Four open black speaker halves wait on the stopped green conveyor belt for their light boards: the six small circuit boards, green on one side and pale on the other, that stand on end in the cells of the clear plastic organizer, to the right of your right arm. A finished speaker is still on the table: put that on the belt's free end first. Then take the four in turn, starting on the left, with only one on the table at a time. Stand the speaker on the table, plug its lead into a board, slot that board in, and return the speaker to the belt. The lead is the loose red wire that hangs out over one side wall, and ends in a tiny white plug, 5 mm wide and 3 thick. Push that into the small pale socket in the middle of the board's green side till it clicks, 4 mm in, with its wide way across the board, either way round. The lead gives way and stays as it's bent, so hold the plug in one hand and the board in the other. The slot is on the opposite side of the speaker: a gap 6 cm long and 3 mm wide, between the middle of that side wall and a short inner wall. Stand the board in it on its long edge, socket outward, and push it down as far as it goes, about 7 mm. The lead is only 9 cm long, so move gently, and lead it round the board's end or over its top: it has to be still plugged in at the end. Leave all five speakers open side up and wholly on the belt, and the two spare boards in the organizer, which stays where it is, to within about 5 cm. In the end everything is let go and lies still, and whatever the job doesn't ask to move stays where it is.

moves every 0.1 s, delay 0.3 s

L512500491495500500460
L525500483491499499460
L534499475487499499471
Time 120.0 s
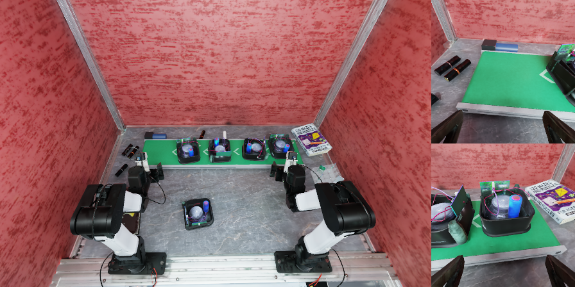C549 R579694391512532594599495489089 L422697389494536593599495509089

L521501480489497499491
L515509478486494500495
L517510477483493500500
L526503475484494500500
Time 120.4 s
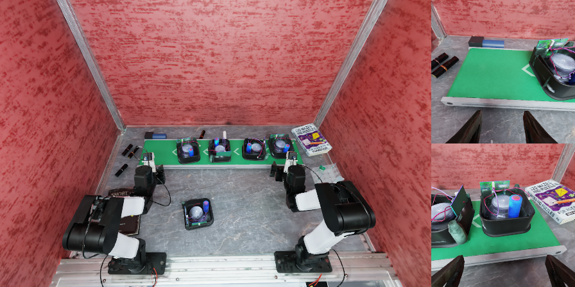C549 R579694391512532594599495489089 L432695385498541591600495504043

L517496483489494500500
L513500481488492500500
L516503477485492501500
L525500473485493501500
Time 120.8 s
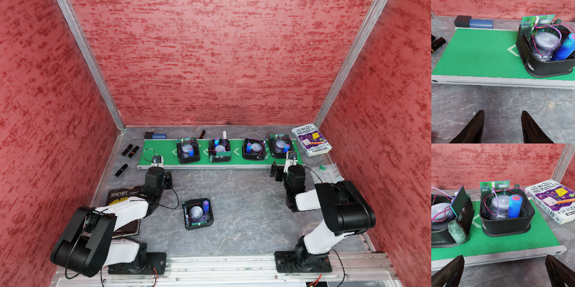C549 R579694391512532594599495489089 L442697378499554584600495504040

L517496481490493500500
L512497479489492501500
L514500477487491501500
L523497474485493501500
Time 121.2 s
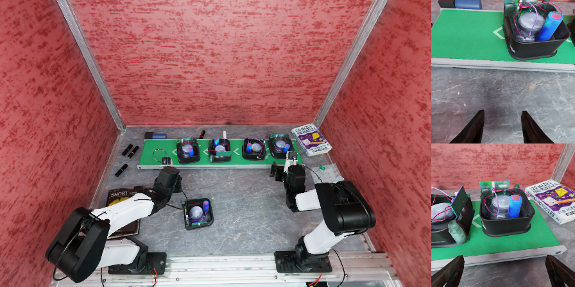C549 R579694391512532594599495489089 L452698371498565576600496506040

L516499480489494501500
L512502478488492502500
L515503475486492503500
L524500473485493503500
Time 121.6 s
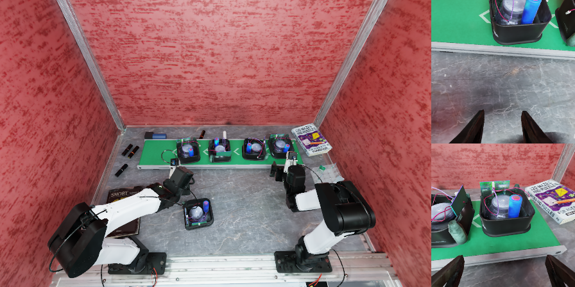C549 R579694391512532594599495489089 L461697365498573568600495508040

L516498480489494502500
L513499478489494503500
L516501474486494503500
L523500473485495502500
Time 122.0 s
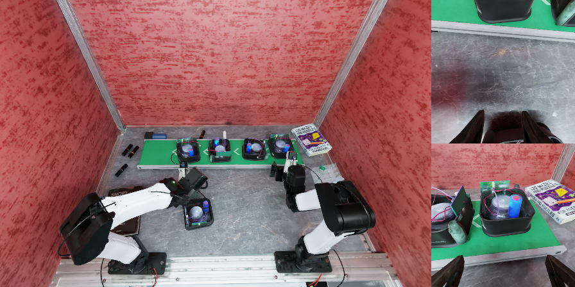C549 R579694391512532594599495489089 L470697358497581558599496510040

L519500477488496501500
L512501478489495502500
L508502480489496503500
L511500482490497503500
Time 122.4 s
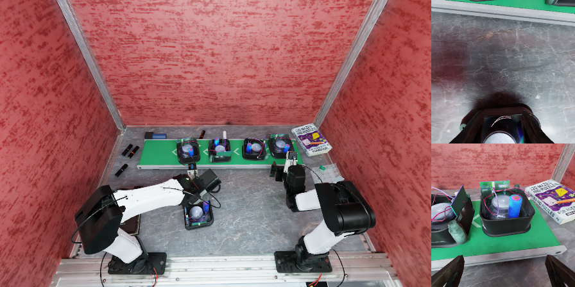C549 R579694391512532594599495489089 L478697352496587549599498513040

L509499484491497502500
L506499486492497502500
L503500488493497503500
L502500489494498503500
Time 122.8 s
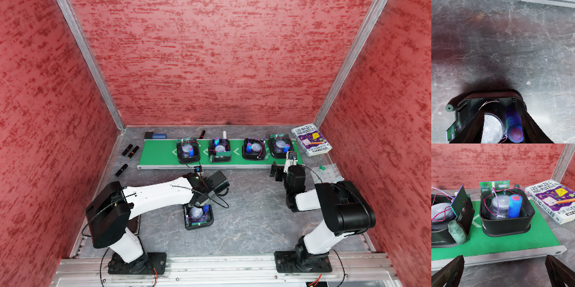C549 R579694391512532594599495489089 L484697348495591541599499515040

L502500490495498503500
L503499490495499503500
L503499491495499503500
L501499493496499503500
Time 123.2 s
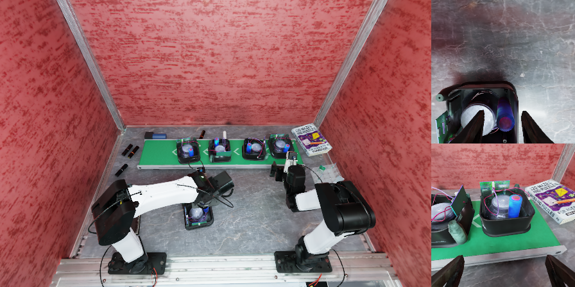C549 R579694391512532594599495489089 L487697345495593536599498517040

L498499494497499503500
L496499496498499503500
L496498497498499503500
L496498497498499503500
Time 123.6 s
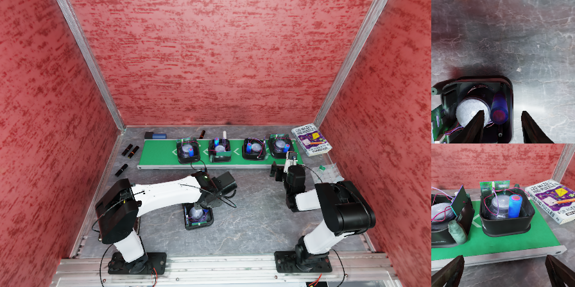C549 R579694391512532594599495489089 L489697344496594534599499517040

L496498497499499503500
L497499498
L497500498
hold
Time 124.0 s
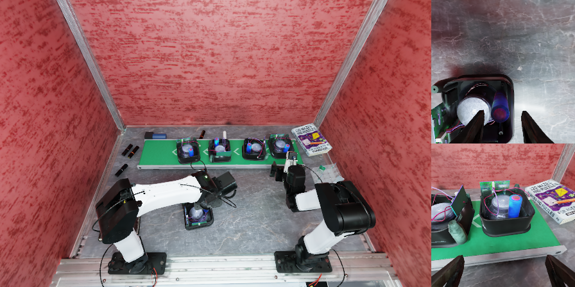C549 R579694391512532594599495489089 L489697343495594533598499517040

hold
hold
hold
hold
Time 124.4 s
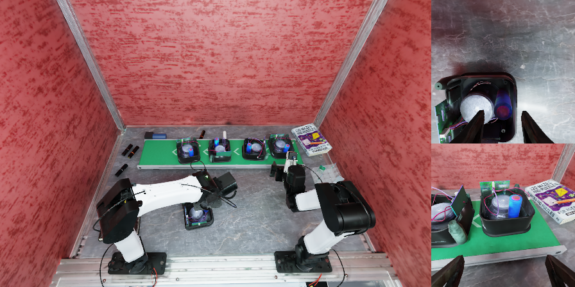C549 R579694391512532594599495489089 L488697342493595531598501518040

hold
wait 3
L500505503500499500500
L501509504
L501510504
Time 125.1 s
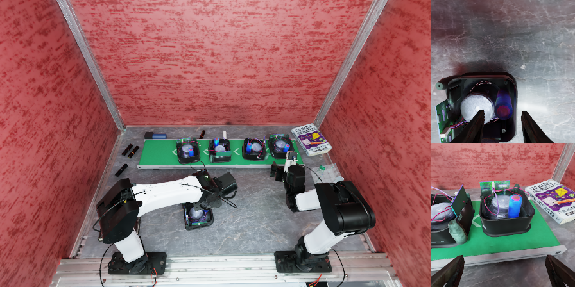C549 R579694391512532594599495489089 L488697342493595532598502518040

L500511503
L499511502
L498514500
L496516499
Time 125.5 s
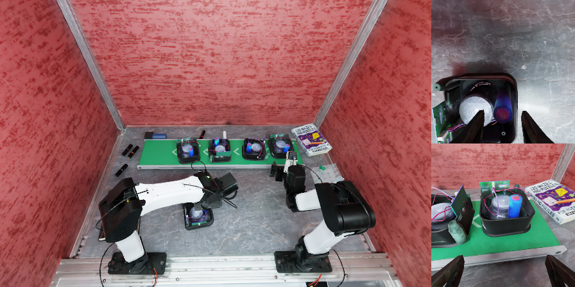C549 R579694391512532594599495489089 L488698343492595531598502518040

L496516499
L496514499
L497511500
L497509500
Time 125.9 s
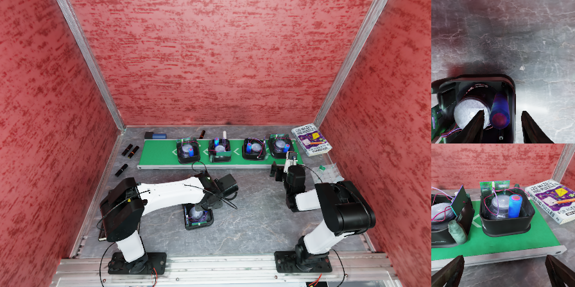C549 R579694391512532594599495489089 L489700343493595532598502518040

L496508499
L496507499
L495507499
L496505499
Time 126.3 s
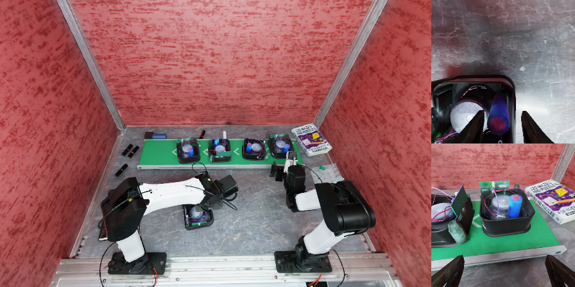C549 R579694391512532594599495489089 L489702343493594532598501518040

L497503500
L499502500
hold
hold
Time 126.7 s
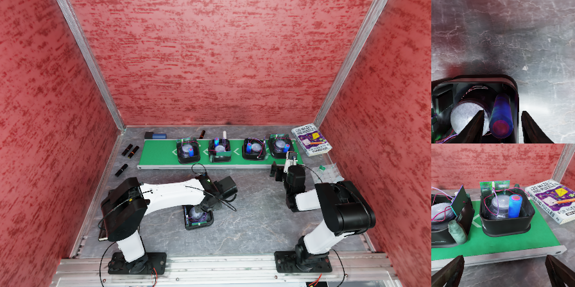C549 R579694391512532594599495489089 L488703343492595532598502518040

hold
L499500500500499500460
L499500500500499500460
L500500500500499500484
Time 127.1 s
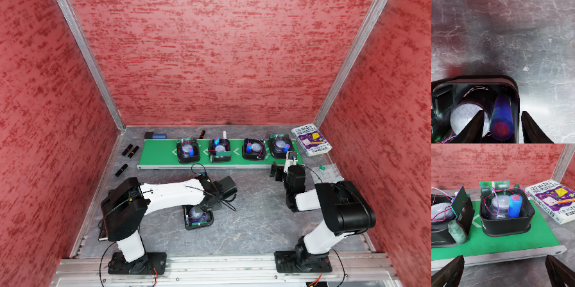C549 R579694391512532594599495489089 L488704343492595532598502518040

L500500500500499500484
L500500500500499500484
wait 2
L500489500
L500478500
L501478501
L503480501
L502485501
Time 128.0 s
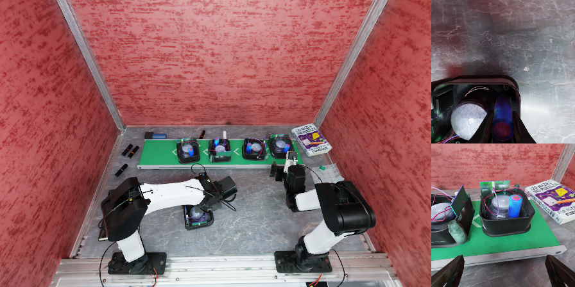C549 R579694391512532594599495489089 L488703343492595531598502519018

L501487500
L502487501
L503487501
L503488502
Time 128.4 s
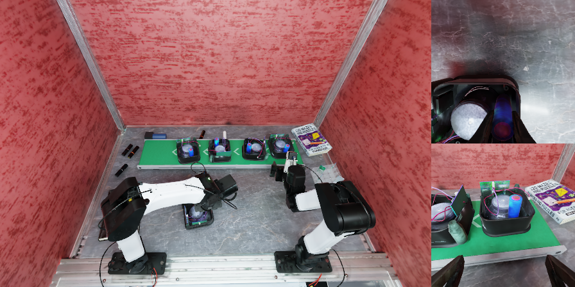C549 R579694391512532594599495489089 L488701343491595531598503520018

L502491501
L501493500
L500494500
L501495500
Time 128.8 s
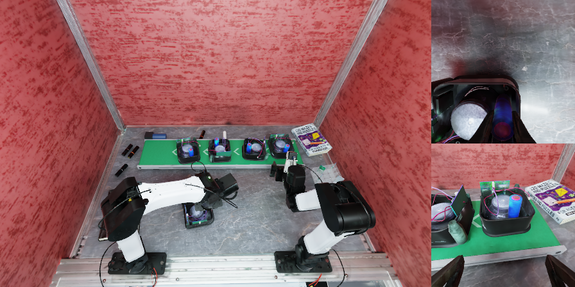C549 R579694391512532594599495489089 L488700343491595531598503520018

L501497501
hold
hold
hold
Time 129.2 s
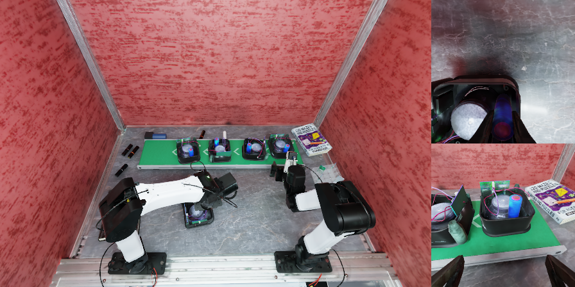C549 R579694391512532594599495489089 L488698343492595531598502520018

L490498507500501500490
L480496513
L468495519500502500490
L461497519499504501490
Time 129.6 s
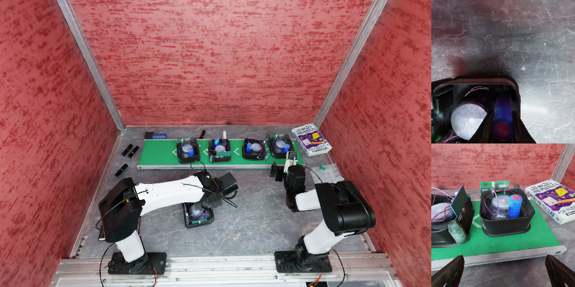C549 R579694391512532594599495489089 L488698343492595532598502519018

L467503513498505502490
L468504512498506502490
L468505513497506501490
L464503516498506500490
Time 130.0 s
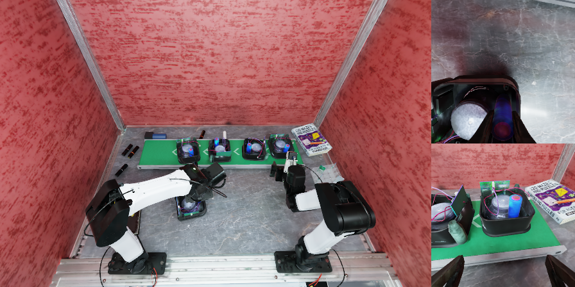C549 R579694391512532594599495489089 L478694350493594533598500521018

L475503512499505500490
L478503512499507500490
L476504514499507499490
L469503518498507499490
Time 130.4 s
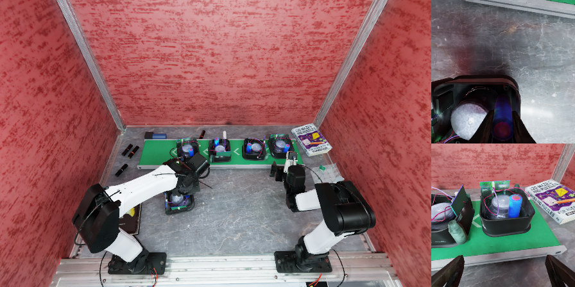C549 R579694391512532594599495489089 L466693355492594532598502520018

L476504514499505500490
L480503514500507499490
L479502517500507498490
L472500523500507498490
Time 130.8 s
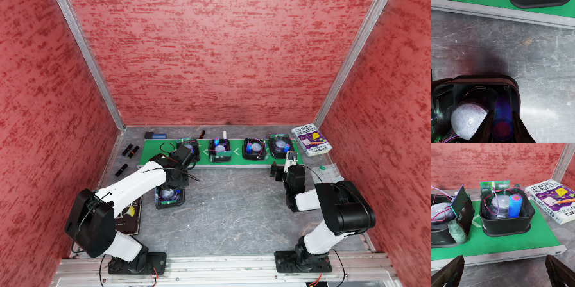C549 R579694391512532594599495489089 L456691360492595531598502518018

L479500519501505499490
L485498525502507498490
L487496532503507497490
L482496541503507497490
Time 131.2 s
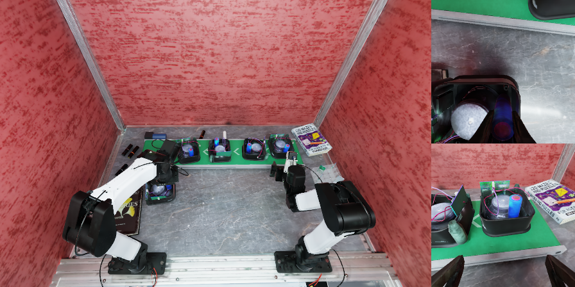C549 R579694391512532594599495489089 L445691364492595529599503515018

L487500534502505498490
L493503536502506498490
L496503541502507497490
L495502550502506497490
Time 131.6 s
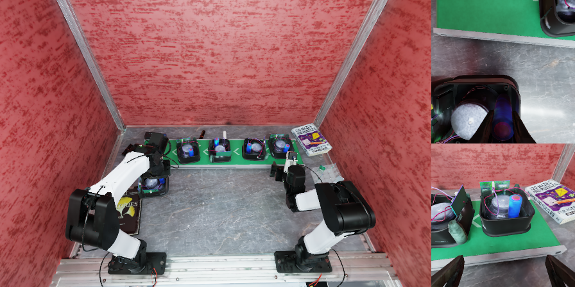C549 R579694391512532594599495489089 L438689371494595529599503512018

L495502540502504498490
L499503539502505498490
L503504541502505498490
L503505550501504497490
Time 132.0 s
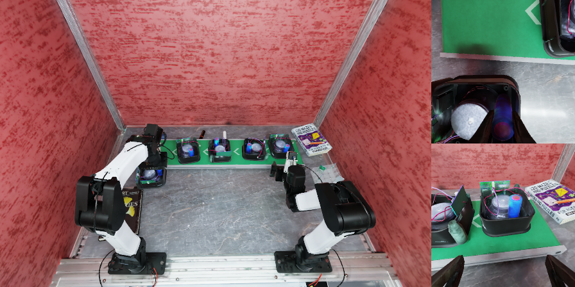C549 R579694391512532594599495489089 L434689381495596529600502508018

L502506539501503497490
L502507537501503498490
L502507538500503498490
L503507543501503498490
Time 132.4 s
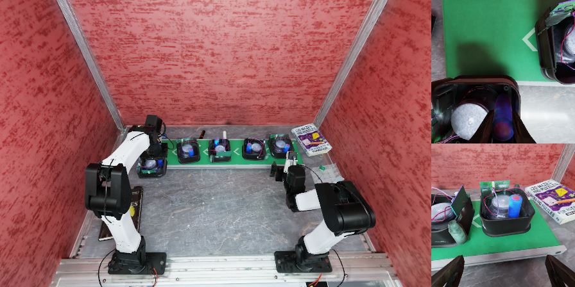C549 R579694391512532594599495489089 L434688393496595530600502505018

L502509547501502498490
L501510541500502498490
L502510531
L501512527
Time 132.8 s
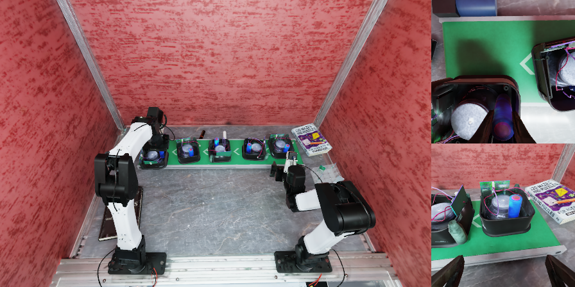C549 R579694391512532594599495489089 L434688405497595531600502503018

L502513522498501497490
L502514524
L502514518
L501518512
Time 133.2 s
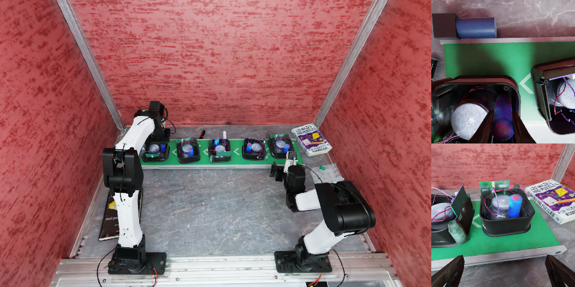C549 R579694391512532594599495489089 L434688414497595531600502501018

L502519508
L502520509
L502523510
L502523510
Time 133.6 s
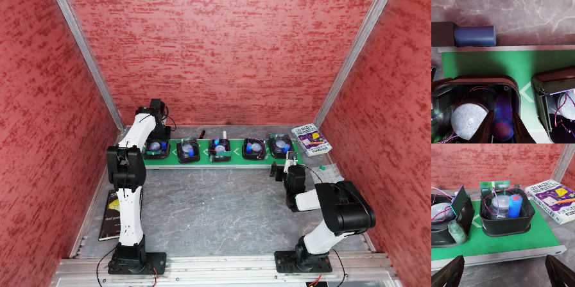C549 R579694391512532594599495489089 L434689418498595530600502501018

L502525510
L502527510
L502526509
L502524509
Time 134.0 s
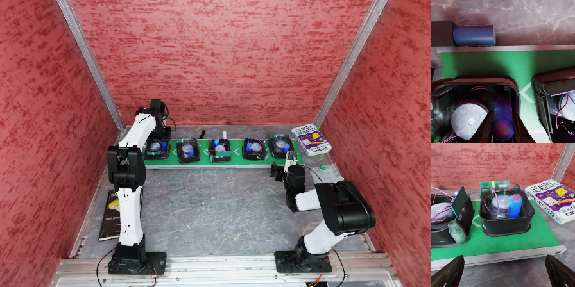C549 R579694391512532594599495489089 L434690418498595530600502501018

L502521509
L502519510
L502518510
L502518509501500498517
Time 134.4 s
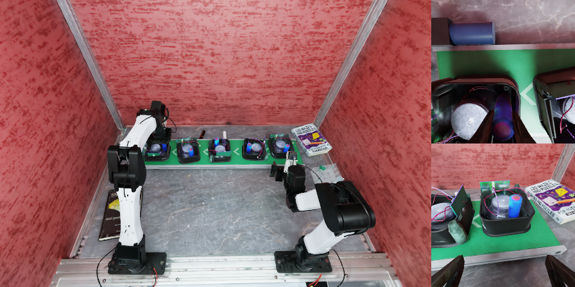C549 R579694391512532594599495489089 L434692418498595530600502501018

L501516507501500498517
L501510505501500499514
L501507502
L501507499
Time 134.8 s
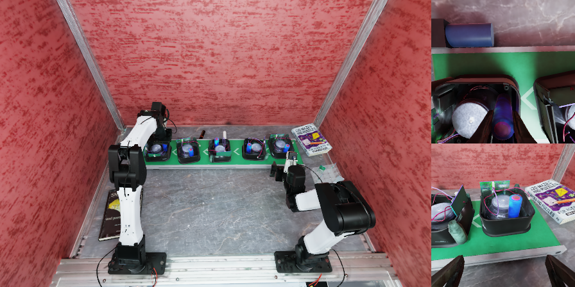C549 R579694391512532594599495489089 L434694419499595531600501501026

L501507497
L501506496
L501504496
L501502497
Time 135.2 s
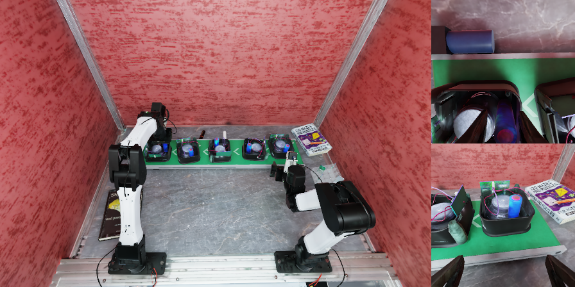C549 R579694391512532594599495489089 L434695421499594533600501501033

L500501497
L500500498
L500500498
L500500498
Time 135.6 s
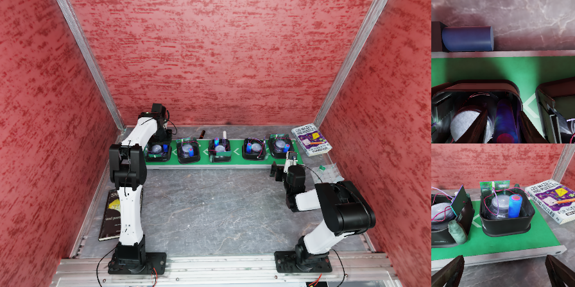C549 R579694391512532594599495489089 L434697421499595532600501501033

L500500498
hold
hold
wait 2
R511498495494505503500 L500492500
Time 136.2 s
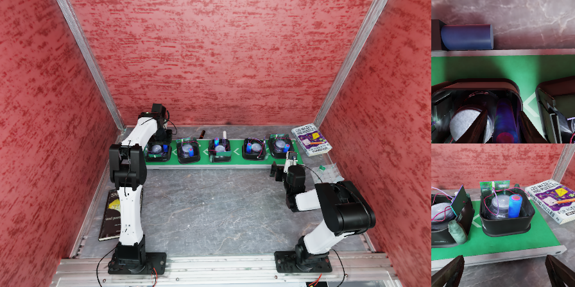C549 R579694391512532594599495489089 L434697420499595531600501501033

R521495489488510507500 L500485500
R530491485484514510500 L500478501
R532490485481516512500 L500472504
R532500481477516512500 L501464504
R531509476473516513500 L501459502
R519513478478511510500 L501470500
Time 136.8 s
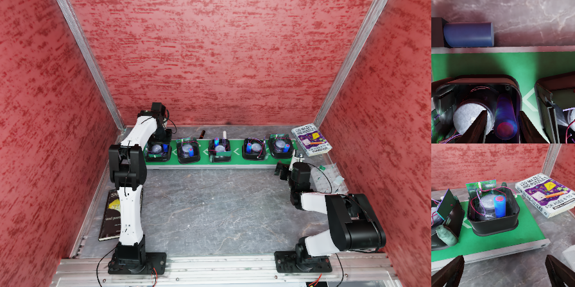C549 R585690389518539590598500480089 L434694419499595530600501501033

R516510479481509510500 L515482494500498500500
R515506480482509509500 L529494487499497500500
R518498484485510509500 L535495489500495500500
R518493486487510508500 L542491490503495501488
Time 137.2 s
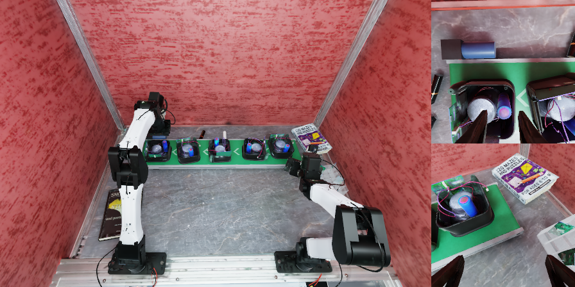C549 R595689385526558577593505464089 L434682422499594534600500501033

R516496485486510509500 L541486493506493501488
R517499483484510509500 L538487494507491501494
R512501486487507507500 L526482499509491501500
R511501485487507507500 L526479501510491501500
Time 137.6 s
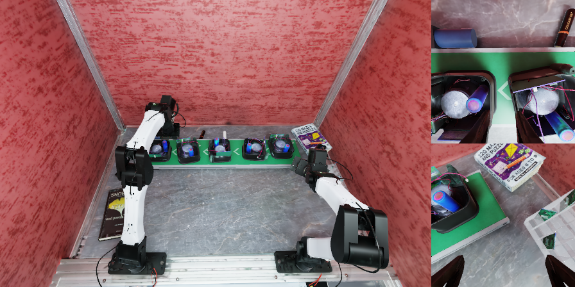C549 R601688381528569566589507455089 L446686418500596529600500502025

R512501484486507508500 L529479501511490501500
R516498485486509508500 L535480500511490501500
R512497489489507507500 L528481501510492500500
R510498487488507507500 L530484501509492500500
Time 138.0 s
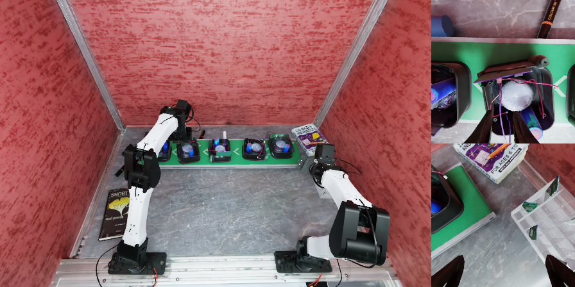C549 R606688378529579555584507446089 L458688415497596528600502506022

R510499486488507507500 L528485503509492500500
R511498487488507507500 L526487505509491500500
R510498487489507506500 L522493504507492501500
R506499488490505505500 L519498502505493502500
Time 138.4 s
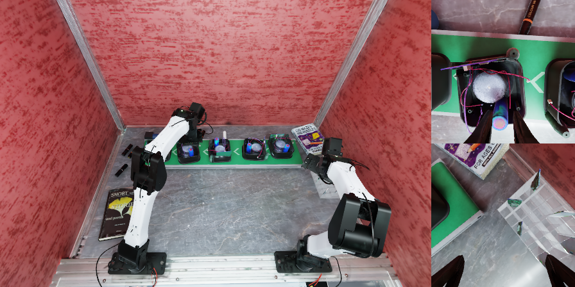C549 R611687376528585544579506439089 L470687412495595532599502510022

R507498488491505505500 L511498502504494502500
R507498488491505505500 L502495504503495502500
R508497490491506505500 L497492505503496502500
R507497491492505505500 L498492505504497501500
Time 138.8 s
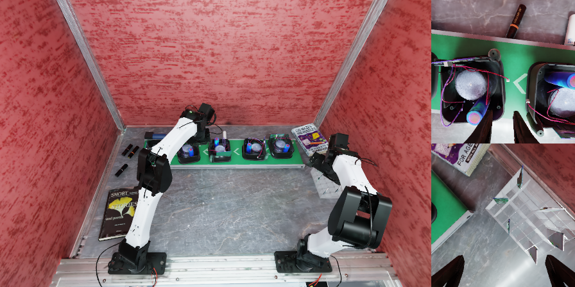C549 R615686374526590535574504433089 L478686412494593536599501515022

R506498490492505505500 L498494504503497502500
R505498489492505505500 L497494504503498502500
R505498490492504505500 L497495504503498501500
R503498492494503504500 L498496503
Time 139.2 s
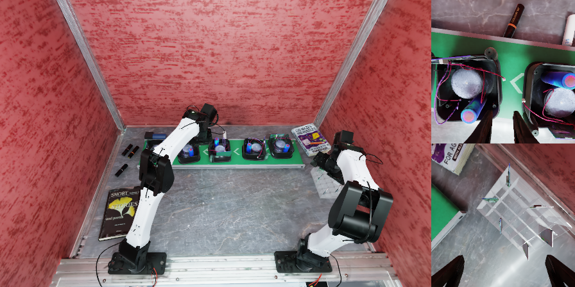C549 R619685372525593528571502429089 L479686412493593536599501517022

R501498494495502503500 L500497502
R498499495496501502500 L501497502
R498499496497501501500 L501497501
R499499497 L501497501
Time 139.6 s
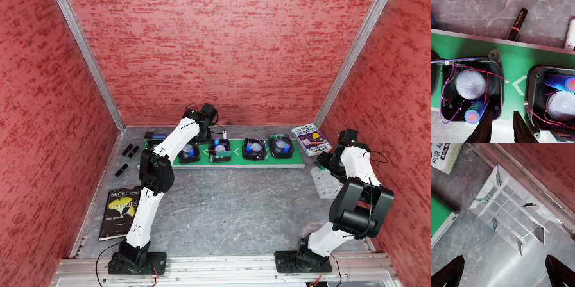C549 R621685370523595523568501427089 L478685413491592537598502518022

R499499497 L501498501
R499498498 L501498501
hold
hold
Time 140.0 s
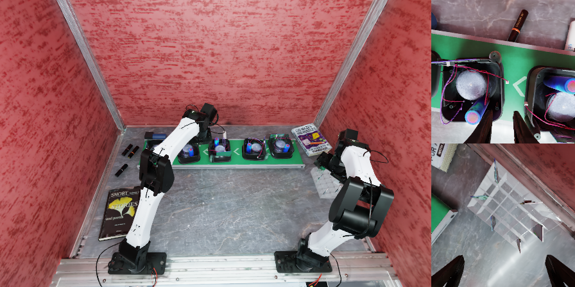C549 R620685370522595521567501426089 L478685413491592538598502519022

hold
hold
hold
hold
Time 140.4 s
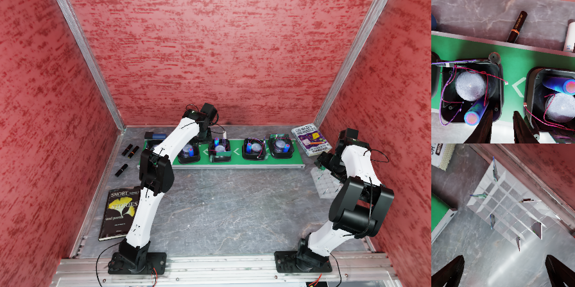C549 R620684369521596520567500426089 L478685413491592538598502519022

hold
hold
R501509512499497501460 L499507501
R501517523498495503460 L497515503
R501522529497494504460 L497519503500499500500
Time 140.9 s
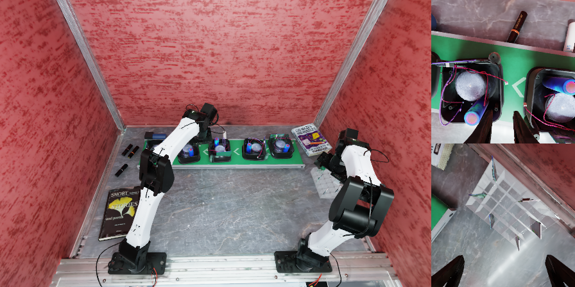C549 R620684369522596519567500426089 L478685413491592538598502519022

R498518527499493503467 L498511504
R496507518501494502478 L499507507503499498500
R496500511503496501493 L499508507503499498500
R497497507503497501500 L497509505
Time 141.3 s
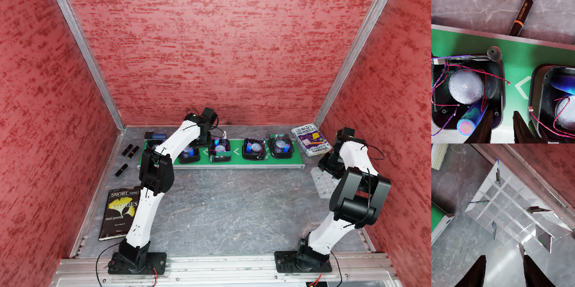C549 R622690374519597515568498427032 L478692413490593536598504519022

R497499506503497501500 L498504504
R497499505502497501500 L498501504503499498500
R497499505502497501500 L499499504503499498500
R497499504502498501500 L499500503
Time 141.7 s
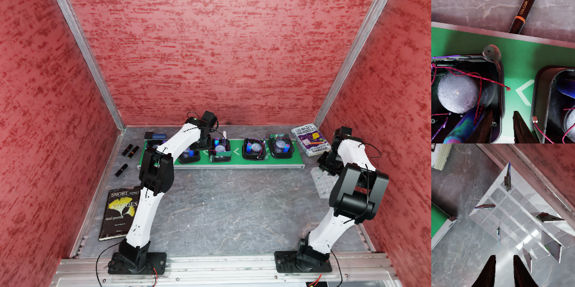C549 R622691376519597515569498428017 L477697413490593536598504519022

R498499504 L499500503
R498499502 L498501502
L498501502
L498498501
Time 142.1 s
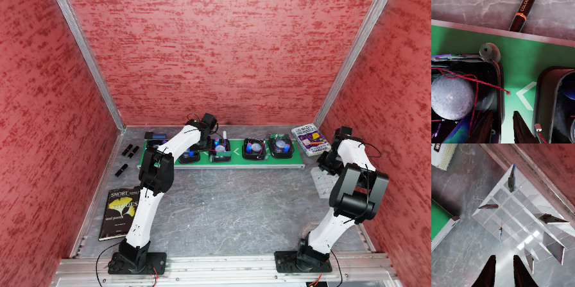C549 R621691377517597516571499429017 L478700414490593537598503519022

L498494503
L498493502
L498493501
L497493501
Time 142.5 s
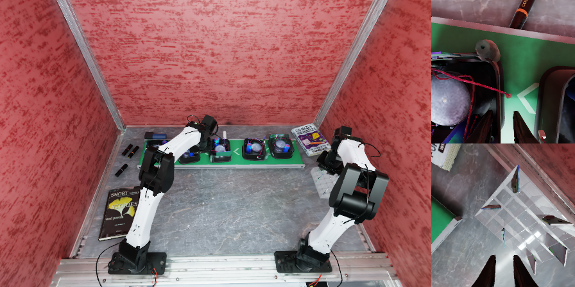C549 R621691378517597517571500430017 L478702414490592537598503519022

L497493500
L498494500
L499496500
hold
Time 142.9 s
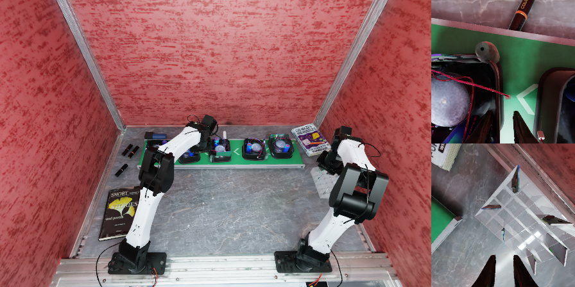C549 R621691378517597517571500430017 L478702414490592537598503519022

hold
hold
hold
hold
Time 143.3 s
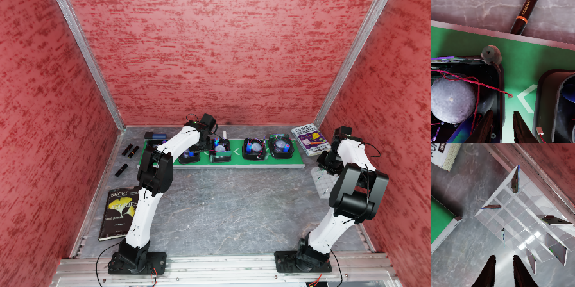C549 R621691378517597517571500430017 L477700414491592538598502520022

R500510500500499500500 L500501500500501500479
R499519500 L500501500500501500479
R499520499 L500500500500501500494
R499519501
R501517503
R501515503
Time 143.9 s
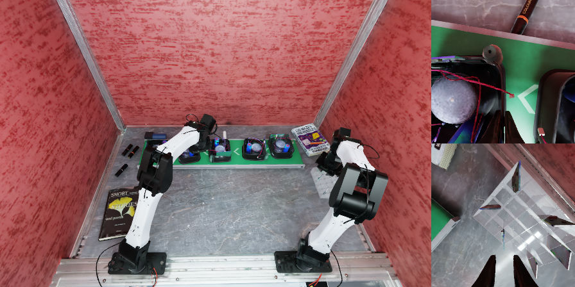C549 R621694377517597517571500430017 L477700414491592538598502520003

R501515502 L501496500
R501513502 L501492500
R500514501 L501489500
R499514500 L501486500
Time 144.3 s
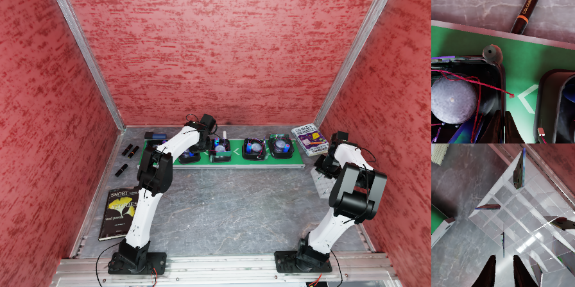C549 R620698377517597518571500430017 L477700414491592538598502520003

R499515499 L501484500
R499515499 L500481502
R499516499 L500480505
R500514499497499501500 L499481507503499502498
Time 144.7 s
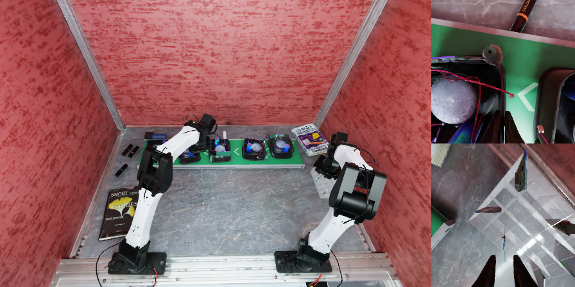C549 R621699378518596520572501430017 L477700413491593537598501520003

R500513499497499501500 L498485508504499502498
R499513498497499501500 L498490507504499502498
R499512498497499501500 L497494506503499503498
R499512498497499502500 L497494506503499503498
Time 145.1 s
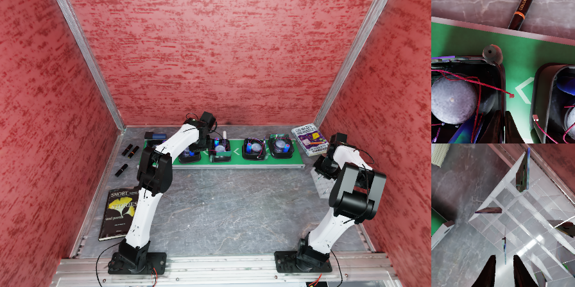C549 R621699378518596520572501430017 L478697413493593535598500519003

R499511498497499501500 L497494506503499503498
R500507499 L498495506503499502498
R500503499 L498498505502499502498
L498501503
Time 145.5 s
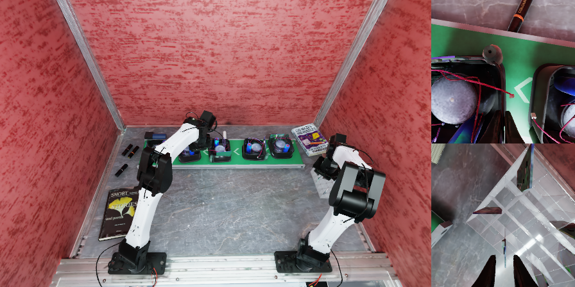C549 R621701378517597519572500431017 L478696413493593536598500519003

L499502502
L499503501
L500502500
hold
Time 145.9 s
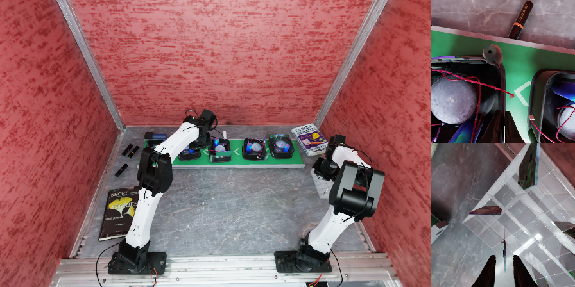C549 R621703378517597518572500431017 L477694414492592538598501520003

hold
hold
L499499487
L498498474
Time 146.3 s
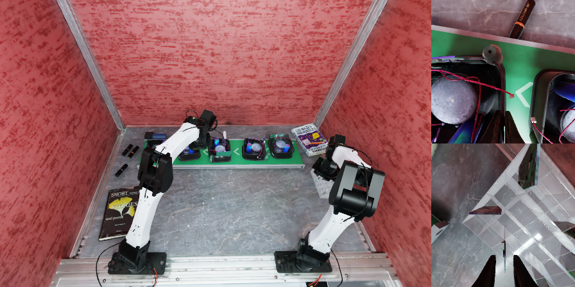C549 R621703378517597518572500431017 L477695414491592538598501520003

R500499500500501501483 L498497460
R500499500500501501483 L500485455503502499498
L505478457505503497498
L505479459506504496498
L504483461506505496498
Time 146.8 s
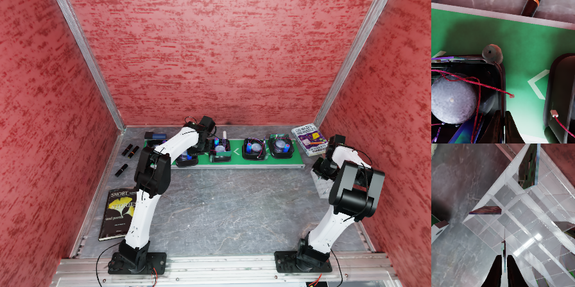C549 R620703378517597518572500431003 L475700406488593533598506520003

L502486459505506496498
L502488471505505497498
R500495500 L504488471505506496498
R500491500 L506490468504506496498
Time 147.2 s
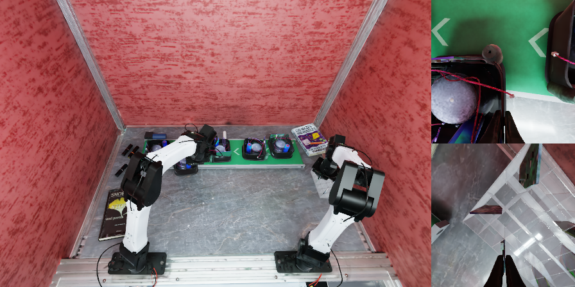C549 R620703378517597518573500431001 L475697392490593535599505514003

R500487501 L506492458503508497498
R500488501 L506492467503506497498
R500486501 L511493470503506497498
R501485500 L516496470503507497498
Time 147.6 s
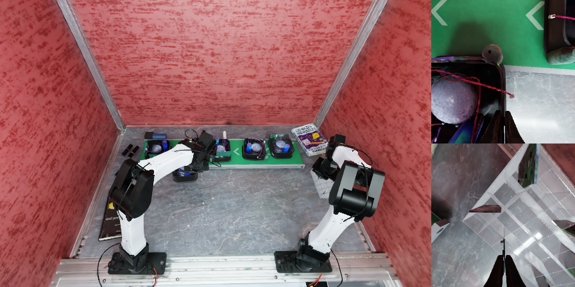C549 R620702378516597517572500431001 L476696381493593536600504508003

R501481501 L519499462502508497498
R501483501 L514498469502506497498
R500482501 L519498476502505497498
R500481501 L526499480502505497498
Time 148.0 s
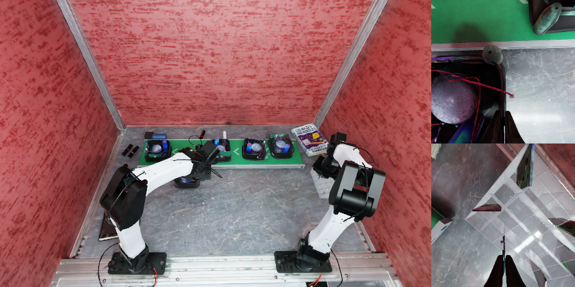C549 R620700378516597516572500431001 L480696371497593538600504499003

R500478502 L533502479502506497498
R501480502503500498499 L526502483501505498498
R501472501503500498499 L530505488501505498498
R501463500503500498499 L534506492501505498498
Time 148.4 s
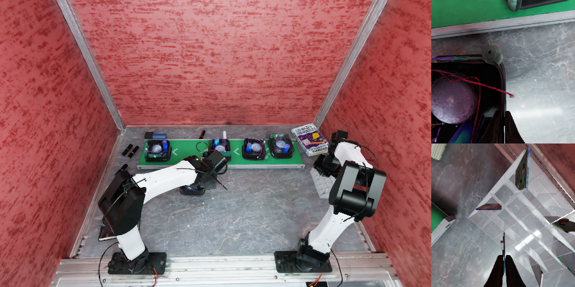C549 R620697378515598515572500431001 L487696363500592538600503491003

R501452501503500498499 L541507492501507498498
R500460500503500498499 L533504493501506498498
R499473497 L534504492501506498498
R498486493 L535504492501506498498
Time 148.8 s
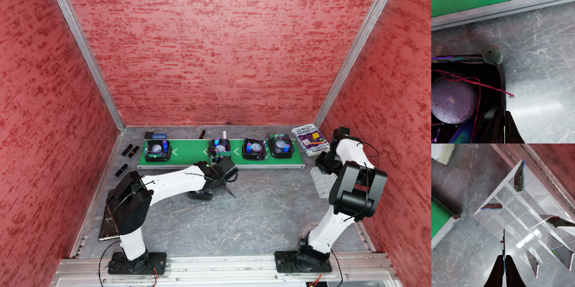C549 R620692378515598515572500431001 L497698358503592538599503484003

R499490495 L537505492500506499498
R500490498 L538507490500507499498
R501490499503500498499 L536506489500507499498
R502491500503500498499 L525505492500505499498
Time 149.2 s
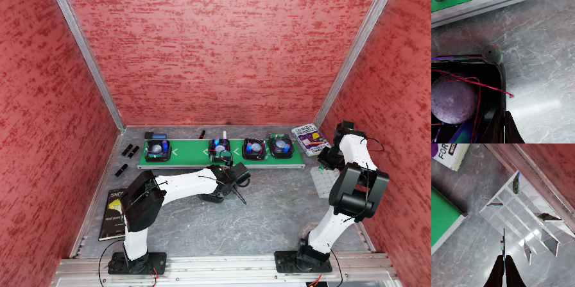C549 R620686378515598516572500431001 L509699356507592538597503476003

R502495501 L519508494500504499498
R501500501 L515510495500504500498
R501502501 L514510496500504500498
R501502501 L512511496500503499498
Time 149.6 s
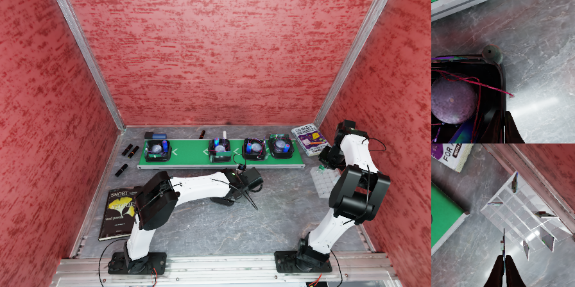C549 R620683378516597518572501431001 L520701353510592538595502469003

R502502501 L509510497500503498498
R502502501 L506509498
R501502501 L504511498
R501502501 L501514497
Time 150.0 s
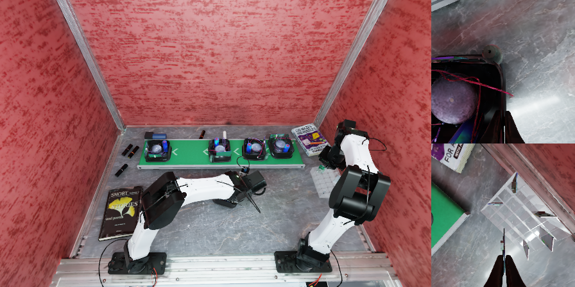C549 R620683378516597518572501431001 L522705353510592538594503467003

R500502500 L499517496
R500502500 L497519495
R500502500 L497518495
R500502499 L497514495
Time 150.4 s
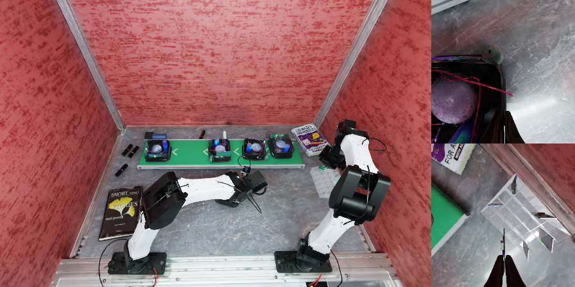C549 R620683378517597518572501431001 L524705354513591539594501467003

R499502499 L498511495
R499502499 L498510495
R499502499 L497509495
R500502499 L497510495499502502514
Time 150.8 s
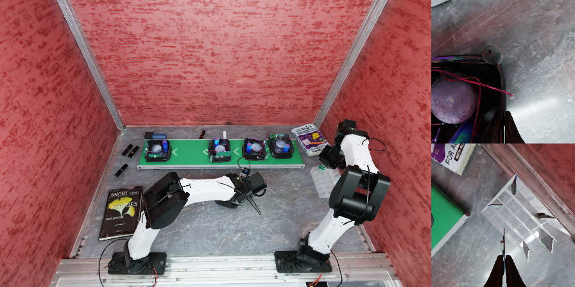C549 R620683378517597519572501431001 L524707353512591539594501467003

R500502499 L497508495499501502514
R500502500 L498506495498501501510
L497507493497501501500
L496507493497500501500
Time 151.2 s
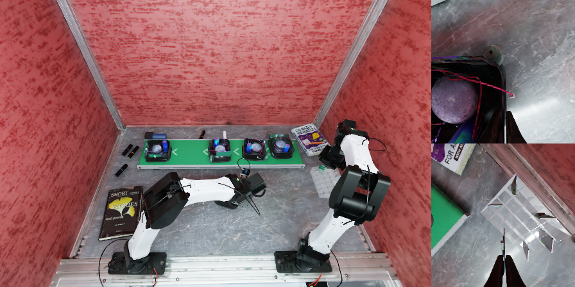C549 R620683378517597518572500431001 L524708354513591540594502467010

L498505494497500501500
L500502496
L500501497
L500501498
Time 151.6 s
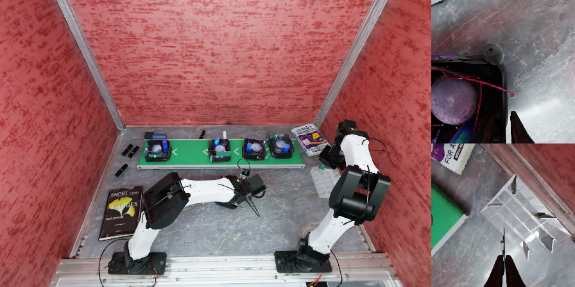C549 R620683378517597518572500431001 L523709353512591540594503466016

hold
hold
hold
hold
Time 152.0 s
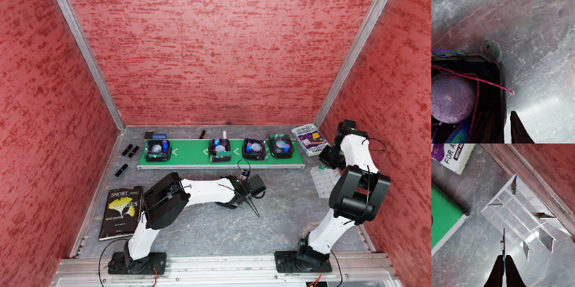C549 R620683378517597518572500431001 L524710352512591539594502465016

hold
hold
L501499501
L501499501
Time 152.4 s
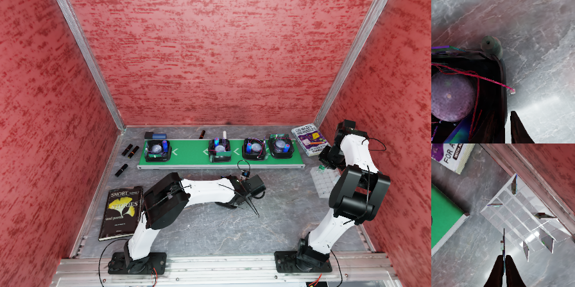C549 R620683378517597518572500431001 L523710352512592538594502465016

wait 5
R485497497499497505499 L500495500
R470493495499495511499 L500491500
R460491492498494514499 L500487501
R451487491499493517499 L499485500
R448482491500493518499 L498484500
R449478490501494518499 L498483499
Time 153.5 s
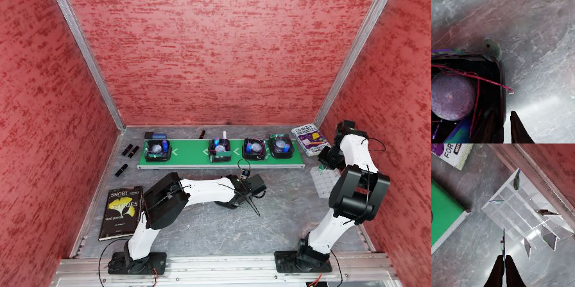C549 R617684377513598517573502432001 L524708352512592538594502466016

R449475490502495518499 L498475499
R447474490502495519499 L498468499
R449474491502495519499 L498463499
R448475492501495519499 L494464499503502500500
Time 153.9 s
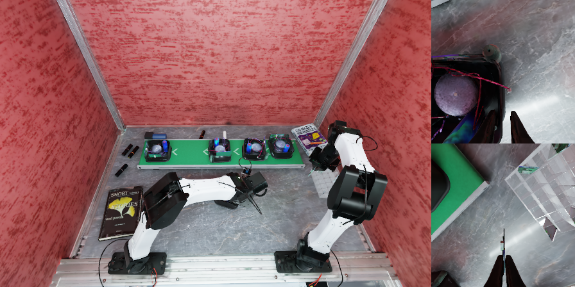C549 R604684376496599514578512438001 L524705352511592537594503466016

R447476492501495520499 L490465499505503500500
R448477492501495519499 L488467500506504501500
R447477492501495520499 L488470502511507502529
R446477492501495520499 L487475503515509503529
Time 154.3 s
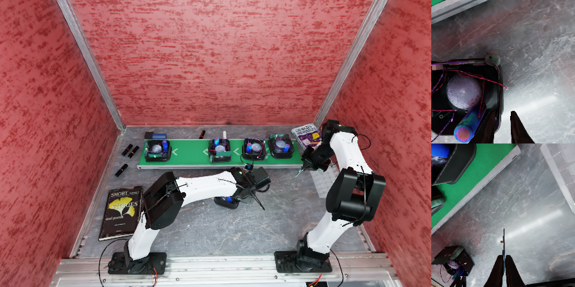C549 R590681374479597512579524443001 L525699353511592538594503466016

R448478491500495520499 L487480503517510504514
R447479491500495521499 L487483504518511504500
R447481491499496521499 L489482507520511503500
R449483491499496521499 L490481508520510502500
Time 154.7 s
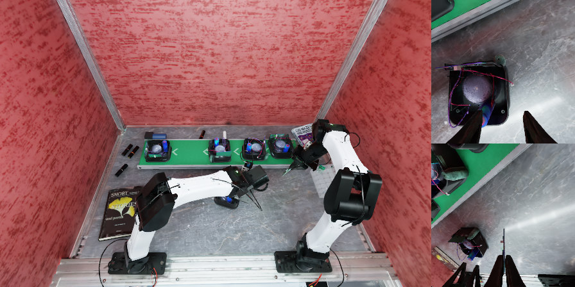C549 R576679374463593509578536449001 L522693353511590543592507461044

R448484491498495521499 L491479509521510501500
R447485494499495521499 L493478509521511500500
R449485496499495521499 L492479509521511500500
R448488497498495521499 L493479509521511501500
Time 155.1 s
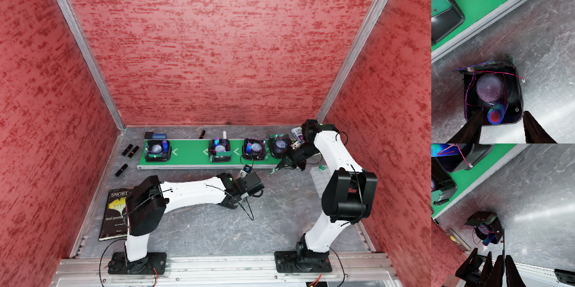C549 R561677372448585505574548453001 L518692353511584554587518453044

R449490499498496522499 L494478509522511500500
R450492500497496521499 L495478508521510500500
R450493501496495522499 L494477508521510500500
R449492502497495522499 L495475508521510500500
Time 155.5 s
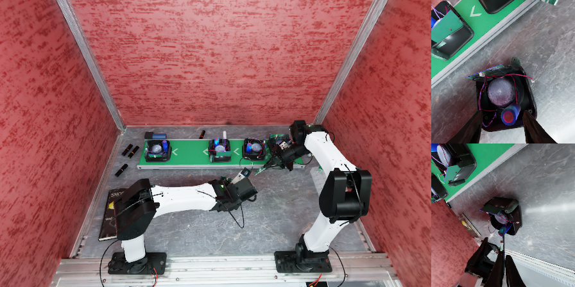C549 R547675371435576500569559458001 L514691354515575564580529448044

R451492502497495522499 L494476508521510500500
R450492502497495522499 L494476507521510500500
R450490503497495522499 L494476507521510499500
R453490503497495521499 L495476507520510499500
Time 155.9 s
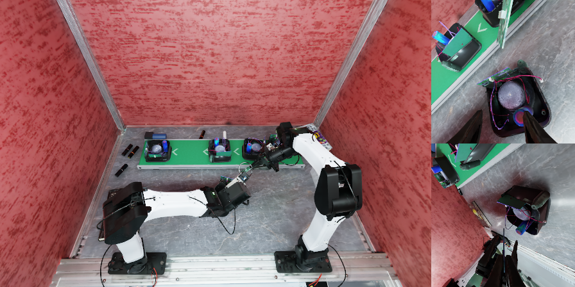C549 R533676371424564494561568460001 L511690355520566573573540444044

R466489502498496517499 L497476506517507498500
R480489502498498513499 L496475507519509498500
R490489501499499509499 L492474507522511499500
R494490499498499507499 L488475506525513500500
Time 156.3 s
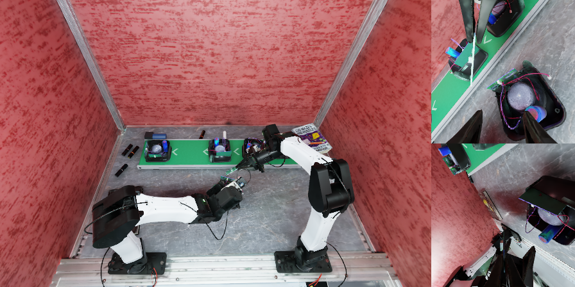C549 R518677372415552488552576462001 L509688356526556579564551443044

R496492498498499505499 L488471508527513500500
R497493497497499505499 L496469507522511497500
R497493497498499505499 L499468505521511496500
R497494498498500504499 L499467504520511495500
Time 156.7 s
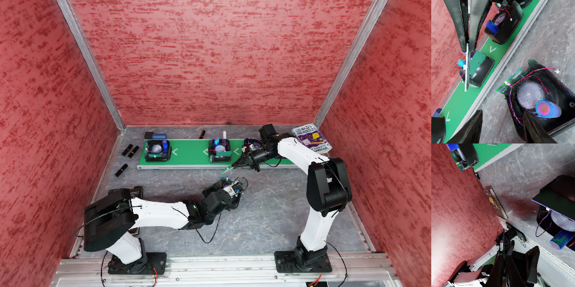C549 R515676373413547488548579463001 L505688357532544584555563445044

R498496498 L496471502519511496500
R499498499 L497474501515509496500
R500498499 L498473500515509495500
L497473500516509495500
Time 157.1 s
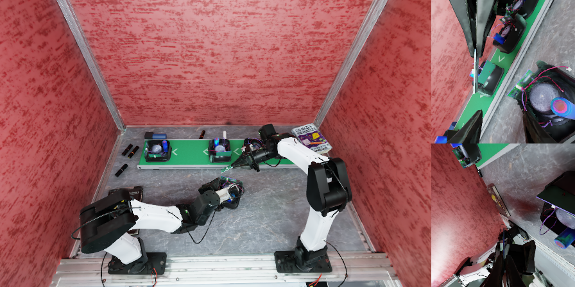C549 R515675372411544487546580462001 L503685359539532586547573451044

L494476500517510496500
L495476499516510497500
L498477498513508496500
L501480496509506495500
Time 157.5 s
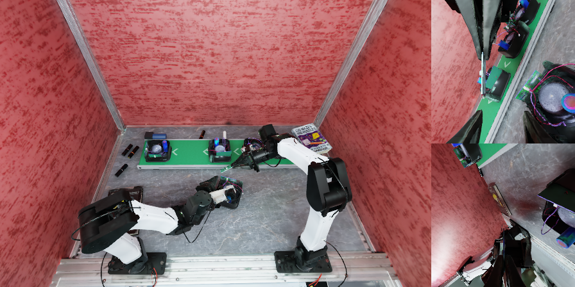C549 R515675372411543486545580461001 L501683360545524586543579456044

L501483496507504495500
L499487497505503496500
L498489497504502496500
L498491497504502497500
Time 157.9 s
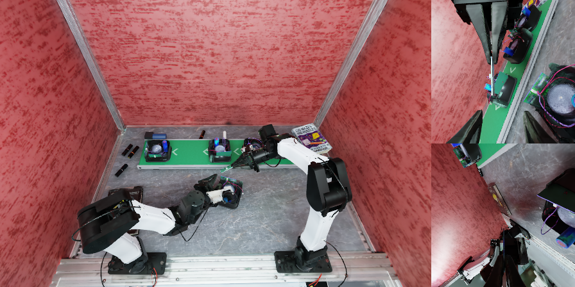C549 R515675372411543486545580461001 L500680360550517585541582460044

L498490498503501497500
L499490499503501497500
L499492499502500497500
L499495500
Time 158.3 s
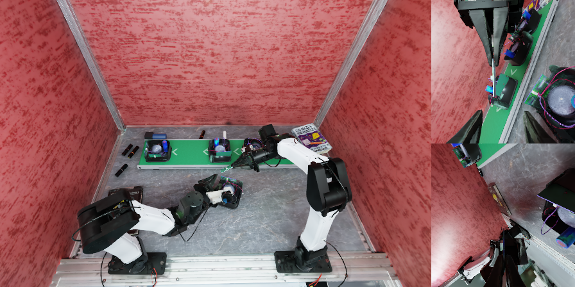C549 R515675372411543486545580461001 L500680360551515585540583461044

hold
hold
hold
hold
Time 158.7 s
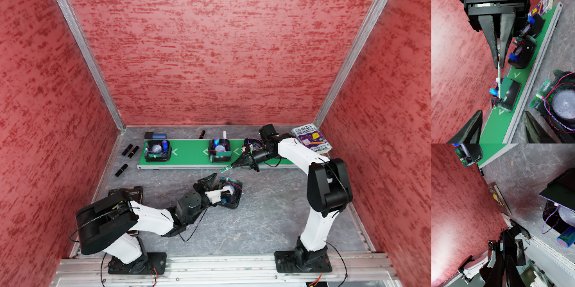C549 R515674372411543486545581461001 L500677360552511585543582463044

hold
L504500507498500498500
L507498512497500497500
L508498513497500496500
L512500513497501497500
L513504511497501499500
L512505511
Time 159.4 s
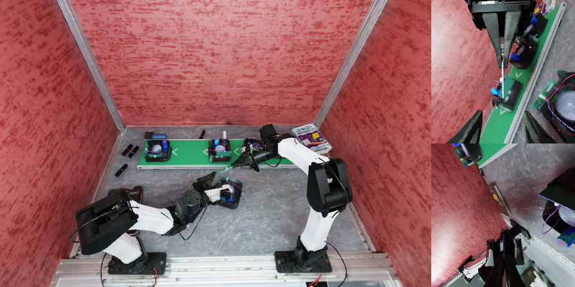C549 R515674372411543486545581461001 L500676362551511585545581463044

L510503509
L509503508
L510503509
L511503510
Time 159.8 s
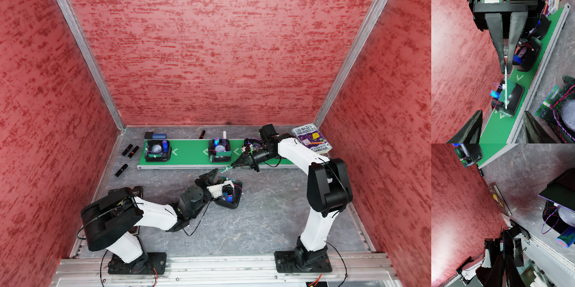C549 R515674372411543487545581461001 L502676365552511585546580462044

L511504511
L509503508
L508502505
L507501503
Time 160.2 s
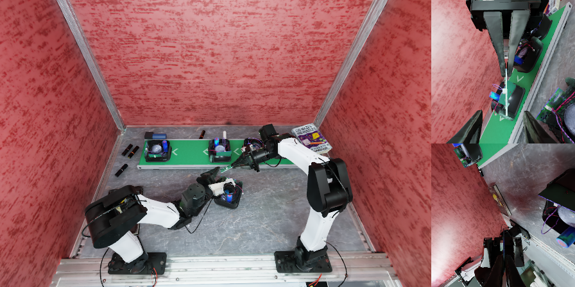C549 R515674372411543487545581461001 L503676367552511585546580462044

L506502503
L506502503
L506502503
L505502503
L503502501
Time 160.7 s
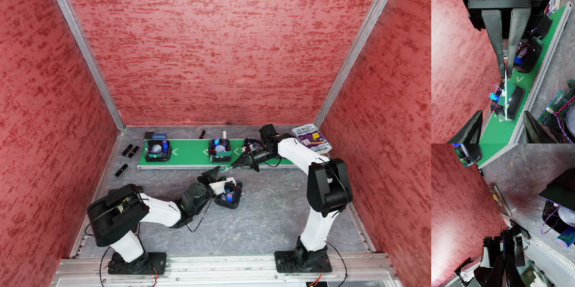C549 R515674372411543487545581461001 L504677368552511585545580462044

hold
hold
hold
L500501500500500500460
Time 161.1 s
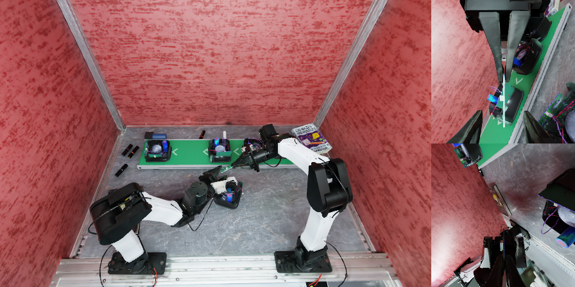C549 R515674372411543487545581461001 L505677368552512585546580461044

L500501500500500501460
L500500500500500500478
hold
hold
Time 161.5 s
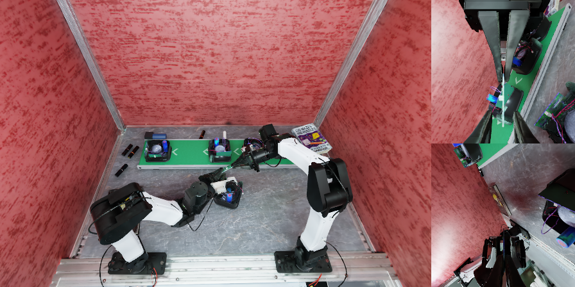C549 R515674372411543487545581461001 L505677368552512584546580460012

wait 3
R500500500500499500519
R500500500500499500519
R500500500500499500514
hold
hold
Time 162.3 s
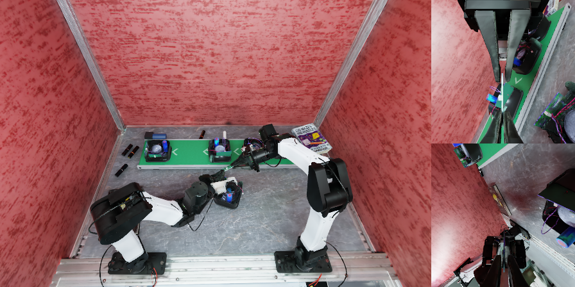C549 R515674372411543486545581462012 L505677368552512584546580460001

hold
R499500502
hold
R513498505 L489501496500501502500
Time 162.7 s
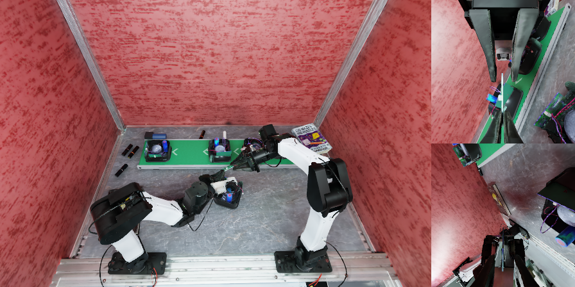C549 R515674371411543486545581462019 L505677368552512584546580460001

R528494509 L479502491500502504500
R526494508 L479502491500502504500
R519499500502493498500 L479504487500507510500
R508505489505485496500 L481508485500512516500
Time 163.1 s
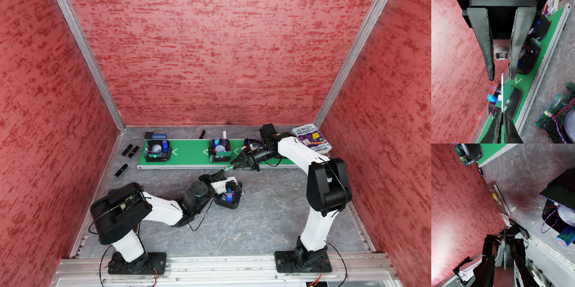C549 R516673373411544486546581463019 L505677368552512584546579460001

R504511486508479494500 L476513482499516522500
R506516483509477492500 L476517479499519525500
R506517481512478492500 L479523477498520528500
R506516480514479492500 L481530474496521530500
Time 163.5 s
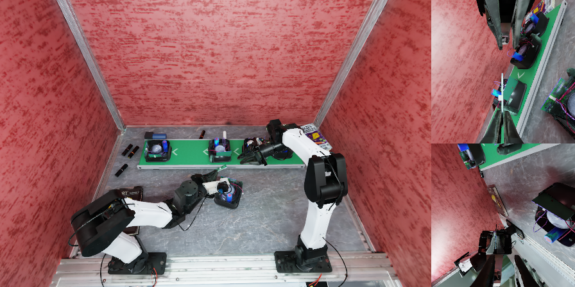C549 R522672377412546485548582470019 L497675366555514582540582459001

R506515481516480493500 L483535474495522531500
R506515485518480493500 L483536474495522531500
R507515488518480492500 L486535476495522529500
R507515489518480491500 L489530478496523528500
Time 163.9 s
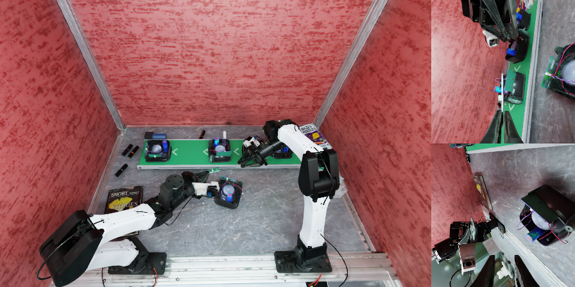C549 R523676374420554474557582493019 L489674363563524574517589457001

R507515488517479491500 L492528480497523526500
R507515489516479490500 L492528481498523526500
R508514489515479490500 L494532482498523525500
R508514489515479489500 L495535484497522526500
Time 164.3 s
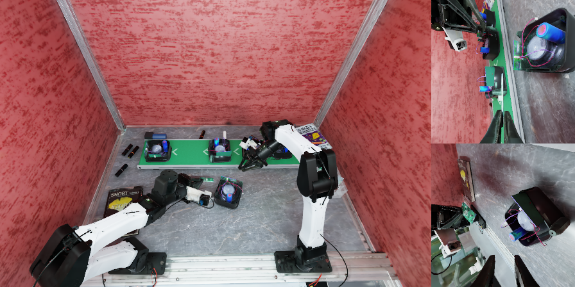C549 R524680371429564471561577519019 L484682359565544562486587453001

R509515488514478488500 L497538486497522525500
R510515488513478487500 L498536487498522525500
R510515489512477487500 L498526489498517517500
R511515489511478487500 L497516490499511511500
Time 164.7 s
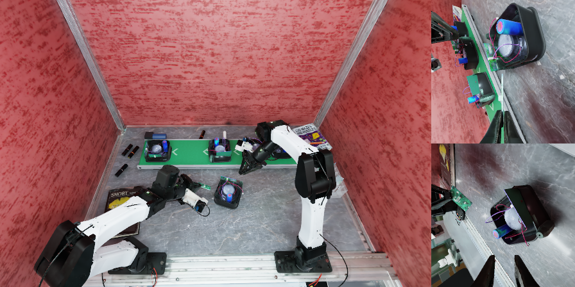C549 R525684369441575469561566544019 L482689357563560549458580457001

R511515489510477487500 L498507490499507505500
R512516489509477486500 L499504492499505503500
R511512491506484489500 L499503492498504502500
R511512491504485489500 L499503493498504502500
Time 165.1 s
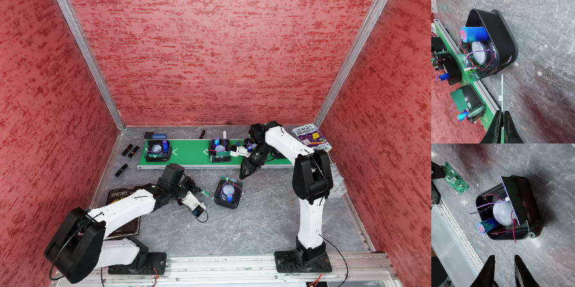C549 R526689367457584468555553565019 L482696356559570541440571463001

R511512491503486489500 L500502494498503501500
R510513490503486489500 L501500496
R509514489502486489500 L501500498
R510514489501486489500
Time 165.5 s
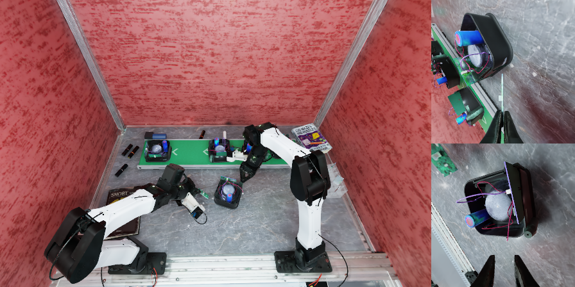C549 R527692365471591469546542579019 L481697355558572539438570464001

R511515490500487489500
R511515490499489490500
R510513490498493492500
R509510491497496494500
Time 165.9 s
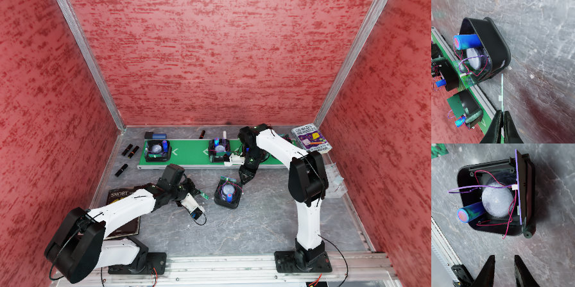C549 R527693364481594472537533587019 L481697354558572537437569464001

R508508491497498495500
R506507492497499496500
R506507492496500496500
R506507491496500496500
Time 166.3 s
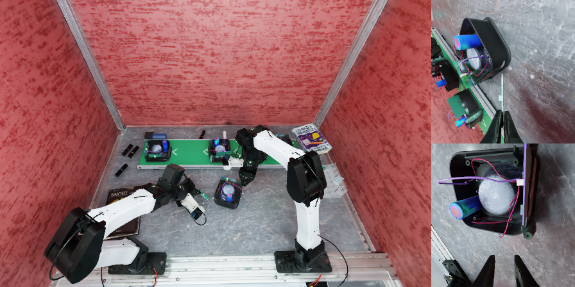C549 R528695363488595472532530590019 L481697354558572537437569464001

R505506492497500496500
R503504494497500497500
R502501497
R501500498
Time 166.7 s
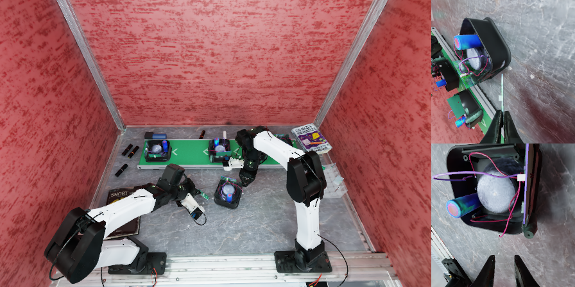C549 R529696363490595471531531590019 L481697354558572537437569464001

hold
R500498500
hold
hold
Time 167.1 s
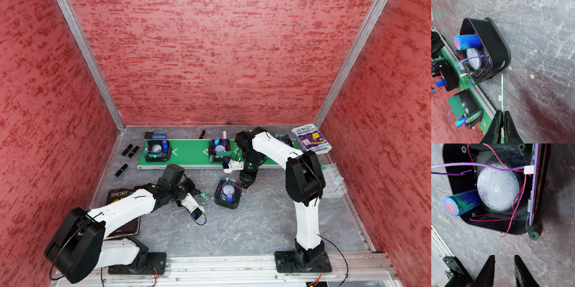C549 R530697361492595469531532589019 L481697354558572537437569464001

R500498501
R499498502
R499499502
R499499502
R499499502
R497506499
R496512497
R495517495
R495515495
R495513497500500501500
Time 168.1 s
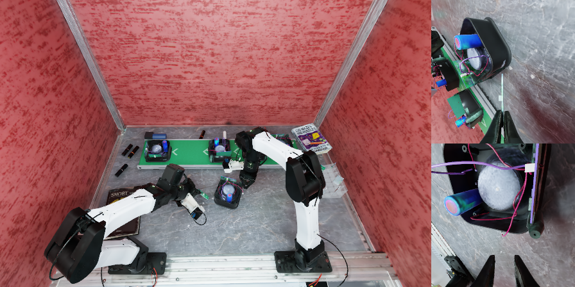C549 R530697361492595469532532589019 L481697354559572537437569464001

R495512498
R496513497
R496515495499501501500
R495514496
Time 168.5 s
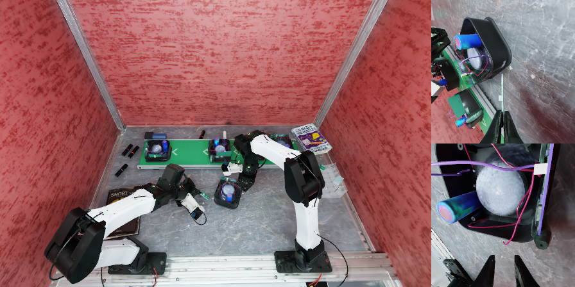C549 R529700360493595468532532589019 L481697354559572537437569464001

R495514496
R495513496
R496510496
R496508497
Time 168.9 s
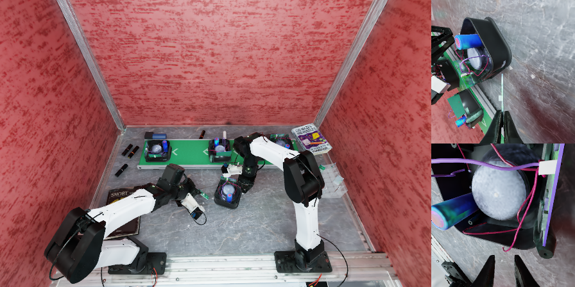C549 R529703359493595468533532589019 L481697354559572537437569464001

R496507497
R496506497
R497506497
R497505497
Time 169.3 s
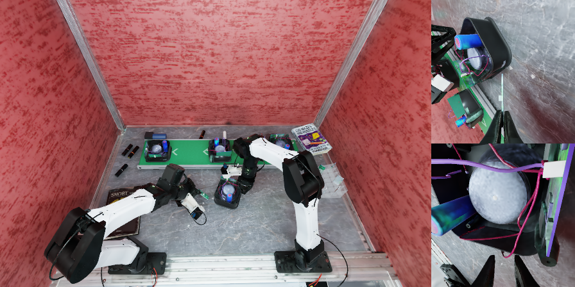C549 R529704359493595468534532589019 L481697354559572537437569464001

R498503499
R498502499
hold
hold
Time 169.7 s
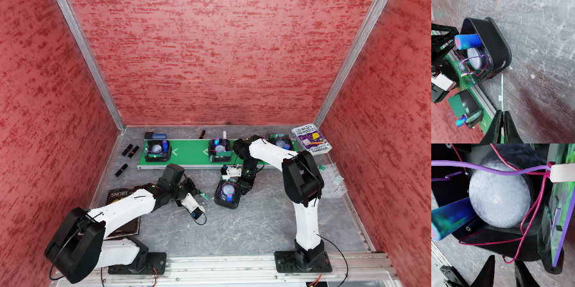C549 R528706358492594468533533588019 L481697354559572537437569464001

hold
hold
hold
R501501499
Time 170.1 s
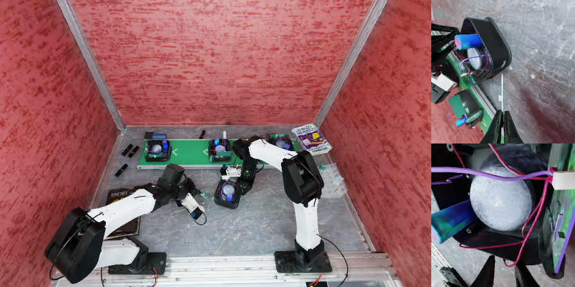C549 R528706358491594468533533588019 L481697354559572537437569464001

R502501499
R502501499
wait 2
R500499502
R500499502
R500499502
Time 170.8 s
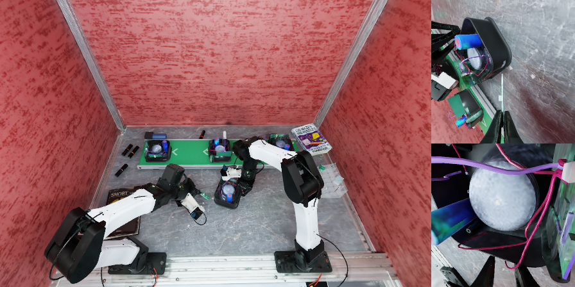C549 R528706357492594467533534588019 L481697354559572537437569464001

R500499501
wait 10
R500498501
R500497502
R500497502
R500497501
R499497501
R499497501
R499497501
R500498501
hold
hold
hold
R501499500500492502491
R501500499500484505491
R501500499500485505495
R501502498500489503500
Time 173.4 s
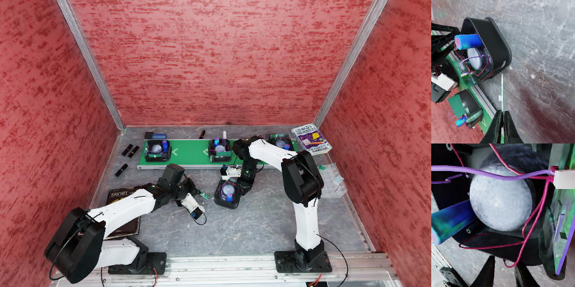C549 R528706358491594468533533589018 L481697354559572537437569464001

R500502498499494502489
R500502499499496501489
R500502499
R500502499
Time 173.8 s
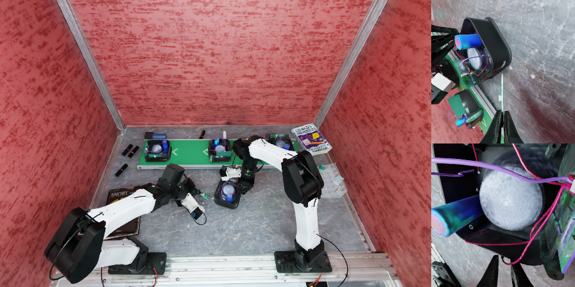C549 R528705358491594468521533592007 L481697354559572537437569464001

R500503498
R501503498
R500503498
R501503498
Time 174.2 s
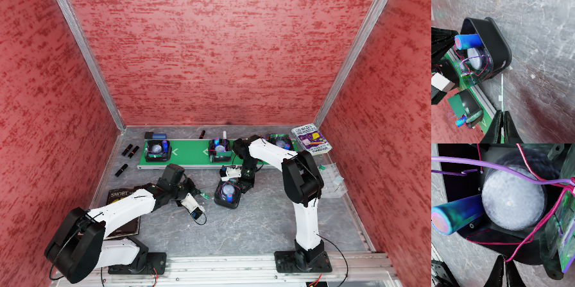C549 R528705358491594468519533592001 L481697354559572537437569464001

R499500498503496494500
R498496497507493489500
R498493497511490484500
R499491497513489481500
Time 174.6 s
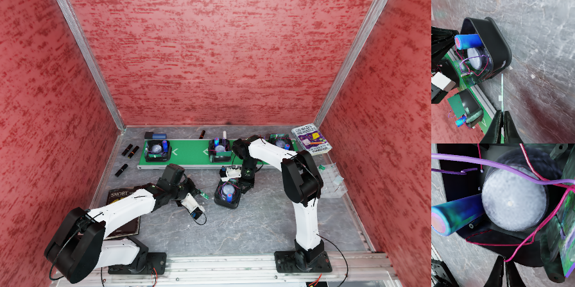C549 R528706358492594467518534592001 L481697354559572537437569464001

R502490500514489480500
R503488502515490480500
R501488503514491484500
R500490503512492487500
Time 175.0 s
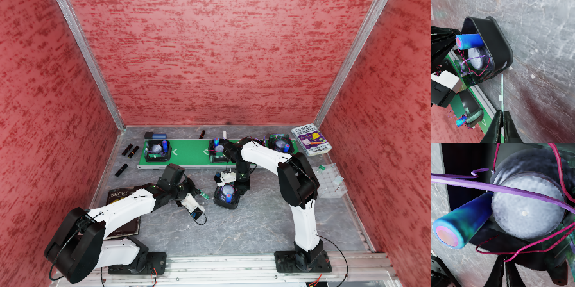C549 R525705356508597475510524597001 L481697354559572537437569464001

R497492505508495496500
R493493507504497503500
R487494508501499509500
R481493509501500513500
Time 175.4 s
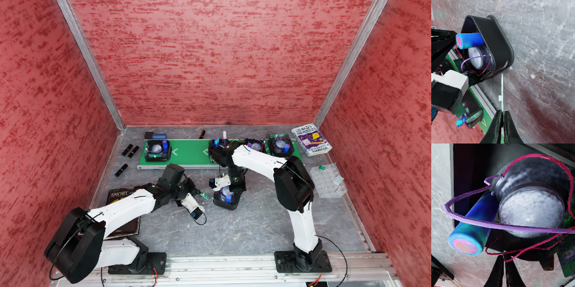C549 R523703355522597488501512599001 L481697354559572537437569464001

R477495510500508514500
R475496511499515514500
R474497513499519513500
R477500512499520511500
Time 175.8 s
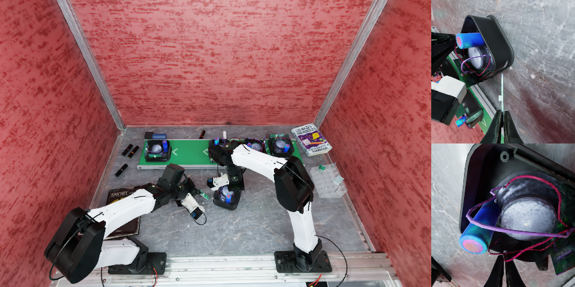C549 R520701356517598488498513599001 L481697354559572537437569464001

R481501510499519509500
R486501509500514507500
R486499509501513506500
R485499510501513507500
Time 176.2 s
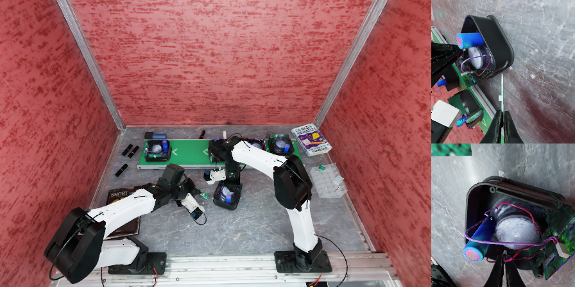C549 R514700357505598483511517598001 L481697354559572537437569464001

R484499510501513507500
R484499511501514508500
R485499511501512507500
R488499510502509506500
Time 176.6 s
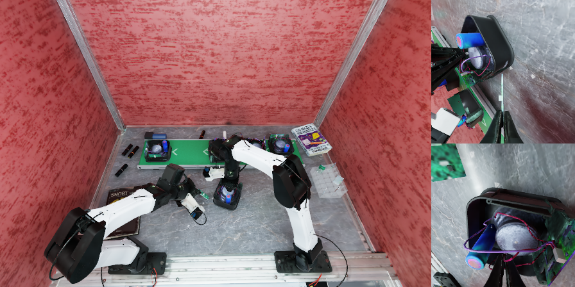C549 R512701358499598480521520596001 L481697354559572537437569464001

R490499509502506504500
R492499508503504503500
R493499508503503503500
R494499508503503503500
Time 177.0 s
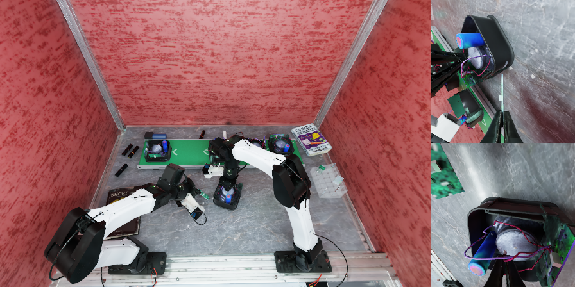C549 R510701359494598479529522593001 L481697354559572537437569464001

R494499507503503503500
R494499507503502503500
R496499505502502502500
R498498503
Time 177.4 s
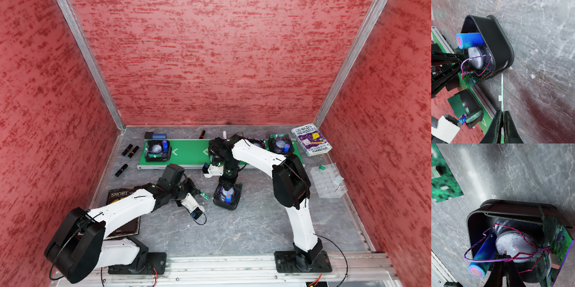C549 R509701359493598479530522593001 L481697354559572537437569464001

R499498502
R500498501
hold
hold
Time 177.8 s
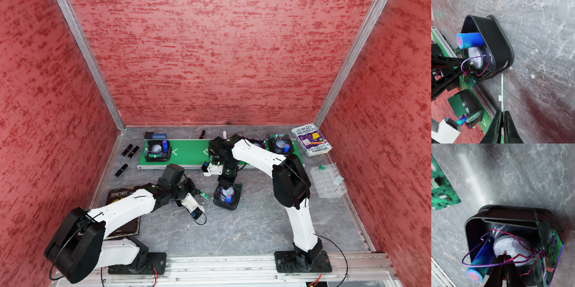C549 R508701360491598481531521593001 L481697354559572537437569464001

hold
R498498500496506501500
R497496500492513501500
R496496499489519501500
R497499495485522500500
R497500491483523500500
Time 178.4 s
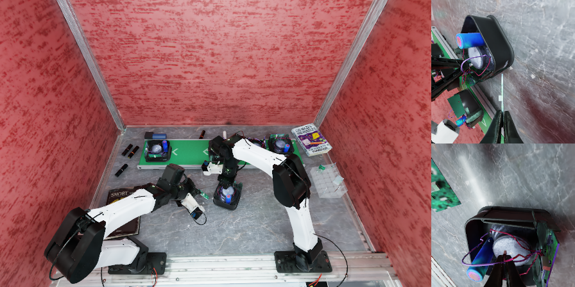C549 R507700361489598481534521592001 L481697354559572537437569464001

R496500491483524500500
R497500491483525500500
R496499491483525499500
R496499492482525499500 L503500503
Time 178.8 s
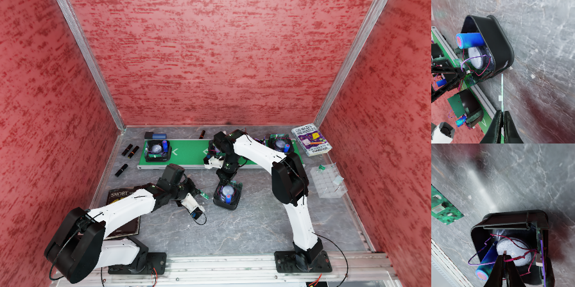C549 R506698363481595475551531580001 L481697354559572537437569464001

R495499493482524499500 L507501505500501500500
R496499493482524500500 L511501508500502500500
R496499493482524500500 L513502511
R496499493482525500500 L514503510500503500500
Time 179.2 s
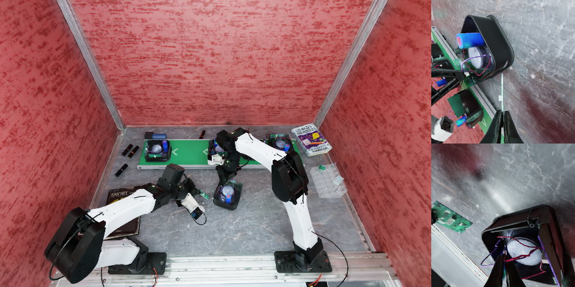C549 R504697363473591468568541560001 L481697354559572537437569464001

R495500492482525500500 L514502510
R494500492482525500500 L514502510500503500500
R495500494483525500500 L515501509501503500500
R496497495484525501500 L513500507
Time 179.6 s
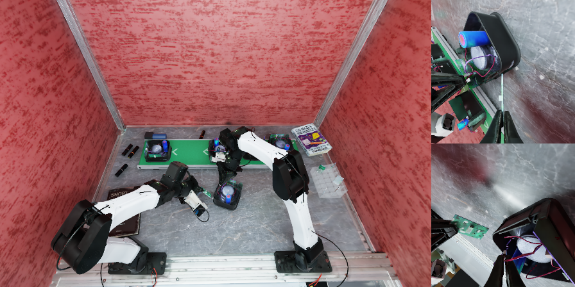C549 R503695364463586464579549536001 L484697357559572536437569465001

R496494497485525501500 L510500505
R495490497487525501500 L507500504
R493487499488524502500 L506500504
R493486499488524503500 L505501503
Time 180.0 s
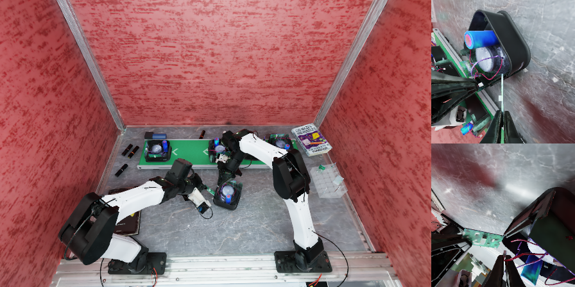C549 R502697363454579460585553507001 L488697359560572536436570467001

R493487500488525503500 L504503502
R493488500488525503500 L502505501
R492489500488525503500 L502506500
R491492500491519503500 L502506500
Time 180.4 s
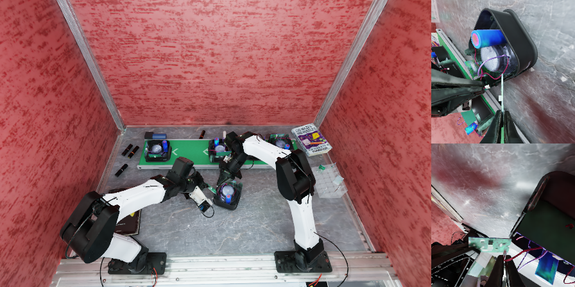C549 R501696363444574462583552479001 L489695360560571536437570468001

R490495500494514503500 L501505500
R492495500498508502500 L501504500
R495495499500504502500
R497494498
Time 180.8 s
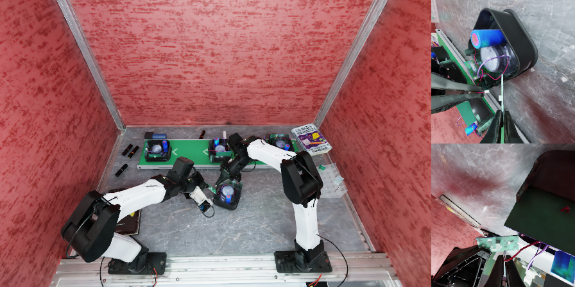C549 R499695362436569467575548455001 L490696360560572536436570468001

R499494497
R499494495
R500494495
R500495495
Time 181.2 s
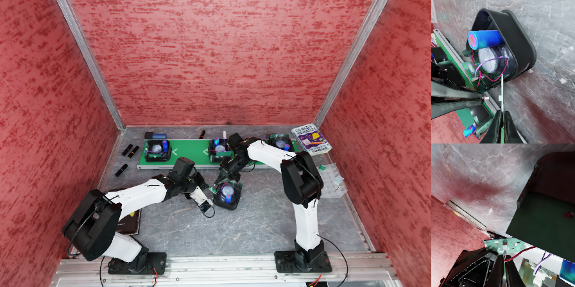C549 R498696364434568469572547449001 L490696360560572535436569467001

R499497497
R499499498
hold
hold
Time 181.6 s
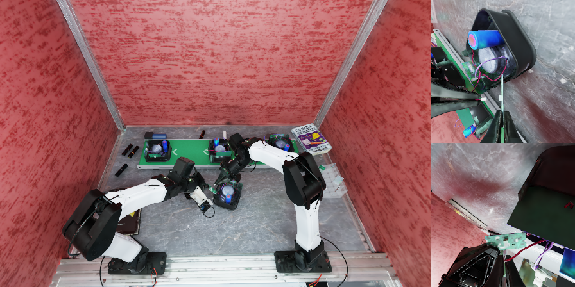C549 R498694363433568470572549450001 L490696360560572535436569467001

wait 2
L501498501
L503496502
L504495503
L503496502
L502498501
L501499500
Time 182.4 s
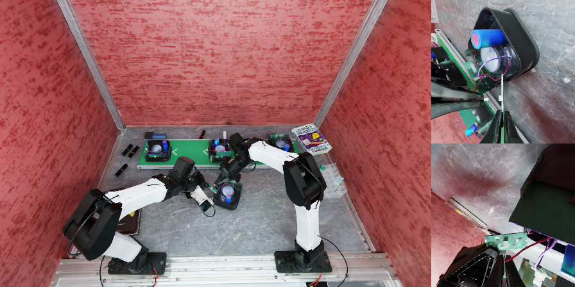C549 R498694363433568470572549450001 L491695361560571536436570468001

L500501499497500501500
L498502499497500501500
L498502498
L498502498
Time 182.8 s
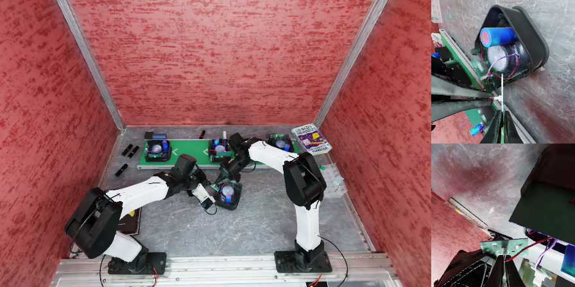C549 R498694363433568470572549450001 L492693363561571536436571469001

L499502498
L498502498
L499502497
L499502497
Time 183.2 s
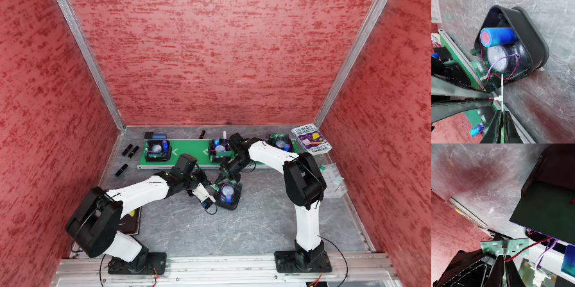C549 R498694363433568470572549450001 L492693363560571536436570469001

L500501497
hold
hold
hold
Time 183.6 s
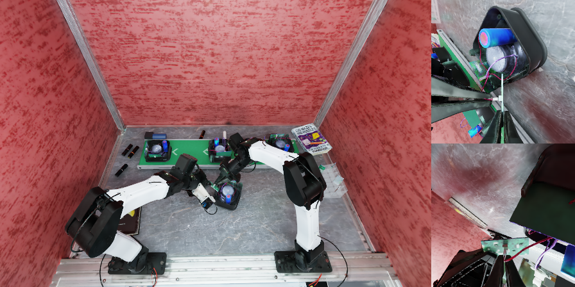C549 R498694363433568470572549450001 L492694362560572535435569468001

hold
hold
hold
L499499501
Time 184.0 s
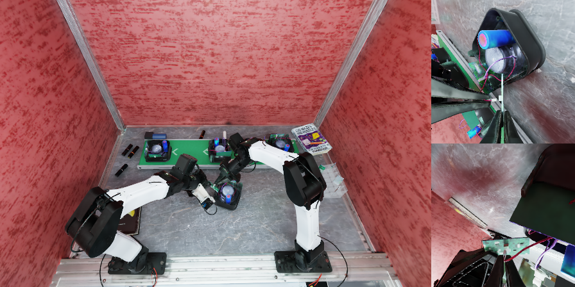C549 R498694363433568470572549450001 L492694362560572534435569468001

L499499501
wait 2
L500498502
L501497502
L502496502
L502497502
L502498502
L502498502
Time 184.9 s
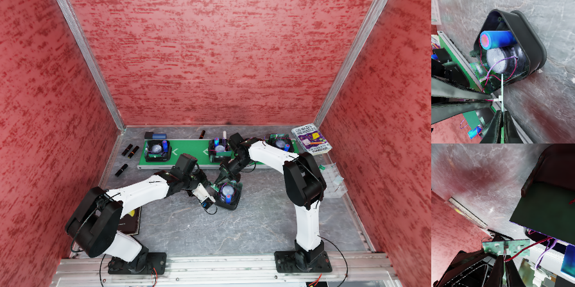C549 R498694363433568470572549450001 L492693362560572534436569468001

L502498502
L502498502
L502498503
L501498503
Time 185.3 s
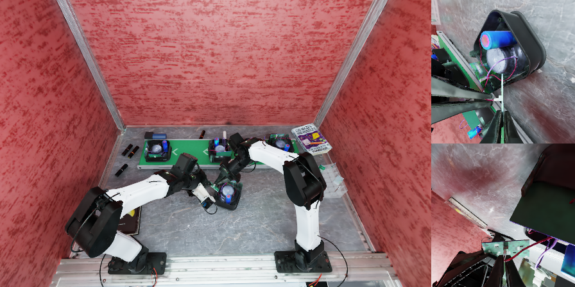C549 R498694363433568470572549450001 L492693362560573533435569467001

L501498502
L501498502
L501498502
L501498502
L501499502
L501499502
L501499501
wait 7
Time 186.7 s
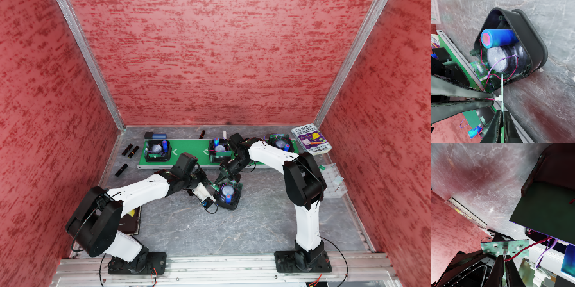C549 R498694363433568470572549450001 L492693362560572534435569467001

hold
hold
L498501499
L497503499
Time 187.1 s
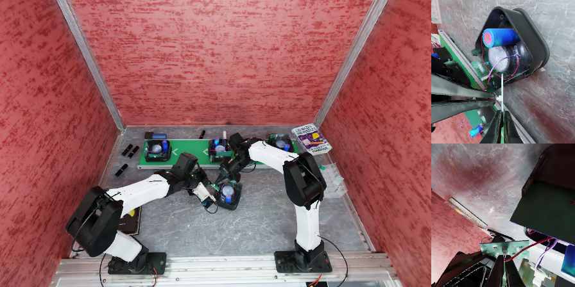C549 R498694363433568470572549450001 L493693363560572534436569468001

L497504498
L497505496
L497505496
L497504496
L497504497
L498504498
L498504498
L498503498
L498503498
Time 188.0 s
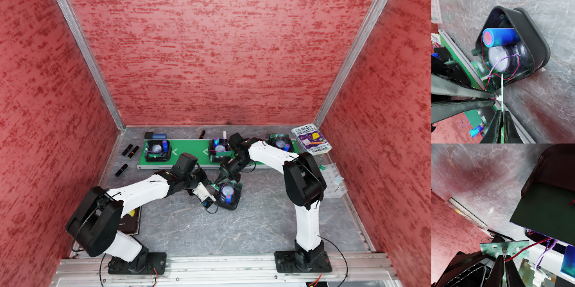C549 R498694363433568471572549451001 L493693363561572535436570468001

L499502498
L500501499
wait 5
L500500499
R499500499499501500500 L501499499
hold
hold
R498502498 L503497501
R496504497 L504495502
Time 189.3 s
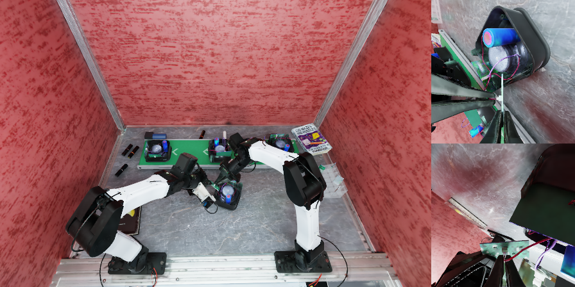C549 R498694363433568470572549450001 L493693363561572535436570468001

R495506497 L506493503
R493507496 L507490505
R492508496 L509487507502499498500
R492509496 L511484508504499497500
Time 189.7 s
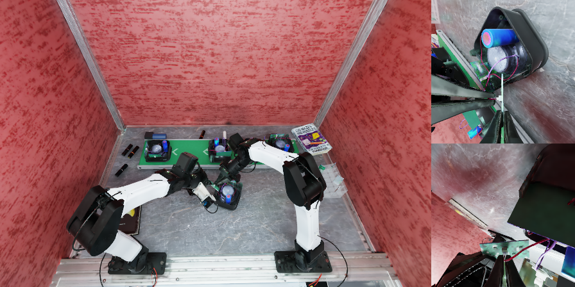C549 R498694362433568470571548449001 L493693362559573533435568466001

R493507497 L512482508505500496500
R494505497 L513481509506500495500
R495505497501498500500 L513480509506501495500
R495505497502497500500 L514480509506501494500
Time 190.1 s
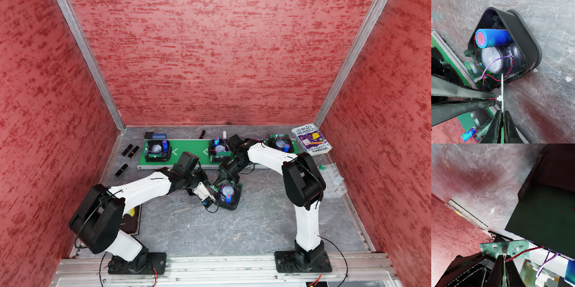C549 R497696362432568471571548448001 L492695362556576531433564463001

R496505497504495501500 L514480509506501494500
R496505497505494502500 L514480509507501494500
R496505497506493502500 L514481509507501494500
R496505497507492503500 L514481509507501493500
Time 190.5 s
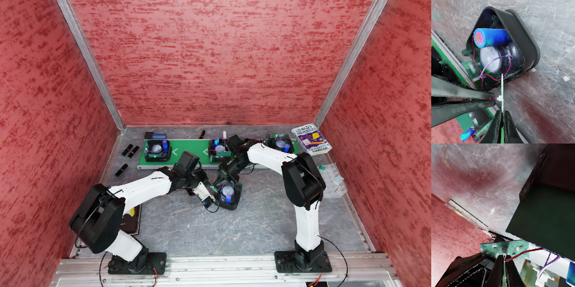C549 R497696362432568471571549449001 L491695362555577531432563462001

R498502498506493502500 L511484508506502493500
R500500499504494502500 L509486507506502493500
R501498500503496501500 L507488506506502493500
R502497500501498500500 L505490505506502493500
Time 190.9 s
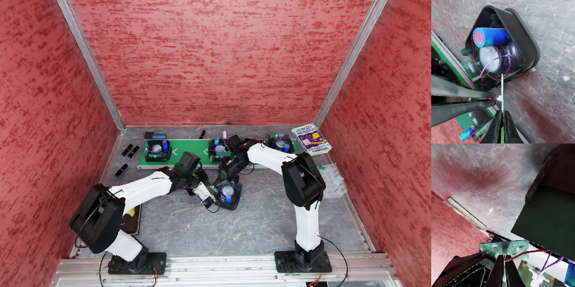C549 R497696362432568471572552453001 L491695362554578532432563462001

R503495501499500499500 L503493503506502493500
R504494501497501498500 L501496501505502494500
R503495500497501499500 L500497500505502494500
R501496499 L498498499503502495500
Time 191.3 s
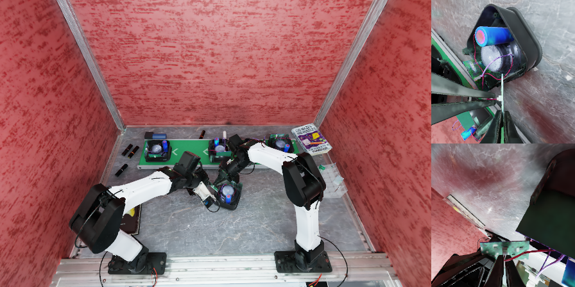C549 R497695363432568471572554456001 L492694363555577532433564463001

R499498497 L496500497502502497500
R498498497 L496500497502501497500
R498498497 L496500497502501498500
R498498497 L496500497502501498500
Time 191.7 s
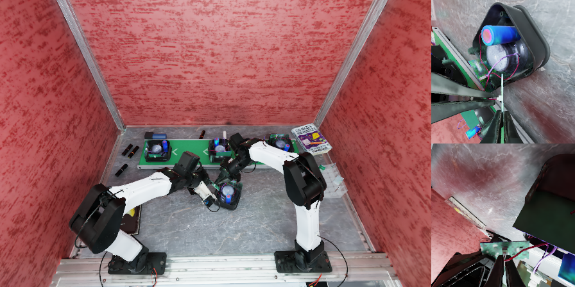C549 R498694363432568472572552455001 L493693364558574534434567465001

R498498498 L496500497
R498499498 L497501498
R499500499 L497502498
R499502499 L498503498
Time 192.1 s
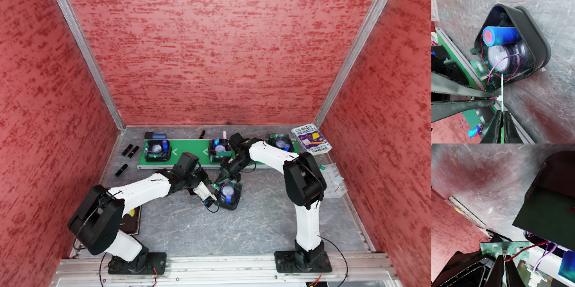C549 R498694363432568471572552454001 L493693363559573535436569466001

L498503499
L498503499
L498503499
L498503499
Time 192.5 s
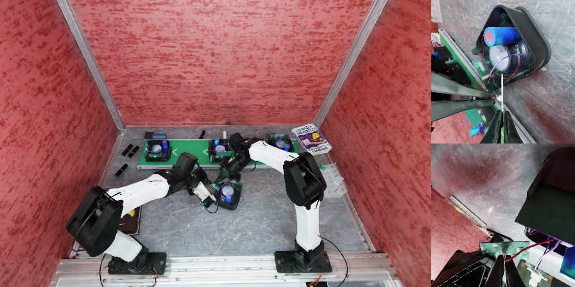C549 R498694363432568470572552454001 L493693363560572535436570467001

L498502499
L498502500
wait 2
R500500500500500500514
R500500500501500500514
R500500500501500499510
R502498502 L497505498
R503498502 L497505498
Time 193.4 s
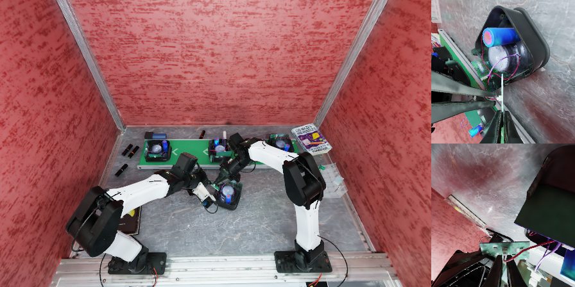C549 R498694362433567470572552454008 L493692363561571535436570468001

R503498502 L497505499
R502498502 L497505499
R502498502 L497505499
R502498502 L497504499
R502498502 L497504499
R502498502 L497504499
R501498502 L497504499
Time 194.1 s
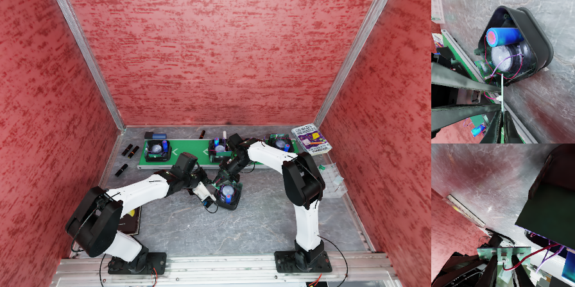C549 R497694362433568469573551454013 L493692363561571535437571468001

R501497502 L497504499
R500497501 L497504499
R500497501 L498504499
R500497501 L498504499
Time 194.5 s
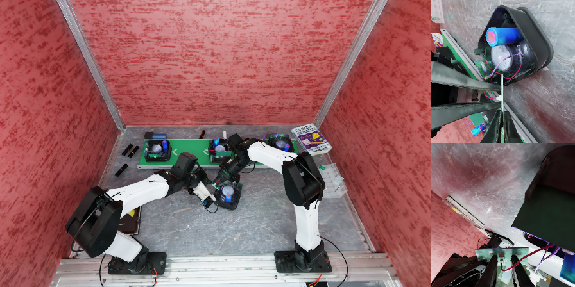C549 R498695362434568470573551454013 L493692363561571535437570468001

R500497501 L498504499
R500497501 L498504499
R499497501 L498504499
R499497500 L499503499
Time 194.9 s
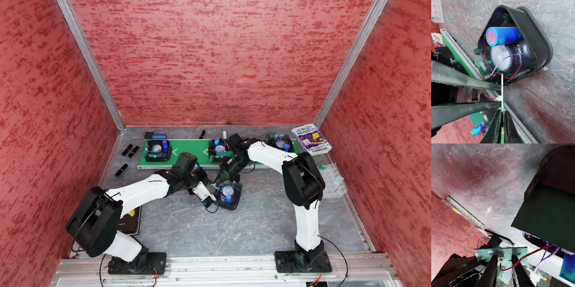C549 R498695362434568470573551454013 L493692363561571535436570468001

R499497500 L500503499
R499497501 L500502499
R500497501 L500502499
R500497501
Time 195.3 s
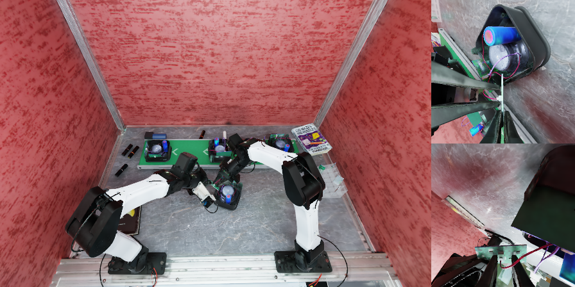C549 R498695362434568470573551454013 L492692363560572535436569467001

R499498500 L500502499
hold
L500502499
hold
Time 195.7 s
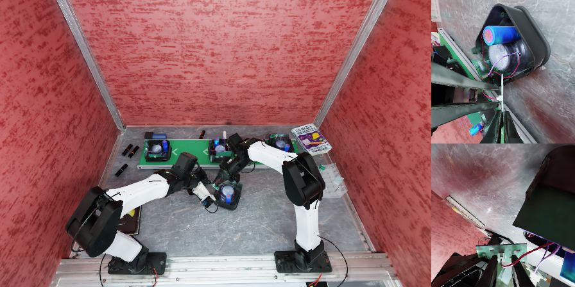C549 R498694362434568470573551454013 L492692363560572535436569467001

L500502499
L500502499
R501497499 L501502499
R503495499 L501501499
R505492499
R506491498
R510488501499500501507
R515486503499500501507
R517484505499500501505
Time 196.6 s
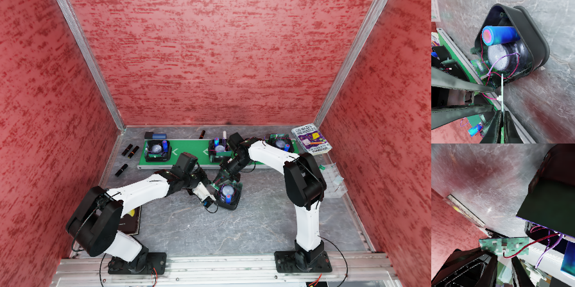C549 R498693362433568470573551455013 L492693363559572535436569467001

R518483503
R520486498502497498500
R522489494505496495500
R526496489510495490500
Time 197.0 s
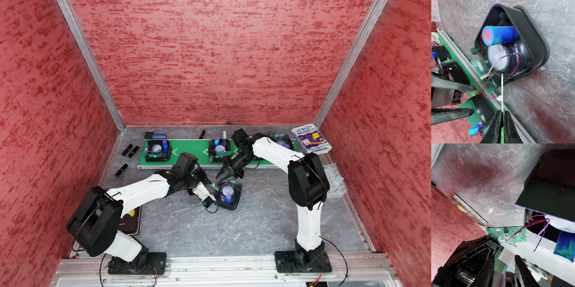C549 R502688365432568472572552454020 L492693363559572535436569467001

R529502487515494485500
R533508485517494482500
R535515485517494479500
R534518486518494478500
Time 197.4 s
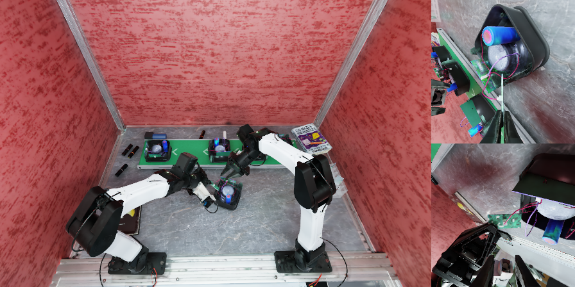C549 R507682364435572476574553460020 L492693363560572535436569467001

R534519487518493478500
R534517488519493478500 L500501500501492498500
R534515492520494479500 L500501501502485496500
R534515493521494479500 L500501502503478495500
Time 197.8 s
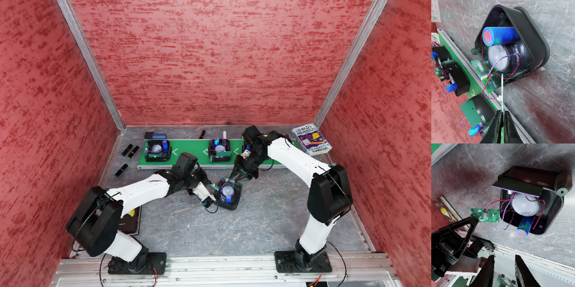C549 R516681359448585487584547473020 L492693363560572535436569467001

R533514495522494479500 L499494508505473494500
R533514496522494479500 L499489513507470493500
R533513497522495479500 L497488516508468493500
R533512498522495479500 L496488516508467492500
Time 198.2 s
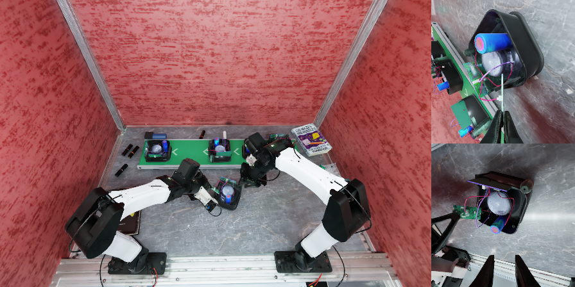C549 R525682353464593502593536487020 L493697360557573539440569458001

R533511499523495478500 L495488516508466492500
R533510500523496479500 L494488516508466492500
R531509501522497480500 L493490515507468493500
R526508504517498483500 L492493514506473494500
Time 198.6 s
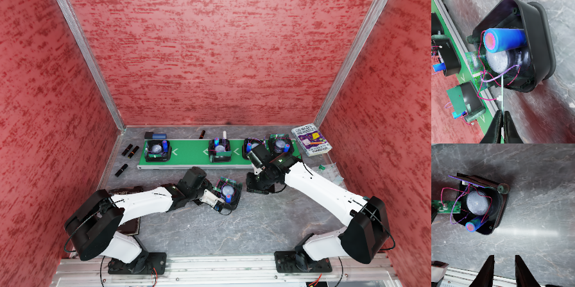C549 R534683349479596519598521499020 L494697360547569554455572447001

R517506508512500488500 L491495513506473495500
R511506510507501491500 L493493513507471494500
R507508508505501493500 L494492512507469494500
R505508506503500494500 L496488513508468493500
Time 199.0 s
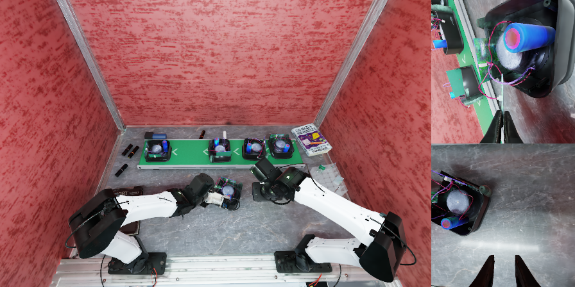C549 R541683346491593536599507507021 L494697361536566566472575441001

R504509505502500495500 L494488513506467492500
R504509505502500495500 L492489511505468491500
R503508504501500496500 L492490509501470489500
R502506503 L491492506497473486500
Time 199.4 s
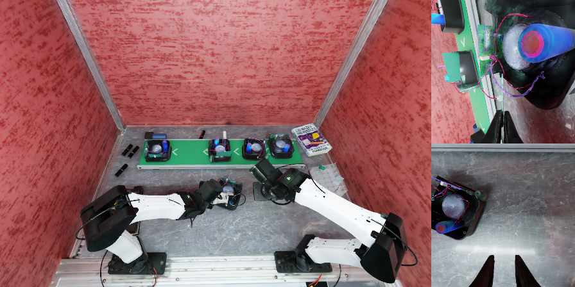C549 R542683347494592539600504507021 L494698362521563575489577438001

R500503502 L492493505495475485500
L494495503493477484500
L496497502492478484500
L497499501491479483500
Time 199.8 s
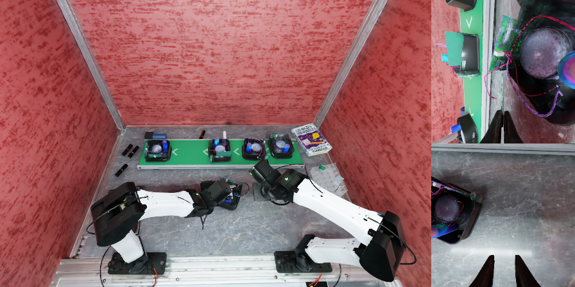C549 R543685348497591541600500507021 L495697363510563577515575436001

L498499500490479483500
L498499501490480483500
L498499501489480482500
L498499501489480482500
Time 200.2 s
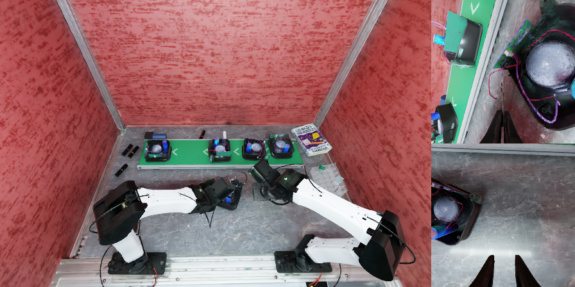C549 R543685348497591541600500507021 L495697362507569572539564434001

L499499500489480483500
L500499500490480483500
L501499500490481483500
L500499501490481483500
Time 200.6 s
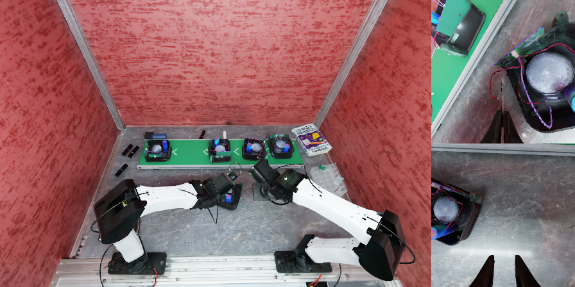C549 R543685348497591541600500507021 L496698361509576565562547437001

L501498502489481483500
L501497502490481482500
L502497502490481482500
L502498501490481483500
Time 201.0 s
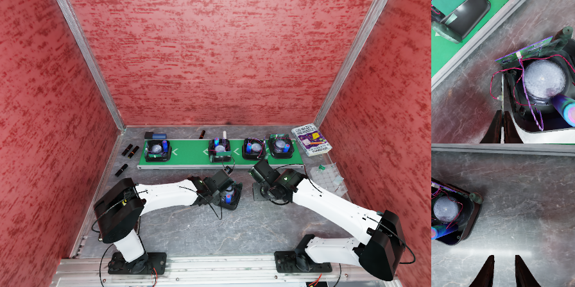C549 R543685348497591541600500507021 L496699360512581557579527445001

L501496502493486488500
L500494503497491493500
L500493504500495497500
L499492505501497499500
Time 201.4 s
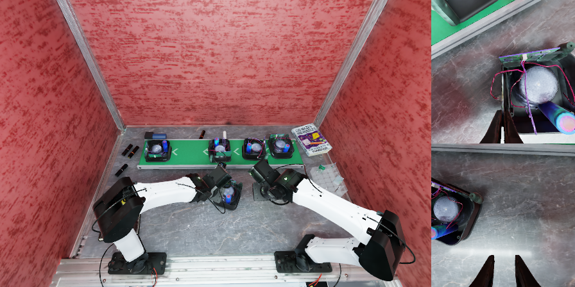C549 R543685348497591541600500507021 L497700359518585550590506458001

L499492505
L499492505
L499493505
L498495505
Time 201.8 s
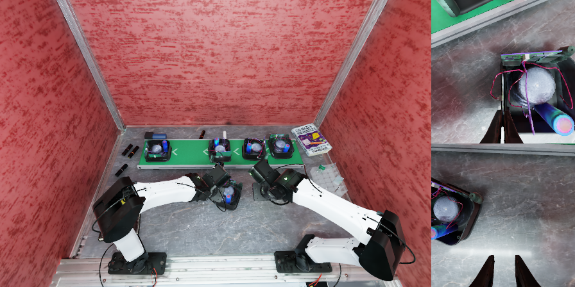C549 R543685348497591541600500507021 L498700359519586548593500463001

L498496504
L498497503
L498497502
L499498502
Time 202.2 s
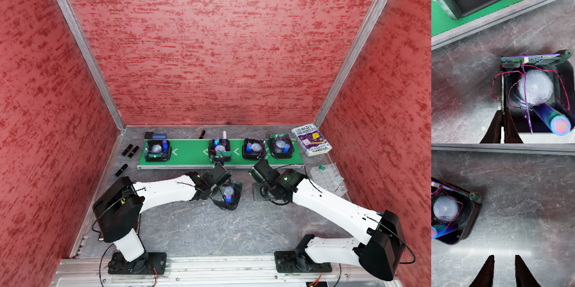C549 R543685348497591540600500507021 L498699359519586548593500463001

L499498501
hold
hold
hold
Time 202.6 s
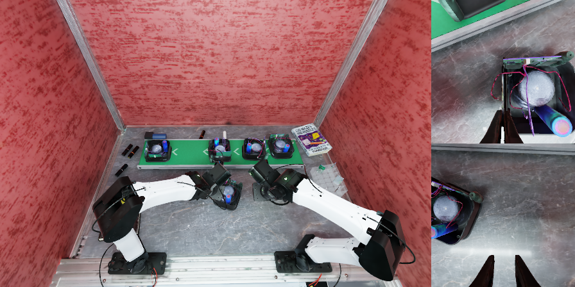C549 R543685348497591540600500507021 L497699360518585549593501464001

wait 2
L502501499501501498500
L503503499502502496500
L504504499502502496500
L505505497501502497500
L504506498
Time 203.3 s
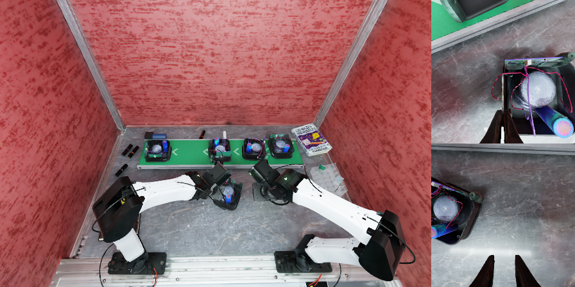C549 R543685348497591540600500507021 L497698360518585549593501464001

L503507498
L502508498
L502508497
L501509496
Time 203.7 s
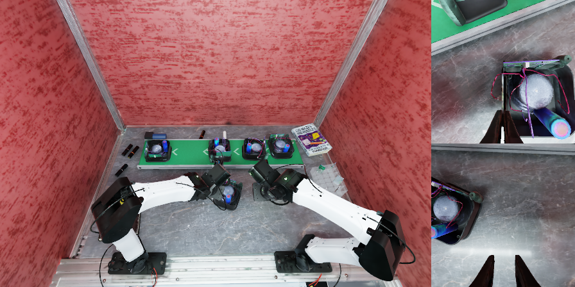C549 R543685348497591540600500507021 L498698360520584551593500464001

L501509496
L501509496
L501507496
L501505497
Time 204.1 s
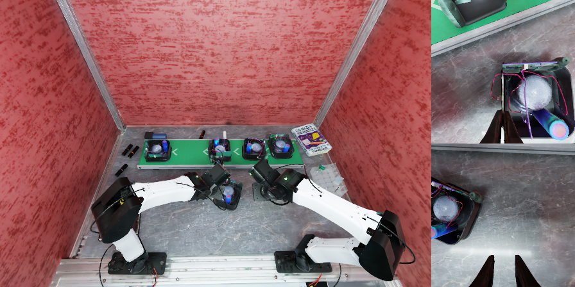C549 R543685348497591540600500507021 L498698361521583551593499464001

L501504498
L501503499
L501502499
hold
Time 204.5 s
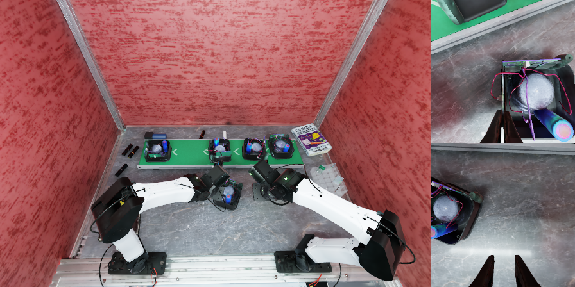C549 R543685348497591540600500507021 L498699360521583551593499463001

hold
hold
L500503500
L500504500
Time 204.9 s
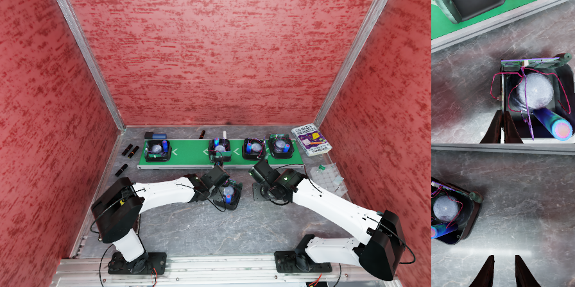C549 R543685348497591540600500507021 L498700360522584550593498463001

L500506500
L500507500
L500508500
L500508501
L500508501502501500500
L501507501504501499500
L501507501505501498500
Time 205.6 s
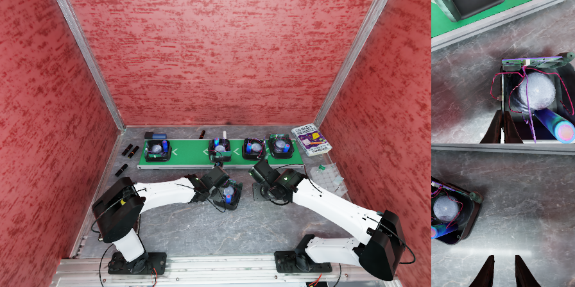C549 R543685348497591540600500507021 L498701360521584551593499463001

L499507501505500499500
L498508498505500499500
L496509496504500500500
L495510495504500500500
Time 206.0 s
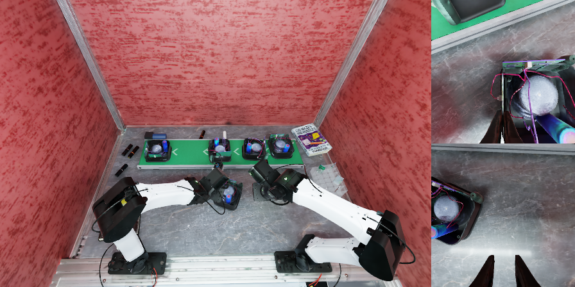C549 R543685348497591540600500507021 L499702361524581554593498463001

L495510494503500501500
L495510494
L494509494
L494507494499500502500
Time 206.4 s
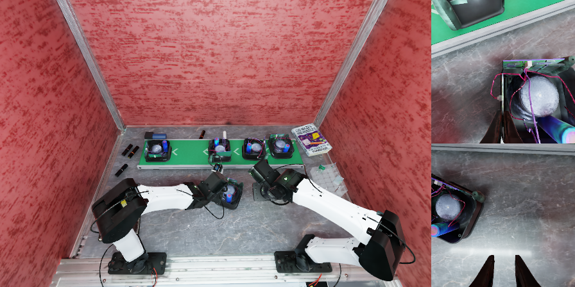C549 R543685348497591540600500507021 L499703362526576560593498463001

L495504494500500502500
L495504494
L494504494
L494504494
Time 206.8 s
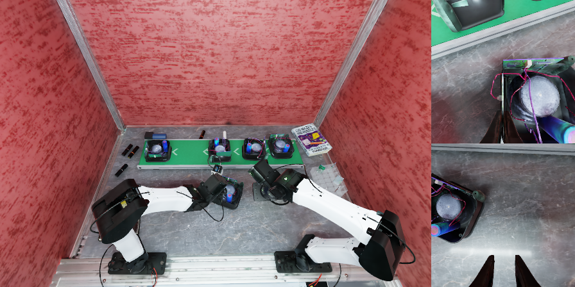C549 R543685348497591540600500507021 L499703362527574562593498463001

L494504494
L494504494
L495504494
L495504495
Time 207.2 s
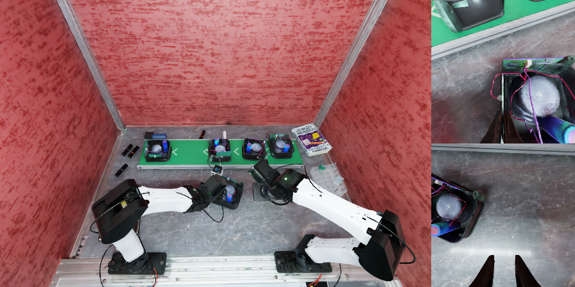C549 R543685348497591540600500507021 L499703362527573563593498463001

L495504496
L495504497
L496504497
L496504498
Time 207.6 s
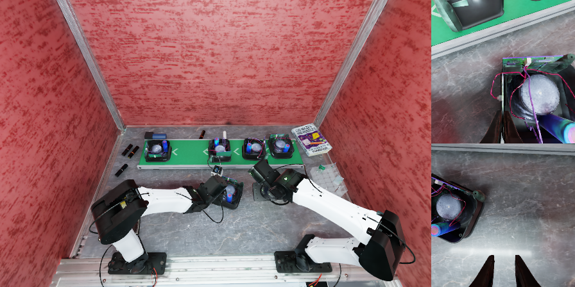C549 R543685348497591540600500507021 L499703361527573563593498462001

L497504498
L497504498
L497503499
L498503499
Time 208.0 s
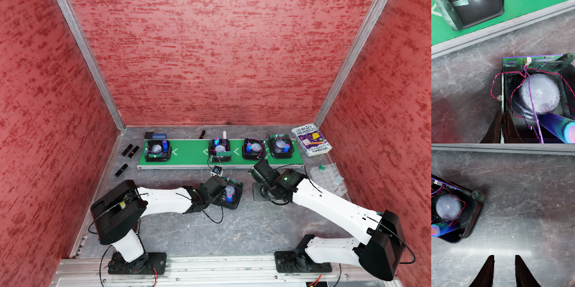C549 R543685348497591540600500507021 L499703361527573563593499462001

L498502499
L499502499
L499502499
L499502499
L499502499
L499502499
L499502499
L499502499
L499502499
R511496510499499500500
R521492520498498500500 L500501500
R530489528497497500500
R521492520497494499500
R519493517496491499500 L500501500500500500527
R520493518496490499500 L500501500500500500527
R527491524496491499500 L503497502501500498517
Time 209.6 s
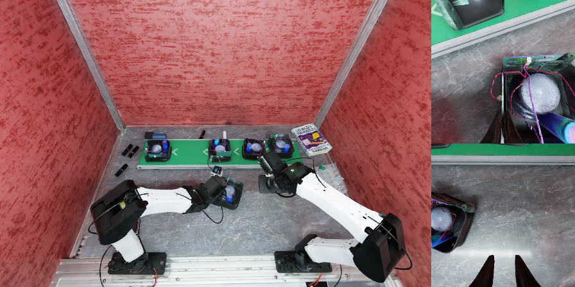C549 R550682355498592540600501504021 L499704361526573563593499462001

R520493518496492499500 L508495503502501496500
R518493517496491500500 L508495503502501496500
R521493518495491500500 L507495503502501497500
R526491523495491500500 L507495504502501497500
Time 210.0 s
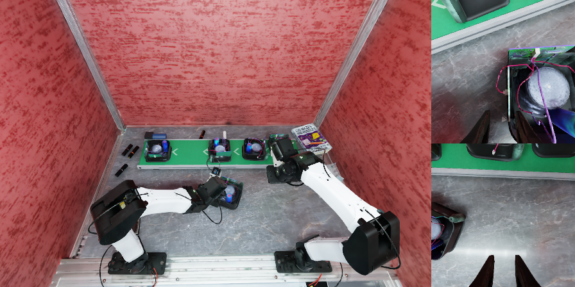C549 R558679363497593538600500507021 L496705360523576561593502463027

R521493517496492500500 L506492506503500497500
R508498506497492501500 L506487505504499497500
R500502497497494501500 L505483505504499497500
R497503495497496501500 L504478504503499497500
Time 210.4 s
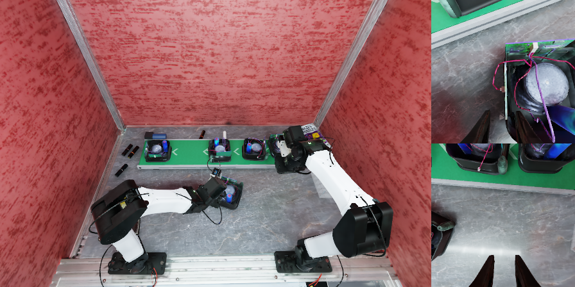C549 R566675371497594535599499511021 L497706359524577559592501462027

R498502497498497501500 L503473503504499497500
R498502498 L503460500504499497500
R498502499 L503448498504499496500
R499501499 L517452497498498499500
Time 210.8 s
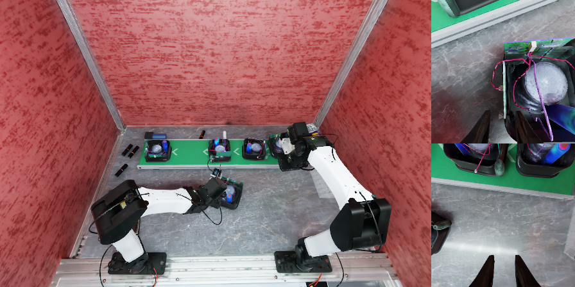C549 R568675372496594533599499516021 L497706358524577559592501461027

L529464495491498502500
L524481496490498504500
L522499491486498508495
L518508488483498510495
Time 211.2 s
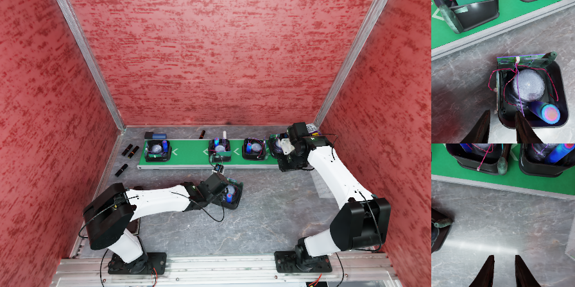C549 R567675372494595532598500518021 L501694358526577559592499460027

L525504490484499509500
L516500491488499505500
L510499491490498505500
L508499492491498505500
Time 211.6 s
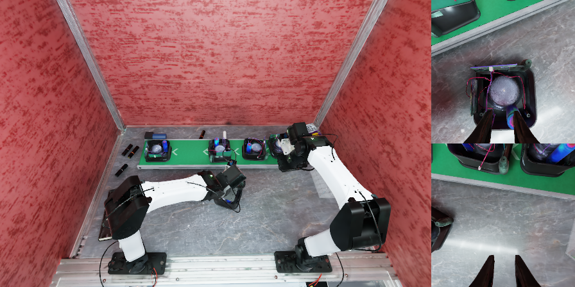C549 R567675372494595532598500518021 L512693357522585548592499461022

L513498495492499504500
L511498495493499503500
L507498495494499503500
L506497496495499503500
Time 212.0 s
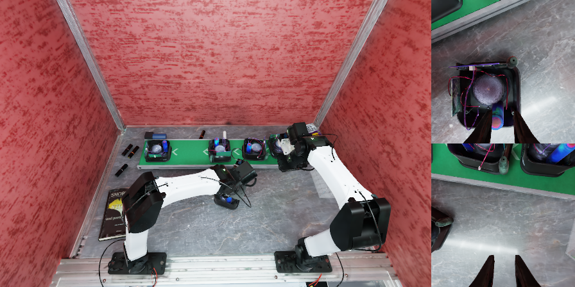C549 R567675372494595532598500518021 L518693355518590540592499461022

L507497496495499503500
L507497497495499503500
L507497497495499503500
L504497497497499502500
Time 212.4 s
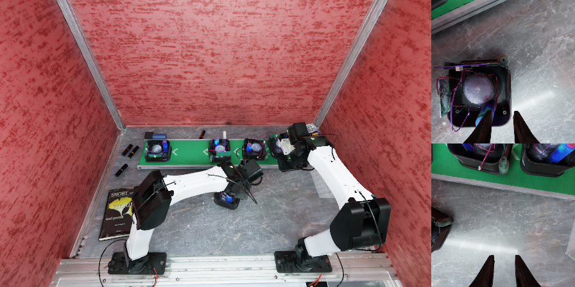C549 R567675372494595532598500518021 L521694354516593534592498461022

L501497497
L499497498
L499496499
L499496500
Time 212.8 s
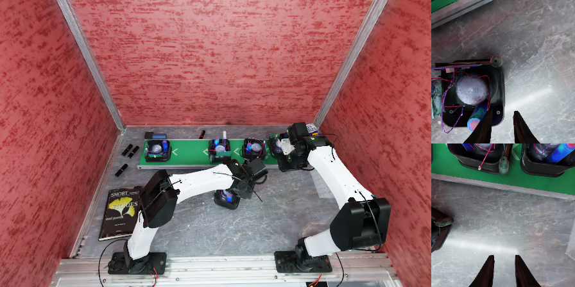C549 R567675372494595532598500518021 L524694353514594530592498461022

L500496501
L500497501
L500498501
hold
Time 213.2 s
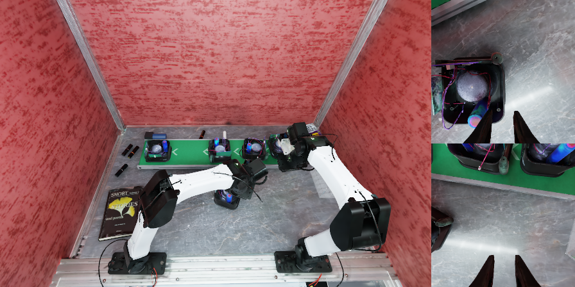C549 R567675372494595532598500518021 L523694353514595530592499462022

hold
hold
hold
L502512501500500502500
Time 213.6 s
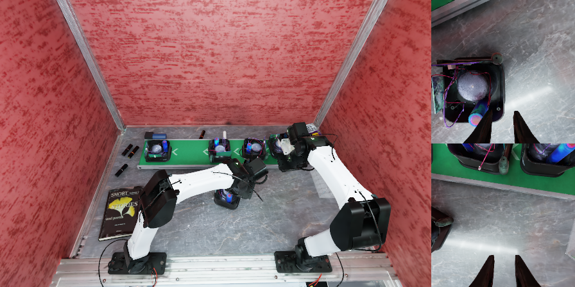C549 R567675372494595532598500518021 L524693353513595530593499462022

L503522500
L503524500500499503500
L502524501
L499522501
L498521502
L498517502
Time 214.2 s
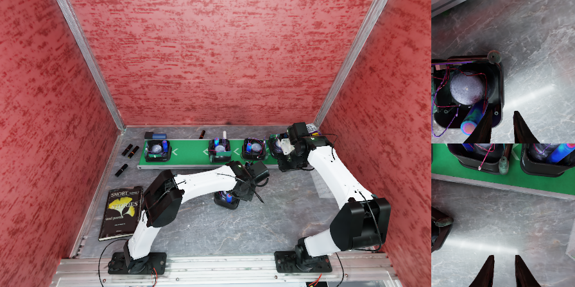C549 R567675372494595532598500518021 L525698352511595528592500462022

L500515502
L499514502
L498515502
L498516501
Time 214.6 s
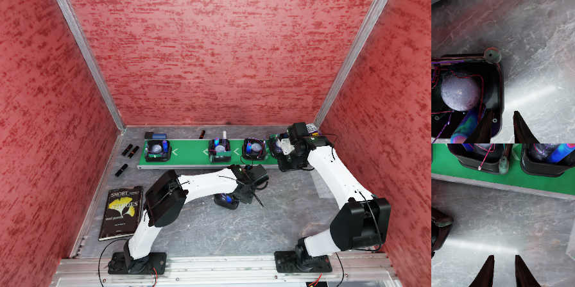C549 R567675372494595532598500518021 L525702352511595528593501462022

L497516501
L497516501
L497512501
L498509501
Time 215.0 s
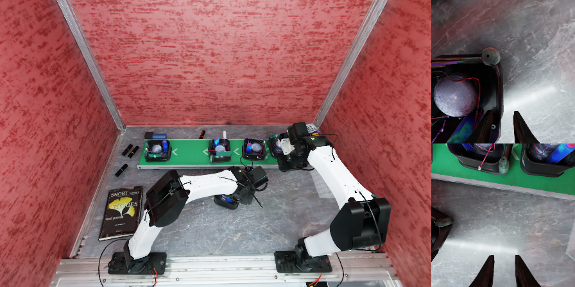C549 R567675372494595532598500518021 L525705352511595529593500462022

L498507501
L497507501
L496507501
L497506500
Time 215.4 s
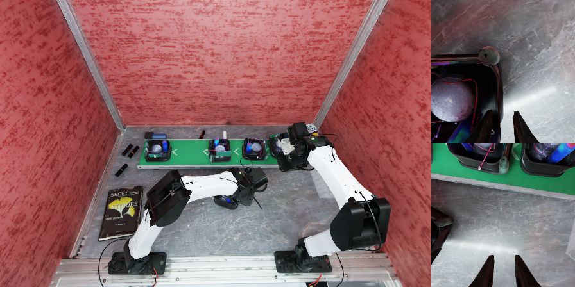C549 R567675372494595532598500518021 L525707352511595529593500462022

L498503500
hold
hold
hold
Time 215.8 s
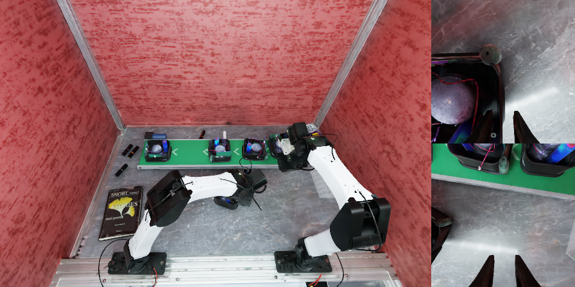C549 R567675372494595532598500518021 L524709352510595529593501463022

hold
hold
L500499500500500500478
L500499500500500500478
L500499500500500500494
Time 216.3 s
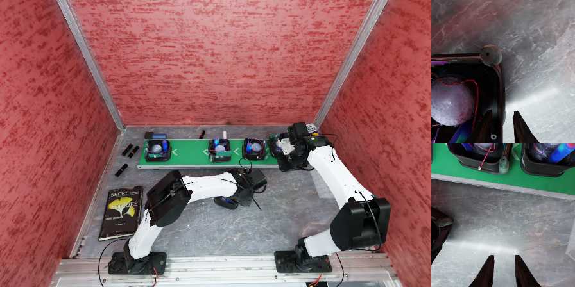C549 R567675372494595532598500518021 L524709353510595530593501463022

hold
hold
hold
hold
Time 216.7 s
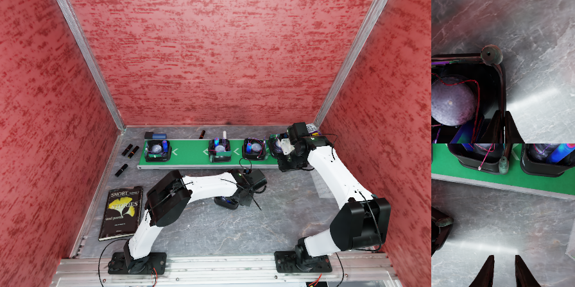C549 R567675372494595532598500518021 L524709353510595530593502463003

hold
L500489500
L500477500
L500478500
L502479501
L504481504502501498498
L506482505503500497498
L507481506503500496498
L508481506504500496498
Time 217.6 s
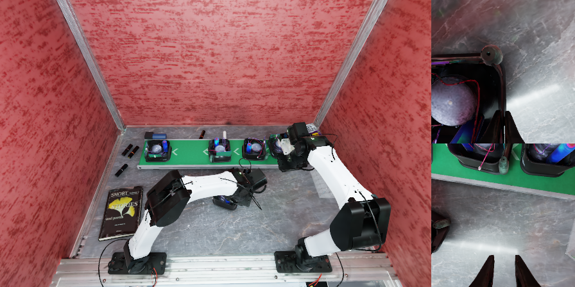C549 R567675372494595532598500518021 L522708351507596527593503463003

L507483506504500496498
L504487504503500497498
L502490503
L501491503
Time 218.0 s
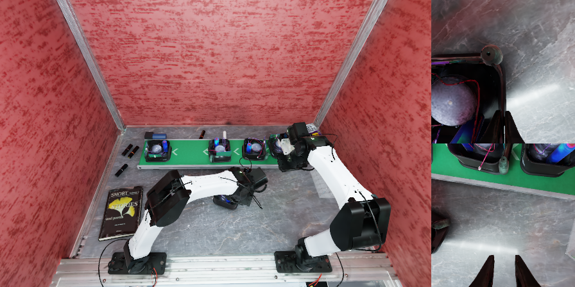C549 R567675372494595532598500518021 L523706352508596527593502463003

L501491503
L501492502
L501492502
L500493502
L500496502
hold
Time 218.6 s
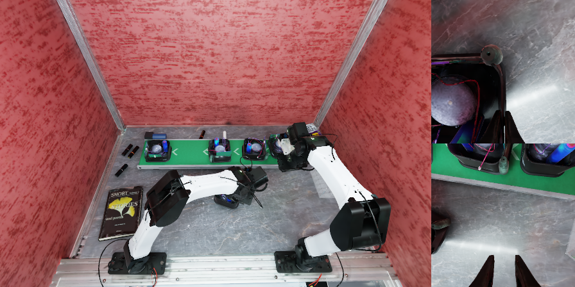C549 R567675372494595532598500518021 L524705352509596528593502463003

hold
L500502500
L500502500
L500502500
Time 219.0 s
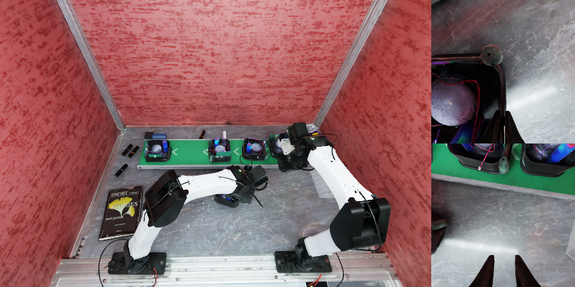C549 R567675372494595532598500518021 L524703352510595529593501463003

L500502500
L500502500
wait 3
L488499503500499501498
L477497506500497501498
L463494508500496501498
L454492511500494501498
L457492512500495501498
L459493512500495500498
L459496509499496501498
L456498509499496501498
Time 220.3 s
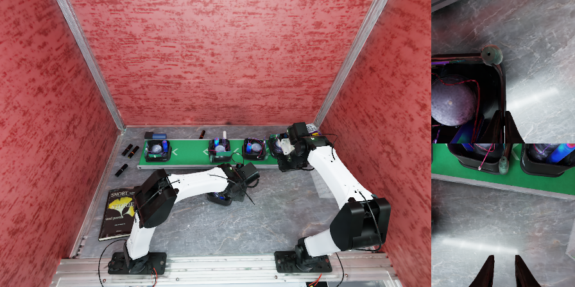C549 R567675372494595532598500518021 L514701354509595530595501468003

L455497510498495501498
L455497511498496501498
L457497511498496500498
L460499514497497500498
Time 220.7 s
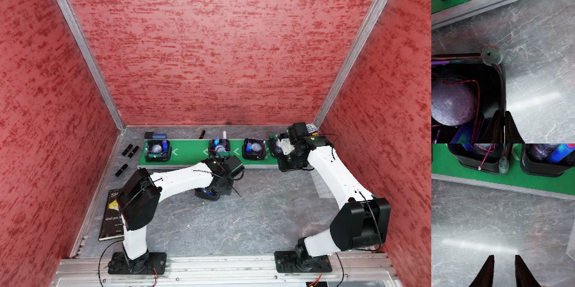C549 R567675372494595532598500518021 L501697359507594532597502474003

L464501518496497500498
L468502521496498500498
L475504526496498500498
L483503531496498499498
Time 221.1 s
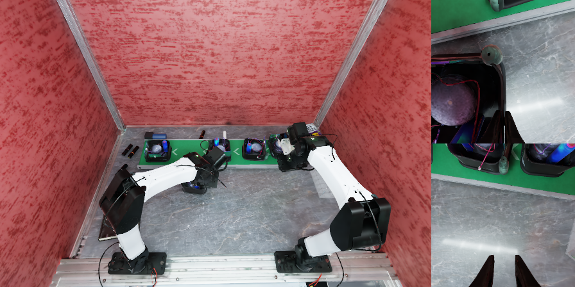C549 R567675372494595532598500518021 L487694365504594534598502482003

L490502536496498499498
L497506541496499499498
L500511541495498500498
L501514540494498500498
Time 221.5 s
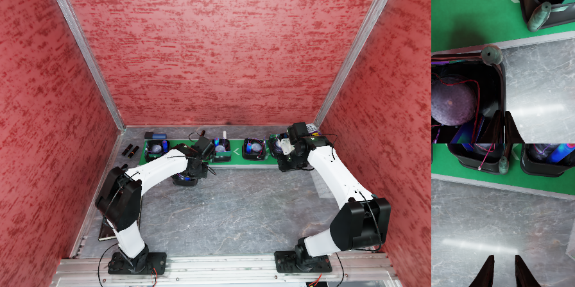C549 R567675372494595532598500518021 L477692375502594535599502489003

L502513540494498499498
L502513540494498499498
L501513536494498499498
L501514535494499499498
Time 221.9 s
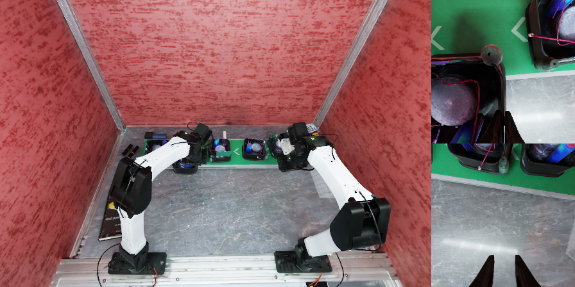C549 R567675372494595532598500518021 L476691390500593536600502494003

L501515531494500500498
L501516522493501500498
L500518518493502500498
L500520514493502500498
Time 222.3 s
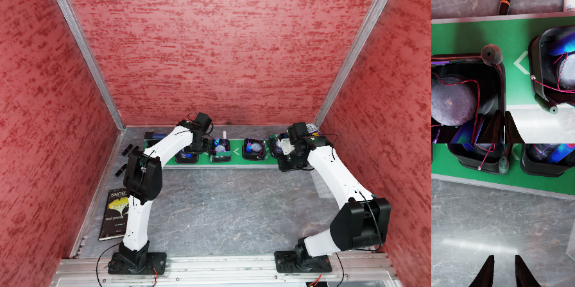C549 R567675372494595532598500518021 L476690405499593536600501499003

L500520514493502499498
L500520509494502499498
L501523503494502499498
L501524499494502499498
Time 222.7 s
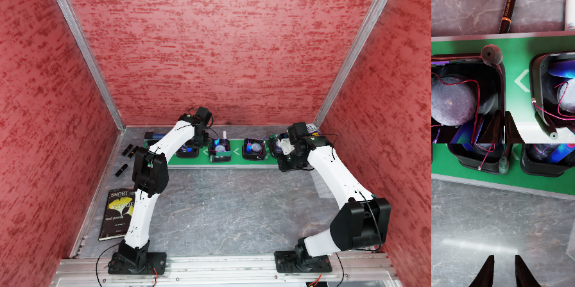C549 R567675372494595532598500518021 L476691412498593536600502499003

L503526500495502498498
L503529500494502498498
L502530501495501499498
L502530501495501499498
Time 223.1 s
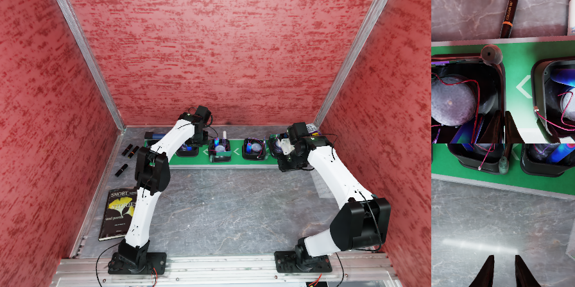C549 R567675372494595532598500518021 L476692414498594535600502499003

L502532501495501499498
L502531501495501499498
L502529501495501498498
L502526500495501498498
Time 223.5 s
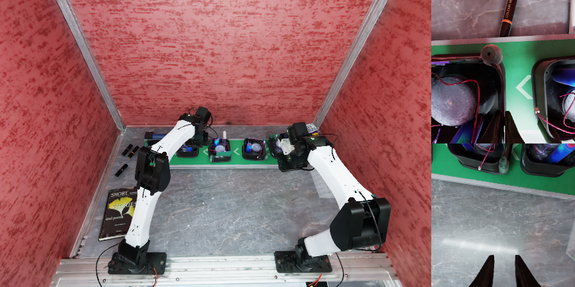C549 R567675372494595532598500518021 L476693414498594535600502499003

L502524500496501498498
L502524500496501498498
L501523500496501498514
L501518500496501499514
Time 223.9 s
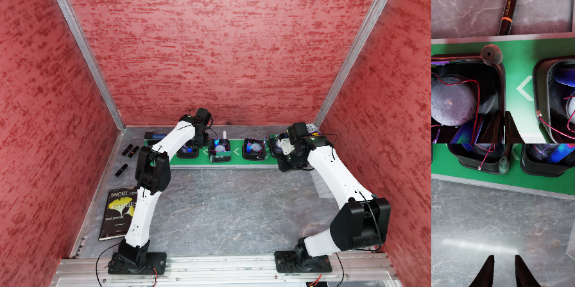C549 R567675372494595532598500518021 L476695414498594534600502499003

L501513500497501499511
L502515495495501500500
L502514494495501500500
L501510494495500500500
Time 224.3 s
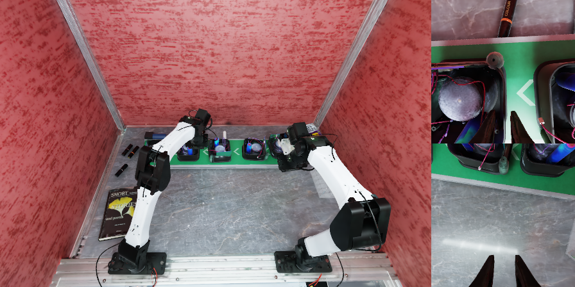C549 R567675372494595532598500518021 L476697416499594535600501498016

L501505494497500500500
L500501495
L500499496
L499499497
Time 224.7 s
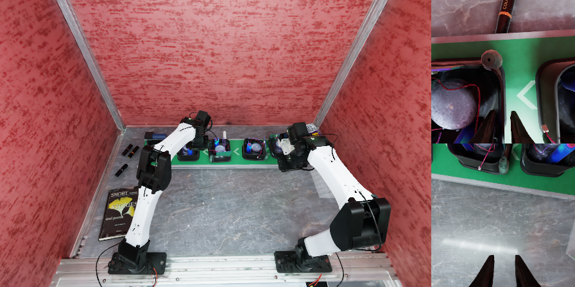C549 R567675372494595532598500518021 L476701415500595532600501498016

L500499497
L500498498
L500498499
L500498500
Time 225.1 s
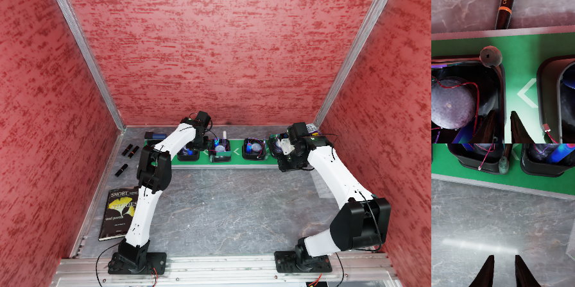C549 R567675372494595532598500518021 L476701415500595531600501498016

L500498500
L500498500
L499498500
L499498500
L500498500
L500498500
L500497501
L499498501
R513503497499508501496 L500491501
R526505494499516501500 L500485501
R537508491498522501500 L500478501
R539510487498525501500 L501473503
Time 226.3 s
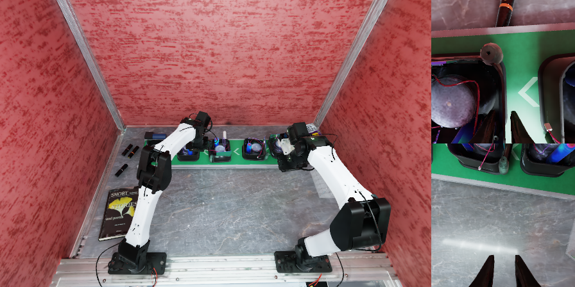C549 R567675372494595532598500518020 L476701414499595530600501498016

R539509487498525500500 L501467502503500498500
R539509488498525500500 L500464500504500498500
R540509489498526500500 L500460499505500498500
R540510488498526500500 L501450500508500496500
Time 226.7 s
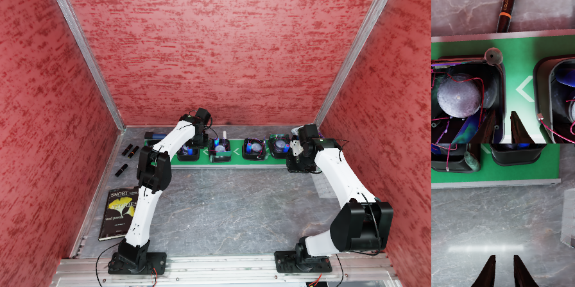C549 R578677370499595531600502497018 L476696415500595532600501498016

R540510487498526500500 L508452504511507495500
R540510488498526500500 L514460506512513495500
R540510488498526500500 L522476509511519496524
R540512489497525500500 L527492512510524496524
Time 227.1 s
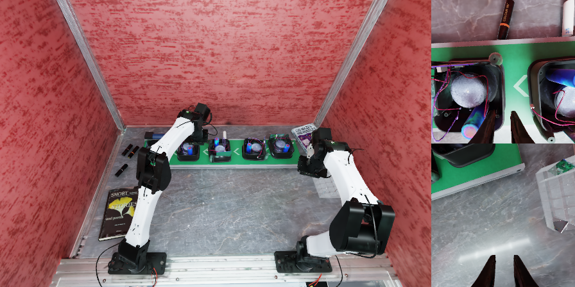C549 R591679367507596528596502471018 L476688415501594534600499498016

R539516489496525501500 L531501513510526497512
R538519490496525501500 L534500513511528496500
R537523493497519500500 L535494514513527496500
R535525495498513500500 L532490514513525495500
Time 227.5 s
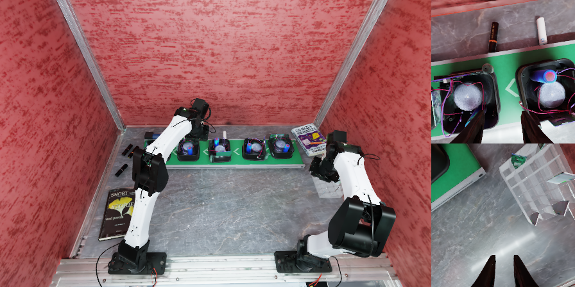C549 R604680363513596524584502446018 L480682417510591541599497484039

R531527496498507500500 L528490513512521496500
R522523497498504500500 L522490511510516496500
R511515499 L523493511509517496500
R504509500 L525496510509519497500
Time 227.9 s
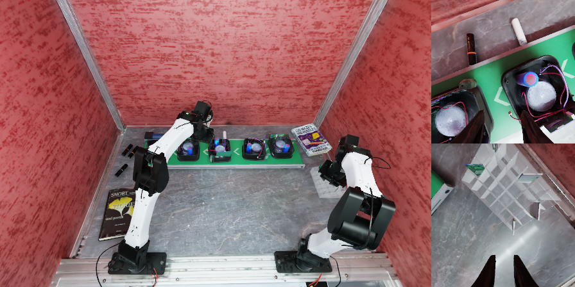C549 R616686361516597519572501430018 L487685419521588543593496462039

R501508499 L526499510508519497500
R500508498 L522501509507515497500
R500508497 L521503509506514497500
R500508497 L520505510506513498500
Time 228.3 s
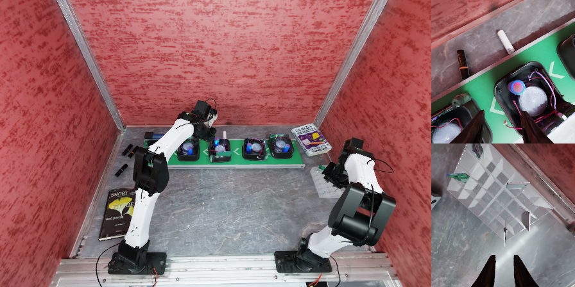C549 R620689361517597518570501428018 L491683421529584545586497450039

R500507497 L520507510505513498500
R500505498 L520508510505512498500
R500503499 L521505511506513497500
L520502510506512497500
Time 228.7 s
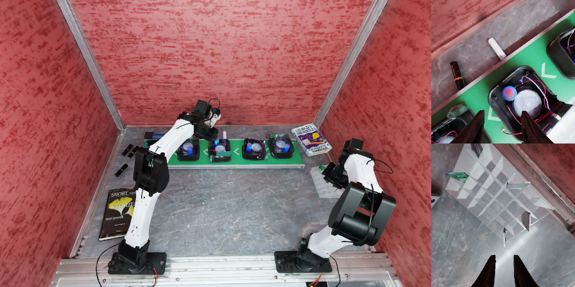C549 R621690361517597518570501429018 L494683422535582545581498441039

L518500510506510497500
L515500509505507497500
L513501508504505497500
L512502507503505498500
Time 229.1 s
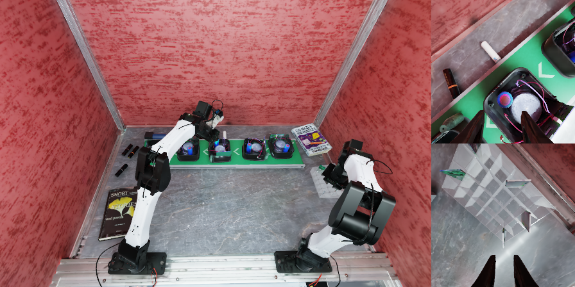C549 R621691361517597517570500429018 L497684422539582543576499435039

L511502507503504498500
L511502507503504498500
L509503505502503498500
L506502504501502499500
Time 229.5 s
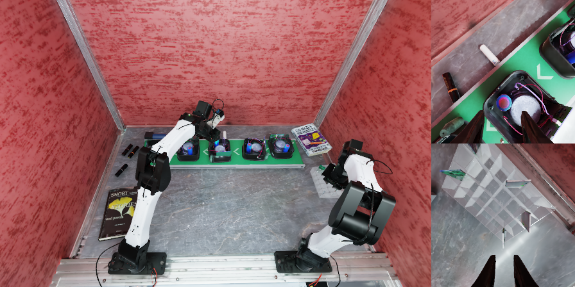C549 R621691361517597517570500429018 L498684423540581544574499433039

L503499503
L501497502
hold
hold
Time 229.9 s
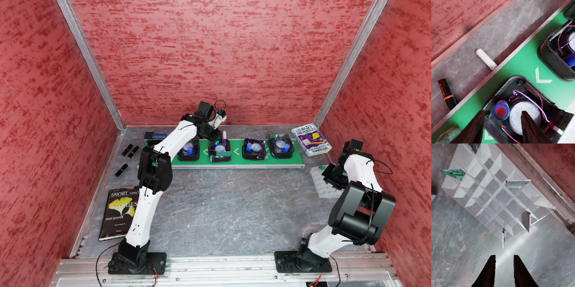C549 R621691361517597517570500429018 L500685424542579543572499431039

hold
R499510501 L500511501500501500500
R498518501 L501519503
R498519501 L501522503
R500514504 L500526501
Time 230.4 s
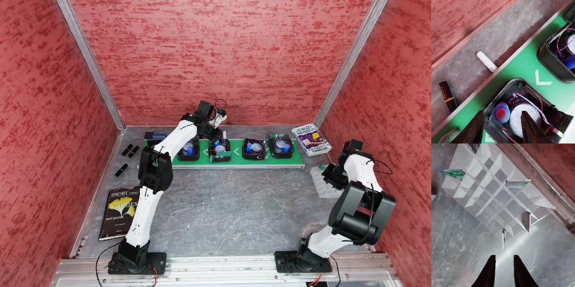C549 R621691361517597517570500429018 L501685425543579544572500430039

R502507506503501498500 L499525501
R502506506503501498500 L499525500
R501505505 L499522500
R501503504 L499518500
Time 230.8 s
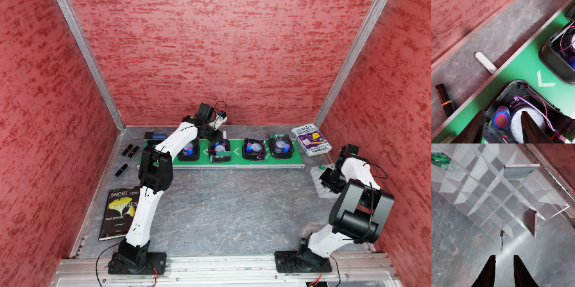C549 R620697359516598515570500429018 L501689426544578544571500430039

R501504504 L498514499
R500506503 L498511499
R500508502 L498511498
R500508502 L498511498
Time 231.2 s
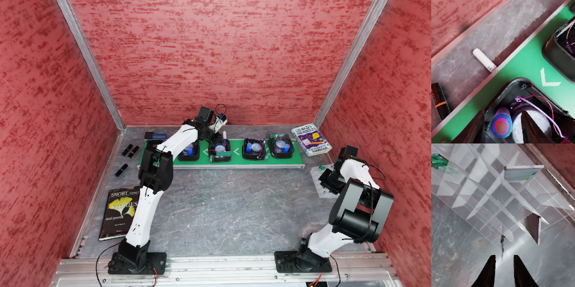C549 R620699360517597516570500429018 L501692426544578544571500430039

R500505503 L497511498
R501501504 L498509498
R501499504 L498506499
R500499503 L499504499
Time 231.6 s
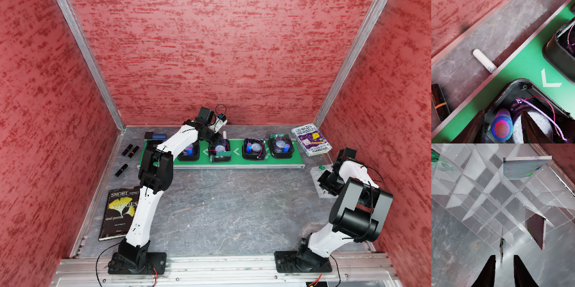C549 R620702360516597516570500429018 L501693426544578545571500430040

R500499503 L499503499
R500499502
R500499502
hold
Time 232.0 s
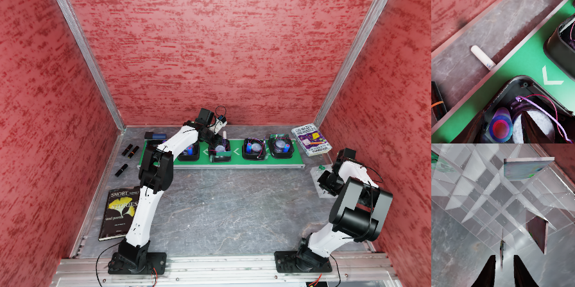C549 R621702360517597517570500428018 L501695425544579544571499430040

hold
hold
hold
hold
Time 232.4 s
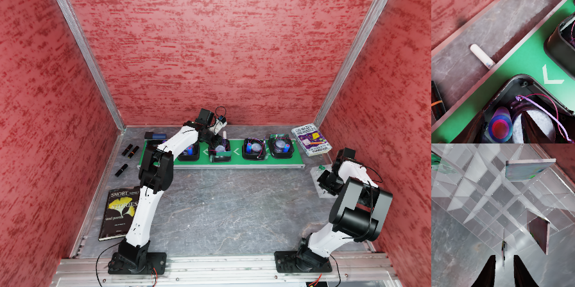C549 R620702360517597517570500428018 L501695425543579543571499430040

R500499501 L500499500500500500461
R499499502 L500499500500500500461
R499499502500500500482 L500499500500500500483
R499499501500500500482 L500499500500500500484
L500499500500500500484
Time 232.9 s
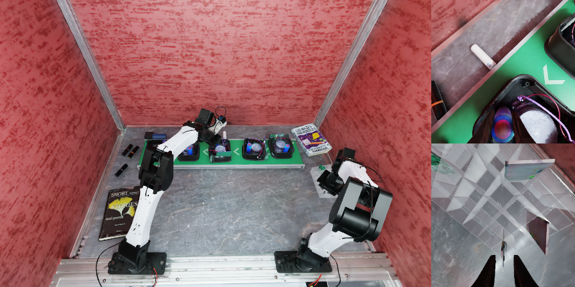C549 R620702360517597517569500428018 L501695425543579544571500430017

hold
hold
hold
L500488500
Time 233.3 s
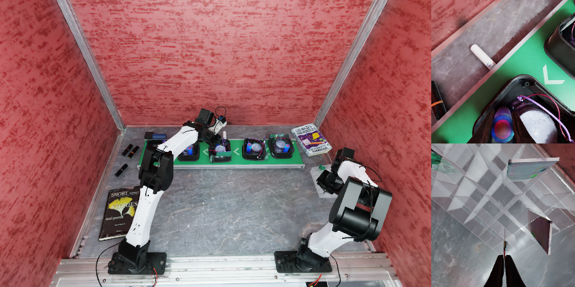C549 R620702361517597517569500428001 L501695425543579544571500430017

L500477500
R500492501 L500478500
R500485501 L500479501
R500480501 L501479502503500498490
R500477500 L502479504503500498490
R499476499 L502479504504500498490
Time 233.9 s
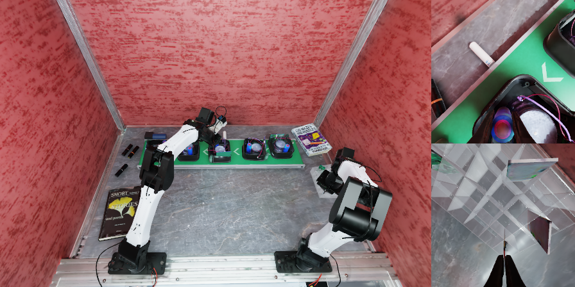C549 R620702361517597516569500428001 L501695425542581541571499430017

R499474498 L502479504504500498490
R499472498 L503480505504499497490
R499472497 L503480505505499497490
R499474497 L503482505505500497490
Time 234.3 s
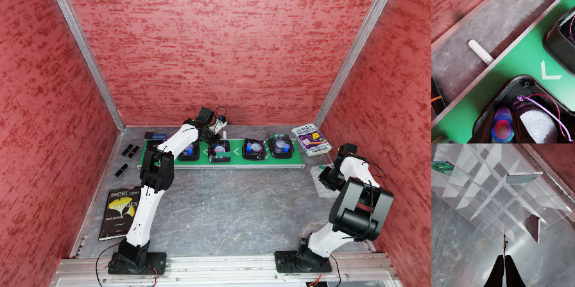C549 R620697362517597516569499428001 L500695424542582540571498429017

R498478496 L502486504504500498490
R498481496 L501486504504499498490
R498483495 L502486504504500498490
R499483496 L502487504503500498490
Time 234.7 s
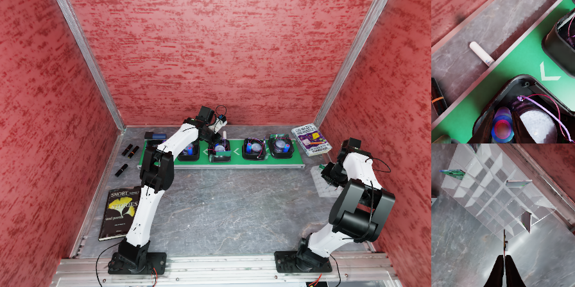C549 R621690362517597516569500428001 L500694424542581540571498429017

R499483496 L501488503503500498490
R499482497 L501489501
R499485497 L501493500
R499488497 L500495499
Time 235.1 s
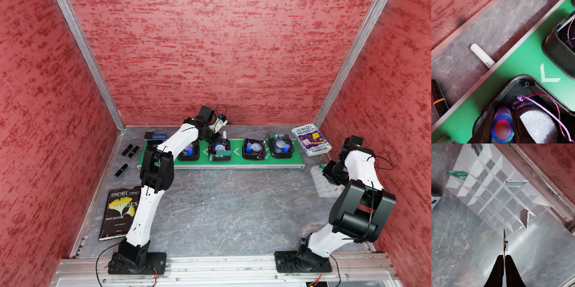C549 R620687362517597515569499428001 L501693425542580541571499429017

R499491497 L500498499
R500491497
R500492498 L500502498
R500495499 L500503498
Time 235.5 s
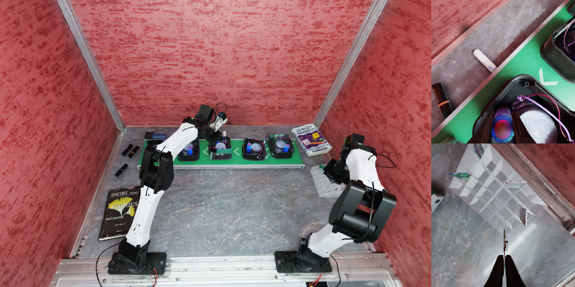C549 R620685362517597515569499428001 L501690426543579543571500429017

R500498500 L500503498
L500503498
L500503498
L500502499
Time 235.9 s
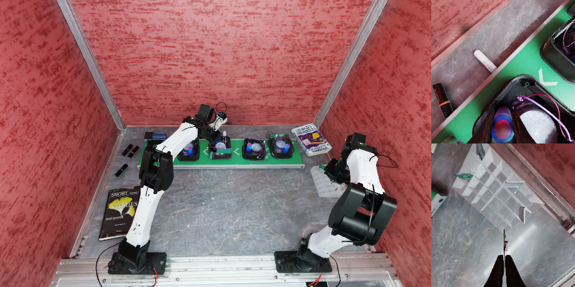C549 R620683361517597517569500428001 L501690426543579544571500429017

L500502499
hold
hold
L499501485
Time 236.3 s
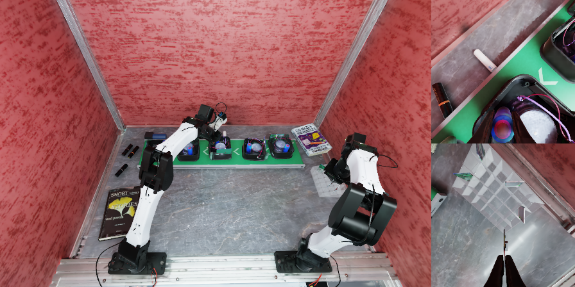C549 R620683361517597517570500428001 L501690425543579543571500429017

L499500472
L497499460500495500490
L501493460502490500490
L503490470504488499490
L500491478505482499490
L494496483505476500490
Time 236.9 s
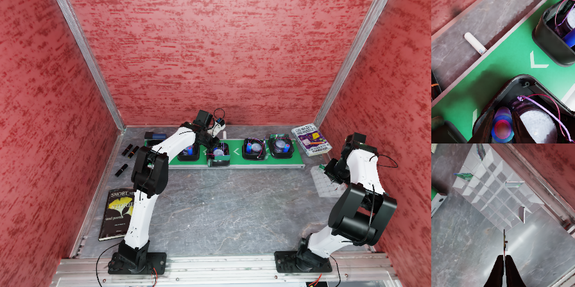C549 R620683361518597517570500428001 L499692414542581540572497430017

L489502480503472502490
L487503479502469502490
L488501478503468502490
L488500477503467502490
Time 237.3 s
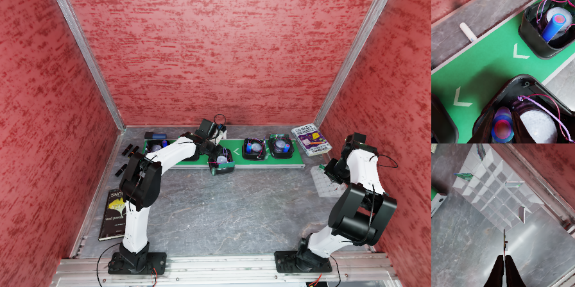C549 R620683361518597517570500428001 L500689402537580547580498440017

L486500477504466502490
L484502476503465503490
L481506473502465504490
L480509471501465506490
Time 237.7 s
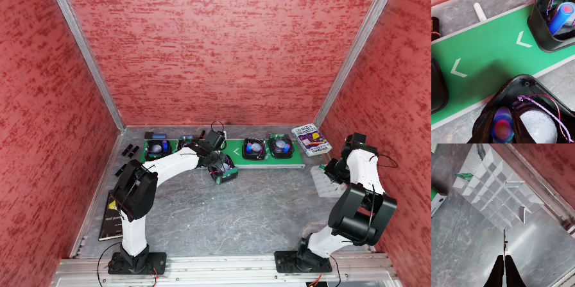C549 R620683361518597517570500428001 L500688391525580554592498461017

L480512470501464507490
L480512469501464508490
L482513471502464508490
L486513474503464509490
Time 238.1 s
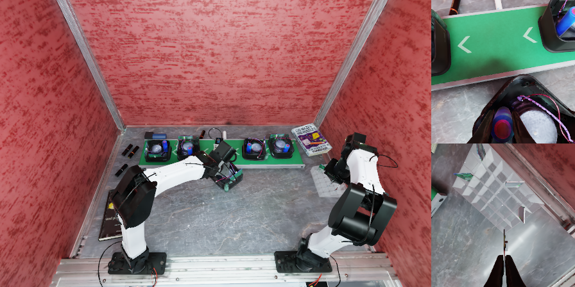C549 R620683361518597517570500428001 L502688380512580559599495487017

L490518477504464510490
L489523479503466513490
L483521486503473514490
L480518490504476515490
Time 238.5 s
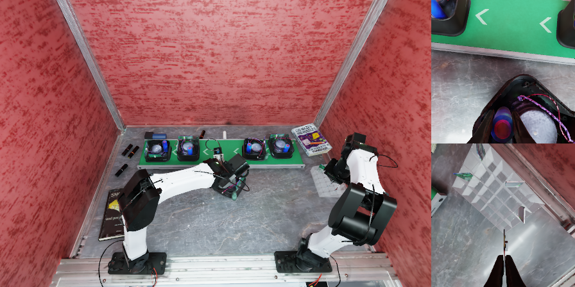C549 R620683361517597517570500428001 L504689368497582558598492516017

L479515493505479516490
L482513496505481516490
L482514497505484517490
L480514497505490518490
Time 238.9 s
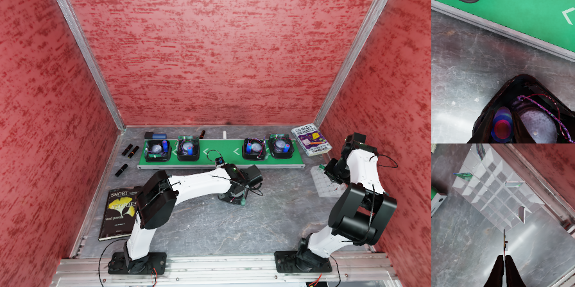C549 R620683361517597517570500428001 L507694361485584553592492539017

L478514500505494518490
L477515502505497519490
L478516504504498519490
L478519504504499520490
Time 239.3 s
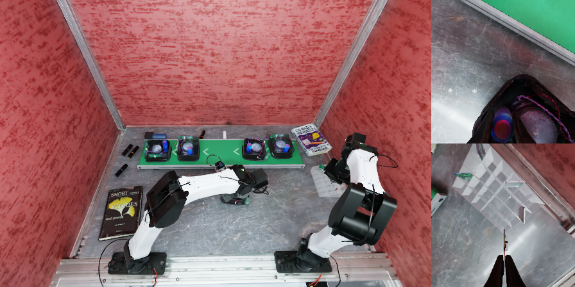C549 R620683361517597517570500428001 L509696359479584550585490552017

L478518504504500520490
L478516504504501520490
L478513504504501519490
L478513504504501519490
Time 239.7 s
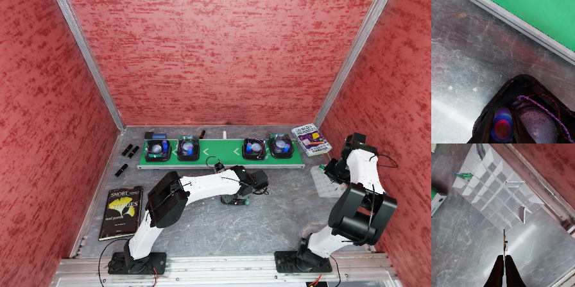C549 R620683361517597517570500428001 L509697358478584549584490554017

L478513504504501520490
L477513504504501520490
L479511504504501518490
L481505503504501515490
L484498504504501511490
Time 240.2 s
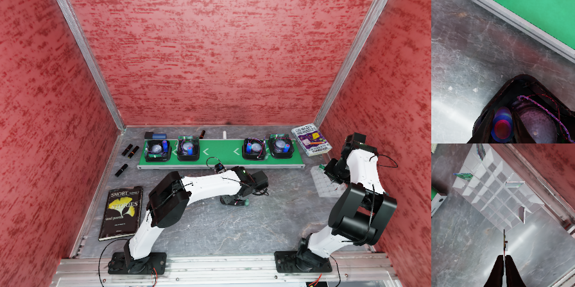C549 R620683361517597517570500428001 L508699358476584550584492554017

L489493504504500507490
L493495503503500505490
L496497502502500503490
L499498501
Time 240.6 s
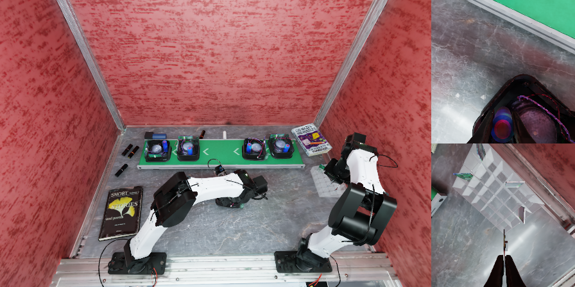C549 R620683361517597517570500428001 L505702359467580551585501553017

hold
hold
L502500500
L502500500
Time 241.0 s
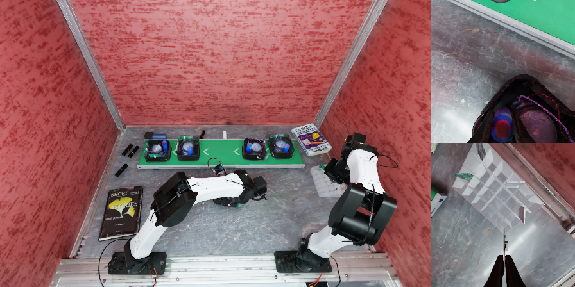C549 R620683361517597517570500428001 L503700359464577553585503553017

L502500500
L502499500
L502499500
L502499500
hold
L502503500
L501506500
L501509500
L501509500
L500511500
L500512499
L499512499
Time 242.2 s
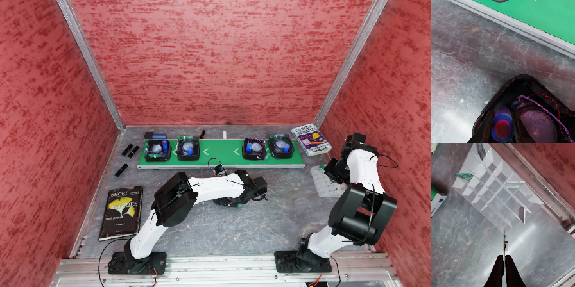C549 R620683361517597517570500428001 L503701359464577553585503553017

L498511498
L497509498
L497508498
L497507498499500501517
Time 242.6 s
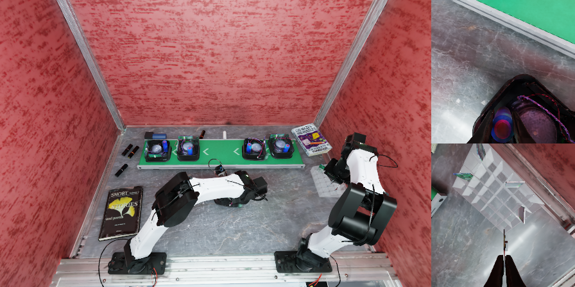C549 R620683361517597517570500428001 L504702360465577553585502553017

L497508498499500501517
L497507498499500501514
L497507496
L498505496497501500500
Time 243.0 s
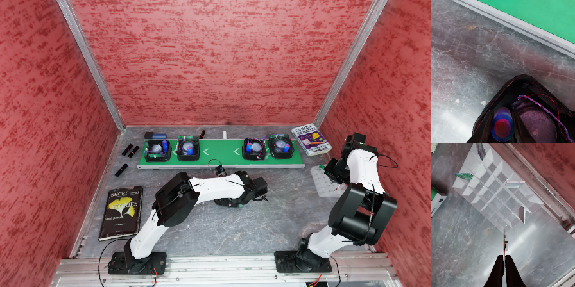C549 R620683361517597517570500428001 L504702360465577554584501554026

L499504497
L500502497
L501500498
L501499498
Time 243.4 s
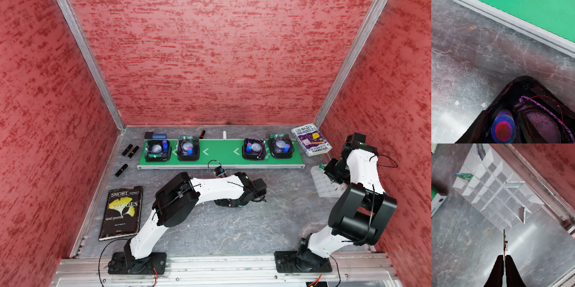C549 R620683361517597517570500428001 L503704360464576554584502554033

L501499498
hold
L500498500
L500497500
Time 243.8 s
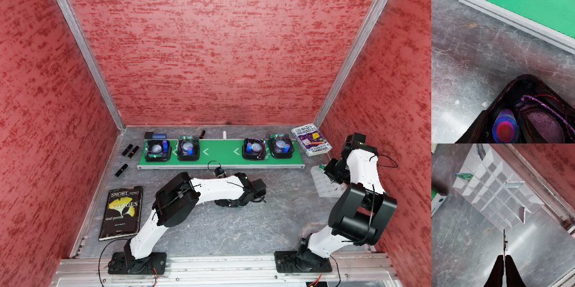C549 R620683361517597517570500428001 L503705359464577553585502553033

L500497501
L500497501
L500497501
L500497501
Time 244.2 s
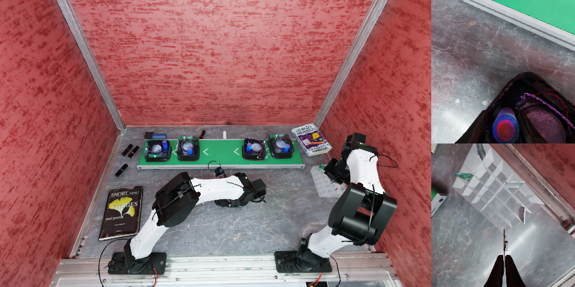C549 R620683361517597517570500428001 L503705359465578552585503553033

L500498501
hold
hold
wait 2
L501500500498508501507
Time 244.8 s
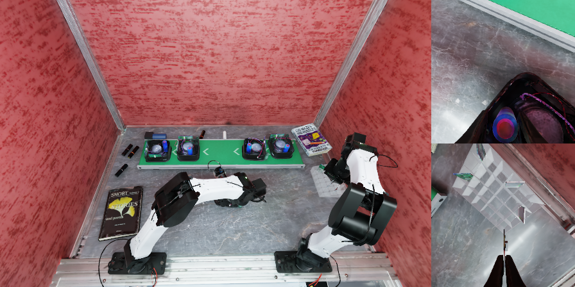C549 R620683361517597517570500428001 L503704359465578553585502553033

L501500500495516502507
L501500500493522502500
L505500501492526501500
L507501502492527501500
L507503504492528501500
L508504504492529501500
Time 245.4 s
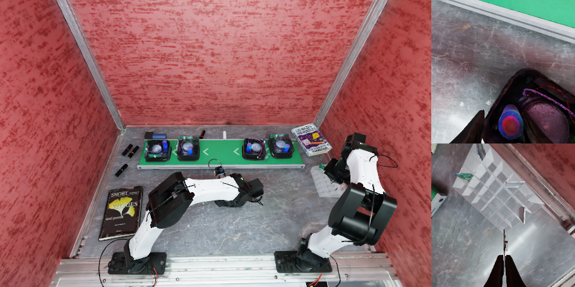C549 R620683361517597517570500428001 L502704358471579554592506540040

L509504503491529501500
L509504502491530501500
L509504501491530501500
L508504501491530501500
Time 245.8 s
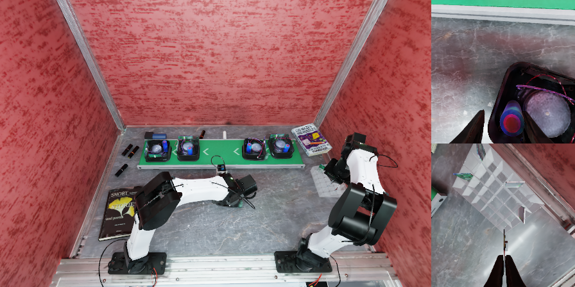C549 R620683361517597517570500428001 L502703358484584552599510514040

L509503501491530501500
L509503500491530500500
L509503500492530500500
L509503499492530500500
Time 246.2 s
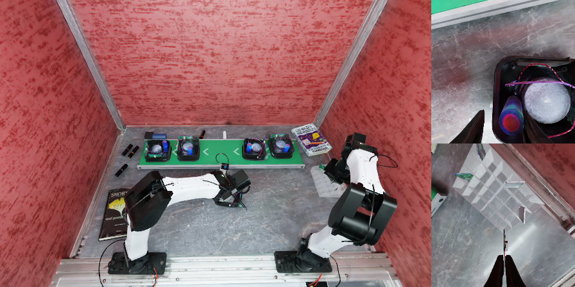C549 R620683361517597517570500428001 L502704358495589546598513486040

L510502499492531499500
L509502499491531499500
L509502499491531499500
L509501498491530499500
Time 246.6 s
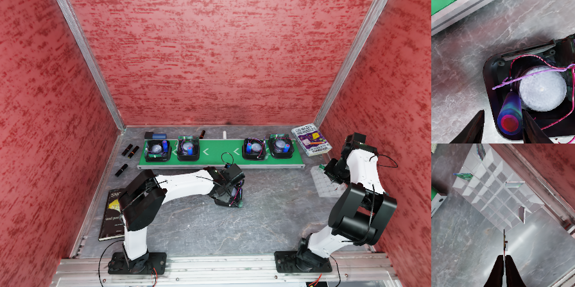C549 R620683361517597517570500428001 L502704358505593537590512459040

L510499498491531499500
L511498499491531498500
L511500499491531499500
L509505498493522500500
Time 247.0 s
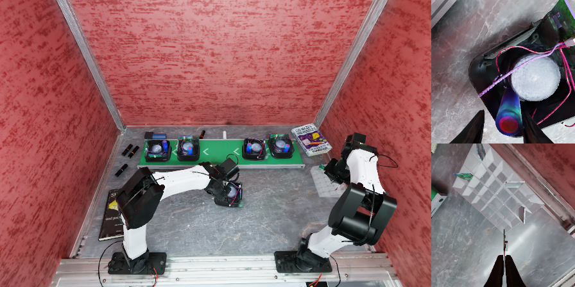C549 R620683361517597517570500428001 L502705357512596525575507435040

L507509496494514500500
L506510496495508500500
L506509499496504499500
L506509501497502499500
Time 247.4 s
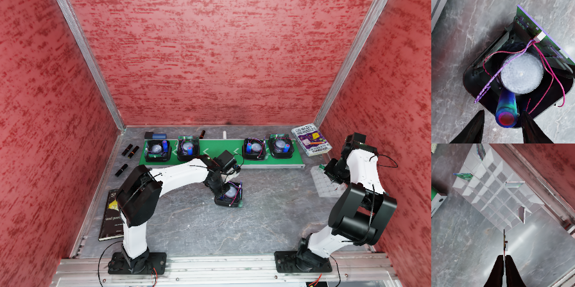C549 R620683361517597517570500428001 L503702358518597517557503418040

L506509502497501499500
L506507503
L505503503
L504499503
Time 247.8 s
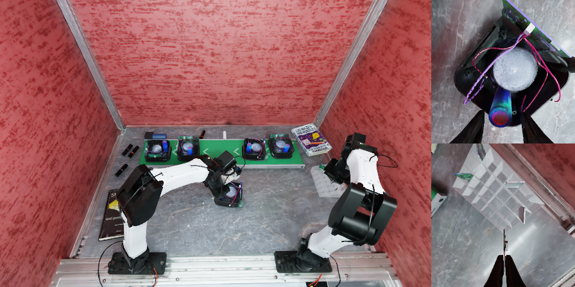C549 R620683361517597517570500428001 L503703357518597513553501415040

L503498502
L502499502
L502499502
hold
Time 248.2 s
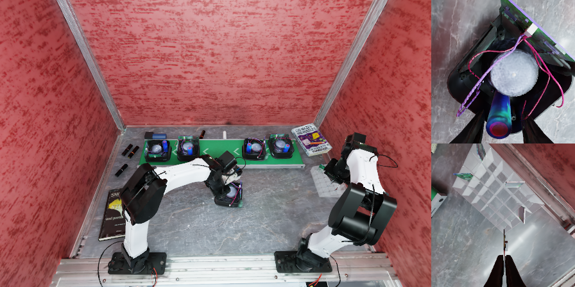C549 R620683361517597517570500428001 L504705357519598511553499415040

hold
hold
hold
hold
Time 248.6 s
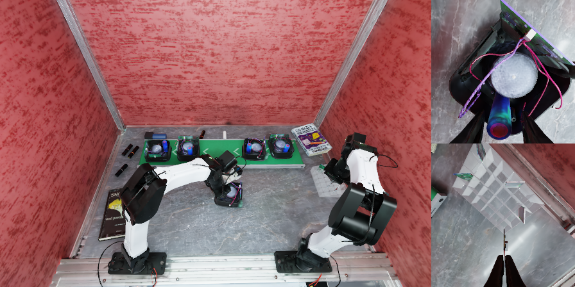C549 R620683361517597517570500428001 L504704357520597511553499415040

L499501500500500500460
L499501500500500500460
L499501499500500500483
L499501499500500500484
L499501499500500500484
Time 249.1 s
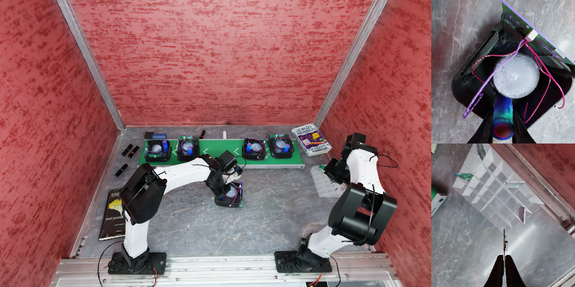C549 R620683361517597517570500428001 L504704357520597512553499415017

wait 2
L500494498500497500490
L501488496500494500490
L501487494500486501490
L501487493500479501490
L502488492501474500490
L502488492501471500490
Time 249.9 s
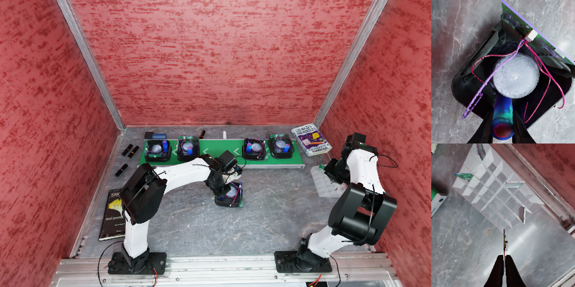C549 R620683361517597517570500428001 L504704357519597512555499416017

L501488494501469500490
L500488495502468501490
L500488496502468501490
L502488498503468501490
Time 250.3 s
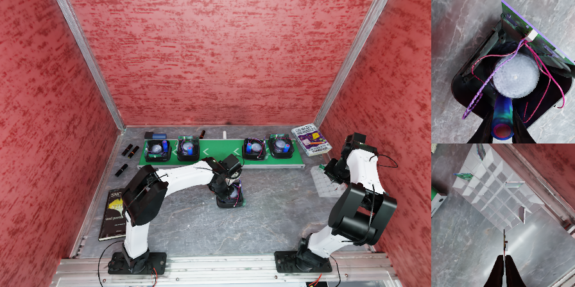C549 R620683361517597517570500428001 L506704354516598514571499430017

L504489500503468500490
L506490501504468500490
L506490502504468500490
L505489502504468501490
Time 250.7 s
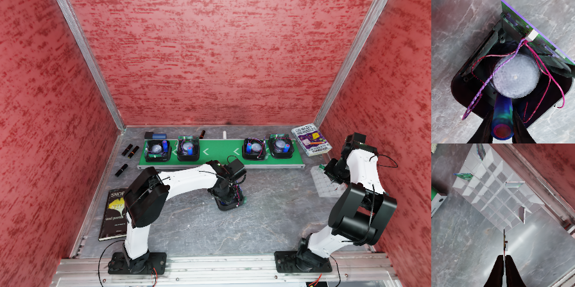C549 R620683361517597517570500428001 L507704351510598517588499452017

L504490502504468501490
L503490502505468502490
L502490502505468503490
L502490503505469503490
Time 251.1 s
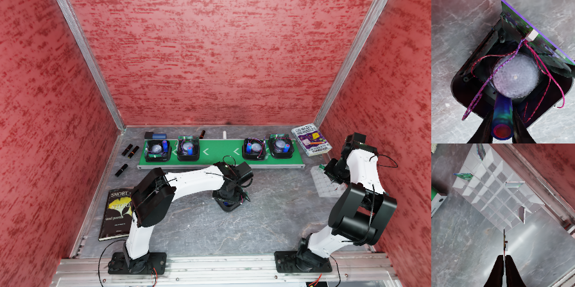C549 R620683361517597517570500428001 L510704350505598518598499478017

L500490503505469503490
L498491503505469504490
L496493503505474504490
L495496502505479504490
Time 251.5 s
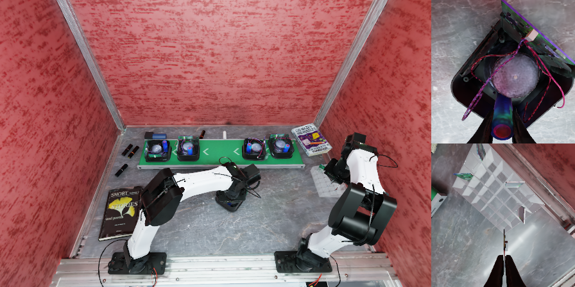C549 R620683361517597517570500428001 L514704349499598519600499507017

L493498502504484505490
L492500501503489505490
L493503502503494505490
L492504501503496505490
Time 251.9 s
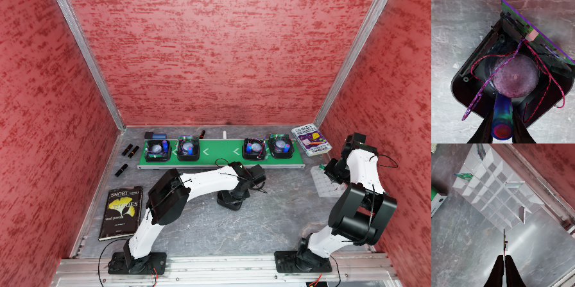C549 R620683361517597517570500428001 L516704350495598519596499529017

L492503501503497505490
L492504500503498505490
L492504500503498506490
L492504500502499506490
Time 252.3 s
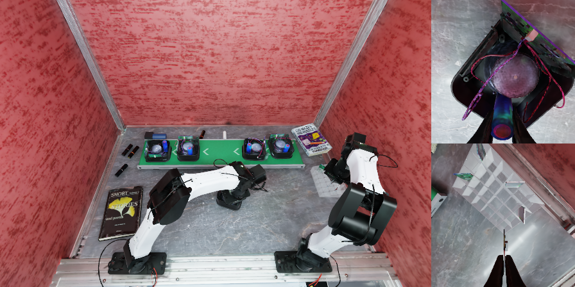C549 R620683361517597517570500428001 L516704350494598520594498535017

L491504500502499506517
L493504500502499505517
L493503500502499505514
L494502498500500503500
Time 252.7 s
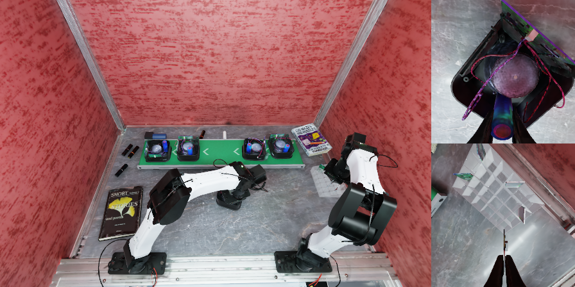C549 R620683361517597517570500428001 L516704350494598520593498536018

L495500497
L496500497
L498499498
L499499498
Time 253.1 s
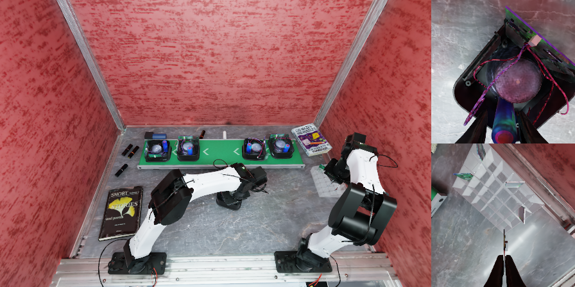C549 R620683361517597517570500428001 L515705351490597523593500537033

hold
hold
hold
R487497500504493501499 L501492499
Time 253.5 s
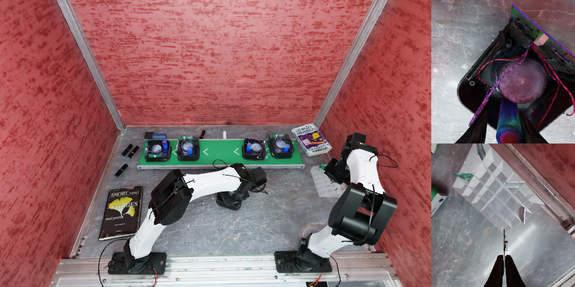C549 R620683361517597517570500428001 L514705350489597523593502537033

R474495500509486503499 L501486499
R463492499513480504499 L501479499
R457488500515477504499 L501473500
R456487503516475504499 L501464502
R456490503516475504499 L500458503501501498500
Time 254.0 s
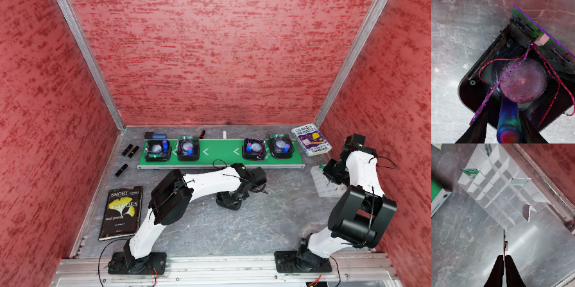C549 R617683361515597521574503432001 L513705350488597522593503537033

R456492503515474505499 L498463504504508495511
R456492503515474505499 L496471505507515493511
R456491505516474505499 L494477507510520491506
R455492505517474505499 L500477513513523487500
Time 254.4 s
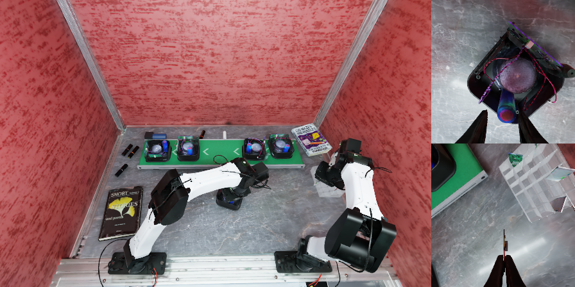C549 R603679360504593537587515452001 L514697350489597522593503536035

R454491505517474505499 L504478519516524484500
R454491505517474505499 L507479522517524483500
R454491506517474505499 L510478523517524483500
R455492506518474505499 L513476524517525482500
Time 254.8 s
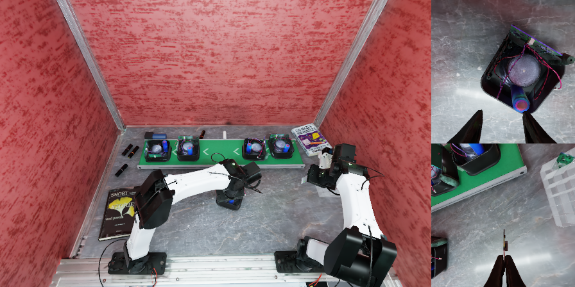C549 R591677360489587549594525477001 L508694349496596527598499518044

R455492506518475505499 L514475523517526482500
R455491507518475505499 L514475521517526481500
R455490507519475505499 L515473520517527481500
R455490508519475506499 L515472519517527481500
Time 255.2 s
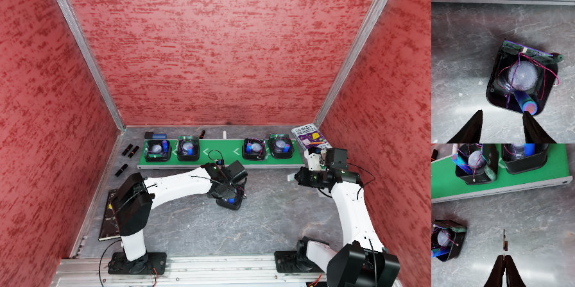C549 R577675361472578556595531505001 L505693352512593535599489496044

R455491507519475506499 L516471519518527480500
R455490508520474506499 L515470518518528480500
R455490508520474506499 L515468517519528480500
R455491508520475506499 L516466517520529480500
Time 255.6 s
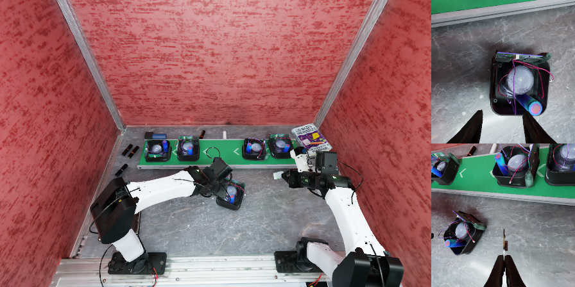C549 R564675362455569557589533531001 L502693356530587538594480473044

R455492508519475506499 L516465516520529480500
R455492508519475506499 L515464515520529480500
R456492508520475506499 L514464514521529480500
R456493507520475507499 L512463513521530480500
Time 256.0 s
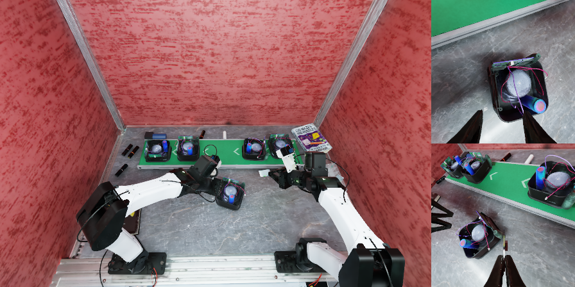C549 R550674364438558553576531557001 L500692359548580537583473451044

R456493507521474507499 L512462511522530480500
R456493507521474507499 L511462511522530480500
R456492506521474507499 L510465509522531480500
R456490506522474508499 L509469508521531481500
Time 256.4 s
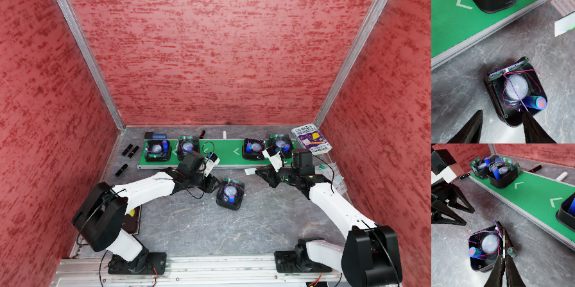C549 R537674366423547543559525577001 L499690363565570531566469432044

R469485505518481507499 L510475504517524485500
R472482506519483507499 L510474503517523486500
R473481504518483506499 L509470505517521486500
R471485504516483506499 L507471508517520486500
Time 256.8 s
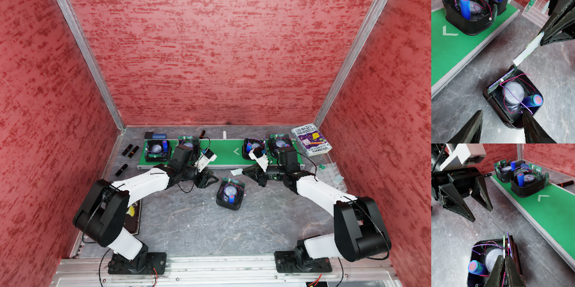C549 R525678368413539528538518591001 L498687366579557522545470416044

R479489501512487505499 L507471509515515488500
R489490499509492504499 L506471508517519486500
R494489498507495503499 L503470509518522485500
R496491498506496503499 L503474509515519487500
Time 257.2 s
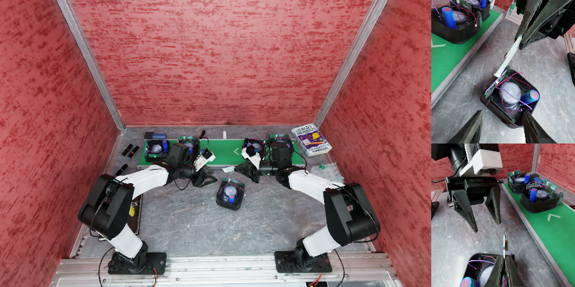C549 R517676370408533520524508597001 L497686367585550513530473409044

R496492499505496502499 L502476506515519487500
R496492499504496502499 L502476502514520487500
R497494499503497502499 L501477503514520487500
R498497499 L498478505514519487500
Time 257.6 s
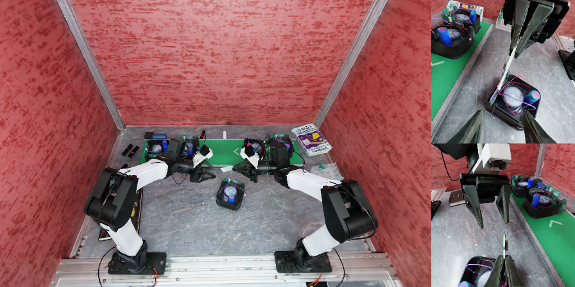C549 R516675370406530518520505598001 L497683369590543505515479403044

L498479502513520487500
L498480501513520487500
R500502499 L499482499510515489500
R500502499 L499485495507510490500
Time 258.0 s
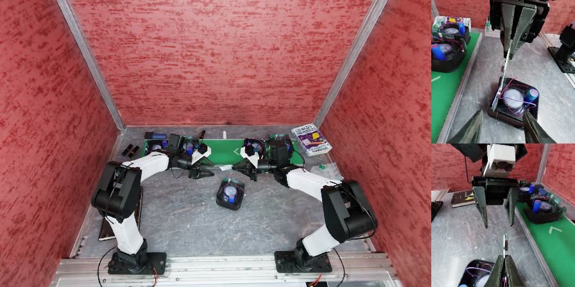C549 R515673370405528516517501598001 L496681371593537494499487401044

R501502499 L500486494504507492500
R501502500 L501486498504505492500
R501502500 L502486501504503492500
R501502500 L502485503504503492500
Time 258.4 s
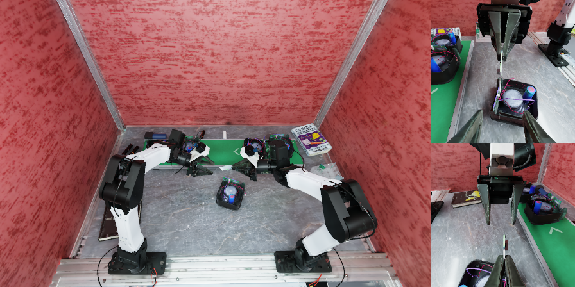C549 R515673369405527516517501599001 L496680372593533485486494401044

R501502500 L502487504503502494500
R501502500 L501490504503501495500
R501502500 L501495502
hold
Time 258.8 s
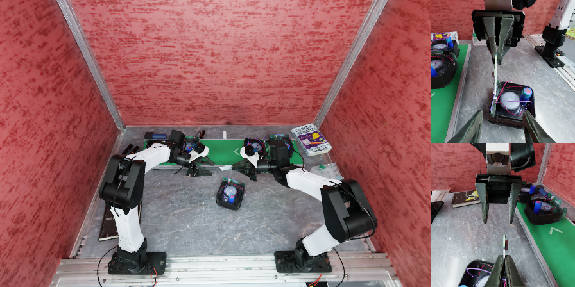C549 R515673369405527516517501599001 L496678371594530483484496401044

R501502500
R501502499 L500502499
L500502499
L499503499
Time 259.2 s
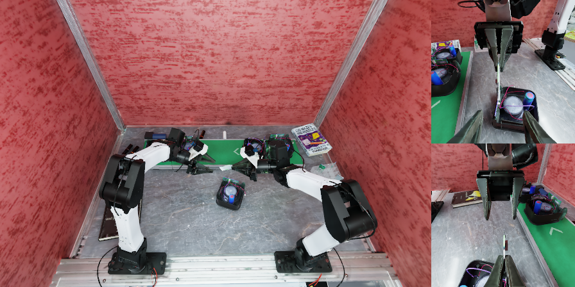C549 R515673369405527516517501599001 L496676372595527483482499402044

L499503498
L499502498
L500502499
hold
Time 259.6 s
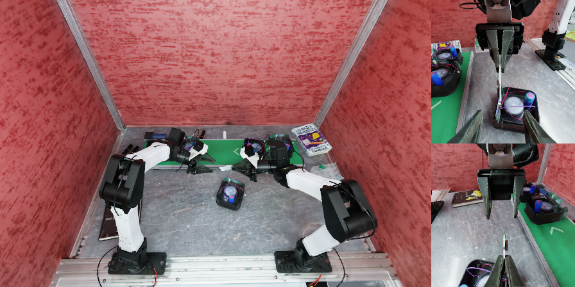C549 R515673369405528516517502599001 L496676372595526483483499402044

hold
L508502501500500501500
L514503501499500501500
L517504502
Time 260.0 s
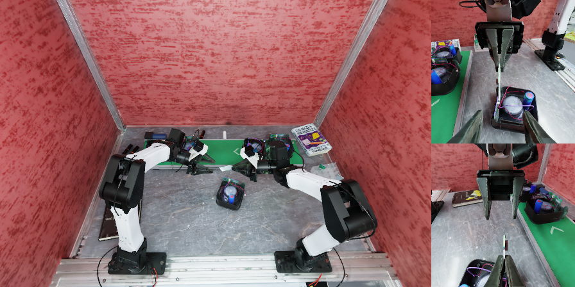C549 R515673369405528516517502599001 L496676372595526483483498402044

L516504502
L514505502
L512506503
L511507502
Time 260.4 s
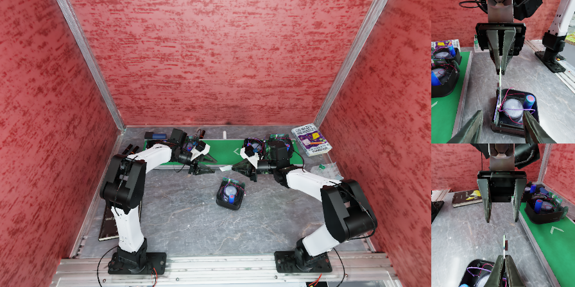C549 R515673369405528516517502599001 L499676372595526482483497402044

L512506502
L512506502
L511506502
L508505503
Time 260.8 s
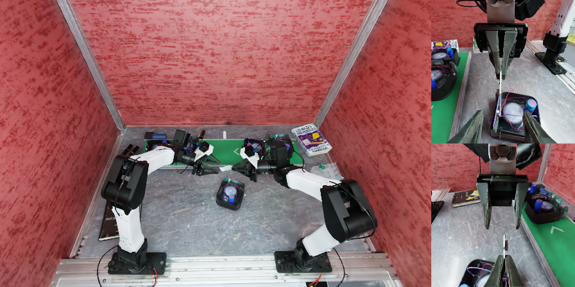C549 R515673369405528516517502599001 L502677371595526482483496402044

L505504504
L504504504
L503505503
L503505503
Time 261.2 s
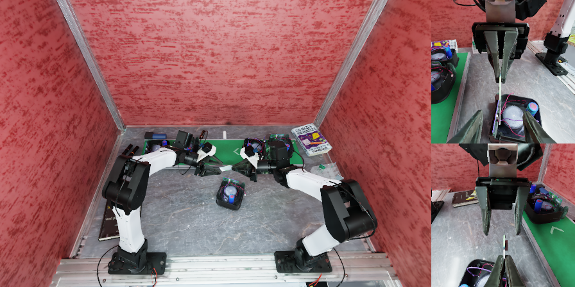C549 R515673369405528516517502599001 L504677371595526482483496402044

L503505502
L502504501
L501502501
hold
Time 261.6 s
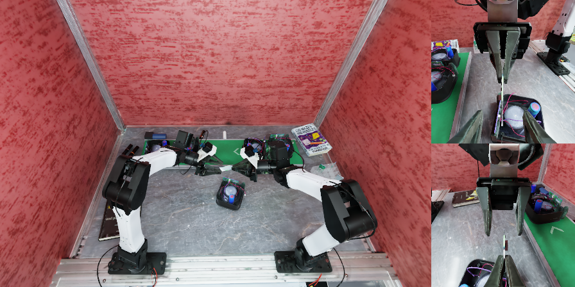C549 R515673369405528516517502599001 L505678371595526483483497401044

hold
hold
L499498499498501501500
L498496499497502501500
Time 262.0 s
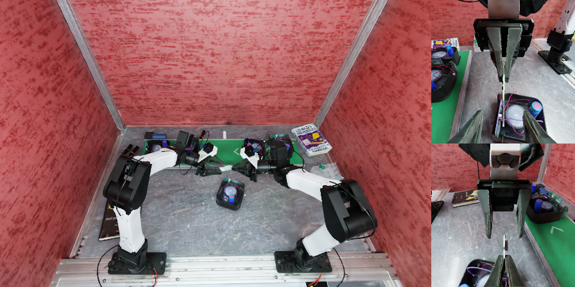C549 R515673369405528516517502599001 L505679372595527483484497401044

L498496499497502501500
L499494500
L499494499
L499494499
L499494500
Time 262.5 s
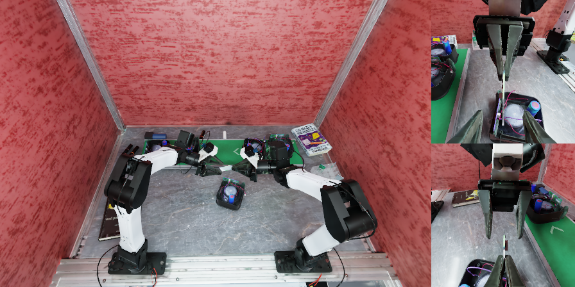C549 R515673369405528516517502599001 L505679371594528482483494402044

L500493501
L500494501
L500495500
L500498498
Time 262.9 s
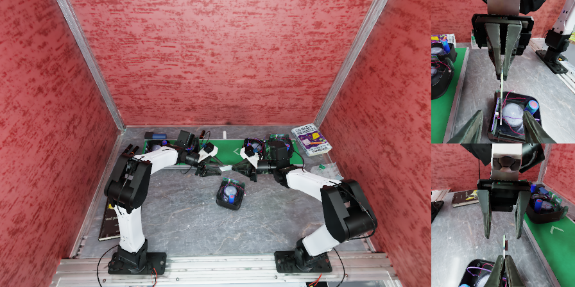C549 R515673369405528516517502599001 L505679371594529481483493402044

L500499498
hold
hold
hold
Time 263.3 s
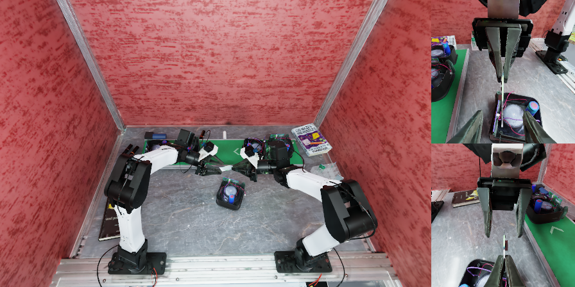C549 R515673369405528516517502599001 L505678371594529481482494402044

hold
hold
L500500501500500500460
L500500501500500500460
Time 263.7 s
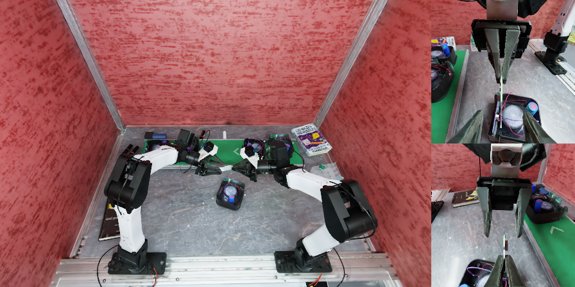C549 R515673369405528516517502599001 L505678371594528480482494402044

L500500501500500500479
hold
hold
hold
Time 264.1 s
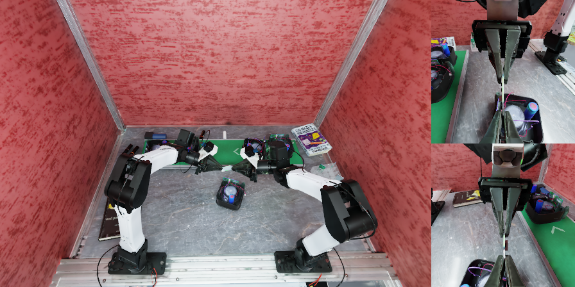C549 R515673369405528515517502599001 L505678371594528480481494402001

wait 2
R500500501501500499519
R500500501501500499519
R500499501500500500514
hold
R499498500
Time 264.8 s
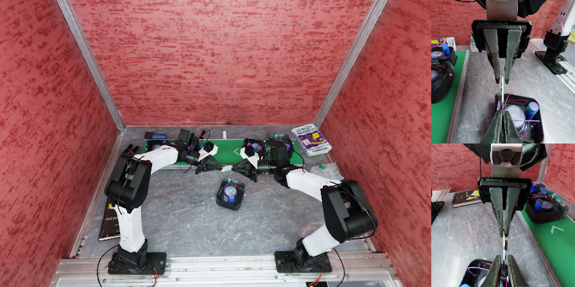C549 R515673369405528516517502598012 L505678371594528480481494402001

R499498500
R499498500
R499498500
R513493497 L490501500503500501500
R526487495499500499500 L480503499505501502500
R524486494 L481503499505501502500
R516493492497497492500 L481503493511502505500
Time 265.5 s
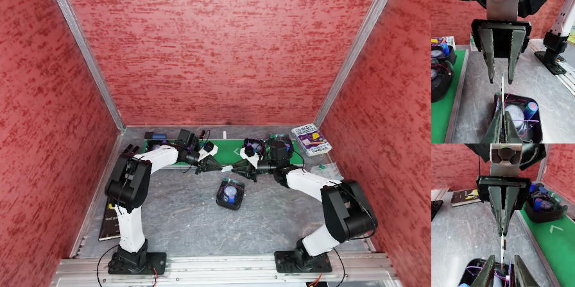C549 R515674369406529516518502598019 L505678371594528480481493402001

R508506490492495485500 L483505484516503508500
R506518489487496479500 L481505480522504511500
R507529488484497475500 L479503477526504513500
R508541485481498473500 L477503476528504514500
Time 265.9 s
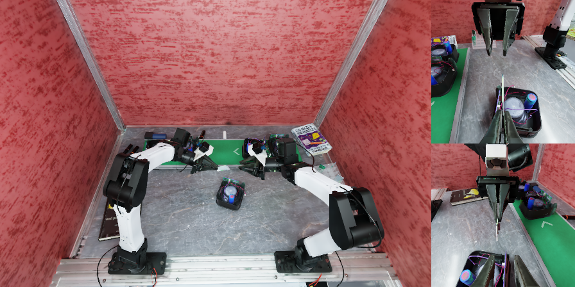C549 R522669370407532518520501598019 L500678371593531481481498402001

R510543485480498471500 L476507477527504515500
R511540485481498471500 L476511478527503515500
R512537486482498471500 L476512479527503516500
R513535485482498471500 L477514481527503516500
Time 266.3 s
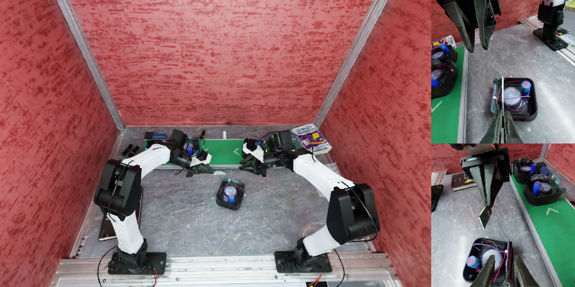C549 R522671369415551512518506598019 L496678366589542485476519405001

R513535485482499470500 L479513484528504516500
R514533485482499470500 L480515487528504516500
R514532485483499470500 L483517489528504516500
R516531486482499470500 L484518492529503515500
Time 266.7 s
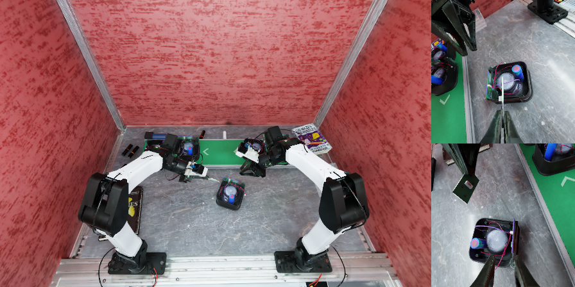C549 R524679367431572502519515597019 L489679360583555495470538412001

R516531485482499470500 L485519494529503515500
R517530485482500470500 L486520498530503515500
R517529483482500470500 L487520501530503515500
R517526483482500471500 L489521504529502514500
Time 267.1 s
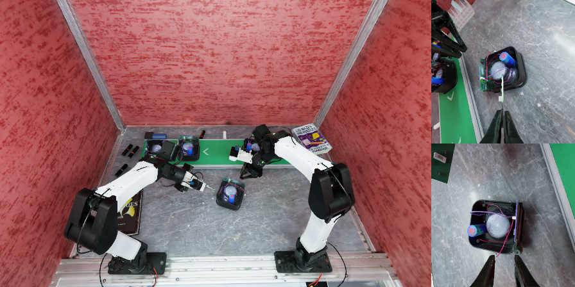C549 R525686366452587492522521595019 L485683354576565505460553425001

R517523484483500473500 L490519506527501513500
R516519485485500477500 L492515509524500511500
R515513485488501483500 L493511510521500509500
R513508486491501488500 L494508510519499507500
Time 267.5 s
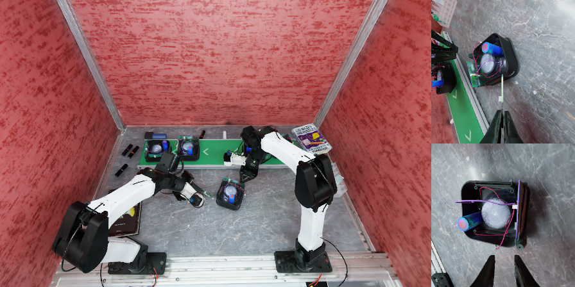C549 R526693365475595480526527593019 L483690351568571517449563442001

R510506488493500492500 L494508509517499507500
R508505490494500494500 L494508508517499506500
R506505490494500495500 L494507508516500506500
R506505490494500495500 L494505506514499505500
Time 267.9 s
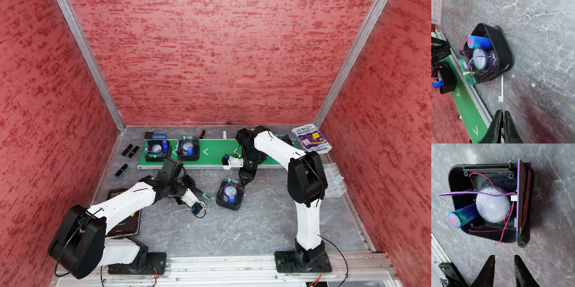C549 R528695364487596474531529591019 L482694352563573526442567453001

R504505492495499496500 L495501506511499504500
R503504494496499497500 L495499506509498502500
R502502497 L495498505507498502500
L495499504506498502500
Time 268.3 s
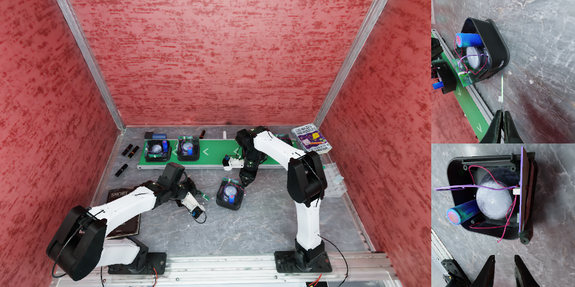C549 R529696363489595472532530590019 L482697353560573532439568460001

L495500503505498502500
L496500502504499501500
L497501501503499501500
L499500501
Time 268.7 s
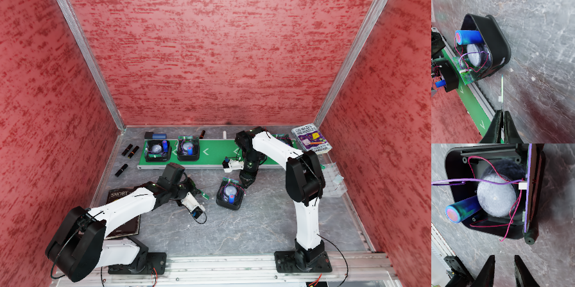C549 R530697361492595469532532589019 L482696354559572535438569462001

hold
hold
hold
hold
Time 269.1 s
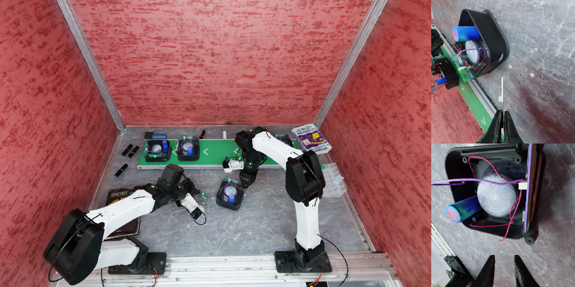C549 R530697361492595469532532589019 L481697354558572538438569464001

hold
R501507496
R502512492500501500500
R503517489
R501511492
R497506496502501502500
R495503499503501503500
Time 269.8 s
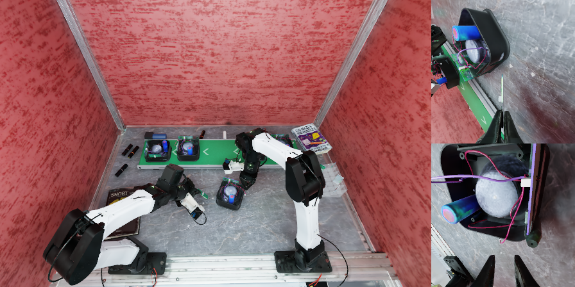C549 R531700360493594467533534588019 L481697354558572538438569464001

R496504497502502502500
R497503496502502502500
R496503496502502502500
R496503496501502502500
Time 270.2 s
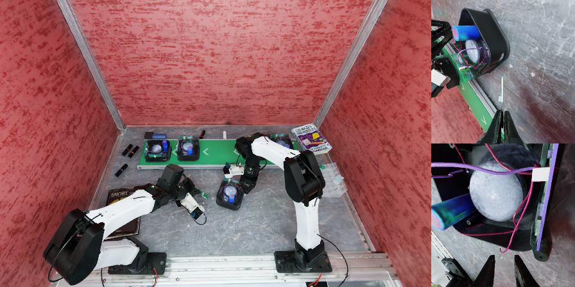C549 R531703358494594466533534588019 L481697354558572538438569464001

R495503495501502503500
R495503495501502503500
R496502496501502503500
R495499497501501503500
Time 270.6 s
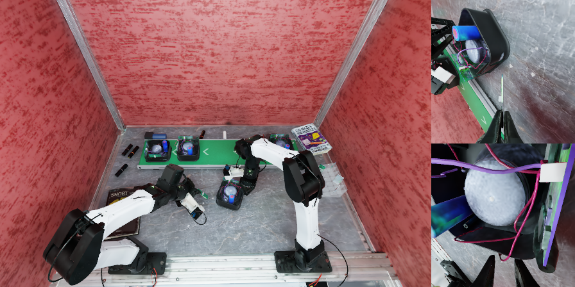C549 R531705357494594466533534588019 L481697354558572538438569464001

R495497498501501503500
R496497497501501503500
R496497497501502502500
R496497497501502502500
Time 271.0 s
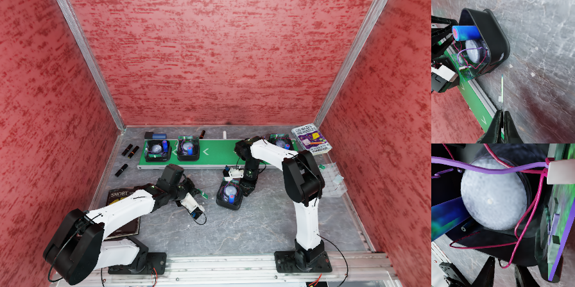C549 R531707357494594466533534588019 L481697354558572538438569464001

R496496498
R497496499
R498496500
hold
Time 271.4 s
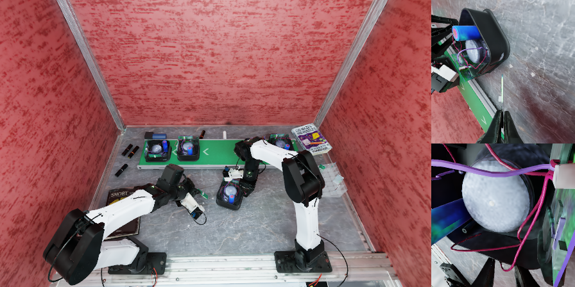C549 R531707356493594466534535587019 L481697354558572538438569464001

hold
hold
hold
R501501499
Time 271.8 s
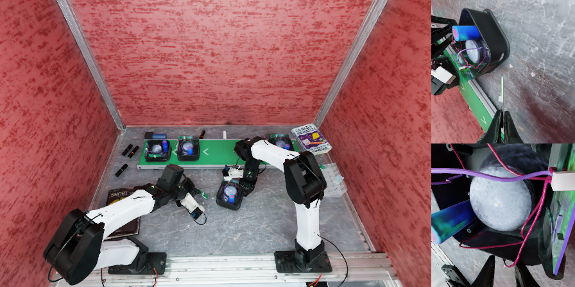C549 R530706356491594467534534588019 L481696354558572538438569464001

R502502499
R502502499
hold
hold
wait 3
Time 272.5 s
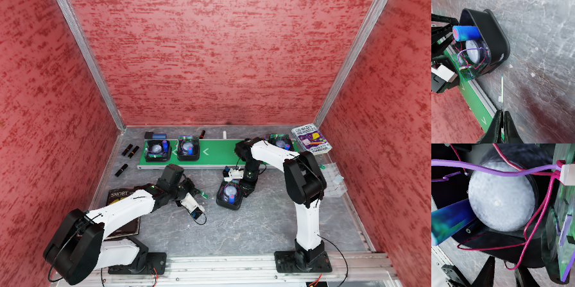C549 R530706356492594466534535587019 L481696354558572538438570464001

hold
hold
hold
hold
R500499501
R500498502
R500498502
R500498502
R500498501
R500498502
R500499501
R499499501
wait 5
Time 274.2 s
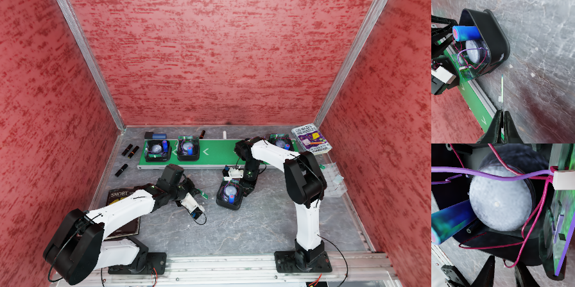C549 R530706356491594467534534588019 L481697354558572538438569464001

R501501499
R502502499
R502502499
R502502499
R501502499
R501502498
R501502498
R501502499
R501502499
R501502499
R501502499
R501502499
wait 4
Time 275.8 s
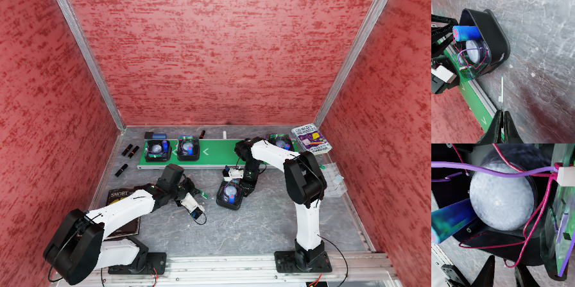C549 R530706356492594466534534588019 L481696354558572538438570464001

R500500501501492503491
R500500501502484506491
R500500501502485506495
R499500500501490504500
R499500501501495502489
R499500501501497501489
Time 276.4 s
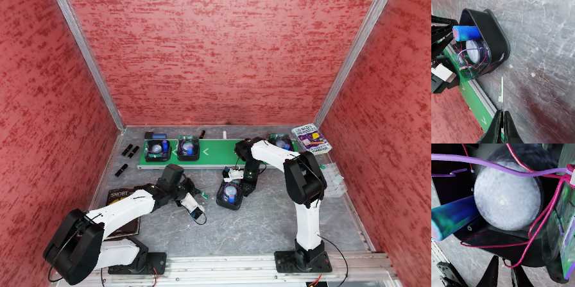C549 R530706356492594466526535590011 L481696354558572538438570464001

hold
hold
hold
hold
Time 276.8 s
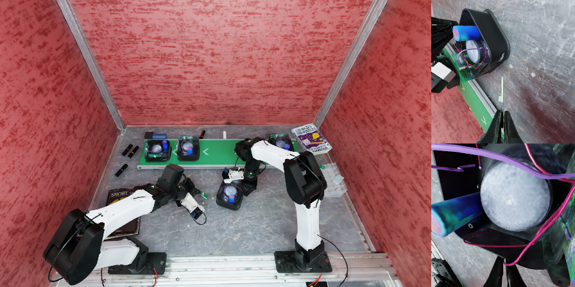C549 R530706356492594466520535592002 L481696354558572538438570464001

hold
R498497500504497495499
R497494499508493490499
R497491498511490485499
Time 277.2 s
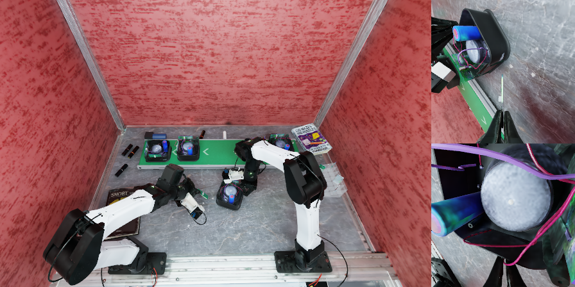C549 R530706356492594466519535592002 L481696354558572538438570464001

R497487499513489483499
R498484501514489482499
R499483501515490482499
R498483501513491486499
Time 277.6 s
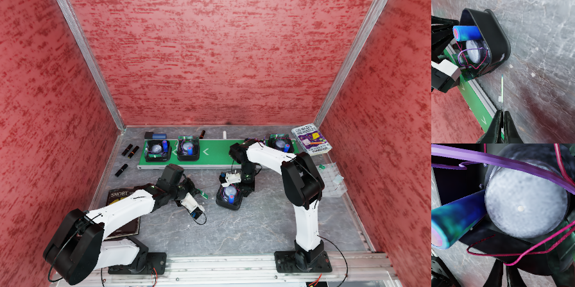C549 R530707354504596472514527595002 L481696354558572538438570464001

R497484502511493489499
R492484505507496499499
R486485506504497506499
R483488507501500512499
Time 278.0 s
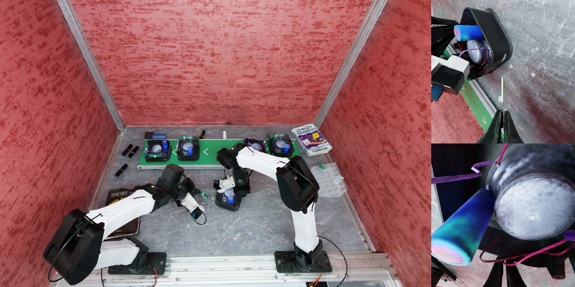C549 R528705354523596486504513599002 L481696354558572538438570464001

R477488508500501515499
R473489510500508517499
R471490512500515516499
R472492512499520515499
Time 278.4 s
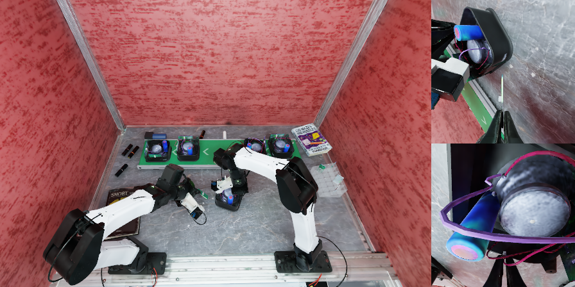C549 R525703354522597488499512599002 L481696354558572538438570464001

R474495511498521513499
R478499507497519510499
R483502504496514507499
R484503504496512506499
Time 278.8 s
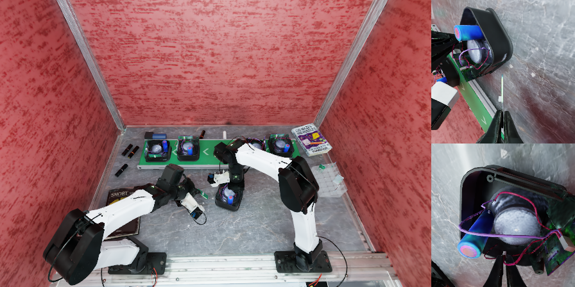C549 R519701356507599487509513599002 L481696354558572538438570464001

R485502505497512506499
R484502506497513507499
R483501506497514507499
R484501506497512506499
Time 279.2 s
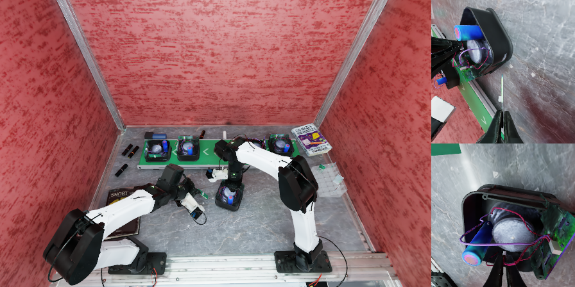C549 R515700357499599484520516597002 L481696354558572538438570464001

R487502506498509505499
R490502505498506504499
R492502504499505503499
R493502504499504503499
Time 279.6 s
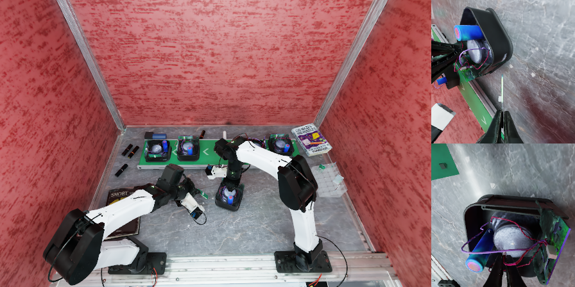C549 R513700358494598483528518594002 L481696354558572538438570464001

R493502504499503503499
R494502504499502502499
R496501503
R498500501
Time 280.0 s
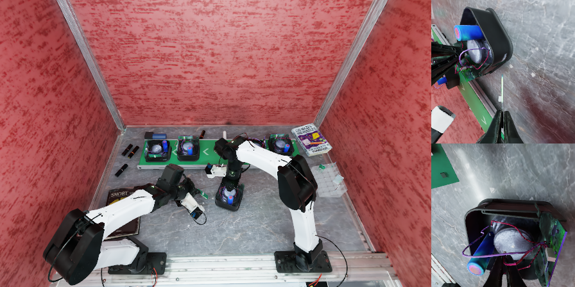C549 R512700358492598482531519593002 L481696354558572538438570464001

hold
hold
hold
R498498500496507501499
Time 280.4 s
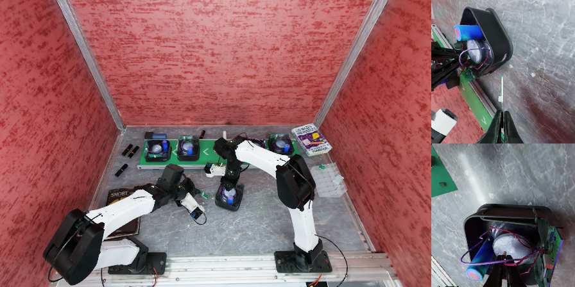C549 R511701359490598482532521592002 L481696354558572538438570464001

R496496500493514501499
R495495500489519501499
R496496496486522500499
R497496493485523500499
R497496491484524500499
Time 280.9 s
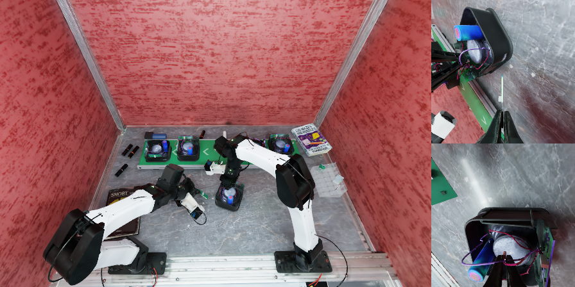C549 R509700360487597480539523589002 L481696354558572538438570464001

R497495492484524500499
R496496493483524500499
R496495493483524500499 L504500502
R495495493483524500499 L508500504500501500500
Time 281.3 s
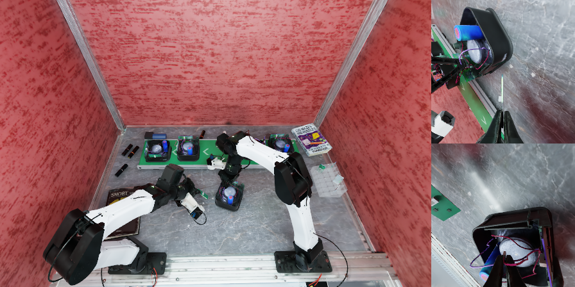C549 R508699361480594473557534575002 L481696354558572538438570464001

R495495493483524500499 L512500506
R495495494484524500499 L513499508
R495495494484524500499 L513498510501500499500
R495496494484524500499 L513497511502500499500
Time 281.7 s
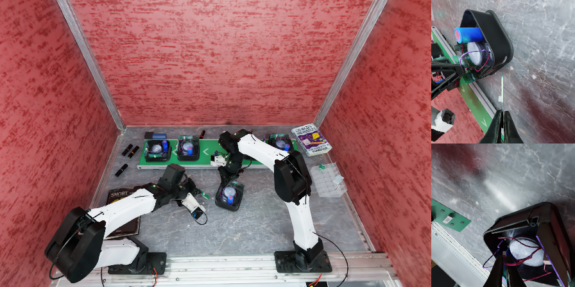C549 R506697361471589466572544554002 L482697354558572537437569464001

R494497494484524501499 L512497512
R494497495484524501499 L513497512503500500500
R495495496484525501499 L513496512503500500500
R495493497485525501499 L512496512503499500500
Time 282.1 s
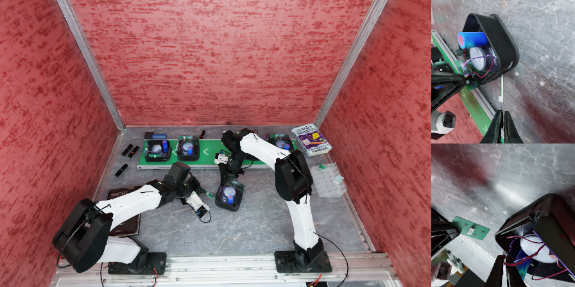C549 R504696361461584462581551529002 L487697355559573534436568464001

R495491497486525501499 L509496511503499500500
R494487498488524502499 L506496510503498500500
R493484499489524502499 L504495509503498500500
R493483500489524503499 L504495508503498500500
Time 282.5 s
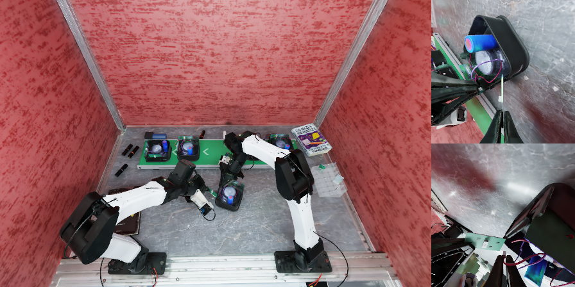C549 R503697361452578459585553500002 L491697357560573533436569466001

R493485500489525503499 L502496507502498500500
R493486501489525503499 L501499506
R492489501492519503499 L499500505
R490492501496513503499 L499501505
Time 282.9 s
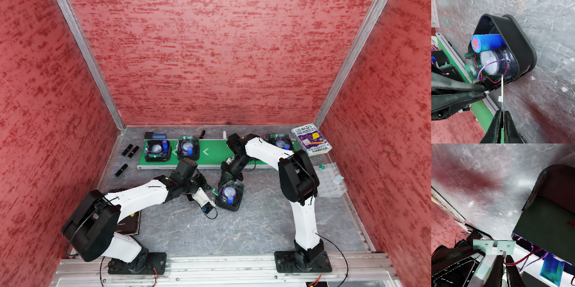C549 R502696361442573462582551472002 L493695358560572534436569466001

R492493500499508503499 L499501505
R495493499500504502499 L499501505
R498492498 L499500504
R499491498 L500499504
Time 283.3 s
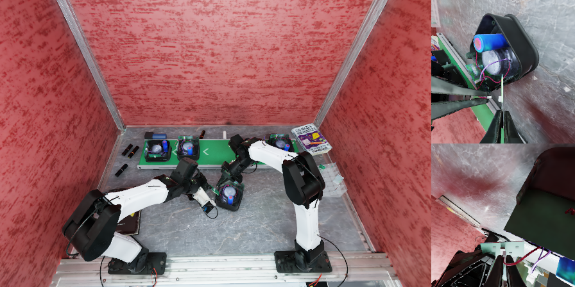C549 R500696361435569467574548453002 L493695359560572534436569466001

R499491497 L500498503
R499491497503499502499 L500498502
R500492497503499502499
R499495497
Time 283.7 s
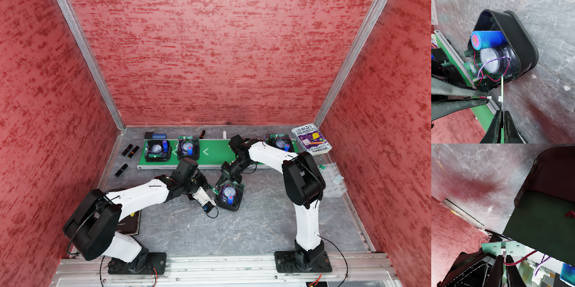C549 R500696361434568468573546450002 L492696359559572535436569466001

R499499497
R499501498
R500502499
hold
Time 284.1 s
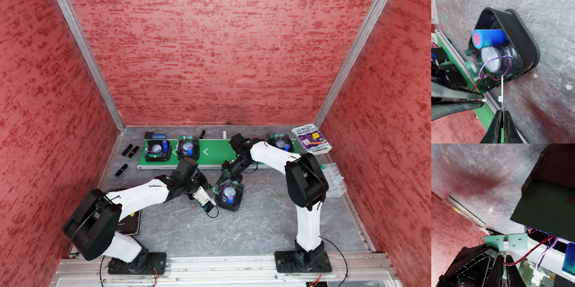C549 R500693361433568470572549451002 L493695360559572536436569466001

hold
L501499501
L502497501
L503497502
L502498502
L502500501
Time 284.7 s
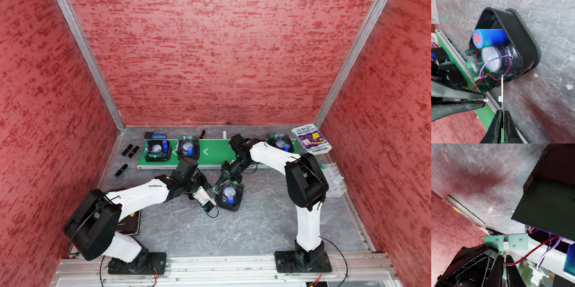C549 R499694361433568469572549451002 L493695360560572536437570466001

L501501500
L500502499
L500502498
L500502498
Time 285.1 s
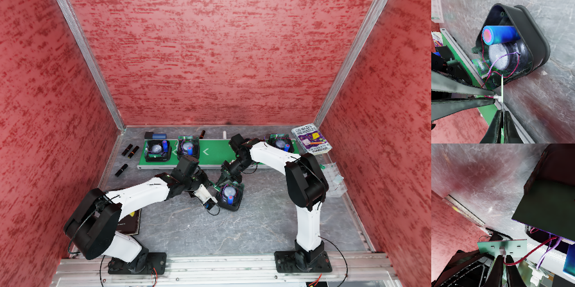C549 R499694361433568469572550452002 L494693361560571537437571467001

L500502498
L500502498
L500502498
L500502498
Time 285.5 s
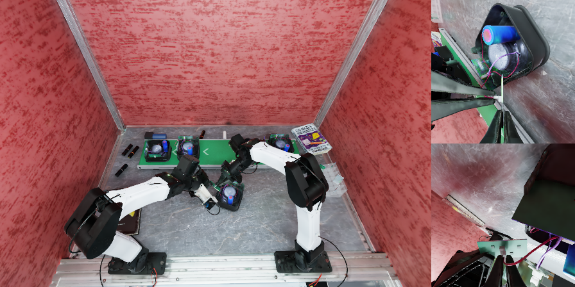C549 R499694361433568469572550452002 L494693362560571537437570467001

L500502499
L500502499
L499502499
L499502499
L499502499
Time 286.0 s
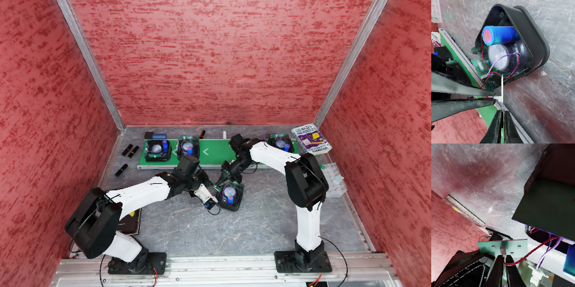C549 R499694361433568469572550452002 L494693361560572536437570466001

L499502499
R500501500498501499499 L500501499
R500501500497502498499 L501500499
R500501500498502499499 L502499500
R500501501498502499499 L504498501
R498503500 L505496502
R496505498 L505494503
R495507498 L506492504
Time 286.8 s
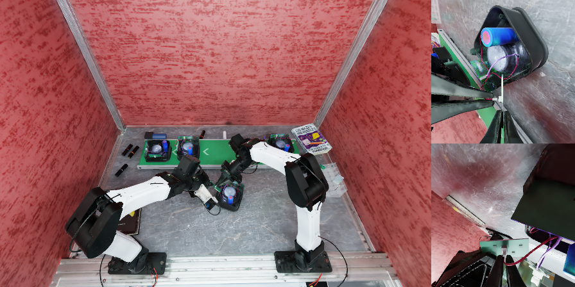C549 R499694361433568469572549451002 L494693361559572536436569466001

R494508496 L507490504
R493509496 L509487505
R492509496 L511484507503500497500
R493507497 L512482507504501496500
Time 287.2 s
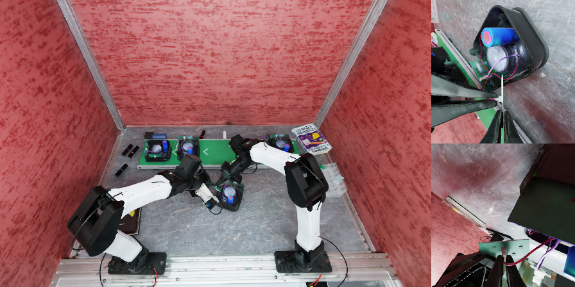C549 R499694360433568469572548450002 L495693361558574535435567464001

R494506498 L513481508505501495500
R494505498501499500499 L513480508506501494500
R495505497 L514480508506502493500
R495505497503496500499 L514480508506502493500
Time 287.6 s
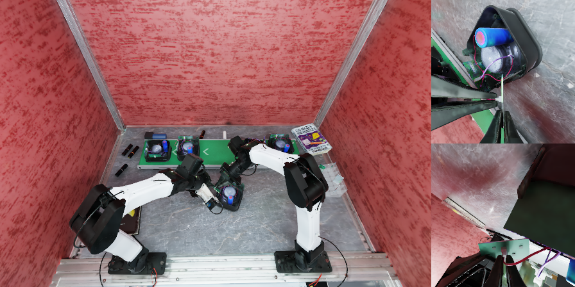C549 R499695360433567470571548449002 L494695361554577533433563462001

R496505497504495501499 L514480508506502492500
R496504498506494502499 L514480508506502492500
R496504498506493502499 L514480508506502492500
R498502499505494501499 L512483507506502493500
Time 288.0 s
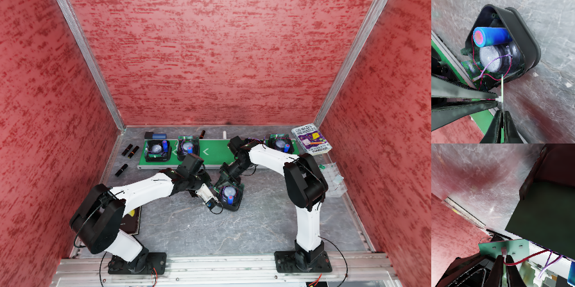C549 R498696360433567470571549450002 L494695361553578533432563461001

R500500500504495501499 L510486505506502493500
R501498500503497500499 L507488504506502493500
R502496501500499499499 L505491503506502493500
R503495502499501499499 L503493502506502493500
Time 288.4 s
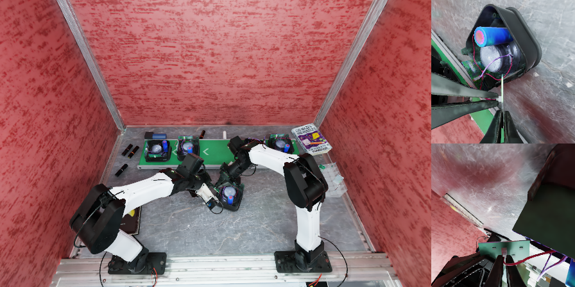C549 R498696360433567470572552455002 L494694361553578533433563461001

R504493503498502498499 L501496500505502494500
R502494501498502498499 L499497498504502495500
R501495501 L498497498503502496500
R500496500 L497498498503501497500
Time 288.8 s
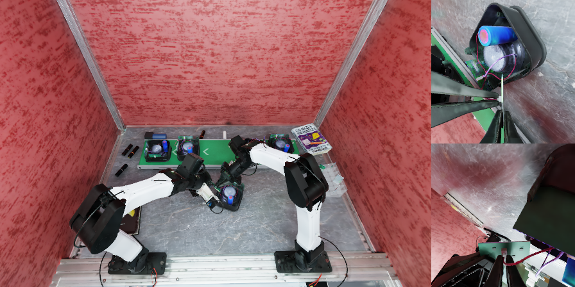C549 R499695361432567470572553455002 L495694362555576534434565463001

R499496501 L497499498503501497500
R499496501 L496499498503501497500
R499496500 L496499498502501497500
R499497501 L497499498
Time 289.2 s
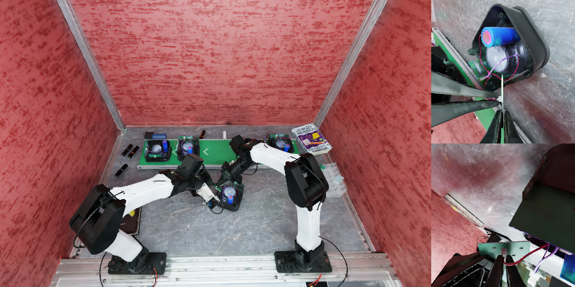C549 R500695361433567470572551454002 L495694362557575535435566464001

L498501497
L498501498
L498502498
L498502498
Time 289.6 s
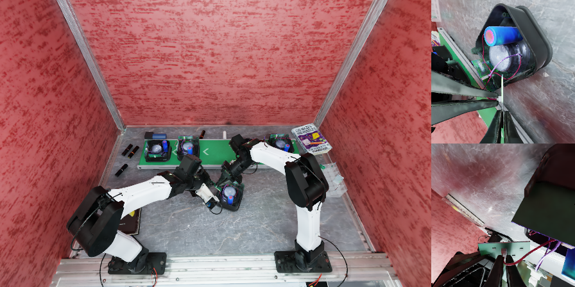C549 R500694361433567470572551453002 L495693362559572537437569465001

L498502498
L498502498
L499502499
L499502499
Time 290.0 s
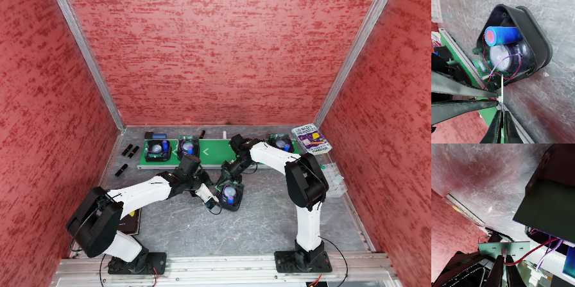C549 R499694361433567469572551453002 L495693362560572536437570466001

L499502499
L499502499
R501500501501500500514 L499502499
R501500501500500500513 L499502499
R501500500500500500509 L499502499
L496505500499499503500
L496505500499499503500
L496505500499499503500
L496505500499499503500
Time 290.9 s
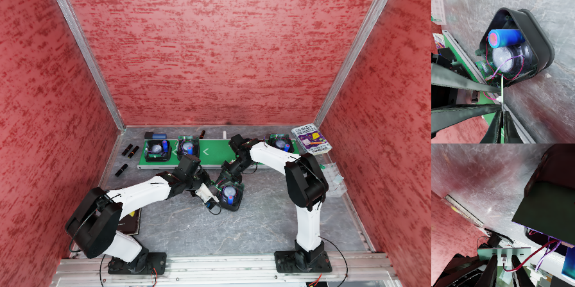C549 R500694361434568470573550453013 L495692361561571536437571467001

L496505500499499503500
L497505500499499502500
L497505500
L497505500499499502500
L497505500
L497505500
L498504499
L498504499
L499503499
L499503500
L500502499
L500502499
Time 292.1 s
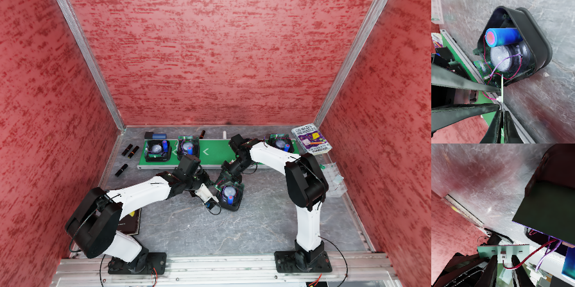C549 R499694361433568470573550453013 L495692361560571536437570467001

L500502499
L500502500
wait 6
R501498500
R503495499
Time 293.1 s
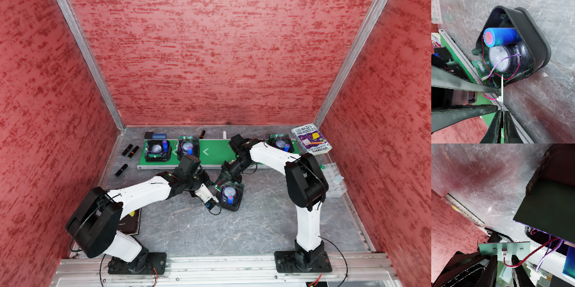C549 R499694361433568469573551453013 L495693361560572536436570466001

R505493499
R506490499
R511484501500500500507
R515479504501500500507
R517473507502500501505
R516469509
R518471504506498499500
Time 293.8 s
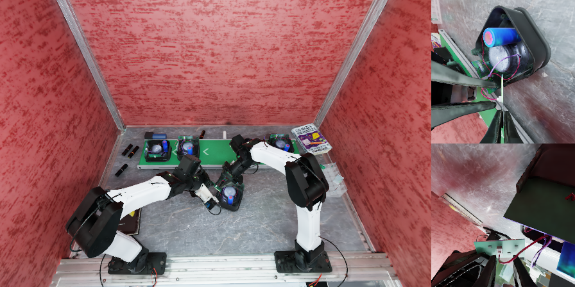C549 R501694360434568468573549453018 L495693361560572536436569466001

R521476499508497496500
R525483493513495490500
R529490491518495486500
R532496489520494483500
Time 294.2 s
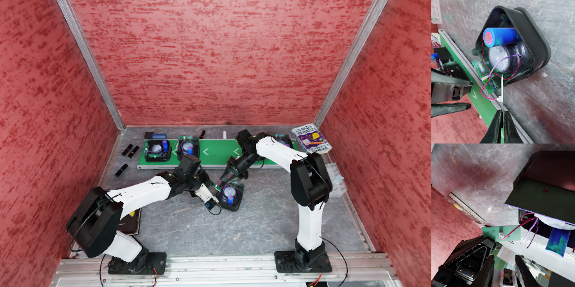C549 R506688362434568469573550454020 L495693361560572536436569466001

R534502488521494481500
R534504491522494480500
R533505492523494479500
R533504494524494480500 L500501500501492499500
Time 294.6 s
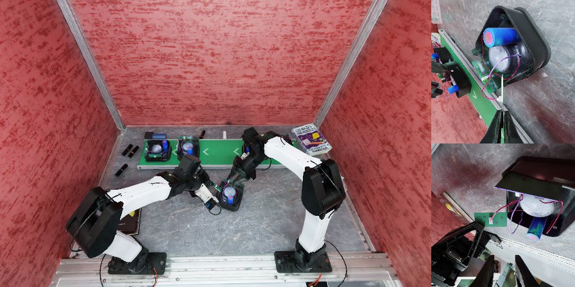C549 R514684359442578478580549465020 L495693361560572536436569466001

R533503497525494480500 L500501501501484497500
R533502499525495480500 L500502501502477495500
R532501500525495480500 L498498504503472494500
R532501501526495481500 L497492509505470492500
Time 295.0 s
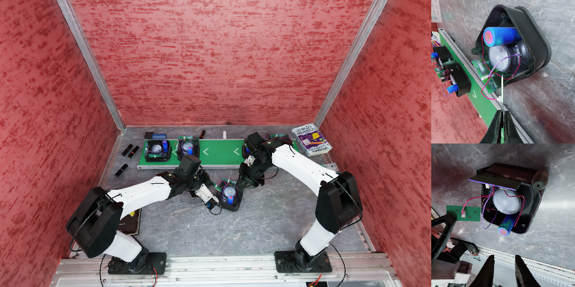C549 R523685353458590490589540480020 L495693361559572537437569465001

R533500502526495481500 L497488512506468491500
R533499503526495481500 L496489513507467491500
R532497504527496481500 L495489512507467490500
R532497504526496481500 L494491511506467491500
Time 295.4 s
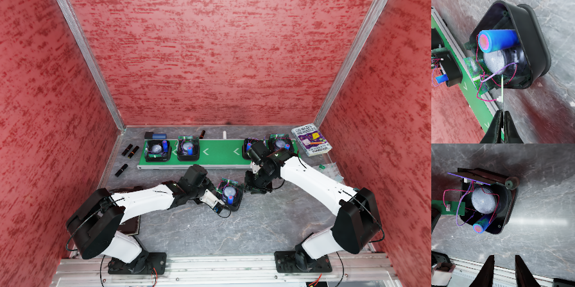C549 R532686348473596507596527494020 L496697359550571549446570453001

R530496505525497482500 L492494511505469492500
R524495508521499486500 L492497510504474493500
R516494512516501490500 L493495511505473493500
R509493514511502494500 L495492510506472492500
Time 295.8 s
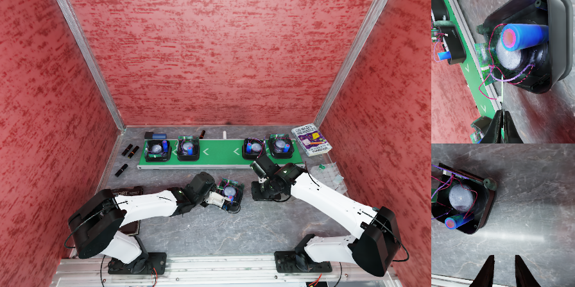C549 R540687344487596526599512507020 L496696360539566564464575444001

R505494513508502496500 L497491509506470491500
R504494511507502497500 L497489509507468491500
R503495510506502498500 L495489509505468490500
R503495509506502498500 L493491507504468490500
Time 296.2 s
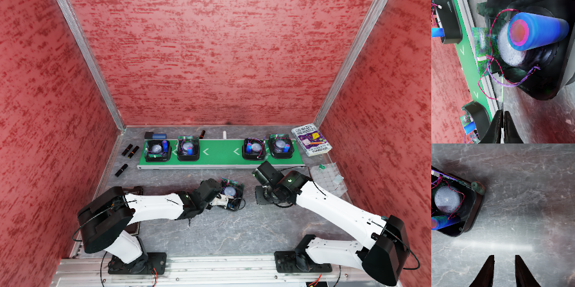C549 R544686344494593535600503510020 L495698360526564572479577439001

R502496507505502499500 L491493506499471488500
R501497505503501499500 L491495504496474485500
R500498503 L491497502493476483500
L493498500492477483500
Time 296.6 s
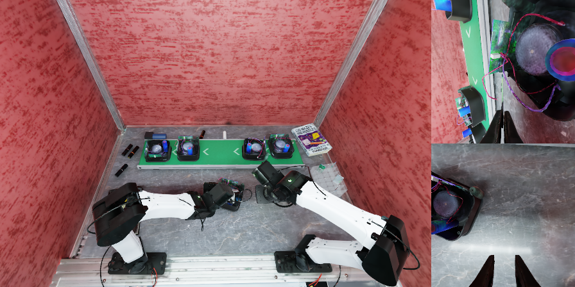C549 R545686346496592538600501509020 L497697362511561579502579439001

L496500498490479482500
L497501498489479482500
L497502498488480481500
L497502498488480481500
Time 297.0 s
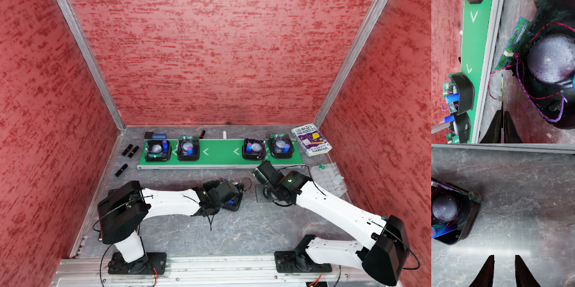C549 R545685347497591541600499508020 L497696362505565576527572436001

L498503497488480481500
L499502497488480481500
L500502498488480481500
L500501498488480481500
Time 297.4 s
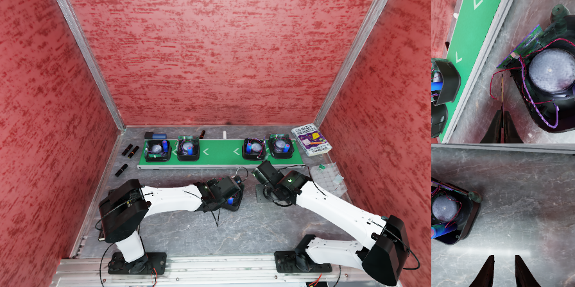C549 R545685347497591541600499508020 L497696361505572569551558436001

L500501498488481481500
L500501497488481481500
L501501497488481481500
L502499497488481481500
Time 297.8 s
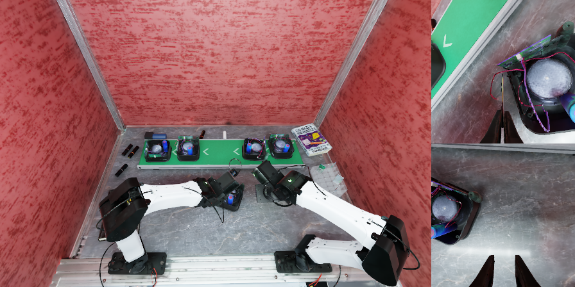C549 R545685347497591541600499508020 L498697360507579561571539442001

L503498498489481481500
L503497499489481480500
L502496499492486486500
L501494500496491491500
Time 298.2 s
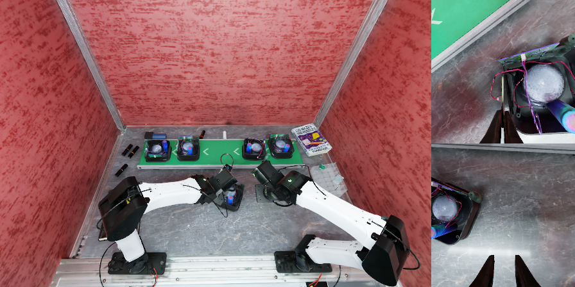C549 R545685347497591541600499508020 L499699359512584553586518452001

L500493500498495495500
L499493501499497497500
L499493501500498498500
L498493501
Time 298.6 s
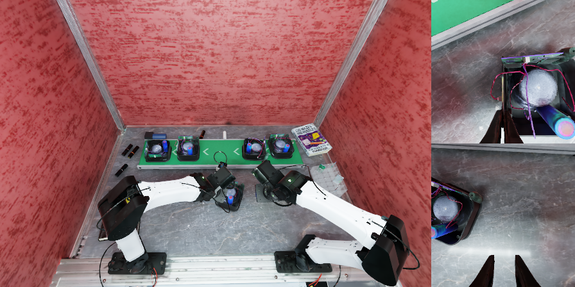C549 R545685347497591541600500508020 L500700358516586549593504463001

L498493502
L498493502
L499493502
L499494502
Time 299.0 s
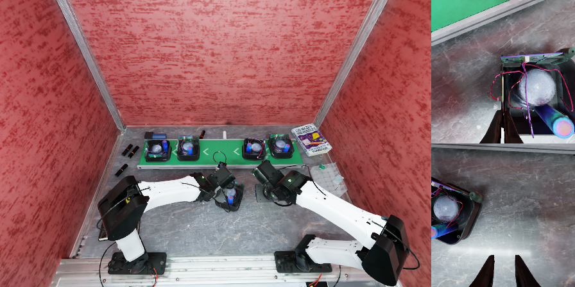C549 R545685347497591540600500508020 L500700358516586548593502464001

L499496502
L499498502
hold
hold
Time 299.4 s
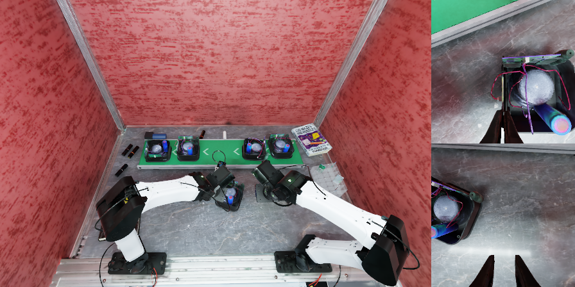C549 R545685347497591540600500508020 L500698358517586548593501465001

hold
hold
hold
hold
hold
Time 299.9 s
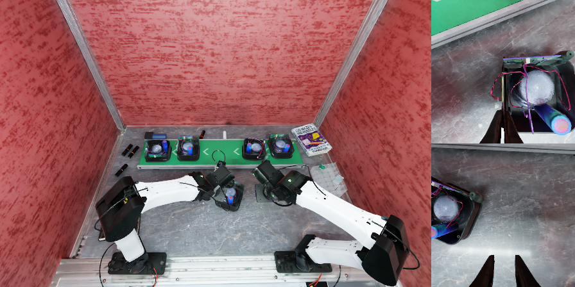C549 R545685347497591540600500508020 L499698358517586548594502465001

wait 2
L502502501500501498500
L502504502501501497500
L503505502501501496500
L504507499501502497500
L503508497
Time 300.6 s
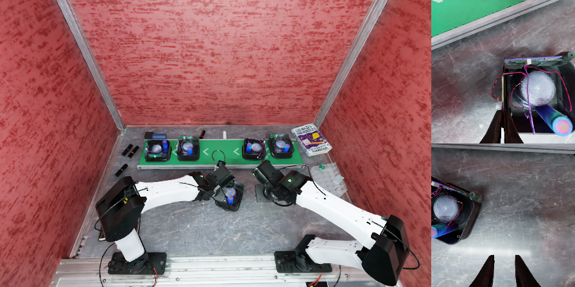C549 R545685347497591540600500508020 L499698359517586549594502465001

L503509495
L502509495
L500511495
L499511495
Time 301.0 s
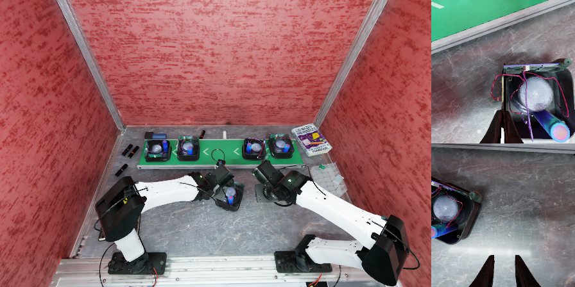C549 R545685347497591540600500508020 L500698360519584551594500466001

L499512494498502501500
L500511494498502501500
L500511494498502501500
L499511494498502501500
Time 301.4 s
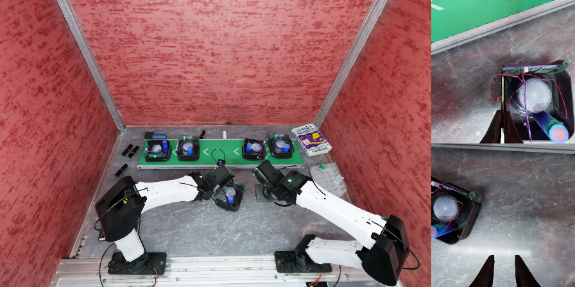C549 R545685347497591540600500508020 L501698360520583552594499466001

L499511494498502501500
L499510494498502501500
L501506496
L501504497
L501502499
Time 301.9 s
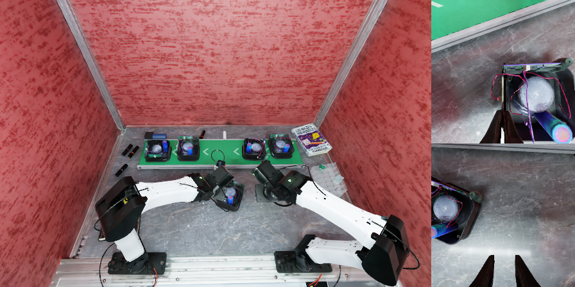C549 R545685347497591540600500508020 L500699360519584551594499466001

L501502499
L500502499
hold
hold
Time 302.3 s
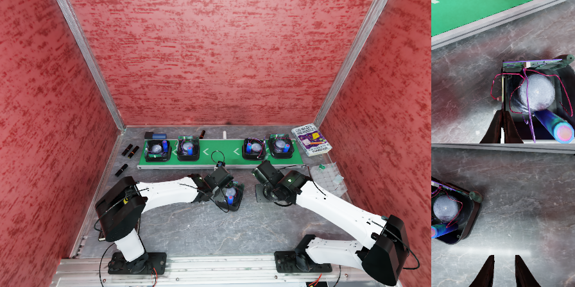C549 R545685347497591540600500508020 L500700359520584550594499465001

hold
L500503500
L500504500
L500506500
L500507500
L500508500
L500507500500501501500
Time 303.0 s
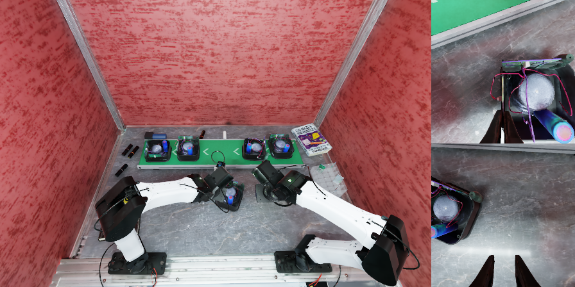C549 R545685347497591540600500508021 L500700359520584550593499464001

L500507500502501500500
L500507501503501499500
L500507501505500498500
L499507499505500499500
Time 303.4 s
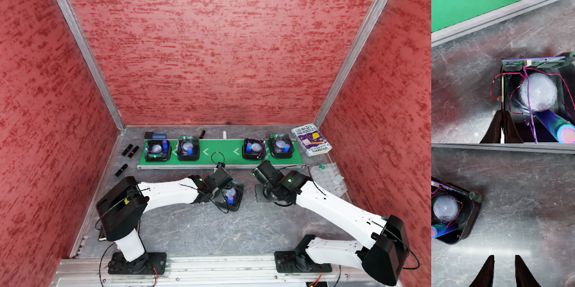C549 R545685347497591540600500508021 L500702359520584550593499464001

L498508497504500500500
L497509496503500500500
L496510495503500500500
L496511495503500500500
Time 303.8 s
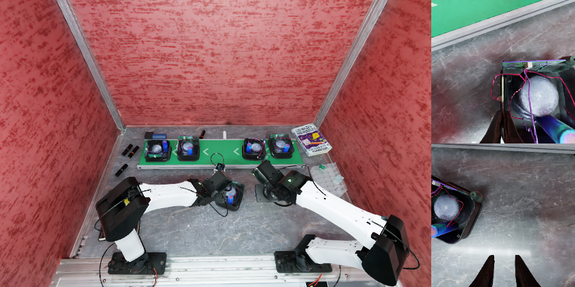C549 R545685347497591540600500508021 L501703360523580556593498464001

L496510495
L495509495
L495506494499501502500
L496504494500501502500
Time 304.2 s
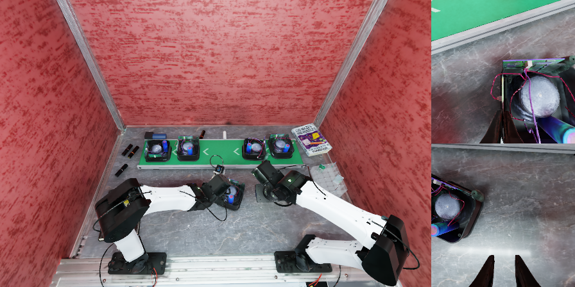C549 R545685347497591540600500508021 L501703361525576560593498464001

L495504494
L495504494
L496504494
L495504494498500503500
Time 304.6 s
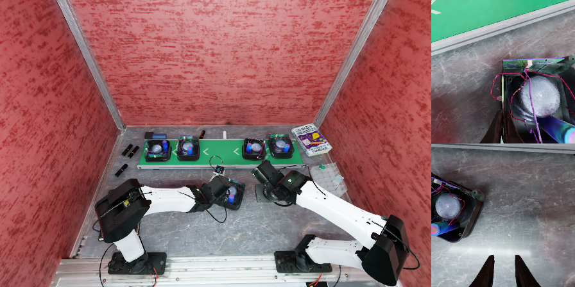C549 R545685347497591540600500508021 L501704361526574562593498464001

L496504494498500503500
L495504494498500503500
L496504495
L496504496
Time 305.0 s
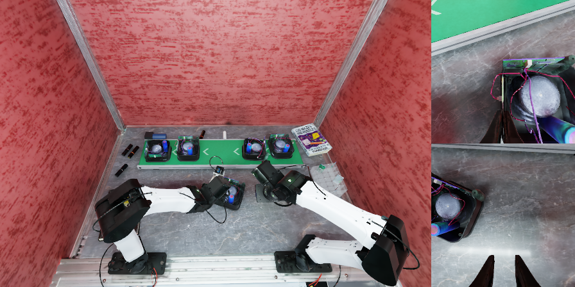C549 R545685347497591540600500508021 L501704361525574562593498464001

L496504497
L496504497
L497503498
L498502498
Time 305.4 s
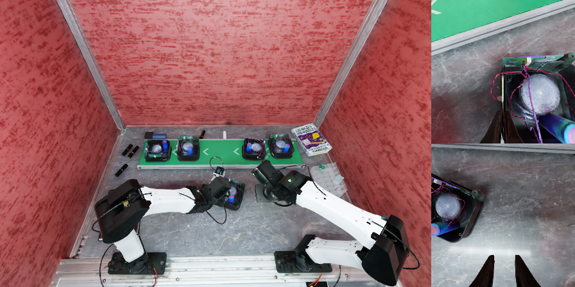C549 R545685347497591540600500508021 L501704360525574562593499464001

L498502499
L498503499
L499502499
L499502499
L499502499
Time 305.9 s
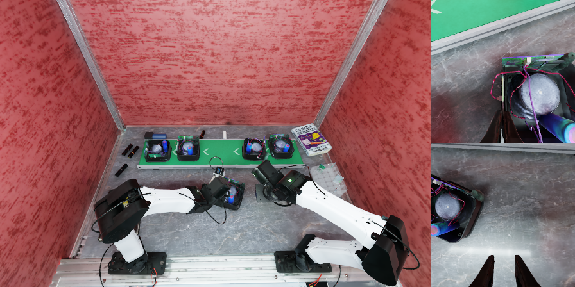C549 R545685347497591540600500508021 L501704360525574562593499464001

L499502499
L499502500
L499502500
L499502500
L499502500
R510496510499499500500 L499501500
R520491521498498500500 L499500499
R527487529497497500500 L500499499
R518490521498494500500
R515492519497491500500 L500499499500500500527
R517493520496490500500 L500499499500500500527
R523489528495492500500 L503496502502500498517
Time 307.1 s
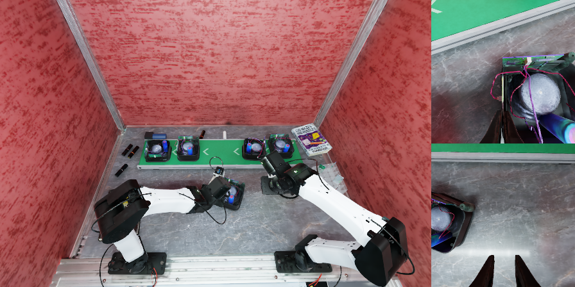C549 R552682354498592540600500505021 L501704360525575562593499464001

R516491520497492500500 L507494503502501496500
R514492518497491500500 L508494503502501496500
R517492519496491501500 L507494503502501496500
R523490526495492501500 L507494503502501496500
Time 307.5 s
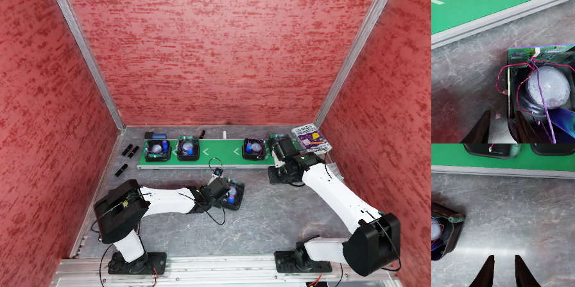C549 R559679363498593537600499508021 L498705358521577560594502465027

R518492520496493501500 L507494503502501496500
R506497507497493501500 L507491502502501496500
R498501497498494501500 L505485503503500497500
R496502496498496502500 L504480504504499497500
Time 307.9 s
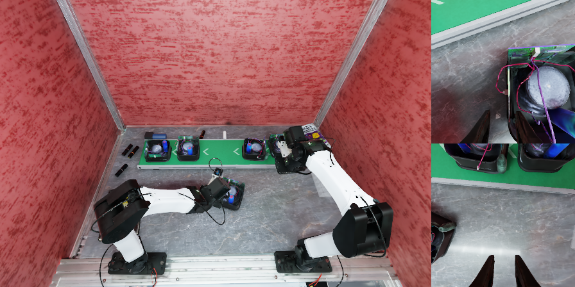C549 R567676371497594534599499511021 L499705358521577560593502464027

R497501497499497502500 L503477505504499497500
R497501497499498502500 L502466503504498497500
R498501498 L501456501504498497500
R498501498 L515453499504498497500
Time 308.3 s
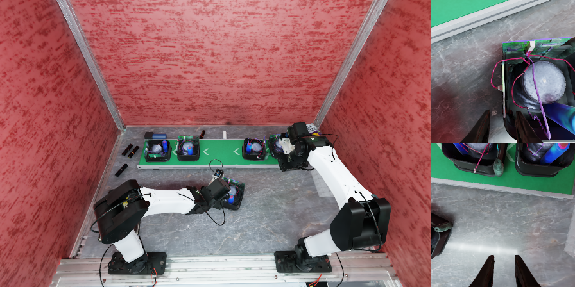C549 R568675372496594533599499515021 L499706357523578558593501463027

R499501498 L527456497504498497500
L536471497503497499495
L536486499502496501495
L530498501501495503500
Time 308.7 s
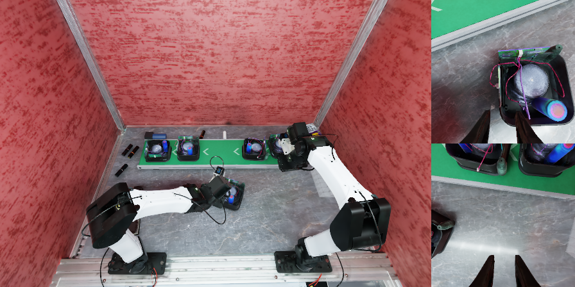C549 R567675372494594532599500517021 L502697355526578558592499461027

L518498504501494502500
L515493506503494500500
L515490507504494500500
L518490507504495500500
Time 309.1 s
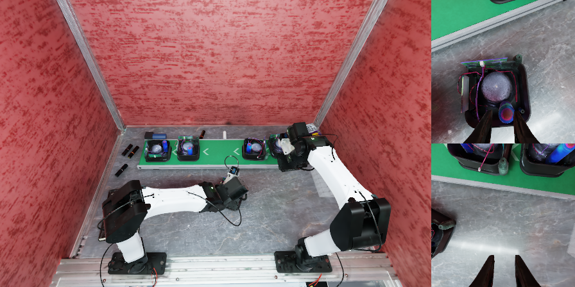C549 R567675372494594532599501517021 L515694351527579556591498459022

L517491507504495500500
L512491508504495500500
L510491508504495500500
L509491508504496500500
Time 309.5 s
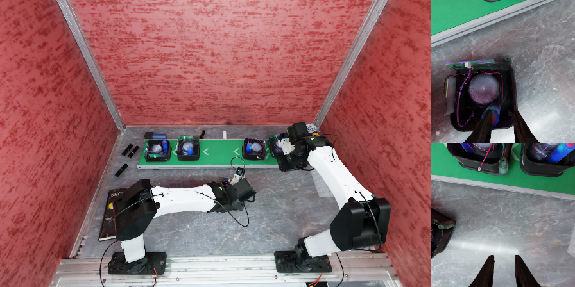C549 R567675372494595532599501517021 L520695350526580555592498460022

L510491508504496500500
L510492508505496500500
L509492508505496499500
L505492508505496499500
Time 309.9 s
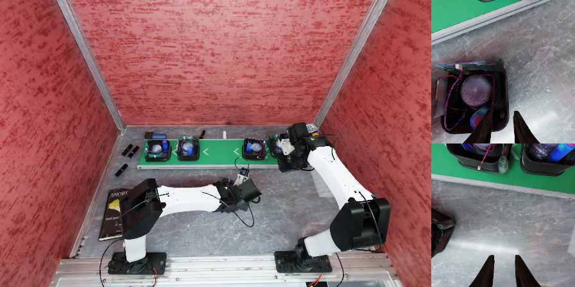C549 R567676371494595532599501517021 L523695350525580554592498460022

L503491509505496499500
L503490510505496499500
L503490510505496499500
L503490510505496499500
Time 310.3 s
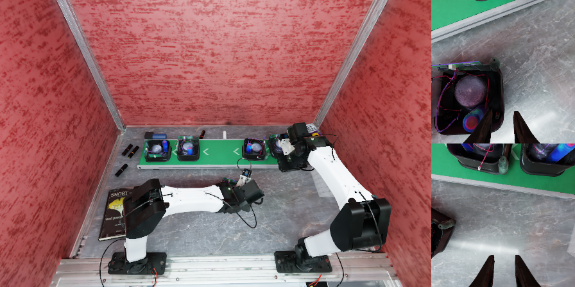C549 R567675371494595532599501517021 L525695349525580554592498460022

L502492509504497500500
L500495506503498500500
L499498503
L499500502
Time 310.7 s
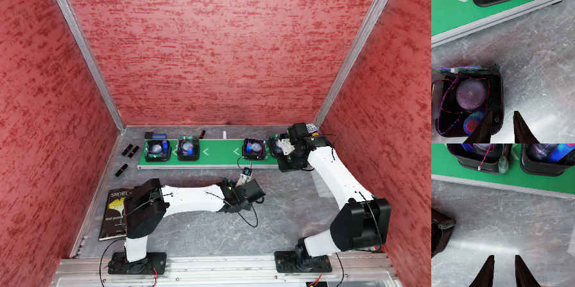C549 R567675371494595532599501517021 L526694351525579557593498462022

hold
hold
hold
hold
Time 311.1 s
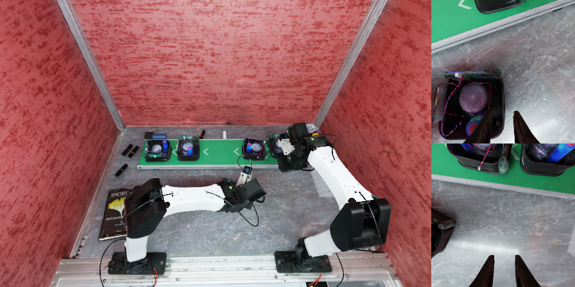C549 R567675371494595532599501517021 L526693352524577559593499463022

hold
L501513499499500502500
L502523499499500503500
L502524499499499503500
L502522500
L502518500
L501517500
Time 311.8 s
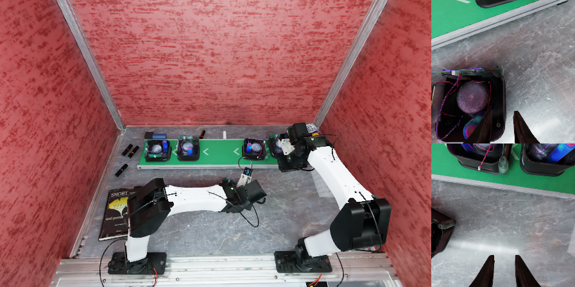C549 R567675371494595532599501517021 L526697352521579558593502463022

L500516499
L499515498
L500513499
L499514498
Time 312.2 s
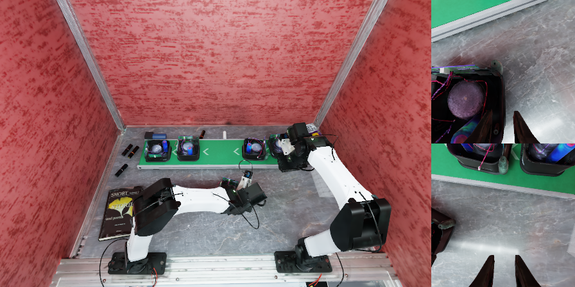C549 R567675371494595532599501517021 L526702352520579558593502464022

L498515498
L498516498
L498514498
L499511498
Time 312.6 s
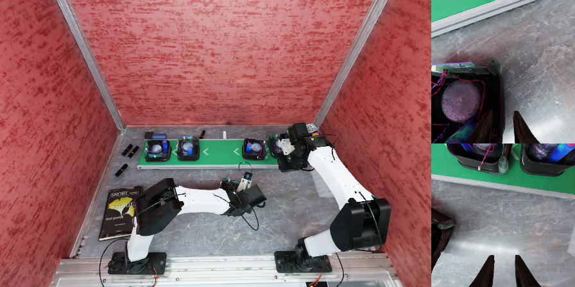C549 R567675371494595532599501517021 L527704352521579558593502464022

L498508498
L498506498
L498506498
L497506498
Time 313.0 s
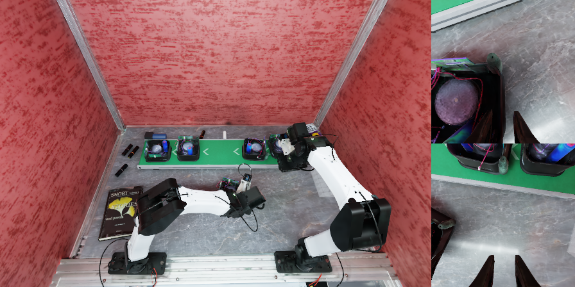C549 R567675371494595532599501517021 L526707352521579558593502464022

L497507498
L497506498
L499503499
hold
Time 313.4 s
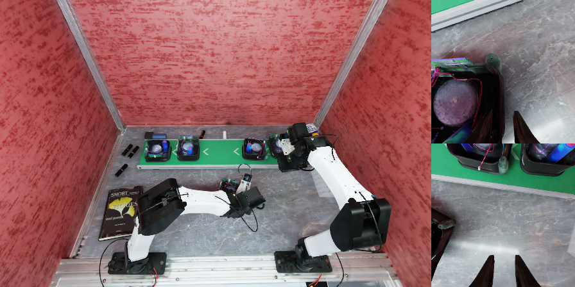C549 R567675371494595532599501517021 L526707352521579558593501464022

hold
hold
hold
hold
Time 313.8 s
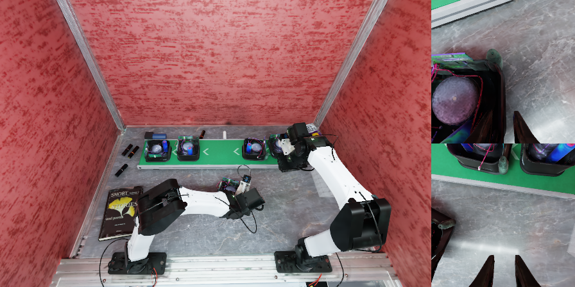C549 R567675371494595532599501517021 L526708352521579558593502464022

L500501499500500501478
L499501499500500501478
L500500500500500501494
hold
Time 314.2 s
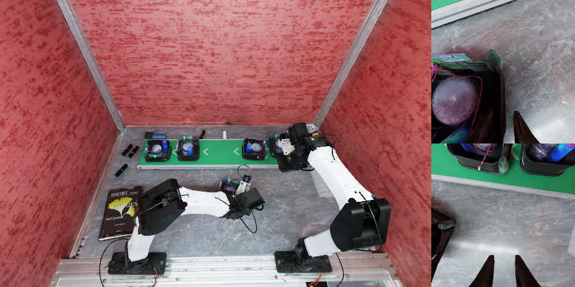C549 R567675371494595532599501517021 L526708352521578558593501464014

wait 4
L500489499
L500478499
L500478500
L501480501
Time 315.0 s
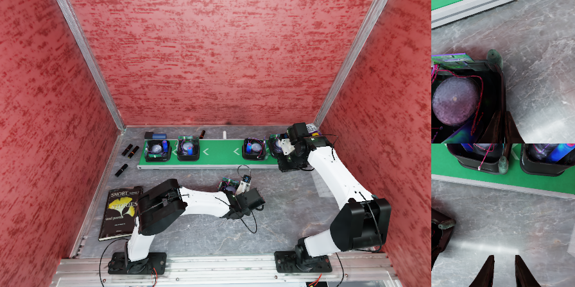C549 R567675371494595532599501517021 L526708352521578559594502465003

L502481503502501497498
L503481504503501496498
L504481504503501496498
L504481504503501496498
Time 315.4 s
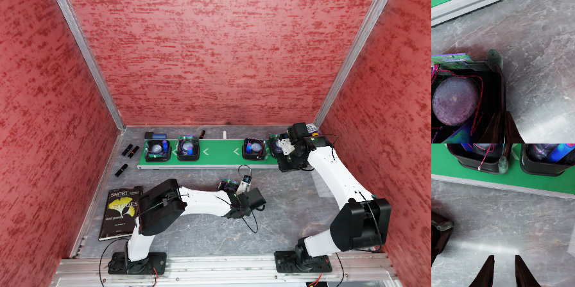C549 R567675371494595532599501517021 L525708351518581557593504465003

L503481504503501496498
L503481504503500496498
L504482504503500496498
L504485504502500496498
L504491504502500497498
L503495503
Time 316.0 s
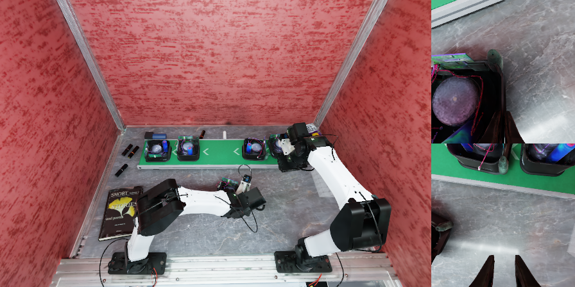C549 R567675371494595532599501517021 L525706351518580557593504464003

L504497502
L504497502
L503497502
L503497502
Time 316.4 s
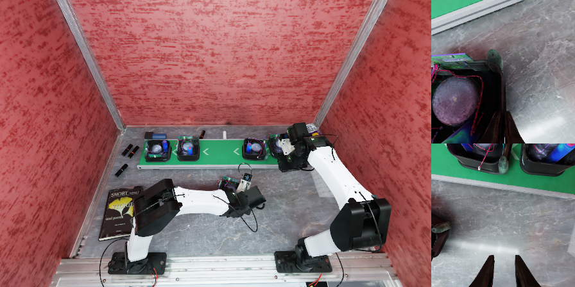C549 R567675371494595532599501517021 L525704351520580557593503463003

L503498502
L502498501
hold
hold
hold
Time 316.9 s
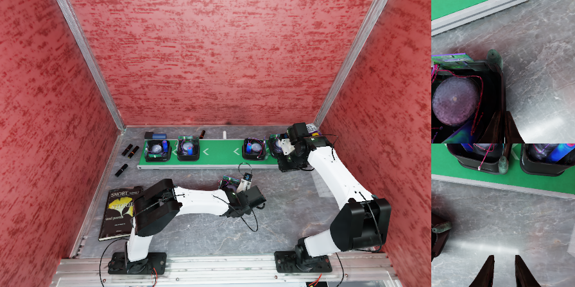C549 R567675371494595532599501517021 L526704351521579558593502463003

hold
L491494510500497501498
L483488519500494501498
L477484529500492501498
L473482536500491501498
L473483537500491502498
L481490523499495503498
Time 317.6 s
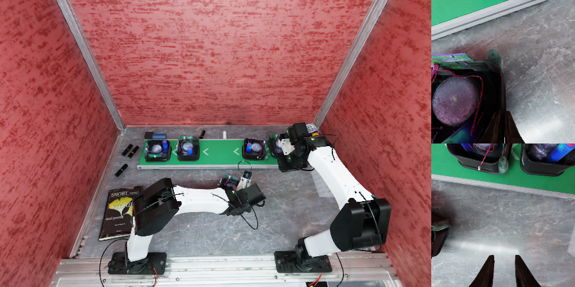C549 R567675371494595532599501517021 L525702354520578559594501466003

L485494523498496504498
L486496527498496504498
L487497535498494503498
L489505527497496504498
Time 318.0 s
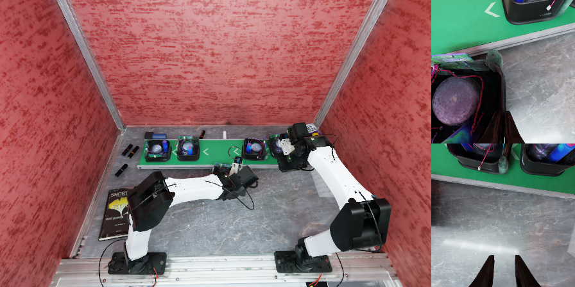C549 R567675371494595532599501517021 L519695367515577562597500477003

L491517527495496506498
L494525527493496507498
L496526534493495507498
L497523524494497505498
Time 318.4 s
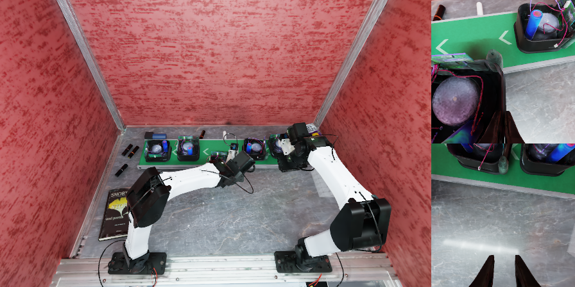C549 R567675371494595532599501517021 L516687378513574566599497484003

L495522527494496505498
L496522528494496505498
L500523536494495505498
L498524525494497505498
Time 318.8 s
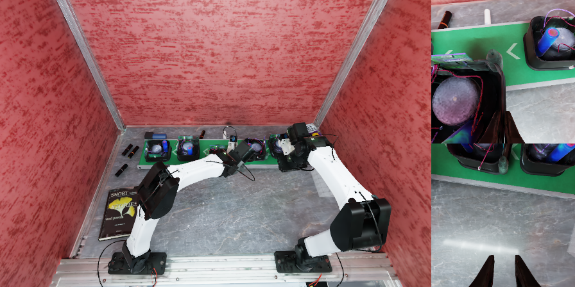C549 R567675371494595532599501517021 L515688389508575566600498490003

L494526525493498505498
L494526525493499506498
L497525531493499505498
L497525520493500504498
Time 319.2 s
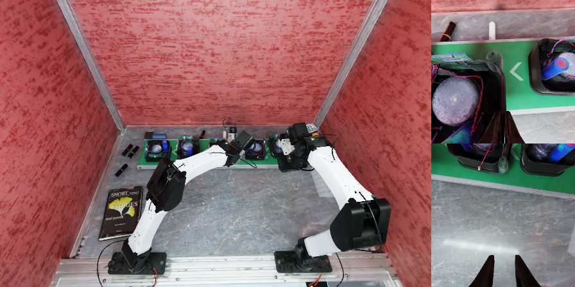C549 R567675371494595532599501517021 L516688400504575566600498497003

L496529514492502505498
L497531509492503505498
L501530512493503504498
L502530508493503503498
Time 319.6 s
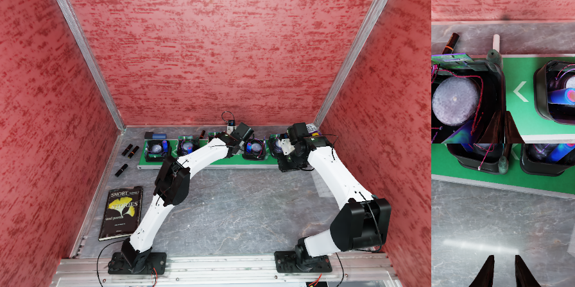C549 R567675371494595532599501517021 L515687411501574567600498500003

L499533503493503503498
L499535499493503503498
L500536498493503503498
L501538497493502503498
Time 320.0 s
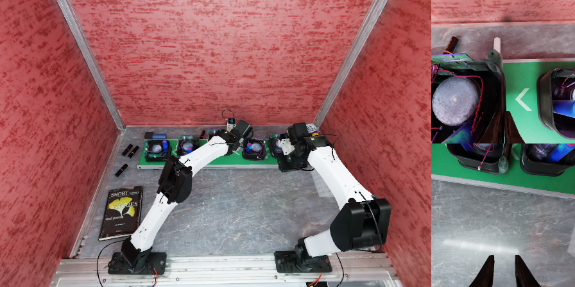C549 R567675371494595532599501517021 L515689415500575566600500500003

L501539498493502503498
L501542498493502503498
L500543498494502502498
L501540497494502502498
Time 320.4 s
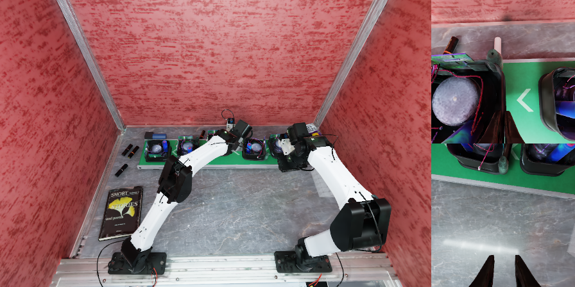C549 R567675371494595532599501517021 L515689415500575566600500500003

L500536497494502502498
L501528499495502501498
L501526499495502501498
L501527498495502501498
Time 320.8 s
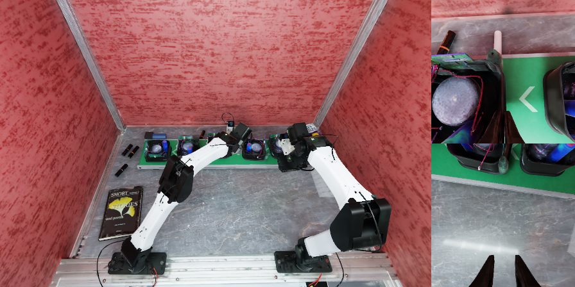C549 R567675371494595532599501517021 L514694415499576565600501499003

L500527498495502501514
L500526498495502502514
L500523497495501502511
L498525494494501502500
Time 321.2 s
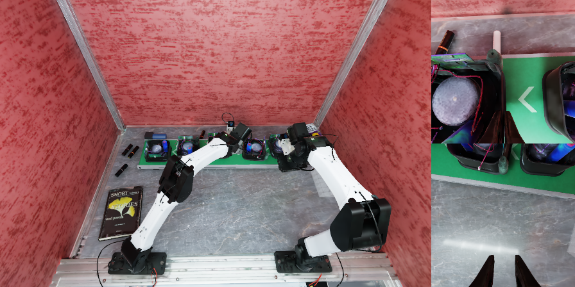C549 R567675371494595532599501517021 L515694415500576565600501499004

L498523492494501502500
L498516493495500502500
L500508496496500500500
L500503497
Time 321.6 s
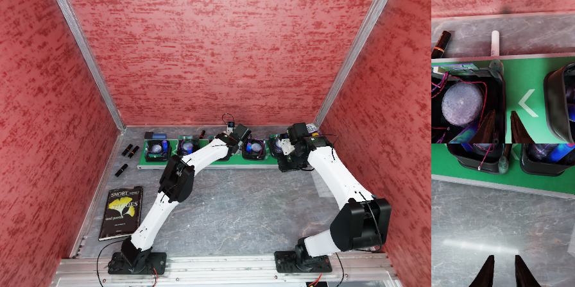C549 R567675371494595532599501517021 L515697416500576565600501498016

L501498498
L501493500
L500493501
L500496500
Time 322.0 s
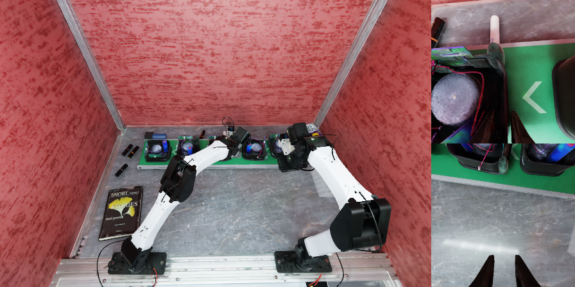C549 R567675371494595532599501517021 L514702415499579561600503497016

hold
hold
hold
hold
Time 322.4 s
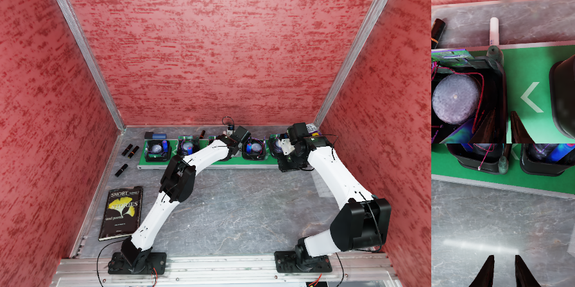C549 R567675371494595532599501517021 L515701415500579561600502497016

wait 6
L500492500
L500486500
L500480500
L501475501
L500470501502500499500
L499467500503500498500
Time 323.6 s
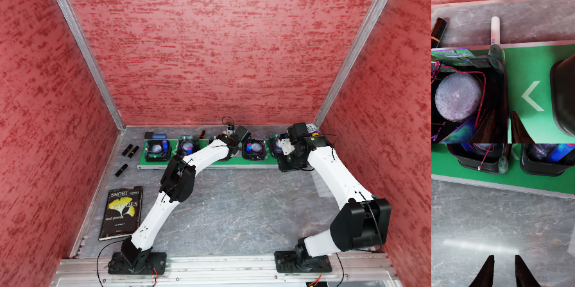C549 R567675371494595532599501517021 L515699415500579561600502498016

R492502513500500500519 L492472490503504498500
R485503526500500500519 L485475480504507498500
R480504536500501500510 L483470475505509497500
R477504542 L486465477508512494500
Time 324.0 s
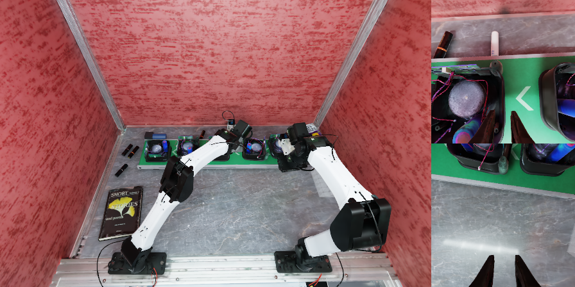C549 R567675371494595532599501517025 L515692415501578563600500498016

R478502543502503500500 L488469478509514493500
R478501543503503500500 L485480474507516495500
R478502543503503500500 L485485474507517496500
R478504542502503500500 L487485473507518496500
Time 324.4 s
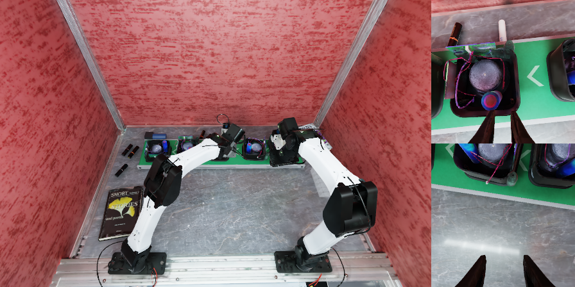C549 R561678380493595530598501518039 L507689404505579561600501490016

R478504542501503500500 L487484472507518496500
R478505541501503500500 L488483472507518495500
R479506539500503499500 L487483471507518495500
R479508536499503499500 L486485471506518496500
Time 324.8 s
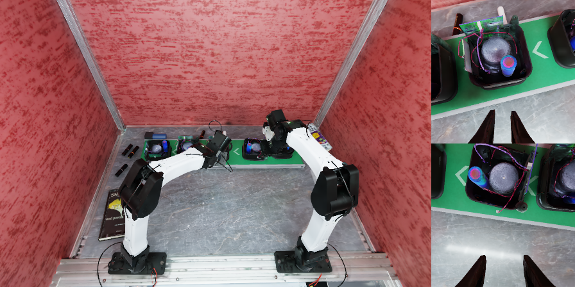C549 R554679393493595531599501517039 L498689393514579560597501477016

R479509535498503499500 L486487469506518497500
R480511533497503499500 L486489468505519497500
R481511532497503498500 L485491467505519498500
R488511519497502498500 L484491467505519498500
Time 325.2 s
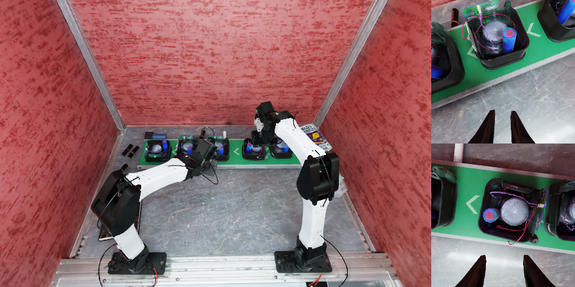C549 R546679407493594534599502516039 L490687382524577559593499463016

R495511505496502498500 L484492467505519498500
R501509495495502498500 L486493468504518498500
R502507497497502498500 L493495476504515498500
R501506499 L495497478502514499500
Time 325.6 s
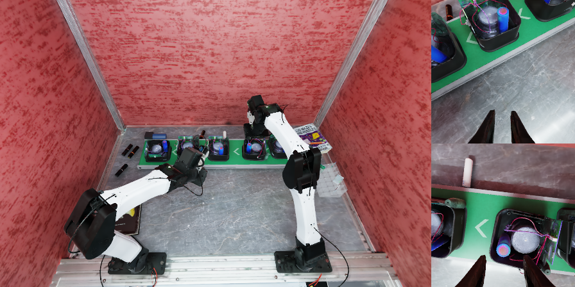C549 R540680418493593535599502515039 L482686370533576556587499450016

R500506500 L494501479501513500500
R500506500 L492502480501511500500
R499506500 L493501481501510500500
R499504501 L496501483501509500500
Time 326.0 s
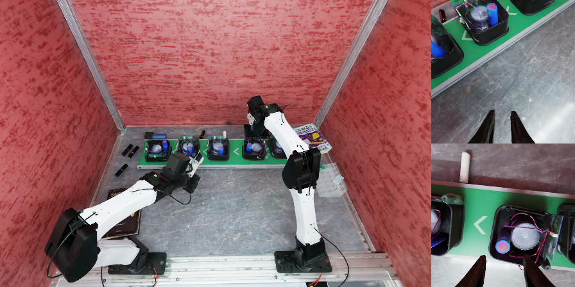C549 R540681417494594533599501513039 L478684363541573554580499440016

L498501486500508500500
L498502487500508500500
L497501488500507500500
L497501488500507500500
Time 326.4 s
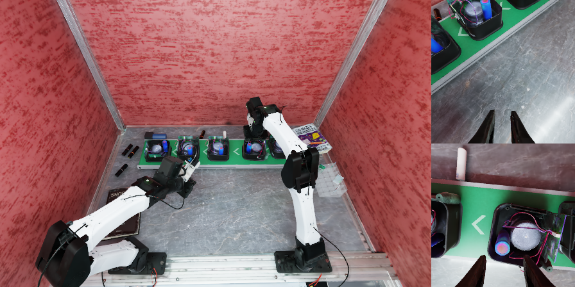C549 R540683417496595532599500513039 L475684359544573552576500435016

L498501488501507500500
L499502491500506499500
L501502493500505499500
L502501496500504499500
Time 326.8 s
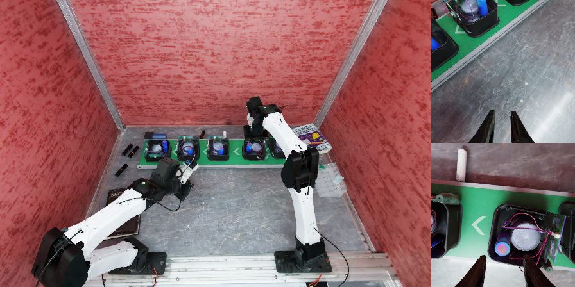C549 R540682417496595532599500513039 L473684356546573550574500433016

L503501496500504499500
L503501496501503499500
L503501496501503500500
L502500497
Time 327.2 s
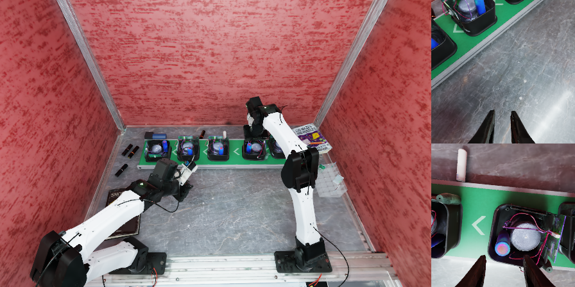C549 R540682417496595532599500513039 L473684355547573549573500431016

L503498499
L502498500
L502499500
hold
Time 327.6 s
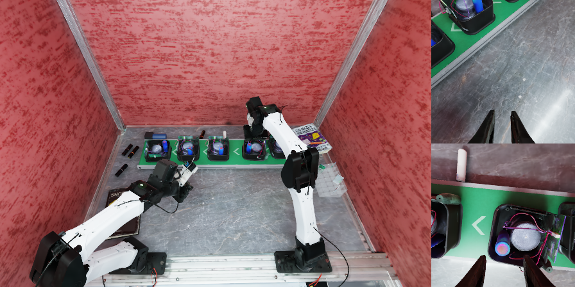C549 R540682417496595532599500513039 L473685354547574548572500430016

hold
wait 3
R499509501
R498517501500502500500
R497523501
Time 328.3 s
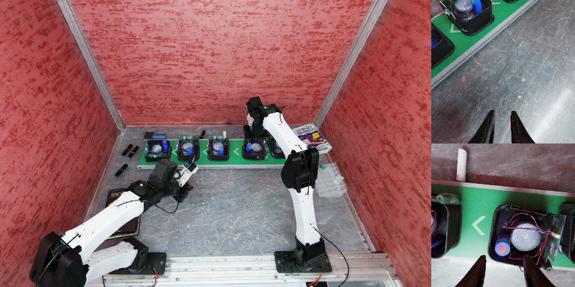C549 R540682417496595532599500513039 L473684354548573548571500430016

R497520501500503500500
R497513503
R499510504503502501500
R500511502
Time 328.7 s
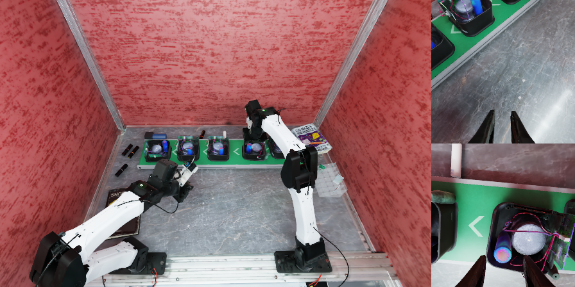C549 R540688416496595530599500512039 L473684354548573549571500430016

R500509501
R500504502
R500503502
R500503501
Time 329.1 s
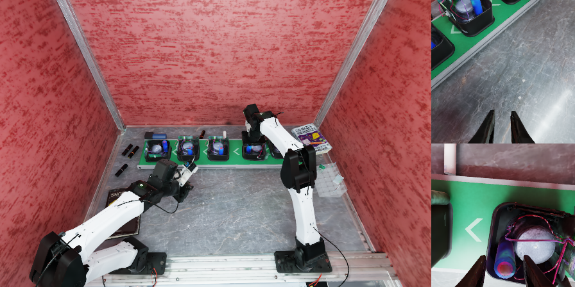C549 R539693417497595530599500511039 L473684354548573549571500430016

hold
R500497500
R500496500
R501495499
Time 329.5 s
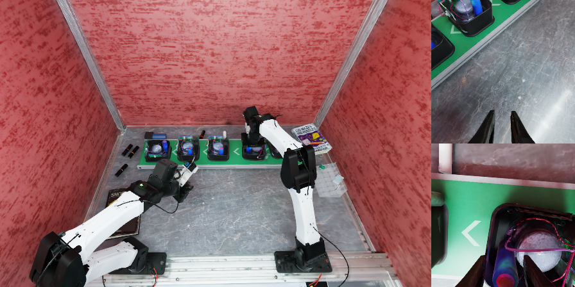C549 R539696417497595530599500511039 L473684354548573549571500430016

R501494499
R501494498
R501494498
R500492500
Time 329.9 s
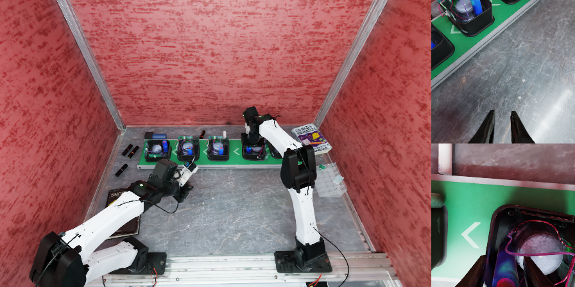C549 R539696418496595531599500511039 L473684354548573549571500430016

R499491501
R499494501
R499497500
hold
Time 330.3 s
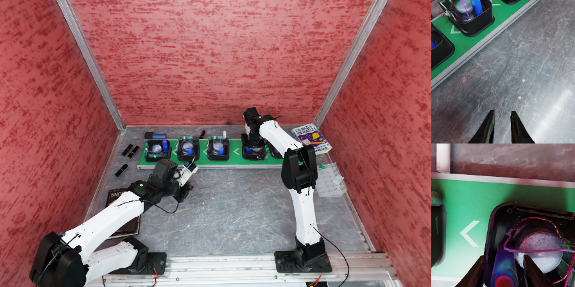C549 R540696417496595531599500510039 L473684354548573549571500430016

hold
hold
R500501500499500500461
R501501500499500500461
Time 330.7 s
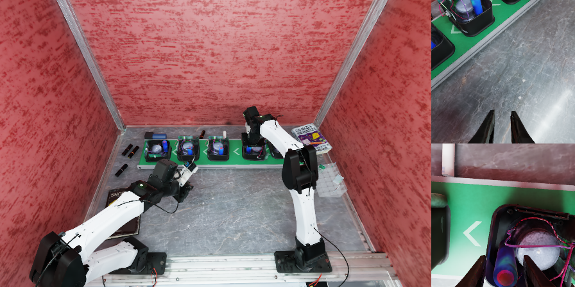C549 R539695417496595532599501510039 L473684354548573549571500430016

R500501500499500500483
R500501500499500500484
R500501500499500500484
hold
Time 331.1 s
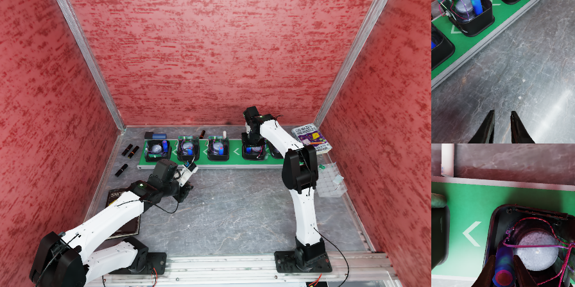C549 R539695417497595532600500510017 L473684354548573549571500430016

hold
R500490501
R500479502
R500480504
R500486504
R501497503
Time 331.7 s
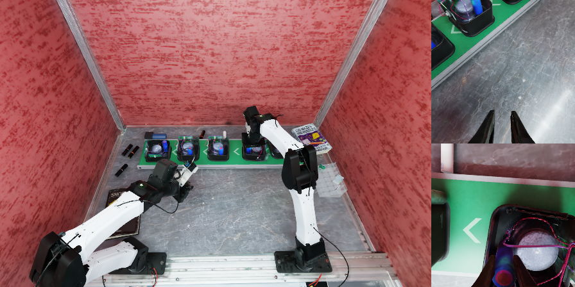C549 R539693416497595530600500510017 L473684354548573549571500430016

R502501502
R501500504
R500500505
R500499505
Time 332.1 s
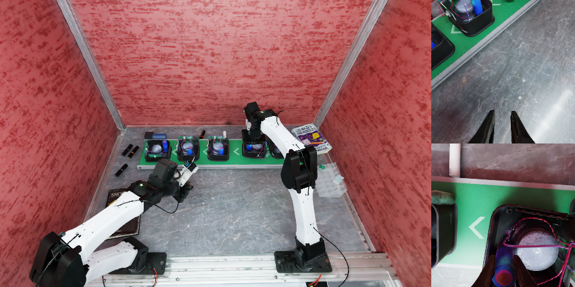C549 R539689416496595530600501510017 L473684354548573549571500430016

R500499505
R500500505
R500500505
R500500504
R501500502
hold
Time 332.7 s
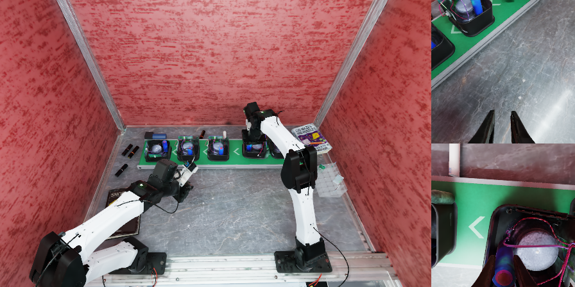C549 R539689416496595531600501510017 L473684354548573549571500430016

hold
hold
hold
hold
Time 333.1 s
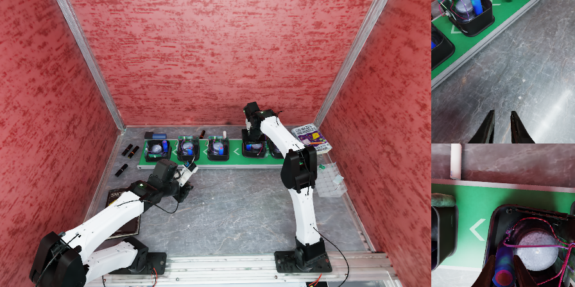C549 R539689417496595532600501510017 L473684354548573549571500430016

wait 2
R500499487
R500498474
R501495459500497500490
R499481454503494501490
R498477456504492502490
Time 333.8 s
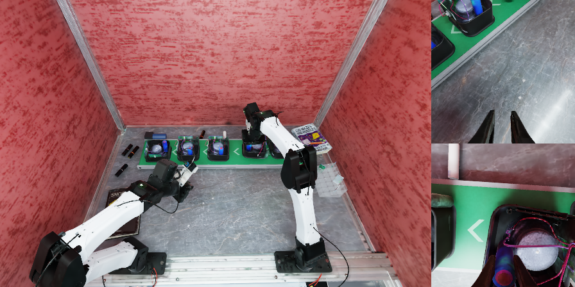C549 R540692416497595530600500510017 L473684354548573549571500430016

R497478461505486503490
R497481463506481504490
R497484469505481504490
R495486466504479504490
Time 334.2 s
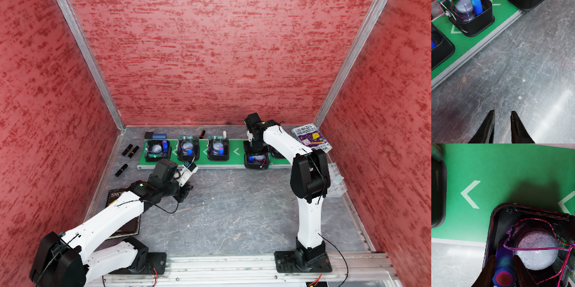C549 R541693401498596527599498514017 L473684354548573549571500430016

R493486464504476504490
R493488467503479504490
R491488463502477504490
R490489462502475504490
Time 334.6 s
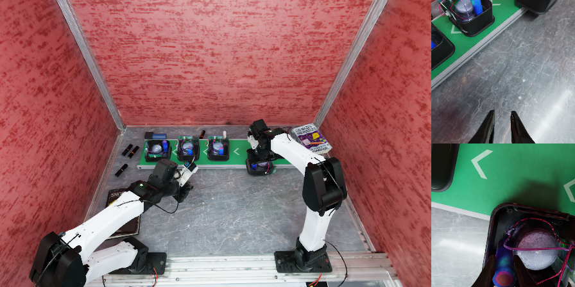C549 R543691389493596528595499530017 L473684354548573549571500430016

R490492465502478504490
R486493462501477504490
R482494461501475504490
R484495468501479504490
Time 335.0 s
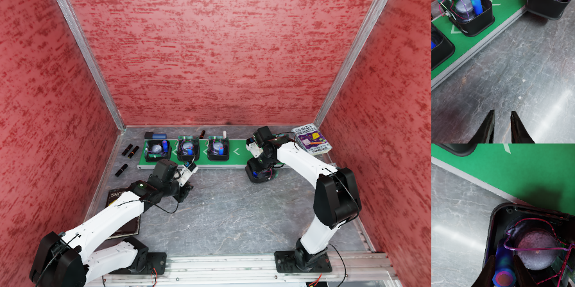C549 R542690378487596526588499548017 L473684354548573549571500430016

R478496468500477505490
R474498468500475505490
R467501466500471504490
R462502466499469505490
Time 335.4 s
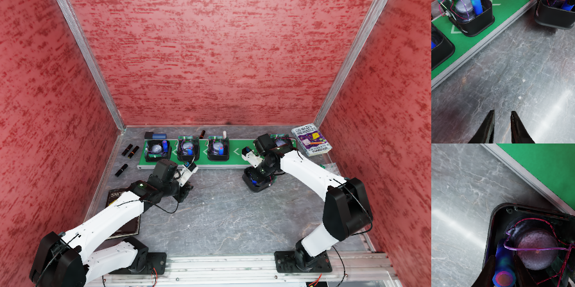C549 R539690368482595523576499565017 L473684354548573549571500430016

R460502473500469505490
R459503477500470505490
R459505480499470505490
R460507482497471504490
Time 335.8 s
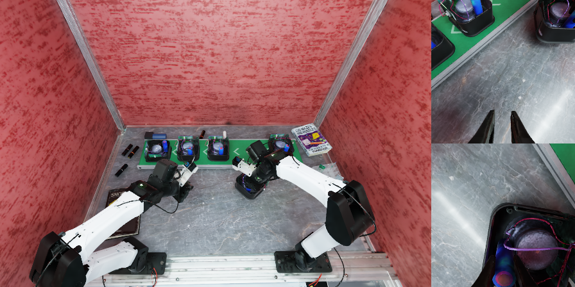C549 R531692359477596517556499583017 L473684354548573549571500430016

R469503488497478505490
R472501492499482506490
R475501493499484506490
R477502493499486506490
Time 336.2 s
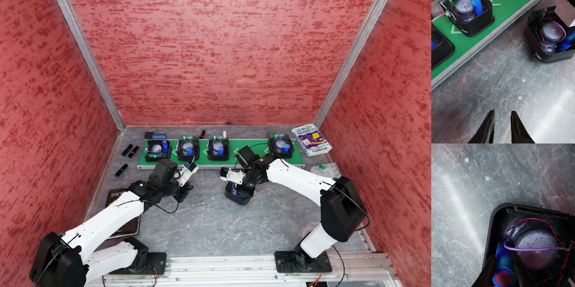C549 R521696353474596509532499595017 L473684354548573549571500430016

R480504494498490506490
R485504495498493506490
R488504496498496506490
R490507494497496505490
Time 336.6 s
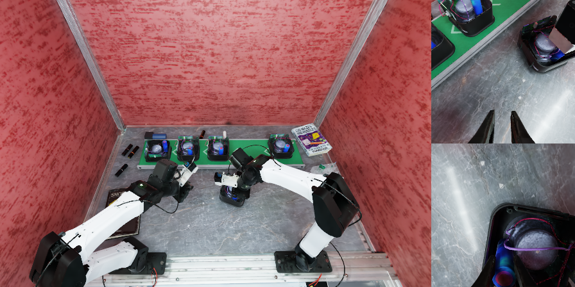C549 R516698352473596506519499598017 L473684354548573549571500430016

R492508492496497504490
R494511490495497504490
R494511489495497504490
R494509490495497504490
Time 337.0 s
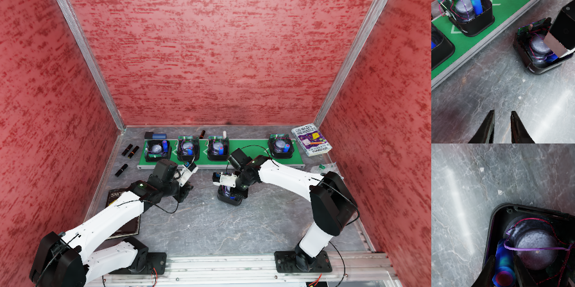C549 R515699354470595508517497598017 L473684354548573549571500430016

R493506490496497504490
R493503491496497504490
R493502490496497504490
R494502490495497504490
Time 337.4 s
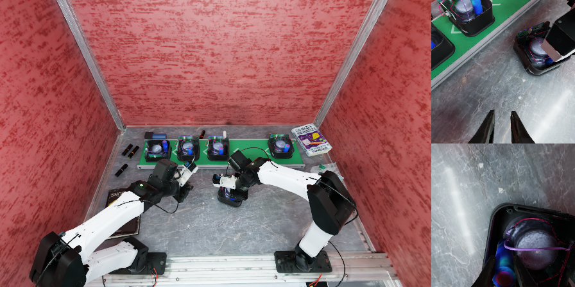C549 R515702353471595507517498598017 L473684354548573549571500430016

R494502490495497504516
R495502491496497503516
R497502493497498502514
R501503492496499500500
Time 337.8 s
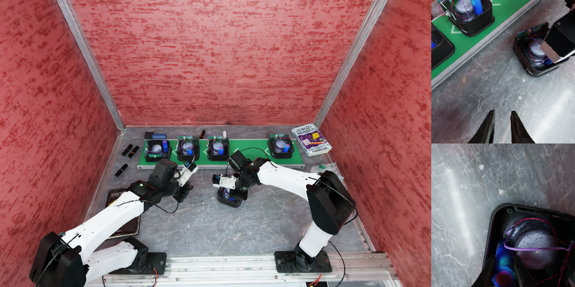C549 R514702353470595507517498599018 L473684354548573549571500430016

R504504493496500498500
R505505494497500497500
R506505495497500497500
R506504496498500497500
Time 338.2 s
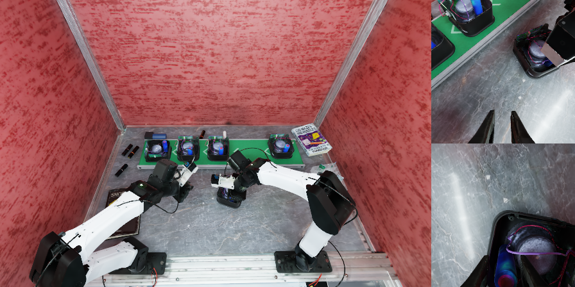C549 R512701352465593506514499599032 L473684354548573549571500430016

R505504497
R503503498
R502502499
R501502500
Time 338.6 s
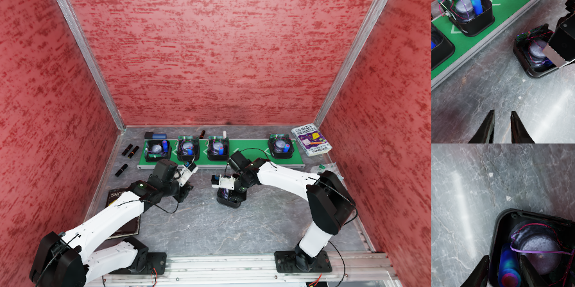C549 R512702351466594504514501599032 L473684354548573549571500430016

R501502500
R501502500
hold
hold
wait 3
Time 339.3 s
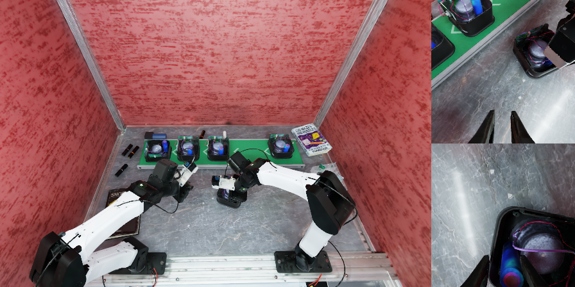C549 R513702351467594503514502599032 L473684354548573549571500430016

R500493500
R500486500
R500479501
R498472502
R501462504502502502500
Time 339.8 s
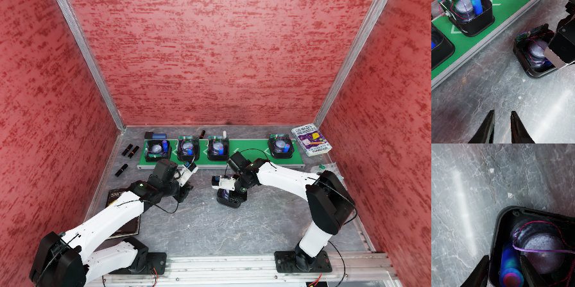C549 R513703351468595503514501599032 L473684354548573549571500430016

R505454504503504503500
R518458506505512504481
R529465507507519504481
R540477508507526504490
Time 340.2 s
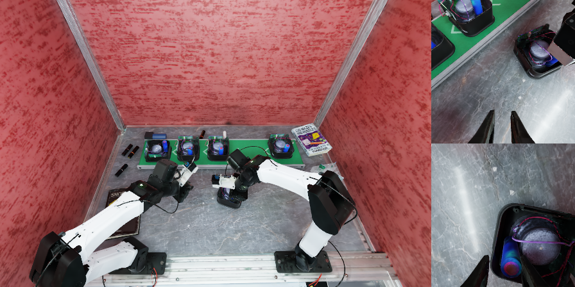C549 R514698350470595501514503599032 L473684354548573549571500430016

R545487507506528502500
R544490510507529503500
R541488513509529503500
R541487515510529504500
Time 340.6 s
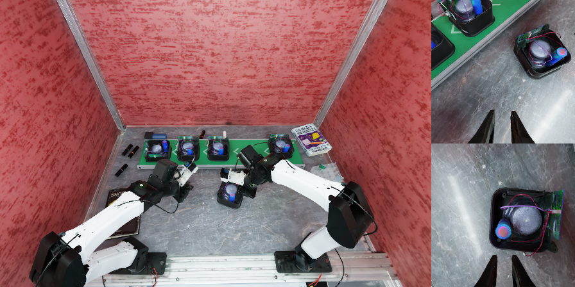C549 R523691350469595510530500595014 L473684354548573549571500430016

R540486516511529504500
R541486516511529504500
R541486516511529504500
R542486515511529504500
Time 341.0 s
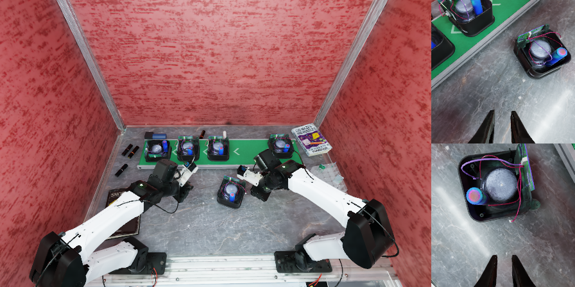C549 R538691351474594521556496583014 L473684354548573549571500430016

R542487515511529504500
R543487514511529503500
R543487515511528503500
R543486515512528502500
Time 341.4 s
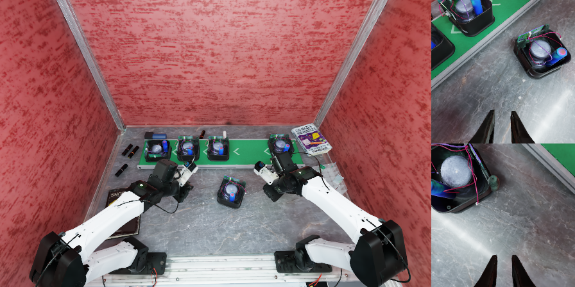C549 R552690353481592533577493563014 L473684354548573549571500430016

R544487515512528502500
R544486514512528502500
R545486514512528502500
R545485514513528501500
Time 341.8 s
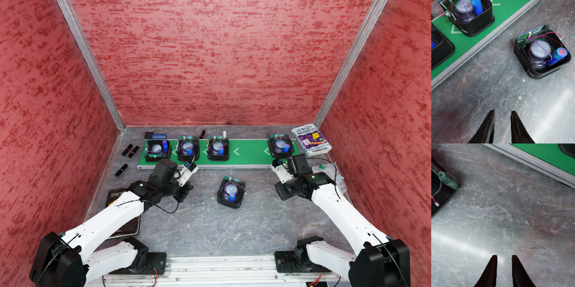C549 R566689354491591542592491539014 L473684354548573549571500430016

R545485514513528501500
R546485514513528500500
R547484515513528500500
R548484515513528500500
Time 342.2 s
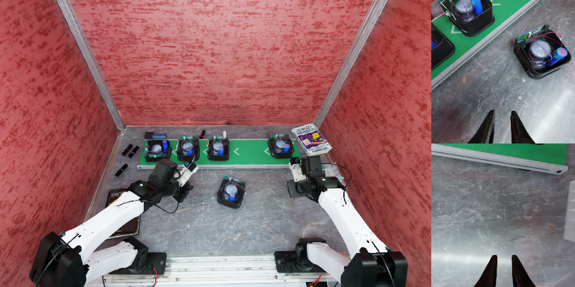C549 R580689355503588547599491511014 L473684354548573549571500430016

R549485514513528500500
R549486514513528499500
R549484514513528498500
R550483515513528498500
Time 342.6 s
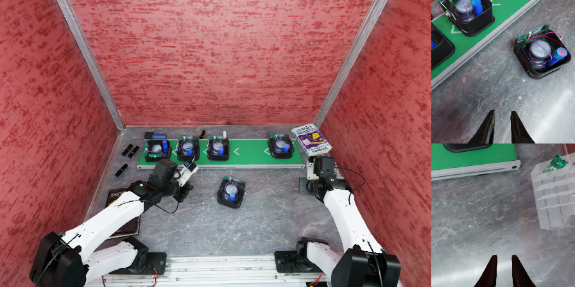C549 R594688357516586548598492482014 L473684354548573549571500430016

R552482515513529498500
R553479516514529497500
R550476517515527495500
R540474517515521494500
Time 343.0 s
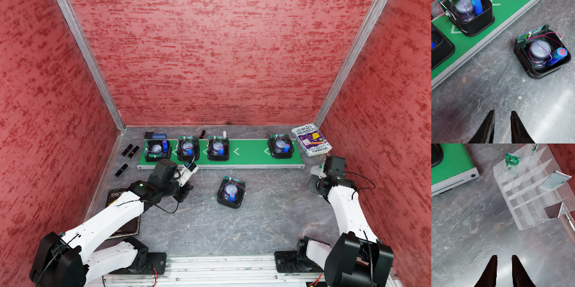C549 R607690357528585544589494455014 L473684354548573549571500430016

R535478516513515494500
R532481514512511495500
R531483514511508495500
R528483514511506494500
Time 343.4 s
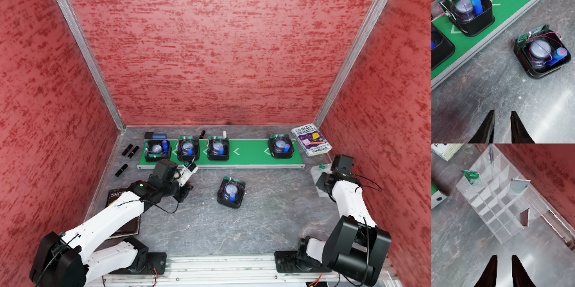C549 R618691358537584539577496436014 L473684354548573549571500430016

R523483515510504494500
R520484514510503495500
R519485513509502495500
R518485512508502495500
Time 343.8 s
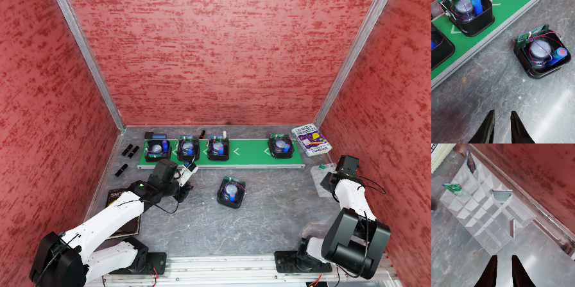C549 R624692358541583538571497430014 L473684354548573549571500430016

R518487512508501496500
R516487511507501496500
R514485511507501495500
R511483511507500495500
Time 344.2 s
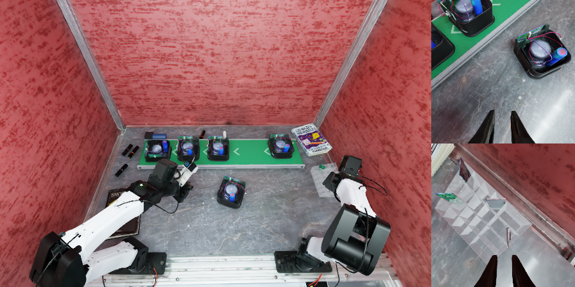C549 R628693359542582539569498428014 L473684354548573549571500430016

R510482511507500495500
R510483511507500495500
R510483511507500495500
R509484509507500496500
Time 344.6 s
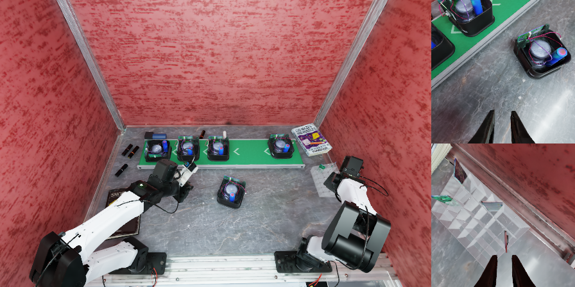C549 R629693359542582538569498428014 L473684354548573549571500430016

R507486507505500497500
R504489505504500498500
R502492504503500498500
R500496501
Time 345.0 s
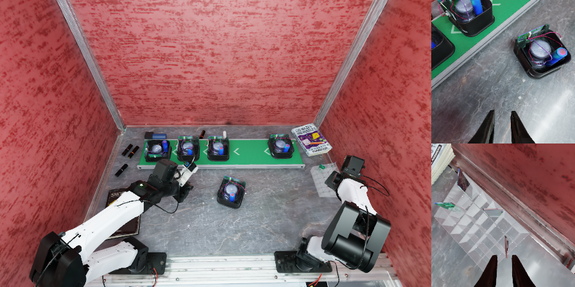C549 R630692360544580541569499428014 L473684354548573549571500430016

R499498500
hold
R499501499
R499502498
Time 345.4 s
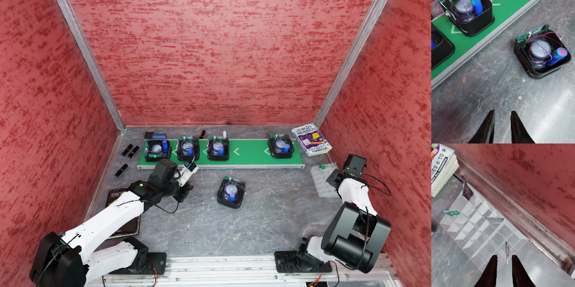C549 R632689362546577544569500428014 L473684354548573549571500430016

R499502498
R499502498
R499502498
R500503498
R500502498
R500503498
R500509497499499501500
R501515496499497501500
R501516497499497501500
R501515499499497501500
R500512503500497500500
R500514503
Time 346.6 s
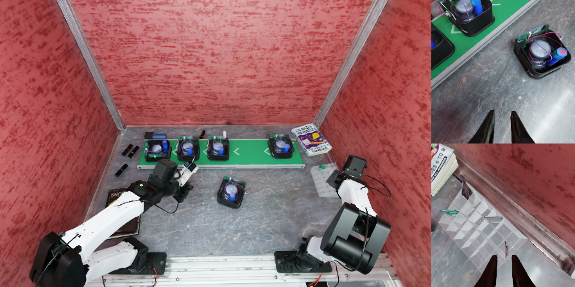C549 R632690361546578544569500428014 L473684354548573549571500430016

R500517502
R500517502
R500515502
R500513502
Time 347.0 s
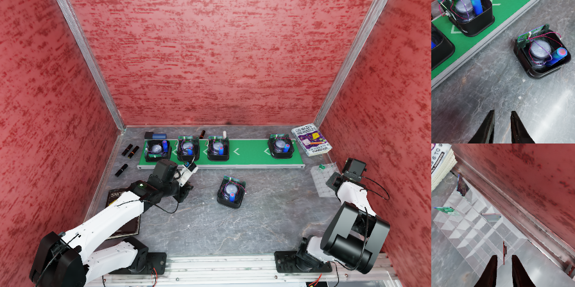C549 R632693361546577545570500428014 L473684354548573549571500430016

R499510501
R499508501
R499508501
R499508501
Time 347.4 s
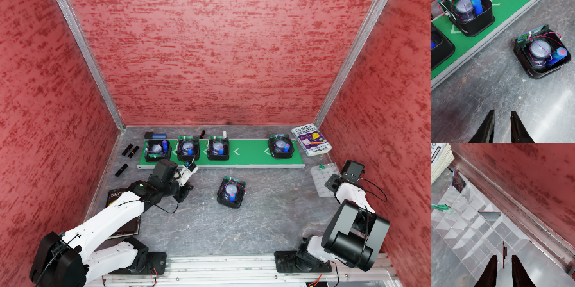C549 R632695361546577545570500429014 L473684354548573549571500430016

R499508500
R499507500
R499504500
hold
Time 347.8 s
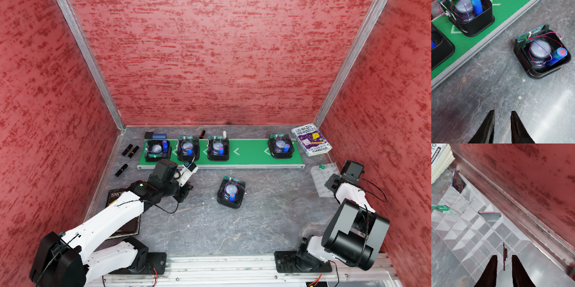C549 R632696361546577545570500429014 L473684354548573549571500430016

hold
hold
hold
hold
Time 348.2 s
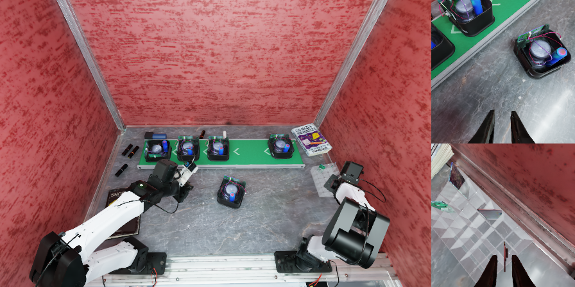C549 R632697361545578545571500429014 L473684354548573549571500430016

R500500499
R500500499500500500486
R500500499500500500486
hold
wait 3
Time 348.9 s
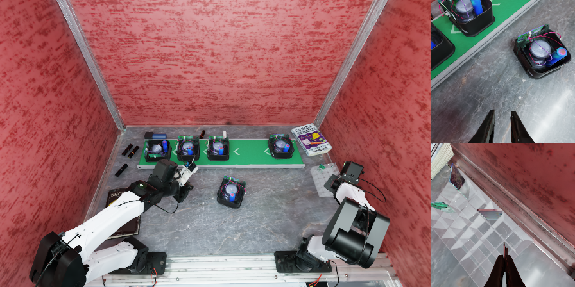C549 R632697361545578545571500429001 L473684354548573549571500430016

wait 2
R500495499
R500489499
R500483499
R500477500
R501472502
R501471503
R501466502
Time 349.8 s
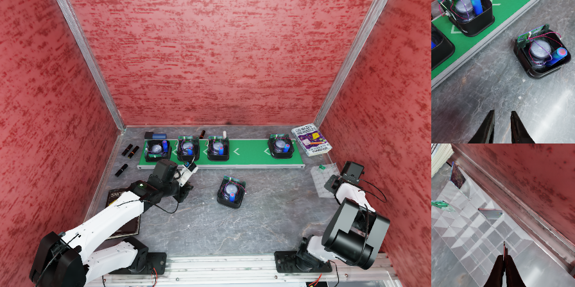C549 R631697360544578544571500430001 L473684354548573549571500430016

R501460502
R501466502
R501477501
R499489499
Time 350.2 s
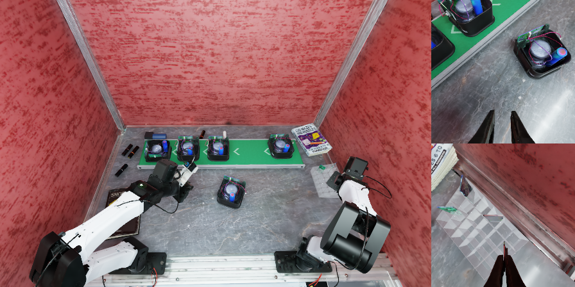C549 R632690361544579544571500430001 L473684354548573549571500430016

R499493499
R500491501
R501490501
R501490502
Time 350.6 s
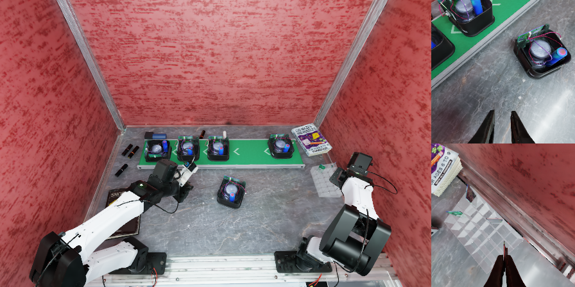C549 R632685361544578544571500430001 L473684354548573549571500430016

R501490503
R501494502
R500498501
hold
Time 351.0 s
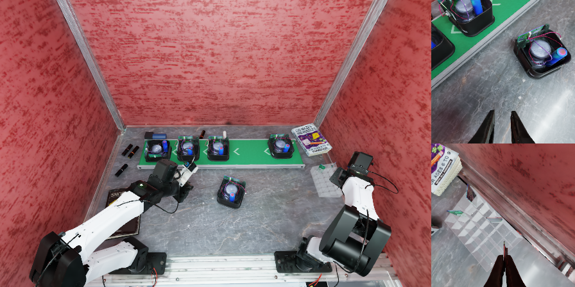C549 R632684361544578544571500430001 L473684354548573549571500430016

hold
R488498500504493499499 L504498504505506497528
R475495501508486498499 L509497507510512495528
R465495500511480497499 L514496509514517493514
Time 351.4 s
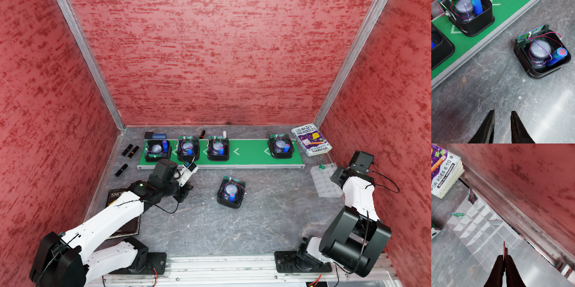C549 R632683361544578545571500430001 L473684354548573549571500430016

R461497502512477497499 L517493512517520491500
R460499505513475497499 L520490514519522490500
R459498507513475497499 L521489514520523490500
R458497508513474497500 L522488513521524490500
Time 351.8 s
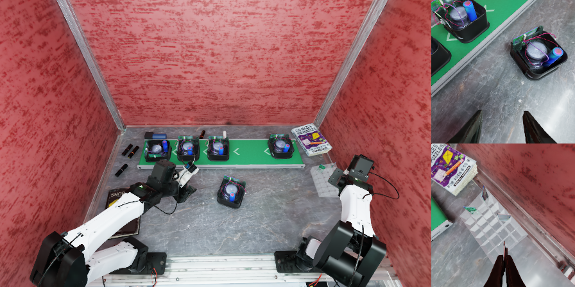C549 R626680359541572555578503438001 L474685355555568548565503424044

R457496508514474497499 L522486512522524489500
R457496507514474497499 L521485511522524489500
R457497507514474497499 L521485510522524489500
R457496507514473497499 L520485509523524489500
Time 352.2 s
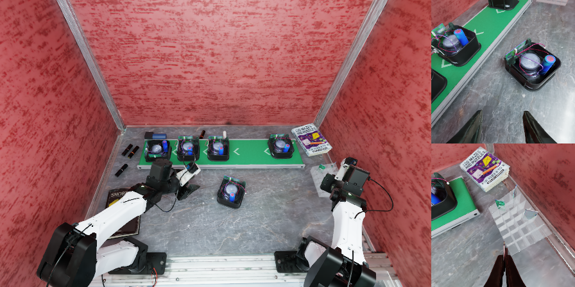C549 R614677359528563573590507458001 L479685360569556546550510414044

R456497507514473497499 L520485508523524489500
R455497506514473496499 L518486507523524489500
R455497506514473496499 L518485507523524489500
R456496506515474496499 L517483508523524489500
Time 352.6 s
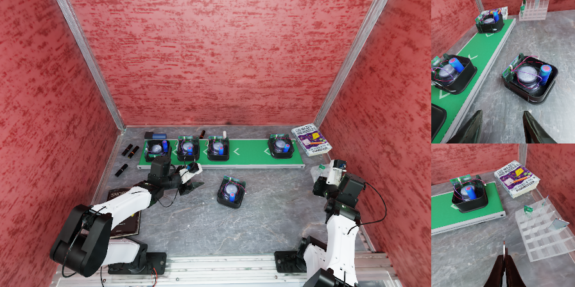C549 R602675359511551585598509482001 L484684364582542539533520408044

R456496506515474497499 L517479509524524488500
R456497505515474497499 L517477510525524488500
R456495504515474496500 L516479509525523488500
R457494504516474496499 L515482508524523489500
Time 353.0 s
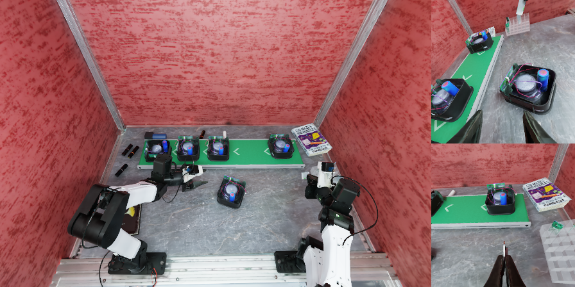C549 R589673360491538592600505508001 L489684366592530526516532407044

R457494504517475496499 L513484507523523489500
R457495504517475496499 L508486503518517492500
R457496503516475496499 L503490500512511494500
R459495503517476496499 L500493497507507497500
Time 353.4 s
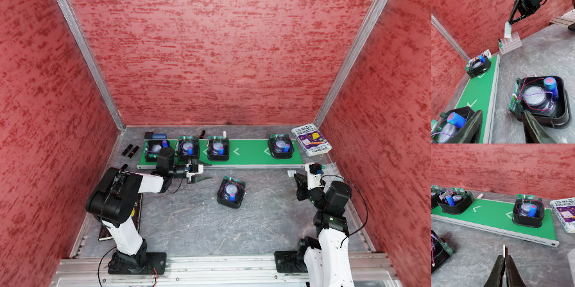C549 R576672361469527591594500533001 L494681371598516511502548413044

R459494502518476496499 L499496499504504498500
R459495502518476496500 L499499501502503499500
R459493501519476496499 L499500502
R459492500521476496499 L499500502
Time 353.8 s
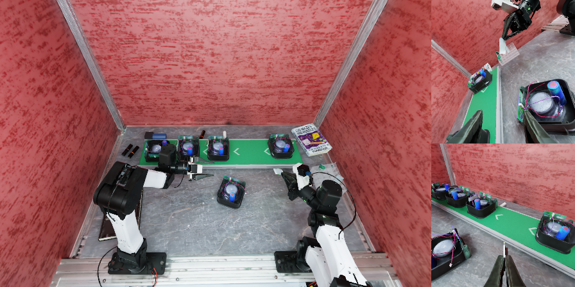C549 R563672362447517583583492555001 L496678371599510502496558419044

R459491499521476496499
R459491498522476496499
R460487498523476497499
R460484500524476497499
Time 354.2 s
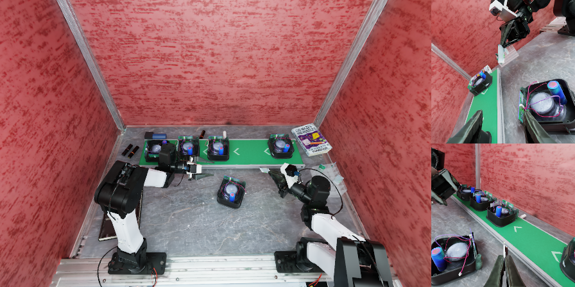C549 R551674365429510569567484572001 L496678371600509500495559420044

R460486501524476498499
R460489499522476498499
R462494499520476497499
R465496497518478497499
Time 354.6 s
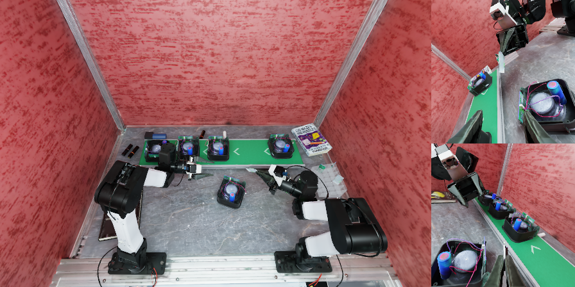C549 R538674366414504551547471583001 L496678371600509500494560420044

R469500497515481498500
R474505495511484498500
R484507495507489498500
R487506496505491498500
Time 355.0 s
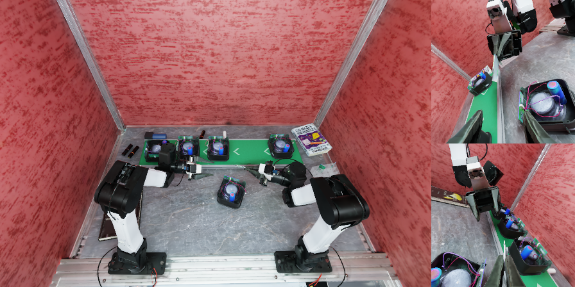C549 R526671368404498529526453584001 L496678371600509500494560420044

R488507497504492498499
R487509498502492498500
R488511498501492498499
R490512498499493498499
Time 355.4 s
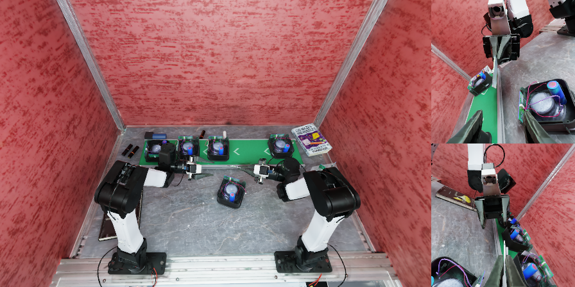C549 R521671367401497517515444581001 L496678371600509500494560420044

R490513498499493498500
R489513498498494498500
R491513498498495498499
R495513498496497498499
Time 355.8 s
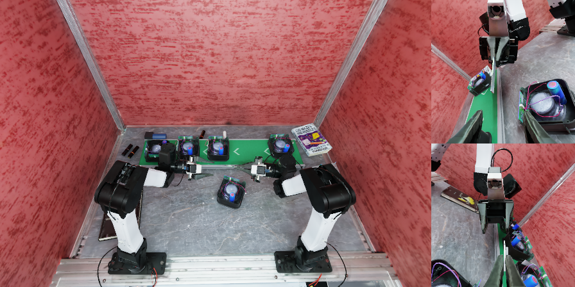C549 R517670367400497509509439579001 L496678371600509500494560420044

R497513499495498498499
R498513499495499499499
R498513499495499499499
R498513499495500499500
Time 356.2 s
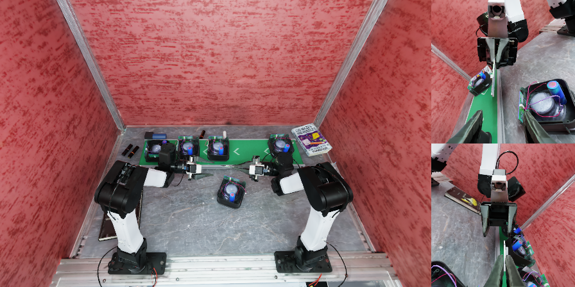C549 R515670367400497505505437577001 L496678371600509500494560420044

R499509498496500499500
R499505498
R500505499
R500505499
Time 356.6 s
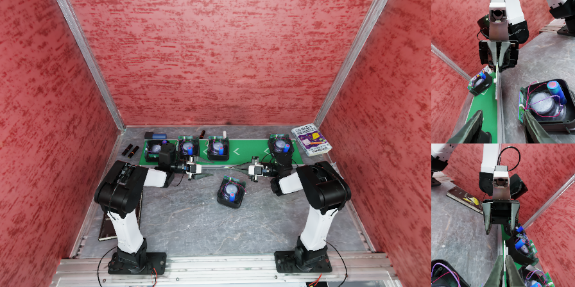C549 R515672367400498504504438579001 L496678371600509500494560420044

R501504499
R501503500
hold
hold
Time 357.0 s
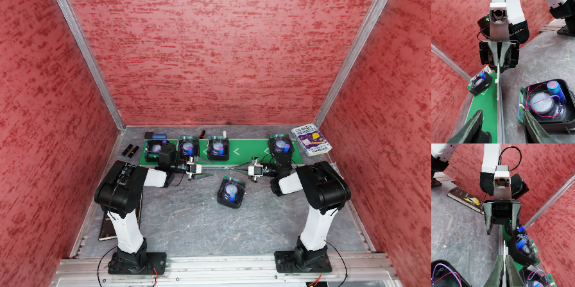C549 R515673367400498504504439579001 L496678371600509500494559420044

hold
hold
L508500501501498499500
L514501501501497498500
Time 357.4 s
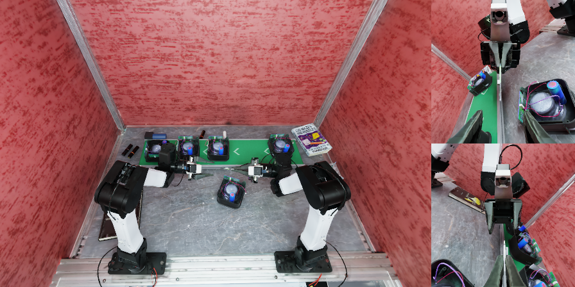C549 R515673367400499504504440580001 L496678371600509500494559420044

L517500501501497497500
L516498499501498497500
L513497499502498498500
L511496499
L511497499
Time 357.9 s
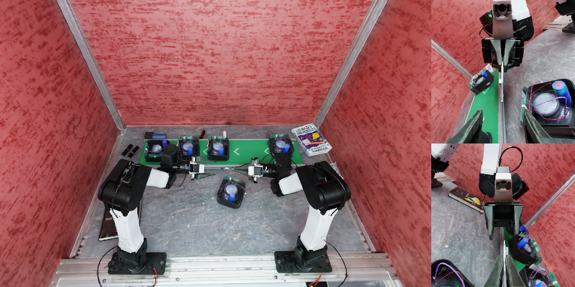C549 R515673367400499504504440580001 L499679372600509503497559419044

L512498499
L512498499
L511497499
L508496499
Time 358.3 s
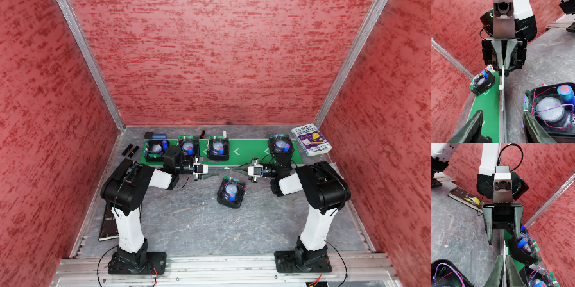C549 R515673367400499504504440580001 L502679372600508505499560420044

L505496499
L503496499
L503496498
L503496498
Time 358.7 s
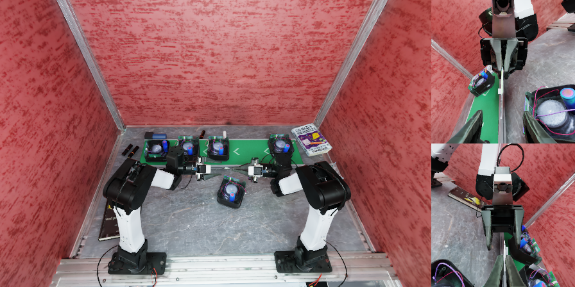C549 R515673367400499504504440580001 L504679373600509505499559420044

L503496498
L503497498
L502498498
hold
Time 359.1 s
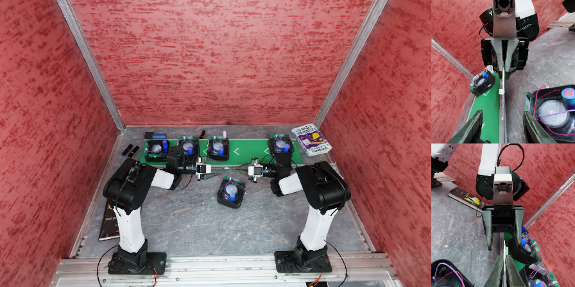C549 R515673367400499504504440580001 L504679373600508505499560420044

hold
hold
hold
hold
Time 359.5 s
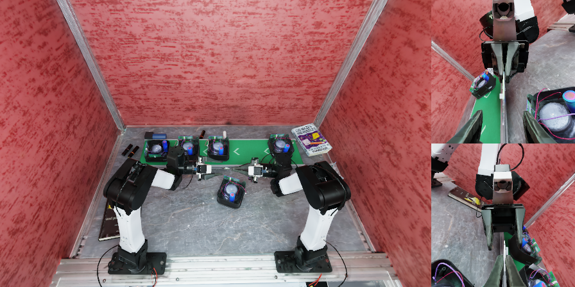C549 R515673367400499504504440580001 L505678372600507505499561421044

L500501499499500500460
L500502499499500500460
L500502499499500500478
hold
hold
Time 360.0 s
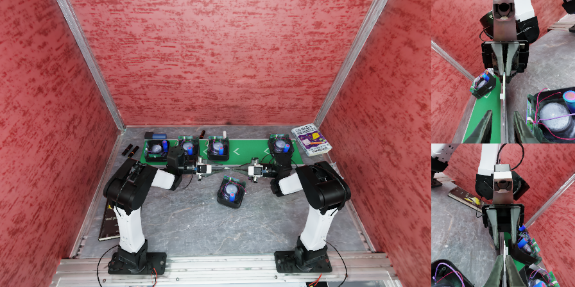C549 R515673367400499504504440580001 L505678372600507505499561421012

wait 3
R500500499500499500520
R500500499500499500520
R499500499500499500514
hold
hold
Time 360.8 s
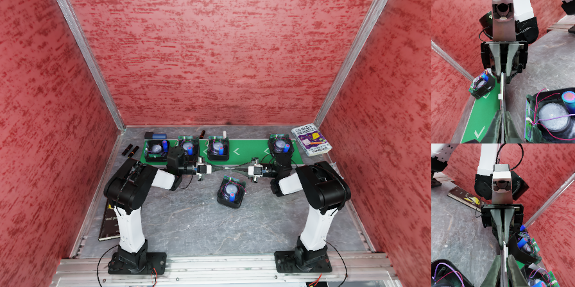C549 R515673367400499504504440580013 L505678372600507504499560420001

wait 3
R512493494 L490501502502500502500
R524487487 L481503503503500504500
R522487487 L483503501503500504500
R516488489497502494500 L480499492507500508500
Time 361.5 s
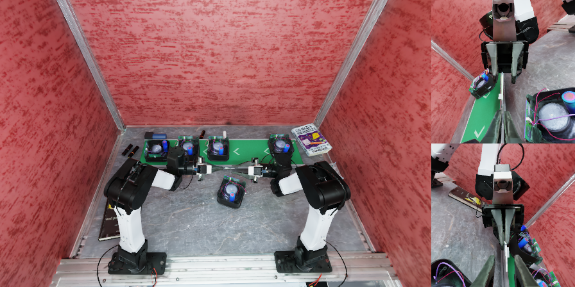C549 R515674367400499504503441580019 L505679372600507505499560420001

R507494492493503487500 L481495481512501513500
R506503493487505482500 L478493474515502517500
R506515497482507478500 L475498474516500520500
R506528499477509475500 L474508474513499522500
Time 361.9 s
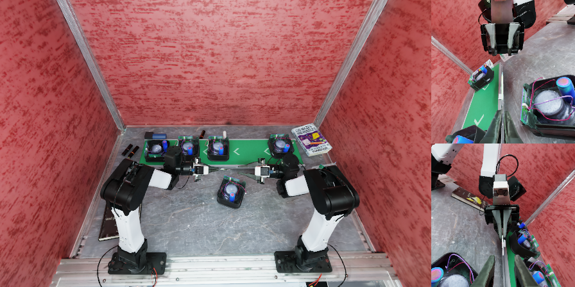C549 R521671364400501505504442581019 L500681372599513507497562421001

R507531495476509472500 L473515473512499524500
R508529490476509471500 L474517473511499524500
R508526487478508472500 L474517474512498524500
R509526485478507473500 L476519476512498524500
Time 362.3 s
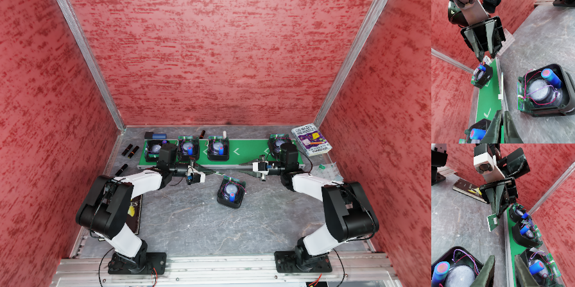C549 R522670366402517510500449586019 L494677366595528511486574434001

R510524486480507474500 L478520478513498524500
R510520489481507474500 L481522482513499524500
R510520490481507475500 L484523484513499524500
R510521490481507475500 L486525488514499523500
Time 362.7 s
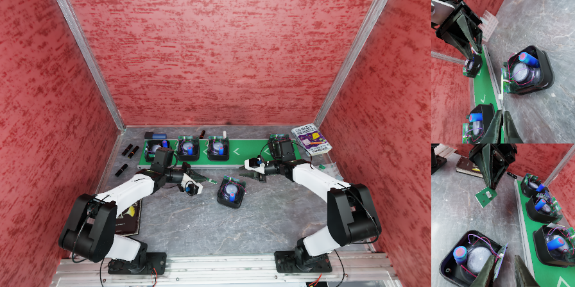C549 R522677365411543512497468595019 L487681360587546519471577444001

R511521490480508475500 L487526491515498523500
R511519490480508475500 L488528496515498523500
R511517490481508475500 L490528500516497522500
R512516489481509476500 L492516504513497515500
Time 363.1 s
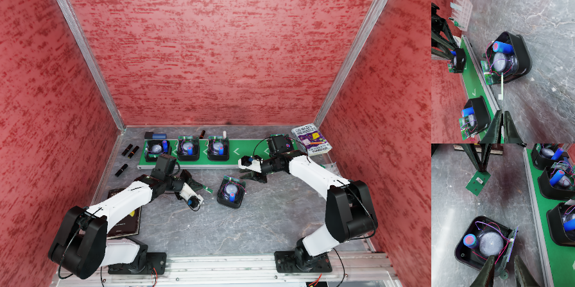C549 R523682365424564509498484599019 L484688355574562526454575453001

R513515488481509476500 L494505507510498509500
R513514489480509476500 L496495509508499503500
R513513489481509475500 L499492507506500501500
R513513488481508475500 L500492504504501500500
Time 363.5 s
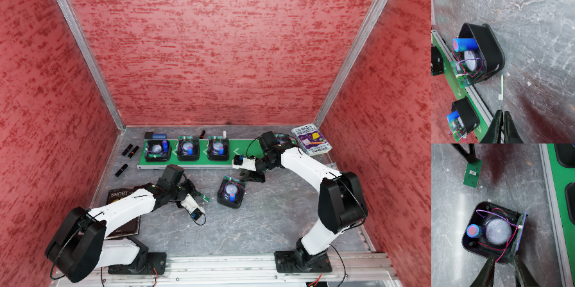C549 R524687364441581501503500600019 L482698352560573533439568460001

R514512486480508475500 L501493502503501499500
R514511486481508477500 L501493502503501499500
R514509485483508478500 L501493502
R513506484485506481500 L501494502
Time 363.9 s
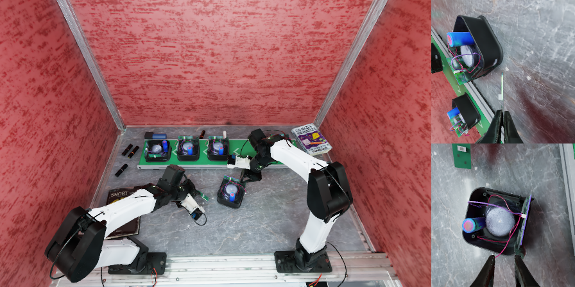C549 R525692365460591492512514598019 L481698353558573536437568462001

R512504485485506482500 L501496501
R512503487485506482500 L501498501
R512503487486505483500 L501497501
R510501486489503487500 L501498501
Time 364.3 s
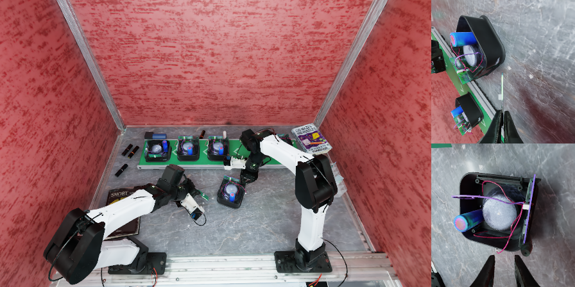C549 R527696364477595481522524594019 L481697353558572537437569464001

R509497485491502491500 L501498501
R508494486494501494500 L501498501
R506494489495500496500 L501498501
R505494490496499497500 L501498501
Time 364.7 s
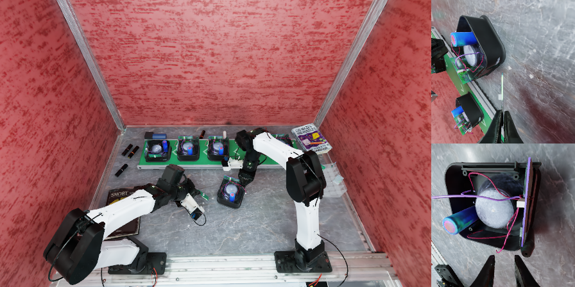C549 R528699364488596473530529591019 L481697353558572537437569464001

R504494490496499497500 L501498501
R503495492496499498500
R502497494
R502499497
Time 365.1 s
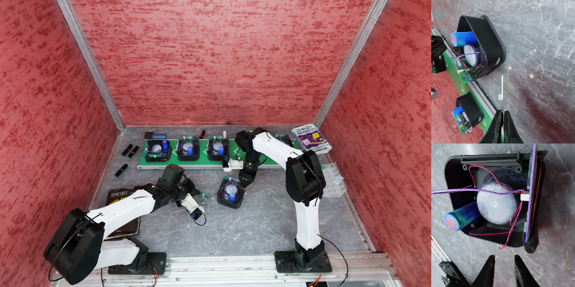C549 R529698363490595471532530590019 L481697353558572537437569464001

R501500498
hold
hold
hold
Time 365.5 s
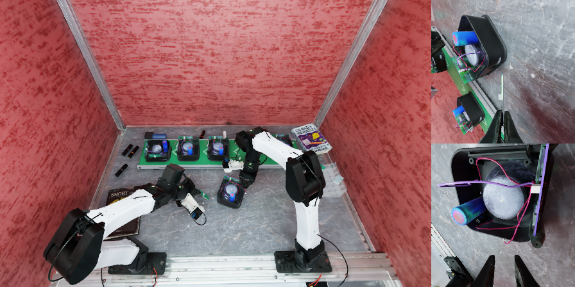C549 R530697361492595469532532589019 L481696354558572538437569465001

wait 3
R502508498
R505513496500501500500
R506518494
R504512496
R501509498502501502500
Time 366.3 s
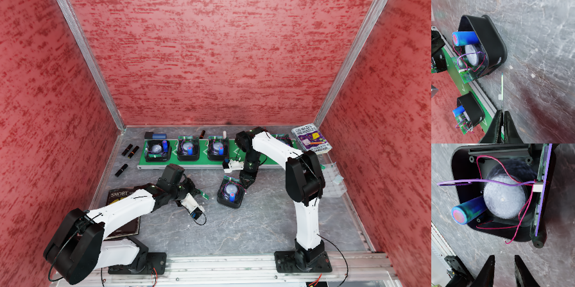C549 R530698361492594468532533589019 L481696354558572538437569465001

R499508499502502502500
R500508498502502502500
R499505499502502502500
R498504499502502502500
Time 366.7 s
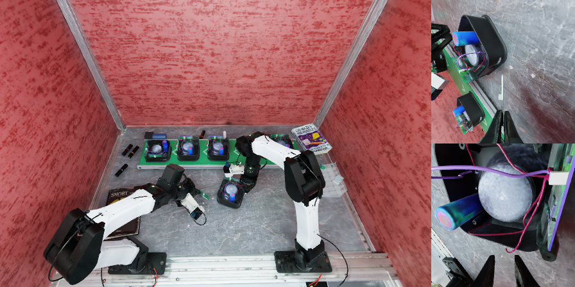C549 R531703359493594466533534588019 L481696354558572538437569465001

R497504498501503502500
R497506496501503502500
R497505496500503502500
R497503497500503502500
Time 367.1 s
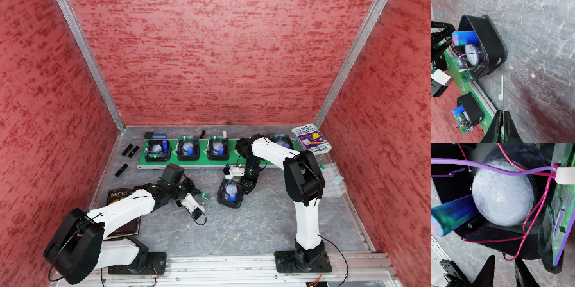C549 R532705358493594466533534588019 L481696354558572538437569465001

R497500499501503502500
R498500499501503502500
R498500498
R498500498
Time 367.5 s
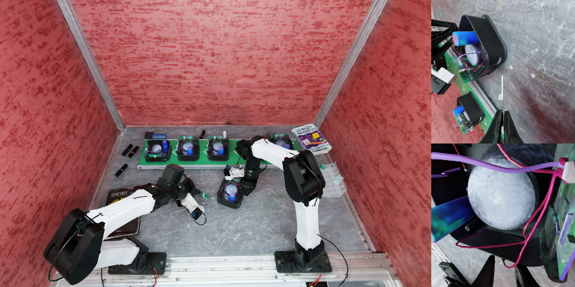C549 R532706358493594466534535588019 L481696354558572538437569465001

R498499498
R498497500
R499496501
R499495501
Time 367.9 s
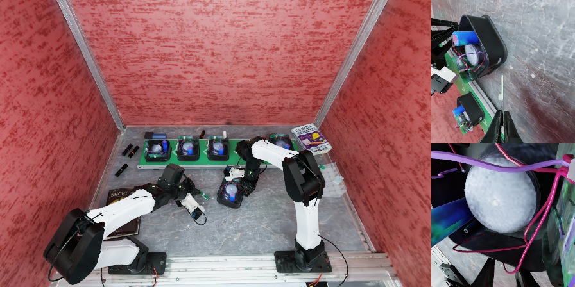C549 R532708357492593465535535587019 L481696354558572538437569465001

R500497501
hold
hold
hold
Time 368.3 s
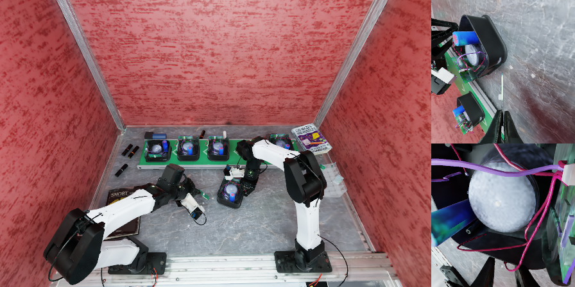C549 R531707357490594467535534587019 L481696354558572538437569465001

R501500500
R501499501
hold
hold
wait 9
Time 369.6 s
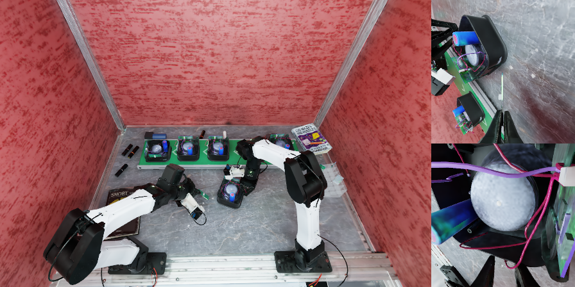C549 R531706358490594467535534587019 L481696354558572537437569465001

hold
R500502500500491502491
R500502500501483505491
R500502500501485504495
R501503499500490502500
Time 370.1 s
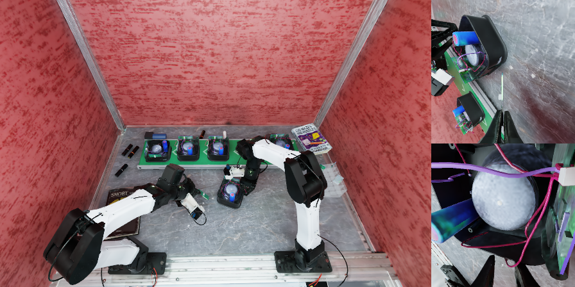C549 R531706358490594467534534587018 L481696354558572537437569465001

R501504499500495501489
R502504500500498500489
R502504500
R501504500
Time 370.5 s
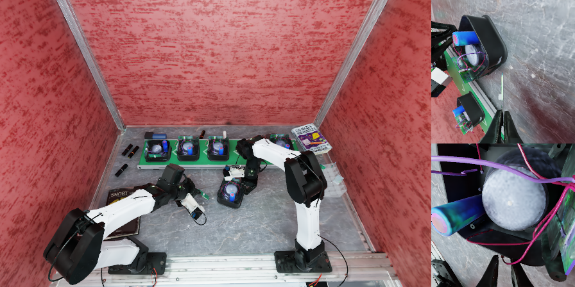C549 R531705358490594467522534591007 L481696354558572537437569465001

R501504499
R501504499
R501503500
R501504500
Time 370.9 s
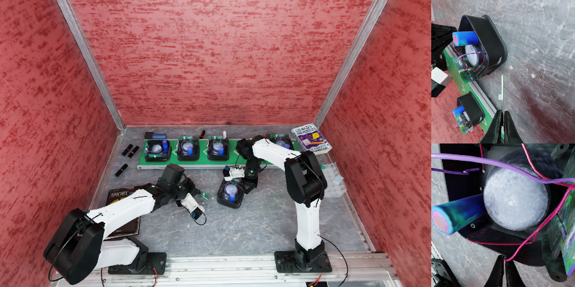C549 R531705358490594467521534592000 L481696354558572537437569465001

R500501498503496494500
R499498497507492488500
R498495496510489484500
R497491496512489482500
R499487499513490481500
R499484500514490481500
R498483501512491485500
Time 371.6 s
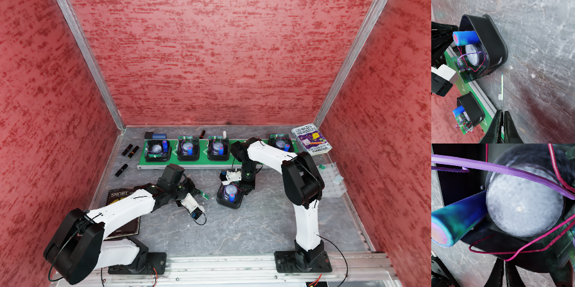C549 R530706356503596472515527595000 L481696354558572537437569465001

R498484502511493489500
R494486505507496498500
R488487506503497506500
R482487507501500512500
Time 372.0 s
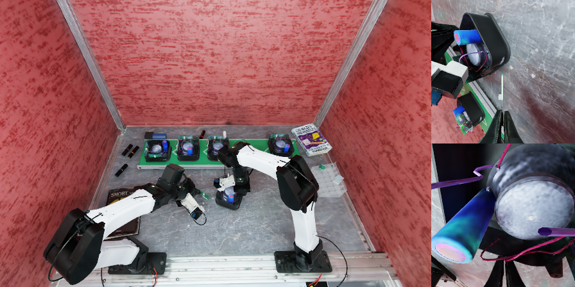C549 R528705355522597486505513599000 L481696354558572537437569465001

R476487509500501516500
R472489510500508517500
R471490513500515517500
R477492512501514513500
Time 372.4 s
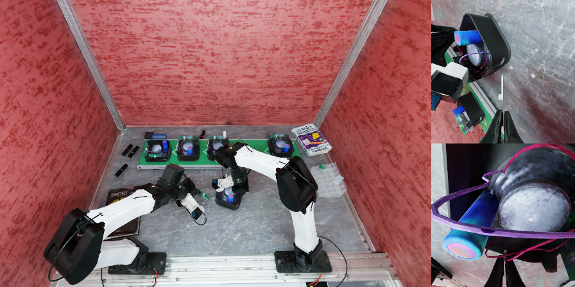C549 R526703355521597488501512599000 L481696354558572537437569465001

R478495511500516511500
R479497508498516509500
R479497508498517509500
R483496507499513508500
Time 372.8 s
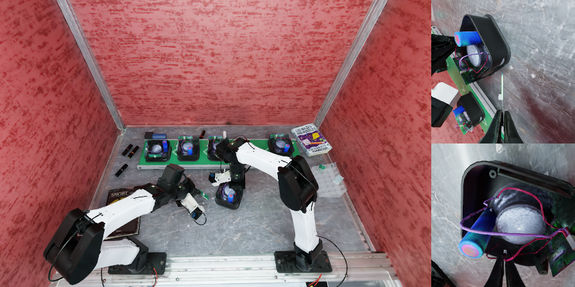C549 R520701357508599486509514599000 L481696354558572537437569465001

R485495507499512508500
R484495507499512508500
R483495508499513508500
R482495508499514508500
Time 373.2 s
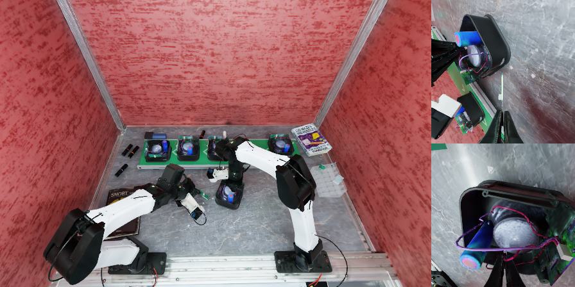C549 R517702358502598483520517597000 L481696354558572537437569465001

R484495508499512508500
R486495507500509507500
R489494507501506505500
R490495506501504504500
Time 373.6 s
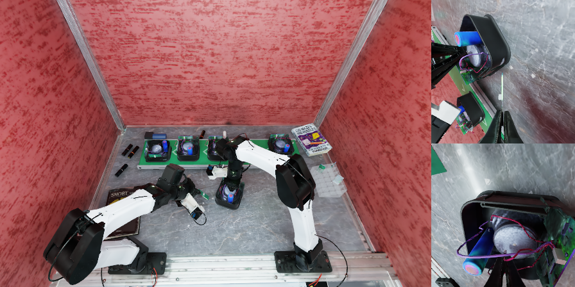C549 R514702359496598481528519594000 L481696354558572537437569465001

R491495506501503504500
R492495505501503504500
R492495505501503504500
R493495504501502504500
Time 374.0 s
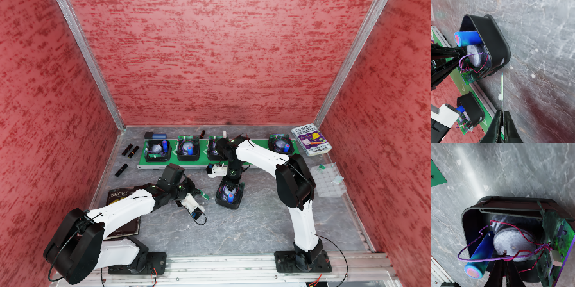C549 R513702359494598481532520593000 L481696354558572537437569465001

R495496503501502503500
R497498502
hold
hold
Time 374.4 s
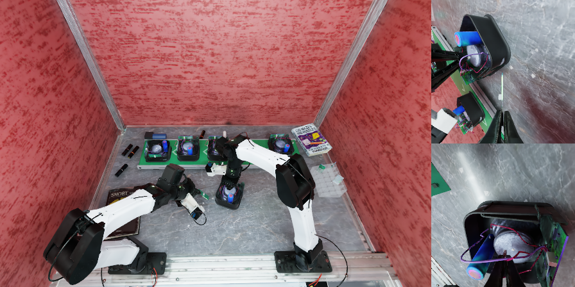C549 R512701360491598481533520592000 L481696354558572537437569465001

hold
hold
hold
R499498500496506500500
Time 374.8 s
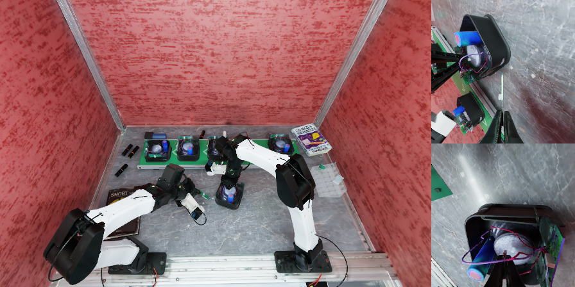C549 R511701361490598482534521592000 L481696354558572537437569465001

R497497500492513501500
R496496499489519501500
R497498495485522500500
R497499492483523499500
R496499491483523500500
R496498490483524500500
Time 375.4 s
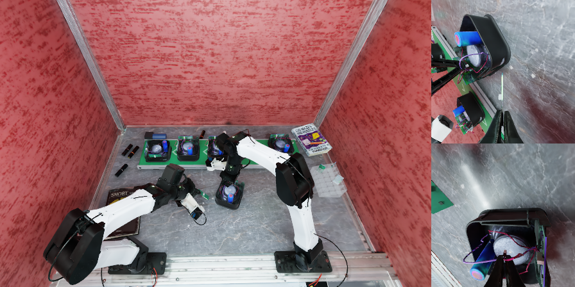C549 R509699363484597480544525586000 L481696354558572537437569465001

R497498490483524500500
R496498492482524500500 L503500502
R495498493482524500500 L507500505
R495498493482524500500 L511499508500501500500
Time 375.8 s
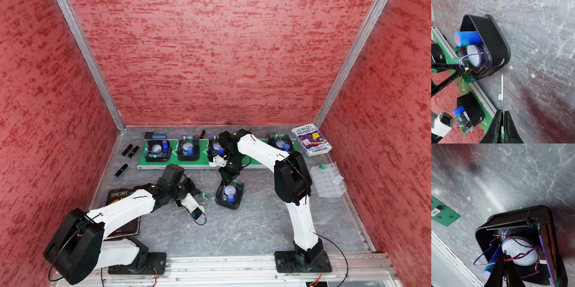C549 R508698363477593472562537570000 L481696354558572537437569465001

R495498493482524499500 L512499510
R495498493483524500500 L513499510
R494498493482524500500 L513498509501501500500
R494499493483524500500 L512499510
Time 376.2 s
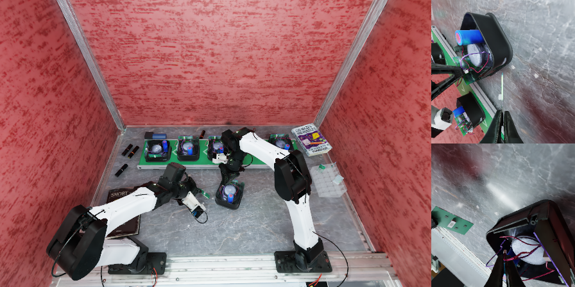C549 R506697364467588466575546547000 L483696355558572537437569464001

R494499494483524501500 L512498511
R494499494483524501500 L512499511501501500500
R495496496484524501500 L512499511
R494493497486524501500 L512499510
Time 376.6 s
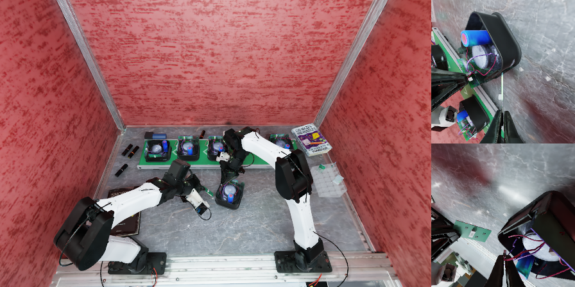C549 R505695364458583463583552521000 L486696358559572535437569465001

R494490497487523502500 L512499508
R495488497491518502500 L509499506502501500500
R495487499492518502500 L506499506
R494488499491520502500 L505499505
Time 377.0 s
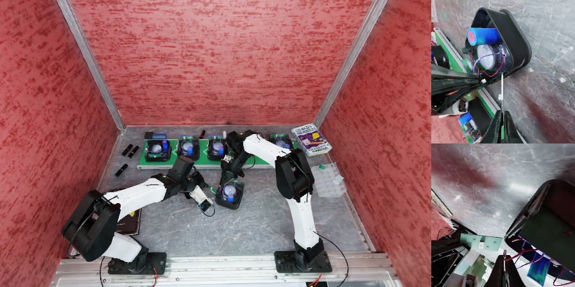C549 R504697363449577461585552493000 L490695361560572535437569465001

R493489499489522503500 L505498505
R493489499488523503500 L506498504
R492492499492518503500 L504500503
R491494499495513502500 L502502502
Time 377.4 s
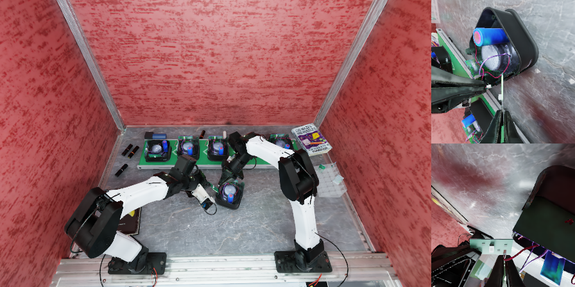C549 R502696363442573464581551471000 L492694362560572535437570466001

R493495499498507502500 L500504501
R495495499500504502500 L500504501
R498494497 L500504501
R499495495 L500504501
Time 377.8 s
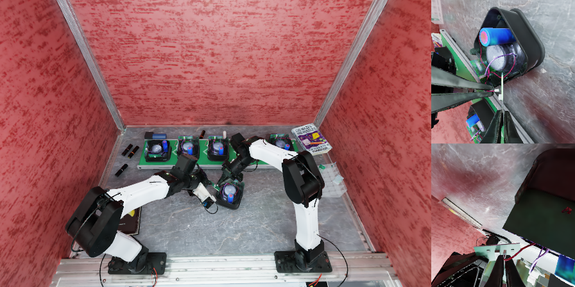C549 R501696363435569468574548452000 L493693363561571535437570467001

R500494495 L500503501
R500494494 L500502501
R499494496
R499496497
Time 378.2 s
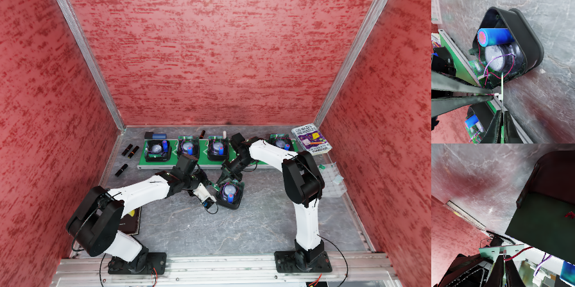C549 R500696364434568469572548450000 L493694362561572535436570467001

R499499498
hold
hold
hold
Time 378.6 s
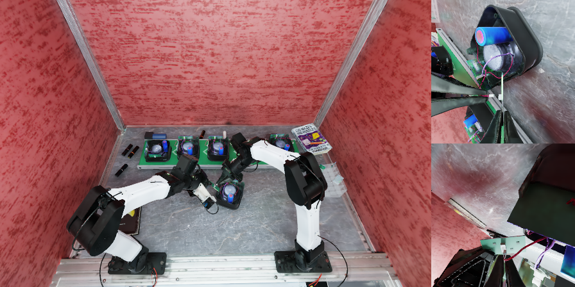C549 R500694363433568470572549450000 L493694363560572535436569467001

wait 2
L502499500
L503499500
L503499501
L502499501
L501498502
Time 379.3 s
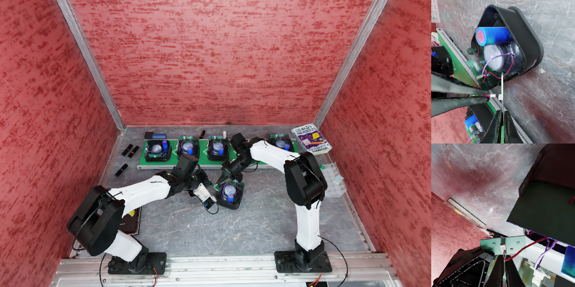C549 R500694363433568470572549450000 L493694363560572535436569467001

L501497501
L502497502
L502497501
L501498501
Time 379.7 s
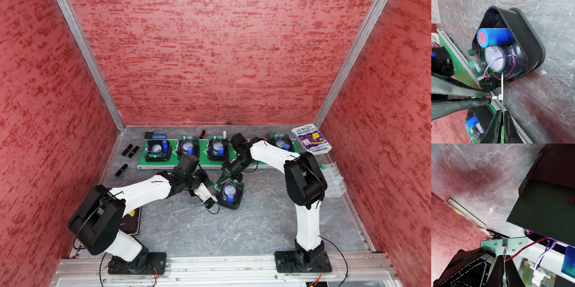C549 R500694363433568470572549450000 L494694363560572535436570467001

hold
hold
hold
hold
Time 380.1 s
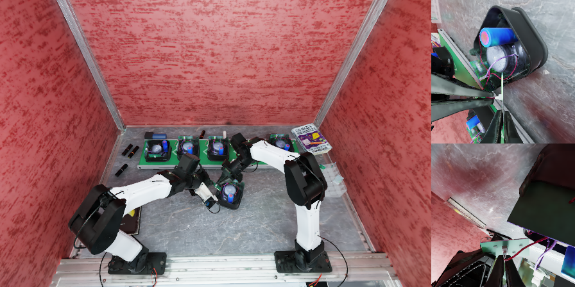C549 R500694363433568470572549450000 L494694363560572535436570467001

hold
hold
hold
hold
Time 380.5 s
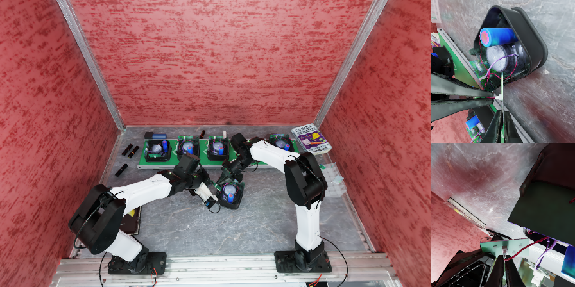C549 R500694363433568470572549451000 L494694363560572535436569467001

hold
R500501500500499500500 L501498500
L501498501
L501497501
R498502499 L503495502
R496505499 L505494503
R495507498 L507492504
R493509496 L508490505
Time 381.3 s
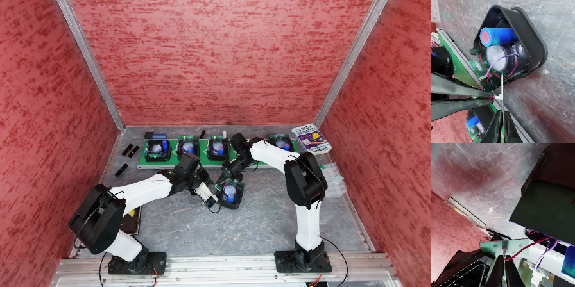C549 R500694363433568470572550451000 L494693363559572535436569466001

R492510495 L510488505
R491511494 L512485506502501497500
R492510494 L513484506503501496500
R493508495 L513483506504501495500
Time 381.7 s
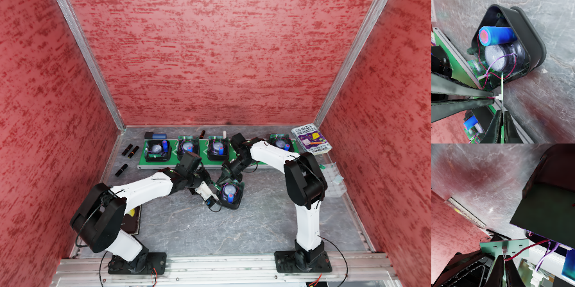C549 R500694363433568470572550452000 L494694363557575534434566464001

R494507495499499499500 L513483506505502493500
R494507495500498500500 L514482507506502493500
R494506495502496501500 L514482507506502493500
R495506495503495501500 L514482507506502493500
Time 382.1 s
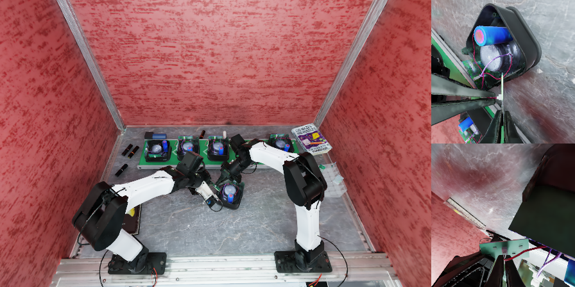C549 R499696363433568471572550452000 L494694363554578533432563462001

R495506496505494502500 L514481507506503492500
R496506496505493502500 L514481507506503492500
R498503497504494502500 L512484506506503492500
R499501498503495501500 L510487505506503492500
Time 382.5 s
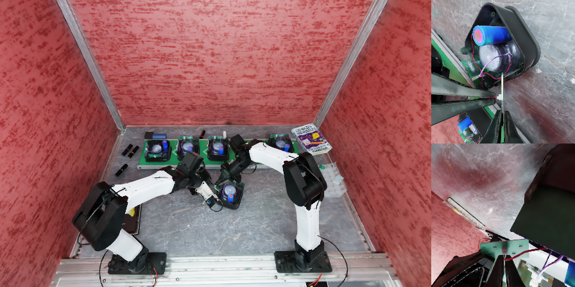C549 R499696362433568471572551453000 L494695363553578533432563461001

R501499498502496501500 L508489504506503493500
R502498499499498500500 L506491503506503493500
R502497500498500499500 L504494501505503493500
R503496500496502498500 L501497499505503494500
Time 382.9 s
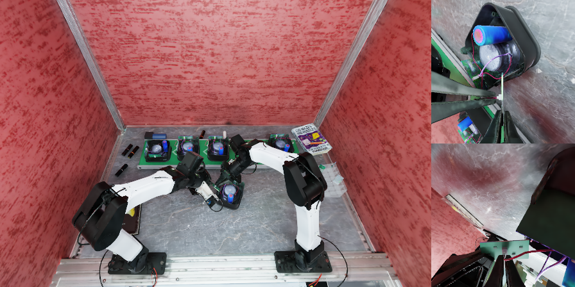C549 R499696363432568471573554458000 L494694363553578533432563461001

R501497499496501498500 L499498498504502495500
R499497499497501499500 L498498498503502496500
R498497499 L497498498503501497500
R498498499 L496499498502501498500
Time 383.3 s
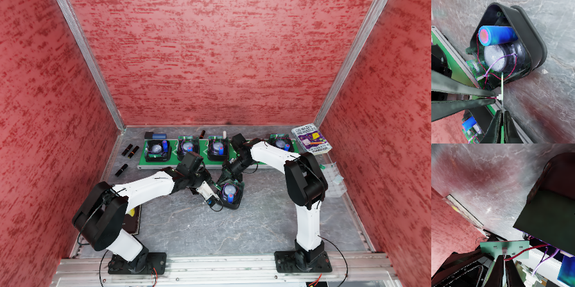C549 R500695363433568471573554458000 L495694364556575534434566464001

R498498499 L496499498502501498500
R497498499 L496499498502501498500
R497499499 L496500498
R498500499 L497501498
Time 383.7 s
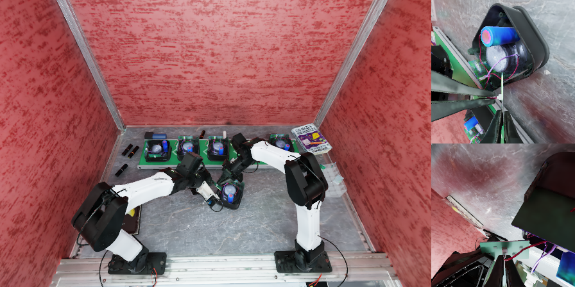C549 R501695363433569471573553457000 L495694364557574535435567464001

R499501498 L497502498
R499502499 L498502498
R499502499 L498503498
R499502499 L498503499
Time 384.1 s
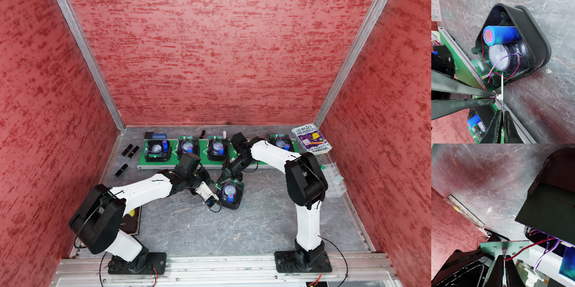C549 R500694363433568471573553456000 L495693364559572536436570466001

R499502499 L498503499
R499502500 L499503499
R499502500 L499503499
L499502499
L499502499
L499502499
L499502499
L499502500
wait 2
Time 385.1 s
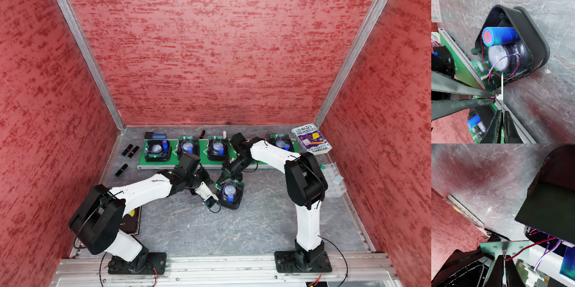C549 R500694363433568470573552456000 L495693363560572536436569467001

hold
R501500500500500500514
R501500500500500500514
R501501500500500500510
R503499502 L497504498
R503499502 L497504498
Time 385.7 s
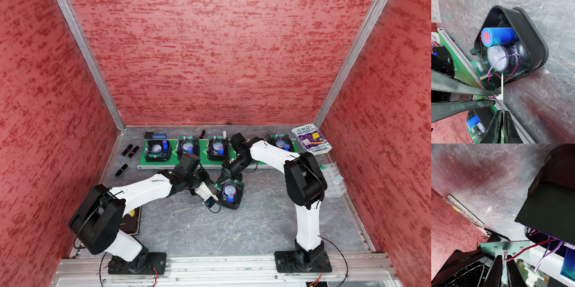C549 R500694363433568470573552456008 L495693363560572536436570467001

R503499502 L497504499
R503499502 L497504498
R503499502 L497504498
R502499501 L497504499
L497504499
L497504499
L497504499
L497504499
L497503499
L497503499
L498503499
L498503499
L499502499
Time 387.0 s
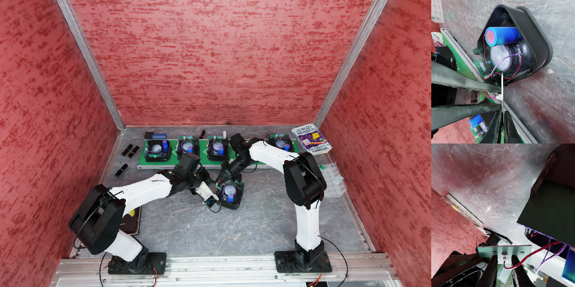C549 R499694362433568469573553457013 L495692364560571536437570467001

hold
hold
hold
hold
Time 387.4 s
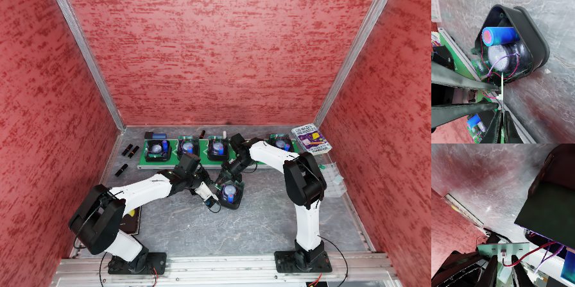C549 R500695362433568469573552456013 L495693363559572536436569467001

hold
R501496500
R503494500
R504491499
R506489499
R509483500500500500508
R513479503500500500508
R515475505
R515472506
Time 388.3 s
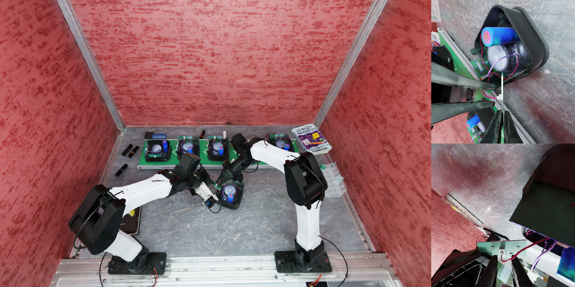C549 R501694362433568469573552456015 L495693363559572536436569466001

R517475502504498499500
R519478497507496496500
R523485492512495491500
R526490489517494486500
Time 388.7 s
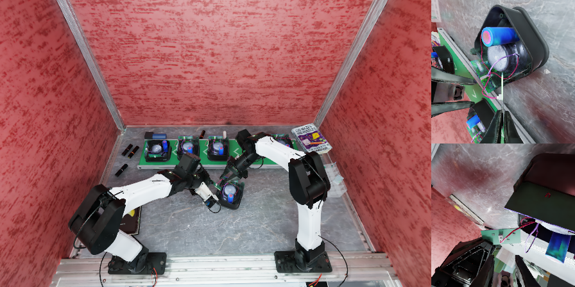C549 R506689365433568470573551455020 L495693363559572536436569466001

R529496487520494483500
R532502486520494481500
R531506489521494480500
R530507491522494480500
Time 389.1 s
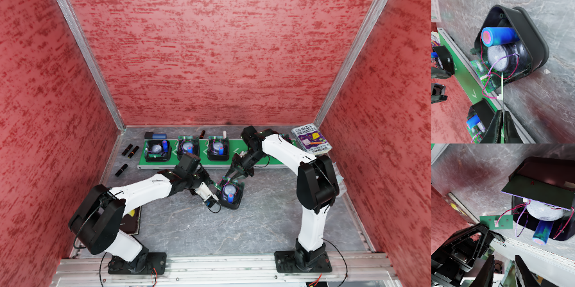C549 R512684363438575476577552464020 L495693363559572536436569466001

R530506493523494480500 L500501501501492498500
R530504496524494480500 L500501501501485496500
R530503498524494480500 L500502502502478495500
R530503499524495480500 L498500505503474494500
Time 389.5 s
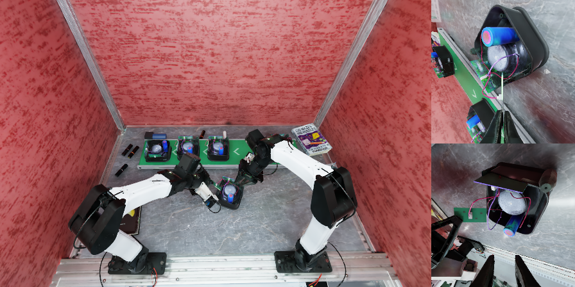C549 R522685356453588487587543477020 L495693363559572536436569466001

R530503499524495480500 L497498508504471493500
R530501500525495481500 L495497510504470492500
R530500501525495481500 L494496511505469492500
R531499502526496481500 L494496512505468491500
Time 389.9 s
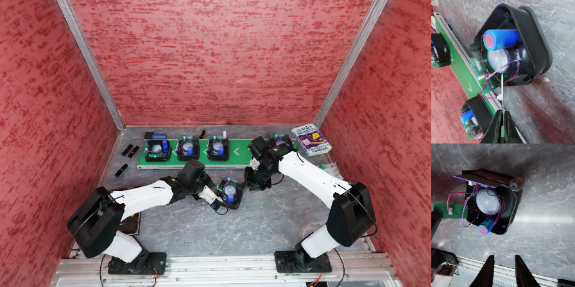C549 R530685352469595503595531491020 L496695361554571546444571456001

R530498502526496481500 L494496512505468491500
R528497503524497482500 L493498511505470492500
R521496507520499485500 L492501511504475494500
R513495511514501490500 L491503510503475495500
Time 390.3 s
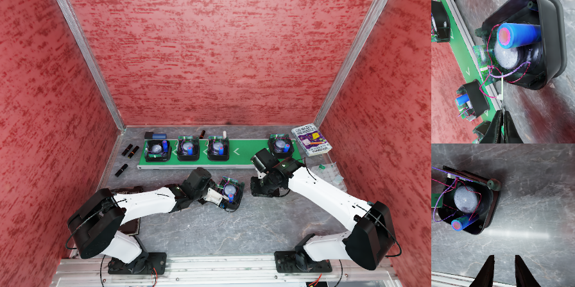C549 R539686347484596522599516503020 L496695362544567560461575446001

R507496513510502494500 L491503509503473495500
R504496512507502496500 L494501508504471494500
R502496510506501497500 L495498509505470493500
R502496508505501498500 L494497509503469492500
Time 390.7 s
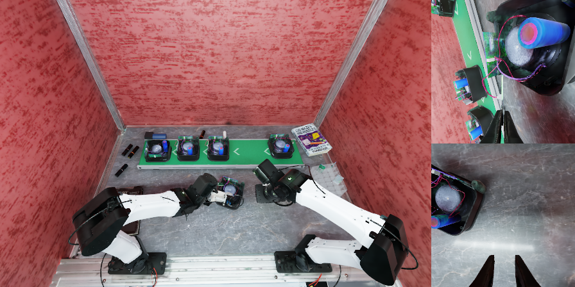C549 R545686345494593535600503508020 L496695363532563571478578441001

R501497508505501498500 L492498508502470491500
R501497507504501499500 L491500506497472489500
R500498505503501499500 L491503504494475487500
R500499502 L491504503491477485500
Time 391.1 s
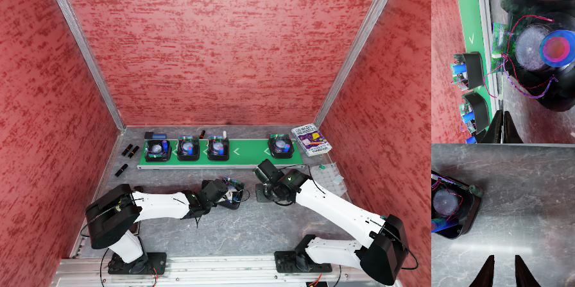C549 R545686347496593538600501508020 L497695363518560578498579439001

L493506501490478485500
L495507499489479484500
L497508498488481484500
L497509497487481483500
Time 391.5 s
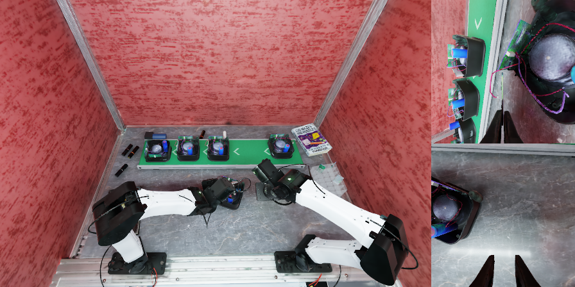C549 R545685348497591541600500507020 L497694364510562578523574437001

L497509498487481483500
L498510498487481483500
L498510498487481483500
L499510498487482483500
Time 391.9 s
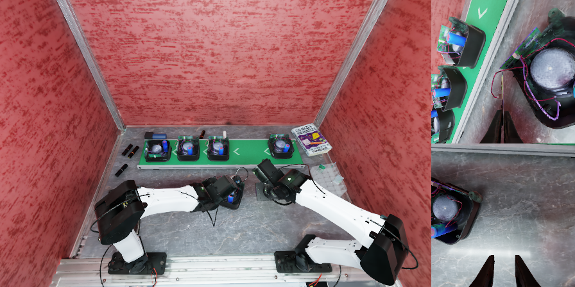C549 R546685348497591541600499507020 L498694363508569572547561436001

L499509498487482483500
L500508498487482483500
L500508499487482483500
L501508499486482483500
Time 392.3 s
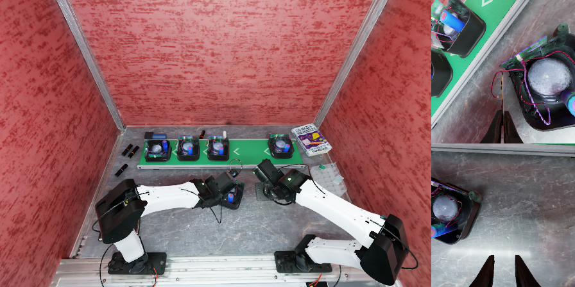C549 R545685348497591541600499507020 L498695362510575566568543440001

L501508499486482483500
L501507498487482483500
L501507498487482483500
L501506499490487488500
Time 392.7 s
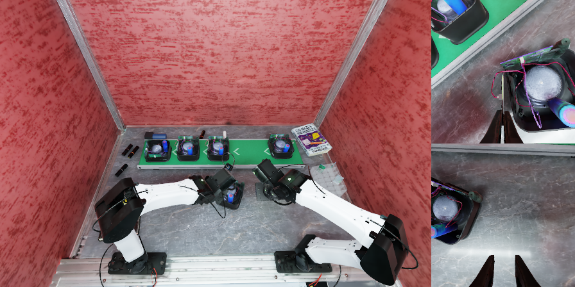C549 R545685348497591541600500507020 L499696361514580559583522450001

L499505500494492493500
L499503501497496498500
L498503502498498500500
L497502502
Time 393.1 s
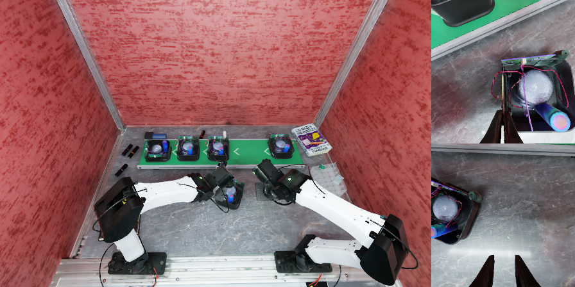C549 R545685348497591541600500507020 L500697360519583552592503462001

L497502502
L497502503
L498502502
L499502502
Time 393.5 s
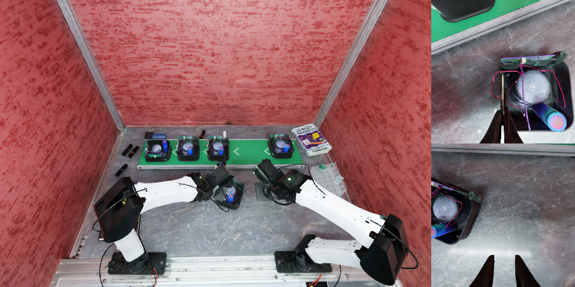C549 R545685348497591541600500507020 L500698359520584551593500463001

L499502500
hold
hold
hold
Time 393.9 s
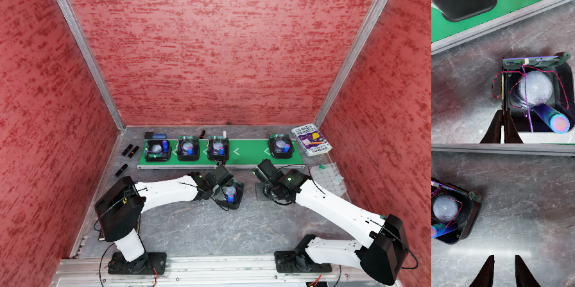C549 R545685348497591541600500507020 L500698360519584551593501464001

L500502501501500499500
L501505502502501497500
L502506502502501497500
L502507501502501497500
L503506499
L503505498
L502506498
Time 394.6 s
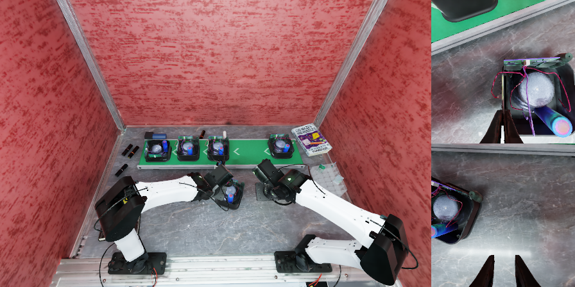C549 R545685348497591541600500507020 L500698361519584551593500464001

L501508497
L501508497
L500508497
L500507497
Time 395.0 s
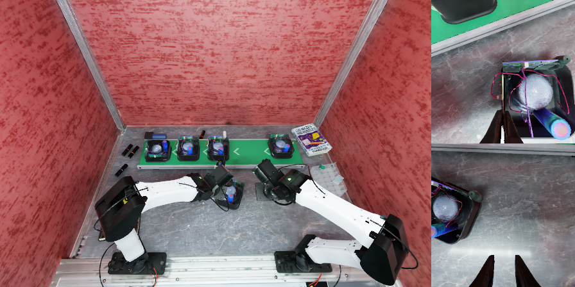C549 R545685348497591541600500507020 L500698361521583552593499464001

L500506497
L500506497
L500506497
L500505497
L501503498
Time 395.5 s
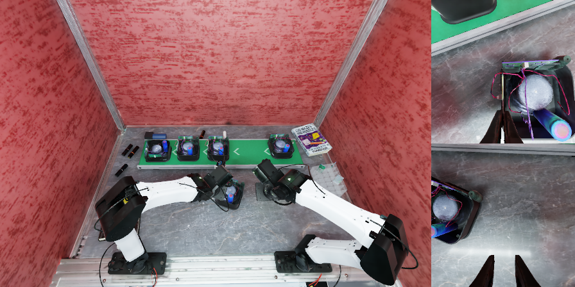C549 R545685348497591541600500507020 L500699361521583552593499464001

L501501499
hold
hold
hold
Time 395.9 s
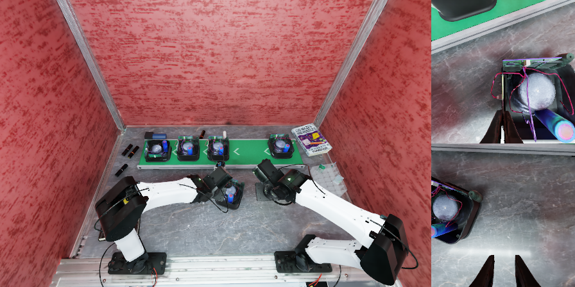C549 R545685348497591541600500507020 L500700361521583552593499464001

hold
L500502500
L500503500
L500505500499501500500
L501505500
L501506500501501500500
L502506500503501499500
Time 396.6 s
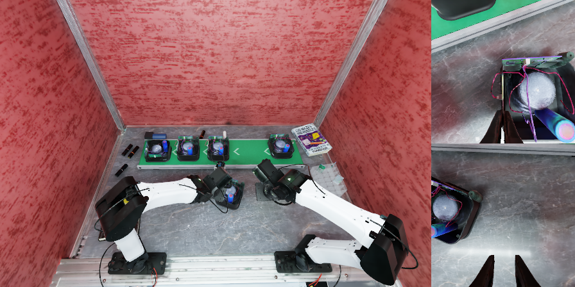C549 R545685348497591541600500507020 L500701360521583552593499464001

L502506501505500498500
L500507501505500498500
L498507499505500499500
L497508497505500500500
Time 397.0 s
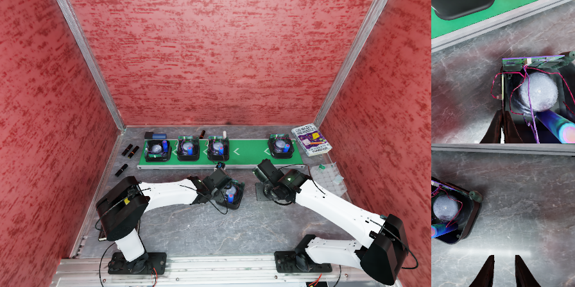C549 R545685348497591541600500507020 L501702361523581554593499463001

L496509495504500500500
L495510494503500500500
L494509494
L494508494
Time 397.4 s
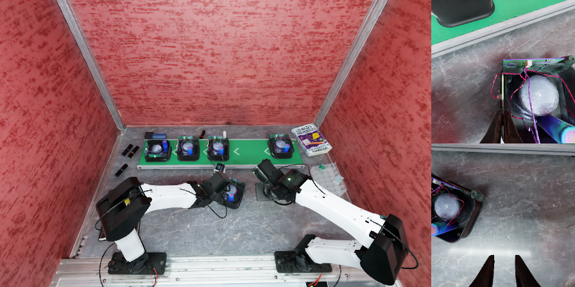C549 R545685348497591541600500507020 L501703362525576560593498463001

L494506494499500503500
L494504494500500502500
L494503494
L495503494
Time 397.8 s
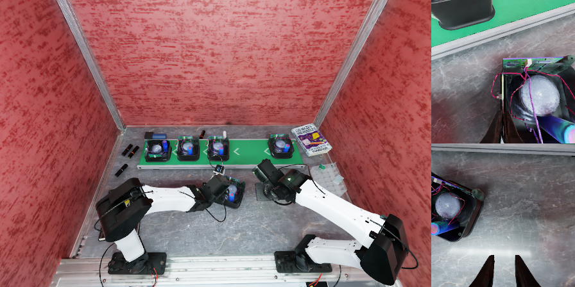C549 R545685348497591541600500507021 L502704362527573563593497463001

L495503495499500503500
L495503495499500503500
L495503495499500503500
L495503495498500503500
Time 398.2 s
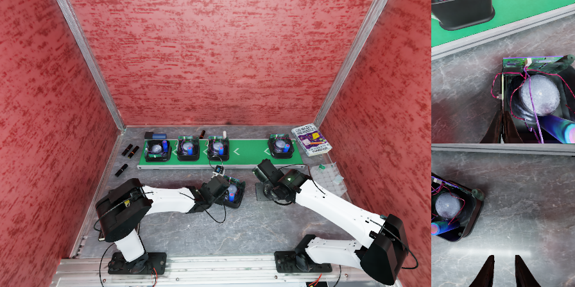C549 R545685348497591541600500507021 L502704362527572564593497463001

L495503496
L495503496
L496503497
L496503498
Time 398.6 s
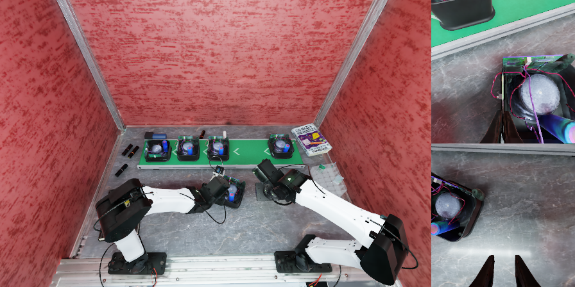C549 R545685348497591541600500507021 L501704362527572564593498463001

L497503498
L498502499
L499502499
L499502499
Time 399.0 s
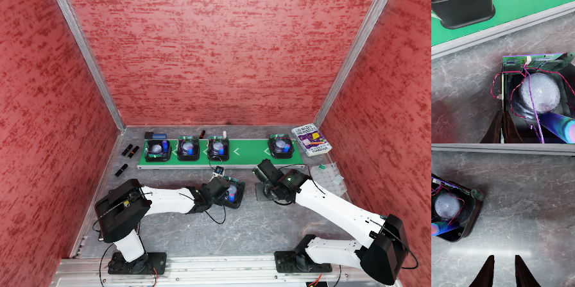C549 R545685348497591541600500507021 L501704361526572564593499463001

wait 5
L499500500
hold
L499500500500500500527
L500500500500500500527
L502496502502500498517
L507493505503500496500
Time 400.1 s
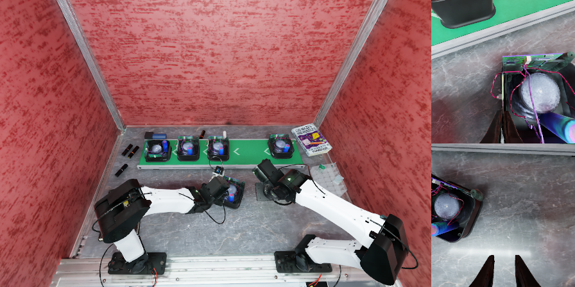C549 R545685348497591541600500507021 L500704361525574563593500463005

L510488509505499494500
L511487509505499494500
L510487509505499494500
L510488509505499494500
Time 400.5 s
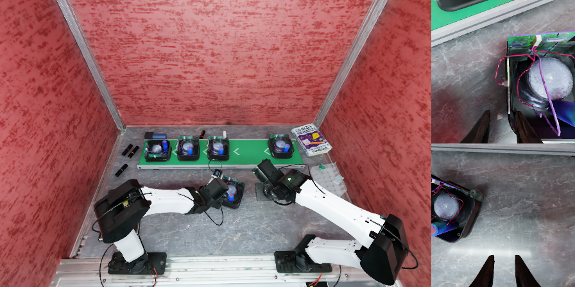C549 R545685348497591541600500507021 L498707358522577559593503463027

L508485507505499495500
L506483505504499497500
L503479502502499498500
L502475500
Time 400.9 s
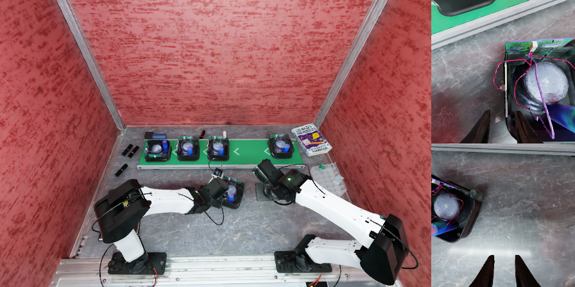C549 R545685348497591541600500507021 L499706359524576561593501463027

L498464496
L494458492
L480461491501506500500
L467469490501512501500
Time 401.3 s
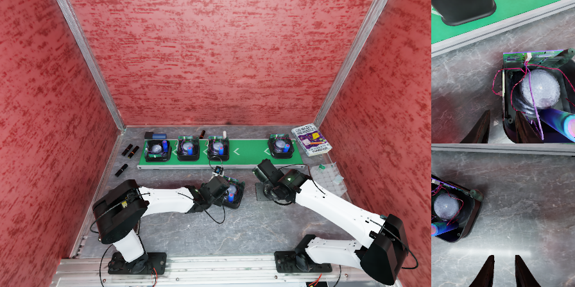C549 R545685348497591541600500507021 L500702360525574562593500463027

L467483489500514503500
R493502503498505500500 L462495488498517505500
R485504505496510500500 L464501486497522506500
R482503507496512500500 L465502486497522506500
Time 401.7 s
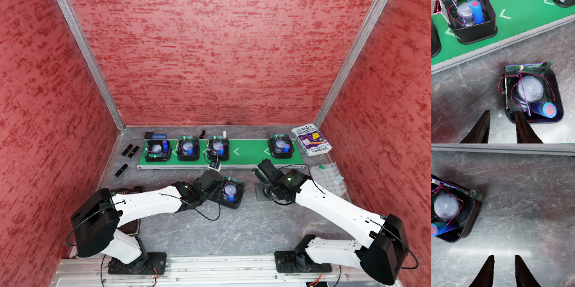C549 R545685348497591541600500507021 L495688359531570564591497459027

R481500509497515501500 L466497485498524504500
R484499510498517501500 L470497483498526504500
R486499509498517500500 L470499482498525504500
R492499506499513500500 L484503481497521503500
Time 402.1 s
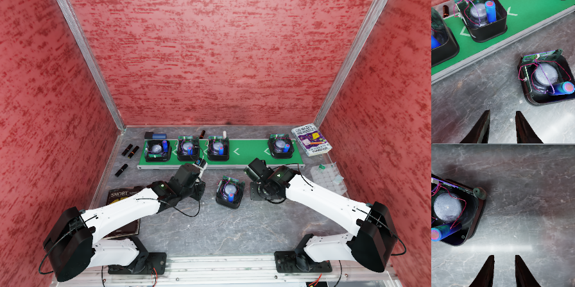C549 R541688349501594535600499501021 L482685359537571560585499448027

R492499506499514499500 L498507481497517502500
R489499507498515499500 L504509483496512501500
R486501508497516499500 L504508486496508501500
R492500506499512499500 L503505489497506500500
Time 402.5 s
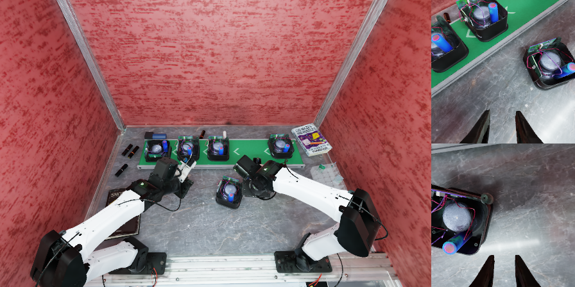C549 R535689351504595532599499488021 L472682358544571555577502436027

R496500503499511499500 L502504491498505500500
R497499502498510499500 L501503493498503500500
R494499504498509499500 L501502495
R494500503498509499500 L501501498
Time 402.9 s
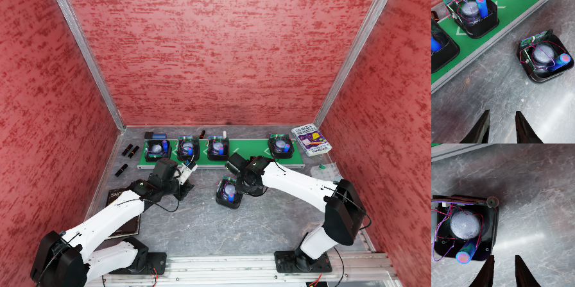C549 R531690353508596528597499477021 L473684356547572550573501431027

R494501502498508499500
R494501501497508499500
R496501501498507499500
R498500499498505499500
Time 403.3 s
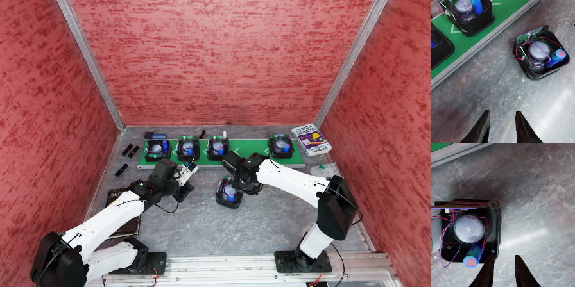C549 R529690355510596526595498469021 L473684354548573548571500430027

R501499498498503499500
R501499498
hold
hold
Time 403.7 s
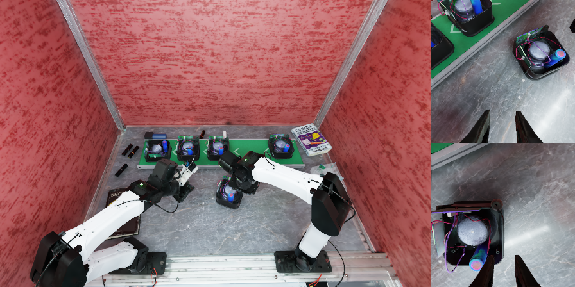C549 R527691355512596524593498464021 L473684354548573548571500430027

hold
hold
hold
hold
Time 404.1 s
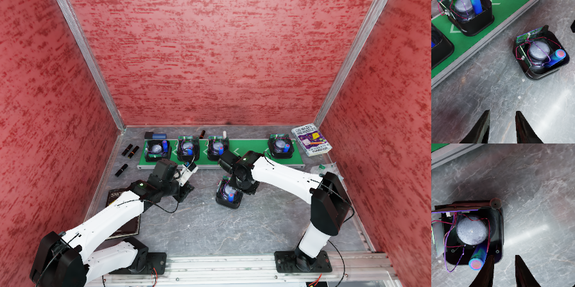C549 R527691355512596523593497463021 L473684354548573548571500430027

hold
hold
R497513499500501501500
R496524497500501502500
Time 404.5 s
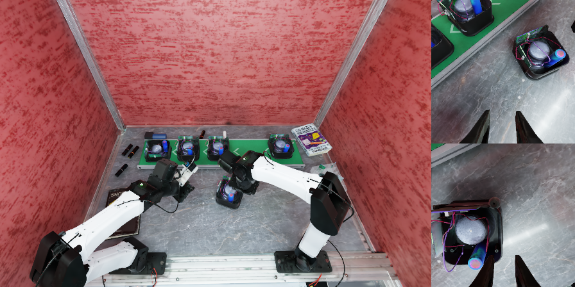C549 R527691355513597523593497463021 L473684354548573548571500430027

R496526497
R496528497500501502500
R495524500501501503500
R495523500502500503500
R497519500
R497517500
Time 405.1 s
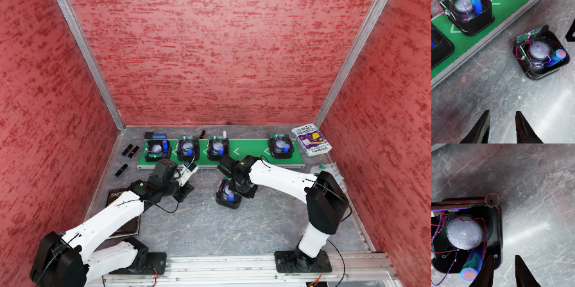C549 R527697354512597521592497462021 L473684354548573548571500430027

R497515501
R499515500
R499515499
R500515499
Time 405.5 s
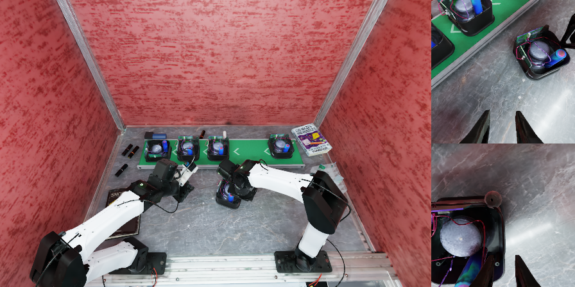C549 R526702354511597522592499461021 L473684354548573548571500430027

R500515499
R501513499
R501509498
R501507498
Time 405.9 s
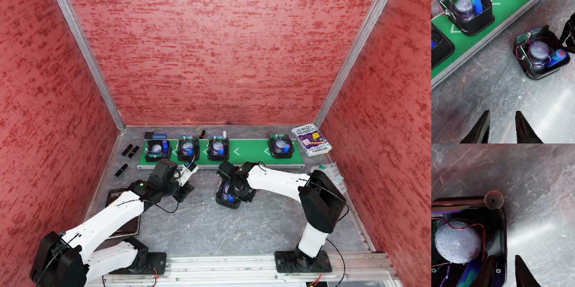C549 R526705354511597523592499461021 L473684354548573548571500430027

R501506498
R501506498
R501506498
R501505498
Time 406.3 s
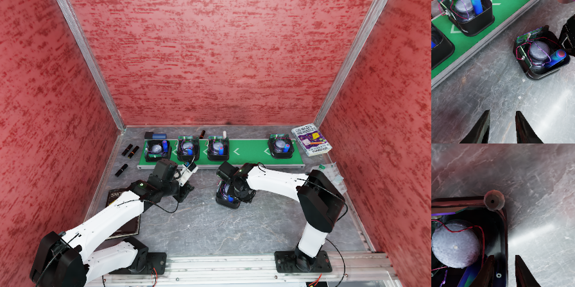C549 R526706354510597523592499461021 L473684354548573548571500430027

R501503499
hold
hold
hold
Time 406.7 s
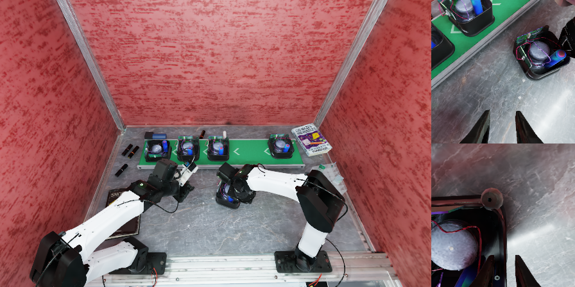C549 R526707354510597523592499462021 L473684355548573549571500430027

hold
R500499500500500500479
R500499500500500500479
R500500500500500500494
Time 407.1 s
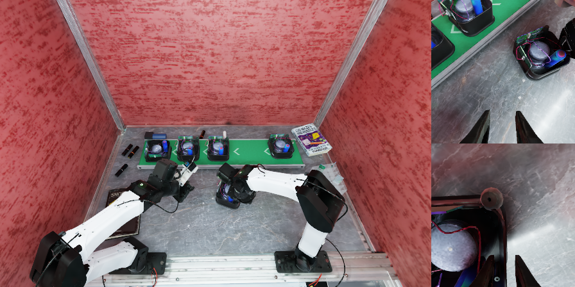C549 R526708354510597523592499462021 L473684355548573549571500430027

hold
hold
hold
hold
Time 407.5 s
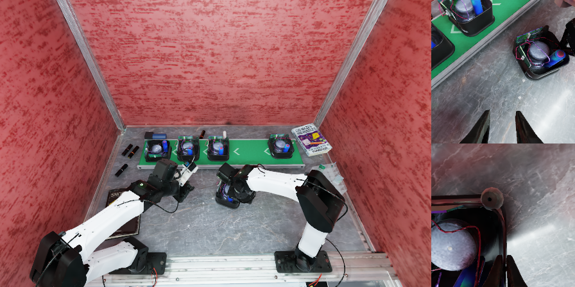C549 R526708354510597523592500462003 L473684355548573549571500430027

hold
R501489500
R501478500
R501478500
R500480501
R497482504
R495483505503500503498
R495484506503500503498
R495484506503500503498
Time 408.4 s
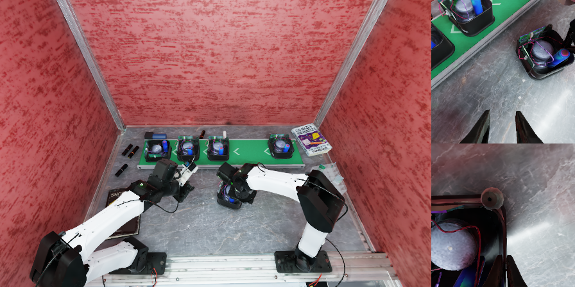C549 R527706352513597520592496462003 L473684355548573549571500430027

R494485507504500504498
R493487508504500504498
R494490507504500504498
R495494505503500503498
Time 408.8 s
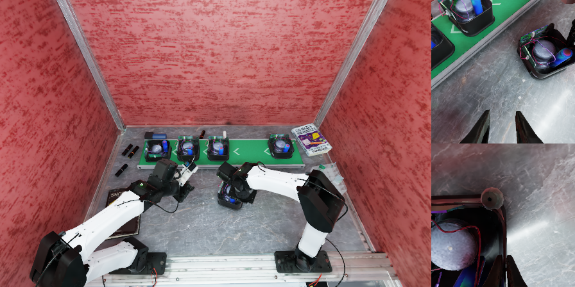C549 R528705352514597519592494462003 L473684355548573549571500430027

R498498503
R499500502
R499501502
R499501501
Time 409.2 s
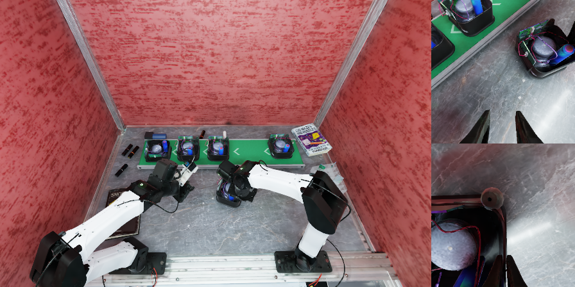C549 R526702353511597521592498462003 L473684355548573549571500430027

hold
hold
hold
hold
hold
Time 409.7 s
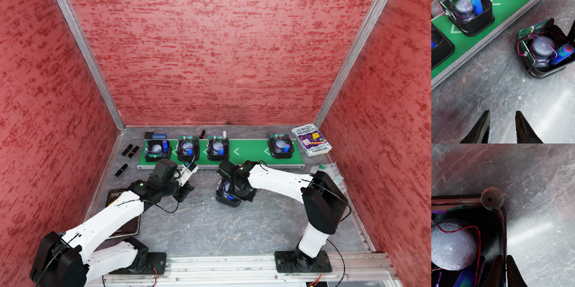C549 R526702353510597522592499462003 L473684355548573549571500430027

hold
R513497503500498499498
R524493508500496499498
R536490513499494499498
R541489515499493499498
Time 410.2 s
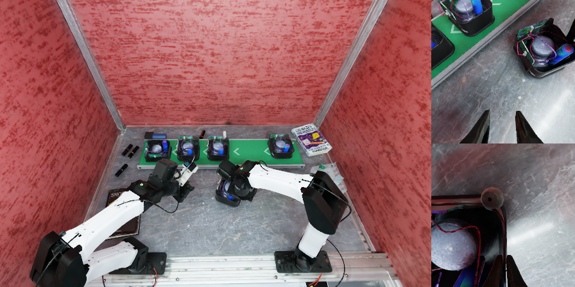C549 R526702353510597523593500462003 L473684355548573548571500430027

R540491514498490499498
R525496506497491499498
R521498510497489499498
R522498515497489500498
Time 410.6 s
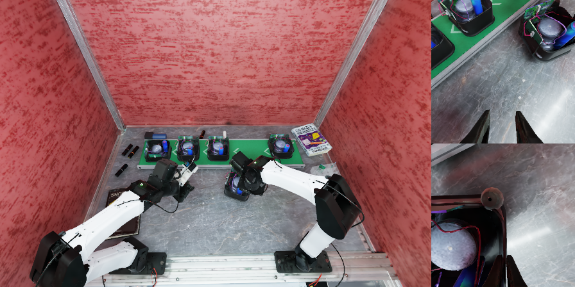C549 R537697359509596525593500464003 L473684355548573548571500430027

R527496520497488500498
R521495518498491501498
R512493525499490502498
R505491533500488503498
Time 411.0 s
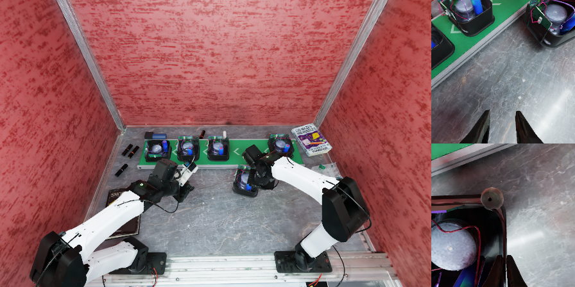C549 R547696363509597524596498471003 L473684355548573548571500430027

R505491542500488504498
R504498533499491503498
R501504533497491502498
R496506536497489502498
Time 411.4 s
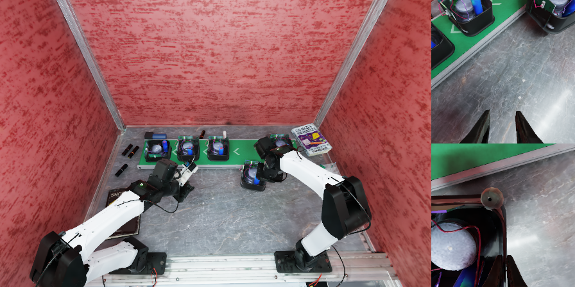C549 R554693371508597525597498477003 L473684355548573548571500430027

R494504546498489503498
R494504535498491504498
R495504535498492504498
R493505536497491503498
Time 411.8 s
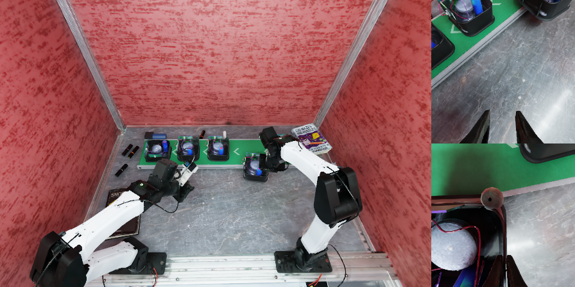C549 R557692382507597525599497484003 L473684355548573548571500430027

R492506545497490504498
R493507534498492504498
R494508531497494504498
R493508531496495503498
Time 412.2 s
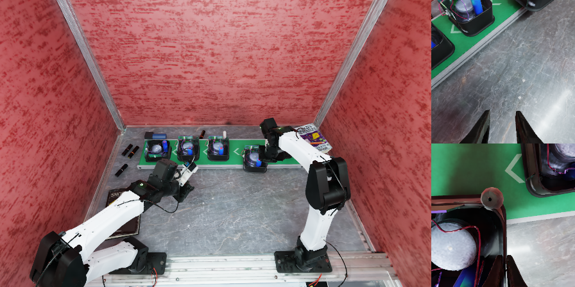C549 R557691394506596526600496491003 L473684355548573548571500430027

R491508537496495504498
R492511534497497504498
R494512524496498504498
R495514517495498504498
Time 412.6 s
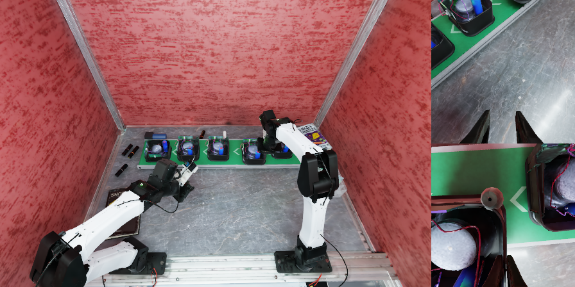C549 R557691406505596527600496496003 L473684355548573548571500430027

R494513510495498504498
R494516505495499505498
R494519502495499505498
R493520502496499505498
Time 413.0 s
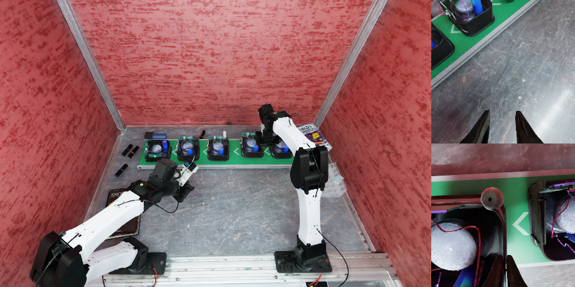C549 R557692415505596528600496497003 L473684355548573548571500430027

R493522504497499505498
R493521504497499505498
R493524504497499505498
R494526503497499504498
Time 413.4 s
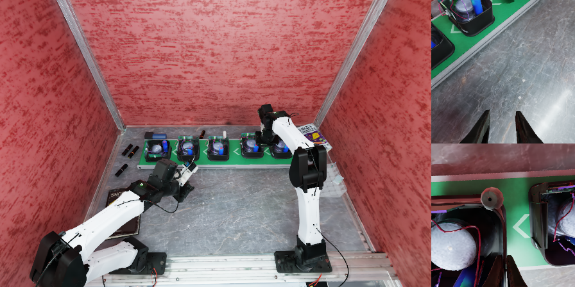C549 R557693415505596526600496498003 L473684355548573548571500430027

R494526502497499504498
R494523502497499504498
R494519503497499504498
R493517504497499505498
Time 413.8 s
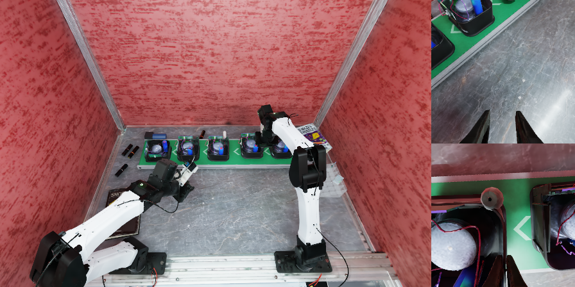C549 R557695416504596526600496498003 L473684355548573548571500430027

R493517503497499505498
R494517503497499505514
R494513503498500504514
R496507502499500503510
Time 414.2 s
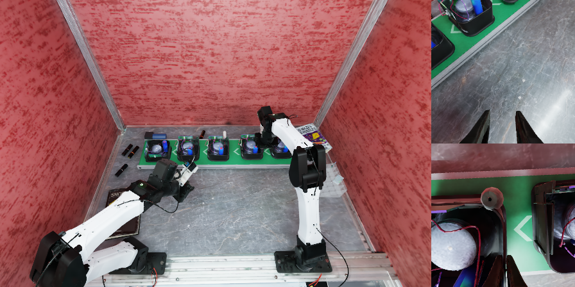C549 R557696416504597525600496498003 L473684355548573548571500430027

R499508498
R501509495496500499500
R502510494496500498500
R503509493496500498500
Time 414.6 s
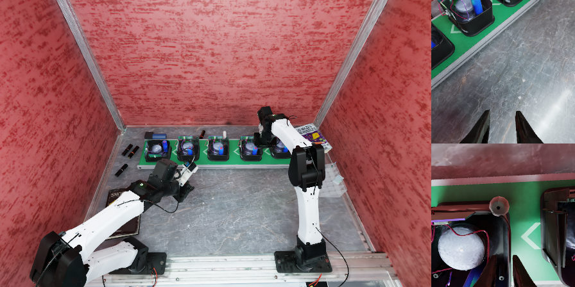C549 R555697418499596527600501499015 L473684355548573548571500430027

R503509493496500498500
R502509493496500498500
R502509493496500498500
R502509493496500499500
R502508494496500499500
R502508494497500499500
R502508494497500499500
R502508494497500499500
R501508494497500499500
R502508494497500499500
R502508494497500499500
R502508494497500499500
R502508494497500499500
R501508494497500499500
R502502494497500499500
R502496494497500499500
R502490495497500499500
R502484495497500499500
R501472495499500499500
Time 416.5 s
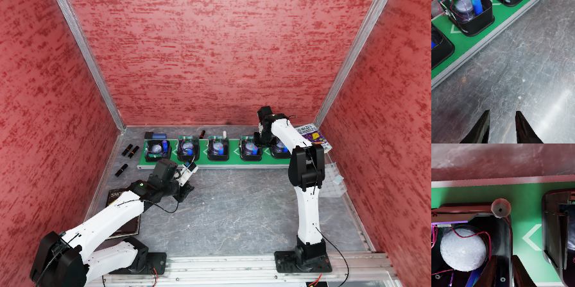C549 R555697418499596527600501499015 L473684355548573548571500430027

R501460497502500500500
R500446501507500501500
R500435506511500502500
R515442508512500502500
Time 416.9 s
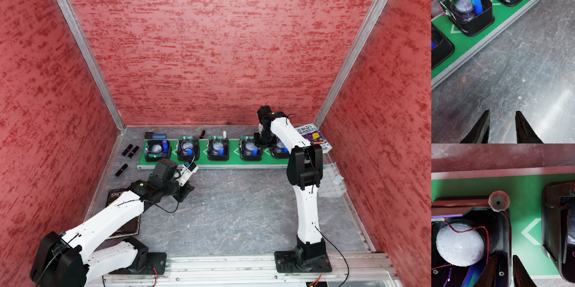C549 R555697416500598520600500499015 L473684355548573548571500430027

R530451508512499501500
R533461507510499501500
R536464508511498502505
R534463509513496502505
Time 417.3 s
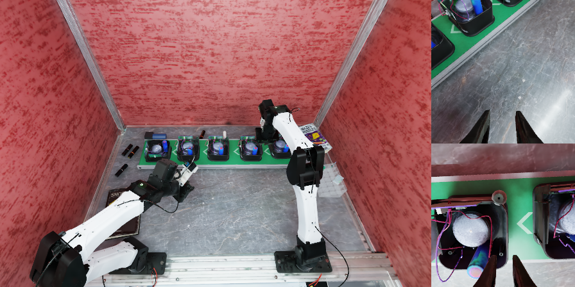C549 R557689416500598521600500499015 L473684355548573548571500430027

R534465510513495502500
R536464513515495502500
R538462516516495502500
R535463516516495501500
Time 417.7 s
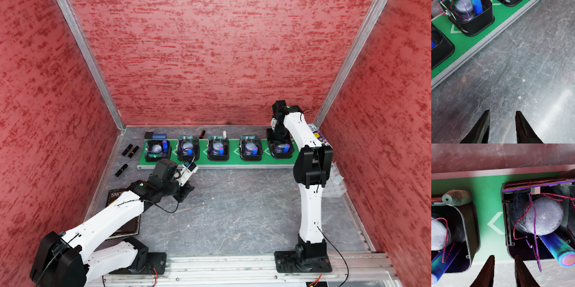C549 R571691415502598518600499497020 L473684355548573548571500430027

R523461516516495501500
R519463516516495500500
R518464515515496499500
R520465514514497499500
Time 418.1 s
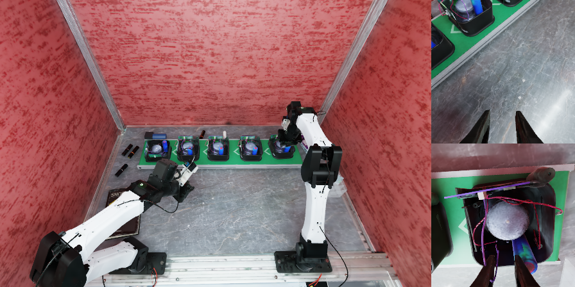C549 R583692416499598519600501498020 L473684355548573548571500430027

R521465514514498498500
R519466514514499498500
R516467515514499498500
R514467515513499498500
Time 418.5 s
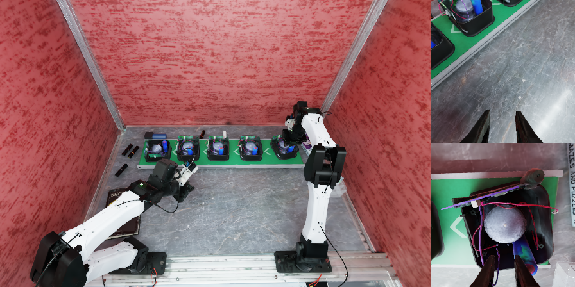C549 R588692417497598520600503501020 L473684355548573548571500430027

R514468515513499498500
R515468515513499498500
R515469515513499498500
R512469515513499498500
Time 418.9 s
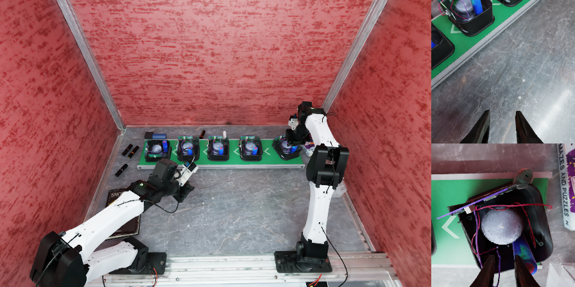C549 R591692417497598521600503502020 L473684355548573548571500430027

R509469516513499498500
R506469516512499498500
R506469516512499498500
R506469516512500497500
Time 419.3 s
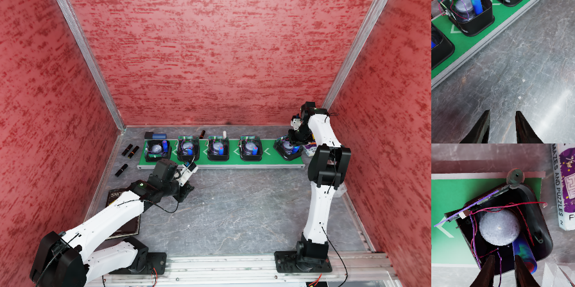C549 R594692417496598522600503502020 L473684355548573548571500430027

R506471514511500498500
R505474512510500498500
R503478509509500498500
R500482505506500499500
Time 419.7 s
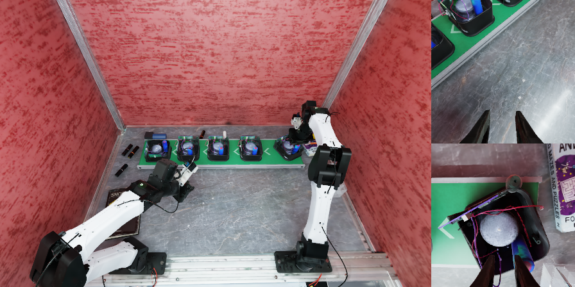C549 R594690418497597524600503503020 L473684355548573548571500430027

R498485502505499499500
R497489500
R497494500
R498502498
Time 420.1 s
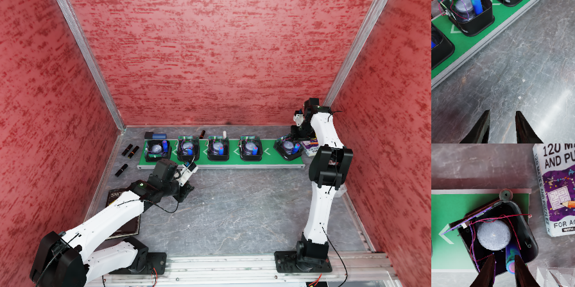C549 R596686421498595530600501502020 L473684355548573548571500430027

R499508497
R499508497
R499504499
R499502500
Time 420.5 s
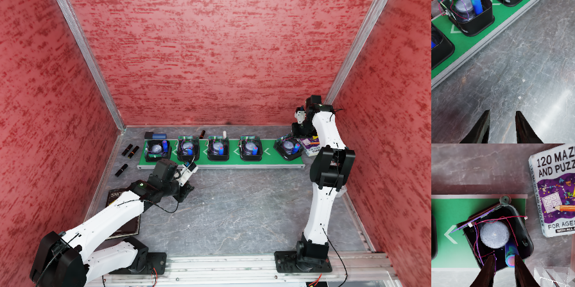C549 R596683421499594534600500503020 L473684355548573548571500430027

R500502500
R500502500
hold
R500502500
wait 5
R506502503499493500500
R512502506499485500500
R516502509501479500500
R519506507502476500500
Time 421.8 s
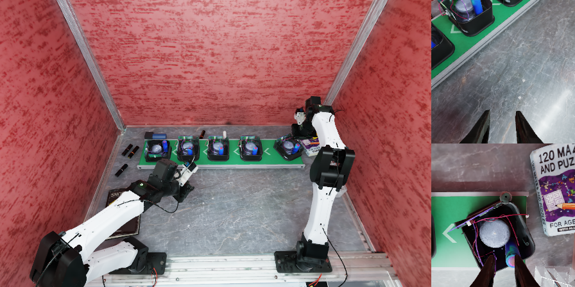C549 R596683421499594533600500503020 L473684355548573548571500430027

R516510503503475499500
R511510505504473498500
R506516506503477499500
R505525508501482500500
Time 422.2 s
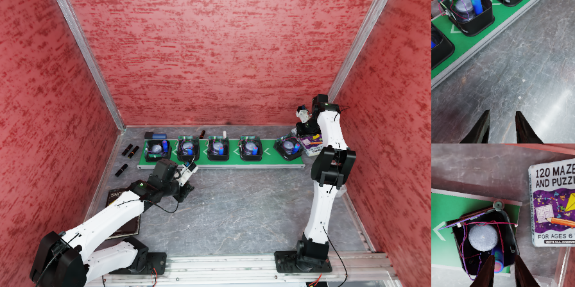C549 R602682424495593536598498520020 L473684355548573548571500430027

R502531507498489502500
R501532505497494503500
R499527504497497503500
R499517503499498503500
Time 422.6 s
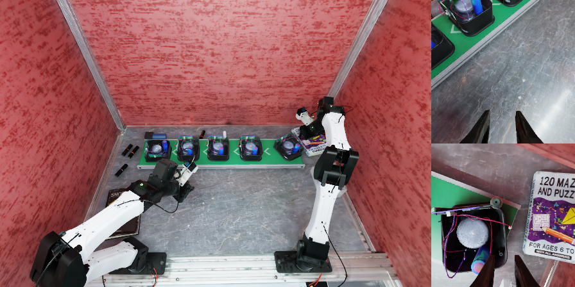C549 R605686424490593536592495539020 L473684355548573548571500430027

R499517502498499503500
R499520501497499503500
R499522500496499504500
R499522500496500504500
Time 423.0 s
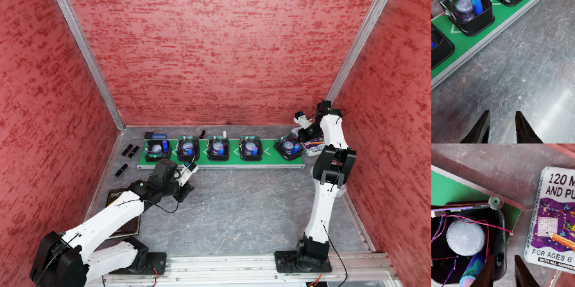C549 R605691425488594533590496543020 L473684355548573548571500430027

R499519500497500503500
R499516500498500503500
R499515501498500503500
R499515500498500503500
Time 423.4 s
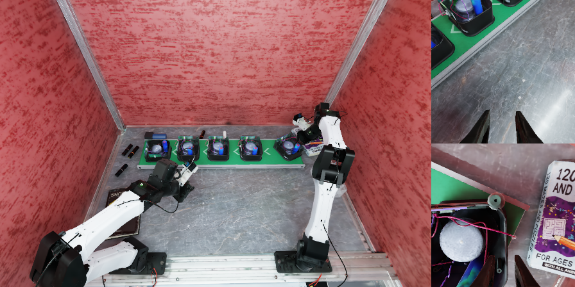C549 R605696425487594530590498543020 L473684355548573548571500430027

R499514499498500503500
R499512499498500503500
R499511499498500503500
R499511499498500503500
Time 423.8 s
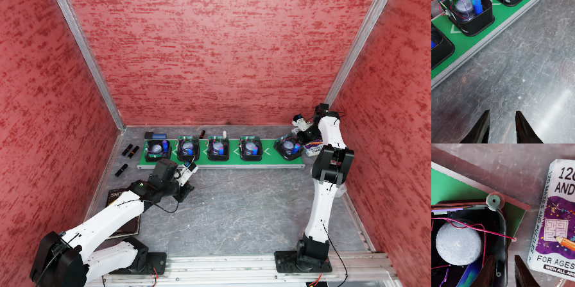C549 R605697425487594530590498543020 L473684355548573548571500430027

R499511499498500503500
R499510499498500503500
R499506499
hold
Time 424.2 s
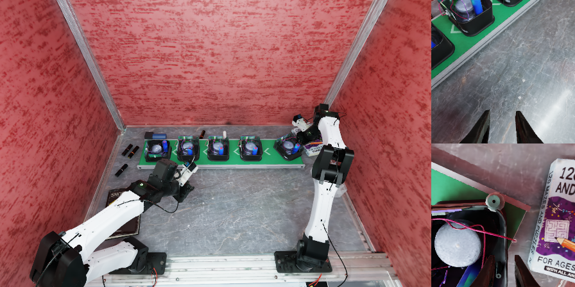C549 R605698425486594530590499543020 L473684355548573548571500430027

hold
hold
hold
hold
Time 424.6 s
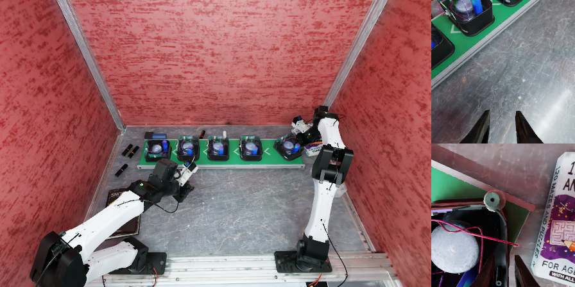C549 R605700425484595529590502543020 L473684355548573548571500430027

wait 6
R500498501
R501498501501500499480
R501498501501500499480
R500499501500500500494
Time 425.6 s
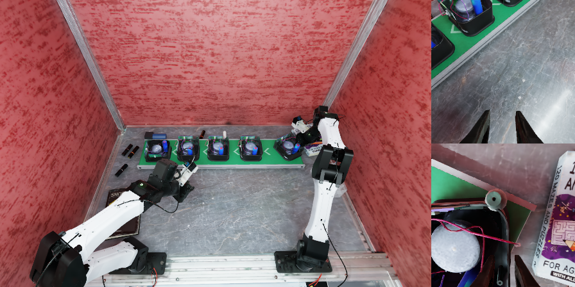C549 R605700425484595528590502543020 L473684355548573548571500430027

hold
hold
hold
hold
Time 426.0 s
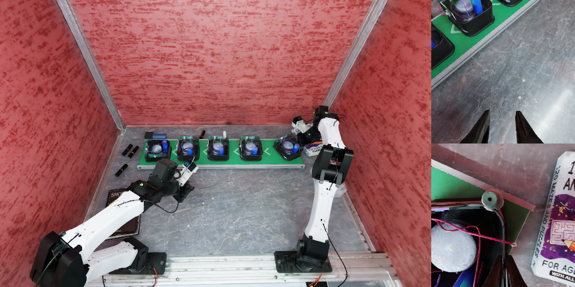C549 R605700425484595528590502543003 L473684355548573548571500430027

hold
R500488500
R500477500
R500478500
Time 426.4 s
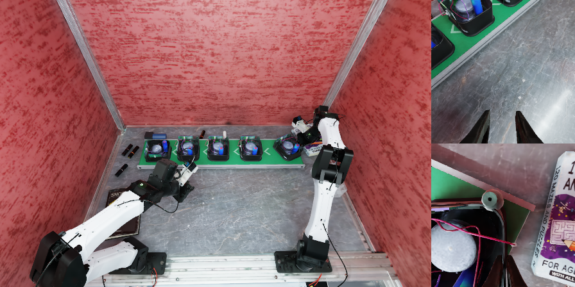C549 R605700425484595528590502543003 L473684355548573548571500430027

R498482500
R497490497
R497494498
R498493501
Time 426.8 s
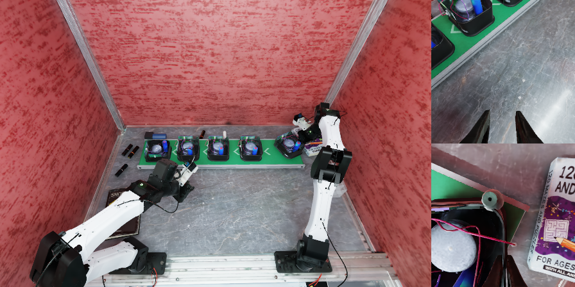C549 R606696426485595528590501543003 L473684355548573548571500430027

R499493503503500500498
R499493503503500500498
R499493503503500500498
R499493503503500500498
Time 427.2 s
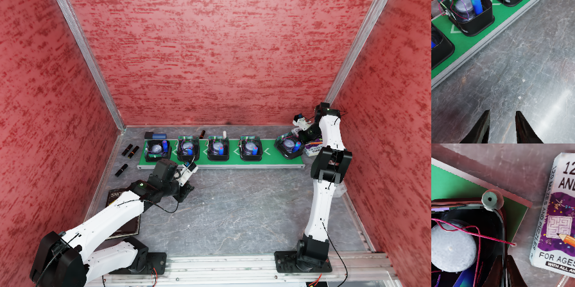C549 R605696424485595526590503543003 L473684355548573548571500430027

R499493502
R499494501
R499492501
R499490501
R499489501
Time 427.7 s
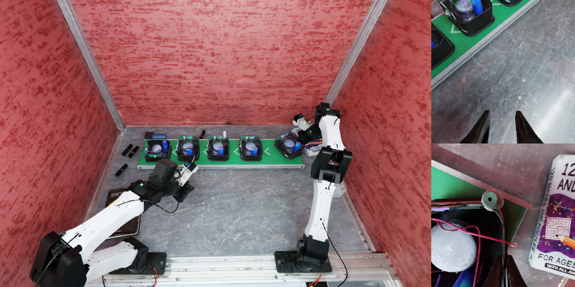C549 R605697425485595526590502543003 L473684355548573548571500430027

R499490501
R499494501
hold
R499504500
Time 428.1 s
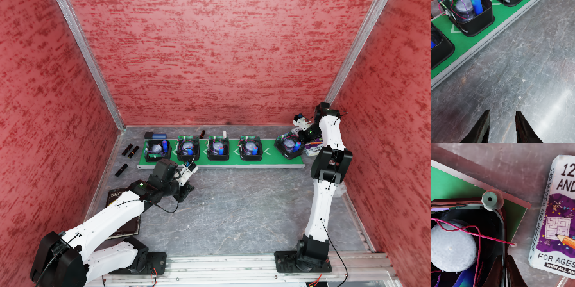C549 R605695425485595528590501543003 L473684355548573548571500430027

R499505500
R500505500
R500505500
R500504500
R499504500
R500504500
R500504500
R500504500
R501504487
R502505475
R503502461499501500498
R507486460504502498498
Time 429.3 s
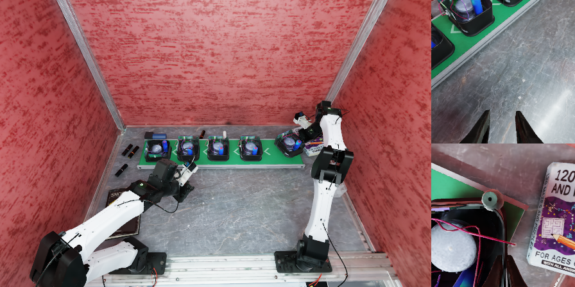C549 R605694425485594529590501543003 L473684355548573548571500430027

R509479475507502497498
R508482476508503497498
R506487475508504496498
R504492462505505497498
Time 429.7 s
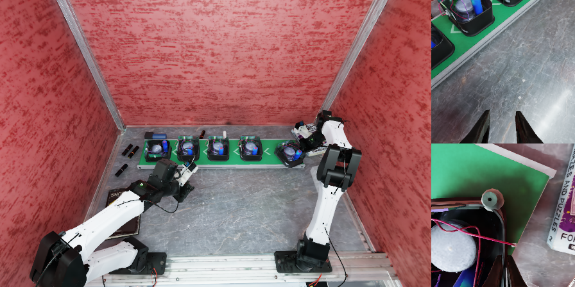C549 R604698411483596522591507540003 L473684355548573548571500430027

R504490472504504498498
R505488475505506497498
R505490473505507497498
R502494460503509497498
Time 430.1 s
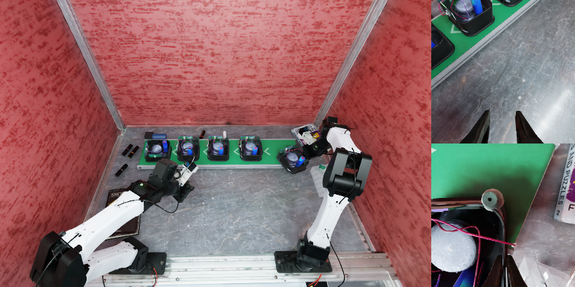C549 R605697400484596525593506537003 L473684355548573548571500430027

R503494469502507497498
R500495471503508497498
R497496471503508496498
R493500460502510496498
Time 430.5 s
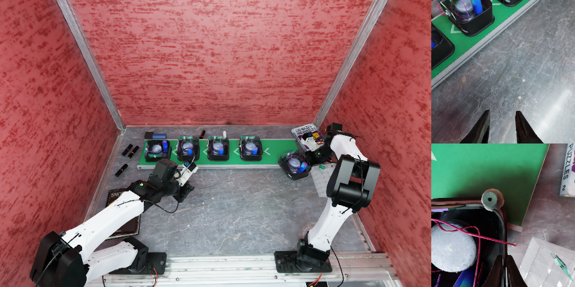C549 R604695390486595527595505531003 L473684355548573548571500430027

R485499461501511496498
R479499467502511496498
R474501473502511496498
R469503479502512496498
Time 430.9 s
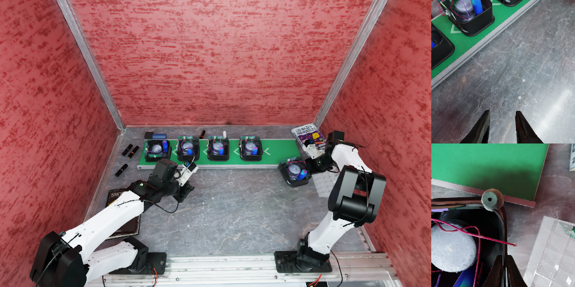C549 R601695379488595529597505524003 L473684355548573548571500430027

R468504483501513496498
R468504487502514496498
R483503493502512496498
R484504494503513495498
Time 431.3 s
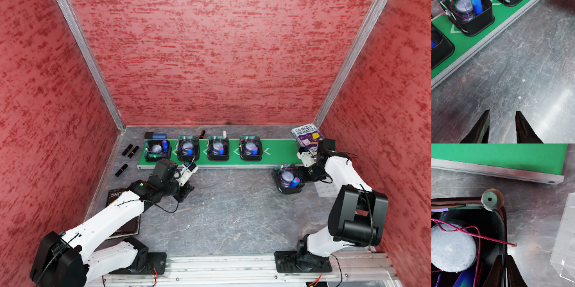C549 R590694369490595530598505517003 L473684355548573548571500430027

R481504495503514495498
R472505492503515494498
R481503495503512496498
R484502497504514496498
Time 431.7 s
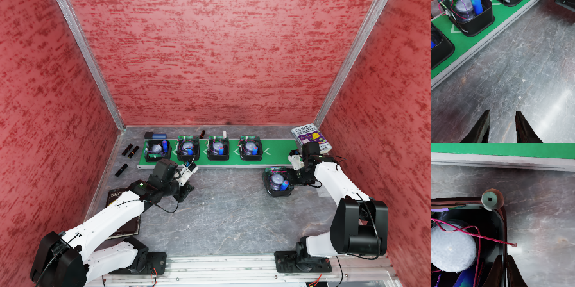C549 R579695366493595530599505509003 L473684355548573548571500430027

R483503497504516495498
R473504495504515494498
R481503497504512496498
R485503497504514495498
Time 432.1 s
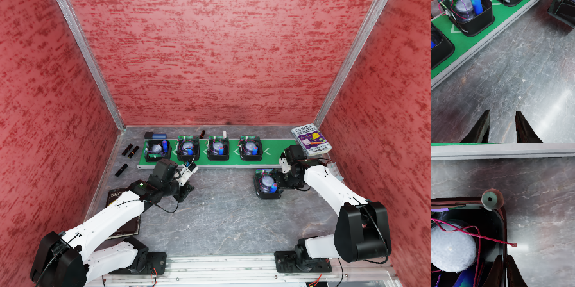C549 R568696363496596529600504502003 L473684355548573548571500430027

R484505497504516494498
R475506496504516493498
R482504500504513495498
R484500504505514495498
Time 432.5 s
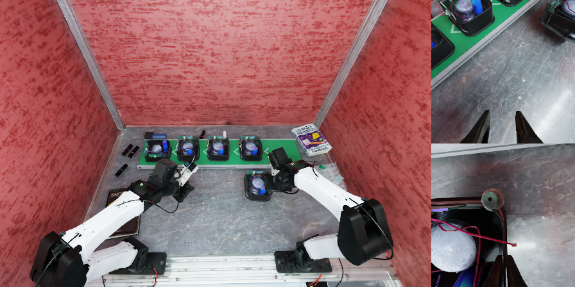C549 R557697360497596529600504495003 L473684355548573548571500430027

R481496507507516495498
R477496508508514494498
R470499504508513495498
R472500504508515494498
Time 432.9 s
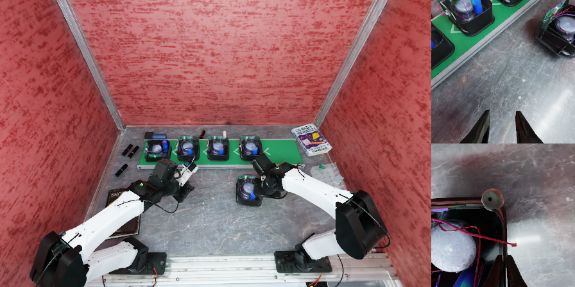C549 R547700355501597525599503487003 L473684355548573548571500430027

R484498507508513494498
R486497509509512494498
R489496508509512494498
R494497510509510493498
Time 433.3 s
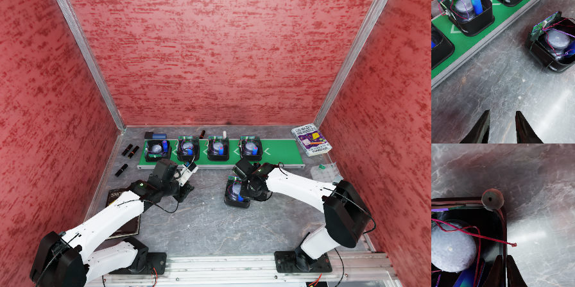C549 R534700352503597524598502479003 L473684355548573548571500430027

R493502509509508494498
R497505510509507493498
R498506511509506493498
R501506513509504493498
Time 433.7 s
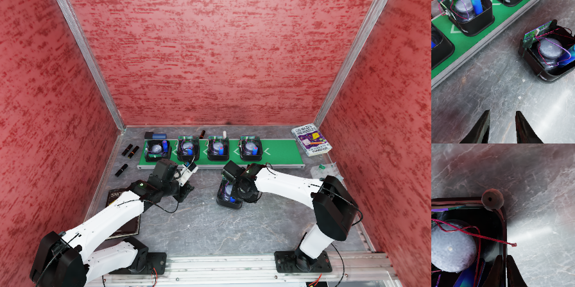C549 R527701351505597524596502471003 L473684354548573548571500430027

R505505515510503494498
R506505517511503495498
R506506517511502495498
R508508515510501494498
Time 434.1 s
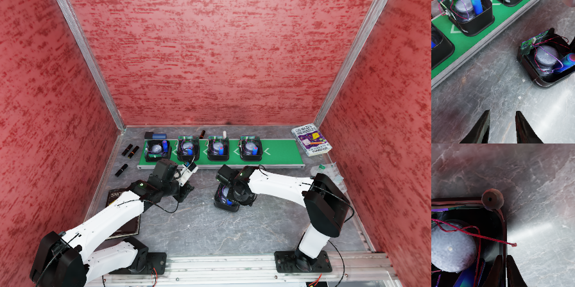C549 R524704349508597522595500468003 L473684354548573548571500430027

R510510513509501493498
R512512512509501492498
R512511512509501492498
R512508512509501492498
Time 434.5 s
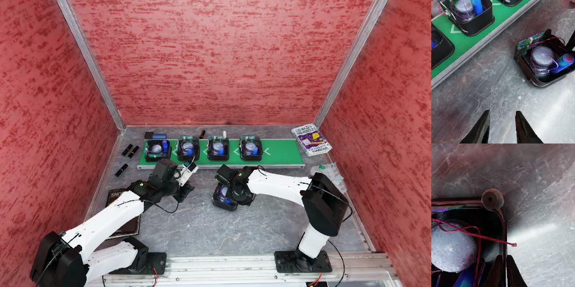C549 R523705350506597523594502466003 L473684354548573548571500430027

R512505512509501493498
R512504512509500493498
R513504511509500492498
R513504511508500492514
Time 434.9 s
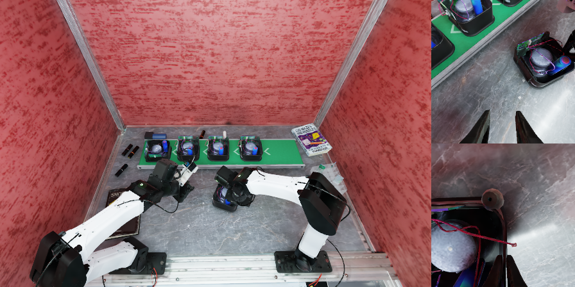C549 R523707350506597523594502466003 L473684354548573548571500430027

R512503509507500493514
R511502507506500493510
R512503503503500493500
R510503500501500494500
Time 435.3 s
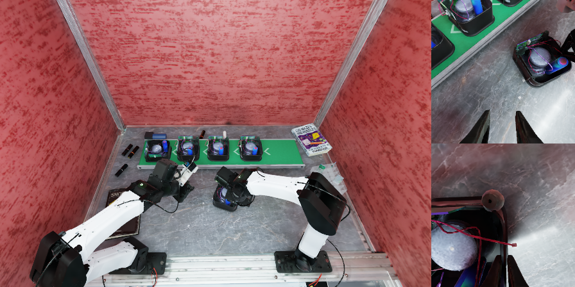C549 R523707352507596527594503466010 L473684354548573548571500430027

R507502498500500496500
R505503497498500497500
R504503496498500498500
R502502497
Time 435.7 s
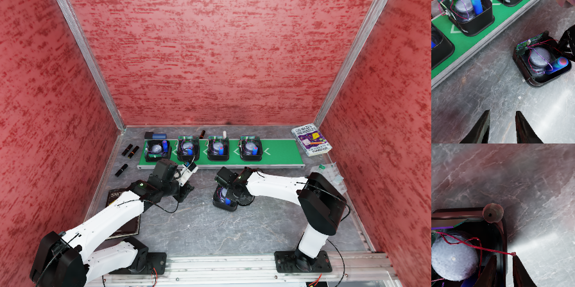C549 R524707354510594532594502465015 L473684354548573548571500430027

R501501497
R500500498
hold
hold
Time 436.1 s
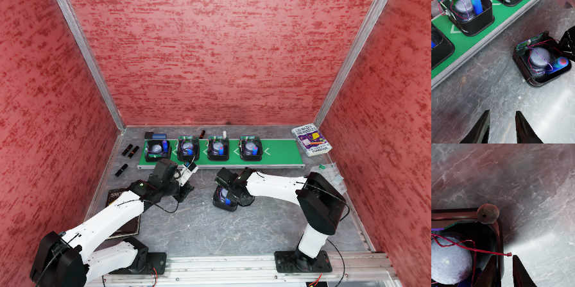C549 R525708354512594532594500465015 L473684354548573548571500430027

hold
R500494499
R500487499
R500481499
R499475500
R497464501
R497454502
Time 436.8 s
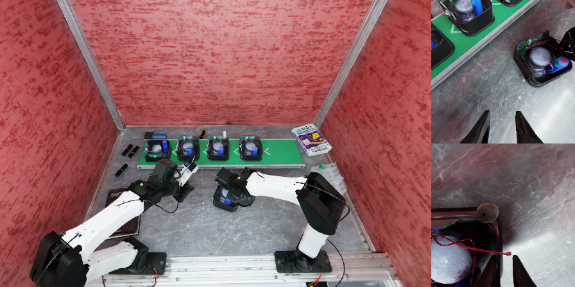C549 R526707353513594531594498465015 L473684354548573548571500430027

R507449506503501502500
R518450508504502501500
R533465511505503499505
R543476516506505498505
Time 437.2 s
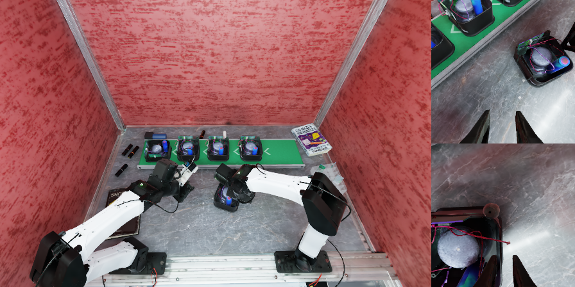C549 R526700353514594530594497465015 L473684354548573548571500430027

R546485518507505497500
R534490513506503497500
R532491514507502498500
R533490518508502498500
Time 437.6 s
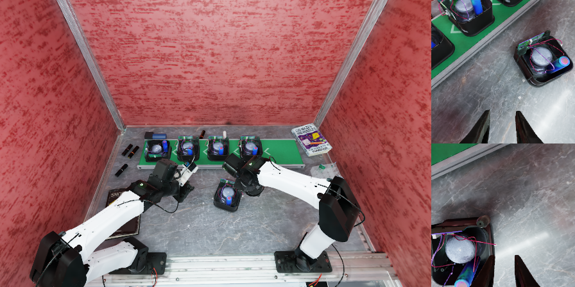C549 R535691356516593532592497461020 L473684354548573548571500430027

R539489520510503499500
R528488519510503500500
R527488520510502500500
R530489522510502499500
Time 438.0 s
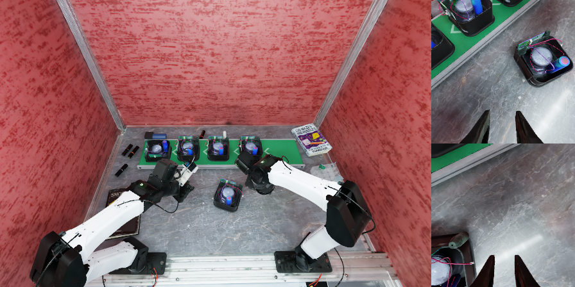C549 R547691359522592532590493457020 L473684354548573548571500430027

R538490523511503498500
R528489519510502499500
R526487521511501499500
R530487523511502499500
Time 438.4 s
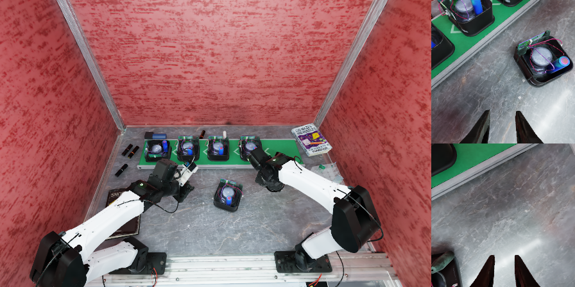C549 R558690362526590534588493453020 L473684354548573548571500430027

R538488525512504498500
R529488521511503498500
R527487521511501498500
R530486523512501498500
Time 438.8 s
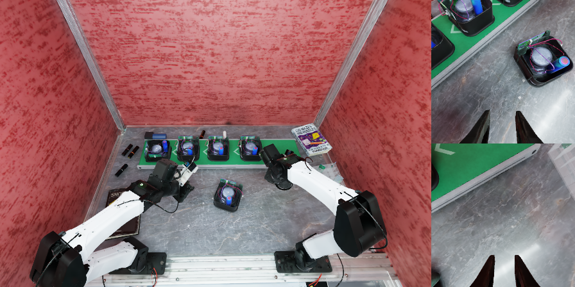C549 R569690366530588537585492449020 L473684354548573548571500430027

R539486525513503498500
R529486522512502498500
R527485523512501498500
R530485525513501498500
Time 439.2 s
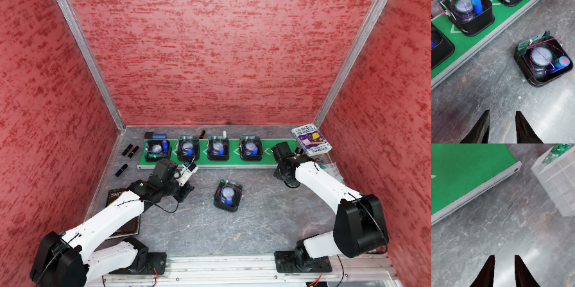C549 R579690370535586538583491444020 L473684354548573548571500430027

R539485526513503497500
R528487522512502498500
R526487524512501498500
R529489526511501498500
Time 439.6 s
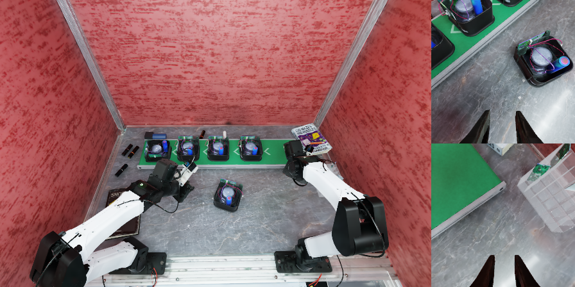C549 R590689373539583541580492440020 L473684354548573548571500430027

R538490528512502497500
R529490524510501498500
R528487526512500498500
R531486528513500498500
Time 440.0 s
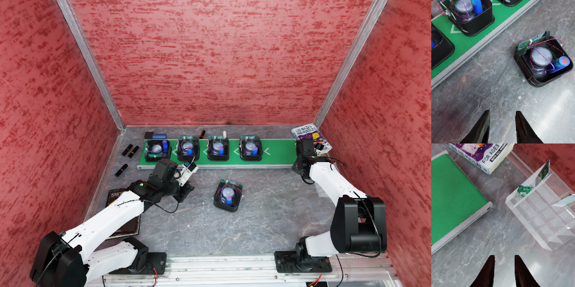C549 R601688377544579543577492436020 L473684354548573548571500430027

R538485531514502497500
R530484527512501497500
R529480530514500496500
R534475533515501496500
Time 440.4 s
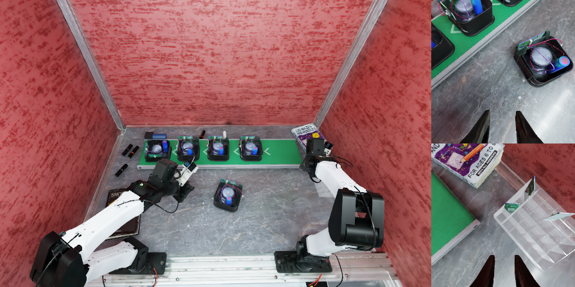C549 R611689380547577543574492433020 L473684354548573548571500430027

R540475535516502495500
R534476531515502496500
R528479528514499496500
R524481525513498497500
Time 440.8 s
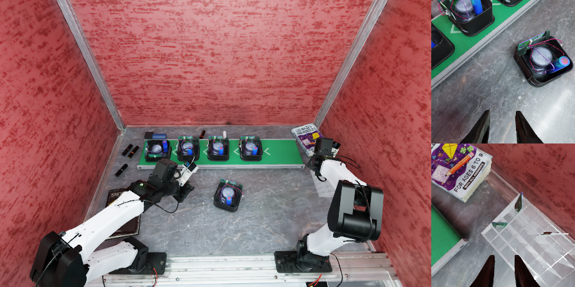C549 R621690383551575543571492430020 L473684354548573548571500430027

R525482524512498497500
R522482522512499497500
R519481522512498497500
R516480521512498497500
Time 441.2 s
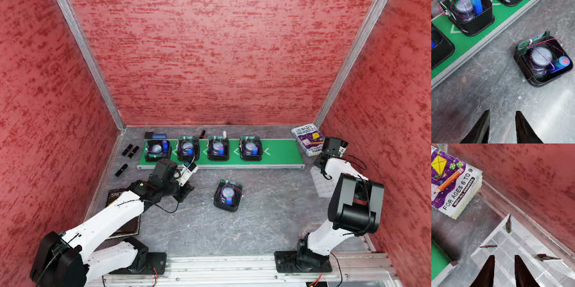C549 R629691385553573544569494428020 L473684354548573548571500430027

R516480521511498497500
R515480521511498497500
R516480520511499497500
R516480519511499497500
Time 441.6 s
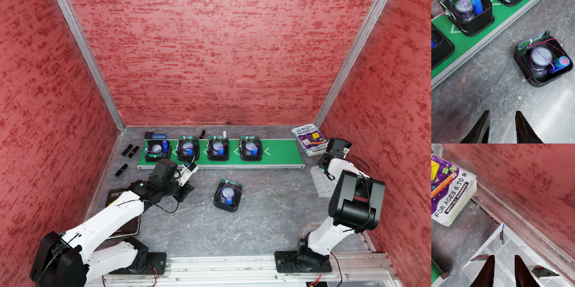C549 R634693386553572544568494427020 L473684354548573548571500430027

R513480519511499497500
R510479518511498497500
R508478518510498497500
R508478517510498497500
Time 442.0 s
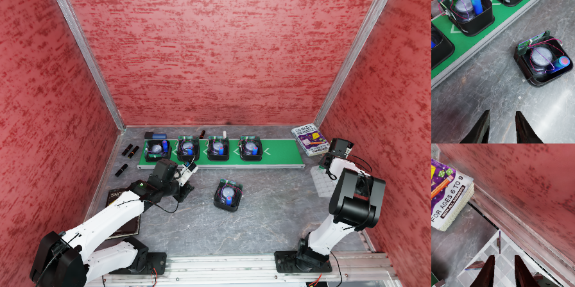C549 R636693387553572545568495427020 L473684354548573548571500430027

R508478517510499497500
R508479516510499497500
R507481515509499497500
R504487510506499498500
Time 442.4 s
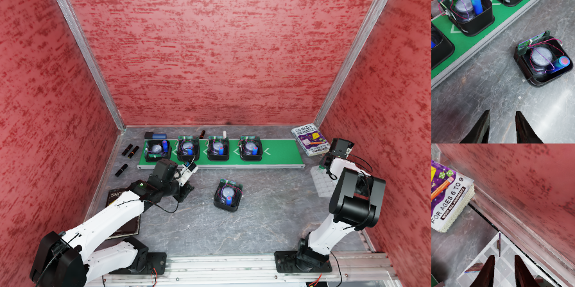C549 R637693388553571546568495427020 L473684354548573548571500430027

R502492506504499499500
R501496502
R500499500
hold
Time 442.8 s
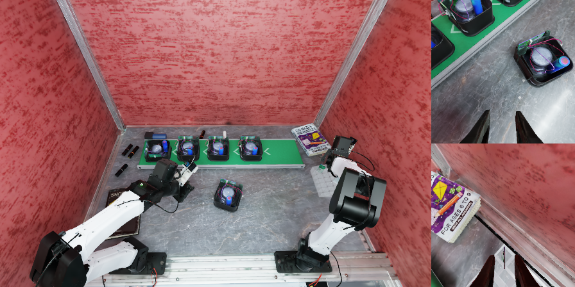C549 R638689391554567551569499428020 L473684354548573548571500430027

hold
hold
hold
hold
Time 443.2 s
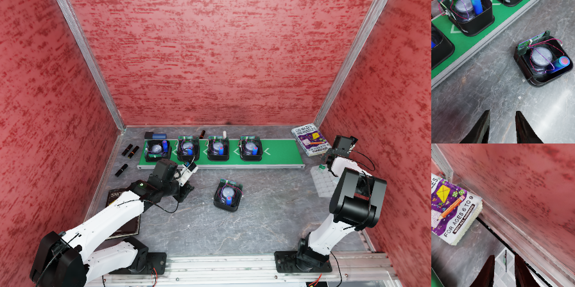C549 R639688392554566552569500428020 L473684354548573548571500430027

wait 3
R500507498499501500500
R501512498
R501513498499502500500
R501517497
R501519497
R502520497
R501520497
R502518498
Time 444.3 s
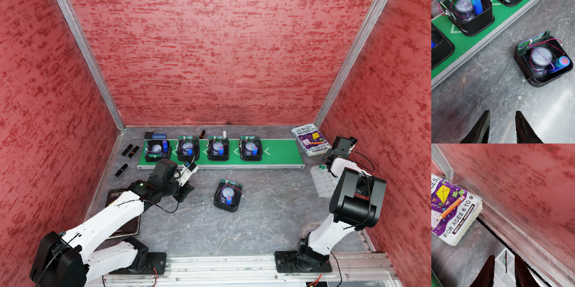C549 R639689392555565553569501428020 L473684354548573548571500430027

R501518498
R502516498
R501514497
R502511497
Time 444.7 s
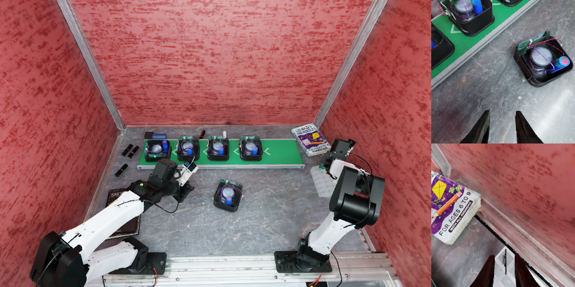C549 R639692392554565553569500428020 L473684354548573548571500430027

R501510497
R501510497
R501511496
R501510496
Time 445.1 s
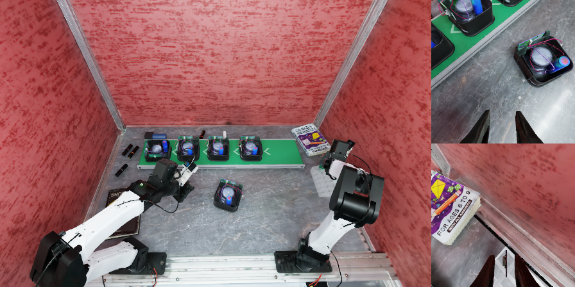C549 R639693392555565553569500428020 L473684354548573548571500430027

R501507497
hold
hold
hold
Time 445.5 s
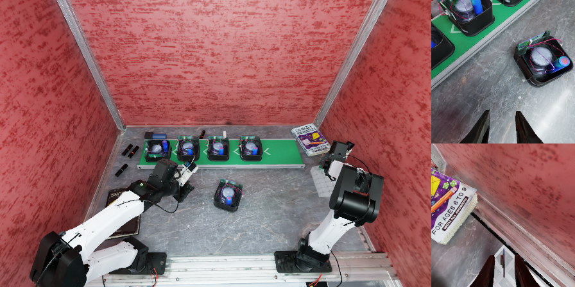C549 R639696391555566551568499427020 L473684354548573548571500430027

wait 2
R499500501
hold
R499500501500500500480
R500500501500500500480
R500500501500500500494
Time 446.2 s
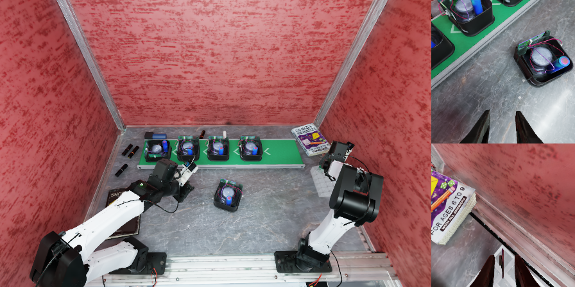C549 R639696391555566551568499427020 L473684354548573548571500430027

R500500500
hold
hold
hold
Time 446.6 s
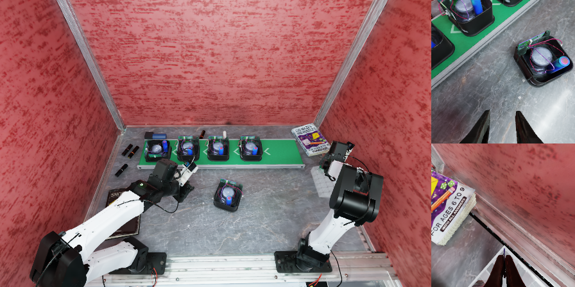C549 R639696391556566551568500426001 L473684354548573548571500430027

hold
R499494500
R499488500
R499483500
R499478500
R500472501
R500468501
R500460501503500499499
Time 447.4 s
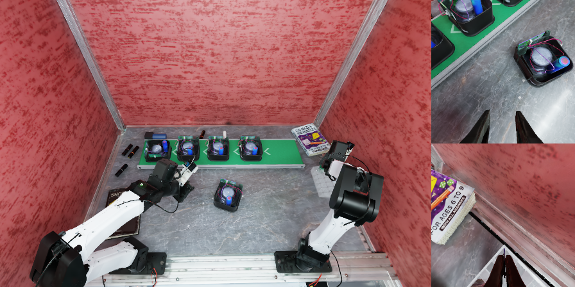C549 R639696391555567550568499426001 L473684354548573548571500430027

R499455501503500498499
R499462500503500499499
R499472499
R498482498
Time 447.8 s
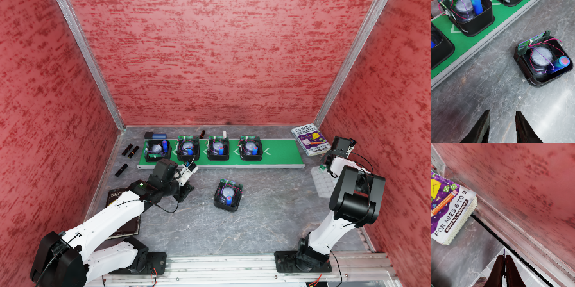C549 R639691391555568549568499426001 L473684354548573548571500430027

R499486499
R499484500
R499484501503500499499
R500484501503499498499
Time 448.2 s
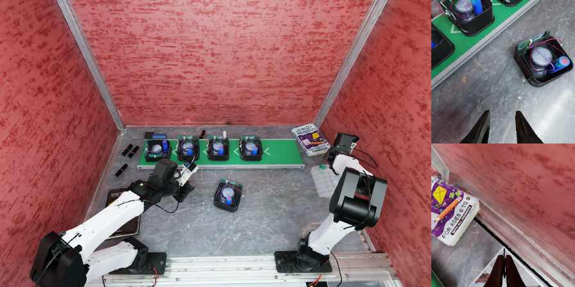C549 R639686391555568549567498426001 L473684354548573548571500430027

R500487502503499499499
R500493501
hold
R499502500
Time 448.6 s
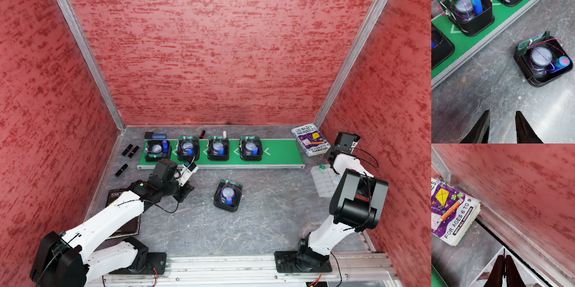C549 R639683391556566550567499426001 L473684354548573548571500430027

R499502501
R499502501
hold
hold
hold
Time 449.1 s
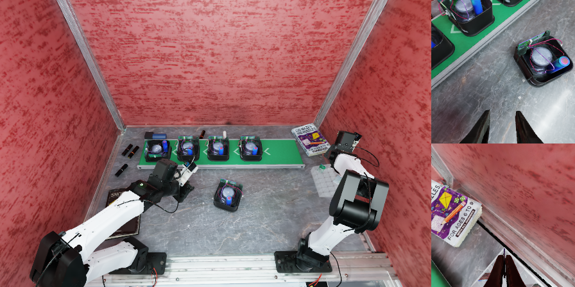C549 R639682391556566551568500426001 L473684354548573548571500430027

hold
R485499496498498503499 L505499500505499501518
R471496493497495506499 L511498500510497502518
R459493490496493509499 L515497501514495503509
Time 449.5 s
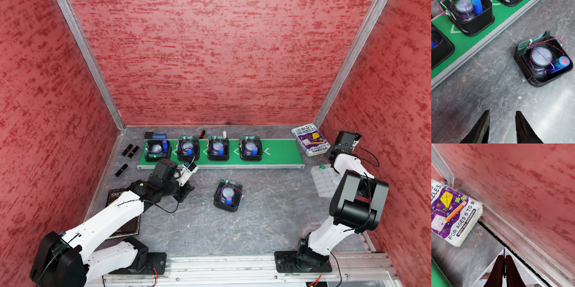C549 R639682392555566551568500427001 L473684354548573548571500430027

R466493491497494508499 L508496504512494502500
R465497489496495509499 L506493509513491501500
R463500487494495511499 L507491510515490501500
R455498487494493512499 L511493508517490502500
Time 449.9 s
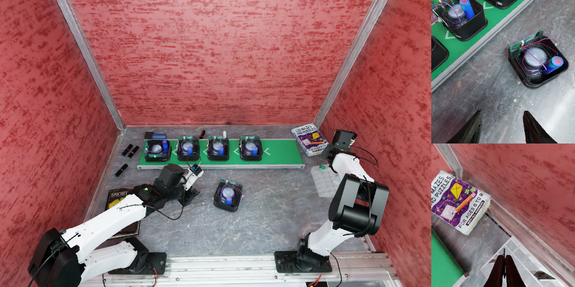C549 R631680390549569553572501431001 L478685352547571552569507428044

R466496490496495510499 L507494508514492501500
R466495488496495510499 L505495511514490502500
R463497487495495511499 L506494511515490502500
R455497486494493512499 L511495509517490502500
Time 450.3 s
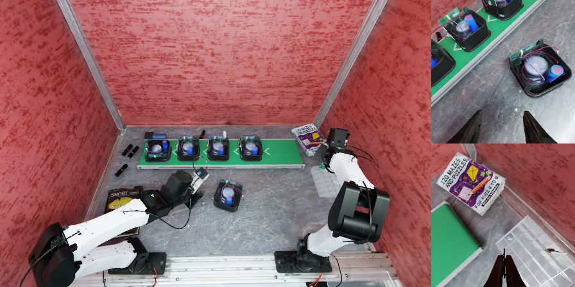C549 R620678388539575553577505436001 L483684352544565562570518431044

R465497489495495510499 L506496508513491501500
R466497488495496510499 L505493509514490501500
R463498487494495511499 L507491509516490501500
R455497486494494512499 L510492508518490502500
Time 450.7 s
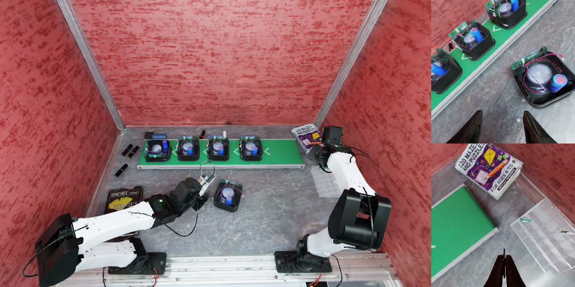C549 R609676386528580553581510442001 L487683353539558571572529437044

R465497488495495510499 L506494506514492501500
R466498488495496510499 L504492508515491501500
R463499487494495510499 L506490508516490501500
R455498487493494512499 L510492506518491502500
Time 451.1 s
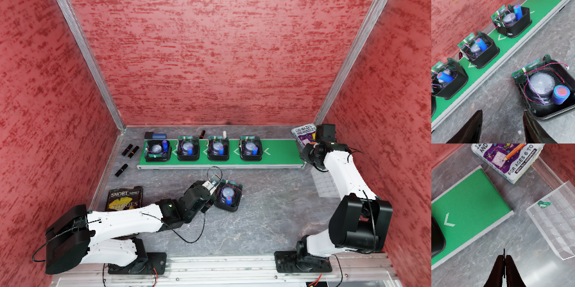C549 R597674383517584551584515448001 L492683353534550580573539444044

R465498489495495510499 L506493505514492502500
R466498489495496510499 L505489506515492501500
R463500488494496510499 L506487505516491501500
R455499488493494511499 L511490504518491502500
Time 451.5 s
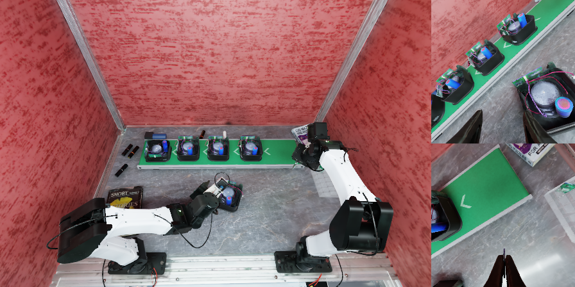C549 R585673381505587548586520454001 L496683354529540587574548453044

R465499491495496509499 L507491504514493502500
R467501491494496510499 L506487504515492500500
R464503490493496510499 L508483504516492499500
R456503490492494511499 L512486502518492501500
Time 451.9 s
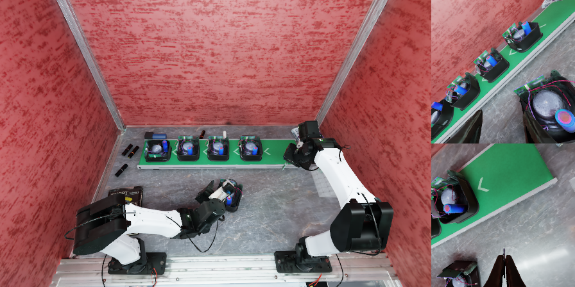C549 R574672379494589545588526460001 L500682354525529592574556462044

R465504493493495509499 L509487503514493500500
R467507494492496509499 L503483503510494498500
R464509493491495510499 L499480503506495495500
R456508493491494511499 L499485502504496495500
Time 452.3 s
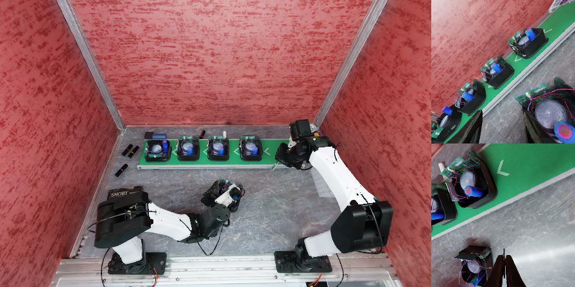C549 R562670377483589542588533465001 L503683355520518596572564473044

R465507494492495509499 L499490502503497497500
R465507495492496509499 L500492501502497497500
R463507495492495510499 L500494501
R455507495491494511499 L501498500
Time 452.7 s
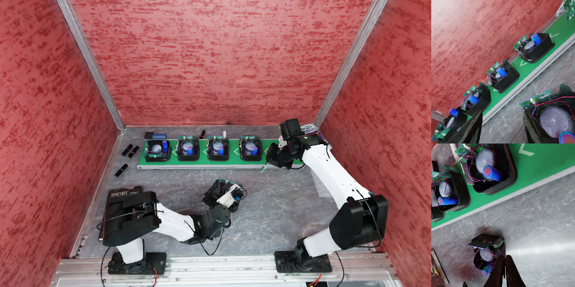C549 R551671376472589536587539470001 L504680355518512598573565479044

R464507496493495509499
R464506499494495509499 L500502500
R461505500494495510499 L500502500
R456505500494493511499 L501502500
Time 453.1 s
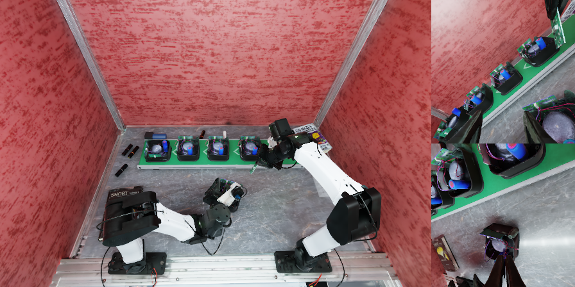C549 R539672374462588529585545473001 L504677356516509598575563482044

R462506500494494509499 L500502500
R468505500495496508499 L500502500
R472504501495497507499
R473504500496497507499
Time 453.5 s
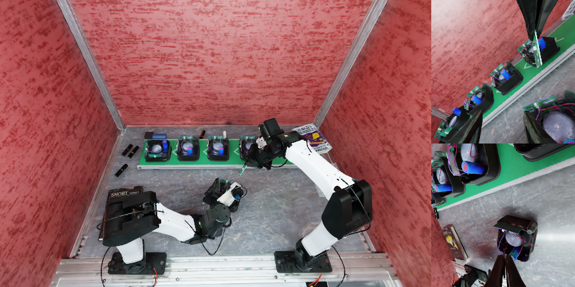C549 R528672373453586522583551477001 L504677355516509598575563482044

R476505500496497506499
R480506500496497505499
R483506501496498504499
R484505501496498504499
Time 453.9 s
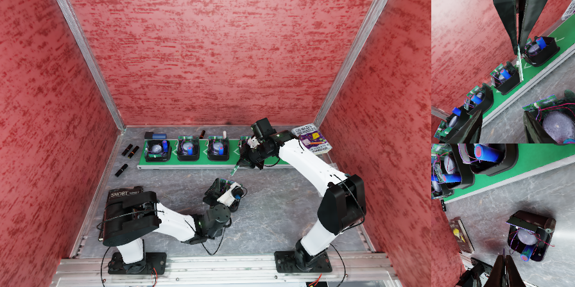C549 R520673373447583518580556479001 L504677355516509598575563482044

R485505501496498504499
R485505500497498504499
R486506500497498503499
R488506500497499502499
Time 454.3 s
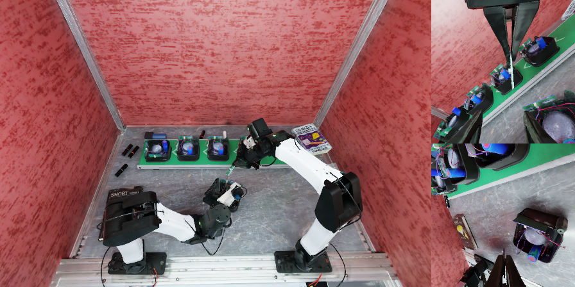C549 R516673373444581515579558480001 L504677355516510598576563482044

R492507501497499502499
R494507501497500501499
R495506501497500501499
R496507501
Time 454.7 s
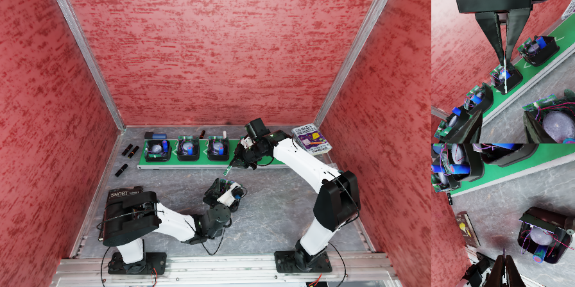C549 R513673373442580514578560481001 L504678355516510598575563482044

R496507501
R497506501
R498503500
hold
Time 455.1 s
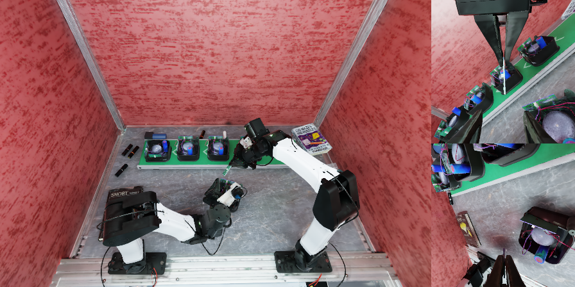C549 R513673373441580513577560481001 L504678355516510598575563482044

hold
hold
hold
hold
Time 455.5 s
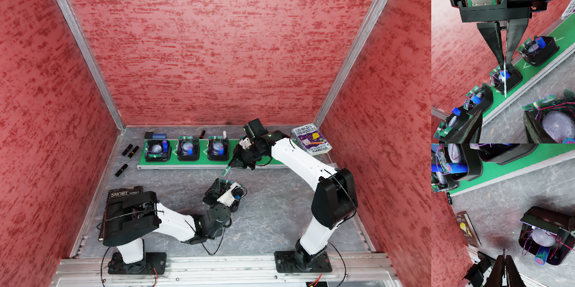C549 R512674373441580511577560479001 L504678355516510598575563482044

L503501508500499499500
L505501514501499498500
L507500513501499497500
L506496515501499496500
L506492514502500496500
L505492514502500496500
L504494510502500497500
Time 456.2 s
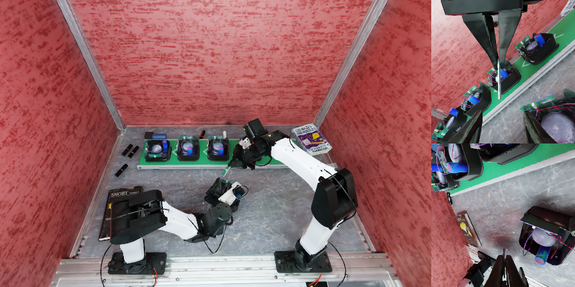C549 R512674373441580511577560480001 L505680358515511598575564481044

L504494508
L504493509
L504493511
L503493512
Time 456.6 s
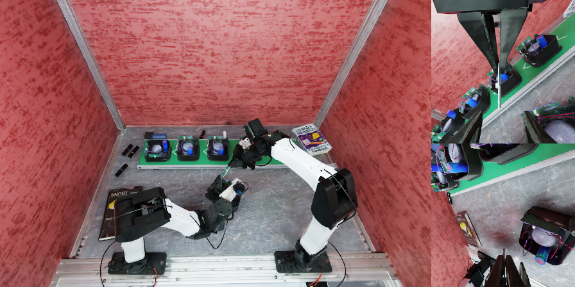C549 R512674373441580511577560480001 L506680361515510598576563482044

L503494509
L503494506
L503494504
L503493503
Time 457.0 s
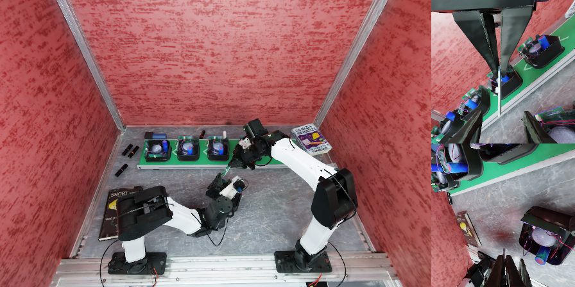C549 R512674373441580511577560480001 L506680364515510598576562482044

L502493503
L502493503
L501494503
L500497502
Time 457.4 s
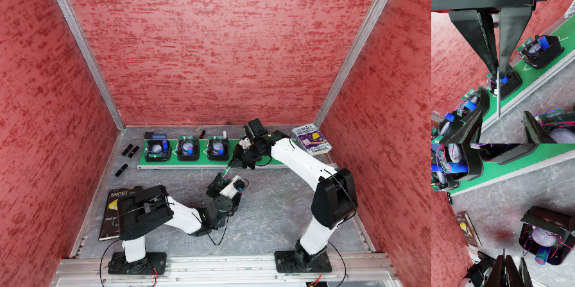C549 R512674373441580511577560480001 L506680364515510598576562482044

hold
hold
hold
L500500500500500500460
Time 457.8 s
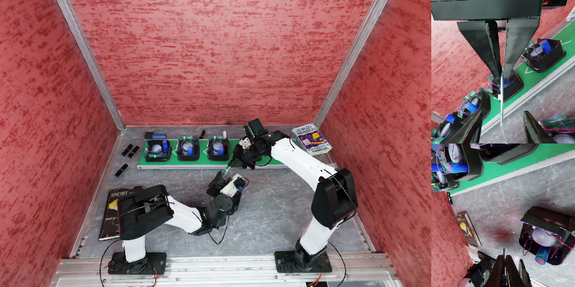C549 R512674373441580511577560480001 L507679365515509599577561483044

L499500500500500500460
L499500500499500501478
hold
hold
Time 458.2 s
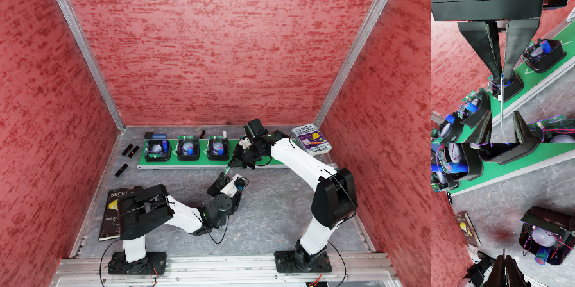C549 R512674373441580511577560480001 L507679365515508599577561483012

hold
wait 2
R499500500500500500519
R499500500500500500519
R499500500500500500514
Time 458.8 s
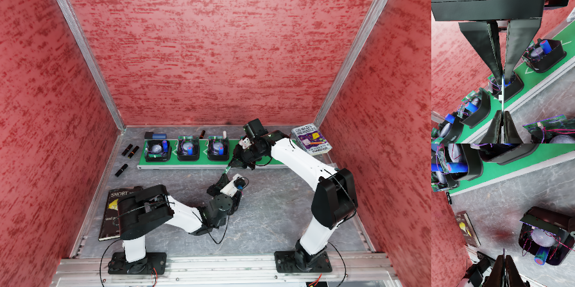C549 R512674373441580512577560480001 L507679365515509599577561483001

L499496500
L500495500502500497500
L500495500502500497500
L500495500502500497500
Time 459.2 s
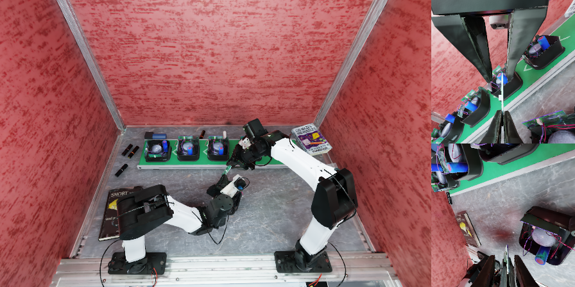C549 R512674373441580512577560480019 L507680365515511598575563482001

L500496500
R509494510 L492499493501502501500
R519487519500498500500 L484502485500504504500
R520493514501489498500 L478504484499509510500
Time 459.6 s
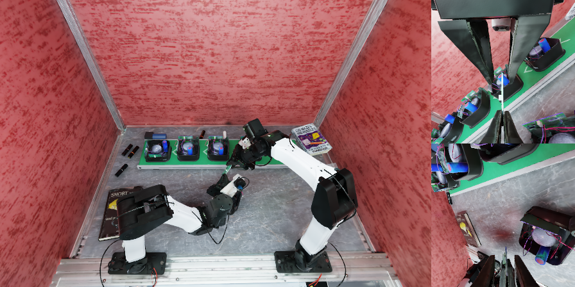C549 R512674373441580512577560480019 L507679365515509598576562482001

R520506502500482495500 L479503487499514514500
R514520484498474492500 L482505490499518519500
R510525477498471491500 L483509491499521523500
R511524476499470492500 L485514490498522525500
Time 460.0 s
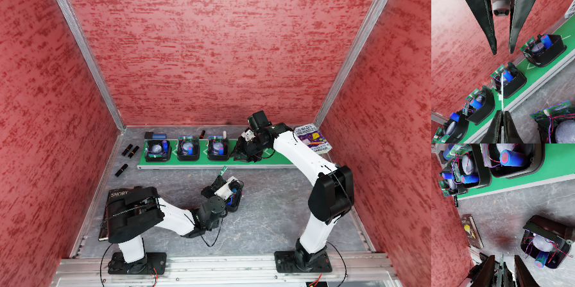C549 R516669380440579514577562485019 L501678362519509598574564480001

R512522477500470493500 L487516489497523527500
R512521477500470493500 L488519488497524527500
R512521478500469493500 L488522487496525528500
R513521478500469493500 L488527486495525529500
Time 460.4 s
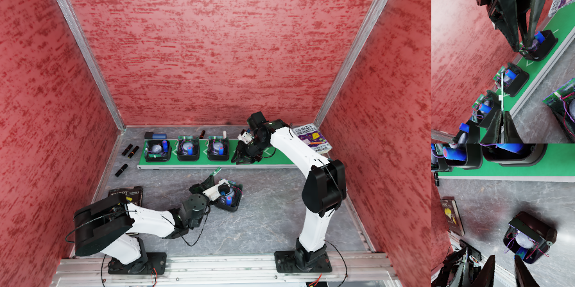C549 R518675377444583500583556506019 L493675360533512594559574469001

R515521479500470492500 L490530484495526530500
R516522478500470491500 L491534483494526530500
R516522478500470491500 L491538482493526530500
R516522477500469490500 L493539482493526530500
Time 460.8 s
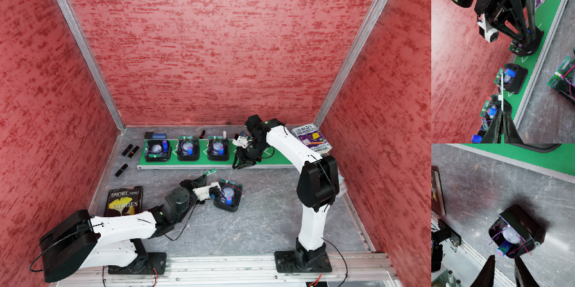C549 R519680373450586488580551532019 L487673360547519586538584462001

R516522477500469490500 L495537482493527529500
R517521478500470490500 L497533483494527527500
R517521478500470490500 L499526485495527525500
R518522478500470490500 L500525485495527523500
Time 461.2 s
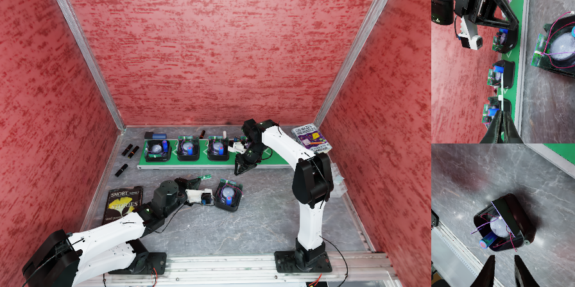C549 R521686369461589479571544555019 L481679358556534576508589455001

R519523477499470490500 L501526485495527523500
R520524476497472489500 L502530485495525522500
R521524477496475489500 L502529486495523520500
R520521478495478489500 L502526487495520517500
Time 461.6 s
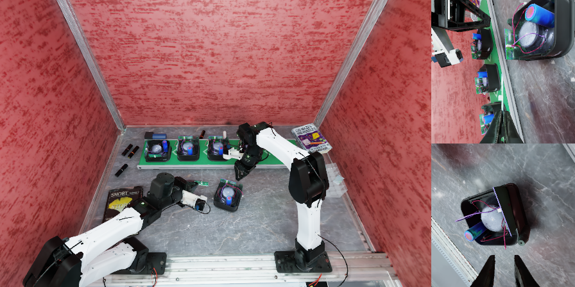C549 R522690366473593476554536576019 L479684357561549562478586454001

R518516481494485491500 L501521489495516514500
R516511483493491493500 L501518490496514511500
R515509484493495493500 L501517491496513510500
R514508484492497494500 L501517492495512510500
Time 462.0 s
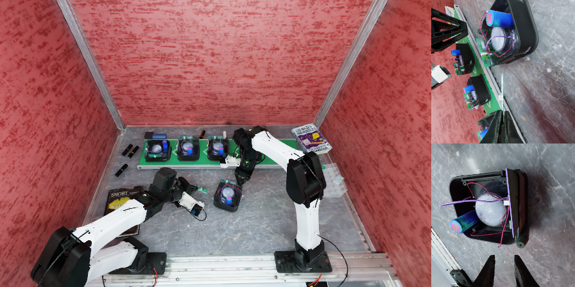C549 R524695363484595474537530588019 L479690355561561550454579459001

R514508484492498494500 L502516492495511510500
R513507483492499494500 L501513492495508507500
R511506485493499495500 L501511492495506504500
R508503490495500496500 L501509492495504503500
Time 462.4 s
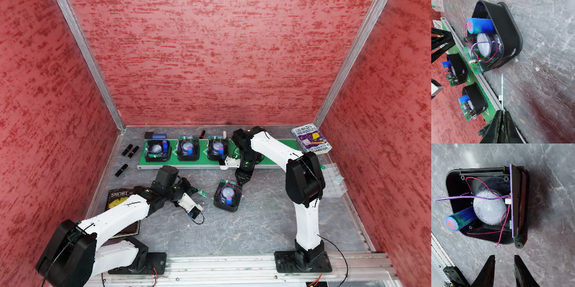C549 R525696363487596474533529590019 L479694354560567543443574464001

R504501495497500498500 L501508493495503502500
R502500498 L501508493495503502500
L501507493494502501500
L501506494495502501500
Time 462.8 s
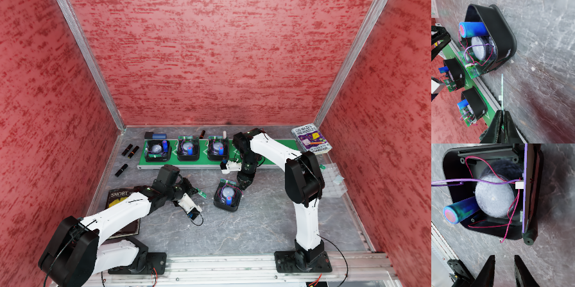C549 R527697360491594468533533588019 L479695354559569541439572467001

L501503496497501500500
L501501498
hold
hold
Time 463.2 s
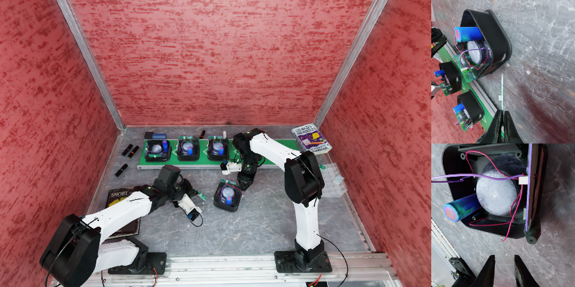C549 R528697359492594467534533588019 L479696353559571538437570466001

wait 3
R499506497
R500512493
R500516491
R498510495
R494505500504501503500
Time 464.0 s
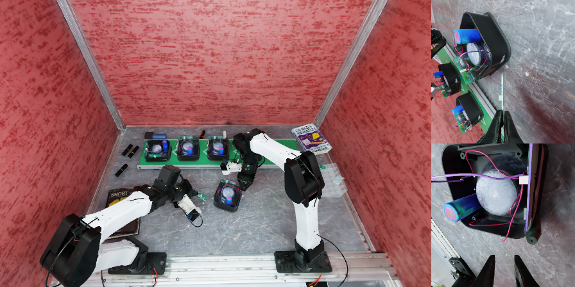C549 R528698358493594466534534588019 L479696352559572537437570465001

R493503502504501503500
R494503500504501503500
R494500500504501503500
R494501499503502503500
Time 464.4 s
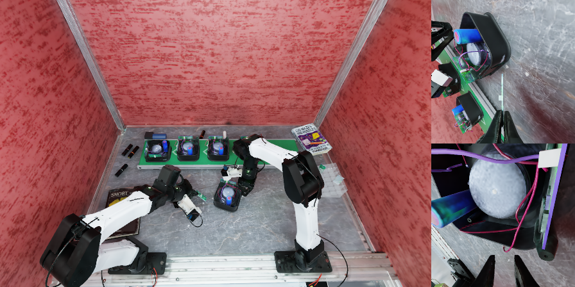C549 R529704355494593464534536587019 L479696352559572537437570465001

R493500500503502503500
R493501499503502503500
R493501499503501503500
R493499500503501503500
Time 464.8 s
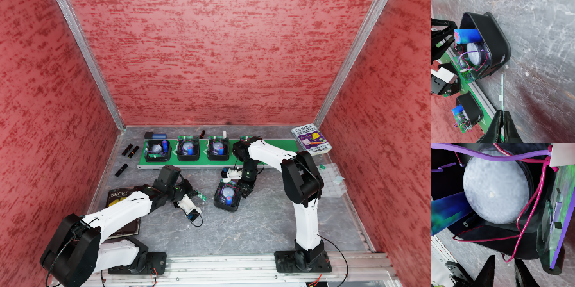C549 R529706355495593464534536587019 L479696352559572537437570465001

R494496501503501504500
R494495502503502504500
R495495501503502503500
R495494501503502503500
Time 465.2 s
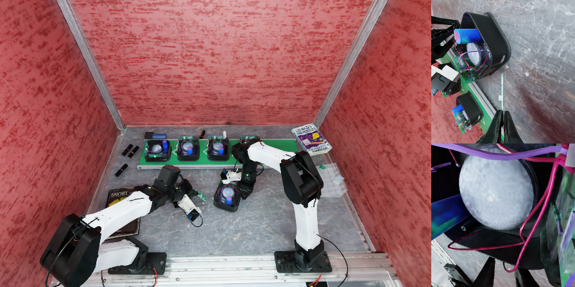C549 R529708354495593464534535587019 L479696352559572537437570465001

R495494501502501503500
R496494501502501503500
R497497501
hold
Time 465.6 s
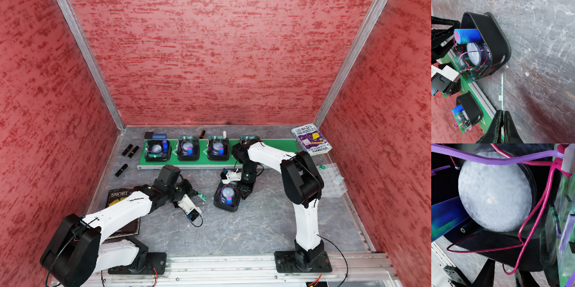C549 R528708354493594465535535587019 L479696352559572537437570465001

hold
hold
hold
R501501499500492502492
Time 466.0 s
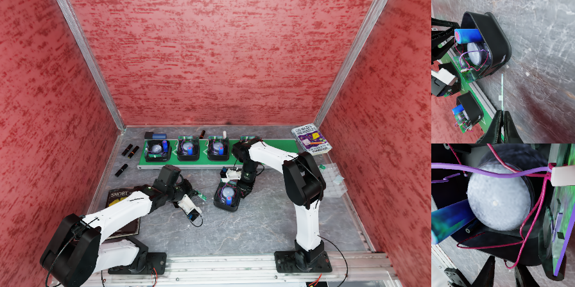C549 R527706355491594467534534587019 L479696352559572537437570465001

R501501499501484505492
R500501500501485505495
R500501499501489503500
R500501500500493502488
R501501500500496501488
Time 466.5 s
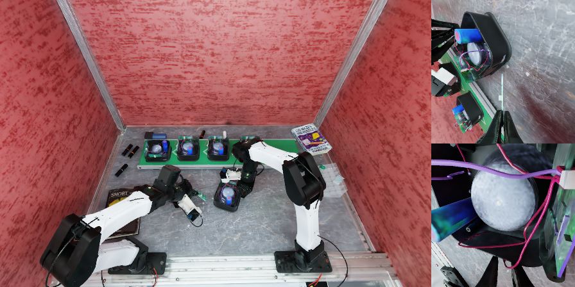C549 R527706354491594467528534590012 L479696352559572537437570465001

R501500500500497500500
hold
hold
hold
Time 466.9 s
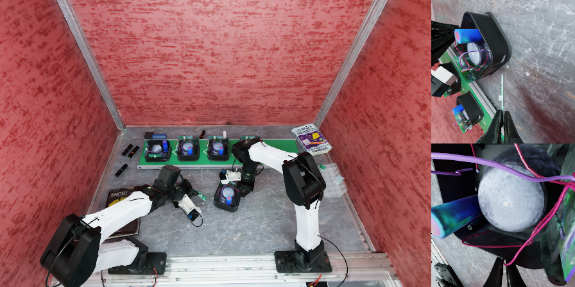C549 R527706354491594467522534591002 L479696352559572537437570465001

hold
R500498499503496494499
R499495498507492488499
R498493498511489484499
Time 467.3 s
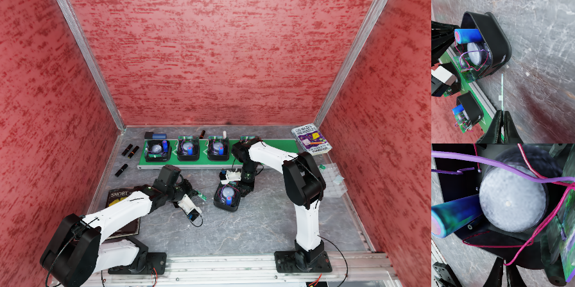C549 R527706354491594467520534592002 L479696352559572537437570465001

R498490499512489481499
R501490501513490481499
R503489502514490480499
R502491503512492483499
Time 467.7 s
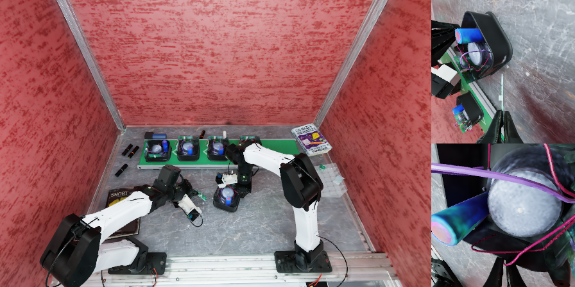C549 R525706353503596472513527595002 L479696352559572537437570465001

R502491503510493486499
R498493505506496495499
R494496506502498502499
R490498507499500507499
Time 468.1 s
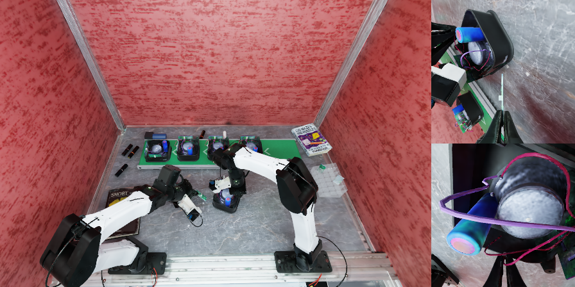C549 R522703352519597487503512599002 L479696352559572537437570465001

R483497508499501511499
R478498509498508513499
R476499511497516513499
R481500510498514510499
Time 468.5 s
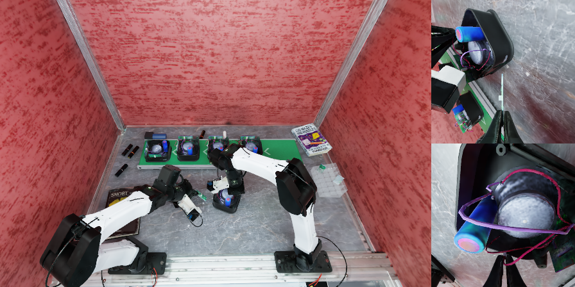C549 R520701352519598490499510599002 L479696352559572537437570465001

R481503509497516508499
R483506507496517507499
R482506508496518507499
R487506508498514505499
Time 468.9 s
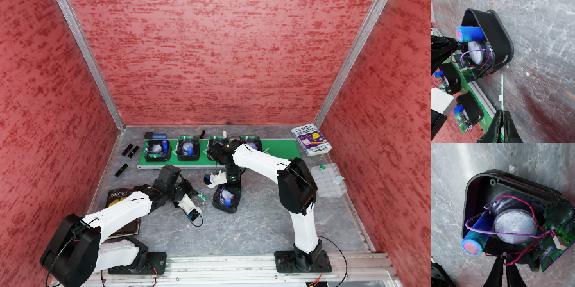C549 R515699354507599487506512599002 L479696352559572537437570465001

R487505509498513505499
R487506509498513505499
R485505510498514506499
R485505510498514506499
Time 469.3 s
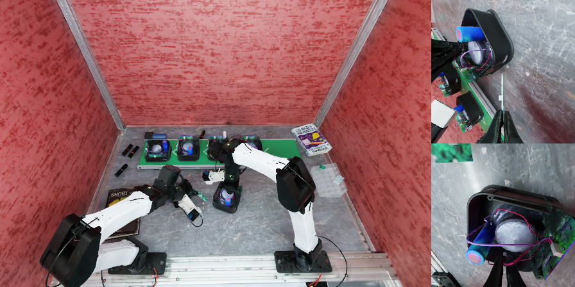C549 R512699354500599483517516597002 L479696352559572537437570465001

R486505510499513505499
R489505510499510504499
R491505509500507503499
R493505509500505503499
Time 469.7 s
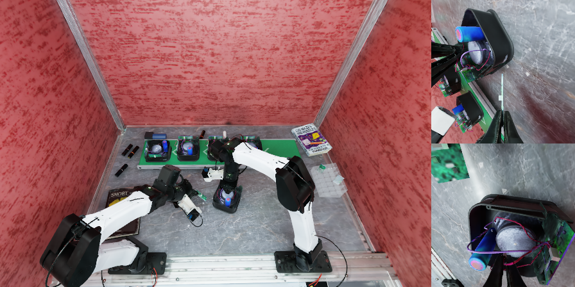C549 R510700355495598481526519595002 L479696352559572537437570465001

R494505508500504502499
R494505508500504502499
R495505508500503502499
R496505507500503501499
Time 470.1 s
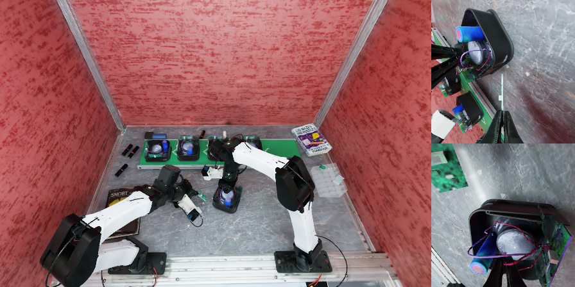C549 R509700355493598481530520593002 L479696352559572537437570465001

R498503505
R500502503
hold
hold
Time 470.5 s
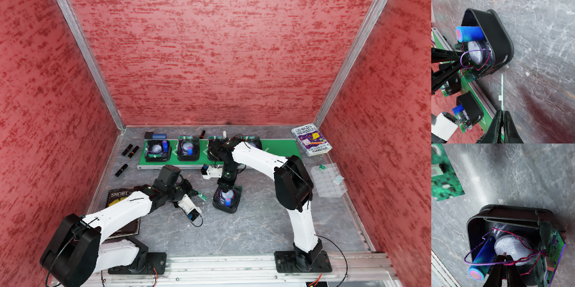C549 R507701357490598481532521592002 L479696352559572537437570465001

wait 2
R499498500497507500499
R497497500493514501499
R496496499489519501499
R496496496486522501499
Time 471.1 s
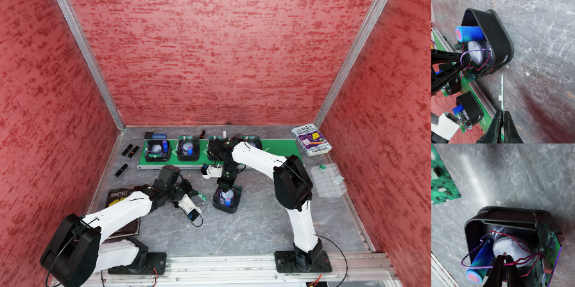C549 R507701357490598481533521592002 L479696352559572537437570465001

R496495493485523501499
R495494491484524501499
R495494491484524501499
R494493491483525502499
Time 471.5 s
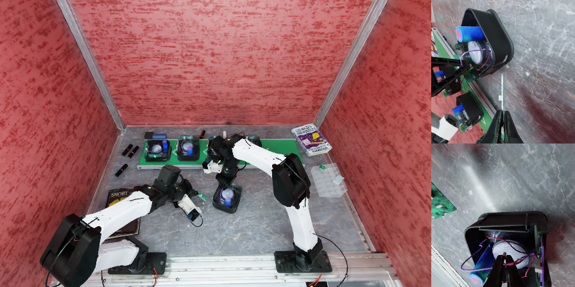C549 R506700360485596477548528583002 L479696352559572537437570465001

R494493491483525502499 L504500502
R494493492483525502499 L508500504500501500500
R493494492483524502499 L512499506
R493494492483524502499 L514497507500502499500
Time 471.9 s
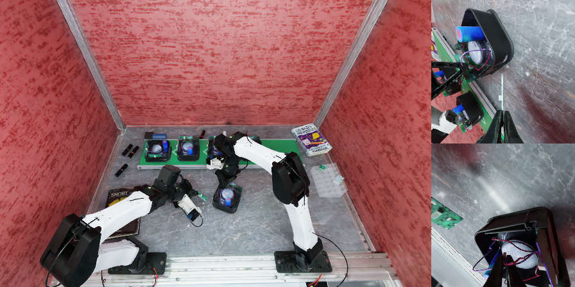C549 R505699360476592469566538565002 L479696352559572537437570465001

R492495492483524502499 L515496508
R492496493483524502499 L515496508
R492496493484525502499 L515496507501501499500
R493495494484525502499 L514496507501501499500
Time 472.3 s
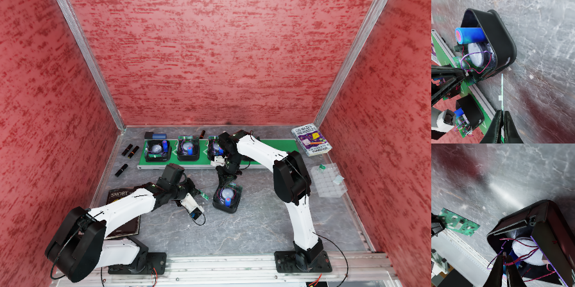C549 R503697360466587464578547541002 L482697354559573535436569465001

R493493495485525502499 L514496507501501499500
R493488497487524503499 L514496507
R493486497492517504499 L510496505
R493483497492518504499 L507496504
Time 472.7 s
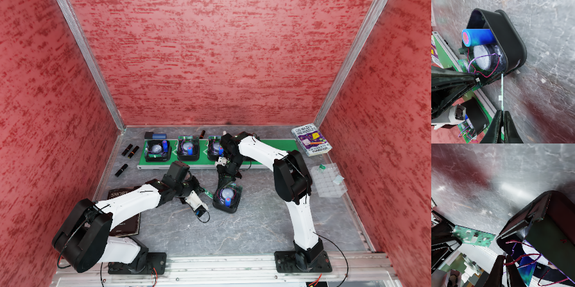C549 R502698360457581460585551513002 L486697356560572534436569467001

R492482498492519505499 L505496503
R492482498490522505499 L506496503
R492482499490524505499 L506496503
R491483500489524505499 L504497502
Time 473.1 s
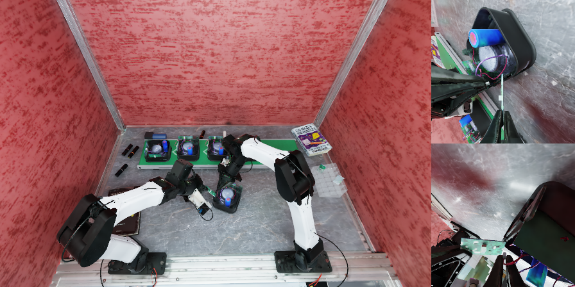C549 R501698359450577461586550489002 L489696357560572534436569467001

R491484500489525505499 L502498500
R489487500492519505499
R489489499495513504499
R490489500499507504499
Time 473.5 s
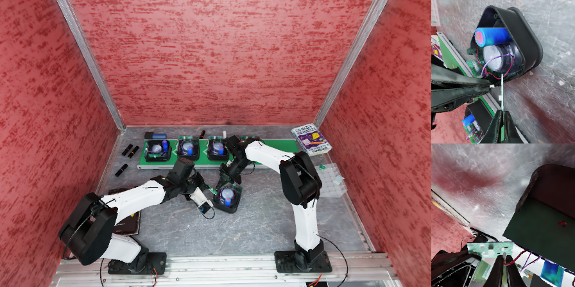C549 R500697359440572465580548464002 L490695358561571535436570468001

R493489499501504504499
R495489497502501504499
R497489495502500504499
R497488495502499503499
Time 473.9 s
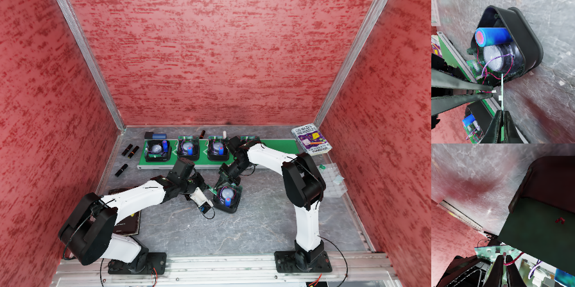C549 R498697360435570469573545449002 L490695358561571535436570468001

R497488494502499503499
R497489495502499503499
R498493496501499502499
R499498498
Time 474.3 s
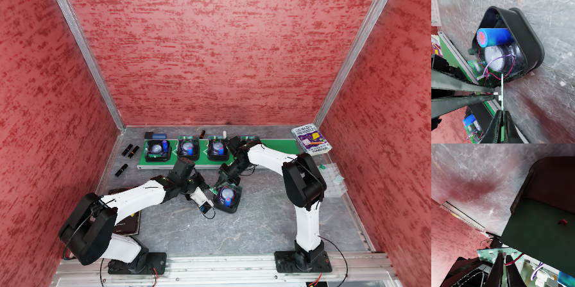C549 R498697360434569470572546448002 L491694358561571535436570467001

hold
R500502500
R500502500
R500502500
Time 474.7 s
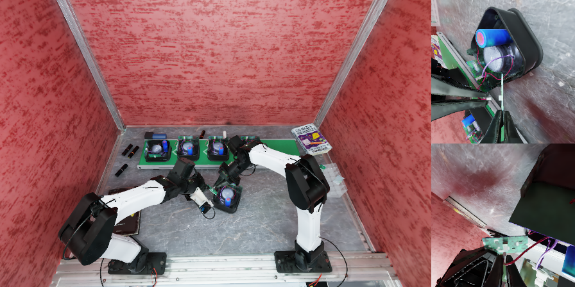C549 R497694359433568471571548449002 L490695358560572535436570467001

R500502500
R500502500
R500502500
R500502500
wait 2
L501499501
L502497502
L503497502
L503497502
hold
L500502500
L500501500
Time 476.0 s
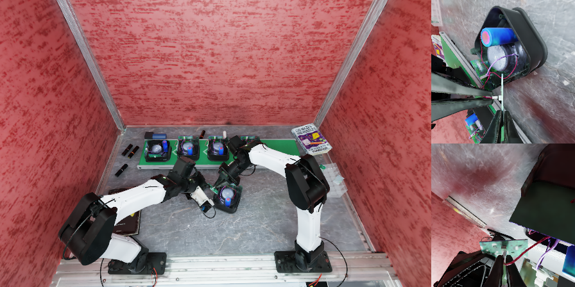C549 R497694359433568471571548449002 L491693359561571535437570468001

L501500500
L501500501
L502499501
hold
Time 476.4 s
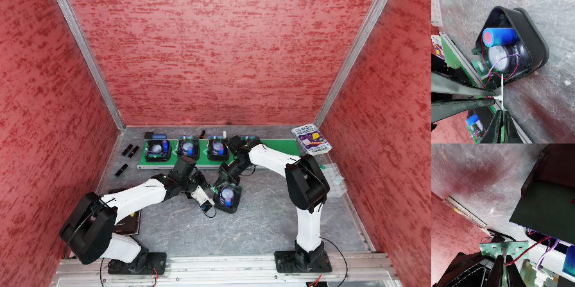C549 R497694359433568471571548449002 L492693359561571535436570468001

hold
hold
hold
hold
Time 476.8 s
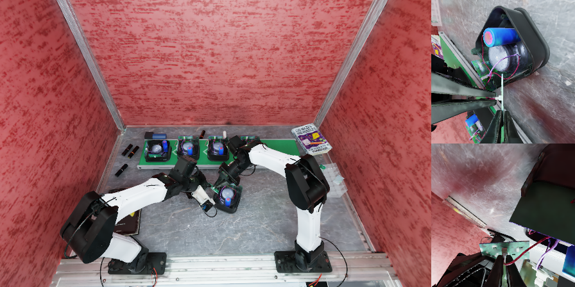C549 R497694359433568471571548449002 L492693359560572535436569467001

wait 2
L501498501
R500501500499501500499 L501497501
L501497501
L502497501
R499503499 L503495502
R497505498 L505493503
R496507497 L507491503
R495508496 L509489504
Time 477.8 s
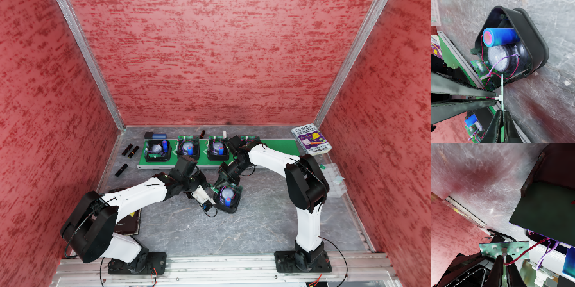C549 R497694359433568471571548449002 L492693359560573534436569466001

R493509495 L511486505502502498500
R492509495 L513482506503502496500
R493508495 L514482506504502495500
R495507496 L514481506505503494500
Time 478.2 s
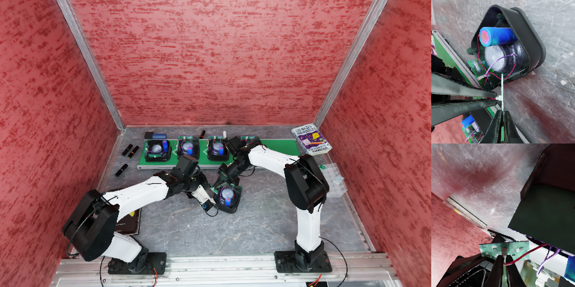C549 R497695359432568471570548448002 L491694359557575533434566464001

R496505496500499499499 L515480507506503493500
R497505497501498500499 L516479507506503492500
R497505497503497500499 L516479507506503492500
R497505497505495501499 L516479507506503492500
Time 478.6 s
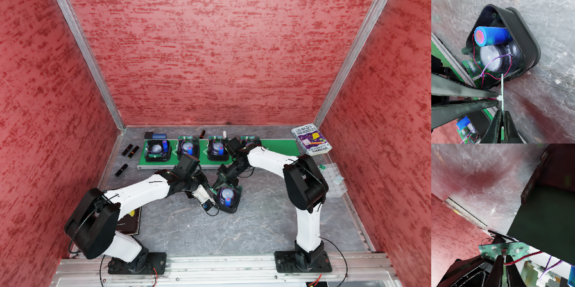C549 R496696359432567471570548448002 L491694359554578531432563462001

R497505497506494502499 L515480507506503492500
R497504497507493502499 L515480507506503492500
R499502498506494501499 L513482506507503492500
R501499499505495501499 L510485505506503492500
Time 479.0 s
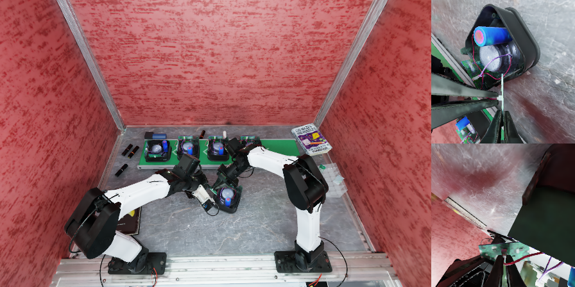C549 R496696358432567471571549449002 L491694359554578531432562462001

R502498500503496500499 L509487504506503492500
R503496501501498499499 L507489503506503492500
R504494501499501499499 L505491502506503492500
R504494501498502498499 L502495500506503493500
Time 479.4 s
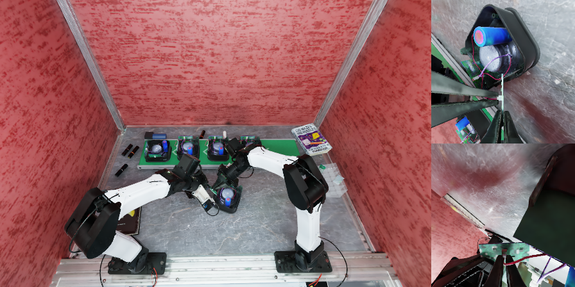C549 R496696358432567471572552454002 L491694359554578531432562462001

R503495500498502498499 L501496499505503494500
R502495499 L500496498504502495500
R501495500 L499496499504502495500
R501495500 L499496499504502496500
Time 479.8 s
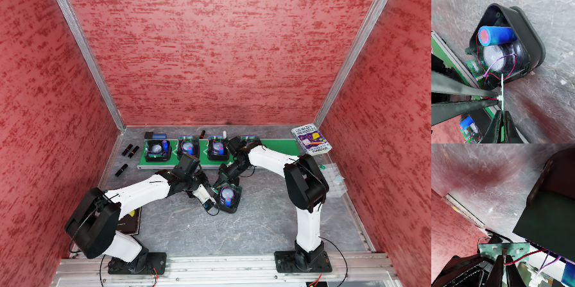C549 R497696359432568471572552453002 L492694360556576533433565464001

R501495500 L499496499503502496500
R501495500 L498496499503502496500
R500496500 L498496499503501497500
R501497500 L499497499502501498500
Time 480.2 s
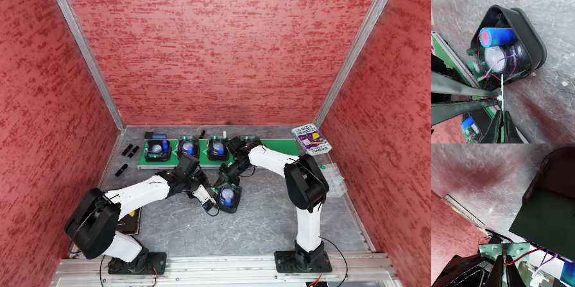C549 R497696359432568471572551452002 L492694359557575533434566464001

R501498500
hold
hold
hold
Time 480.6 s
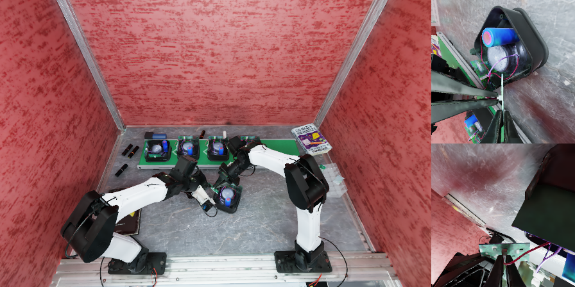C549 R497694359432567470571551452002 L492693359560573534435569467001

hold
hold
hold
hold
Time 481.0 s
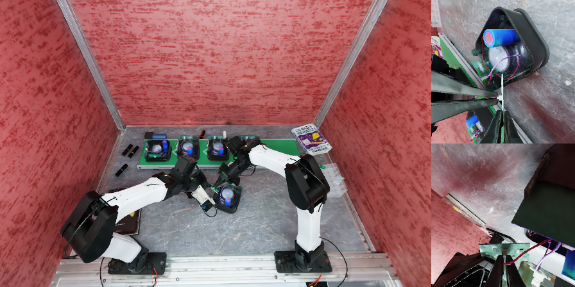C549 R497694359432567471571551451002 L492692359560572534435569467001

R500501500500499500514
R500501500500499500513
R500501500500499500510
R501503500 L497503500
R501503500 L498503500
R501503500 L498503500
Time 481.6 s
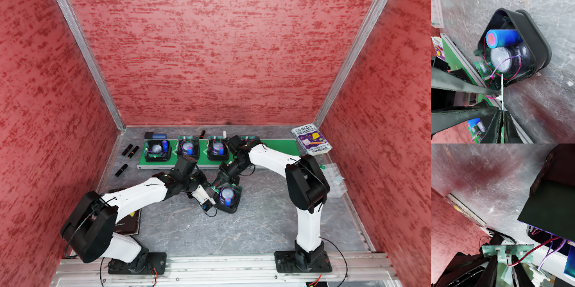C549 R497693359432567471571551452013 L493692359561572534436570468001

R501503500 L497503500
R501503500 L498503500
R501503500 L498503500
R501503500 L498503500
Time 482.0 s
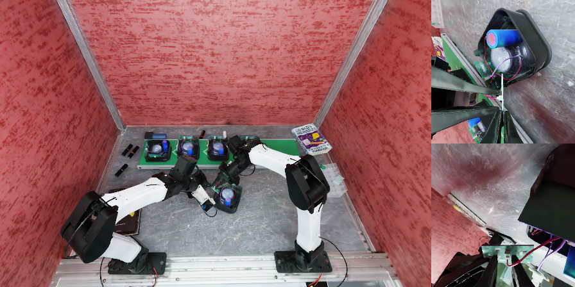C549 R497693359432568471572552453013 L493692359561571534436570468001

R501503500 L498503500
R501503500 L498503500
R501503500 L498503500
R501502500 L498503500
L497504499
R499497499 L497504500
R499497499 L497504500
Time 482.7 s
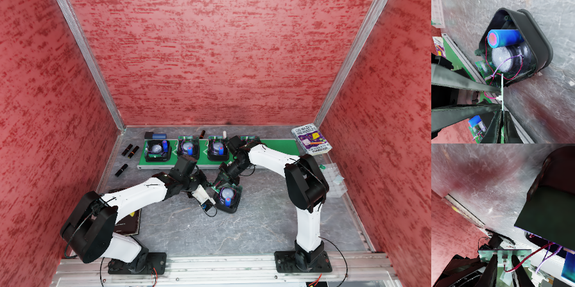C549 R497695359433568471572551453013 L493692359561571534436570468001

R499497499 L497504500
R499497499 L498503500
R499497499 L498503499
R500498499 L498503499
R500498499 L498503500
R499498499 L498503500
R501495499 L498503500
R502493498 L498503500
R504490498 L498503500
R506487499 L498503499
R510482502501500501507 L499503499
R515476504501500501507 L498503499
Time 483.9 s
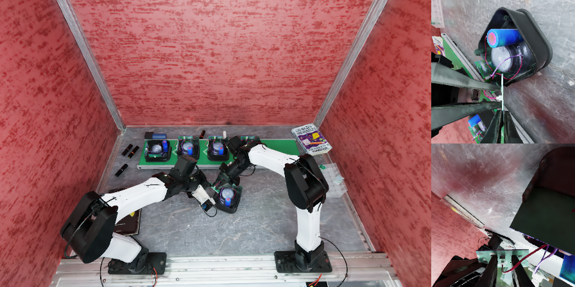C549 R497695359433568470572550452013 L493692359561571534436570468001

R518470506 L499503499
R520467509503501503500 L498504499
R521469506507499501500 L498504498
R522471501510498498500 L498504498
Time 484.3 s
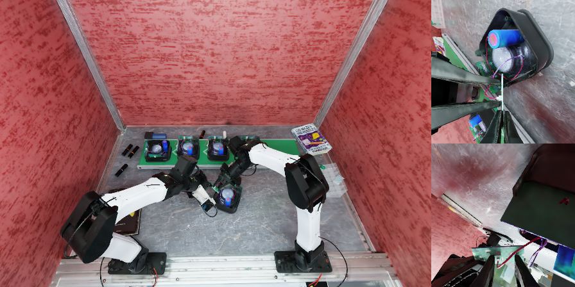C549 R499694358435569468574547452020 L493691359561571534436570469001

R524476496516495494500 L499503498
R527481494520494490500 L499503497
R531487492523494487500 L499503498
R533494490522494484500 L498503498
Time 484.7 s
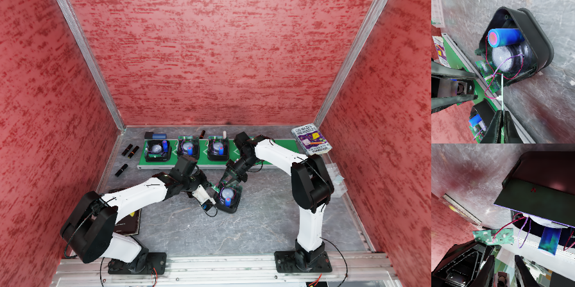C549 R506689359437571470575547453020 L493691360561571535436570469001

R533498490523494483500 L499503498
R532498491523493483500 L499502498
R532498493524494483500 L500502499500492499500
R532496496525494483500 L500503501501484497500
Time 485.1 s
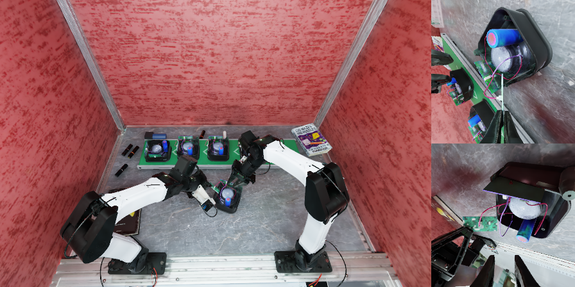C549 R514686356448583481583545467020 L493692359561572534436570468001

R531496496525494483500 L500503501502478495500
R531496498526494484500 L498502503503474494500
R531496499526494484500 L497499507505471493500
R531496501526495484500 L497497510506469492500
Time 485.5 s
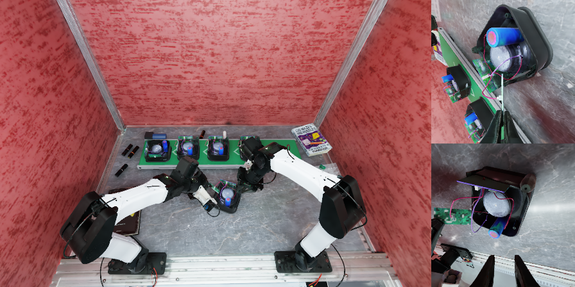C549 R523686350465593494592534481020 L493693359558572538438569463001

R530494502527495484500 L496497510506469492500
R530494503527495484500 L495496511506468492500
R529493503526496485500 L494496511506468492500
R527492505525497486500 L494499510505470492500
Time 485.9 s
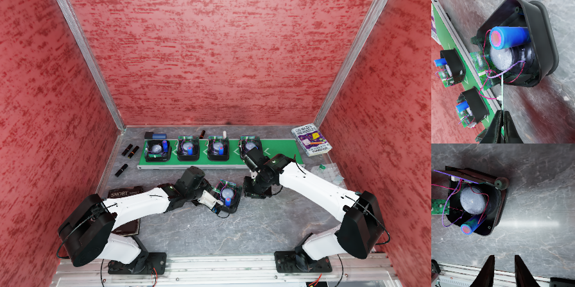C549 R532687345481598511598520495020 L493695358549570552450572451001

R521492507521498489500 L492502509504475494500
R514492510516500494500 L492501509504475494500
R507492512511501498500 L494500509505473494500
R503493512509502500500 L496499508506471493500
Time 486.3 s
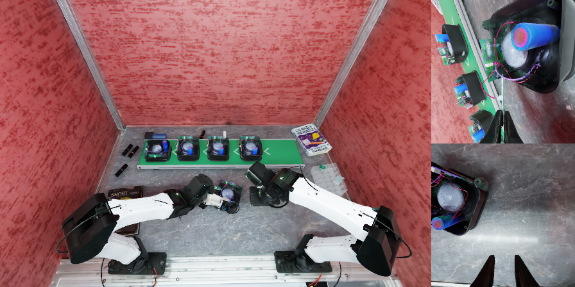C549 R540687341495595529600504506020 L494694358537566566468576443001

R501493510507502501500 L497496508506469493500
R501493509506501501500 L494495508505469492500
R500494508506501502500 L492496507504469491500
R500494507505501502500 L491498505499472488500
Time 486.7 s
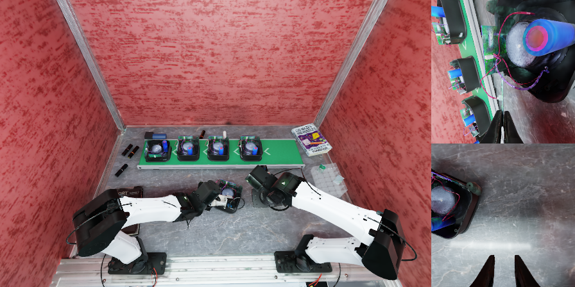C549 R542687342499593536600498507020 L494696359523563574484578439001

R500496505504501501500 L491501503495474486500
R500498503 L492502501492477484500
L493504499491478484500
L495506498490480484500
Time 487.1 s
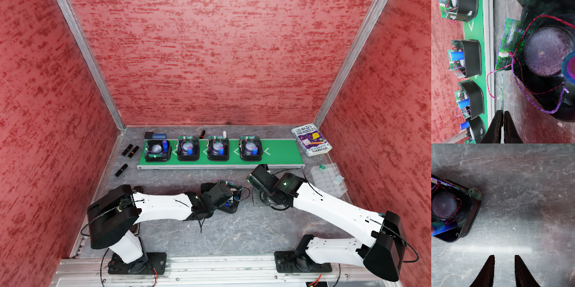C549 R542686343498592540600499506020 L494695360510561578507578438001

L497508497488481483500
L497508497487481482500
L498508497487481482500
L498508496487482482500
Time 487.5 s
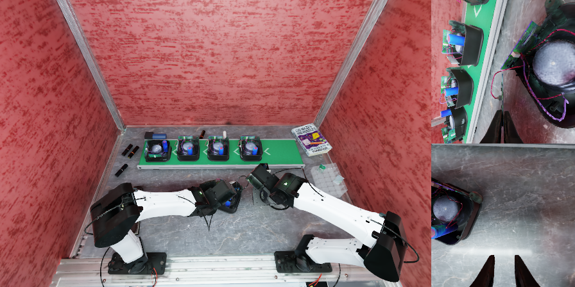C549 R542685344498591541600499506020 L495694360505566575533570436001

L499509496487482483500
L499509496487482482500
L501508496487482482500
L501508496487482482500
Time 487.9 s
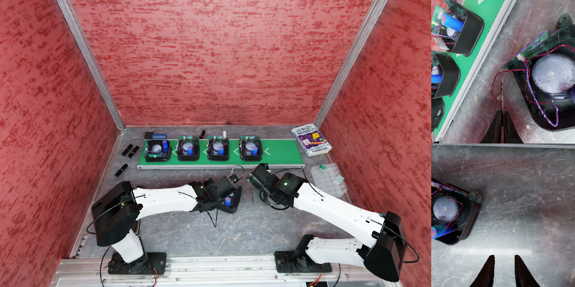C549 R542685344498591541600499506020 L495694359506574567556553437001

L502507497487482482500
L502506497487482482500
L502506497487482482500
L503506497487483482500
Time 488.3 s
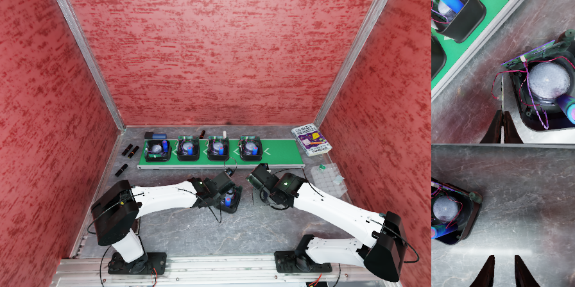C549 R542685344498591541600499506020 L495696358509580560575534443001

L503505497487483482500
L502504498491488487500
L502502498494493492500
L501500499497497496500
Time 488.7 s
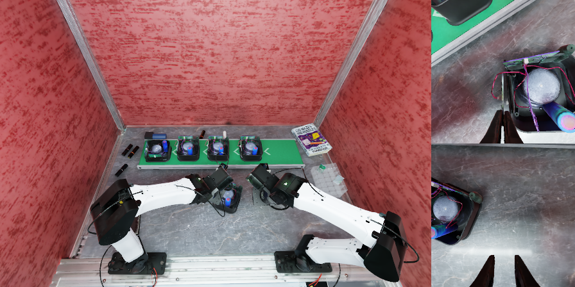C549 R542685344498591541600499506020 L496697357514584552588513455001

L500500500499498498500
hold
L499499502
L499499502
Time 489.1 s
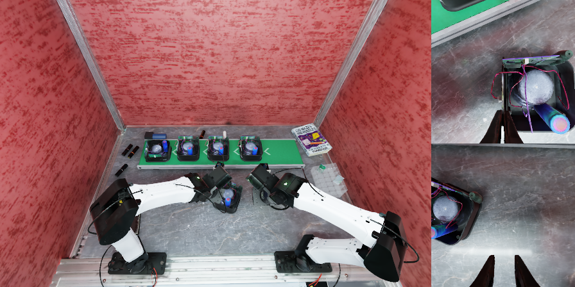C549 R542685344498591541600499506020 L497698356518586547592502462001

L499499502
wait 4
L501501501501501498500
L501504501502502497500
L502505501502502497500
L502506499501502497500
L503504498501502498500
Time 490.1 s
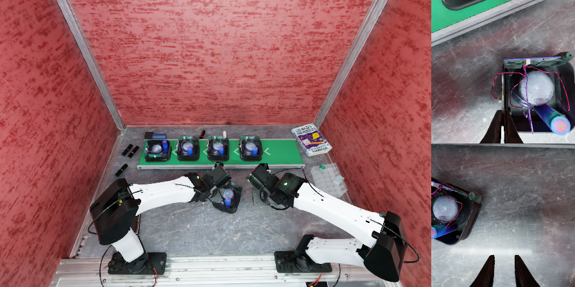C549 R542685344499591541600499506020 L497698357518586547593501463001

L503503497
L501505497
L500506496
L500506496
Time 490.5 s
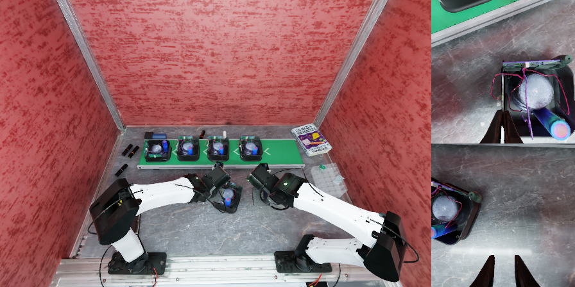C549 R542685344499591541600499506020 L498698357520585548593499463001

L500506496
L500505496
L499506496
L499506496
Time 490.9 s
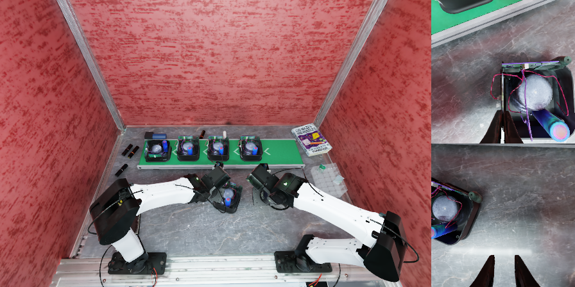C549 R542685344499591541600499506020 L498698357521585549593499463001

L499504497
L500501498
hold
hold
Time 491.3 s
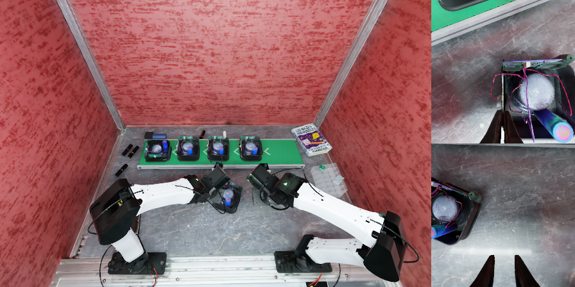C549 R542685344499591541600499506020 L497700357520585549593499463001

hold
hold
hold
L500501500
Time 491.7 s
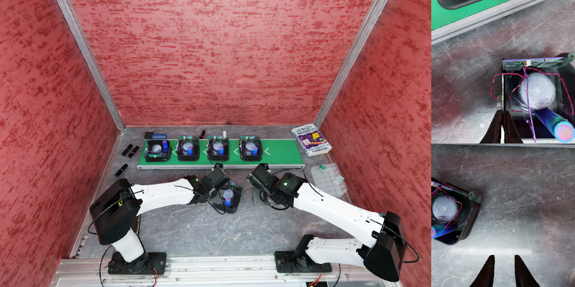C549 R542685344499591541600499506020 L497700357521585549593499462001

L500503499
L500504499
L501505500501501500500
L501505501503501499500
L501506501505500498500
L501505501506500498500
L501506502506500498500
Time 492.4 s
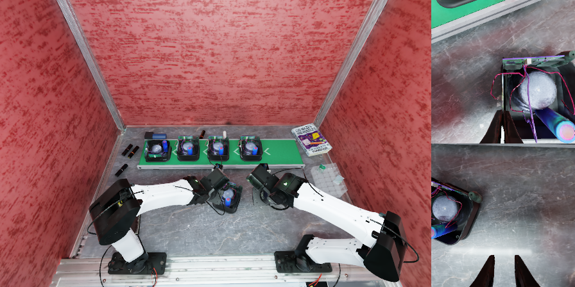C549 R542685344499591541600499506020 L497701357521585549592499462001

L501507501506500499500
L501508500506500499500
L500508499505500500500
L499509498505500500500
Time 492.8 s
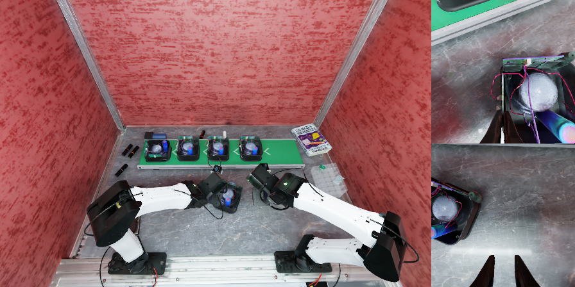C549 R542685344499591541600499506020 L497702357524581553592498462001

L499509498
L499508498
L500505498501500501500
L500503498502500501500
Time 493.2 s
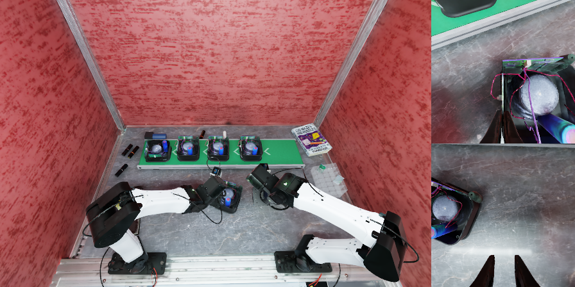C549 R542685344499591541600499506020 L498703357526577559592498462001

L500503498
L499503498
L499503499
L499503499
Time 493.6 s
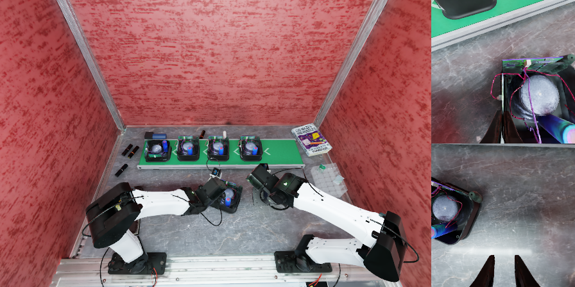C549 R542685344499591541600499506020 L498703357526575561592499462001

L500503499
L499503499
L500502499
L500502499
L500502499
L500502499
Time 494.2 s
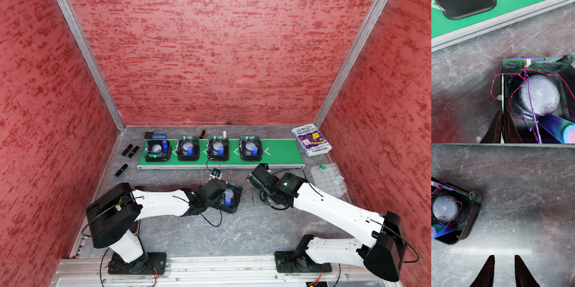C549 R542685344499591541600499506020 L498703357526575561592499462001

L500502499
L500502499
L500502500
L499501500
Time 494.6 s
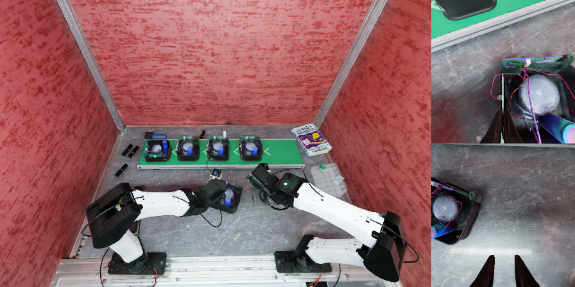C549 R542685344499591541600499506020 L498703357526574561592500462001

L499500500
L499499500499500500527
L500499500499500500527
L500499500499500500518
hold
L501498501
L501497501
L501497501
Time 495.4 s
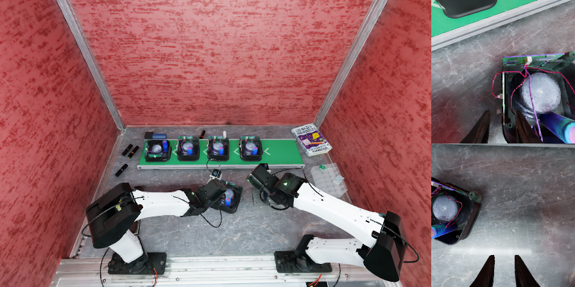C549 R542685344499591541600499506020 L497704357525575561592500462027

L501497502
L501492501
L501488500
L501483500
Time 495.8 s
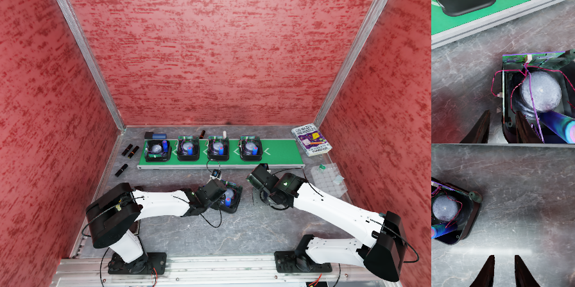C549 R542685344499591541600499506020 L497704356525576560592500461027

L500478499
L498467496
L495459493
L483461494502506498500
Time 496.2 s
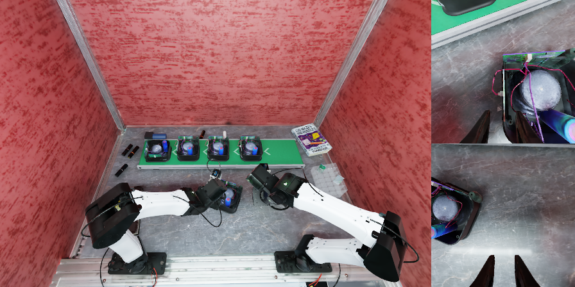C549 R542685344499591541600499506020 L497703356524576560592501461027

L470467496502512499500
L472483496501512501500
R492502503498506500500 L467495496500515503500
R484504506496511500500 L466502494500520504500
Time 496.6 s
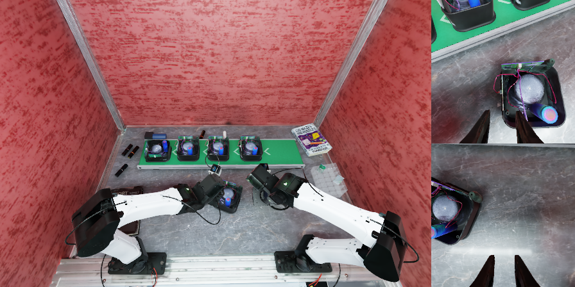C549 R542685344499591541600499506020 L496691355529574561591498458027

R482502507496512501500 L469503493499519504500
R479497509498515502500 L468496494501521502500
R480495509499516503500 L474495493502524501500
R480496508498515502500 L475499491501523501500
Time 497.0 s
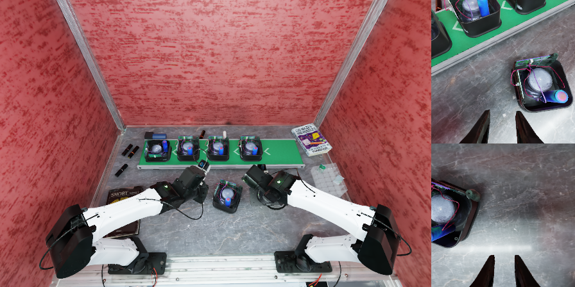C549 R540688344503593537600497501020 L484686356536573558586498449027

R481498508498516501500 L486502490500518501500
R482498507497517501500 L500504488499515501500
R483499506497516501500 L505505490499510501500
R489498503498512501500 L504504493499506500500
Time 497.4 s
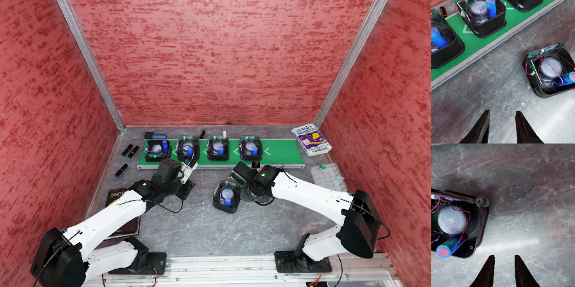C549 R533689347506594533599498487020 L473683357543572554578500437027

R492497501498510500500 L502503495500504499500
R492497500498508500500 L501502497
R490497501498508500500 L501502497
R491498501498507500500
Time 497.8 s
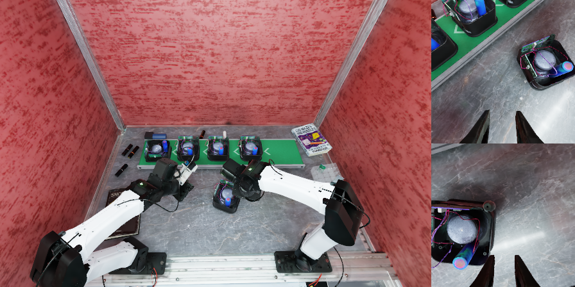C549 R529690349511595529596497473020 L473684355547573549572500431027

R491498501498507500500
R491498501498507500500 L501498501
R493498500498506500500 L500499502
R496498499498504499500 L500499502
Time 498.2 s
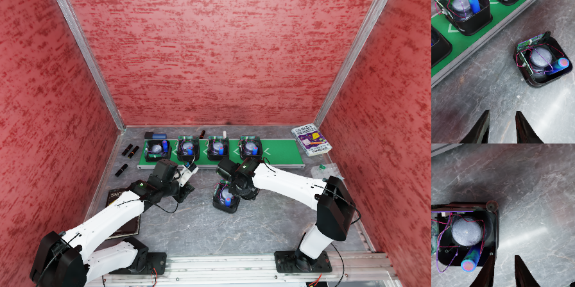C549 R526691350512596526594497466020 L473685354549574547570499429027

R498497498 L501499502
R499496499 L500498502
R499496499
R499496499
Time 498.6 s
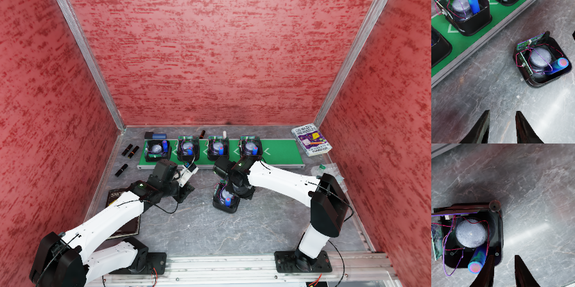C549 R524691351514596524592497461020 L473685354549573547570499429027

R499498499
hold
hold
hold
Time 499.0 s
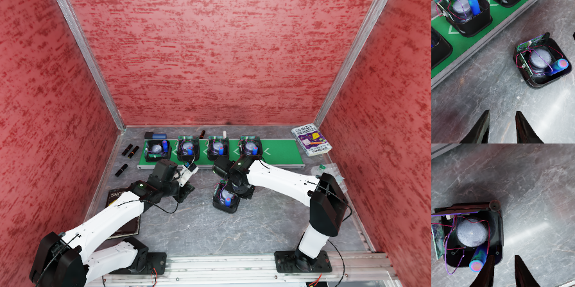C549 R524690351514596524592496461020 L473684354549573548570499429027

hold
hold
R497513498500500502500
R495524497500501504500
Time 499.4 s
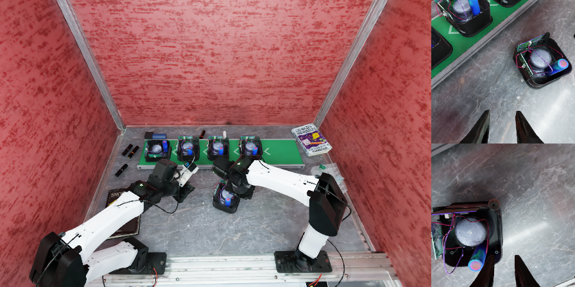C549 R524690350515596523592495461020 L473684354549573548570499429027

R496527496499501504500
R496528497500501503500
R494524501501500504500
R495524501501500503500
R496520501
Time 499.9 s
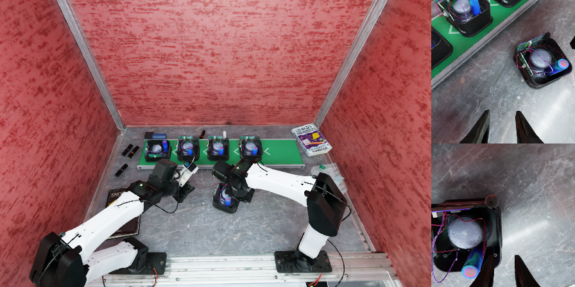C549 R524695349514597522592496460020 L473684354549573548570499429027

R497517501
R498515501
R499515500
R500515499
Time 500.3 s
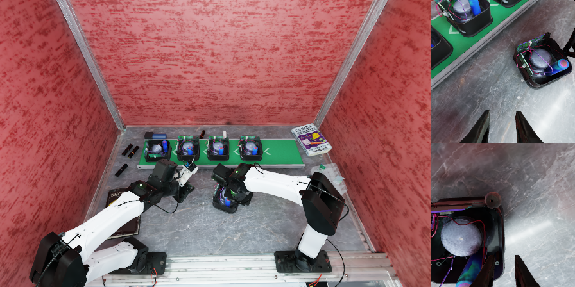C549 R523701349512597522592497460020 L473684354549573548570499429027

R500515499
R501515499
R501513499
R501510499
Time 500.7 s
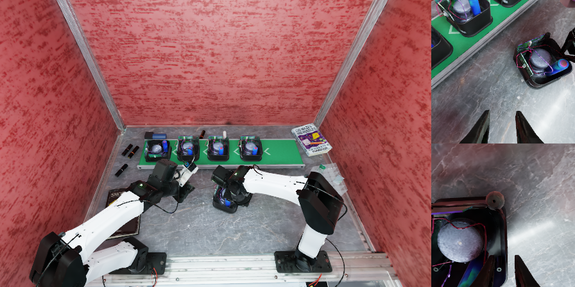C549 R522704349512597522592498460020 L473684354549573548570499429027

R501508499
R501507499
R502507499
R502505499
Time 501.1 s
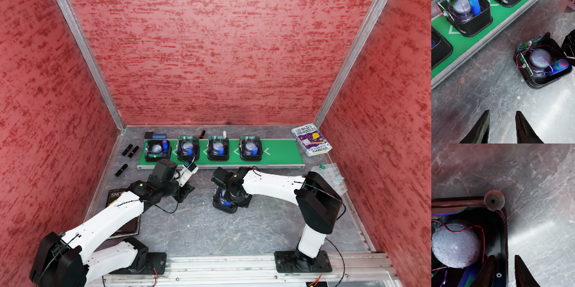C549 R522706349511597523592499460020 L473684354549573548570499429027

R500503499
hold
hold
hold
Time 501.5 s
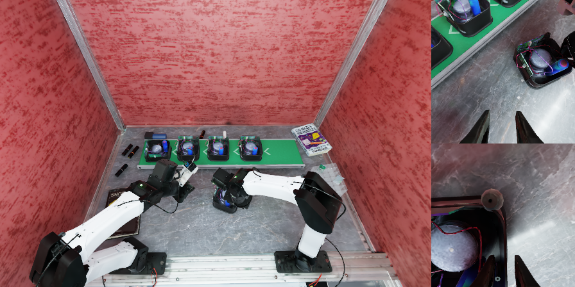C549 R523707349511597523592499460020 L473684354549573548570499429027

hold
R501500500500500500480
R501500500500500500480
R500500500500500500494
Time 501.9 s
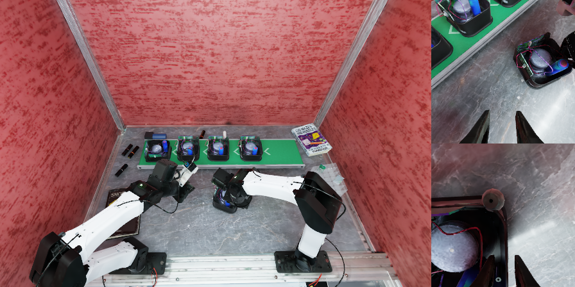C549 R522707349511597523592499460020 L473684354549573548570499429027

hold
hold
hold
hold
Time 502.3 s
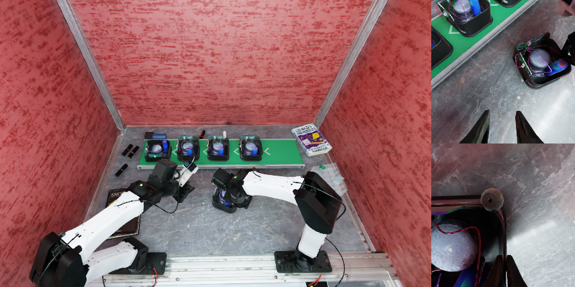C549 R522708349511597523592499460003 L473684354549573548570500429027

hold
R501489500
R501478500
R501478500
R500479501
R498483503
R496484505502500503498
R495484505503500503498
R495484505503500503498
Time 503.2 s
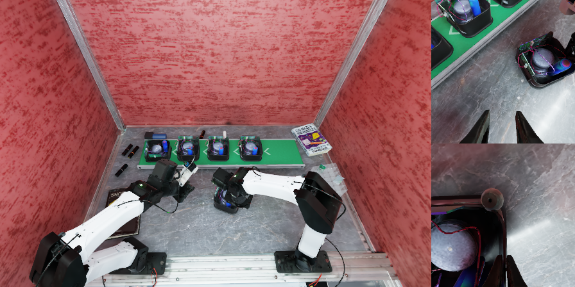C549 R524706348513597520592496460003 L473684354549573548570500429027

R494485506503500504498
R493487507504500504498
R494489507504500504498
R495493505503500503498
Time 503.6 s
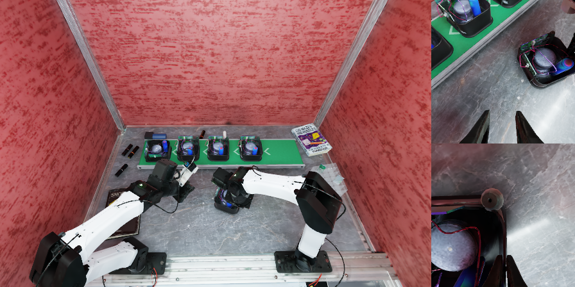C549 R524705347515597519591494460003 L473684354549573548570500429027

R498497504
R498500503
R498500502
hold
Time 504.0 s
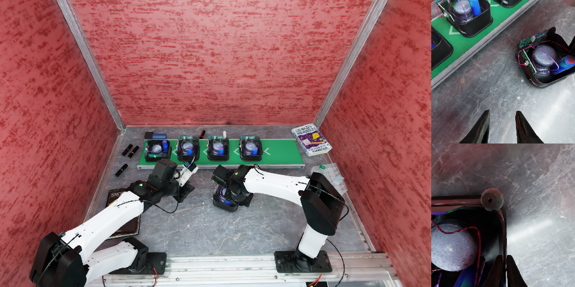C549 R523702348512597521592498460003 L473684354549573548570500429027

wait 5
R513499504501499500498
R525497507501497500498
R539495509500496500498
R548496508499495499498
R538500503498494498498
R535503502498492498498
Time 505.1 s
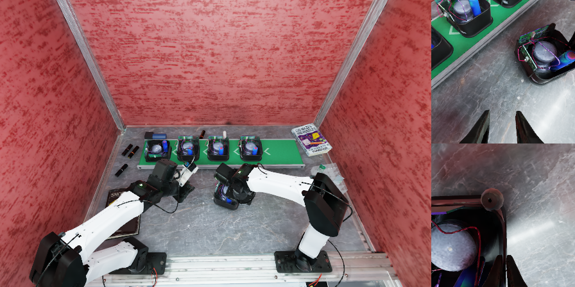C549 R526701350510597523592500461003 L473684354549573548570500429027

R536503502497491499498
R541503503497491499498
R531503502498493500498
R527503502498492501498
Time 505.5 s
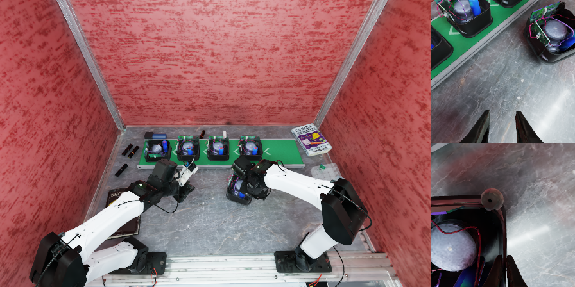C549 R539698354510597524593500463003 L473684354549573548570500429027

R528504502497491501498
R535503504497490502498
R527504502497492502498
R524504501497491503498
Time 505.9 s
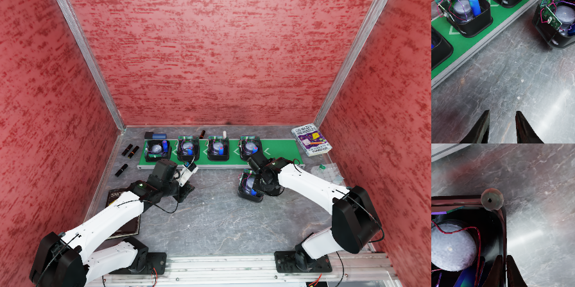C549 R551696357511596525594498467003 L473684354549573548570500429027

R524505502497489503498
R530504504497489504498
R523505503498492503498
R520504505498490504498
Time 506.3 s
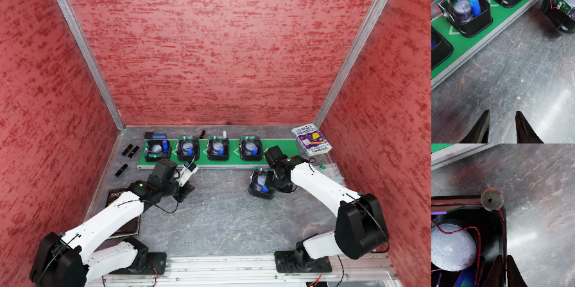C549 R563695360511596525595497470003 L473684354549573548570500429027

R520503508498489505498
R528502511499489506498
R519501511500491505498
R514500520500489505498
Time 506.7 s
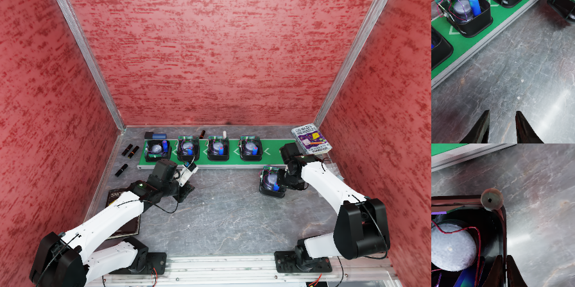C549 R575694361511597523596495473003 L473684354549573548570500429027

R512501528500488506498
R518501533500489507498
R514502525501492506498
R506503529501491506498
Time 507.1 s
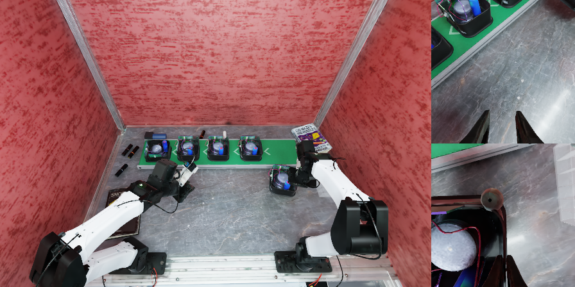C549 R585693364511597523597494478003 L473684354549573548570500429027

R500504535501490507498
R501504544500490508498
R499505533500492508498
R496505532500493508498
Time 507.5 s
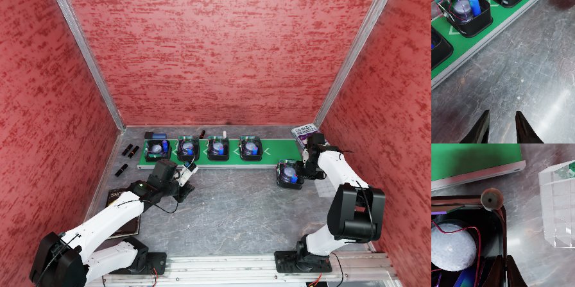C549 R594692372511597523598493482003 L473684354549573548570500429027

R491507534499492508498
R490508543499492508498
R489509533499493508498
R487509530498494508498
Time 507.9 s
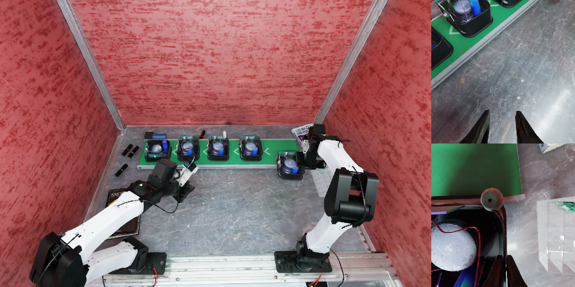C549 R597691384510596524599493488003 L473684354549573548570500429027

R486509531498494509498
R486509535498494509498
R484511538498494509498
R483511534497494509498
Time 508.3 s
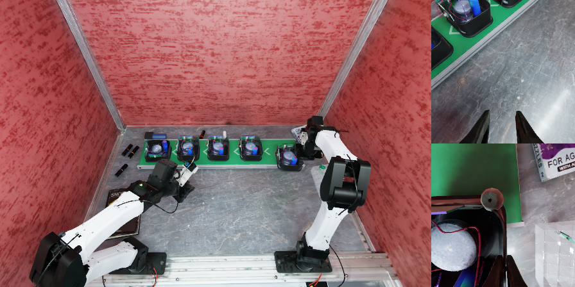C549 R599691396509596525599493492003 L473684354549573548570500429027

R482512524497495509498
R483513519496496509498
R483515514496497509498
R484515516496497509498
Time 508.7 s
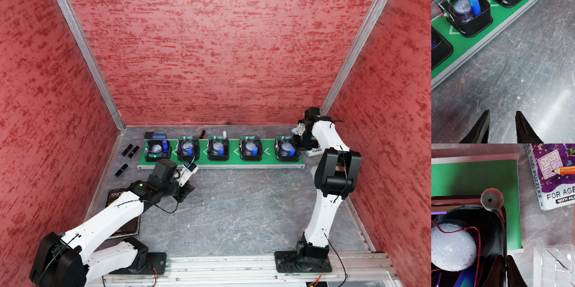C549 R599691410508596527600493495003 L473684354549573548570500429027

R484515511497498508498
R484518505497498508498
R484520501497498508498
R485522501497498508498
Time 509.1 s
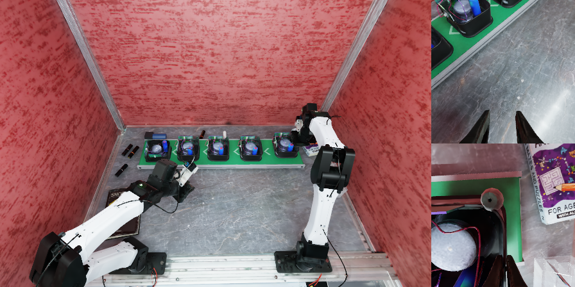C549 R599691416508596526600493496003 L473684354549573548570500429027

R486525502497498508498
R486526502497498508498
R486527502497498508498
R486528501498498508498
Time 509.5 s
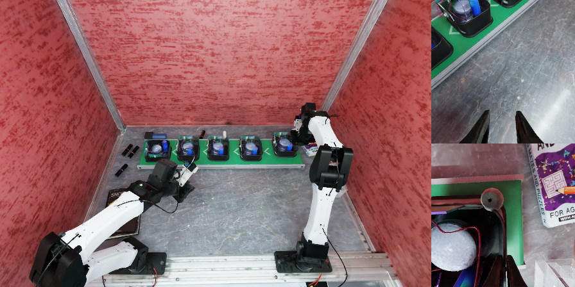C549 R598692417508596526600493497003 L473684354549573548570500429027

R485527501498498508498
R485524500498498508498
R486519501498498508498
R486517502499499508498
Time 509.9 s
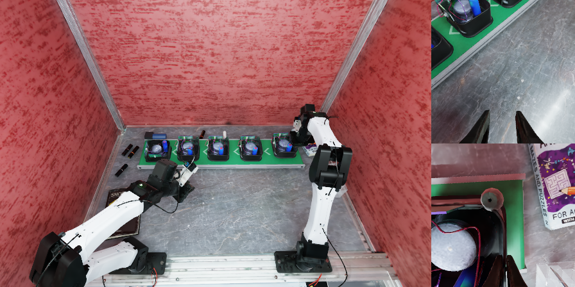C549 R598695417508596525600493497003 L473684354549573548570500429027

R486518501498499508498
R486517501498499508514
R486516500498499508514
R489513499498499506510
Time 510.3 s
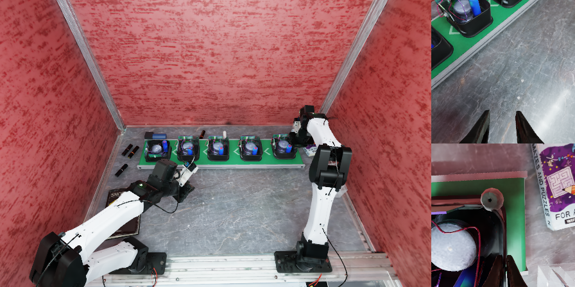C549 R598696417507597525600493497003 L473684354549573548570500429027

R493514495496499504500
R498513492495499502500
R500511493495500501500
R500509493496500500500
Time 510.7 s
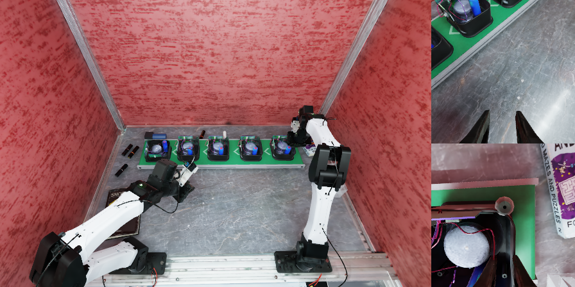C549 R595697419501596528600499498015 L473684354549573548570500429027

R500509493496500500500
R500509493496500500500
R500509493496500500500
R500509493496500500500
R500509493496500500500
R500509493496500500500
R500509493496500500500
R500509493496500500500
R500509493496500500500
R500509493496500500500
R500509493496500500500
R500509493496500500500
R500502493496500500500
R500496493496500500500
R501489494496500500500
R500483495497500500500
R501470496
R501457498502500499500
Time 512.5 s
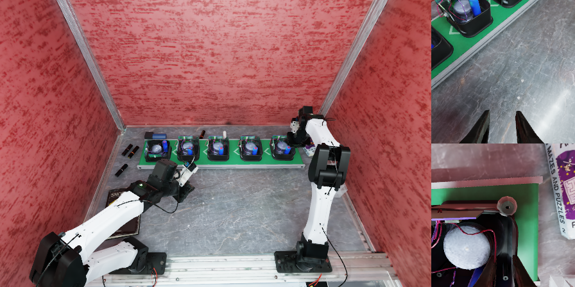C549 R595697419500596527600500498015 L473684354549573548570500429027

R502445500506500498500
R503441497507500498500
R503448481505500498500
R503453468505500498500
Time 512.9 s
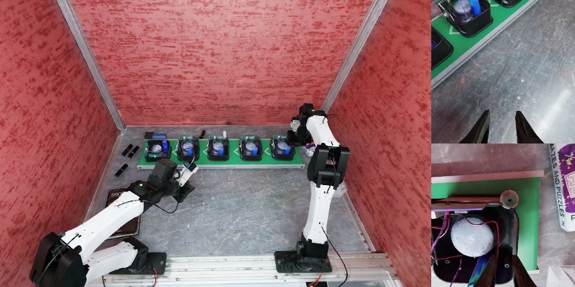C549 R594693418499597523600502498015 L473684354549573548570500429027

R502457458505500497500
R504456457508500497500
R506457461510499497500
R507461467511499496500
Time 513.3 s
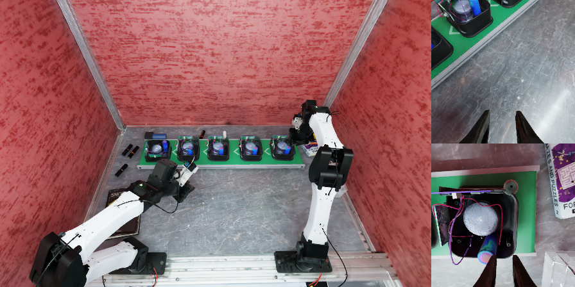C549 R593687411498598520600502498015 L473684354549573548570500429027

R507466480511499496500
R506470485510499496500
R506472488510499497500
R506473486509500497500
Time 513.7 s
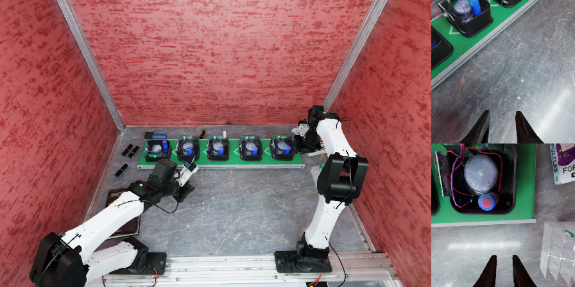C549 R593681396498598519600503497015 L473684354549573548570500429027

R506471488509500497500
R506471491510499496500
R506473493509499496500
R506475493509499496500
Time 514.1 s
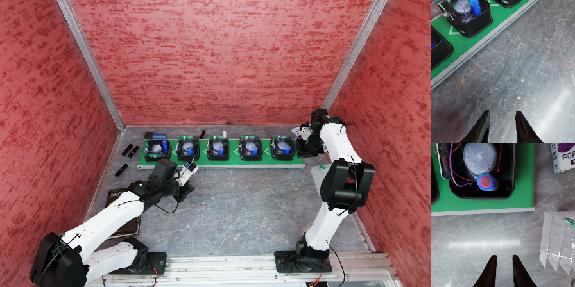C549 R593680390498598520600503497015 L473684354549573548570500429027

R505476494509499497500
R505476493508500497500
R505475494509500496500
R505475497509500496500
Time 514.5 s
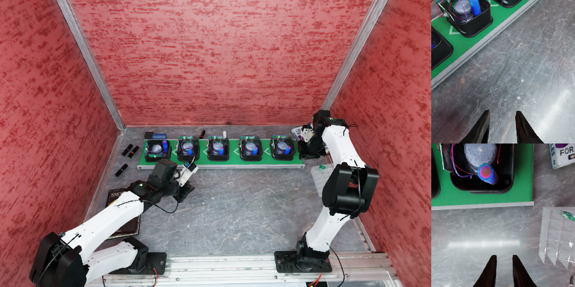C549 R593679386498598521600503498015 L473684354549573548570500429027

R505477499508500496500
R506477502508500496500
R506478502508500496500
R506478502508500496500
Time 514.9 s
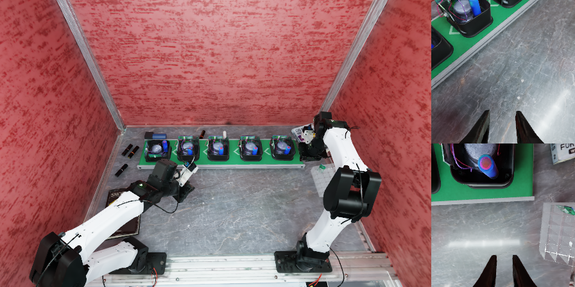C549 R593678384498598521600503498015 L473684354549573548570500429027

R506478502508500496500
R506480502507500497500
R505485503505500497500
R504492504503500498500
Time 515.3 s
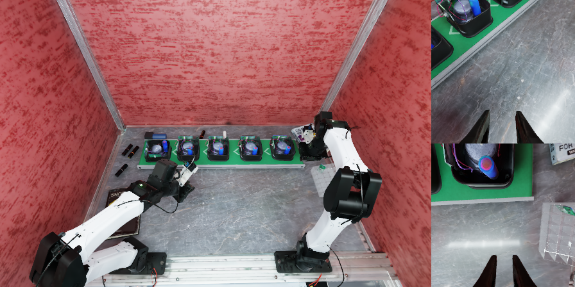C549 R593677384498597522600503498015 L473684354549573548570500429027

R502496504
R501498503
R501499502
hold
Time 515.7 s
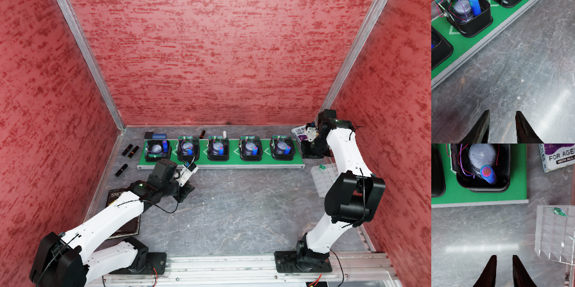C549 R594673384500596527600501498015 L473684354549573548570500429027

hold
hold
hold
hold
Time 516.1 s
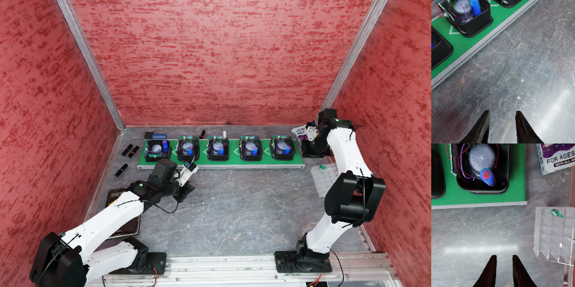C549 R594672384500596528600500498015 L473684354549573548570500429027

hold
hold
hold
hold
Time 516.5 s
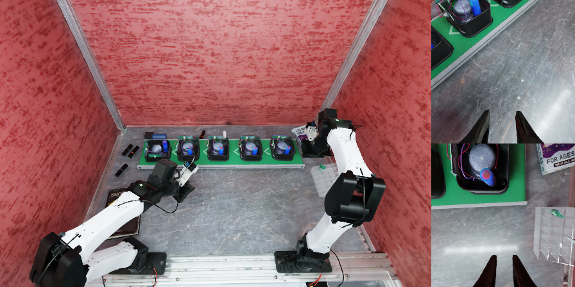C549 R594672384500596528600500498015 L473684354549573548570500429027

hold
hold
hold
hold
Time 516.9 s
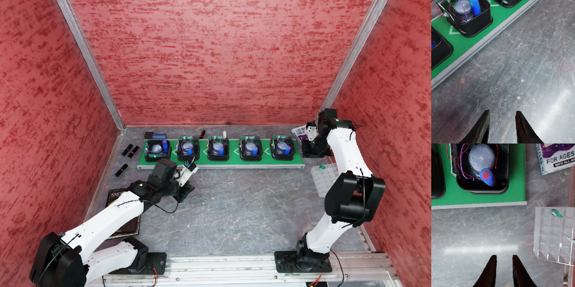C549 R594672384500596528600500498015 L473684354549573548570500429027

hold
hold
hold
hold
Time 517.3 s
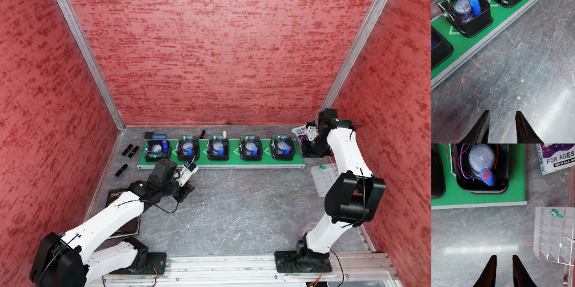C549 R594672384500596528600500498015 L473684354549573548570500429027

done
